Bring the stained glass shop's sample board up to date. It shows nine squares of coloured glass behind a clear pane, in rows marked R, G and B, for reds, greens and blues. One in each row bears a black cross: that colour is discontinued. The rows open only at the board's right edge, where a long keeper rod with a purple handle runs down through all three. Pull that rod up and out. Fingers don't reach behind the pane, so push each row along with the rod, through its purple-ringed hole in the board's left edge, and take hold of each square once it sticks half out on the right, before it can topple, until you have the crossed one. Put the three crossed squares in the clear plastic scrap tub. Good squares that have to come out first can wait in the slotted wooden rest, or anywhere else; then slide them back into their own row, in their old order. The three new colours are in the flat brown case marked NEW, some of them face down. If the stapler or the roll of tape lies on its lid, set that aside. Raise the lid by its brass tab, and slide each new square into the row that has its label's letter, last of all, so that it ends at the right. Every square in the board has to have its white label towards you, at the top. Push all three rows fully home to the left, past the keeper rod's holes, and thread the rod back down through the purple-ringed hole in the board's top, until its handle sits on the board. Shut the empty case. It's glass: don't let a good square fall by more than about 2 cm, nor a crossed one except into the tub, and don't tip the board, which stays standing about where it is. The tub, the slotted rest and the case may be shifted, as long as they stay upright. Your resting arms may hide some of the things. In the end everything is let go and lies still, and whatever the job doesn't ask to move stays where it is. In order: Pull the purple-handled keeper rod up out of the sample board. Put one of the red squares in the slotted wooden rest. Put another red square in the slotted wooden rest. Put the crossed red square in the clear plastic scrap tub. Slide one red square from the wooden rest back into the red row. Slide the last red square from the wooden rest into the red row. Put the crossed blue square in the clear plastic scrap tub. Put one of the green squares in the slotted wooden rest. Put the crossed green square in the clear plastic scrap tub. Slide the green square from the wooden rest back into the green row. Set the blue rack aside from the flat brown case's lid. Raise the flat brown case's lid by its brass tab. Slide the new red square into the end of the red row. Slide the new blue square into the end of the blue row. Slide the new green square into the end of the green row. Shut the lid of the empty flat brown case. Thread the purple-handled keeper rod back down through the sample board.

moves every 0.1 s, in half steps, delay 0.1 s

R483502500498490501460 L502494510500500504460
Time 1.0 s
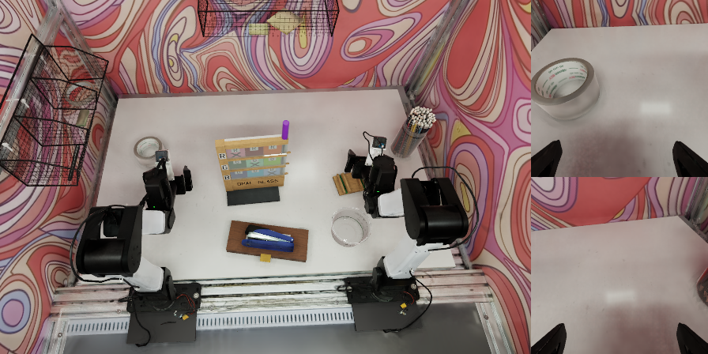C562 R583725392503537593600504495094 L425727382491544590600505507094

R468502502496480500460 L505490517497502508460
R450498505496468500460 L509466539499502513461
R439488509496460500467 L514444557504504516481
R441478513500460500476 L512440558505502517490
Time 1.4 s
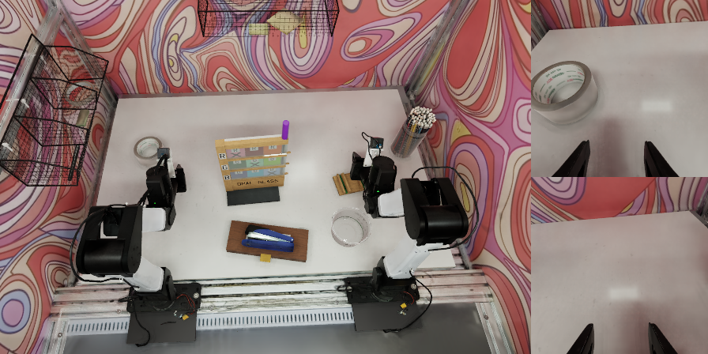C562 R580727392495540592600505503038 L426725385491544589600508506041

R438466512503460501492 L512438551507502517500
R436462508504460500500 L514438546505500517500
R434462507504460500500 L517430549507500517500
R446466506504468500500 L511444539505500513500
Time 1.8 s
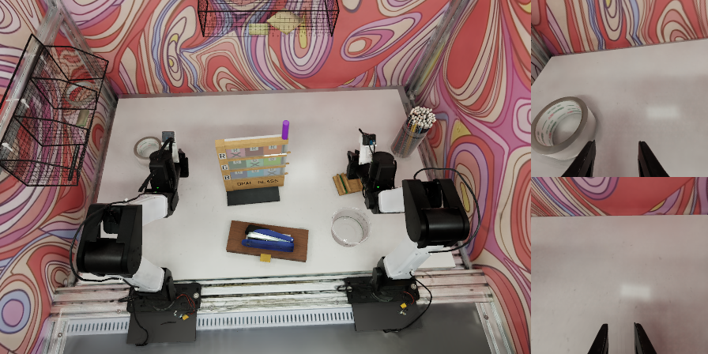C562 R572725393479541589598506520023 L429715394491540591599514504036

R449466503505468502500 L511440534507498512500
R451464500505466502500 L512438532507496512500
R444456500507462502500 L521420537510498515500
R453456501509468501500 L517428532511498513500
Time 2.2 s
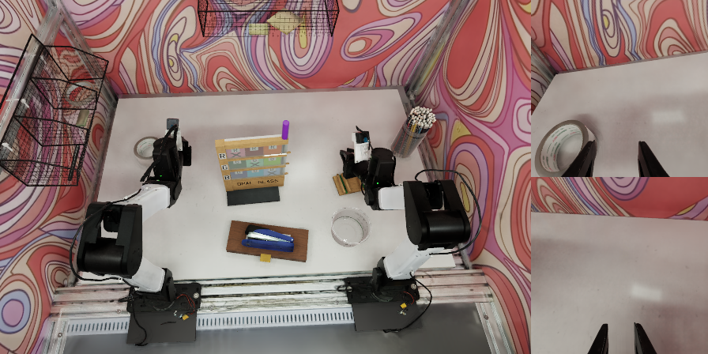C562 R566723394466541585594507534023 L432706399489536593598519504036

R452456497510468503500 L517426526513496510500
R450456492508466503500 L520424522513494510500
R445452492508462503500 L527408524515494511500
R453454495510468503500 L519416521516494509500
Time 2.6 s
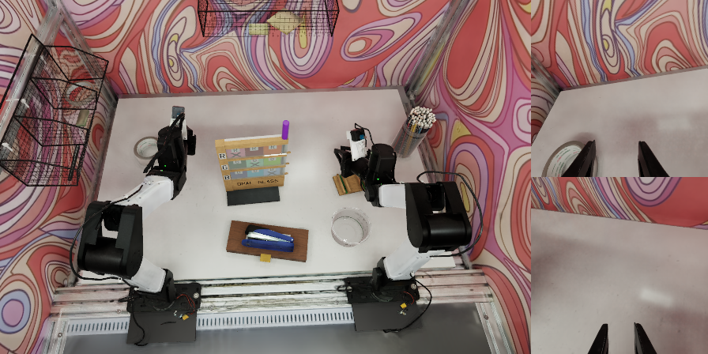C562 R560719393454539580588508547023 L436697404488531594597524505036

R453452490510468503500 L518418514516492507500
R451454485510466503500 L520416507517490504500
R448448482510462505500 L531400507521490505500
R456450487510468505500 L524410506520492503500
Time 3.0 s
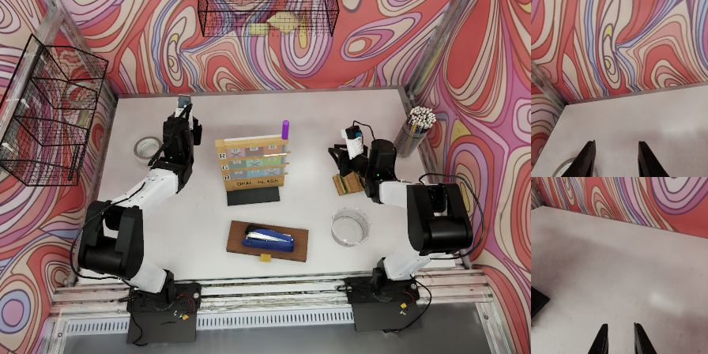C562 R554715392443537573580508559023 L441687406486524596596526508036

R457450483510468505500 L523408498522490500500
R454450477509466505500 L526406490521488498500
R450444472510462505500 L537392485526488496500
R460448479510468505500 L526404485524490495500
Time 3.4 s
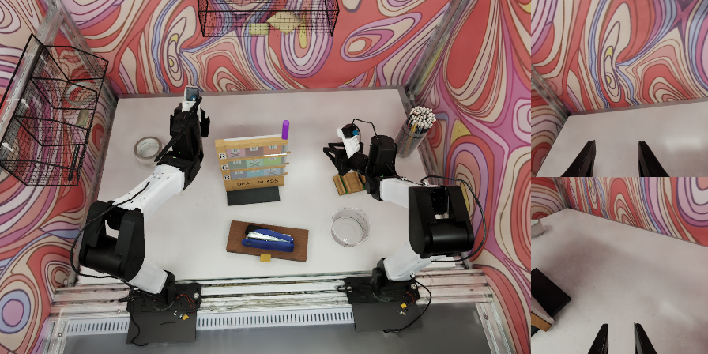C562 R549711390432534565571508570023 L447678407483517597596527512036

R462448474510468505500 L525406477525488492500
R462448470509466507500 L531406469526488490500
R458442465512462508500 L543396462531488486500
R464448473511468506500 L532406468528490485500
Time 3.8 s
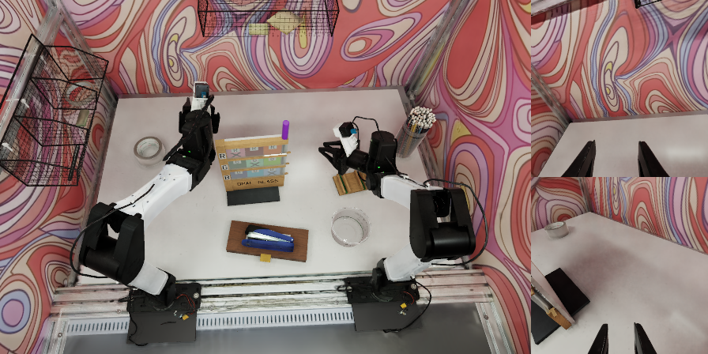C562 R544706387423530557561508579023 L454670404481511598595526515036

R464446469511466506500 L526410462529490480500
R466444464511464506500 L532418455527492476500
R463436456512462508500 L543418445528492474500
R471446464510470509500 L534428455525496477500
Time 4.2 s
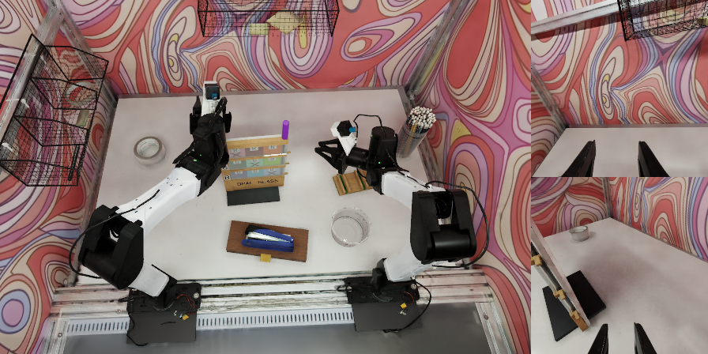C562 R540701384415526546549506587023 L462663399481504598596520518036

R472446462510468509500 L529438452521496477500
R473446459510466509500 L533446446518498476500
R471436453513464510500 L544452437518502474500
R476444460510470509500 L536458449517504478500
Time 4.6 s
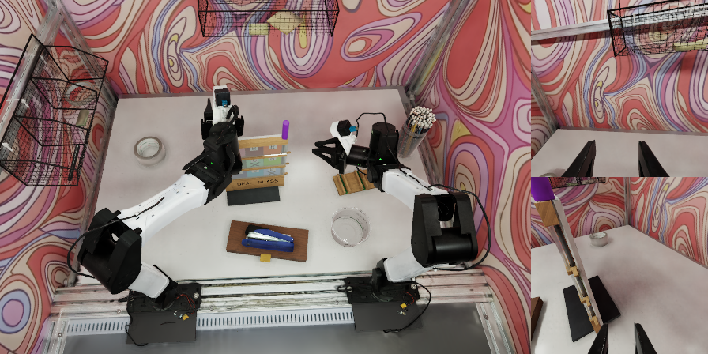C562 R536696380409521535537505593023 L471658392482499598598511518036

R479444459510472509500 L530474450512504480500
R482446460510472509500 L533488446508506482500
R481442458511470511500 L546496437506510483500
R484448465510474509500 L539492446507510484500
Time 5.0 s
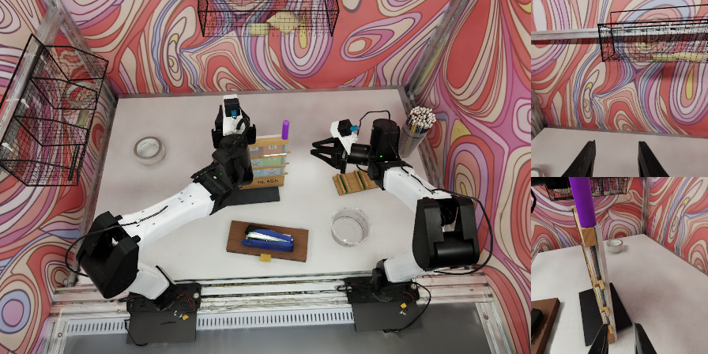C562 R533690375405517525526502597023 L480656384487496599599504513036

R487454473509480507500 L533496448506512487500
R490460480509484505500 L533500446504514488500
R491462482508488503500 L542506438502518488500
R492466486508490503500 L536500449502516488500
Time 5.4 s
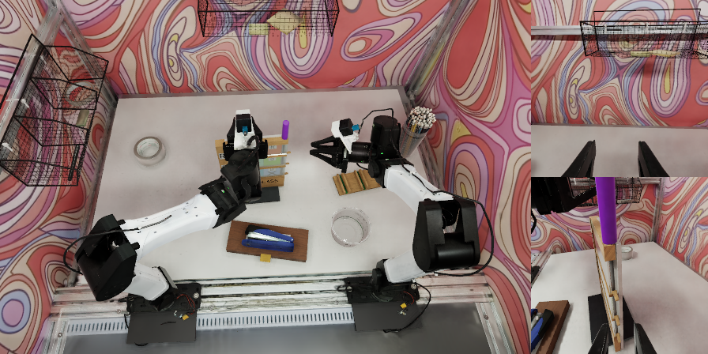C562 R532686373403513519519500598023 L488658376496496600600501504036

R495470487507492502500 L534506450501518491500
R496474489505494502500 L537510447500520494500
R496476489505494502500 L544516437500524494500
R496476489505494502500 L538508449500520494500
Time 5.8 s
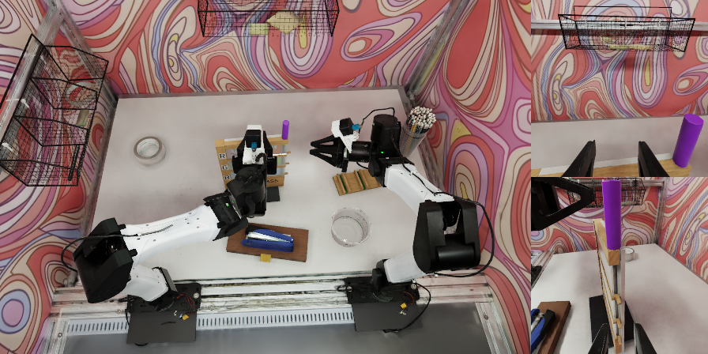C562 R532685372402513518518499598023 L496662368507497600600501493036

R494478491505494502500 L528508457500518494500
R495480493503494503500 L523506461500518496500
R498488494 L524506458500518496500
R499496496 L525504460500518496500
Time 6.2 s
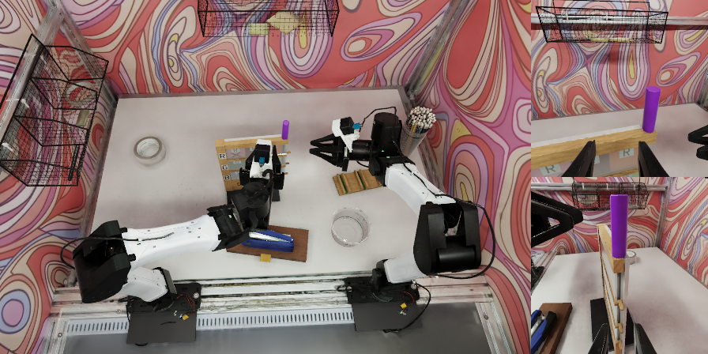C562 R531682371402512516515497599023 L502666361516499599599502484036

L520500469500516494500
L514498475500512494500
L510494477500510494500
L508496477500510496500
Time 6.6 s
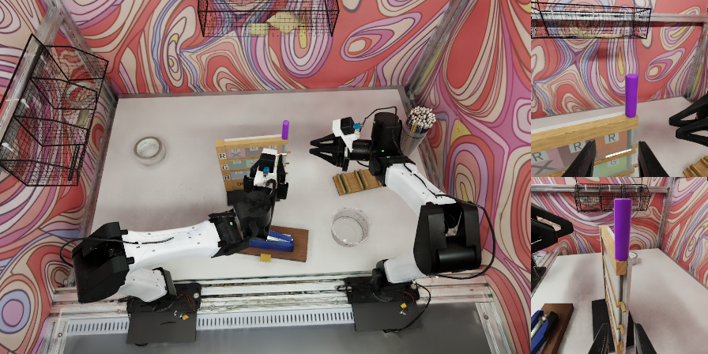C562 R531682371402511515514497599023 L506667357522500597597502478036

L508500477501510497500
L507500480501510497500
L507498480501510497500
L505494485500508496500
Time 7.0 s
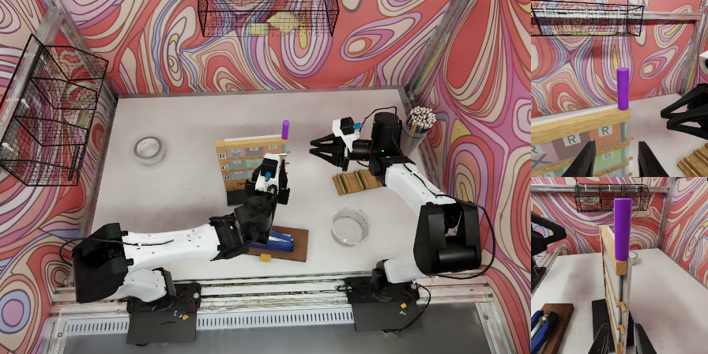C562 R531682371402511515514497599023 L507669354526501597597503474036

L502490488500506496500
L501490491500504496500
L499490492500504496500
L499490492500504496500
L500490494500504496500
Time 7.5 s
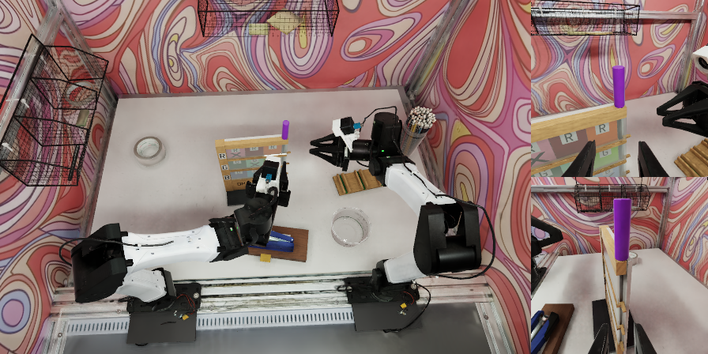C562 R531682371402511515514497599023 L508669353527500596596503473036

L500492494
L500500496
L501504497
L502504499
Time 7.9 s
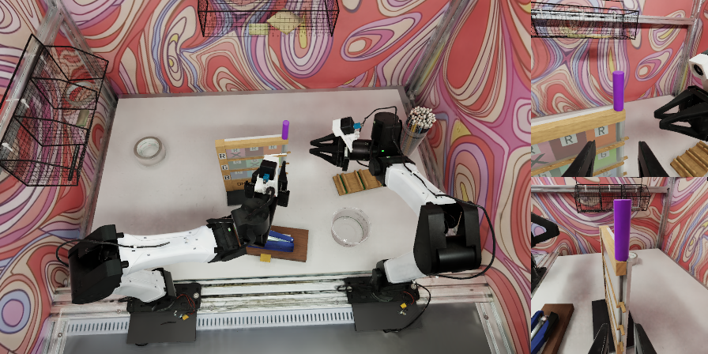C562 R531682371402511515514497599023 L508668352529499596596500471036

hold
hold
hold
hold
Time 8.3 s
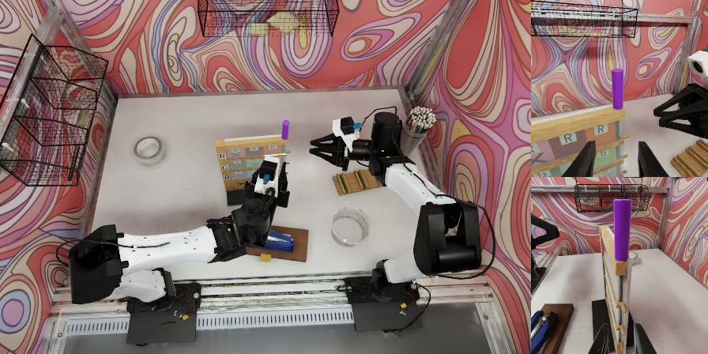C562 R531682371402511515514497599023 L508668352529500596596501471036

L505498513
L512498525502504499500
L521498554
L529498579
L526490567
L526484565504502494500
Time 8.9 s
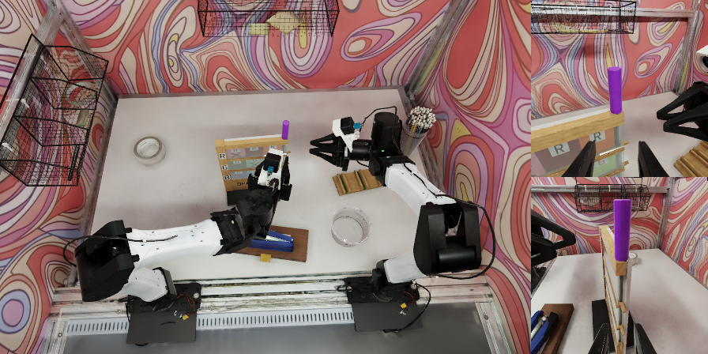C562 R531682371402511515514497599023 L510670359530502595595503470036

L522480560503502492500
L517482564504500494500
L515486559504498494500
L513488551
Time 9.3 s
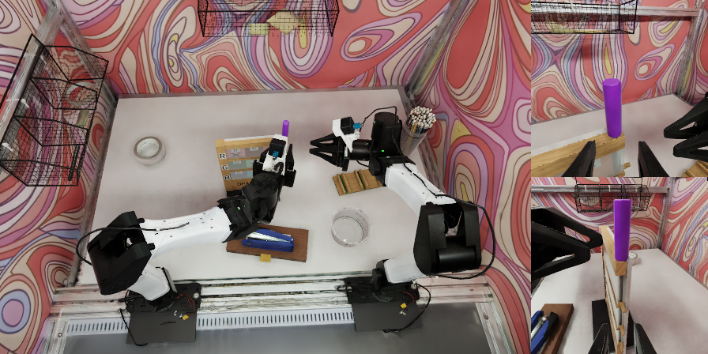C562 R531682371402511515514497599023 L513670367531502595595503469036

L512486547504498494500
L508484538504498494500
L506482532504498494500
L505484530504498494500
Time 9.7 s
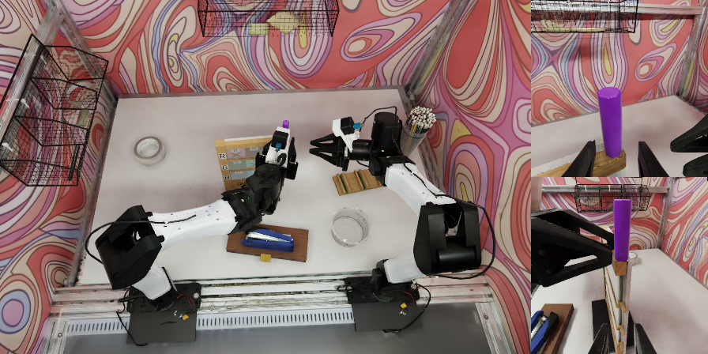C562 R531682371402511515514497599023 L514670372531502595595503469036

L504486533502496495500
L503488535503496497500
L503490529503496497500
L501492530
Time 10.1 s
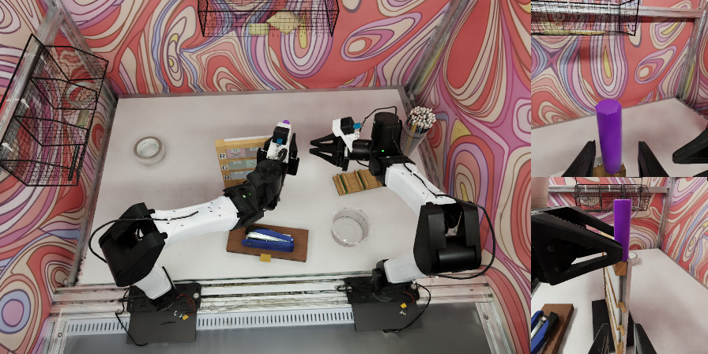C562 R531682371402511515514497599023 L515669375531501595595502469036

L501494530
L500492528503496497500
L501494523503496497500
L499494520
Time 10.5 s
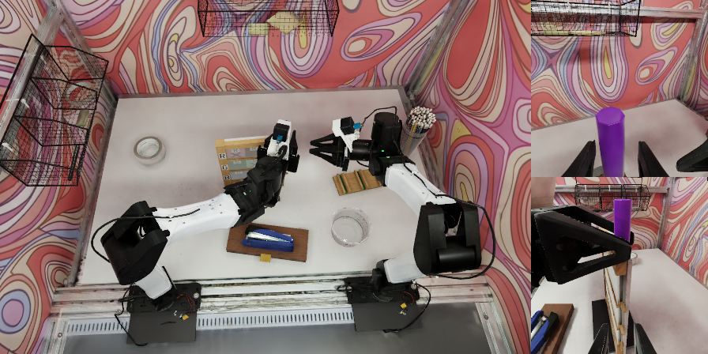C562 R531682371402511515514497599023 L515669376531501595595502469036

L498496518
L498496518
L498496518
L500496515
L498500512
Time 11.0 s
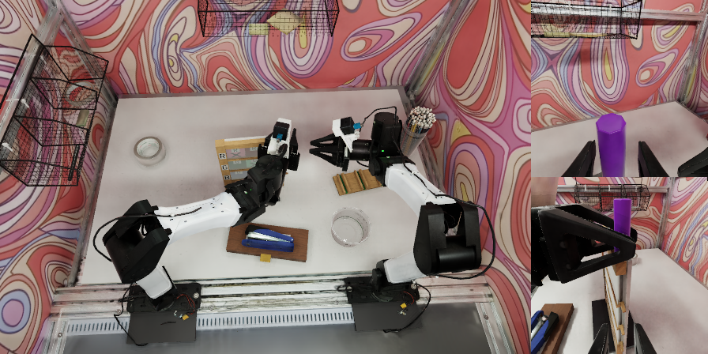C562 R531682371402511515515497599023 L515668378530500595595501470036

L498502505
L499504503
L499504503
L499504503
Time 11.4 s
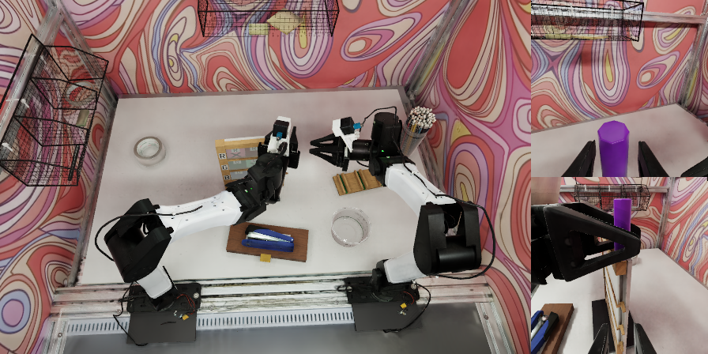C562 R531682371402511515515497599023 L515668379529499596596500471036

L499504503
L500506500
L500506500
L500506500
L500506500
L500506500
L500506500499500503495
L498506501499500503495
L500506500499500503495
L502506499496500501495
L502506499498500501495
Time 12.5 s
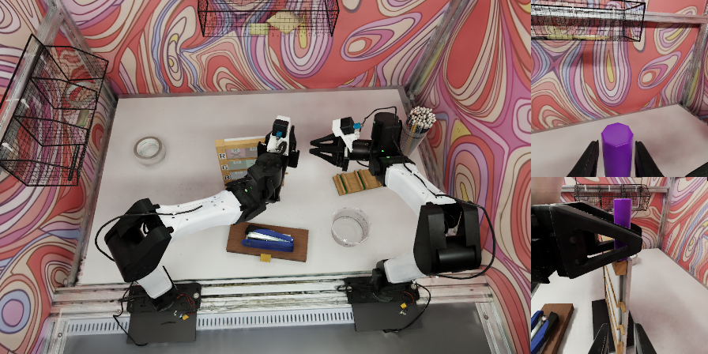C562 R531682371402511515515497599023 L515668379529499596596501471030

L504506499498500501495
L503506497498502501495
L503506497498502501495
L503504497498502501495
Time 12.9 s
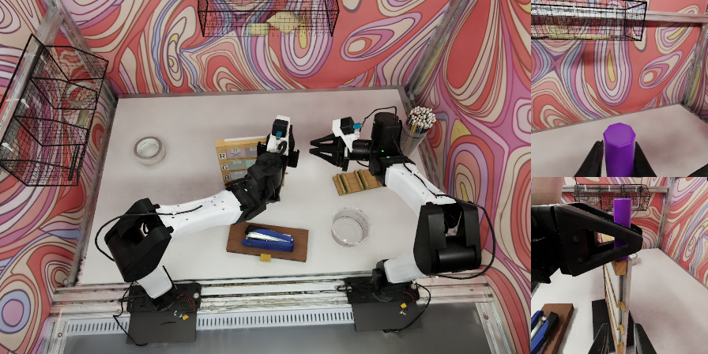C562 R531682371402511515515497599023 L514668379528499596596501472022

L503502497497502503495
L503496497497502503495
L501490497497500503495
L500480496497500503495
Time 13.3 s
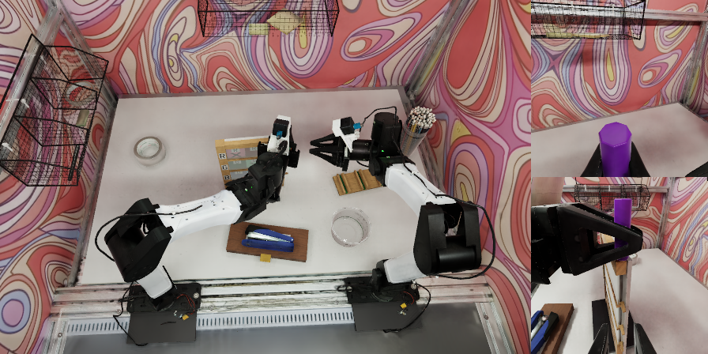C562 R531682371402511515515497599023 L515668379529500596596501471017

L502468493497500503495
L501450491499500503495
L500432489501502502509
L497412486
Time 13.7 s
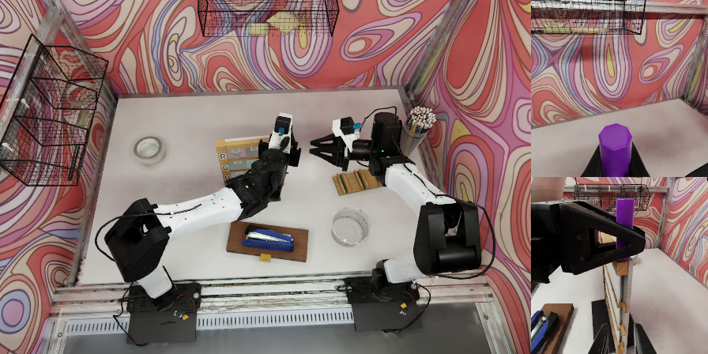C562 R531682371402511515515497599023 L515668380528505596596502472016

L494392485508502499500
L492372484513502495500
L490352485516502492500
L489354483520502486500
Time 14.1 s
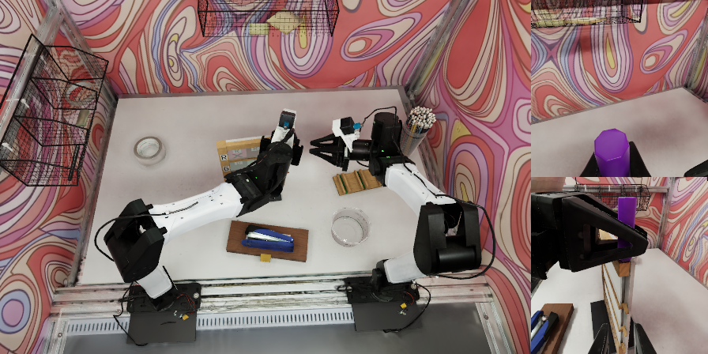C562 R531682371402511515515497599023 L516669380527514595596507472018

L489356483525502482500
L487346484526502479509
L487346484528502478500
L487348484529502476500
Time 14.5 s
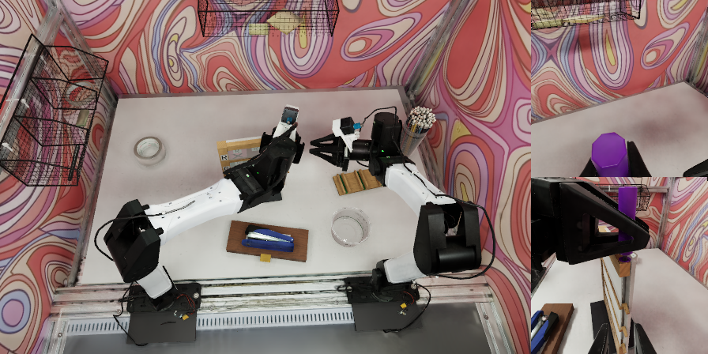C562 R531682371402511515515497599023 L516667380526518595595510472018

L487356484530502473500
L486358482530502473500
L486358482530502473500
L486358482530502473500
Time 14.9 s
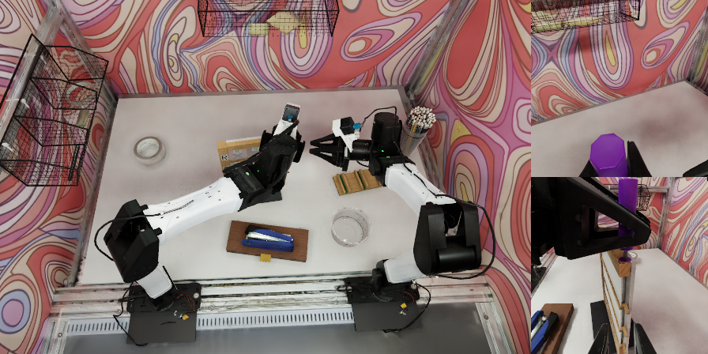C562 R531682371402511515515497599023 L516666380526519595595511471018

L487344484530502471500
L488348485524502473500
L490378491516500481500
L495426498505498490500
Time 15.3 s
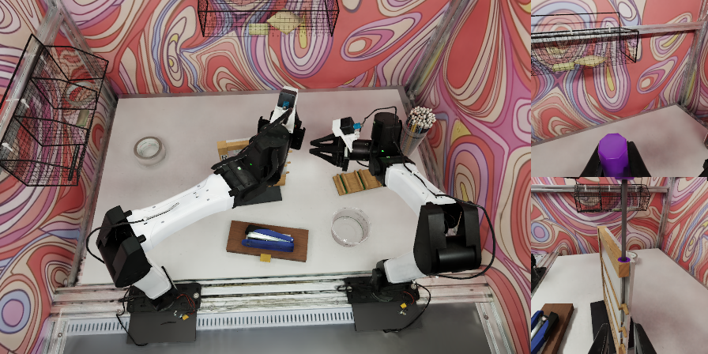C562 R531682371402511515515497599023 L515643378530504595595505470017

L501462502
L504480505493496505500
L507494508488496509500
L513512512485496512500
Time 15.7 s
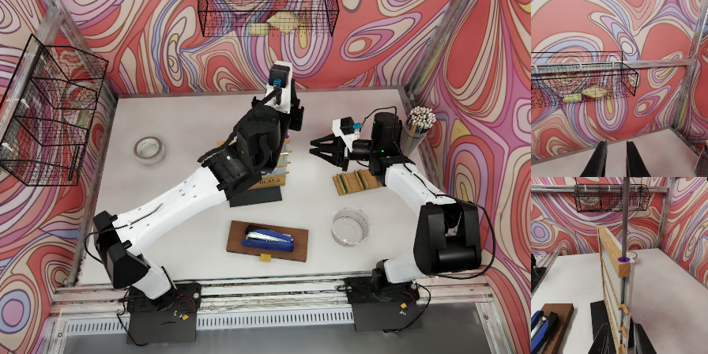C562 R531682371402511515515497599023 L513624376530494595595499470017

L520524518482498515500
L528536523481498518500
L534542525480498521500
L534542527479498519500
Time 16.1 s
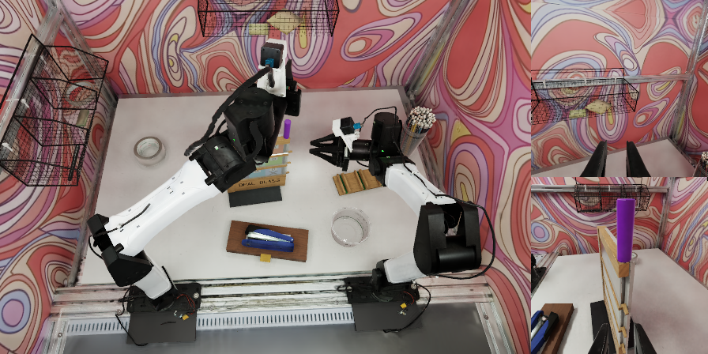C562 R531682371402511515515497599023 L511611375530491595595497470017

L534538525481498518500
L534544525482498515500
L534552527484498513500
L538572530482498515500
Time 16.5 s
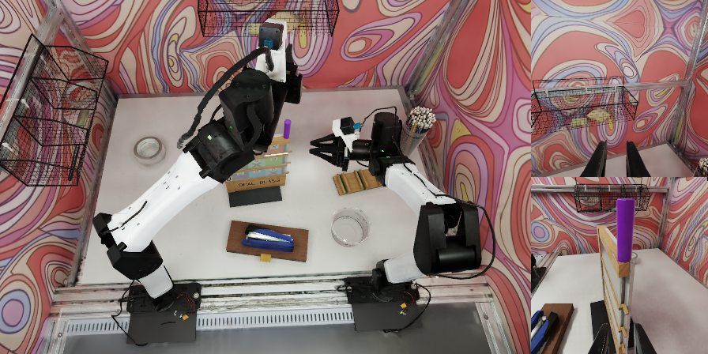C562 R531682371402511515515497599023 L510602374530491595595497470017

L540582531482498515500
L540588531482498515500
L540586531484498513500
L540584531484498513500
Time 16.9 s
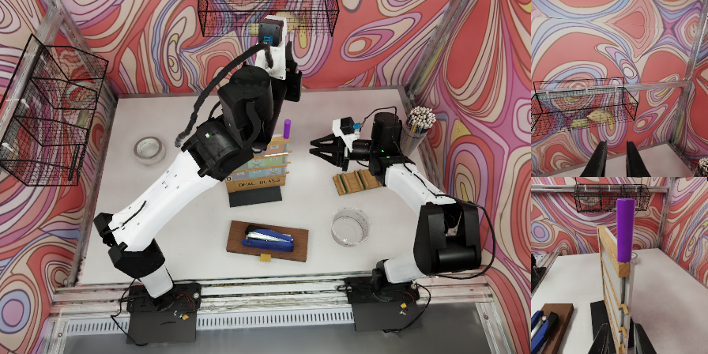C562 R531682371402511515515497599023 L510601374530491595595497470017

L540582531484498513500
L537580528484498513500
L525562520487498510500
L510532509493498503500
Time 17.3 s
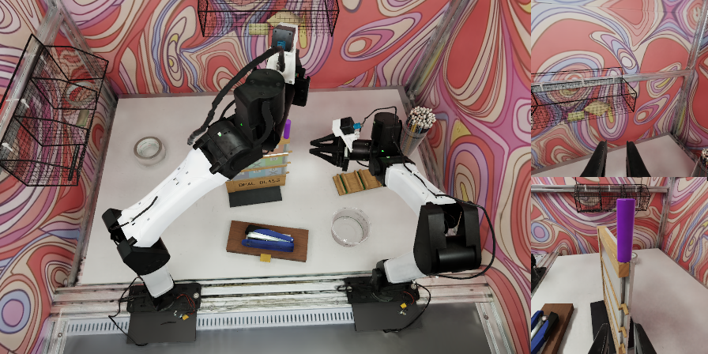C562 R531682371402511515515497599023 L515610377530498595595501470017

L496500500
L492486497
L492486497
L494486496
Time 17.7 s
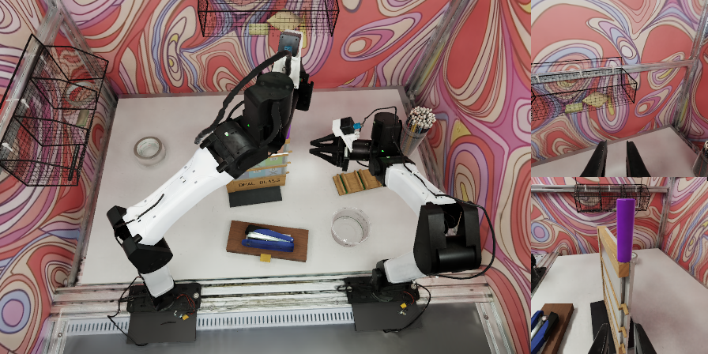C562 R531682371402511515515497599023 L516613379529502596596502471017

L494486496
L494486496
L494486496
L494486496
L494488496
L494488496
L494490496
L497492497
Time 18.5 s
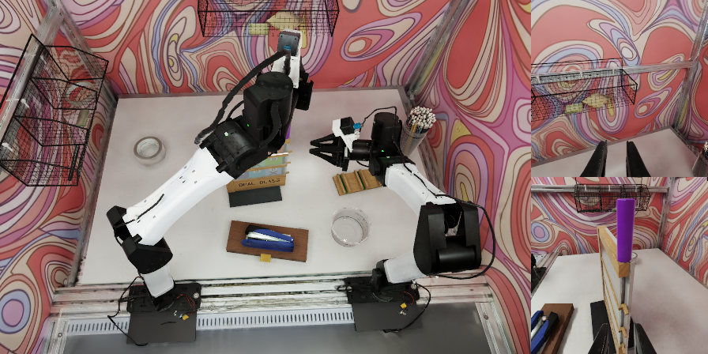C562 R531682371402511515515497599023 L516613378529501596596501471017

L497494499
hold
hold
hold
L504502499503498497518
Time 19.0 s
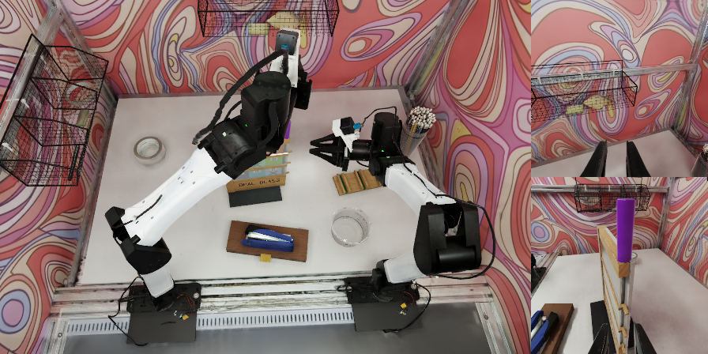C562 R531682371402511515515497599023 L515612378529500596596500471017

L505506496504498494518
L512530487506496493511
L521556481504496494500
L522574474504496494500
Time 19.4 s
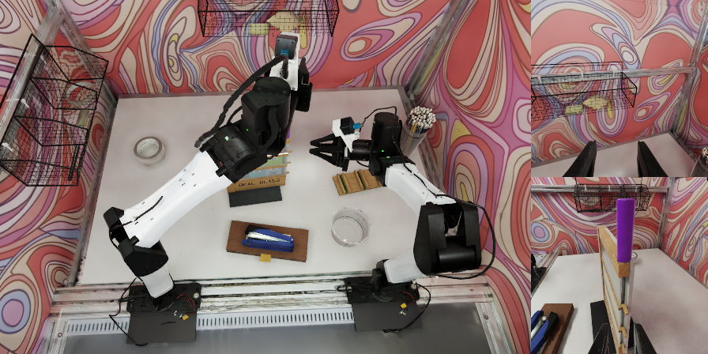C562 R531682371402511515515497599023 L516614377528498596596498472035

L519576473504494494500
L510562477504494494500
L501554474503494492500
L495556470503494492500
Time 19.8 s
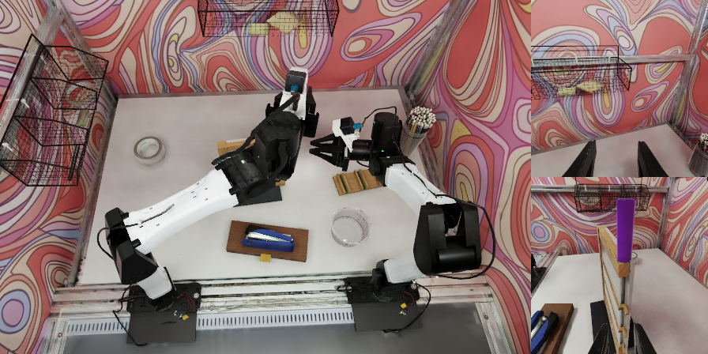C562 R531682371402511515515497599023 L520628372528498596596498472035

L492560469504494494500
L491568467502496495500
L489572468503496497500
L486576465
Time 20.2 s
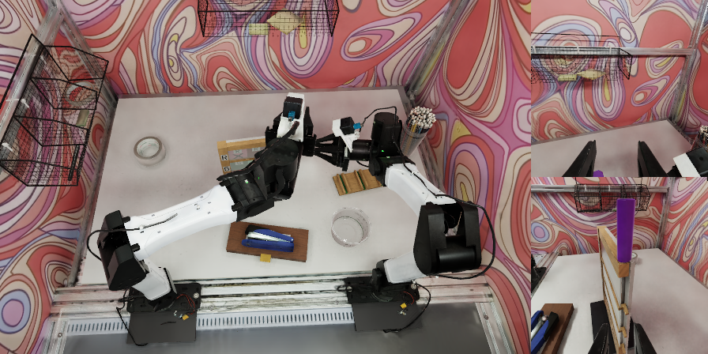C562 R531682371402511515515497599023 L519639367526497596596497474035

L482574464
L477572464501496497500
L473572463
L480546476
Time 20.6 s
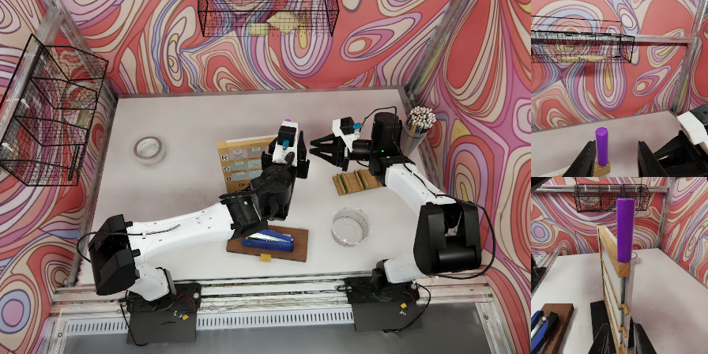C562 R531682371402511515515497599023 L516652361526498597597497474035

L480544478
L482542481500498500500
L480550478
L484548481
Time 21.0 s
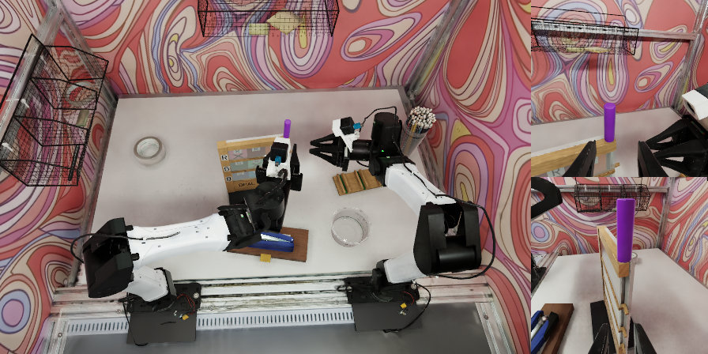C562 R531682371402511515515497599023 L513658357525497597597496475035

L487542484500498504500
L491530488
L492526490498500505500
L493526492498500507500
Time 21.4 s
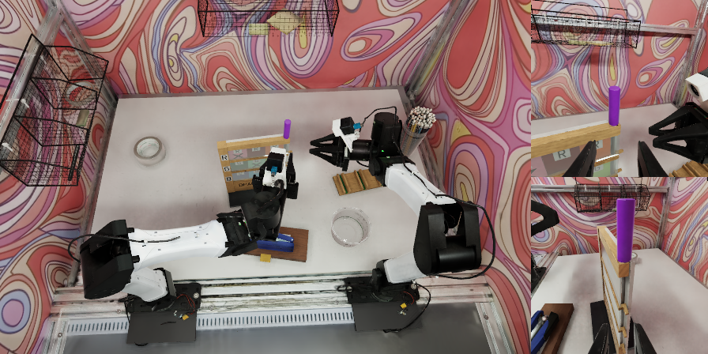C562 R531682371402511515515497599023 L511663355525497597597496475035

L494532491497500508500
L496536491497500510500
L496538491497502510500
L494538491497502510500
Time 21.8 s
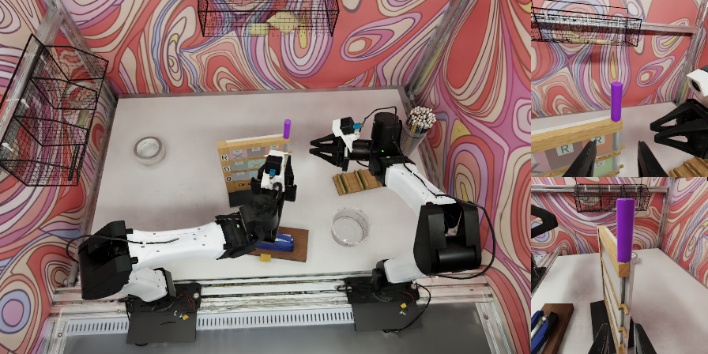C562 R531682371402511515515497599023 L510664354525497597597497475035

L495530493497502510500
L498520494498500507500
L500518496498500507500
L501520497498500507500
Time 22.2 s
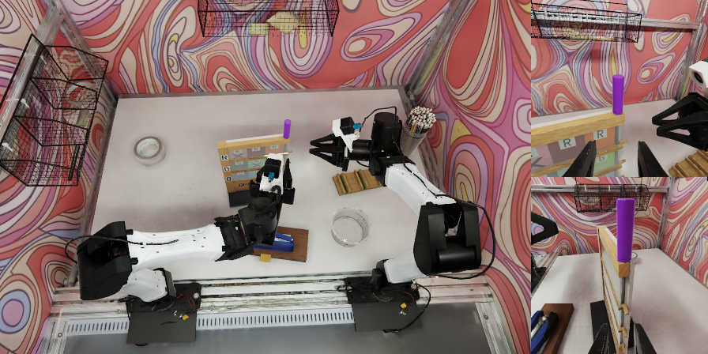C562 R531682371402511515515497599023 L510666353525498597597498475035

L501520497498500507500
L501518497498500507500
L501518497498500507500
L502514499498500507500
L501512502
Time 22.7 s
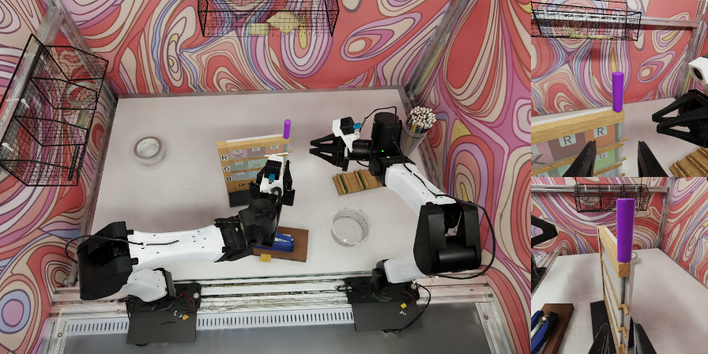C562 R531682371402511515515497599023 L510667353525499597597499475035

L503508501
L503508501
L503508501
L503508501
L503508501
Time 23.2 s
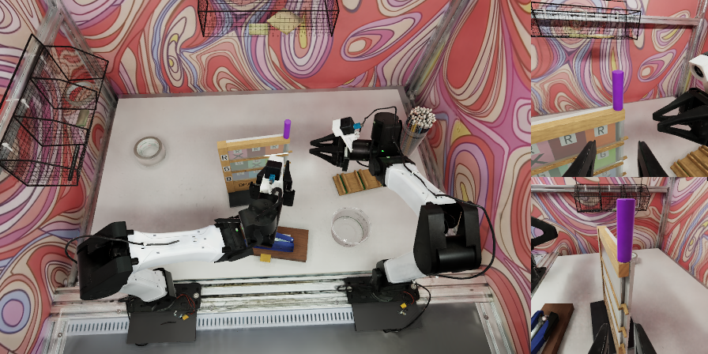C562 R531682371402511515515497599023 L510668353525499597597500475035

L501506502
L501506502
L500502500
hold
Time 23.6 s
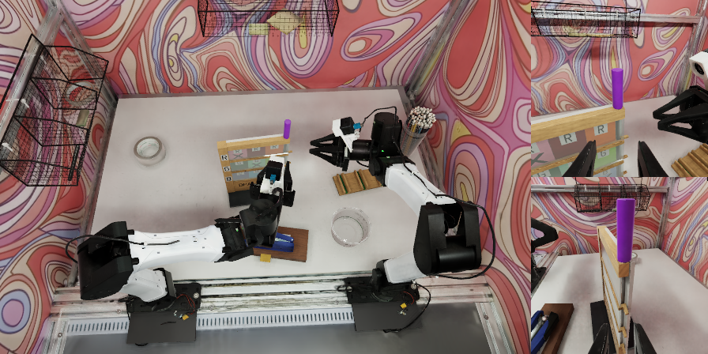C562 R531682371402511515515497599023 L510668353525500597597501475035

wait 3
L505500513499502498500
L512498525499504498500
L520498552
L526490576501506497500
L522478562503506492500
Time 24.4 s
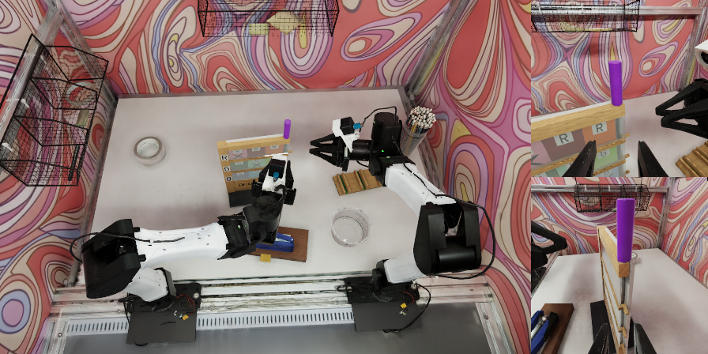C562 R531682371402511515515497599023 L511672357525502597597504475035

L523470560503506490500
L522468556505506490500
L521466558505504490500
L515472554503504492500
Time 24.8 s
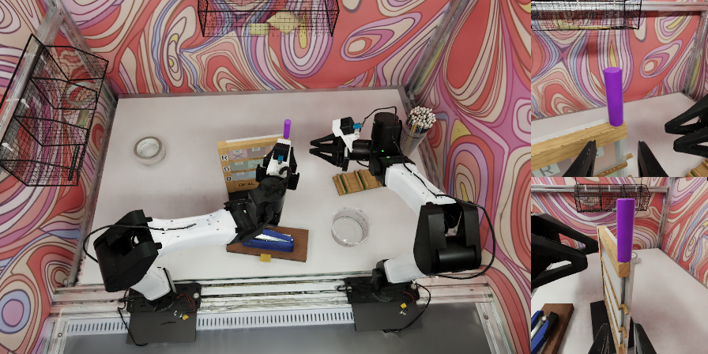C562 R531682371402511515515497599023 L513672367525503597597505475035

L515472544505504491500
L514470540505504490500
L509476533503502492500
L507480528503502492500
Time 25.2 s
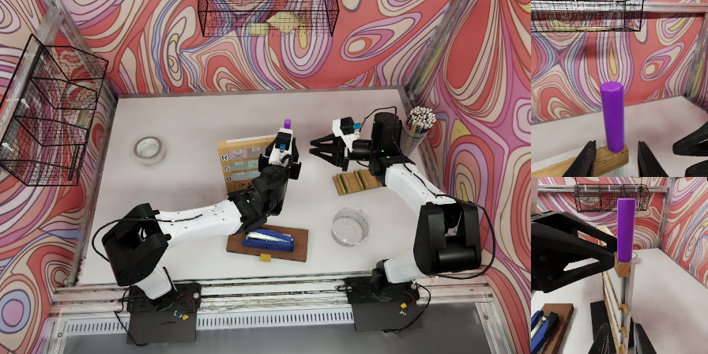C562 R531682371402511515515497599023 L515671373525502597597504475035

L506482526502500495500
L505484530502500495500
L506486532
L503488525
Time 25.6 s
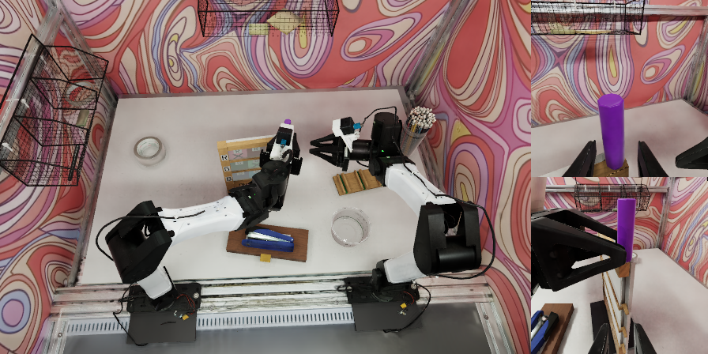C562 R531682371402511515515497599023 L515670375525501597597503475035

L503490525
L501492525
L501492525
L500496522
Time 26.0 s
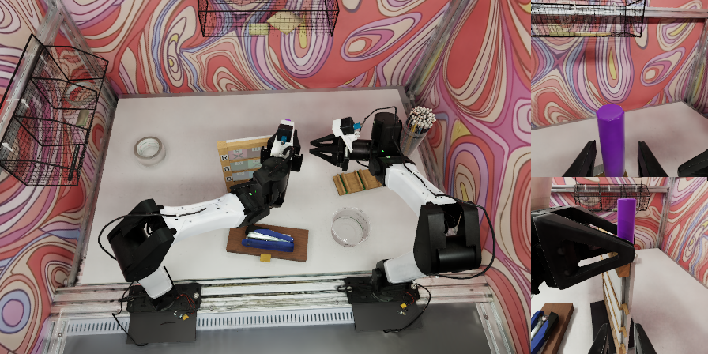C562 R531682371402511515515497599023 L516669377525500597597503475035

L500498517
L500498515
L500498515
L500498515
L499498513
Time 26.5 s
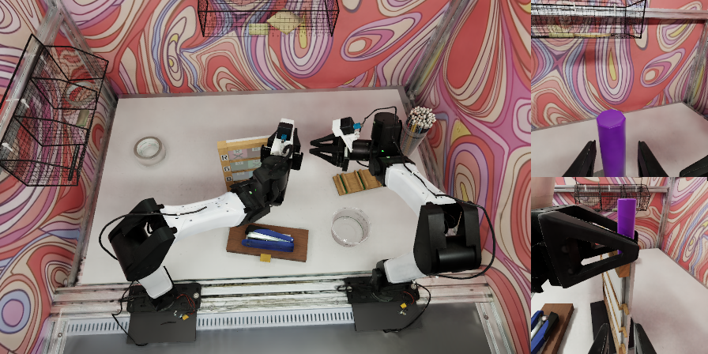C562 R531682371402511515515497599023 L516669378525499597597502475035

L499502509
L500504504
L499504503
L499504503
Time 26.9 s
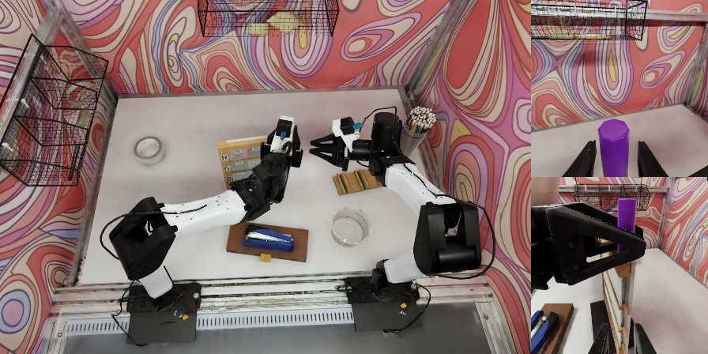C562 R531682371402511515515497599023 L516668379526499597597501474035

L498506501
L498506501
L498506501
L498506501
L498506501
L498506501
L498504501
L498504501498498501495
L498504501498498501495
L498504501498498501495
L502504499498498501495
L502504499498500501495
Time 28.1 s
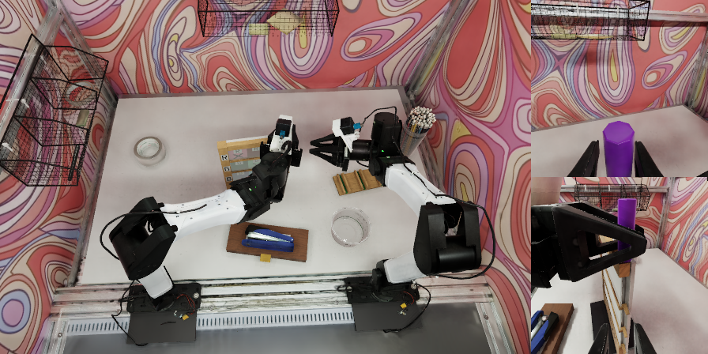C562 R531682371402511515515497599023 L515668380524499597597501476029

L504504499498500501495
L506506498500502500495
L506506498501502502495
L506504498499502503495
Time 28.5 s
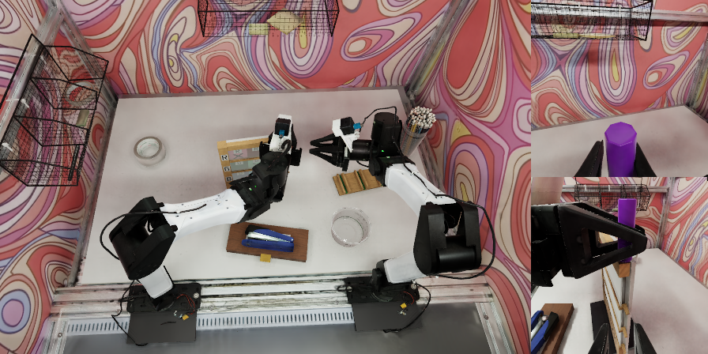C562 R531682371402511515515497599023 L515668380524499597597500476022

L504502499499500503495
L501496497500500504495
L501490497498498505495
L500478496498500505495
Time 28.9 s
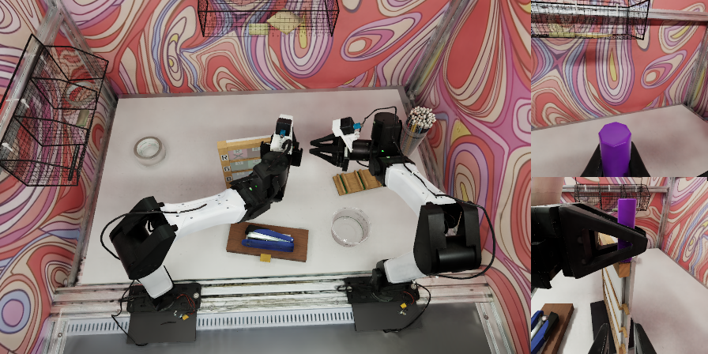C562 R531682371402511515515497599023 L516668380525500597597500475017

L502466493498500505495
L501448491500500504495
L500430489501500504509
L499410486
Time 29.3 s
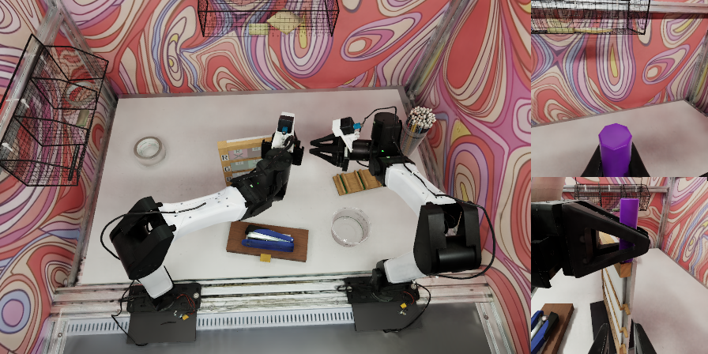C562 R531682371402511515515497599023 L516668380524505597597502476016

L496390484509502501500
L495370483513504495500
L495350481518504491500
L493352481523504487500
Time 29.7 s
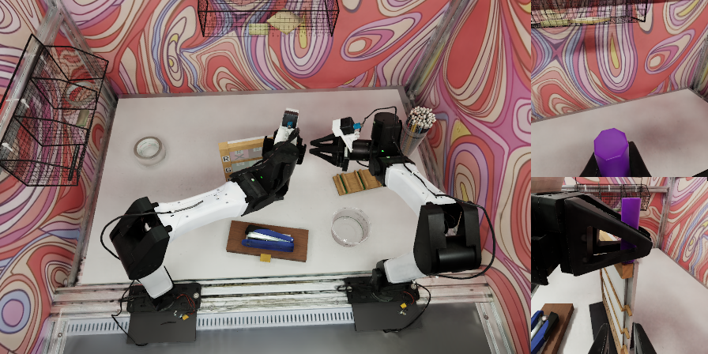C562 R531682371402511515515497599023 L517669381522514596597507476018

L493352481525504482500
L493356481528504478500
L492358480530504478500
L492338480530504478500
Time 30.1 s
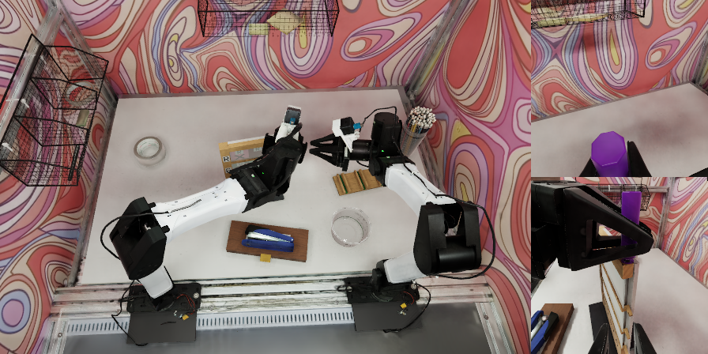C562 R531682371402511515515497599023 L517668381522518596597510476018

L491340482530504478500
L487342484531502475500
L488346485532502472509
L488348485532502472500
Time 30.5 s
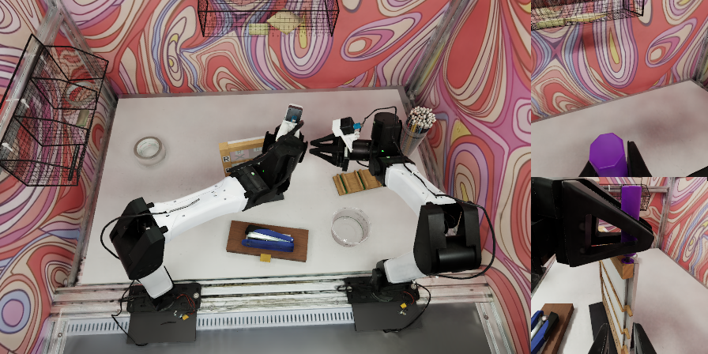C562 R531682371402511515515497599023 L517667381522519596596512476018

L488348485532502472500
L488350485533502470500
L488340485531502469500
L489352487525500471500
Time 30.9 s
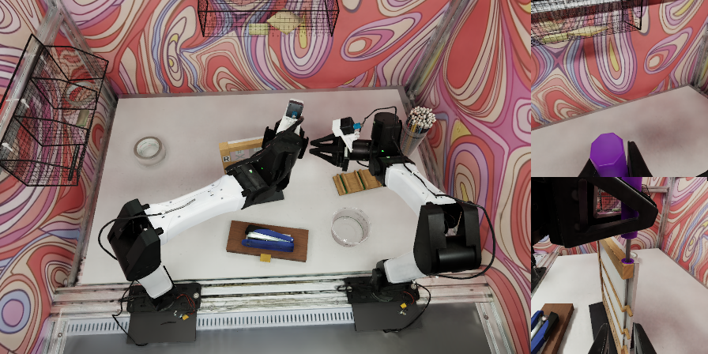C562 R531682371402511515515497599023 L517657380524513596596511474019

L494400491512498482500
L503454501502498493500
L505486507492496501500
L510508509488498507500
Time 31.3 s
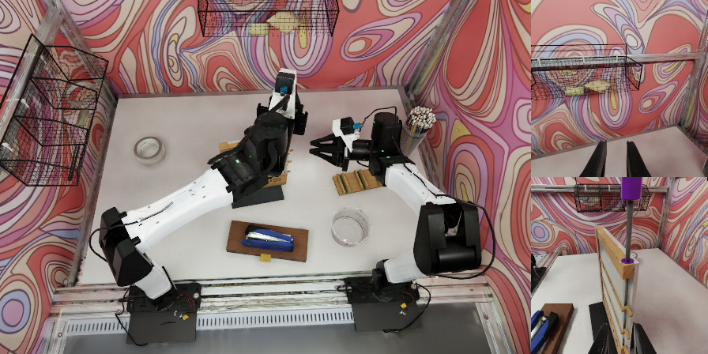C562 R531682371402511515515497599023 L514629377526495596597500474018

L514518514484498513500
L522528517482498514500
L528536521481498516500
L536548525479498519500
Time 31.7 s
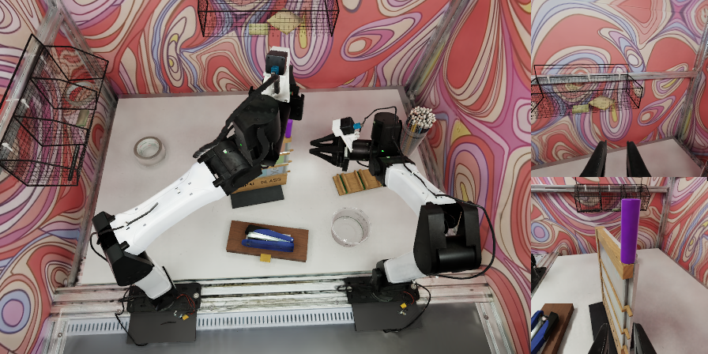C562 R531682371402511515515497599023 L511614375525491596597497474018

L541558529478498521500
L544556530478498520500
L544552530479498517500
L544556530480498514500
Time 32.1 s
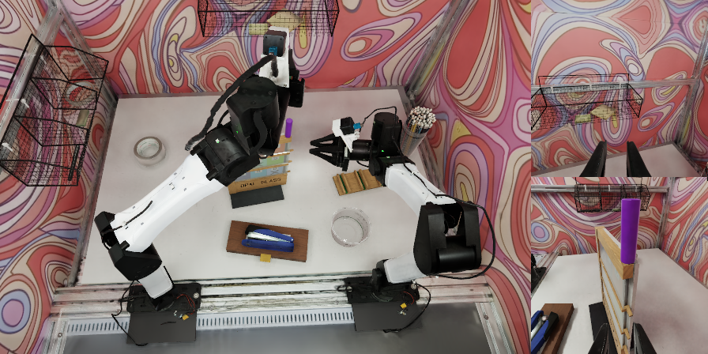C562 R531682371402511515515497599023 L510605375525491596597497474018

L544564530482498514500
L547584533482500514500
L551596536480500514500
L553600535481500516500
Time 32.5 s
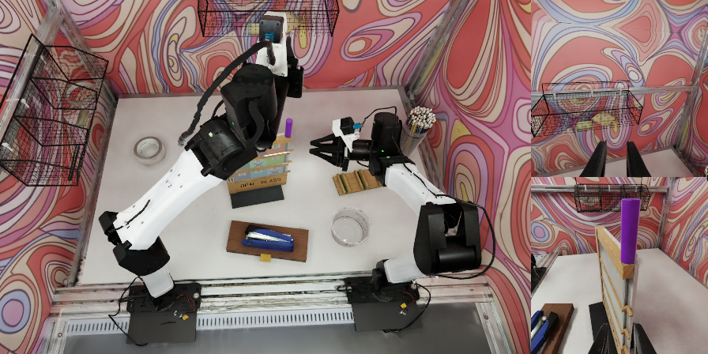C562 R531682371402511515515497599023 L509599374525490596597496475018

L551598536480498514500
L551596536482498514500
L551594536482498514500
L545586532483498511500
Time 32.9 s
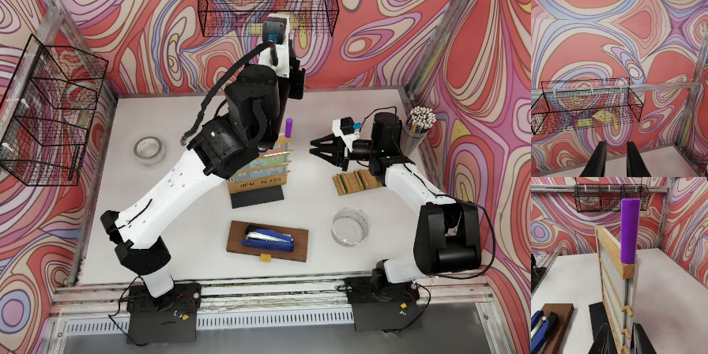C562 R531682371402511515515497599023 L511602376525492597597498475018

L531566520488500507500
L514534508493500503500
hold
L494484496
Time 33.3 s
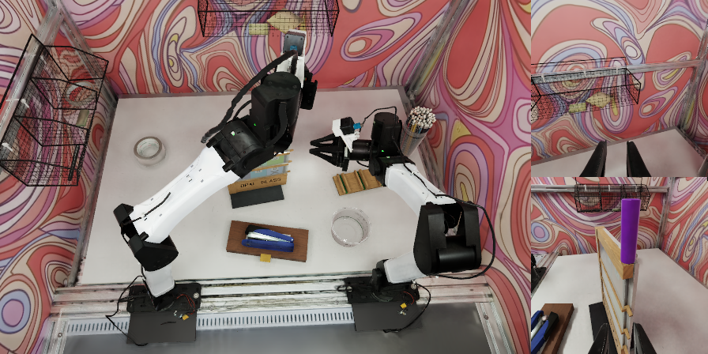C562 R531682371402511515515497599023 L517614379525502597597503475018

L494484496
L494484496
L494484496
L494486496
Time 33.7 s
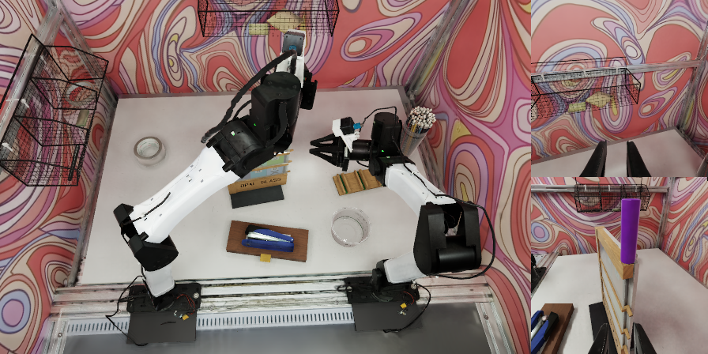C562 R531682371402511515515497599023 L516613379525502597597502475018

L497488497
L497492497
L497494499
L499496498
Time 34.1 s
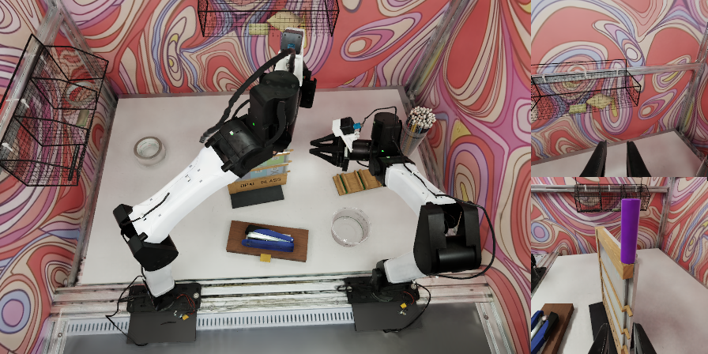C562 R531682371402511515515497599023 L516612379525501597597501475018

hold
L501500497505498496518
L504502494505496491518
L512528487505496491510
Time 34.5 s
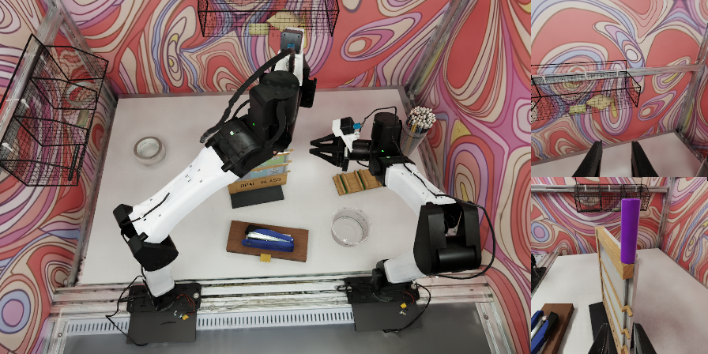C562 R531682371402511515515497599023 L516612379524500597597500476030

L518550480505496491500
L515566473505494491500
L510564470505494491500
L502548473506494489500
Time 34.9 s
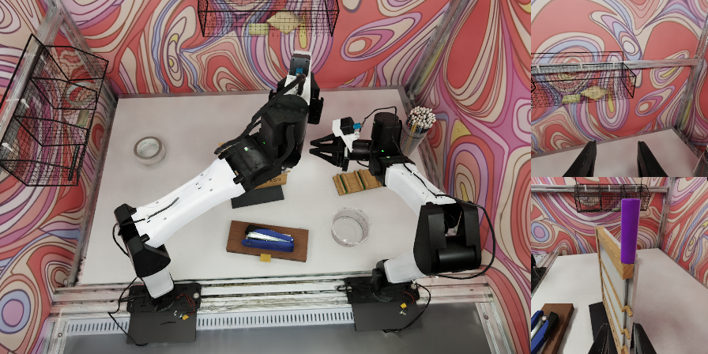C562 R531682371402511515515497599023 L521623376524499597597499476035

L493546471506494489500
L488548468505494490500
L486554465503496492500
L484558465504496494500
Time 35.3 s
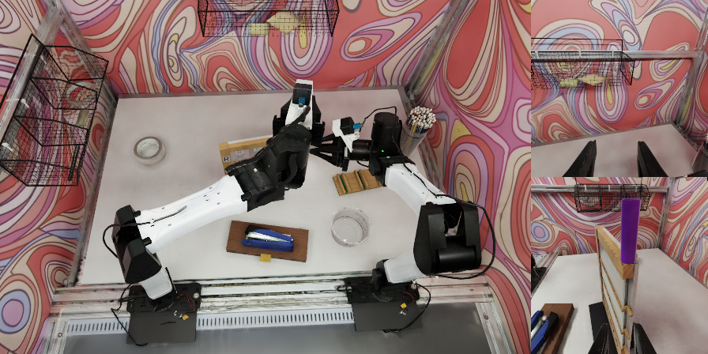C562 R531682371402511515515497599023 L522634371522498598598498478035

L482564464504496494500
L479566463502496495500
L475566463502496495500
L470566462502496495500
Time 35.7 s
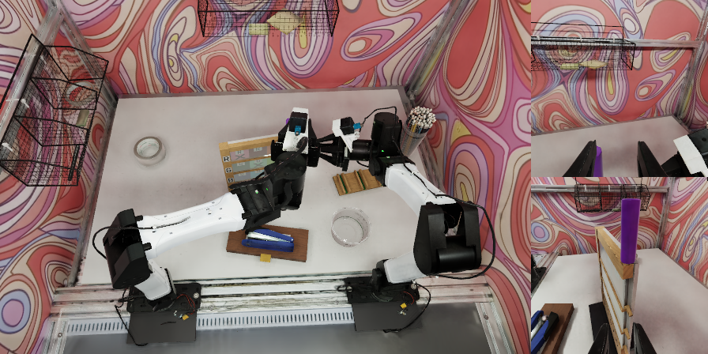C562 R531682371402511515515497599023 L521646365521498598598498479035

L466566462502496495500
L475542473502496495500
L476536477501496497500
L475534480
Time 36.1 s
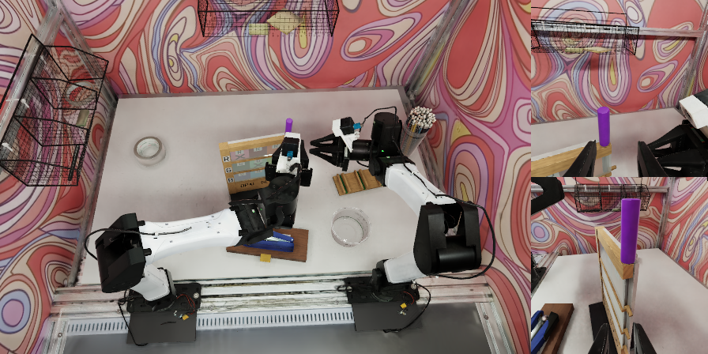C562 R531682371402511515515497599023 L517657359520498598598497479035

L472544479
L475544480500498504500
L481534484
L485522489
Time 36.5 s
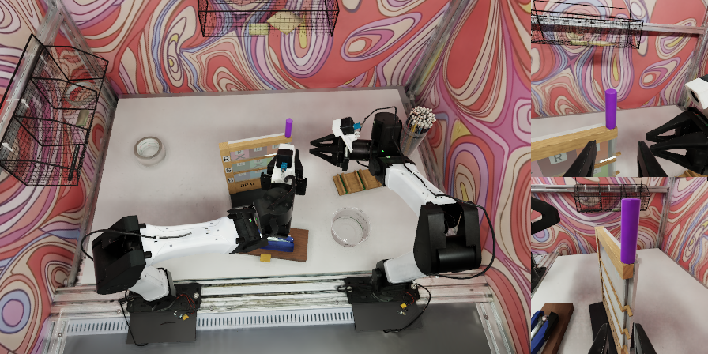C562 R531682371402511515515497599023 L514662356520498598598497480035

L486518491
L486520492500500504500
L487526490498502507500
L487526490499502509500
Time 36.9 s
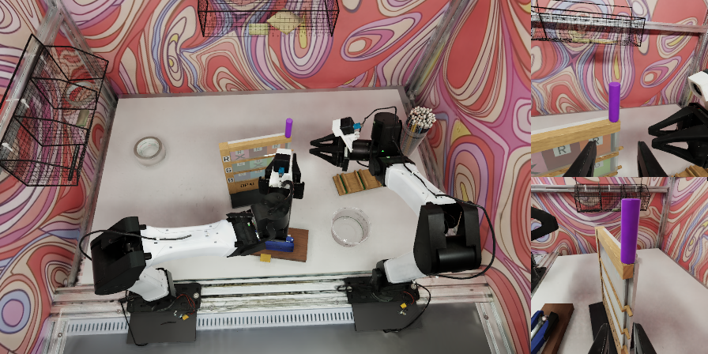C562 R531682371402511515515497599023 L513664355519498598598497481035

L489528489499502509500
L490528491499502509500
L491522493498502507500
L491516495
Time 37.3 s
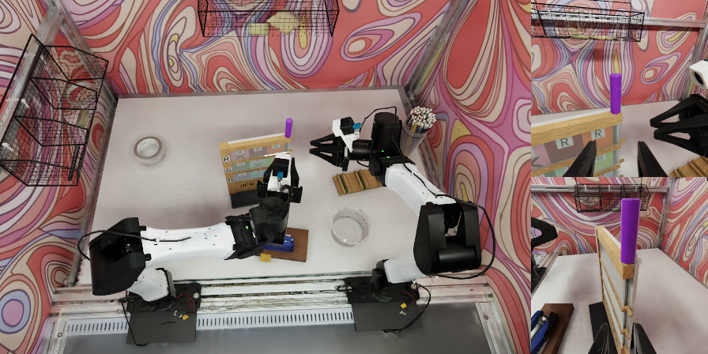C562 R531682371402511515515497599023 L513667354520499598598499480035

L492510497
L494512496
L495512498
L497512497
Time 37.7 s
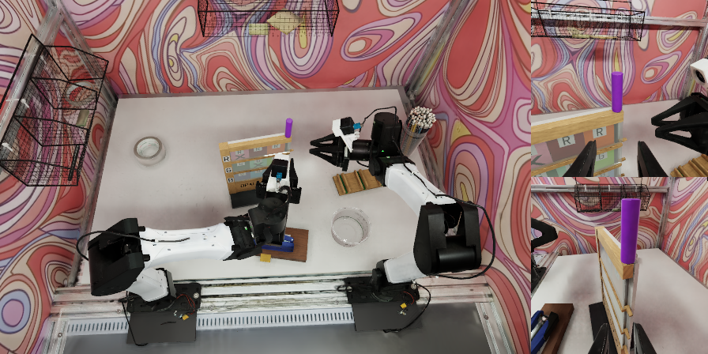C562 R531682371402511515515497599023 L512667354520499598598499480035

L499508498
L499504498
hold
hold
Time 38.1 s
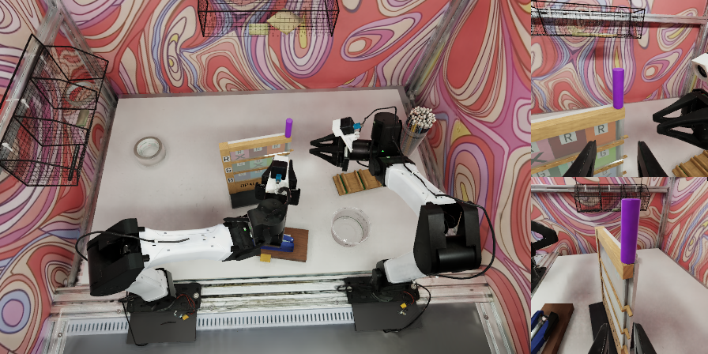C562 R531682371402511515515497599023 L511668353520499598598500480035

hold
hold
hold
hold
hold
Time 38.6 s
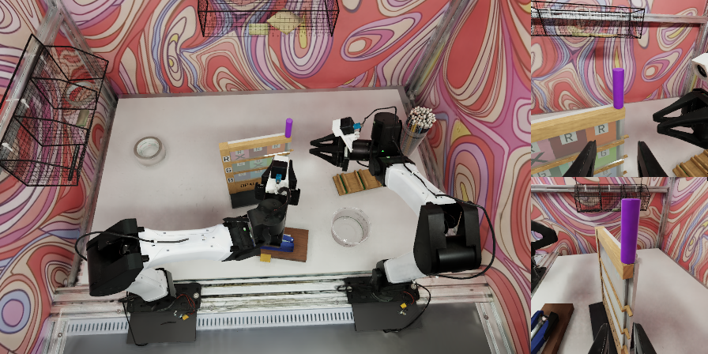C562 R531682371402511515515497599023 L511668353520499598598500480035

L506500515
L511500528500504500500
L518500555
L525498580
L527498569
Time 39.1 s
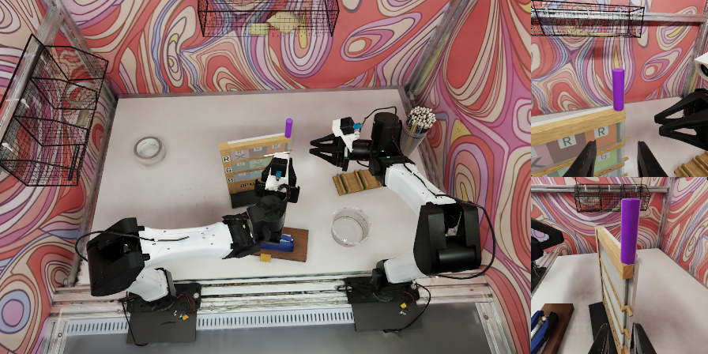C562 R531682371402511515515497599023 L512669357521500598598501479035

L529496568
L527496563
L522494567
L518498562501502497500
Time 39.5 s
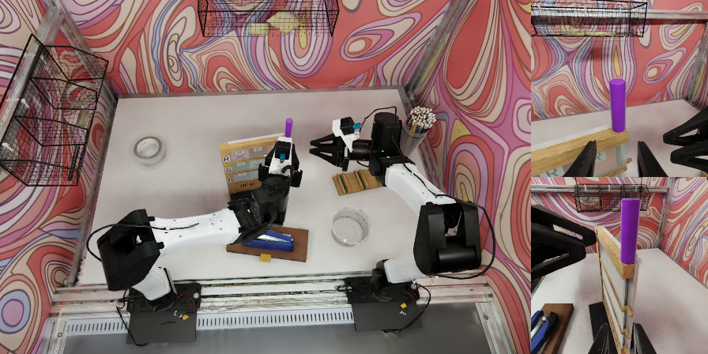C562 R531682371402511515515497599023 L514669367521500598598502479035

L519498553
L518496547
L515496537
L513496534
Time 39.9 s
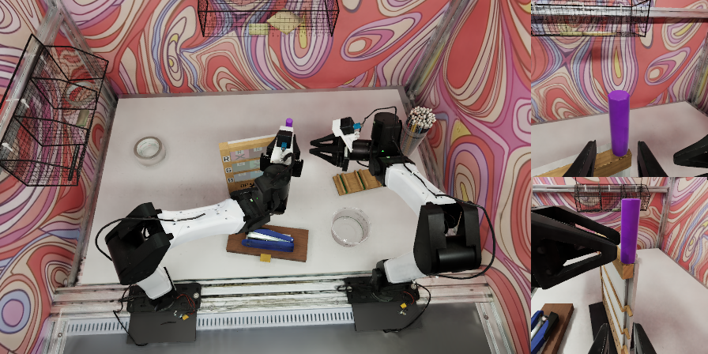C562 R531682371402511515515497599023 L515669373521500598598502479035

L512498532501500497500
L511498534
L511498534
L509496529
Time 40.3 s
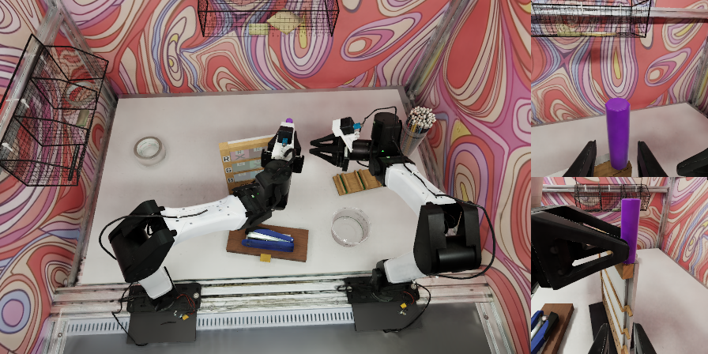C562 R531682371402511515515497599023 L515669376521500598598502479035

L509496529
L507496529501498497500
L507498528
L507500523
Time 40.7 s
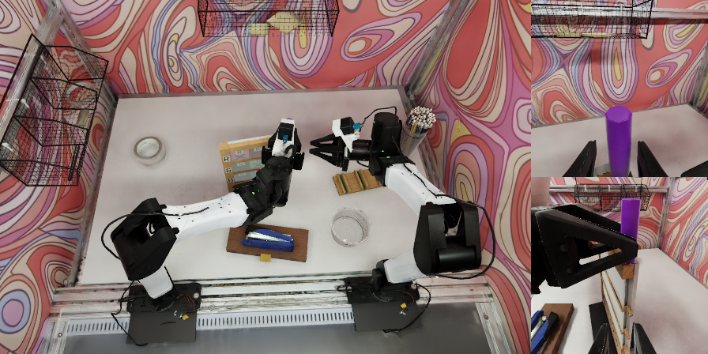C562 R531682371402511515515497599023 L515668378520500598598502480035

L505500519
L507500519
L507500519
L507500519
L506500515
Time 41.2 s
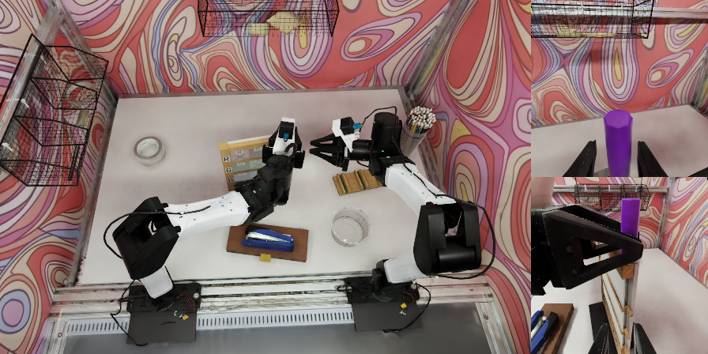C562 R531682371402511515515497599023 L516669379520500598598502480035

L502500510
L500502506
L500504504
L499504503
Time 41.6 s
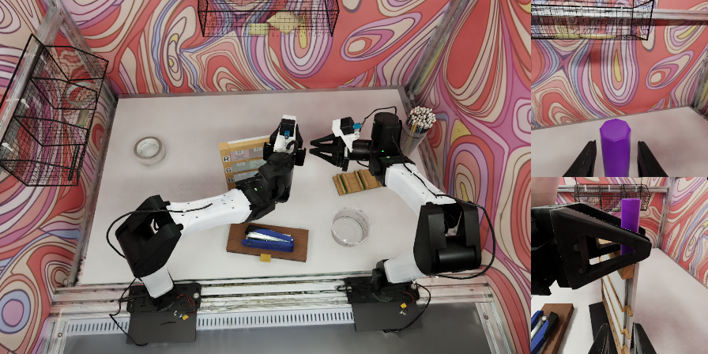C562 R531682371402511515515497599023 L516668380520499598598501480035

L501504502
L500504500
L498504501
L498506501
L500506500
L500506500
L500504500
L498504501498500501495
L500504500498500501495
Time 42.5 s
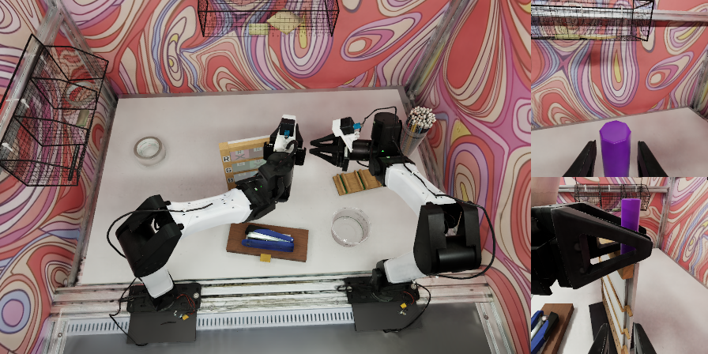C562 R531682371402511515515497599023 L516668380520499598598501480034

L500506500498500501494
L502506499498500501494
L502506499498500501494
L504506499498502501494
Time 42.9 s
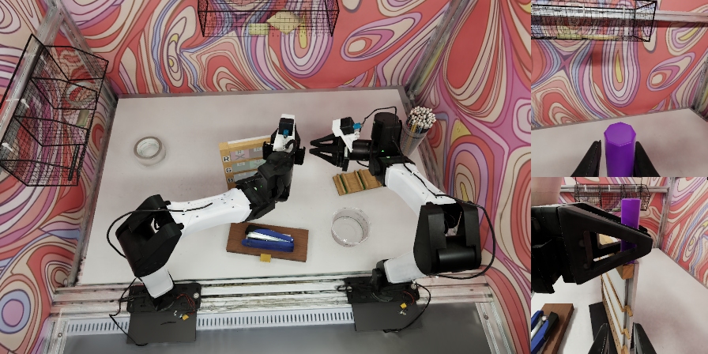C562 R531682371402511515515497599023 L516668381519499598598500481026

L503506497499502503494
L503506497497502503494
L503502497497502503494
L501498497497500503494
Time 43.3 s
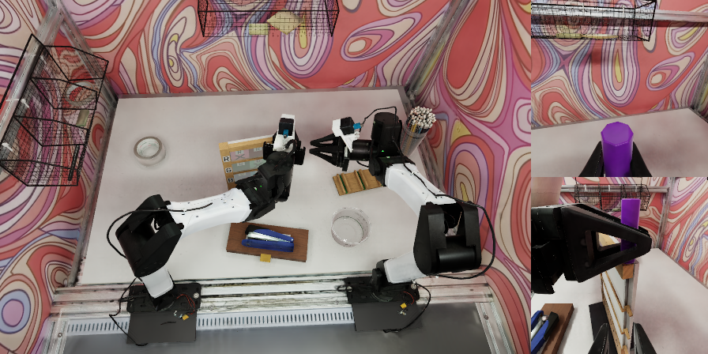C562 R531682371402511515515497599023 L516668381520499598598500480018

L501490497498500505494
L499484498498500505495
L500470494498500505495
L501458491500500504507
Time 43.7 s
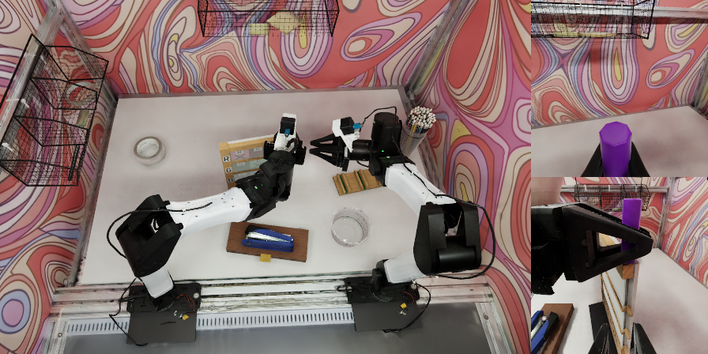C562 R531682371402511515515497599023 L517668381520501598598501480016

L500440489
L499422487
L499402486
L496382484508504499500
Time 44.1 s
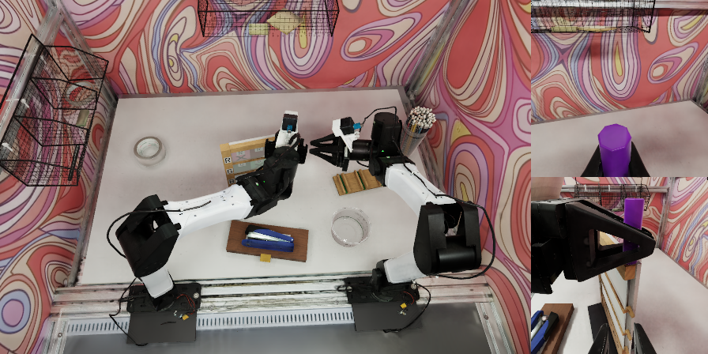C562 R531682371402511515515497599023 L517668381519507598598503481017

L493364483512502497500
L491346482517502493500
L489348483522502489500
L487358484525502486500
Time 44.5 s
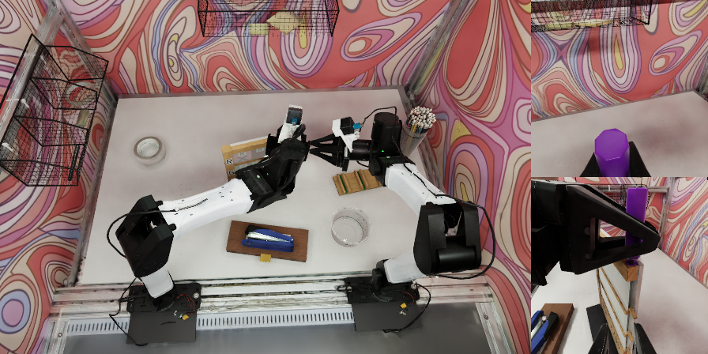C562 R531682371402511515515497599023 L518667382518514597598507481017

L485340484528502483500
L487340484528502483500
L487340484529502482500
L487344484531502479500
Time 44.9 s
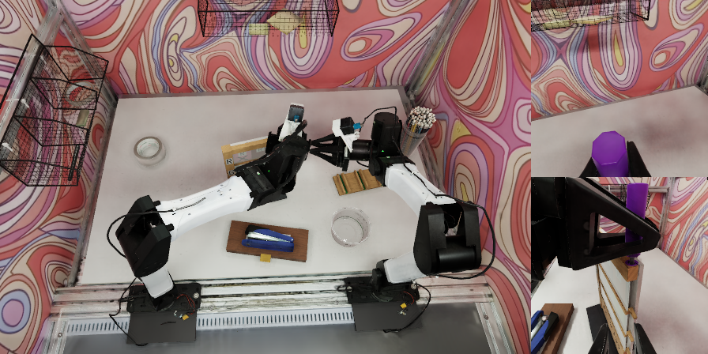C562 R531682371402511515515497599023 L518667382518518597598510480018

L487344484532502477500
L487344484532502477500
L487344484534502476500
L487348484534502476500
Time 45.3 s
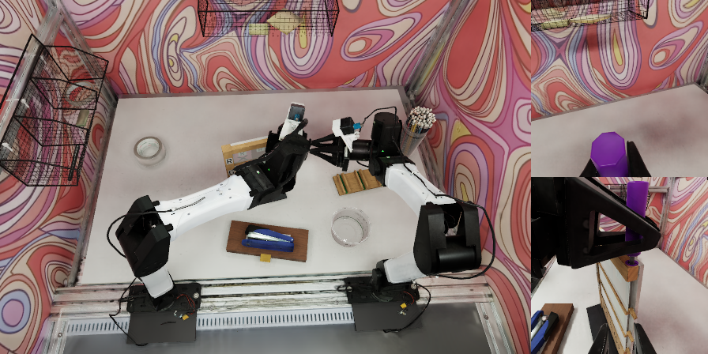C562 R531682371402511515515497599023 L518666382518519597597510480018

L485354484534500476500
L482348486529500476507
L481368490522498480500
L484408498512494487500
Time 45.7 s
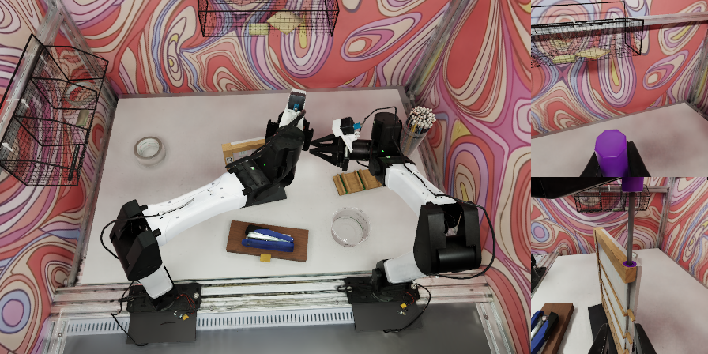C562 R531682371402511515515497599023 L519647379523506597597507477017

L500500500500500500500
L500500500500500500500
L504540505495500504500
L504546509493498505500
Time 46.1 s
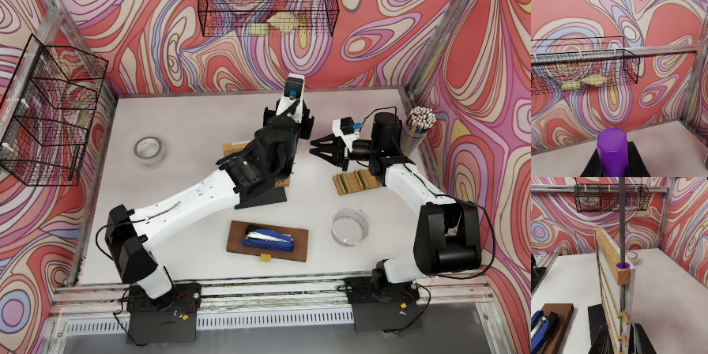C562 R531682371402511515515497599023 L518635377525499597597504475017

L504548509493498503500
L504548509493498503500
L504548509493498503500
L503548512492498501500
L505548513492498501500
L506546515491498499500
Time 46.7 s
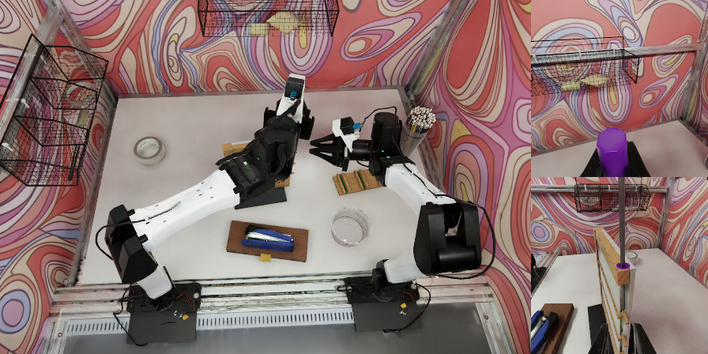C562 R531682371402511515515497599023 L518635377525499597597504475017

L510546513489498500500
L510544515488498498500
L513544516488498498500
L514544518488498498500
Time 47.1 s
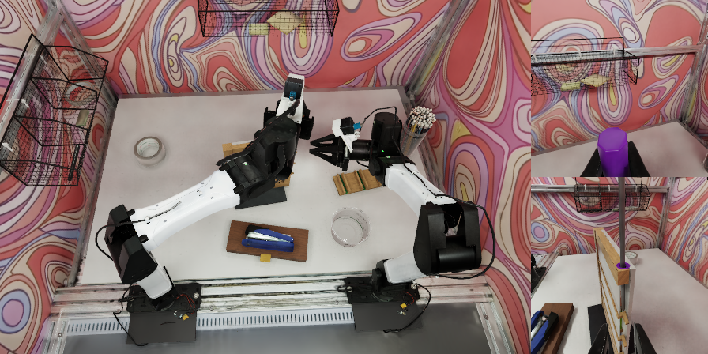C562 R531682371402511515515497599023 L518635377525498597597503475017

L514542518489498500500
L516542519489498500500
L516542519489498500500
L516542519489498500500
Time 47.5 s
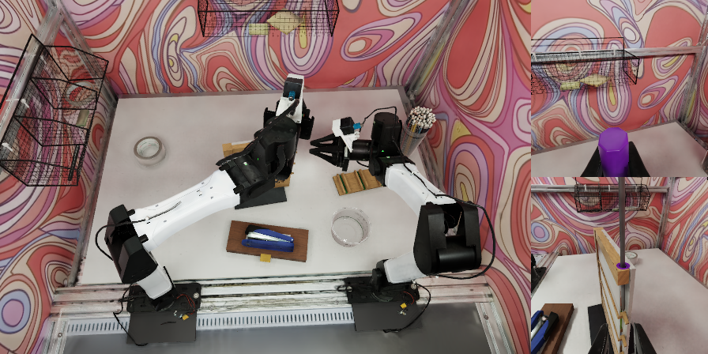C562 R531682371402511515515497599023 L518635377525498597597502475017

L516542519490498502500
L516542519490498502500
L516542519490498502500
L514542518490498502500
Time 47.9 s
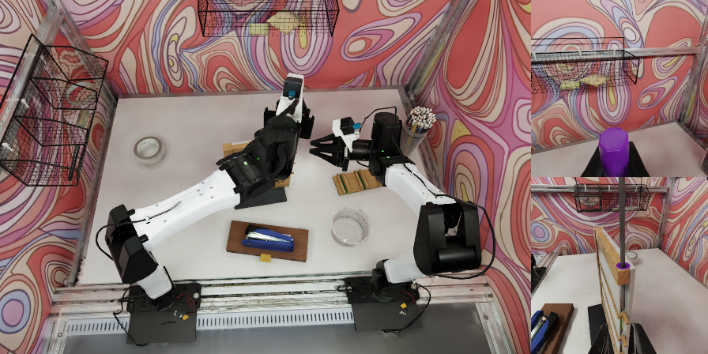C562 R531682371402511515515497599023 L518634377525498597597501475016

L513548516490498506507
L511548513490500508500
L509536507492502507500
L505520502496502506500
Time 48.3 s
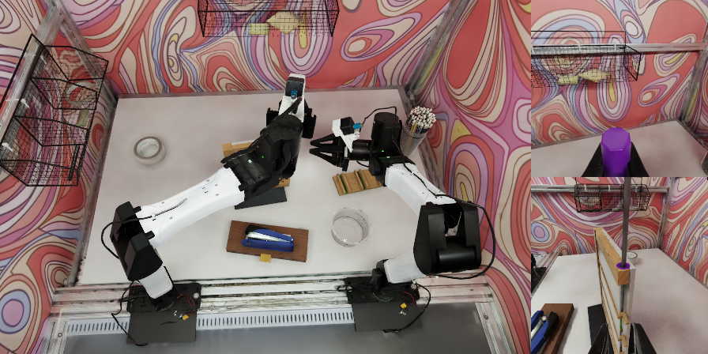C562 R531682371402511515515497599023 L519638379524501597597500476016

L505518502
L503518501
L503516501
L503516501
L503516501
L503516501
L503516501
L503516501
L503516501
L503516501
L503516501
L503514501
L504512499
L505506496
L505500496
L505494496500502504500
L506488493
L503476492
L499458492507498497500
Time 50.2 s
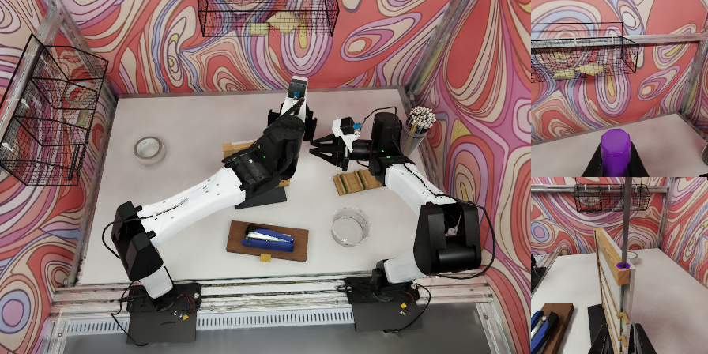C562 R531682371402511515515497599023 L520641379525505597597502475016

L499448492507498497500
L499440492509498496500
L499430492509498496500
L499420492511500496500
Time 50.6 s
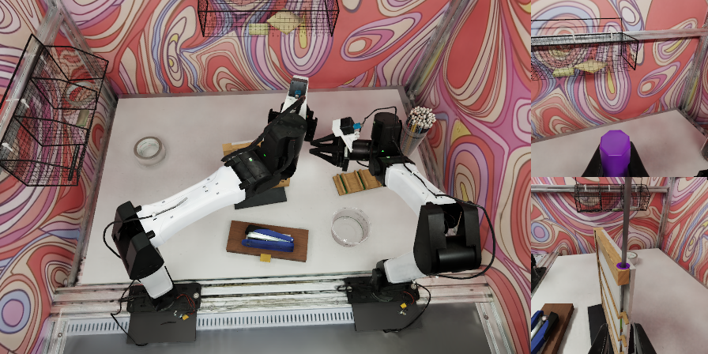C562 R531682371402511515515497599023 L520641379525508597597503475016

L499410492515500494500
L498400490518500491500
L496396491521500487500
L494390490522500485500
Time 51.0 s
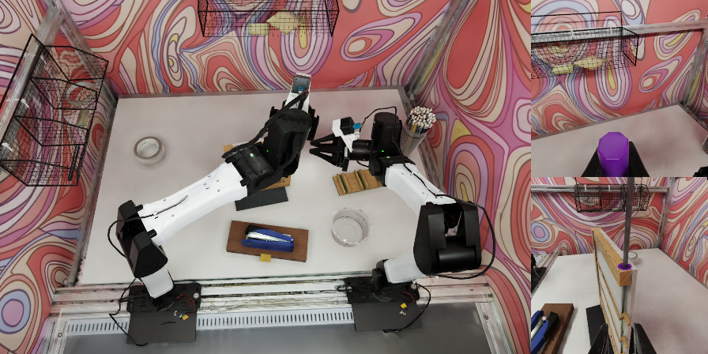C562 R531682371402511515515497599023 L521641380524513596597505475016

L493390488524500484500
L491390488526498483500
L490390487526498483500
L489390487526498483500
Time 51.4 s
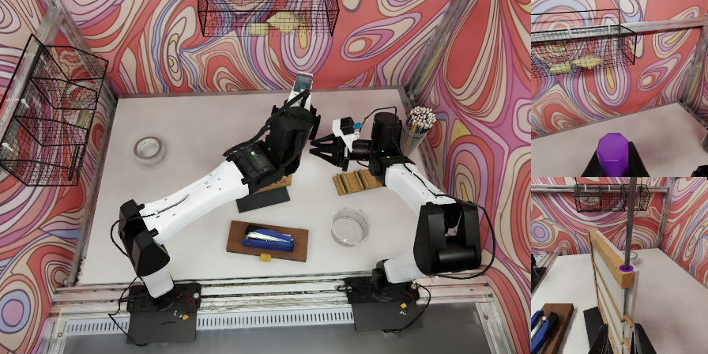C562 R531682371402511515515497599023 L522641380525514596596506474016

L489390487526498483500
L489390487526498483500
L489392487526498483500
L487392488525498482500
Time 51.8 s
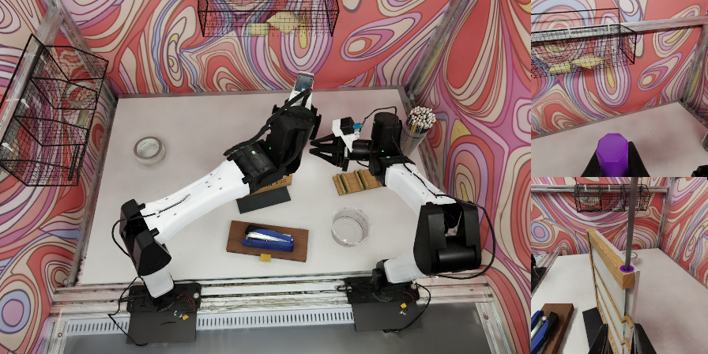C562 R531682371402511515515497599023 L522641380524514596596507475016

L483394490527498481500
L483394490526498479500
L483396490525498477500
L484398491526498473500
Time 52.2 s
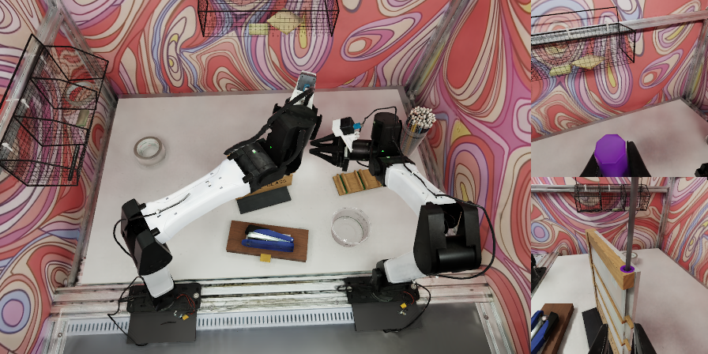C562 R531682371402511515515497599023 L522641380524515596596511474018

L484400491525498471500
L483402494524498469507
L484404493522498470500
L484414493520498469500
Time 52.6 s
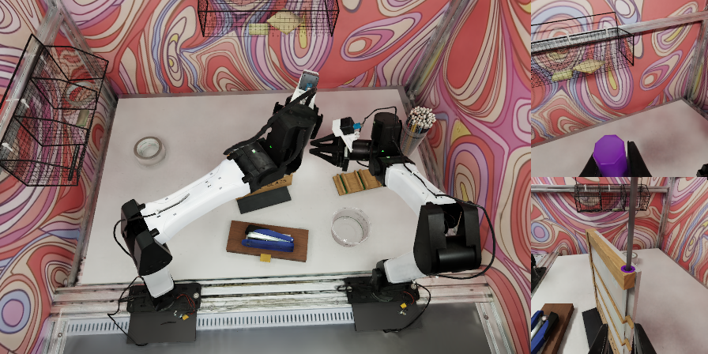C562 R531682371402511515515497599023 L522635379525510596596512474018

L490484502505498479500
L514562518488500498500
L534596525482502509500
L551626531474506521507
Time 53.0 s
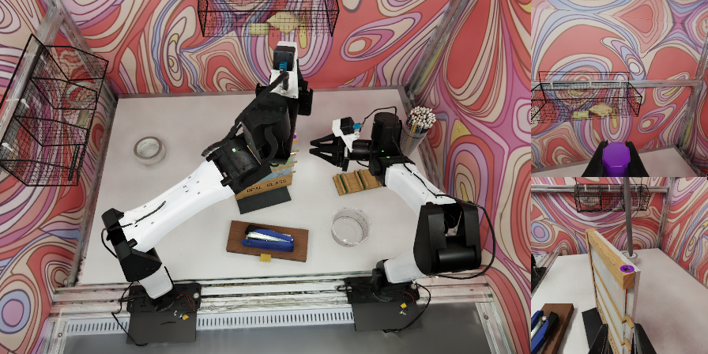C562 R531682371402511515515497599023 L513611375521488597598495479016

L560632528473508524500
L554618524474508521500
L540592514479508517500
L523556504485508512500
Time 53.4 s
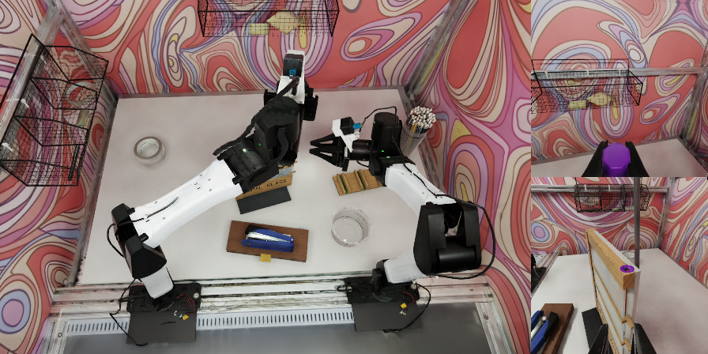C562 R531682371402511515515497599023 L518622379521495598598499479016

L509524494491506506500
L503508492494504502500
L502502493
L498498494
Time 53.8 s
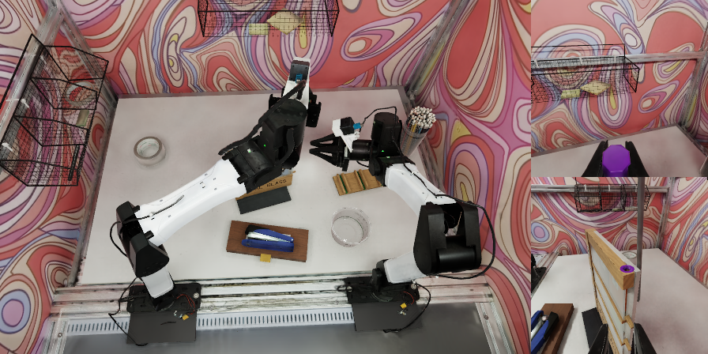C562 R531682371402511515515497599023 L520628379523501597597502477016

L496492495
L494488496
L495486498
L493484498
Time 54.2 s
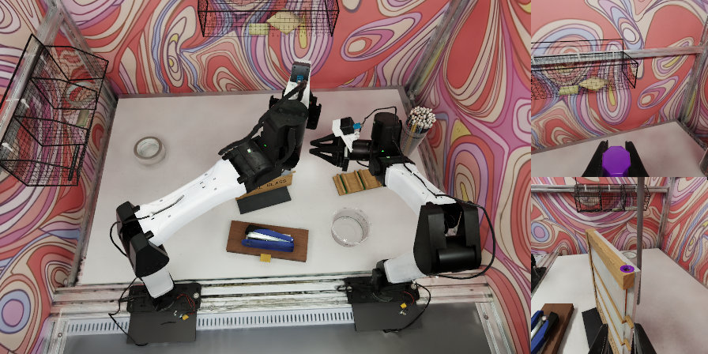C562 R531682371402511515515497599023 L520629379524503597597502476015

L493484498
L493484498
L495484498
R504514505500500496521 L493486503504498499490
R507528508503500492521 L490486508
R511550517504498488513 L489488515503498501490
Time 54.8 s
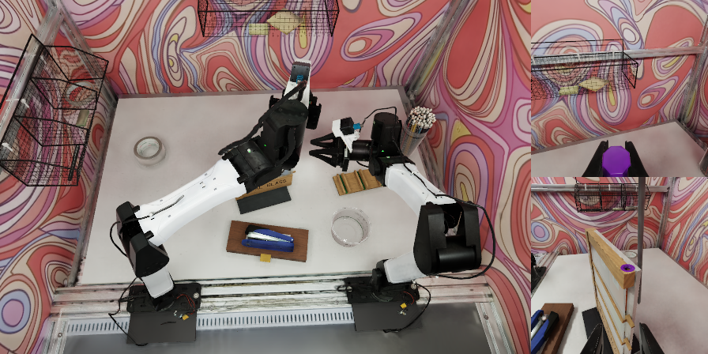C562 R531683371402512514514497599037 L520629379524503597597502476015

R512566525505496485500 L490488519501500502490
R514580531502492484500 L488478520500498504490
R516588530502490484500 L491474521497498508490
R511566517502492488500 L500486515497498508490
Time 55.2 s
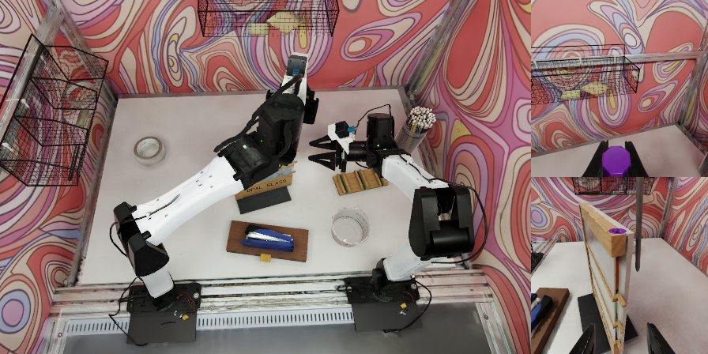C562 R532693375402518512511496599044 L518624380524501597597501476015

R508566510502490493500 L510496515494500511490
R507568508500486494500 L519506516491500516490
R507560512500488496500 L522512517491500516490
R502568506497486499500 L518502514492500514490
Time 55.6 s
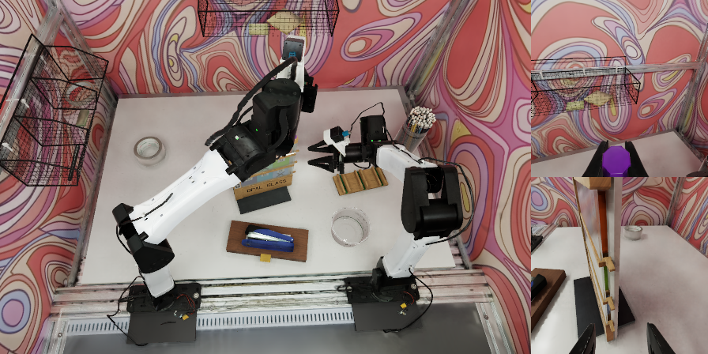C562 R532704378403524506505495600044 L517615380525500597597500475015

R500570494497484499500 L518496512494498511490
R499556496498484501500 L518500514495498510490
R496554491497482503500 L518508512495498509490
R495546483498484505500 L518520514495498509490
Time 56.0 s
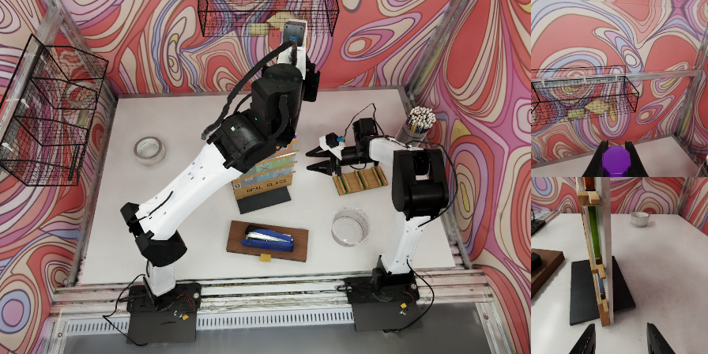C562 R532716380404527500499495600044 L517608379525499597597499475015

R495540481496484506500 L521520515497498508490
R495526481494488507500 L521526515497498508490
R493518483494490507500 L521530515497498508490
R493512481495490509500 L519532516497498508490
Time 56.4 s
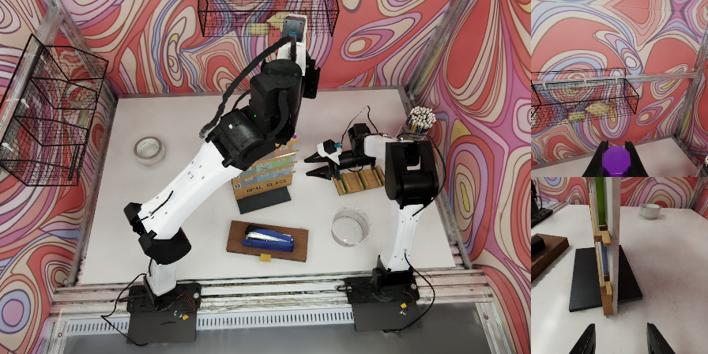C562 R532723379404528494492494600044 L517606379525498597597499475015

R491512482495490509500 L519532516497498508490
R491514482492492507500 L519532516497498508490
R493512481490492508500 L521532515497498508490
R494504485490496508500 L519530516497498508490
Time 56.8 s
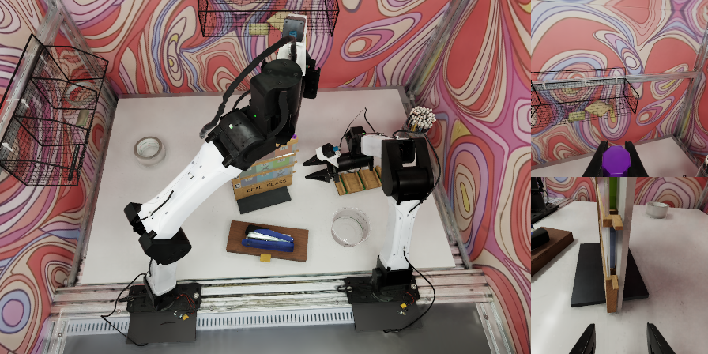C562 R532726378404527490487493599044 L517606379525499597597499475015

R494504490490496506500 L516526513496498506490
R492506490488496507500 L507512508
R493506492488498507500
R493504492488498507500 L492490497
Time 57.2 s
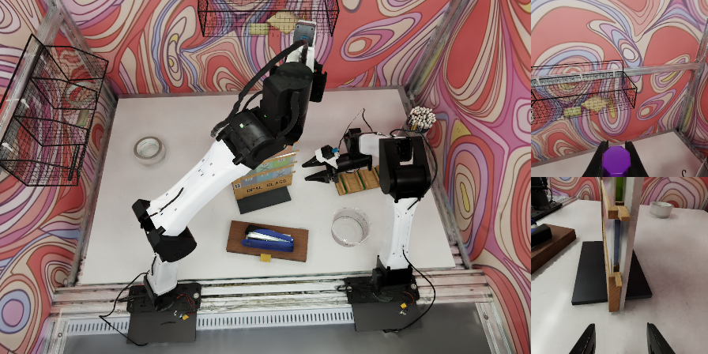C562 R531728378405527488485492599044 L521611382525502597597502475015

R496498489488500507500 L491486495
R496494489488500507500 L491488495
R496494491488500507500 L492490497
R496494491488500507500 L492492497
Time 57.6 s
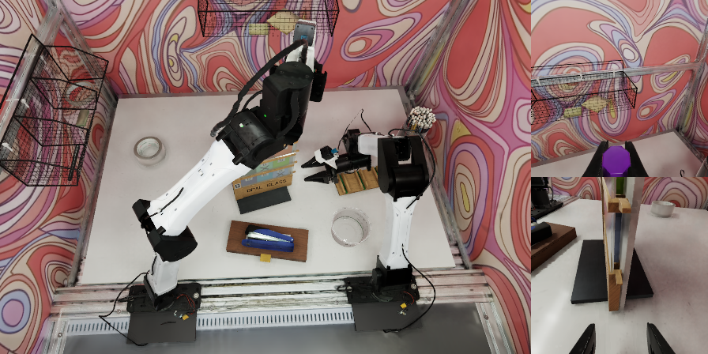C562 R531729377405527487484492598044 L520611382525502597597502475015

R495496493489500504500 L495496498
R496496495493500503500 L497496497
R497496499 L497496497
L497496497
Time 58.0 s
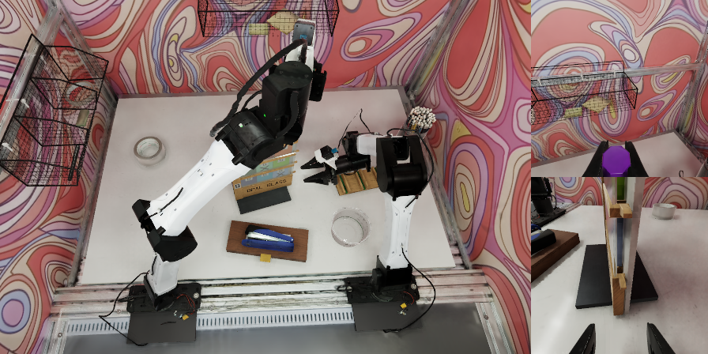C562 R530728376404524485484496599044 L520611382524502597597502476015

L497496497
L497496497
L497496497
L497496499
L496496500
L497496499
L497496497
R495502504502502499500 L499496496
R487504511 L497496499
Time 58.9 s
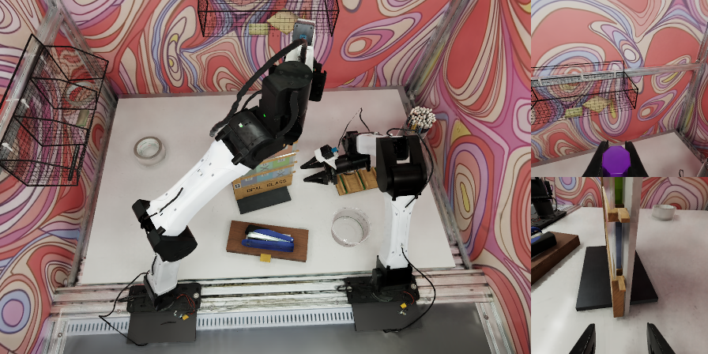C562 R530728377404524485484497599044 L520610381524502597597502476015

R473502508503504501500
R463500504
R458492497
R459476505510502503500
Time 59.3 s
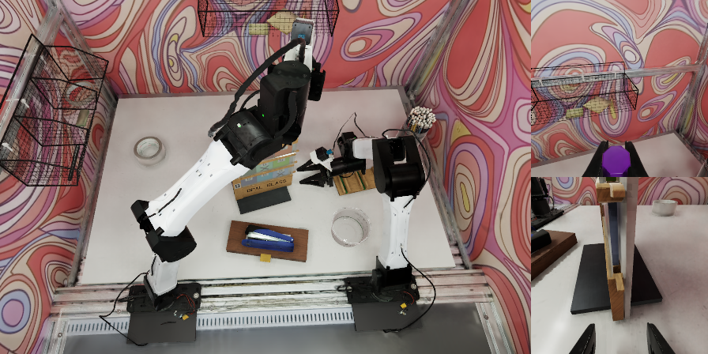C562 R526732376404524485485501599044 L520610381524501597597502476015

R475468512512502504500
R479468513512502504500
R481474507510502503500
R482476503507502502500
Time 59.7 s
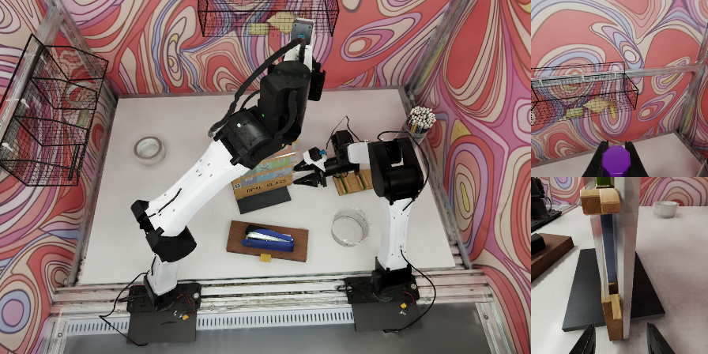C562 R522731376404524486485500599044 L520610381524501597597502476015

R480474499509500501500
R481474501510500503500
R484476502510502503500
R487478499509502501500
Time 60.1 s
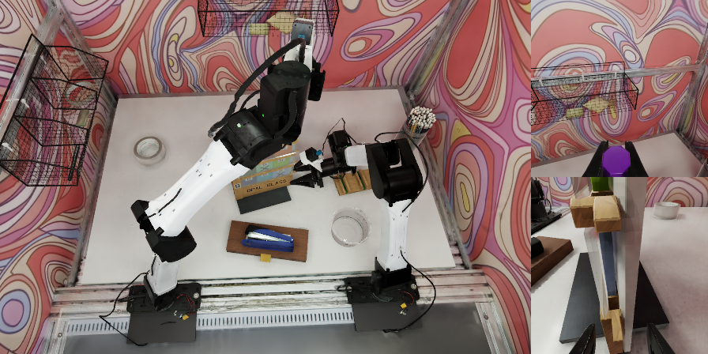C562 R519731375404523485485500599044 L520610381524501597597502476015

R488478496509500501500
R492476501511500500500
R494476502511500500500 L503504501
R497478503511500500500 L503504501
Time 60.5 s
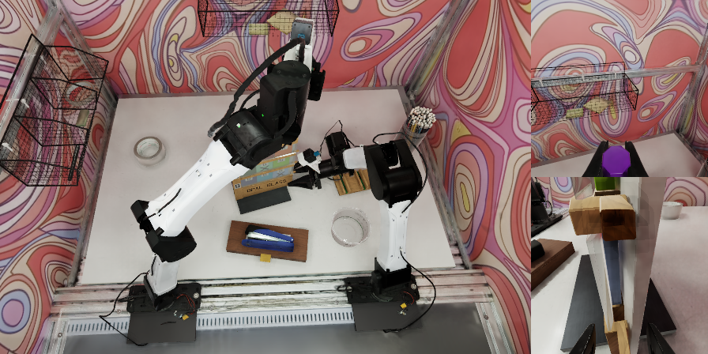C562 R518731374404523485485502599044 L519610381524501597597502476015

R499478503511502500500 L503504501
R499476503511502500500 L503504501
R499478503511502500500
R498480505511500500500
R498492505506500500500
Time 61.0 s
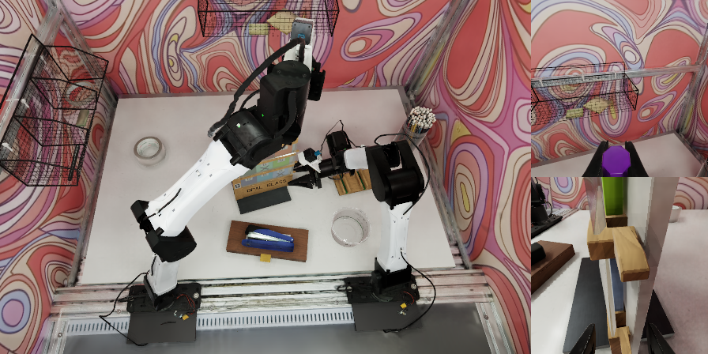C562 R518729374404523486485499599044 L519610381524501597597502476015

hold
R501504502
R501504502
hold
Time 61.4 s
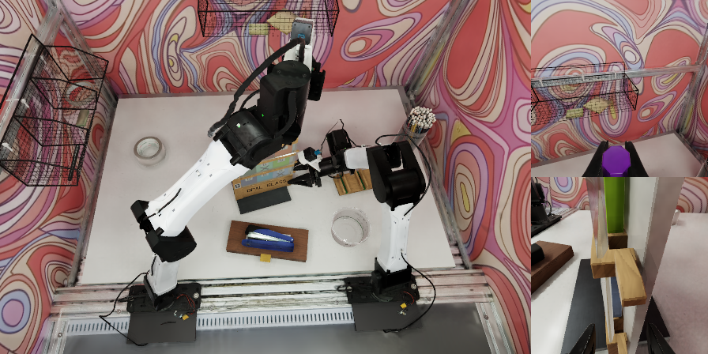C562 R517728375404523486485497599044 L519610381524501597597502476015

hold
hold
hold
R500502500500500500460
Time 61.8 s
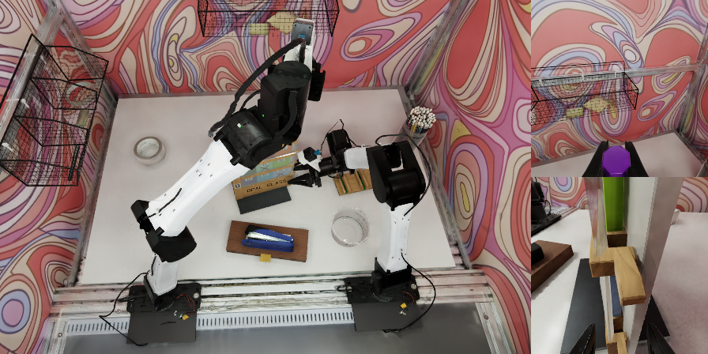C562 R517728375404523486485497599044 L520610381524502597597502476015

R500502500500500500460
R500502500500500500476
R500502500500500500478
R500502500500500500478
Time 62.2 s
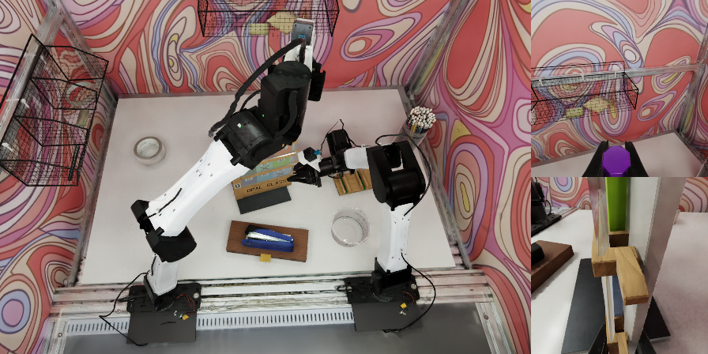C562 R517728375404523486485498599023 L520610381524501597597502476015

R500502500500500500478
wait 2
R499502503
hold
R498500505502502499490
R494500507
R490500508
R486500508502504499490
R483500507502506499490
R481498505502506499490
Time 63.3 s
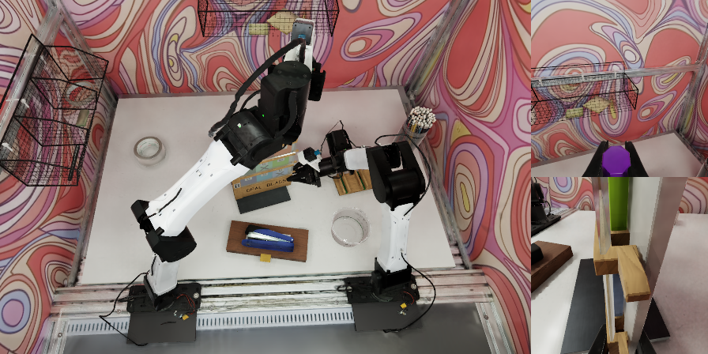C562 R517728375403522487485497599023 L520610381524501597597502476015

R478498504501506497490
R477498502500506496490
R475498501500506494490
R475498501500506494490
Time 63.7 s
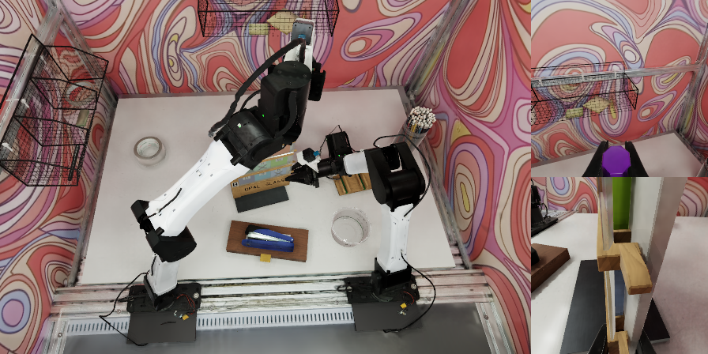C562 R516728375403521488487496599022 L520610381524501597597502476015

R474498499500506494490
R475498497500506494490
R476500494500504494490
R480500493500504494490
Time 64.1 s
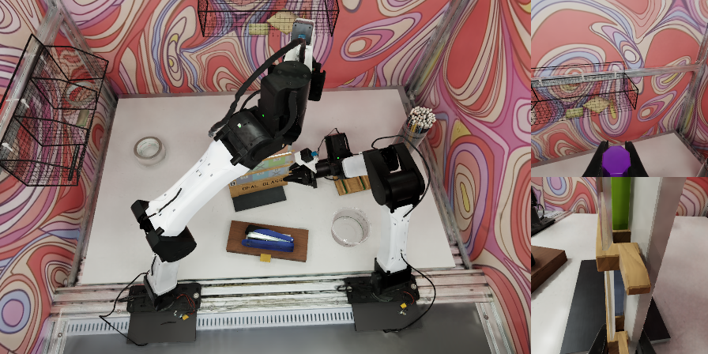C562 R514728375403521490489496599022 L520610381524501597597502476015

R483500494500502494490
R483500494
R484500493
R484500493
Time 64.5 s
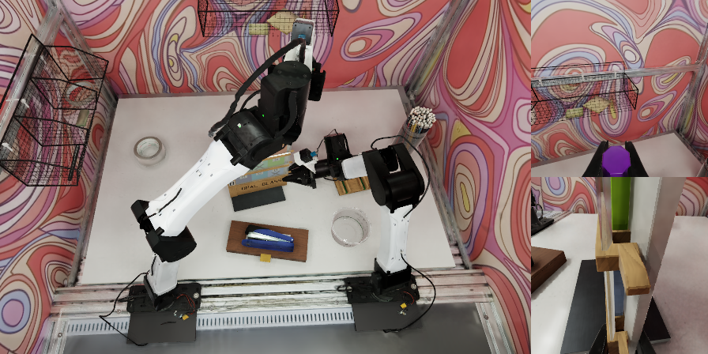C562 R514728375403521490489497599022 L520610381524501597597502476015

R484500493
R484498493
R485500495
R490500495
R495500498
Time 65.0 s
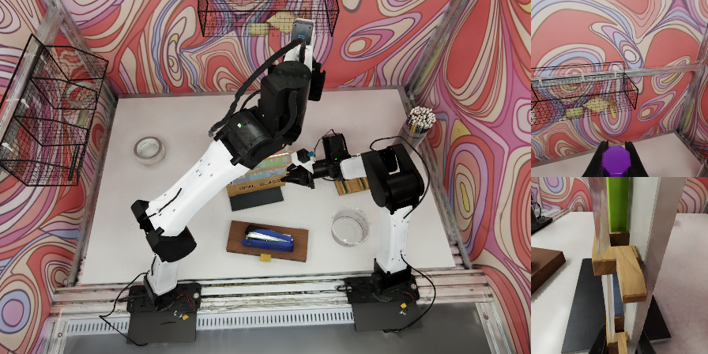C562 R512728374403523491490497599022 L520610381524501597597502476015

hold
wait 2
R501498502501502502490
R500496504503504501490
R498496507503508501490
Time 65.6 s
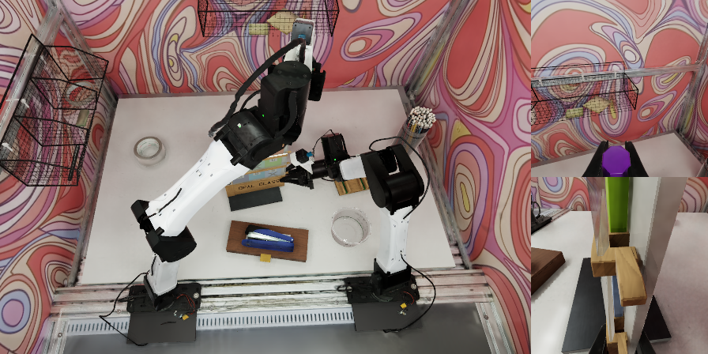C562 R512728374403524491490497599022 L520610381524501597597502476015

R499496509503508501490
R500494511503510501490
R503494512503512501490
R503494512503514501490
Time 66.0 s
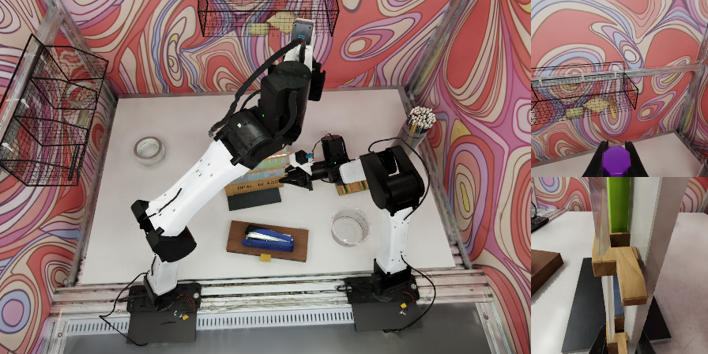C562 R511728373403524494493497600022 L520610381524501597597502476015

R505494513503514501490
R506494515503514501490
R508496514501514502490
R508496514501512502490
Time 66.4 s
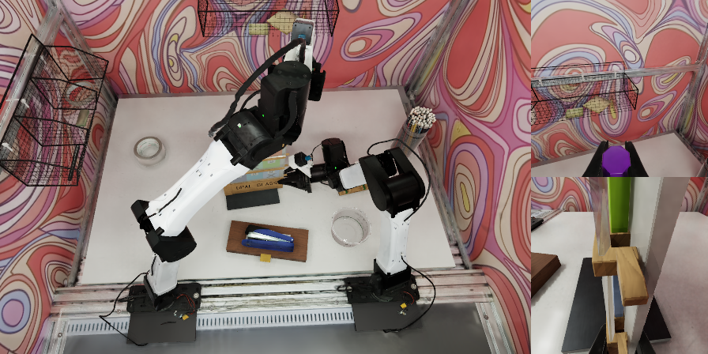C562 R511728372403523498497497600022 L520610381524501597597502476015

R510496515501512502490
R510498515500510500490
R512498515500508500490
R512498515500506500490
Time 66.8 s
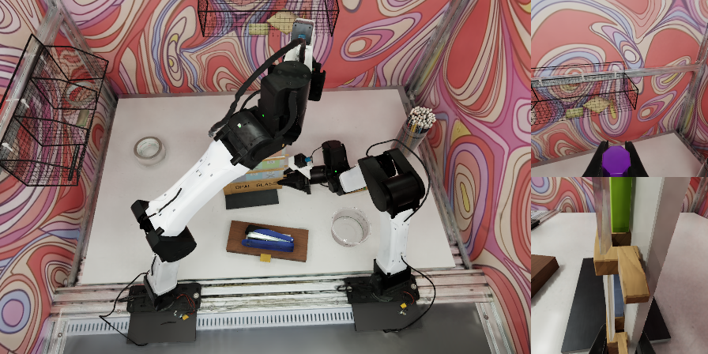C562 R510728372403523500499497600022 L520610381524501597597502476015

R512498515500506500490
R512498515500506500490
R512498515500506500490
R512498515498506501490
R512498515500506500490
R510498513
R506498510
R506498510
R506498510
R506498510
R506498510
R506498510
R506498509
R506498509
R506498509
R506498509
R506498509
R504498509
R503498507
R503498507
R502498506
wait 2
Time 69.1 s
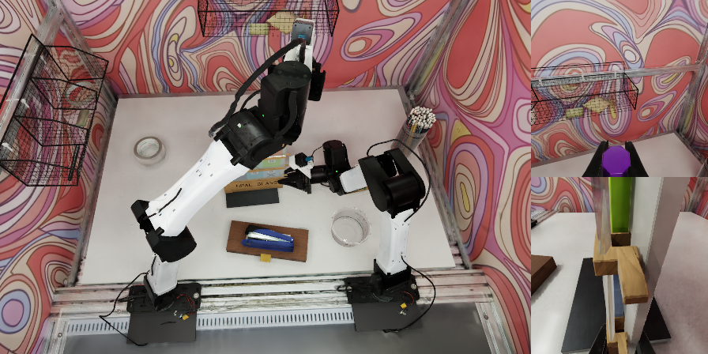C562 R511728373403523501501497600022 L520610381524501597597502476015

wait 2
R498498501500500500523 L485504510497498503490
R498498501500500500523 L469508519495496504490
R497498499500498500520 L442506523489494500490
R486498480505488502500 L415502525485494495490
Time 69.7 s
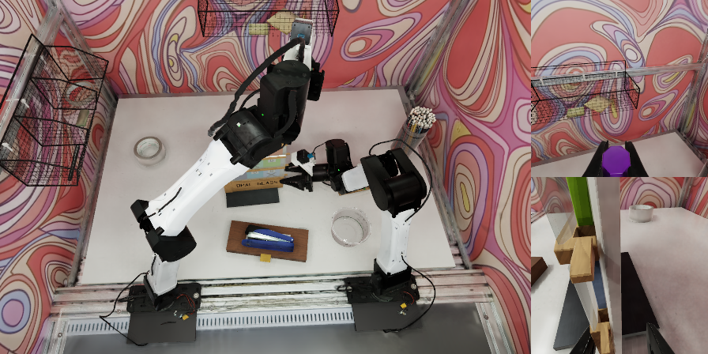C562 R513728376403524506506500600044 L518611383523503597597502477015

R485498478505488502500 L423484496485506484490
R486498480505488502500 L436462463488518475490
R493500481504490500500 L475450426491532467490
R502500484503490501500 L504452412495540465490
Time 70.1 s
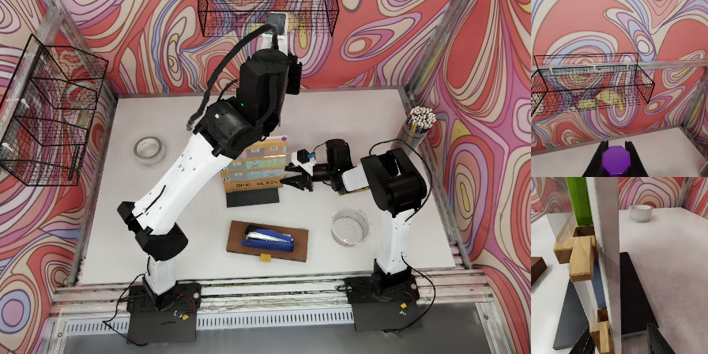C562 R513728376403524506506499600044 L509611384524508597597495476015

R502500484500492500500 L517470433494532474490
R512500480498492501500 L534480433493534477490
R518500476494490502500 L544480427492538475490
R518502476492492501500 L533484437495532481490
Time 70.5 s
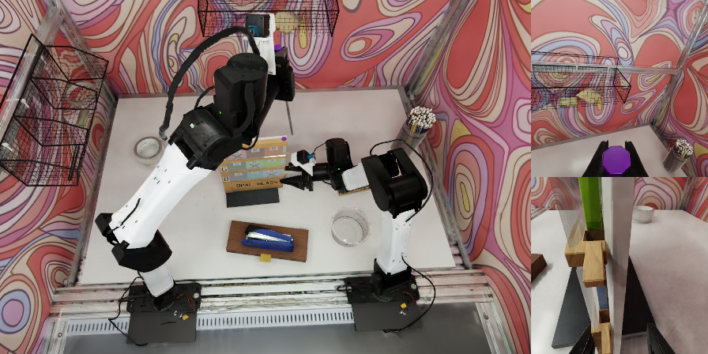C562 R513728376403525506505495600044 L510606374539507592591481463015

R530504471490490502500 L525474426495534476490
R536504466490490502500 L519464417495536472490
R532502466490490502500 L515466430497530475490
R536498466488490503500 L519460422498534473490
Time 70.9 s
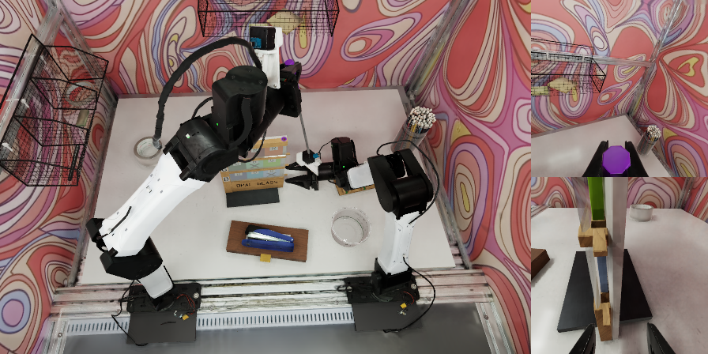C562 R518727376404526506505494600044 L516607365554508584582472450015

R538496466484490502500 L522462418495536472490
R531496469484490504500 L520470430497532475490
R524484478484490502500 L519466422494534474490
R516474481484488502500 L516464416493536472490
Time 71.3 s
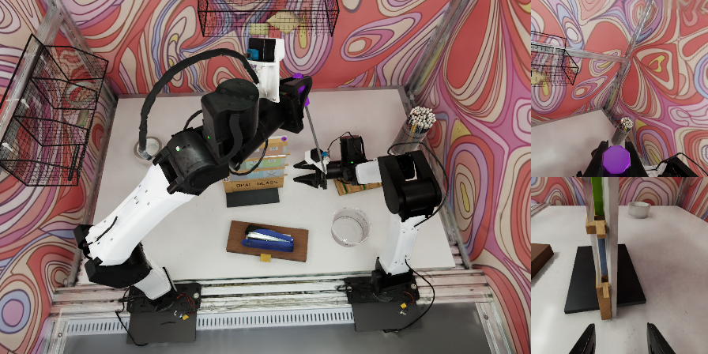C562 R524726376404528506505495600044 L520605354566505575571463440015

R509476479484488502500 L513464428495532476490
R508466482486490501500 L510464421494536474490
R504460477482488498500 L509464415492538473490
R502468478481490501500 L507470426493532477490
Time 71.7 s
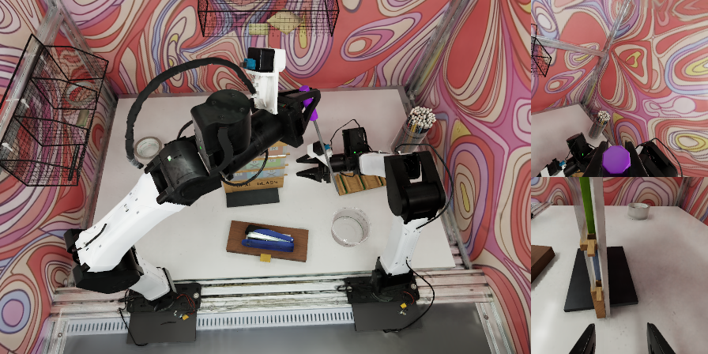C562 R525721379405530504503495600044 L523603344577502564557454432015

R502456478483490500500 L506466416492536475490
R504452473480490499500 L502468413490538474490
R504464473480492499500 L500472429493532477490
R506452472483492500500 L499470421490536476490
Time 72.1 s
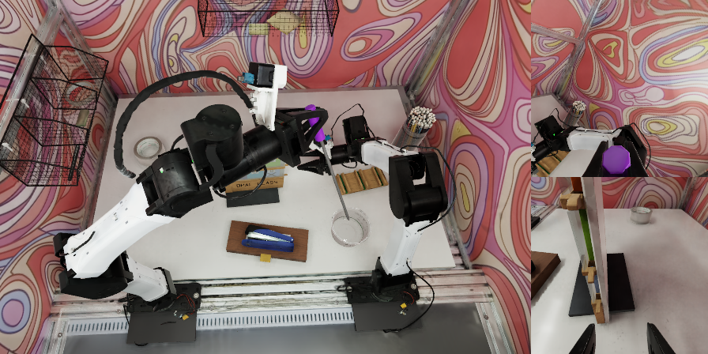C562 R525712380405532501499495600044 L525603333586499550542446427015

R508448465482492498500 L496468413490538474490
R507460467482492498500 L497470426492532480490
R506448465484492498500 L490470420489536478490
R508442460481490497500 L487468417488538475490
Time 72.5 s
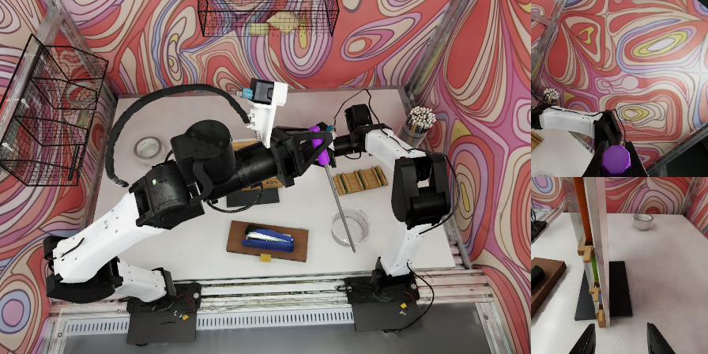C562 R526703380406534498496494600044 L526602322593495536526439425015

R507456463482492498500 L487476430490532480490
R508446460485492500500 L485476424487538479490
R510444453484492498500 L482476421485540478490
R507446463487494501500 L477488408480548478490
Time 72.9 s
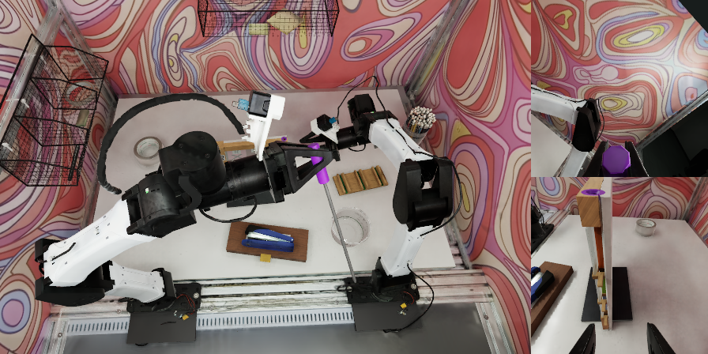C562 R526694379407536496493493600044 L526602312597491523511432427015

R505450470492496501500 L471488400480552476490
R504474473488498503500 L464492409477552475490
R502492478486498503500 L461494418475552475490
R501502480484498502500 L459512441473546476490
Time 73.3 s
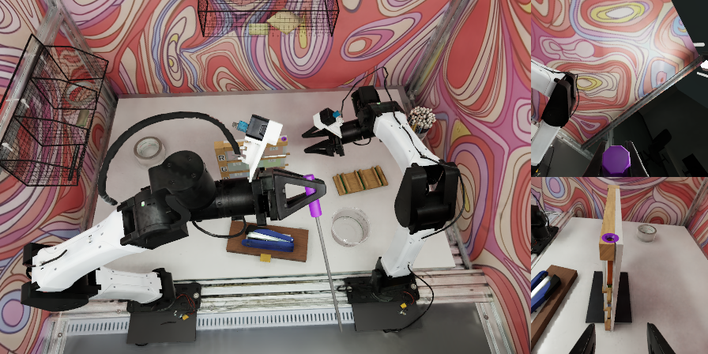C562 R527686377407537495491490599044 L523606300599486502491423437015

R502504482484498504500 L462520459475540480490
R500504485486498503500 L469512476481530484490
R500504485486500503500 L476498492485518484490
R499504487486500503500 L477490502492512484490
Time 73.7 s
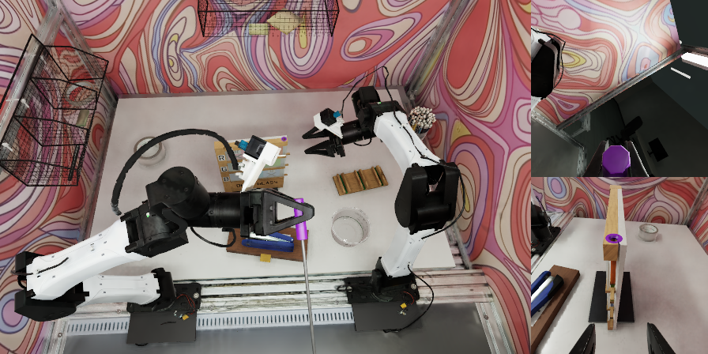C562 R527686376407537494491492599044 L520614295598482488478416451015

R498504490489500504500 L478496509493506488490
R499504492491500504500 L480496510496504489490
R498502494493500505500 L483494505496504491490
R499504496495500504500 L484494504499502492490
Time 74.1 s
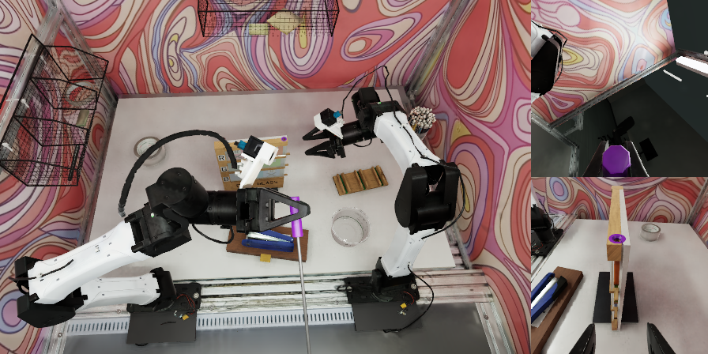C562 R527686375407537493491495599044 L518617297597479487475414456015

R499504498 L485494506499502492490
L485496506500502494490
L486498508500500494490
L486494503500500494490
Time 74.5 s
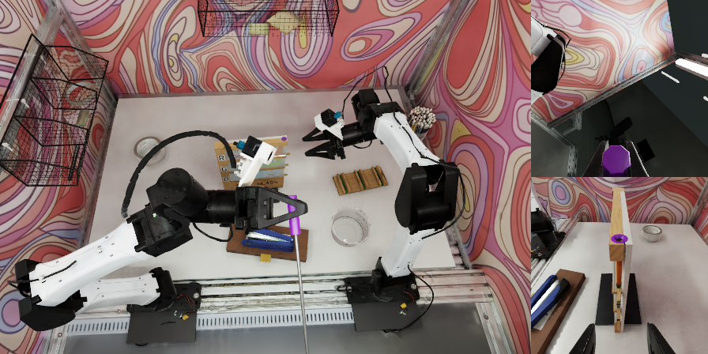C562 R527686374407535492491497600044 L518619299597478487474413458015

L487490501502502493490
L487486499502502493490
L488484498502500493490
L490486497502500495490
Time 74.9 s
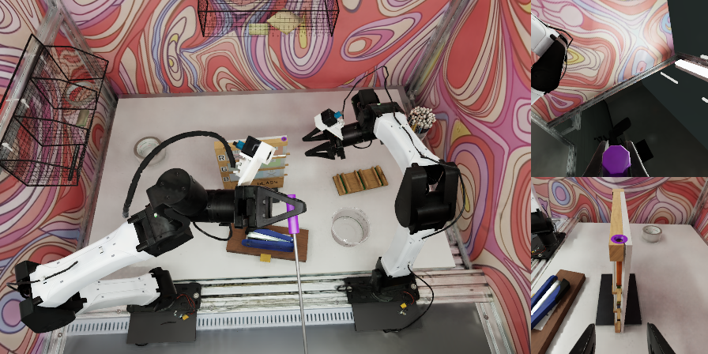C562 R527686374407535492491497600044 L517620299597477487474413459015

L490486497502500495490
L490488497
L493492498
L496496501
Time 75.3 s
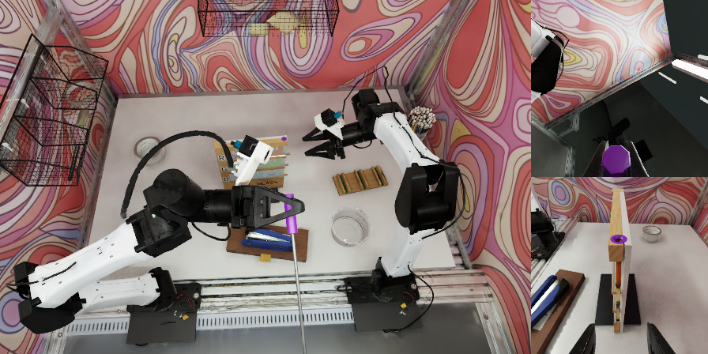C562 R527686375407535493491496600044 L516618299596475487472413459015

hold
L503504501
L503504501
L503504501
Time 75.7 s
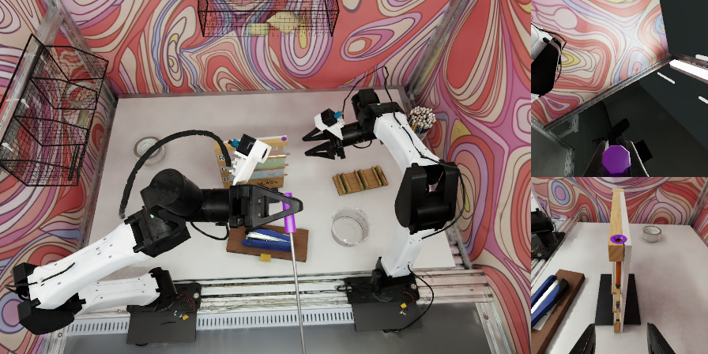C562 R527686375407535493491496600044 L516617299596474487471414458015

L503504501
L503504501
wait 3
L498522522496496501490
L494542545493490503490
L489556565489486504490
L486534546491490499490
L478518543494488496490
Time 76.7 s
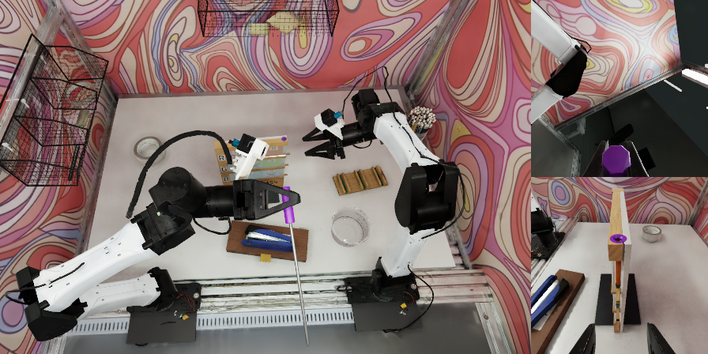C562 R527686375407535493491496600044 L516627308598479495478410461015

L474512544497488493490
L470520559495482493490
L477516546496486495490
L476516544496486495490
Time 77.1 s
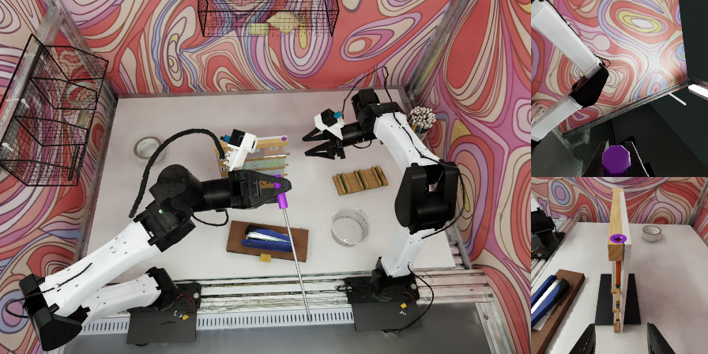C562 R527687375407535493491496600044 L513633318598479505482409464015

L471514548498484494490
L465522563496480495490
L474514544496486495490
L471512541498486494490
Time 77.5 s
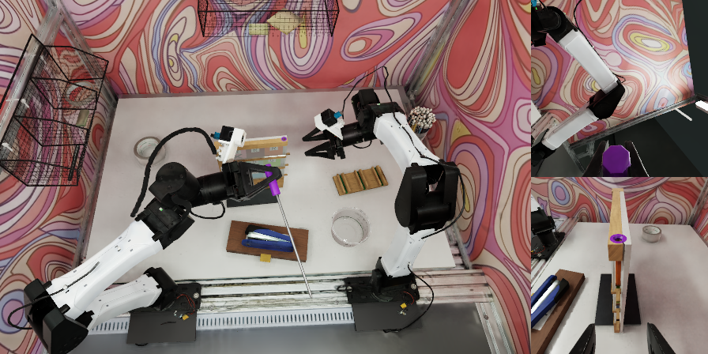C562 R527687375407535493491496600044 L508639328597480516486407466015

L468514545498484494490
L458526562496478495490
L470518544497484497490
L467516543497484497490
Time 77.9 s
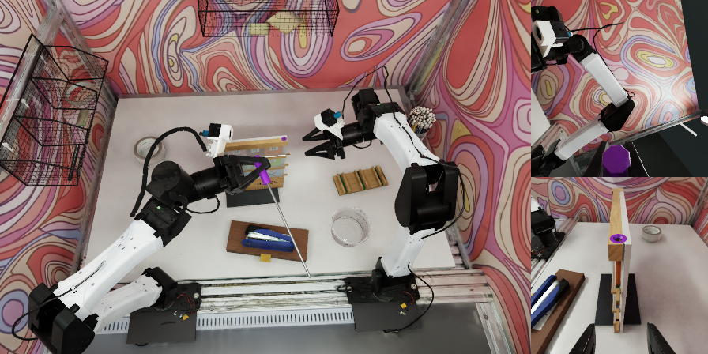C562 R527687375407535493491496600044 L503644336594480526489406468015

L463516547498480494490
L451526562494476496490
L464522546497482497490
L463516547497480497490
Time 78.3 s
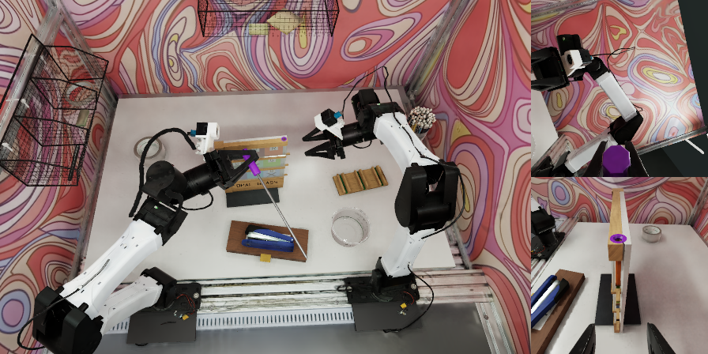C562 R527687375407535493491496600044 L496648345591480537492405469015

L456516547499478496490
L444524559497474497490
L458520547497480497490
L457518543497480497490
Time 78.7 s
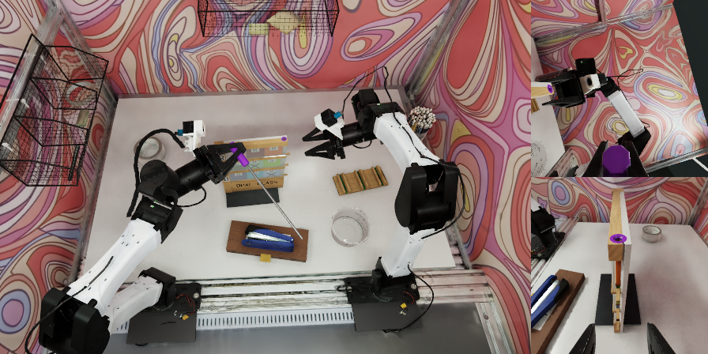C562 R527687375407535493491496600044 L489652353586481548495404471015

L450518541496478495490
L434524552496472495490
L451518539497478497490
L450518537499478496490
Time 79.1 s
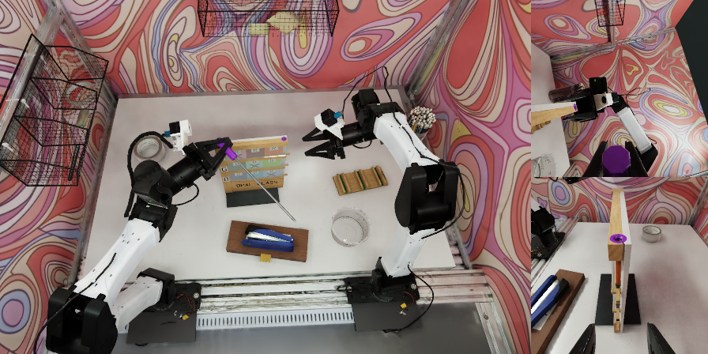C562 R527687375407535493491496600044 L480657360579482558497404474015

L443516535499476496490
L427524544498470494490
L445518535496478495490
L443518531498478494490
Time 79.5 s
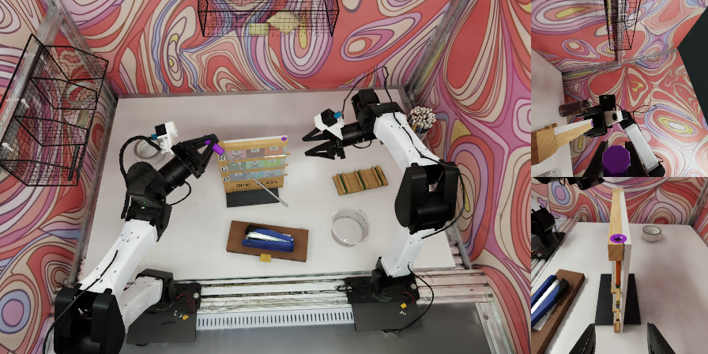C562 R527687375407535493491496600044 L471661365571483568499403476015

L436516529498476494490
L423524533498470494490
L443516525499476496490
L440516522499476496490
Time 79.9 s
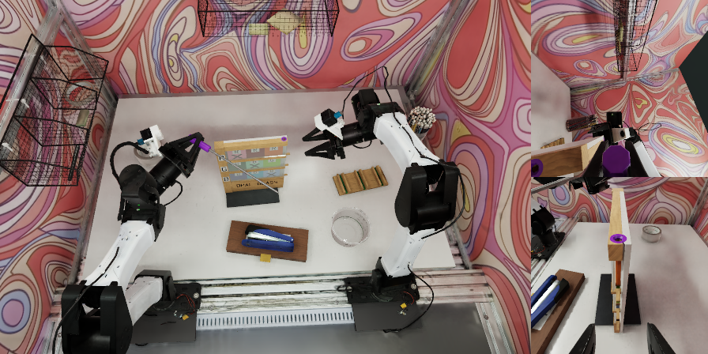C562 R527687375407535493491496600044 L460666370562483577500402479015

L433514520500474496490
L415522525499468496490
L436518519499476496490
L437516514499476496490
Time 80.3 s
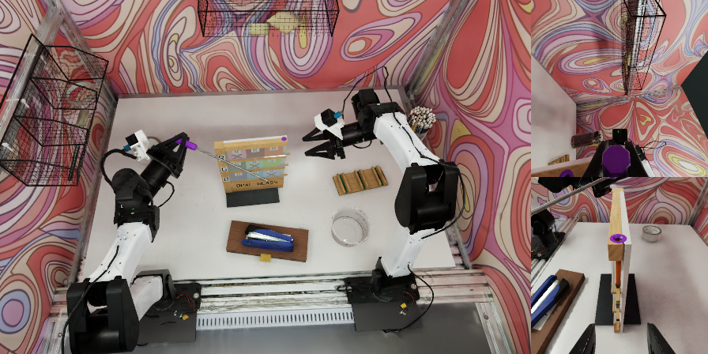C562 R527687375407535493491496600044 L449670373551484584502402481015

L431516510500474496490
L415522512499468496490
L435516510499476496490
L434514507500476496490
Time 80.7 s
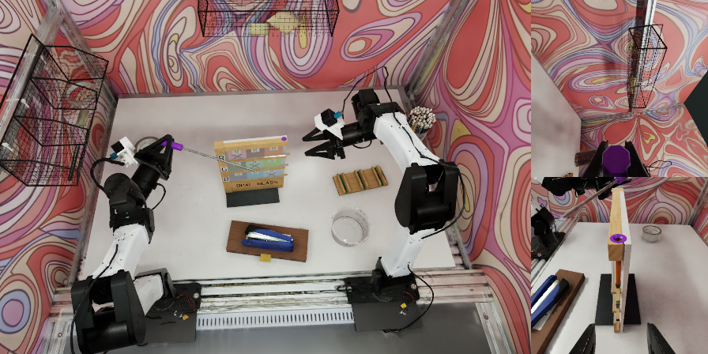C562 R527687375407535493491496600044 L438674374539485591502401483015

L429514500500474496490
L413522498500468496490
L435514500500476496490
L437514497500476496490
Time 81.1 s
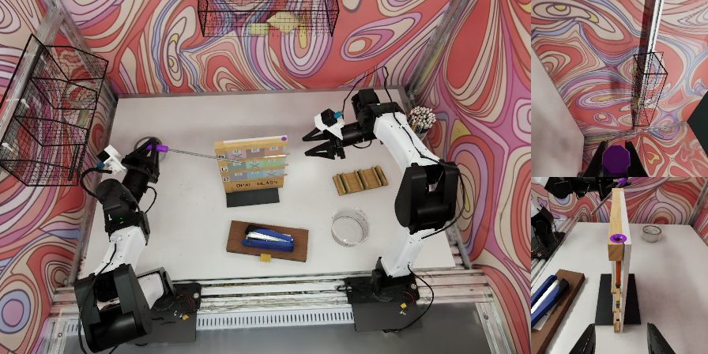C562 R527687375407535493491496600044 L426677374527486595503401485015

L432514492500474496490
L422520488500470496490
L434516491499474496490
L445514492499478498490
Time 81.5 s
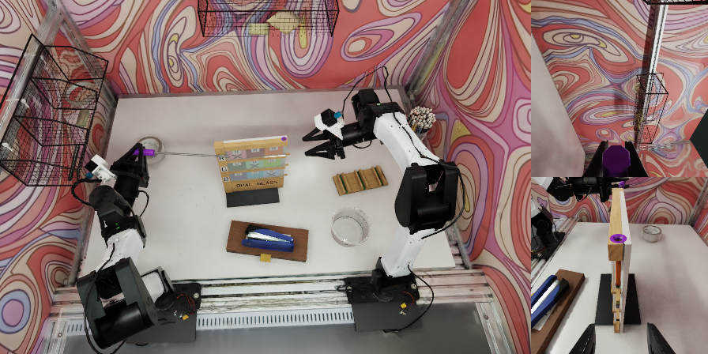C562 R527687375407535493491496600044 L416681373515487598502401487015

L445510492499478498490
L442512490499476498490
L448512493499476498490
L453510495499478498490
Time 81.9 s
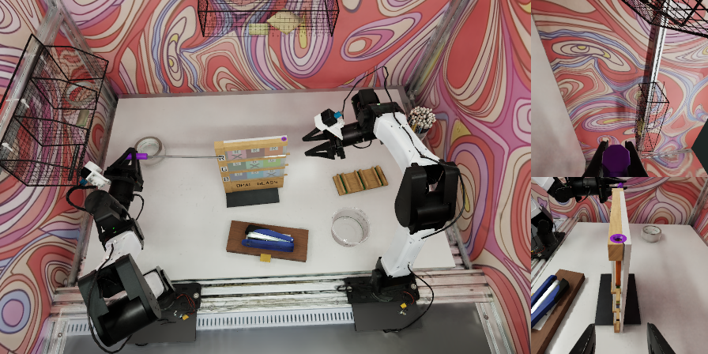C562 R527687375407535493491496600044 L411683371510488599501401488015

L455508496499478498490
L458506497499478498490
L463508498499480498490
L463512498499480498490
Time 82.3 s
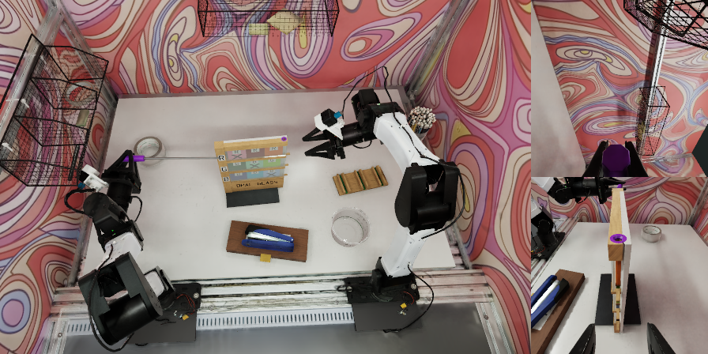C562 R527687375407535493491496600044 L409684370508489599501401489015

L470510499499482498490
L475508503498486501490
L477504502499486503490
L475502503499486503490
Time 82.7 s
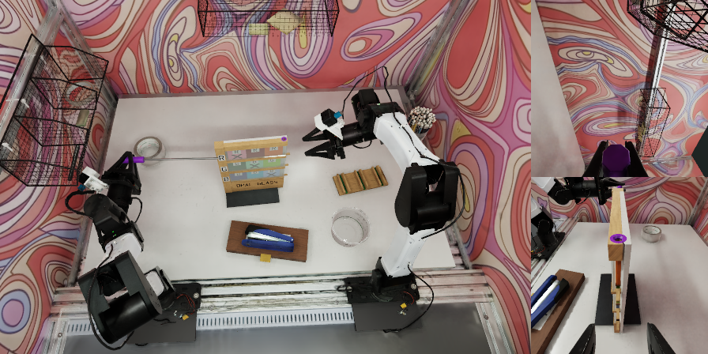C562 R527687375407535493491496600044 L409685370507489599499401489015

L477502502499486503490
L475502503499486503490
L475502503499486503490
L477502502499486503490
L478502504499486503490
L478502504499486503490
L478502504499486503490
L480502504501488502490
L484500502500490500490
hold
L519490499502512499490
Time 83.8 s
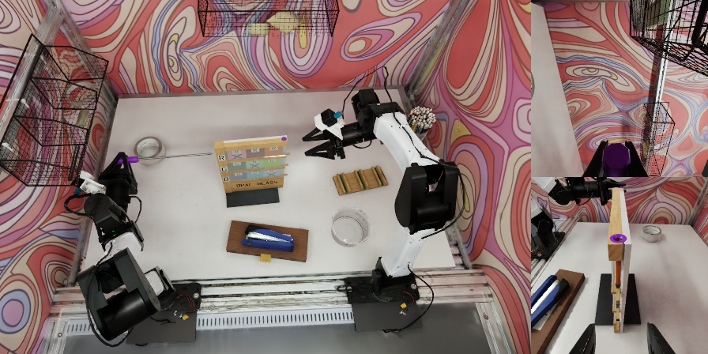C562 R527687375407535493491496600044 L403687370494491599502400491015

L526488501504516499490
L528488500504518500490
L525486499504516500490
L523488499504514500490
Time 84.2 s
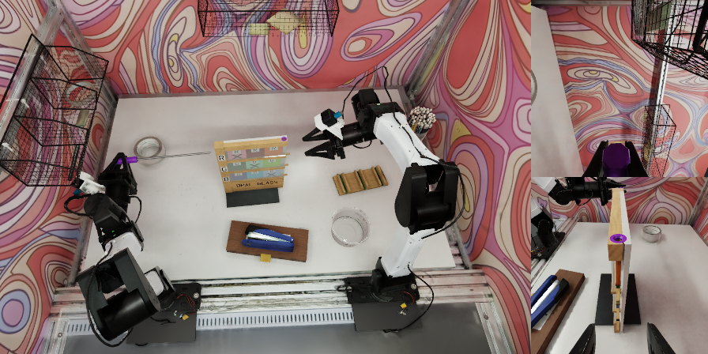C562 R527687375407535493491496600044 L403687370495491599502400491015

L517488500504510500490
L511492500502506499490
L506494500
L497496499502496499490
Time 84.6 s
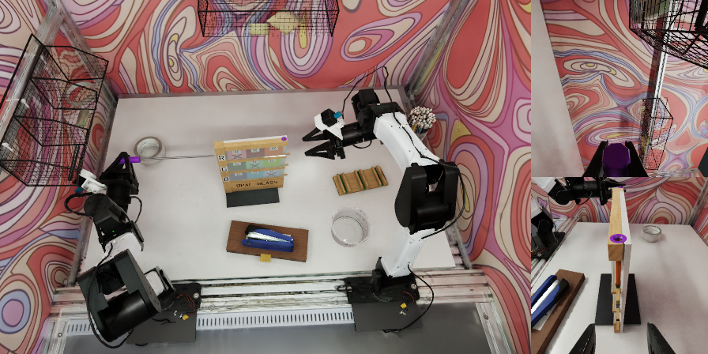C562 R527687375407535493491496600044 L405686370499490599501401490015

L488502498499490498490
L485504495499486498490
L481506490499482498490
L487508490497484499490
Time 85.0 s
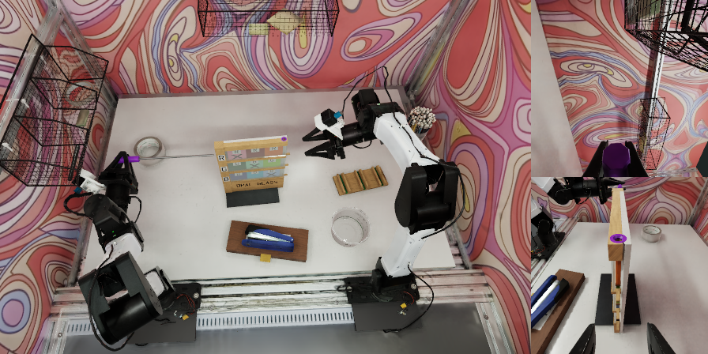C562 R527687375407535493491496600044 L405684369498488599502401488015

L493516494495488498490
L501526497491492495490
L502532499490496495490
L500534500490496495490
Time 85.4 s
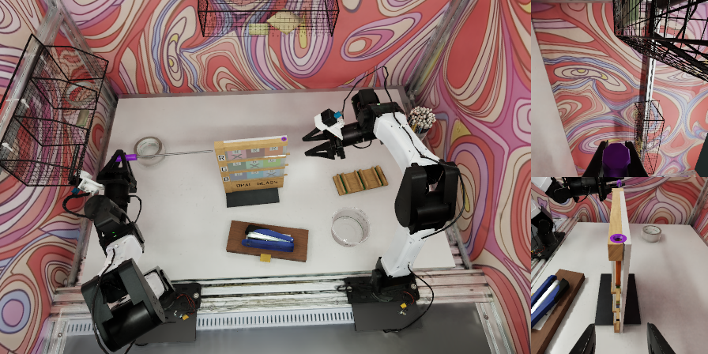C562 R527687375407535493491496600044 L404681369495485599503401485015

L497534499490496495490
L497532499491496495490
L497532499491496495490
L497532499491496495490
L497530499492496497490
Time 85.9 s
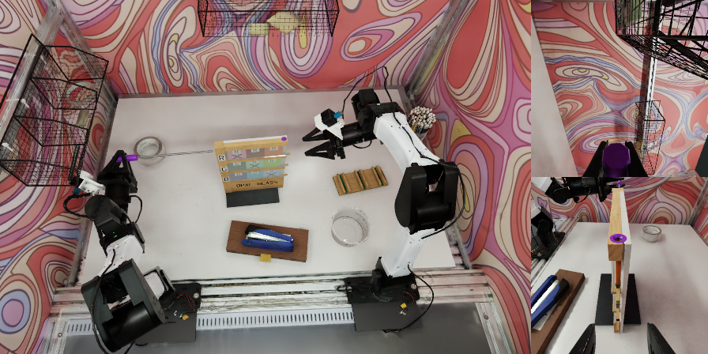C562 R527687375407535493491496600044 L404682369495486599503401486015

L497524499492496497490
L498516501495498498490
L498508501
hold
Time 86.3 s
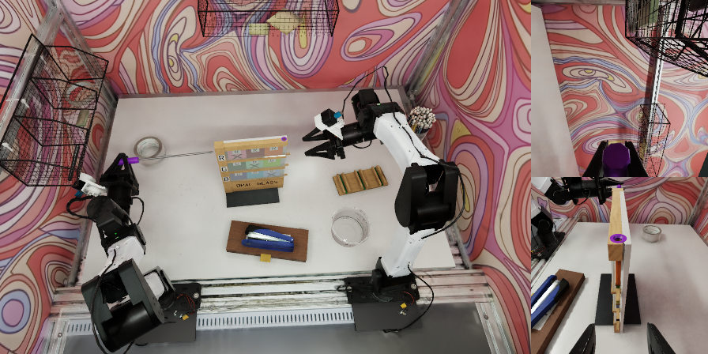C562 R527687375407535493491496600044 L404685368493489599501401489015

hold
L497502497498498501490
L493504494
L493504492
L494498491501496502490
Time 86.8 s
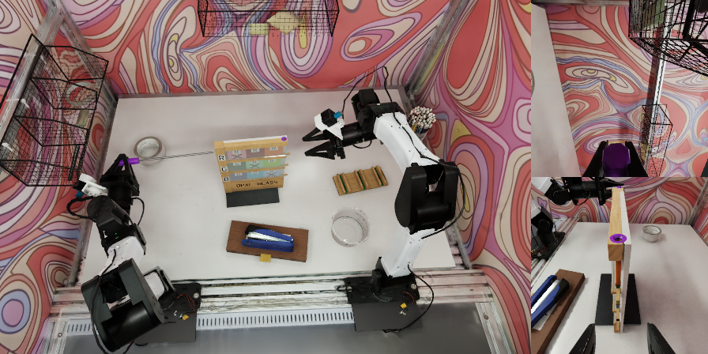C562 R527687375407535493491496600044 L404687368493491599500400491015

L499494492503498501490
L503490492
L504490494503500503490
L505490496
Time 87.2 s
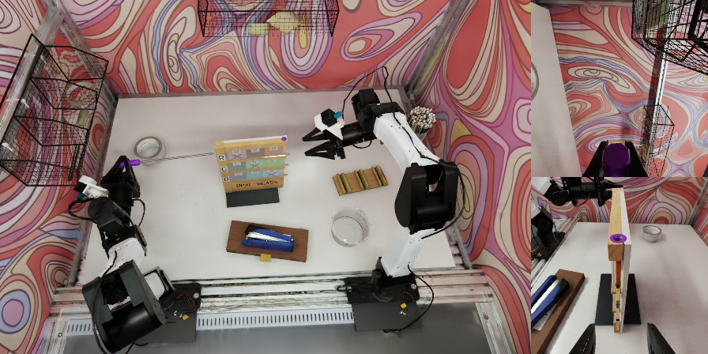C562 R527687375407535493491496600044 L404688368492491599500400491015

L501490497
L501490497
L501488497
L503488497
L502490499
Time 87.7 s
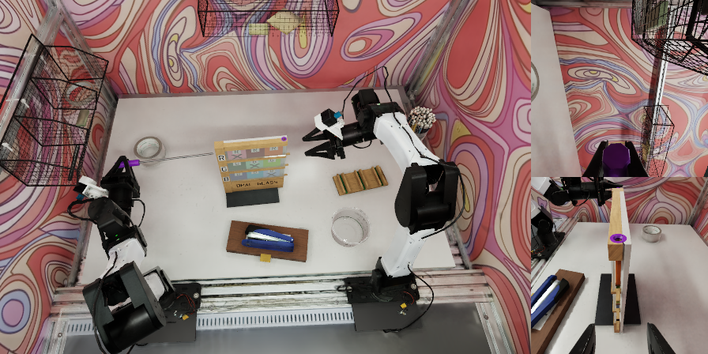C562 R527687375407535493491496600044 L404687367491491599500400491015

L502494499
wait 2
L503498501502502499490
L505498502
L510498503502506499490
L512498504502506499490
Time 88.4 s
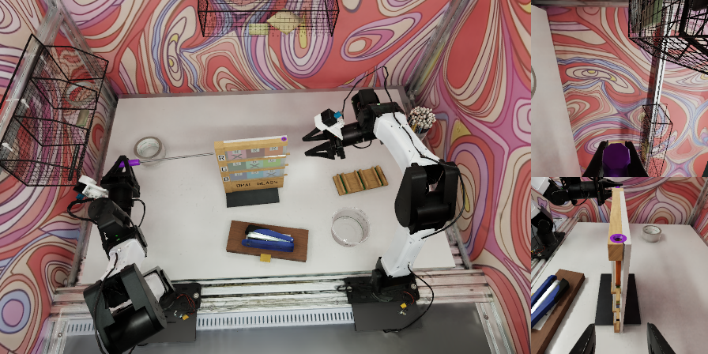C562 R527687375407535493491496600044 L405687367492490599501400490015

L515498505500506500490
L517498504500506500490
L514498503500506500490
L510498503
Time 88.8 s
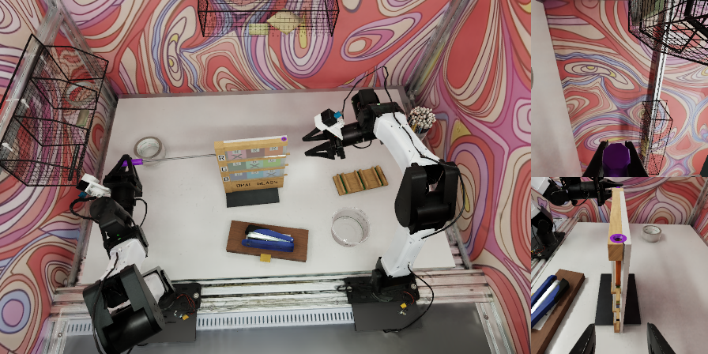C562 R527687375407535493491496600044 L407686368495490599501400490015

L507498502
L505498502
L503498501
hold
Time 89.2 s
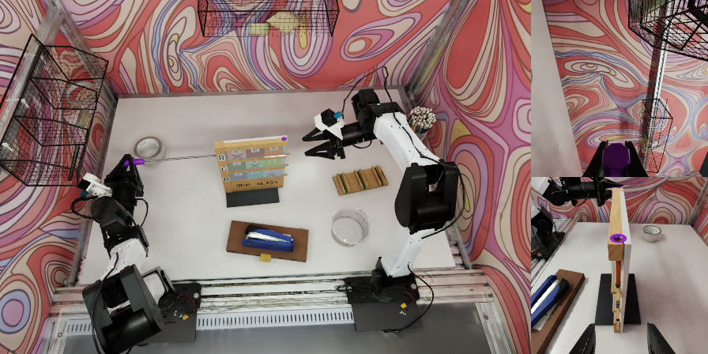C562 R527687375407535493491496600044 L408686368495490599501400490015

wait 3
R491500499499498498488
R481500501499498498488 L503498501
R467498502500498500493 L505498502
R455496505 L508498503
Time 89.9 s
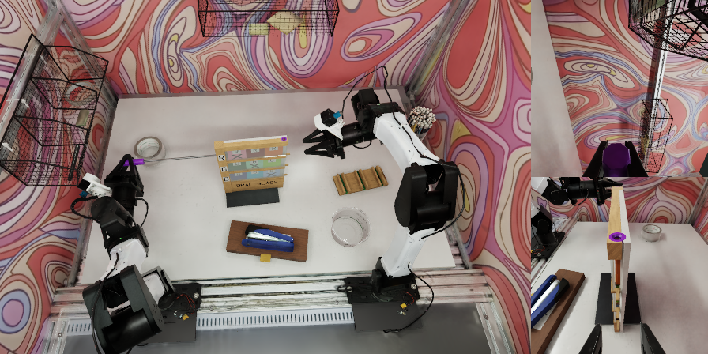C562 R527687375407535493491497600033 L408686368495490599501400490015

R446496500 L510498503
R445492496 L512498502
R457486493 L512498502
R469476493507500502500 L512498502
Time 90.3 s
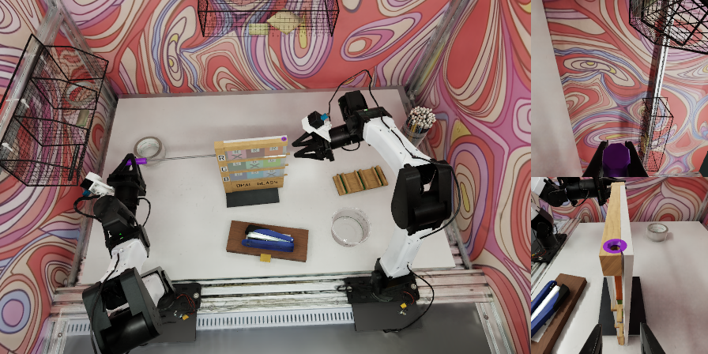C562 R519690374407536489489502599033 L410686369496490599500400490015

R481470497510500503500 L512498502
R491470499512500502500 L512498502
R493472498512500502500 L512500502501496502490
R493472498510500503500 L511500500
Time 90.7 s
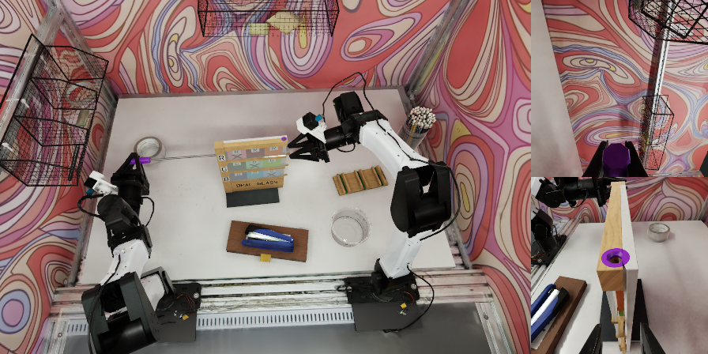C562 R517690373407536489490502599033 L412686369497490599501400490015

R492472497510498505500 L513500499
R494472496510498505500 L513502499500494500490
R494474496510498503500 L517504500499494498490
R497480497507500502500 L519506499499492498490
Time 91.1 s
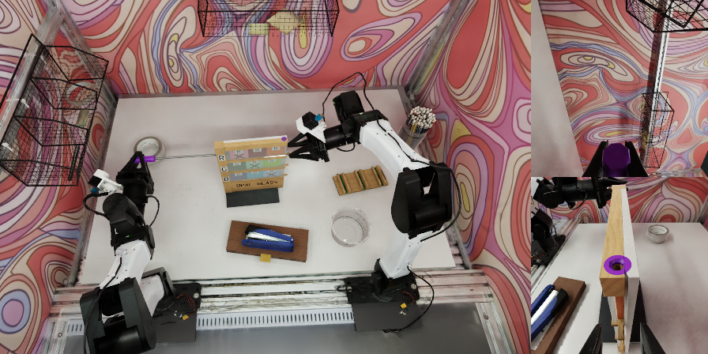C562 R517689373407536490489500599033 L416685370497490599502401490015

R498490501 L510506498499492498490
R499496503 L507508495501492497490
L505508496501494497490
L507506495501494497490
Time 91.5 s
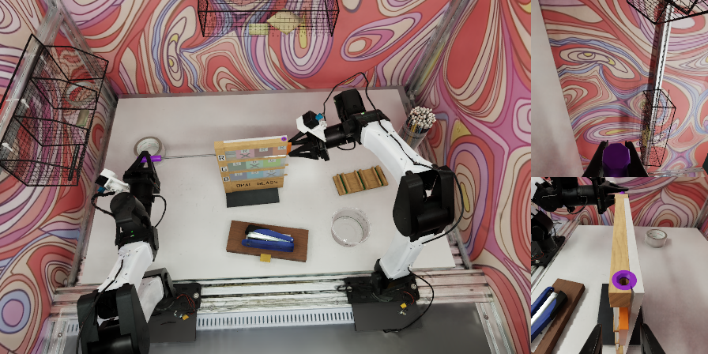C562 R516686373407535491489497599033 L420685370497490599502401490015

L502504495501494497490
L504504494501496497490
L507504495
L507504497501500497490
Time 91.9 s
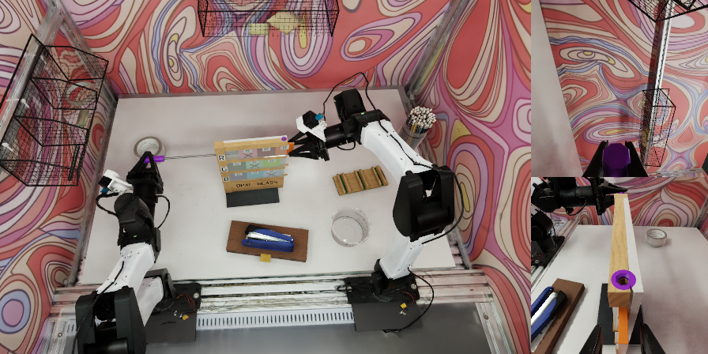C562 R516687373407536491490497599033 L421685370496490599502401490015

L503504497
L497504497
L497504497
L497504497
L497504497
L497504497
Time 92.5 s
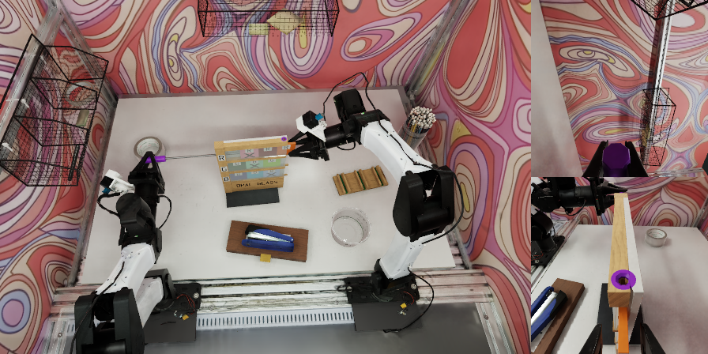C562 R516687373407536491490497599033 L422686370496490599501401490015

hold
hold
hold
hold
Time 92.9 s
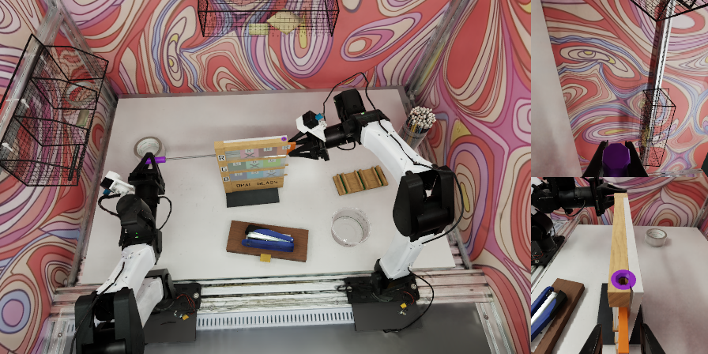C562 R516687373407536491490497599033 L422686369495490599501401490015

R501502502500500500467
R501502502500500500467
R500502500500500500487
R500504500503498501495
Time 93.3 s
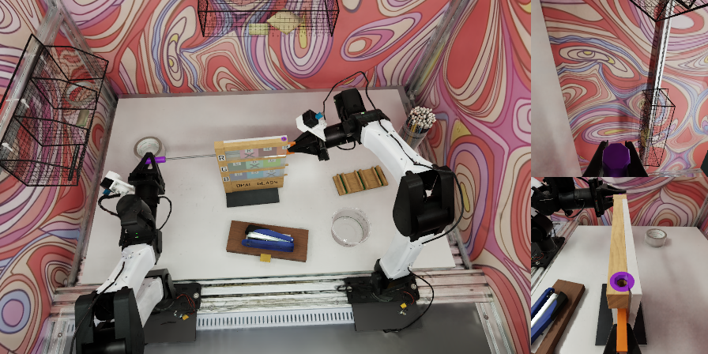C562 R516686373407536491490498599006 L422686369495489599501401489015

R504504499501498502495
R506504500500500500495
R514504497498498501495
R519506493
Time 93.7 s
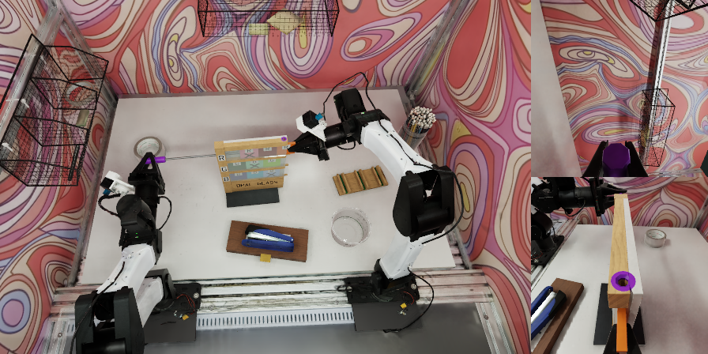C562 R516686373407536491489496599006 L422686369495489599501401489015

R535506491496496500495
R549506487491496499495
R568508493488498498495
R578512497488502496495
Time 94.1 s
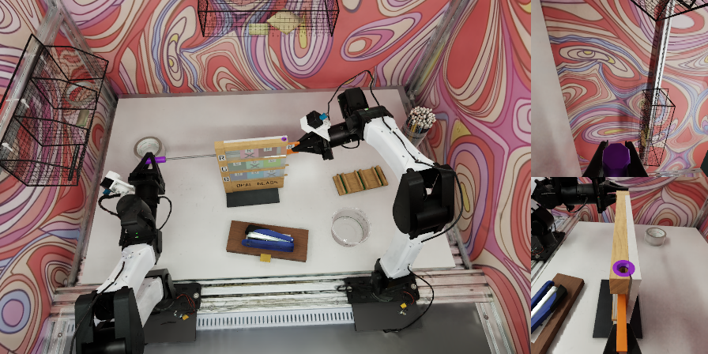C562 R520686373408537491488495599006 L422686369496489599501401489015

R571526506480508488495
R563540512473512481495
R552554516466516473495
R549560520462520468495
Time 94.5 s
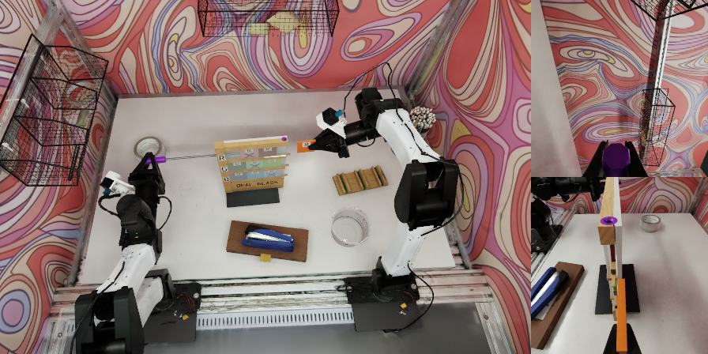C562 R531689377409542494493501600006 L422686369496489599501401489015

R548564518460524464495
R547562516458528463495
R544558515458530463495
R544556513458532463495
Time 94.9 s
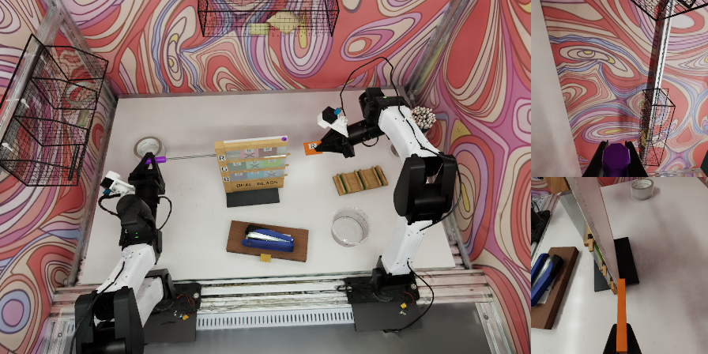C562 R538698380417556496505514599006 L422686369496489599501401489015

R538552509458532463495
R531548503457532461495
R523540498459534460495
R515534490460536460495
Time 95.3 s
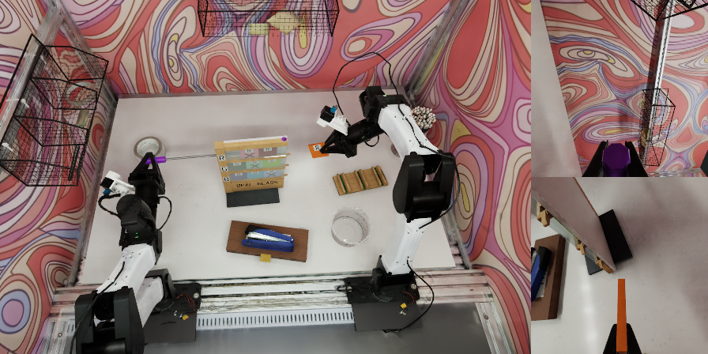C562 R543704383428569497522527594006 L422686369496489599501401489015

R505528479462536459495
R498518473465536460495
R499508470469538460495
R502500467473538459495
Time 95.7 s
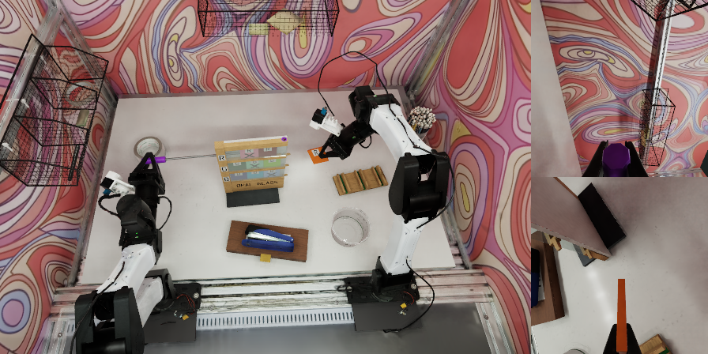C562 R542709381442581494541535584006 L422686369496489599501401489015

R511494468478540459495
R517494467478540461495
R528498474480540461495
R536504477480540461495
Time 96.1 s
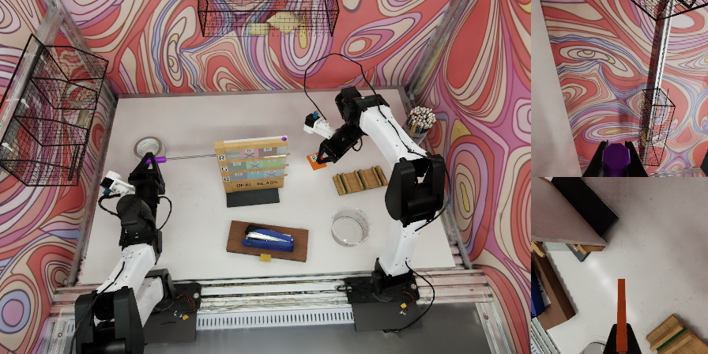C562 R542711376457590493559534573006 L422686369496489599501401489015

R546510480480540461495
R550512480482540460495
R560518483482540460495
R565520485480542461495
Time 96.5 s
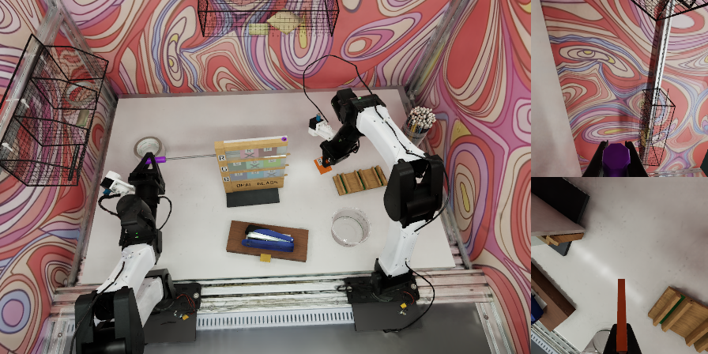C562 R547713374472596491576527559006 L422686369496489599501401489015

R570524486479540459495
R572530487479540457495
R577532487479540457495
R578532486479538459495
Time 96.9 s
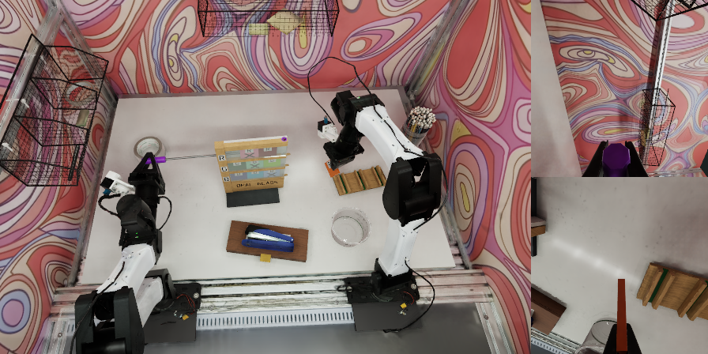C562 R555715373488599488589516543006 L422686369496489599501401489015

R561520487483528468495
R551522488483524472495
R542522488484518476495
R538522487484516481495
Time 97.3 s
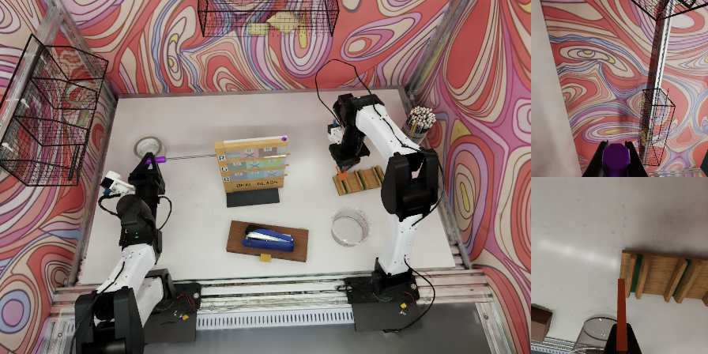C562 R562719373499599483595506531006 L422686369496489599501401489015

R531524486483512485495
R523522487485508489495
R517522489486506491495
R517522489486504491495
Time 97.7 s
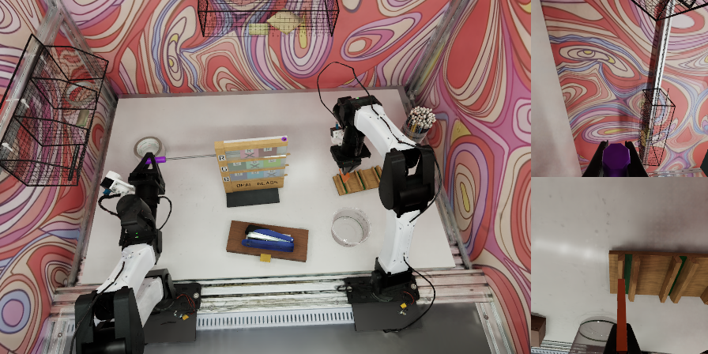C562 R564722372503598479596503527006 L422686369496489599501401489015

R515516490488504492495
R515516488486504492495
R515516488486504492495
R515514488488504492495
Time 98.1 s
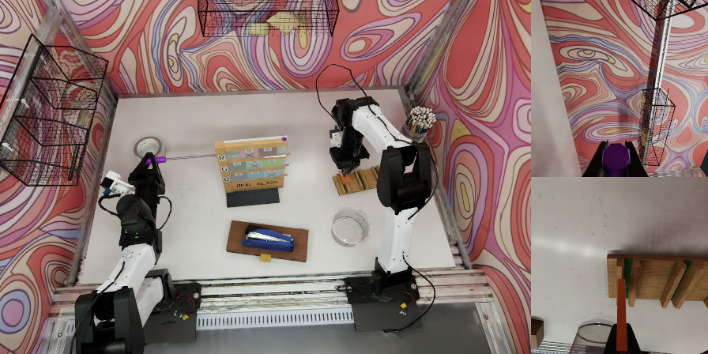C562 R564725373503597477596503527006 L422686369496489599501401489015

R514510486489504494495
R514504486491504493495
R514504486491504493495
R514504486491504493495
R514504486491504493495
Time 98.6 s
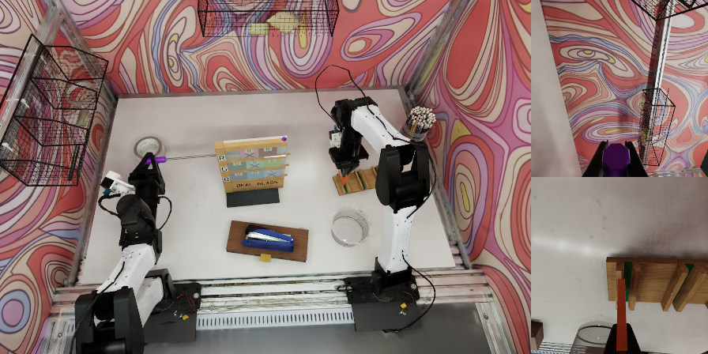C562 R564726373504597475596503526006 L422686369496489599501401489015

R513502489491502495495
R512502491494502496495
R507500495
R503498497
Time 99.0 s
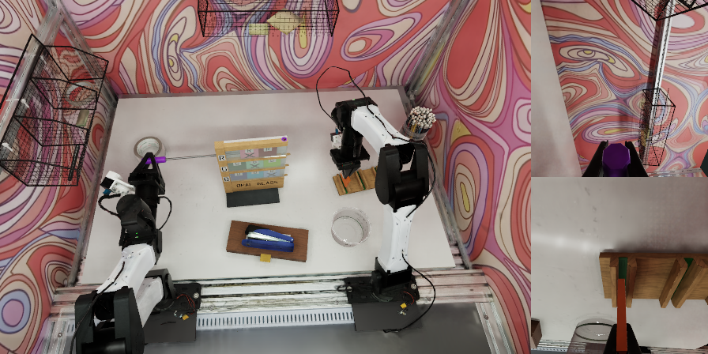C562 R566726371506596472597501525006 L422686369496489599501401489015

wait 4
R498502501
R500504500498500501495
R500508500496500500495
R501512497
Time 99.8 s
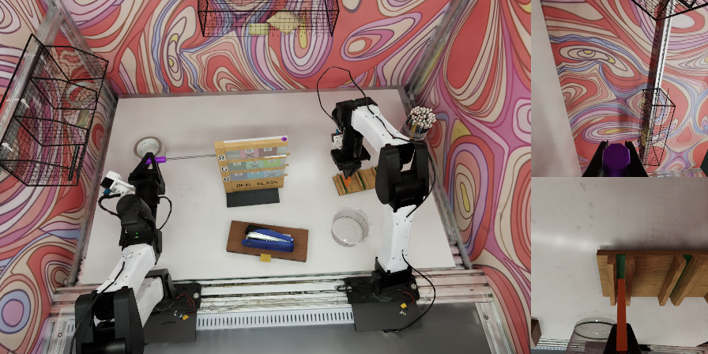C562 R566726371506596471597501525006 L422686369496489599500401489015

R501512497496502500495
R501508497
R501508497
R502506499
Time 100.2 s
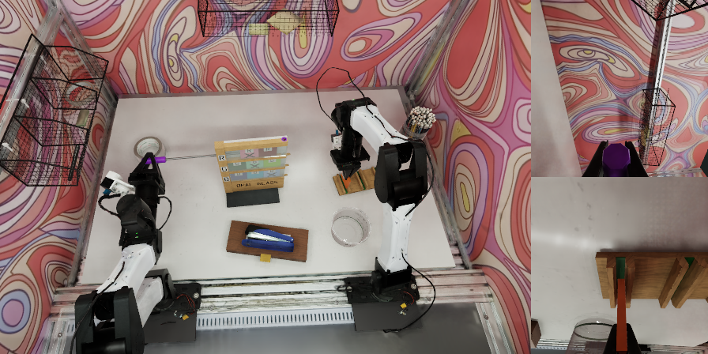C562 R566727371507595470597501524006 L422686369496489599500401489015

R502506499
R502506499
R500508500
R500510500497500499495
R500512500
R498514501496500500495
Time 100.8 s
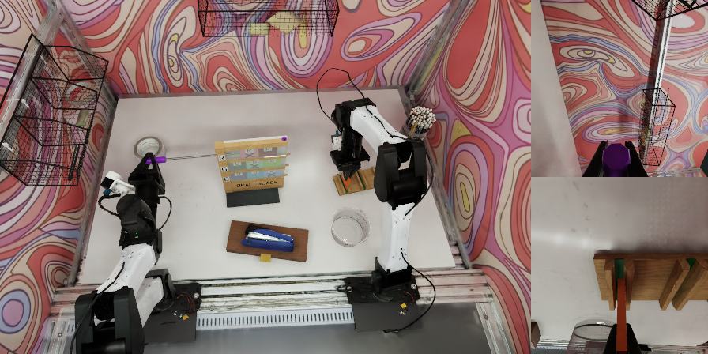C562 R567728371507595469597501524006 L422686369496489599500401489015

R498514501
R498514501496500500495
R499510503
R499506503
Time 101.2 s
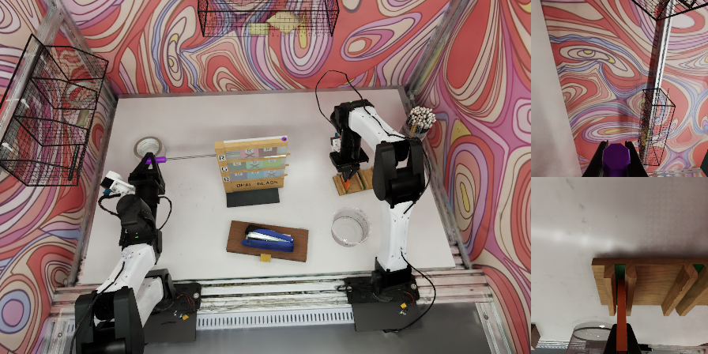C562 R566730371507594466597501524006 L422686369496489599500401489015

hold
hold
hold
R499498503503500501527
R499498503502500499527
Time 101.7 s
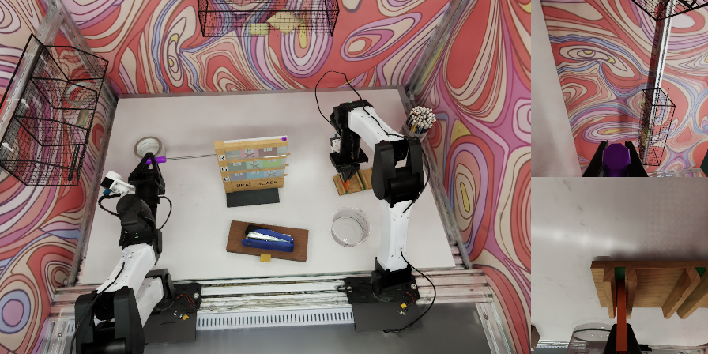C562 R566731371507594466597501524009 L422686369496489599500401489015

R499498503502500499520
hold
R499494503503500501500
R499488503505500502500
R499470503510498505500
R497450503517498506500
R489432504523492515500
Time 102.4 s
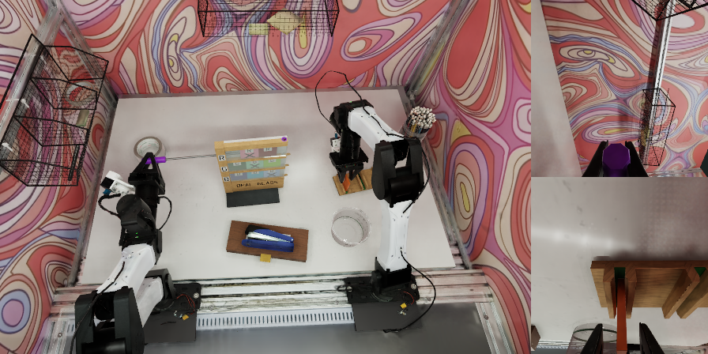C562 R566730371507594466597501524031 L422686369496489599500401489015

R480418504528488523500
R466434501524480534500
R454456499516472541500
R447478497512466547500
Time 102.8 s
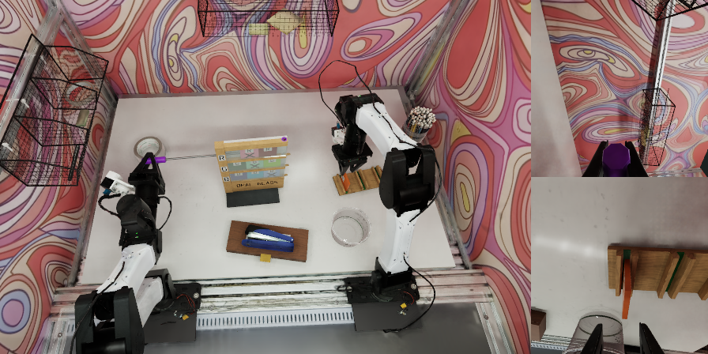C562 R564720372500598479596506529031 L422686369496489599500401489015

R444488499511464549500
R442482499513462551500
R441474504519462553500
R440468506520462552500
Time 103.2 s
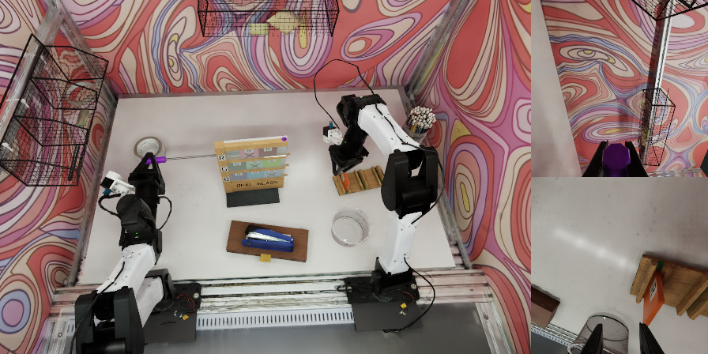C562 R558719372484596479587524543031 L422686369496489599500401489015

R441466504523462553500
R441464504525462553500
R441460504525464553500
R444456505528464554500
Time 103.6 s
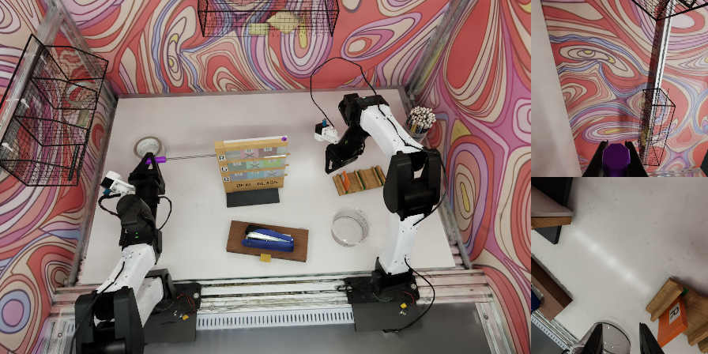C562 R551717373467593481572537558031 L422686369496489599500401489015

R444454505529464553500
R446452504531464552500
R447448502533464551500
R447446502536466553500
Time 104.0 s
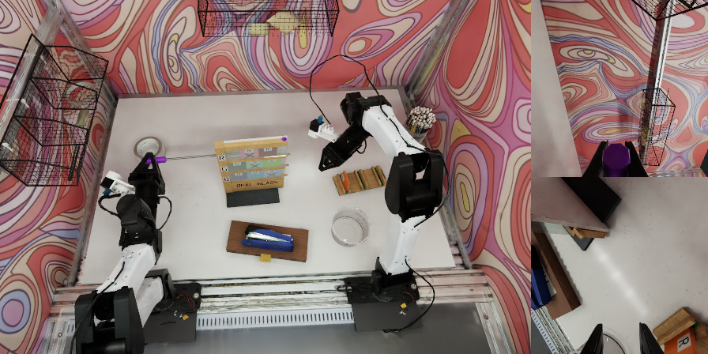C562 R544714374452586483554544572031 L422686369496489599500401489015

R451444502536466553500
R453440501538468554500
R454438503540468553500
R455436500542470552500
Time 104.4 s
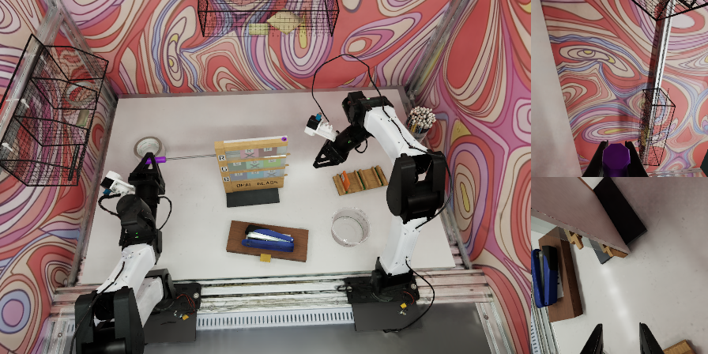C562 R538709375438577486534543584031 L422686369496489599500401489015

R457432500544470552500
R461430498544472552500
R463428498544472552500
R466428496546474551500
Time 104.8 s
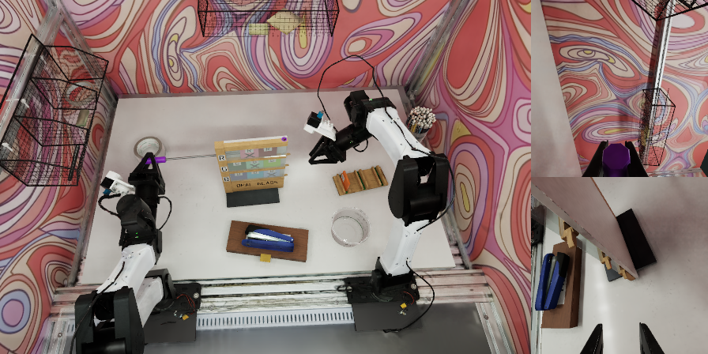C562 R533703375426566488515534593031 L422686369496489599500401489015

R467428493546474551500 L498500501500498500490
R471426492546476551500 L500500500
R472424494548478552500 L503500501500496500490
R472428494544482547500 L510498503
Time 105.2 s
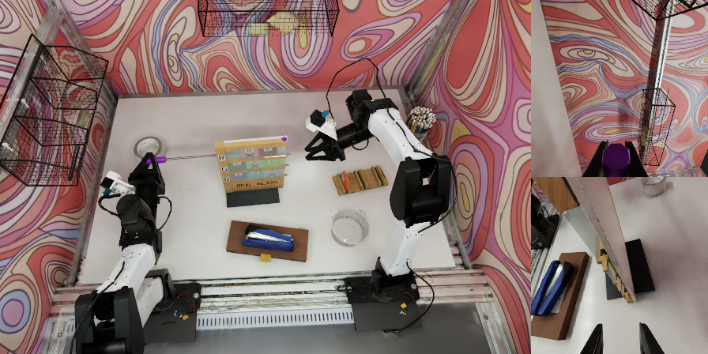C562 R530697375416553489500519598031 L422686369496489599500401489015

R470430495543484543500 L519498503
R461440498535488535500 L524498506
R452450497526492528500 L524496506
R448460493517494521500 L524496506
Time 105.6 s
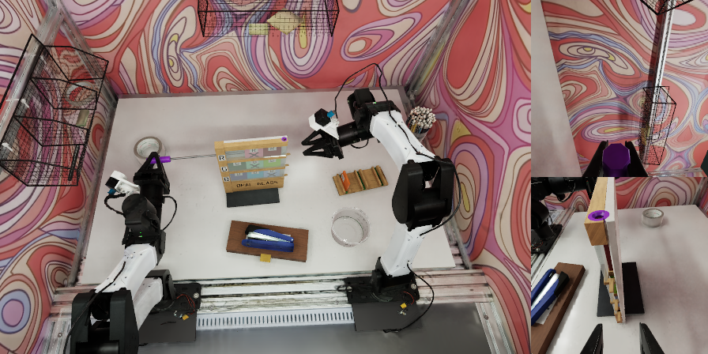C562 R526691376410542492493503600032 L426686370496490599500401490015

R445464487511496517500 L520496507501494502490
R454466488508496514500 L516496507
R467468487507496512500 L513496506
R478470487507496512500 L512496502
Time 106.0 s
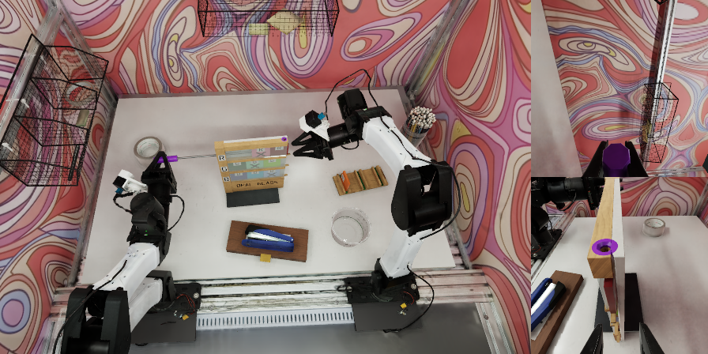C562 R519690375409540492491500600032 L430686370496490599501400490015

R483474483506496510500 L514496503
R485476482506496510500 L510496503
R487476484506494510500 L510496503501498502490
R490476487506496510500 L512498502
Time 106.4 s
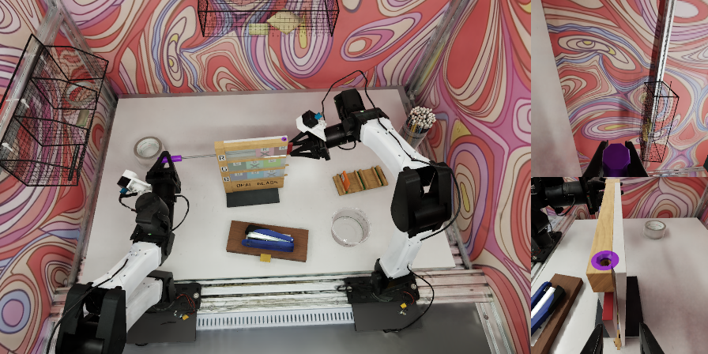C562 R517690375408539492491501600032 L433686370495490599501401490015

R493476488506496510500 L512498504501500502490
R493476488506496510500 L510498503
R493476488506496510500 L503498503
R493476488506496509500 L503498503
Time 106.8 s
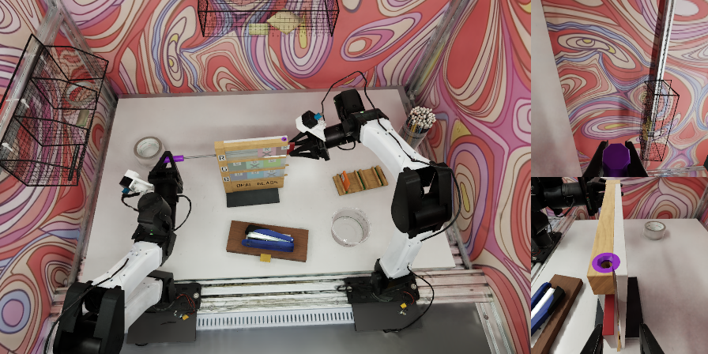C562 R517689374408538492491500600032 L434686370495490599501401490015

R494482491505496507500 L503498503
R496490495 L503498503
hold
hold
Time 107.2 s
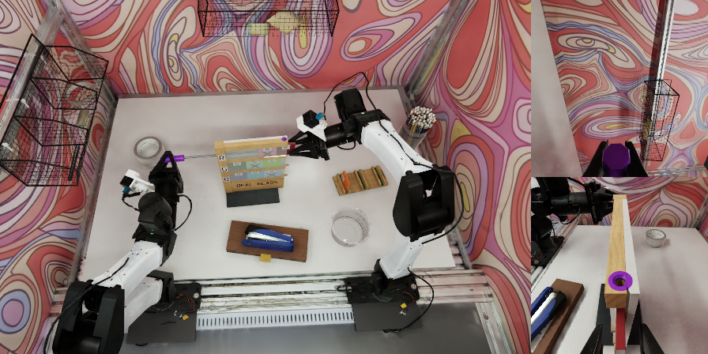C562 R516686373407535491490497599032 L434686370495490599501401490015

R500504500
R500504500
R500504500
R500504500
R502504499
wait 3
R501502502499500498469
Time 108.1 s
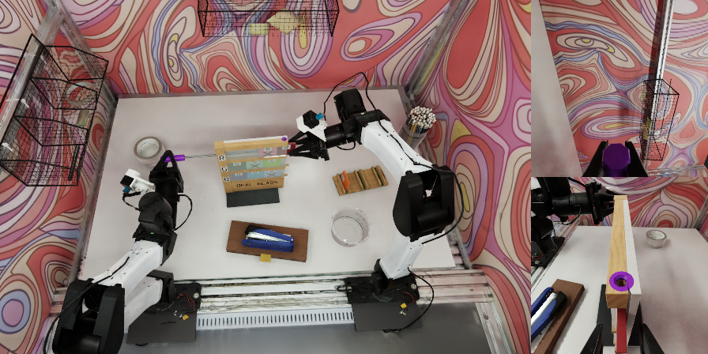C562 R516686373407535491489497599032 L435686371495489599502401490015

R501502502499500498469
R501502502499500498487
R501502502499500498495
R504502500499500498495
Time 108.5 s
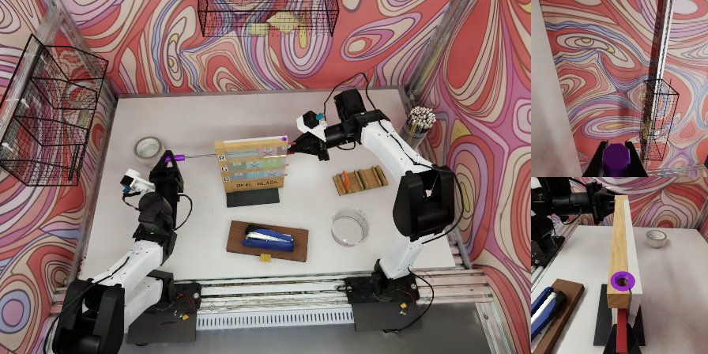C562 R516686373407535491489497599006 L435686371495489599502401490015

R507502502499500498495
R517502500
R526504494497498499495
R544504491495498498495
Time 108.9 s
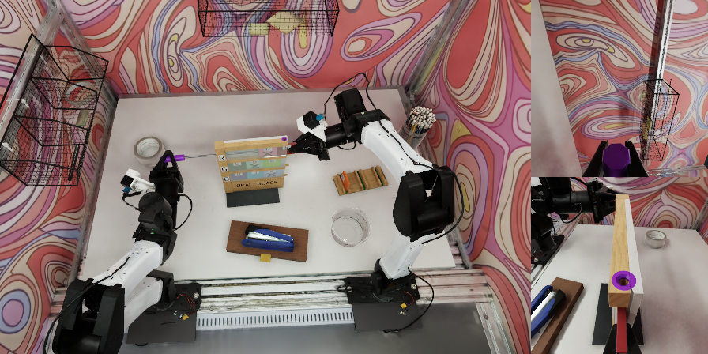C562 R517686373407536491489495599006 L435686371495489599502401490015

R557506491493496498495
R567510495487500494495
R569516501484504491495
R560532504473508481495
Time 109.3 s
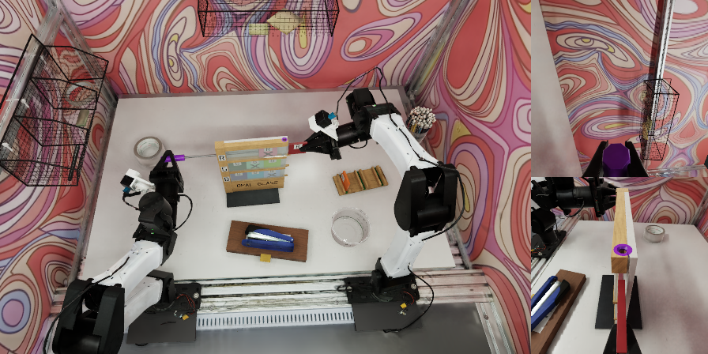C562 R525686373408537492490497599006 L435686371495489599502401490015

R549544509467512472495
R540554508465516465495
R537558507460520460495
R540558508460524458495
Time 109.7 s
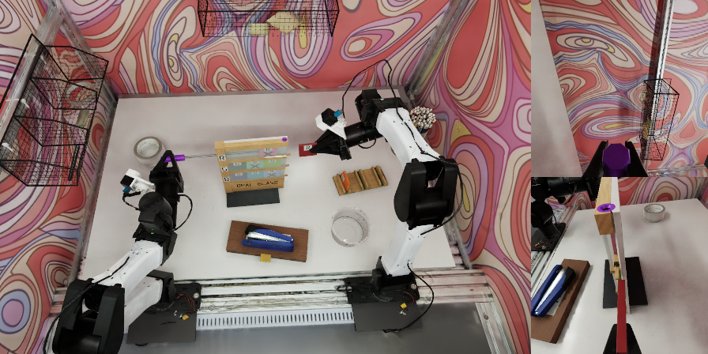C562 R532691375412546491495510599006 L435686371495489599502401490015

R542560509457526457495
R547558510459528456495
R549558511459530456495
R550554508461532455495
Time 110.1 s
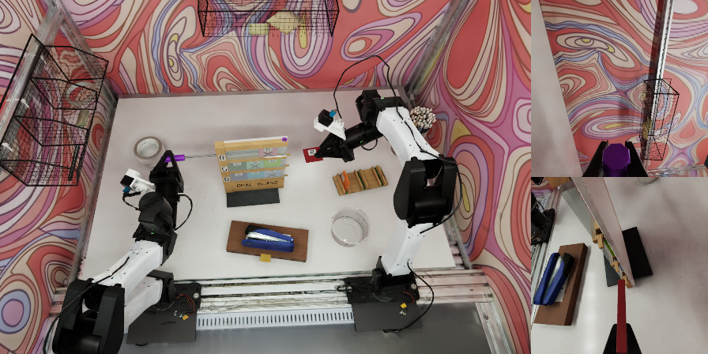C562 R537699375421561491509526596006 L435686371495489599502401490015

R552554507461532455495
R556552506463534456495
R559550507463534456495
R561548506465536456495
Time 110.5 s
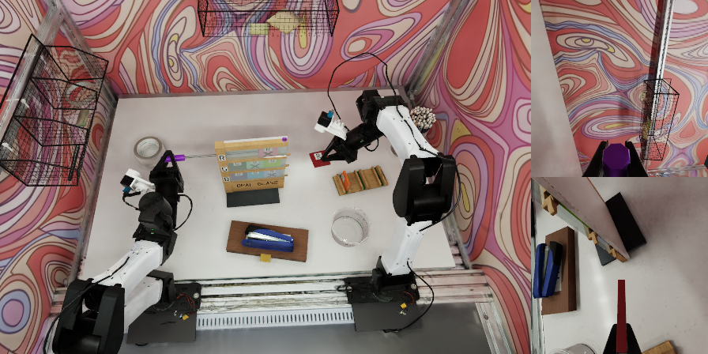C562 R544705376433574490527537589006 L435686371495489599502401490015

R561546506467536455495
R563544503469538454495
R565542502469538454495
R567538502471540453495
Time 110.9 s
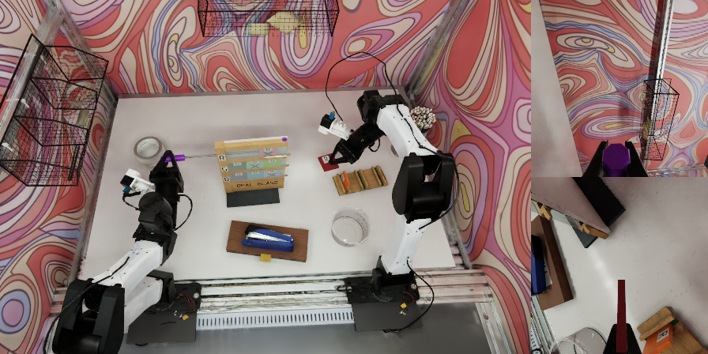C562 R551711376447584488548541578006 L435686371495489599502401490015

R570536503473540453495
R571534500475540452495
R574532501477540451495
R574528501478540450495
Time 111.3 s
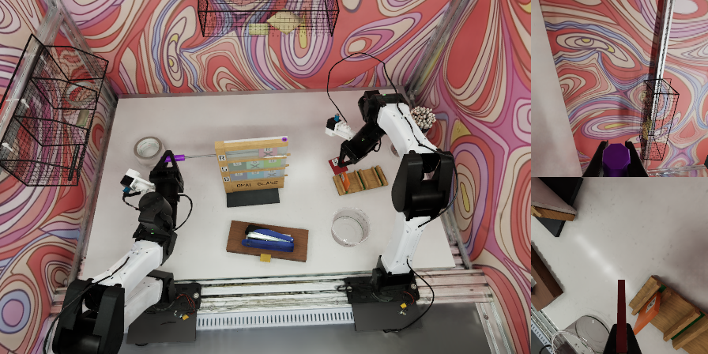C562 R560715376463592486568537564006 L435686371495489599502401490015

R575526500481542452495
R577522498483542451495
R578520497485542450495
R579518499487542449495
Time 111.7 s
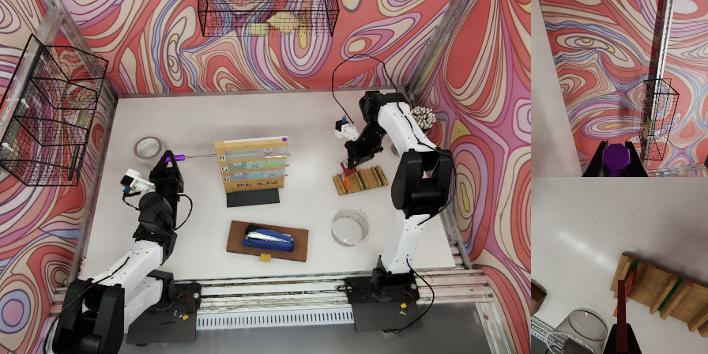C562 R568718375480597484584525548006 L435686371495489599502401490015

R577516500487540449495
R560512500489530461495
R552514501491526467495
R547516499490522469495
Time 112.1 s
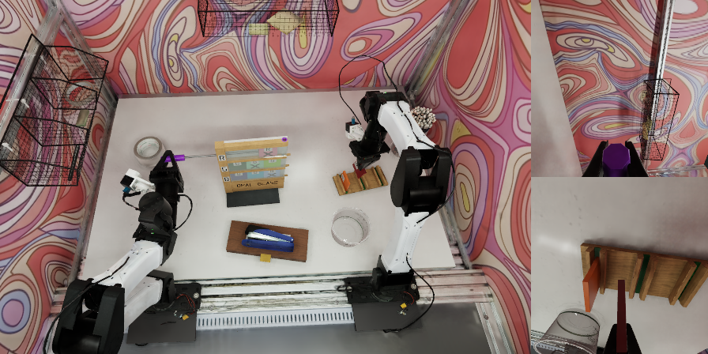C562 R576719375495598482594511533006 L435686371495489599502401490015

R540514499492518475495
R530520501490512480495
R523520499490508487495
R517522500489506489495
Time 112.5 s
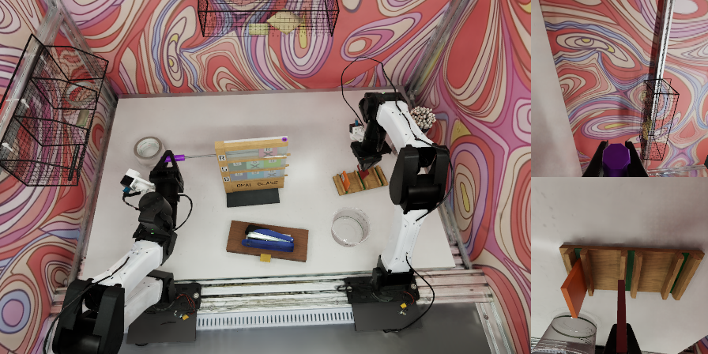C562 R579721375501598479596504527006 L435686371495489599502401490015

R514524499489504489495
R515518500492504490495
R515516500492502490495
R513516501492502490495
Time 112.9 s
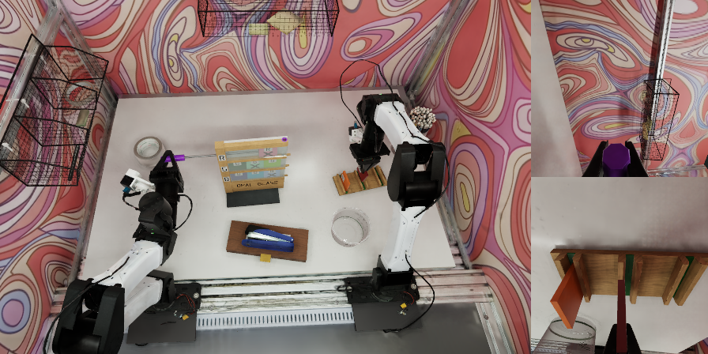C562 R579724375502597476597504526006 L435686371495489599502401490015

R513514499493502492495
R512512497493502492495
R514508497494502491495
R512506497494502491495
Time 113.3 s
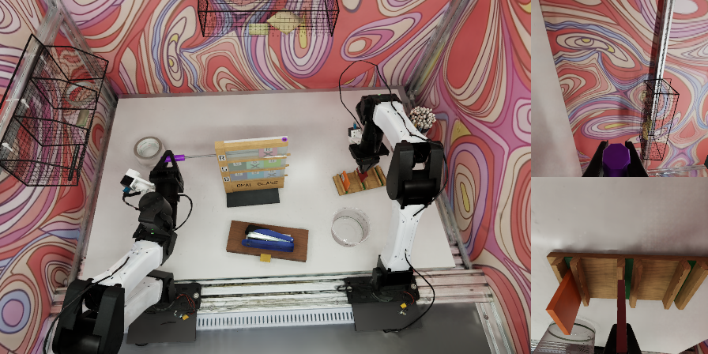C562 R579725375503597474597504526006 L435686371495489599502401490015

R514506497494502491495
R514506497494502491495
R512504497495502493495
R507502497
R504498499
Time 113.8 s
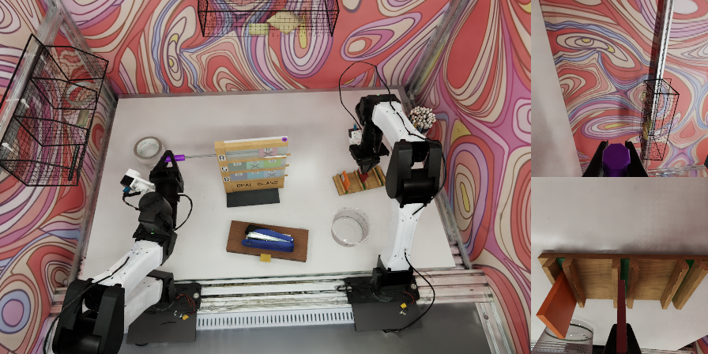C562 R580726375505596473597502525006 L435686371495489599502401490015

hold
hold
hold
hold
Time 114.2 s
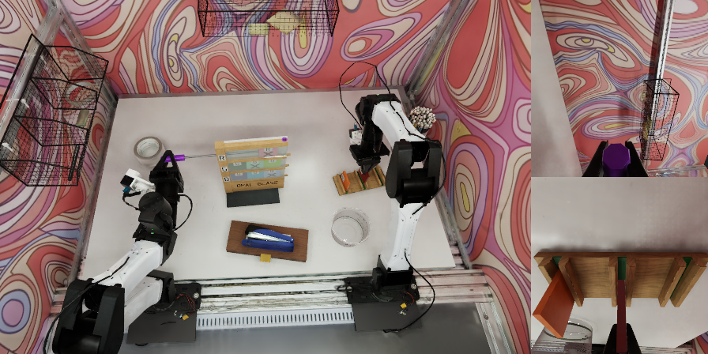C562 R581726375506596472597501525006 L435686371495489599502401490015

hold
R502502499
R502504499
R504508499497500499495
R506512498
R507514497
R507514497496502500495
R506512498
R506510498
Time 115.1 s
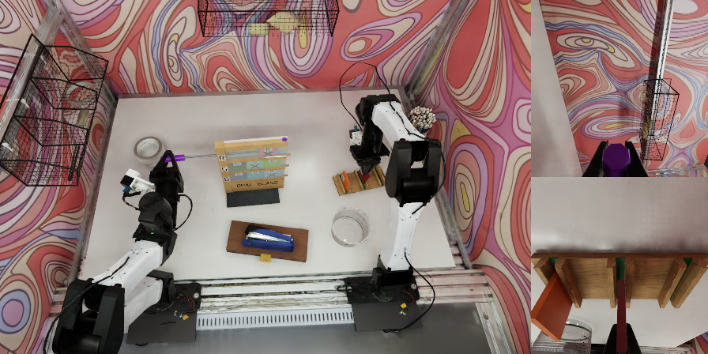C562 R581727375506595471597501524006 L435686371495489599502401490015

R504506499
hold
R502504499
R502504499
R500506500
R500508500497500499495
R497512499
R497516499495498498495
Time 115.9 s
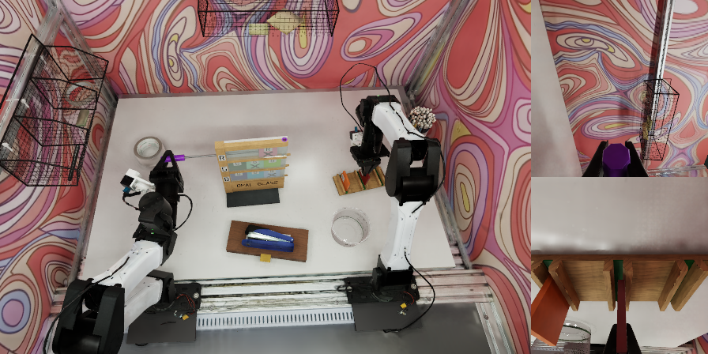C562 R582728375506595469597501524006 L435686371495490599502401490015

R498516501
R498516501
R499512503
R500506504
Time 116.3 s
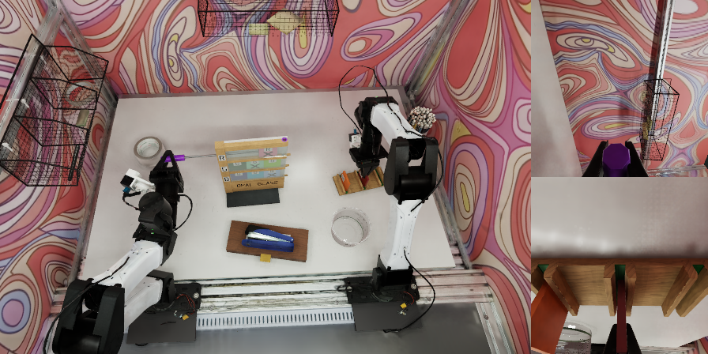C562 R582730374506594467597502524006 L435686371495490599502401490015

R500504504
R500504504
R500504504
R500504504
R501504504
R501504504
R501504504
R503502503
hold
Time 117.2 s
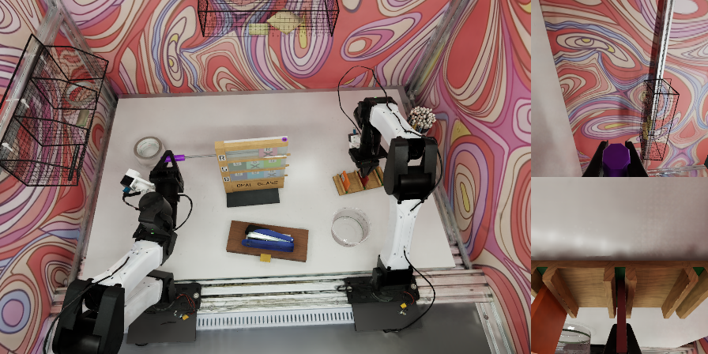C562 R582731374507594467597501524006 L435686371495490599502401490015

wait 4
R500500500500500500527
R500500500500500500527
R497500499498500501520
R493500494
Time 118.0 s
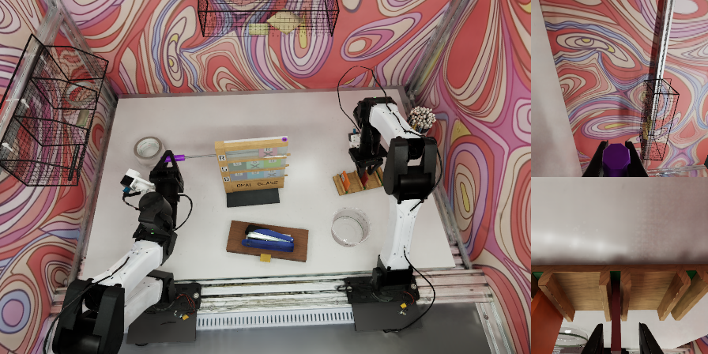C562 R582731375509595469597499525031 L435686371495490599502401490015

R495494493498502505500
R496488495
R494468496507502508500
R492450497513500510500
R485430500522496517500
R475414501527492524500
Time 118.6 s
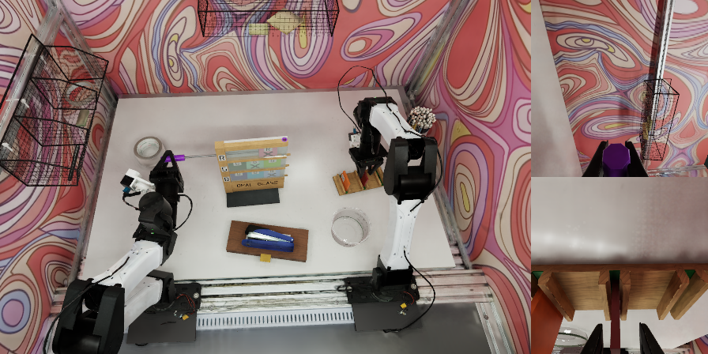C562 R582730375509595470597499525031 L435686371495490599502401490015

R456424502527482535500
R441444504523474542500
R430464502518466547500
R423474502515464550500
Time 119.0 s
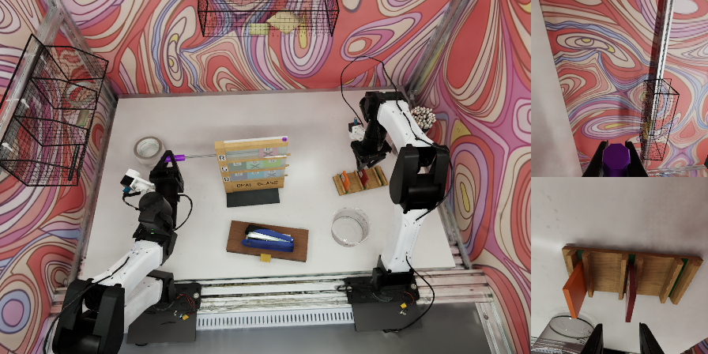C562 R578721376498598481594508532031 L435686371495490599502401490015

R422472505518462551500
R419466506522462551500
R419460506525460553500
R419454506527460552500
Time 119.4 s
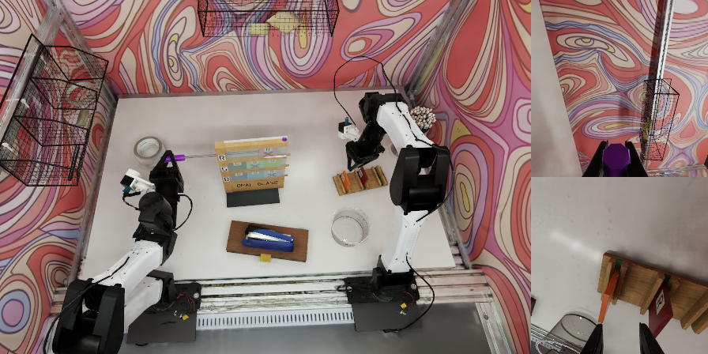C562 R570721377481597483585525546031 L435686371495490599502401490015

R420450505529462551500
R420450504529462551500
R421446501531462552500
R421444501531462552500
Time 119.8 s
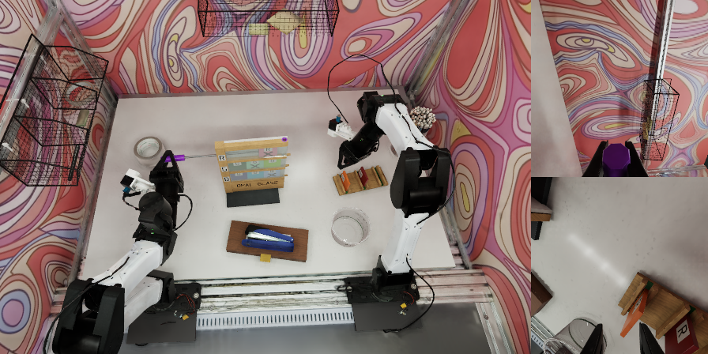C562 R560718378465593487570535562031 L435686371495490599502401490015

R423440500533462551500
R425436501535462551500
R426434499536464553500
R428432496536464553500
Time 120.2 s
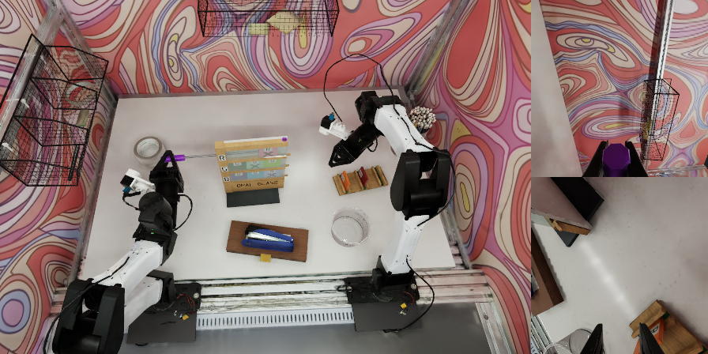C562 R552715378450586489552540576031 L435686371495490599502401490015

R431428495538466552500
R431424495540466553500
R434422491540466553500
R436418491542466552500
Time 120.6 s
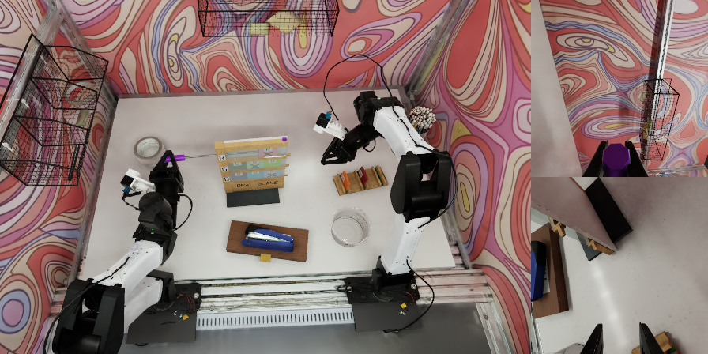C562 R544710378436576491533538587031 L435686371495490599502401490015

R438418490542468552500
R441416487542470552500
R445414485545470553500 L498500501
R447410484545470553500
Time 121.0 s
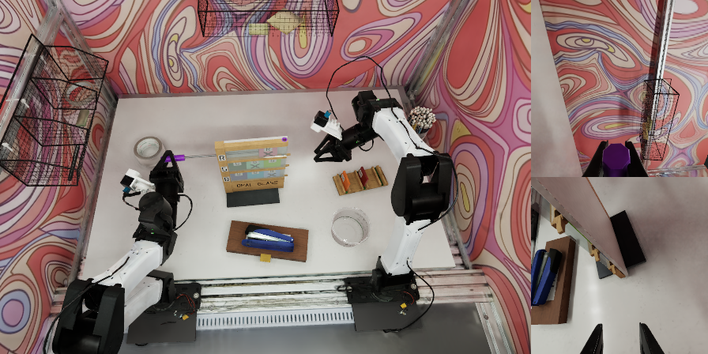C562 R537704378424564492514528595031 L435686371495490599502401490015

R450410483545472553500 L502500499
R452408482545474553500 L506498500500498500490
R455412483543478550500 L513498501
R456414485540480547500 L520496503
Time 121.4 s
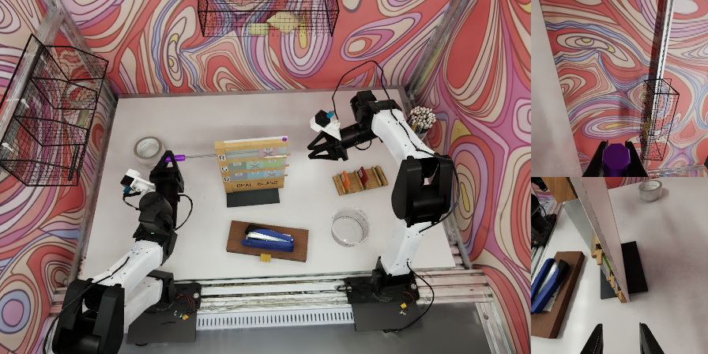C562 R531697377414551492499514599031 L435686370495490599502401490015

R450426487532486537500 L526496505
R444436490524490529500 L528494506
R444448488518494523500 L528494506
R448450488512496519500 L523494504
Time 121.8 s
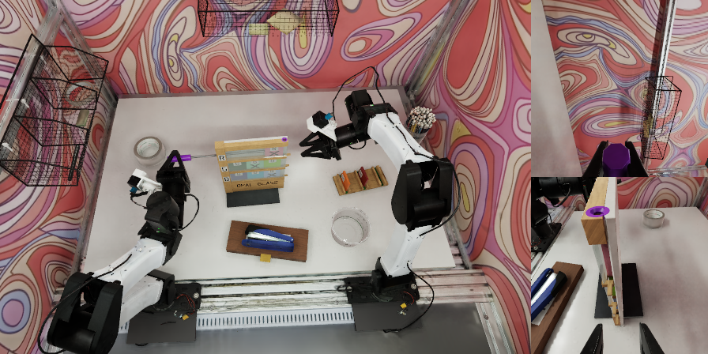C562 R525692376410542492492502600031 L440686371495491599501400491015

R457454489508498516500 L519492503
R468456489508498516500 L521494505
R477458485506496515500 L526494505
R483460483505496513500 L528494506503502501490
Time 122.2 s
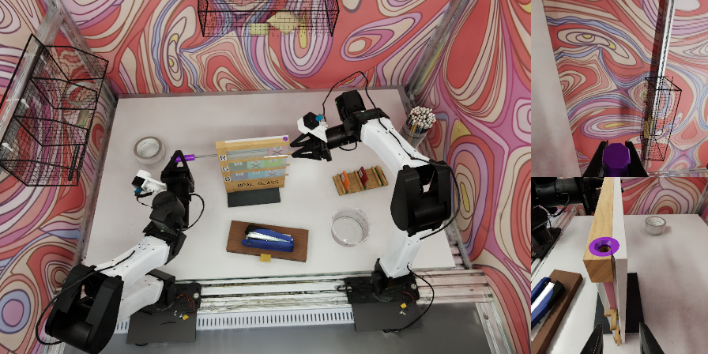C562 R519692375409540492491501600031 L441686371492490599501400490015

R485460484507494512500 L527494504
R487462484507494512500 L520496503
R492462484507496512500 L518496502501504502490
R492462486507496512500 L519498503
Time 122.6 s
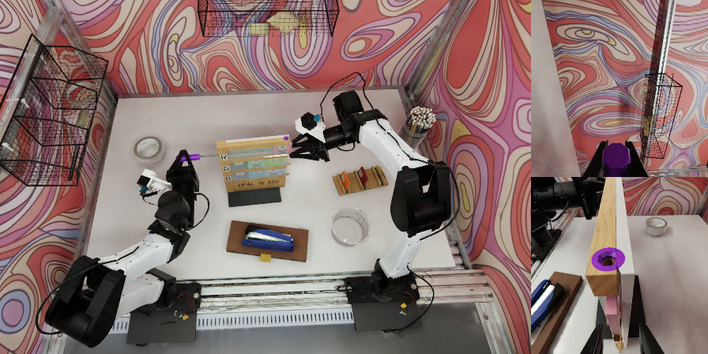C562 R517692375409540492491501600031 L445686371493490599500400490015

R494462485507496512500 L516498502
R493460488507496512500 L514498503
R493464488506496510500 L512498502
R494476491504496509500 L512498502
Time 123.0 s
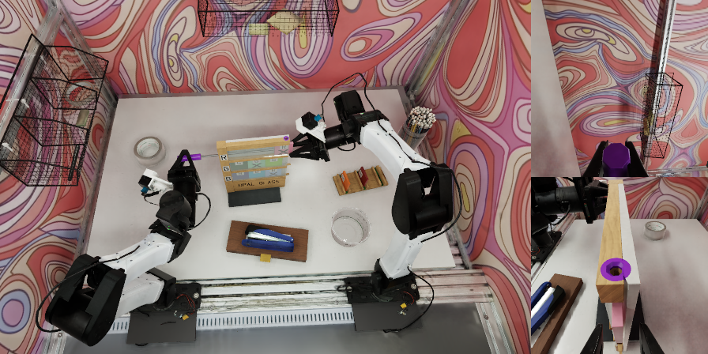C562 R517689374408538492491499600031 L445686371493490599500400490015

R498490494 L512498502
L512498502
R500504500 L512498502
R501504502 L509498501
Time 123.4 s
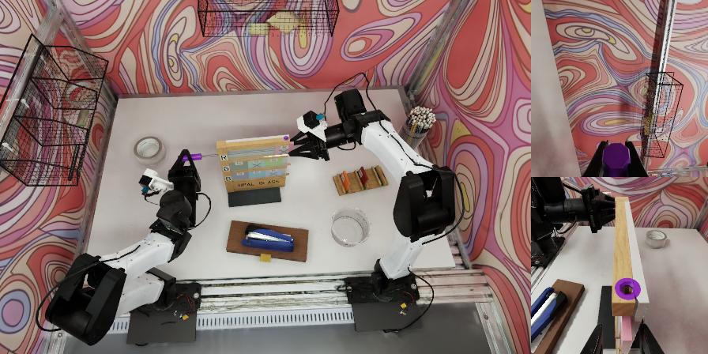C562 R516686373407535491489497599031 L446686371493490599501400490015

R501504502 L507498502
R501504502 L506498500
R501504502 L506498500
R501504502 L504498500
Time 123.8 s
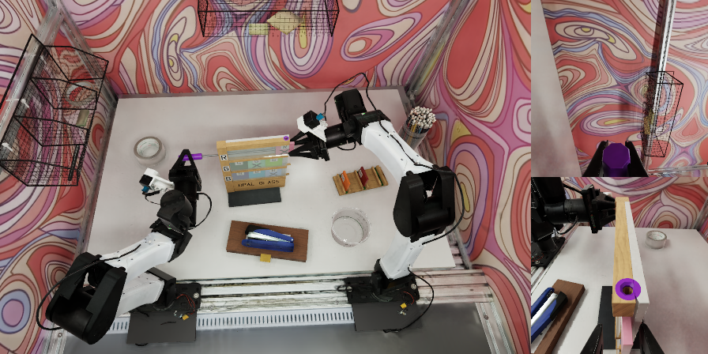C562 R516686373407535491489497599031 L446686371494490599501400490015

R501504502 L504500500
R501504502 L504500500
R501504502 L504500500
R501504502 L504500500
R501504502
R501504502
R501504502
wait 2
R503504503
R507504502 L504498499500500500490
R510504503 L506498500
R510502505 L508498499
R511500506 L508500499
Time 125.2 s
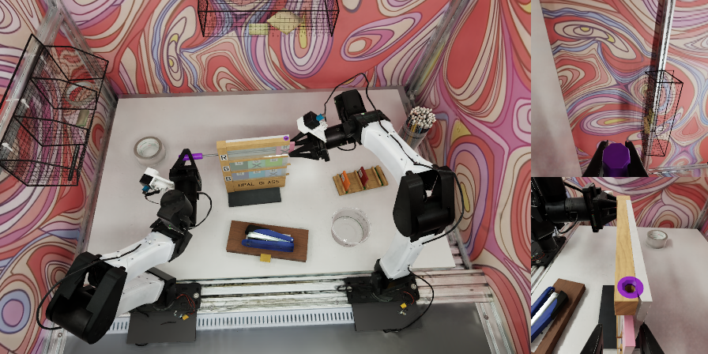C562 R517687372407535491489497599031 L447686372494490599502401490015

R510496509 L508502499
R506490509 L506502498
R503488507 L504500499
R502488506
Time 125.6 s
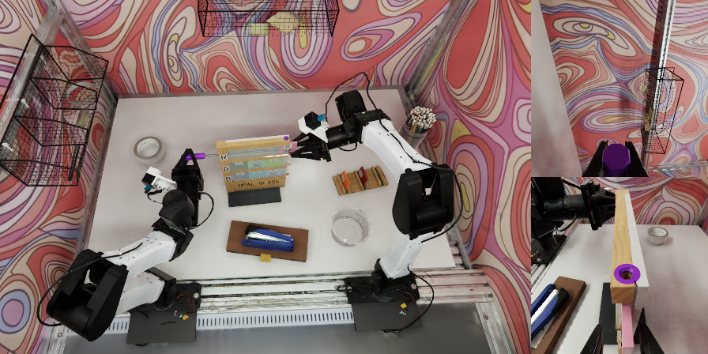C562 R518688373407536490489498599031 L448686372495490599502401490015

R502490506
R503490507
R502490506
R501494504
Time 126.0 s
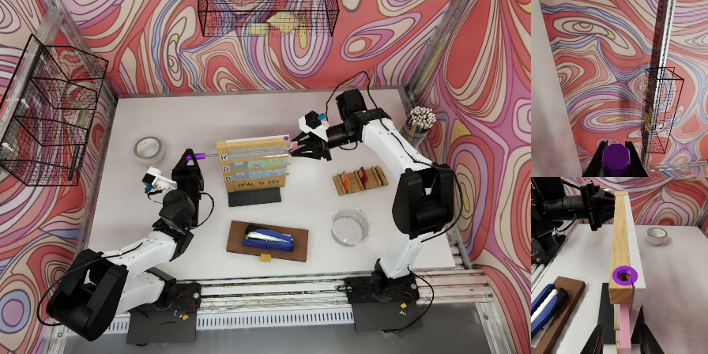C562 R518687373407536491489498599031 L448686372495490599502401490015

hold
hold
hold
L496500500
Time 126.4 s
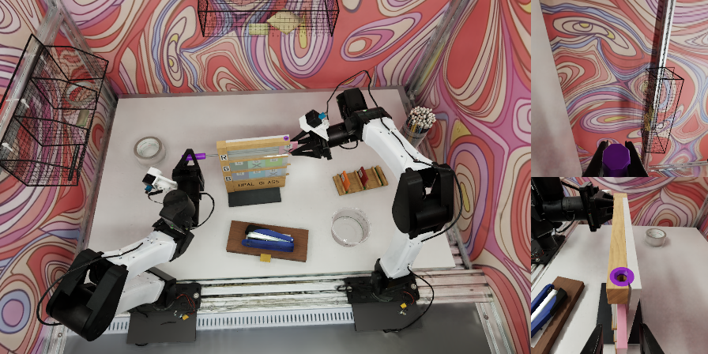C562 R518687374407535491489497599031 L449686372495490599502401490015

L496500500
L496500500
R500500500500500500468 L491502499
R500500500500500500469 L487504501
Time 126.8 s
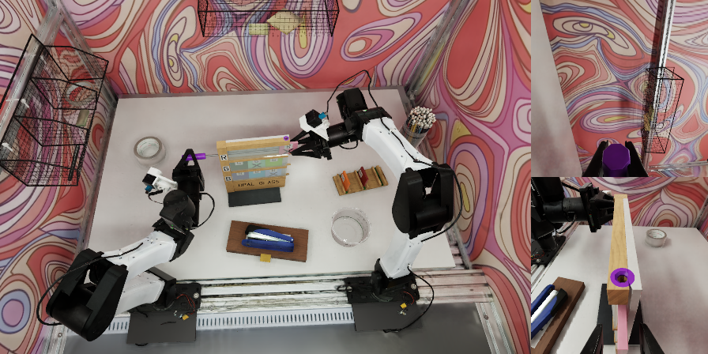C562 R518687374407535490489497599022 L449686372495490599502401490015

R500500500500500500487 L478504498498498501490
R500500500500500500495 L467506498499500503490
R501500497500500500495 L457506495
R503502497500500500495 L450508492
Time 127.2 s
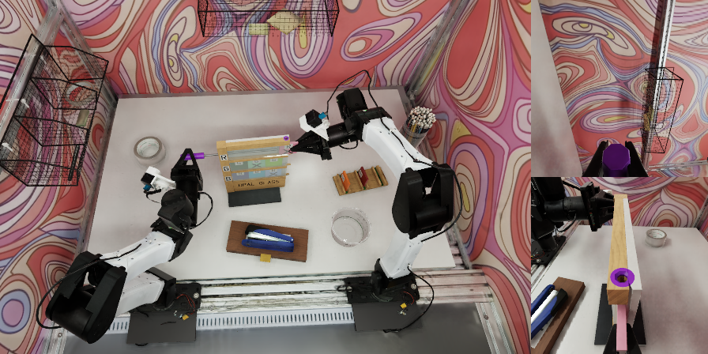C562 R518687374407535490489498599006 L447686372496490599502401490015

R510502494499498498495 L444508488498500501490
R520502490 L441508487
R537502490499496498495 L442510489
R552504490 L444512488
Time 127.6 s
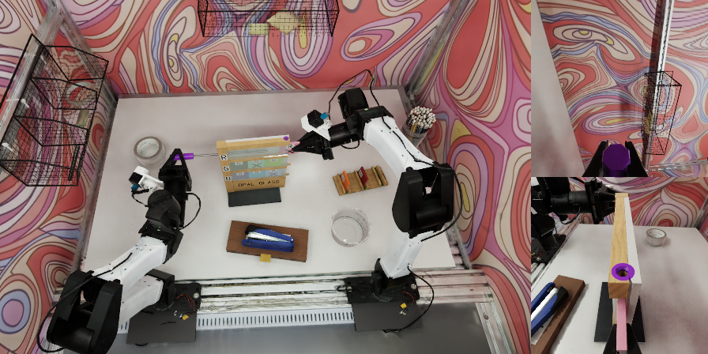C562 R520687374407535491489496599006 L440685371497490599504401490015

R568510488500498494495 L444512488
R578514484501498487495 L443510486
R579528467501500476495 L447510486500500496490
R576540453502502467495 L452510487
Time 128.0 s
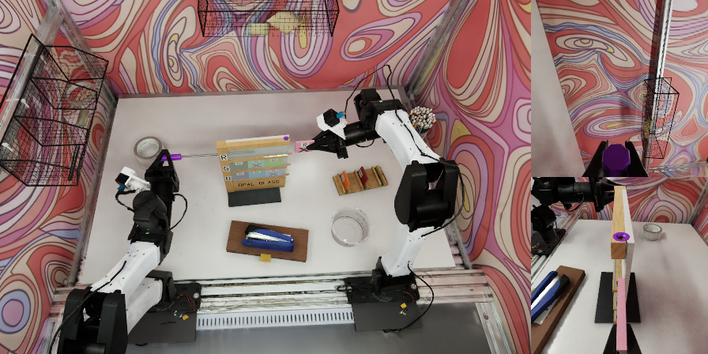C562 R531687375407537493490495599006 L432685370497490599504401490015

R566546444503500464495 L461510488
R564544432502500463495 L463508489
R564540428506502461495 L463506489
R566544422504502460495 L463506487
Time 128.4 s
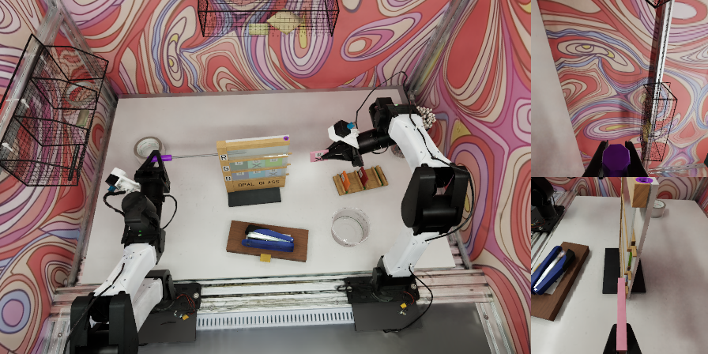C562 R541693370413549496492495600006 L426685370498490599503401490015

R549536438502502467495 L471506488
R548538440500500468495 L471506488
R549544433498500467495 L467504487
R558552423499502464495 L463504487503498497490
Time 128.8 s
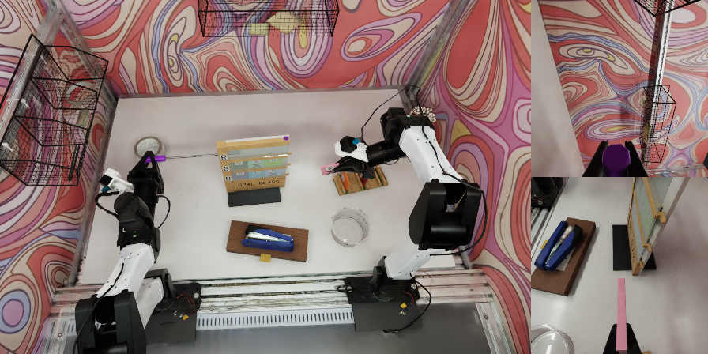C562 R548697361421561498493494600006 L422685370498490600503401490015

R548538436499500470495 L470502488
R545538435499500470495 L470502490
R546544432498500468495 L468502489
R554554419495500465495 L462502491
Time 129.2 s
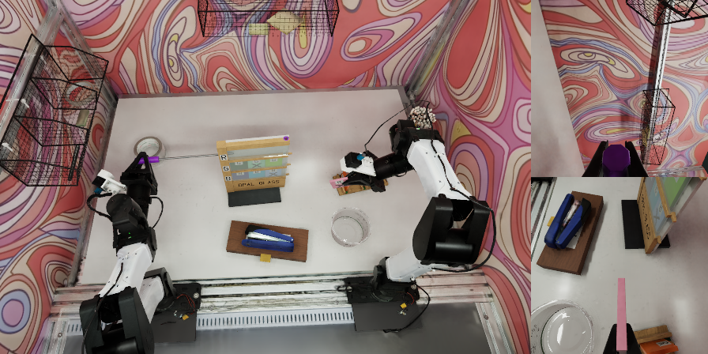C562 R555702353429570500494494600006 L417685369498490600502400490015

R542540438497498471495 L471500492
R540546443500498472495 L474500493
R539558440498500473495 L469498493504496500490
R534554444497500475495 L472498494504494500490
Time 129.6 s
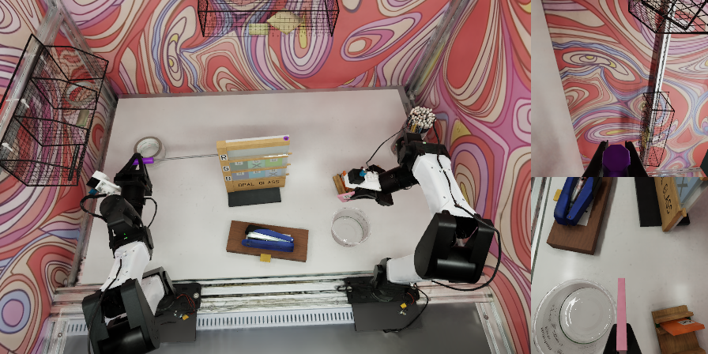C562 R561708345437577501495495600006 L414686369498491600501400491015

R526556462501500480495 L476496494504494500490
R520562479503500486495 L478496494503494501490
R513574480500500489495 L469496493
R510574483499500492495 L463496493503496501490
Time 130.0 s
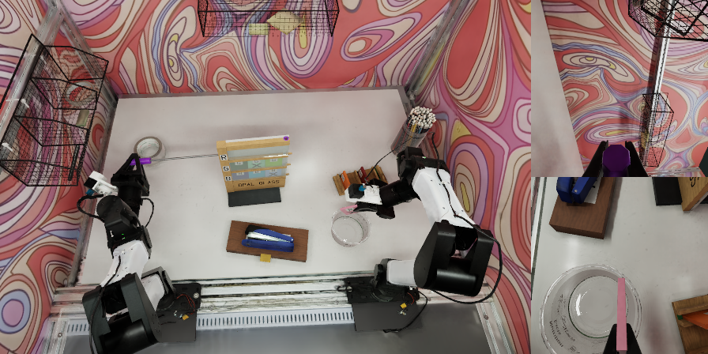C562 R564716339441581501496496600006 L412686368498490600501400490015

R507558484497498493495 L457498493
R506548483495498493495 L457498493503496501490
R505532485495498493495 L458512493496494500490
R504522483495498493495 L460524492488490498490
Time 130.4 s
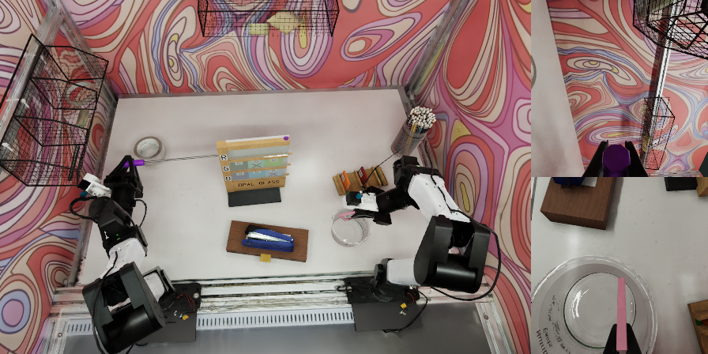C562 R564724338442581500496497600006 L407688368498492600499400492015

R505516485495500493495 L458548491479488495490
R506514483493500494495 L453576490467486493490
R505514481493498494495 L458576491467486493490
R505514479493498494495 L460586490461484494490
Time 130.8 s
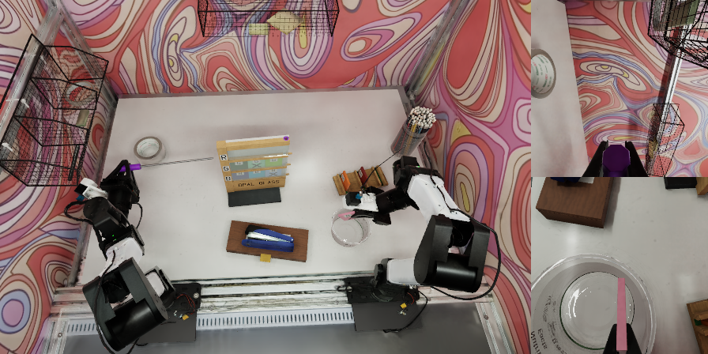C562 R564724339442581501496496600006 L403694367496501600497400501015

R503512481494500496495 L463590487457484495490
R503508486 L463574489464484497490
R502502493 L471578488463484498490
L480578488461484500490
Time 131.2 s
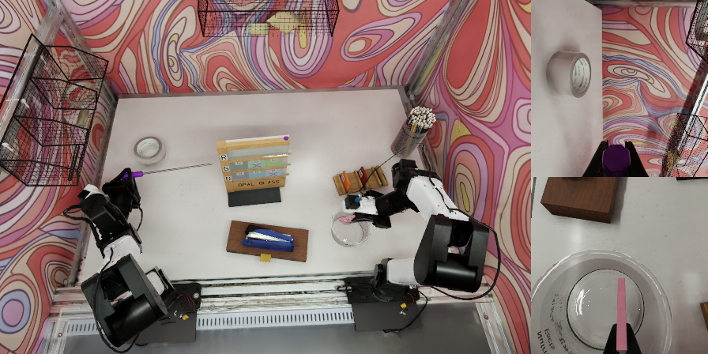C562 R564726336443582498495499600006 L402705367495518598494402518015

L483568490466484501490
L493560492471488503490
L497552493475490503490
L498544494478492504490
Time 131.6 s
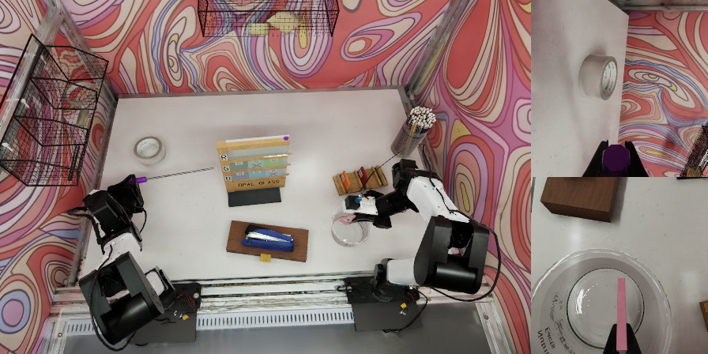C562 R565726336444583499495498600006 L402714366493532594492405531015

L495538493481490505490
L494528496485492506490
L494520496489494504490
L495514498493494505490
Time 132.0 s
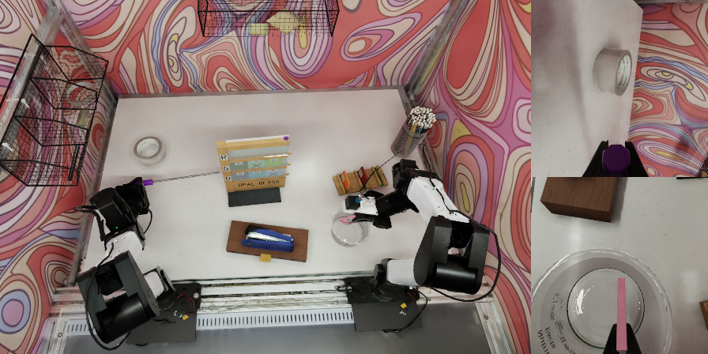C562 R565726336444583499495498600006 L405718366494538592493408538015

L493512498495494504490
L493510498495496504490
L490508497497494503490
L488504498497494503490
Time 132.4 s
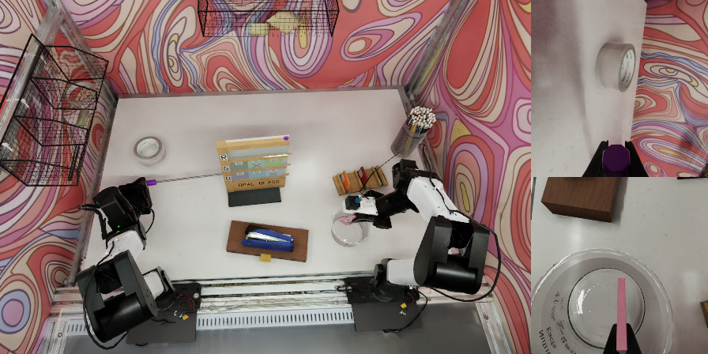C562 R565726336444583499495499600006 L407719367496540592494408540015

L488504496497494503490
L483504496497492503490
L483504496497492503490
L483504496497492503490
L483504496497492503490
L485504495497492503490
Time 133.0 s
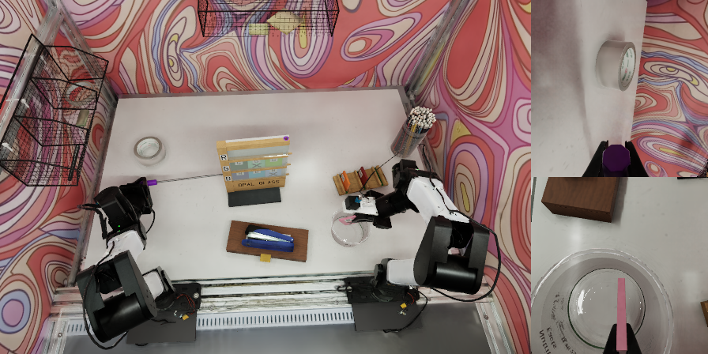C562 R565726336444583499495499600006 L408719367496540592494408540015

L488504496497494503490
L493502498
L496500500
hold
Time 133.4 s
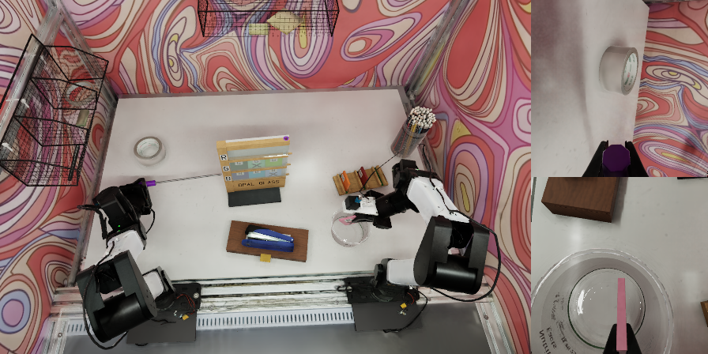C562 R565726336444583499495499600006 L406720366494541591495409541015

hold
hold
hold
R499498503500500500525 L497498499
R501498502500500500525 L493498498
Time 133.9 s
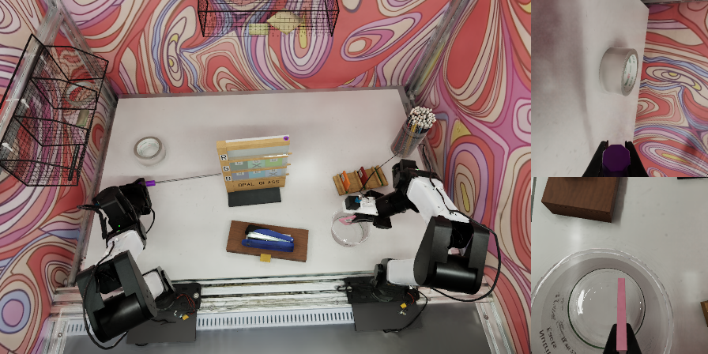C562 R565726336444583499495499600008 L406720366493541591495409541015

R499498498498500501519 L496498500
R499498496 L496498501
R497484493496500500500 L505500502501504497490
R498472490494500500500 L508500503
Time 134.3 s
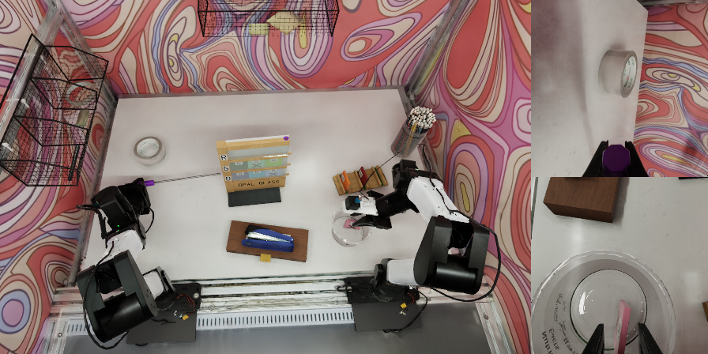C562 R565726336444583498495500600030 L405720366492541591495409541015

R500448496490504497500 L509502501
R504430505489508494500 L507502502
R513438521482518488500 L507502502
R520456524476526482500 L507502502
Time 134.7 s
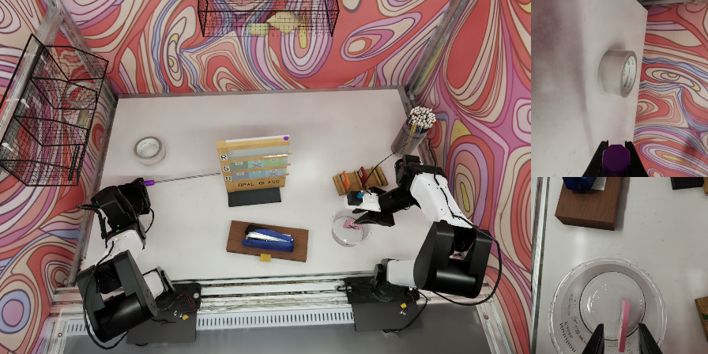C562 R565719336444583497498502600030 L405720366492541591495409541015

R524482529466534475500 L507502502
R528498532461538472500 L504500500
R530504538462540470500
R533506541463542467500
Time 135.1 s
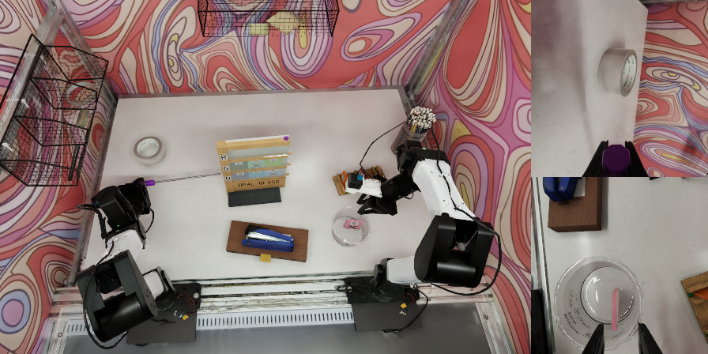C562 R567714341450586494514515598030 L406720366493541591495409541015

R532506543467542466500
R532506543469542465500
R530506544471544464500
R530506544473544463500
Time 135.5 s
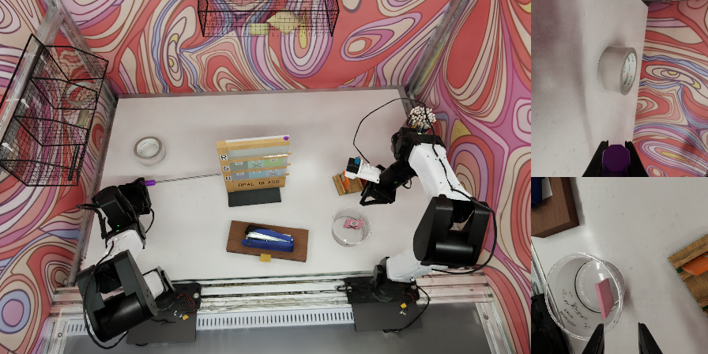C562 R571715348460591489535527590030 L406720366494541591495409541015

R531508546475544463500
R531510546476546462500
R530510548478546461500
R528512549480546461500
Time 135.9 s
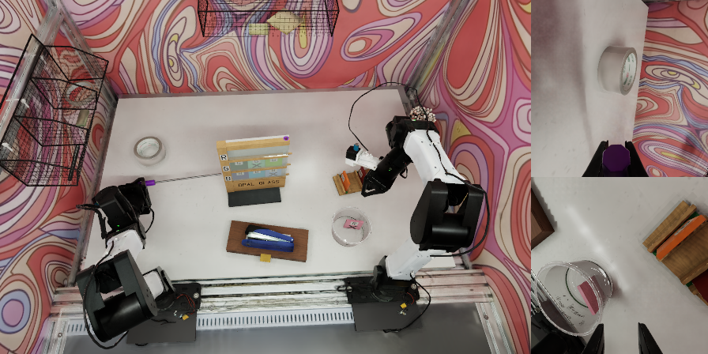C562 R575715354470594484557531577030 L406720366494541591495409541015

R529512551482546460500
R529514551484546459500
R527514552486548458500
R527514552488548458500
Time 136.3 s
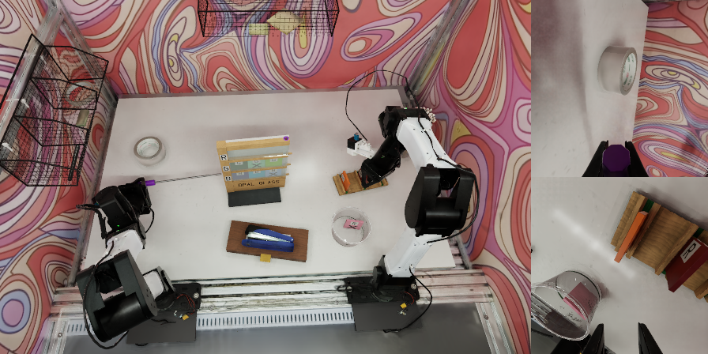C562 R577717361481596481576527559030 L406720366494541591495409541015

R524514551492546458500
R523514547495542459500
R521512537496534467500
R518512534497528471500
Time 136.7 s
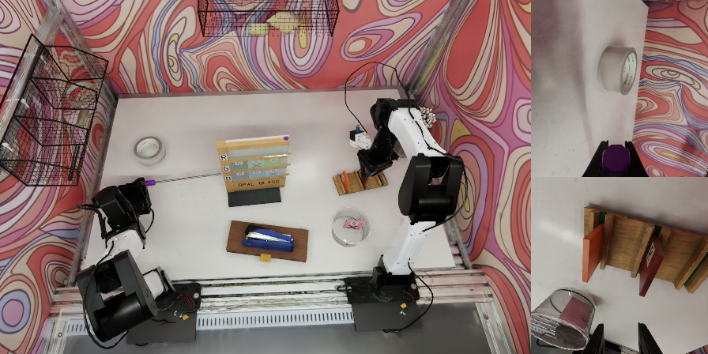C562 R579718367492597479590516541030 L406720366494541591495409541015

R517512532499522475500
R514512531499518477500
R512510530502516478500
R510510526501512480500
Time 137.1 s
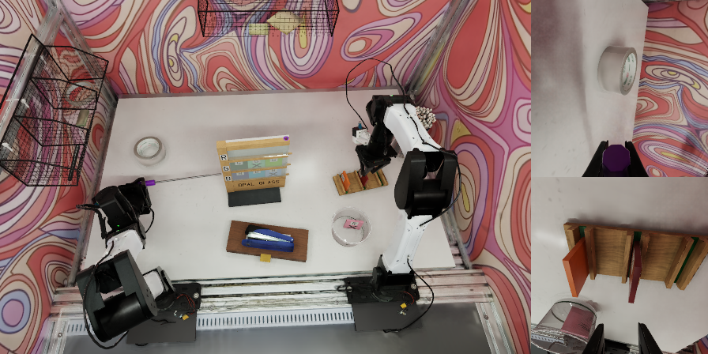C562 R580719371497597478595509530030 L406720366494541591495409541015

R508510527502508482500
R507512528502504484500
R506510526501502487500
R506508521502500488500
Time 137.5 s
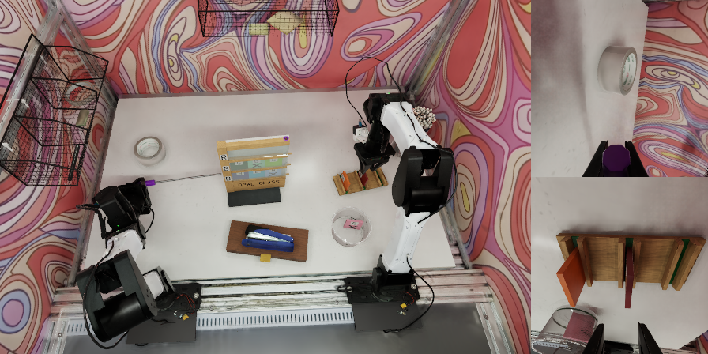C562 R580719372500597478597506525030 L406720366494541591495409541015

R507508519503500490500
R508508514503498490500
R508508514503498490500
R508508514503498490500
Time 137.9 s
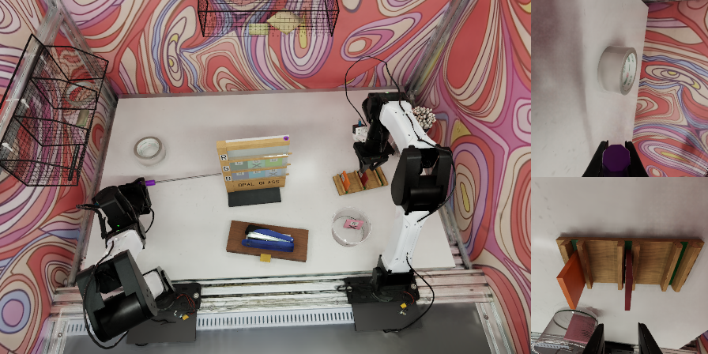C562 R580720373501597478597505524030 L406720366494541591495409541015

R506506515502498493500
R505506513
R504502509
R501500504
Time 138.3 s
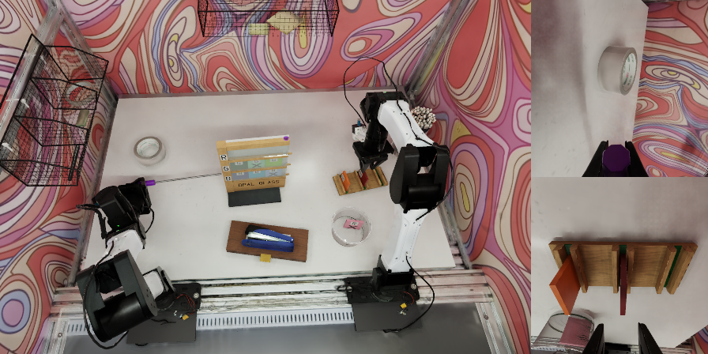C562 R581720374504597478597502525030 L406720366494541591495409541015

hold
hold
hold
hold
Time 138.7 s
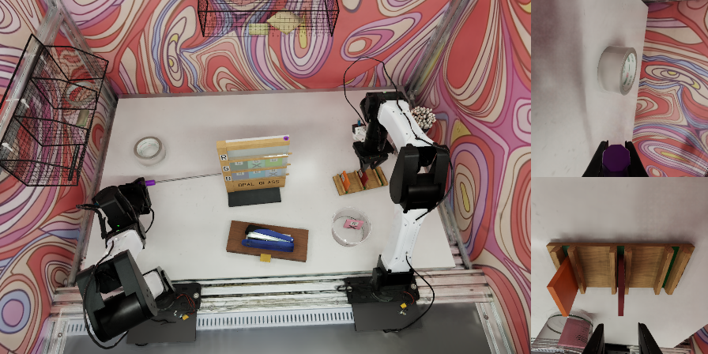C562 R581721375505597478597501525030 L406719367494541591495409541015

hold
R500504500498500501500 L502502499
R503510501497502499500 L503502501500502500490
R503520501493502498500 L505502502
R503530501490502497500 L510502503500504500490
R502536499488500498500 L512502502
R501534497488500498500 L514502503500506500490
R502526499490500497500 L514502503500506500490
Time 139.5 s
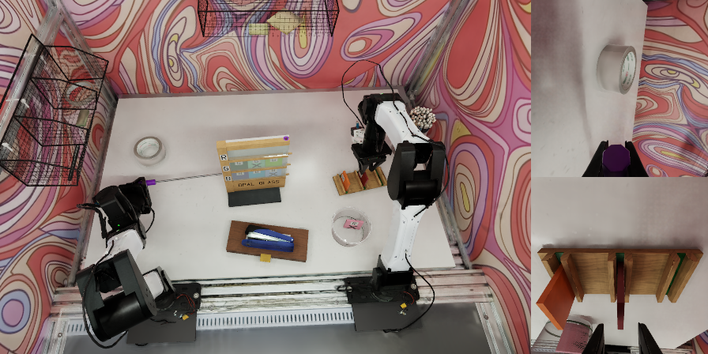C562 R581725375505596474597502525030 L407719367495541591495409540015

R502522499492500497500 L513502501500506500490
R502518499493500498500 L513504501500506500490
R501518497493500498500 L513504501500506500490
R501514497 L513504501500506500490
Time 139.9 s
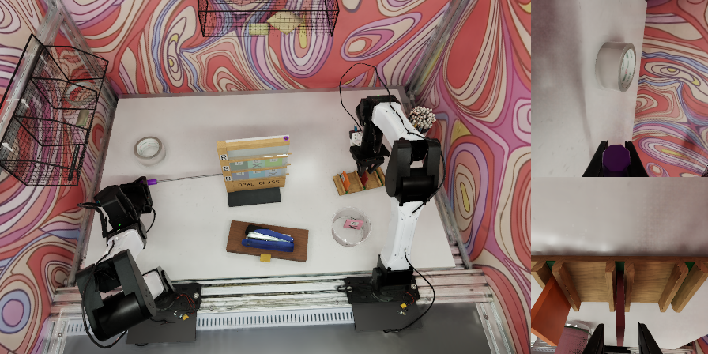C562 R582728375506595470597502525030 L408719367496540591496409540015

R501514497 L513504501498506501490
R501514497495500498500 L515504500498506501490
R501512497 L515504500498506501490
R500510496 L515504500497506499490
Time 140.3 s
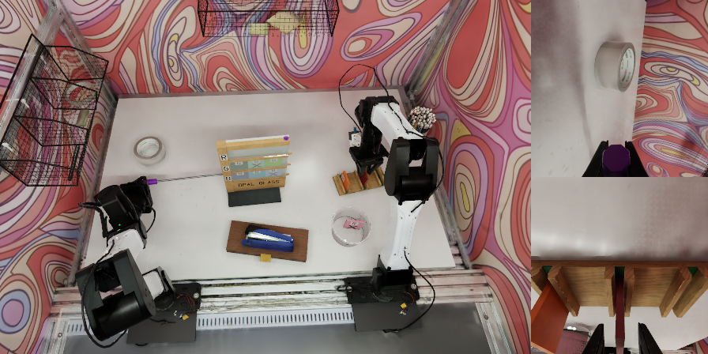C562 R582730375506595469597502524030 L408719367496540592496408540015

R501506497 L515504500497506499490
L515504500497506499490
L515504500497506499490
R501502497 L513504501499506498490
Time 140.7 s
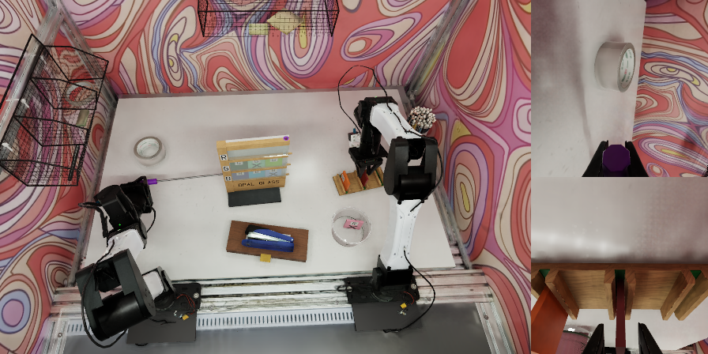C562 R581731375506595468597502524030 L408719367496540591496408540015

R500502496 L513504499499506498490
R500502496 L513504499499506498490
R500500496 L513504499499506498490
R500500496 L513504499499506498490
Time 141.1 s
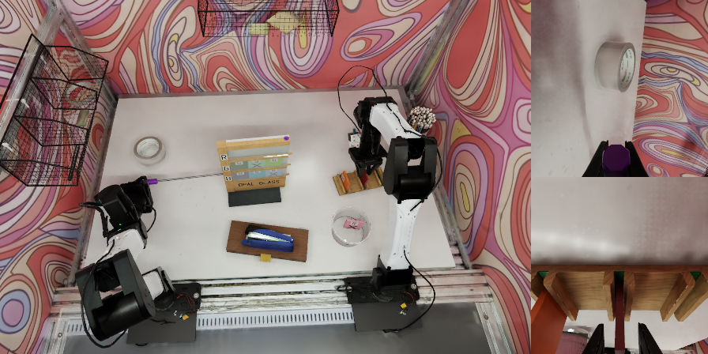C562 R582731375507595468597501525030 L408719368495540591496408540015

R500500496 L510504498499506498490
R500500496 L510504498499506498490
L510504498499506498490
L510504498499506498490
L510504498499506498490
L510504498499506498490
L510504498499506498490
L508504499
L508504499
L508504499
R499500498500500500470 L504502499
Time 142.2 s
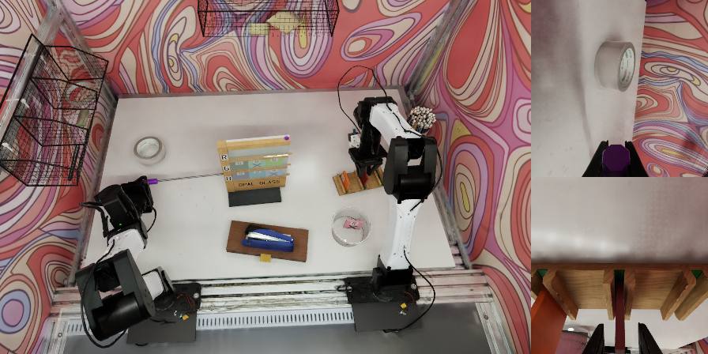C562 R582731375507594468597501525030 L408719368496540591496408540015

R499500498500500500470 L499502498
R499500498500500500488 L488500498500500500490
R503502501500500500495 L477500496
R503494501503500501495 L462498496501486502490
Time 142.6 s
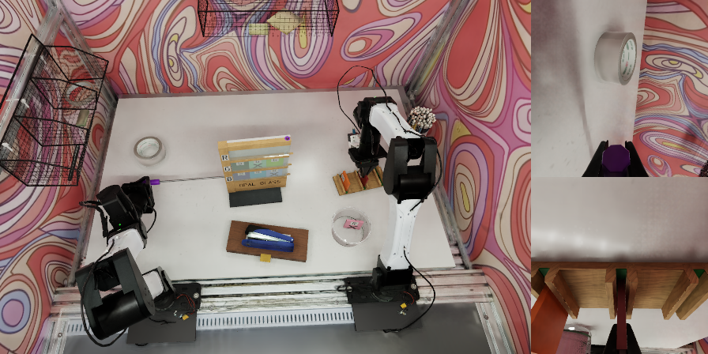C562 R581731375507594467597502525006 L410720368501540592497409540015

R503486501505500502495 L457498493499482503490
R499466503512498508495 L461498494500482504490
R493444503518494512495 L465498494500482504490
R481426507524486523495 L469498497500482504490
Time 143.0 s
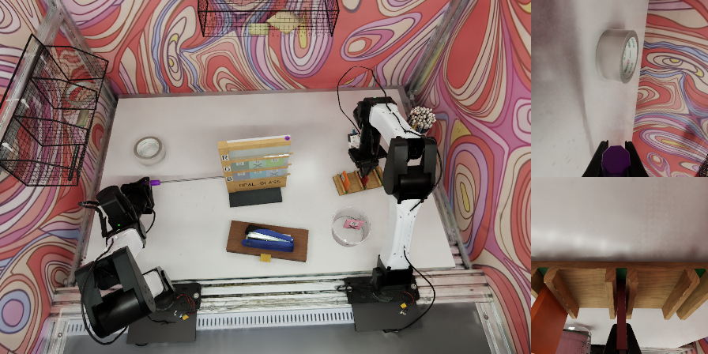C562 R581730374507594467597502525006 L410720367503540591496409540015

R473414513528480532495 L469498497500484504490
R464418517527474541495 L469498497500482504490
R460426518526470545495 L469498497500482504490
R455430522527468547495 L469498497500482504490
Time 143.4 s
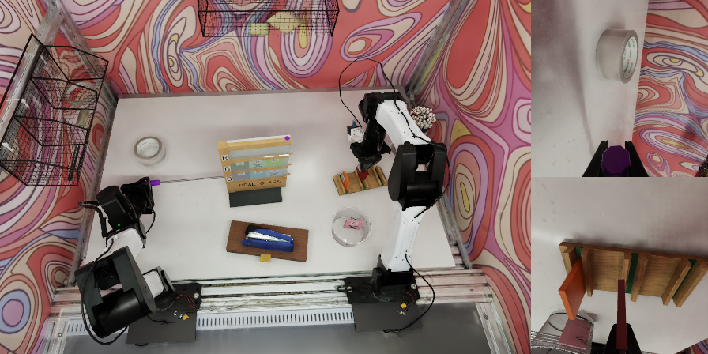C562 R578722375498597476594510534006 L410720367503540591496409540015

R454426525530466548495 L469498497500482504490
R453422527534464549495 L469498497500482504490
R451420528536464548495 L469498497500482504490
R450420526536466548495 L469498497500484504490
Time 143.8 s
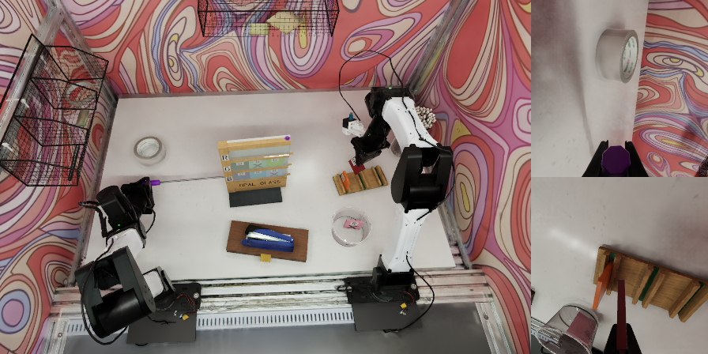C562 R573717378482597483584524548006 L410720367503540591496409540015

R450422526538466547495 L469498497500484504490
R450424526539466549495 L471498496500484504490
R451424528539466549495 L473498498500484504490
R450422531541466550495 L476498499500486504490
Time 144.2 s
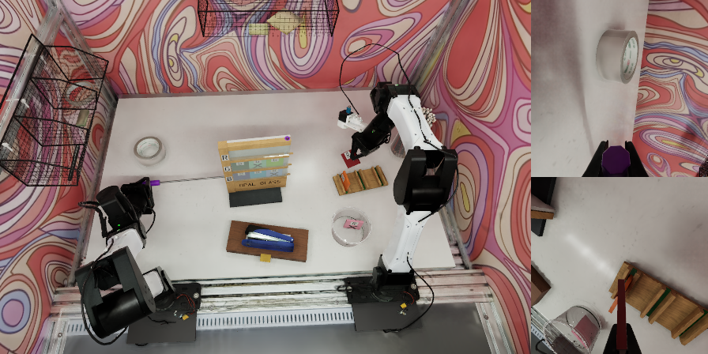C562 R567711381465593489571534562006 L410720367502540591496409541015

R448424531543466550495 L478496500499488503490
R448430527541466550495 L481498501499490503490
R448432527541468550495 L481498501499490503490
R448432527543468550495 L481496501501492504490
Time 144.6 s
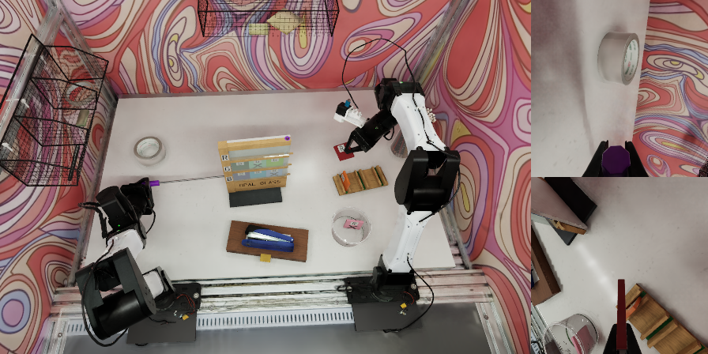C562 R562706383449586494553537576006 L410720367501541591496409541015

R450434526543468550495 L484496502501492504490
R447438523544468552495 L488494503501494504490
R446440521544468552495 L504492505
R444444516544470552495 L511492506504508499490
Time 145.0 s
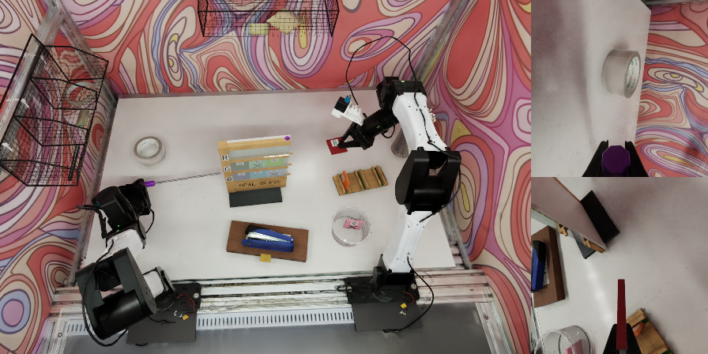C562 R555700385435576496535534587006 L405721366492542590495409542015

R444448511542470552495 L513492506504510499490
R443450503540472553495 L513492506503510497490
R443450497540472553495 L513492506504508499490
R442450489540472553495 L508494503502506499490
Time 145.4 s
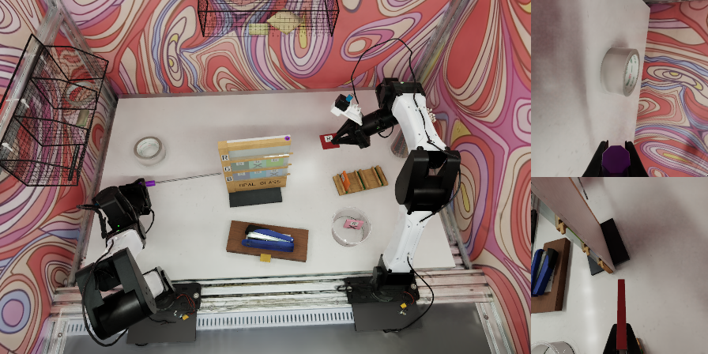C562 R549696385422562497517526595006 L406721366494542591495409542015

R439446481541472555495 L503494503
R440442474543474554495 L501496504
R443438471543478554495
R458438480537486544495
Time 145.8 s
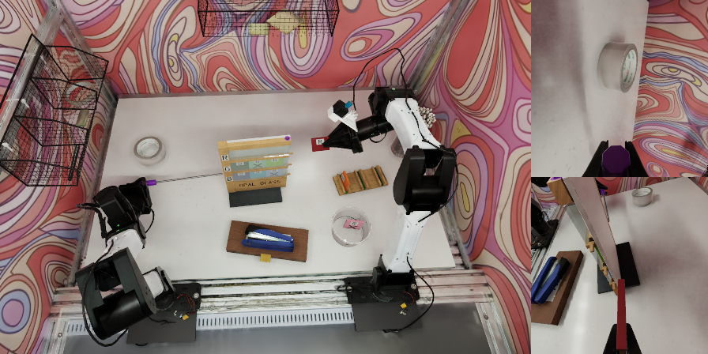C562 R541695381412547492500517599006 L407720367496541591495409541015

R461434483535490540495
R466432483533494534495
R467436481530494533495
R473442487526496528495
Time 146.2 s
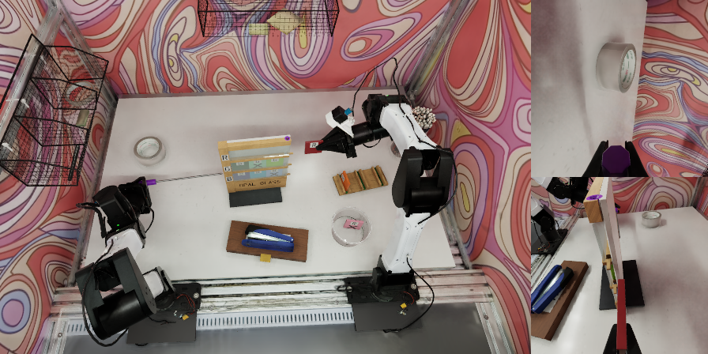C562 R536693378407536490492508599006 L407719367497540591496409540015

R476448492522498524495
R478454494517498521495
R477454492515498518495
R478454494514500518495
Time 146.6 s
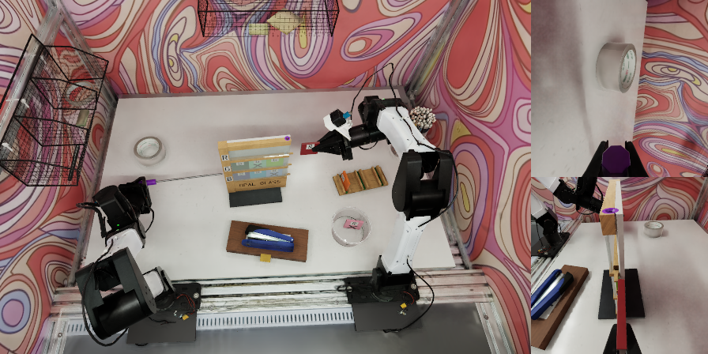C562 R533691376406532489489502599006 L407720367497541591496409540015

R479456491510500515495
R483456490508500514495
R487454494510500513495
R491456495510500513495
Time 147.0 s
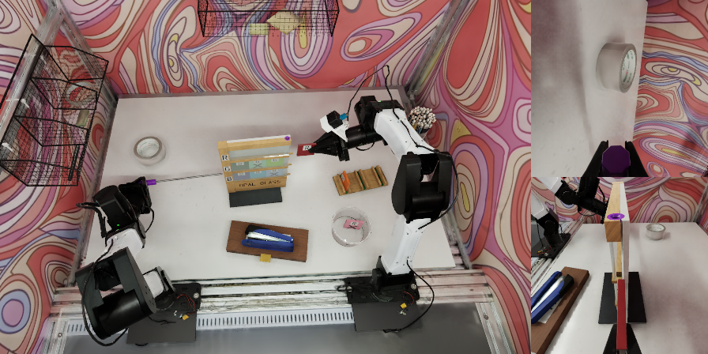C562 R531691375406532489489502599006 L407720367497541591496409541015

R494458496510502513495
R494458496510502515495
R494458496510502515495
R492456497510500515495
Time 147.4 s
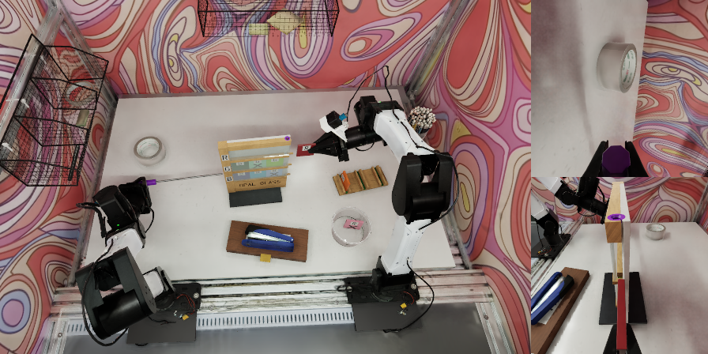C562 R531691375406531489489501599006 L407720367497541591496409541015

R495462498508500514495
R495474498504500509495
R498486501
R498494501
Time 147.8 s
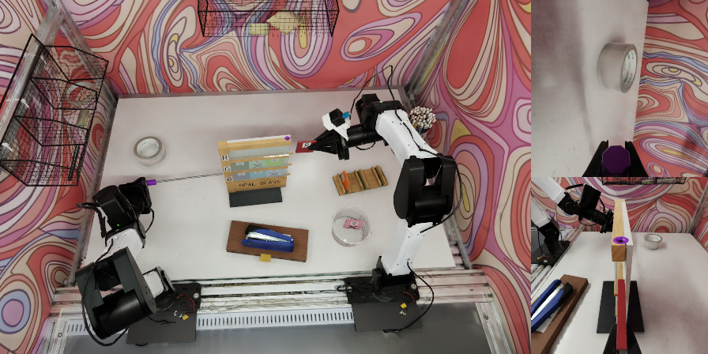C562 R530686375404527490489498599006 L407720367496541591496409541015

hold
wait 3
R499498503 L497500497500498500490
R495498504503500501495 L491500493
R491500504 L493500494
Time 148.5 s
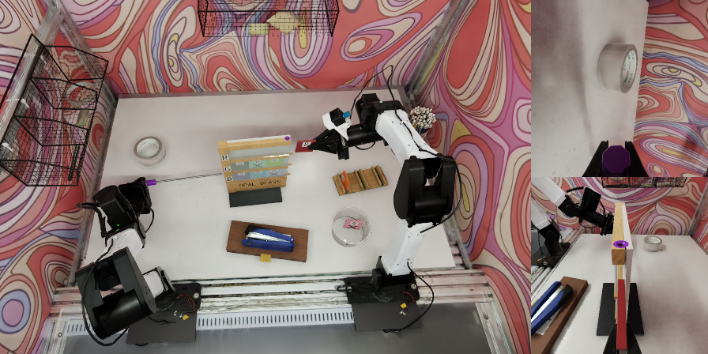C562 R530686375404526490489498599006 L407720367496541591496409541015

R489500504 L498500494
R490504502502498499495 L507498497
R493512498 L510498498502504499490
R496516500 L510498498
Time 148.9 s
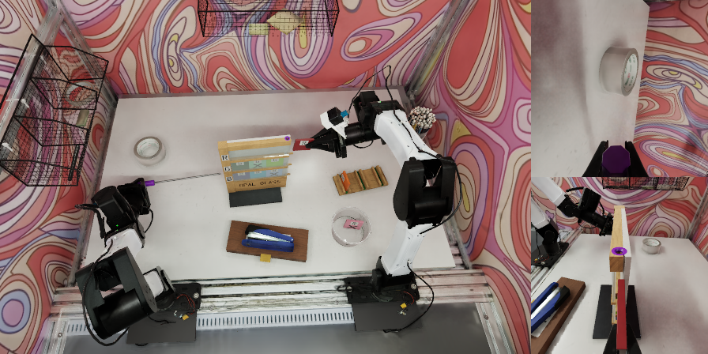C562 R528685375404525490489495599006 L406720367495542591495409541015

R497520499 L508498499
R496518500 L510498498
R495518498 L508498499
R492512497 L507498497
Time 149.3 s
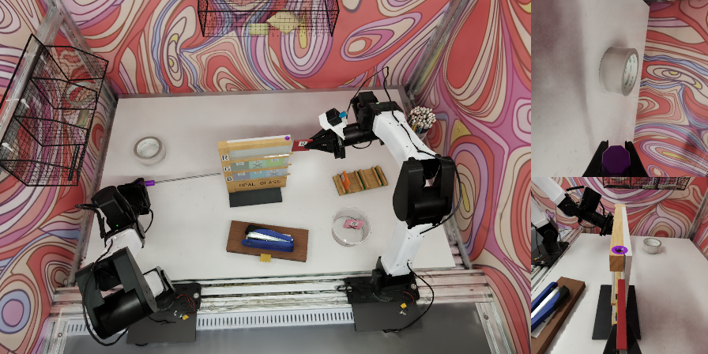C562 R527686375404525490488495599006 L406720367495542591495409541015

R493508494495500498495 L507498497
R496506495 L507498497
R499508498 L507498497
R502508499 L506500498
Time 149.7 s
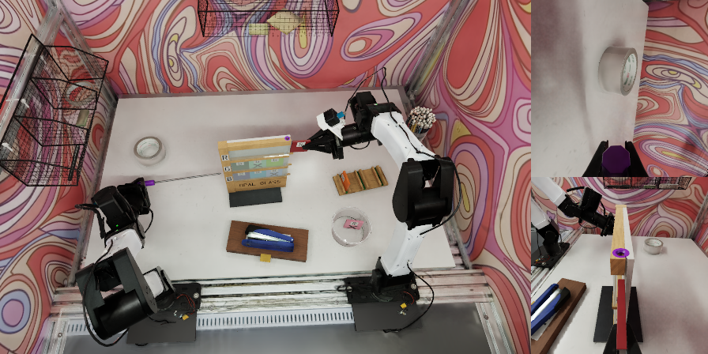C562 R526686375404525489488496599006 L406720367495541591495409541015

R502510499 L506504498
R502510499 L505506496
R502508499 L503506497
R502508499 L504504499
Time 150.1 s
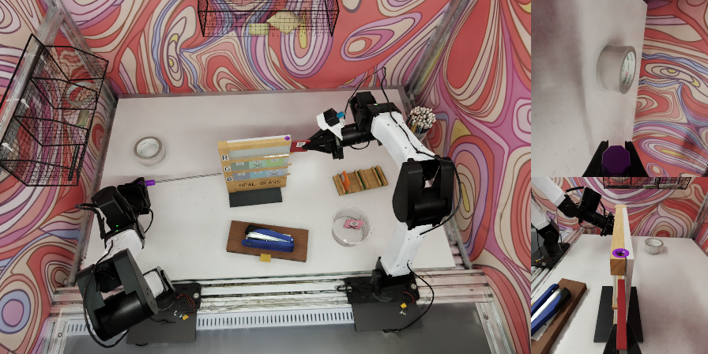C562 R526686375404525489488496599006 L406720366496541591496409541015

R502508499
R502506499
R502506499
hold
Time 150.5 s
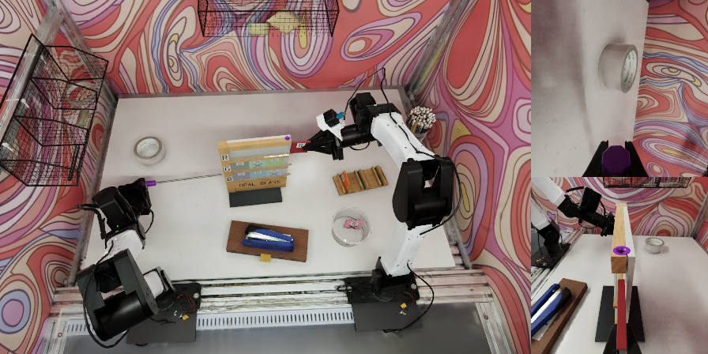C562 R526686374404525489488497599006 L407720366496541591496409541015

hold
hold
hold
R499502503 L500500500
L503500501
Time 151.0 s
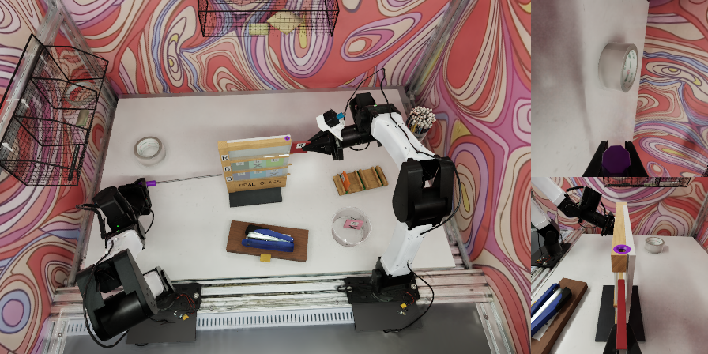C562 R526687374404526489488497599006 L407720366497541591496409541015

R496500501 L507500502500502500490
R494500502 L510498503
R494500500 L510496503501502502490
R491500499 L512498502501504502490
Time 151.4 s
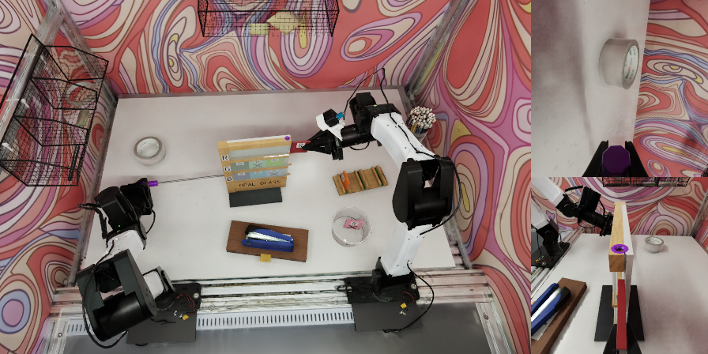C562 R526687375404526490488497599006 L409720367498541591496409541015

R492500497 L511498500
R491502495 L513500501
R494502496 L513500501
R494502496 L513502501
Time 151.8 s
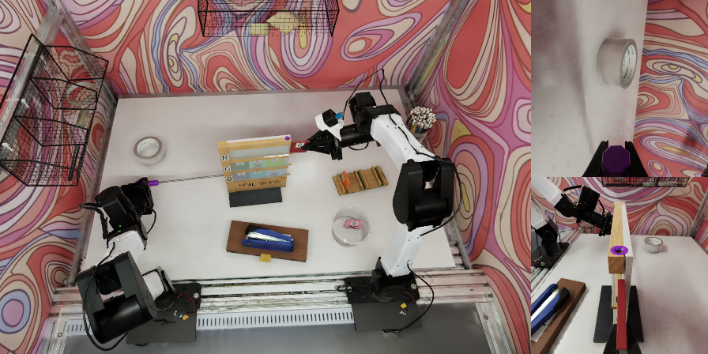C562 R525687375404526490489497599006 L409719367497541591497409540015

R494502496 L513504501499506498490
R495502498 L513504501499506498490
R495502498 L513504501499506498490
L513504501499506498490
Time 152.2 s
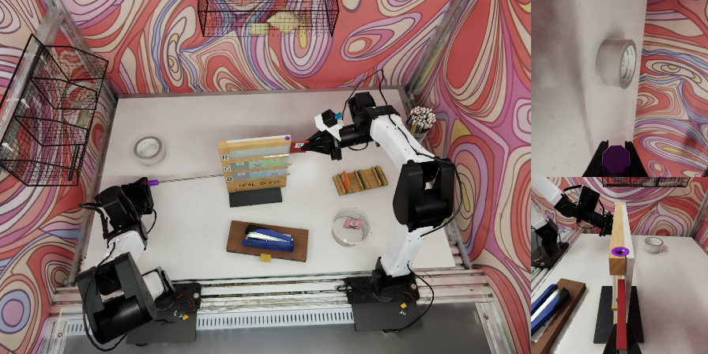C562 R525687375404526490489497599006 L409719367497540591497409540015

L513504501499506498490
L513504501499506496490
L513504499499506496490
L511504500499506496490
L511504500499506496490
L511504500499506496490
L511504500499506496490
L506504500
R498502501499500496495 L499502498499504498490
R496502500 L490500497500502500490
R494502500500502494495 L482498498
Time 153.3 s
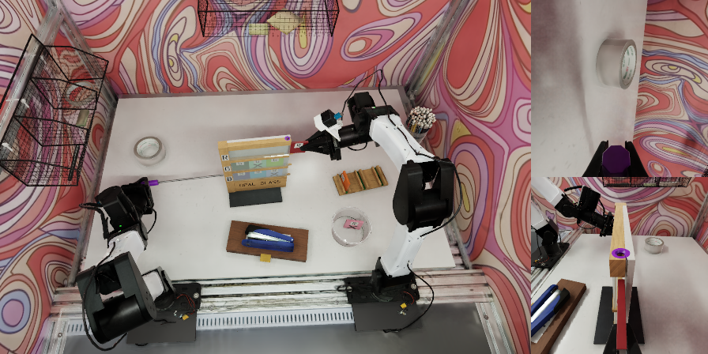C562 R525687374404526490488497599006 L409719367497540591497409540015

R489502500501502491495 L476500494500498500490
R487502501503502490495 L471498492500492500490
R487502505503502490495 L479496495501494502490
R487502505501502491495 L479498495499492503490
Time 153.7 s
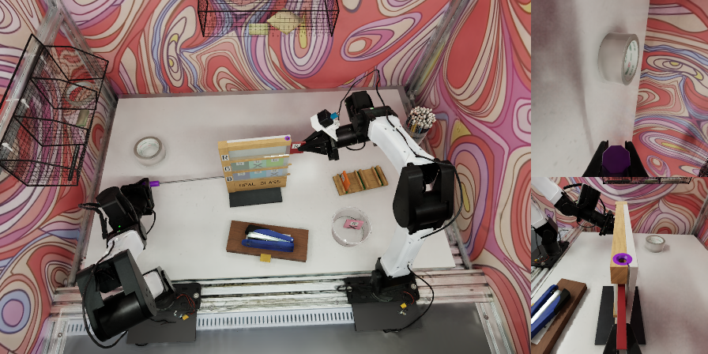C562 R523686374405528489488497599006 L410720366501541591496409541015

R485502506502502493495 L479498495499490503490
R485502506502502493495 L480498497500492504490
R485502506502502495495 L480496497500492504490
R486502503 L477496496500490504490
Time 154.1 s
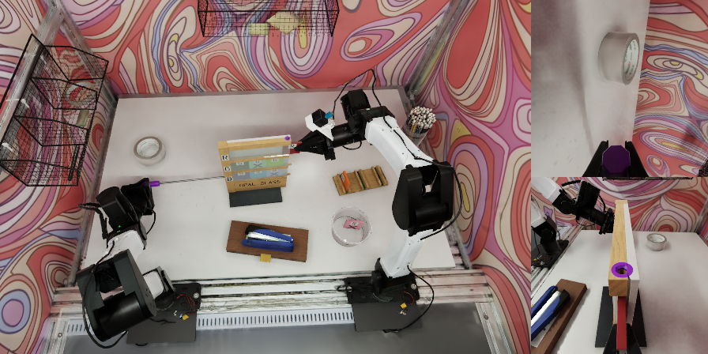C562 R520686374405531489488498599006 L410720366501541591495409541015

R487502501503500497495 L477496496500490504490
R491502499 L477496496500490504490
R496502501 L477496496500490504490
L479496495500492504490
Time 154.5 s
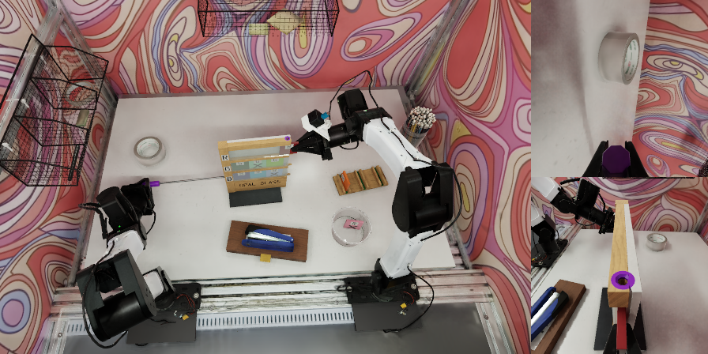C562 R518686373406532489488497599006 L410720366501541591495409541015

L481498497500492504490
L482498498500492504490
L485498500501494504490
L485496500501494504490
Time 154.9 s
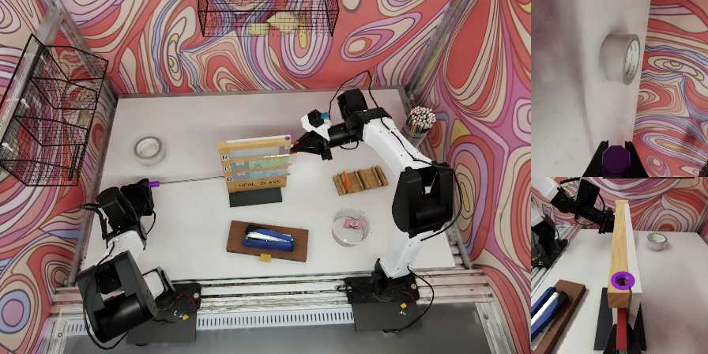C562 R518686373406532489488497599006 L409720366500541591495409541015

L489496500
L494496502
L497496503
L499496503
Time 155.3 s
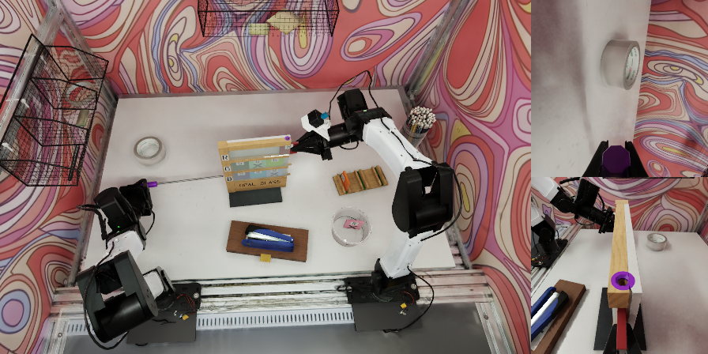C562 R518686373406532489488497599006 L408720366497542591495409541015

L499496503
L501496502
hold
hold
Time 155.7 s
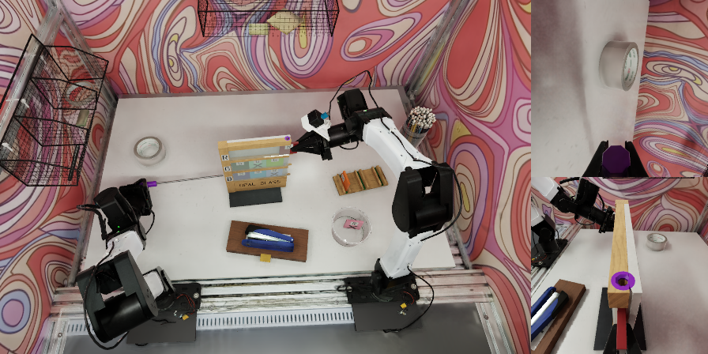C562 R518686373406532489488497599006 L407720366497541591496409541015

hold
hold
hold
R498500501500500500514 L491490504499496498490
R500500500500500500510 L479480506499490498490
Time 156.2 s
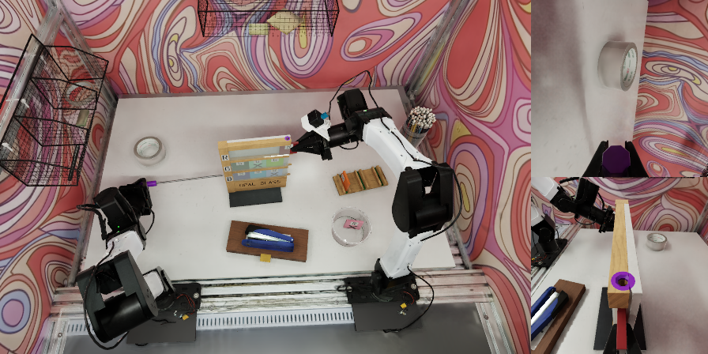C562 R518686373406532489488497599007 L407720366497541591496409540015

R502500499501500502508 L468488502501490502490
R507490497498498507500 L457496495503490507490
R520488496497498514500 L476508492501496502490
R528488495494498517500 L502514493499502498490
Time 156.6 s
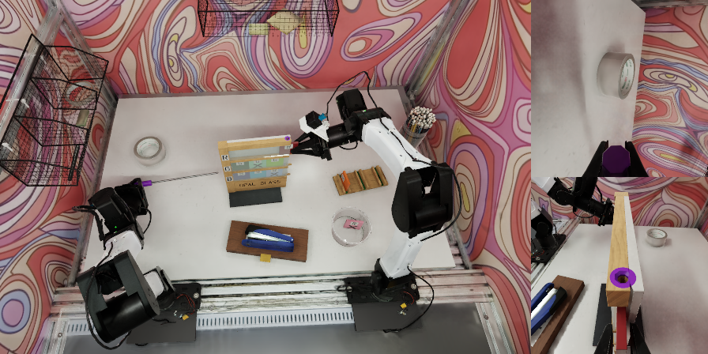C562 R518688373407535490488496599016 L403719366492540591495408540015

R529486497493498520500 L521518494497508493490
R528486500487500520500 L526514496497510493490
R522488500481502518500 L524506501497508493490
R518486502477504518500 L525502503498508494490
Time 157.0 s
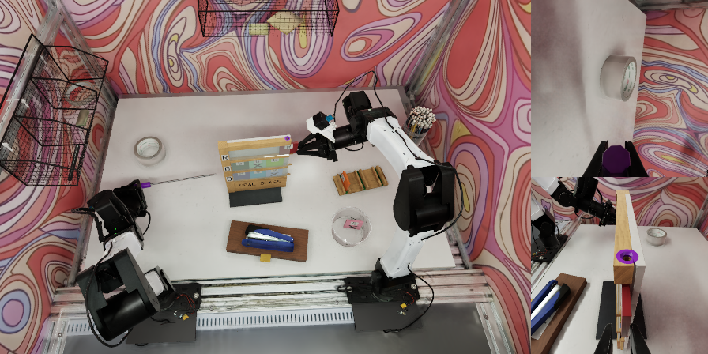C562 R522688373406533490489498599016 L403720365492540591495408540015

R515482505479504519500 L525502503497508493490
R512482508470508516500 L523500504498506494490
R510484509459510512500 L521500505498506494490
R508482510461510511500 L519500503498506494490
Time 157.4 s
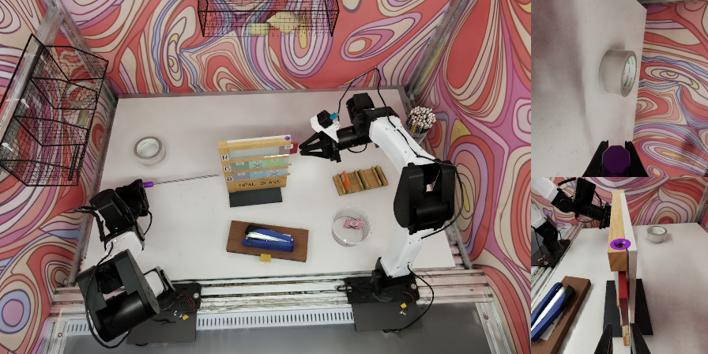C562 R525689373406532490492507599016 L405720365495540592496408540015

R506480510468508512500 L512502502498504494490
R505482507477506513500 L509502501498502494490
R505482507484504513500 L509500501
R502484506488502513500 L509500501498502494490
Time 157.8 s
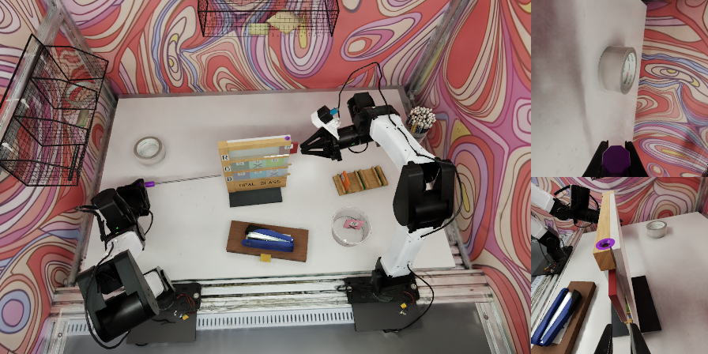C562 R525689374406532490495517598016 L406720366495540592496408540015

R502482506491502514500 L509500501
R503484507491502514500 L505498502
R502486506492502514500 L503496503
R501488504495500510500 L501494504
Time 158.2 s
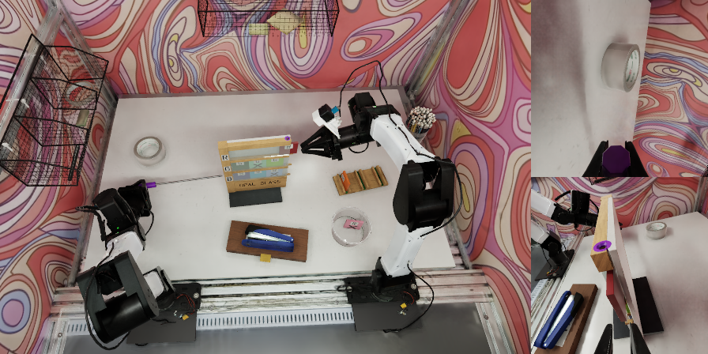C562 R526688374405529490496521598016 L407721365497542591494409541015

R498490501498500507500 L500494504
R497492499 L499494503
L499494503
hold
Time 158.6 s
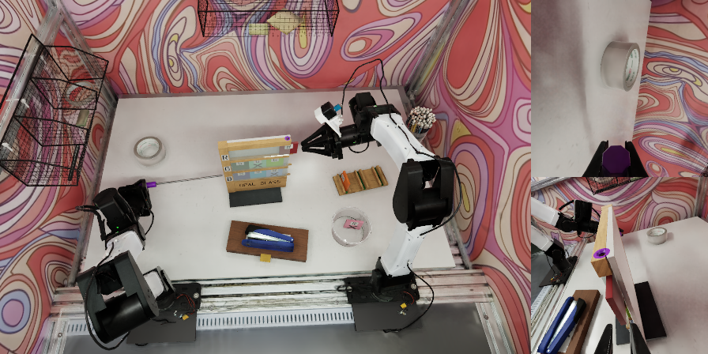C562 R526687375404525489495523597016 L407720365497541591494409541015

hold
hold
hold
hold
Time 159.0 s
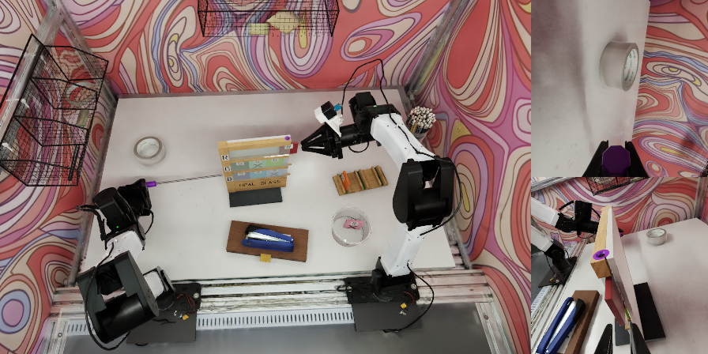C562 R526687375404525490495522597016 L407720366497541591494409541015

hold
R500502496
R500502496
hold
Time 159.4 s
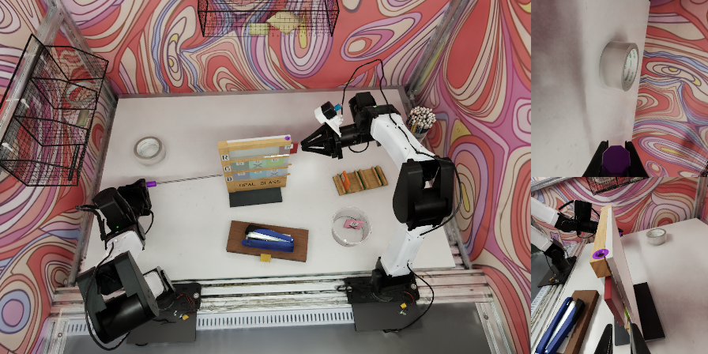C562 R526687375404525490495522597016 L407720366497541591494409541015

hold
hold
hold
R497498499488502498490 L502500499
R494500500475506497490 L504500500501502502490
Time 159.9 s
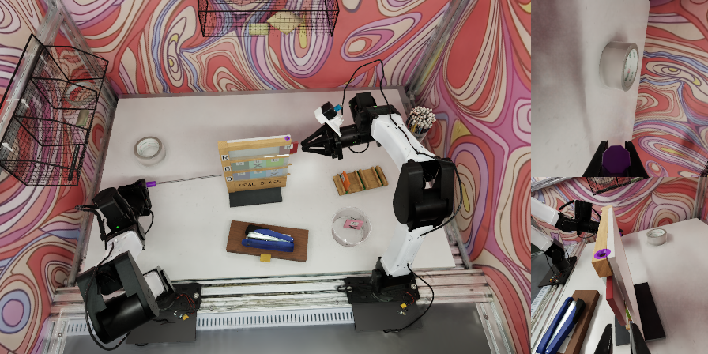C562 R526687375404525490495522597013 L407720366497541591494409541015

R490502502462510496500 L510500503500504500490
R489502504455512494500 L512502502500506500490
R483500505464510495500 L514502503
R477498507475506497500 L517502504500506500490
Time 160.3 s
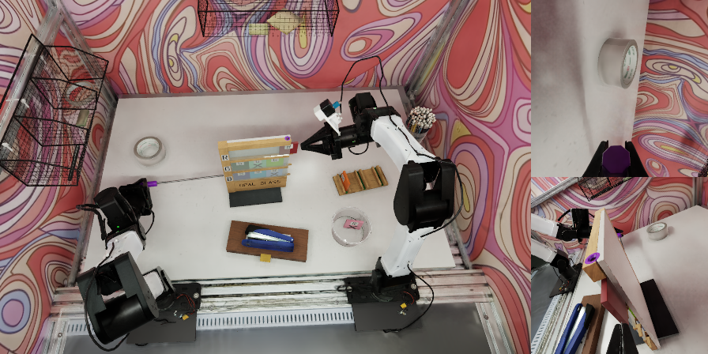C562 R525687375404524490500539592002 L408720366499541591495409541015

R472500505488504498500 L514502503
R470500505 L510502503500504500490
R469500504 L507502502
R470498505 L507502502
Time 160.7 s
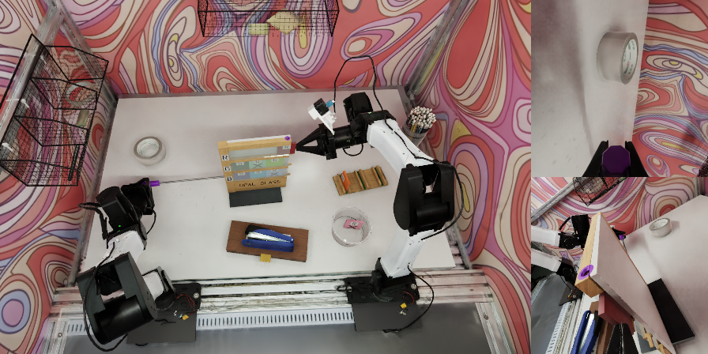C562 R521687374403524489502547588002 L410719366500541591496409541015

R474500506 L504502500
R479500506 L504504500
R485502506506500498500 L504504500
R489502504 L504504500
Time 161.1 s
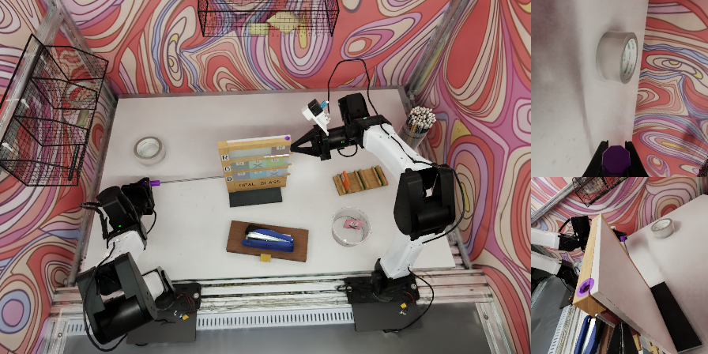C562 R518687373403524489502548588002 L410719366500541591496409541015

R496504501 L504504500
R503506497503498497500 L504504500
R514506497 L504504499
R523506498 L504504499
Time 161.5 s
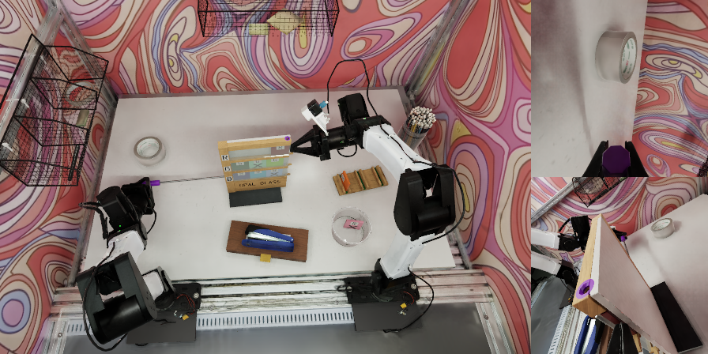C562 R518687372404524489502548588002 L410719367501540592496409540015

R526502501 L504504499
R524500508 L504504499
R518502508 L504504499
R513506512 L503504497
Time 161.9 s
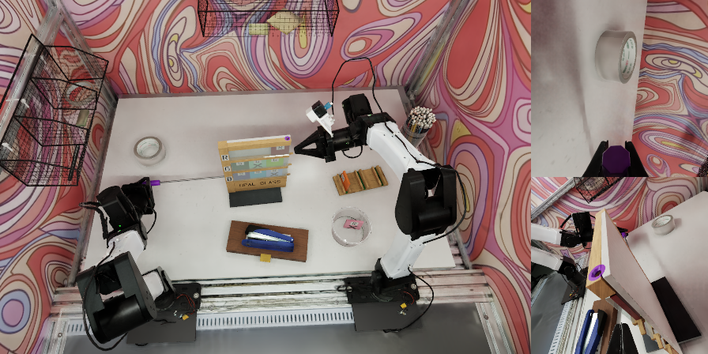C562 R521687371404526489502547588002 L410719367501540592496408540015

R510508515 L503504497
R513508521501500502500 L503504497
R513506523 L501504497
R509506518 L501504497
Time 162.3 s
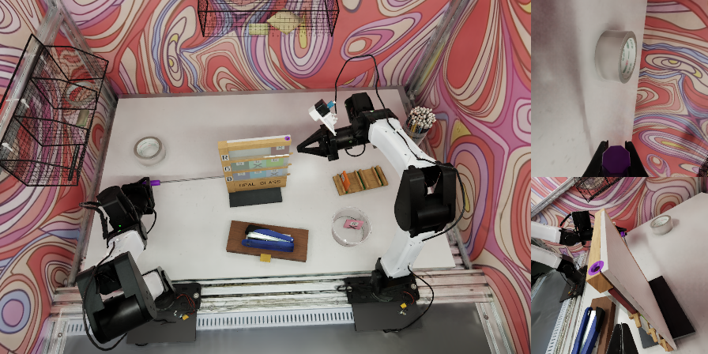C562 R523687372404526489502546589002 L410719367501540592496408540015

R504504516 L501504497
R500506511 L501504497
R500506511 L502504499
R501504513 L502504499
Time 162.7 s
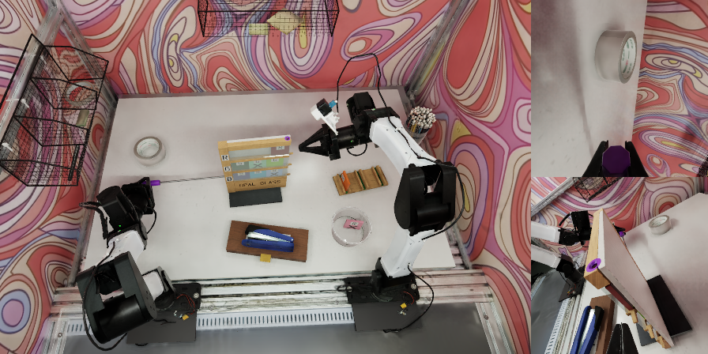C562 R524687373404526489503546589002 L410719367501540592496408540015

R500506511 L501504497
R500504511 L502504499
R500502506 L502504499
R500498504 L502504499
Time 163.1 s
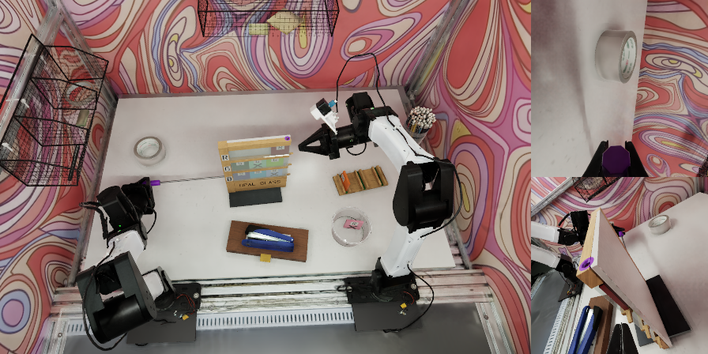C562 R524688374404526489502546589002 L410719367501540592496409540015

R500496500 L501502497
hold
hold
hold
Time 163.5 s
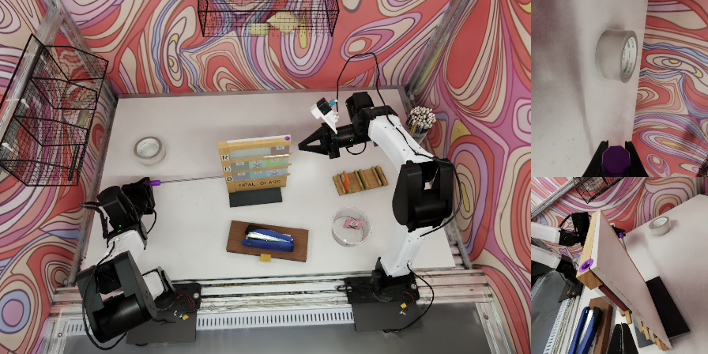C562 R524687374404525489501546589002 L411719367501540592496409540015

R507502497499500498528
R514504492499500496528
R524510495494502490516
R531520496489504483500
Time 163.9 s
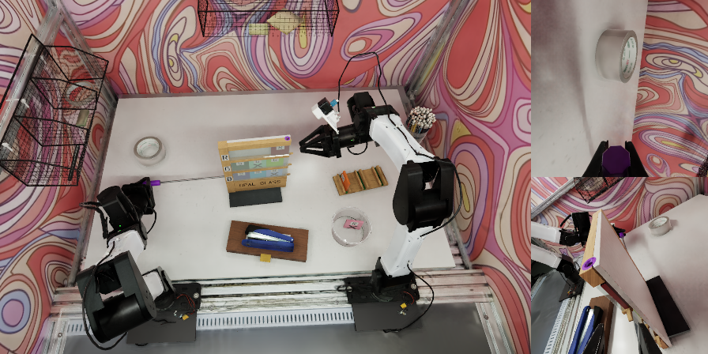C562 R525687374404525489502546589029 L411719367501540592496409540015

R532534498482506471500
R531546496478508459500
R527552492474510450500
R526556490472512446500
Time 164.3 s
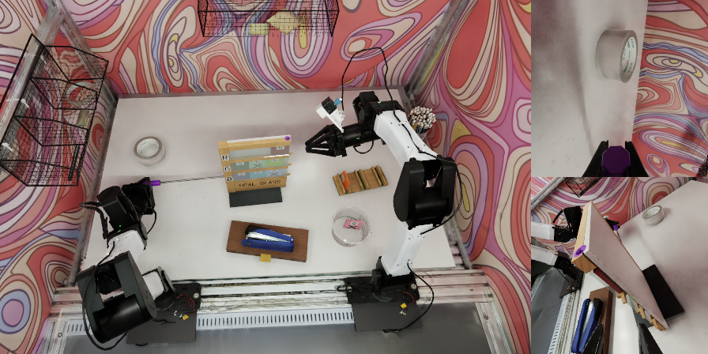C562 R529689374406534490509551586030 L411719367501540592496409540015

R529556491471516443500
R531552490471518443500
R536546492475520443500
R537542490475520443500
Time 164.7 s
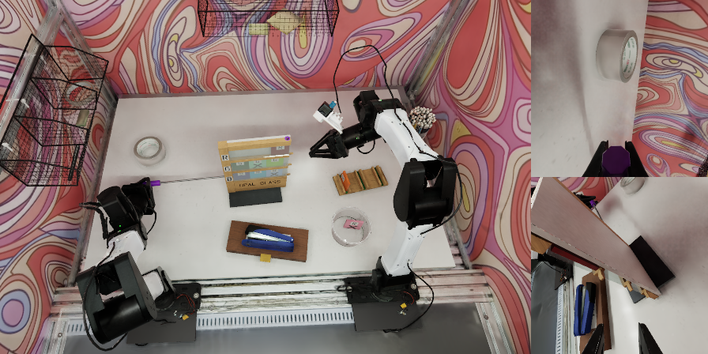C562 R534696374416553491527557577030 L411720367501540591496409540015

R539538489477520442500
R541534490480520443500
R543536489482522443500
R546538491482522443500
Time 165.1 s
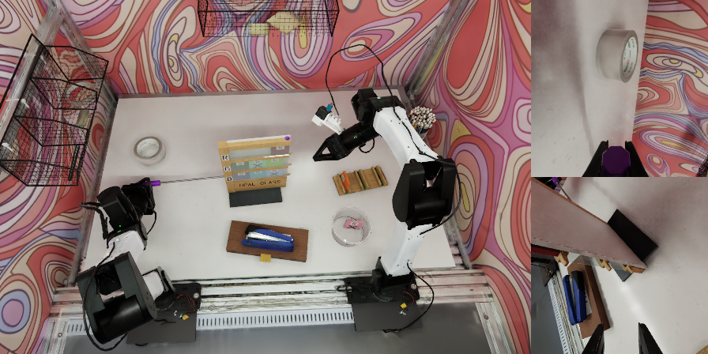C562 R538701374429570490547557568030 L411720367501540591496409541015

R548538492482524443500
R551536493482524443500
R554540494482526443500
R555544493481526441500
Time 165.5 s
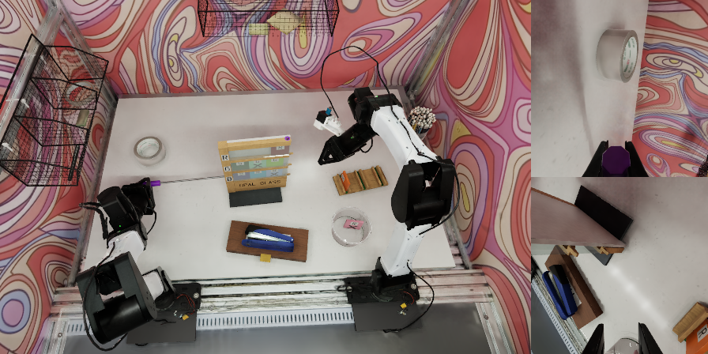C562 R544706373446583490565549558030 L411720367501541591496409541015

R560548494481526441500
R562550495481526441500
R565548496481526441500
R567544495484526442500
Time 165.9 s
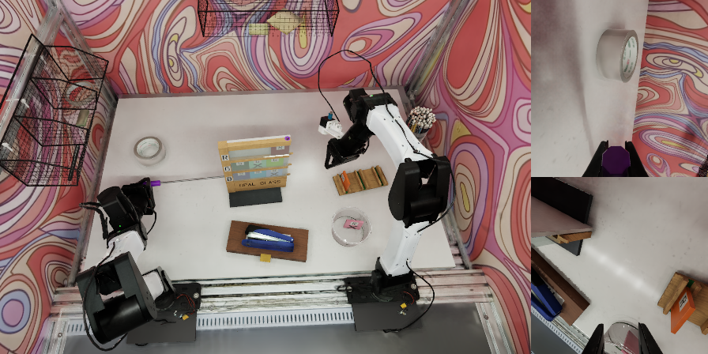C562 R551711372465593487581537545030 L411720367501541591496409541015

R552532495489518455500
R549526494491518456500
R547524494492516458500
R545524495491514461500
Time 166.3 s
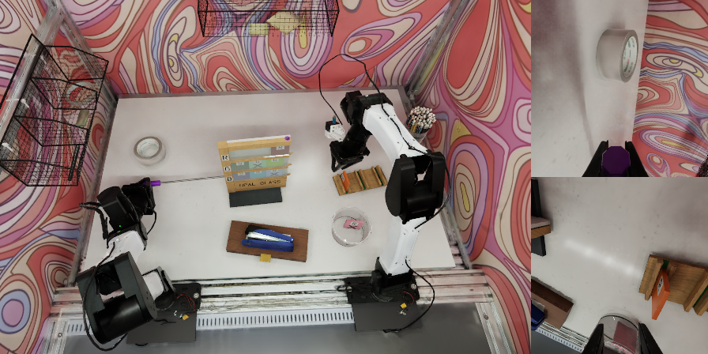C562 R557715372481597484590524535030 L411720367501540591496409541015

R537520496493510466500
R535516495495510470500
R533512496495508472500
R532512494495508472500
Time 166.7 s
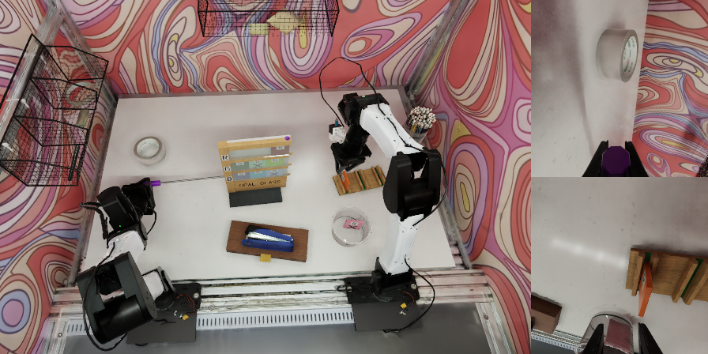C562 R561718372491598481594515530030 L411720367502540591496409541015

R532514494493508472500
R530514495494506474500
R526512494495504476500
R522512496496504478500
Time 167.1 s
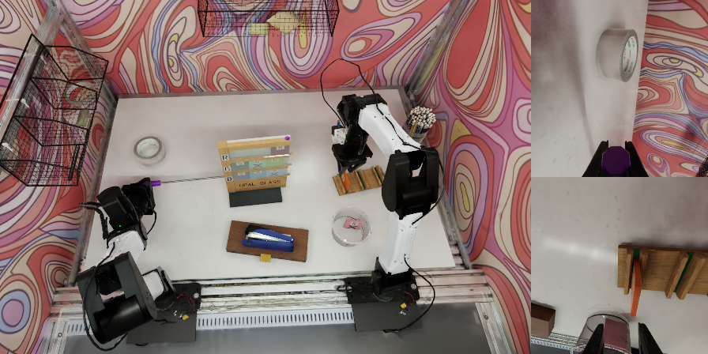C562 R563719371496598479596509526030 L411720367502540591496409541015

R518508497497502482500
R516504496498500484500
R514502497499500486500
R513502495499500486500
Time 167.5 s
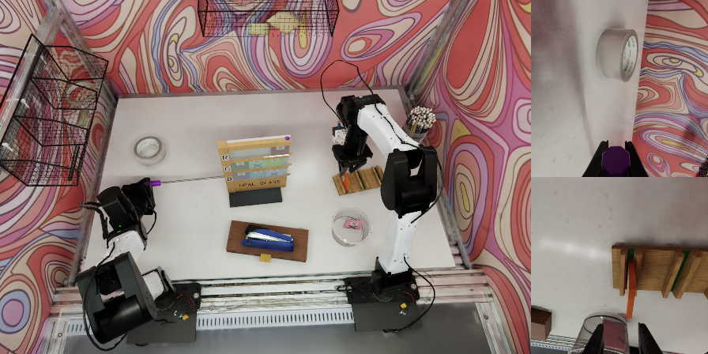C562 R564720371499598478597507525030 L411720367502540591496409540015

R513502495499500486500
R511502496497500488500
R509502496499500492500
R506502498
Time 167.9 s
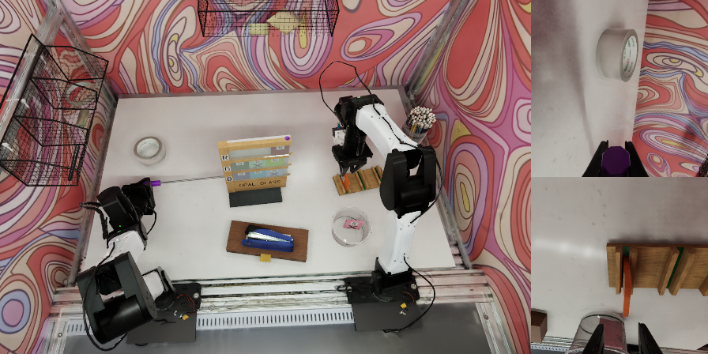C562 R565720371504597478597502525030 L411720367502540591496409540015

hold
hold
hold
hold
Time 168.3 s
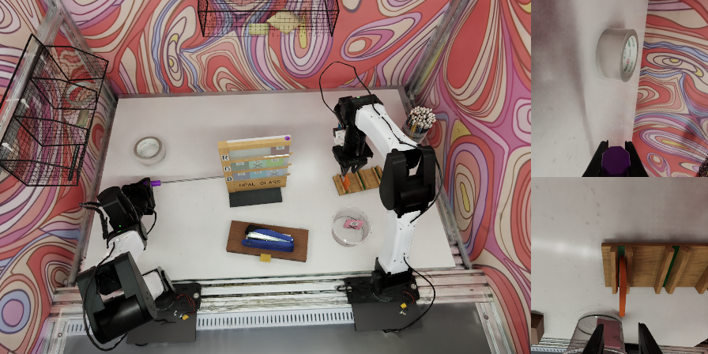C562 R566720371505597478597500525030 L411720367502540591496409541015

R504506499498500501500
R506512500496502500500
R508522499491502499500
R508532499488502498500
R506536500488500498500
R506530500488500498500
R505522502493500498500
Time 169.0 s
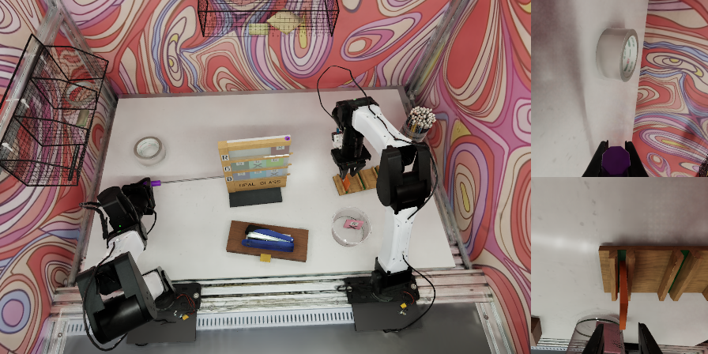C562 R566725370507596473597500525030 L411720367502540591496409541015

R505520502494500500500
R504516505496500500500
R504518505496500500500
R504514505
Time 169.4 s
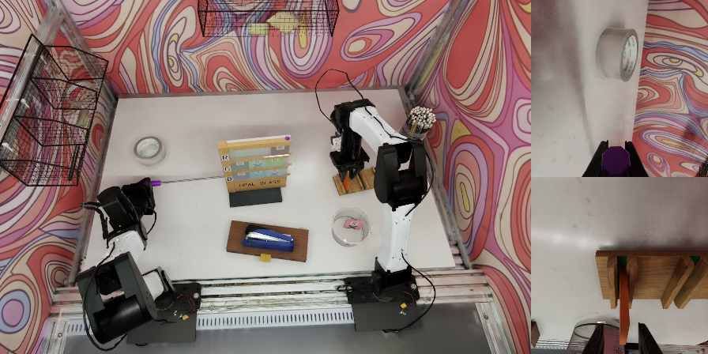C562 R566728370508595469597501525030 L411720367502540591496409541015

R505512507498500501500
R503510507498500501500
R503508507
R503506507
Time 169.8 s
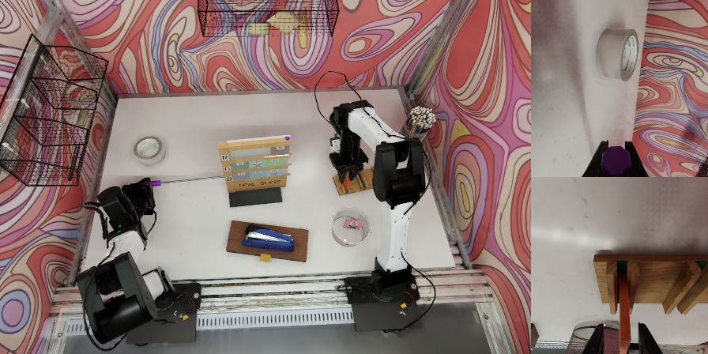C562 R566730370508594467597501525030 L411720367502540591496409541015

R503502507
R503500507
R504502505
R503502503
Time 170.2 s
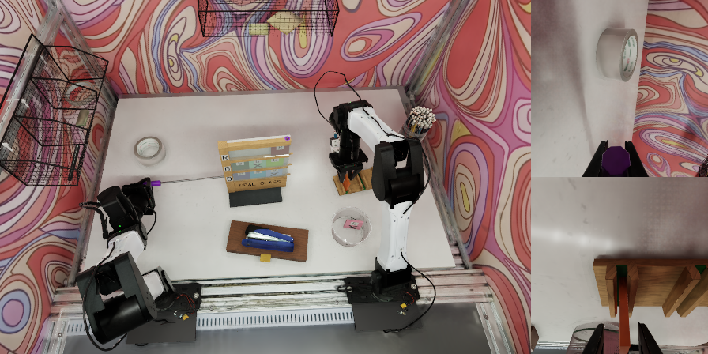C562 R566730370508594467597501525030 L411720367502540591496409541015

hold
hold
hold
hold
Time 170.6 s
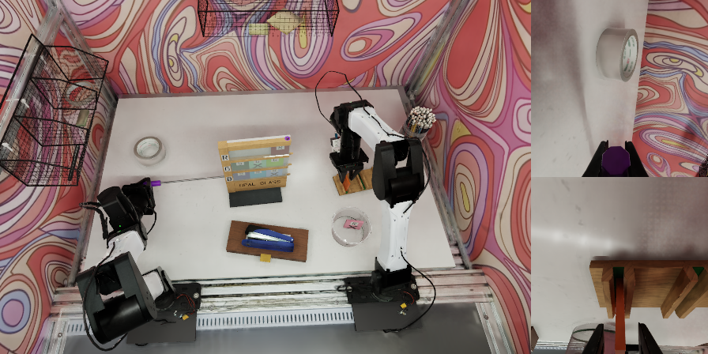C562 R567731371508594466597501524030 L411720367502540591496409541015

hold
R500500500500500500470
R500500500500500500470
R500500500500500500488
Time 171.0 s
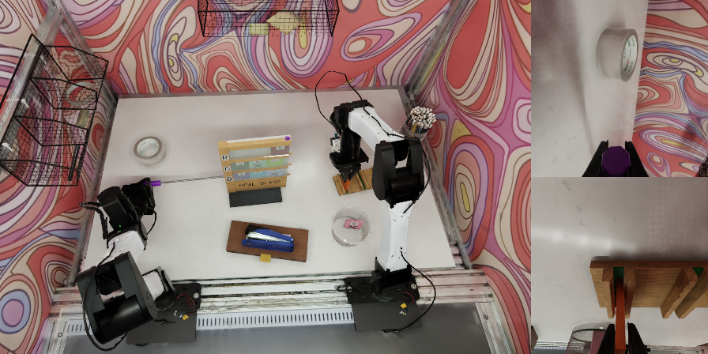C562 R567731371508594466597501525009 L411720367502540591496409541015

R500502500500500500495
R500492500503500501495
R497482499505500502495
R493462498512496508495
R488444496517492515495
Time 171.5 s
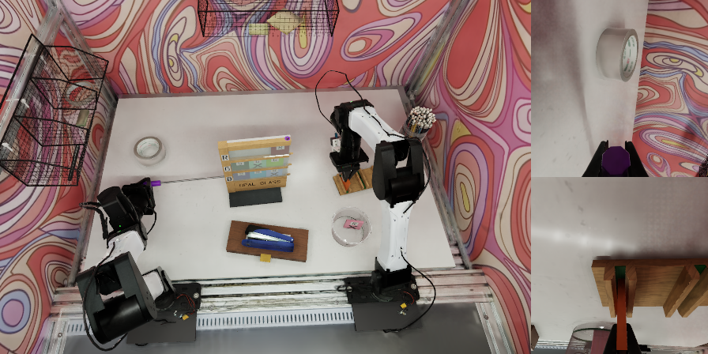C562 R567730371507594467597501525006 L411720367502540591496409541015

R476438494515484528495
R468440489513476538495
R458456486507470545495
R455470483502468549495
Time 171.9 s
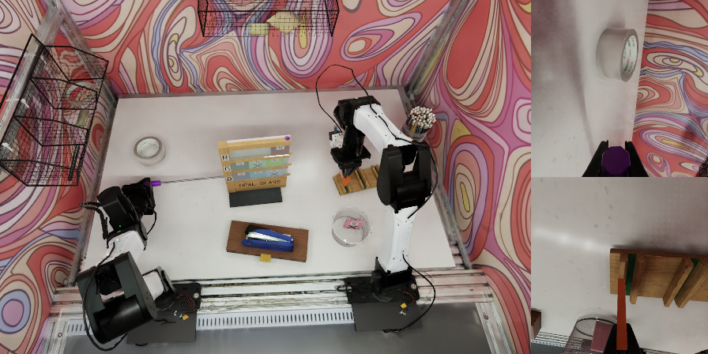C562 R564724371500596473594509533006 L411720367502540591496409541015

R452472482501466551495
R450468483503466552495
R450464483506466554495
R450460483509466555495
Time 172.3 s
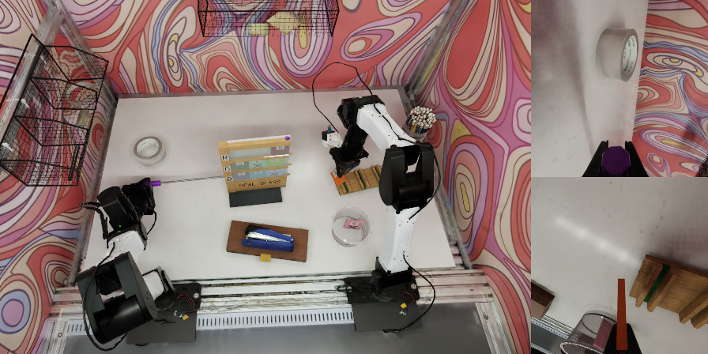C562 R559723371484594471584528547006 L411720367502540591496409541015

R450456483511468556495
R451452485514468557495
R449448486516468558495
R450446487518470557495
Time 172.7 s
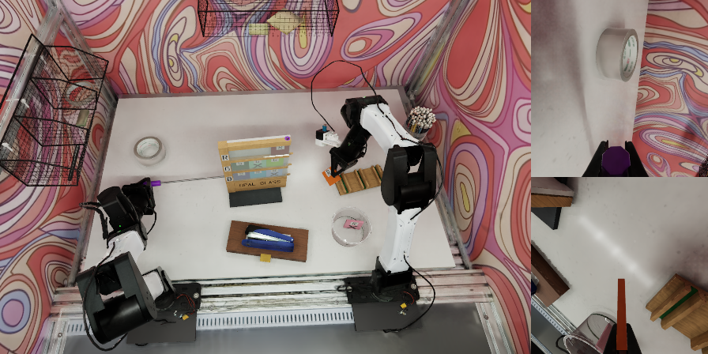C562 R553721371468590471567544560006 L411720367502540591496409541015

R450444487520470557495
R451442489523472558495
R453438490525474557495
R454436492527474558495
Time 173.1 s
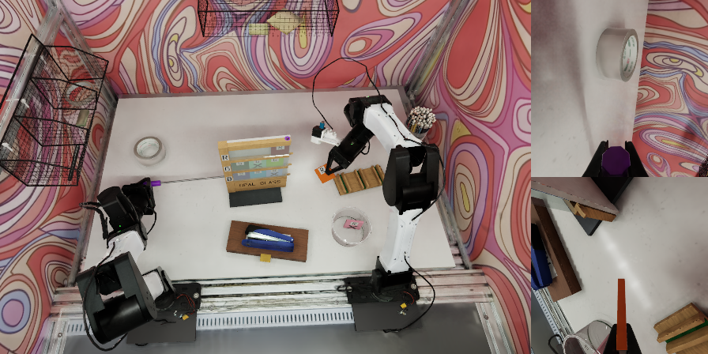C562 R548717371452583471546552572006 L411720367502540591496409541015

R457432493529476557495
R457430493529478557495
R459428495531480557495
R461426494533480558495
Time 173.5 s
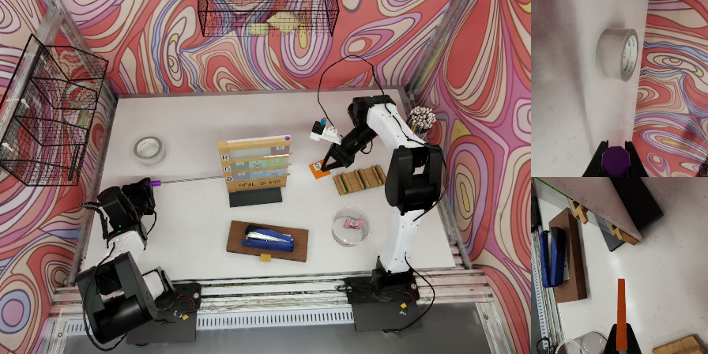C562 R543712372438574474525551583006 L411720367502540591496409541015

R464424495535482557495
R466422496537484556495
R467418498539486556495
R470416499539486556495
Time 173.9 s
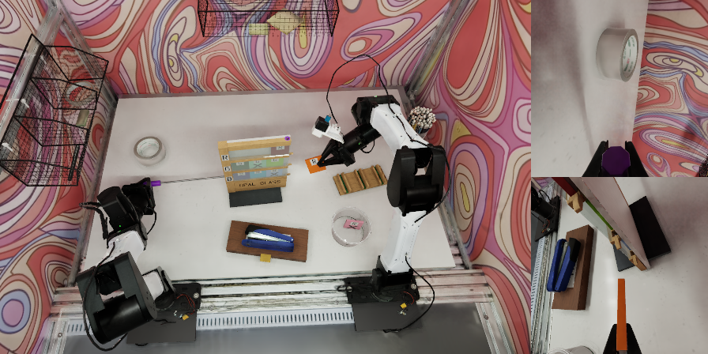C562 R539706373425563477507541591006 L411720367502540591496409541015

R472416500541488555495
R475414501541490555495
R477412502543494554495
R479410502543496554495
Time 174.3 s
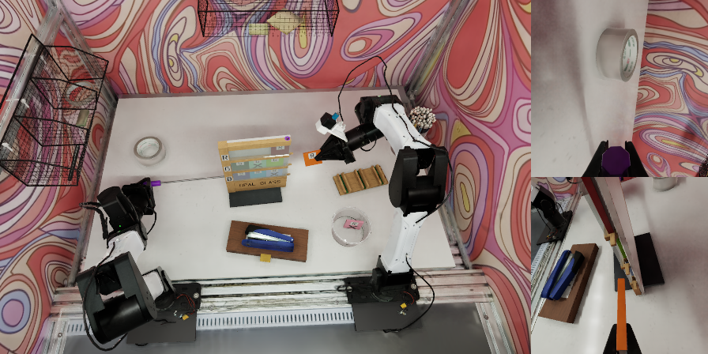C562 R536700374415550482493524597006 L411720367502540591496409541015

R480414504541498550495
R481418505540500547495
R479434502529500536495
R477444496522502528495
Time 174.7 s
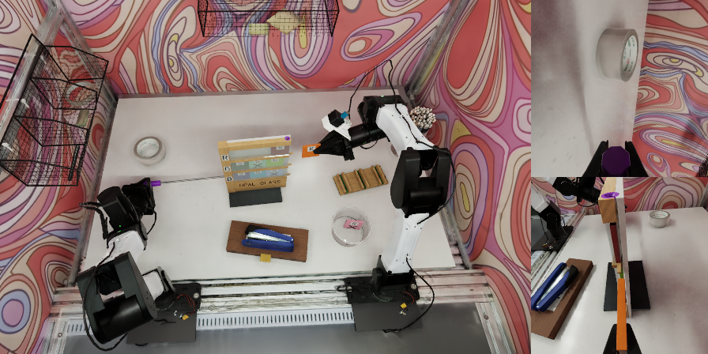C562 R534693376408537487488506599006 L411720367502541591496409541015

R476450492515502522495
R479456491511502517495
R479458489506500515495
R479462485501500513495
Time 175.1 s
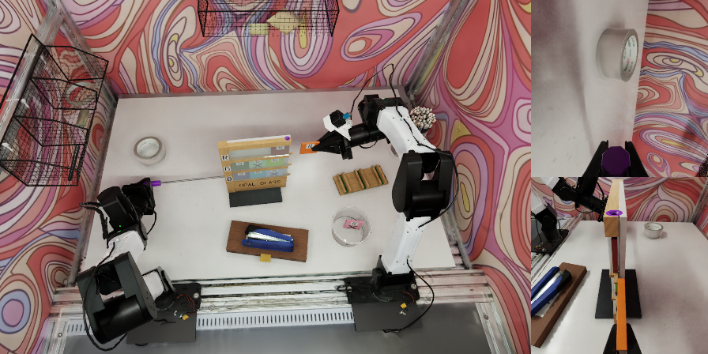C562 R533691377406533490488498599006 L411720367502541591496409541015

R483466483499500513495
R485466484499500513495
R489464487501500513495
R490462487501500513495
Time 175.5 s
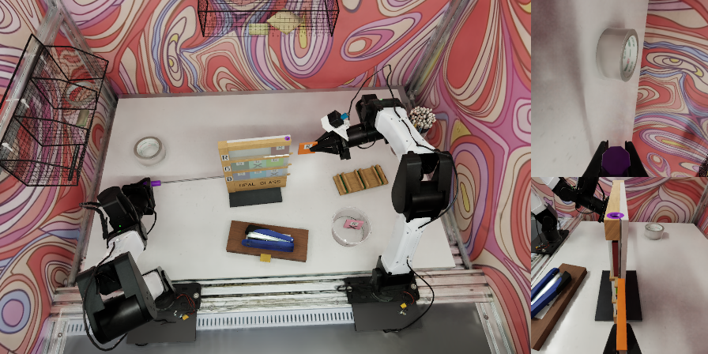C562 R532691376406533489488498599006 L411720367502541591496409541015

R490462487501500513495
R490462487501500513495
R491466488500500511495
R494478491499500509495
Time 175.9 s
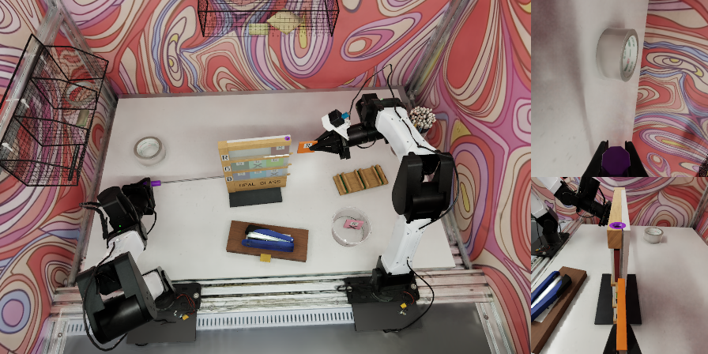C562 R531688376405530490488496599006 L411720367502541591496409541015

R498492494
hold
R500504500
hold
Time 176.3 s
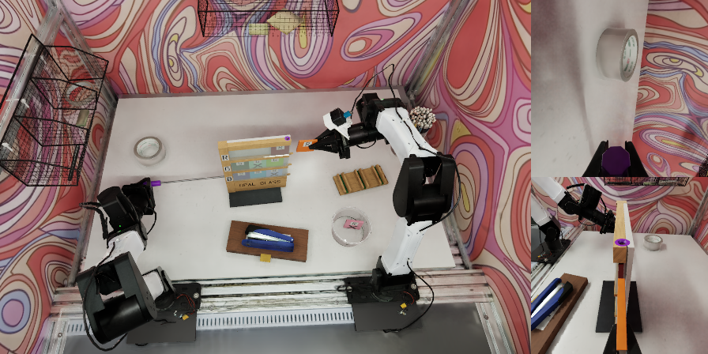C562 R530686375404527490488496599006 L411720367502541591496409541015

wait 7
R497502503
R494502507500502500495
R490502506
R487502505
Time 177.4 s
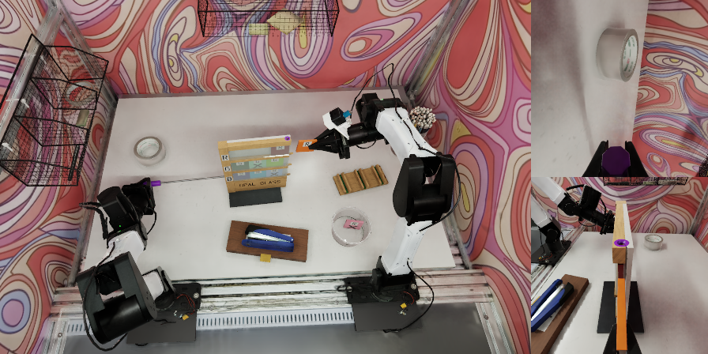C562 R530686375404527490489498599006 L411720367502541591496409541015

R487504501
R488504498
R492504497506500500495
R495500498508500499495
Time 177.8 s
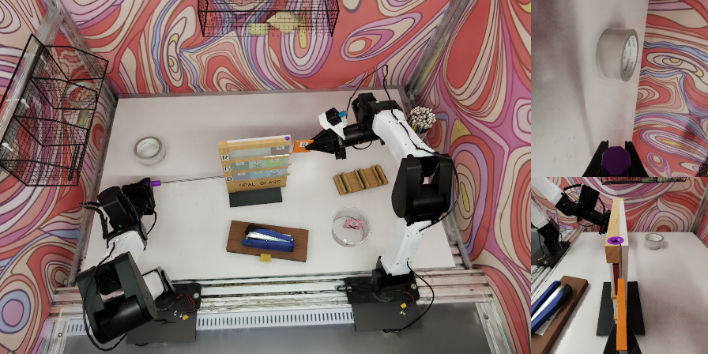C562 R528687376404527489489500599006 L411720367502541591496409541015

R494502496508500499495
R492502497506500500495
R491500493506498498495
R488498492
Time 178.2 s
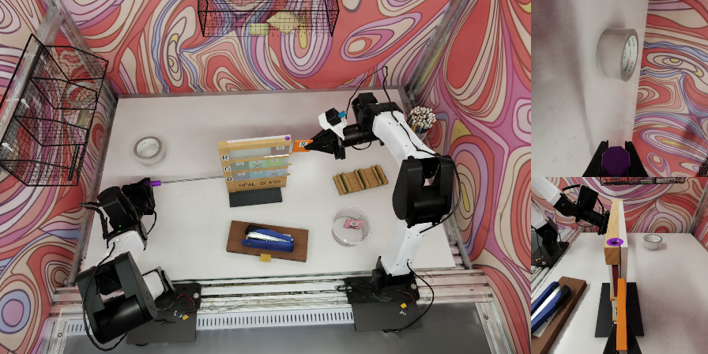C562 R528687376404526490489499599006 L411720367502541591496409541015

R491500493
R493500494
R500500496506500498495
R501500497506500498495
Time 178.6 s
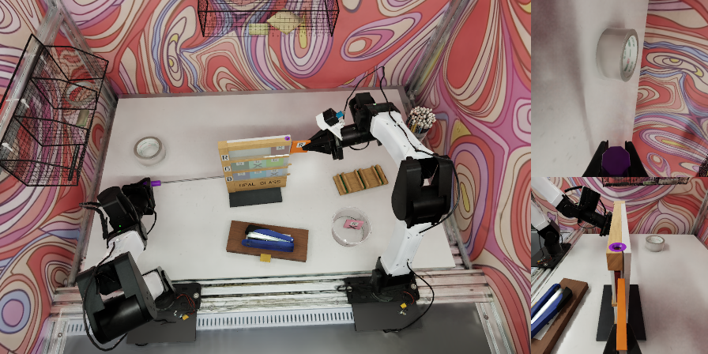C562 R526687375404526489488500599006 L411720367502541591496409541015

R501500497507500497495
R501502497506500498495
hold
hold
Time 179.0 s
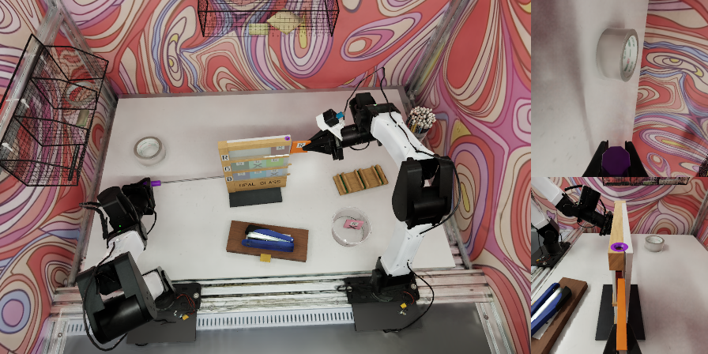C562 R526687375404526489488498599006 L411720367502541591496409541015

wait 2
R500502500
R498502501
R496502501502502499495
R494502500
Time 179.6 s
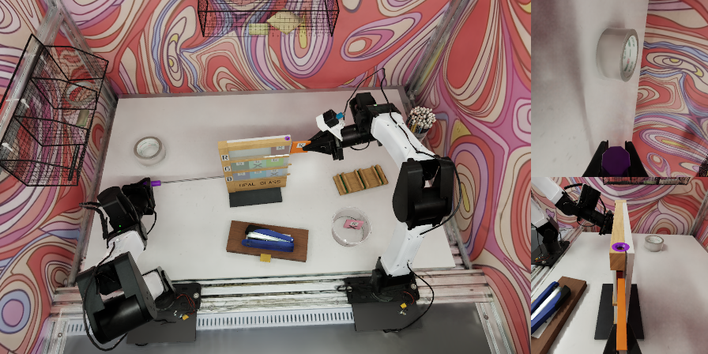C562 R526687375404527490488497599006 L411720367502541591496409541015

R492502501
R490502502
R492502501
R496502500
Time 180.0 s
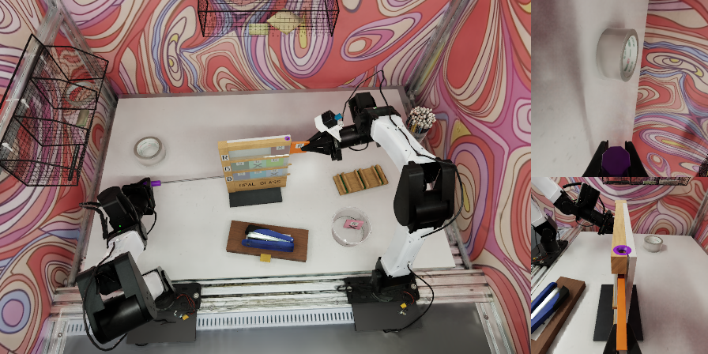C562 R525687374404527491489496599006 L411720367502541591496409541015

R496502500
R497502499
hold
hold
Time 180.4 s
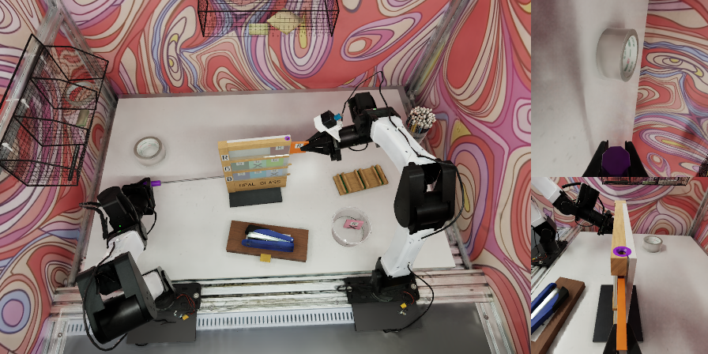C562 R525687374404527491489495599006 L411720367502541591496409541015

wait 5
R497504499499498498495
R496504500499500496495
R494504500498500494495
R492504501497500493495
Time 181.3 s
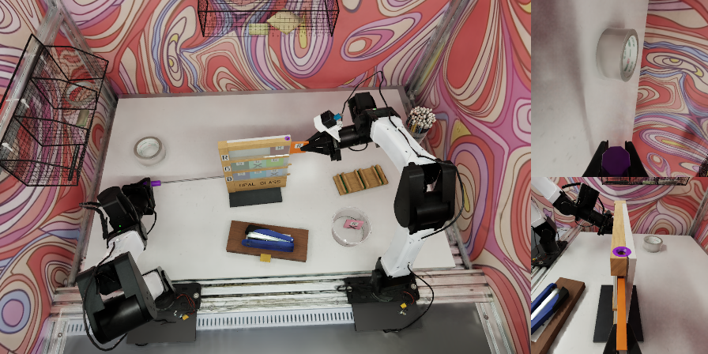C562 R525687374404527491489496599006 L411720367502541591496409541015

R490504502498500490495
R489504504500500489495
R485504506502500488495
R483504507502502488495
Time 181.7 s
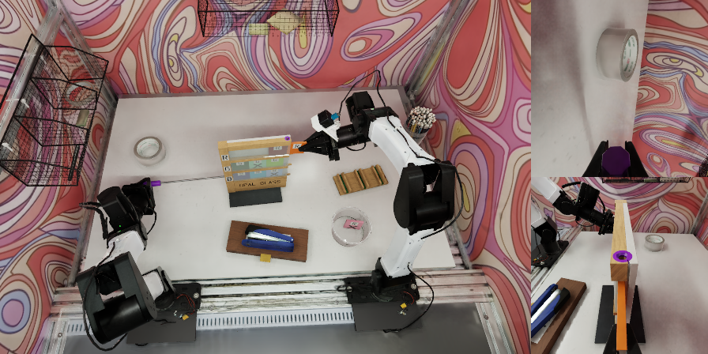C562 R523687374405529490489497599006 L411720367502541591496409541015

R483504507502502488495
R481504505503502490495
R485504506502502493495
R486504503502502493495
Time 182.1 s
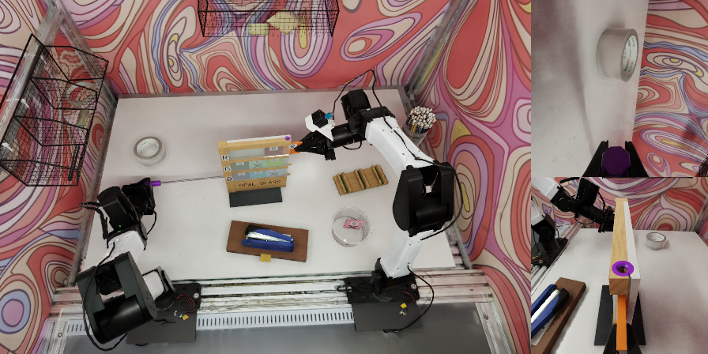C562 R520686374406532490488497599006 L411720367502541591496409541015

R487504501
R492504501
R496504501
R499504503
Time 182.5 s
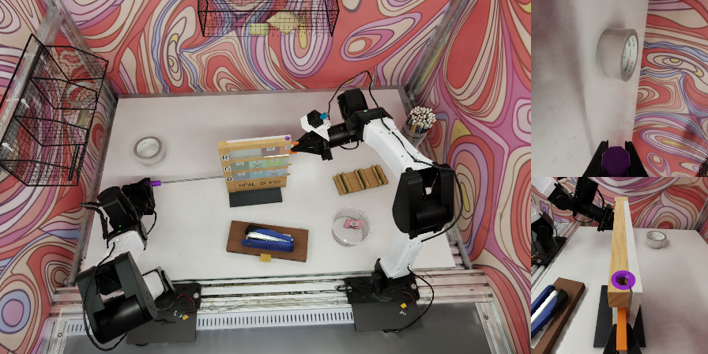C562 R518686373406534490489497599006 L411720366502541591496409541015

R501504502
R501504502
R501504502
R501504502
R501504502
hold
R501504502
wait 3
R500504500500498500514
R500504500500498500510
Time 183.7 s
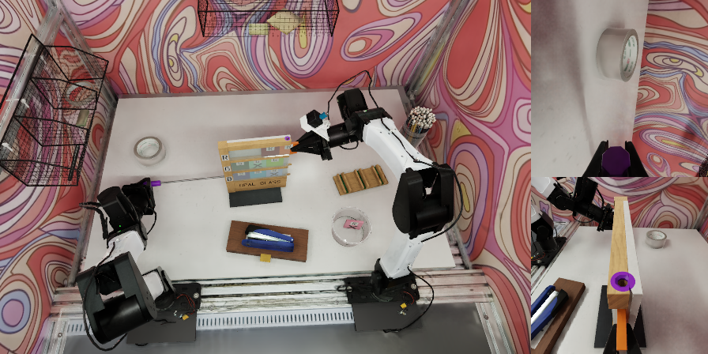C562 R518686373407534490489497599007 L411720366502541591496409541015

R504500499501498502508
R508494499500498506500
R519492499497498514500
R527490498497496519500
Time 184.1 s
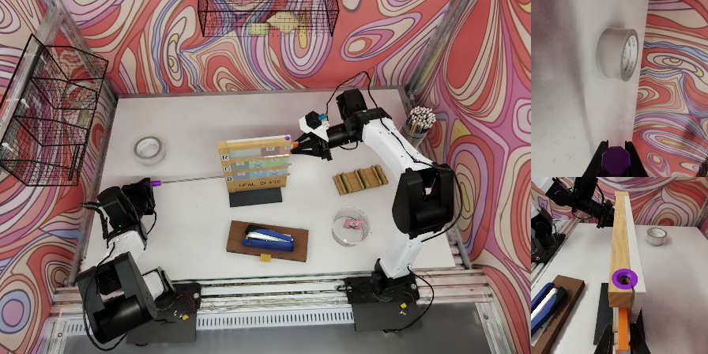C562 R518687373407536490488496599016 L411720366502541591496409541015

R529488497495496521500
R526486501488500520500
R520484501484500519500
R518482502479502519500
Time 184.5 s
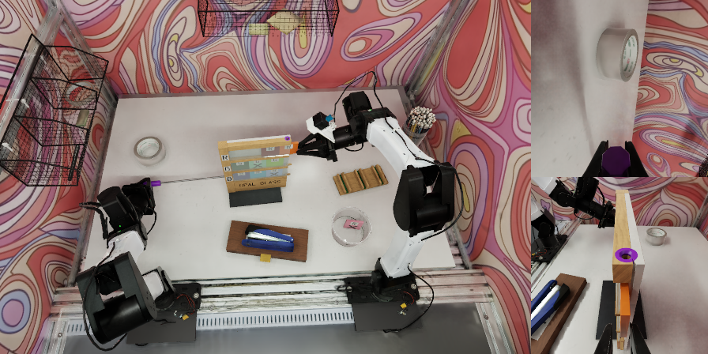C562 R522688373406533490489498599016 L411720366502541591496409541015

R517482504479504517500
R514480509471508514500
R511478511463510510500
R507478512465510509500
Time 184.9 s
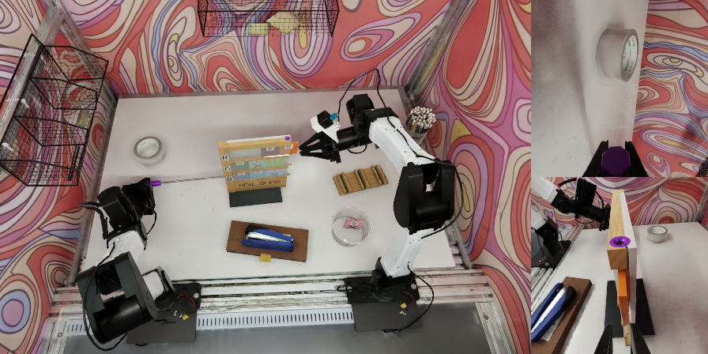C562 R525689373406531490492508599016 L411720366502541591496409541015

R506476515472508511500
R504476511484504513500
R504474511490502513500
R504476509492502514500
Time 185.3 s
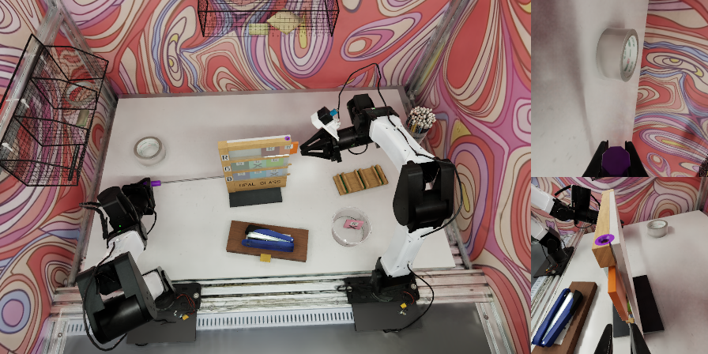C562 R525690373406531489495519598016 L411720366502541591496409541015

R502474510494502513500
R502474510497502514500
R501478508498502512500
R500484504497500510500
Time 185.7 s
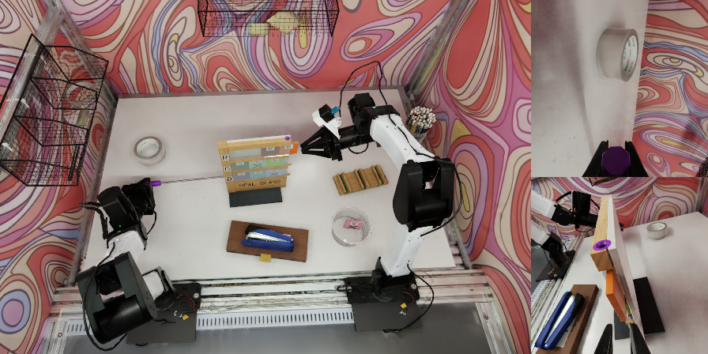C562 R526688374405528490496521598016 L411720366502541591496409541015

R499492503
R499496503
hold
R497500499488502498490
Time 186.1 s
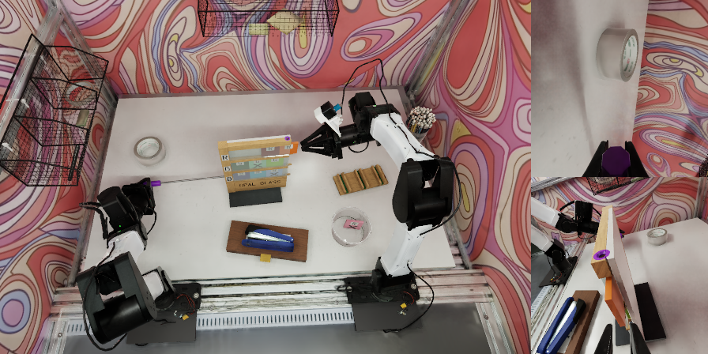C562 R526687375404525489495523597016 L411720366502541591496409541015

R494500500477506496490
R490500502464510495500
R487500501457512493500
R483500500465510494500
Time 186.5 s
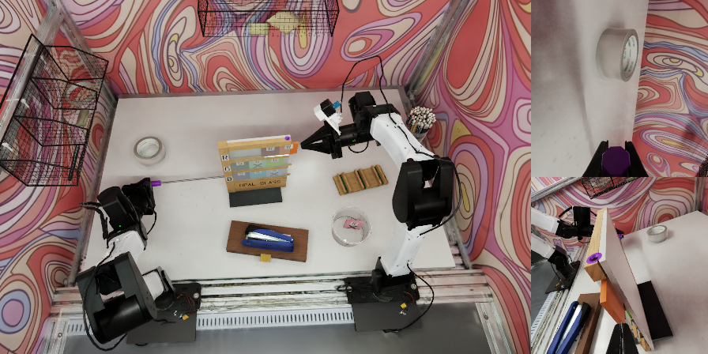C562 R525687376404524490498534594003 L411720366502541591496409541015

R478502498476506494500
R469498493490504497500
R467496492
R468494491
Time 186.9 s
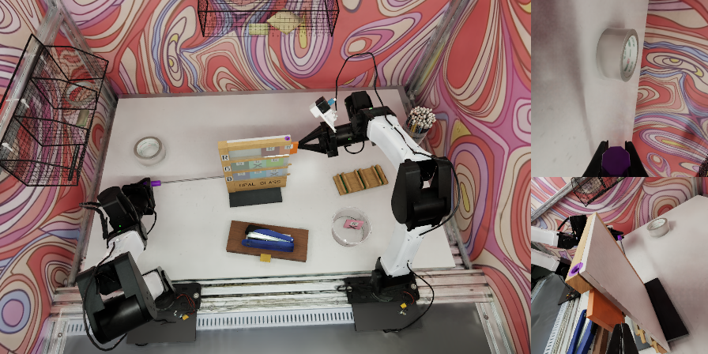C562 R523688376403524489502548588003 L411720366502541591496409541015

R470488495507500497500
R472490494509500496500
R476494492509500496500
R483496490509500496500
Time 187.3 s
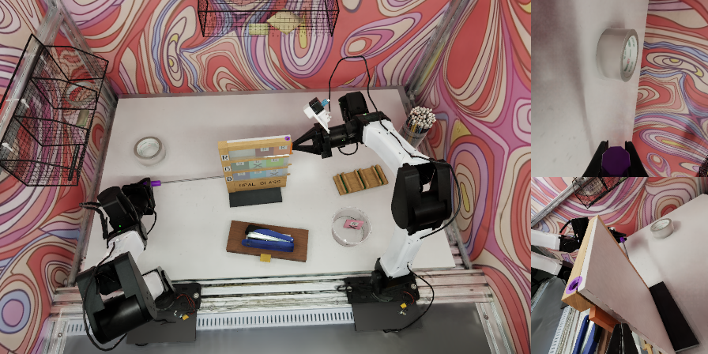C562 R518688375403522488501550587002 L411720366502541591496409541015

R487498490509502494500
R496498489509500494500
R502500484509500494500
R513500484509500494500
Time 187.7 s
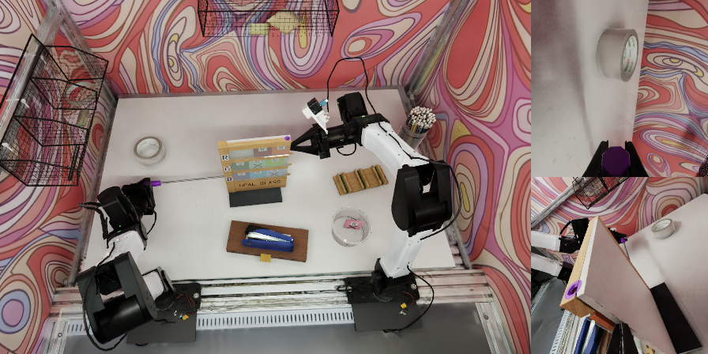C562 R518688374403522488501550586002 L411720366502541591496409541015

R523500487509500494500
R526498490509498494500
R526494494511500496500
R517494495509498496500
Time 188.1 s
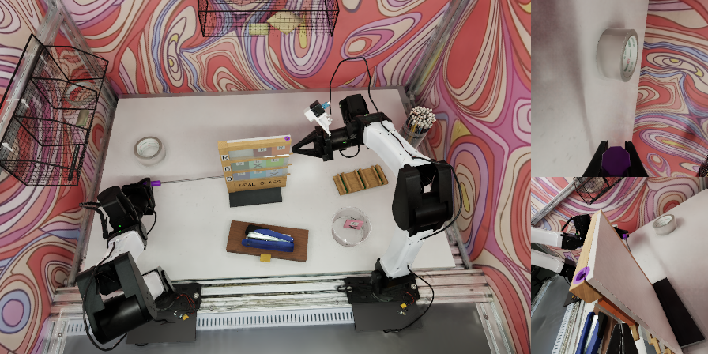C562 R520688373404523487501550587002 L411720366502541591496409541015

R512504497507500497500
R512504502506500498500
R513502510507502497500
R513502512507502497500
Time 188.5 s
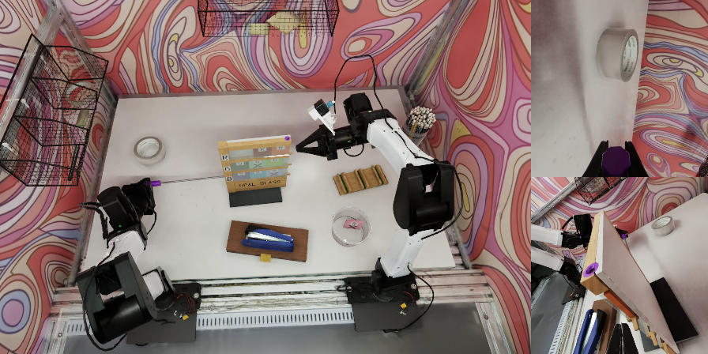C562 R522687373404524488501548588002 L411720366502541591496409541015

R508502510506500498500
R504504505
R501504502
R502504499
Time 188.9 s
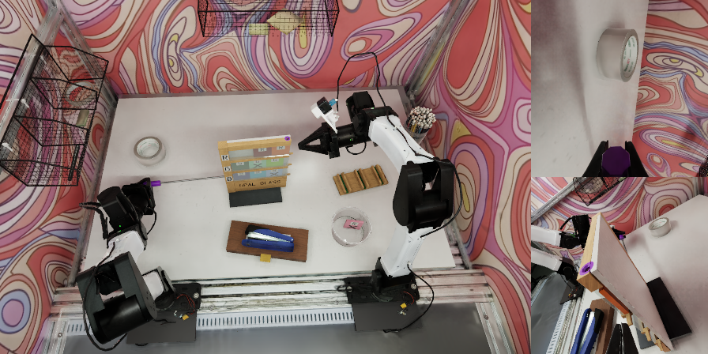C562 R524687374404524489502548588002 L411720366502541591496409541015

hold
R501502502506500498500
hold
hold
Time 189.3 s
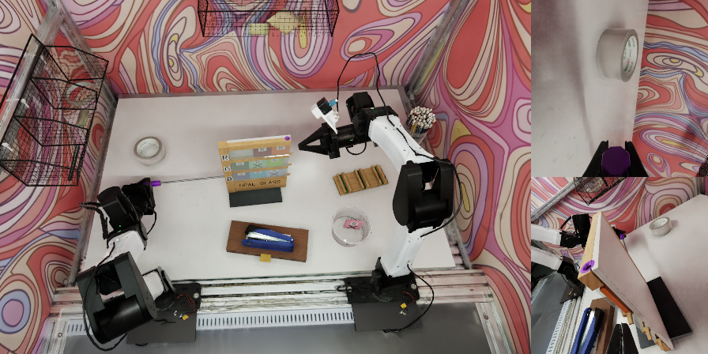C562 R524687374404524489501547588002 L411720366502541591496409541015

R506504498504500499530
R513504495506498498530
R521514498512496497517 L503500501
R525524503518496497500 L505500502500498500490
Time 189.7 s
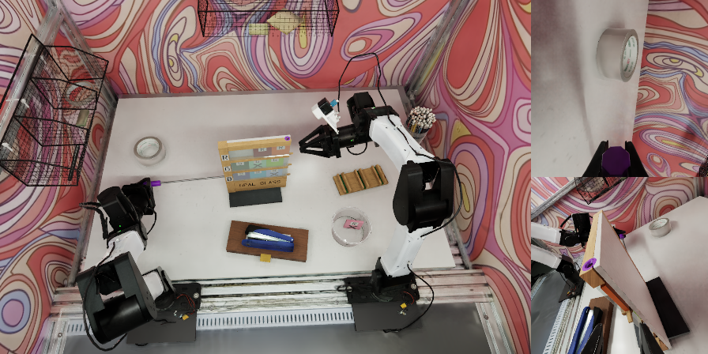C562 R525687374404524489501544590031 L411720366502541591496409541015

R521550509528494495500 L510500503
R514570509538492494500 L512500502
R507590508546488492500 L512498502
R503606503550486491500 L512498502
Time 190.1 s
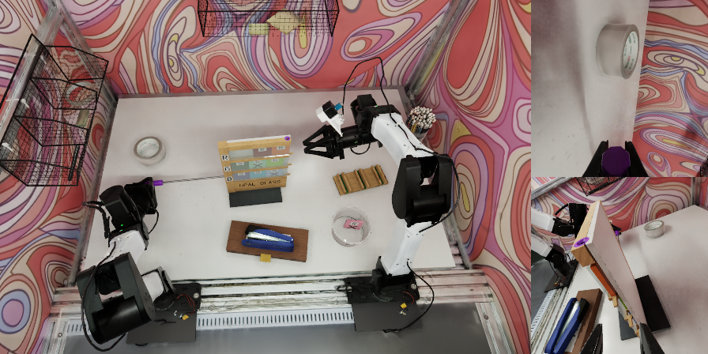C562 R528692376404526490499531595032 L413720367502541591496409541015

R503582501538488492500 L508498499
R502582499539488491500 L508496499
R502584499541488490500 L508496499
R497592493537490490500 L511496500501496502490
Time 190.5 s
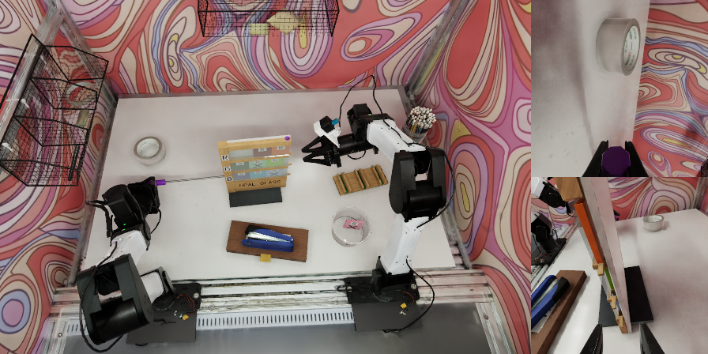C562 R528703377405530490493511599032 L415720367503541591496409541015

R493594492531492490500 L511498500
R478570494520494492500 L513498499501494502490
R464548497515496494500 L514498499500492500490
R454528492507498495500 L518498497502492499490
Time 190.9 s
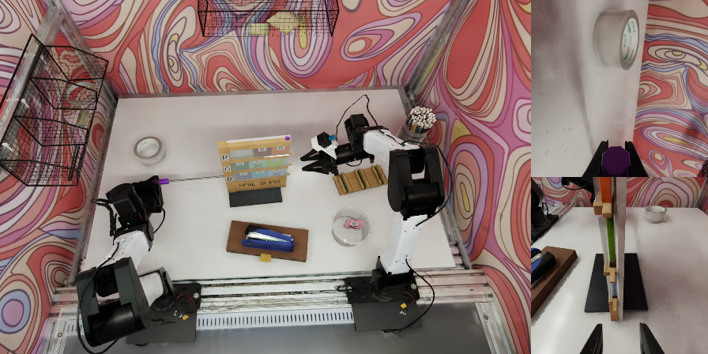C562 R527713376406533492490497599032 L417720368503541591497409541015

R457520489 L516500498502492499490
R467510492496502495500 L512500497502492499490
R476502494 L512500497502492499490
R484496493 L510498498502492499490
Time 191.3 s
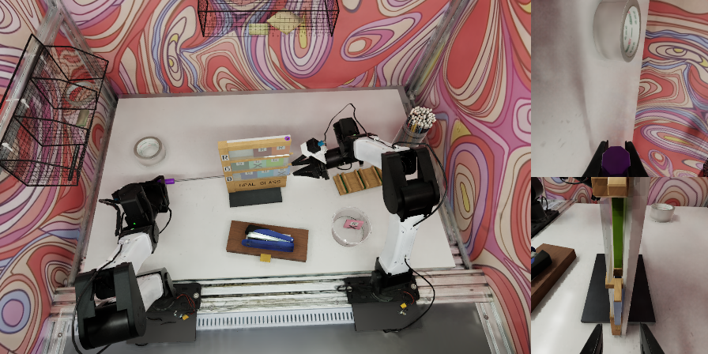C562 R521717375406534490488497599032 L421720368502541591496409541015

R489498487499502496500 L510498498502494499490
R490498485 L507498497502494499490
R493494488 L507498497
R496494489 L509498496502498499490
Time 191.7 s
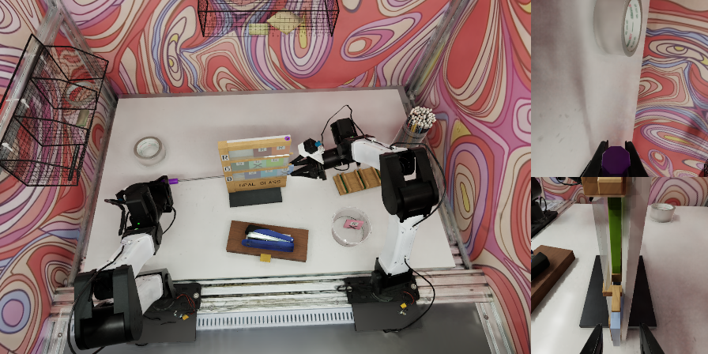C562 R519718374406534490488497599032 L424720368501541591496409541015

R496494491 L507498497
R496494491 L505498496
R498494490 L503498497
R497494493 L501498497
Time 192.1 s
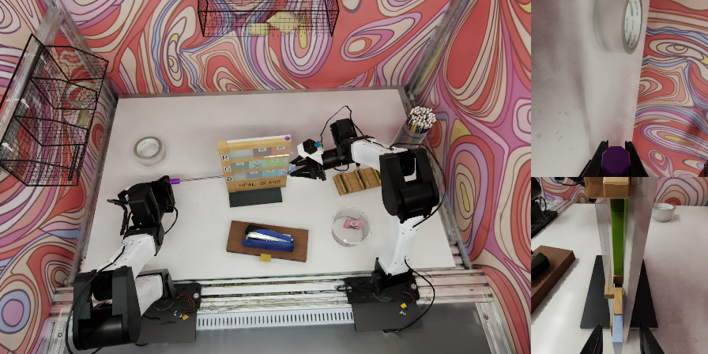C562 R519717374407534490488497599032 L425720368501541591496409541015

R499496496
hold
R501504497
hold
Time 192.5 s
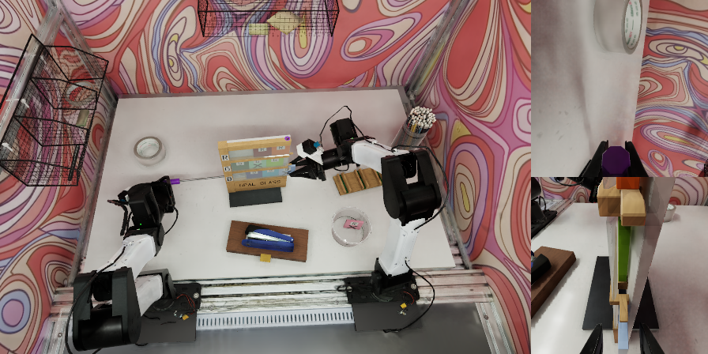C562 R519716373407535490489497599032 L425720368501541591496409541015

hold
hold
hold
R500500500500498500468 L497498499
R500500500500498500468 L493500498501502502490
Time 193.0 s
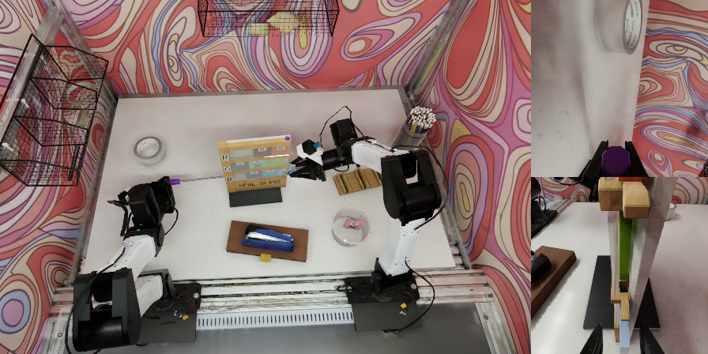C562 R519717373407536490489498599023 L425720368500541591495409541015

R500500500500498500486 L483498496
R498498501500498500495 L475498497499506503490
R501498502498500501495 L464498495501506502490
R503500501498500501495 L462498496501508502490
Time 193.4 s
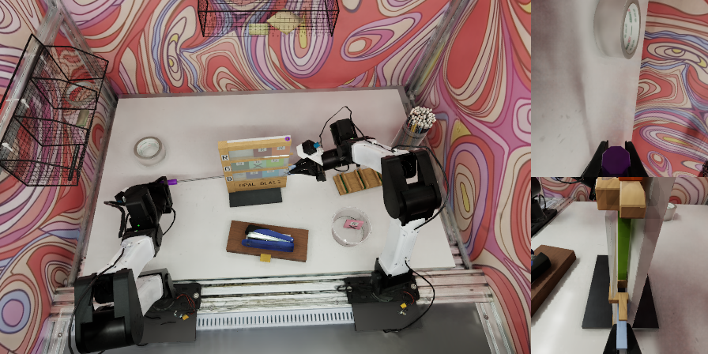C562 R519717373407536490488497599006 L422720367500540591496409540015

R510500498 L461496498501508502490
R516500496498498501495 L460498501500508500490
R531502492 L467500504500506500490
R545502489494496500495 L473496508501506502490
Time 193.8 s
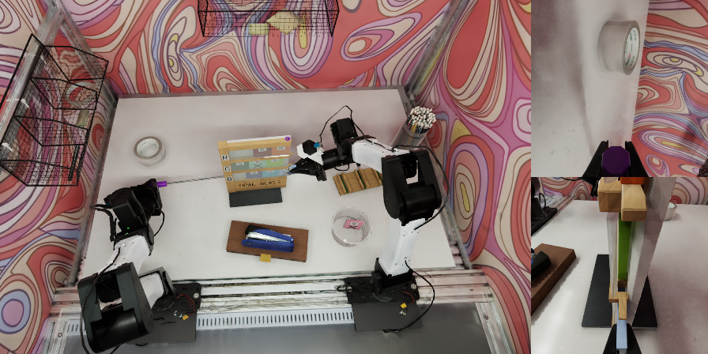C562 R520716373407537490488496599006 L414720366499540591494409540015

R559504487491496499495 L480492510501508504490
R567506489491496499495 L480490508501508504490
R567506478489498489495 L475488508502508506490
R564506466489500478495 L471488507500508506490
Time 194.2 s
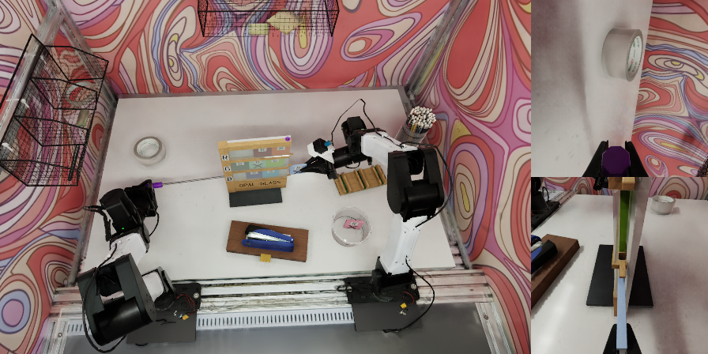C562 R529716374409539490488496599006 L411721365500541591493409541015

R559504447489502466495 L471490503500508504490
R557494432492504454495 L472492500500510504490
R557484420495504450495 L470482488504506505490
R558484413492506447495 L467472481509504505490
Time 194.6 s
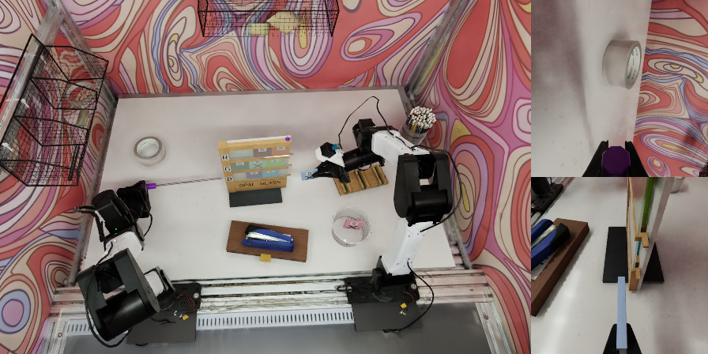C562 R537715368415552490488499599006 L406721364500541591496409541015

R547498434488508459495 L474468484508504503490
R548504430486508460495 L480448497514498503490
R547504423486508458495 L484436508518492502490
R542502427487506462495 L483436511517490500490
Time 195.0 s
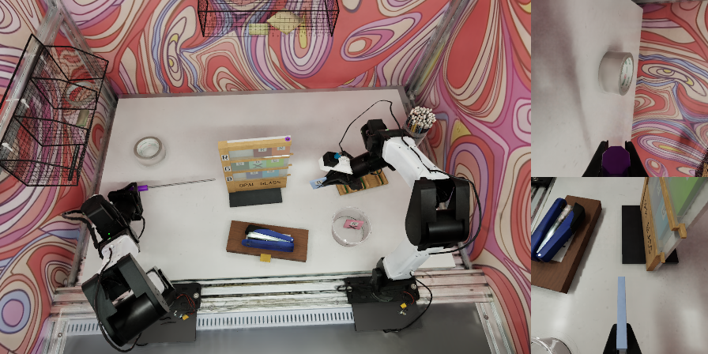C562 R543711358427568493489499599006 L402717362497537593497407537015

R545496424491506461495 L495430519519490499490
R550498420492506458495 L507426528520492496490
R545506424490506463495 L511430528520494496490
R551508422493506460495 L511438522517498500490
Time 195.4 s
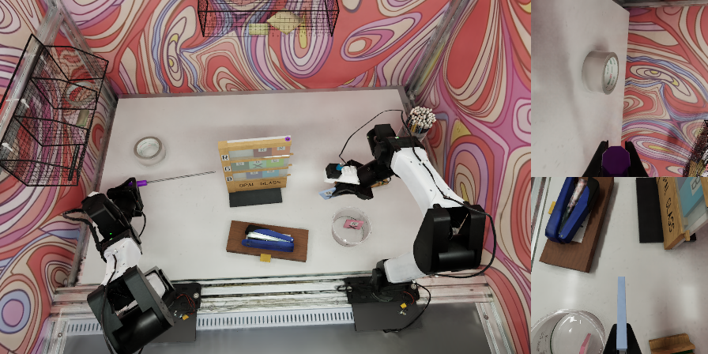C562 R549708348440580495491499600006 L404711363495531595495405531015

R557514422494508457495 L512450515514502503490
R550518431492506462495 L509460512512504504490
R556522431495508461495 L507466512510504503490
R561528431498508458495 L503472512507502502490
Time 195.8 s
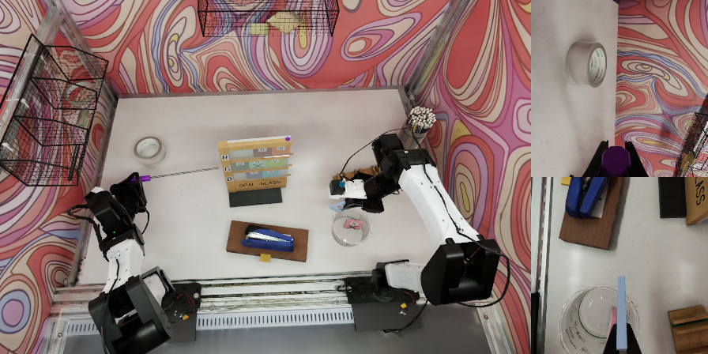C562 R555707338455589498492498600006 L407707364496527596496404527015

R551528443497508465495 L502474510507502502490
R545530456499506470495 L497474510507500502490
R540540469501506474495 L495474509507500502490
R530558478501506480495 L495474509507500502490
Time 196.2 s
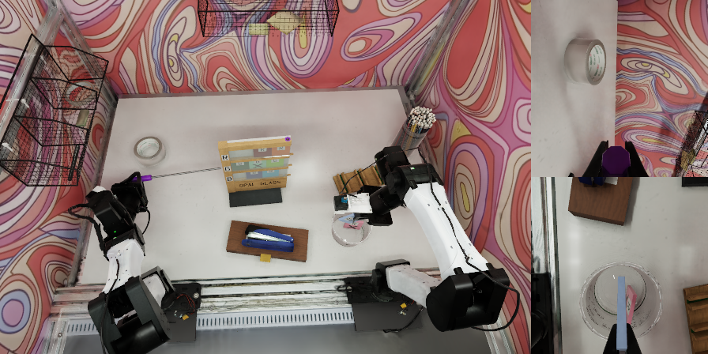C562 R562709330468595501493497600006 L408707365497527596496404527015

R518560491503506486495 L495474509507500502490
R510546505503506492495 L495474509507500502490
R506540510504504494495 L497476508505500502490
R504536511503504497495 L498484505
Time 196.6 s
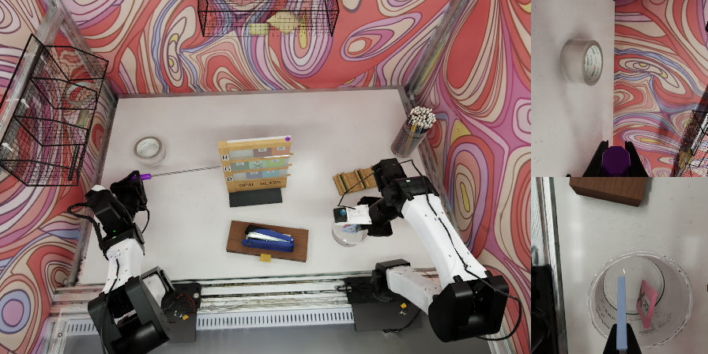C562 R564717327474597500493498600006 L407705365497525597496403525015

R505536507 L499494503
R504532505
R504528505
R504526500499504498495
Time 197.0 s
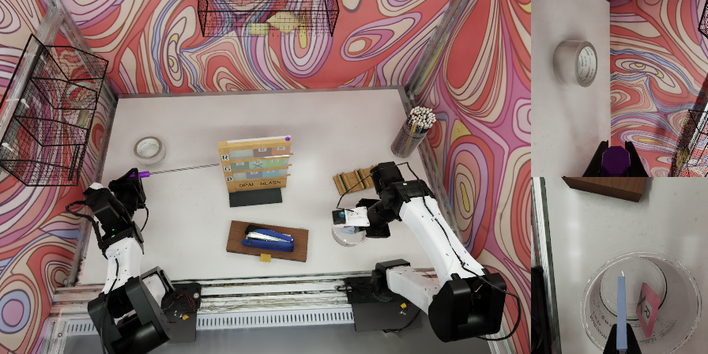C562 R564720327474597501493497600006 L407703366497524597497403524015

R506526498497504497495
R506526493495504498495
R506522493495504498495
R505518496497504497495
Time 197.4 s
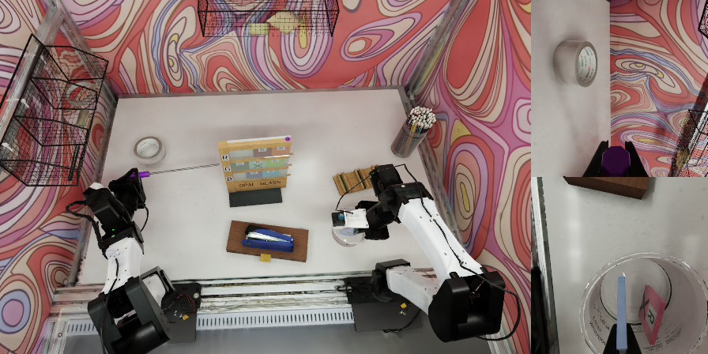C562 R564723326474597500493498600006 L407703366497524597497403524015

R504514499
R504512500
R504512500
R506512498
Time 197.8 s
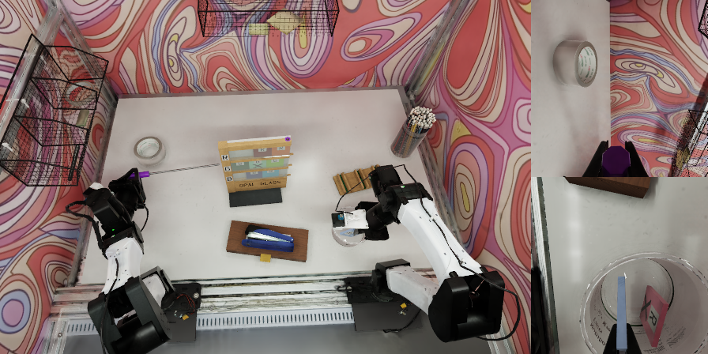C562 R564723326474597500493498600006 L407703366497524597497403524015

R504510499
R504506500
hold
hold
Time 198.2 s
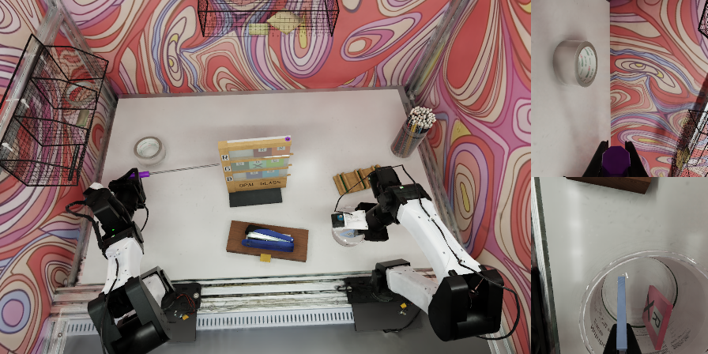C562 R564725326475597500494499600006 L407703366497524597497403524015

hold
hold
hold
R499500498498500501527 L497502499
R499500498498500501527 L495500498
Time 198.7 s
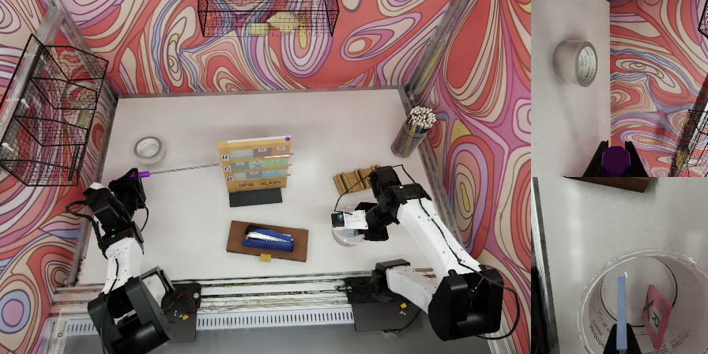C562 R565725326475597500494499600009 L407703366497524597497403524015

R499500496498500501520 L497502497
R500500496 L499502498499502498490
R498490490496500500500 L502502499500504500490
R499478486494500500500 L504502500
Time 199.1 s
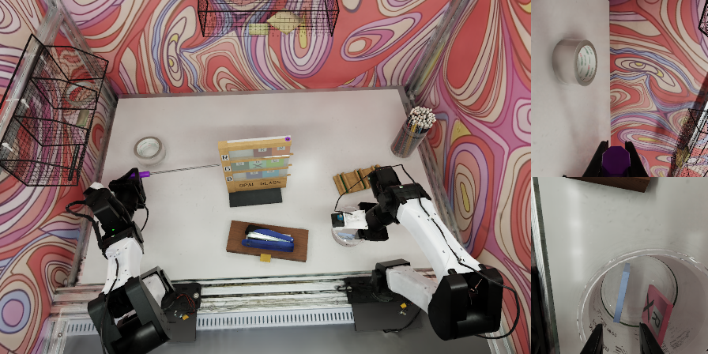C562 R565725326476597499494499600031 L407703366498524597497403524015

R491452493494500507500
R483426505498498512500
R463420527502498523500
R450428537500496532500
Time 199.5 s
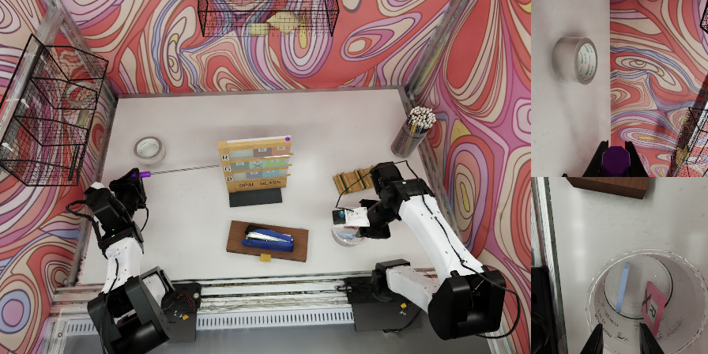C562 R564719327474597499495500600031 L408704366498524597497403524015

R449446535498496533500
R442454544499494537500
R437456553502494542500
R437458559504494543500
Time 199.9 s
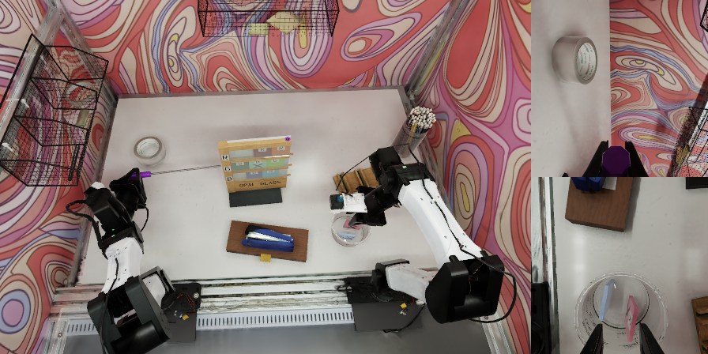C562 R557712333462592497494501600031 L408704366499524597497403524015

R433456569505494545500
R430454573506494549500
R438456567507494545500
R439456569508494546500
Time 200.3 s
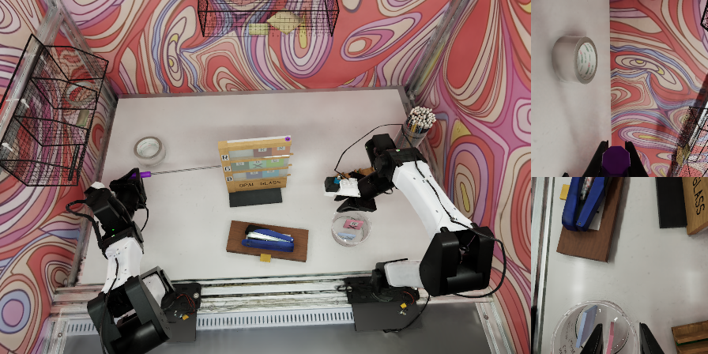C562 R549709342446584494493503600031 L408704366499524597497403524015

R438454572506494549500
R445456567507494545500
R444456569508494546500
R443454574507494551500
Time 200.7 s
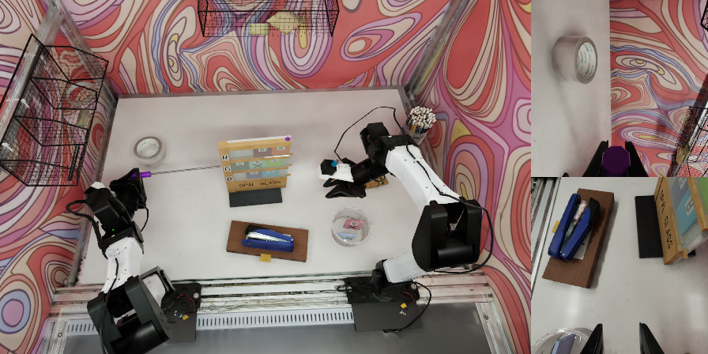C562 R542707351432573492491502600031 L408704366499524597497403524015

R452458564509496544500
R455460567508496546500
R460462561507496545500
R461462565509496544500
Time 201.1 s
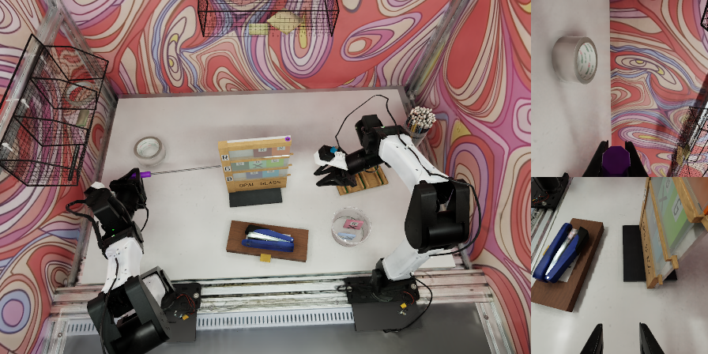C562 R536704360420560491490501599031 L408704366499524597497403524015

R466468556507496540500
R473468547508498536500
R478470543508498531500
R482472537507498528500
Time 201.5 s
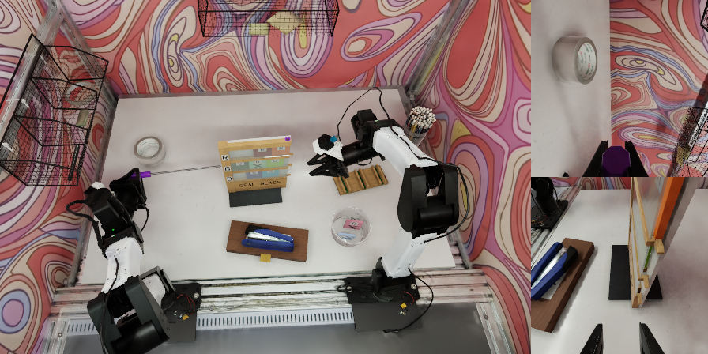C562 R532704367413548490489500599031 L408704366499524597497403524015

R485474534505498524500
R487476527505498519500
R491482525505500517500
R492486524504500516500
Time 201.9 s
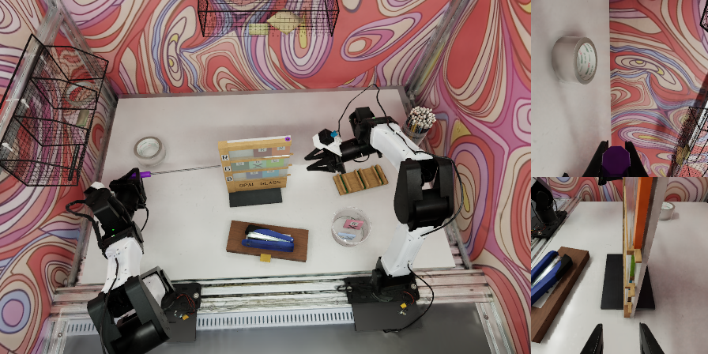C562 R530703371410541490488499599031 L408704366499524597497403524015

R493490526503500514500
R494488524503500512500
R495484519504500511500
R495482515504500511500
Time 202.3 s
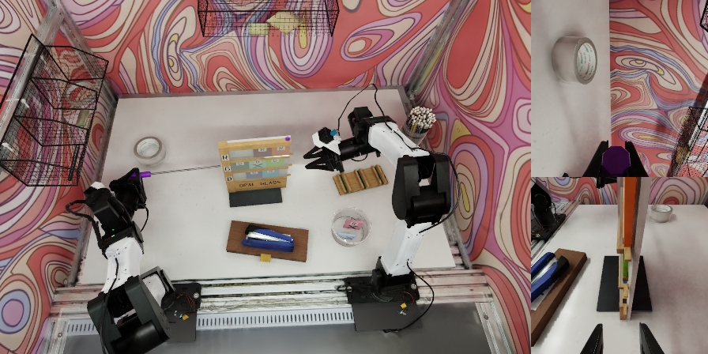C562 R529704373409539490488499599031 L408704366499524597497403524015

R496482512504500511500
R496482512504500509500
R498484512504500509500
R497486510503500507500
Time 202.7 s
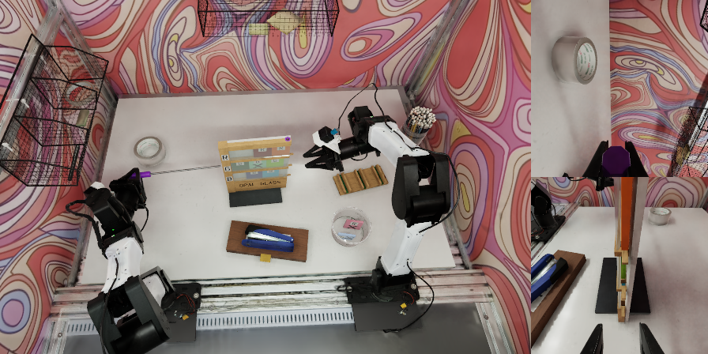C562 R529703374408538490489498599031 L408704366499524597497403524015

R498492505
R498496501
hold
hold
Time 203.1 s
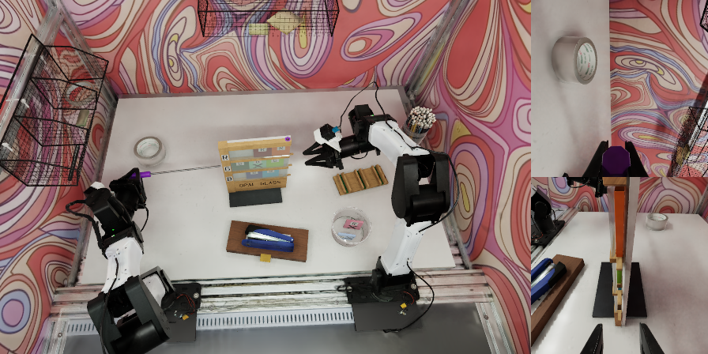C562 R529701374407535490489498599031 L408704366499524597497403524015

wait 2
L503500501
L507500502499502498490
L510500503499504498490
L514500503
L519500503500506500490
L519500505500508500490
L519500505499508498490
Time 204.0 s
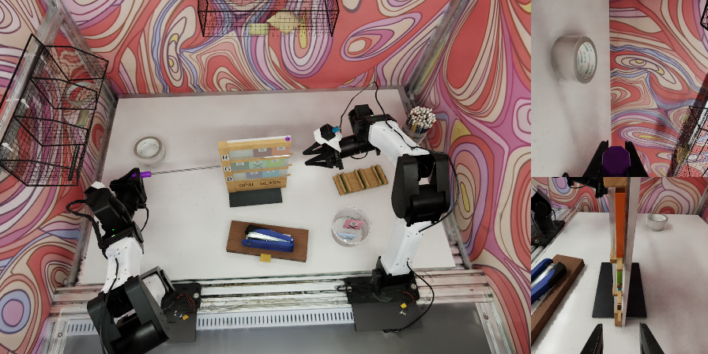C562 R529701374407535490489497599031 L408704366500524597497403524015

L519500505500506500490
L517498504
L514498503
L512500502
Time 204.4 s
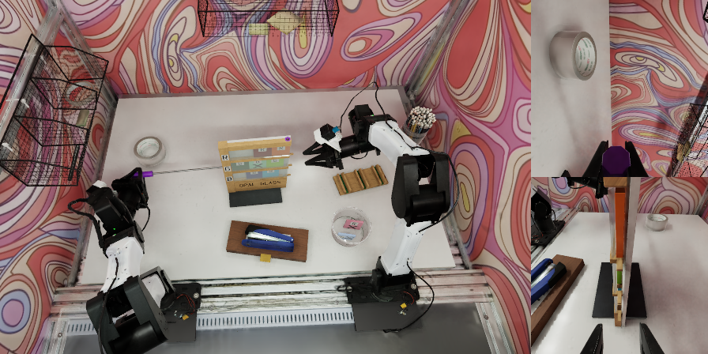C562 R529701374407535490489497599031 L410704367501524597498403524015

L512500502
L512500502
L512500502
L509500501
L507502502
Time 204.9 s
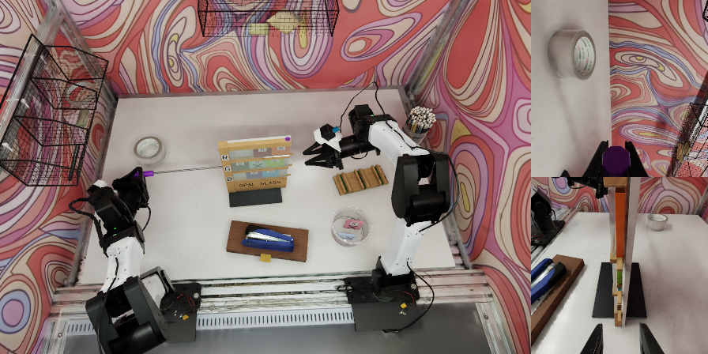C562 R529701374407535490489497599031 L410703367501524597498403524015

L506502500
L506502500
L506502500
L504502500
L504502500
L504502499
L504502499
L504502499
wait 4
R494500502 L504502500
R488500507502502499500 L504502500
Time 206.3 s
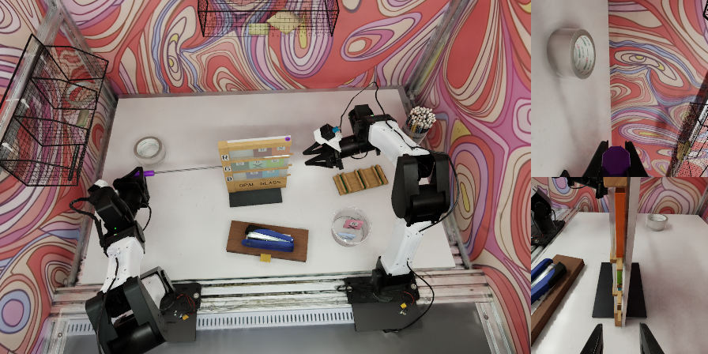C562 R529701374407535490489497599031 L410703367501524597498403524015

R474500506 L507502502
R463498504500504500500 L510500505
R452498493 L515500505
R453492489 L517500506
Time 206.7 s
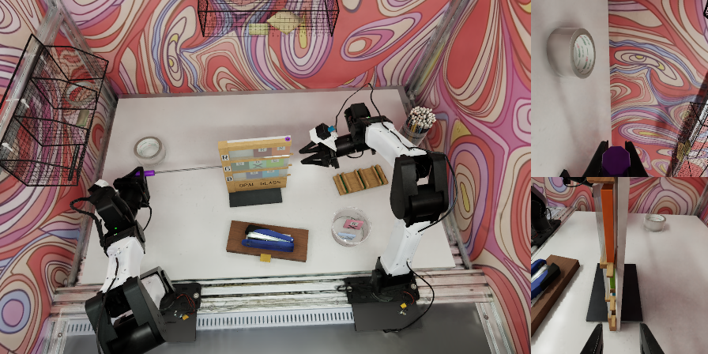C562 R525703376407535491489496599031 L411703367502524597498403524015

R463488489 L513500506
R474488489501502502500 L510500505
R486490492 L509498505
R493492494 L509498505
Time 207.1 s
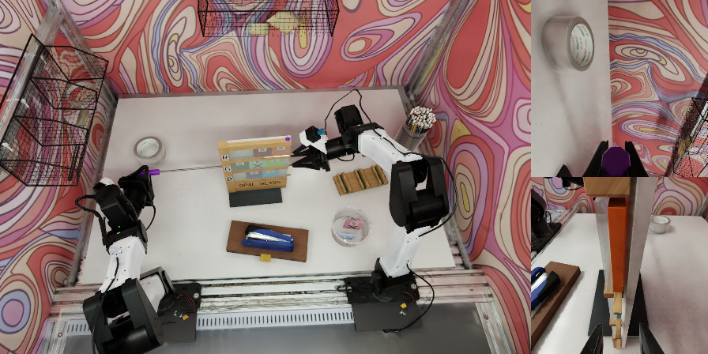C562 R519702374407535491489497599031 L415704368504524597498403524015

R497494493 L506498504
R499494492 L504498505500492500490
R499494492 L506498504500492500490
R498494490 L508500503500490500490
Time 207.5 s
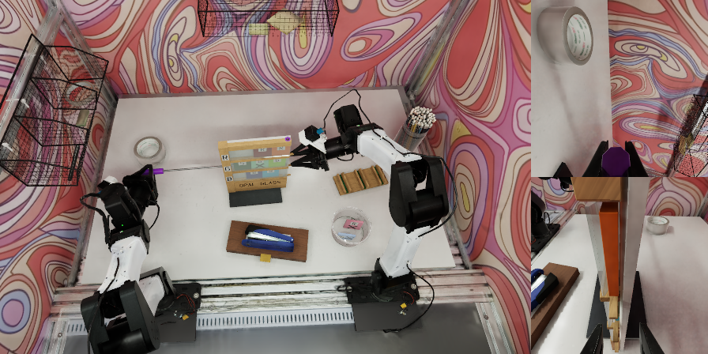C562 R519702374407535491490497599031 L417703369505524597499403524015

R499494492 L512500502500490500490
R500494496 L512502502499488498490
R500496500 L504504499499486498490
L499506498499486496490
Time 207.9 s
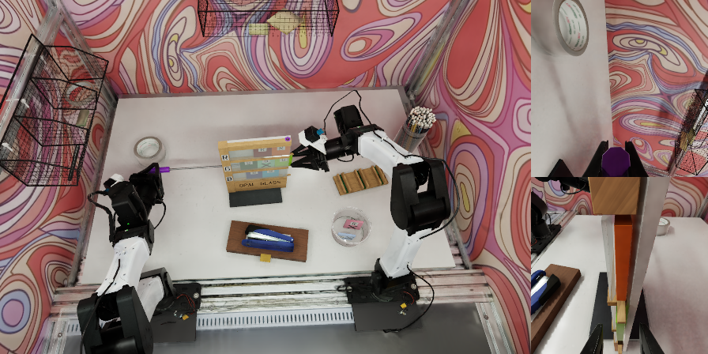C562 R519701373407535491490497599031 L422703370506524597500403524015

L497506497499486496490
L499506496499488496490
L494506496499488496490
L496506495499490496490
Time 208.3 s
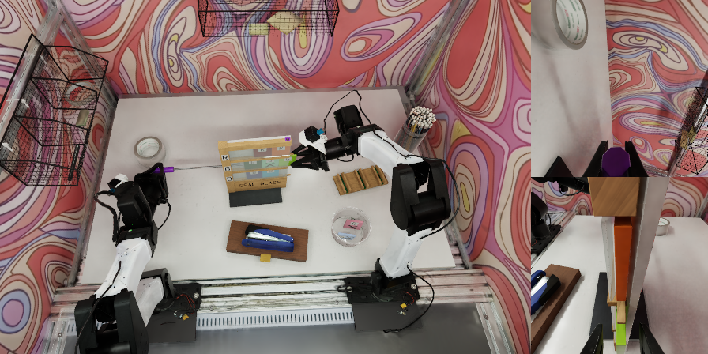C562 R519701373407535491490497599031 L425703370506524597500403524015

L499508496499492496490
L499508496499492496490
L497508497499492496490
L493506498499492496490
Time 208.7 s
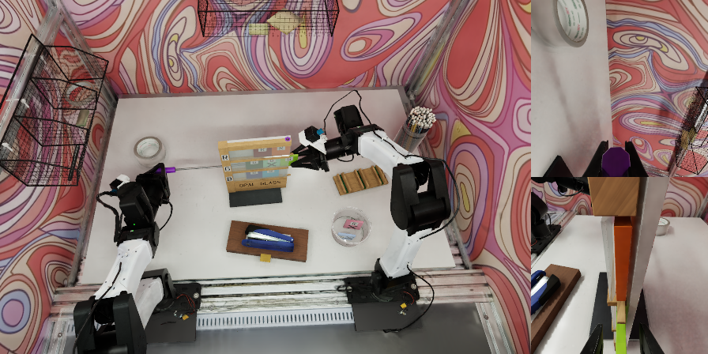C562 R519701373407535491490497599031 L426703370505524597500403524015

L493504498499492498490
L490504497499492498490
L490504497499492498490
L490504497499492498490
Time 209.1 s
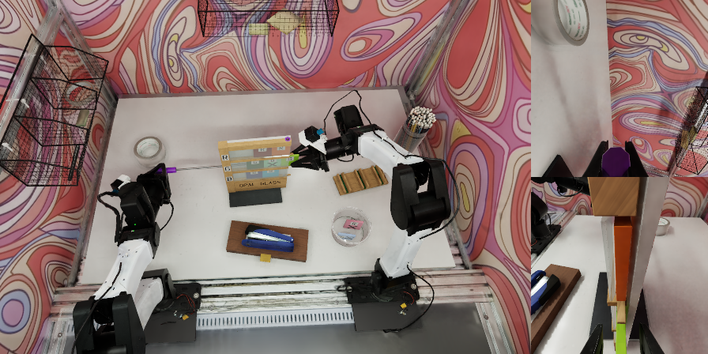C562 R519701373407535491490497599031 L426703370505524597499403524015

L489502500499494498490
L489502500500494500490
L489500500
L490500502
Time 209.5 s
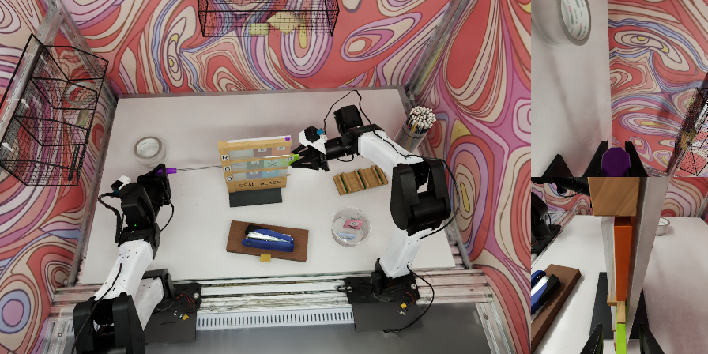C562 R519701373407535491490497599031 L426704369505524597498403524015

L492500501
L492500501
L494498500
L494498502
L496498501
R500500500500500500469
R500500500500500500469
R500500500500500500486
R500500500501500497495
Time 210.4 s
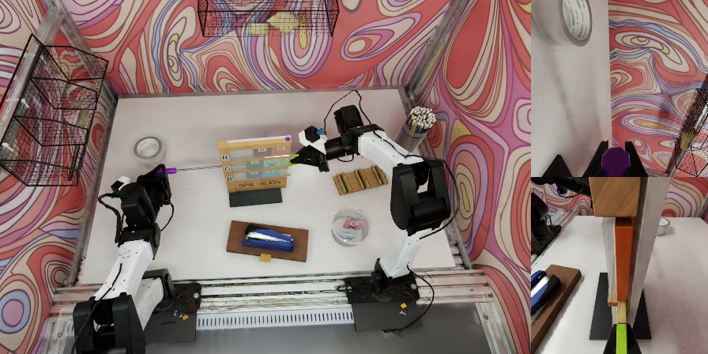C562 R519701373407535491490498599006 L426704369504524597498403524015

R504502500501500497495
R506502500499500498495
R512502497
R517502493499498498495
R535504491
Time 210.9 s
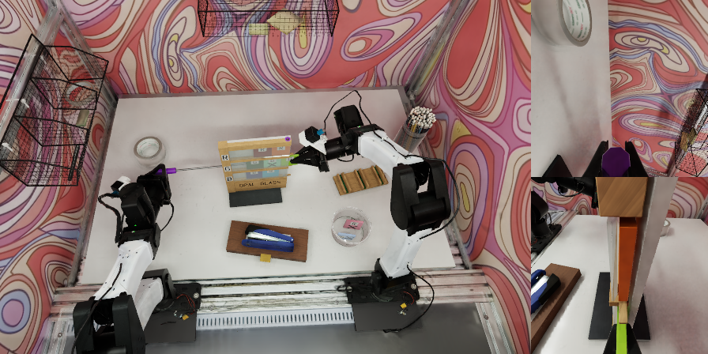C562 R519701373407535491489496599006 L426704369504524597498403524015

R549504489495496498495
R562506493492498497495
R569510496490500495495
R565522507482506488495
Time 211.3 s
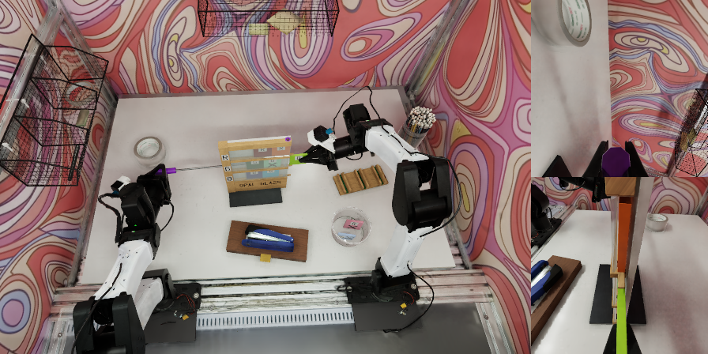C562 R527701374407537492490495599006 L426704369504524597498403524015

R556532517477510479495
R542542524469514471495
R537548528467520466495
R534548527462524463495
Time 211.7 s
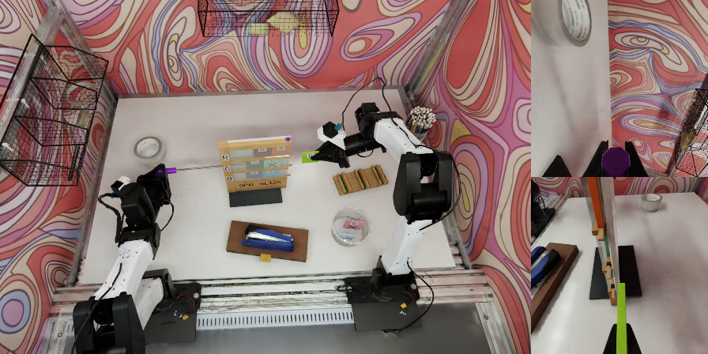C562 R535705378411546494495503600006 L426704369504524597498403524015

R536546525461528462495
R533540524462530463495
R531536518462530463495
R529532512462532463495
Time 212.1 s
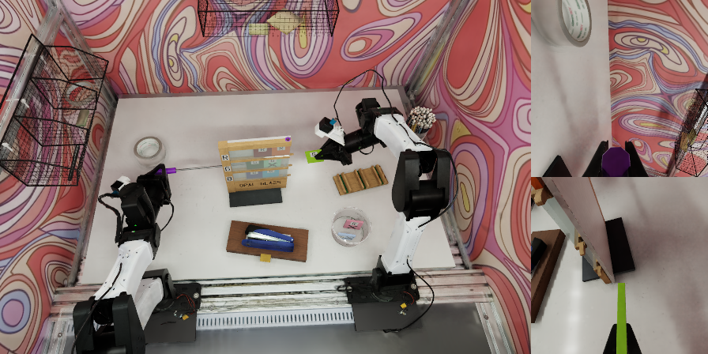C562 R540711382421561497509517598006 L426704369504524597498403524015

R527528509462534463495
R526522501462534463495
R525516497464536463495
R520510492466534462495
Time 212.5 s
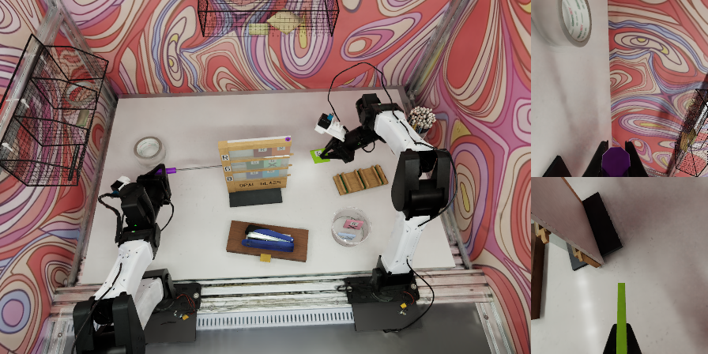C562 R545714384432574499528527592006 L426704369504524597498403524015

R520506486466536464495
R521500483468536463495
R524496480470538462495
R525490477473538463495
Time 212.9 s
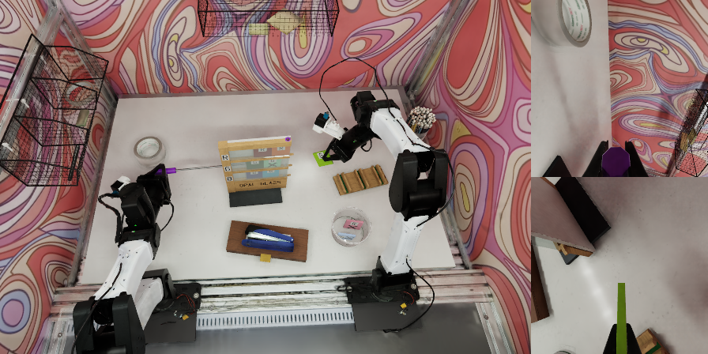C562 R547716383447584496547533582006 L426704369504524597498403524015

R525488477475538463495
R528486474477538464495
R531484475481538462495
R533486474481538462495
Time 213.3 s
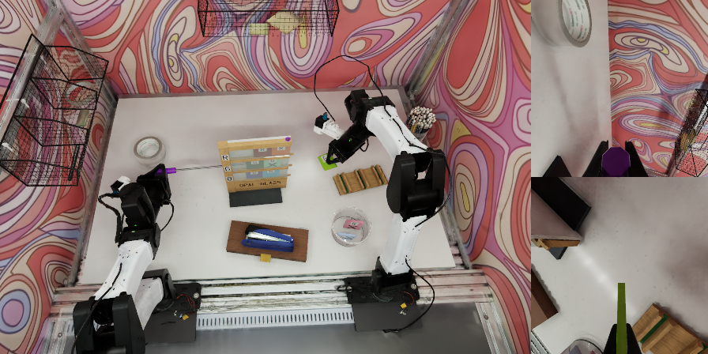C562 R551717380462592493566533568006 L426704369504524597498403524015

R535486475483538462495
R538488476485538461495
R540494476485538461495
R544498476485538461495
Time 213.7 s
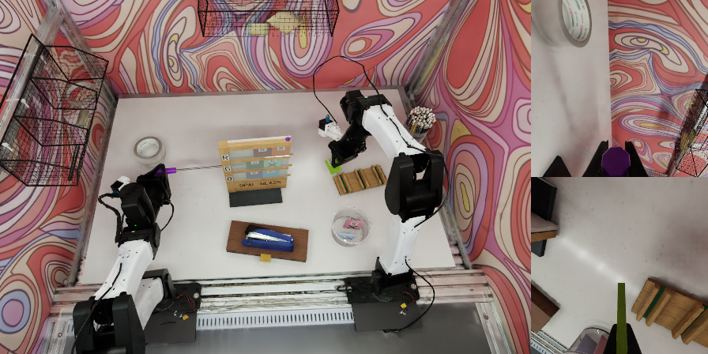C562 R555717376477597489581525553006 L426704369504524597498403524015

R545500478485538461495
R546504480485538461495
R546510480485536461495
R540520482482530464495
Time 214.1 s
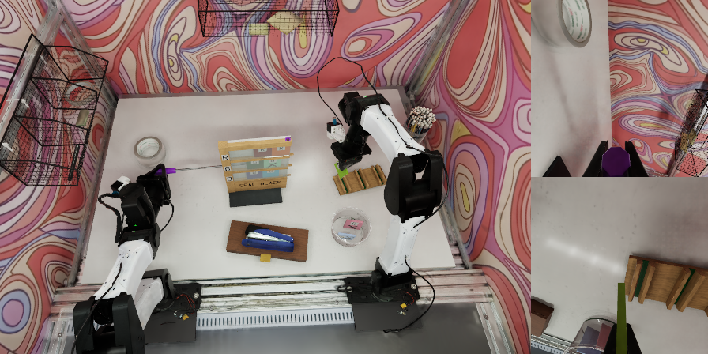C562 R562717373492599486592513537006 L426704369504524597498403524015

R533528485481524469495
R523524489485516478495
R513522490487508484495
R507516491489504489495
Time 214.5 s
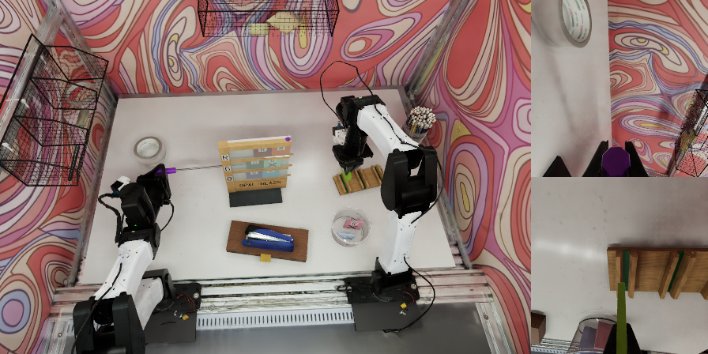C562 R565721372502598480597504526006 L426704369504524597498403524015

R505518491488502492495
R503520492489502494495
R504516494489502494495
R504516494489500494495
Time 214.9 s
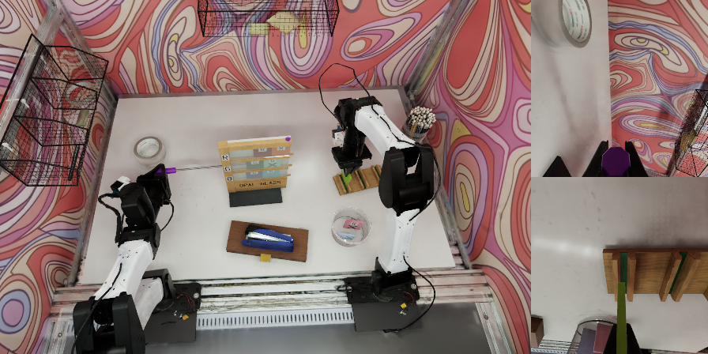C562 R566724372504597477597502525006 L426704369504524597498403524015

R502516495490500495495
R503514492491500495495
R503508492491500495495
R503504492494500496495
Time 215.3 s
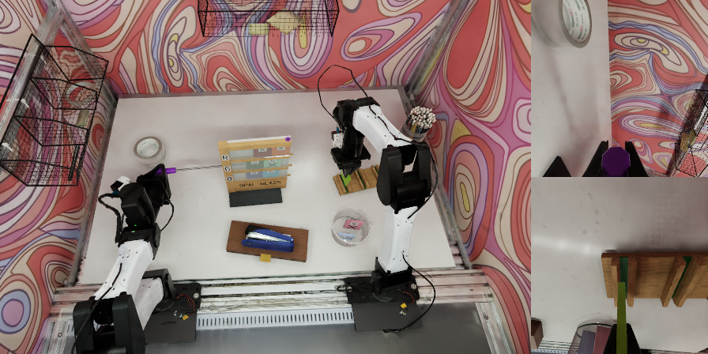C562 R566725372504597475597502525006 L426704369503524597498403524015

R503504492494500496495
R503504492494500496495
R503504492494500496495
R503504492494500496495
R502502495494500496495
hold
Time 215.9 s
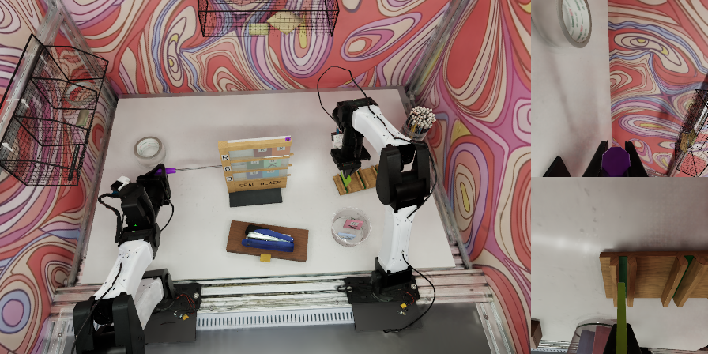C562 R566726371505596473597502525006 L426703369503524597498403524015

hold
hold
hold
hold
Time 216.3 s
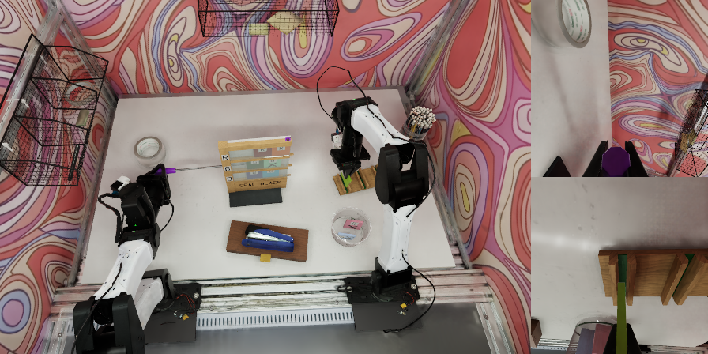C562 R566726371506596471597501525006 L426703369503524597498403524015

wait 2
R501502502
R503504501
R503508501500498500495
R505512502497496499495
R505512502
R503512503
R503508503
R501504504
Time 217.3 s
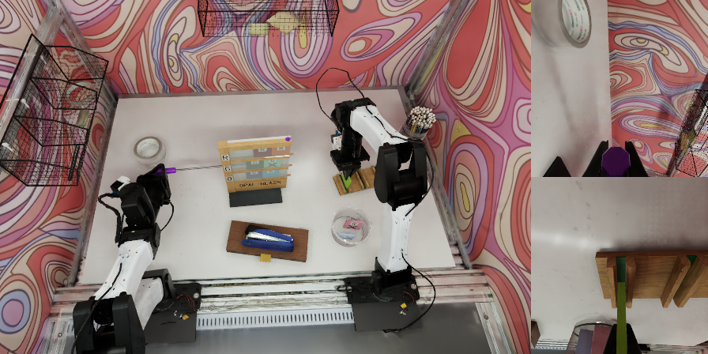C562 R566727371507595470597501525006 L426703369503524597498403524015

R501504504
R501504504
R501506504
R501508502498498501495
R499512503
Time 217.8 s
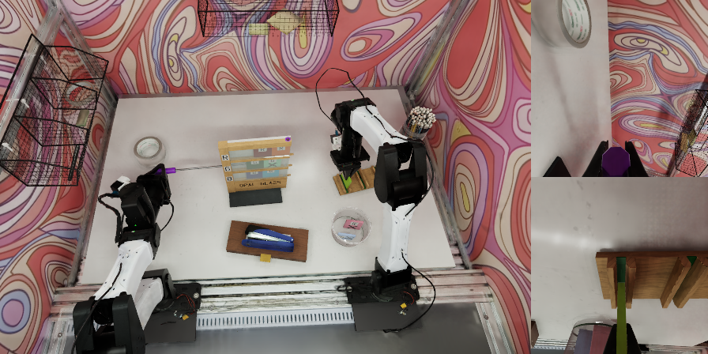C562 R566728371507595470597501526006 L426703369503524597498403524015

R499514503
R499514503497500499495
R499514503
R499510503
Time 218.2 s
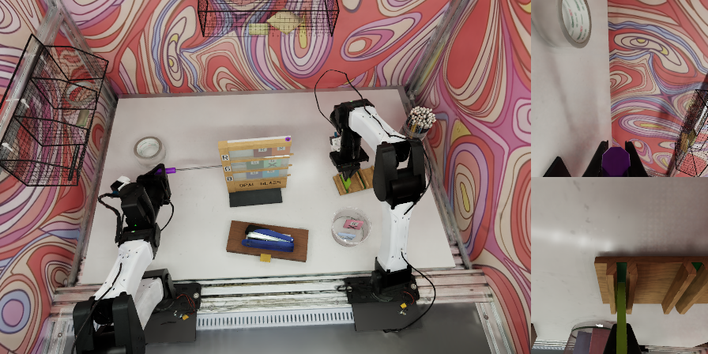C562 R566730371508594468596501527006 L426703369503524597498403524015

R499504503
hold
hold
hold
R501500502500502500527
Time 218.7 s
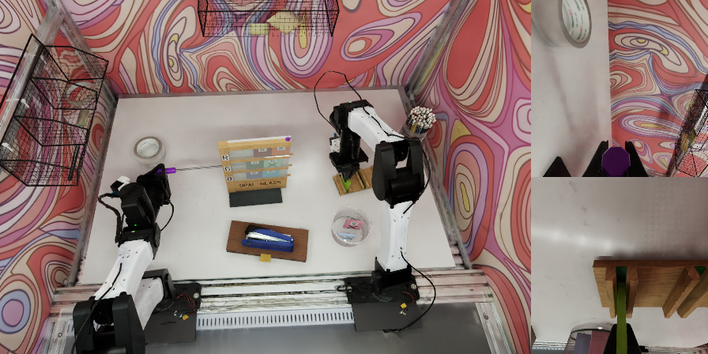C562 R566731371508594467596501527006 L426703369503524597498403524015

R501500502500502500527
R499500503500500500520
hold
R500496500
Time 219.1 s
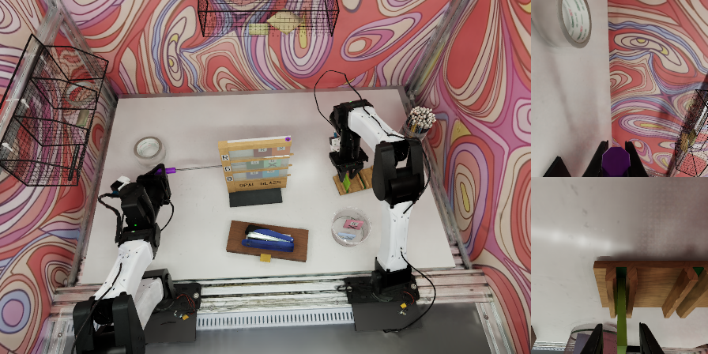C562 R566730371508594468596501527032 L426703369503524597498403524015

R501492497503502501500
R500472500508500503500
R499454498513500506500
R491436499520496513500
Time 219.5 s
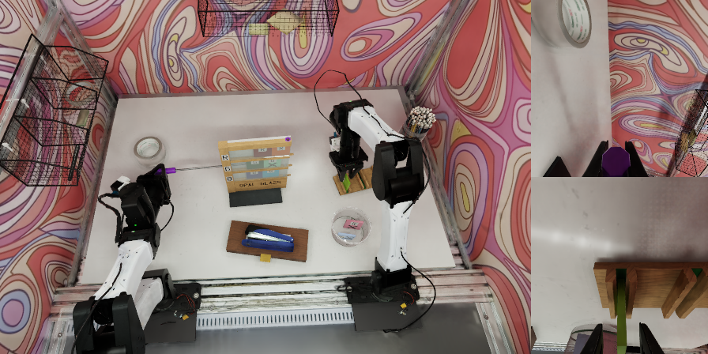C562 R566730372508595468596501527032 L426703369503524597498403524015

R483422500526490522500
R469434497522480534500
R458458497517474543500
R451484496510468548500
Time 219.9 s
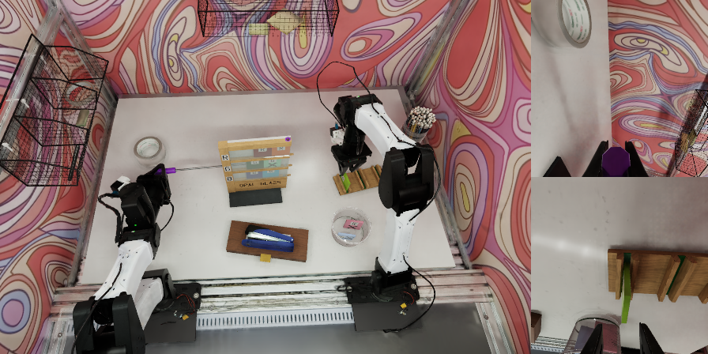C562 R564721373501598479594506532032 L426703369503524597498403524015

R447496497508466548500
R445492498512464551500
R442486501514464552500
R444482500519464553500
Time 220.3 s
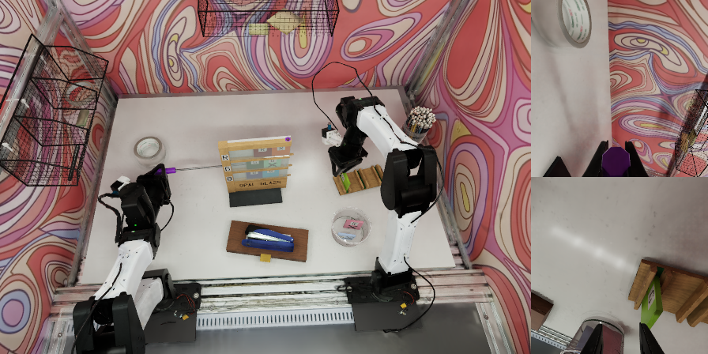C562 R558722372485597479586523546032 L426703369503524597498403524015

R443476503521466554500
R445472502523466553500
R445468507525466553500
R446466506528466554500
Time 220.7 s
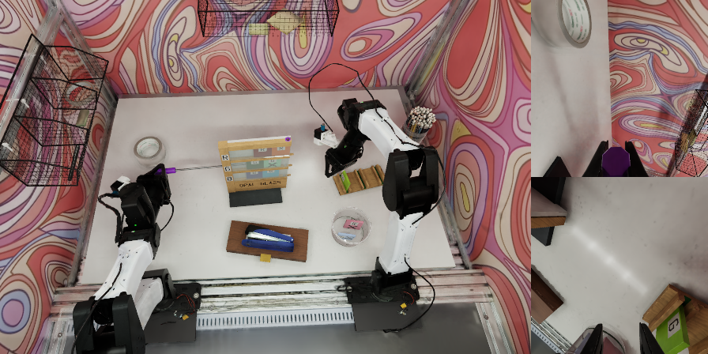C562 R551723373468593480571537560032 L426703369503524597498403524015

R448464503528466554500
R449460503529468553500
R449456503532468554500
R451452502534468553500
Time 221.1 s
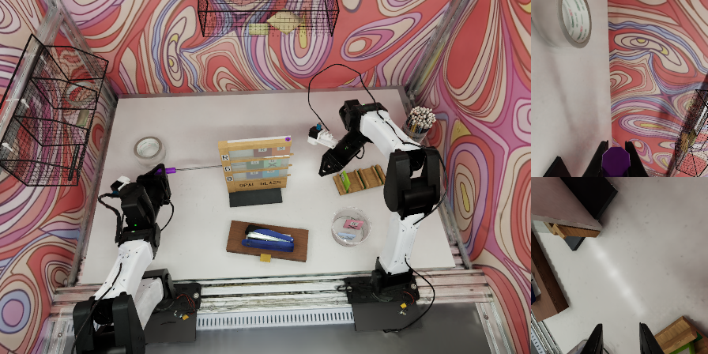C562 R545722373453586482552544573032 L426703369503524597498403524015

R454450503536470553500
R456448502536470554500
R458446502538472554500
R460444501540472553500
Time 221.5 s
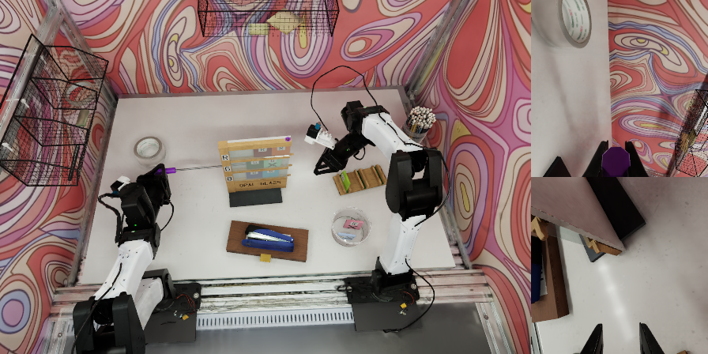C562 R540719374439577484532543585032 L426703369503524597498403524015

R460442501540474553500
R462438502542474552500
R464436501545476553500
R470434499545478553500
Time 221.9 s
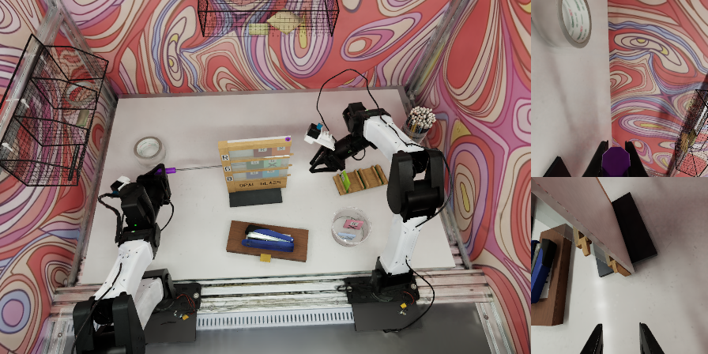C562 R535715375426566486513534593032 L426703369503524597498403524015

R471432496545478553500
R473430498546480553500 L503500501500498500490
R475432497546482551500 L505500502
R475434497544484547500 L512500502
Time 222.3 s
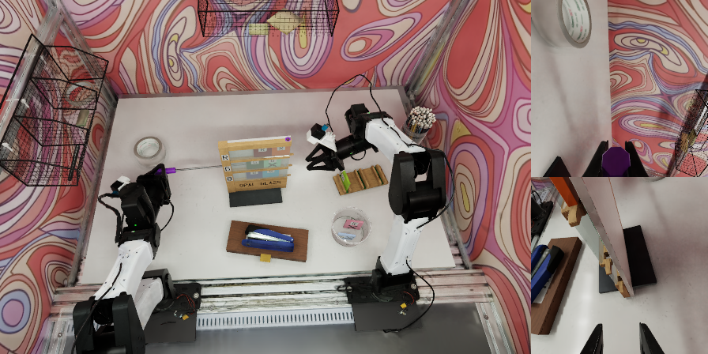C562 R532711375416553489498518598032 L426703369503524597498403524015

R472434500541486544500 L517500504500494500490
R463442499534492536500 L524498506
R456450498524496529500 L524498508
R452456493517498521500 L522498506
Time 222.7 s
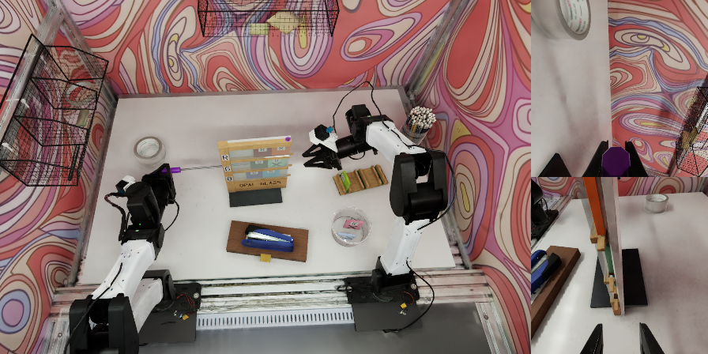C562 R529707376410543492492502600032 L430703370504524597498403524015

R450458492511498517500 L517498504
R456462492506498515500 L512498504502494499490
R468466489503498514500 L510498503
R478468487503498512500 L512498502
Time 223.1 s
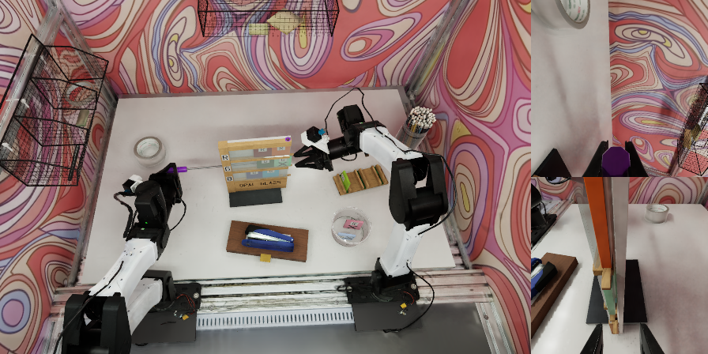C562 R522705375409540492491499600032 L434704370503525597498403525015

R483470483503496512500 L512498502
R486468482503496512500 L510498503
R489470483504496511500 L510498503502498499490
R492470484504498511500 L512498502
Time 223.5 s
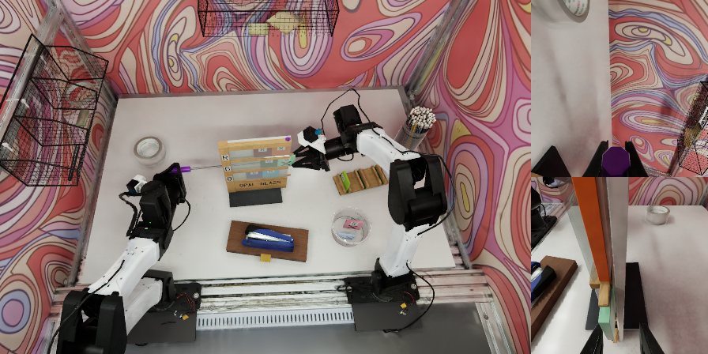C562 R520706375409540492491499600032 L436704370503525597498403525015

R494470485504498511500 L512498502500500500490
R494468485504498511500 L507498502
R495468487504496511500
R494472490504496509500
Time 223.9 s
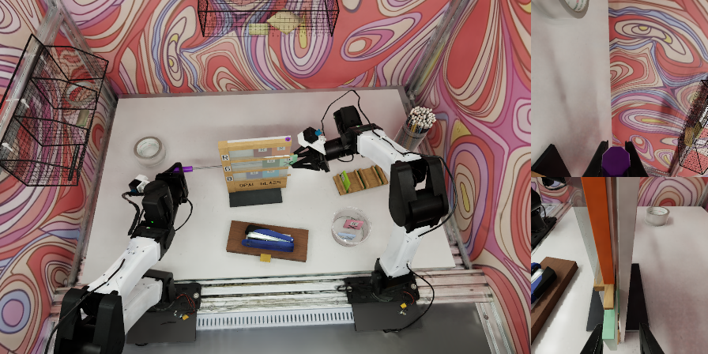C562 R520705374408539492491498600032 L437704370503525597498403525015

R495482493501496508500
R497492497
hold
hold
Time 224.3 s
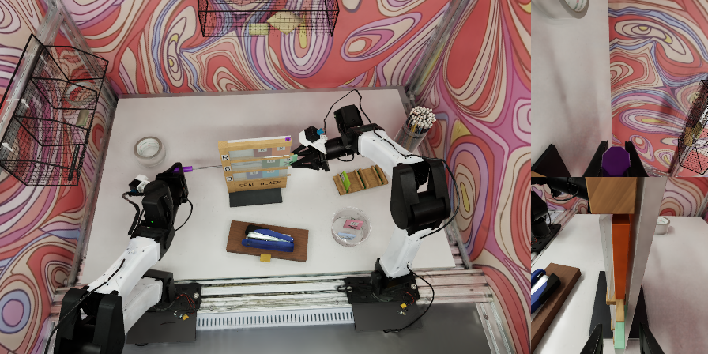C562 R519701373407535491490497599032 L437704370503525597498403525015

hold
hold
hold
R500502500501500497468 L497502499
R500502500501500497468 L494502496500502500490
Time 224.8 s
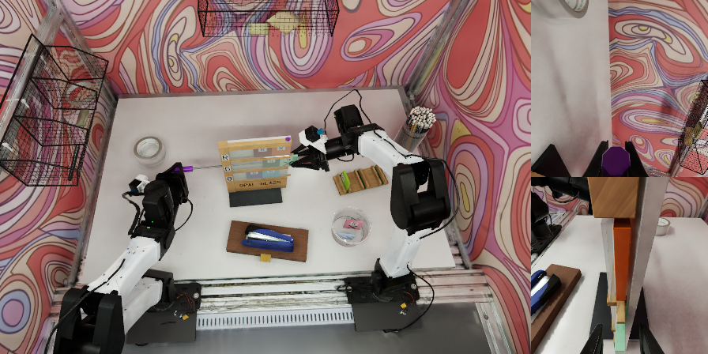C562 R519701373407535491489497599023 L438704371503525597498403525015

R500502500499500498487 L481502495500504500490
R500502500499500498495 L471502492499508503490
R504504500499502498495 L453500490501508502490
R507504502501502497495 L448498488503508501490
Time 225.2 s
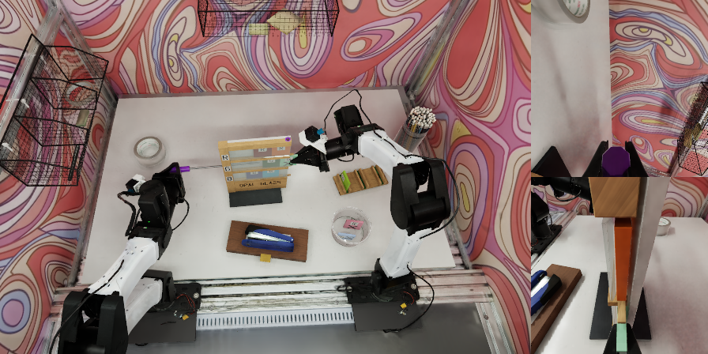C562 R519701373407535491489498599006 L434703370504525597498403525015

R514504499499500498495 L444498490504508500490
R522504496 L444496490506506500490
R538504494499498496495 L454500492507504497490
R554506490 L464506495508504493490
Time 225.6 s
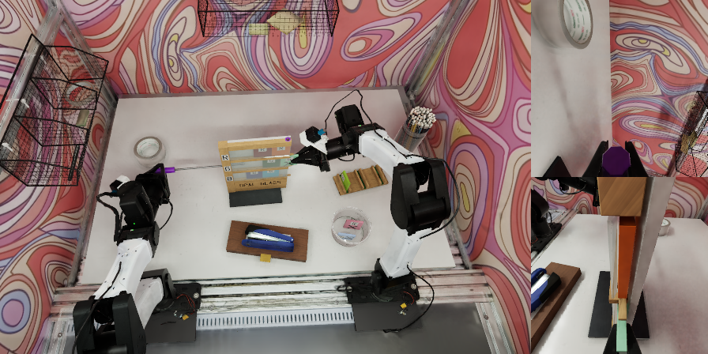C562 R520701373407535491489495599006 L424703370504525597497403525015

R568508488495498493495 L477514496505502491490
R578514486494500490495 L483518494503498492490
R581518470494500479495 L489510494505498496490
R577524455495502465495 L491508493
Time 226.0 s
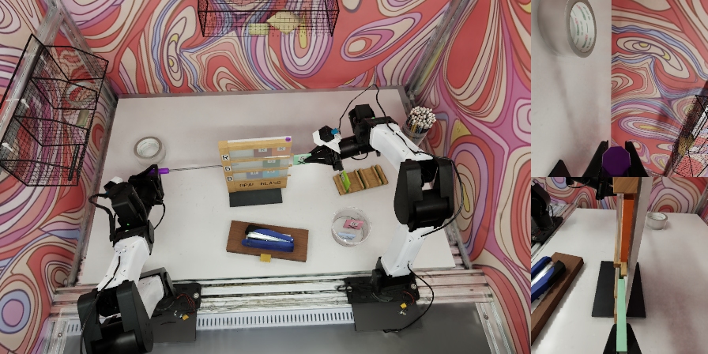C562 R530701373408538493490495599006 L420705370505525597495403525015

R571528435495502455495 L491508493
R570522421499502449495 L493506492
R560518429498502458495 L493506492
R560524429497504458495 L493508492
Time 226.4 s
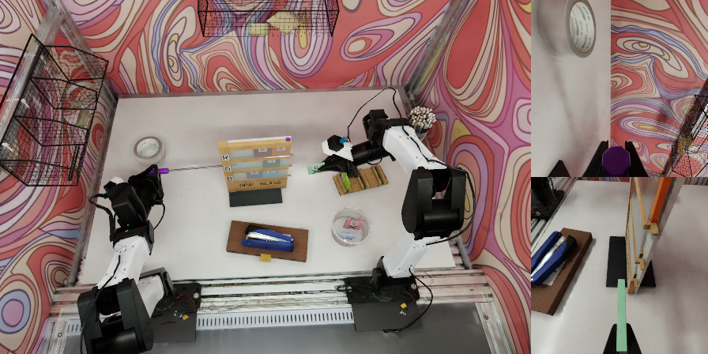C562 R540702365416554495490495599006 L420705370505524597495403525015

R564532428494504457495 L493506494
R560534429492504458495 L496504495
R562530428494504457495
R565530425494506457495
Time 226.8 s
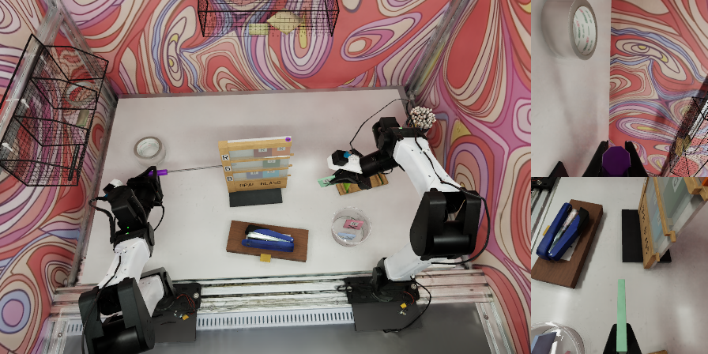C562 R547704356427568497491494599006 L419706369504523597493403523015

R563534426490506459495
R566534422492506458495
R568536422492506458495
R563536426491506461495
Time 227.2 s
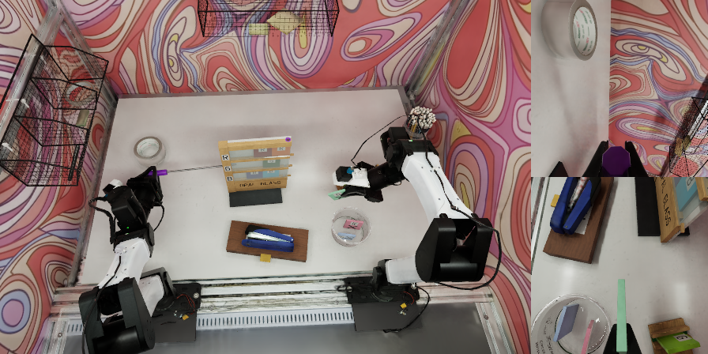C562 R555706346440580500492494600006 L419706369504523597493403523015

R560540433494506464495
R556546439495506465495
R544562455496504474495
R533564474499504481495
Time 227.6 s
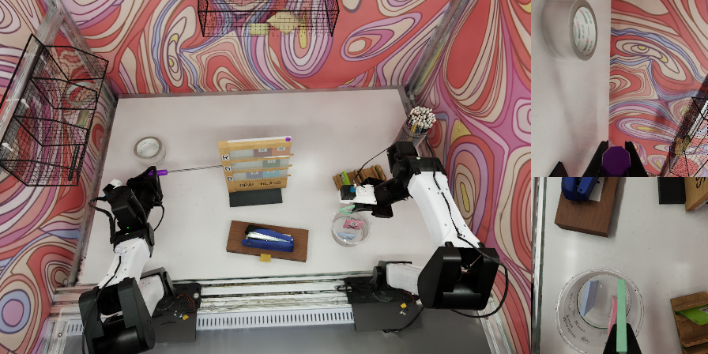C562 R562711337453588502494495600006 L419706369504523597493403523015

R523552493499502487495
R516544502501502491495
R512538504502502493495
R510540498498502494495
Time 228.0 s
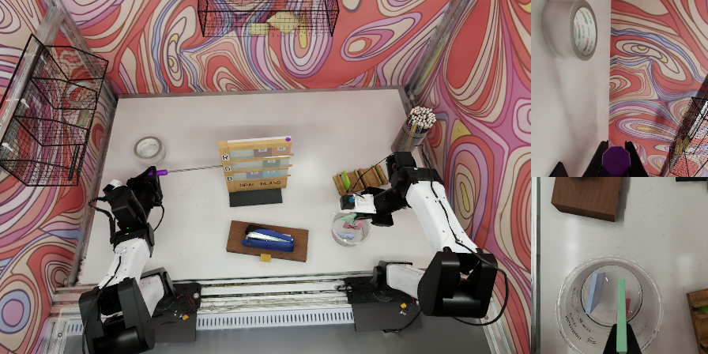C562 R564717334457590502494495600006 L419706369504523597493403523015

R509536496496502495495
R510530498
R509530494494502496495
R508530488492502497495
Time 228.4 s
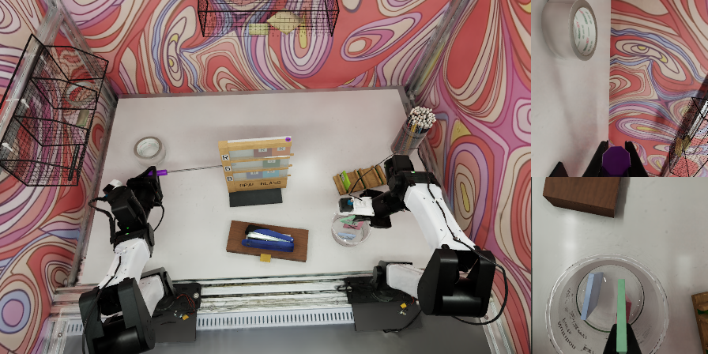C562 R564721335457590502494495600006 L419706369504523597493403523015

R509530484491502495495
R509524486492502497495
R508520488492502497495
R509514490494502496495
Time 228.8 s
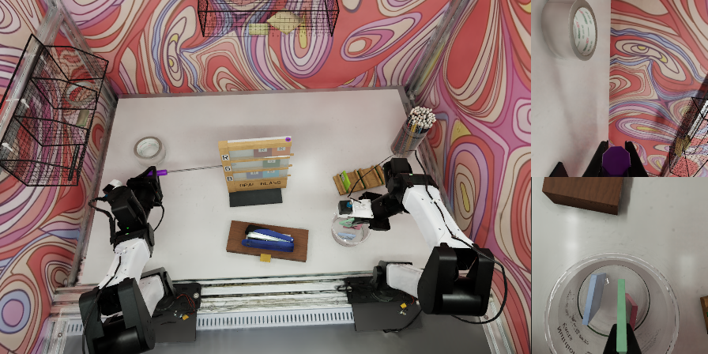C562 R564723334457590501494496600006 L419706369504523597493403523015

R509514490494502496495
R509514490494502496495
R509514490494502496495
R508512493494502496495
R505508496
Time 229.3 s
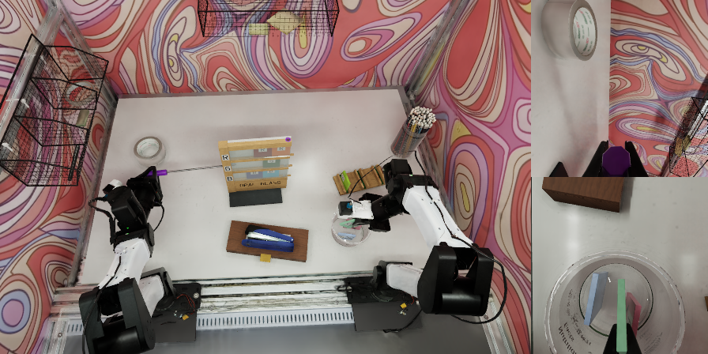C562 R564724333458591500495497600006 L419706369504523597493403523015

R504504499
hold
hold
hold
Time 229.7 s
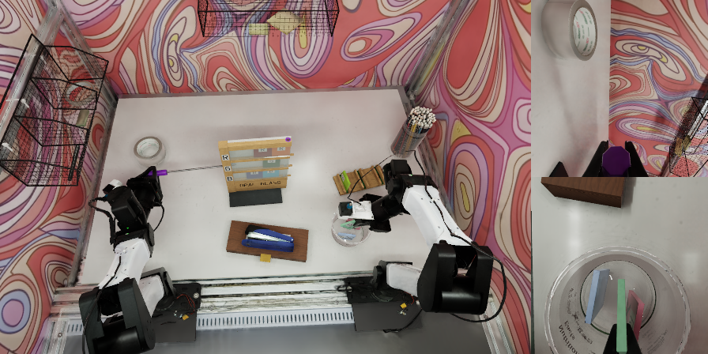C562 R565725333459591499495499600006 L419706369504523597493403523015

hold
R499500498500500500525 L500500500498500501540
R499500498500500500525 L502500499498500501540
R499500496498500501519 L502502499497500499540
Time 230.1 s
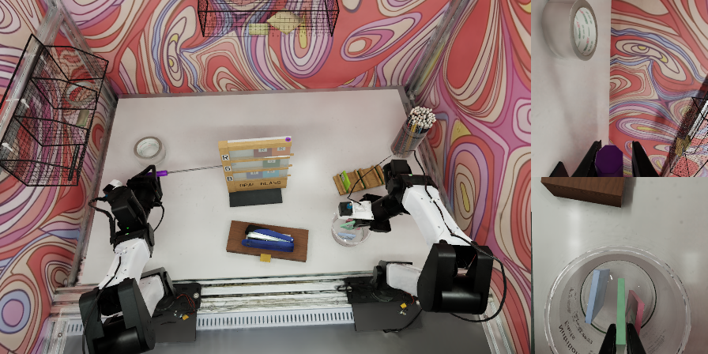C562 R565725333459591499495499600020 L419706369504523597493403523039

R498498494 L503504501497502499537
R498484490494500500500 L504510494495502498530
R499468486492502501500 L506512487492504497513
R501444491488508498500 L505512468490504495500
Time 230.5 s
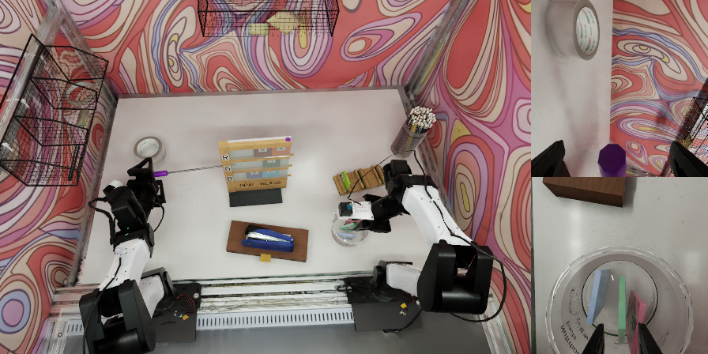C562 R565725332459591498495500600030 L419706368504524597493403525089

R501424502490514495500 L505512448488504496500
R505430519486526491500 L508506432488506498500
R508446525480536487500 L512512427487508501500
R509470529472542483500 L524514441487514510500
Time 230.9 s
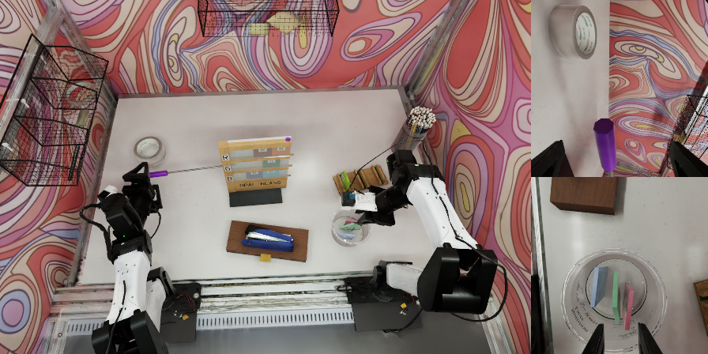C562 R566716335461592498503503600030 L418702361503522597495403523089

R509482535469546480500 L534516456487520516500
R511486539470548478500 L550512478486530525500
R510486541472550477500 L555496493489534532500
R508488542475552475500 L563478501493538537500
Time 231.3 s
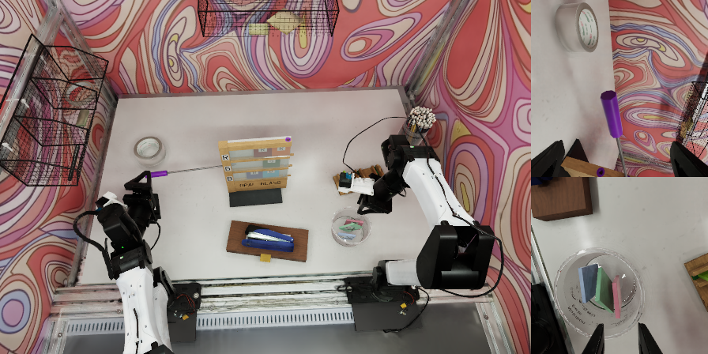C562 R568714341468594492524516596030 L422701355507526596506403525089

R506490543475552475500 L566466504498540539500
R504492543477552475500 L561472502496540540500
R505494545479552474500 L558478499496538540500
R505496545481552473500 L557480497496538540500
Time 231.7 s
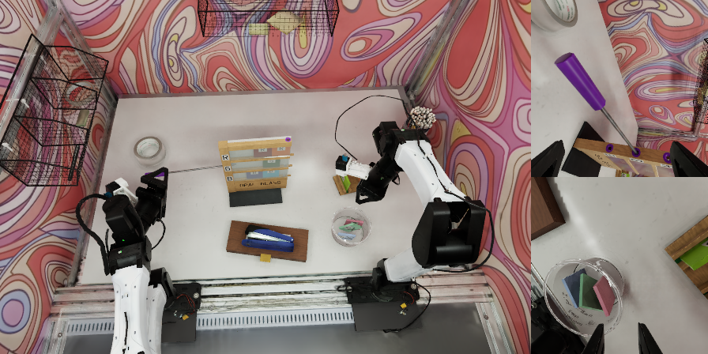C562 R569714349477596487548523585030 L432697355523529593529407522089

R503498546483552472500 L558480494498538539500
R501502547484552470500 L558482494500538539500
R499504548486552469500 L556482495500536539500
R499506546488554468500 L555484493500536539500
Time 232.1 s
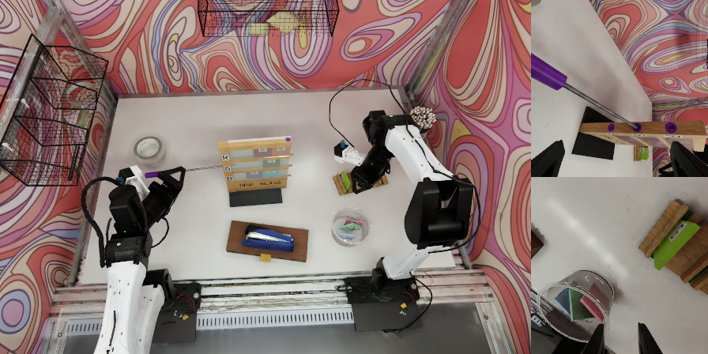C562 R569715356485597483569522568030 L443693354536535587549414514089

R499506546490554469500 L555484493500538539500
R497508546492554469500 L553488492502538538500
R496510549494552468500 L553490492502538538500
R492512546496548467500 L555494491499538537500
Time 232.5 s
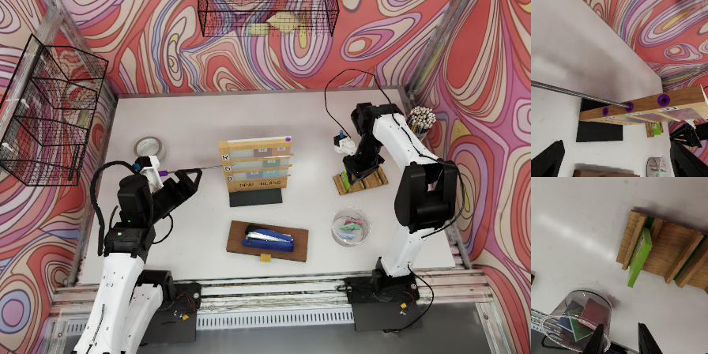C562 R568718364494598480587515548030 L453691353546542578566424501089

R492514544496544469500 L555492491499538537500
R492510533498532477500 L555496491501540536500
R493506526500522483500 L552500490501540536500
R498500512500512489500 L552504490501540536500
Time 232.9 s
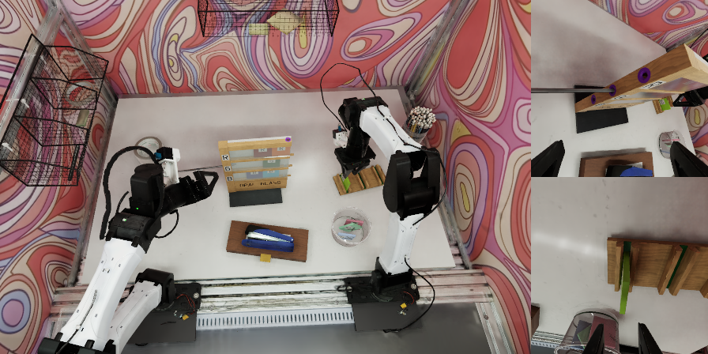C562 R566721370502598478595505530030 L463690352554551567576437486089

R498496507501506491500 L554504490501540536500
R499494503500502494500 L553508488501540536500
R499494503 L551512488501540536500
R500494504 L548514485501540534500
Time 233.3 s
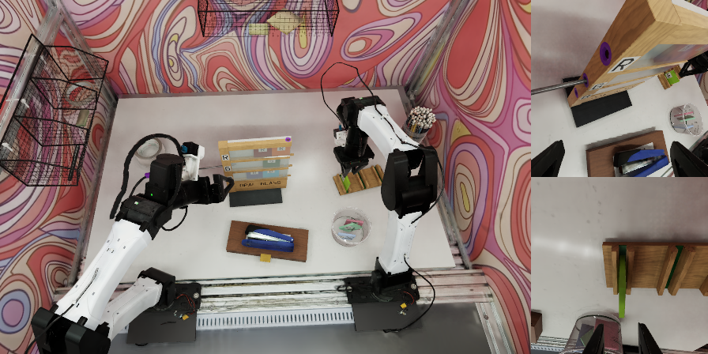C562 R566721371503598478596503526030 L472693350558561554581451469089

R498496505 L546516486501540534500
R499496503 L545520484501540534500
R498498501 L545522482501540536500
L544524481501540536500
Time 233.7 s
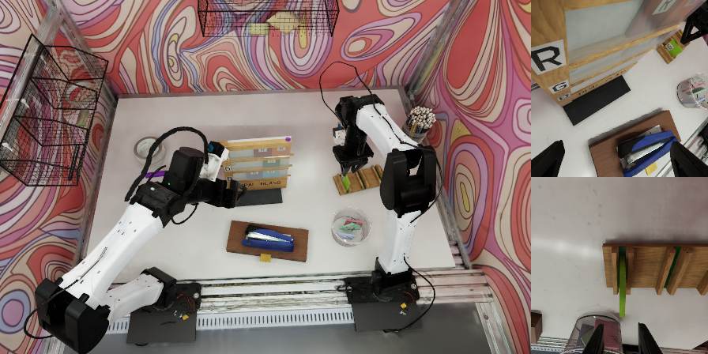C562 R566720371505597478596501527030 L481696347557571542580464452089

L541526479501540536500
L537530479501542534500
L534532478501542534500
L532532477501542534500
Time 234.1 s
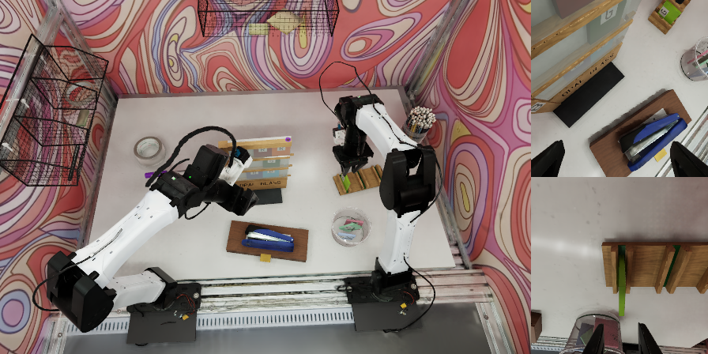C562 R566720371505597478596501527030 L488700344552580530572477435089

L532530472501542534500
L528532472501542534500
L525532471501544534500
L521534470499544535500
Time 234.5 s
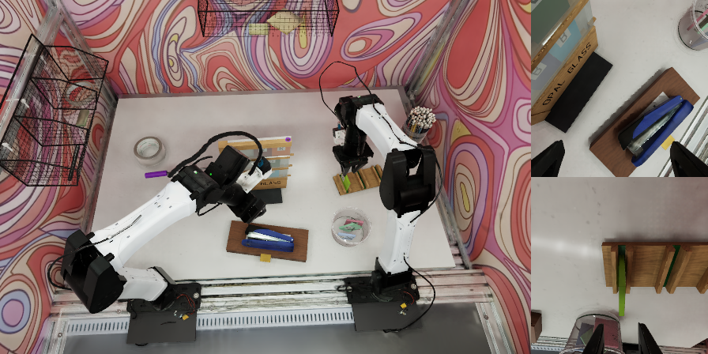C562 R566720371505597478596501527030 L494705340545587519559488420089

L518534469499544535500
L515534468499544535500
L513536467499544535500
L510534466499544535500
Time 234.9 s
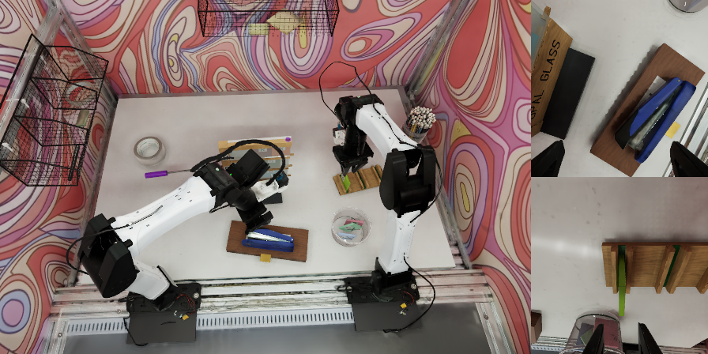C562 R566720371505597478596501527030 L499710335534593511540496408089

L508534465499546535500
L506532465499546535500
L503532464496546534500
L499532466496544534500
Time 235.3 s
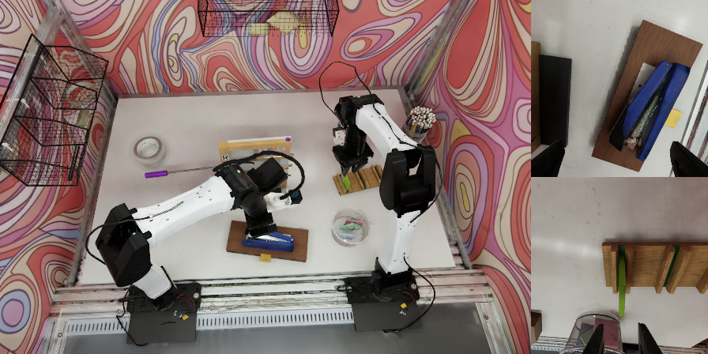C562 R566720371505597478596501527030 L502715331522597505518501402089

L496530467495542532500
L493522472496532527500
L493518477496528523500
L494516479495522521500
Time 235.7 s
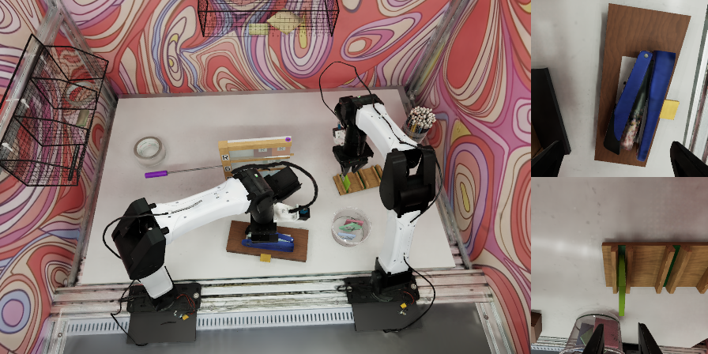C562 R566720371505597478596501527030 L503719327511599501498502400089

L496516478495522519500
L496516478495518519500
L496516480496516517500
L499514481495512515500
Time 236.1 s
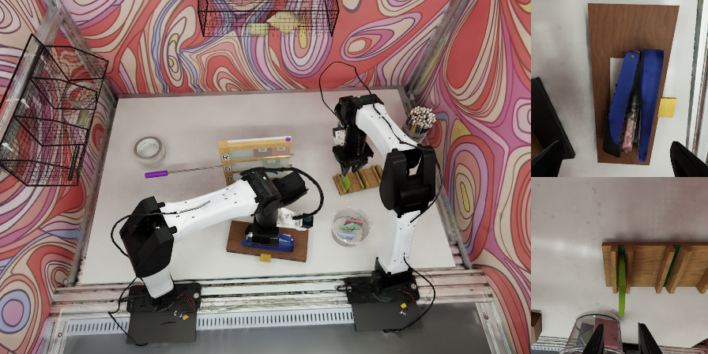C562 R566720371505597478596501527030 L504720325506600501487502401089

L497512486494508513500
L496510489495504510500
L492508490495502510500
L492506490495502510500
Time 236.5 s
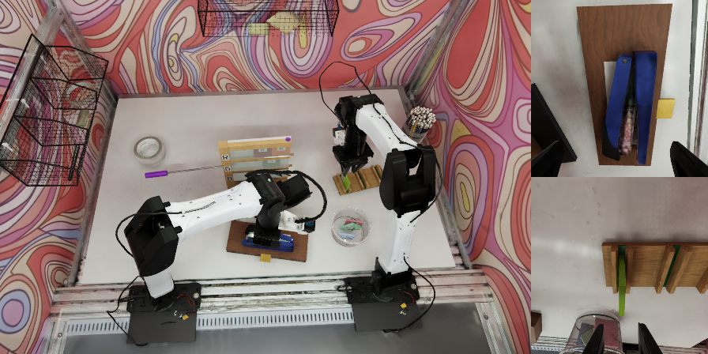C562 R566720371505597478596501527030 L505721324505600500483501401089

L492506490495500510500
L492506490495500510500
L492506490497500508500
L493504492496500506500
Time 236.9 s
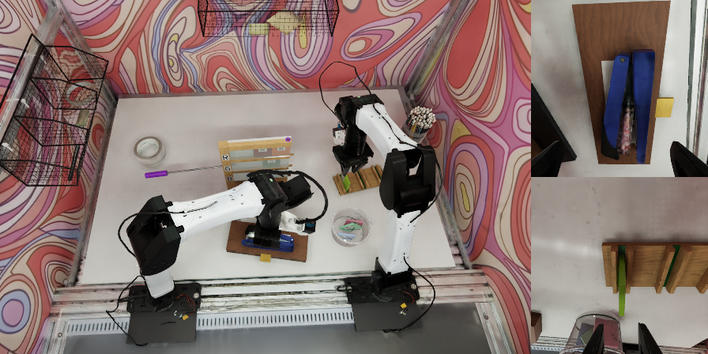C562 R566720371505597478596501527030 L504722323502600500482500402089

L496502495
hold
hold
hold
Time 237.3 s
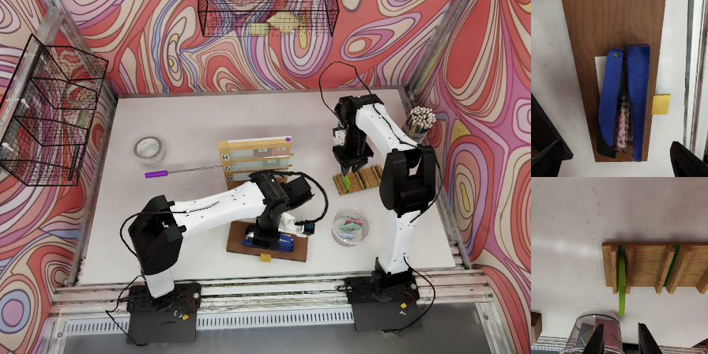C562 R566720371505597478596501527030 L503722322500600498482498402089

hold
R502506499 L507506502501500497500
R504512499497500499500 L510512503502502495500
R504522499493502498500 L512528504502504495500
R506532498488502498500 L510544503502506495500
R506536498488502498500 L504556499501506497500
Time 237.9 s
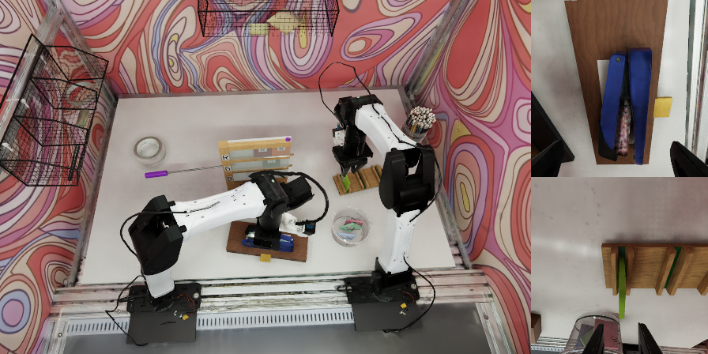C562 R566722371506597476596501527030 L504723323501600499482499402089

R504532499490500497500 L500554496
R502522499493500498500 L501546497
R502518499 L502536499
R503516501496500500500 L500532500500504500500
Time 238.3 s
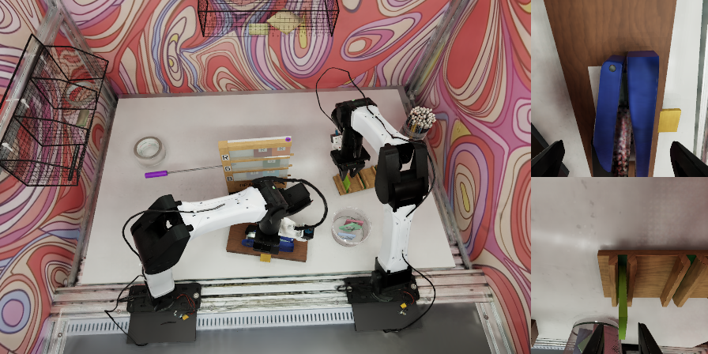C562 R566727371507595471596501527030 L504729322501600499481499402089

R502516499496500500500 L497532499
R502516499 L497530497
R502514499495500498500 L491530495497502503500
R502512499 L488528492
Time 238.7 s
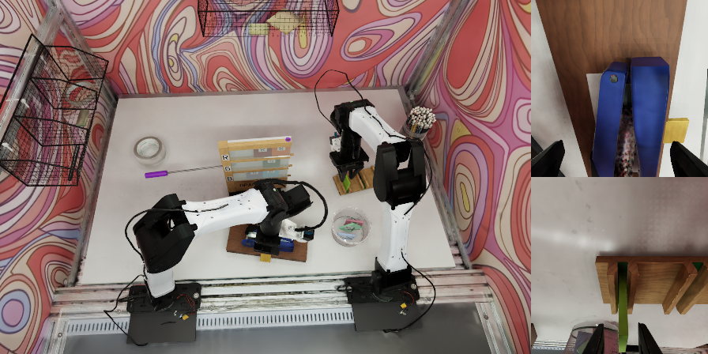C562 R566729371507595469596501527030 L505732323501600499480499402089

R502508499 L489524494
R503504497 L489520494
L492514497
L491512495
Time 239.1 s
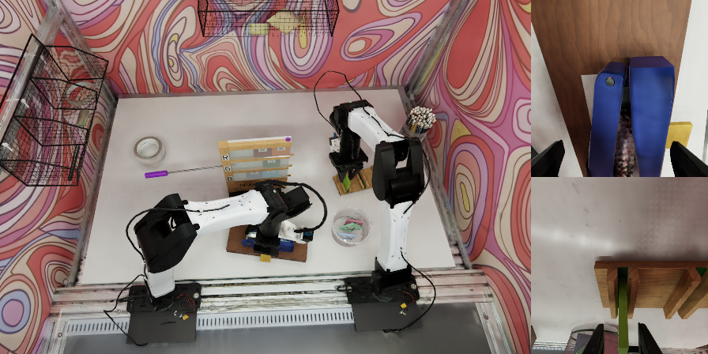C562 R566731371508594468596501527030 L504734322501600499480499402089

L491512495
L491512495
L494510496
L497506497
hold
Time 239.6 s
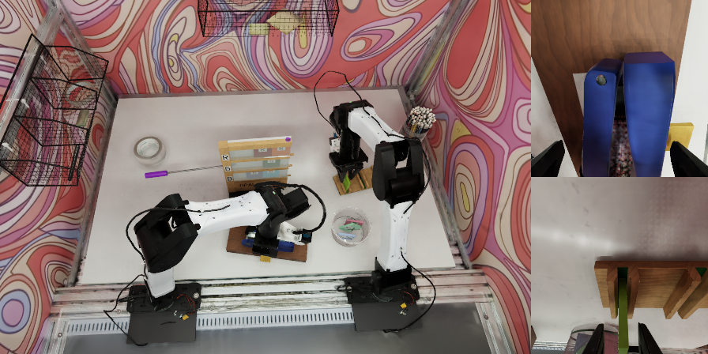C562 R566731371508594468596501527030 L503736322500600498479498402089

hold
hold
hold
hold
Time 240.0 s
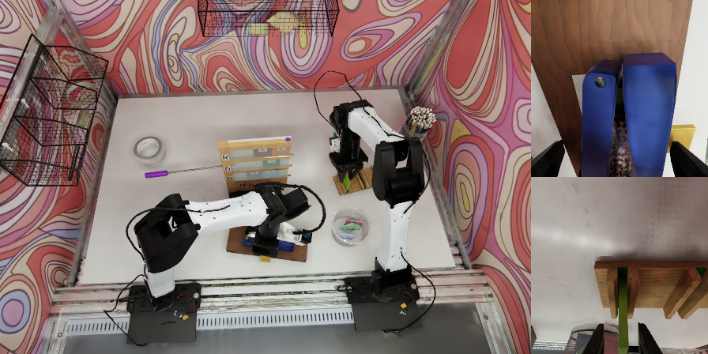C562 R566731371508594468596501527030 L503736322500600499479499402089

hold
R501502497498500501470 L500498500500500500460
R501502497498500501470 L500498500500500500460
R501500497498500501488 L500498500500500500460
R497502497498500501495 L501498502500500500460
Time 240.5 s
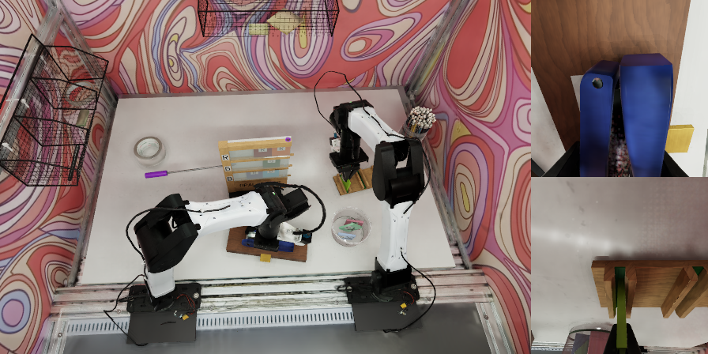C562 R567731371509594468596500527006 L503736322500600498479498402056

R497492499501500502495 L498498501501500502460
R497484499503500503495 L498498501501500502460
R494464502510498509495 L497494497
R489444504517494515495 L495488498499500503490
R477432511522486528495 L485476500495498504490
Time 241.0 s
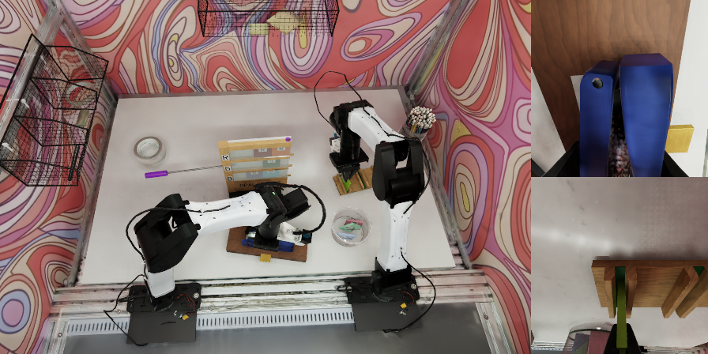C562 R567730371508594468596501528006 L503736322500600498479498402056

R465426520525478537495 L475462501493494505490
R457436528525472542495 L451454506490488502490
R455446533524468544495 L436446517488480496490
R461456532521474537495 L443448518491482493490
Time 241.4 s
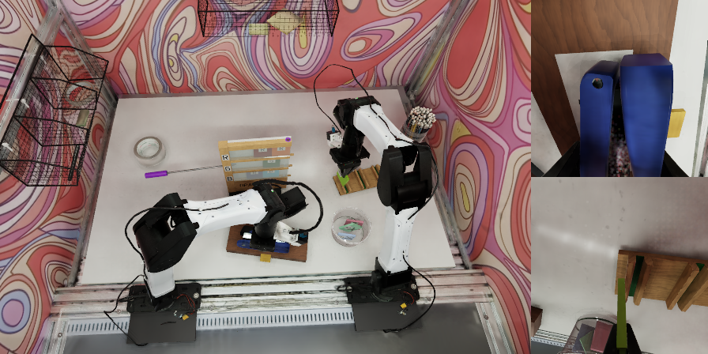C562 R563724372498597474592512537006 L499734321497600494482493402056

R466454533522476534495 L432460512491480493490
R468450532524478534495 L427474505489480494490
R466448533527478535495 L415480508489476494490
R468444534527476535495 L412482515495472493490
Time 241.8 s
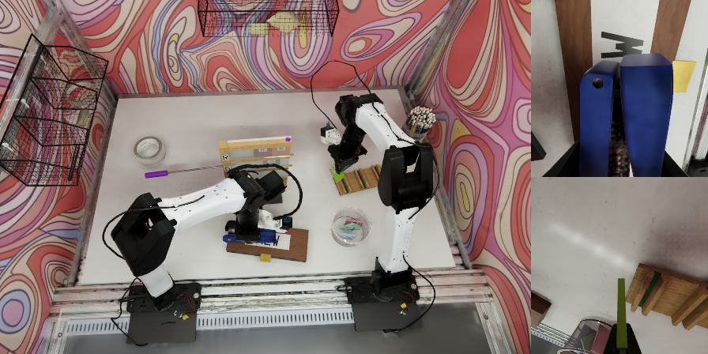C562 R559722374487596477585523547006 L488730325500599489495489401056

R468440534529476536495 L416484516501474491490
R468438534529476536495 L416490516503474492490
R474444527526482528495 L445490513503482492490
R476444527526482528495 L447494512506482493490
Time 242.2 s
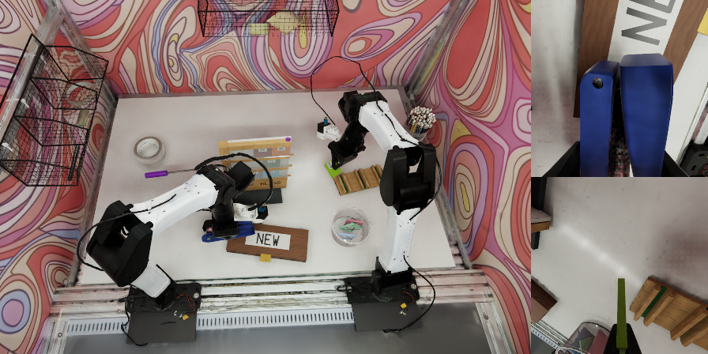C562 R555720377476595481576530557006 L473729328504599488511487401056

R476442527527482530495 L442500512509480496490
R477438528528480534495 L423504511512474497490
R479440528526484528495 L440498511513480499490
R479438528529482530495 L439500509513482501490
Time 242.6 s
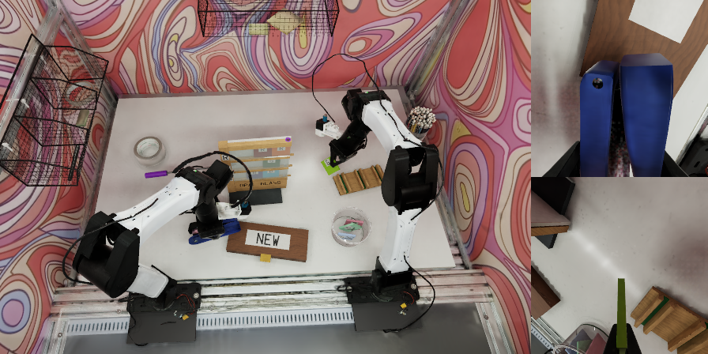C562 R554718378468593483568535564006 L462730328506599490523488403056

R478438526530480531495 L432506503515480505490
R479436523531478535495 L415514497514474508490
R483438522529484530495 L435506500514480508490
R481434523532480532495 L441514497514482508490
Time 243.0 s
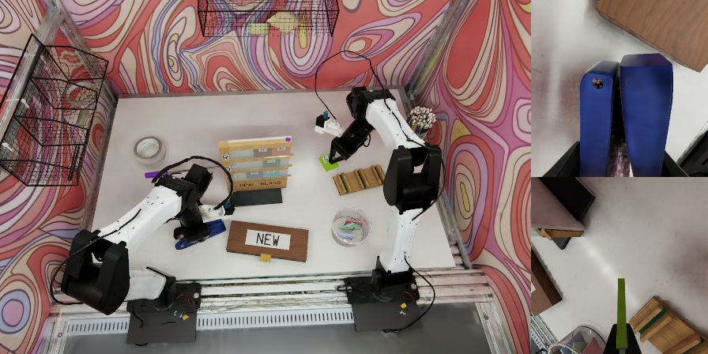C562 R552716380460590485559538571006 L451732327505600494535492407056

R480430521534476538495 L439524494514480508490
R482436520533480534495 L447522495511482506490
R484434519534478538495 L463524499510488505490
R483432517538476543495 L480528510510494503490
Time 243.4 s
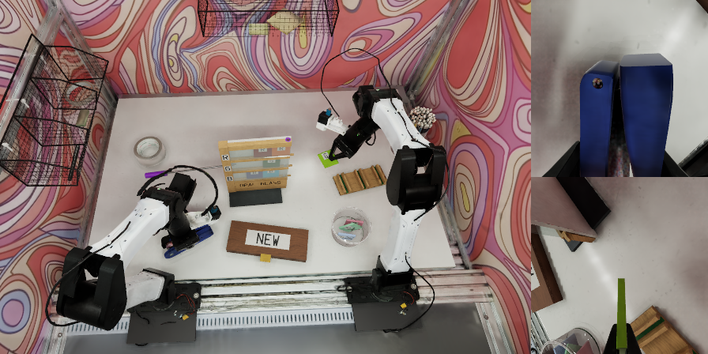C562 R551713381450586487548539579006 L443737324503600496545495411056

R481432512541472549495 L485532506508496503490
R481432507541470550495 L489528504505496502490
R479436502542470552495 L492516507505498502490
R475440497542470552495 L494510507
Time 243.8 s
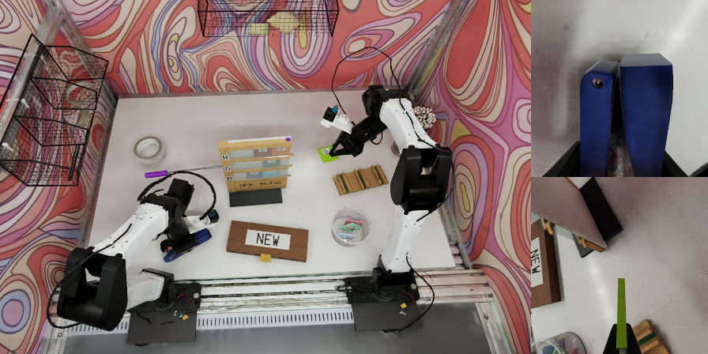C562 R551709383437577491531536588006 L441741323503600497546496411056

R471444492542472552495 L494504507
R471442492545474553495 L494502507
R467442492547476554495 L494500507
R467442492547478554495 L494500507
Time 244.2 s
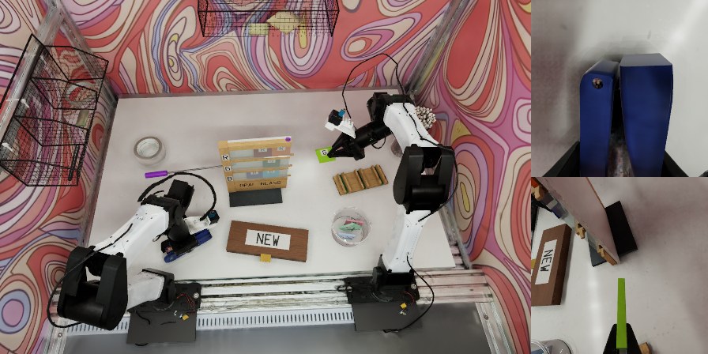C562 R548708381423564490512530595006 L441742323503600498546497411056

R461442488548480556495 L494500507
R456444485548480556495 L493500505
R456448485547484554495 L495500504
R454450488546488553495
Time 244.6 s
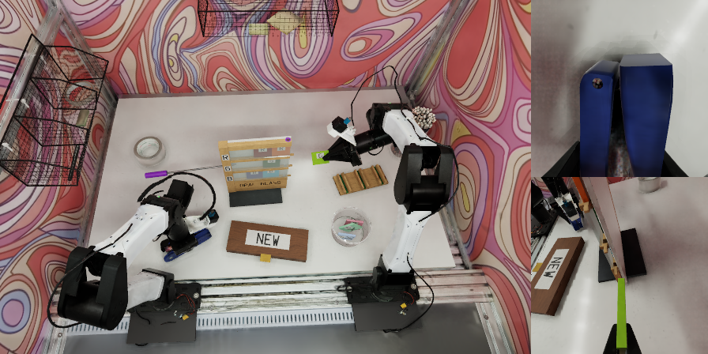C562 R543707378412547490497517599006 L441742324502600499547498412056

R454454492539492545495
R453454495532496537495
R460452501526498528495
R467450502521500522495
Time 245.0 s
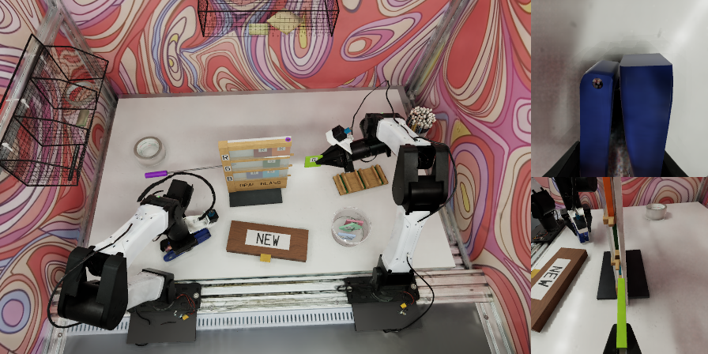C562 R537707375406534490490504599006 L441742324502600499547498412056

R472452507515502518495
R475456503510502513495
R475458501507502512495
R481460501505502513495
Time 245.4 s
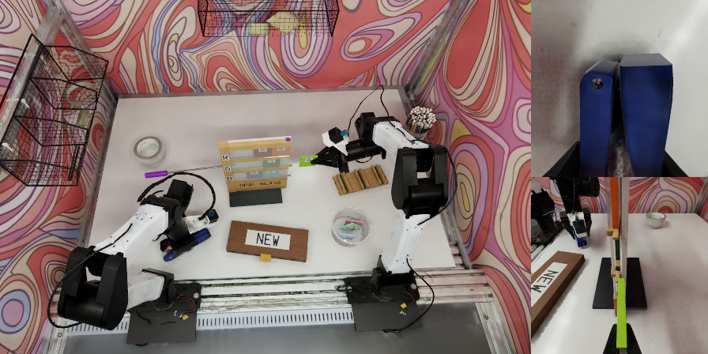C562 R534706375405531491490499599006 L441742324502600499547498412056

R483460496504502511495
R484458493504500511495
R486458492506500510495
R490458495507500512495
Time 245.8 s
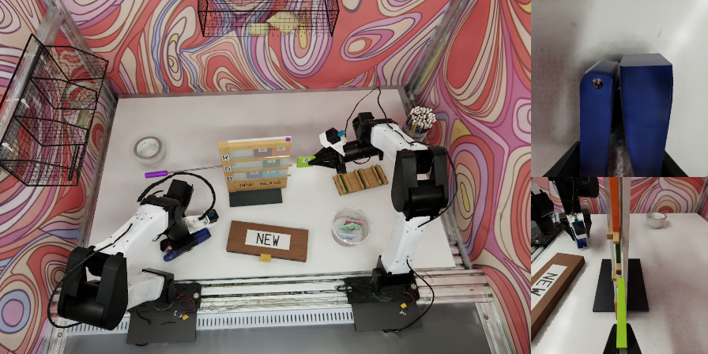C562 R532706374405531491490500600006 L441742324502600499547498412056

R493460498507500512495
R494460500506500510495
R494460500506500510495
R494460500506500510495
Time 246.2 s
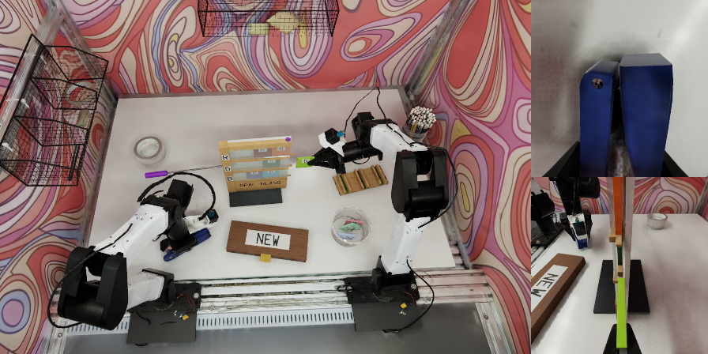C562 R532706374405531490490500599006 L441742324502600499547498412056

R494462500506500510495
R496470500504500509495
R496482501
R499494503
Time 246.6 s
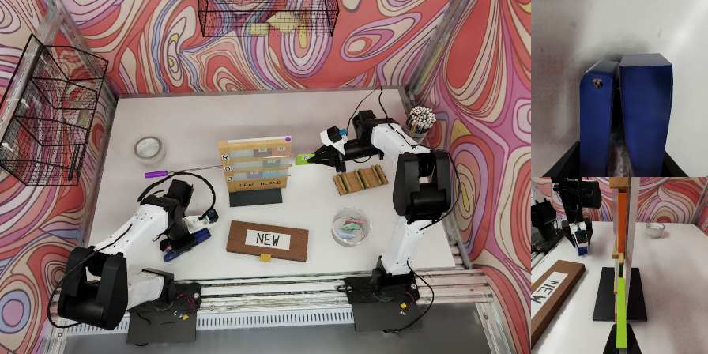C562 R531701374404527491490497599006 L441742324502600499547498412056

hold
hold
hold
R500506500
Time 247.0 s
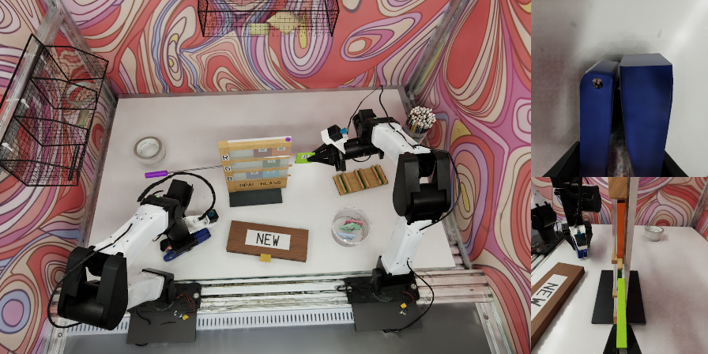C562 R531700374404526491490496599006 L441742324502600499547498412056

R500504500
R500504500
R500504500
R500504500
R500504500
R500504500
R496504501 L500500500498500501535
R495506504 L500500500498500501535
R491506504502502499495 L499500498498500501529
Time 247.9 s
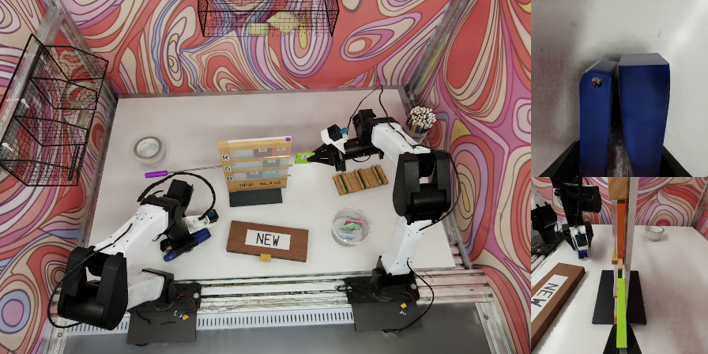C562 R531700374404526491490497599006 L441742324502600499547498412074

R491506504
R490510502 L499496492494500502500
R490506497 L496494484493500503500
R493504498 L496464484493496503500
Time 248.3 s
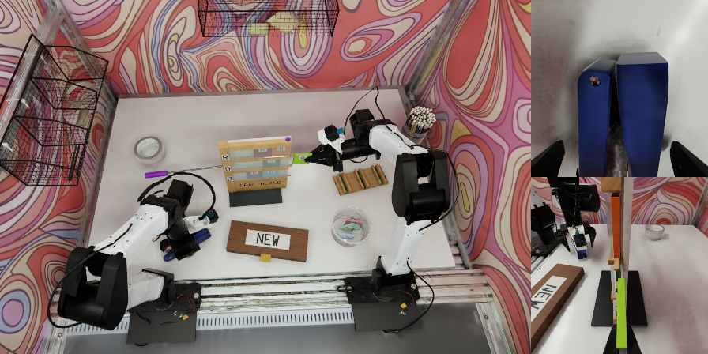C562 R529702374404526491490498600006 L440742323501600498547498412089

R495504498 L496434489493494505500
R497504499 L498438494497494503500
R497504497 L506440510505486507500
R497504497 L515448518510478509500
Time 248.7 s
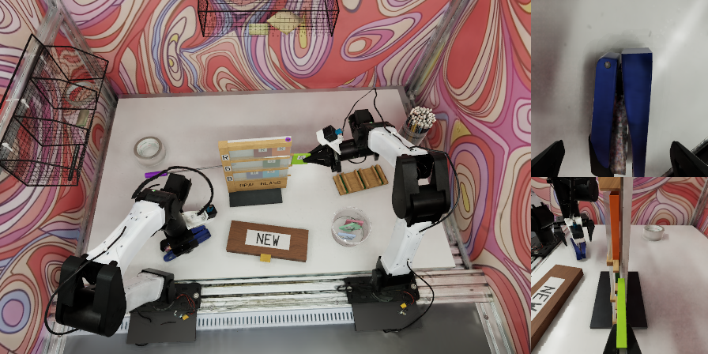C562 R528702374404525492491498600006 L440734324501600498549498413089

R496504495 L518450529513478510500
R495502493 L531450541520472507500
R495502493503500497495 L539454545524468506500
R496500491 L543460543522468506500
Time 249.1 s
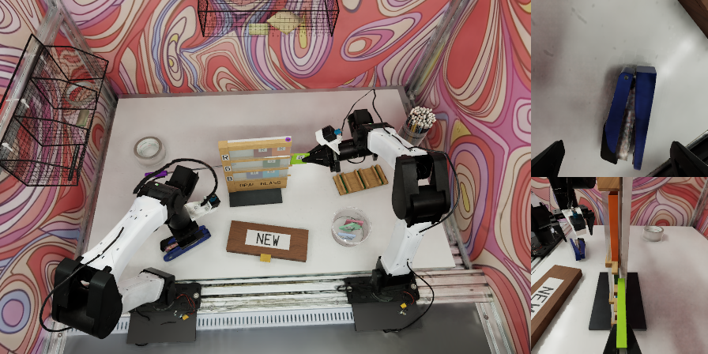C562 R527702375404525492491497600006 L445726329499600506555506417089

R497502493 L551460542525466503500
R500502494 L557458542526464501500
R502502495 L553462535523466499500
R503502497 L558464533525464497500
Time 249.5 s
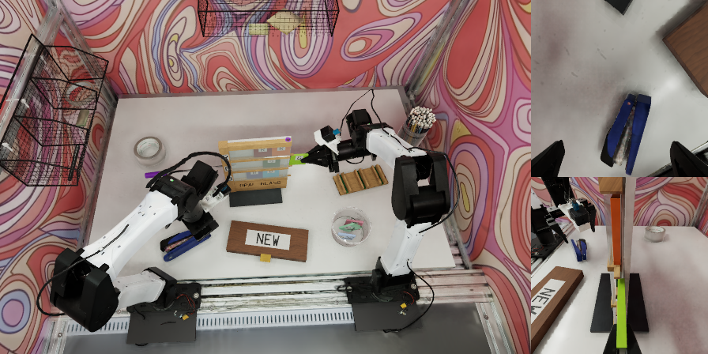C562 R526702374404525491490498600006 L454720334497599517564515425089

R503502497 L565466528526462494500
R504502499 L558472522523468493500
R502504499 L564472520526464490500
R503504501 L572474519527462487500
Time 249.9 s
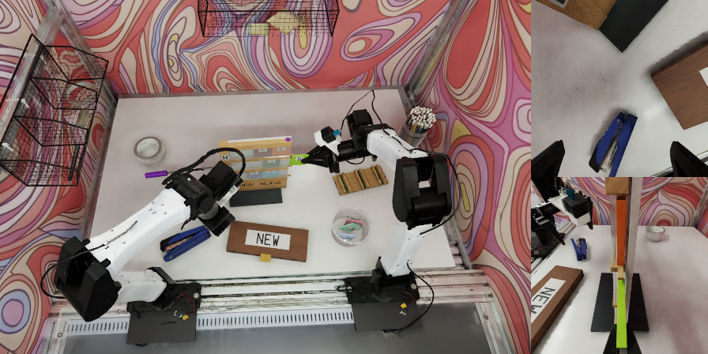C562 R527702373404526492490497600006 L463715337497597525573519435089

R501504502 L565478517523468489500
L572482513524466484500
L575486505525462482500
L564488505524468484500
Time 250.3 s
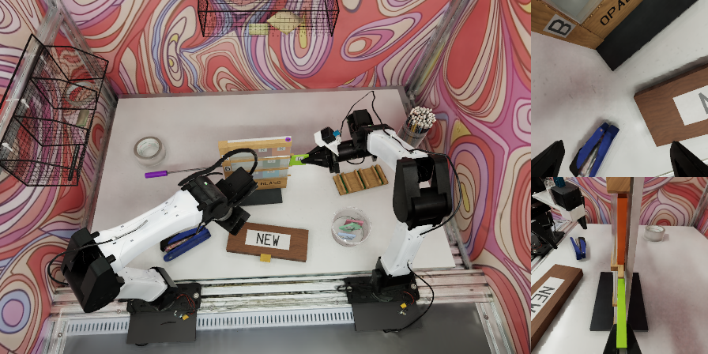C562 R527702373404526492491496599006 L473713336498594533581521446089

L569494496523468482500
L571498489524464480500
L560496494523470482500
L564504483522470480500
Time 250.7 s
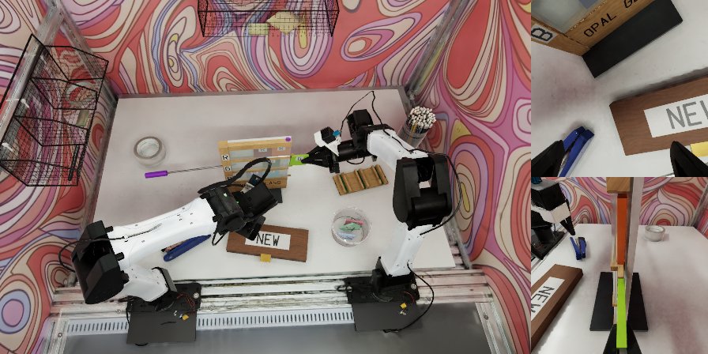C562 R527702373404526492491496599006 L483714332500592539588519456089

L562506478524466478500
L554506483521470481500
L551514471522472479500
L547520466523470476500
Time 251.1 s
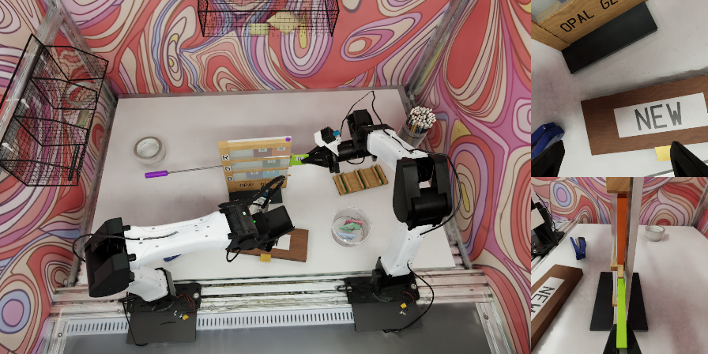C562 R527702373404526492491496599006 L492716327502589545593515466089

L538518470521474481500
L531534458521474483500
L523540454521472481500
L515536462519476484500
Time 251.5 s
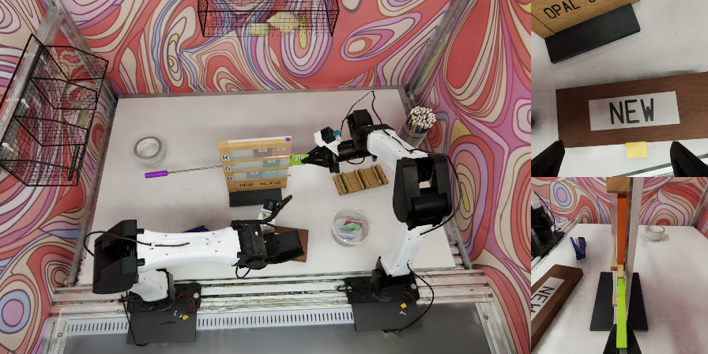C562 R527702373404526492491496599006 L498718319506586551597507475089

L511534461519480484500
L505528468519480484500
L501530470520484486500
L502528471519486488500
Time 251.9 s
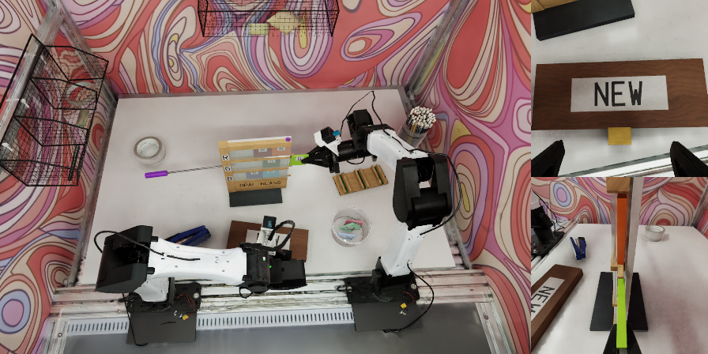C562 R527702373404526492491496599006 L500723311509582556598501482089

L499518487516488492500
L496516491515492494500
L491514493514496497500
L490516491513500501500
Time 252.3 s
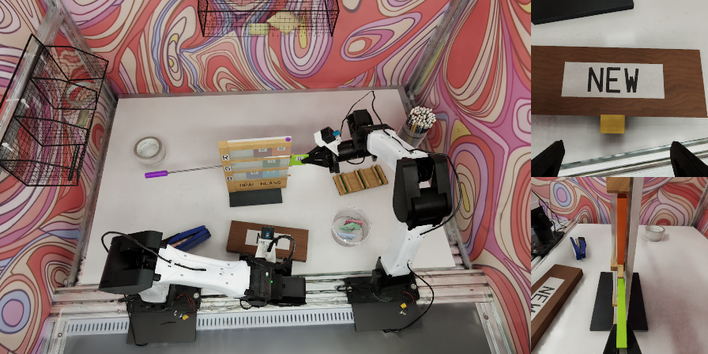C562 R527702373404526492491496599006 L501726307511580559599497486089

L490516491512500502500
L493514492512502502500
L490516491512502504500
L490516491512502504500
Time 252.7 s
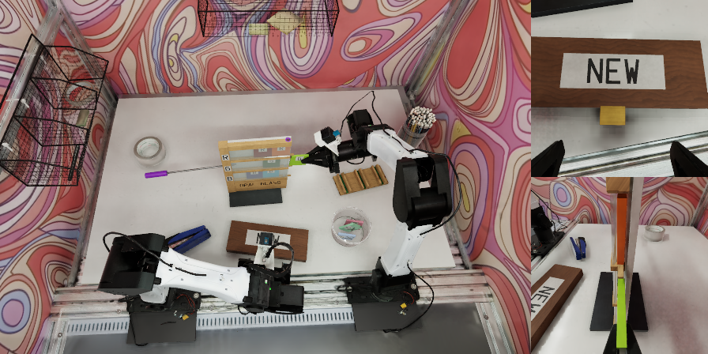C562 R527702373404526492491496599006 L501727304512580559599496485089

L490514497512500504500
L491510504512500504500
L492506507512500504500
L492506507512500504500
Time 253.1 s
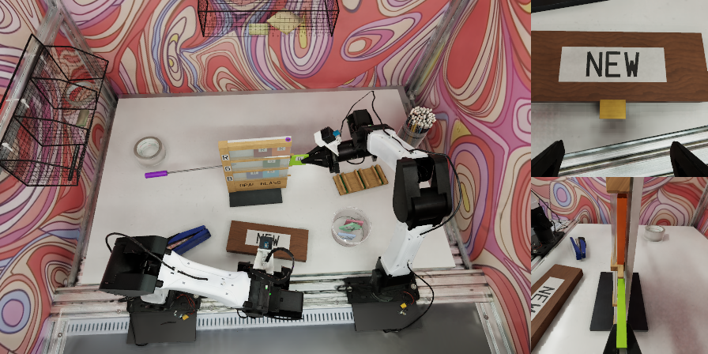C562 R527702373404526492491496599006 L500728303512579560599496484089

L491506506510500505500
L491506506510500505500
L493506505508500503500
L495502504507500502500
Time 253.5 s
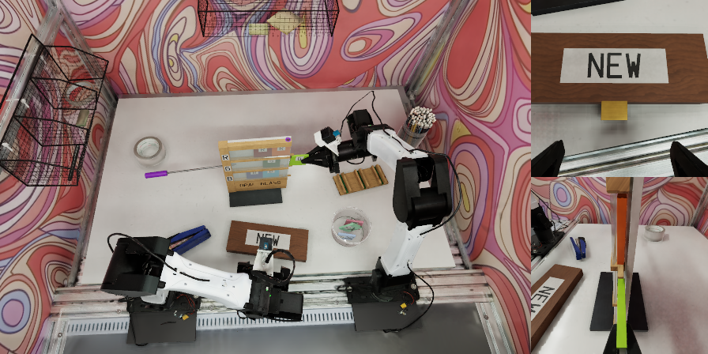C562 R527702373404526492491496599006 L500729303512578562599498484089

hold
hold
hold
hold
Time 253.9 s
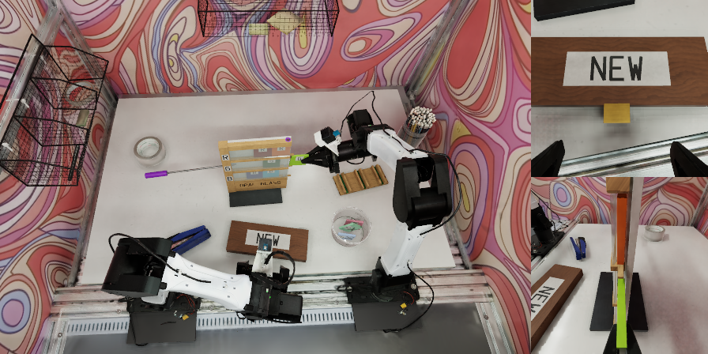C562 R527702373404526492491496599006 L499729304511576564599499484089

hold
L506510509499500498460
R498500501 L514516518499502496460
R496502501 L513526527499502498468
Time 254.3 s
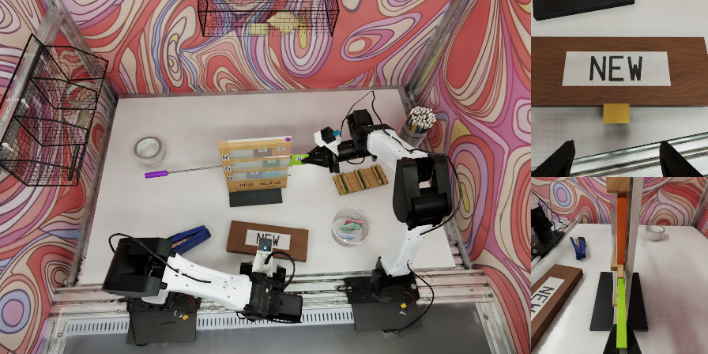C562 R527702373404526492491496599006 L500730304512576564599498484061

R494502502 L512526532501502497489
R494502500 L512524530501502497495
R496502500 L512514519
R495502498 L513510516
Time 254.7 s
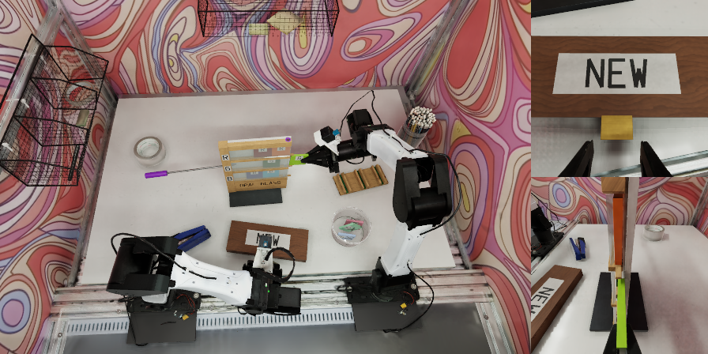C562 R526702374404526492491497600006 L500734308512576564599498484040

R494502496 L508508516
R494502496 L503512518500500500500
R493502494 L502510516
R494504491 L500510515499500503500
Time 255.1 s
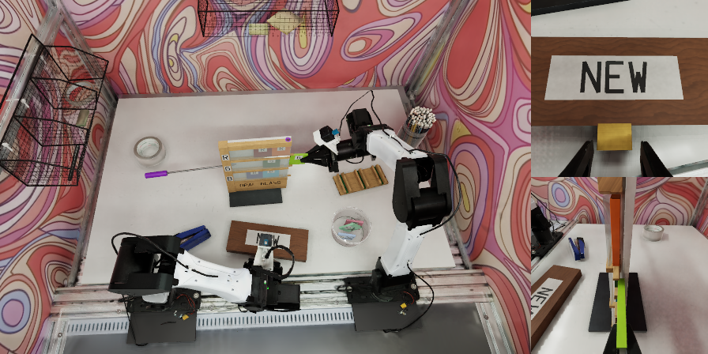C562 R526702374404526492491497600006 L500736309513575564599497484040

R494502490 L498510516500500504500
R495496487495498504495 L497510514
R495490487496498506495 L500506511
R495486487497498508495 L500502506
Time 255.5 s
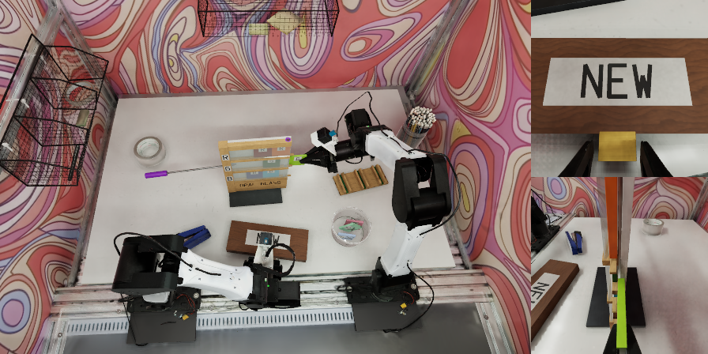C562 R526704375405530493492496600006 L500737311511575565599499484040

R495486487497498510495 L500500506
R496484489497498510495 L500500506
R496480491499498509495 L500500506
R496478491499496509495 L501500504
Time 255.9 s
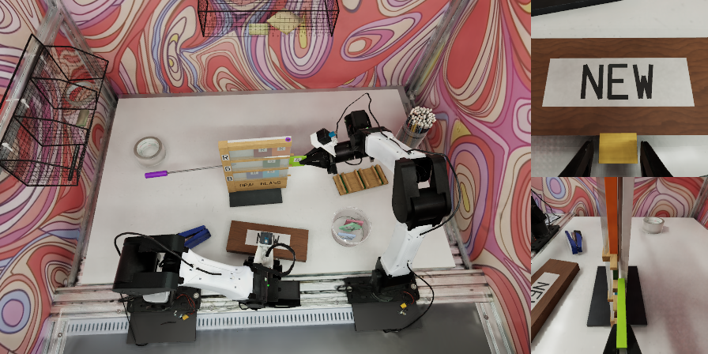C562 R526705374405531494492497600006 L500737311511575565599499484040

R496480491499496509495
R496480491499496509495
R497480493499498509495
R497480493499498509495
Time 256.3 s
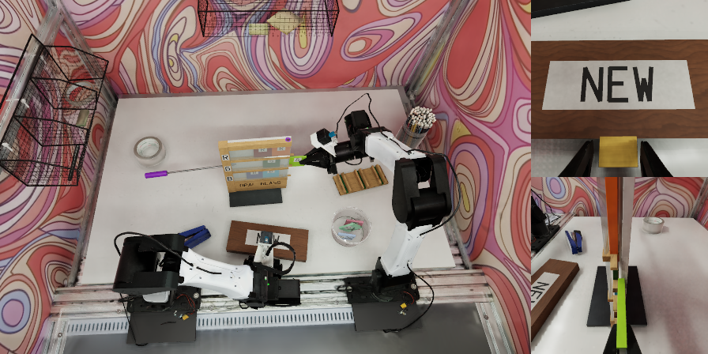C562 R526705374405530494492497600006 L500737312511575565599499484040

R495482493498498507495
R495490493498498505495
R496496495
R496496495
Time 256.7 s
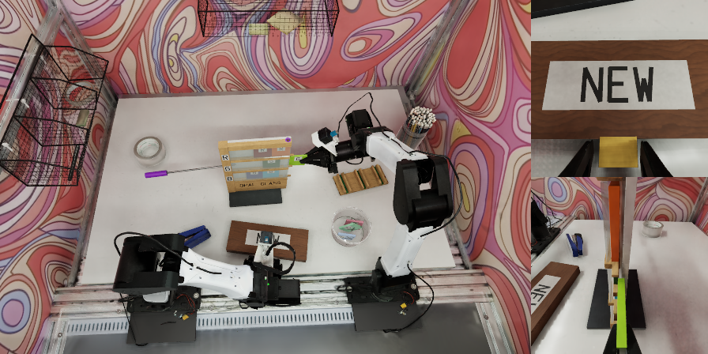C562 R526703374404529494492496600006 L500737312511575565599499484040

R496498495
R497498497
R497498497
hold
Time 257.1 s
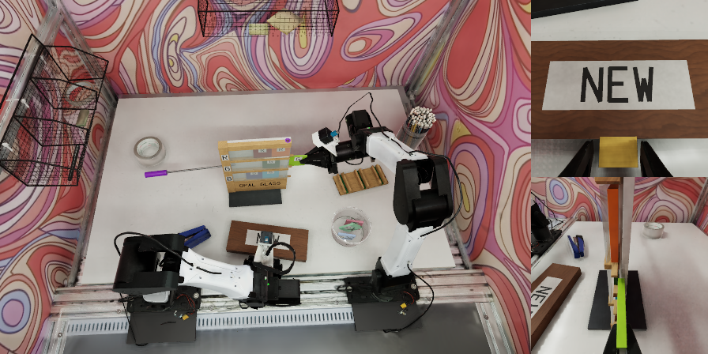C562 R526703374404528493492497600006 L500737312511575565599499484040

hold
hold
R504500500
R509500501
R509500501
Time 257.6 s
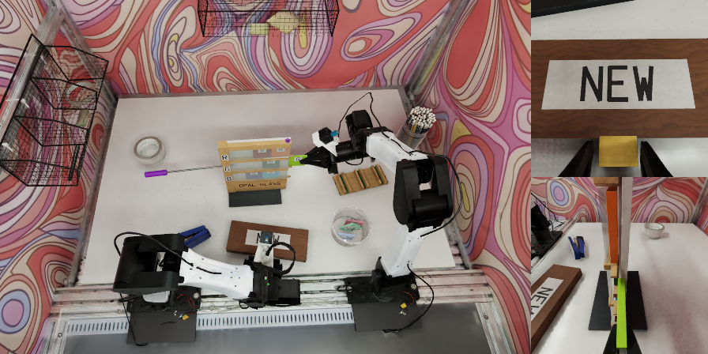C562 R526703373404527493492498600006 L500738311511576564599499484040

R512500504499502498495
R516500509
R514502509
R514506514503504492495
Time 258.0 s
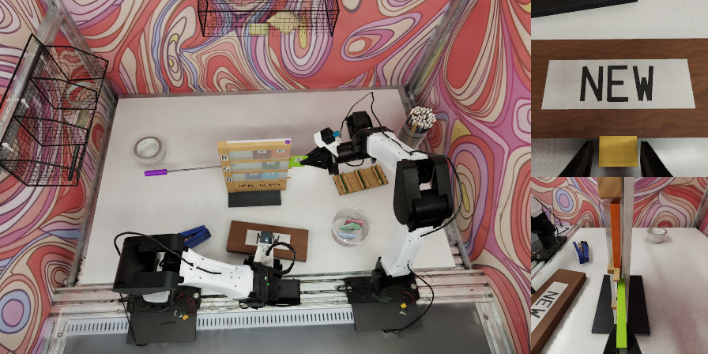C562 R526701372403523491490500600006 L500738311511576564599499484040

R515510516507504491495
R516510513509504490495
R517510515510504492495
R517510515510504492495
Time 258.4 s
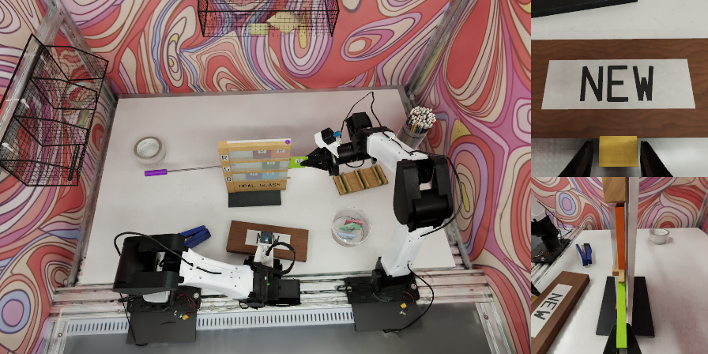C562 R526701371403523490490501599006 L500738311511576564599499484040

R517512515509504490495
R517510515507504491495
R517510515505504491495
R515510518505504490495
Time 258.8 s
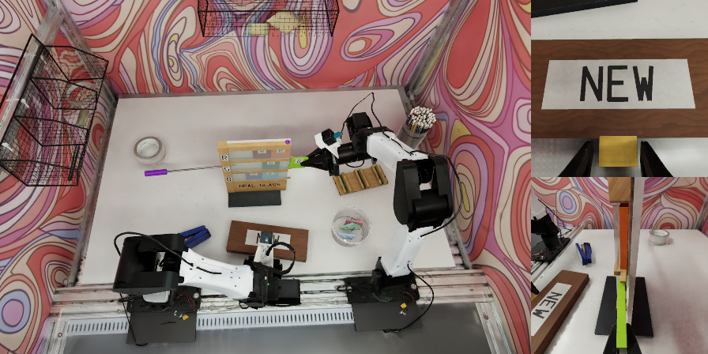C562 R526701370403523490489500599006 L500738311511576564599499484040

R514510518507504491495
R511512517507504491495
R509512518506504493495
R508512516504504494495
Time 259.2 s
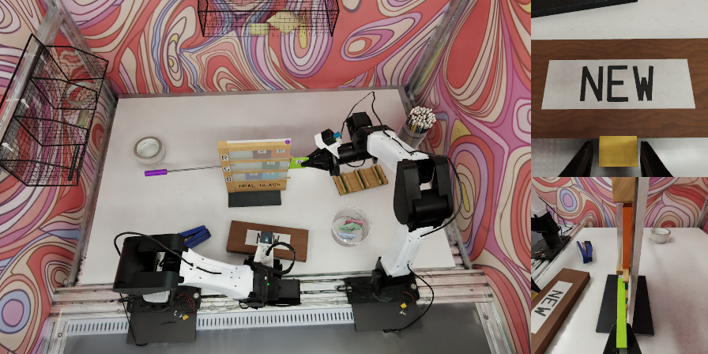C562 R526701370404524490489499599006 L500738311511576564599499484040

R507512512502504495495
R503512507
R501512504
R500512500
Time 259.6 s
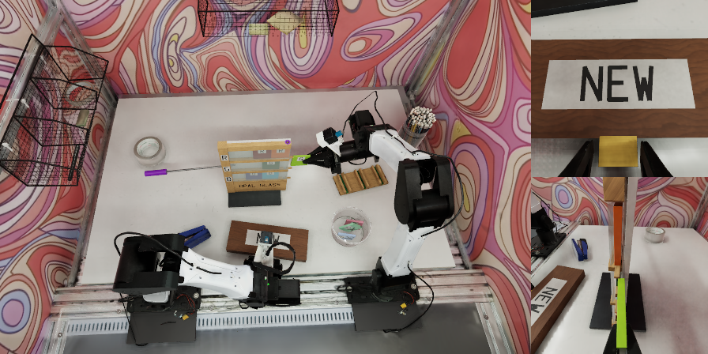C562 R527700372404525492491496599006 L500738311511576564599499484040

R499512498
R499512496
R499512496
R499512496
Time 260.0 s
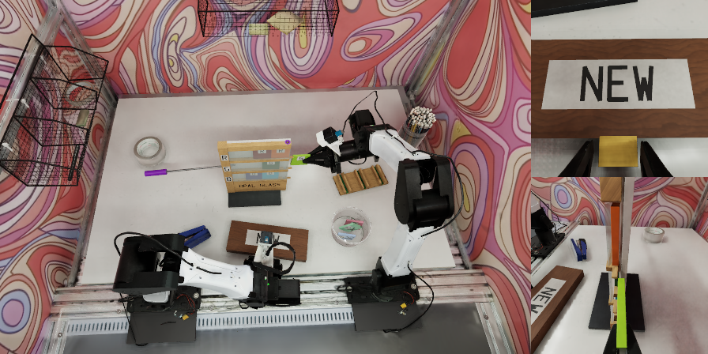C562 R527700373404525492491496600006 L500738311511576564599499484040

R500512496
R500510496
R500508496
R500506494
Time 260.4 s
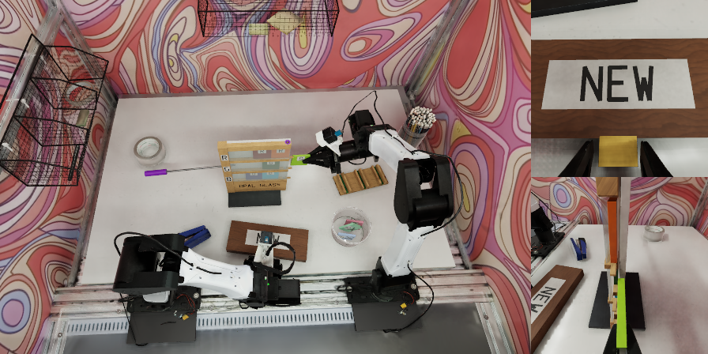C562 R528701373404526492491497600006 L500738311511576564599499484040

R500504496
R500502496
hold
hold
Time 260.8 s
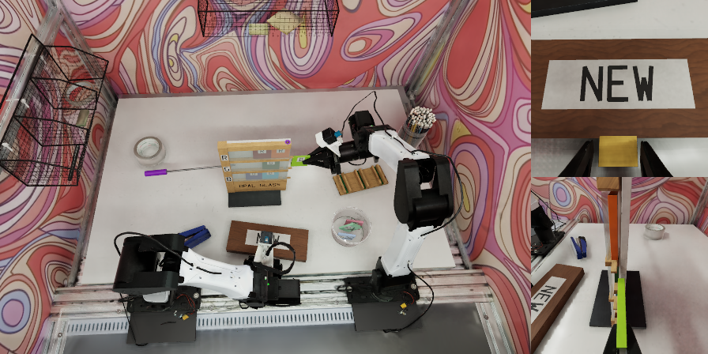C562 R528702373404527492491498600006 L500738311511576564599499484040

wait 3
R497498499
R494496500501500502495
R494496500501502502495
R493494498503504501495
R492490497503504503495
R491484493505504502495
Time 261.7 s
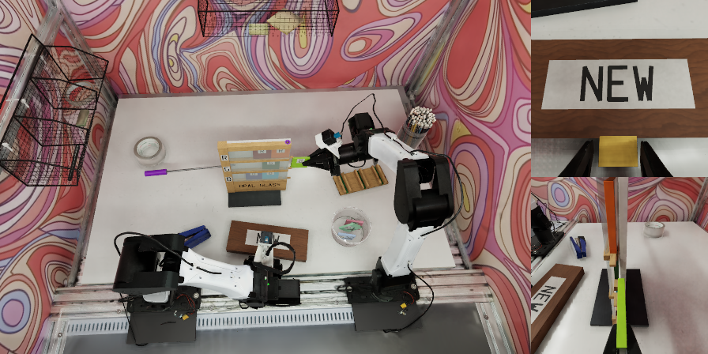C562 R528704372404526493493499600006 L500738311511576564599499484040

R490486491
R491488488504502500495
R491488488
R489488489
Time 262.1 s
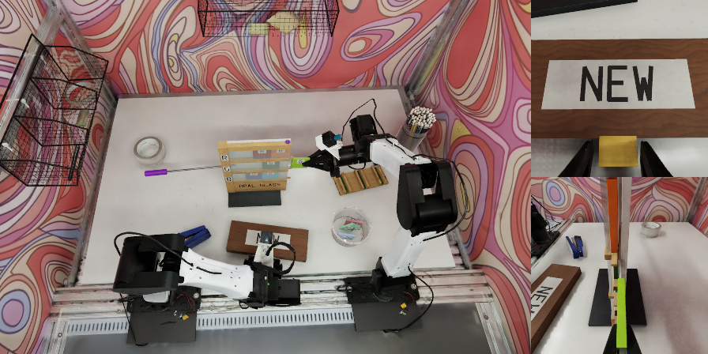C562 R528704372404527497496497600006 L500738311511576564599499484040

R489488489
R490488491
R492488490
R492486490
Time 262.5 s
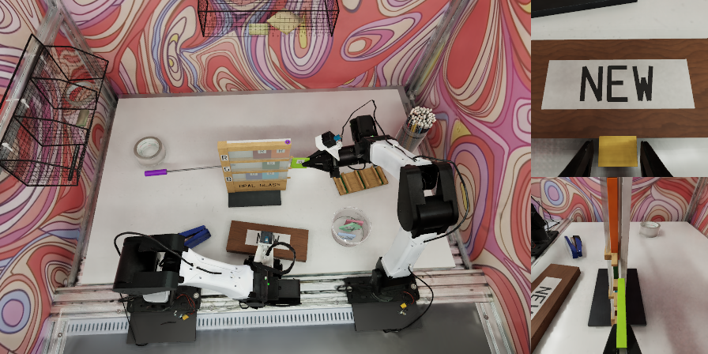C562 R528704372404527497496497600006 L500738311511576564599499484040

R492486490
R492488490
R494488491
R495490493
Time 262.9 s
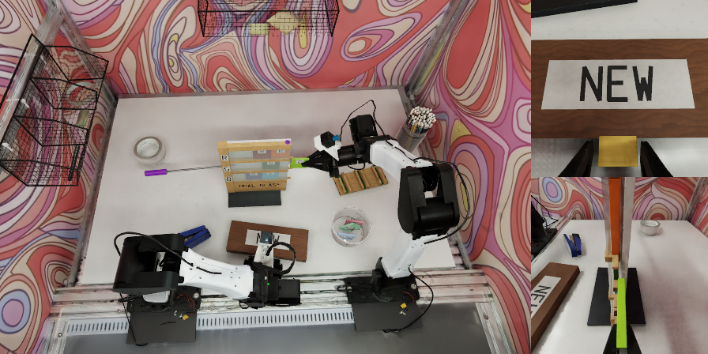C562 R527704372404529498497496600006 L500738311511576564599499484040

R498492494
R498492494
R498492494
R498492494
R498492494
R499494496
R499494496
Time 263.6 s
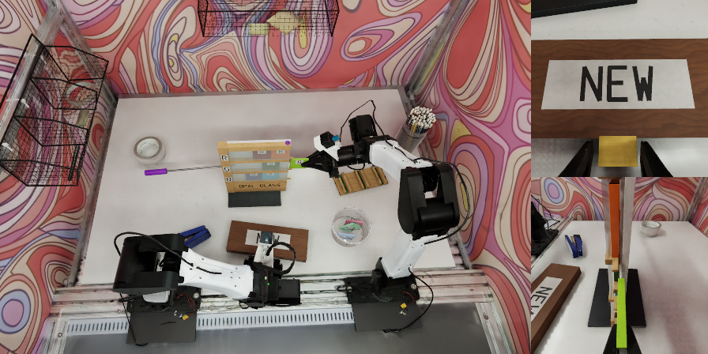C562 R527703371404528497496497600006 L500738311511576564599499484040

R499494498
hold
hold
hold
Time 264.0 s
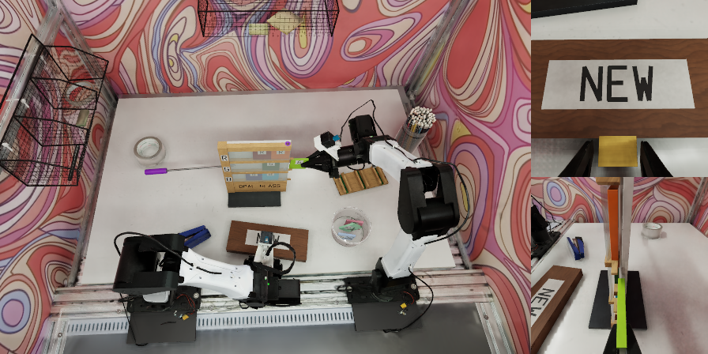C562 R527703371404527496495497600006 L500738311511576564599499484040

hold
R499498503
hold
R497498503
R494498502
R493500503
R493500503
R494506502
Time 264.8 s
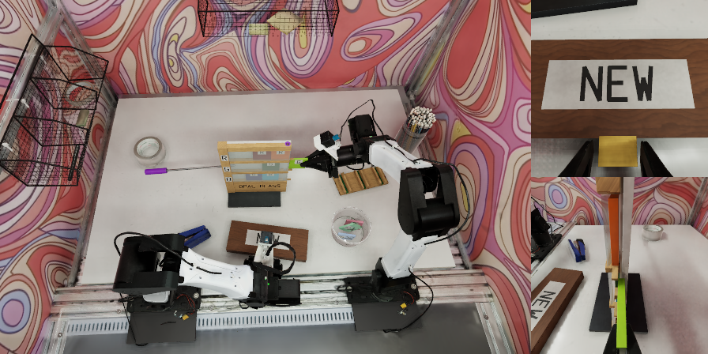C562 R526702370403526496495498600006 L500738311511576564599499484040

R493508505
R501514513504504494495
R501514514506504493495
R501514513506504493495
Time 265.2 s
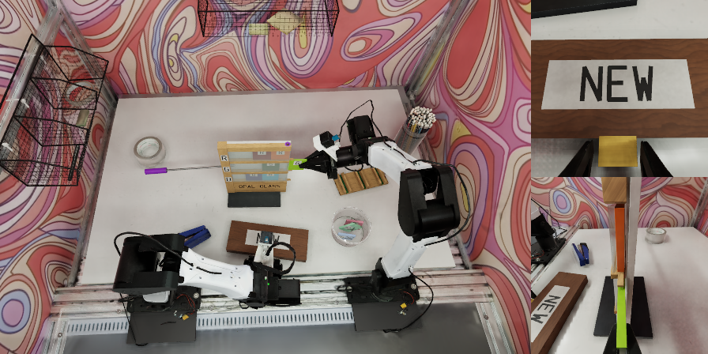C562 R525701369403524494494500600006 L500738311511576564599499484040

R501514513506504493495
R501514513506504493495
R501514513506504493495
R501512513505504491495
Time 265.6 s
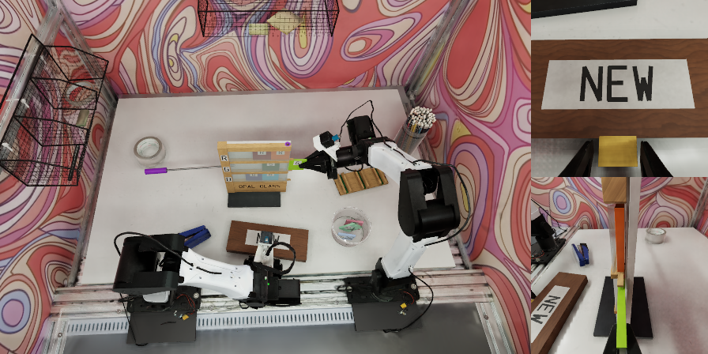C562 R525701369403523494494500600006 L500738311511576564599499484040

R501512513505504491495
R501512513503504492495
R501512513503504492495
R502512510503502492495
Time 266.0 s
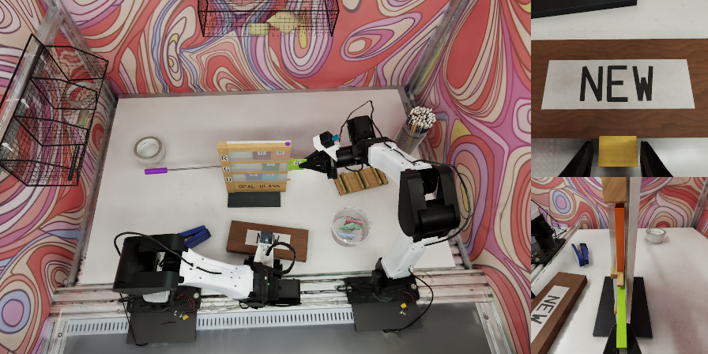C562 R525701369403524494494499600006 L500738311511576564599499484040

R501510508502502495495
R507506508
R509506507
R507506508
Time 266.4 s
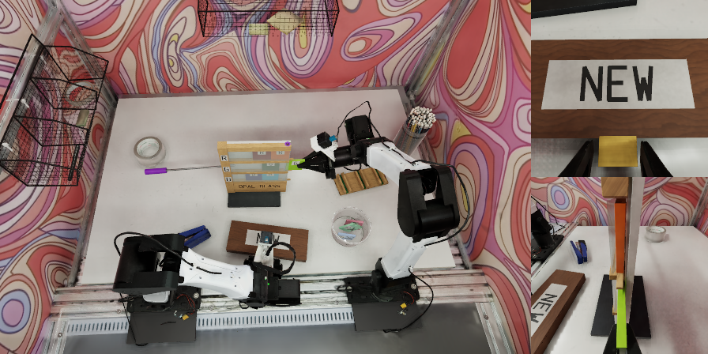C562 R524702369404526494494498600006 L500738311511576564599499484040

R507506506
R504506505
R504506505
R504506505
R504504505
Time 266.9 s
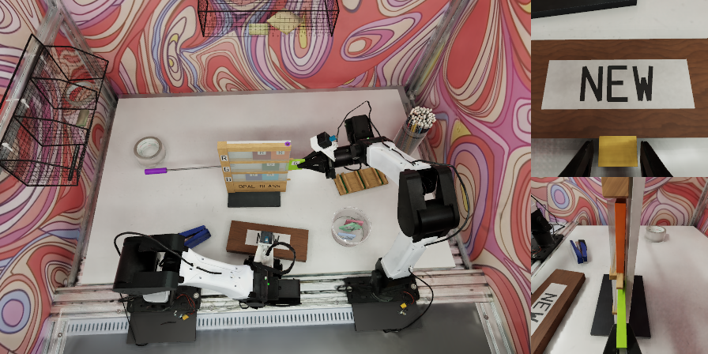C562 R524702369404526494494498600006 L500738311511576564599499484040

R503504503
R503504503
R503504503
R503504503
R503504503
R503504503
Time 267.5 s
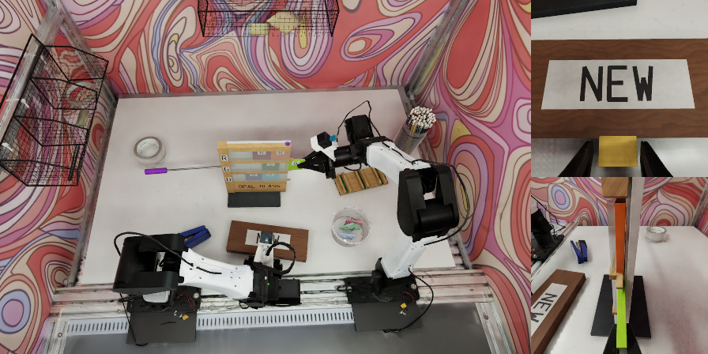C562 R524702369403525494493498600006 L500738311511576564599499484040

hold
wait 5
R501502504501506497495
R501502508502508495495
R500504504502512493495
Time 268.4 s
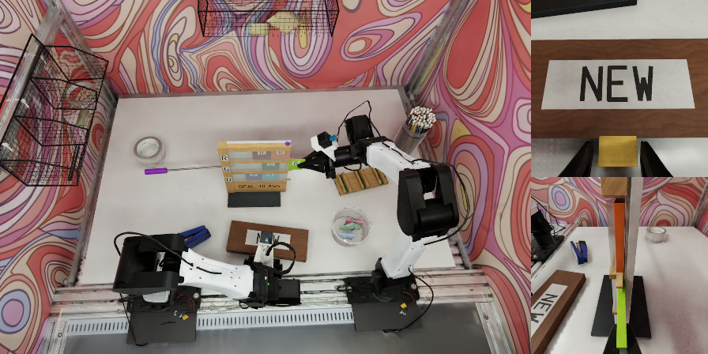C562 R524702370403525494494498600006 L500738311511576564599499484040

R498504501502514488495
R494504500503512486495
R491504499502508484495
R483504500503504486495
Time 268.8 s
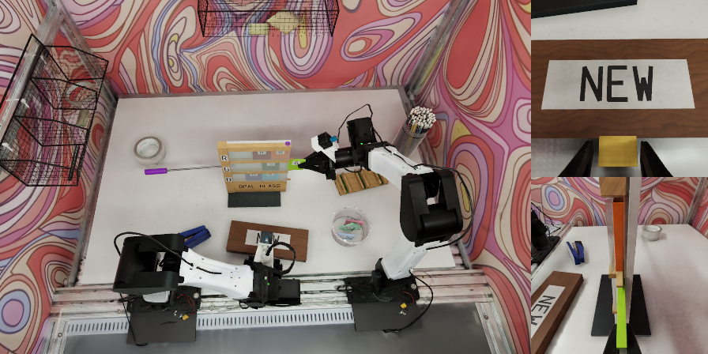C562 R524702369403526498498499600006 L500738311511576564599499484040

R479502502505504485495
R475502501506504487495
R471500503506504487495
R470500501505502490495
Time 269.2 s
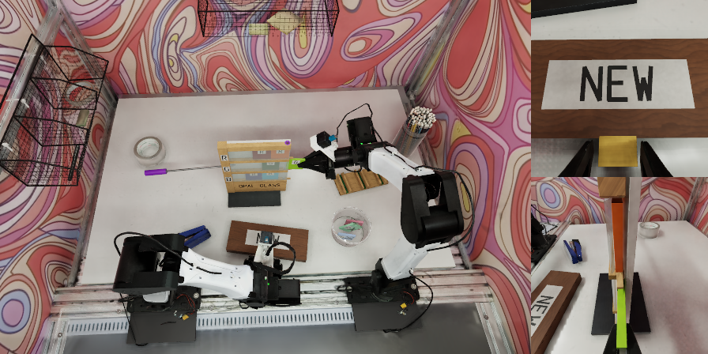C562 R524702370404529500500499600006 L500738311511576564599499484040

R468502495503500490495
R466502490503496492495
R467502487503496492495
R471502486502496493495
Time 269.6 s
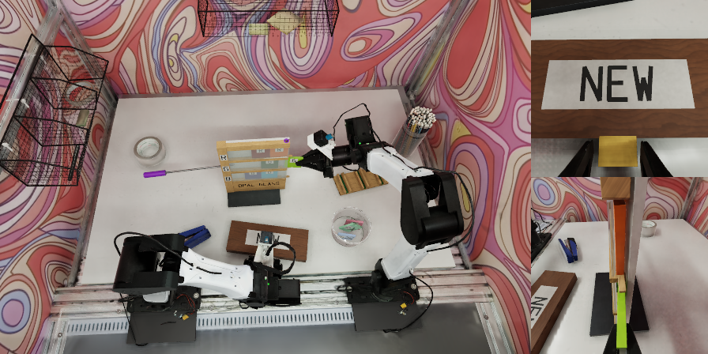C562 R523701371405530502501498600006 L500738311511576564599499484040

R477502485500496494495
R480502487500496494495
R480502487500496496495
R480502487500496496495
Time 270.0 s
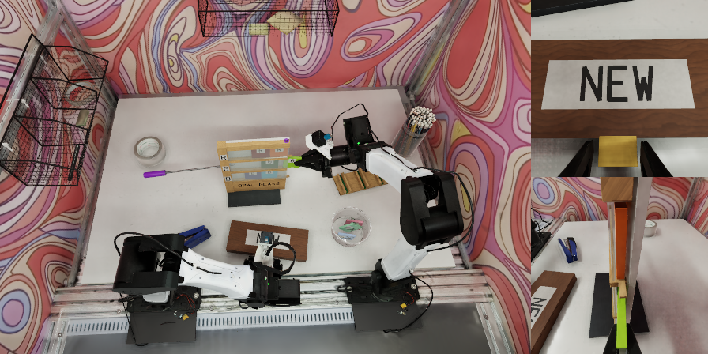C562 R522701371405531502501497600006 L500738311511576564599499484040

R482502486
R489504487
R491504488
R493504488
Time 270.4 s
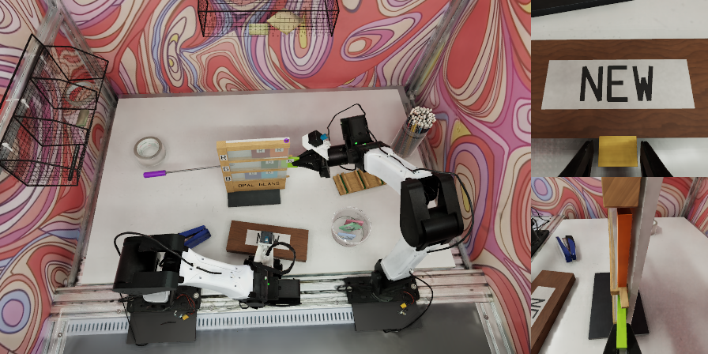C562 R520701371406533502501497600006 L500738311511576564599499484040

R493504488
R493504488
R493504488
R493504488
R493504488
R493504488
R493504488
R493504488
R493504488498496501514
R492504486498496501510
R499502481499492503507
R508492477495488510500
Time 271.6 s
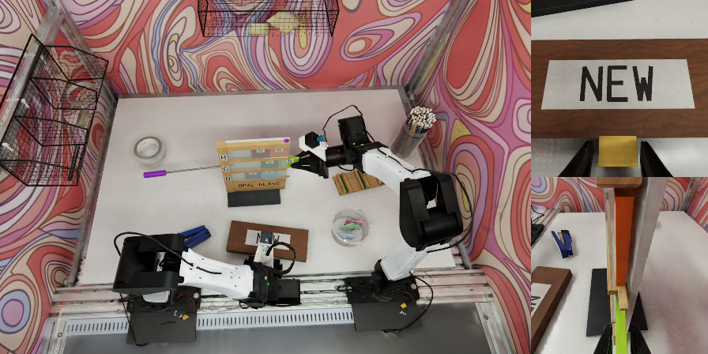C562 R519703371407537503502496600016 L500738311511576564599499484040

R525486482496484517500
R534480487496482523500
R532474489495482526500
R525464492491484527500
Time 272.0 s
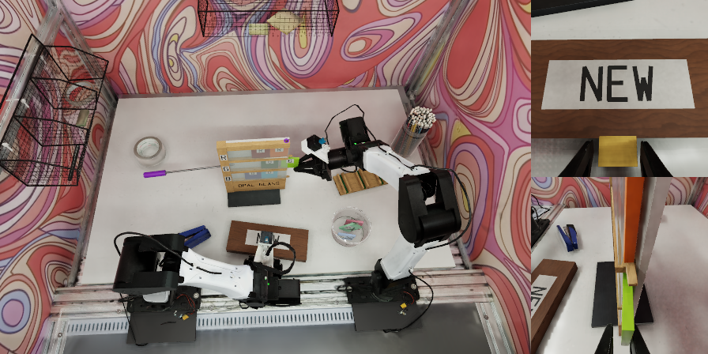C562 R523707370408538500499499600015 L500738311511576564599499484040

R515456494491488527500
R514454499489492528500
R515458500489496526500
R513458506475502525500
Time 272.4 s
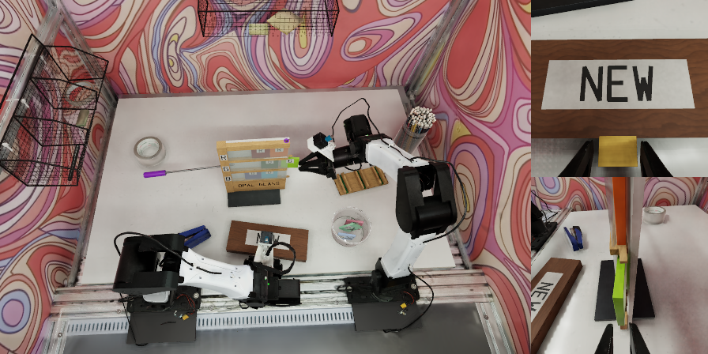C562 R526707371407536496497503600015 L500738311511576564599499484040

R512460508463506521500
R507458508465506520500
R507458506471506520500
R504458500482504520500
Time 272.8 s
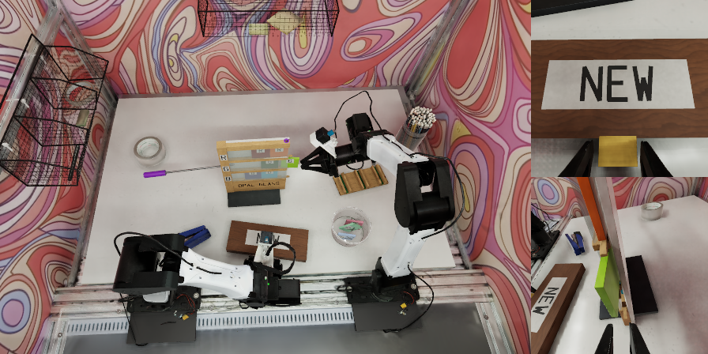C562 R527707372406535495500515599015 L500738311511576564599499484040

R503458501489502521500
R503458501494500522500
R503460501495498521500
R503460501498498522500
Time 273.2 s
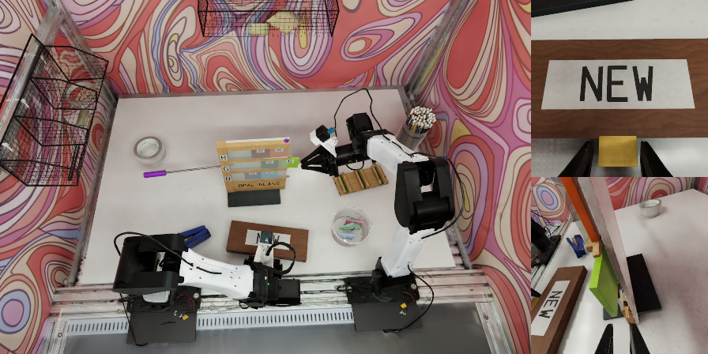C562 R527707372406535495502521598015 L500738311511576564599499484040

R500462500499498520500
R497470499498498518500
R495476498500496515500
R497482497502498510500
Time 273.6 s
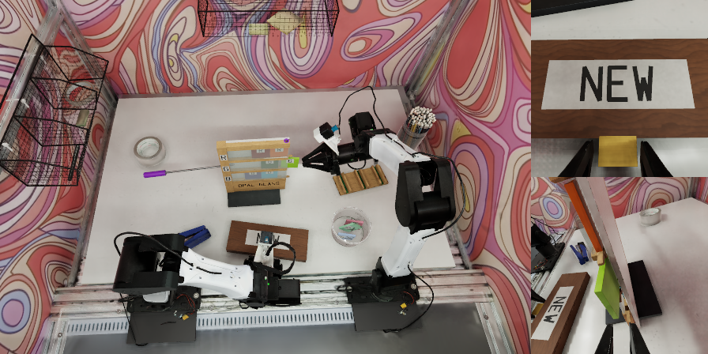C562 R528704373404529495501522597015 L500738311511576564599499484040

R497488499502498506500
hold
hold
hold
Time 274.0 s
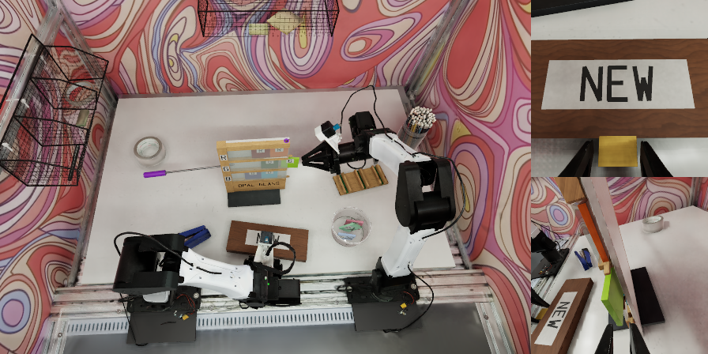C562 R527702372403525494499523597015 L500738311511576564599499484040

R498500501488504498491
R494500502477506496491
R490500502464510497500
R488500503455512496500
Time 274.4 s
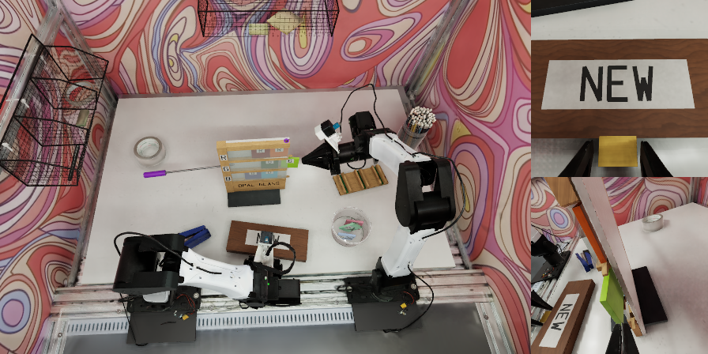C562 R527702373403525494501529596003 L500738311511576564599499484040

R484500504464510497500
R478502500473508496500
R471502496486504497500
R465502494493502498500
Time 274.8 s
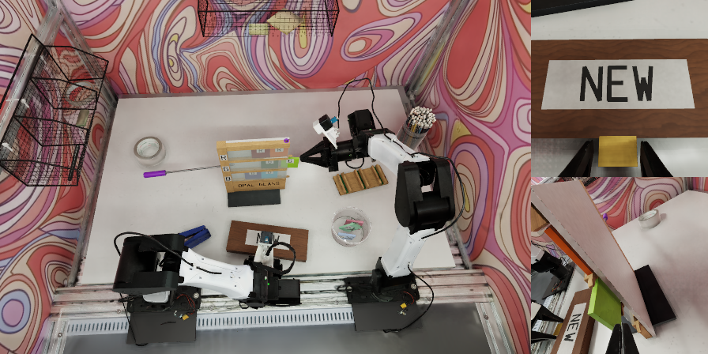C562 R526702374403524494506544589003 L500738311511576564599499484040

R465500494
R466498496
R465498492
R464498491
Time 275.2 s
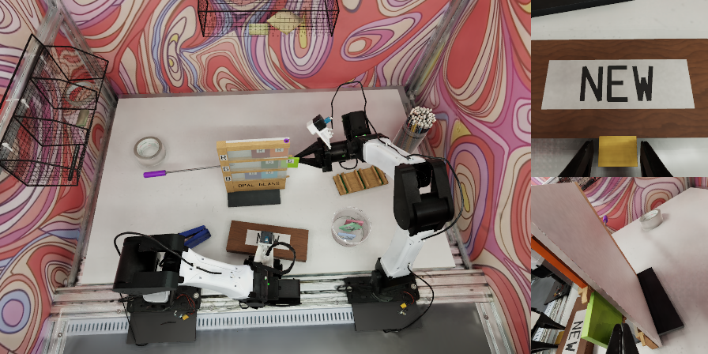C562 R522702374403523494506546588003 L500738311511576564599499484040

R467498487
R469500482
R474502478
R476502477499496496500
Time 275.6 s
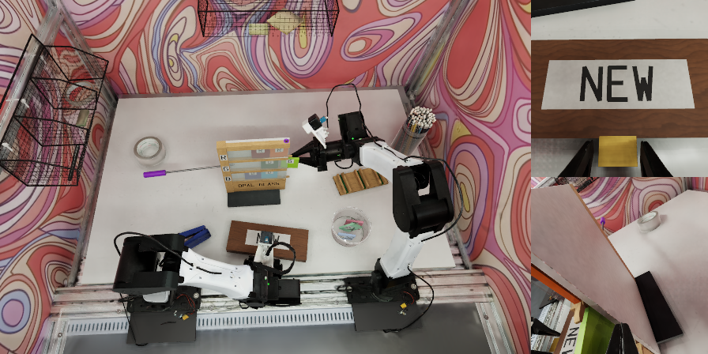C562 R519702375403524496508545589003 L500738311511576564599499484040

R483504474497494497500
R490506469497494497500
R503506469496494495500
R512504470497494497500
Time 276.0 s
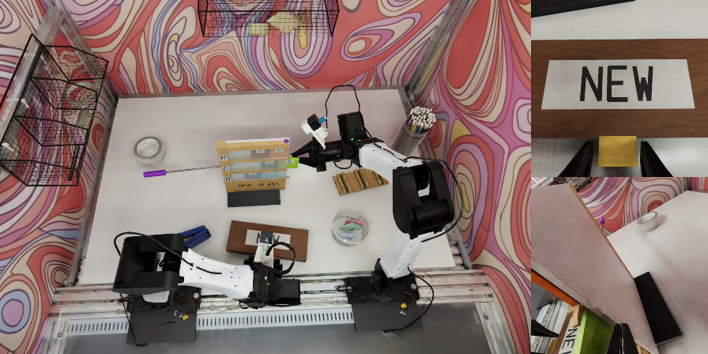C562 R518703375403524496508544589003 L500738311511576564599499484040

R517504472495494498500
R518500476495494498500
R511496479496494500500
R509494484
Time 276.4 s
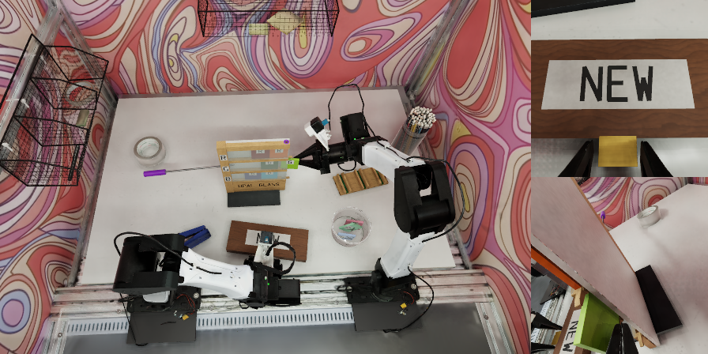C562 R521704373404526495508546589002 L500738311511576564599499484040

R508496488498496501500
R510496494499498503500
R509498494
R507498495
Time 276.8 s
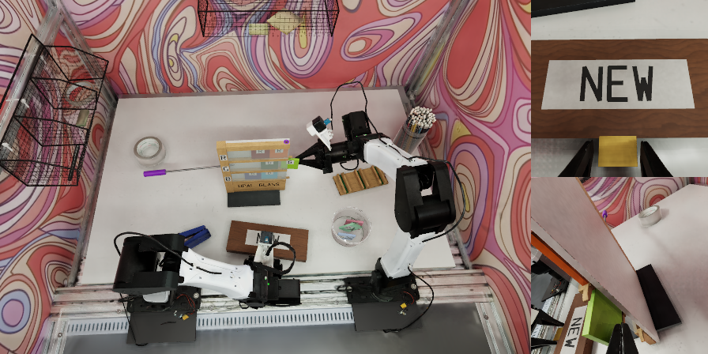C562 R523703373404526495507545589002 L500738311511576564599499484040

R502500495
R499502496
R499504496
R499504496
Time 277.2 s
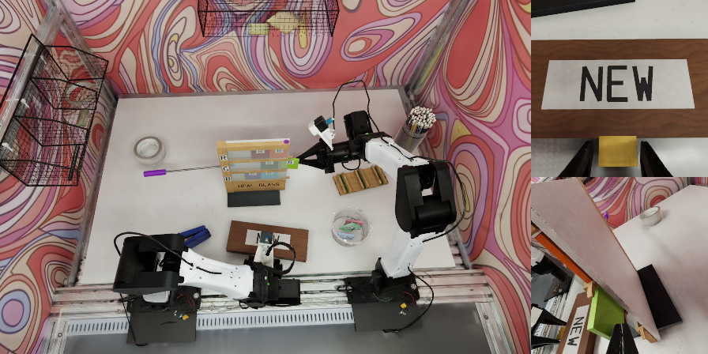C562 R524702372404526494507545589002 L500738311511576564599499484040

R499506496
R499504496
R499504496
R499504498
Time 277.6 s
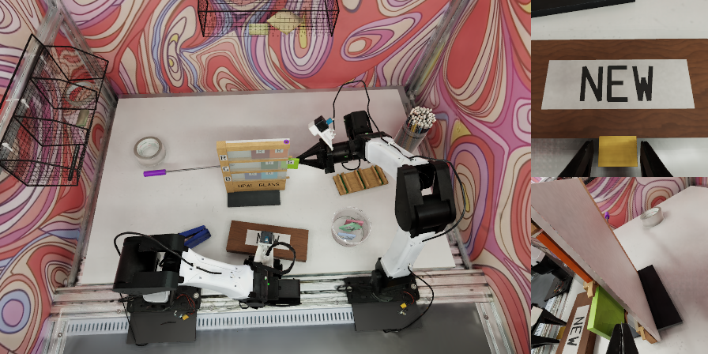C562 R524702372403525494506545589002 L500738311511576564599499484040

R499504498
R499504498
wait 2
R506504498 L500500500500500500495
R509504494 L500500500500500500495
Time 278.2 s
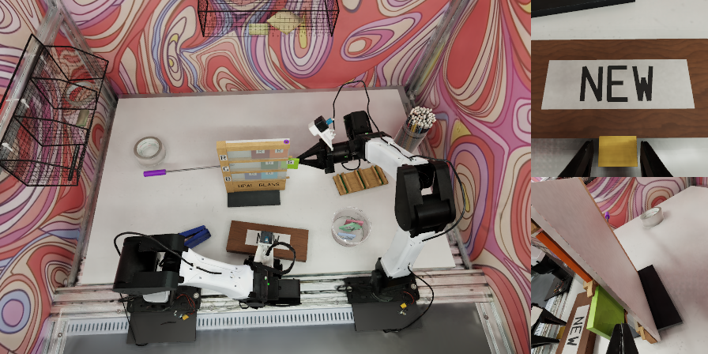C562 R524702372403525494506545589002 L500738311511576564599499484039

R514504492 L500500500500498500495
R520502492496502500500 L500500500500498500495
R520500496 L498500501500500500495
R519498503 L498500501500500500495
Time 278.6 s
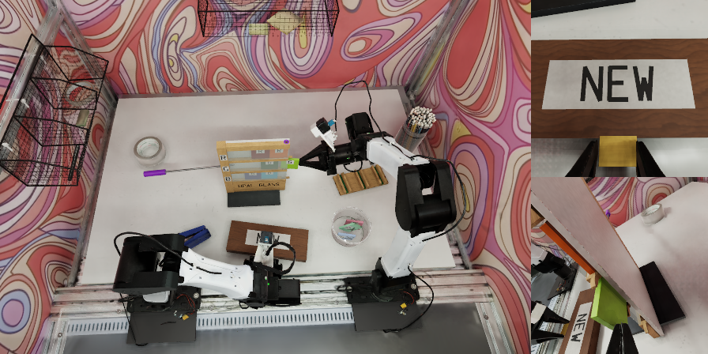C562 R525703371404525493506548588002 L500737311511576564599499484031

R511496506 L496496501501500502495
R505494507 L493492503500500504495
R502494506506502500500 L491480504500500504495
R502494506506502500500 L490468506500500506509
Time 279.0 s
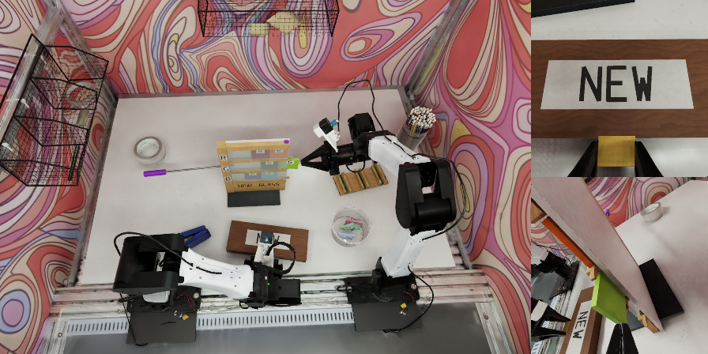C562 R527703371403525493507549587002 L500737311511576564599499484030

R502494506 L490450513500502506500
R503494503 L490432519503504507500
R503496503 L494424528503504507500
R503496503 L498422537505506507500
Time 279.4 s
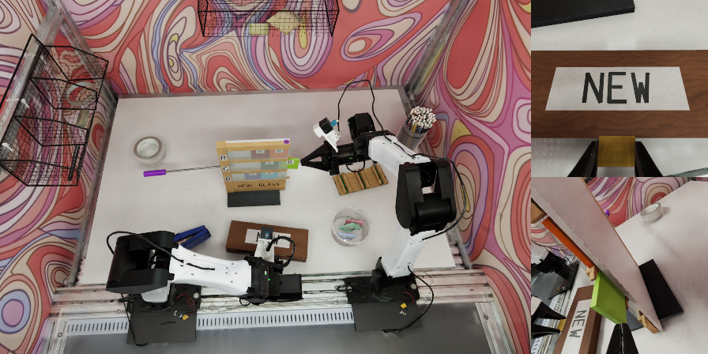C562 R527703371403525493507548587002 L500731312511577562599499484030

R503496501 L501428547502506506500
L505432552503506503500
L509438561499506503500
L510446565497508503500
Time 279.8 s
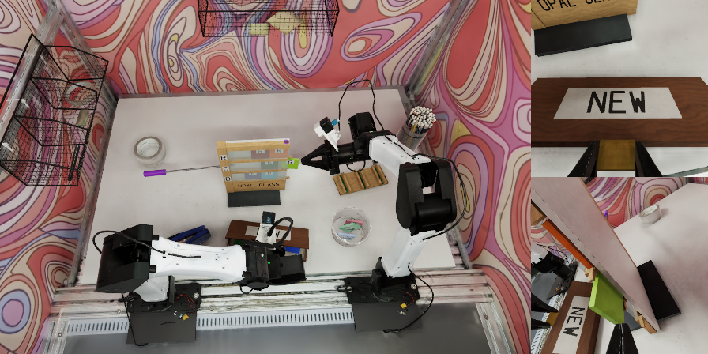C562 R527703372403525494507547588002 L501721318510578561599500484030

L513458570493508503500
L513468572491508504500
L513480572488506503500
L513492566487508505500
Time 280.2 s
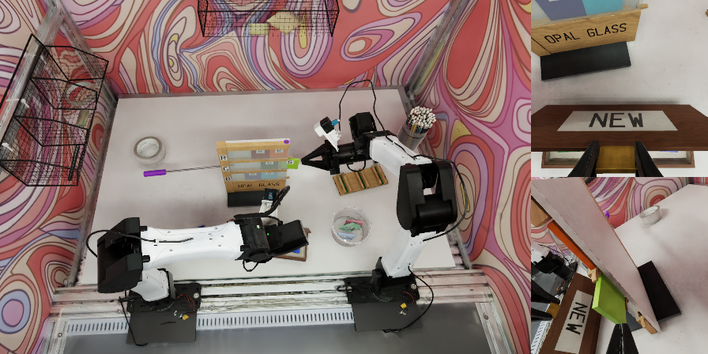C562 R527702372403525494507547588002 L503714330511581558599498485030

L513500549490508506500
L511506539491508506500
L509510533493508505500
L509512533493506505500
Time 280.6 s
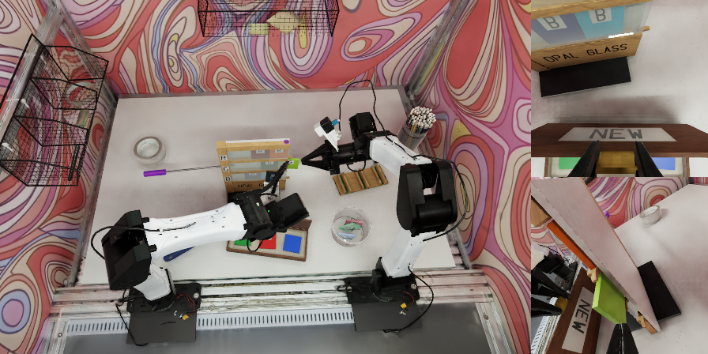C562 R527702372403525494507547588002 L504713338510584553599497485030

L507512529495506504500
L508512525495504504500
L506514521495504504500
L507514523497502503500
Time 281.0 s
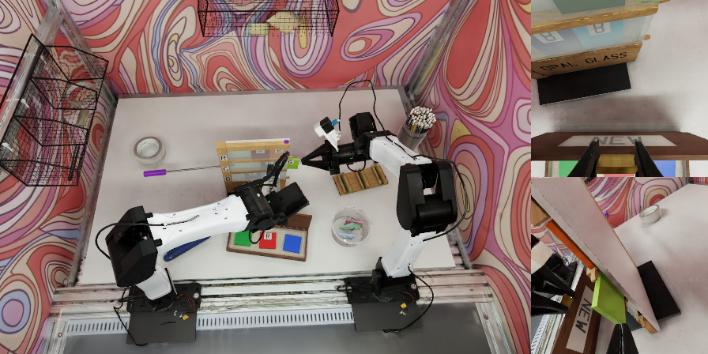C562 R527702372403525495507547588002 L504713342510585551599498485030

L505514519
L503514518
L504514520497502503500
L503514518
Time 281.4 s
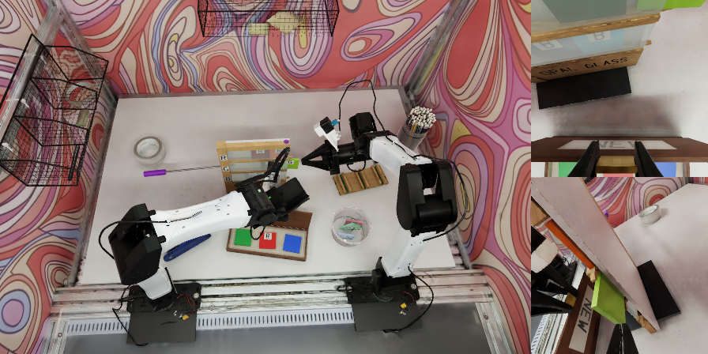C562 R527702372403525495507546588002 L505713344510586551599498485030

L503512514
L503512507
L502512506
L502512506
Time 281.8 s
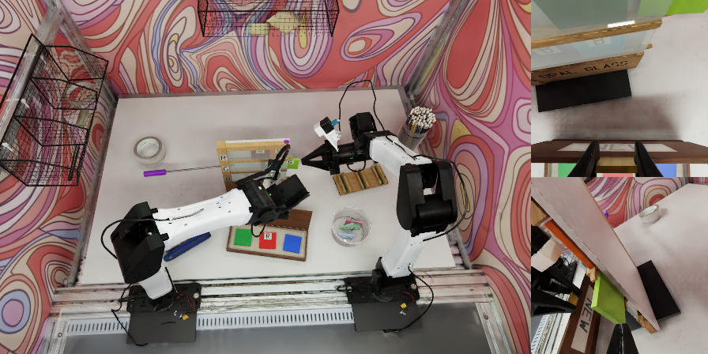C562 R527702372403525495507546588002 L505714345509586550599498485030

L502512506
L501510504
L500510500
L501508497
L500508496
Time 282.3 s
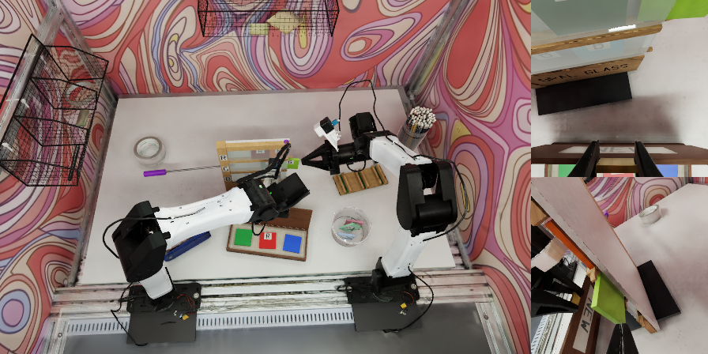C562 R527702372403525495507546588002 L505714346509586550599498485030

L500508496
L500508494
L500506494
L500508494
L500506494
L500506494
L500506494
R494500502 L498506494498500501532
R487498505 L498506494498500501532
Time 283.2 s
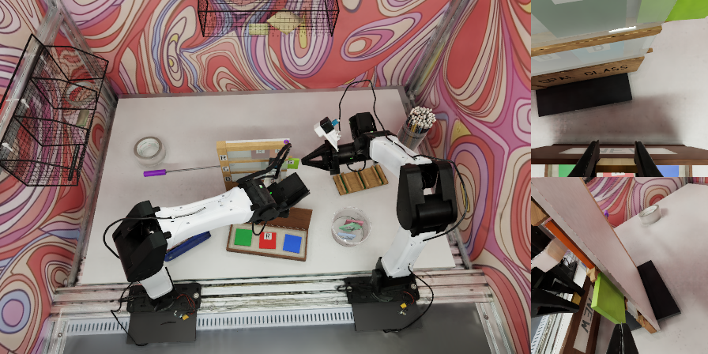C562 R527702372403525495507547588002 L505715347509586550599499485037

R479498506 L497498497500498500517
R472498507504500500500 L496494495498500501500
R465496505 L493476481497502503500
R463492504507500502500 L489458468495506504500
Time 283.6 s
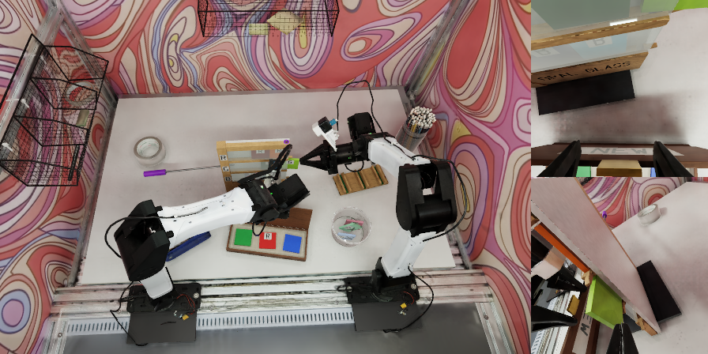C562 R526703372403526495508549587002 L504716346507587550599500485061

R464488506507500502500 L493438466494520507500
R461490505507500502500 L497422471496532506500
R459490499505498502500 L503412486497542503500
R459490495 L512406497502550499500
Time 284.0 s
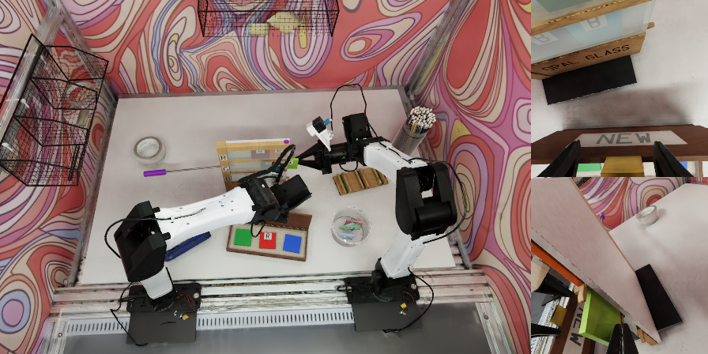C562 R522703373404526497510547588002 L503713341505590543597506476061

R464490491 L520410501504554499500
R467490487501494504500 L519418503506554498500
R470490484501492504500 L518428502506554498500
R471492481500490504500 L519434499507554497500
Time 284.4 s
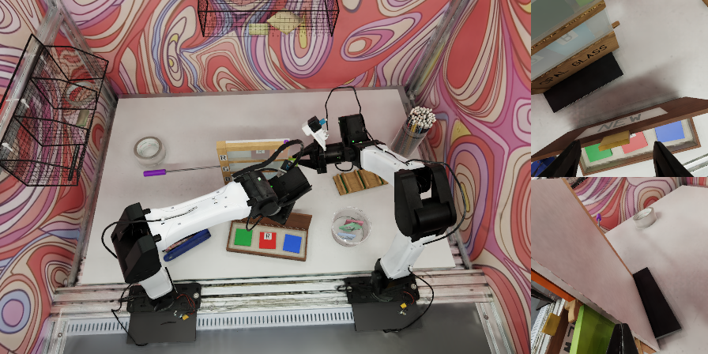C562 R519704374404527499512546588002 L506707339512592536587508451061

R480494478500490504500 L523438493507554495500
R487496473497490503500 L528440489507554495500
R504498473497488503500 L529446486509554494500
R521498472497488503500 L528452485509556494500
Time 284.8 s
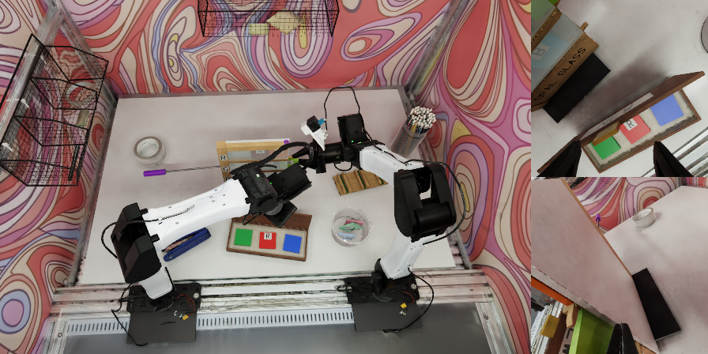C562 R519704374404527499512545588002 L508705336516594529571509430061

R529494480496490506500 L525464482507556495500
R526484490498492507500 L524468480505556496500
R512482491501492508500 L522476479505556496500
R502484493501492508500 L518484476504556499500
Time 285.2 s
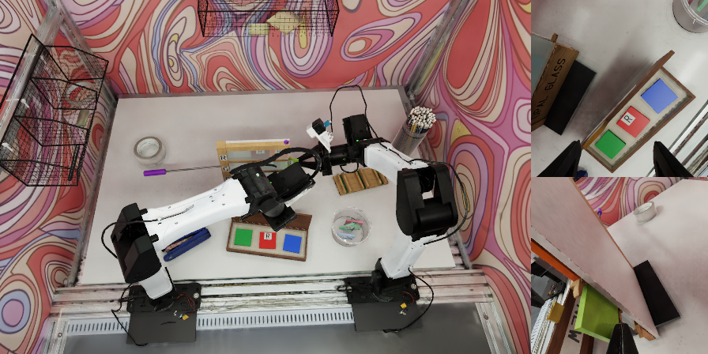C562 R523704372404529497512547587002 L510706333520596522551509415061

R496486495503494507500 L511496479502556499500
R493486498503494507500 L502506478501556502500
R493486498503494507500 L495516481499556503500
R493484498503494507500 L491518482498558501500
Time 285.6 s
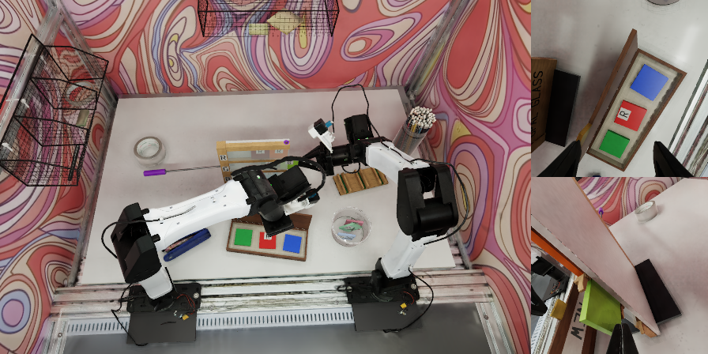C562 R524704372404529497511547587002 L510709328520597513527507404061

R494486500503494507500 L482522488497556499500
R494488500502496506500 L474524493497556497500
R496496501 L472524500497550493500
L476518505497542488500
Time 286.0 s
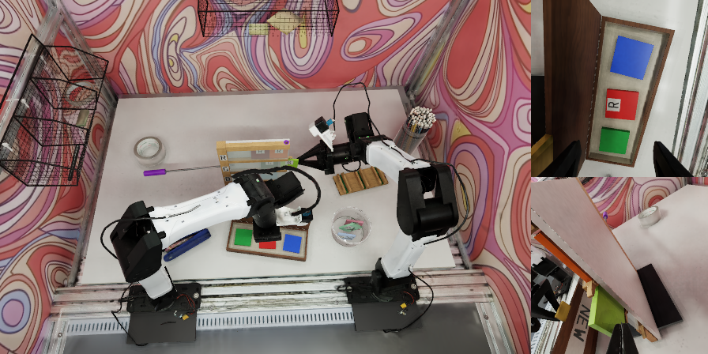C562 R524702372404526496509546588002 L504719323513599500500500400061

R498504501 L492500507502532484500
R498504501 L507496512505520481500
L518496514510512481500
L519498516510504481500
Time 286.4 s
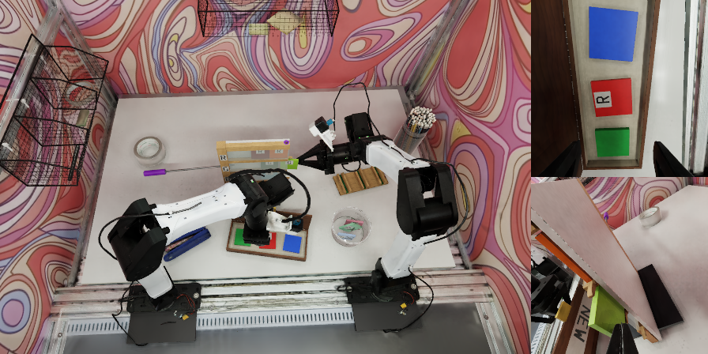C562 R524702372403525495508546588002 L499725322511599493486495401061

L519496516510502483500
L522490517509500484500
L519488516508500486500
L518490512508500486500
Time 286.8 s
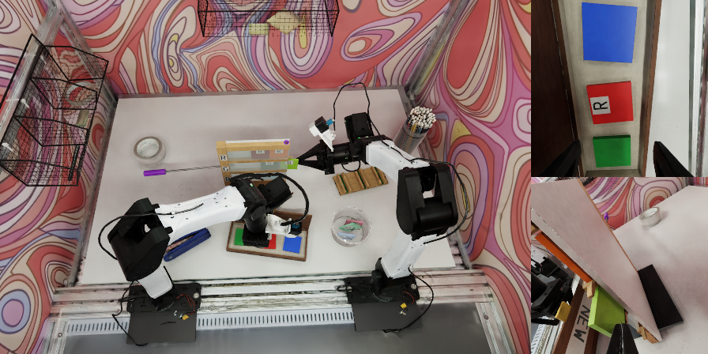C562 R524702372403525495508546588002 L499728322513599493485495401061

L514494509505500490500
L511498506505500491500
L514496508505500491500
L514494508505500491500
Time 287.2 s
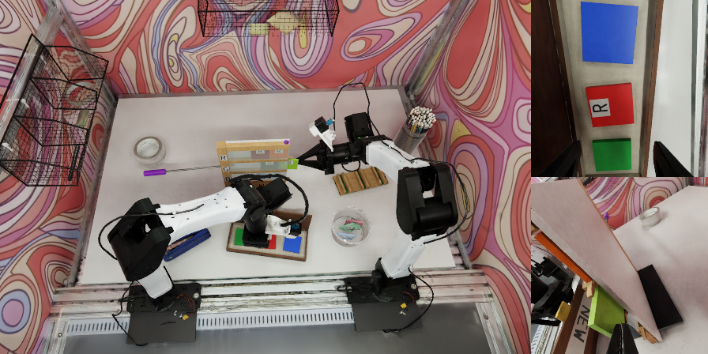C562 R524702372403525495508546588002 L499730322513599493485495401061

L516490509505500491500
L517488510505500491500
L516488509505500491500
L514486509505500491500
L514486509505500491500
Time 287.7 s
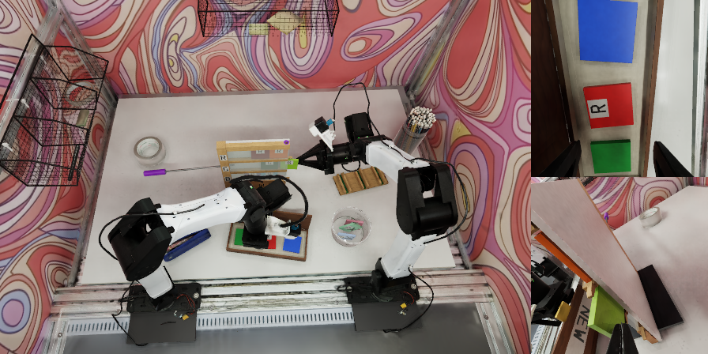C562 R524702372403525495508546588002 L499731322513599493485495401061

L514486509505500491500
L512486508503500492500
L509488505504500494500
L508488503
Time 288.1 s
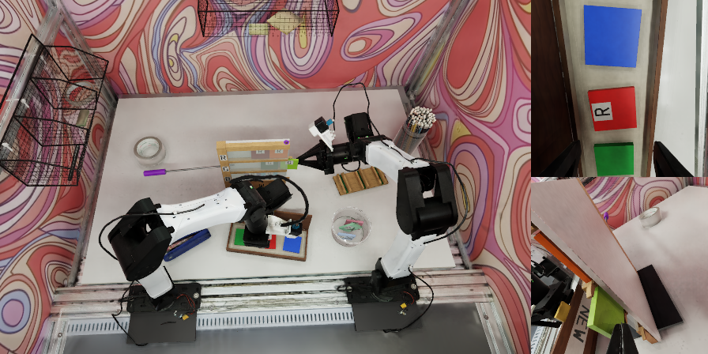C562 R523702372403525495508546588002 L500730322514599494485497401061

L505488502
L503490503
L503490503
L503494501
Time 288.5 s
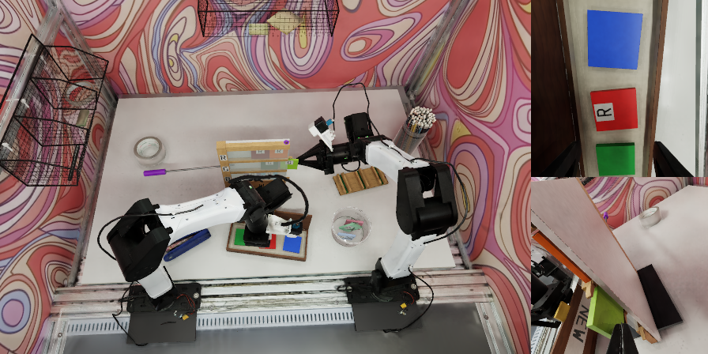C562 R523702372403525495508546588002 L500730323516599495485498401061

L503496501
hold
hold
hold
hold
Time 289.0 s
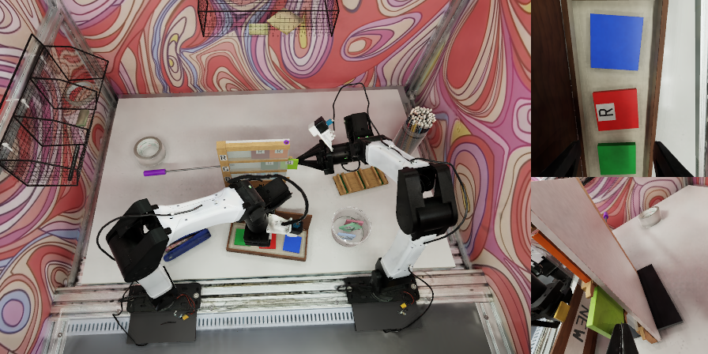C562 R523702372403525495508546588002 L501729323517599496484498401061

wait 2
R505502496 L506510504501494497500
R510502492 L512518508502488495500
R518502486 L516534509502484495500
R525502486 L513548506499482498500
R522500485 L506552500499486503500
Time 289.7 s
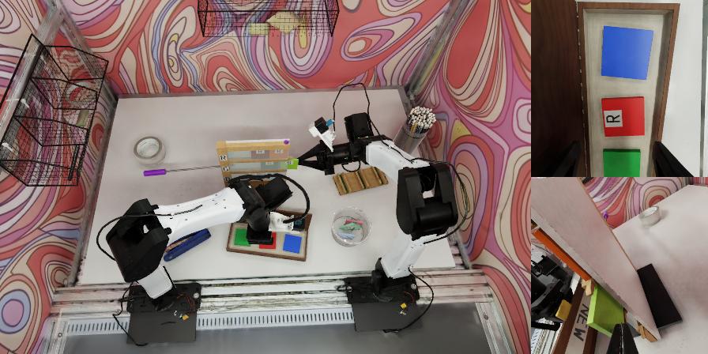C562 R524703371404526495508546588002 L503729325521598498489501401061

R519496488 L500556494496490506500
R518492497 L494558491497494508500
R518490502504502505500 L491554493497496508500
R514488503506502504500 L490552491497498510500
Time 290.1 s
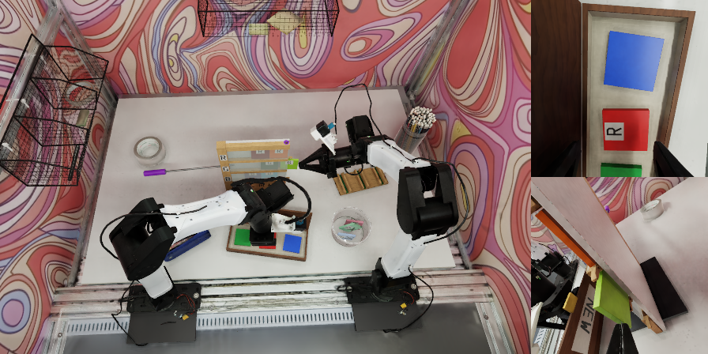C562 R526704369404527494508549587002 L505733325522597499493501400061

R510486505506500504500 L491550493497498510500
R508486503506500504500 L490546491495498510500
R508486503507500506500 L486546492495498510500
R507486508507502506500 L486546491495498510500
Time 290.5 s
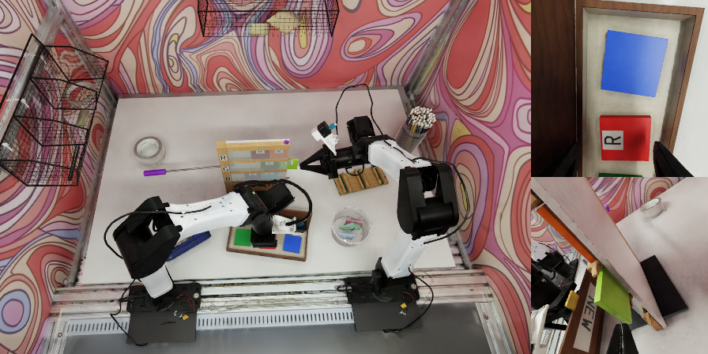C562 R526704369404527494508549587002 L505735325522598499493501400061

R507486506507500506500 L486544491495498510500
R503488503506500504500 L483544490495498510500
R501490502 L483540490495498510500
R500492500 L483538490495498510500
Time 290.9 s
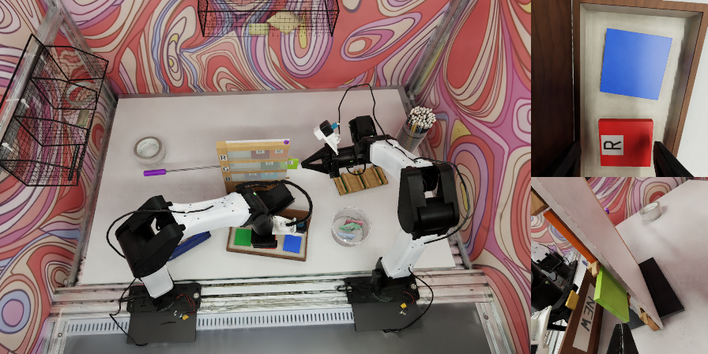C562 R527704370404526495508548588002 L505737325522598499493500400061

R500492500 L483534490495498510500
R501494502 L483534490495498510500
R501494502 L483534490497498510500
R501494502 L483534490495500510500
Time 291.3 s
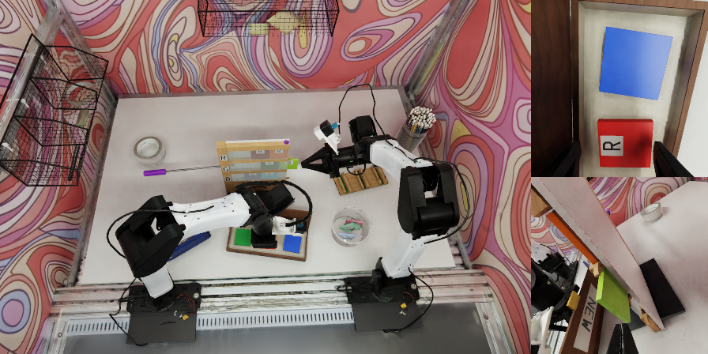C562 R527703370403525495508547588002 L505737325521598499493500400061

R500494500 L486530491497500508500
R500496500 L492516497
L497504499
L498504501
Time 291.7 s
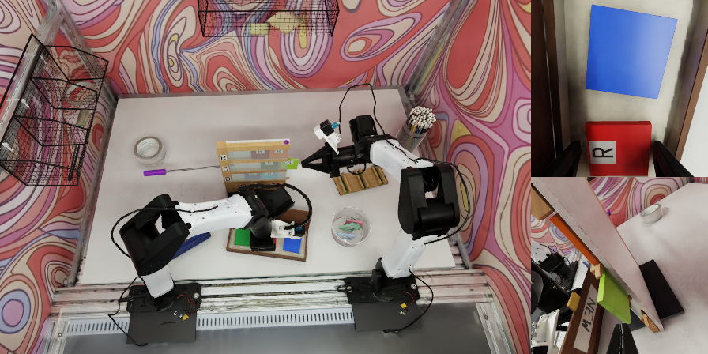C562 R527703370403525495507547588002 L503741323518598497493498400061

L498504501
L498504501
L498504501
L498504501
L498504501
L498504501
L498504501
L498504501
R493500503 L498504501
R487500505 L498504501
R479498506 L498504501
R474500506 L497504499
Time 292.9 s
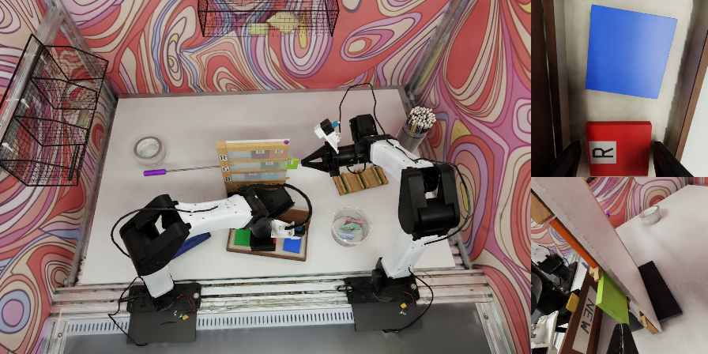C562 R527702371403525496508546588002 L503741323518598497493498400061

R468502500500500500500 L498504501
R466506496 L498504501
R468512495 L498504501
R465516494 L498504501
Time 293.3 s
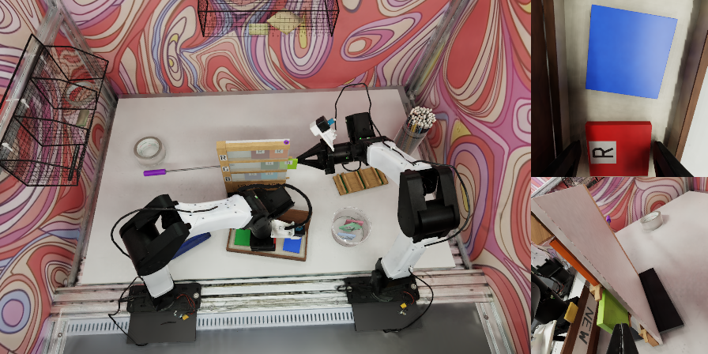C562 R523700372403523496507545589002 L503741323518598497493498400061

R462516491 L498504501
R464518491496502495500 L498504501
R471518492496502495500 L498504501
R478516494 L498504501
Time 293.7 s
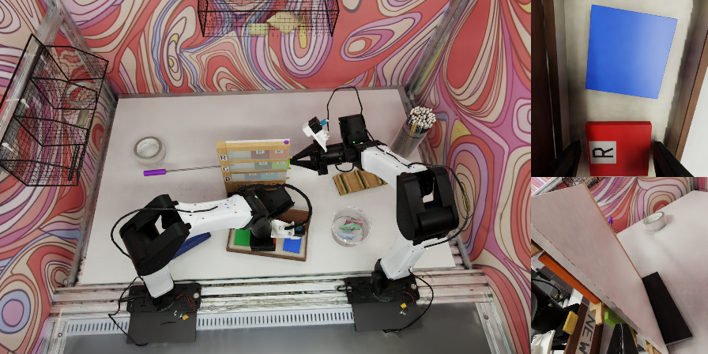C562 R518700370403523495506545589002 L503741323518598497493498400061

R485518495
R487520494 L498504501
R491522493498500494500 L498504501
R496524489498500494500 L498504501
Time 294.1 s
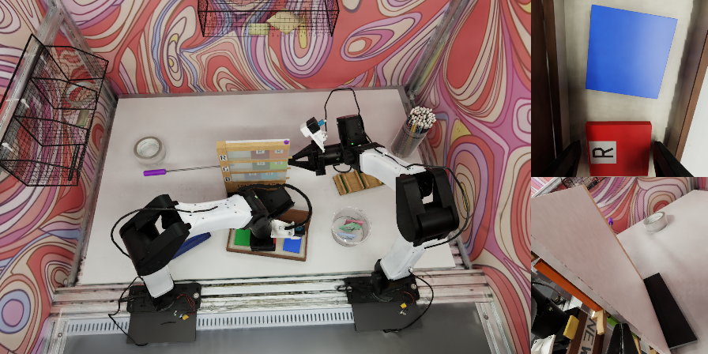C562 R517700370403523495507546588002 L503741323518598497493498400061

R508524488498498494500 L498504501
R517524489498498494500 L498504501
R523522489498498494500 L498504501
R523516493 L498504501
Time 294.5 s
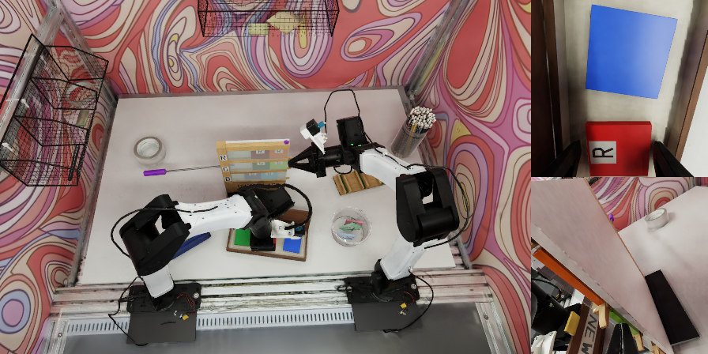C562 R518702369403524494506547588002 L503741323518598497493498400061

R517512495 L498504501
R512508497 L498504501
R511508500498500501500
R512506504 L498504501
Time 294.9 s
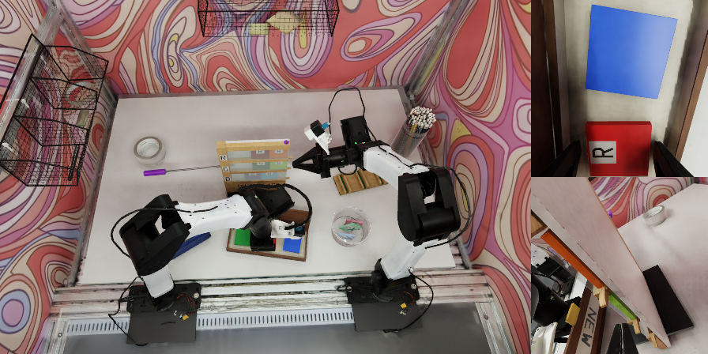C562 R521702369403525495507546589002 L503741323518598497493498400061

R515508505 L498504501
R510508503 L498504501
R504510500 L498504501
R501514497 L498504501
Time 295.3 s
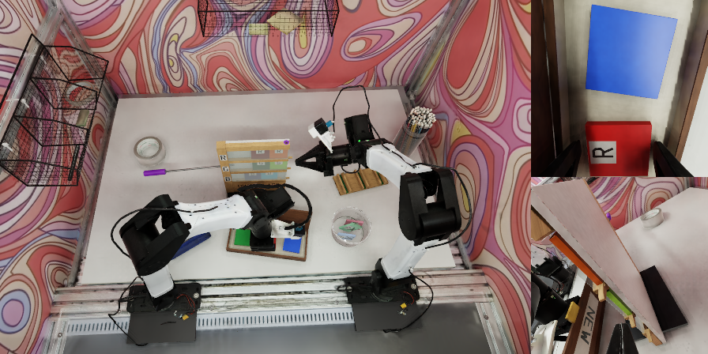C562 R523701370403525496508545589002 L503741323518598497493498400061

R499516498 L498504501
R499516498
R500514500 L498504501
R500514500 L497504499
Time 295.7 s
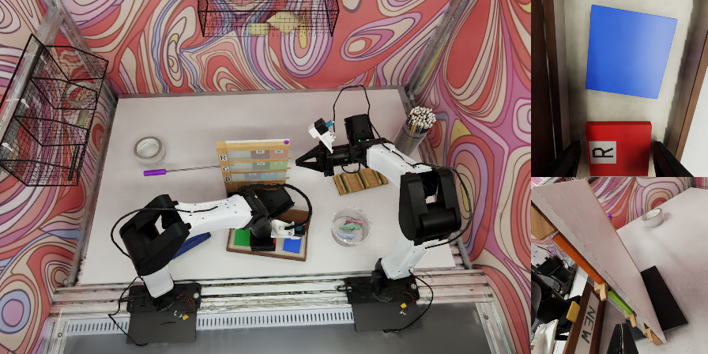C562 R523701370403525495507545589002 L503741323518598497493498400061

R500512500
R500506500 L498504501
hold
L498504501
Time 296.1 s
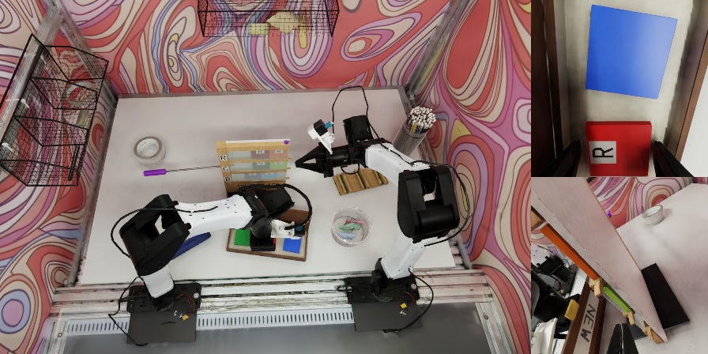C562 R523702370403525494507547588002 L503741323518598497493498400061

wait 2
R508500493495502498520 L498504501501500502481
R518500485490502497520 L498504501501500502481
R523484461480504493511 L497504499501500502490
R526464440471504488500 L497504499499500503494
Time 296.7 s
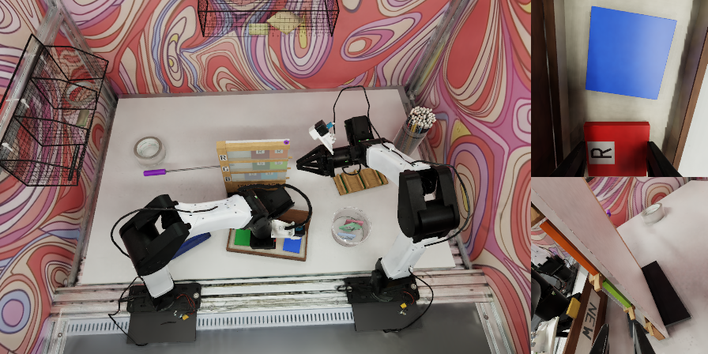C562 R524703369403526494508550586021 L504741323518598497493498400049

R517460446479504489500 L497504499499500503494
R506450439480502487500 L495502498499500503494
R496454435476502482500 L495502498499500503504
R490452426469500476500 L494502496
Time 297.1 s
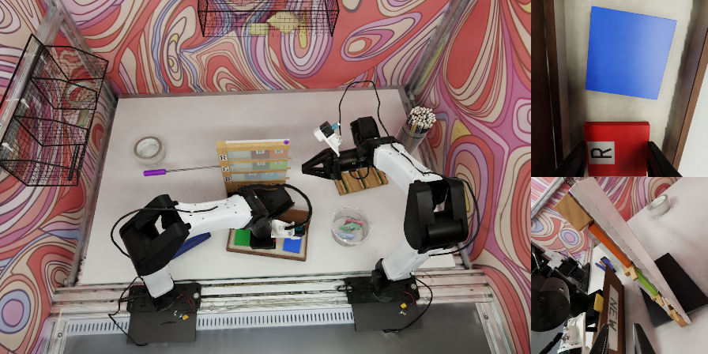C562 R527697361404527493511559580022 L504741323518598497493498400049

R475444430473498470500 L492494497
R464442435476496466500 L490488497498498505500
R464452446478496466500 L490484497
R455464456482496466500 L488470496504496505500
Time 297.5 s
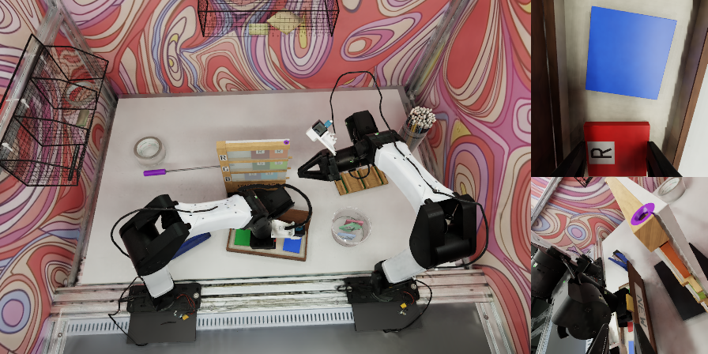C562 R522686353408536486513565575022 L504741323518598497493498400049

R447470465487494466500 L488456496508494503500
R437474471492490469500 L485442495512494502500
R438484468492488473500 L482422492526490494500
R442498461491488478500 L483404490537488485500
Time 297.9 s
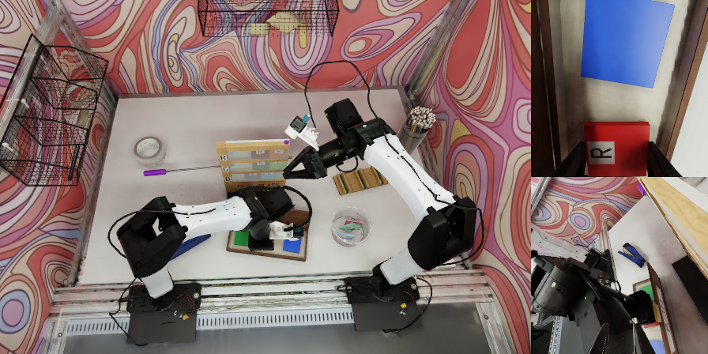C562 R511678347414545477514565575022 L501739322515599501495501400049

R458514459493492481500 L484394493545488482500
R466520464496496489500 L492392507548486479500
R480522478499500492500 L500394528548484481500
R486524486500502494500 L503396540549484483500
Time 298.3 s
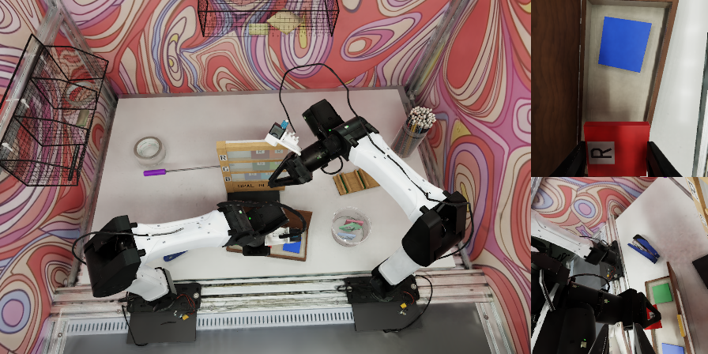C562 R503678340418548469512567573022 L500726320522595521498522402049

R493518492502504493500 L504414537537486485500
R496512495504504494500 L506404543536486483500
R499508498505504496500 L508388548539488478500
R501508497505504496500 L511384545538490476500
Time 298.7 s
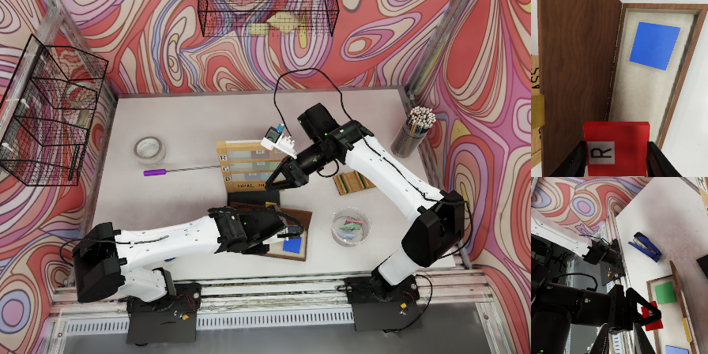C562 R502679339419549468513568572022 L499718325523590538503538408049

R503508497505502496500 L500374545539490474500
R503506497505502496500 L492376544540490476500
R503502497 L486378542540490476500
R503500497 L482386537536492477500
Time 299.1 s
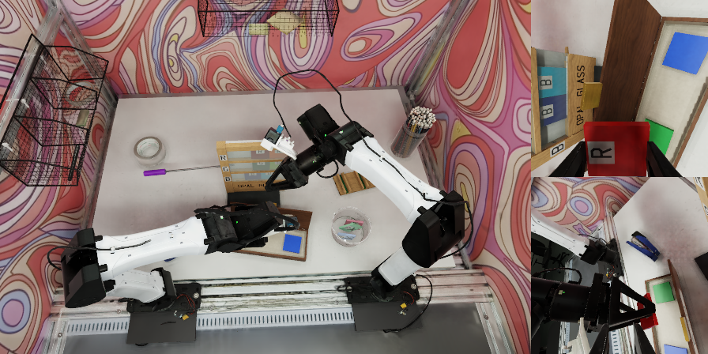C562 R502680339419550469514568572022 L498707330526581552510551415049

L480396531532492477500
L482408524528494478500
L482420520524494480500
L483434517519494484500
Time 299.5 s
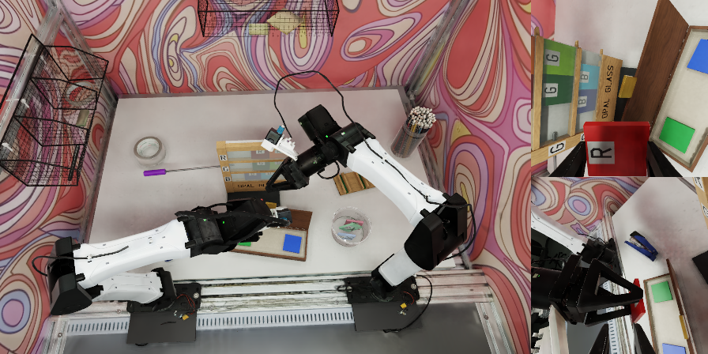C562 R502680339419551470515566574022 L495697332530573561515560421049

L485444517516496487500
L489454515515496488500
L486454514515496488500
L484454513514496486500
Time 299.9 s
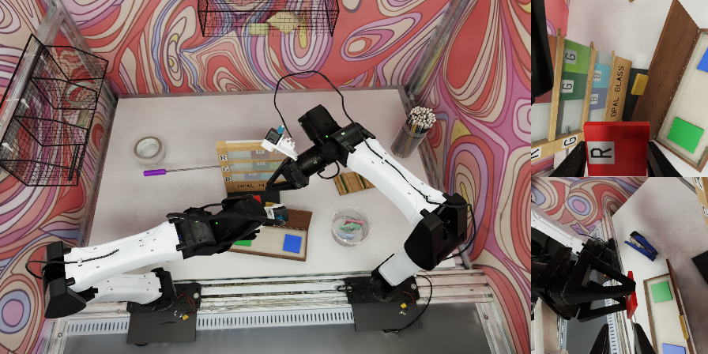C562 R502680339419551470515566574022 L493694333531570565517563424049

L483448511513496484500
L483448511513494484500
L489452511511496485500
L492460512510496487500
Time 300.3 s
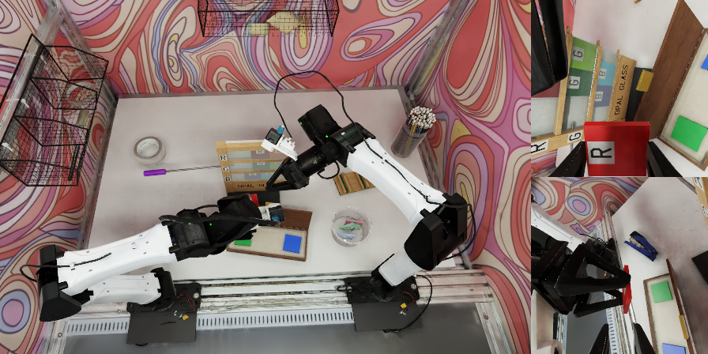C562 R502680339419551470515566574022 L491692333532567566519564426049

L494464511508496488500
L495464510508496488500
L495462510508496488500
L495462510508496488500
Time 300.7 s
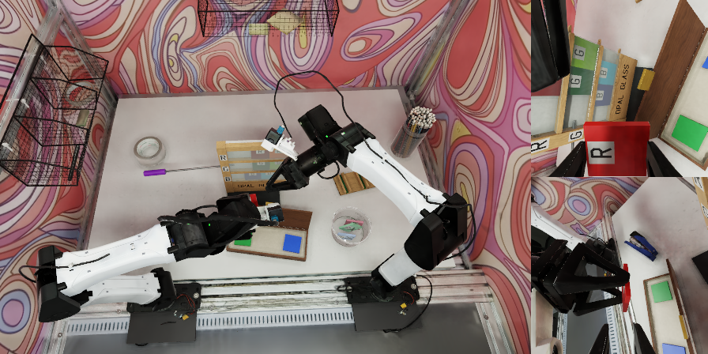C562 R502680339419551470515566574022 L491692333532567567519565426049

L497466510509496490500
L498472507506498493500
L502480506504500494500
L503486503
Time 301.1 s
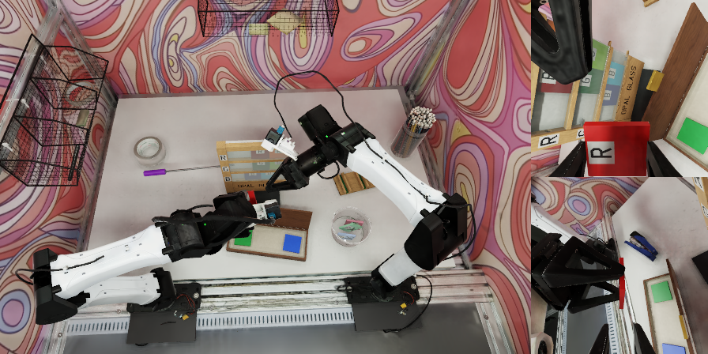C562 R502680339419551470515566574022 L490689334533564569522566428049

L504488500
L504490499
L504494499
hold
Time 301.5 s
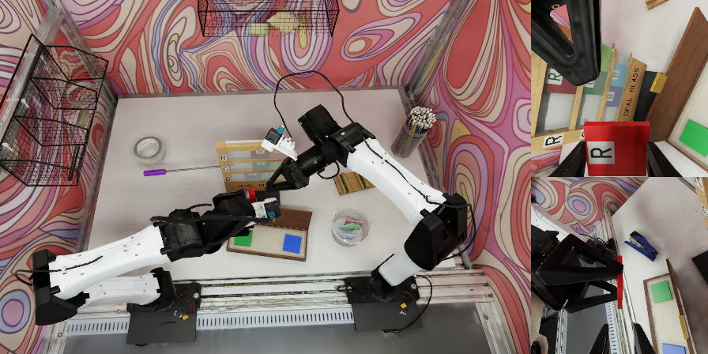C562 R502680339419551470515566574022 L490688335534563570524566429049

hold
hold
hold
R492502501500502500526
R486504503501502502526
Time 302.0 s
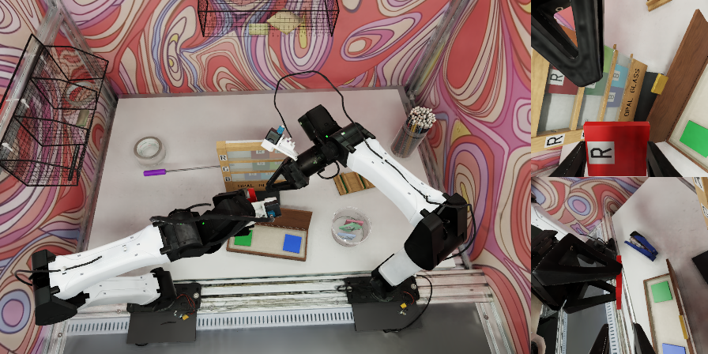C562 R502680339419551470515566573027 L490687335535562570524566429049

R475508501501502502515
R466512501
R463516498
R463518499
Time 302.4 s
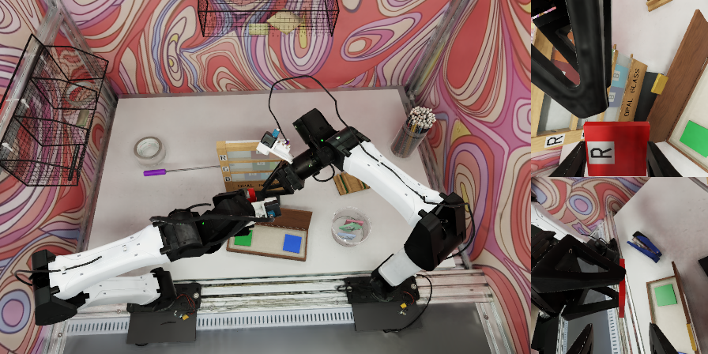C562 R499682337419550468513567573047 L490687335535562570524566429049

R473514508504506500500
R477512511504506500500
R478512511504506500500
R481512507504506499500
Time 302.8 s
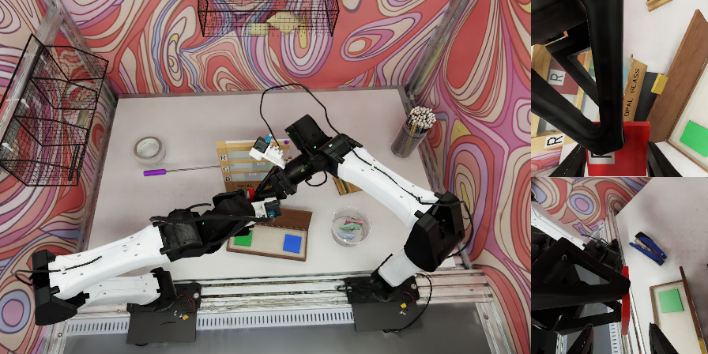C562 R495684335419549468512567573047 L490687335535562570524566429049

R481512507504506499500
R482512509504506499500
R484512508504506499500
R486510508
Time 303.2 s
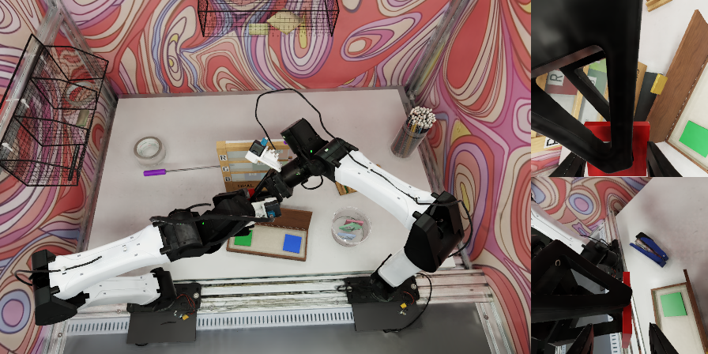C562 R492686334419549468512568573047 L490687335535562570524566429049

R488510507503504497500
R491508510
R494506511
R496504512
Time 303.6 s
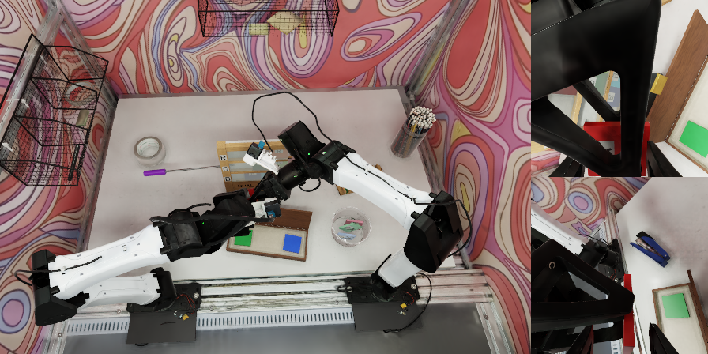C562 R491687333420550467512568572047 L491687335535563570524566429049

R496502512504504499500
R496502512
R496502512
R496502512
R497500510
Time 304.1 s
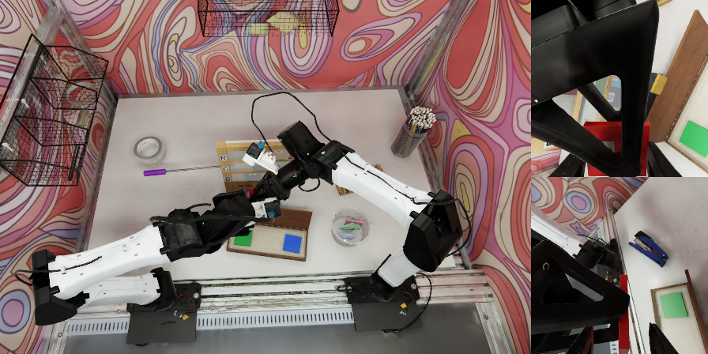C562 R491687334420551468514567573047 L491687335535563570524566429049

R498496507
R498494505
R499494503
R499494503
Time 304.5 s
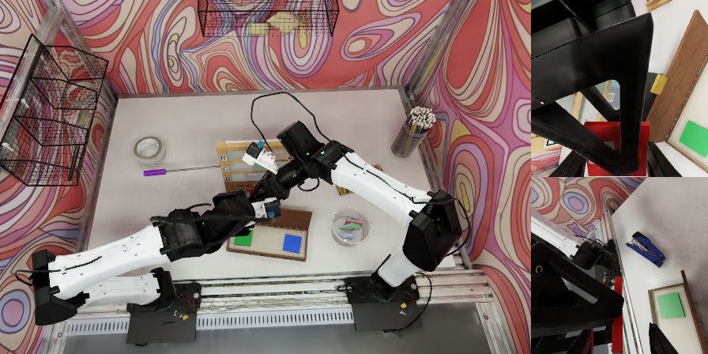C562 R491688334420551469515567573047 L491687335535563570524566429049

R499494503
R498494501
R498496501
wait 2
R500500500500500500460
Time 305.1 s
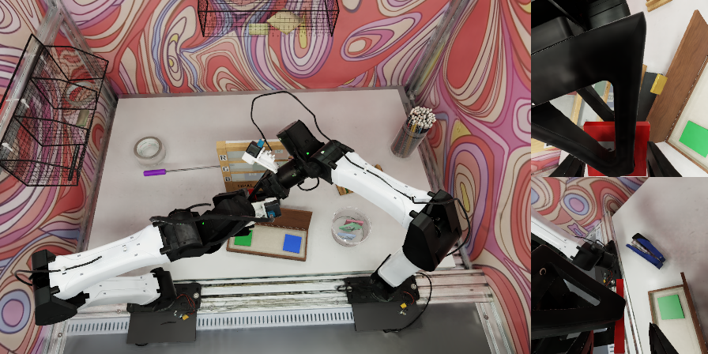C562 R491687335420551469514566573047 L491687335535563570524566429049

R500500500500500500460
R500500500500500500471
R500502500500500500494
R500502500500500500495
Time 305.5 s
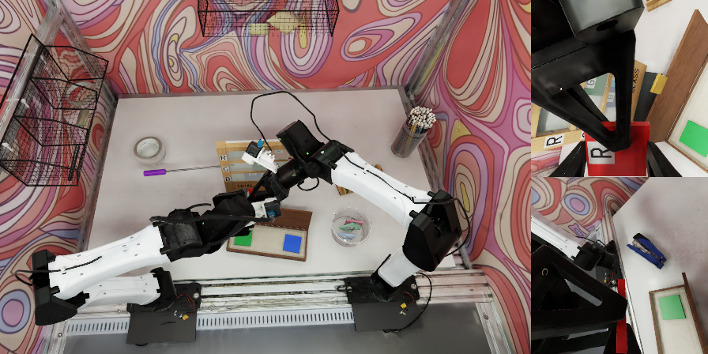C562 R491687334420551469514567573006 L490687335535563570524566429049

R500500500500500500495
R500502500500500500495 L500500500501500502514
L500502500499500503513
R501502497 L495502498499498503508
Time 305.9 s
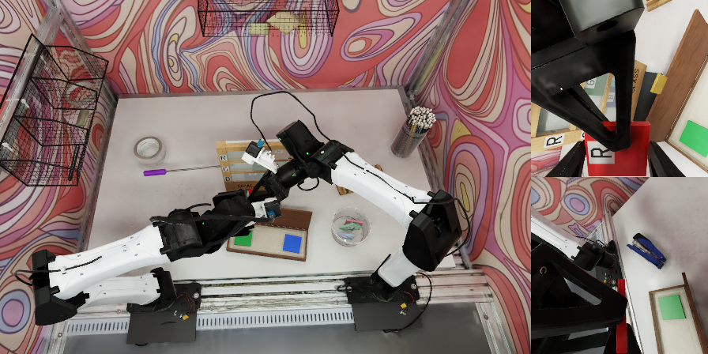C562 R490687335420551469514567573006 L490687335535563570524566429057

R503502497 L491502495
R512500497499498498495 L485494482498496505500
R521498498 L476486471497496508500
R539488500499496498495 L481478458495500509500
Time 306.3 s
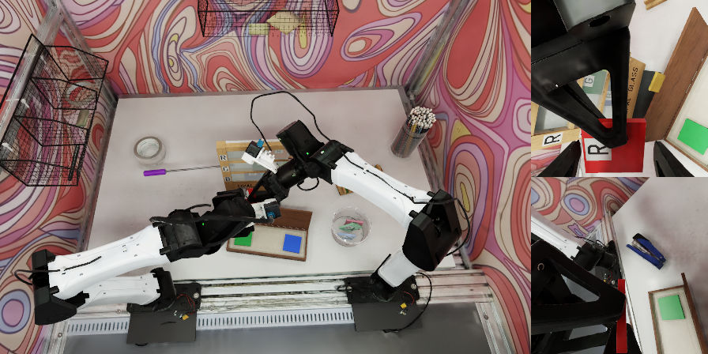C562 R491687335420551469514566573006 L490688333534564569523566428061

R553476505501494502495 L484474455493504509500
R570470509510490509495 L506494461484510515500
R579470503519486516495 L523518472478514521500
R586486494528484523495 L544548481468518528500
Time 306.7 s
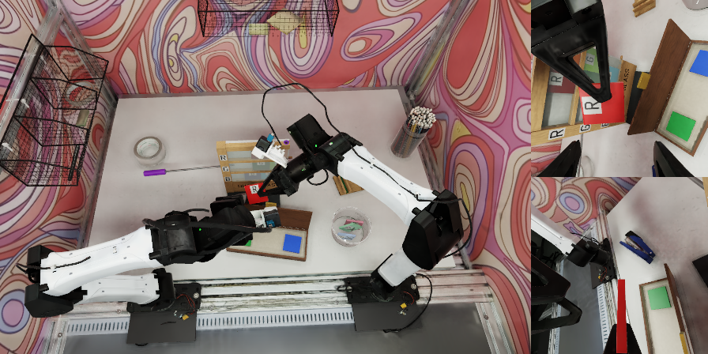C562 R498687339420553472515564575006 L491683327536567565518563425061

R588498485538482530495 L557566480462524530500
R565504474527482524495 L540552482470520522500
R559508481529482525495 L537550485469520521500
R558508488532484526495 L539554485466522522500
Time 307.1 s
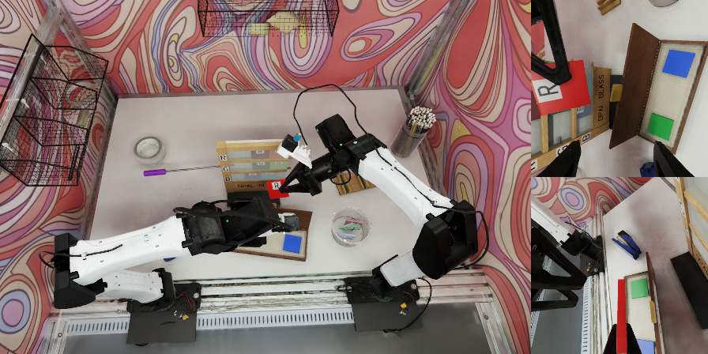C562 R511688342416550477508552585006 L499691324533580551504552415061

R565510496535486529495 L551566487460522524500
R566502509538490532495 L552578484456524526500
R556486523541488533495 L548582479454524525500
R549480532543488533495 L546580480450524522500
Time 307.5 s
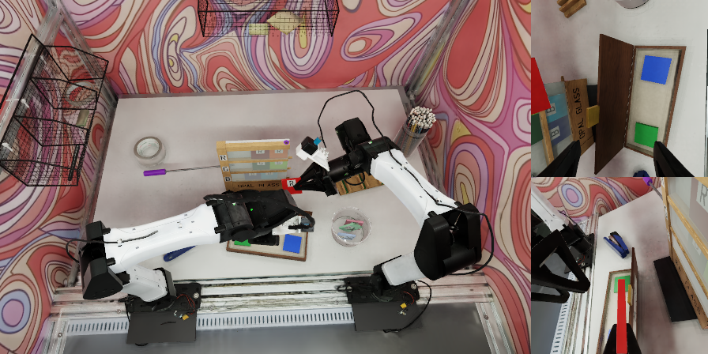C562 R521691347412545484501535594006 L508701324528590533492537407061

R544478545540490530495 L542574481451522517500
R536474554537490528495 L536572482452520515500
R527470541529492525495 L524556480462516513500
R523470542527494524495 L521554483468512511500
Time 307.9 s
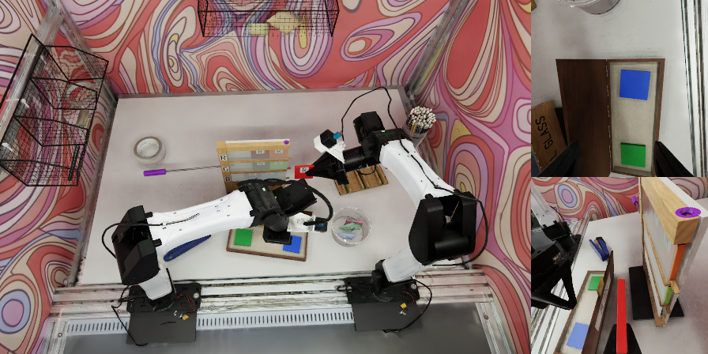C562 R529690358408539492497514599006 L515712323523597512483516403061

R522472541521496522495 L518552486473510508500
R520472546519498521495 L515554494477508507500
R515478526509498518495 L507542495481506505500
R501480514503498514495 L507540495487504505500
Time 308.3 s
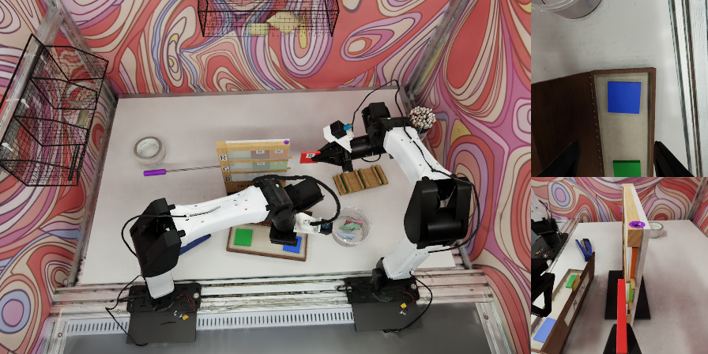C562 R533688368406534497496498600006 L519719321520598500480505402061

R493480509499498513495 L507538495491504504500
R491482514499500513495 L507544495491504506500
R491484514498500512495 L502546495491502506500
R487484505494500511495 L494546490490504508500
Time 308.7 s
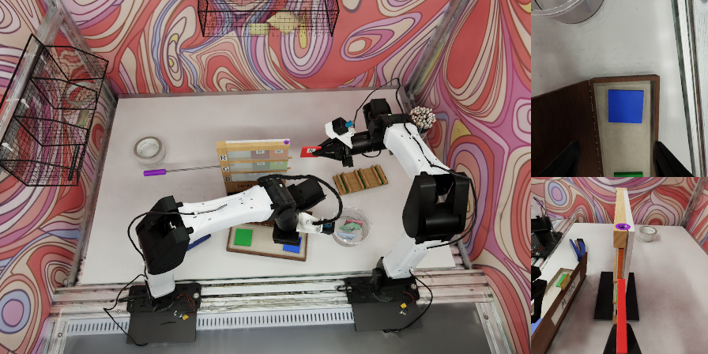C562 R533688371405532498496493600006 L521722322521598499479503402061

R482484498491500510495 L488544485491504510500
R478484494489500511495 L483544483490504513500
R478486487488498509495 L483544483490504513500
R481488479488498509495 L483538483490504513500
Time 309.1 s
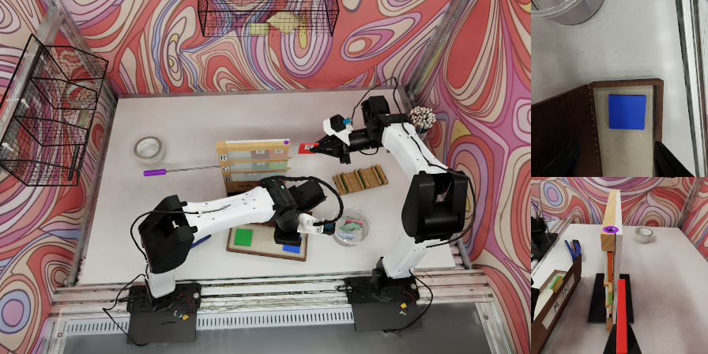C562 R531687374405532500497492600006 L522724322522598499479503402061

R485488474488496509495 L483534483490504513500
R492488473488498509495 L483530485492504512500
R494484474490498508495 L483530485492504512500
R494482474492498507495 L483530485491502510500
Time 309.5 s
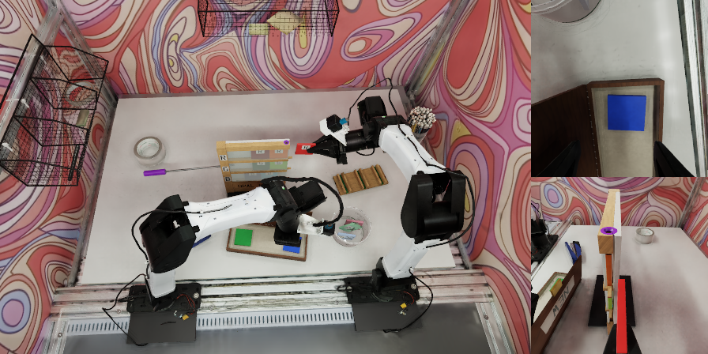C562 R530688374405531499497494600006 L522725322521598498479503402061

R495480476492496507495 L483526485491502510500
R497482475492496507495 L487518488494502507500
R497482475492496507495 L493506492
R496484478494498507495 L494500496
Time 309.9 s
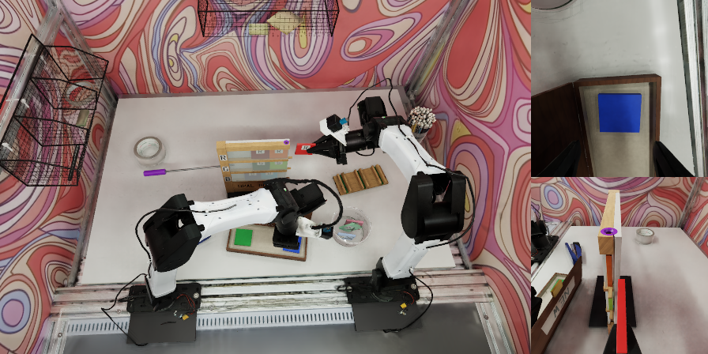C562 R529688373405531499497495600006 L520729321517598495478499402061

R497486482496498506495 L497500499
R497494488
hold
R501506502
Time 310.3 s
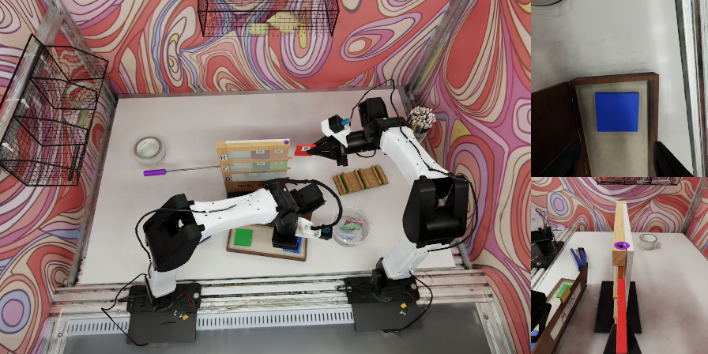C562 R529685371404528497496495600006 L519729320517598494478498402061

R501506502
R501506502
R501506502
R501506502
R501506502
R501506502
R501504502
R501504502
R498506505 L505508502
R497510508501502497495 L513518506503500497500
R492510507 L515534505
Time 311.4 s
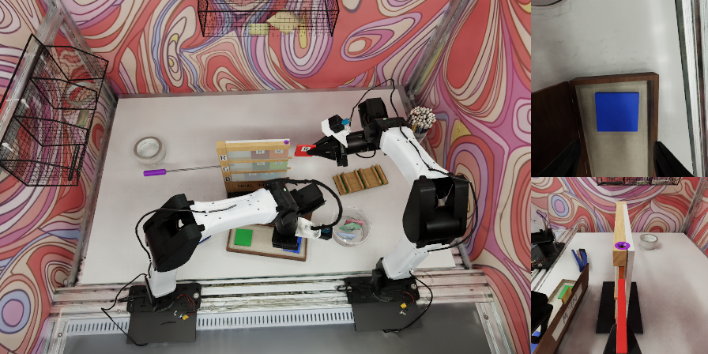C562 R529685370404527497496497600006 L520729320517598495478498402061

R490508506 L515546505
R490504506 L513542506
R492502507 L513536506
R494504507506500498495 L512528504
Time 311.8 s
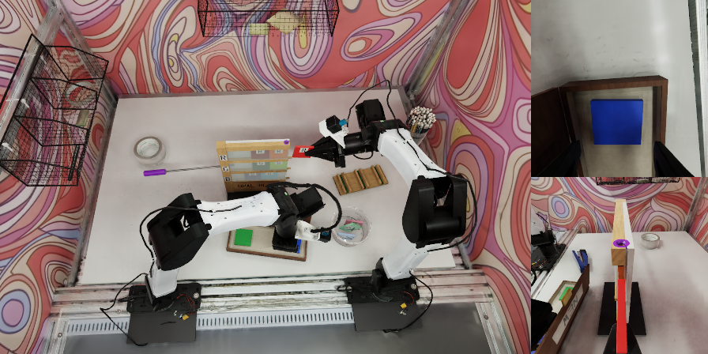C562 R528687370404527497496499600006 L520735321516598494478498402061

R495504504506500498495 L512522504501498497500
R495506504506500498495 L510522503
R495508504 L512522502
R498506505505502496495 L509518501
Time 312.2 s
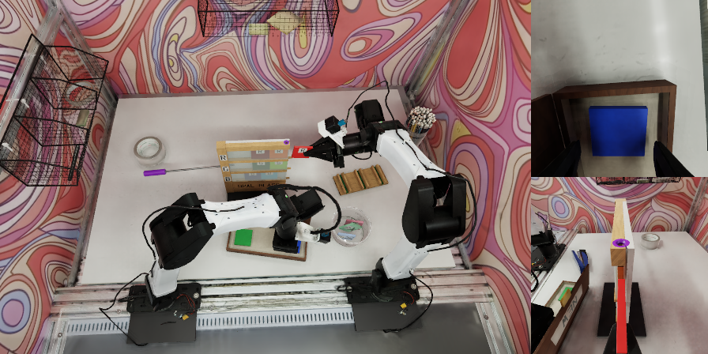C562 R527687370404527496496499600006 L520738321517598495478498402061

R496504506505502496495 L509518501
R493504505505502496495 L508518499
R490502502505500496495 L506518500500500500500
R489500500505500496495 L506518498
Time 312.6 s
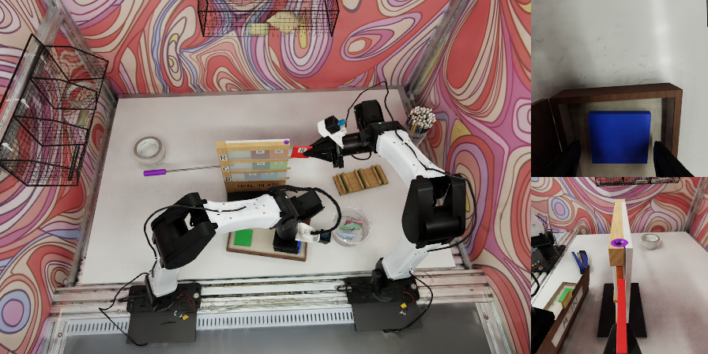C562 R526687371404526496496500600006 L520739321517598495478499402061

R491500499505500496495 L506514498
R496500501505502496495 L506512498
R499500503507502495495 L506510498
R499500503507502495495 L506508498
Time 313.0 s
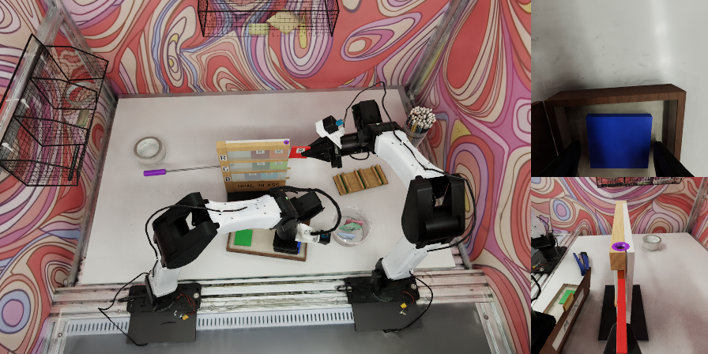C562 R525687370403525495495501600006 L520740321517598495478498402061

R499500503507502495495 L506508498
R499500503507502495495 L506508498
R500500500507502495495 L504508499
R501500502507502495495 L502506499
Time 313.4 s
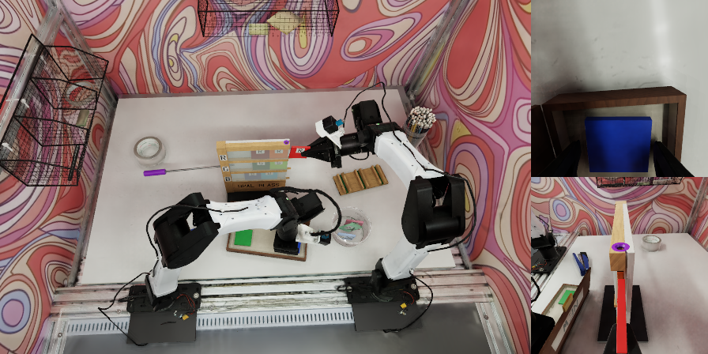C562 R525687370403526496495500600006 L521741321517598495478498403061

L502504499
L502504499
L502504499
L502504499
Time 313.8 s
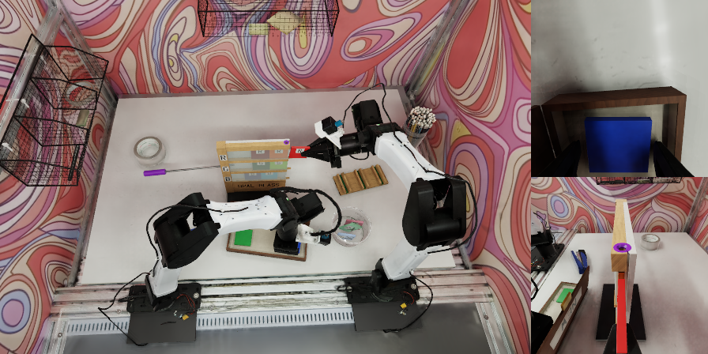C562 R525687370404527497496498600006 L521741321517598495478498402061

L503504501
L503504501
L502504499
L502504499
hold
R501502502
R499502503 L503504501
R496502501 L503504501
R494502502
R494502500
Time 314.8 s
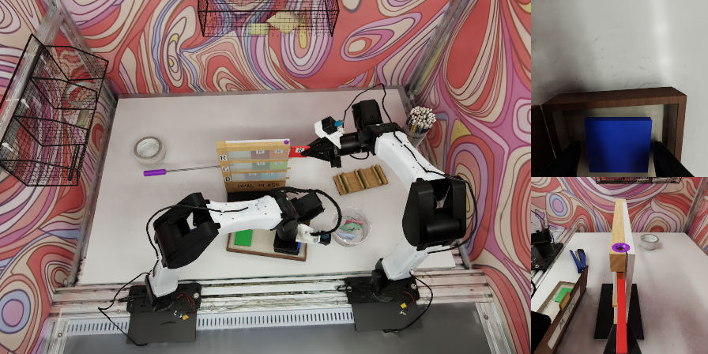C562 R525687371404527497496496600006 L521741321517598495478498402061

R492502497497498499495
R491502495 L502504499
R491502495 L502504499
R491502495
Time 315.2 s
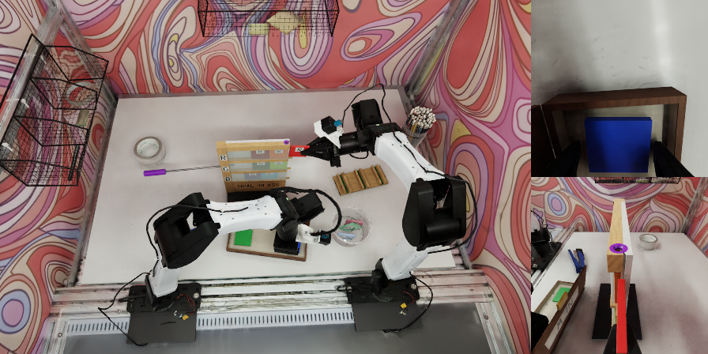C562 R525687371404528498496496600006 L521741321517598495478498402061

R491502495
R491502495 L503504501
R493502494 L503504501
R494502496
R494502496
R494502496
R494502496
R494502496
R494502496
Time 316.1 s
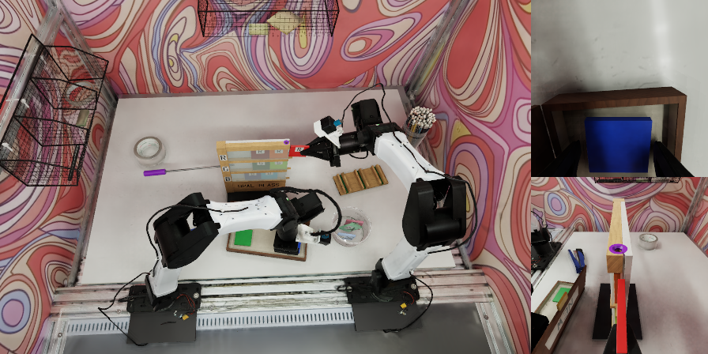C562 R525687371404528498497496600006 L521741321517598495478498402061

R494502496
R494500496
R494502496
R494502496
R501502497
R507502497
R513500499500500500495
R518498502
R517500504
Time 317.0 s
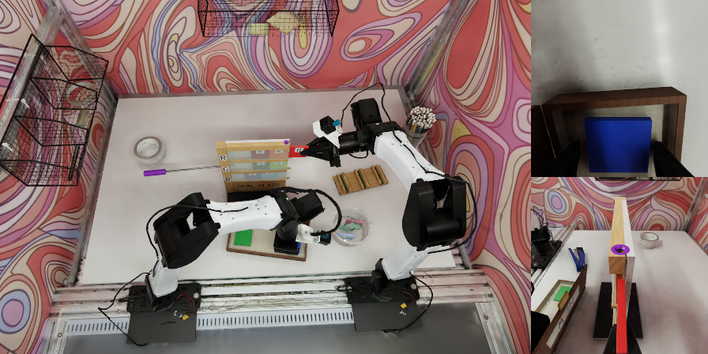C562 R525687371404529497496496600006 L521741321517598495478498402061

R517500506 L502504499
R517498510
R517498510
R516498509500502504495
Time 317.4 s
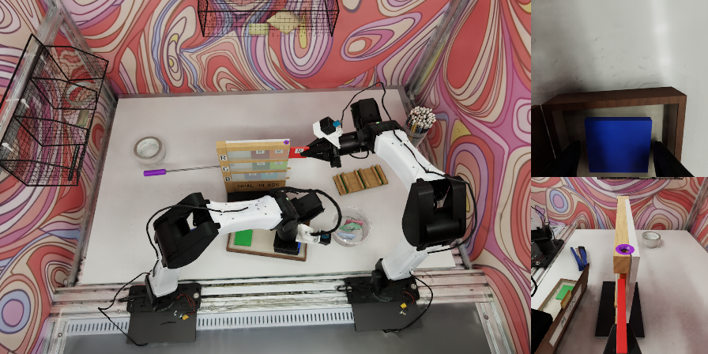C562 R525687370405530496495496600006 L521741321517598495478498402061

R515498505500502506495 L503504501
R512498504498502507495 L502504499
R509500505498502507495
R506500504498502507495
R506502504498502505495
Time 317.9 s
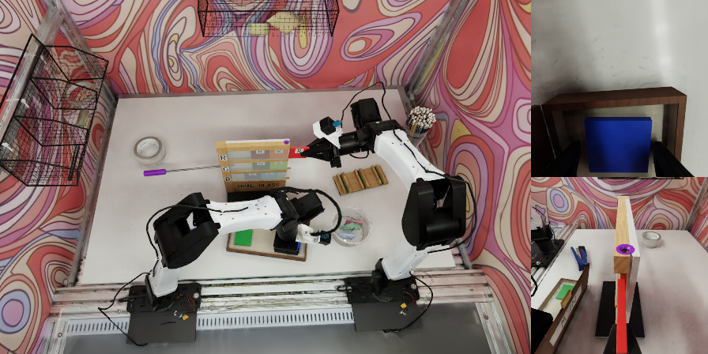C562 R525687370405530496495496600006 L521741321517598495478498402061

R505502502498502505495
R505502502 L503504501
R507502502
R509502501 L502504499
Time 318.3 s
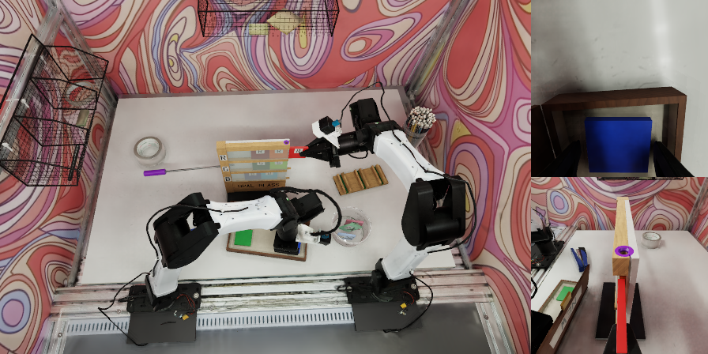C562 R524687370405530496495497600006 L521741321517598495478498402061

R509502501
R509502501
R509502501 L503504501
R509502501
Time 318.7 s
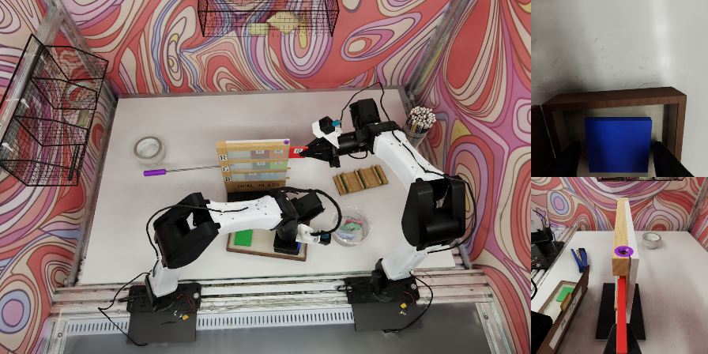C562 R524687370404529496495497600006 L521741321517598495478498402061

R509502501 L503504501
R507500502
R504500500 L502504499
R504500500
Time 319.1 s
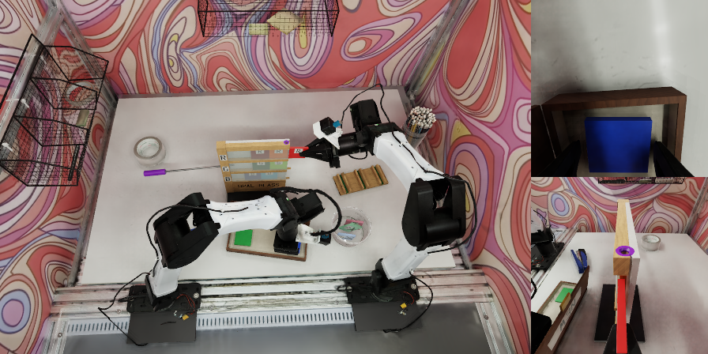C562 R524687370404528496495496600006 L521741321517598495478498402061

R504500500
R504500500 L503504501
hold
L503504501
L502504499
hold
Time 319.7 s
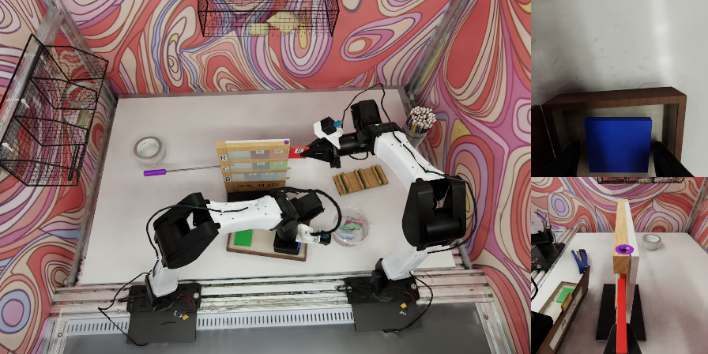C562 R524687370404527496495497600006 L521741321517598495478498402061

R506500500 L502504499
R513500499 L503504501
R515498500
R512498504
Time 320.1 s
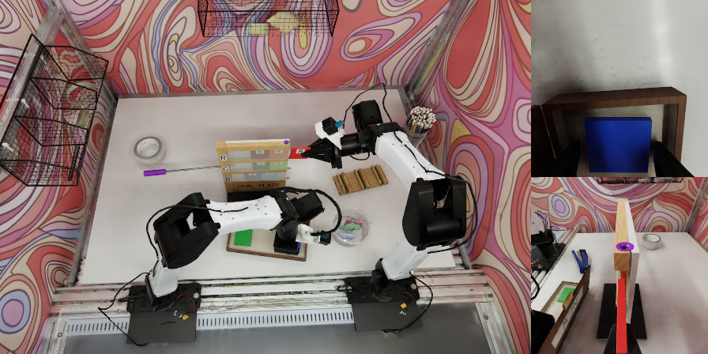C562 R526687370404527496496498600006 L521741321517598495478498402061

R507496506 L502504499
R500496511
R495492515507500502495
R492490518508500503495
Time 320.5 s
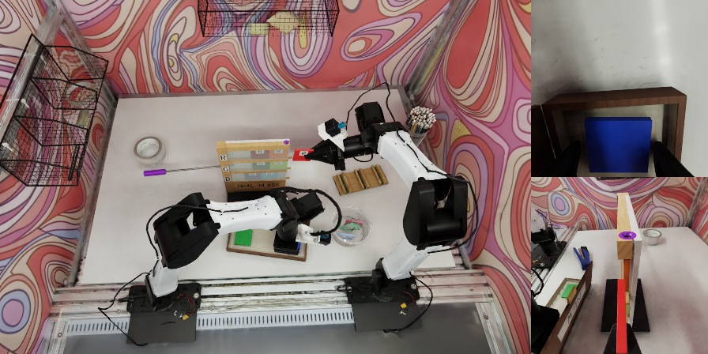C562 R528689369404529496496501600006 L521741321517598495478498402061

R489488515506500504495 L503504501
R484488513506498504495
R484490508506498504495
R485490506506496504495
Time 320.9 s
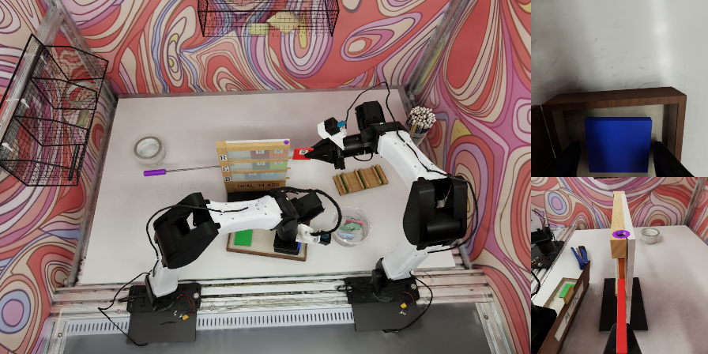C562 R528689370405530498498501600006 L521741321517598495478498402061

R486492503506496504495
R486490501507496506495
R486490503507496506495 L502504499
R486490503507496506495 L502504499
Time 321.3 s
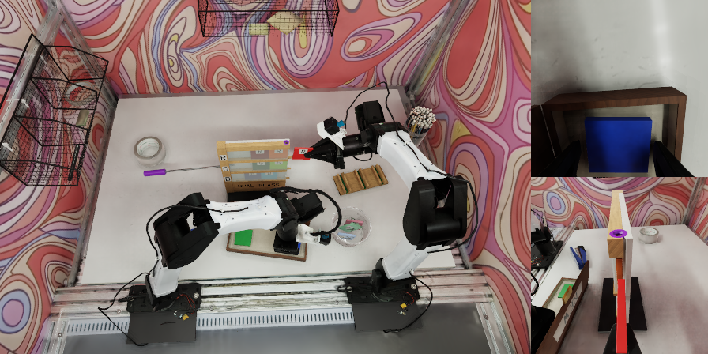C562 R528689370405530498498501600006 L521741321517598495478498402061

R486486503507496506495 L503504501
R486486503507496506495 L503504501
R488486503509496505495 L502504499
R488486503509496505495 L503504501
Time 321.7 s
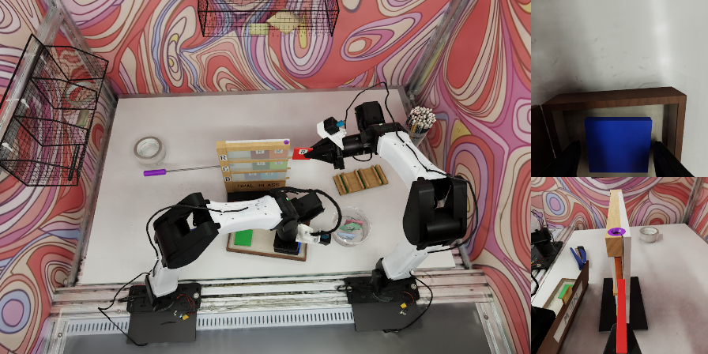C562 R528689370405530498499502600006 L521741321517598495478498402061

R487488501509494505495 L503504501
R491488499506496504495 L502504499
R492488497504496505495 L502504499
R494488496502496506495 L502504499
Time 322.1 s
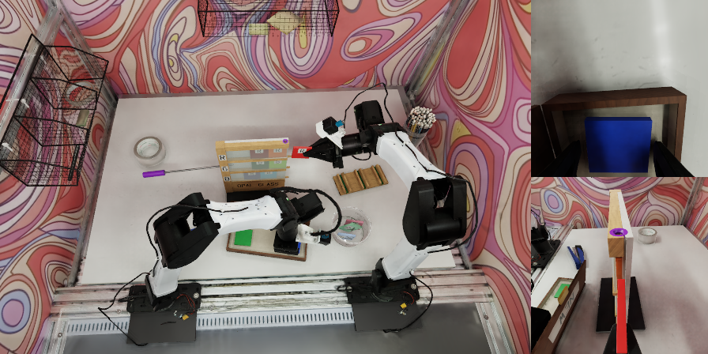C562 R527689371405530499499499600006 L521741321517598495478498402061

R494490496500496504495
R496490495500496504495 L503504501
R496490495500496504495 L503504501
R496490495 L503504501
R496490495 L502504499
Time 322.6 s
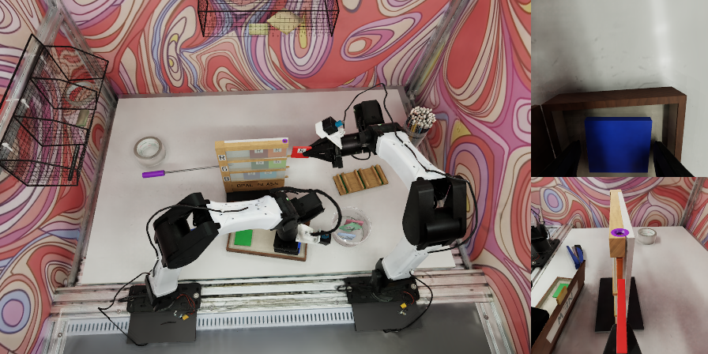C562 R527689371405530499498498600006 L521741321517598495478498402061

R496490495
R499492496 L502504499
R499492496 L503504501
R499494498 L503504501
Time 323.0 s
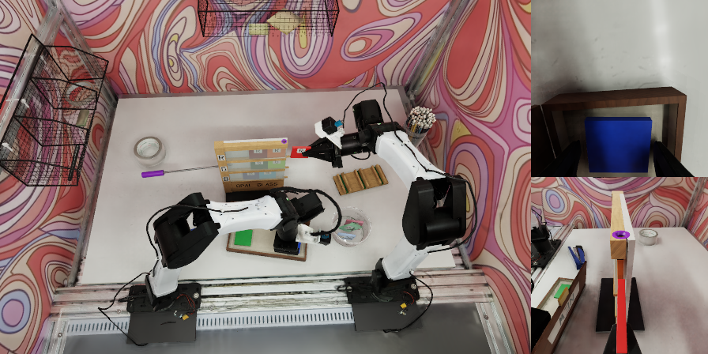C562 R526689371405530498497498600006 L521741321517598495478498402061

R499496498 L502504499
R499494498 L503504501
R499496498 L503504501
L503504501
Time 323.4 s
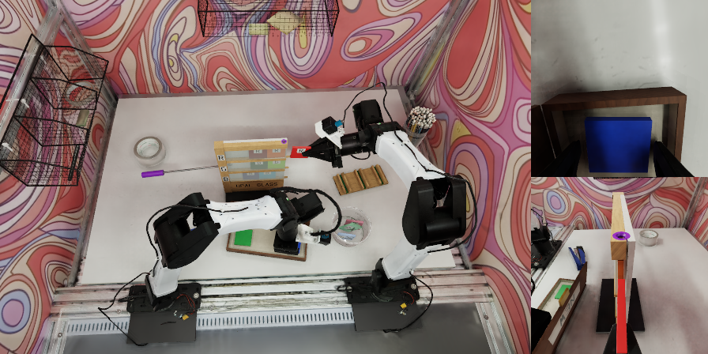C562 R526688371404529498497498600006 L521741321517598495478498402061

L502504499
hold
R507512508500504494495
R519526516499512486495 L502504499
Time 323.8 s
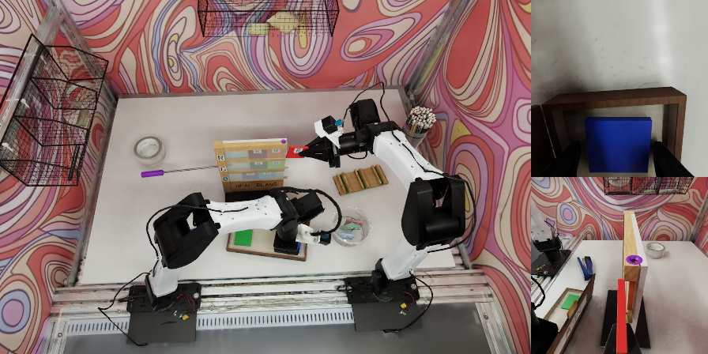C562 R523684368403522492491497600006 L521741321517598495478498402061

R520530518499512486495 L502504499
R517530517499512486495 L503504501
R513528512499510486495 L503504501
R507526508499508486495 L503504501
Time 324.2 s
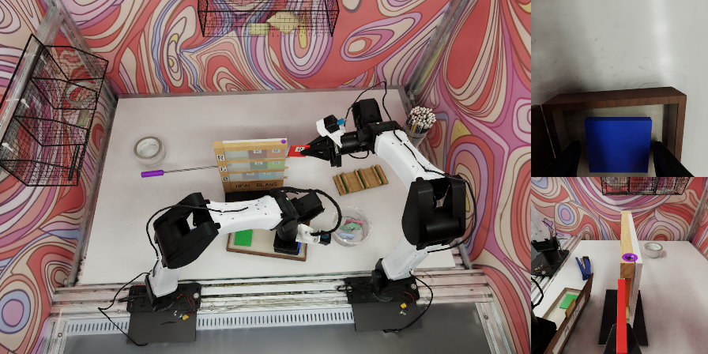C562 R524685370403523494493497600006 L521741321517598495478498402061

R503522503497506488495 L502504499
R503516501497504493495
R502508499 L503504501
L503504501
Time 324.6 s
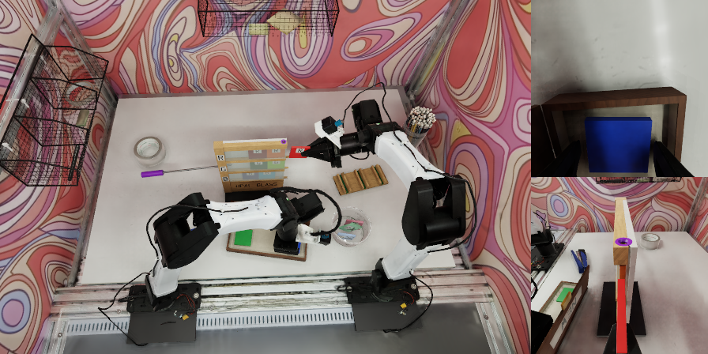C562 R525687370404528496496498600006 L521741321517598495478498402061

L503504501
R507502497
R513502495
R520502496 L502504499
R524500495 L503504501
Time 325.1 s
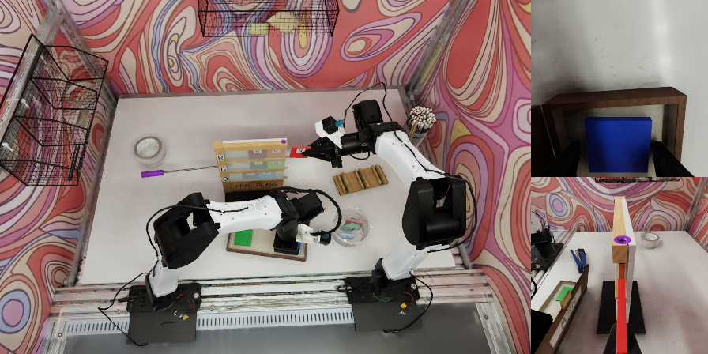C562 R526688371404528497497498600006 L521741321517598495478498402061

R520496496 L503504501
R516492502 L503504501
R509490505 L502504499
R502492506 L502504499
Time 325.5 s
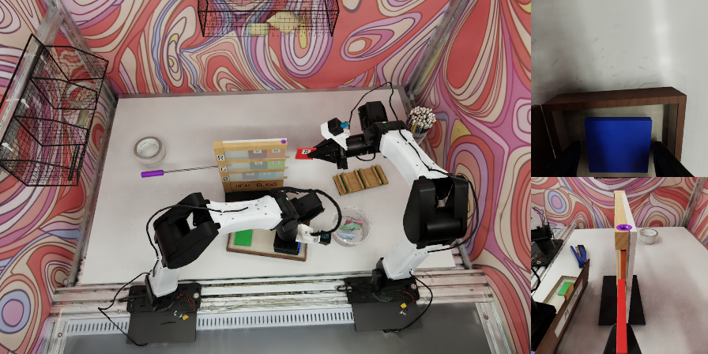C562 R530688370404530498498498600006 L521741321517598495478498402061

R500490504 L503504501
R499486509 L503504501
R494484511 L503504501
R487484511501496504495
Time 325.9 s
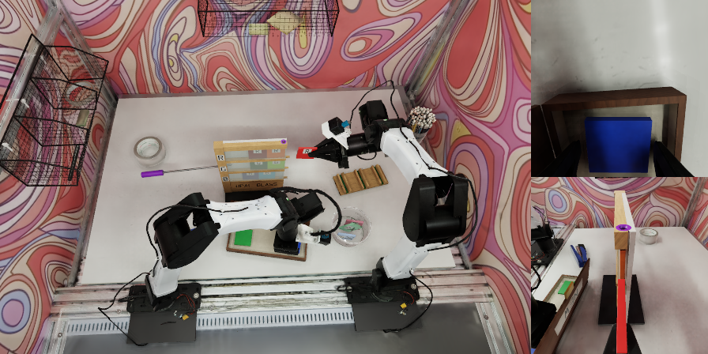C562 R530688370405530498497498600006 L521741321517598495478498402061

R488486509 L502504499
R488488507
R487492505 L503504501
R486494503 L503504501
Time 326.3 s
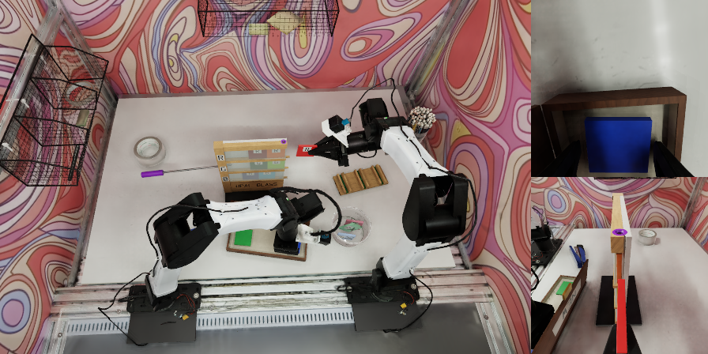C562 R530687371405530498497497600006 L521741321517598495478498402061

R488494503 L503504501
R492494501
R492494501
R492494501
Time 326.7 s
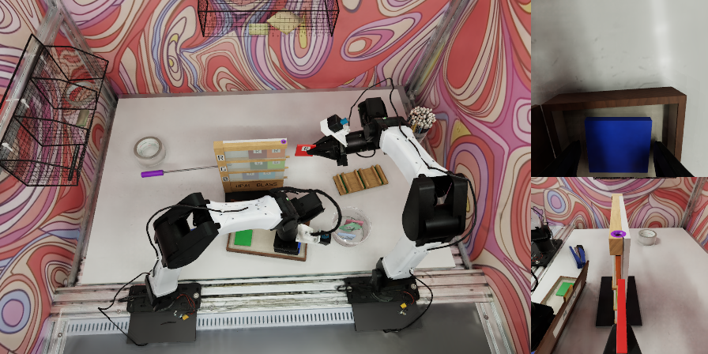C562 R529687372405530498497498600006 L521741321517598495478498402061

R494494500 L503504501
R494494500 L502504499
R496494501 L502504499
R496494501 L503504501
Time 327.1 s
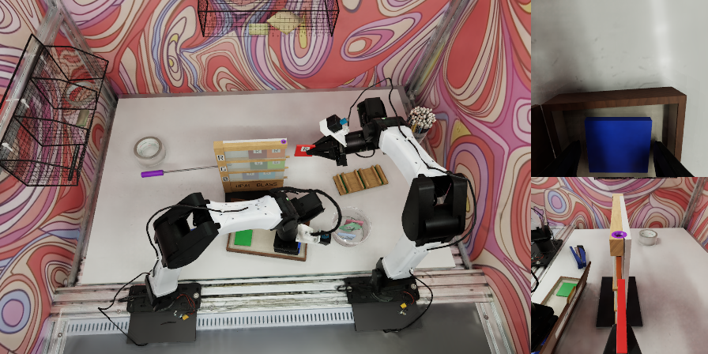C562 R529687371405530498497498600006 L521741321517598495478498402061

R496494501 L503504501
R497494499 L503504501
R497494499 L502504499
R500494500
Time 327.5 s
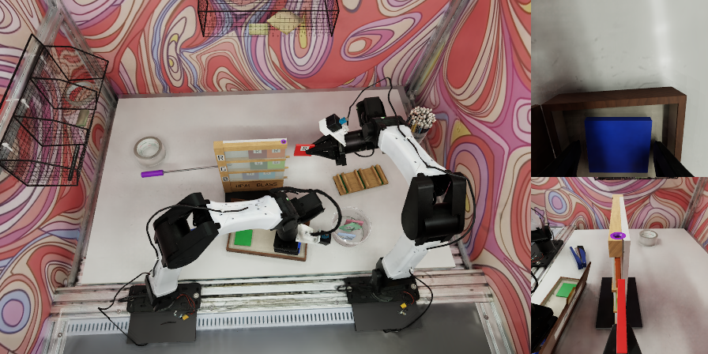C562 R528687372404529497496498600006 L521741321517598495478498402061

L503504501
L503504501
hold
L502504499
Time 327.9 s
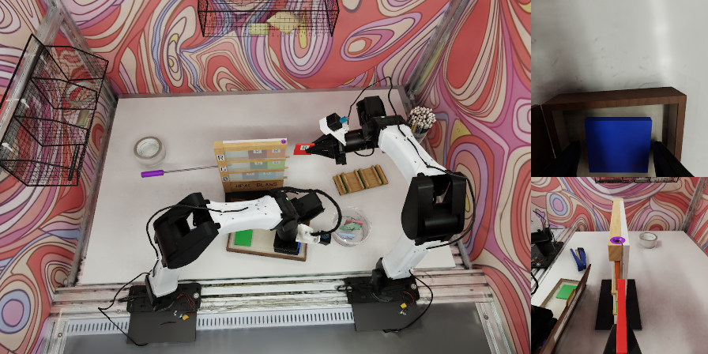C562 R528686372404528497496497600006 L521741321517598495478498402061

L503504501
R498500501501498502495 L503504501
R496496500501498504495 L503504501
R491496499 L502504499
R488494498 L502504499
R487498499 L503504501
R487502499502500499495 L503504501
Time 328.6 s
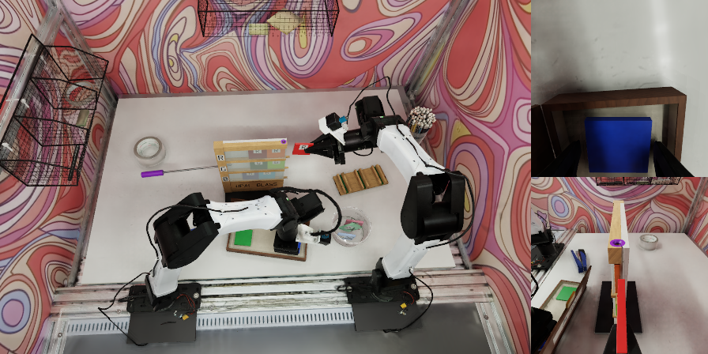C562 R527686372404527496495497600006 L521741321517598495478498402061

R490506497
R490510495 L503504501
R493512494 L503504501
R496512495 L502504499
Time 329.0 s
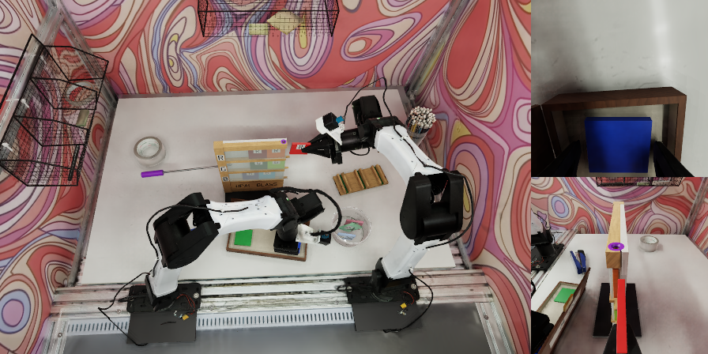C562 R525686372404527495494497600006 L521741321517598495478498402061

R496508495
R494506496 L503504501
R493502492
R492498490499500498495
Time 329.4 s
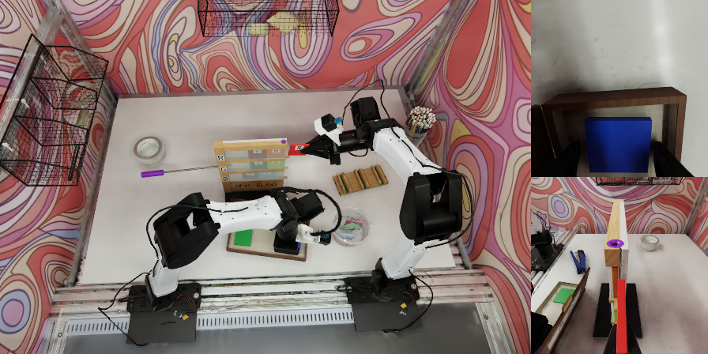C562 R524687372404526495494497600006 L521741321517598495478498402061

R494498491
R496498491
R498498490
R499498492 L503504501
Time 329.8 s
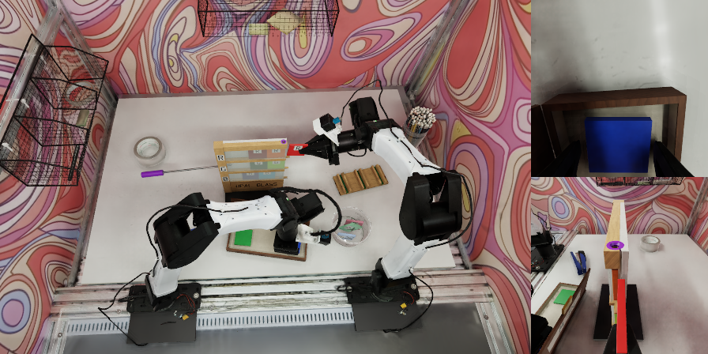C562 R524687372404526495494498600006 L521741321517598495478498402061

R499498492 L503504501
R499498492 L503504501
R499498492 L503504501
R500498494
L502504499
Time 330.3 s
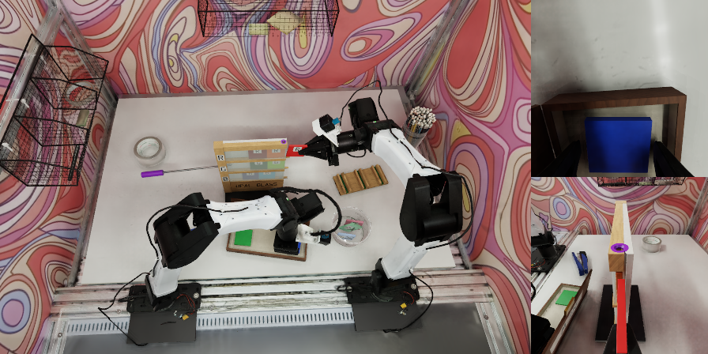C562 R523687371404526494494498600006 L521741321517598495478498402061

R503502503 L503504501
R503504503 L503504501
R503504503
R503502503 L502504499
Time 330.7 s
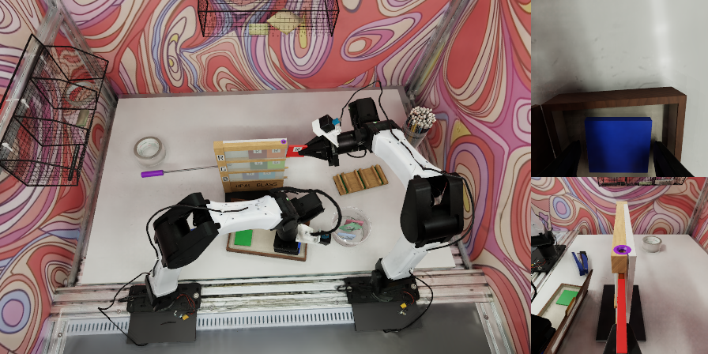C562 R523687371404527495494498600006 L521741321517598495478498402061

L503504501
L503504501
L502504499
R498500501 L502504499
hold
R496502501
R494502502 L503504501
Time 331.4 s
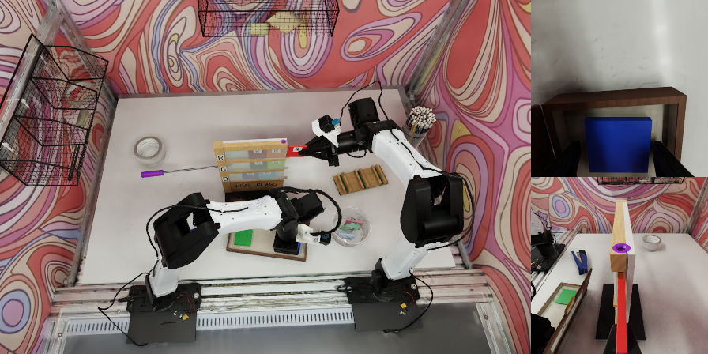C562 R523687371404527495494498600006 L521741321517598495478498402061

R494502502502500499495
R494502500
R493502498
R493502498 L502504499
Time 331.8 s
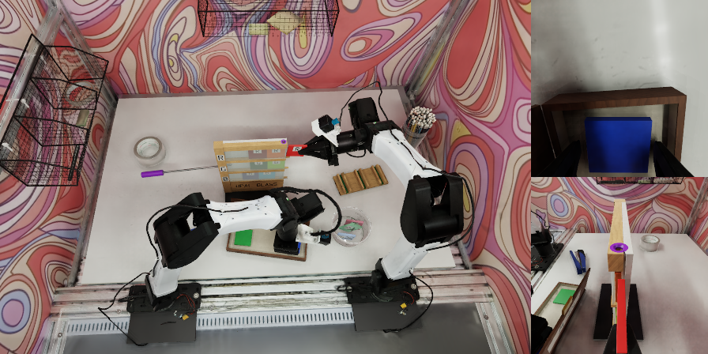C562 R523687372404527496495496600006 L521741321517598495478498402061

R493502498
R495502498 L502504499
R495502498
R495502498 L501504502
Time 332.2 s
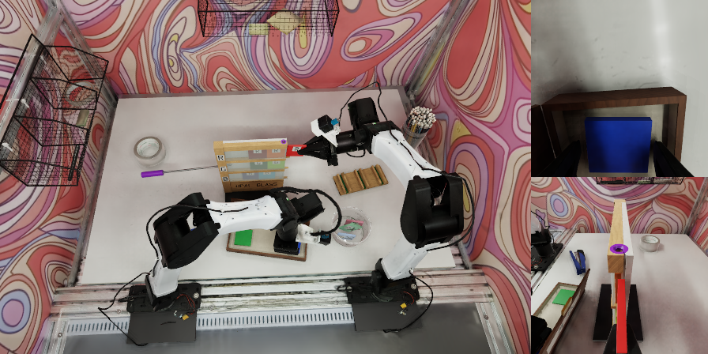C562 R523687372404527496495496600006 L521741321517598495478498402061

R495502498
R496502500
R496502500 L503504501
L503504501
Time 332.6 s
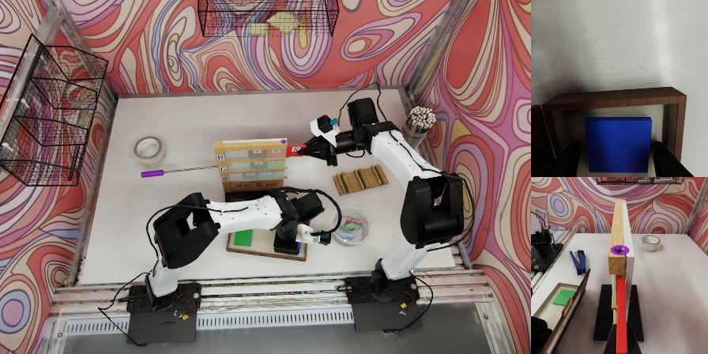C562 R522687371404527496494496600006 L521741321517598495478498402061

L503504501
L503504501
L503504501
L503504501
L503504501
L502504499
R501502502499500496495
R499504503 L503504501
R496502501498502494495 L502504499
R494502502500502494495 L502504499
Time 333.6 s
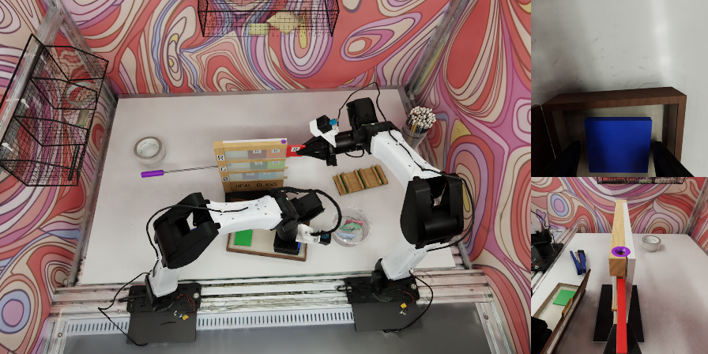C562 R522687371404528495494496600006 L521741321517598495478498402061

R490504502499502492495
R487504501498502490495 L503504501
R483502500500502489495 L503504501
R481502501501502487495 L503504501
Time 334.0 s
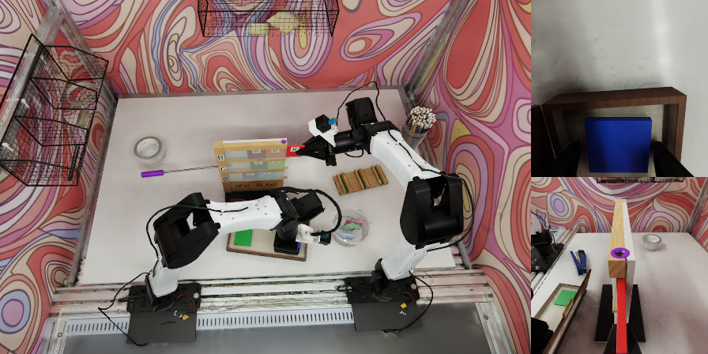C562 R521687371404529495494498600006 L521741321517598495478498402061

R479502502502502488495 L502504499
R480502504501502491495 L502504499
R482502503502504493495 L503504501
R481502501502502493495
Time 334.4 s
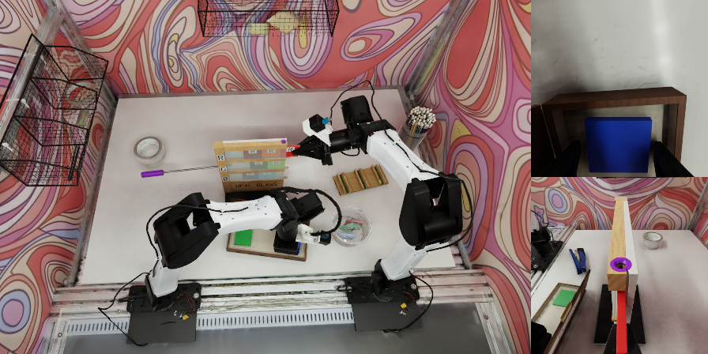C562 R519687371405532495494497600006 L521741321517598495478498402061

R482502498502502493495
R487502501 L503504501
R492502501 L502504499
R496502500 L503504501
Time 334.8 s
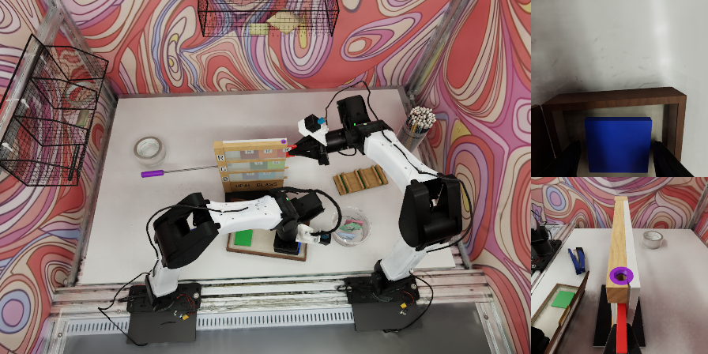C562 R516687371406533495494497600006 L521741321517598495478498402061

R496504500 L503504501
R496502500 L503504501
R496502500 L503504501
R496502500
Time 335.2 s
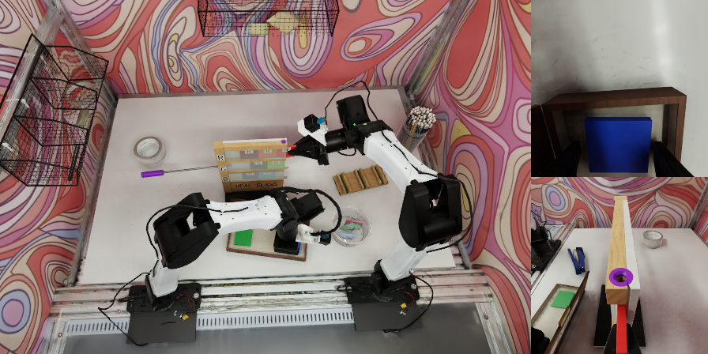C562 R516687371406534496494497600006 L521741321517598495478498402061

R498502501 L503504501
hold
hold
L502504499
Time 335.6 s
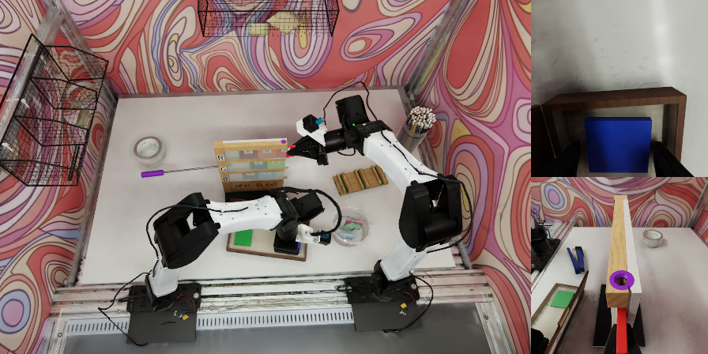C562 R516687371406535496495497600006 L521741321517598495478498402061

L502504499
L501504502
R500502500500500500514 L501504502
R500502500500500500510 L503504501
R504500500499498503508
R508492499499498509500 L502504499
R521490498500496515500 L503504501
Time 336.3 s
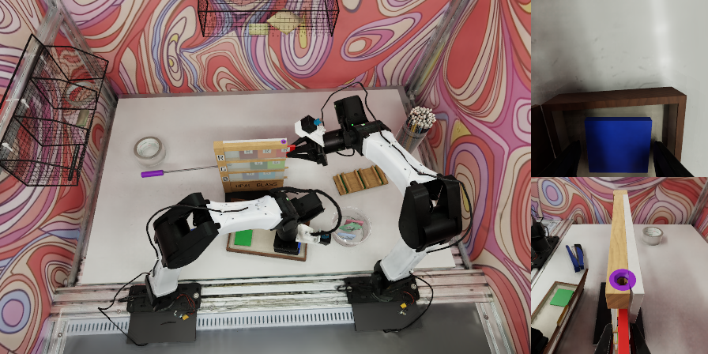C562 R515688371407537496495497600016 L521741321517598495478498402061

R527488498499496520500 L503504501
R531486496498496522500
R530488495492496523500 L503504501
R522484491488496520500 L503504501
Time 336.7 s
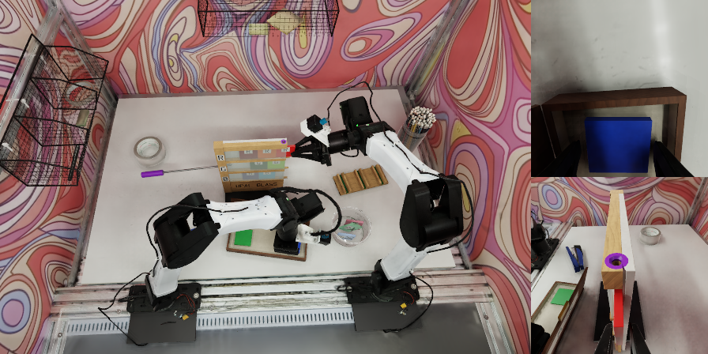C562 R519688371406534497497499600016 L521741321517598495478498402061

R520486492486498518500 L502504499
R520490492483500517500
R517492495471504514500 L503504501
R516492496459506512500 L503504501
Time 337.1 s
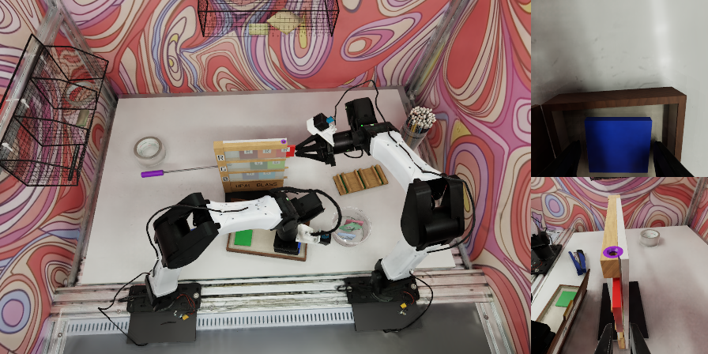C562 R522688372405530497499504600016 L521741321517598495478498402061

R512490497463506510500 L502504499
R510488498472504511500 L503504501
R506486500483500511500 L503504501
R506484500490498513500 L503504501
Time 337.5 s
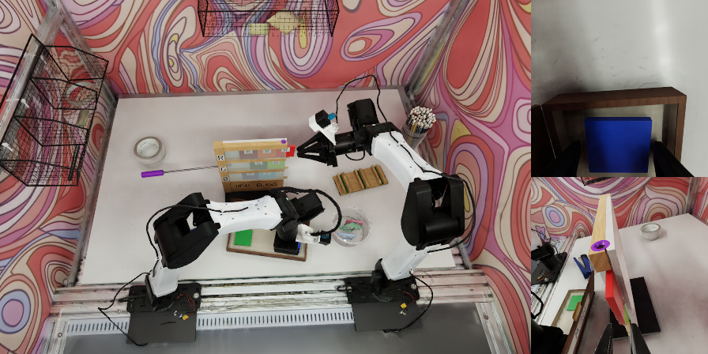C562 R523689371405530497503519598016 L521741321517598495478498402061

R504484500494498511500 L503504501
R505482502496498512500
R504482500498498512500
R501484502501498508500 L503504501
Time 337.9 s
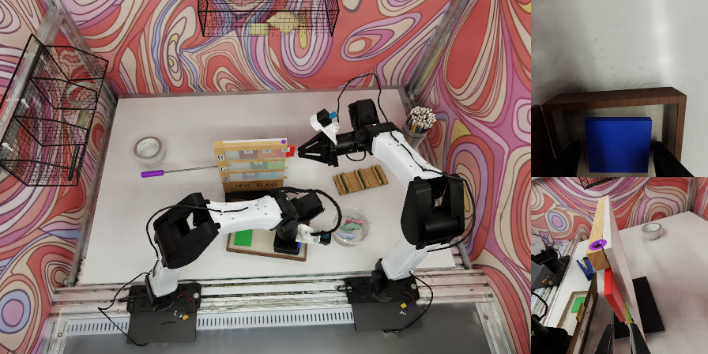C562 R524689371404528496503523597016 L521741321517598495478498402061

R498490501502498506500
R498494501 L502504499
hold
L503504501
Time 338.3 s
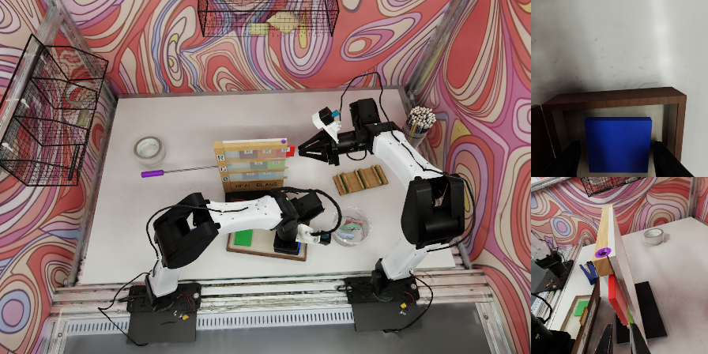C562 R524687371403525495501523597016 L521741321517598495478498402061

L503504501
hold
L503504501
R496502501488502498490
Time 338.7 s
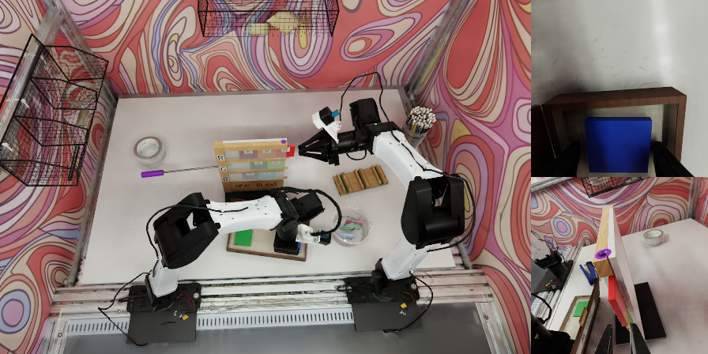C562 R524687371403525495501522597016 L521741321517598495478498402061

R494502500475506497490 L503504501
R490502502463510498500
R488500503454512497500 L502504499
R484502502463510498500 L502504499
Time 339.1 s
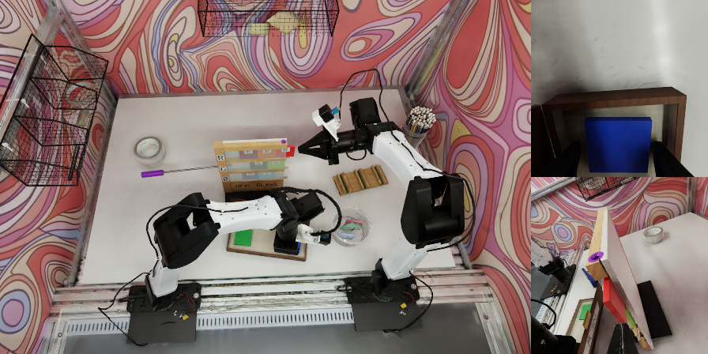C562 R523687372403524496504533594002 L521741321517598495478498402061

R477504501471508496500 L503504501
R471506498484506498500
R469508497492504497500
R471508496499504496500 L502504499
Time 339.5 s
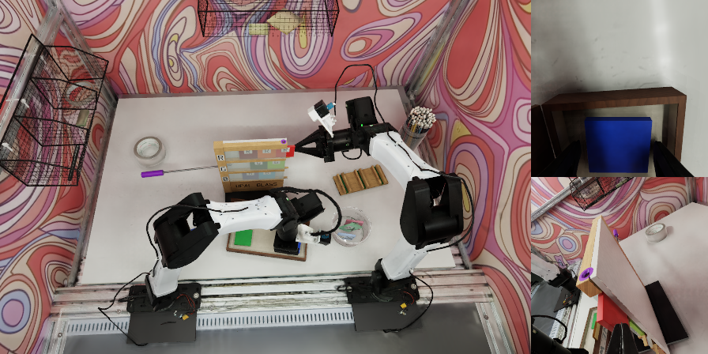C562 R520686372403523495506546589002 L521741321517598495478498402061

R470502495
R474502493 L503504501
R477502492 L503504501
R482500492503502497500
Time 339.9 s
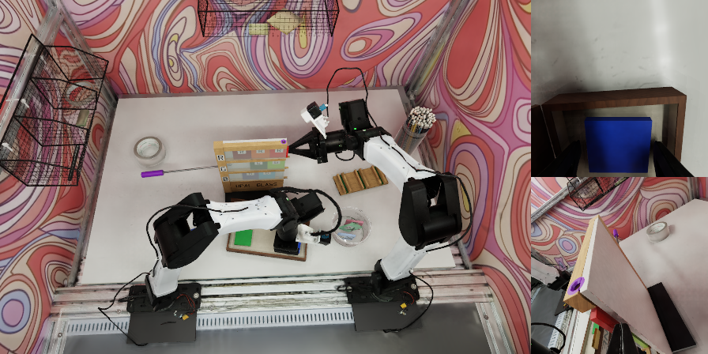C562 R516688372403523494506547588002 L521741321517598495478498402061

R486498491 L502504499
R494500490505502496500 L503504501
R500500489507500495500
R513500489511498496500 L503504501
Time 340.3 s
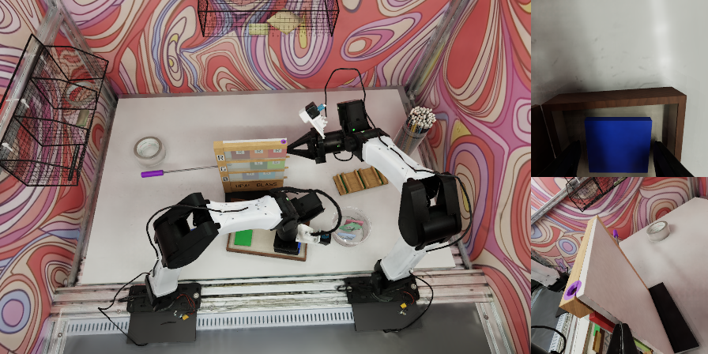C562 R515688372403523494507549587002 L521741321517598495478498402061

R525500488516498496500 L503504501
R524498490514498497500 L503504501
R520490492530496499500 L503504501
R514484492544492502500 L502504499
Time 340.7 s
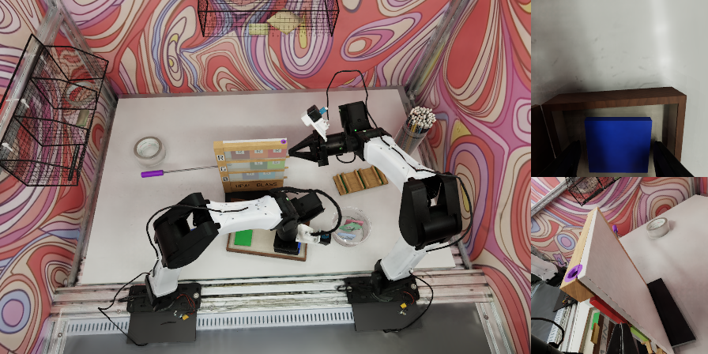C562 R518690371403525494506546589002 L521741321517598495478498402061

R511484489555488502500
R508482486562488504500 L503504501
R507482484563486503500
R506482483563486503500 L503504501
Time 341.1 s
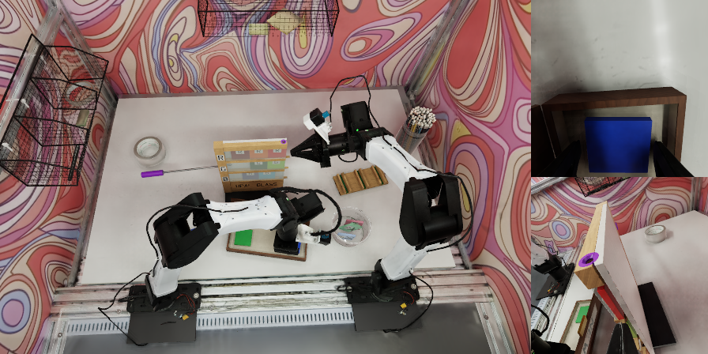C562 R519689371403525495502526597002 L521741321517598495478498402061

R502488482555488502500
R496492480544490502500
R491494482529494502500
R488494485517498500500
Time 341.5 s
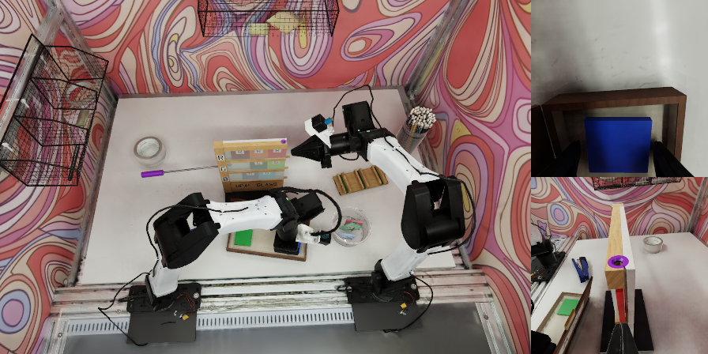C562 R519687370403525496496503600002 L521741321517598495478498402061

R485492489511500500500 L502504499
R486494486506500500500
R488498485 L503504501
R491500488 L503504501
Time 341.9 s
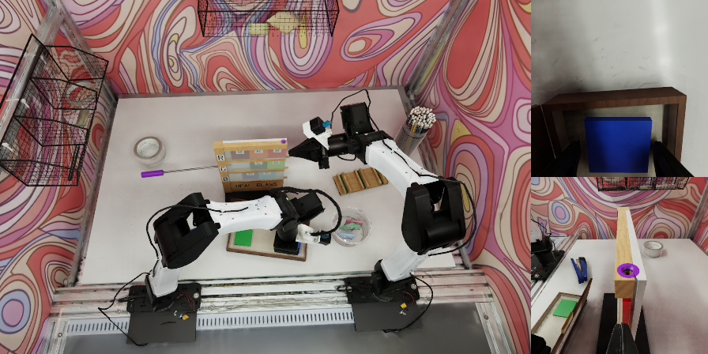C562 R517687369403524495494498600002 L521741321517598495478498402061

R496498491
R498498494 L503504501
R500498494 L502504499
R500498494 L503504501
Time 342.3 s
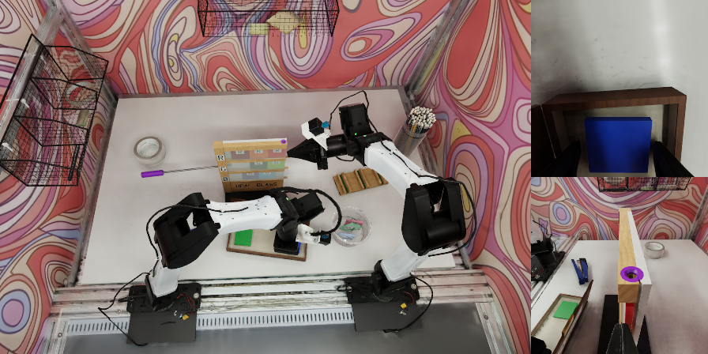C562 R516687369403523495494498600002 L521741321517598495478498402061

R500498494 L503504501
R500498494 L503504501
L503504501
R499504498 L503504501
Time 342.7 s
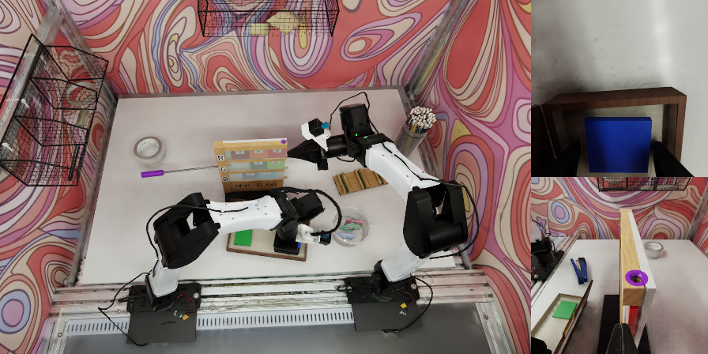C562 R516686368403524496495497600002 L521741321517598495478498402061

R500504500 L503504501
L503504501
L502504499
hold
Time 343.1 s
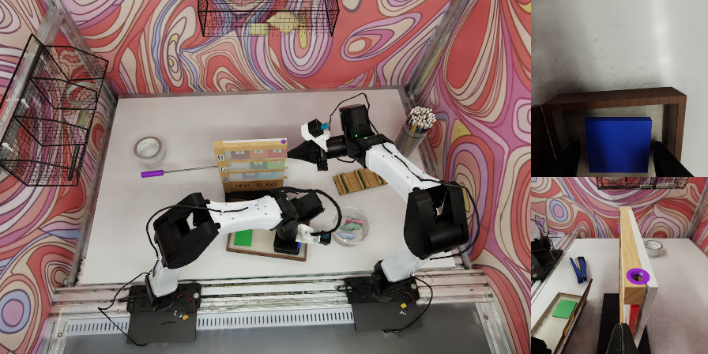C562 R516687368403525497496497600002 L521741321517598495478498402061

R500500500500498500520 L503504501
R500500500500498500520 L503504501
R500500500500498500512 L502504499
R498498501 L502504499
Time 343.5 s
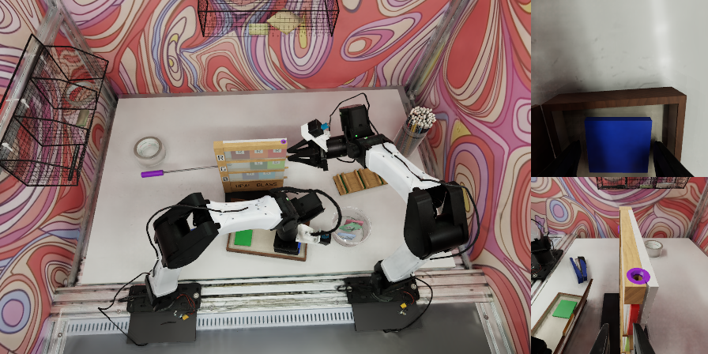C562 R516687368403525497496497600021 L521741321517598495478498402061

R496498501 L503504501
R493496503 L503504501
R491496504 L502504499
R491496504 L503504501
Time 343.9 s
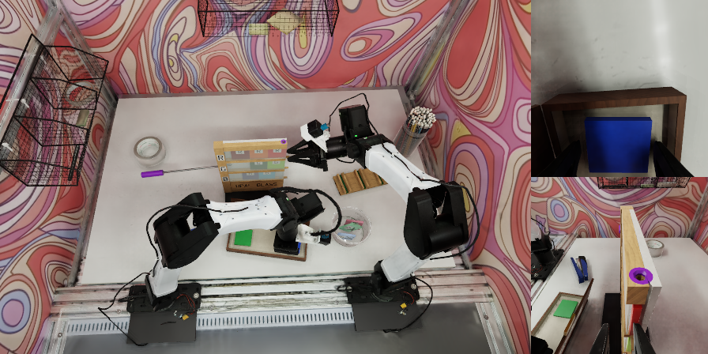C562 R516687368403525496495497600022 L521741321517598495478498402061

R491496504 L503504501
R491496506 L503504501
R493498505
R496498506 L502504499
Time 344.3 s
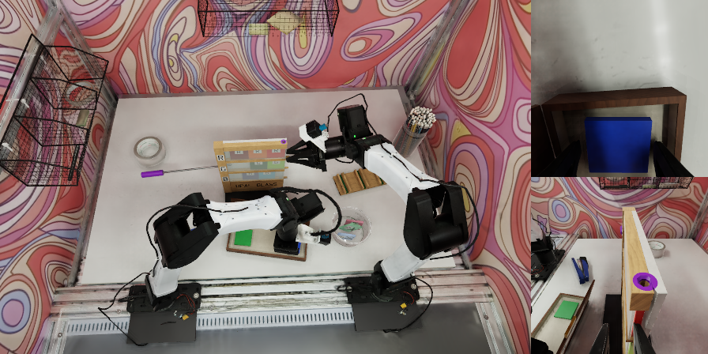C562 R515687367403525495494497600022 L521741321517598495478498402061

R496498506 L503504501
R496500506
R498498505
R498500505
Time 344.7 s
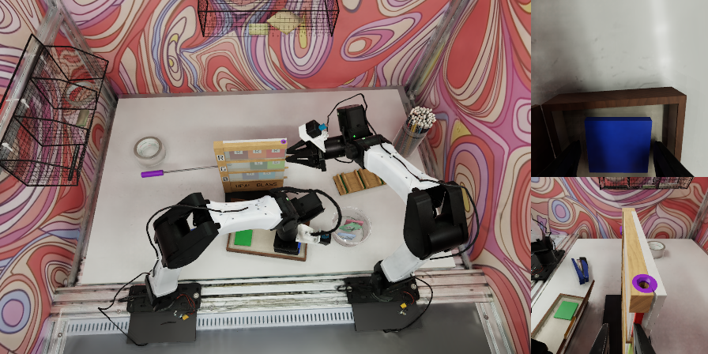C562 R514686367403525495495497600022 L521741321517598495478498402061

R500500504 L503504501
L503504501
hold
hold
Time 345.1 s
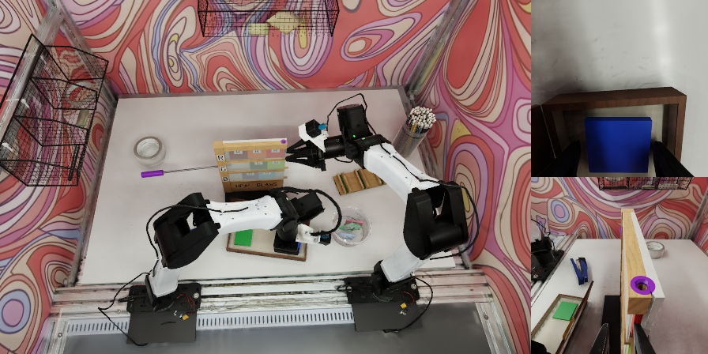C562 R514686368403525496495497600022 L521741321517598495478498402061

hold
L503504501
hold
R496500501
R494500502
R492498501
R487498501 L503504501
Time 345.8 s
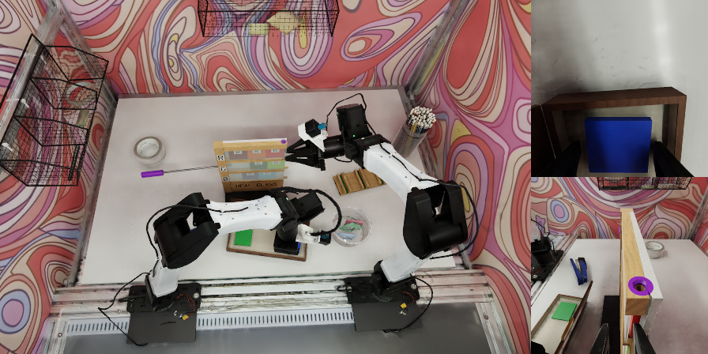C562 R514686368403525496495497600022 L521741321517598495478498402061

R485500500 L503504501
R483500500 L502504499
R487500499 L503504501
R489504500 L503504501
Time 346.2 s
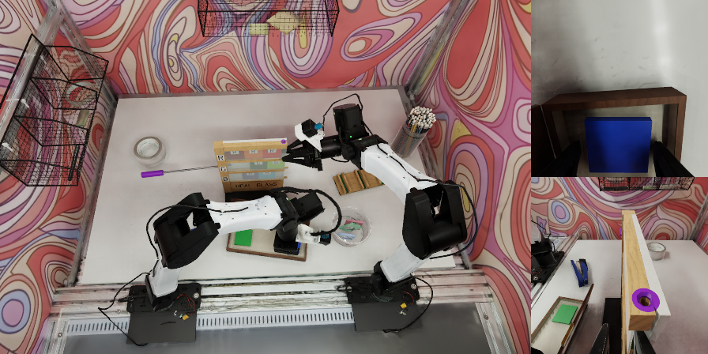C562 R512686367403525495494497600022 L521741321517598495478498402061

R494504500
R494504500
R496504500
R496506500 L502504499
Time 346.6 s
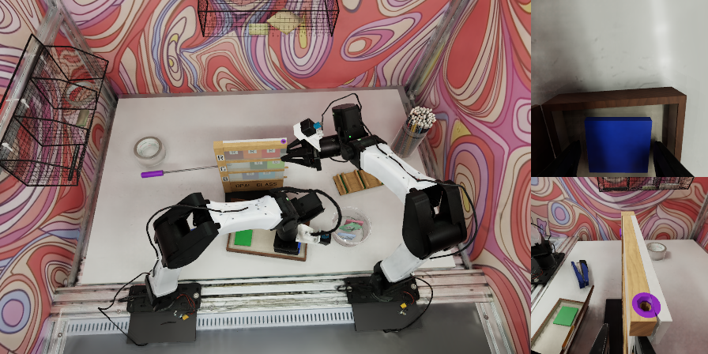C562 R511686367403525495495499600022 L521741321517598495478498402061

R496506500
R496506500
R496504500
R497504497
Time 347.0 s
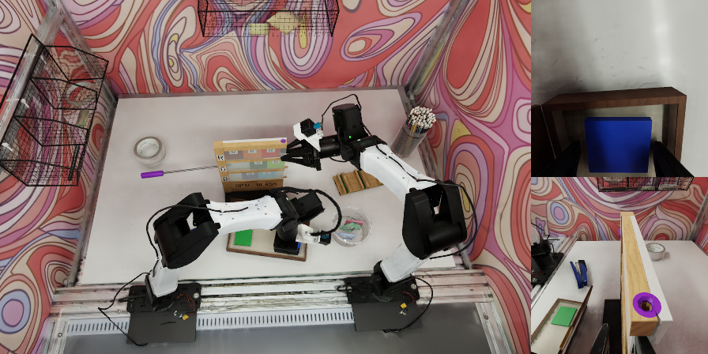C562 R511686368403525496495497600022 L521741321517598495478498402061

R497504497
R499504496
R498504494
R498504494 L503504501
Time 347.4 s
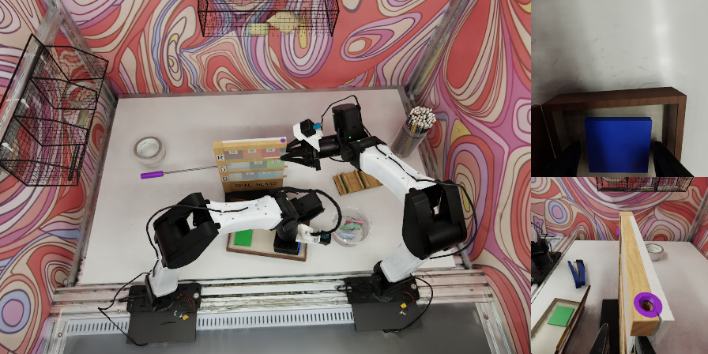C562 R511686368403524497495496600022 L521741321517598495478498402061

R498504494 L501504502
R498504494 L503504501500500500481
R498504494 L503504501500500500481
R498504494 L498504501501500502490
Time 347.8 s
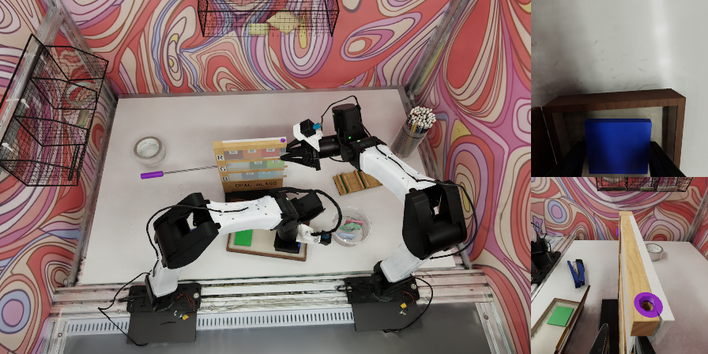C562 R511686368403525497496495600022 L521741320518598494478498402051

R498504494 L496504501501500502493
R498504494 L494502500500500504493
R500504494 L493500498500500504493
R500504494 L489490500
R500504494 L487478499498498507490
R500504494 L485448506500494504490
R499504492 L484420513500490500504
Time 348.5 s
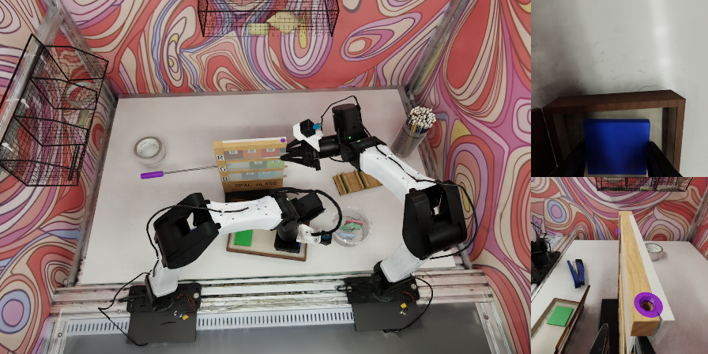C562 R511686368403525497496495600022 L521741320517598494479498402050

R499504492 L486420514501492497500
R503502492496496500500 L489398521507488491490
R508500493496494500500 L487376527509486484490
R512500493496494501500 L486356536511482479504
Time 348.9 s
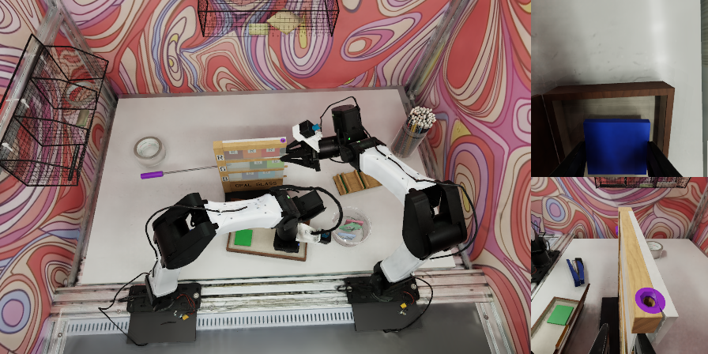C562 R511687368403526497496496600022 L520737320515599493481496402050

R521498494496494501500 L482346541514480475500
R528498495494492502500 L474350538514480475490
R536498494493492503500 L468356532513480478490
R535498495491492504500 L471384524510484483504
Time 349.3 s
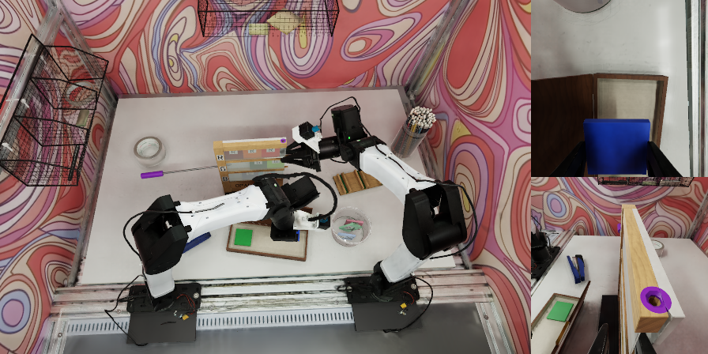C562 R511688368404528497495494600023 L519722324525597499489502401050

R543498494491494506500 L466384524510484483500
R549496498491494506500 L461380522510482483490
R554494500491496506500 L453366523512480480490
R545490500491496506500 L461378520512484480504
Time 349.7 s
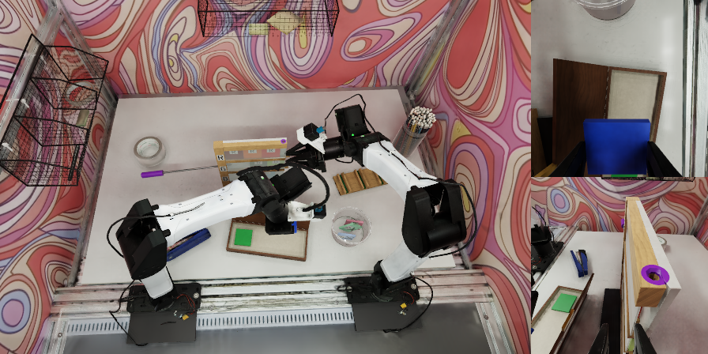C562 R515689367405530494493495600023 L516712326530595503496504400050

R540484497500498504500 L456378515513484480500
R537476496507500502500 L449382512512482480490
R542474497513502499500 L440374511513480478490
R535470501513504501500 L451386511512482480504
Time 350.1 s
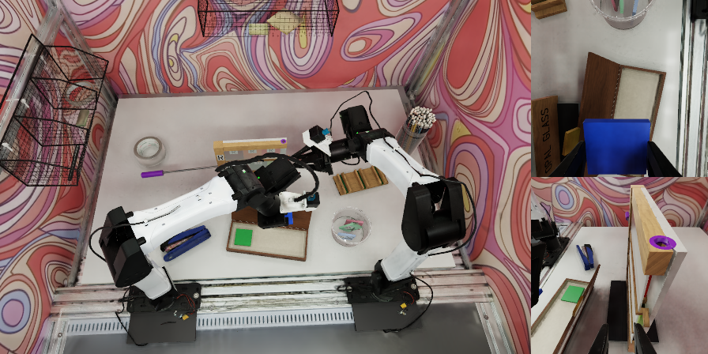C562 R519691365406532492491498600023 L512701328537593508504507400050

R531464490522504496500 L446384506513482480500
R525462482528506489500 L441386502512482480490
R525466471531506486500 L429382500513478478490
R524478478522506489500 L438392501512482480504
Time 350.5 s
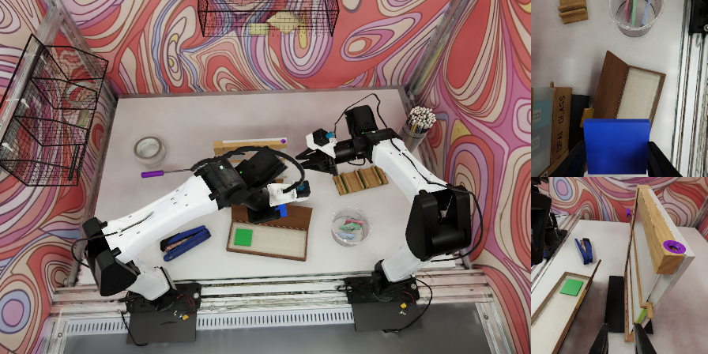C562 R522688363407537496492489599023 L507690329542590513512509401050

R521488477520506486500 L436392495513482478500
R523494476521506483500 L432396490511480479490
R524494467525506482500 L419392487510478477490
R523488476523504487500 L433402488511482479504
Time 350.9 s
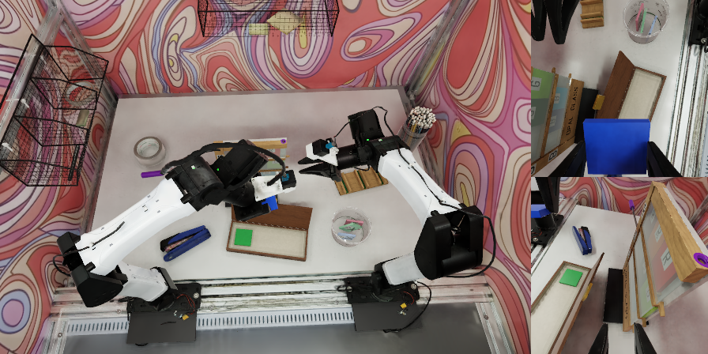C562 R523687357411545502492479597023 L501680329548586519520510403050

R523488482523506487500 L431402482510480477500
R522494485524506484500 L426406475508480476490
R522496480525506482500 L416402473507476474490
R521492487521504487500 L430410474508480476504
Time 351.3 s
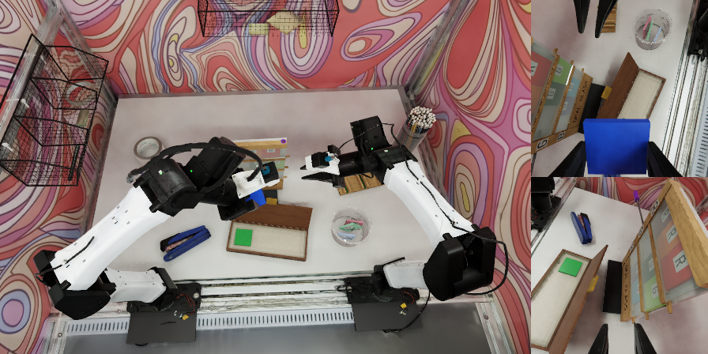C562 R524686352415551508490468594023 L494671328552581525530510405050

R519490495525504486500 L429412466506480472500
R519494499526506483500 L426418460504478471490
R517492495528504483500 L421420458503476469490
R517482504535506480500 L417414449501474465504
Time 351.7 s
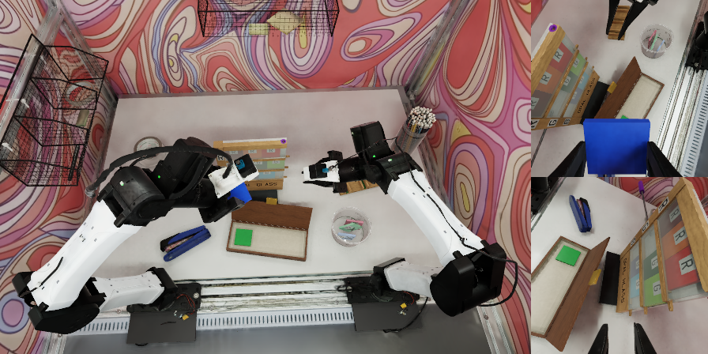C562 R525685349419557515487458590023 L486662325557576532541507409049

R515480511537506479500 L421418447498472462500
R513482516533506481500 L432432452498476467500
R507474529537506479500 L441444454491476465500
R502464538541506478500 L452452459487476466500
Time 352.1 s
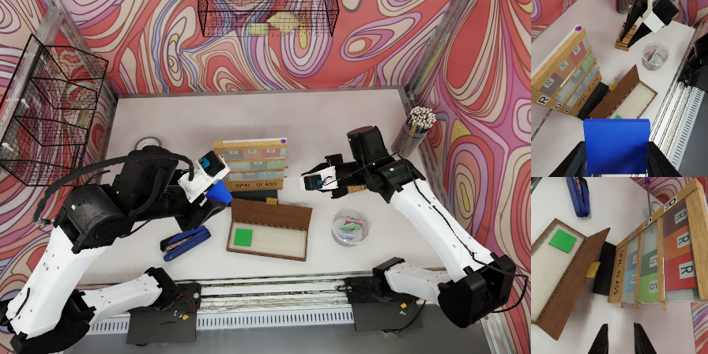C562 R525684348425562523481447582023 L477654320563568538553499415049

R500458539538506483500 L462456463488480470500
R499454541534506487500 L472462468490484476500
R502462542529506491500 L477466475494488479500
R498464539525504492500 L479468478495488481490
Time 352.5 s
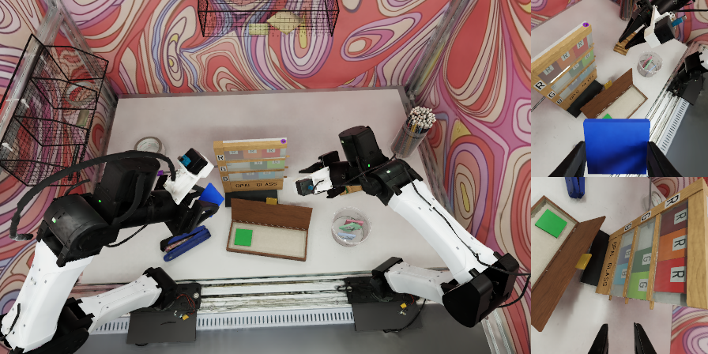C562 R523682350432566532475438574023 L474652318566565538560485421050

R498464537524504495500 L479468480497490482490
R495462536524504495500 L480468478498492484504
R494460535523504498500 L481470479500492483500
R492458535523504498500 L481470479500492485490
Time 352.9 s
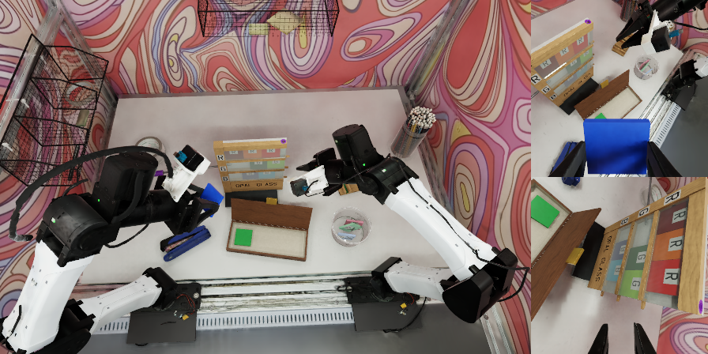C562 R521681352436567537471434570023 L474652318567564537563478425050

R498462533519504499500 L479470480503494486490
R501464530516504502500 L480472482506496489504
R506468526512502504500 L480472482507496491500
R505468524510502505500 L481472479509498490490
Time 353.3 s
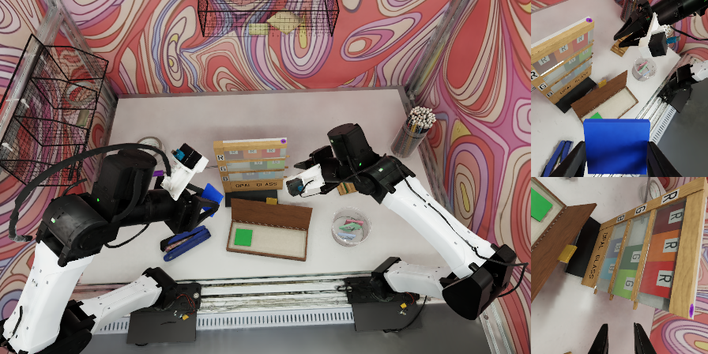C562 R520680353438568540469432567023 L474651318568564537564474428050

R504468522510502505500 L479472480510498492490
R504468522509502505500 L483474483508498493504
R503472518509502505500 L487480488507500495500
R503484512506502504500 L493488494504500499490
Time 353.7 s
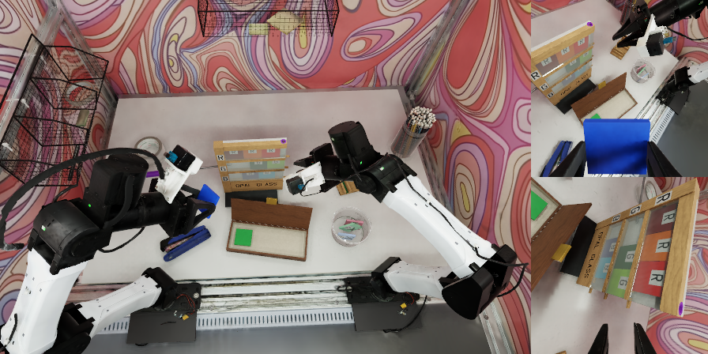C562 R520677354438566542469430564023 L472649316570560539564473428050

R500494506
L501504502499500503504
L503504503
L503502503501500502490
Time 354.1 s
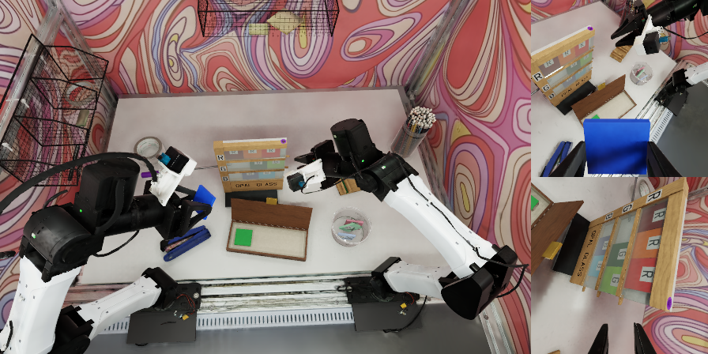C562 R520676355437564544471428563023 L471647315570559540564473428050

L501502504
L500502504500500500504
hold
L501500502500500500490
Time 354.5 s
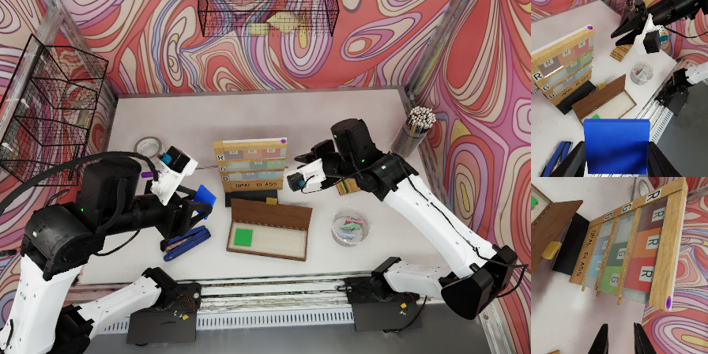C562 R520676356437564544471428563023 L471648315570560540564473428050

hold
R478492509512498491500 L509506507487496494504
R453484518525498482500 L515512516476488488500
R432480523537498473500 L525522525464484484490
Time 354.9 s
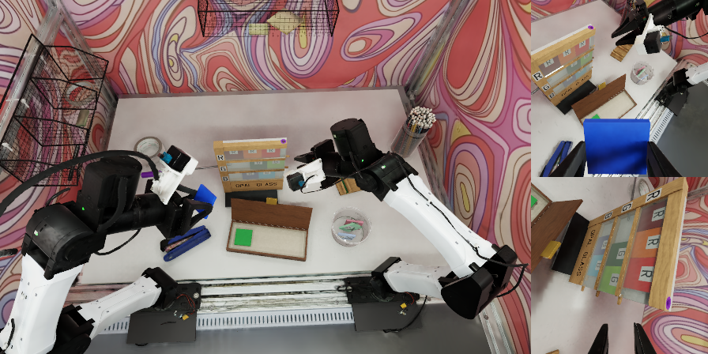C562 R519676356438564544469428562023 L472648316570560539564472429050

R423480522546498469500 L529528530454480482490
R428488513548502468500 L533534534451480480504
R431492506550506468500 L534534538450478481500
R440498489550506468500 L534536536452478482500
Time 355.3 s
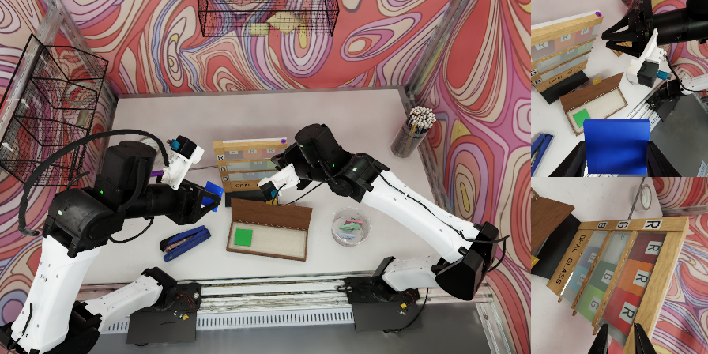C562 R504675354443564551454423545023 L475653321569564533569455444049

R446500478552506469500 L531534535452478482500
R470496490541510478500 L522524524464484486500
R482502481541510478500 L518524523465482488500
R486514469540508476500 L518528523464482486500
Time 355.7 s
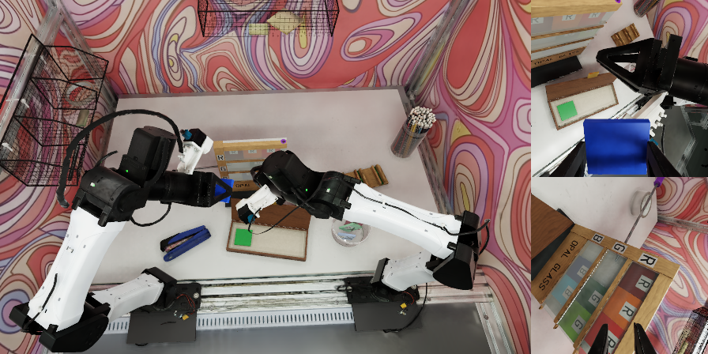C562 R493675347448560561443422527023 L479660327569567525571441463049

R492518473534508476500 L512524519470484488490
R492522458534504476500 L511530522466482490490
R497522454538506476500 L511530522464480491504
R503520458535506480500 L509528518468482491500
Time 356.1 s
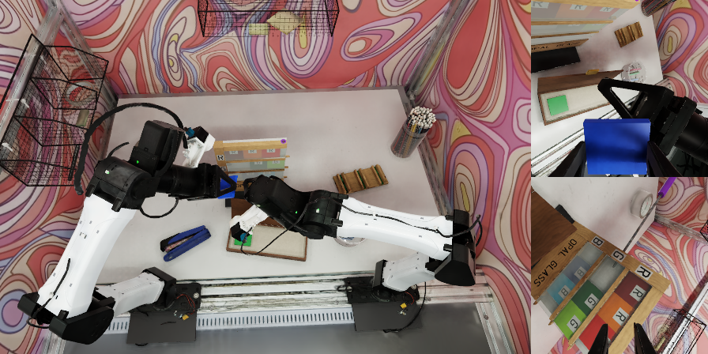C562 R489677339452554569436425514023 L481664331570568521572434479050

R501520452533502481500 L508536520463478493490
R500518457533502485500 L506538521460476492490
R500524478527502487500 L503544525454470492504
R494530496521502487500 L501548525452468493500
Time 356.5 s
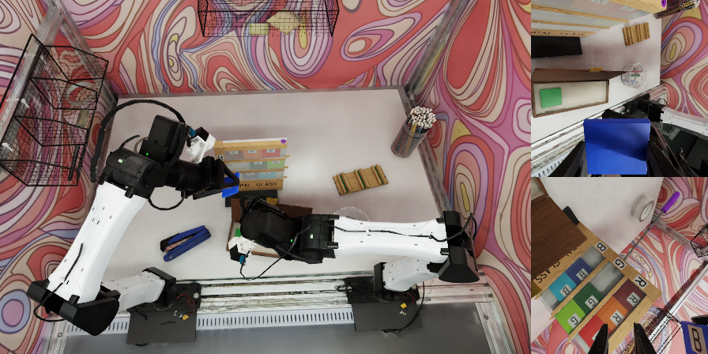C562 R486681329452549573430429501023 L482669335569570517572430498050

R498524518513506490500 L497544520452466493490
R501522525510508492500 L494540517452464493490
R508516520509508494500 L491538514452462493504
R510512515507506495500 L488538513453460495500
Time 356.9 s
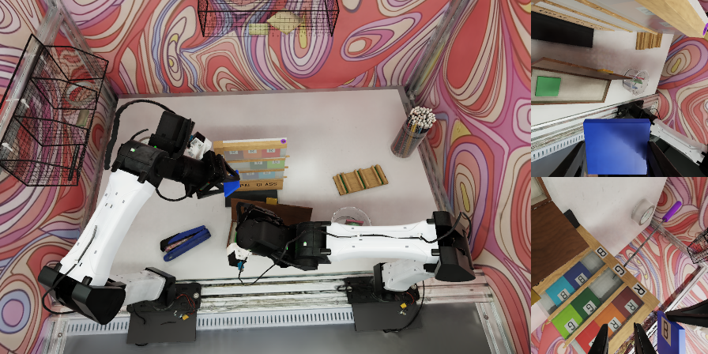C562 R484684329453547575428431497023 L481676339568573514569431524050

R510510509507506495500 L484538508453460495490
R510510509507506495500 L481534507454458497490
R512510508506506493500 L478532504454458497504
R512510508506506493500 L475530501454456499500
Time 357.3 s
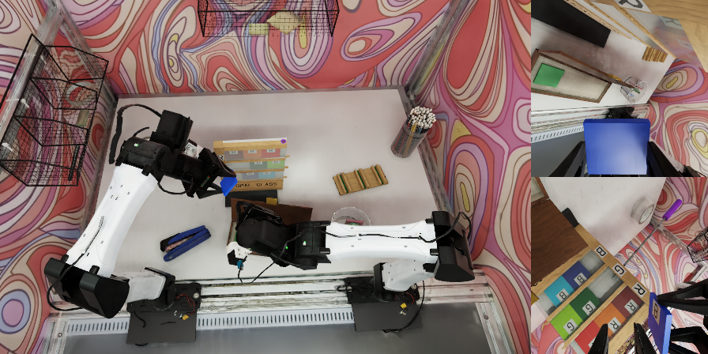C562 R484684330453546575428431497023 L478681342566574513561438549050

R511510506504504494500 L471532496452454499490
R509508505502504495500 L469530493452454499490
R505504502 L469530493455454500504
R503500501 L471530492458458502500
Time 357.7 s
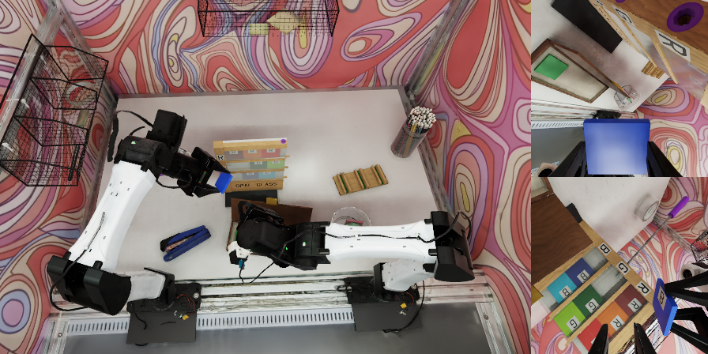C562 R485686330455546577426432497023 L475683344564576514547447570050

R501500502 L479526489466468501490
L487528488473476502490
L495530487477482502504
L497528488482486503500
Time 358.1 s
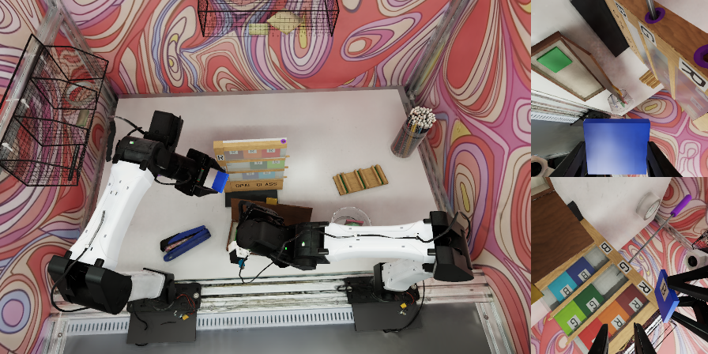C562 R486686331456546577426433497023 L472685345563577514536455582050

L501526487486492503490
R497496499 L505524485489496504490
R497496499 L504520483491498504504
R497494499 L502516484491498504500
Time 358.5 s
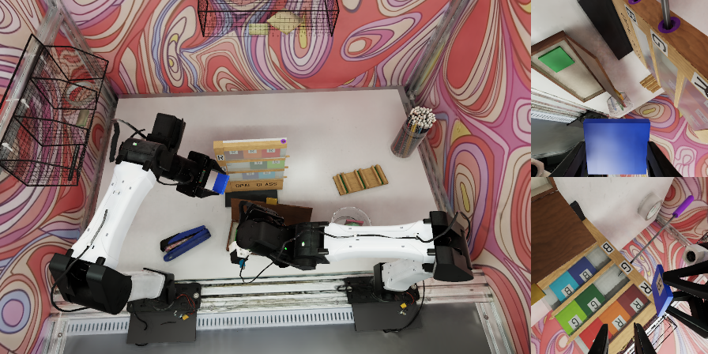C562 R486686331456546577425434497023 L473688345562577514533458584050

R497494499 L497514486493496503490
R497494499 L497512486493498503490
R497496499 L496512484491498504504
L498510484493498503500
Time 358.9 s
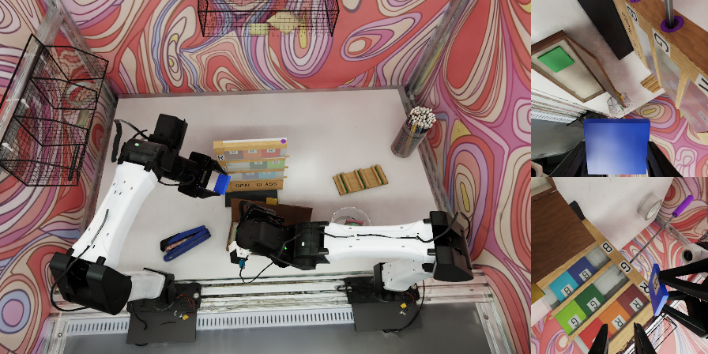C562 R486686331456546577425434497023 L473688345562577514533458585050

L496510484493498503490
L497508486493498503490
L496500491496500501504
L498498494
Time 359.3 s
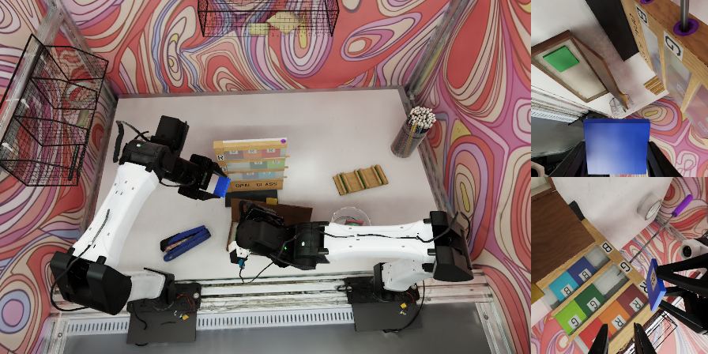C562 R486686331456546577425433498023 L473690343561579512533462586050

L500496496500500500490
L499496498
L500496500502500499504
hold
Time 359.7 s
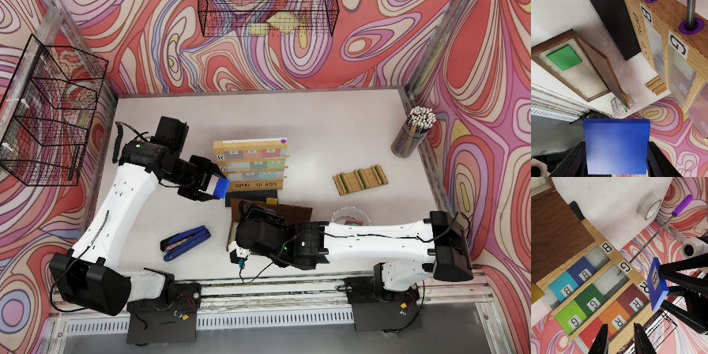C562 R486686331456546577425433498023 L473690342560579511533462586050

L501500502500500500490
hold
R499498498501498502525 L505502507502498499504
R497498499501498502525 L511506511
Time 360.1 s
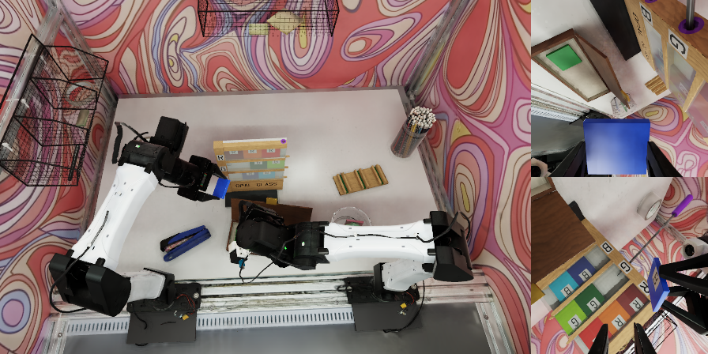C562 R486686331456546577426433498028 L473690342560579511533462586050

R496498500501498502515 L522516513504498499490
R494498502 L529528514
R489504511 L533536513503498497504
R482508520503498501500 L533534513
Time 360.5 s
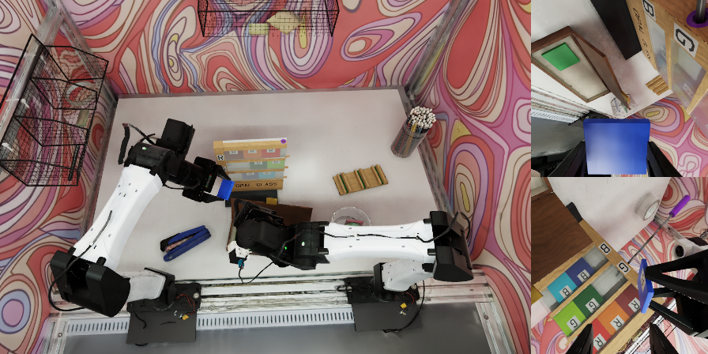C562 R485686331455546577426432498048 L476692342561579511534462586050

R478516530 L527526509503498497490
R475520534 L520518507502498499490
R480516525 L512508508502498499504
R483514522 L507506508
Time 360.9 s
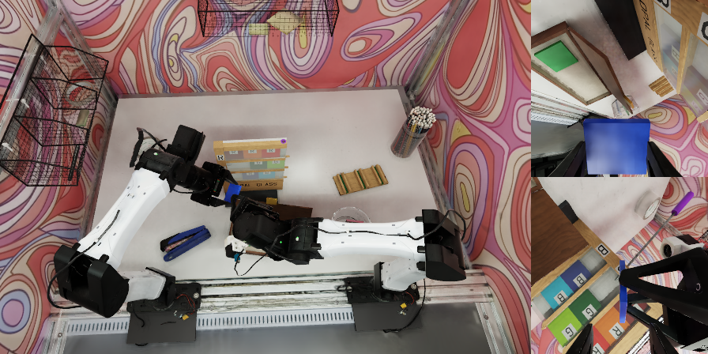C562 R483688335456545577427432498048 L480697342561579510534463587050

R484512519 L503506507502498499490
R487514520 L502506506
R488516518 L502506506502500499504
R489514515 L502504506
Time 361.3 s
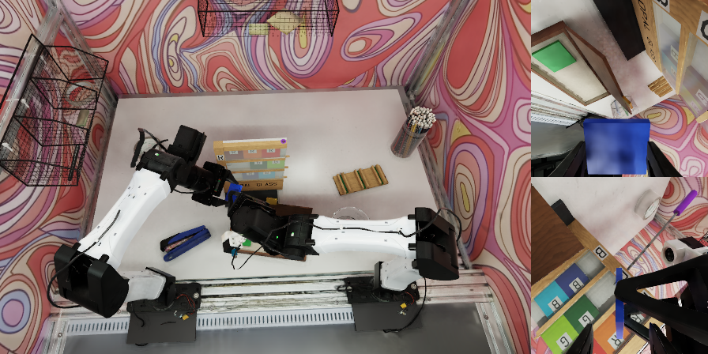C562 R481689338455545577427431498048 L480697342561579511533463587050

R491514514 L501504504502500499490
R494512511 L501502504
R495514510500500496500 L501502502500500500504
R497516510
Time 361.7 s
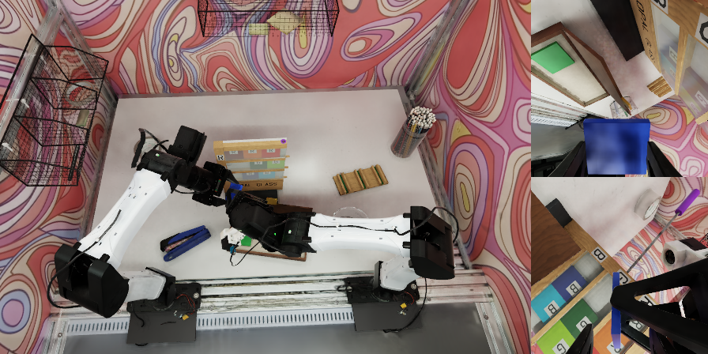C562 R480690340455545577427431497048 L480697343561578511533462586050

R497514510 L500500500500500500490
R498508507
R498504505 L500500500500500500504
R497504503
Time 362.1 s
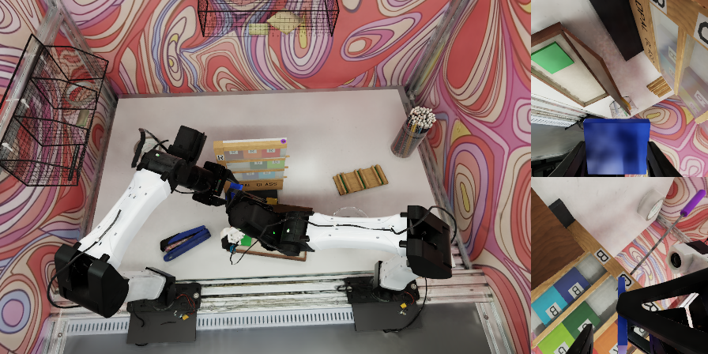C562 R480692341456546577427432498048 L480697343561578511533462586050

R497502503 L500500500500500500490
R497504503
R499504503 L500500500500500500504
hold
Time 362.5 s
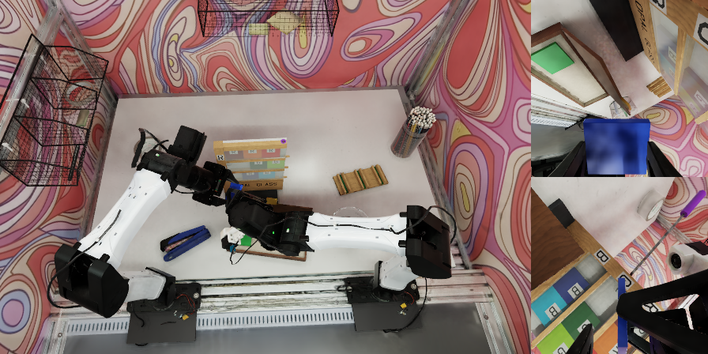C562 R480692341455546577426432498048 L480697343561578512533462586050

L502500499498500501490
R500502500500500500460
R500502500500500500460 L502500499499500498504
R500502500500500500471
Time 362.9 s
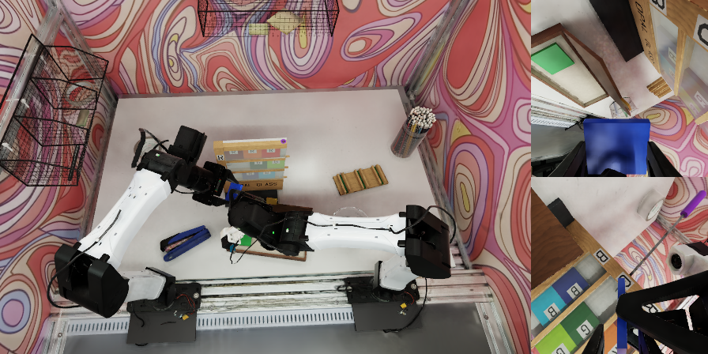C562 R479692341455546577426433497018 L480697343561579512533462586050

R500502500500500500493 L500500500500500500490
R500500500500500500495
R500500500500500500495 L500500500499500498504
R500500500500500500495 L499500498497500499514
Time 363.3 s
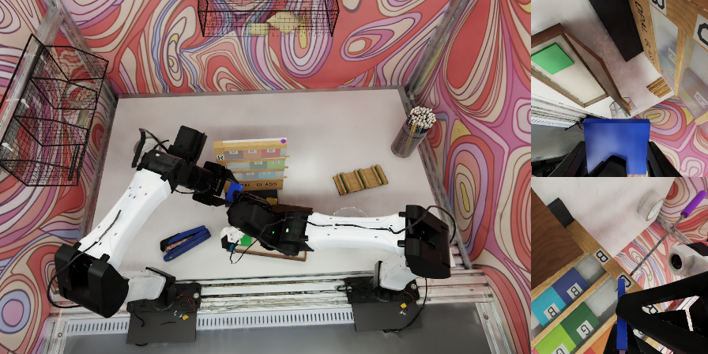C562 R479692341455546577426433497006 L480697343561579512533462586050

L499500498498500501512
R502502499 L496500495498502501508
L493498492496502501500
R507500491499502498495 L480486487494504502500
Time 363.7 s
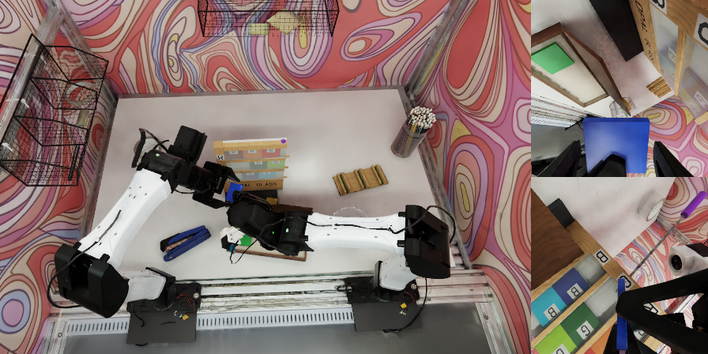C562 R479692341455546577426433497006 L480697343561578511533462586061

R512498482499502496495 L469472482494506502500
R527492464497502497495 L459456484501512504500
R540484450495502498495 L456452481508518503500
R562478445484500504495 L466470473514530508500
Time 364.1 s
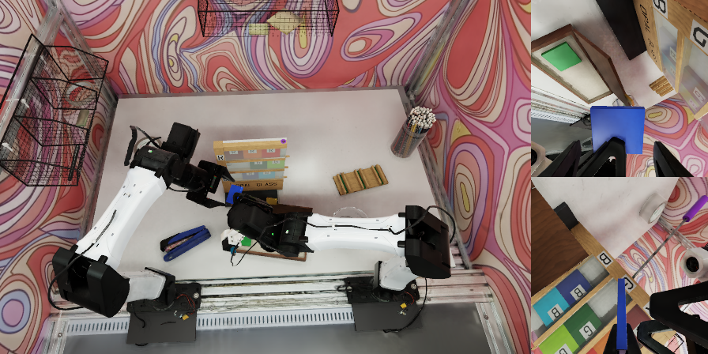C562 R480693339456547576425434497006 L476694341560579509535463586061

R582482451476500510495 L472488468516540509500
R598502464466498511495 L483500464519546510500
R601524467458496512495 L487504466523548508500
R579532477462496506495 L490502474520540507500
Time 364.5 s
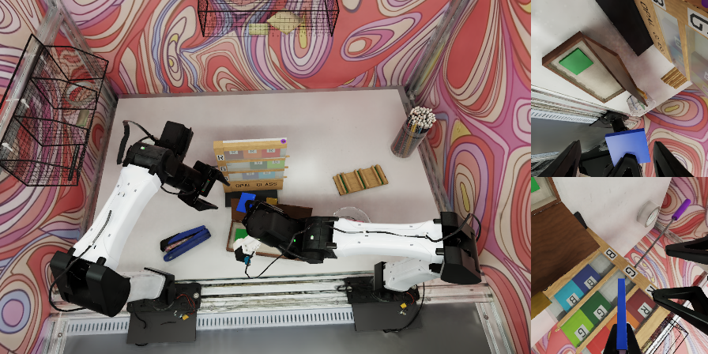C562 R490688332450551570430429502006 L473693338559581504550460577061

R577534476457498506495 L491506471520542507500
R577532472454496508495 L492512469519544510500
R565530474461498505495 L492512473514534509500
R568518476459498505495 L493516472515538511500
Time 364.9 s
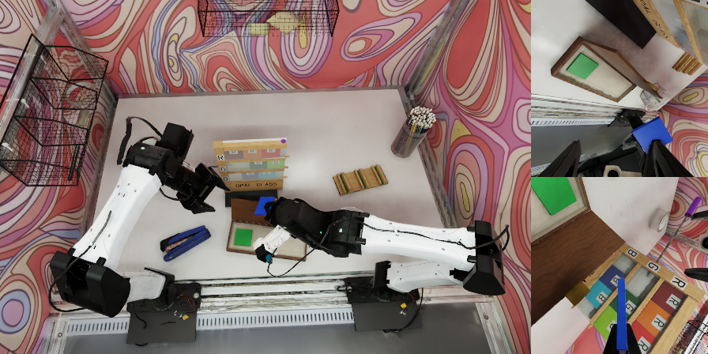C562 R502690331447560560434426516006 L473694335558581500563454562061

R566512476454498508495 L493518472517542510500
R573496482445500509495 L495522470521548511500
R575476483442500512495 L495524472522550513500
R558452484444498516495 L496522474524550512500
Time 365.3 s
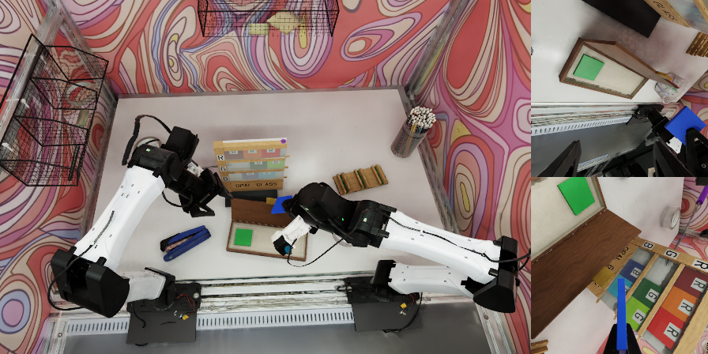C562 R513690333446568550439428532006 L474696332555583496575452545061

R546436486445498519495 L498520479524550512500
R530452478456494515495 L496516484519538510500
R524458484456494515495 L499516486519538510500
R522462491456494515495 L499518487519538510500
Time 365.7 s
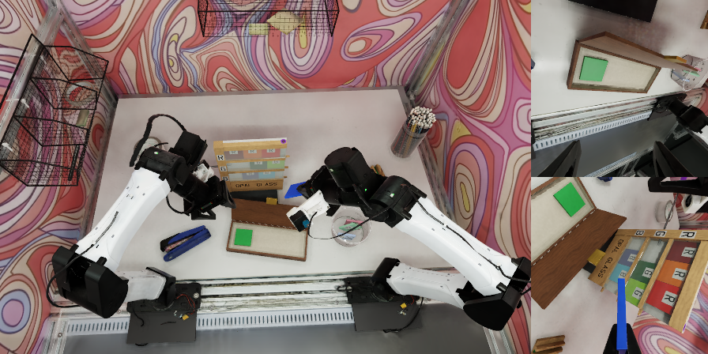C562 R520678338441570539449429549006 L475698329552585492584451524061

R518460497461496515495 L500518489518534508500
R516454509463496521495 L502520493520536507500
R512458515462494524495 L504520494521540509500
R508468510466494522495 L503516497520534507500
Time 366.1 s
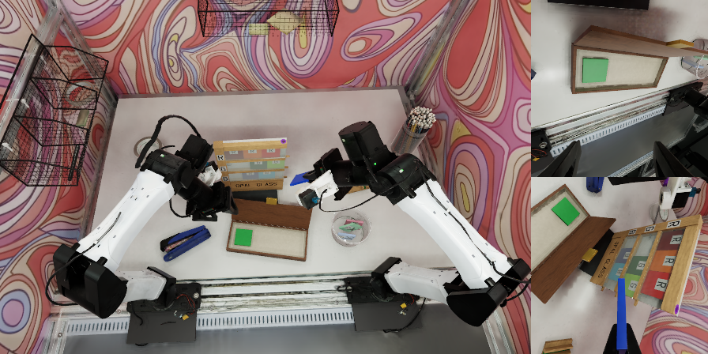C562 R524671344436571531457434561006 L476700327549587490587452506061

R505476519466494524495 L505518496520536507500
R505482524463494527495 L506522498521538509500
R501484519469494525495 L506520498518534508500
R502498527469494525495 L506522500520536507500
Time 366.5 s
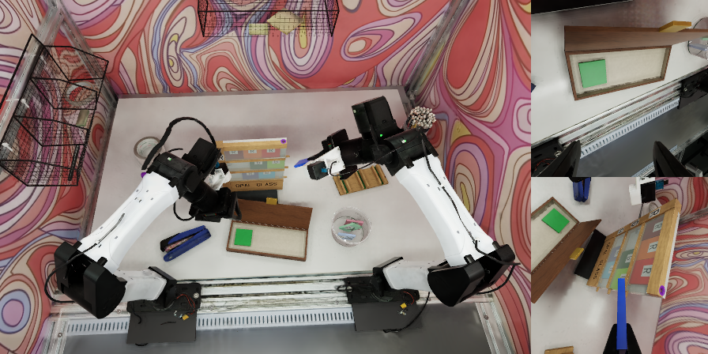C562 R527668355430567524466439572006 L479702326546588489587453487061

R502506527466494528495 L507524502520538507500
R499502520472494526495 L506522500518534508500
R502516527470496529495 L507520502518536508500
R499522526469494531495 L507522502520538507500
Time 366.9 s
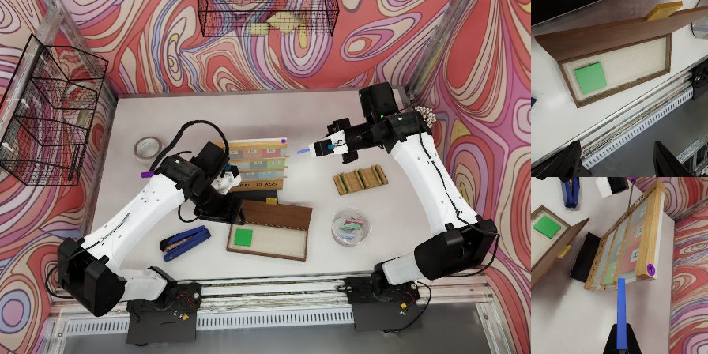C562 R530672364425563518474446580006 L481704325543590489584456469061

R495518521472494528495 L505520502518534508500
R499536524470496529495 L507522502520536507500
R495542521471496531495 L507522502522536506500
R497538514473496530495 L507520502520534507500
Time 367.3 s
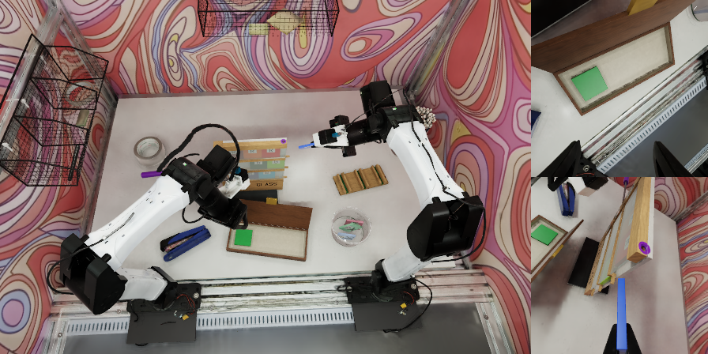C562 R531678371419557511479454586006 L483706324540591489578460453061

R497554510466496528495 L508520503520536507500
R496562506464496529495 L509520505520538507500
R496558500466498528495 L507520506519534505500
R498564494464498529495 L506520504520536507500
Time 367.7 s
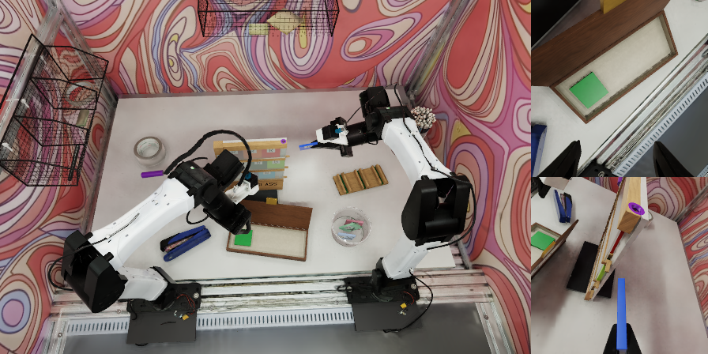C562 R532689376413550505484463592006 L485708323537592490570465437061

R498566490465500531495 L504520505520538507500
R497560488465500531495 L506518504520536507500
R495566483462502530495 L503522507520538507500
R494564479462502530495 L503522507520540507500
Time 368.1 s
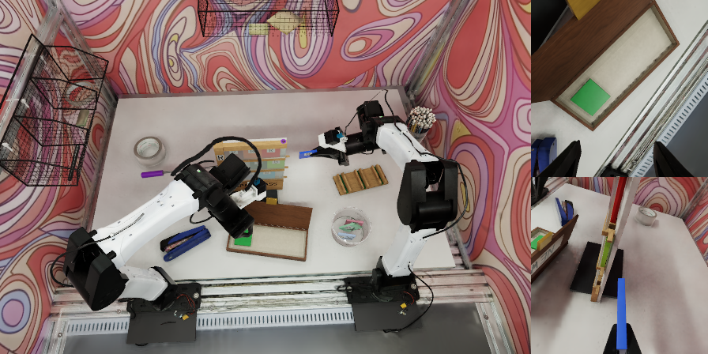C562 R533702378409542500488474596006 L487709323534594491559471424061

R493554477463504527495 L501522508520536507500
R484546476465504525495 L500522506520542507500
R475538475468504521495 L498524507523546508500
R464520475472502517495 L495526510523552510500
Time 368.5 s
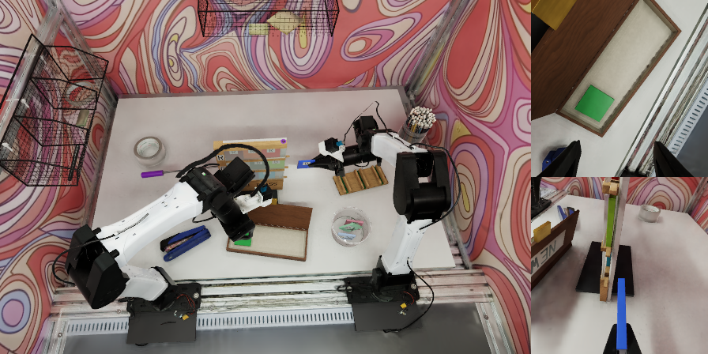C562 R533714376406534498493485599006 L487712322531595492544478413061

R461508477475500514495 L492528512523556510500
R463496476481496512495 L485528517524556512500
R473490474483496511495 L479528519522556513500
R483488474484496508495 L476528520520556513500
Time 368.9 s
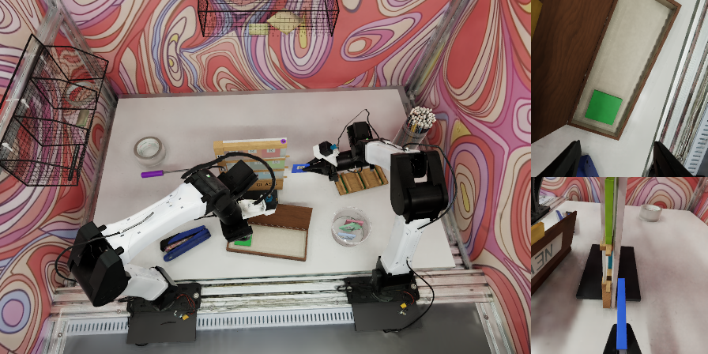C562 R529717375405532497494490599006 L487715323527596494522488403061

R490488474484498508495 L472528522520556513500
R492486475484496508495 L475534523518550512500
R492486475484496508495 L476538527514542509500
R492486475486496508495 L485542523511528506500
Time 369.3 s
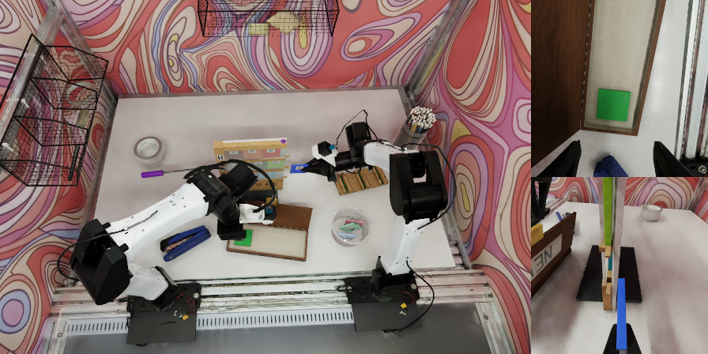C562 R528718375405532497494491599006 L484719325522598495498496400061

R492486475487496510495 L491540516509518505500
R494486479488498507495 L498534512506510504500
R495490483490498506495 L500528511505506502500
R497492488493500503495 L499522509503504503500
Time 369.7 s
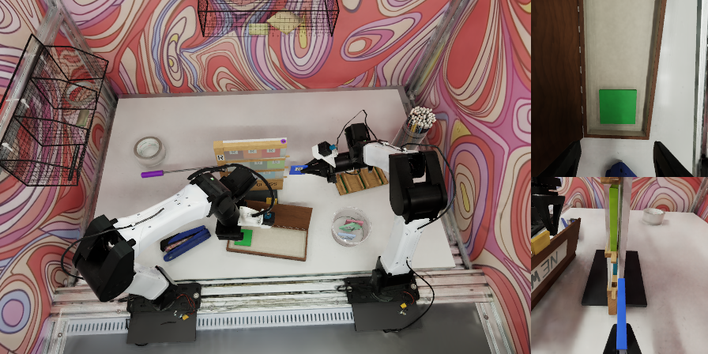C562 R528717373404529495493495600006 L483724326520598496489498401061

R500492494 L495522504502504506500
R499494498 L494522500500502506500
L490524497500502506500
L490522495498502507500
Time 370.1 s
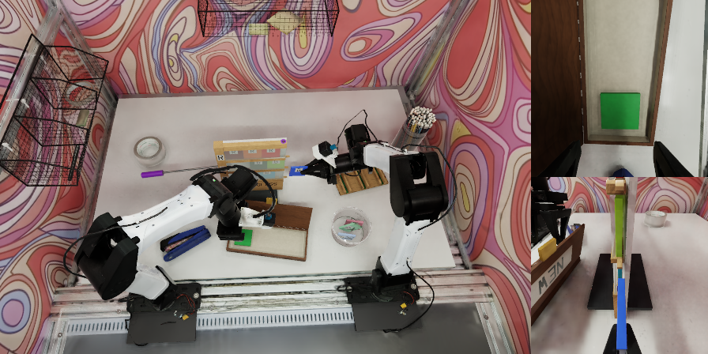C562 R527716372404527494493498600006 L484727326520598496489498401061

L491516499500502506500
L492510501
L492508501
L492508501
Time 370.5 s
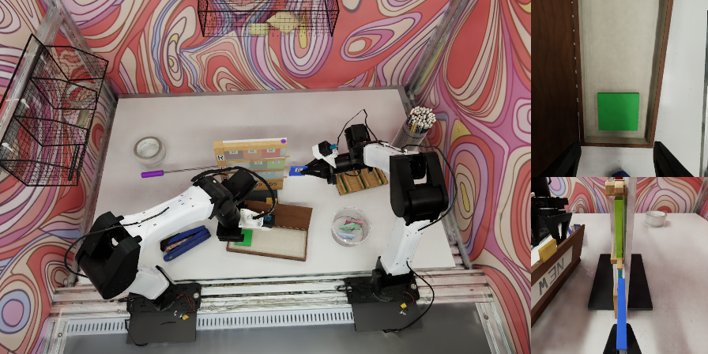C562 R527716372404527494493498600006 L483728326519598496489498401061

L494508500
L494508500
L494508500
L496506500
hold
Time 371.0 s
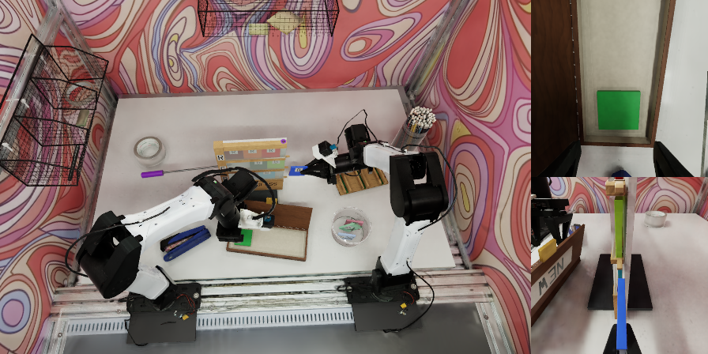C562 R527716372404527494493498600006 L482729326517598496489498401061

hold
hold
hold
R498502501 L506510504501500497500
R497504503504500499495 L512520508502500495500
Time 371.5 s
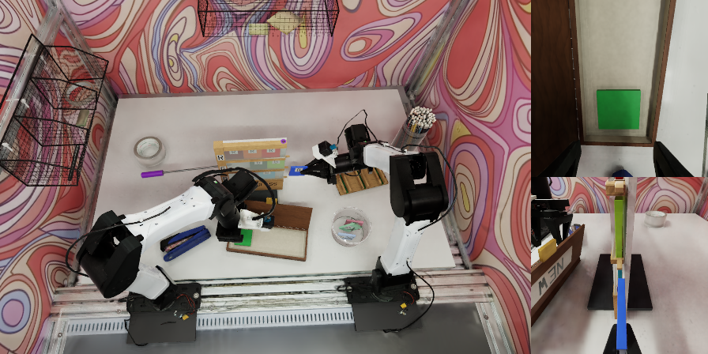C562 R527716372404527494493498600006 L482729326517598496488498401061

R493504503 L516536507
R493504503 L515540505
R493504503 L515530505
R495504504 L513524506
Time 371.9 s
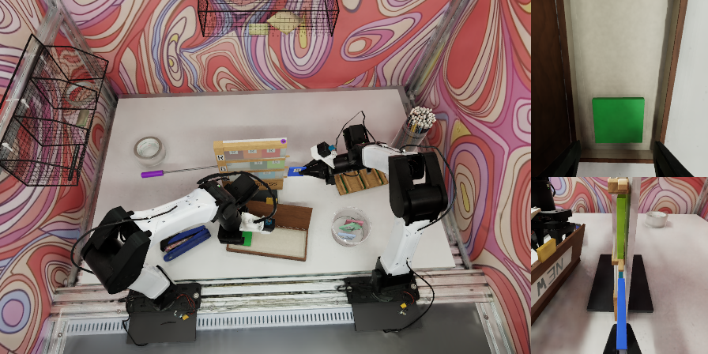C562 R526716372404527494493497600006 L483735326516599496488498401061

R495504504 L513518506503498497500
R497504503 L510516503
R497504503 L507514502
R498504505 L504514500
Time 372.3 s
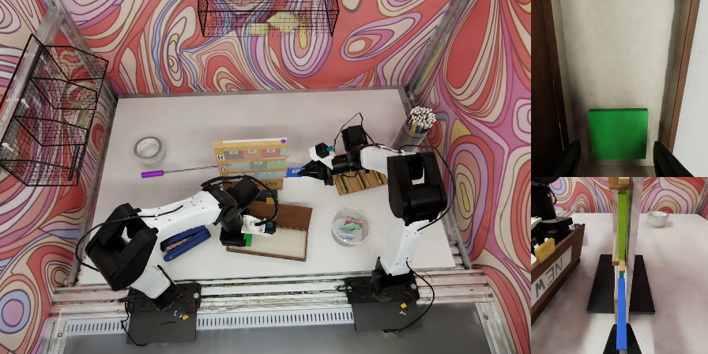C562 R525717372404527494493497600006 L484738326517598496487499401061

R498504505 L504512500
R495504504 L504512500
R495504504 L505510502497496499500
R494502502 L503510501
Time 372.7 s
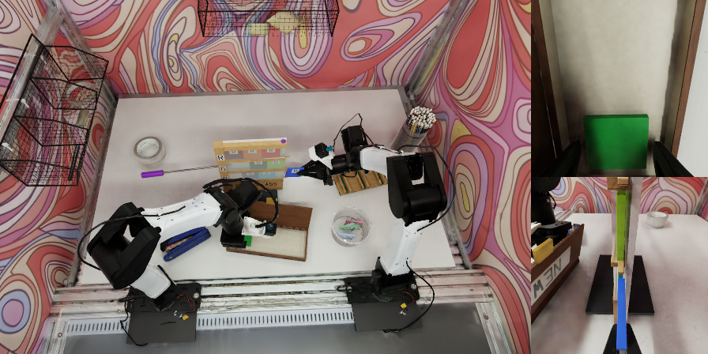C562 R525717372404527494493497600006 L484741326517598496486499401061

R494500500499500498495 L502510499
R496502500 L502508499
L502508499
L502508499
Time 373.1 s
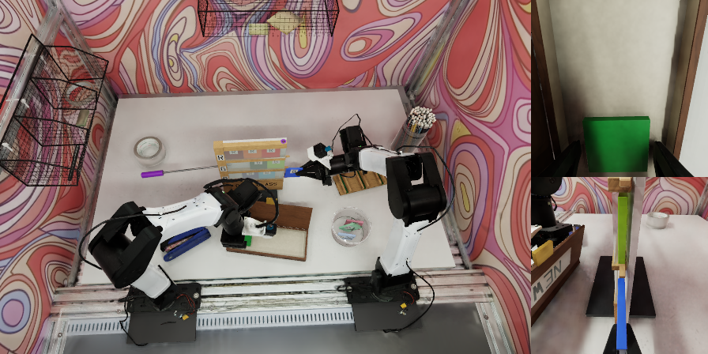C562 R524717371404527493492497600006 L484741326517599496486499401061

L502508499
L502508499
L502508499
L502508499
L502508499
L502508499
L502508499
L502508499
L502508499
L502508499
R500502500 L502508499
R498502501 L502508499
R496502500 L502508499
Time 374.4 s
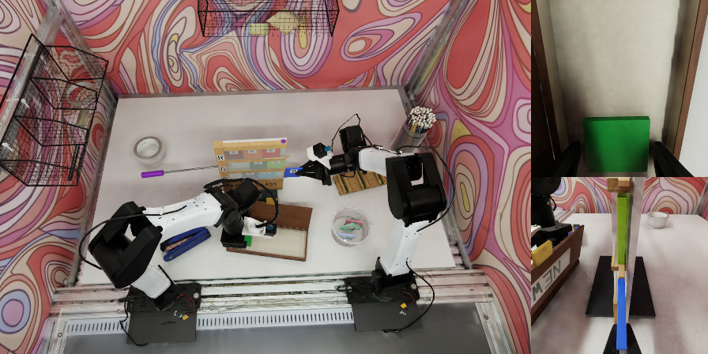C562 R524717372404527494493497600006 L484741326517599496486499401061

R496502500 L502508499
R493502498 L502508499
R493502498500498500495 L502508499
R493502498 L502508499
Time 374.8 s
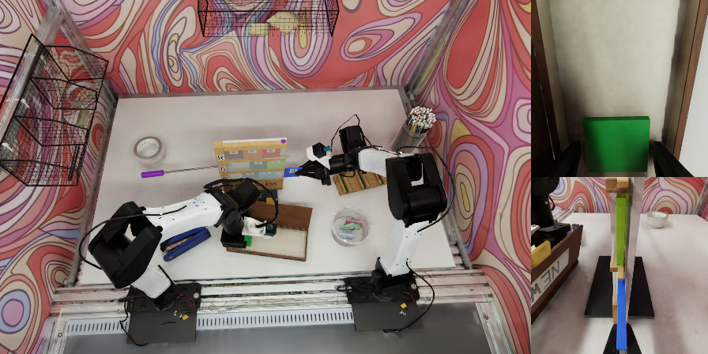C562 R523717372404527494493496600006 L484741326517599496486499401061

R492502497 L502508499
R493502498 L502508499
R495502498 L502508499
R497502497 L502508499
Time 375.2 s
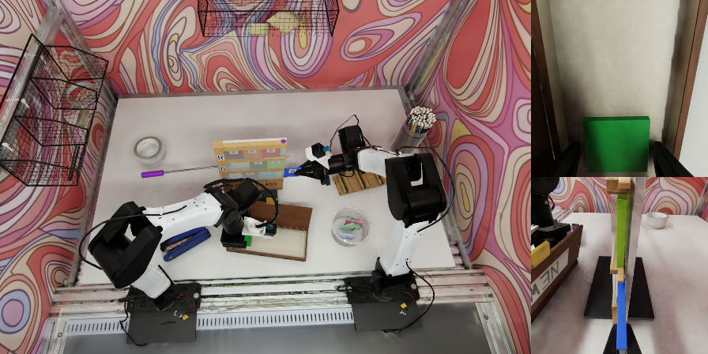C562 R523717372404527494493496600006 L484741326517599496486499401061

R497502497 L500508500
R497502497 L502508499
R497502497 L502508499
R497502497 L502508499
R497502499 L502508499
L502508499
L502508499
L502508499
L502508499
L502508499
R498502501497500499495 L502508499
R497502503499502496495 L502508499
R495504504498504494495 L502508499
R493504505500506494495 L502508499
R493504503501506491495 L502508499
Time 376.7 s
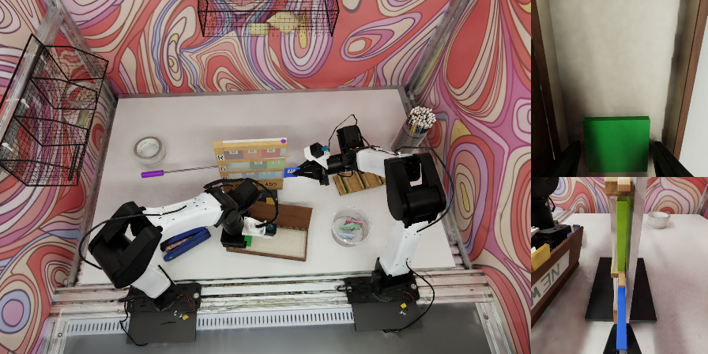C562 R521717372404527493492498600006 L484741326517599496486499401061

R492504501502504488495 L502508499
R490504502502504488495 L502508499
R490504502502504488495 L502508499
R486504503503504490495 L502508499
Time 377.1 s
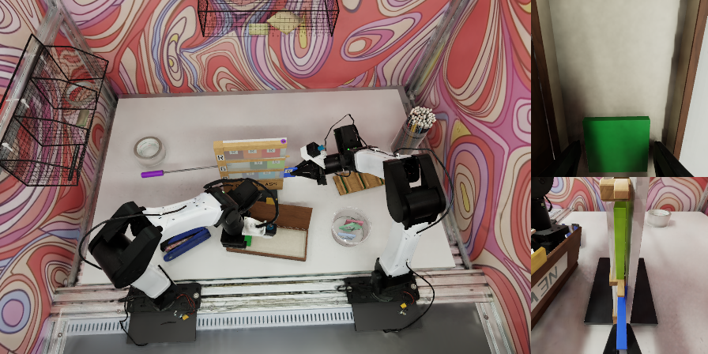C562 R520716371405530493493498600006 L484741326517599496486499401061

R484504504503504490495 L502508499
R486504503503504492495 L502508499
R488504503502504493495 L502508499
R489504500502504495495 L502508499
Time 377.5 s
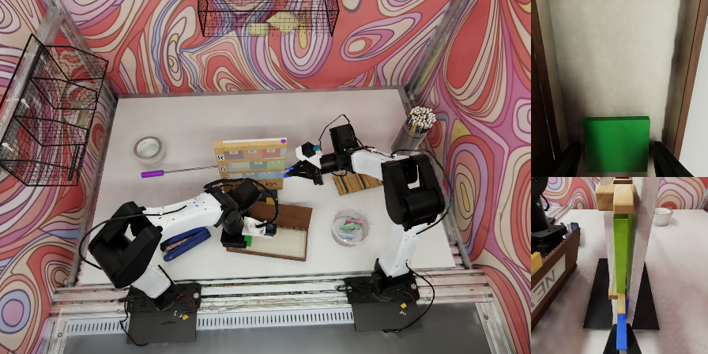C562 R517716371405532493492498600006 L484741326517599496486499401061

R494504500502504495495 L502508499
R498504501502504495495 L502508499
R502504499 L502508499
R504504500 L502508499
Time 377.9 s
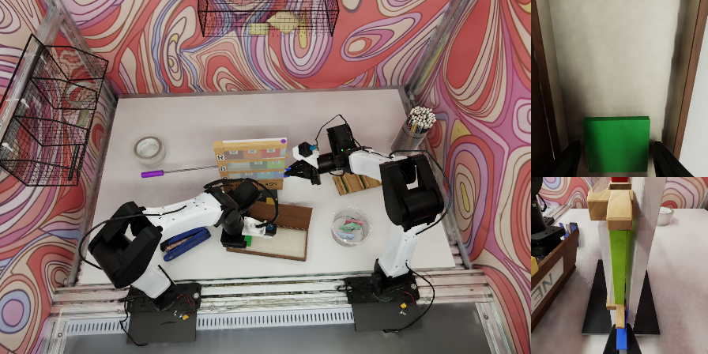C562 R515716371406533493492498600006 L484741326517599496486499401061

R504504500 L502508499
R504504499 L502508499
R504504499 L502508499
R504504500 L502508499
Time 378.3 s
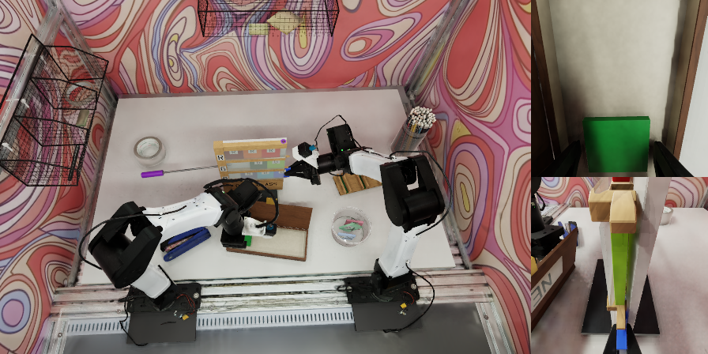C562 R515716371406534494493497600006 L484741326517599496486499401061

R504504500 L502508499
R504504500 L502508499
R504504500 L502508499
R504504500 L502508499
R502504499 L502508499
R502504499500500500514 L502508499
R501502497500500500510 L502508499
R503498501501498504508 L502508499
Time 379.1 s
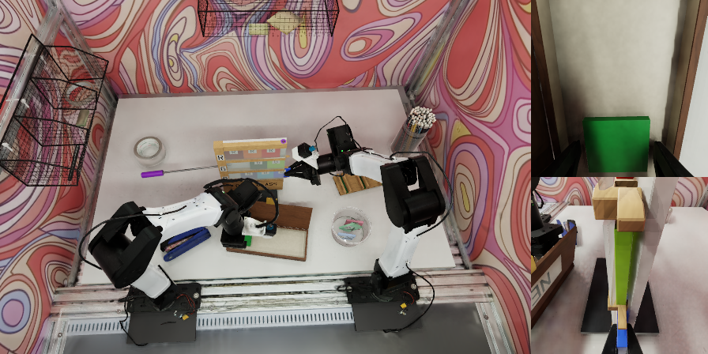C562 R515717371406535495494498600012 L484741326517599496486499401061

R500480506504496511500 L502508499
R512474508504494522500 L502508499
R520472507505494528500 L502508499
R522472506504494533500 L502508499
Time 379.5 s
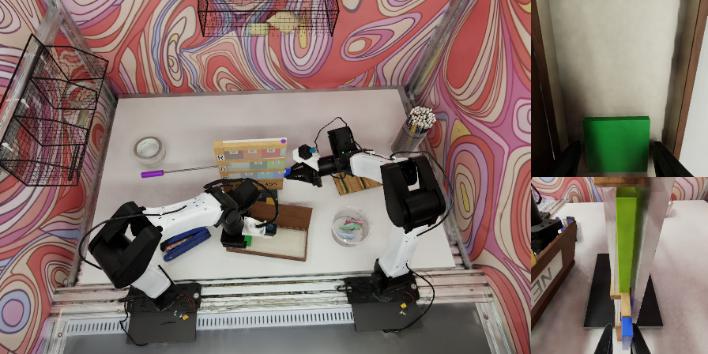C562 R517718371406535496495499600016 L484741326517599496486499401061

R517480500496494529500 L502508499
R511480500492494524500 L502508499
R511480500487496522500 L502508499
R512482502487498520500 L502508499
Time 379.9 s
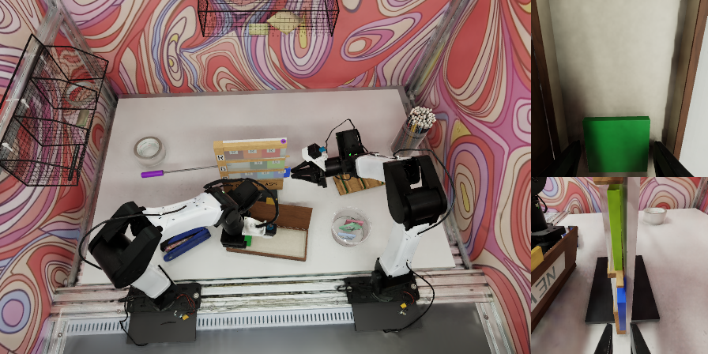C562 R521718371404528497497502600016 L484741326517599496486499401061

R511486500474500517500 L502508499
R508488503464502512500 L502508499
R503486503469502510500 L502508499
R502484506477500511500 L502508499
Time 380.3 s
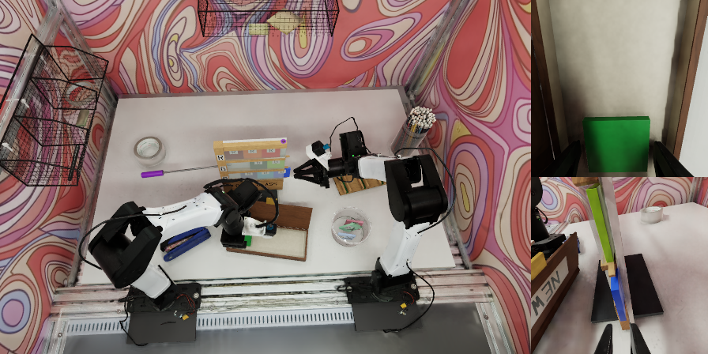C562 R523719371403525497501515599016 L484741326517599496486499401061

R500480506487498511500 L502508499
R500480506494496511500 L502508499
R500480504498494512500 L502508499
R498480505501494513500 L502508499
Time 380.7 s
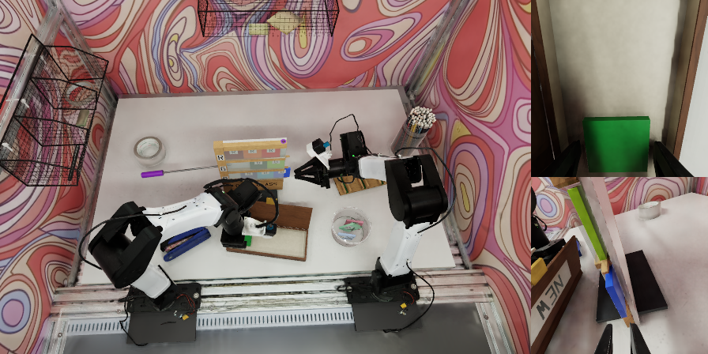C562 R523720371403525497503523597016 L484741326517599496486499401061

R497478508503494512500 L502508499
R497476510505494513500 L502508499
R497478508506496510500 L502508499
R498482505506496509500 L502508499
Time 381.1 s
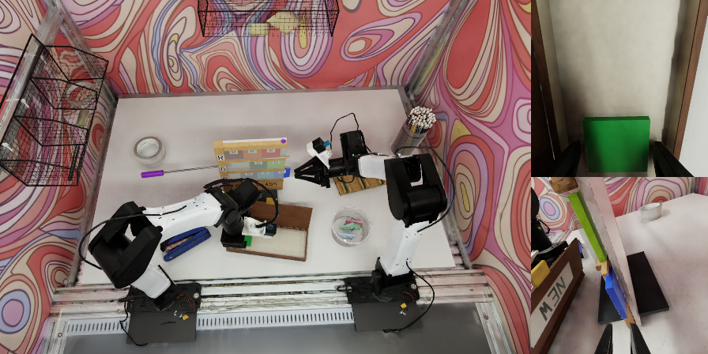C562 R523719371403523496501524597016 L484741326517599496486499401061

R499490503504498505500 L502508499
R499494503 L502508499
L502508499
L502508499
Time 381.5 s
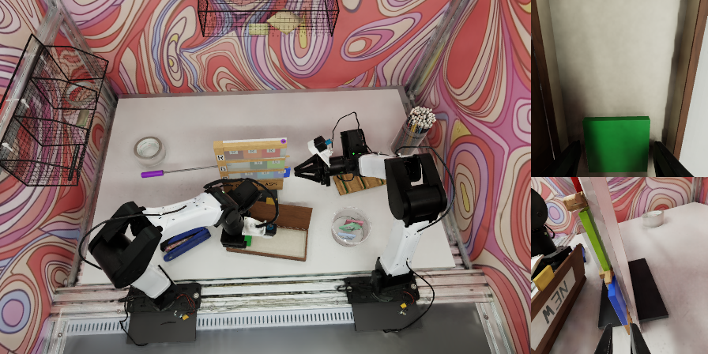C562 R523717372402520495499523597016 L484741326517599496486499401061

L502508499
R497502499488502498490 L502508499
R494502500476504499490 L502508499
R490502502464506497500 L502508499
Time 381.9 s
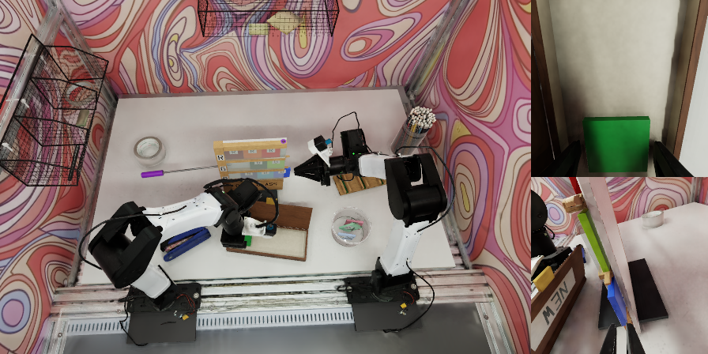C562 R523717372402520495500524597006 L484741326517599496486499401061

R487500501456508498500 L502508499
R486500501463508498500 L502508499
R481502501469508497500 L502508499
R473504498481504497500 L502508499
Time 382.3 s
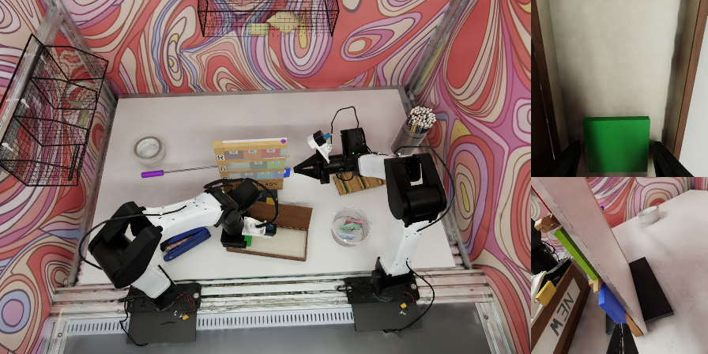C562 R522716373402519495504541591002 L484741326517599496486499401061

R470508495490502497500 L502508499
R469512493496502495500 L502508499
R471516492498504494500 L502508499
R474518493498504494500 L502508499
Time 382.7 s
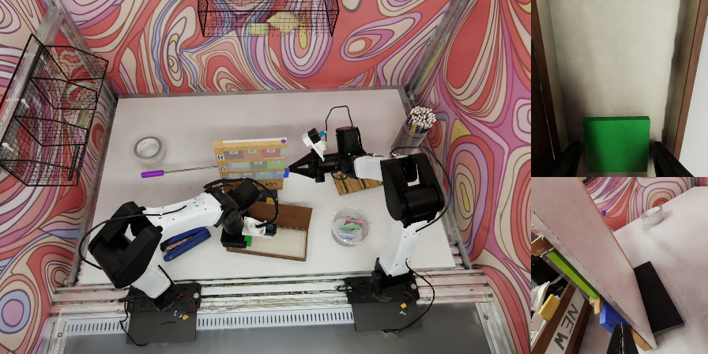C562 R518715373402517494502545589002 L484741326517599496486499401061

R478518494498504494500 L502508499
R481518495498504494500 L502508499
R484518493498504494500 L502508499
R488520492498502494500 L502508499
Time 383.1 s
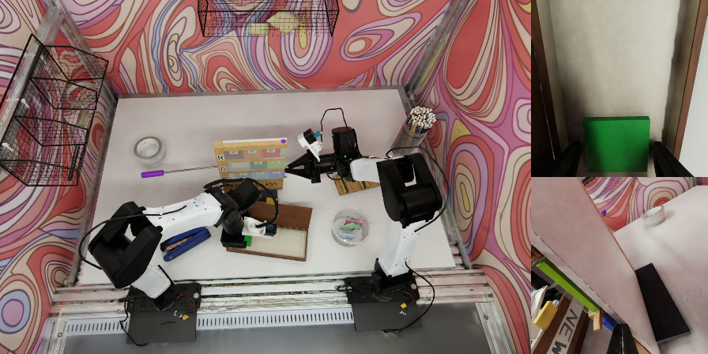C562 R515715372402517494502546589002 L484741326517599496486499401061

R494522490498502494500 L502508499
R506524489498502494500 L502508499
R518524491500502494500 L502508499
R526522490510500494500 L502508499
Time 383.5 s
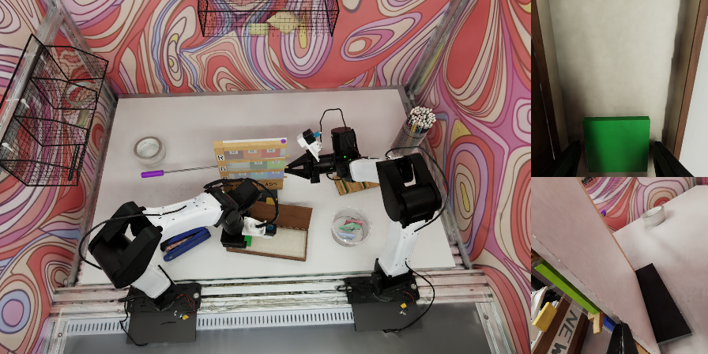C562 R515715372402518494502546589002 L484741326517599496486499401061

R531518490520498496500 L502508499
R524510490536496499500 L502508499
R513504489548492501500 L502508499
R505500485554490500500 L502508499
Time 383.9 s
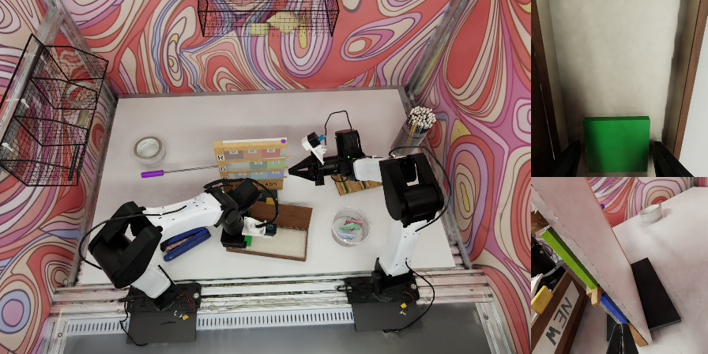C562 R519717372402520495503537593002 L484741326517599496486499401061

R503500481556490501500 L502508499
R503500480555490502500 L502508499
R505498479554490500500 L502508499
R498490484546492501500 L502508499
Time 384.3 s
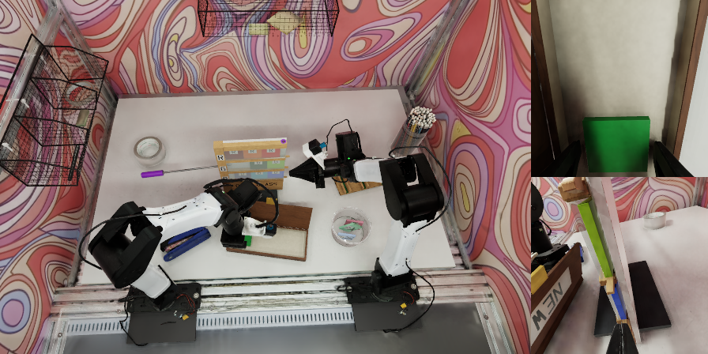C562 R519718371402520495498515599002 L484741326517599496486499401061

R492486486539494502500 L502508499
R486488486524496501500 L502508499
R482490488515498500500 L502508499
R481490490510500498500 L502508499
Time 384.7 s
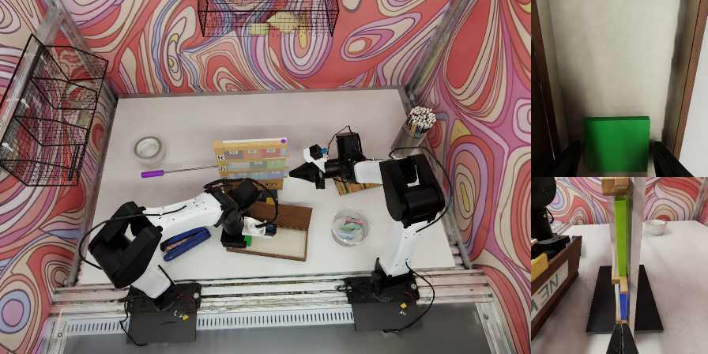C562 R519717370402519495495500600002 L484741326517599496486499401061

R484494487506500498500 L502508499
R487498488 L502508499
R492498490 L502508499
R494498491 L502508499
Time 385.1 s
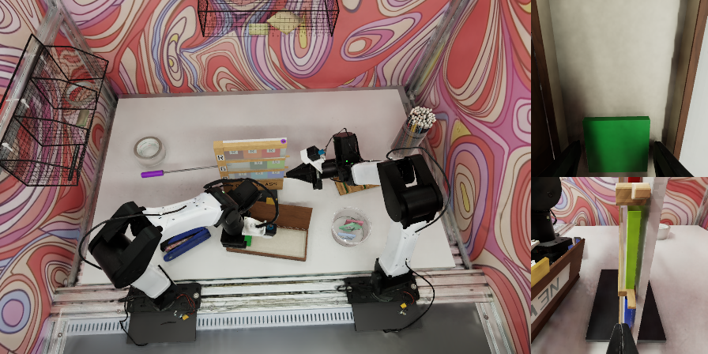C562 R517717369402518494493498600002 L484741326517599496486499401061

R496498495 L502508499
R498498494 L502508499
R498498494503504497500 L502508499
R499498496 L502508499
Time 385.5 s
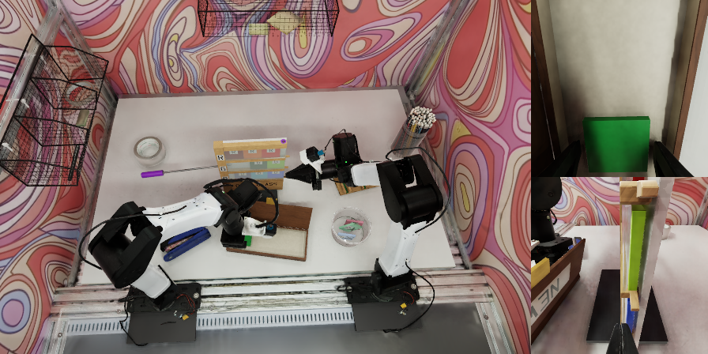C562 R516717369402519494494498600002 L484741326517599496486499401061

L502508499
L502508499
L502508499
L502508499
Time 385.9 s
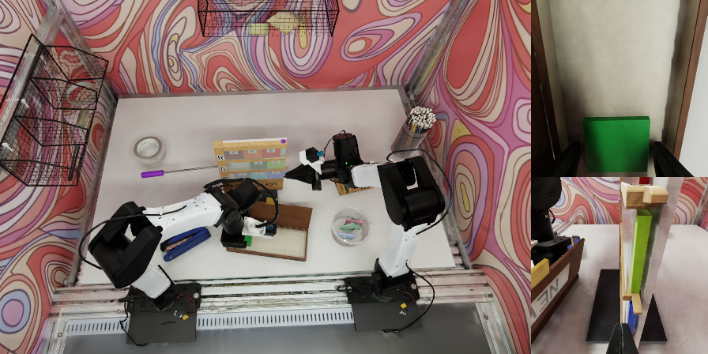C562 R516717369402520496495497600002 L484741326517599496486499401061

L502508499
L502508499
L502508499
R499498498500498500520 L502508499
R499498498500498500520 L502508499
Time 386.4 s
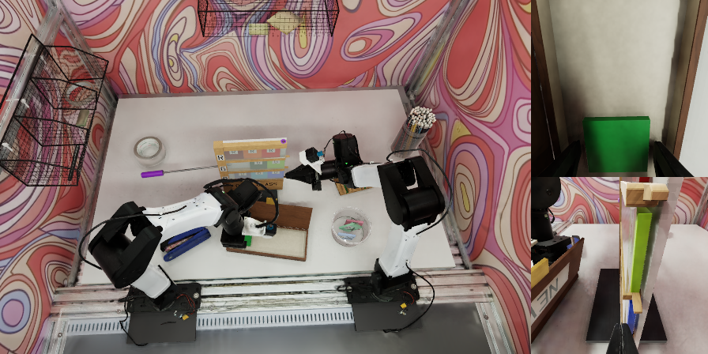C562 R516717369402520496495497600006 L484741326517599496486499401061

R497498499500498500511 L502508499
L502508499
R496498501 L502508499
R494496502 L502508499
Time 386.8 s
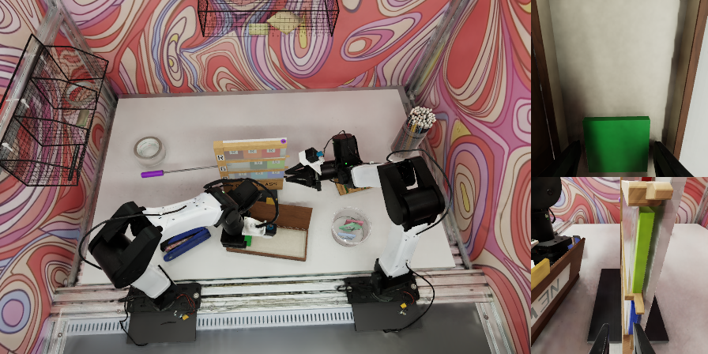C562 R516717368402520495495498600022 L484741326517599496486499401061

R493496503 L502508499
R493496503 L502508499
R491496506 L502508499
R491496506 L502508499
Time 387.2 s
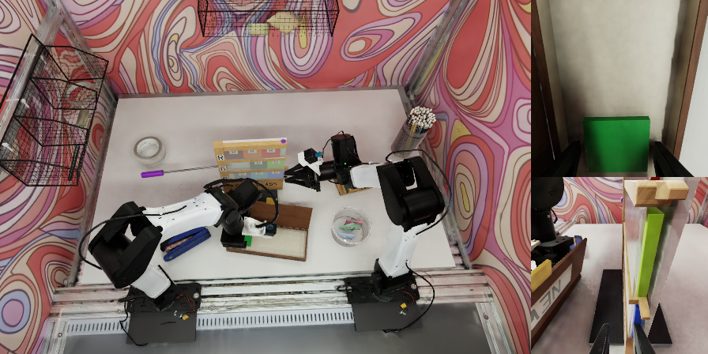C562 R515717368402520494494498600022 L484741326517599496486499401061

R491496506 L502508499
R493498505 L502508499
R496498506 L502508499
R498500505 L502508499
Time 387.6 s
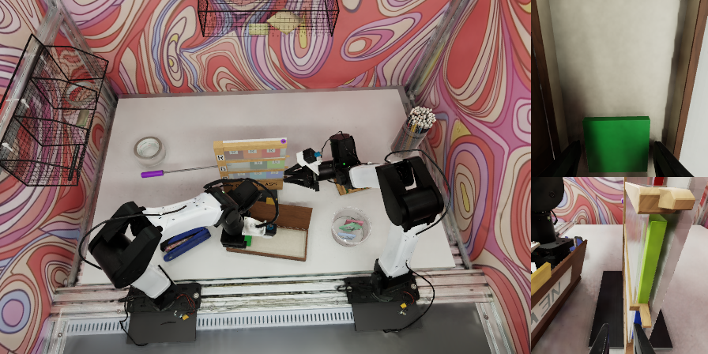C562 R514716368402520494493498600022 L484741326517599496486499401061

R498500505 L502508499
R498500505 L502508499
R499500503 L502508499
R499502503 L502508499
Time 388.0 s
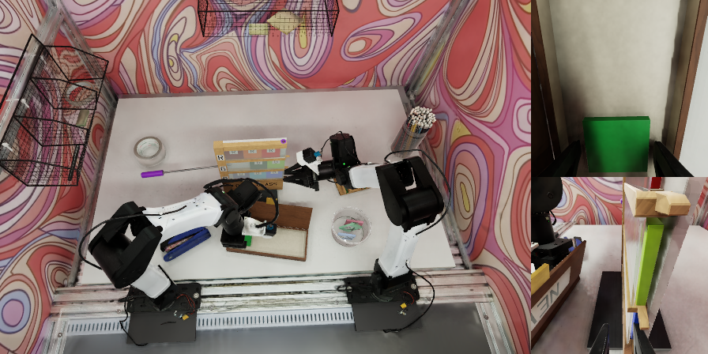C562 R514716368402520495494497600022 L484741326517599496486499401061

L502508499
L502508499
L502508499
L502508499
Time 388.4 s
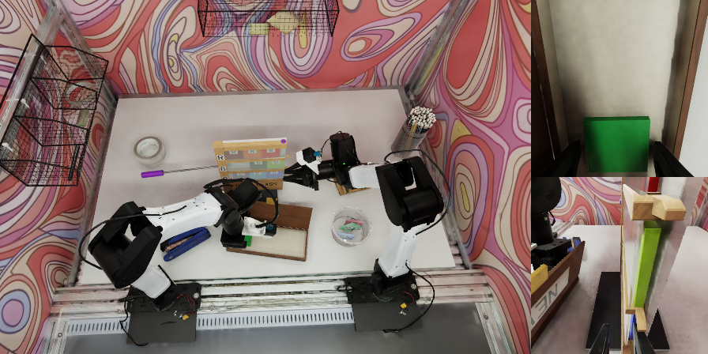C562 R514716368402520495494497600022 L484741326517599496486499401061

L502508499
L502508499
L502508499
R497502499 L502508499
R496502500 L502508499
R491502499 L502508499
R489502500500502500500 L502508499
R487502499 L502508499
R487504499 L502508499
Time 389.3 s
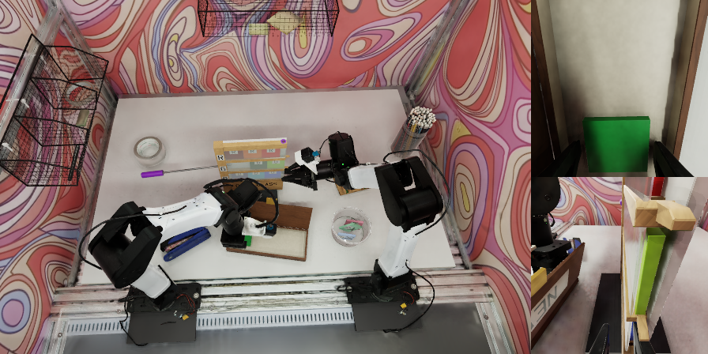C562 R513716368402520495494496600022 L484741326517599496486499401061

R487506499 L502508499
R489506500 L502508499
R494508500 L502508499
R496508500 L502508499
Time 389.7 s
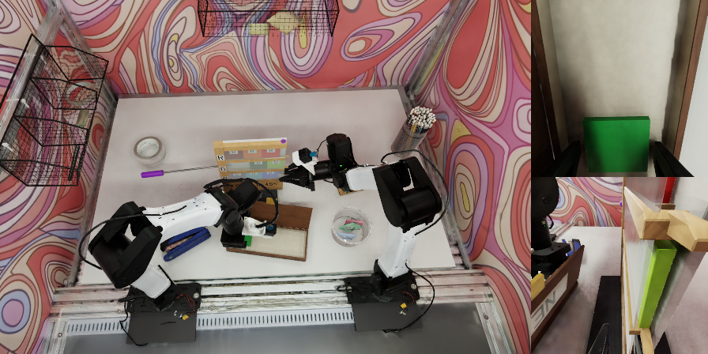C562 R511715368402519495495496600022 L484741326517599496486499401061

R496508500 L502508499
R496508500 L502508499
R496508500 L502508499
R496508500 L502508499
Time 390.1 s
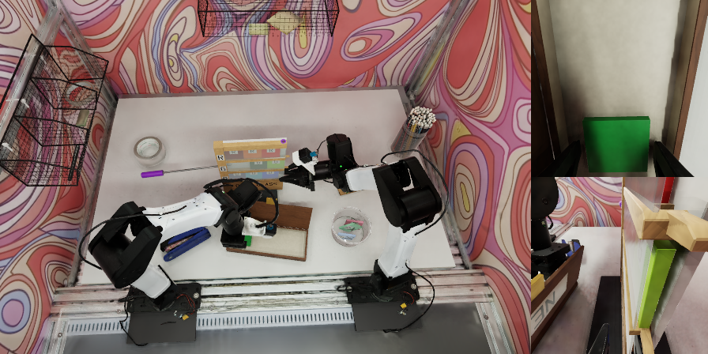C562 R511715368402519496495496600022 L484741326517599496486499401061

R496508500 L502508499
R496508500 L502508499
R496506500 L502508499
R497506497 L502508499
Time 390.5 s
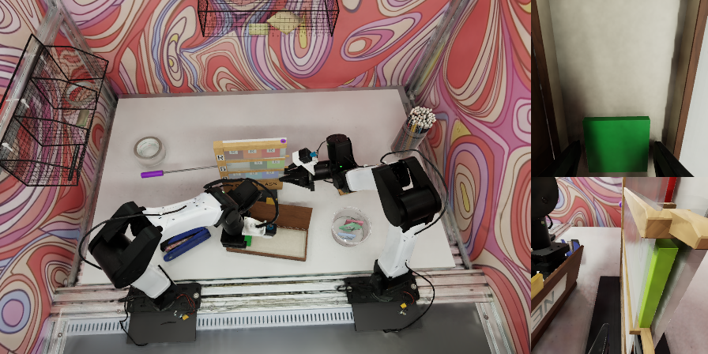C562 R511715368402519496495495600022 L484741326517599496486499401061

R497506497 L502508499
R497506497 L502508499
R497506497 L502508499
R497506497 L502508499
R497506497 L502508499
R497506497 L502508499
R499506496 L502508499
R499506496 L502508499
R505508496495498498500 L500508500498496501481
R511510496495498498500 L502508499498496501481
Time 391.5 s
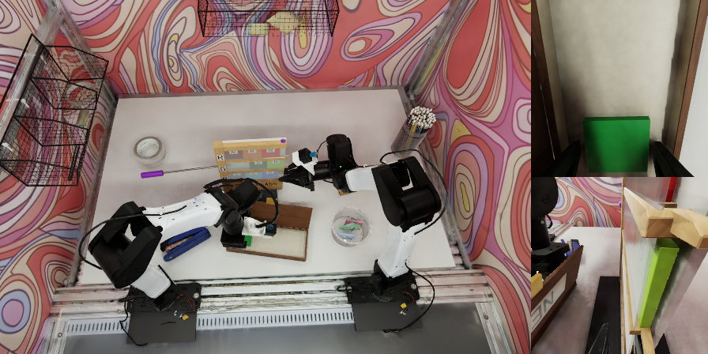C562 R511715368402519496495495600022 L484741326517598496486499401057

R526512494494496496500 L500508500498496501489
R536514494494496496500 L500508500498496501494
R552506497496496500500 L497506499498496501494
R566502493494496500500 L497504497497496503494
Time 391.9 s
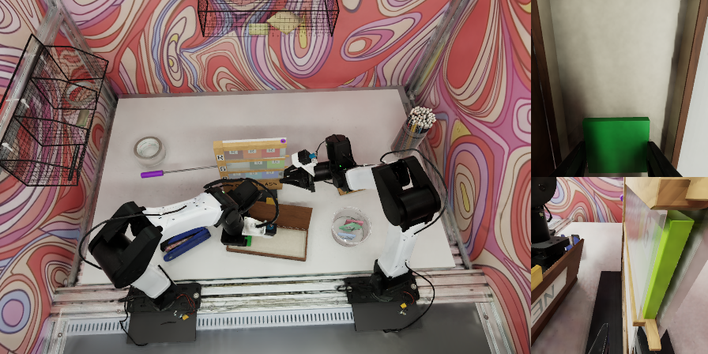C562 R512718367403522495494496600022 L484741326517598496487498401049

R561484487497494503500 L493494494495496504504
R551466478501490508500 L490482491495496504500
R522444453508484510500 L486470491493488505500
R500422435515480511500 L482456492493482503500
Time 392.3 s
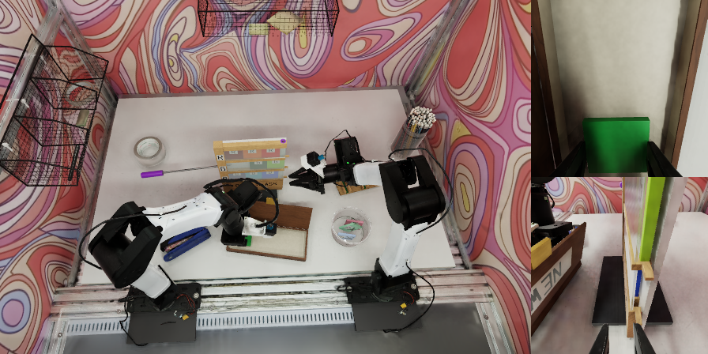C562 R519721367403526494494499600022 L484741326517598496488498401049

R491416435518482512500 L480450493492482501500
R487422423516480513500 L476444494493476498500
R488436415511480511500 L477442501493470494500
R488440410509478512500 L474442499493466494500
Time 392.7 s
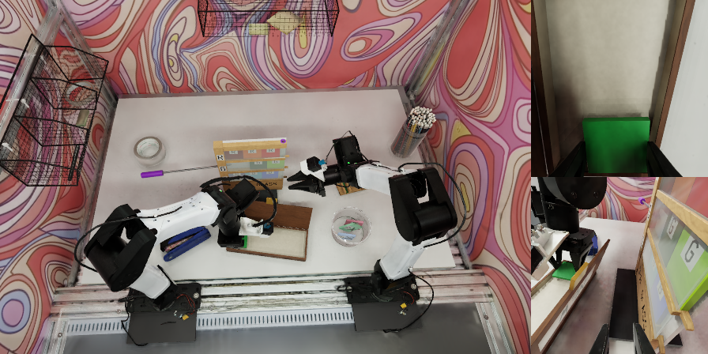C562 R517712358404525489486489598022 L481738323515599493495493400049

R497450432506484510500 L474452499495472498500
R500452434508484510500 L477452496494472496500
R501456426510484509500 L478452494493470494500
R498452408512480508500 L474448493493464492500
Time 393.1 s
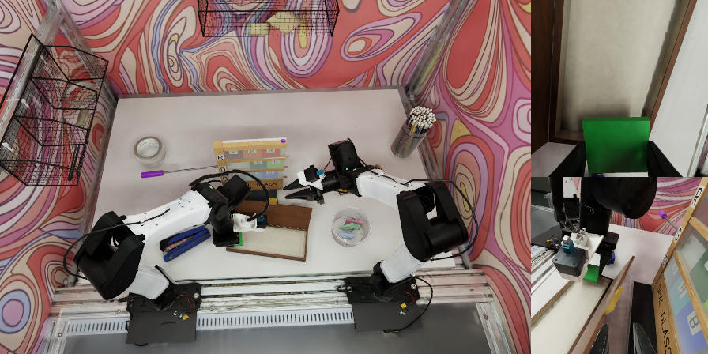C562 R513707348405525482478483596022 L477734323516598492509491401049

R502458428509484507500 L482456492493472494500
R505462431511486506500 L480458488491472495500
R507472426512486504500 L479460485491470495500
R506472407514482503500 L473454485491464493500
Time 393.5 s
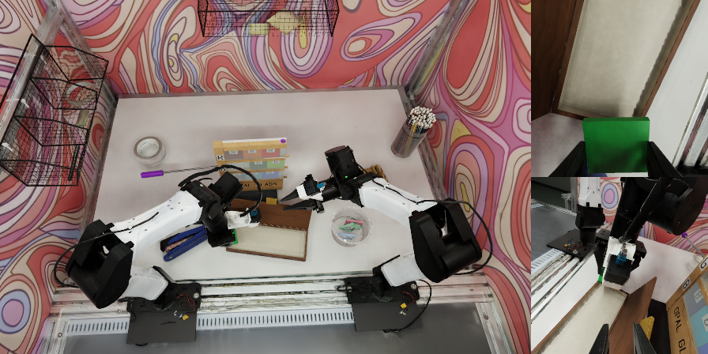C562 R511702336406524475469476592022 L473731322517598492522488403049

R507474431512486504500 L480458488495472493500
R510480434514488503500 L481460484491470495500
R515490428515486500500 L479462480490468495500
R514492415519484499500 L477458479489464494500
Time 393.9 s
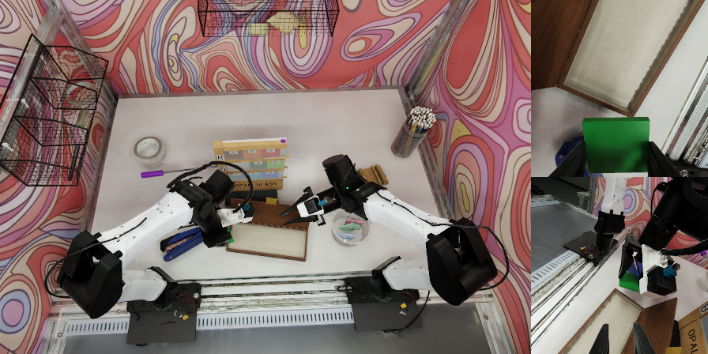C562 R510699324409526469462468587022 L470727321519598492535485408049

R516492410525482499500 L476450477491458493500
R519502411529484497500 L477448475489456494500
R519508428526488494500 L482452475489460494500
R518516437531490492500 L483446474489456494500
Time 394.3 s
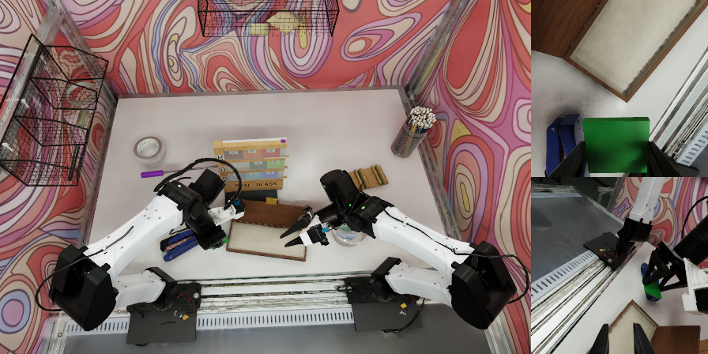C562 R511698309413532463452456576022 L466723319522597492551481416049

R517522446537492490500 L486438475491450493500
R515528456544496487500 L492428475493444492500
R511528472549500487500 L495422476492442490500
R504526499552508486500 L501422476490440491500
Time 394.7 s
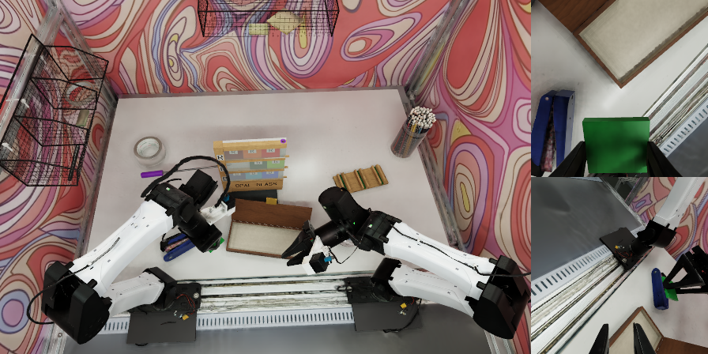C562 R511699299417542465445444562022 L464717316525597493568478431049

R498526516552512484500 L503424475489440489500
R492518535552518484500 L508424477489440489500
R486506546553522488500 L512424480489442489500
R478488560554526490500 L516428485489442487500
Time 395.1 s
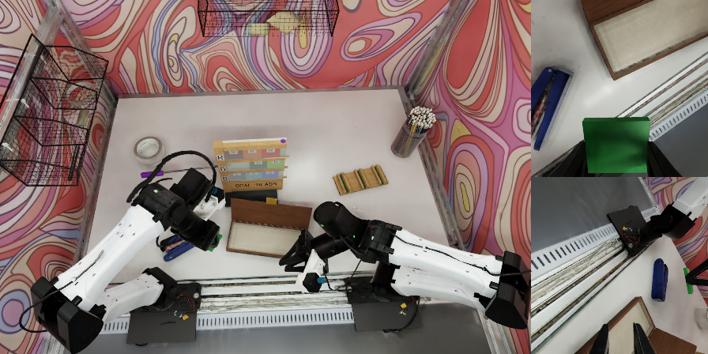C562 R509704298420556478441435548022 L465709314529596497584473453049

R473474569554530494500 L517432489489442487500
R467464575552532497500 L516438492489442487500
R466458578553534498500 L516440496488444485500
R462452579552536501500 L513446501488444485500
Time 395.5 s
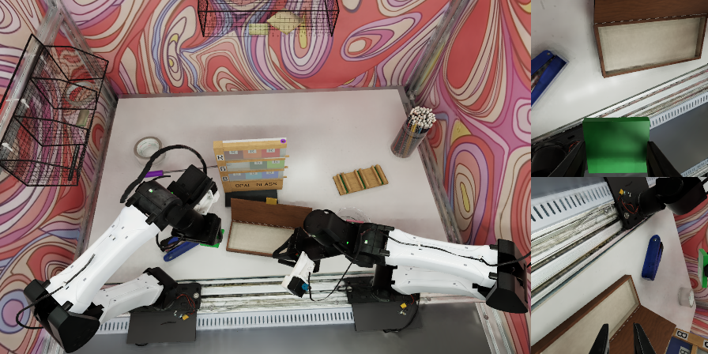C562 R505705303424565501440429537022 L467702314533595500592468478049

R463444581552538501500 L513452506486444486500
R463438581551540504500 L512458508486444486500
R462432579550540506500 L511462511484446487500
R463432575548542507500 L510464513484446487500
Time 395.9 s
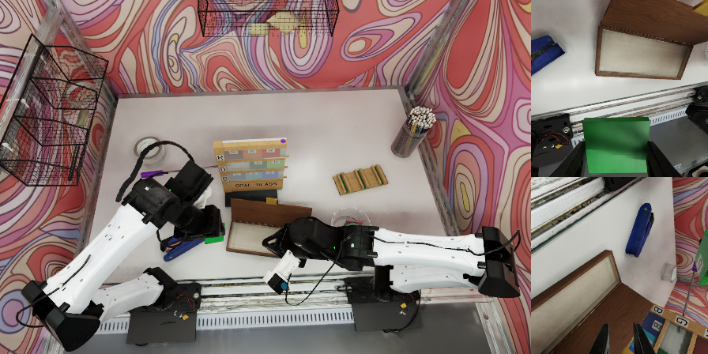C562 R499702311429565527441424528022 L469698315536593502593464505049

R466430571548542507500 L509466518485446484500
R467430564546544508500 L507468523485444484500
R470428561545544510500 L506470526485444484500
R472432550545546510500 L504472526486446486500
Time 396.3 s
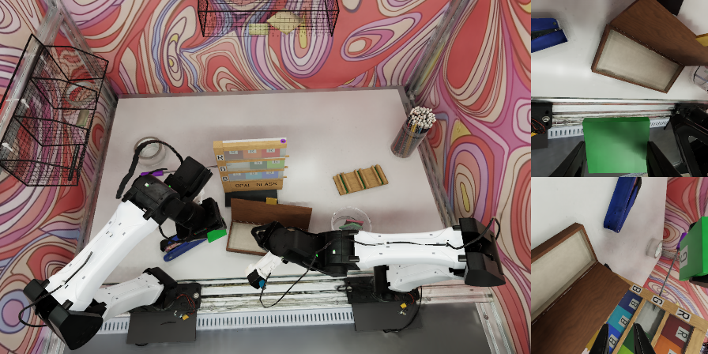C562 R492698317437558552443420519022 L470697317538592502587463532049

R475434540545546510500 L503474529488446485500
R481448516543538507500 L501474530488446485500
R484460498543532505500 L499476530487446484500
R492478484535520501500 L498480529488450485500
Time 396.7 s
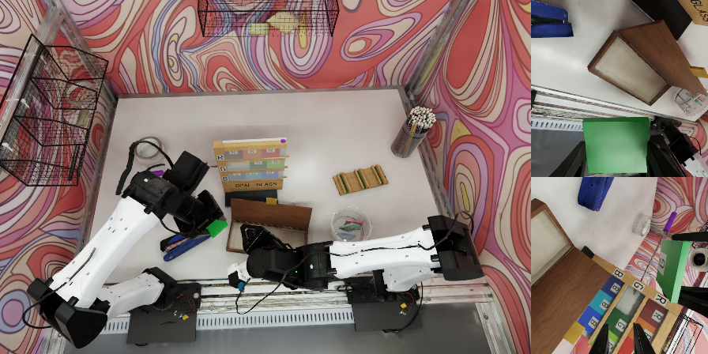C562 R486695317447545572444418509022 L470697321540591505575464556049

R497488482526512501500 L498482527488456485500
R499490487518506502500 L498484522489462487500
R503484501512506504500 L499484513494474490500
R500496517506504500500 L497486514494472490500
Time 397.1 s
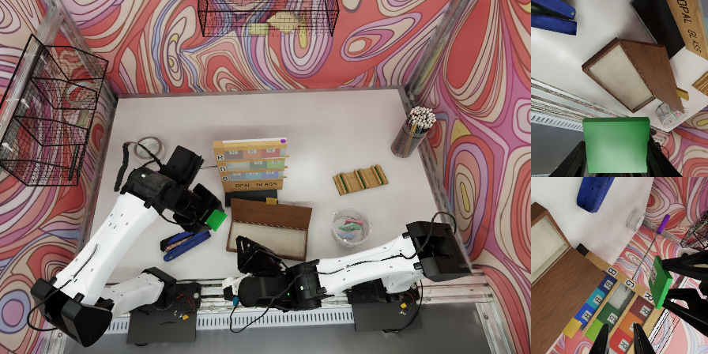C562 R484696311449536578442419500022 L469697324543590507560466573049

R499506526505502496500 L496488517494470490500
R499510526505502496500 L494492517493472492500
R500510528 L498498512495478493500
R500506528501502497500 L503502507496484495500
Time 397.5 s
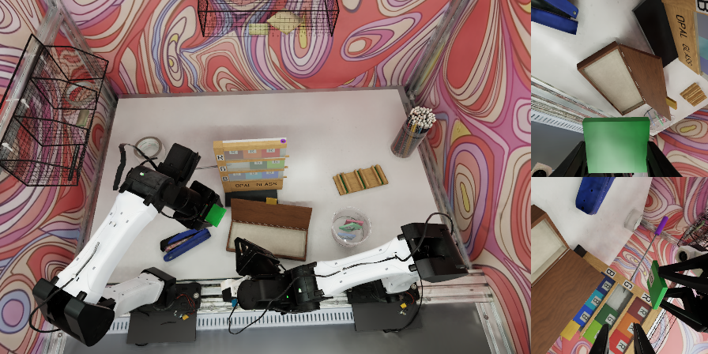C562 R483697311449535578441419498022 L469697327544589509549467581049

R503502529 L505504507498486494500
R503500525 L504496505500490494500
R504500520 L504498500500494496500
R503498518 L507498495
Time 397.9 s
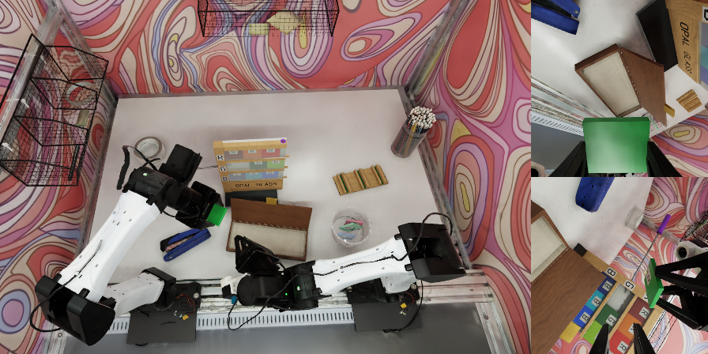C562 R483698313449534579441419498022 L469699328544589510544469584049

R502498516 L506500493499500498500
R503498518 L504494494
R503498514 L501490497
R503498507 L501488497
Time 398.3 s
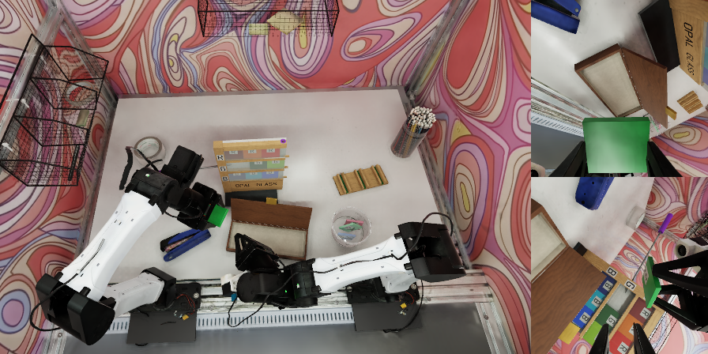C562 R483699314450535579441420498022 L470701328544589509544470585049

R503496501 L500488496
R502494499 L500488496
R501492502 L499488496
R501492502 L499488498
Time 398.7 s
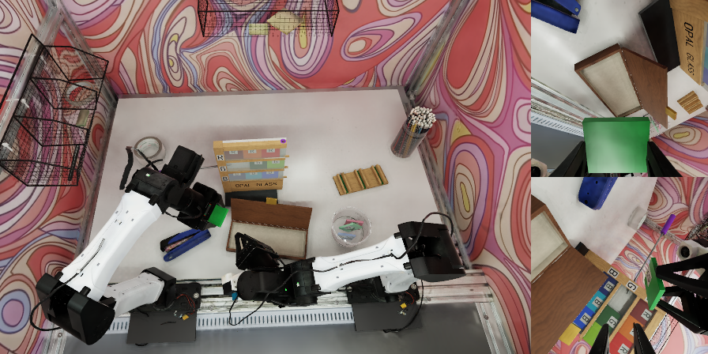C562 R483699315450536579440420498022 L470701328544589509544470585049

R501492502 L499488498
R500494500 L499490498
L500490500
L500492500
L501496502
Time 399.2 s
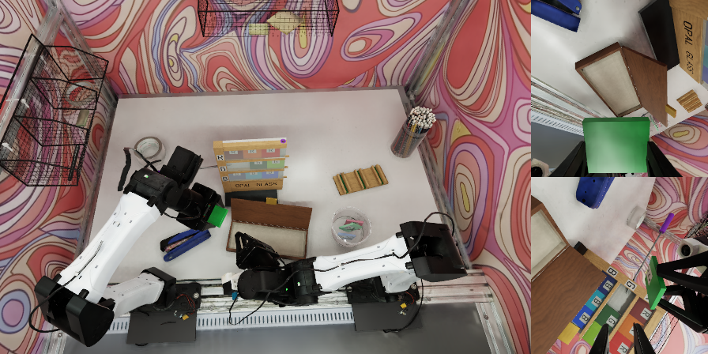C562 R483698315450535579440420498022 L470700327545589510544469584049

hold
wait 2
L488510513507506506500
L476520527514512509500
L457536538520518518500
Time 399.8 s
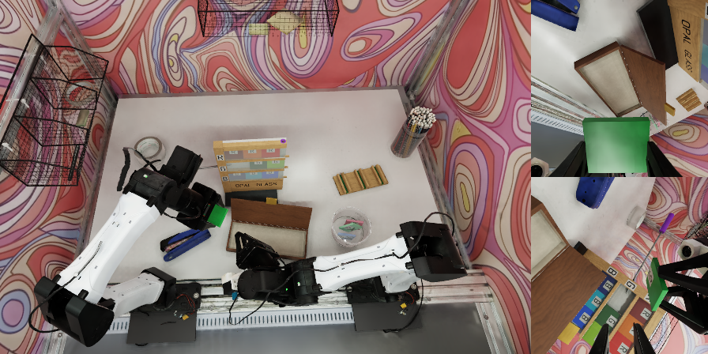C562 R483698315450535579440420498022 L470699328545589510544468584049

L440552549520522524500
L435564547520524529500
L426566542519524531500
L420562538519524531500
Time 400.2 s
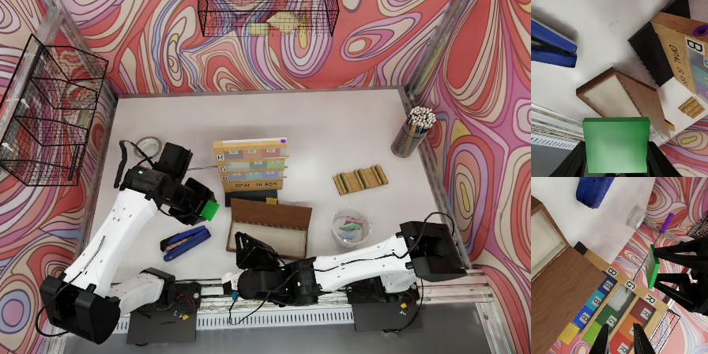C562 R483698315450535579440420498022 L462704334539591515552464577049

L413560536519524533500
L434548528515520526500
L433546520513520527500
L423546517515520528500
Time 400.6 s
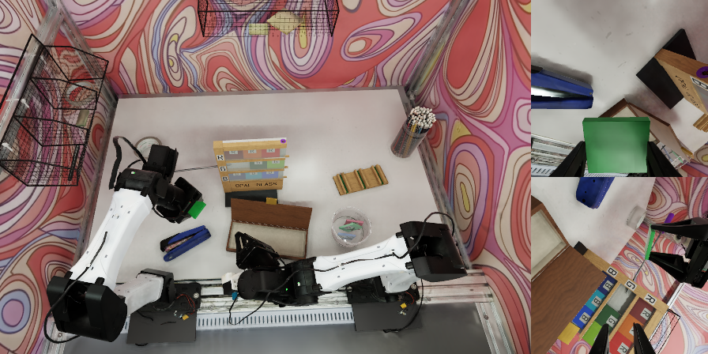C562 R483698315450535579440420498022 L452710338531593520562464570049

L407550515517518532500
L428540509513516527500
L429532504513518527500
L422532503514518529500
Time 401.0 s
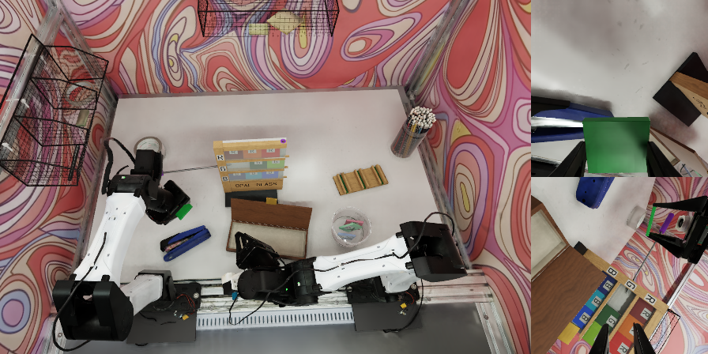C562 R483698315450535579440420498022 L441715340522594524569467565049

L404540497513516534500
L428534496509516529500
L430534491505518530500
L426538486502520532500
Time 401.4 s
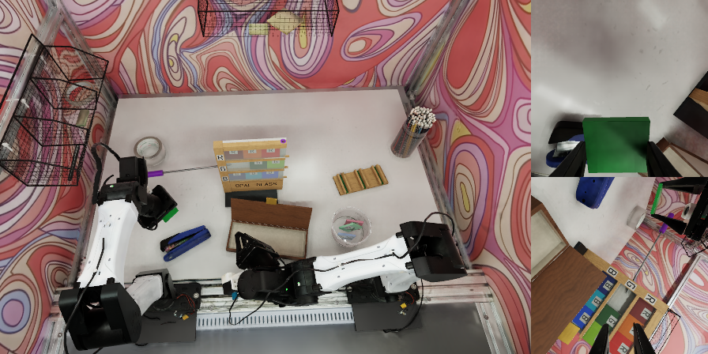C562 R483698315450535579440420498022 L430718340514595529575471560049

L410546478499518535500
L433536481498516529500
L436538478496518527500
L433542471491518527500
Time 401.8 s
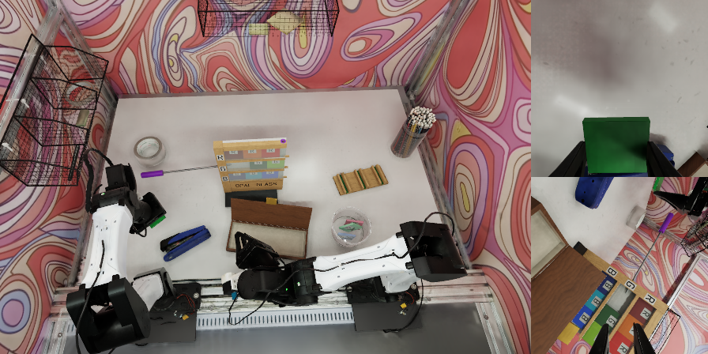C562 R483698315450535579441420498022 L419723337505596528580480556049

L422552460487516527500
L427560456484516524500
L439562460483516522500
L452558465483514517500
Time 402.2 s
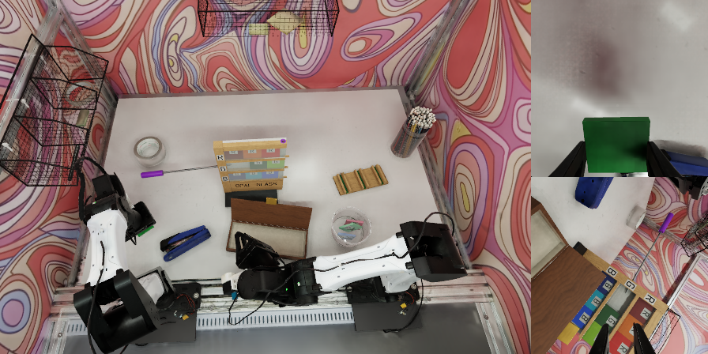C562 R483698315450535579441420498022 L409729331497597523584489553049

L466554475488510513500
L474550484491504510500
L482548488494502507500
L486536491493500505500
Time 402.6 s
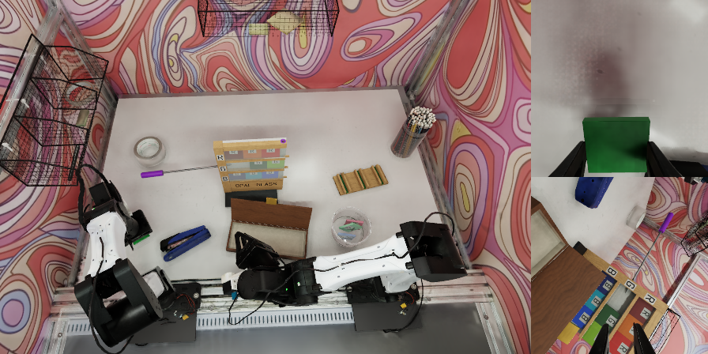C562 R483698315450535579441419498022 L406735328495598519586495551049

L487532490495500504500
L490530491495500504500
L494534485495500504500
L496532484493500503500
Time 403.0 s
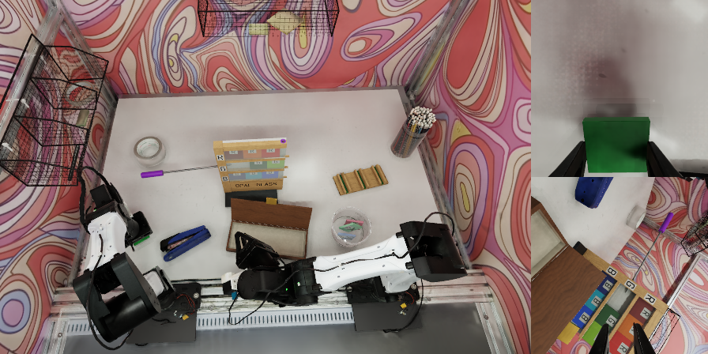C562 R483698315450535579441419498022 L405738328494598519586495551049

L496530484493500503500
L494528485493500503500
L496528484493500503500
L497526482492500501500
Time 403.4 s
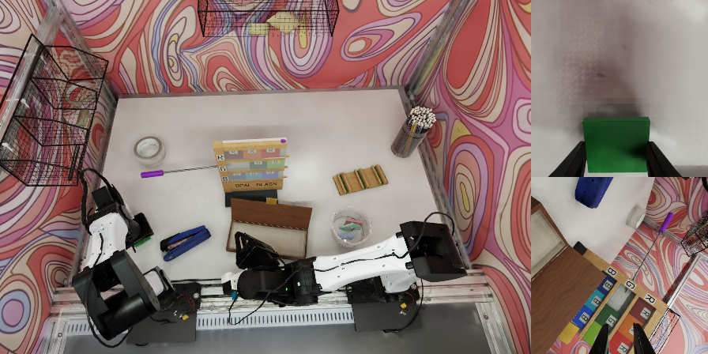C562 R483698315450535579441419498022 L405740328495598518586495551049

L497522482493500503500
L495520483493500503500
L496520484493500503500
L496518484493500503500
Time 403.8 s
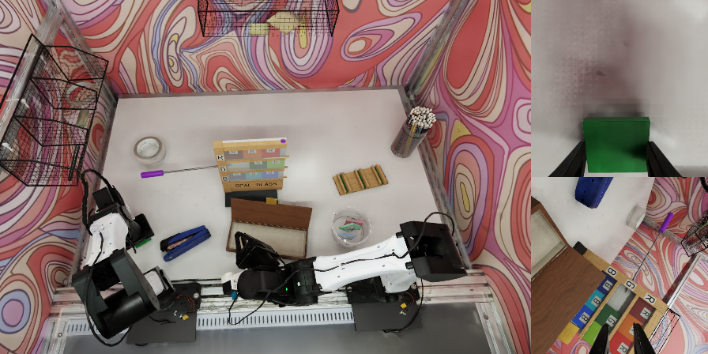C562 R483698315450535579441419498022 L405741328495598518586495551049

L496518484493500503500
L496518484493500503500
L497516486494500502500
L496510491
L497504497
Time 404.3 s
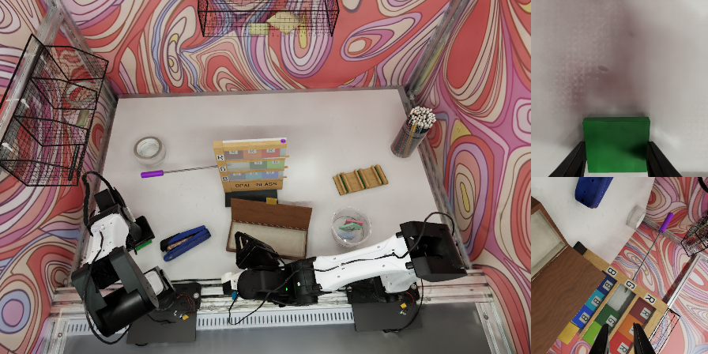C562 R483698315450535579441419498022 L405743326494599515586497551049

L500504496
L500502496
L502502495
L502502495
L502502495
L502502495
L502502495
L502502495
L502502495
L502502495497500499514
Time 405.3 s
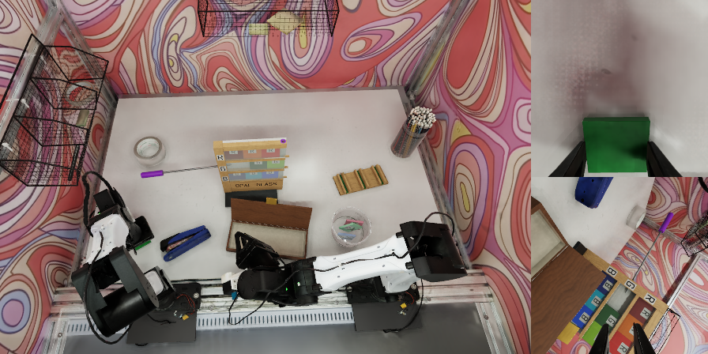C562 R483698315450535579441419498022 L404743326493599516586497551049

L502502495497500499513
L503500492497500499509
L505498490495498498500
L505490490495492498500
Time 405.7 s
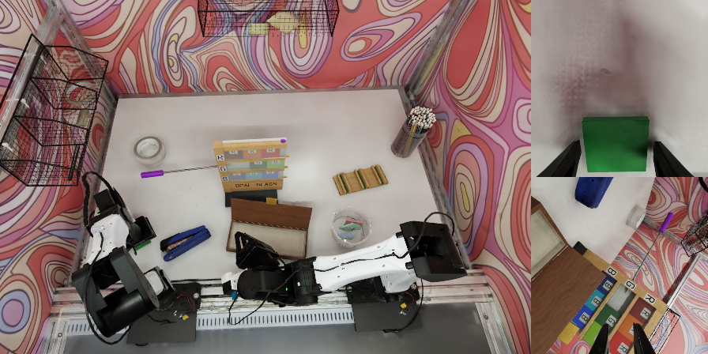C562 R483698315450535579441419498022 L405743326494598516586497551061

L503480492496486500500
L503474497497472499500
L498466505503460501500
L493464516506450504500
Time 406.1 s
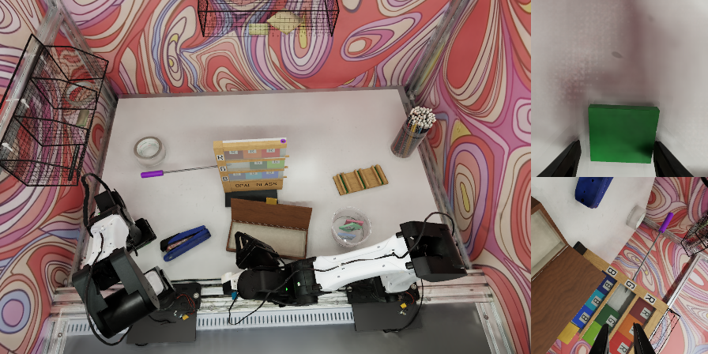C562 R483698315450535579441419498022 L405743322494599510581499558061

L491464525511446506500
L490466530511444506500
L490468530513442506500
L488468530511440506500
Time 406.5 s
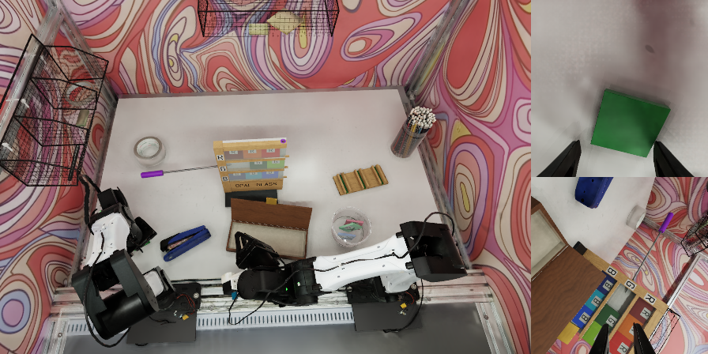C562 R483698315450535579441419498022 L405742322491599507565501576061

L489470528511440506500
L493472526509440505500
L492472524509442505500
L494472524509440505500
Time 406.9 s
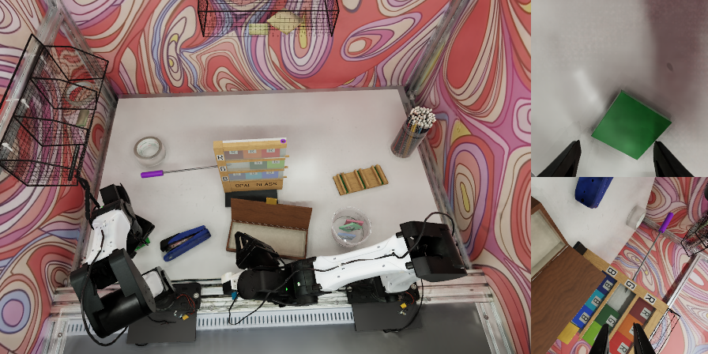C562 R483698315450535579441419498022 L405740322487599505541501591061

L494472524509440505500
L497474525508440503500
L496474523508440503500
L499474524506442504500
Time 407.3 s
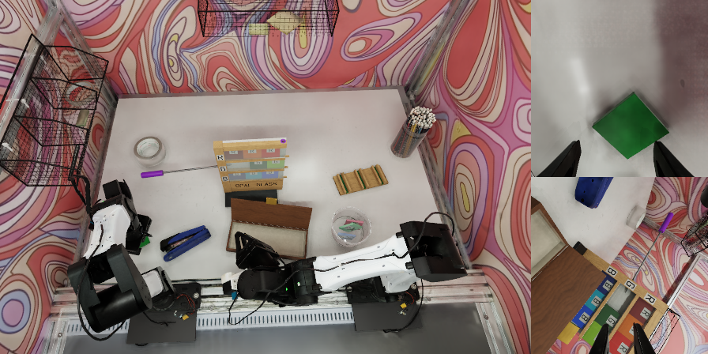C562 R483698315450535579441419498022 L404739322485599501514501599061

L500472522507442506500
L500474522506442504500
L501474519506440504500
L501474519506442504500
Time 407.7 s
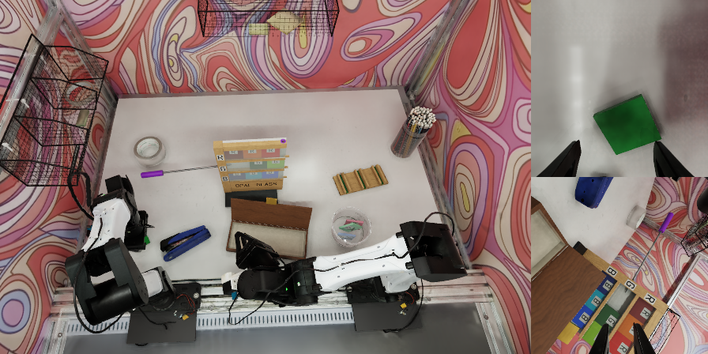C562 R483698315450535579441419498022 L405738323484599497487501599061

L502474521504442505500
L502474521504446505500
L501476519504450505500
L503478518503464503500
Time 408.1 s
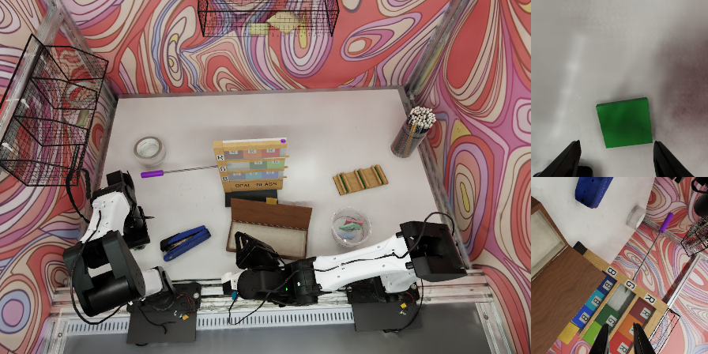C562 R483698315450535579441420498022 L405737324485599493461501592061

L501478519503476503500
L500480517503488503500
L500482517503494503500
L501482514
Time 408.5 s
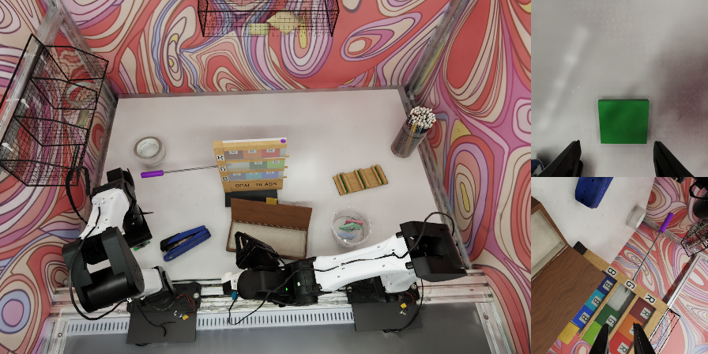C562 R483698315450535579441420498022 L405736324485598491449500586061

L501482514
L501482514
L501486513
L500492506
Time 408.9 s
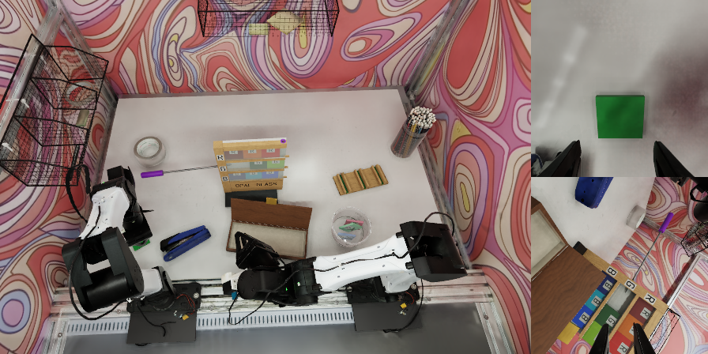C562 R483698315450535579441420498022 L405734325484598492449499586061

hold
hold
hold
L495508504503500501500
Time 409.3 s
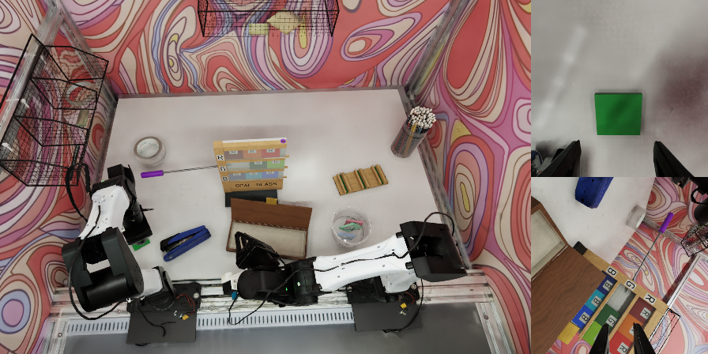C562 R483698315450535579441420498022 L405734326484598492448499586061

L492514507504500500500
L490526506
L489536504
L491534499
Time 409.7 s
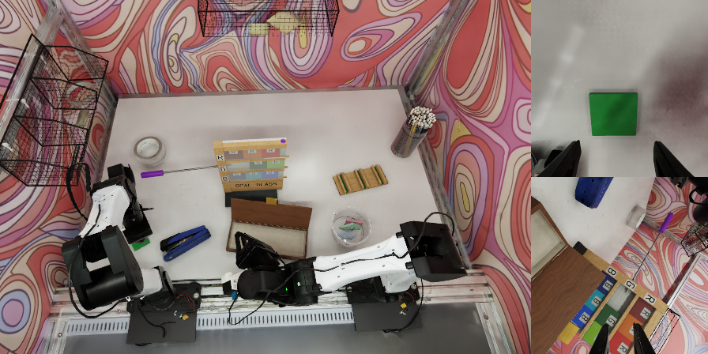C562 R483698315450535579441420498022 L405735327483598493448497586061

L491534495
L493530494
L495530493
L496528491
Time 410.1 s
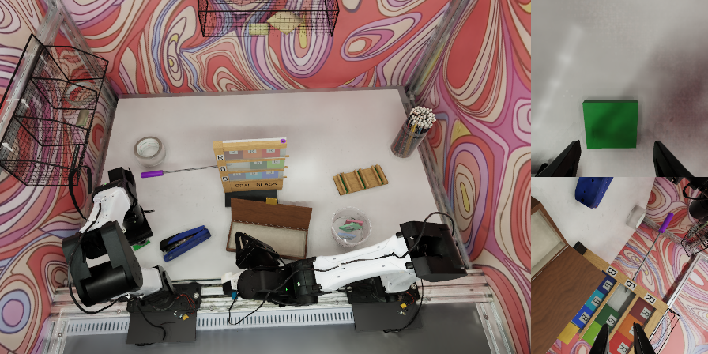C562 R483698315450535579441420498022 L404738327483598493448497586061

L495528493
L497524493
L497522493499500498500
L496522491
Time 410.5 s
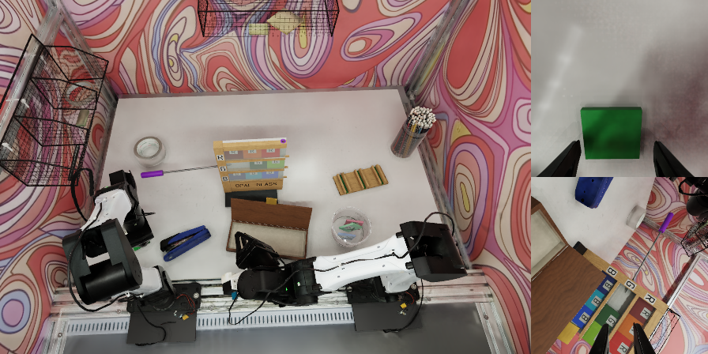C562 R483698315450535579441420498022 L404741326483598493448497586061

L497520488
L499520487497500499500
L500516489
L499514492
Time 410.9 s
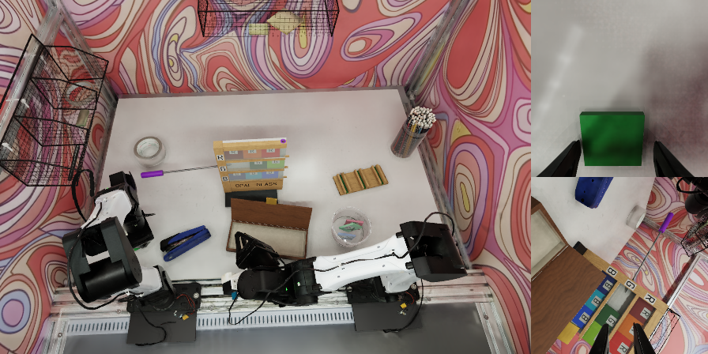C562 R483698315450535579441420498022 L404742326484598493448498585061

L499512492
L501510491
L499508492
L498504494
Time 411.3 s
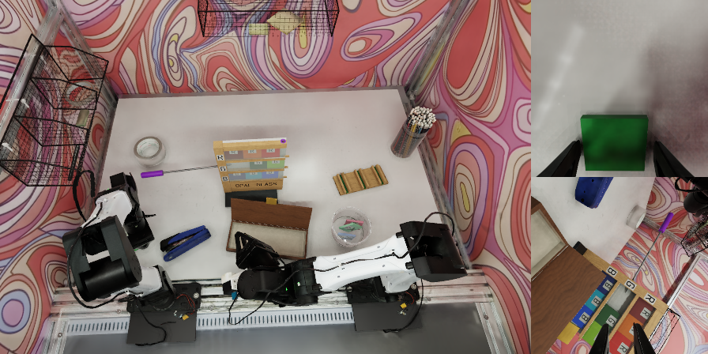C562 R483698315450535579441420498022 L404743325484598492448498585061

L498504494
L498504494
L498504494
L498504494
L498504494
L498504494
L498504494
L498504494
L498504494
R495504493496494495500 L498504494500500500481
R490510485491488493500 L498504494500500500481
R483508472485476489500 L500504496500500500489
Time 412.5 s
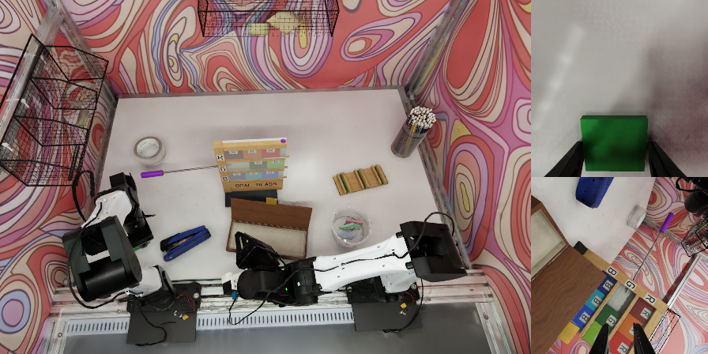C562 R483698315450536579440420498022 L404743325484598492448498586052

R475508463478466487500 L502504495499500498493
R476498456473458485500 L503502492497500499494
R481486452469454486500 L505500490497500497494
R496470457468452489500 L506488489495502498504
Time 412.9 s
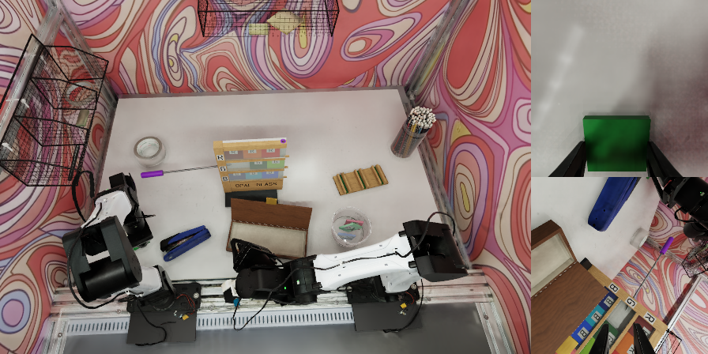C562 R480700310443546568435424498022 L403743325484598492448498586049

R509462462467452492500 L508476488494504496500
R530458478467452492500 L511462496496514495490
R544454487467454492500 L514448509502522493490
R558458501467458493500 L517442532509536490504
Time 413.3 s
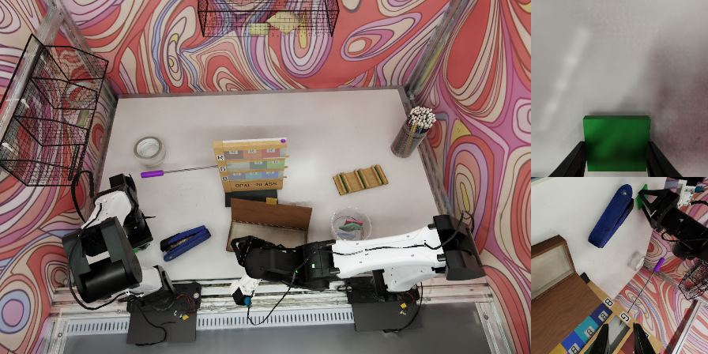C562 R482693309434557549434425498022 L404742323485598490451502587049

R564462505466460496500 L522444545513544489500
R548482496474466495500 L523458536510538487500
R546490497473468496500 L529460536510542487500
R546494503471470496500 L532456539512548487500
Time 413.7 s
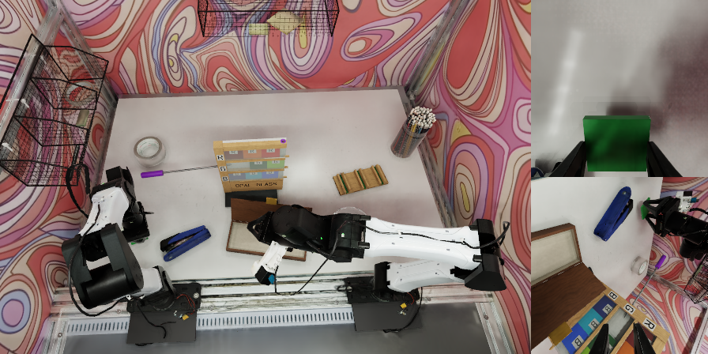C562 R491686315430562534434425502022 L405737327487599495465500594049

R553490520466474501500 L537448546515554488500
R553482526466478507500 L539444549518558486500
R534482517469480510500 L541444549518558486500
R520490512475482512500 L542446546518558486500
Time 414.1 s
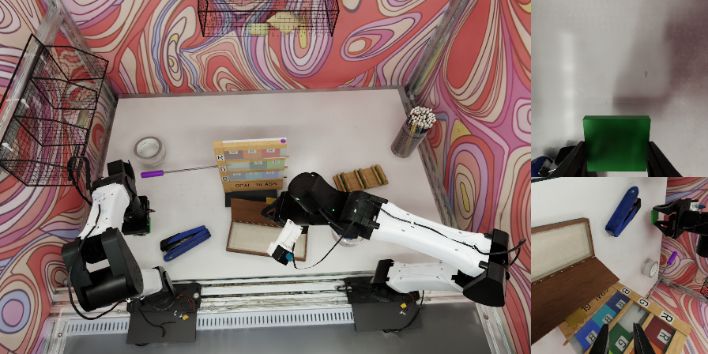C562 R500686325430567524433426511022 L409732333491600502489497599049

R497498499482484509500 L545444544519560488500
R482510492488486507500 L547442542519560488500
R478514487493488503500 L548440541519560488490
R480510487495490504500 L548438541522560489490
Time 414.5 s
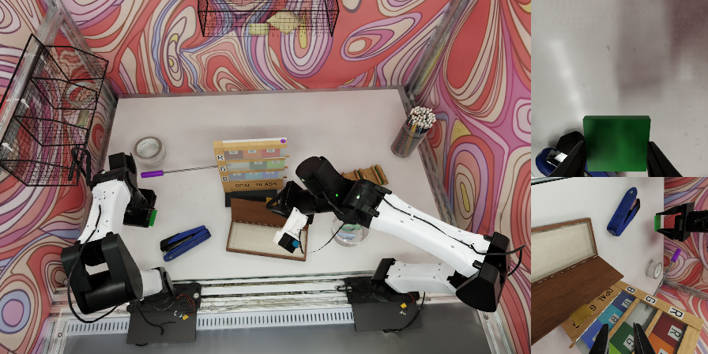C562 R502687329428568517434426517022 L413727338497600509516492598050

R483504485496490506500 L550438540522560489504
R487500484496490506500 L551436538523560489500
R490500485496492506500 L553434537523560489490
R492502484496492506500 L556434534525560488490
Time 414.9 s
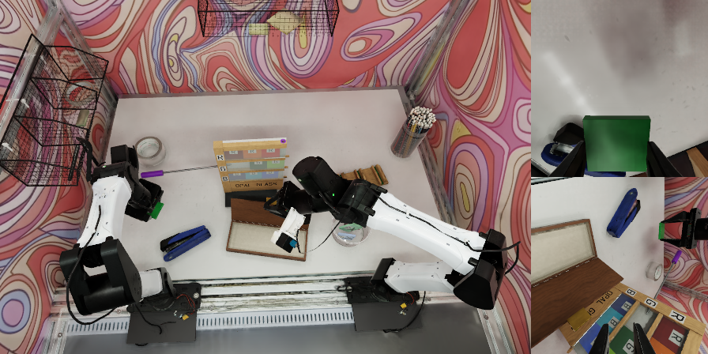C562 R501687329428568517434426516022 L419721342504599514541485590050

R492502484495492504500 L558434533526560490504
R492502484495492504500 L560434532526558490500
R494504485497492503500 L561432530528558489500
R496506491496494501500 L563430529528558489500
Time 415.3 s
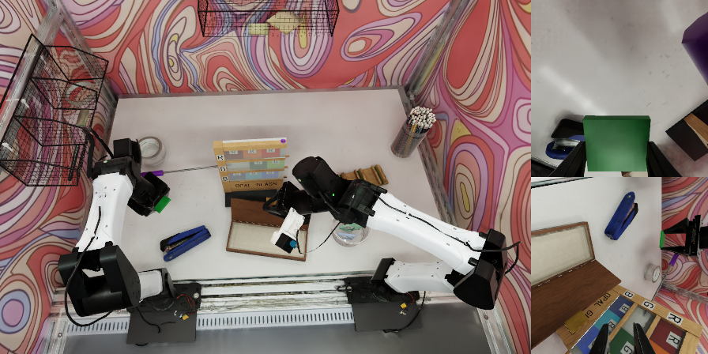C562 R500687328427566515435425515022 L425716345512598519563478575049

R500506494 L564430526530560488500
L566428526530560488500
L568430520531560486490
L570428520531560486490
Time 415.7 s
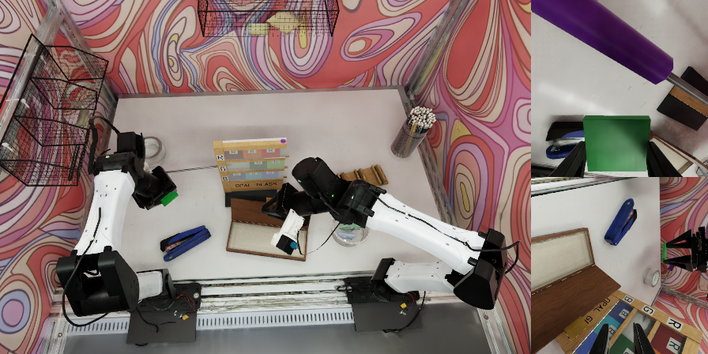C562 R499687327426566512436425515022 L432710348521595522579470553049

L572430515531558486504
L574428514533558485500
L575430511532558483500
L575430509534560482490
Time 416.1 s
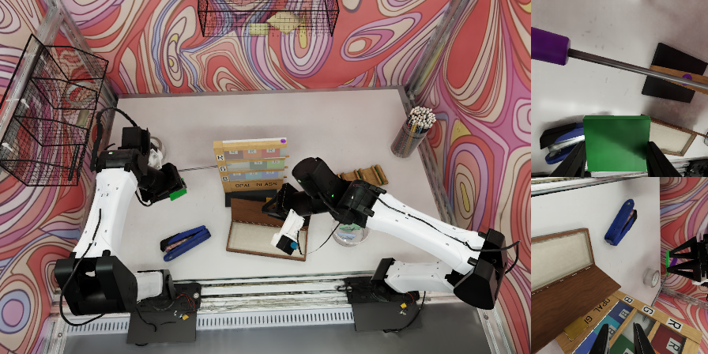C562 R499687327426566512436425515022 L441704349530592523589464528049

L576430509534560482490
L579432505534560482504
L581434503533560481500
L580438501533558481490
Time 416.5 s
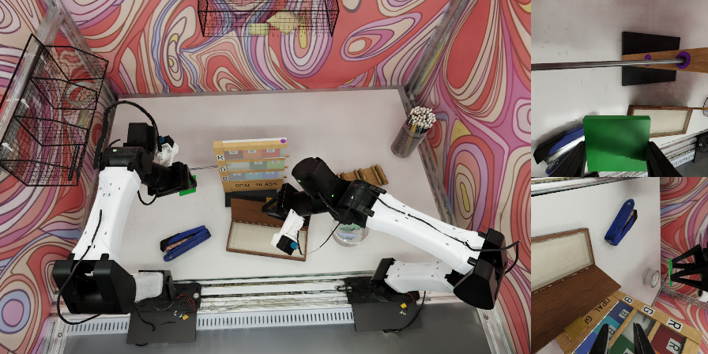C562 R499687327426566512436425515022 L449699350541588523591458500050

L580442496534558478490
L582446496534560478504
L581448494534560478500
L581450494535560475500
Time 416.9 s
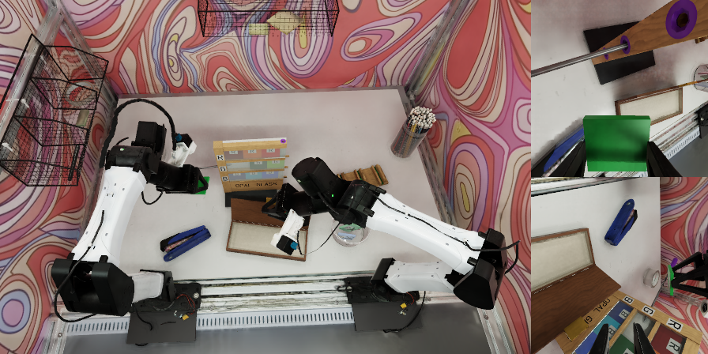C562 R499687327426566512436425515022 L459696347551584518585455473049

L581454494535560475490
L583460491535560475490
L581468487535560473504
L579476482533558474500
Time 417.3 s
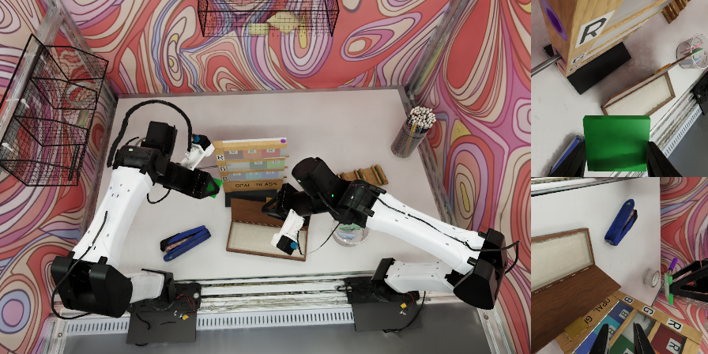C562 R499687327426566512436425515022 L468694345559579513572455447050

L577486476531558475490
L577490472531560475490
L574492469532560472504
L571494468531558470500
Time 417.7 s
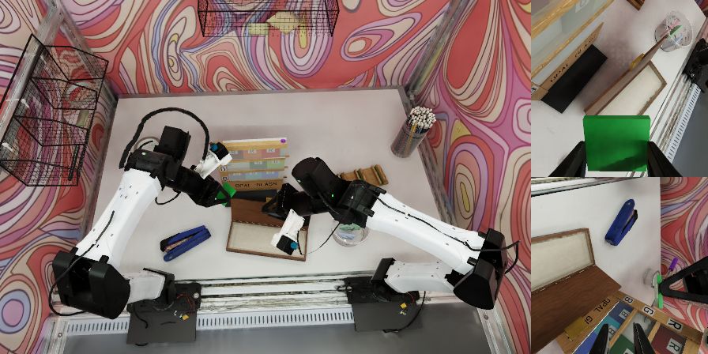C562 R499688326426566512435425515022 L476696340566575504553458426050

L568496465531558470490
L564492466531554470490
L556486474526544473504
L549484477522536474500
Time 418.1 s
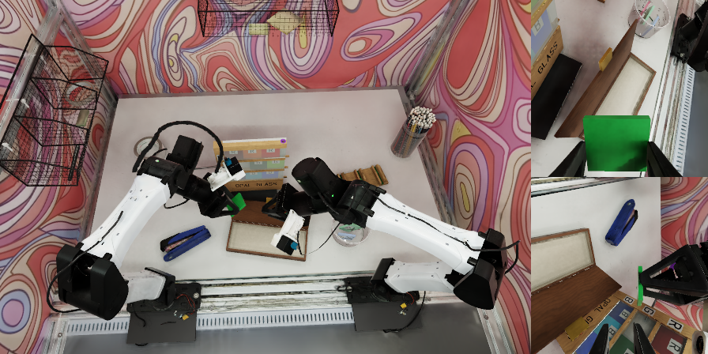C562 R499688326426566512435425515022 L483701334570571494530463412050

L542482477518532476490
L538482476516528476490
L537480479513526478504
L535476480513522478500
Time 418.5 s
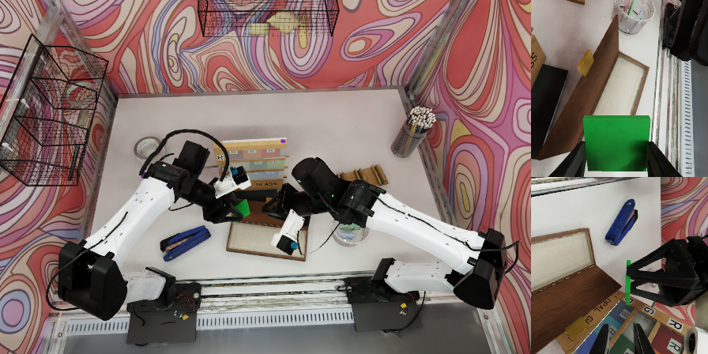C562 R499688327426566512435425515022 L486703331571570490518468407049

L533476481509520479500
L531480479505518481500
L528478478505516481500
L528476483503514481500
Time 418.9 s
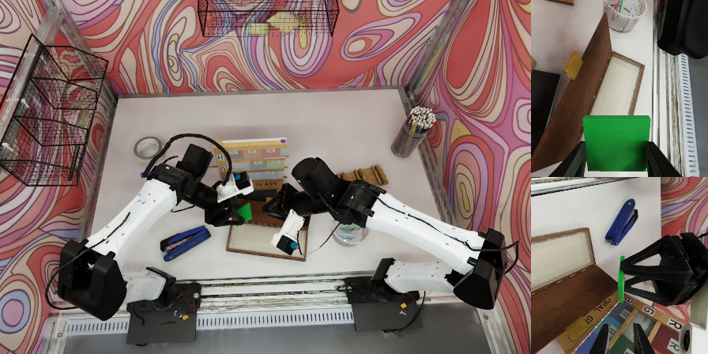C562 R499688327426566512435425515022 L487704329571569487512470405049

L525474486503512481500
L524468490503510481500
L524470490503508481500
L524470490503508481500
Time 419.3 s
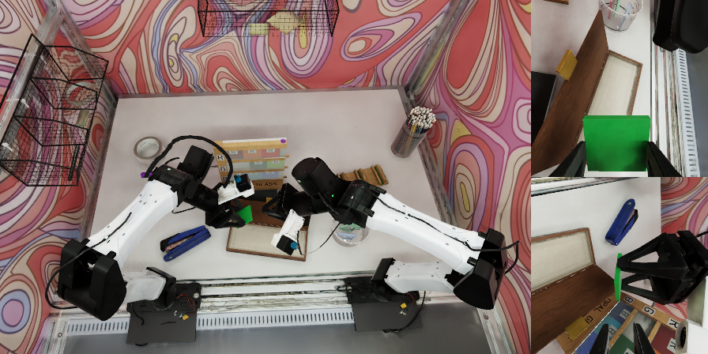C562 R499688327426566512435425515022 L487705328571569486510470405049

L522470491503508481500
L520470492502506484500
L515476494502504488500
L509482496501504491500
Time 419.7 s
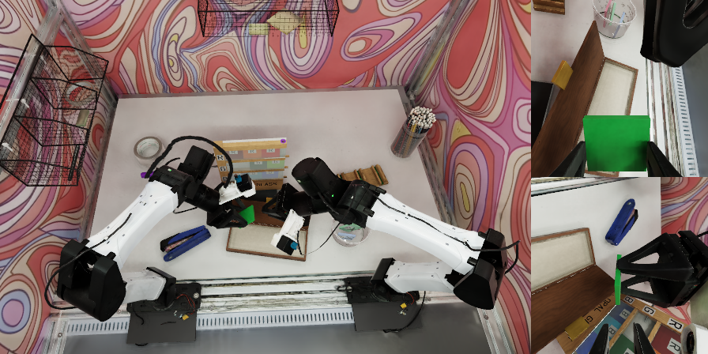C562 R499688327426566512435425515022 L489703327574565484506470405049

L504488500
L501494504501500497490
L500496504
L500498504503498501504
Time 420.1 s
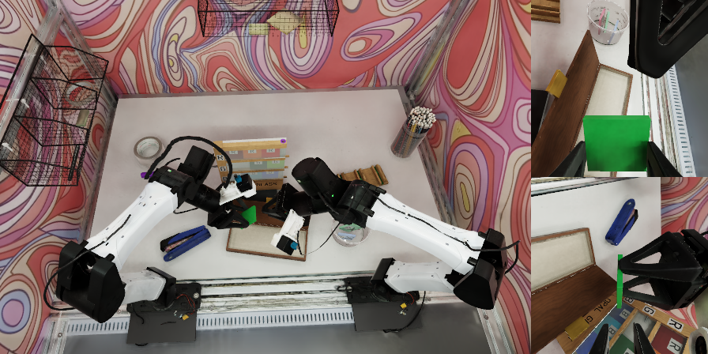C562 R499688327426566512435425515022 L490702326576562483504469405050

L500498504
L500498504503498501490
L498498505
L497498503501498502504
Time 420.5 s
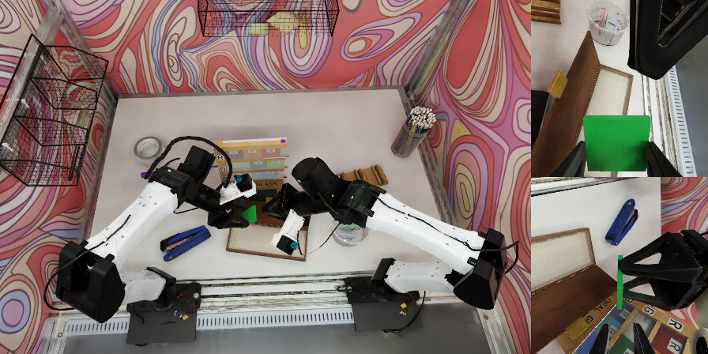C562 R499688327426566512435425515022 L491701326576562483504470405050

L499498503
L498500501501500502490
hold
L498504501499500503504
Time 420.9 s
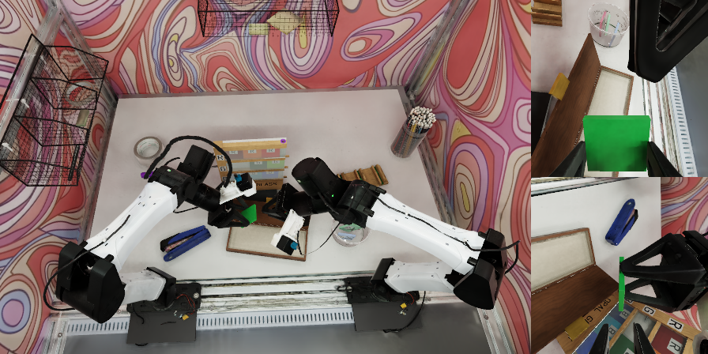C562 R499688327426566512435425515022 L491701327577562484504471404050

hold
L497504499499500503490
L497504499
L497504499499500503504
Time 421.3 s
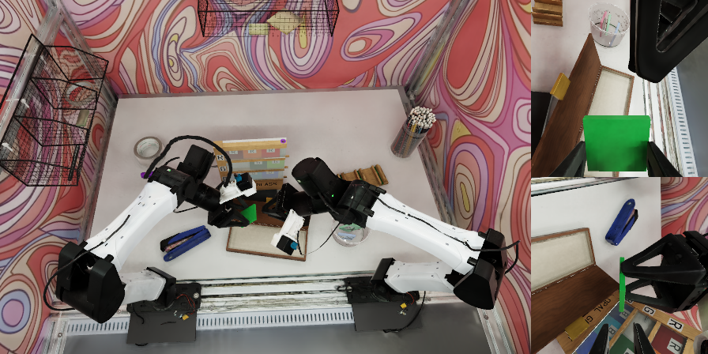C562 R499688327426566512435425515022 L491701327576563484504471404050

R493500503501502502526
R486502508502502506526 L500502500500500500490
R476510510502504506515
R466514511503504507500 L500502500500500500504
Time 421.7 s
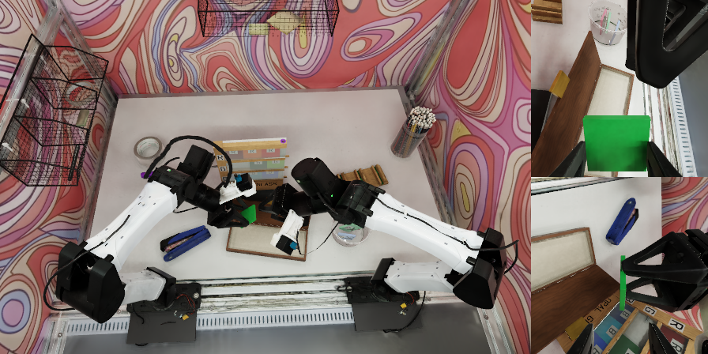C562 R499689327426566513435425515047 L490701327576563484504470405049

R459516510503502507500
R461514509503502507500
R469504508503502507500 L501502502500500500490
R473500508503502507500
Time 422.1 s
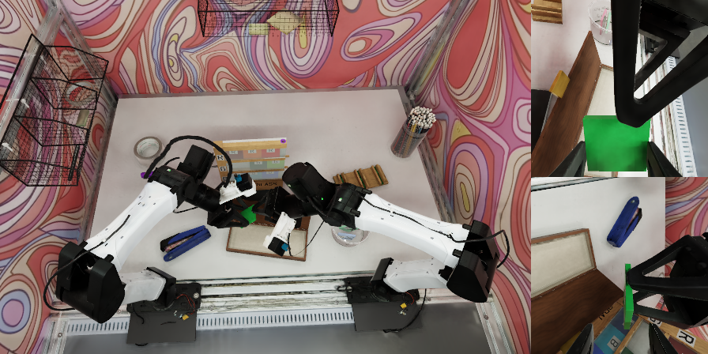C562 R495694328427567513435426515047 L490701327576563484504470405050

R475498508503502507500 L501502502500500500504
R476502505500502506500 L500502500
R477504502
R480504504 L500502500500500500490
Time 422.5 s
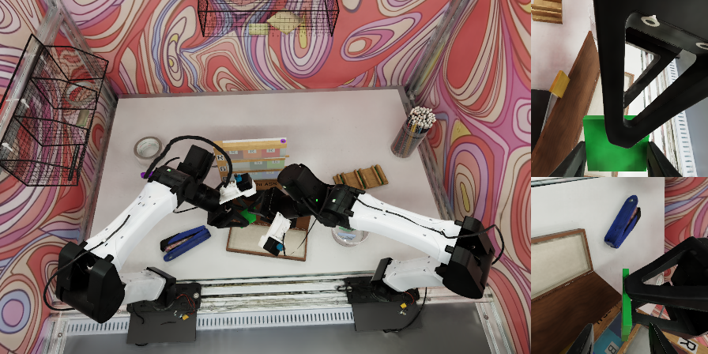C562 R492695328426566513436425515047 L490701327576563484504470405050

R480502504
R484502502 L500502500500500500504
R485502500501500502500
R487498501
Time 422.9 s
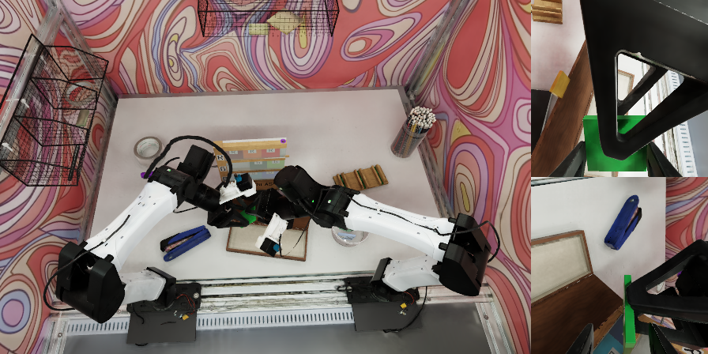C562 R490697328426566513436425516047 L490701327576563484504471405049

R490496502 L500502500500500500490
R491490504
R493488503502502506500 L500502500500500500504
R492486501502500506500
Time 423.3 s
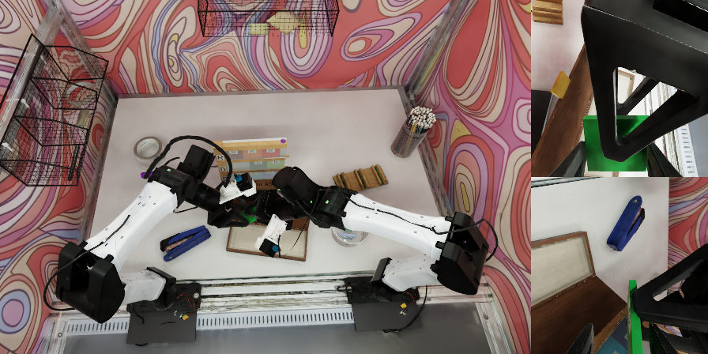C562 R490699328427567512435426516047 L490701327576563484504471404049

R492486501
R492488501 L499502498498500501490
R494490500
R494492502 L499502498498500501504
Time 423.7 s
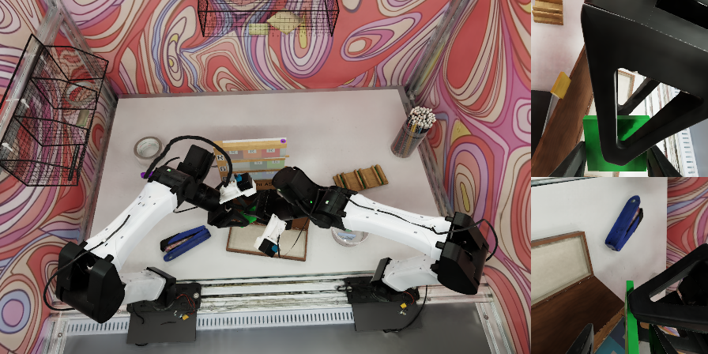C562 R490698328426566513435425516047 L490701327576563484504471404049

R496492501
R498494501
R498496501 L499502498498500501490
R498496501
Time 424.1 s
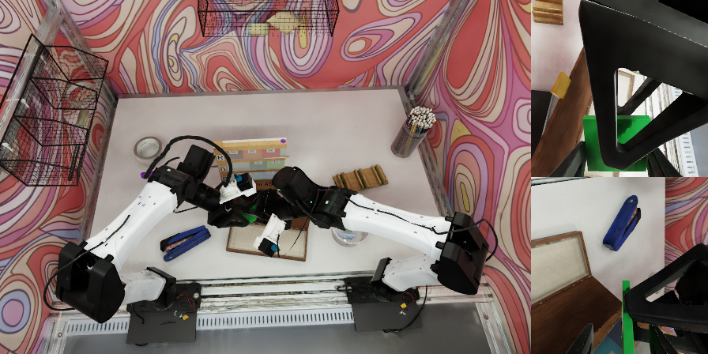C562 R489698328426566513436425516047 L490701327576563484504471404050

R498496501 L499502498498500501504
R498496501
R500496500
R498496501 L499500498500500500490
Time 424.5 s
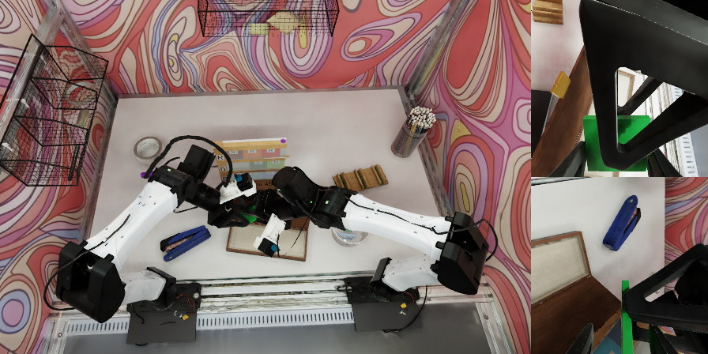C562 R489698328426566513436425516047 L490701327576563484504471404050

hold
L499500498500500500504
R500500500500500500460
R502502499500500500460
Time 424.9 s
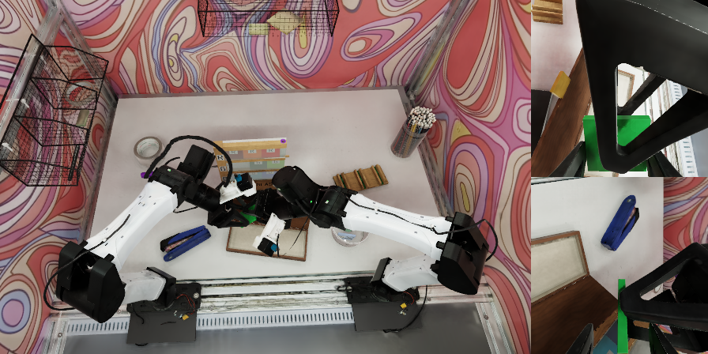C562 R489697329425565513437424515038 L490701327576563484504471404049

R502502499500500500471 L500500500500500500490
R502502499500500500494
R502502499500500500495 L500500500500500500504
R502502499500500500495
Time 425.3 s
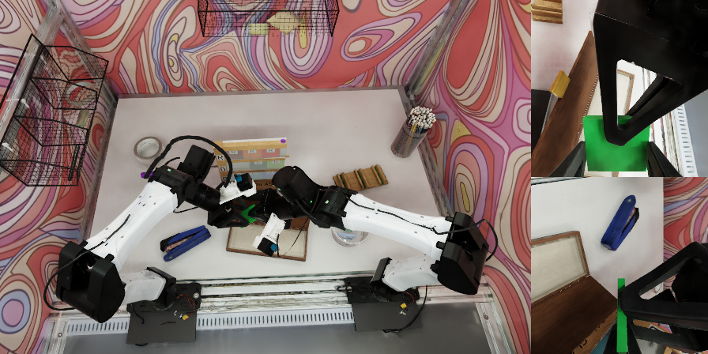C562 R489697329425565513437424516006 L490701327576563484504471405050

L500500500500500500514
L500500500500500500512
R501502497 L497500497500500500509
R503504497499500498495 L494500496498502501500
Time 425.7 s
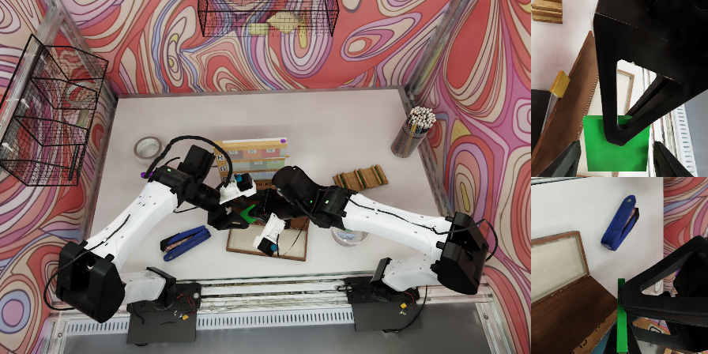C562 R489697329425565513437424516006 L490701327576563484504471405061

R515502494497500497495 L482492492
R527498492495500493495 L471482492496504501500
R548482485491500493495 L459466505497498503500
R565468474486498491495 L455446518500494504500
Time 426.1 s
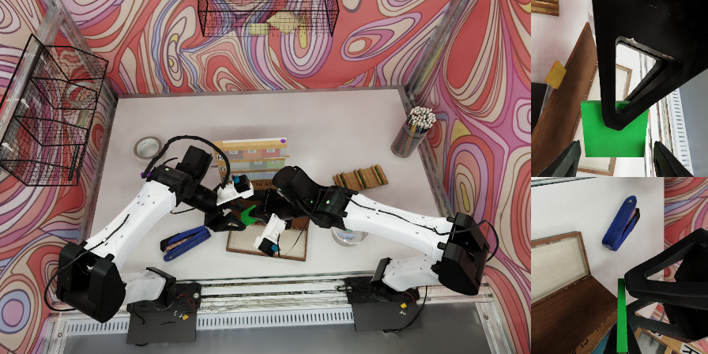C562 R490697328426566513436425516006 L487702326574564482505468405061

R573444471474502495495 L470436538502484510500
R570424466463502498495 L483438550502474516500
R568412465453506501495 L500440560502464523500
R567414463442508501495 L510440569503454525500
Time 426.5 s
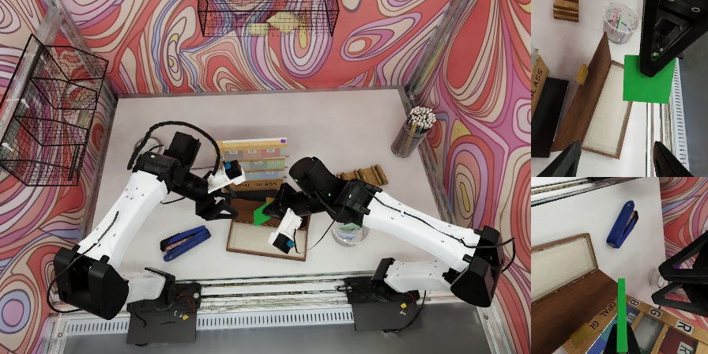C562 R499687327426567509437427524006 L483692332573568490514471405061

R571430468441510504495 L520442567505448524500
R574442475440510506495 L524442566506444521500
R573466495443512509495 L527446564507442517500
R569480512445514513495 L532448565510438513500
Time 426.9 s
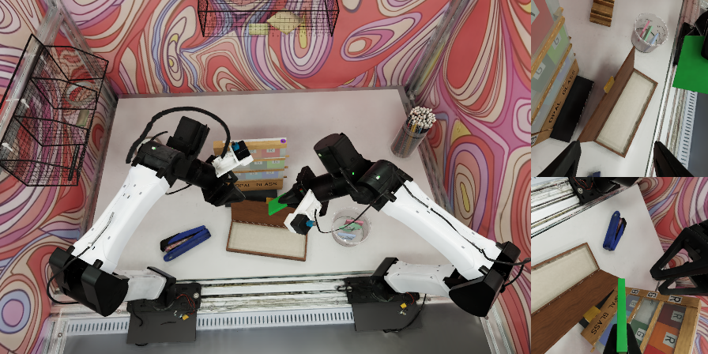C562 R510674328423564502444431546006 L487684340565576506536476410061

R558500527451514517495 L535456557511440511500
R546512536453512518495 L537462550512442508500
R530516527464506517495 L527468547513450506500
R524526529462506517495 L529472542514450503500
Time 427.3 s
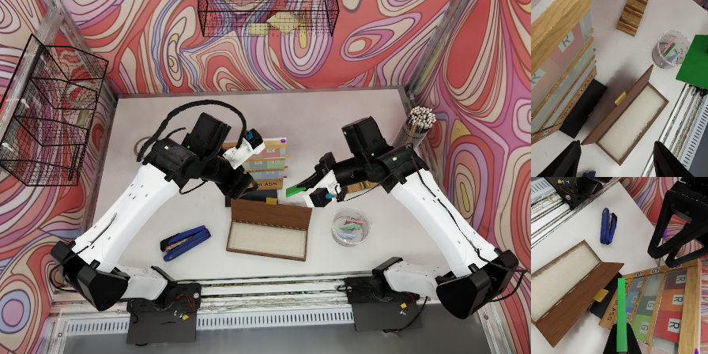C562 R520674338419559501457438566006 L493679344556580521556482419061

R526532533461508520495 L534476536513450501500
R523532532462508519495 L534476532514456499500
R522536539461510520495 L537482528514452497500
R519532542459510522495 L538488526516448496500
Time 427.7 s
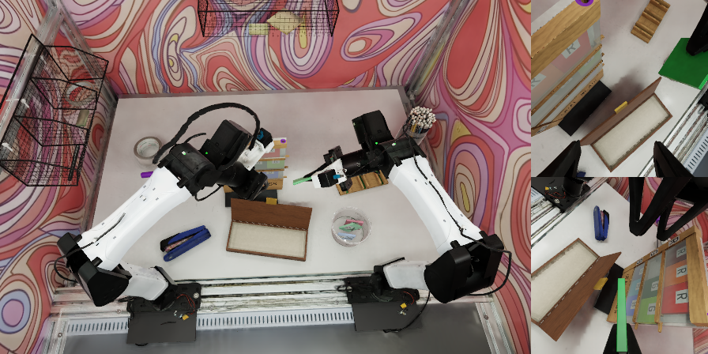C562 R525679347415553500466447578006 L497680344547582531570486430061

R513524534465508520495 L536486525516456496500
R515530537461510522495 L534498521516454496500
R514532542456512524495 L533508517516450496500
R510524531461510522495 L524504518515456494500
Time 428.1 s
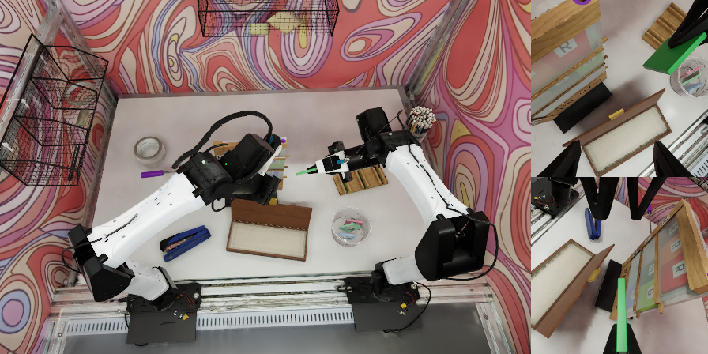C562 R528685355412547499475457587006 L503682343539582541581490442061

R511532539455510522495 L523524508515454494500
R510528541454510525495 L516540507514450497500
R508520531461508522495 L511530511514458497500
R512522541461512522495 L509538505516458496500
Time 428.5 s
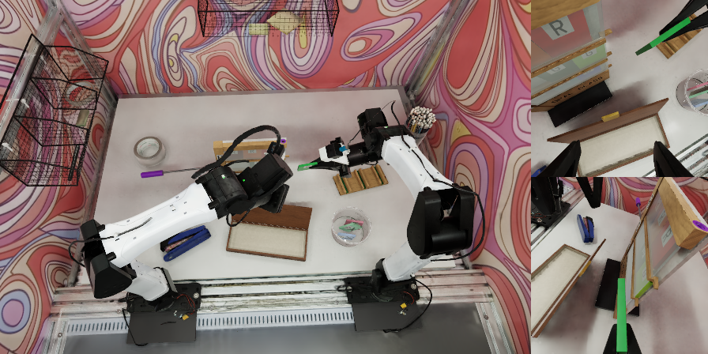C562 R531693363409541496484472595006 L506688341531582549589493456061

R507516540462512524495 L502540506517454495500
R506512536466510522495 L498534507516460496500
R499512530471508518495 L500532504516464496500
R491504521476506516495 L495528509517468495500
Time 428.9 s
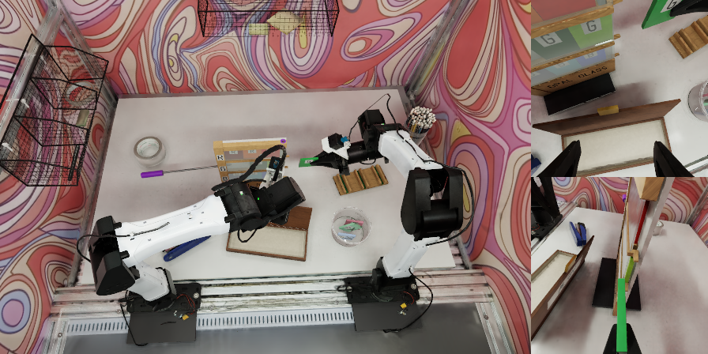C562 R533699370406535497491485599006 L506696338521581555595495469061

R488498518480506514495 L494528507516472498500
R487502516480504514495 L496524506514476499500
R486504508481502512495 L498518507514480499500
R482504498482500509495 L497514508513486499500
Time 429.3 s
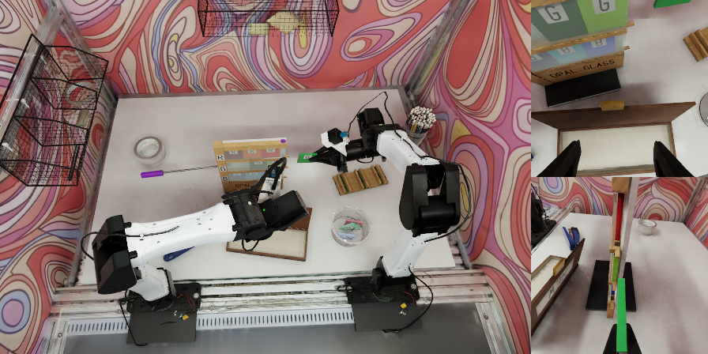C562 R532700374405532499495489599006 L505702336515580559598497479061

R479502491484498508495 L498510505512490502500
R480502487484498508495 L498508507510492503500
R484502487486500508495 L498506507510494503500
R486500482486498508495 L497504510510494503500
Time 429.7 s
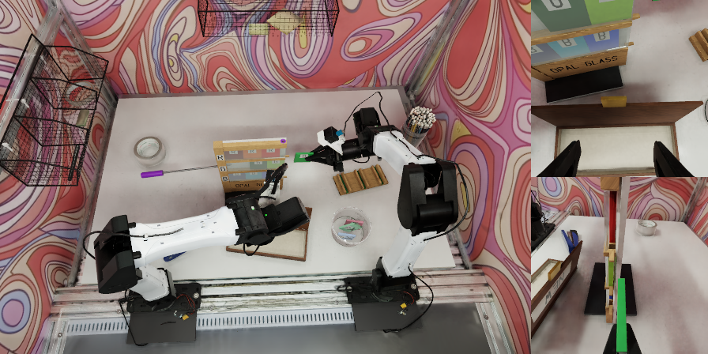C562 R529701374405531498495492600006 L504704335513579560598497481061

R487498479488496507495 L497500510510494503500
R490492480490496506495 L500496511511494500500
R495492481490498506495 L500496511511494500500
R497492482490498506495 L500496511509496501500
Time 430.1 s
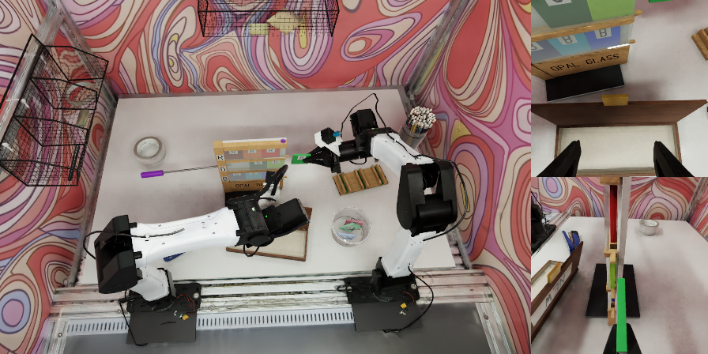C562 R528702374405531497495493600006 L504705335513579560598498482061

R497492482491498506495 L500496511509496501500
R498490484492498507495 L502496510509496501500
R498490484492498507495 L501498508507496502500
R499490486493498505495 L501500504
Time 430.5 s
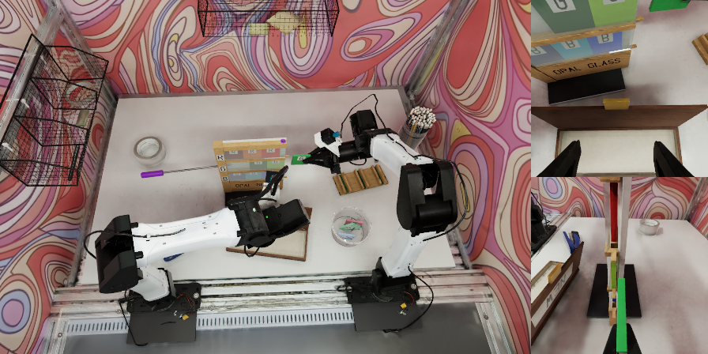C562 R528702373405530497495495600006 L504704336511577562599499483061

R498488490495498504495
R499492492
R499496496
hold
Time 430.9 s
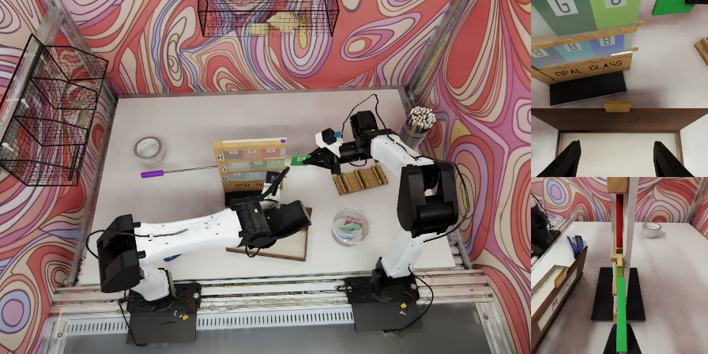C562 R528701372404528496495496600006 L504705337510576564599500484061

hold
hold
hold
hold
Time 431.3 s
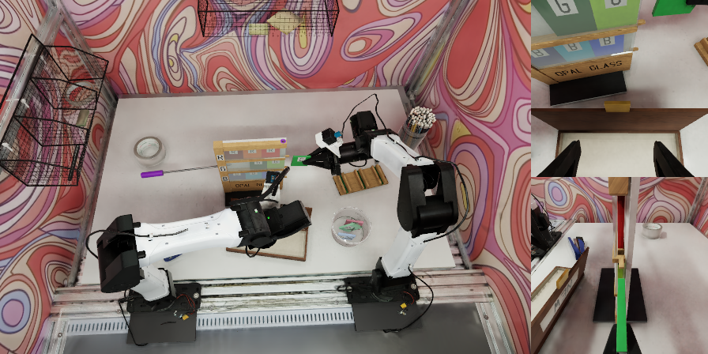C562 R528701372404528495494497600006 L504705337510576564599500484061

R497500503 L508504514499502496478
R495500504 L514512529500504496478
R491502506 L514524542500504496488
R492504507 L510536548
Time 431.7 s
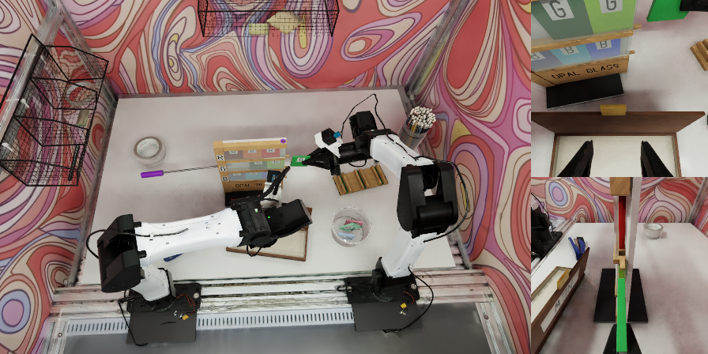C562 R527701371404528495494498600006 L505705338512575565599498484040

R492504507 L507536540
R494506507 L508532531
R495510504 L507528523497504499500
R494512502 L504526520
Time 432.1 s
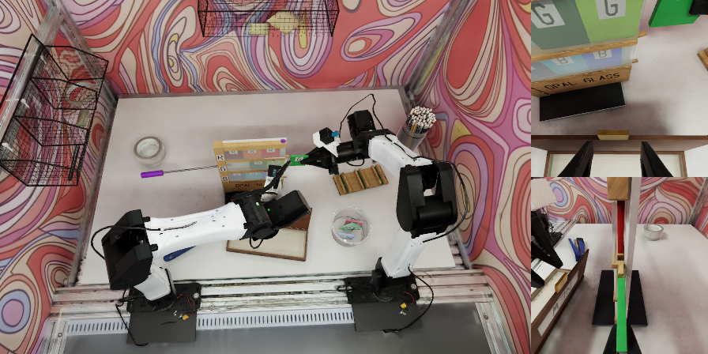C562 R526700372404528495494497600006 L506709344512575565599498484040

R496514501 L500526515
R498514501 L496526512494500502500
R501514502 L495524510
R498514501 L497518508
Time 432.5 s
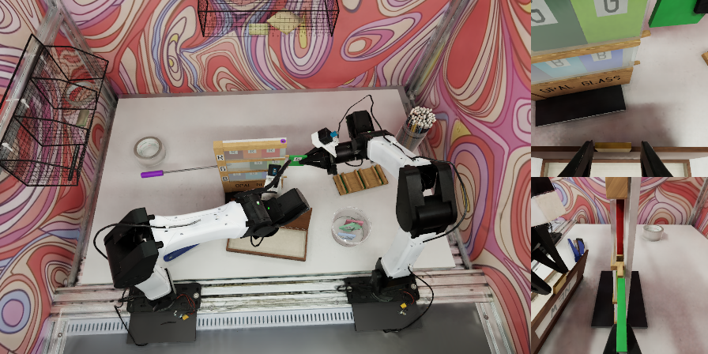C562 R525701372404527495494497600006 L506712346511575565599499485040

R496512500 L496512506
R493508498 L498508505
R492506497 L497508503
R497504499 L497510503
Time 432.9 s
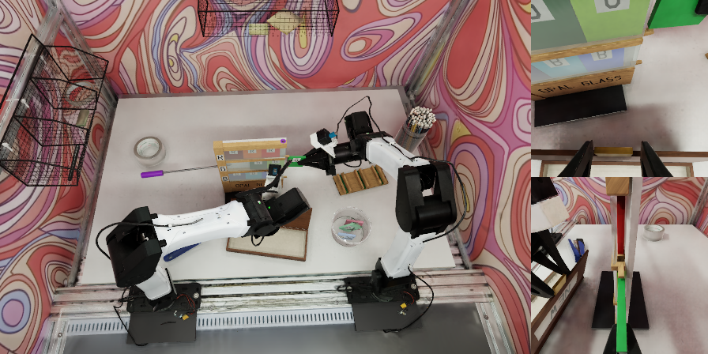C562 R524701372404527494493498600006 L506713347510575565599499485040

R500504500 L497510503
R503506503 L496508501
R503508503 L498506501
R503508503
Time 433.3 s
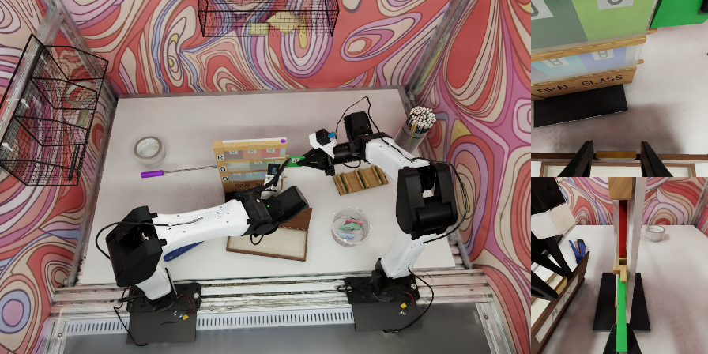C562 R523701371404527494493498600006 L505714347511576564599499485040

R503508503
R503508503
R501506504
R501506504
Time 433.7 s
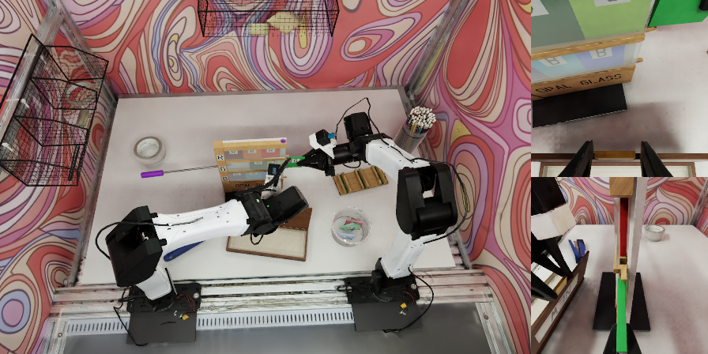C562 R523701371404527494494498600006 L505714347511577563599499484040

R501504504
hold
hold
hold
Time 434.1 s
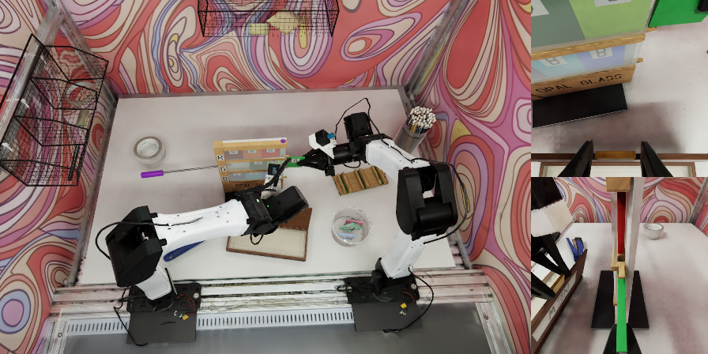C562 R523702372404528495494497600006 L505714347511577563599499484040

hold
R498500501
R496500500
R494500500
R494502500500498500495
R493502498
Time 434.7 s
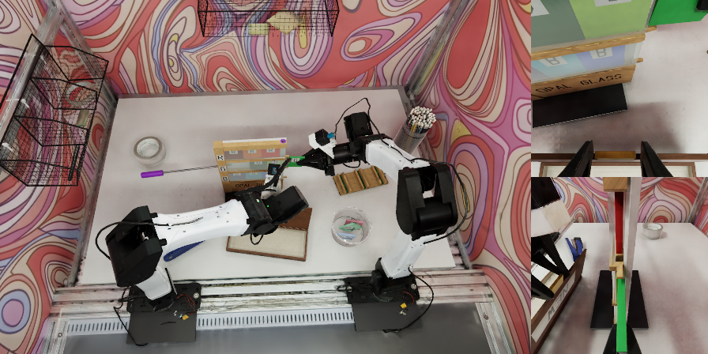C562 R523702372404528496495497600006 L505714347511577563599499484040

R493502498
R491502499
R494502500
R494502500
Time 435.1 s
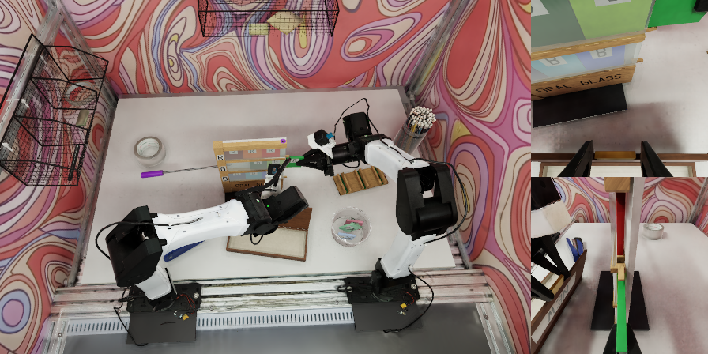C562 R523702372404528495494497600006 L505714347511577563599499484040

R496502501
R496502501
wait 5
R497502503499500498495
R494502502500500496495
R493502503500502496495
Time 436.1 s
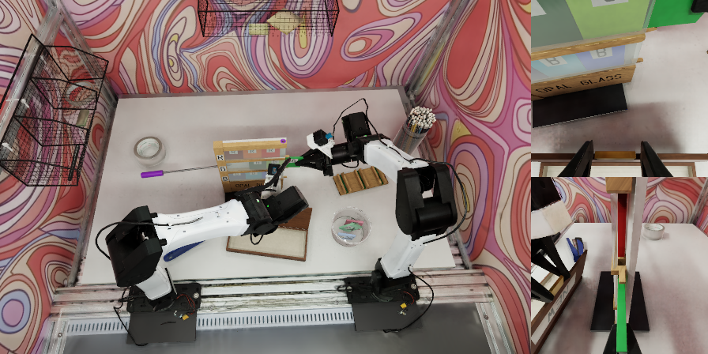C562 R522702371404529495494497600006 L505714347511577563599499484040

R490500502500502494495
R490500502499502492495
R487500501501502491495
R486500501500504489495
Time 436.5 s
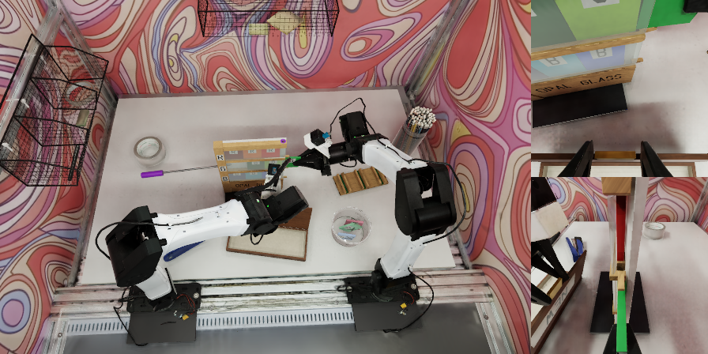C562 R520702372405530494493497600006 L505714347511577563599499484040

R486500501501504491495
R484500502501504491495
R484500502502504493495
R485498500502502493495
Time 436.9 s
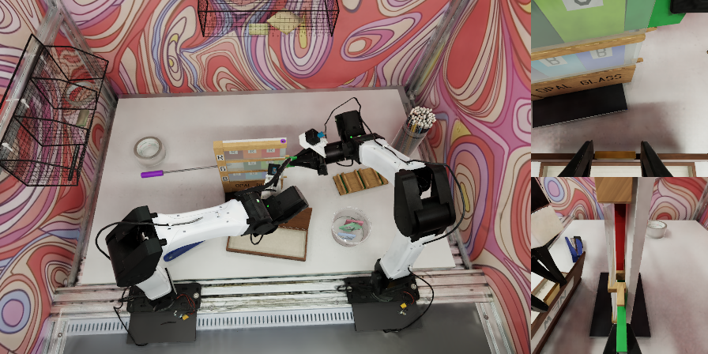C562 R518702371405532494493498600006 L505714347511577563599499484040

R484500498502502495495
R491500499502502495495
R496500500
hold
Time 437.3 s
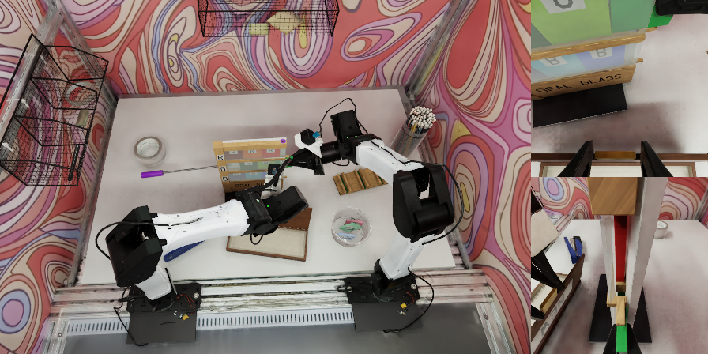C562 R515702371406533494493498600006 L505714347511577563599499484040

hold
hold
R502500499503502497514
R502500499501502497510
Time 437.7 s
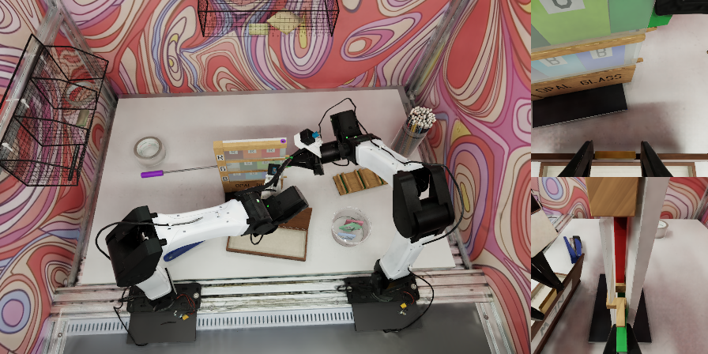C562 R515702371406534494493497600007 L505714347511577563599499484040

R504498499502500499508
R507492497501498504500
R519490495498498512500
R528488495498496518500
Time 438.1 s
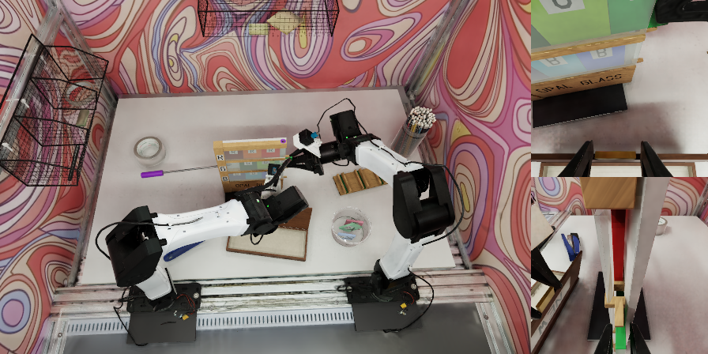C562 R515702372407535495494497600016 L505714347511577563599499484040

R529488493497496520500
R528488493492498518500
R520490492487498516500
R519490493482498515500
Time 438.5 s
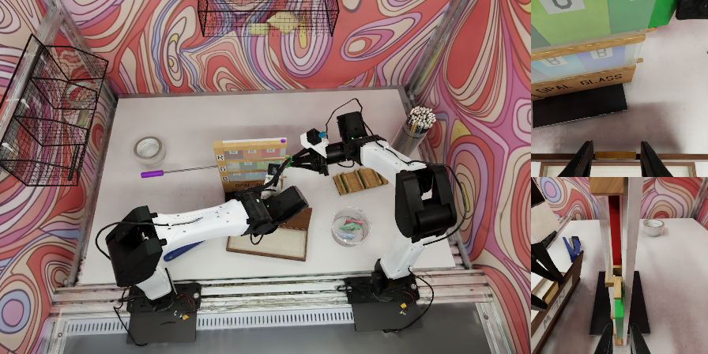C562 R519702372405531496496499600016 L505714347511577563599499484040

R519492493480500514500
R517498495468504511500
R514500497457508506500
R509502496459506505500
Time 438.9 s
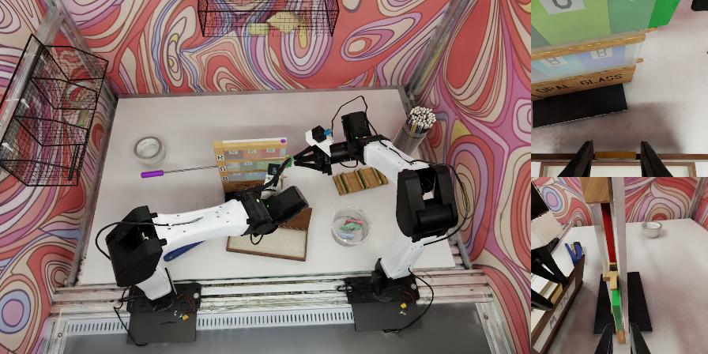C562 R522701372404528496498506600016 L505714347511577563599499484040

R507502497468504506500
R506500498479502506500
R506500500486500508500
R504498500490498508500
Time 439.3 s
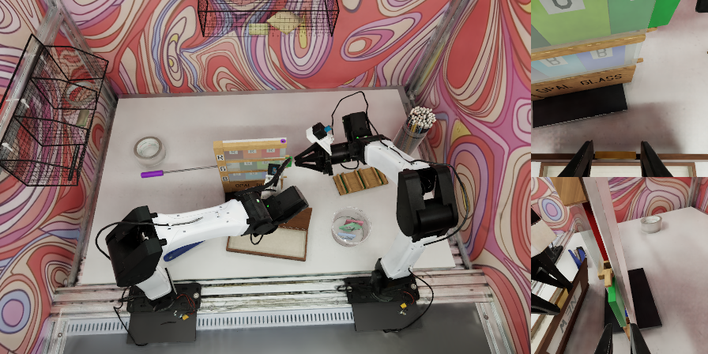C562 R522702372404529496501518598016 L505714347511577563599499484040

R504498500490498508500
R502500499492498507500
R500500500495498504500
hold
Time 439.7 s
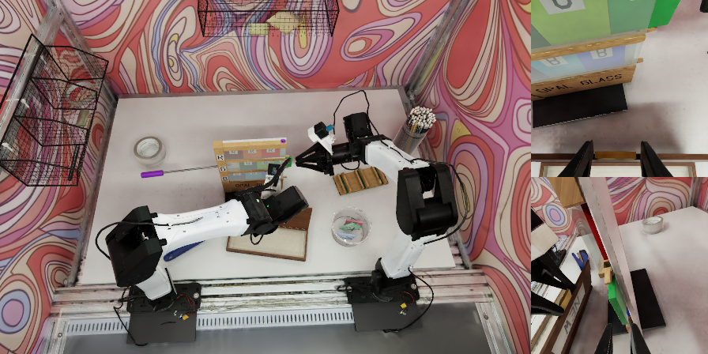C562 R523702372404526495501522598016 L505714347511577563599499484040

R496498501489502500490
R493498503478506500490
R491498504465510499500
R487498505458512497500
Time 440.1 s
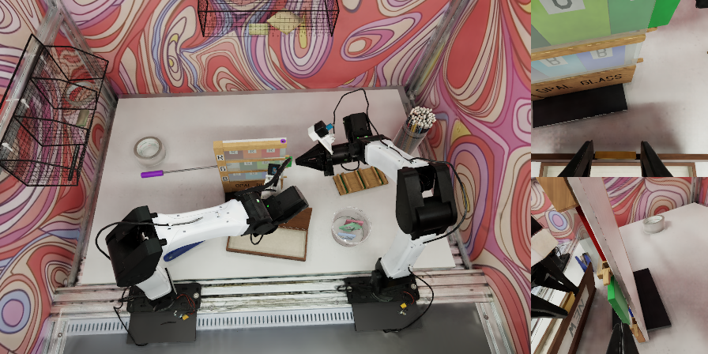C562 R523702372403525494502530596003 L505714347511577563599499484040

R483500505467510498500
R477500502476508499500
R470502499488504498500
R467504498
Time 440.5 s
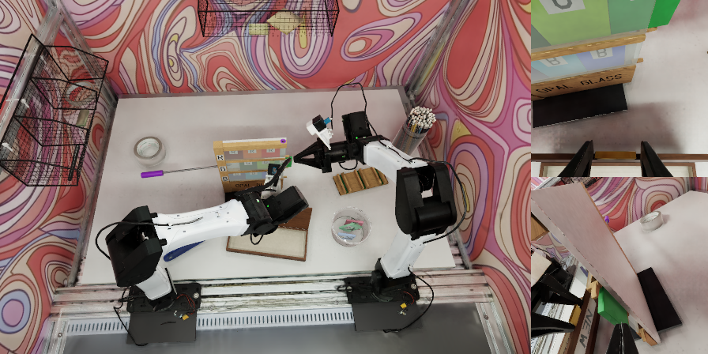C562 R521701373403524495506545589002 L505714347511577563599499484040

R469504497
R470506499505502496500
R473508498507504495500
R476506499507502495500
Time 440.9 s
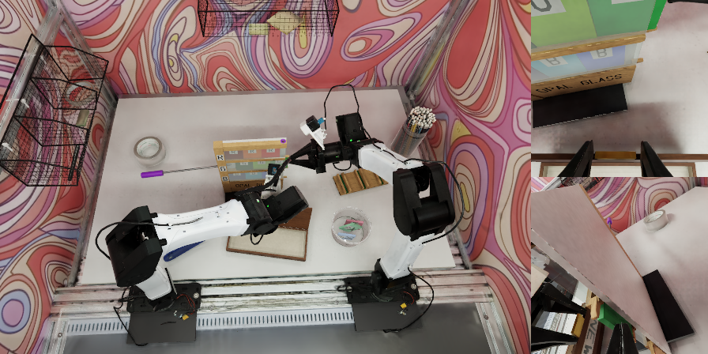C562 R517701372403522493505548587002 L505714347511577563599499484040

R481508497507504495500
R486506497507502495500
R494510496507502495500
R500510494506502493500
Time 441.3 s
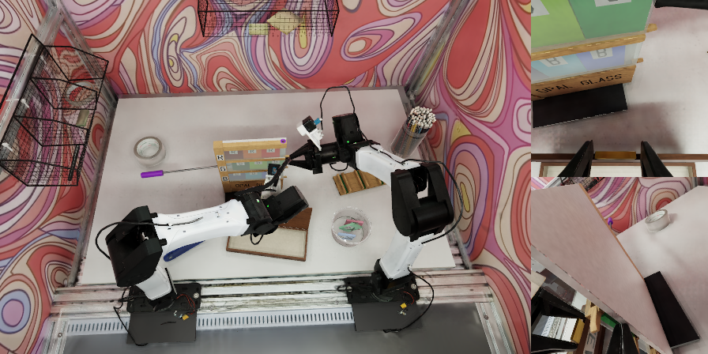C562 R515701372403522493505549587002 L505714347511577563599499484040

R512510493506502493500
R521512494506502493500
R526508494507500495500
R525504497507500497500
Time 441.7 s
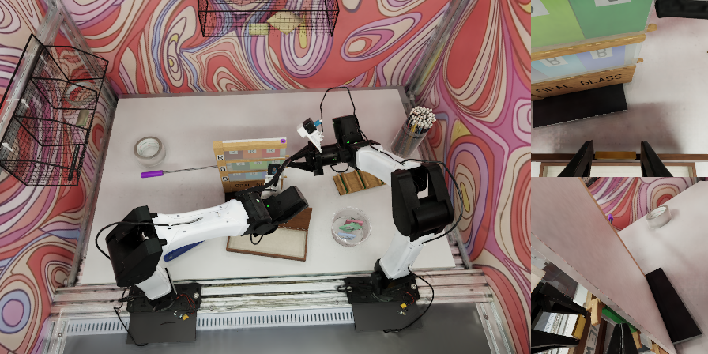C562 R516703370403524492505550586002 L505714347511577563599499484040

R516498498508500499500
R512494502510500498500
R510492505510500498500
R514490509511502500500
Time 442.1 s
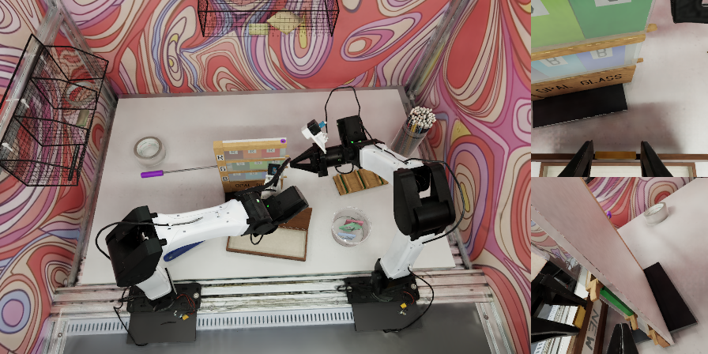C562 R519704370403524492506550586002 L505714347511577563599499484040

R515490511511502500500
R509492507508502499500
R504494505508500499500
R499494503508500499500
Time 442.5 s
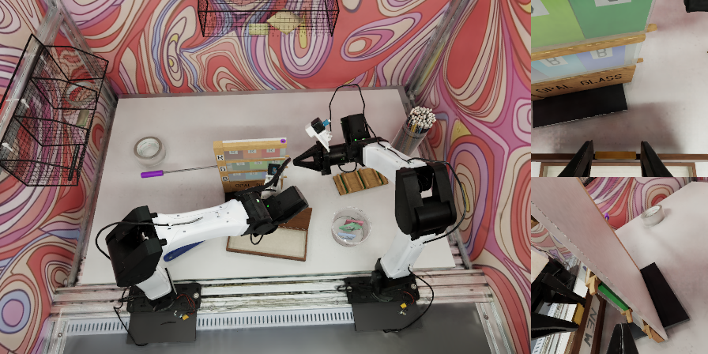C562 R521703371403524494507549587002 L505714347511577563599499484040

R499494503508500499500
R499496503508500499500
R499496503508500499500
R499496503508500499500
R499496503508500499500
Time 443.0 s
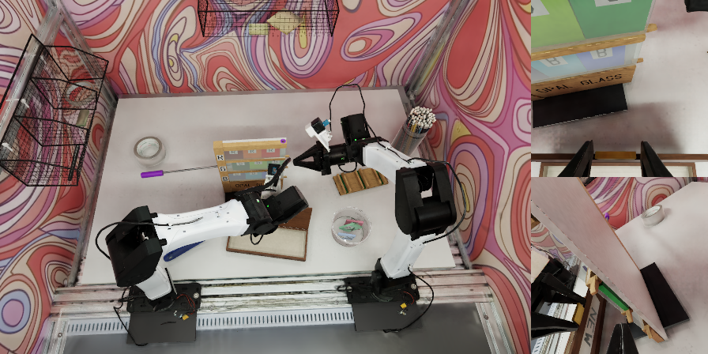C562 R521703371403524494507549587002 L505714347511577563599499484040

R499496503506500500500
R499496503
R501496502
hold
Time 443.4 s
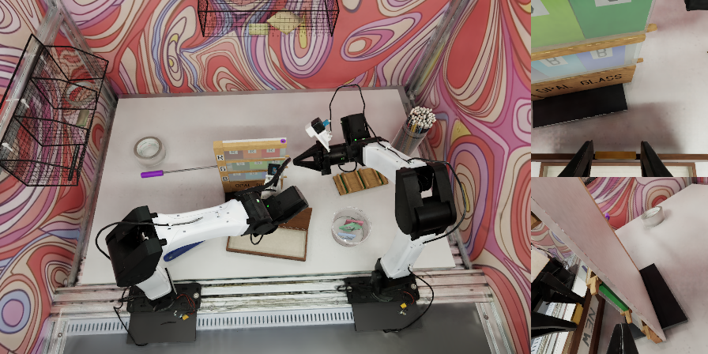C562 R521703372403524494506547588002 L505714347511577563599499484040

hold
hold
hold
L500500500500500500495
L500500500500500500495
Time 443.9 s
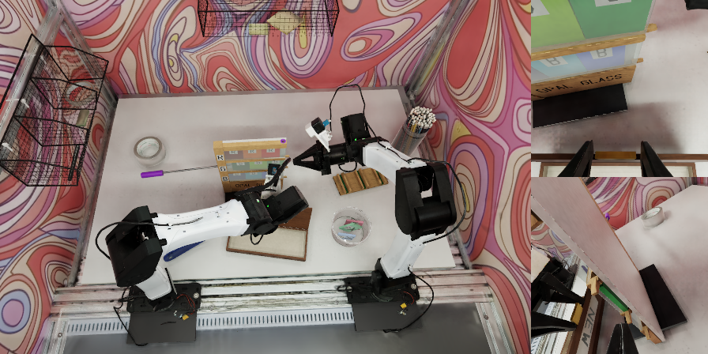C562 R521702372403524494506547588002 L505714347511577563599499484039

L500500500500500500495
L500500500500500500495
L500500500500500500495
L500500500500500500495
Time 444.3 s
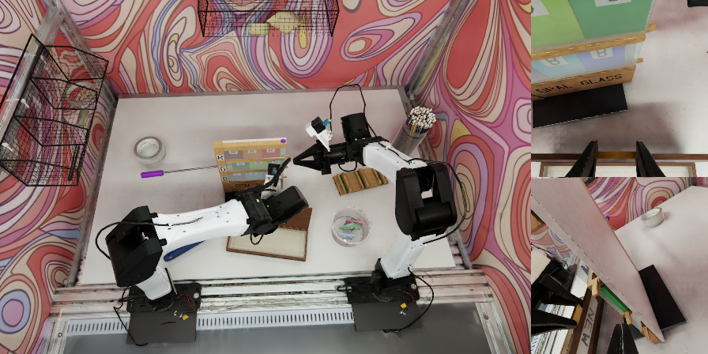C562 R521702372403525494507546589002 L505714347511577563599499484032

L502500499500500500495
L502500499500500500495
L502500499500500500495
L502500499500502500509
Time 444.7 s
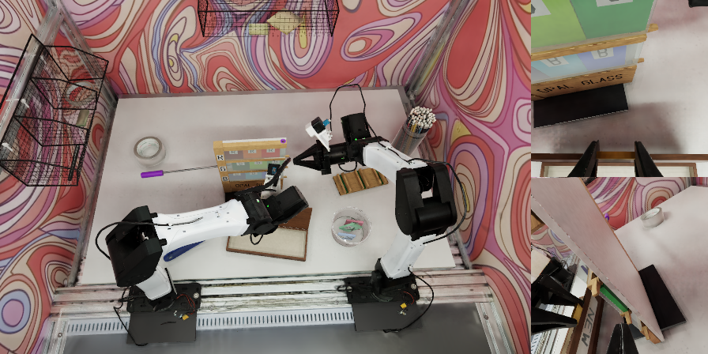C562 R521702372403525494507546588002 L505714347511577563599499484030

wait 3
L500500494
L499500487
L497498475500498500500
L491498467
L487496449
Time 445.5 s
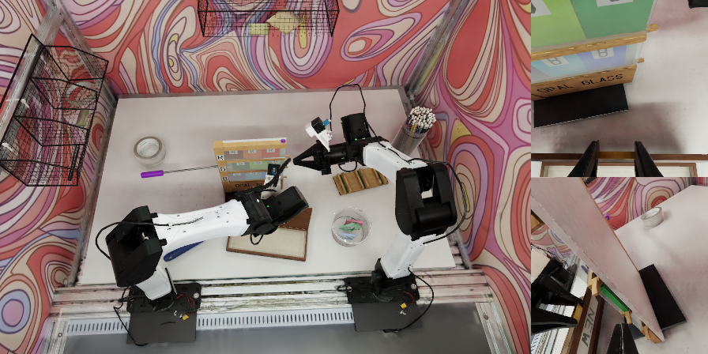C562 R521702372403525494507546588002 L505714347510576564599499485030

L483496434497496499500
L480502417495498498500
L481508409493498498500
L483518408493498498500
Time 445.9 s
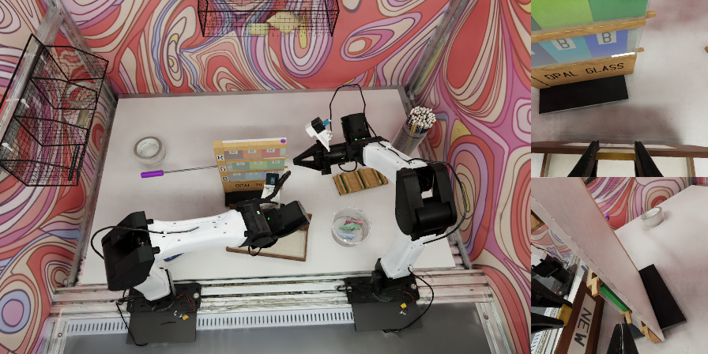C562 R521702372403525494507546588002 L504713339510574567599499486030

L484526410490498497500
L487538413490500497500
L490546416490500495500
L493556423490502495500
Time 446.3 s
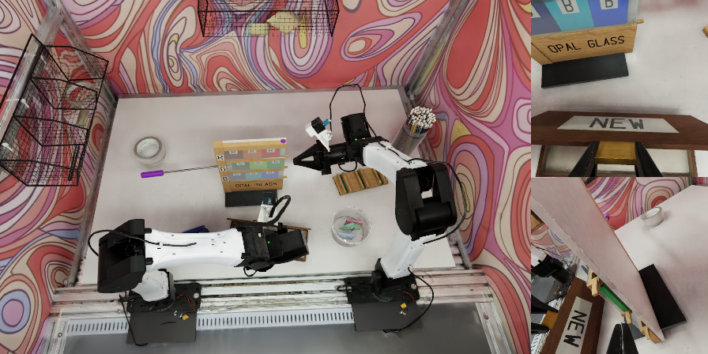C562 R521702372403525494507546588002 L502715328510573567599498487030

L497564428490502495500
L500568440491500495500
L503566452492500497500
L504556466493498494500
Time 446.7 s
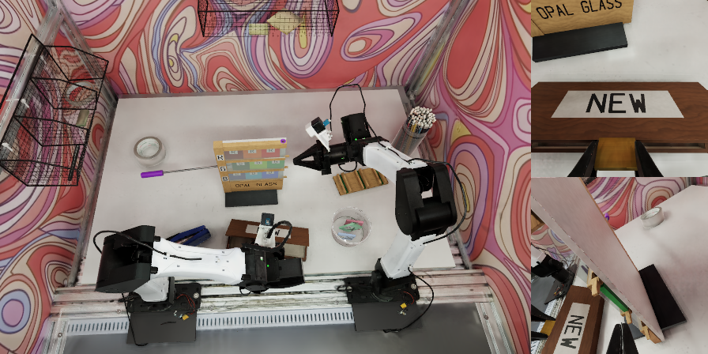C562 R521702372403525494507546588002 L501724317511575566599499484030

L505546474493498494500
L505538481495498493500
L506534483496498495500
L506530487496498495500
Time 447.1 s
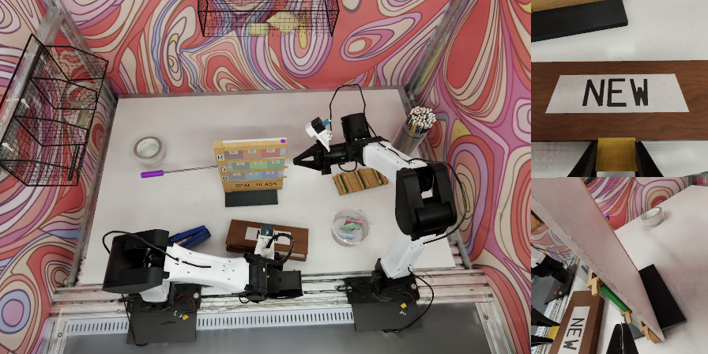C562 R521702372403525494507546588002 L500731314511575565599499483030

L505526490
L503524490497500497500
L503524490
L501520491
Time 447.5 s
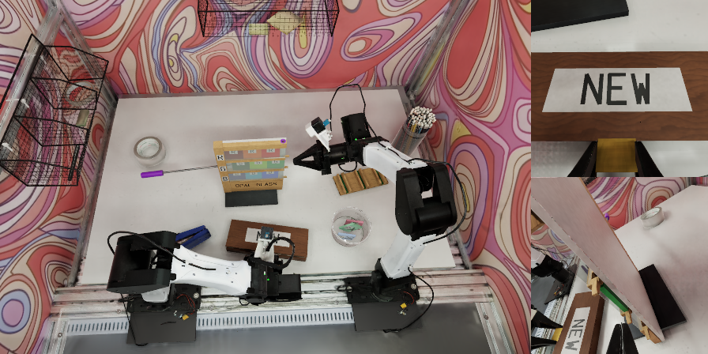C562 R521702372403525494507546588002 L500734313511576565599499483030

L499518492
L497516493496500501500
L497514493
L498512494
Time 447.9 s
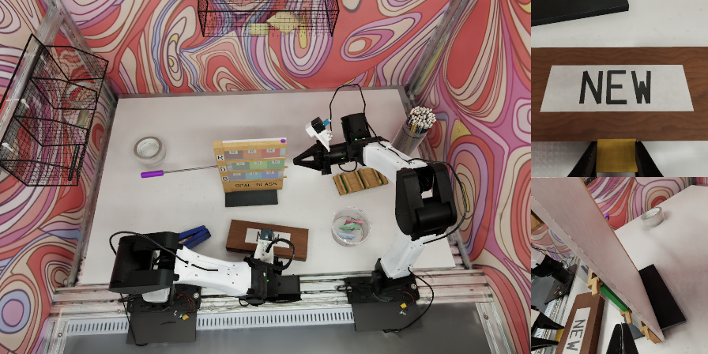C562 R521702372403525494507546588002 L500735313512576564599499483030

L497510493
L497510493
L499508492
L497508493
L498508494
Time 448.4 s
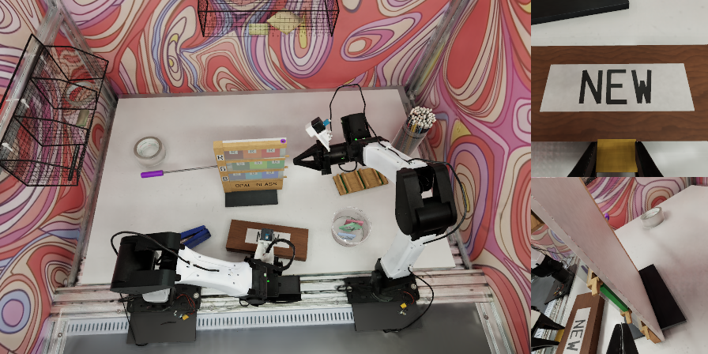C562 R521702372403525494507546588002 L500736313511576564599499483030

L499506496
L499506496
L499504496
L497504497
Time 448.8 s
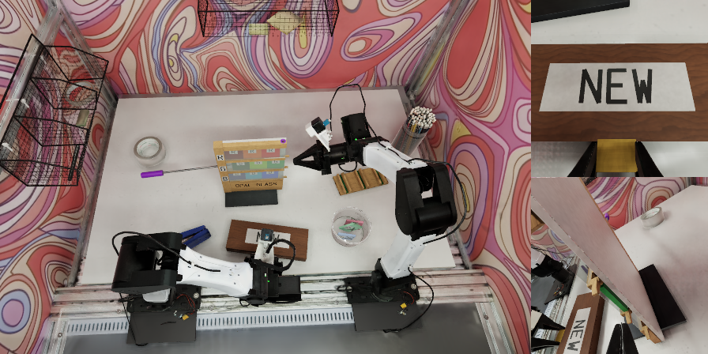C562 R521702372403525494507546588002 L500737313511576564599499484030

L499502496
hold
hold
hold
L499500498500500500514
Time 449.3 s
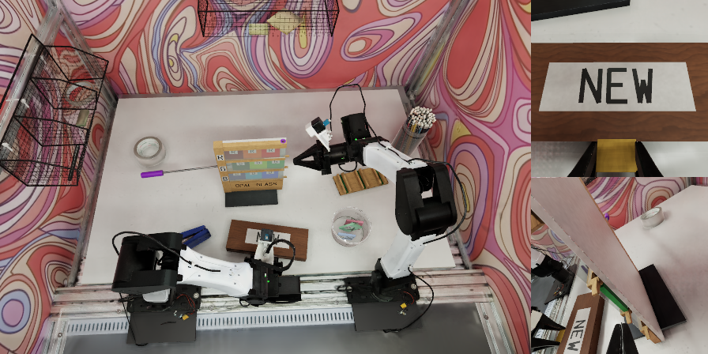C562 R521702372403525494507546588002 L500737313511576564599499484030

L499500498500500500506
L496496500
L491494504503498503500
L488482496503496503500
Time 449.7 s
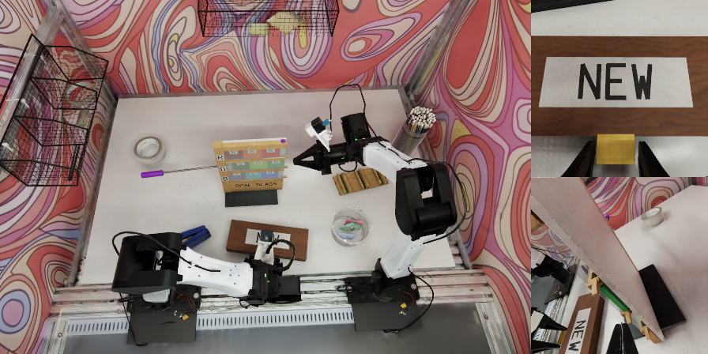C562 R521702372403525494507546588002 L500738311511578562599498484036

L484468487505494502500
L489450494505490491500
L494434502504484483500
L494432535504474471500
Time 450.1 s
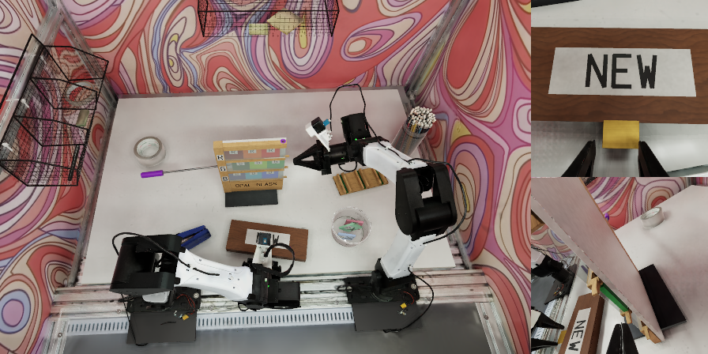C562 R521702372403525494507546588002 L499736309510578562599498486036

L492436557505468464500
L484446575505464459500
L476454580507462458500
L471458578508462460500
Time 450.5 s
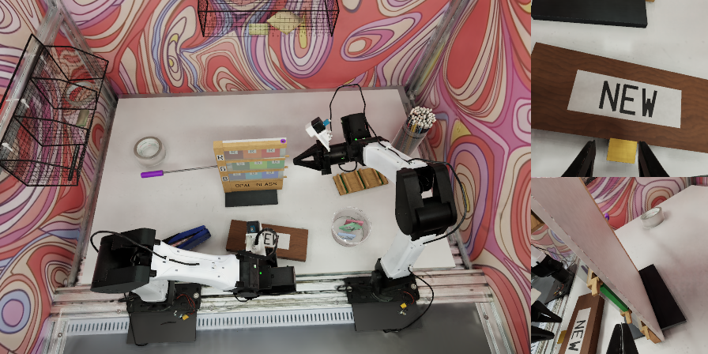C562 R521702372403525494507546588002 L496729316513577563598482502036

L471458578510462460500
L468456577511462457500
L465456574514462458500
L462454573515462457500
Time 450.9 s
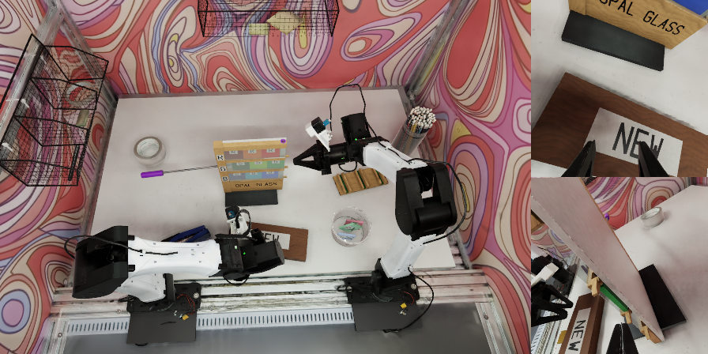C562 R521702372403525494507546588002 L489725327513574567591465521036

L459454572517462457500
L452454570518460459500
L452452568520460458500
L448450565523460459500
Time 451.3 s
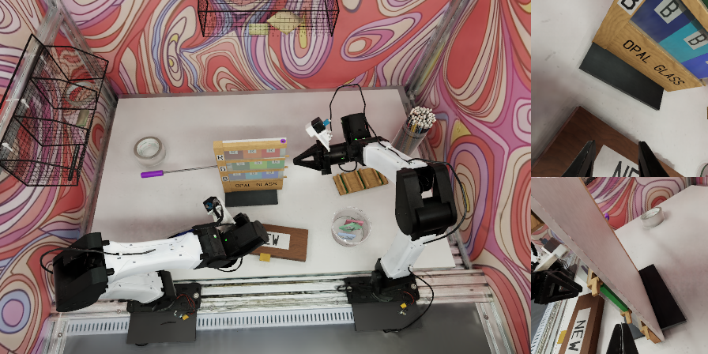C562 R521702372403525494507546588002 L481721336512568572577448536036

L443450563523460459500
L439448558525460460500
L437448557527460459500
L432448552528462461500
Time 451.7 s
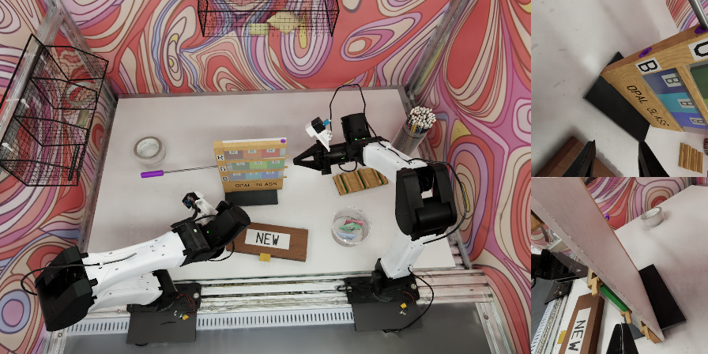C562 R521702372403525494507546588002 L471717344508561579558433546036

L429448549530460462500
L428446546530462462500
L426446542533462463500
L422444537535460465500
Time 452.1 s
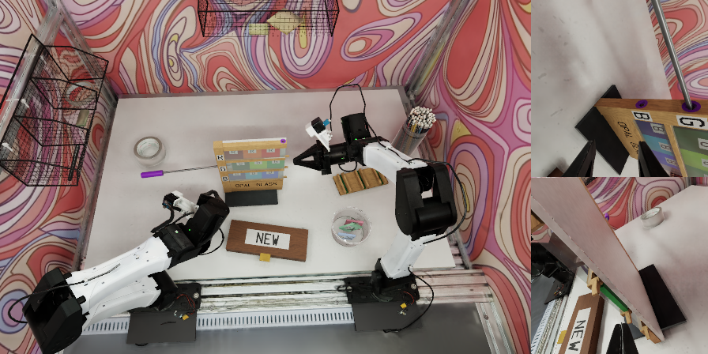C562 R521702372403525494507546588002 L459713350501552586536420548036

L424444530535462465500
L424444526536462466500
L426446520536464471500
L440452517532472477500
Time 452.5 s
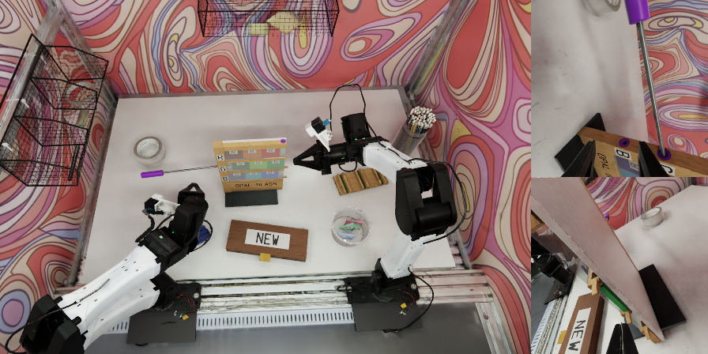C562 R521702372403525494507546588002 L447709354491541591514410542036

L447456512528476483500
L454460509526478483500
L460462507523482487500
L465466505521484487500
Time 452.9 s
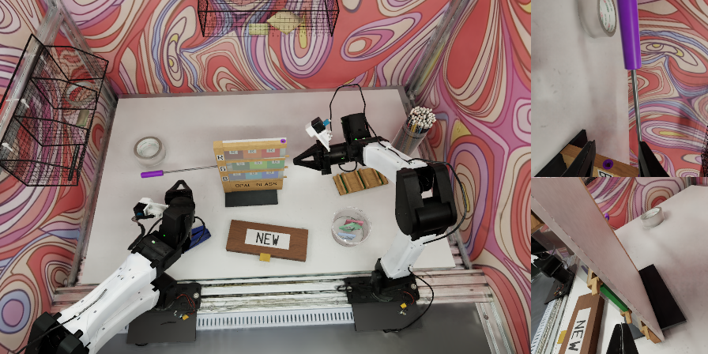C562 R521702372403525494507546588002 L440706355484534593503406535036

L470466505520484490500
L476470505518488491500
L475474503515488494500
L471474503515486494500
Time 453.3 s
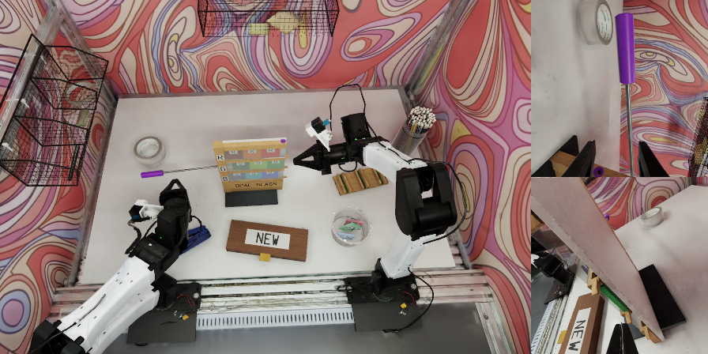C562 R521702372403525494507546588002 L436704355481531593497405531036

L471472503515488494500
L473474502516488496500
L481474501514490497500
L488476503514494497500
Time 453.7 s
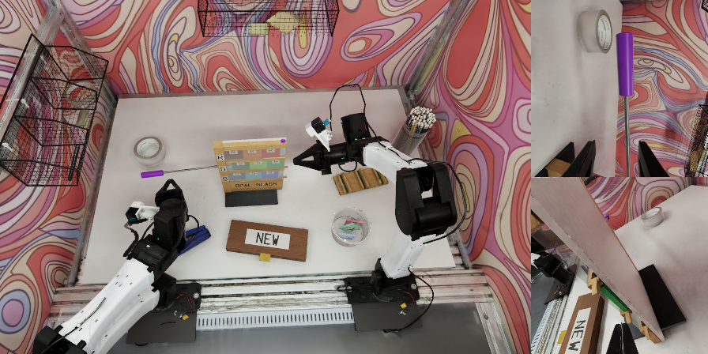C562 R521702372403525494507546588002 L434704354478529593495404529036

L489474504512494497500
L489474504512494497500
L489474504512494497500
L491476504510494498500
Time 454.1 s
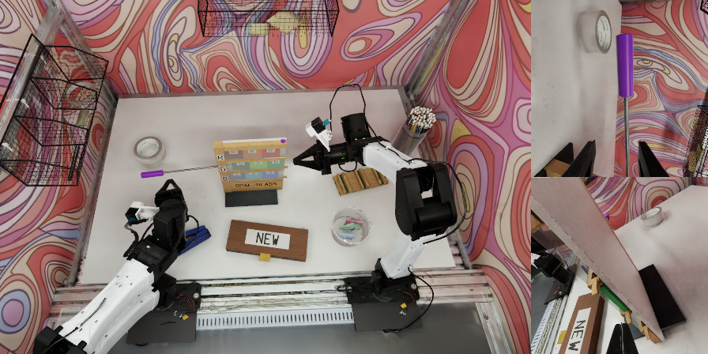C562 R521702372403525494507546588002 L433704355478528593494404528036

L492482501508496499500
L494490500504496500500
L496494500
hold
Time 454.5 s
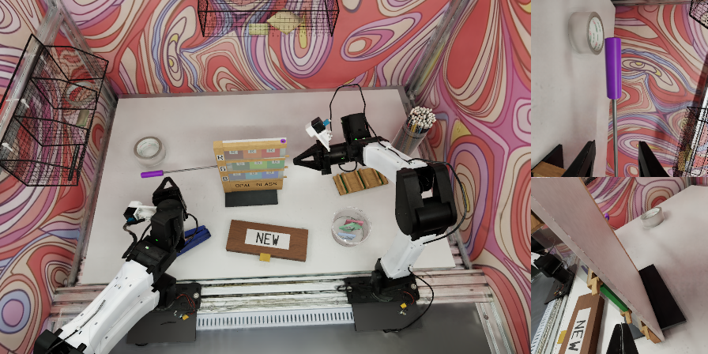C562 R521702372403525494507546588002 L432701355477524594492403523036

hold
hold
hold
hold
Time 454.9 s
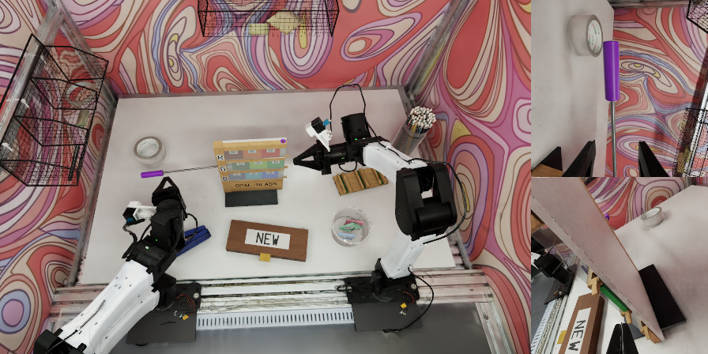C562 R521702372403525494507546588002 L432701355475524594492403523036

L504498511502502499500
L505494524505504496500
L502498538507502495500
L499500548509502494500
L505496539509506494500
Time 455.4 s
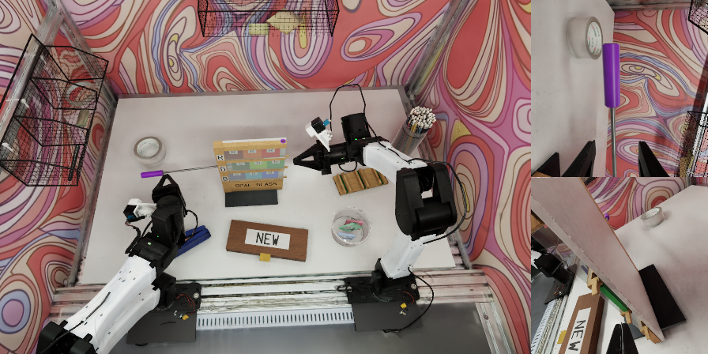C562 R521702372403525494507546588002 L431702358474524593492403523036

L505496535509506494500
L504496531507506495500
L501498530505506496500
L501502525503506497500
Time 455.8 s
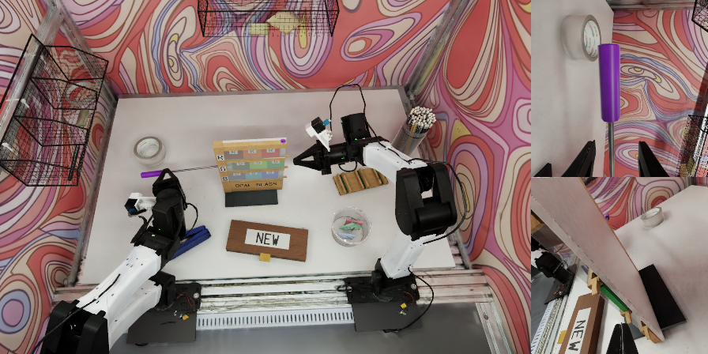C562 R521702372403525494507546588002 L430703363473524593492403522036

L502498523503506497500
L504492522506506498500
L504492520504504499500
L503494518
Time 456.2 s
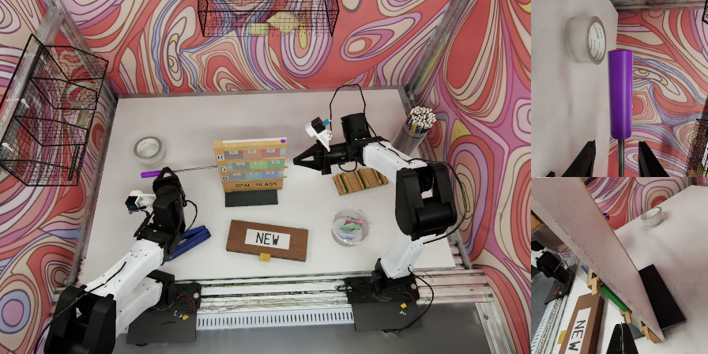C562 R521702372403525494507546588002 L429707366473526593492403525036

L500494517501502497500
L501492514
L504488511
L506482510505504496500
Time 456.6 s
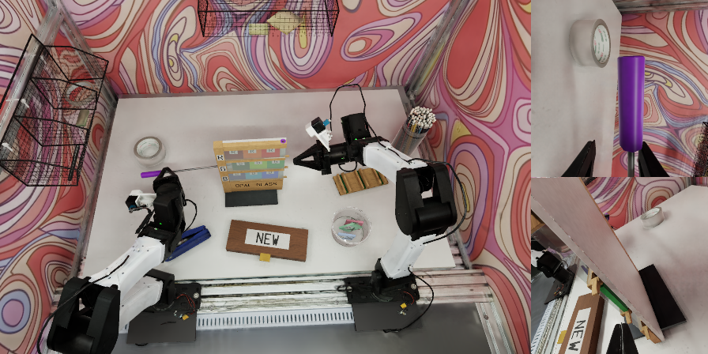C562 R521702372403525494507546588002 L428709367472528592493404527036

L506480510507504495500
L506480510507504495500
L506480510507504497500
L506482509506504498500
L505488507
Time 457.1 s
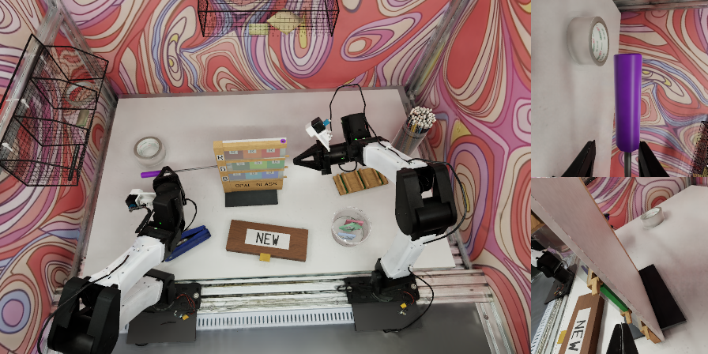C562 R521702372403525494507546588002 L428708367473527592492404526036

L503494503
hold
hold
hold
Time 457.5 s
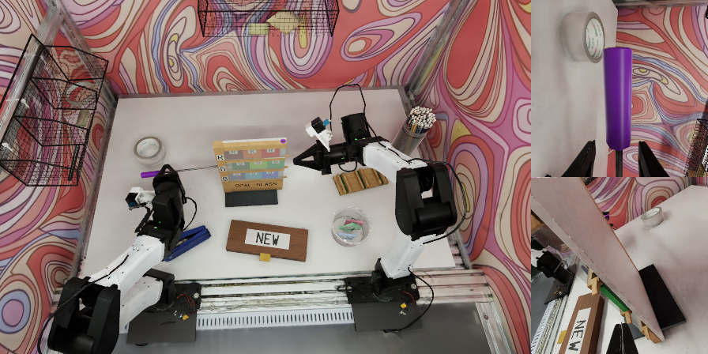C562 R521702372403525494507546588002 L429706368474526593492403525036

L500500500500500500463
L500500500500500500463
L500500500500500500485
L499506498497500499495
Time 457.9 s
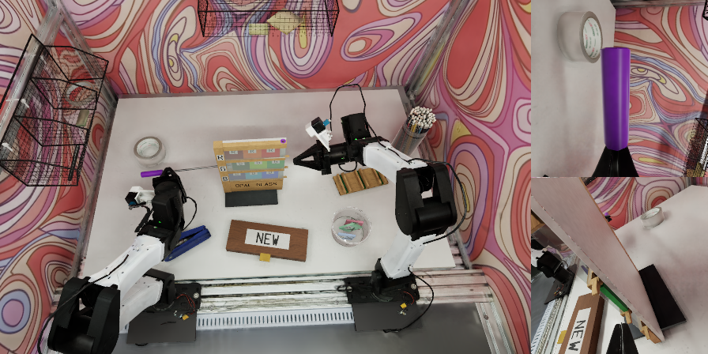C562 R521702372403525494507546588002 L429706368474525593492403524005

L499506498497500499495
L499506498497500499495
L499506498
L499506498
L499506498
L499504498
L499504498499500503495
L499504498
L498498501497504508495
L498492505496506512495
L490486506498510516495
L483482507498510518495
L470482505500510515495
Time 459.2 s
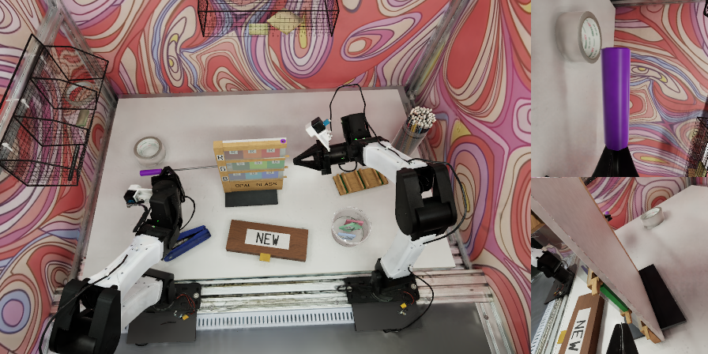C562 R521702372403525494507546588002 L427705369475525594494403525005

L463484504500510511495
L451486502502508510495
L449486501504506509495
L456474509506500515495
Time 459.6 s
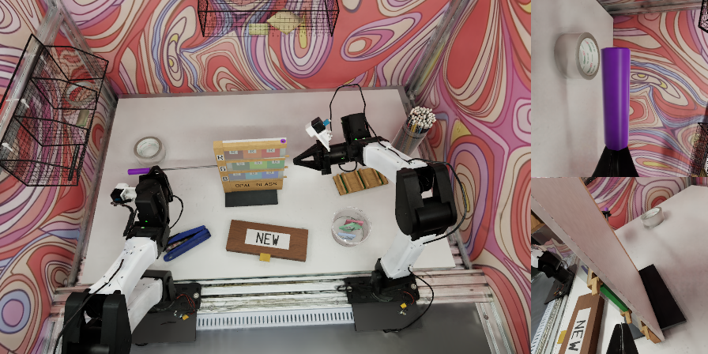C562 R521702372403525494507546588002 L418704369474526593497404526005

L465458516508498520495
L489426539512500532495
L500392560519500542495
L527366573523506549495
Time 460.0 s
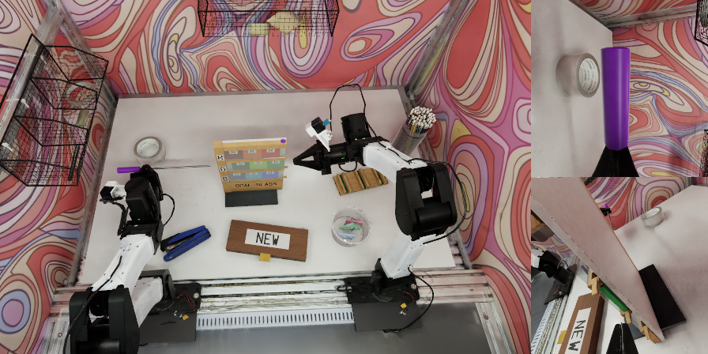C562 R521702372403525494507546588002 L413702371471526592505404529005

L546354572526510554495
L564352563528514554495
L571356554528516554495
L579362542528516554495
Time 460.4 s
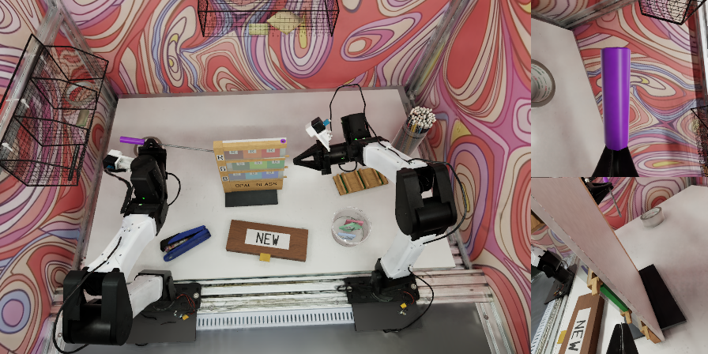C562 R521702372403525494507546588002 L421685382475513596530407520005

L582368534527518552495
L589370523527518552495
L591370518529518551495
L598370509529518551495
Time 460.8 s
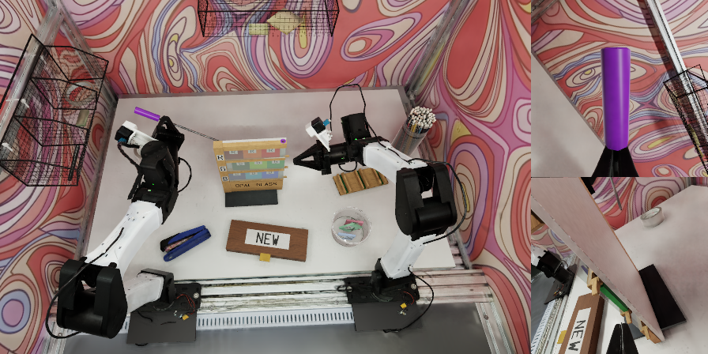C562 R521702372403525494507546588002 L435668388487500599553416507005

L600372504530518548495
L601374495530518548495
L601376488532516548495
L602380481532514548495
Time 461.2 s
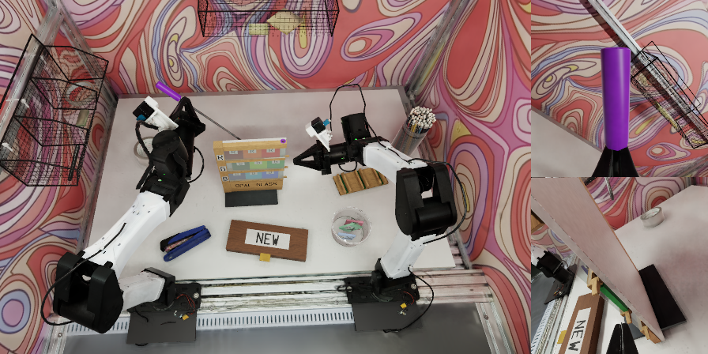C562 R521702372403525494507546588002 L453652389501489599572431491005

L606384475532512548495
L607388471530510548495
L607392466530508548495
L595410467525504546495
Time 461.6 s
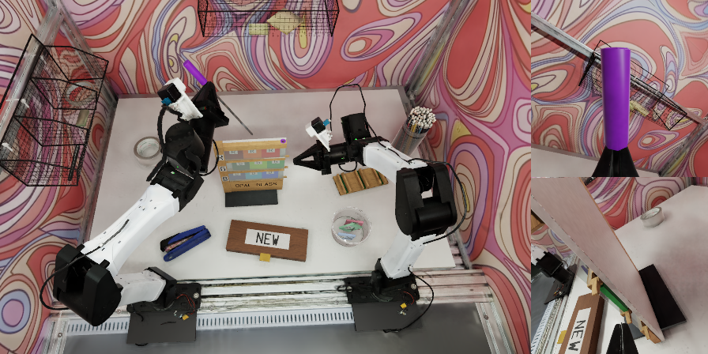C562 R521702372403525494507546588002 L471636386516478596584451475005

L583428472521500541495
L574444475515498539495
L577454476513496538495
L581458477510496537495
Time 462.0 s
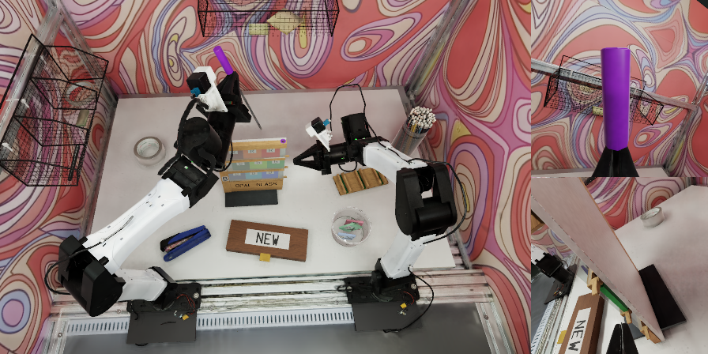C562 R521702372403525494507546588002 L486625381525474593590472468005

L581462477509494535495
L577472478506494532495
L572480480505492528495
L562486482503492525495
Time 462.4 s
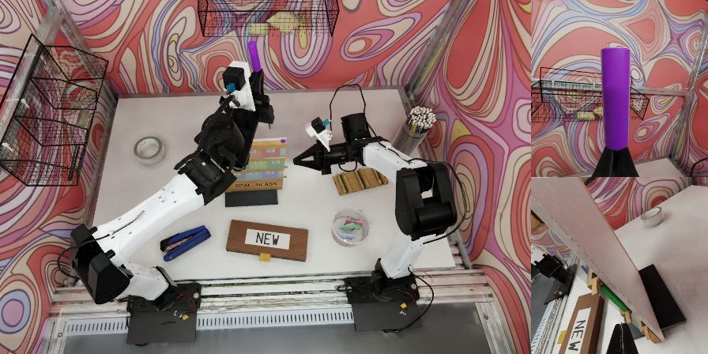C562 R521702372403525494507546588002 L500620378530476592594489467005

L550488485501494519495
L540492486503494514495
L532494488503496507495
L528496489
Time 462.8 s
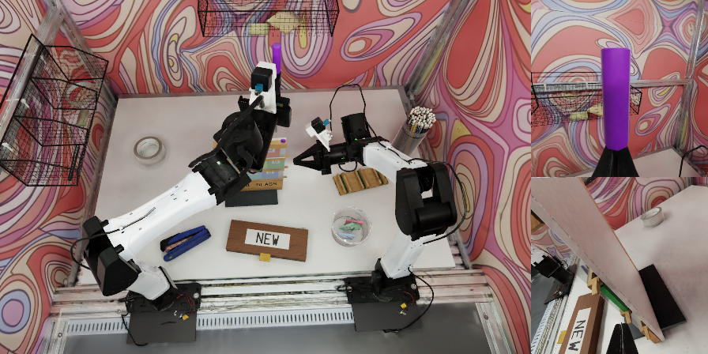C562 R521702372403525494507546588002 L508620376531480593595499468005

L524494490504500500495
L522490489
L517484489
L515488490505502496495
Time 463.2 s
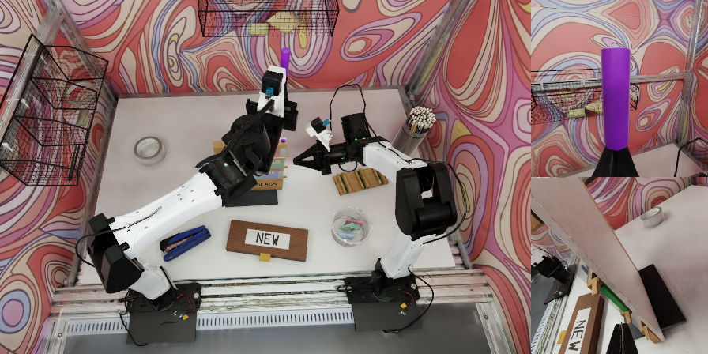C562 R521702372403525494507546588002 L511623375532482593595502468005

L513490490504502494495
L512492491506502493495
L512492491506502493495
L512492491504502494495
L510494492504502494495
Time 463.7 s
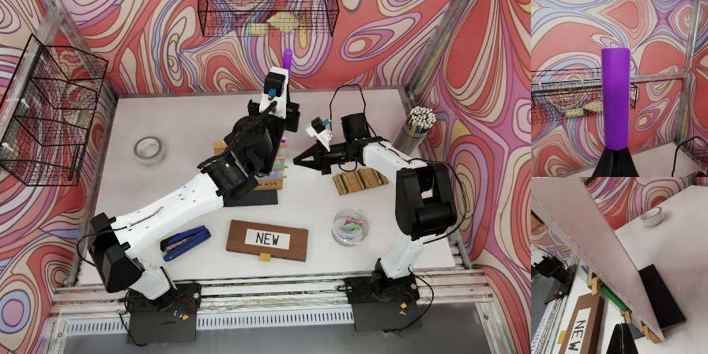C562 R521702372403525494507546588002 L512623375532482593595503468005

L510494492504502494495
L510494492504502494495
L510494492504502494495
L509494494504500494495
L506498498
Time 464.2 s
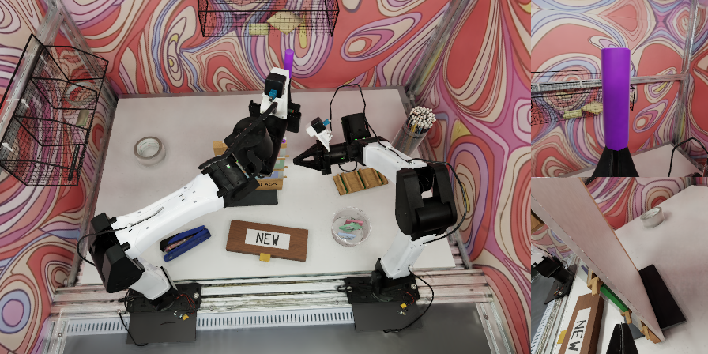C562 R521702372403525494507546588002 L513622374533480592594501467005

hold
hold
hold
hold
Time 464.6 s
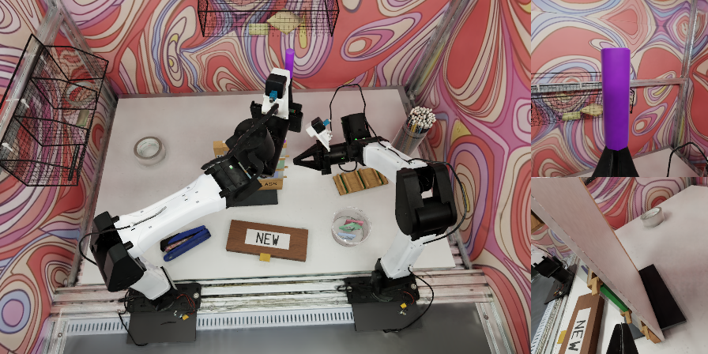C562 R521702372403525494507546588002 L513621374532478592595500468005

L500504500
hold
hold
hold
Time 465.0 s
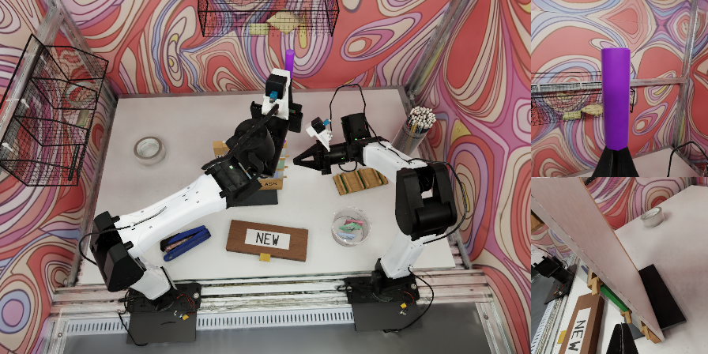C562 R521702372403525494507546588002 L513622374531479592595500468005

hold
R509502496502498499520
R521502494504496499520
R525500497515494500511
R523498499529492502500
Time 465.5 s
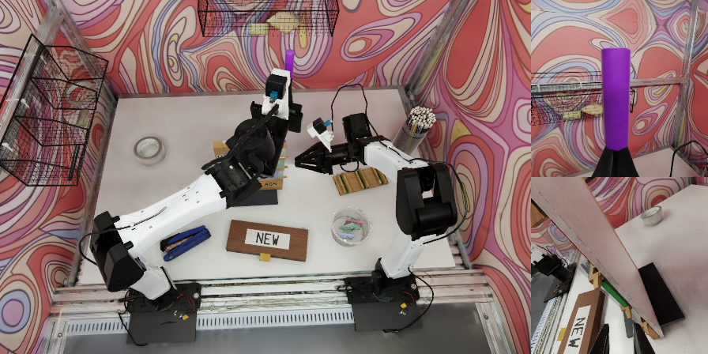C562 R523702372403526495507544589021 L513622374531479592595500468005

R508502493538488504500
R496504489545486504500
R490502487547484505500
R490504485549484504500
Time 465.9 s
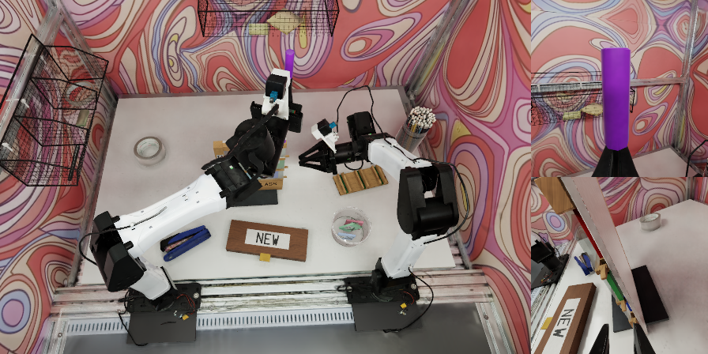C562 R525701372404526496503527596021 L513622374531479592595500468005

R492502484549486504500
R490500485549486504500
R482496488538490504500
R474494493529492504500
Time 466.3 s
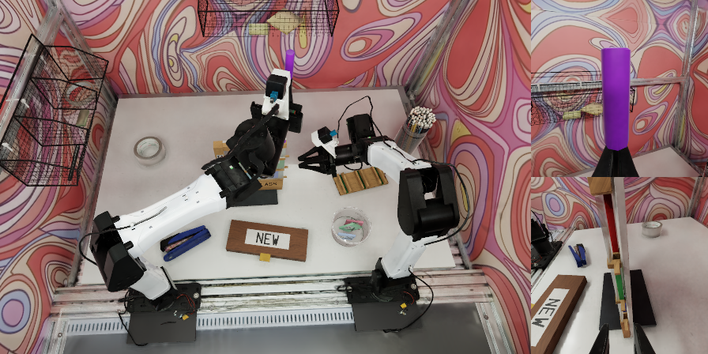C562 R525702371404526496498505600021 L513622374532479593595501468005

R469496493516496502500
R467496493507498502500
R473498496
R480500499
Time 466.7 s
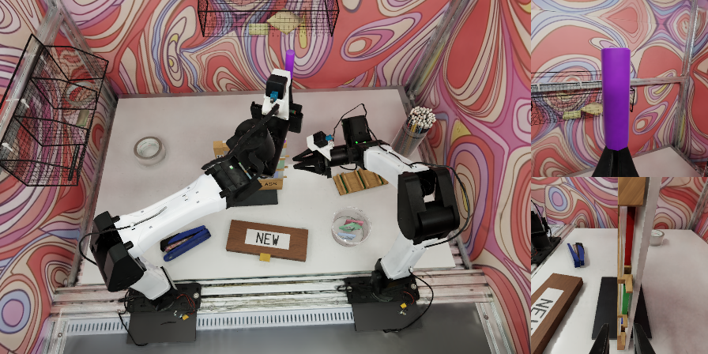C562 R520701370403524495494496600021 L513622374532479593595501468005

R484502498
R483504496
R484506493
R484504491497500497500
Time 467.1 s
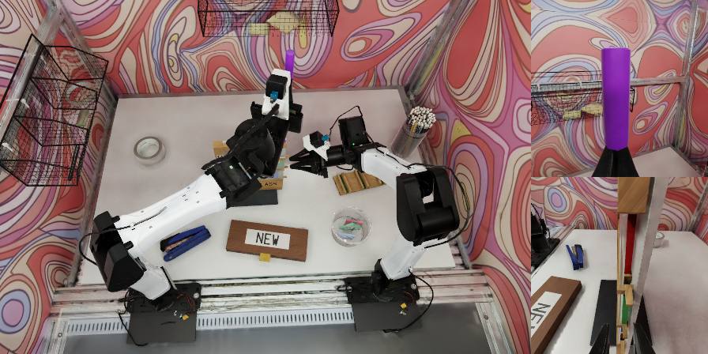C562 R518701370403524496494496600021 L513622374532479593595501468005

R488504492
R491504493
R493504494
R496504495
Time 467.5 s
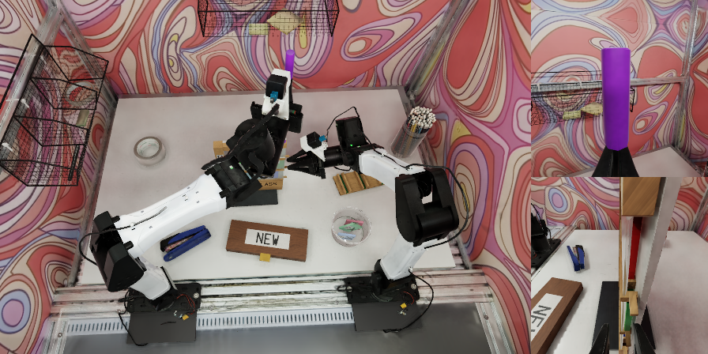C562 R516701369403524495494496600021 L513622374532479593595501468005

R496504495
R496504495
R496504495
R498504494
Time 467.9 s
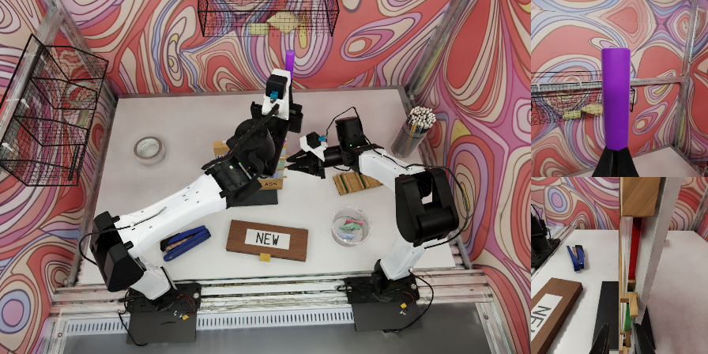C562 R516701369403525495494497600021 L513622374532479593595501468005

R499502498
hold
hold
hold
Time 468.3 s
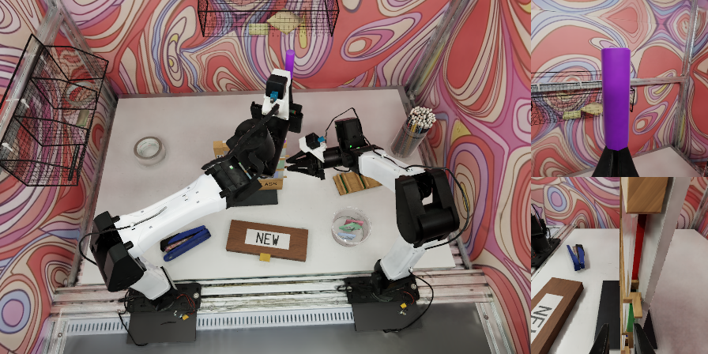C562 R516701369403525495494497600021 L513622374532479593595501468005

R498500501
hold
R496500500
R494500500
R493500498
R493502498
R495502498
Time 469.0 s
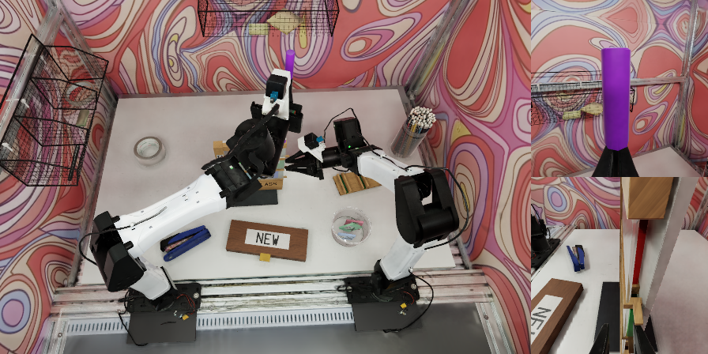C562 R515701369403525495494497600021 L513622374532479593595501468005

R495502498
R495502498
R494502496
R497500497
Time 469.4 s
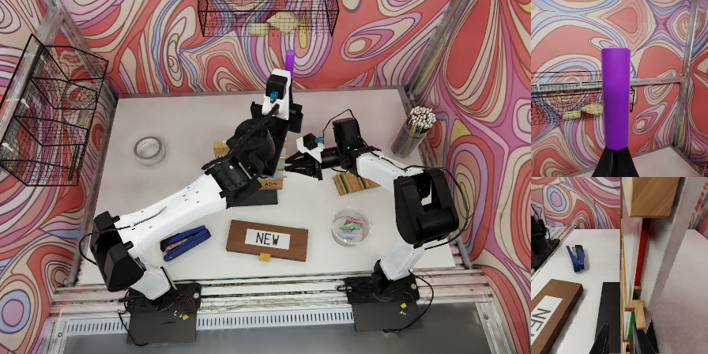C562 R514701368403525495494497600021 L513622374532479593595501468005

hold
hold
hold
R496498500
R494498500
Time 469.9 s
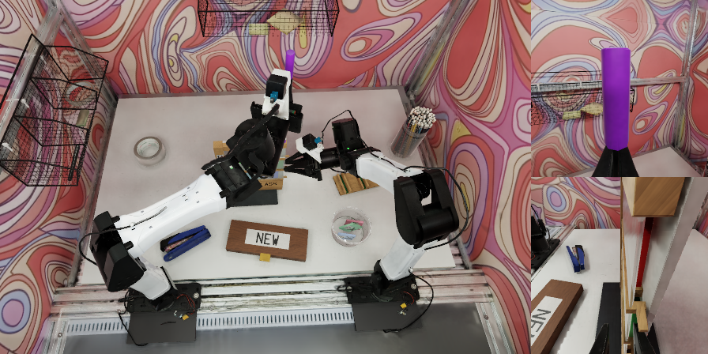C562 R514701368403525495495497600021 L513622374532479593595501468005

R490498502
R490498502
R487498501
R486500501
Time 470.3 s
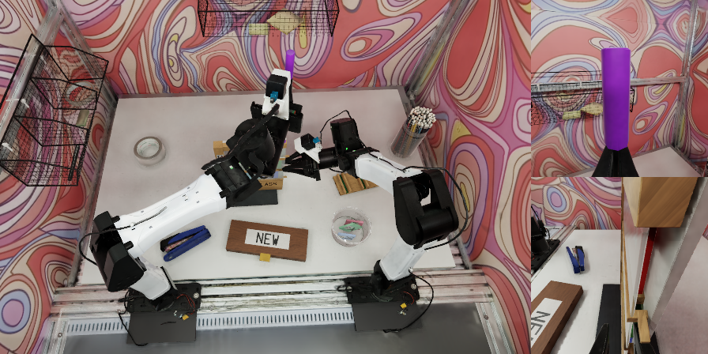C562 R513701368403525495494497600021 L513622374532479593595501468005

R485502500
R488504498
R494504500
R494504500
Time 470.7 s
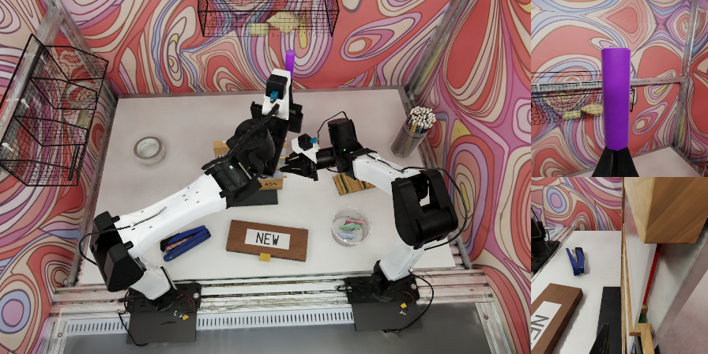C562 R511701368403525495494497600021 L513622374532479593595501468005

R494504500
R494504502
R494504502
R494504502
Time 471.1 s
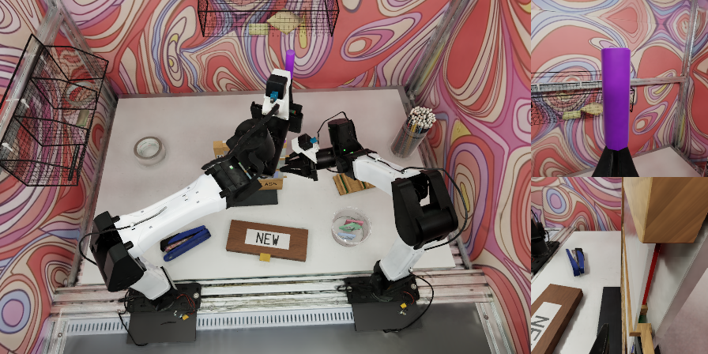C562 R511701368403525495495497600021 L513622374532479593595501468005

R496504501
R496502501
R496504501
R496502501
R496502501
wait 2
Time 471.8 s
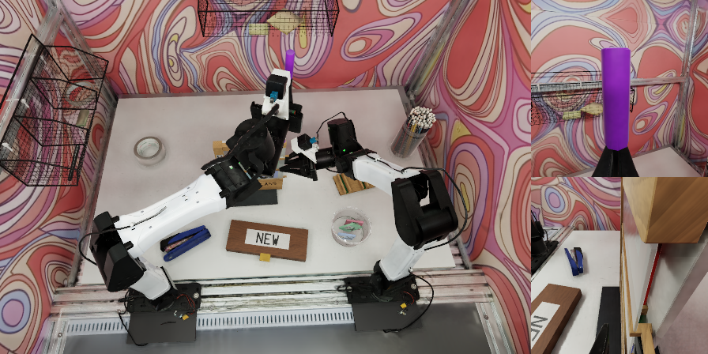C562 R511701368403525496495497600021 L513622374532479593595501468005

R506504498
R512506497498498501500
R524508495497496499500
R538510494497494499500
R555506498496496500500
R568504497490496502500
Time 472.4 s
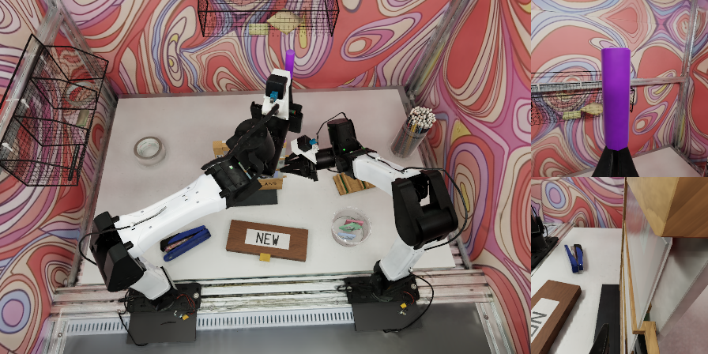C562 R512701368404527495494494600022 L513622374532479593595501468005

R571492504490502506500
R566476510493504509500
R555454513495510515500
R545430517497516519500
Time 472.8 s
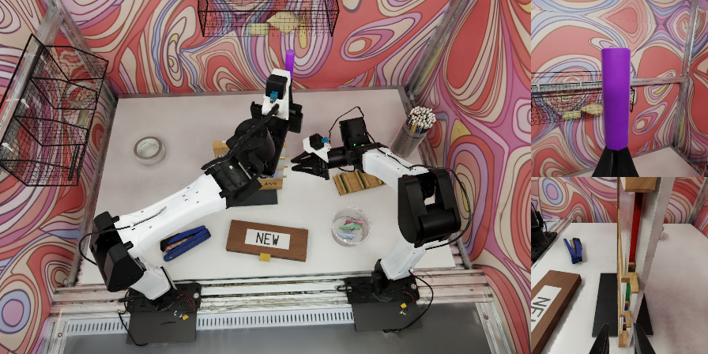C562 R521702370404528498497496600022 L513622374532479593595501468005

R538410509499520524500
R536398499499520526500
R537402490499518526500
R535410486499514524500
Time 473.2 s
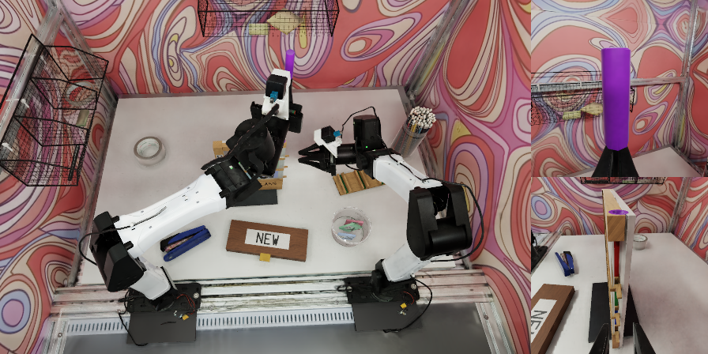C562 R525692371403521509508495600022 L513622374532479593595501468005

R532436483497510519500
R528458483497506514500
R523476487497502510500
R520488492496500506500
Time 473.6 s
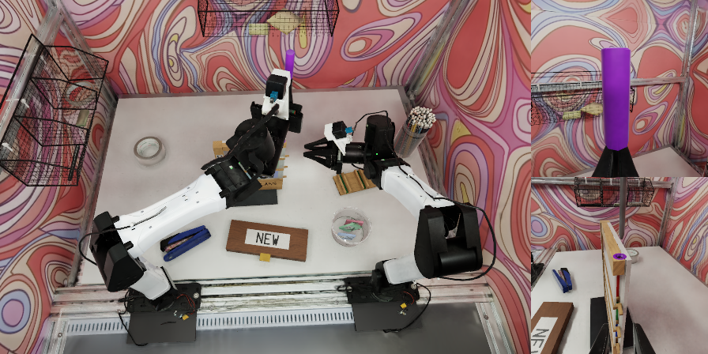C562 R527683369402514515515495599022 L513622374532479593595501468005

R519490495
R517492495
R517492495
R517492495
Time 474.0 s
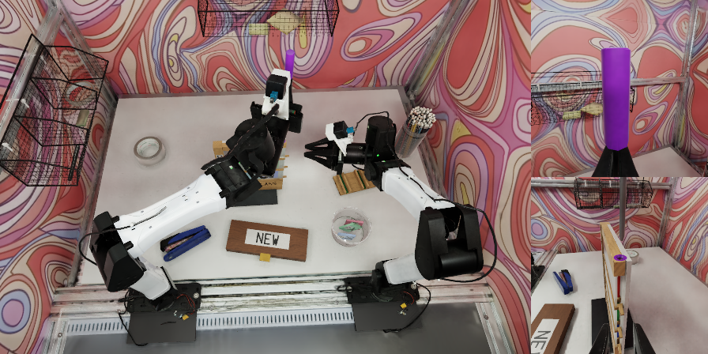C562 R528683369402513516515496599022 L513622374532479593595501468005

R515492494
R508496493
R502500495
R501504497
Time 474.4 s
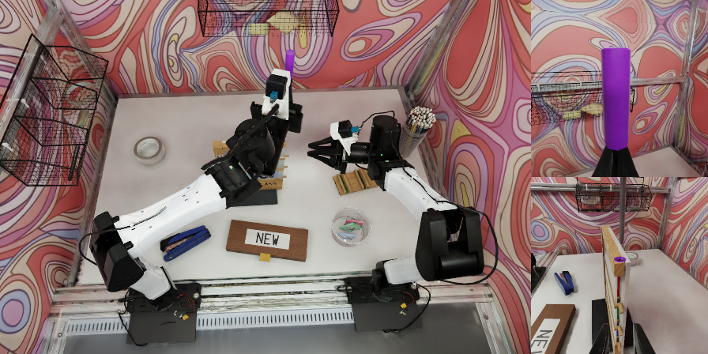C562 R530681369402511515515496599022 L513622374532479593595501468005

R500506500
R501506502
R501504502
R501504502
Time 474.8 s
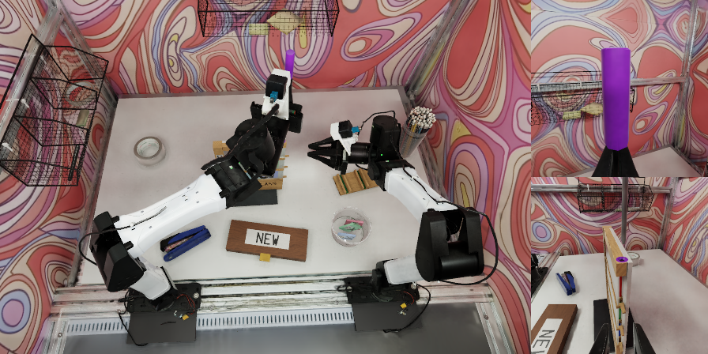C562 R530681368402511515514496599022 L513622374532479593595501468005

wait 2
L500502500
L500504500
L500510500
L500514500
L497512499
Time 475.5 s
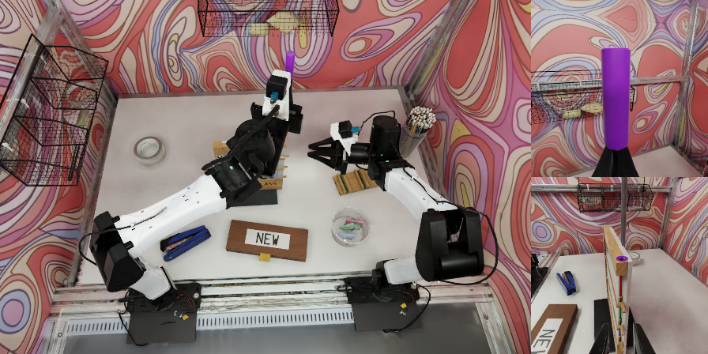C562 R530682368402511515514497599022 L514623374532480593595501468005

L497510499
L497506499
hold
L497496499
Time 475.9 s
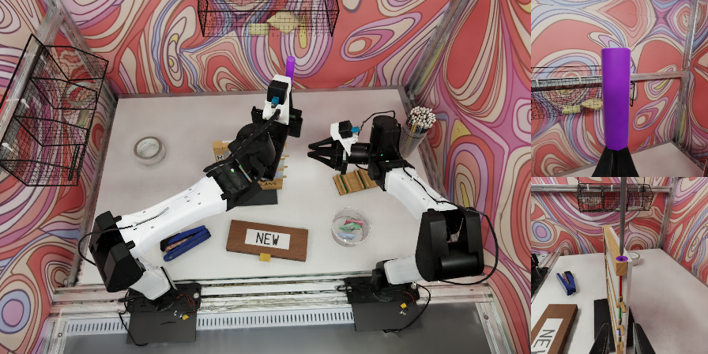C562 R530682368402511515514497599022 L514626374532481593595502468005

L497494499
L499494498
L499496498
hold
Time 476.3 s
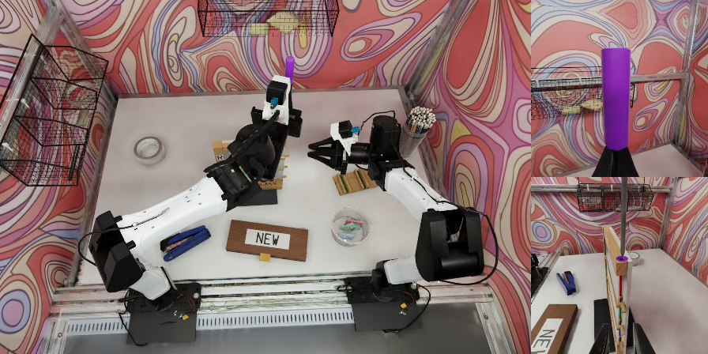C562 R530682368402511515514497599022 L514626374532479593595501468005

hold
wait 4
L500502500
L500506500
L499508503
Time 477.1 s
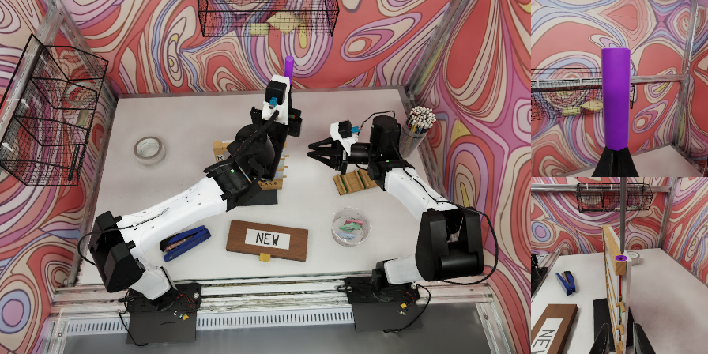C562 R530682368402511515515497599022 L513626374532479592595501468005

L499508503
L499506503
L500506500
L500506500
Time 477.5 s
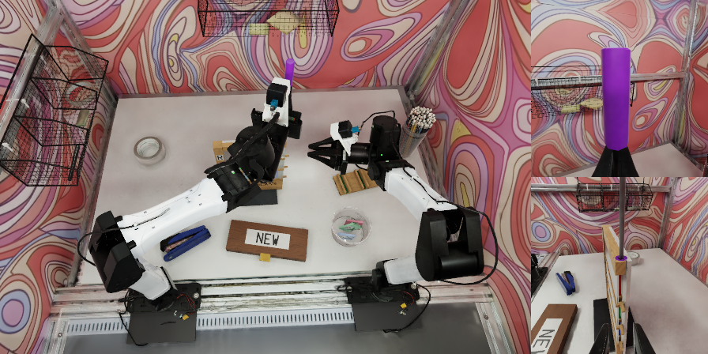C562 R530682368402512515515497599022 L514627374532480592595501467005

L498508501
L498508501
L498508501
L498508501
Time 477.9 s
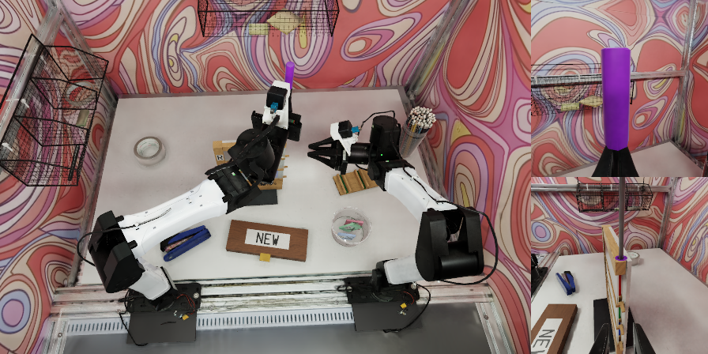C562 R530682368402512515515497599022 L514629374532480592594501467005

L498504501
hold
hold
L498496501
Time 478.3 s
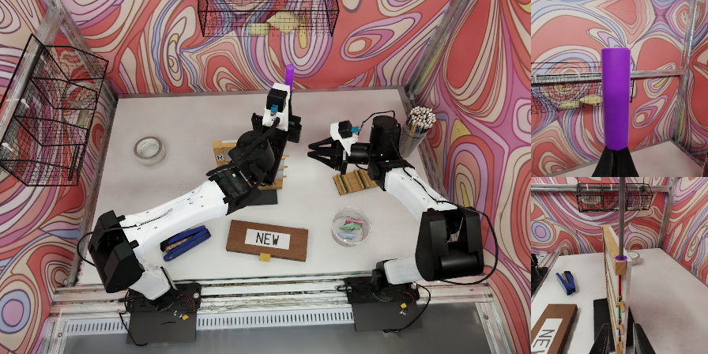C562 R530682368402512515515497599022 L514630374533480592594501467005

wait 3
L498496501499500498514
L498496501501500497505
L498502501
L498510501501500497500
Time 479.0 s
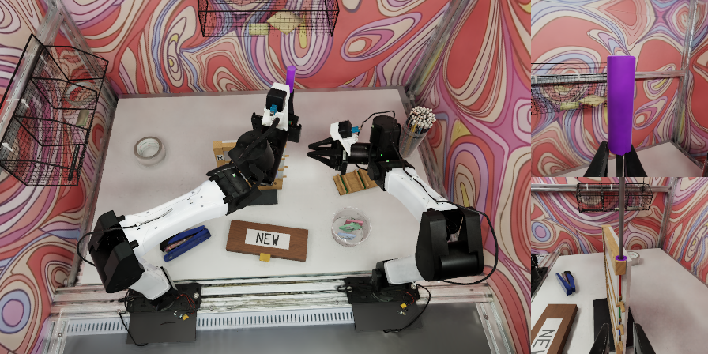C562 R530682368402512515515497599022 L514630373532479592594501467012

L498530501501500497500
L499544503
L499552503
L500550504
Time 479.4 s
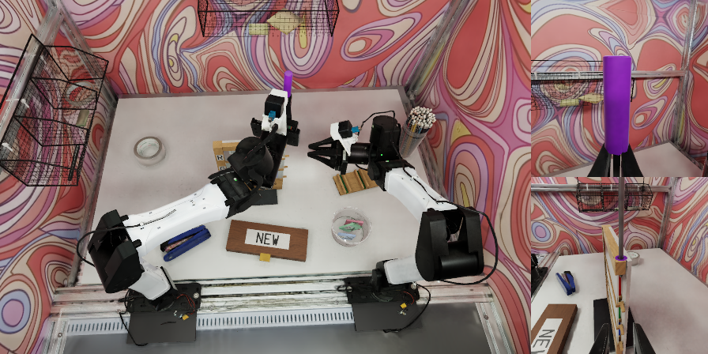C562 R530682368402512515515497599022 L513634373532478592594500467010

L500546504
L501542504500498500500
L502540506
L505542507
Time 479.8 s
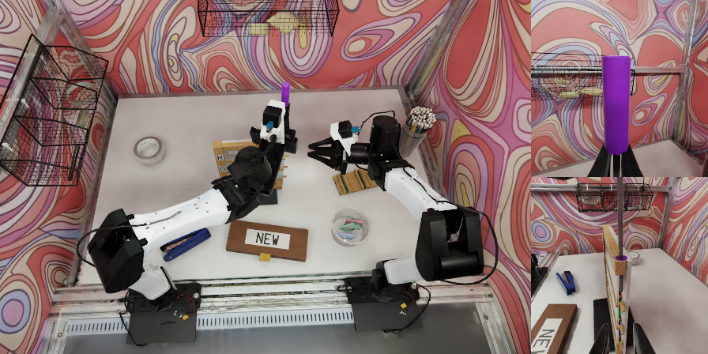C562 R530682368402512515515497599022 L513640373532477592594499467010

L506552509
L508560510
L511574511496498506500
L513582512496498506500
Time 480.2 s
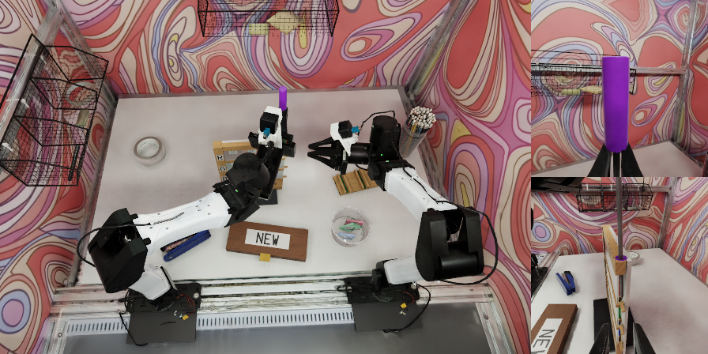C562 R530682368402512515515497599022 L512643372531475591594497467010

L513584512494498507500
L511582511494498507500
L508570510496498506500
L508562510
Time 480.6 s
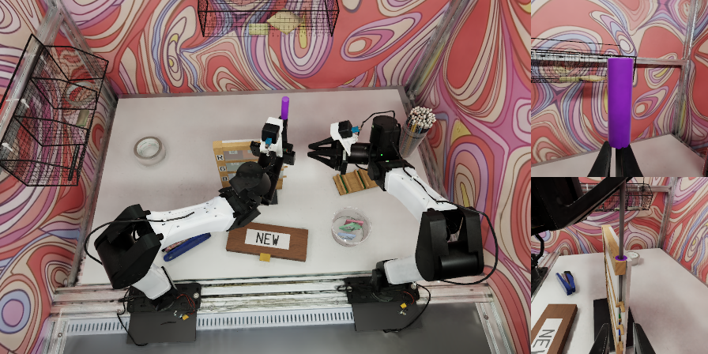C562 R530682368402512515515497599022 L512653372532476592594498467010

L508562510
L508562510
L508552510496500506500
L508550510496500506500
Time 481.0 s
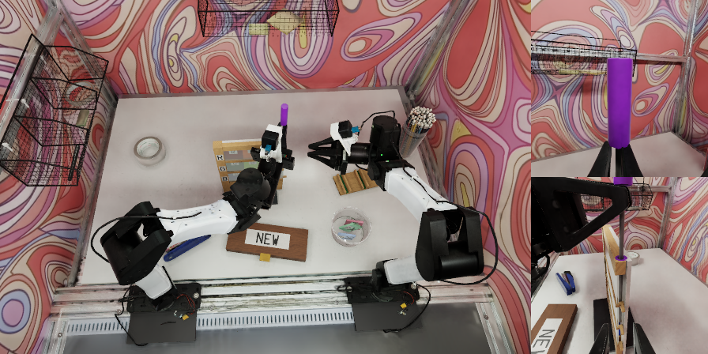C562 R530682368402512515515497599022 L512658372531475592594498467009

L508546510496500506500
L508550510494498507500
L511554511493498509500
L511554511493498509500
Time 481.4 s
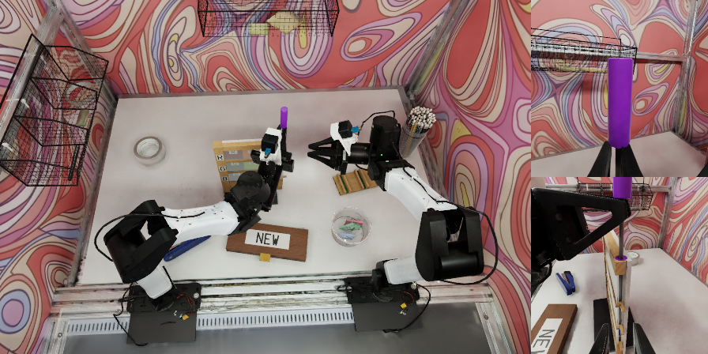C562 R530682368402512515515497599022 L512660372531475591594498467009

L508554510493498509500
L508554510491498510500
L508548510493498509500
L508542510493498509500
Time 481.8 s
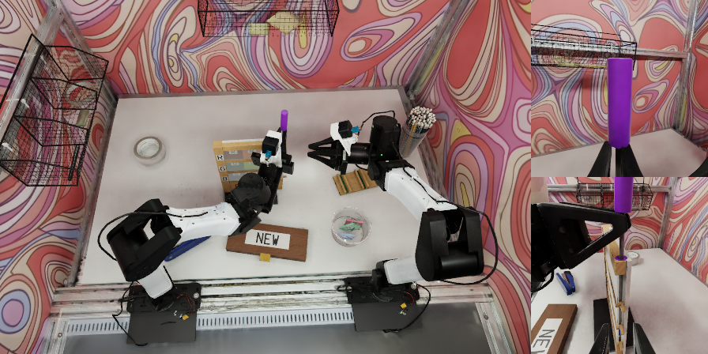C562 R530682368402512515515497599022 L512663372532475592594498467009

L508540510493498509500
L508540510493498509500
L508540510493498509500
L508540510493498509500
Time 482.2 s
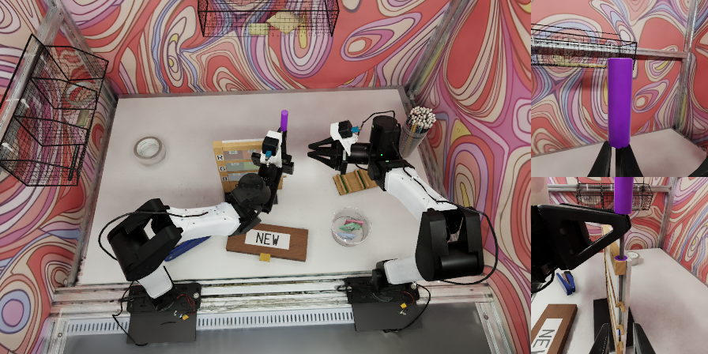C562 R530682368402512515515497599022 L512663373532475592594498467009

L507534508493498509500
L502524506494498507500
L500514504
L499510503
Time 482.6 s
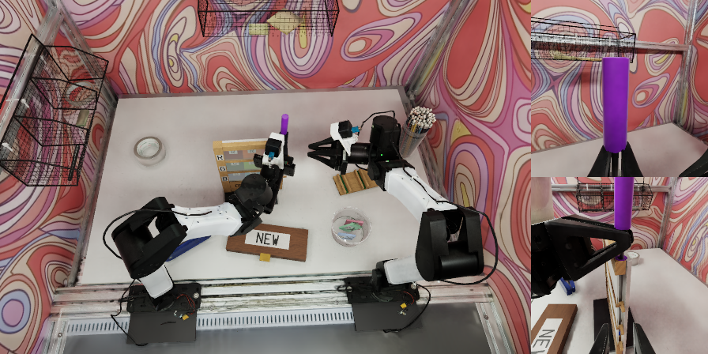C562 R530682368402512515515497599022 L513667373532478592594500467009

L499510503
L499510503
L501508502
L501508502
L501508502
L501508502
L501508502
L501508502
L501508502
L501508497
L502508495499500503500
L501510491
L499514487
L498516484
L495518481
L493518481
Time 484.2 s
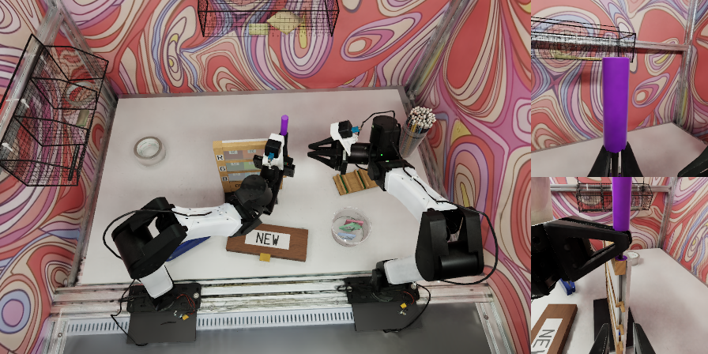C562 R530682368402512515515497599022 L513668373532478592594500467009

L493518481
L493516481
L493514481
L493512481
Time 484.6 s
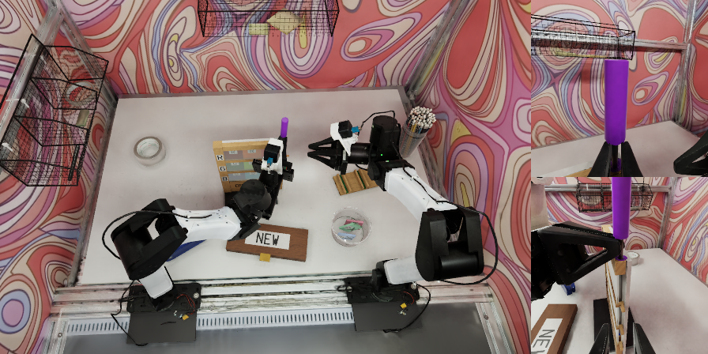C562 R530682368402512515515497599022 L513669370532478592594500467009

L493508481
L493506483
L493504483
L495502487
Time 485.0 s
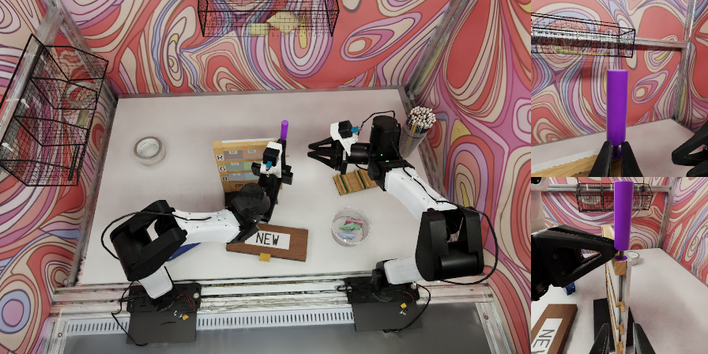C562 R530682368402512515515497599022 L512670369532479592594499467009

L496502489
L496500491
L496500491
L496500491
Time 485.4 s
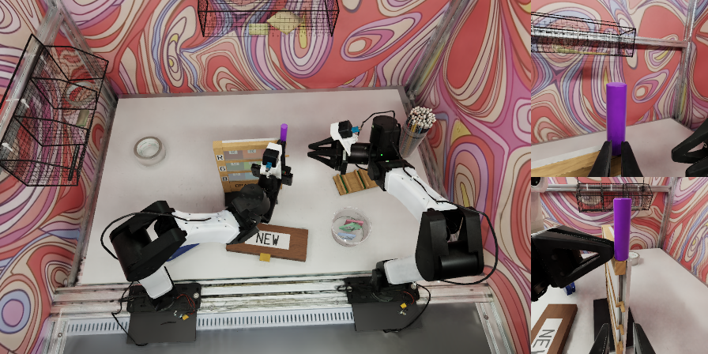C562 R530682368402512515515497599022 L512671369532479592594499467009

L496500491
L497498493
L498496494
L499494496
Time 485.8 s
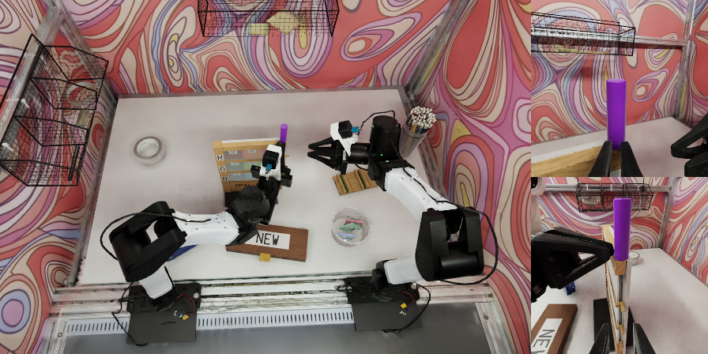C562 R530682368402512515515497599022 L512672368532480593595501467009

L499494498
L500484500
L502478499504504494500
L502480499504504494500
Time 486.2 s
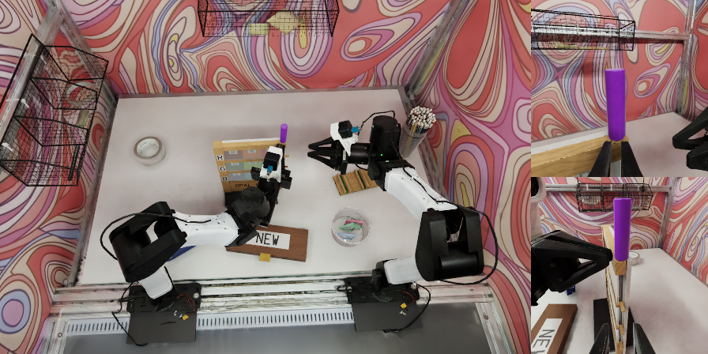C562 R530682368402512515515497599022 L511673367532482593595503468009

L496478489504502494540
L489478478504500494540
L476476460502496495532
L468480450502492495511
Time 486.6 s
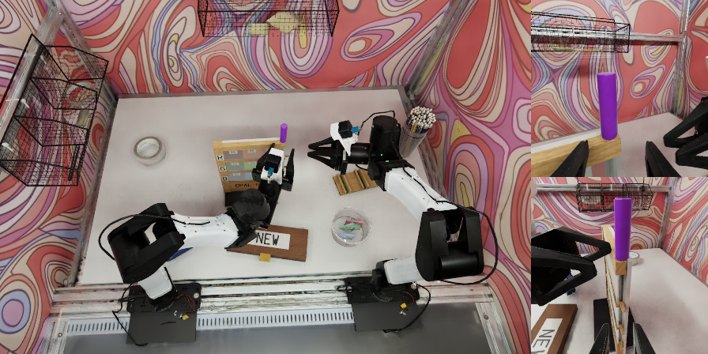C562 R530682368402512515515497599022 L512672365533481592594503467051

L475482452500496496506
L481486456
L480490465
L484494465
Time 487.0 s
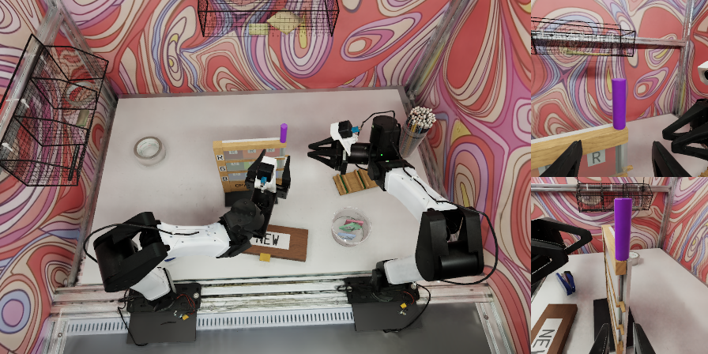C562 R530682368402512515515497599022 L508670358531480593595501469059

L488494470
L489494477
L489494483
L492494484501500497500
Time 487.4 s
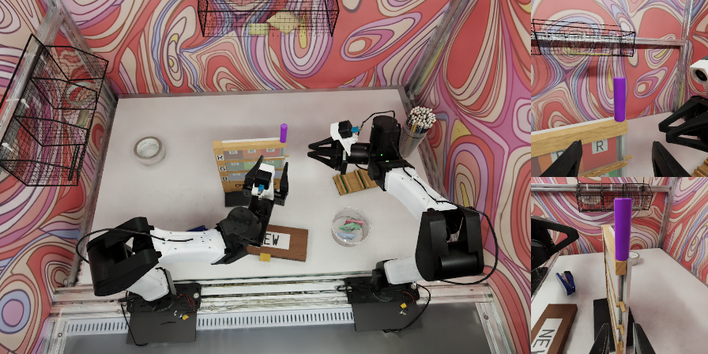C562 R530682368402512515515497599022 L506669354531481593595502469059

L495492481503502497500
L496490478502504495500
L496492480502504495500
L497492486502504495500
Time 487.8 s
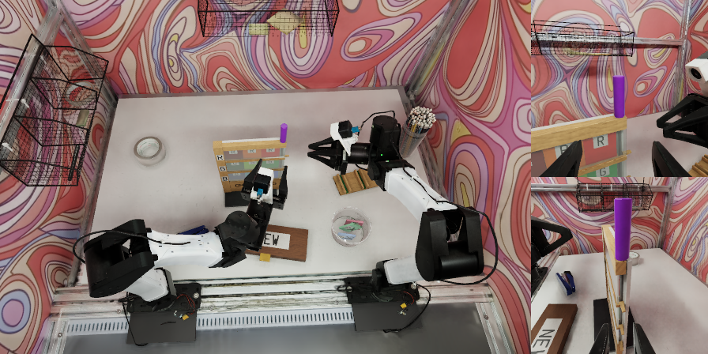C562 R530682368402512515515497599022 L506669351531481593595502469059

L497492493
L498492494
L498492494
L498492494
L499494496
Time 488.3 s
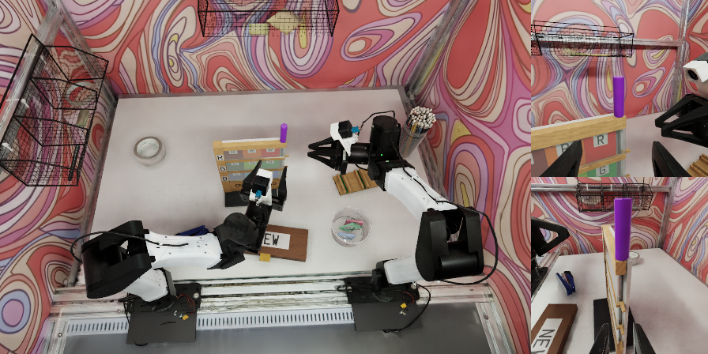C562 R530682368402512515515497599022 L506669350532481593595502468059

L501496497
hold
hold
hold
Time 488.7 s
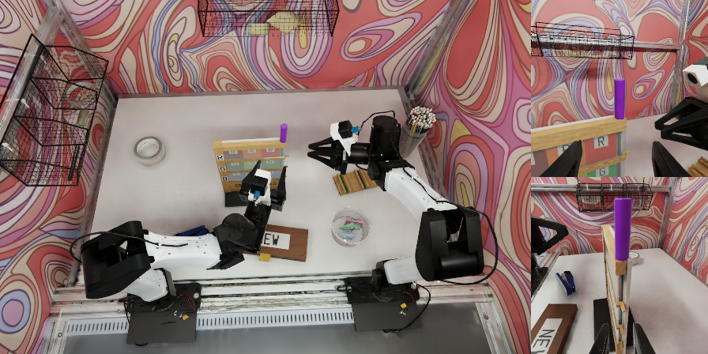C562 R530682368402512515515497599022 L505668350531479593595500468059

hold
hold
hold
hold
hold
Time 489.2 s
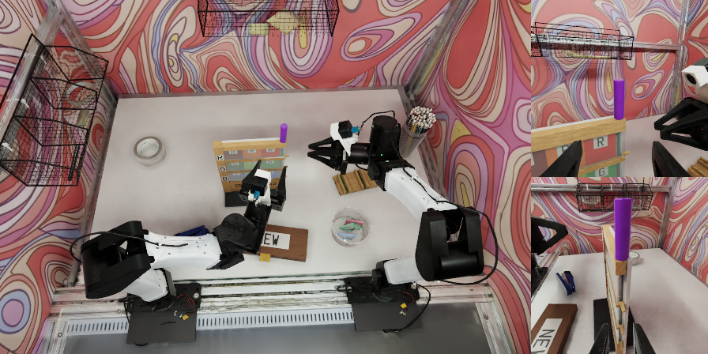C562 R530682368402512515515497599022 L505668350532479592595500467059

hold
hold
hold
hold
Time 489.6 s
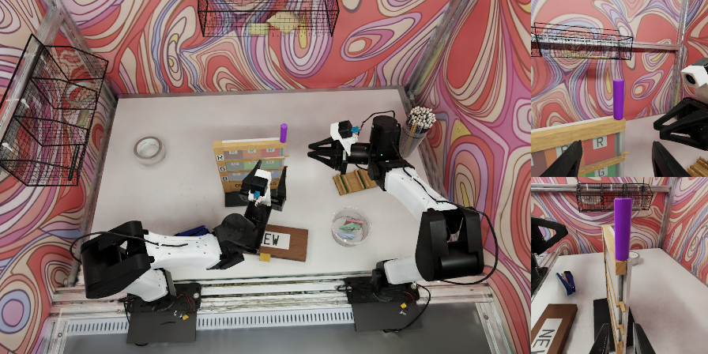C562 R530682368402512515515497599022 L505668350532479592594500467059

hold
hold
hold
hold
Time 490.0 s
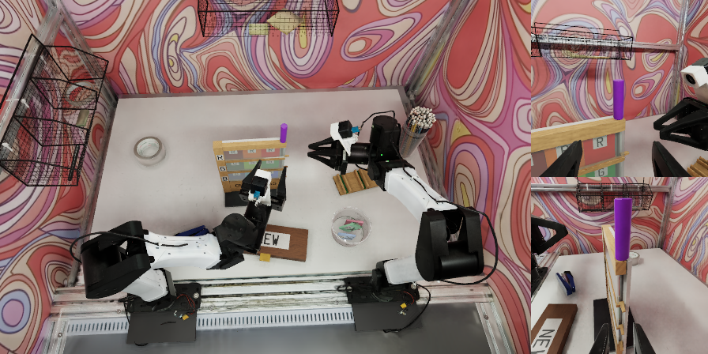C562 R530682368402512515515497599022 L505668350532479592594500467059

done
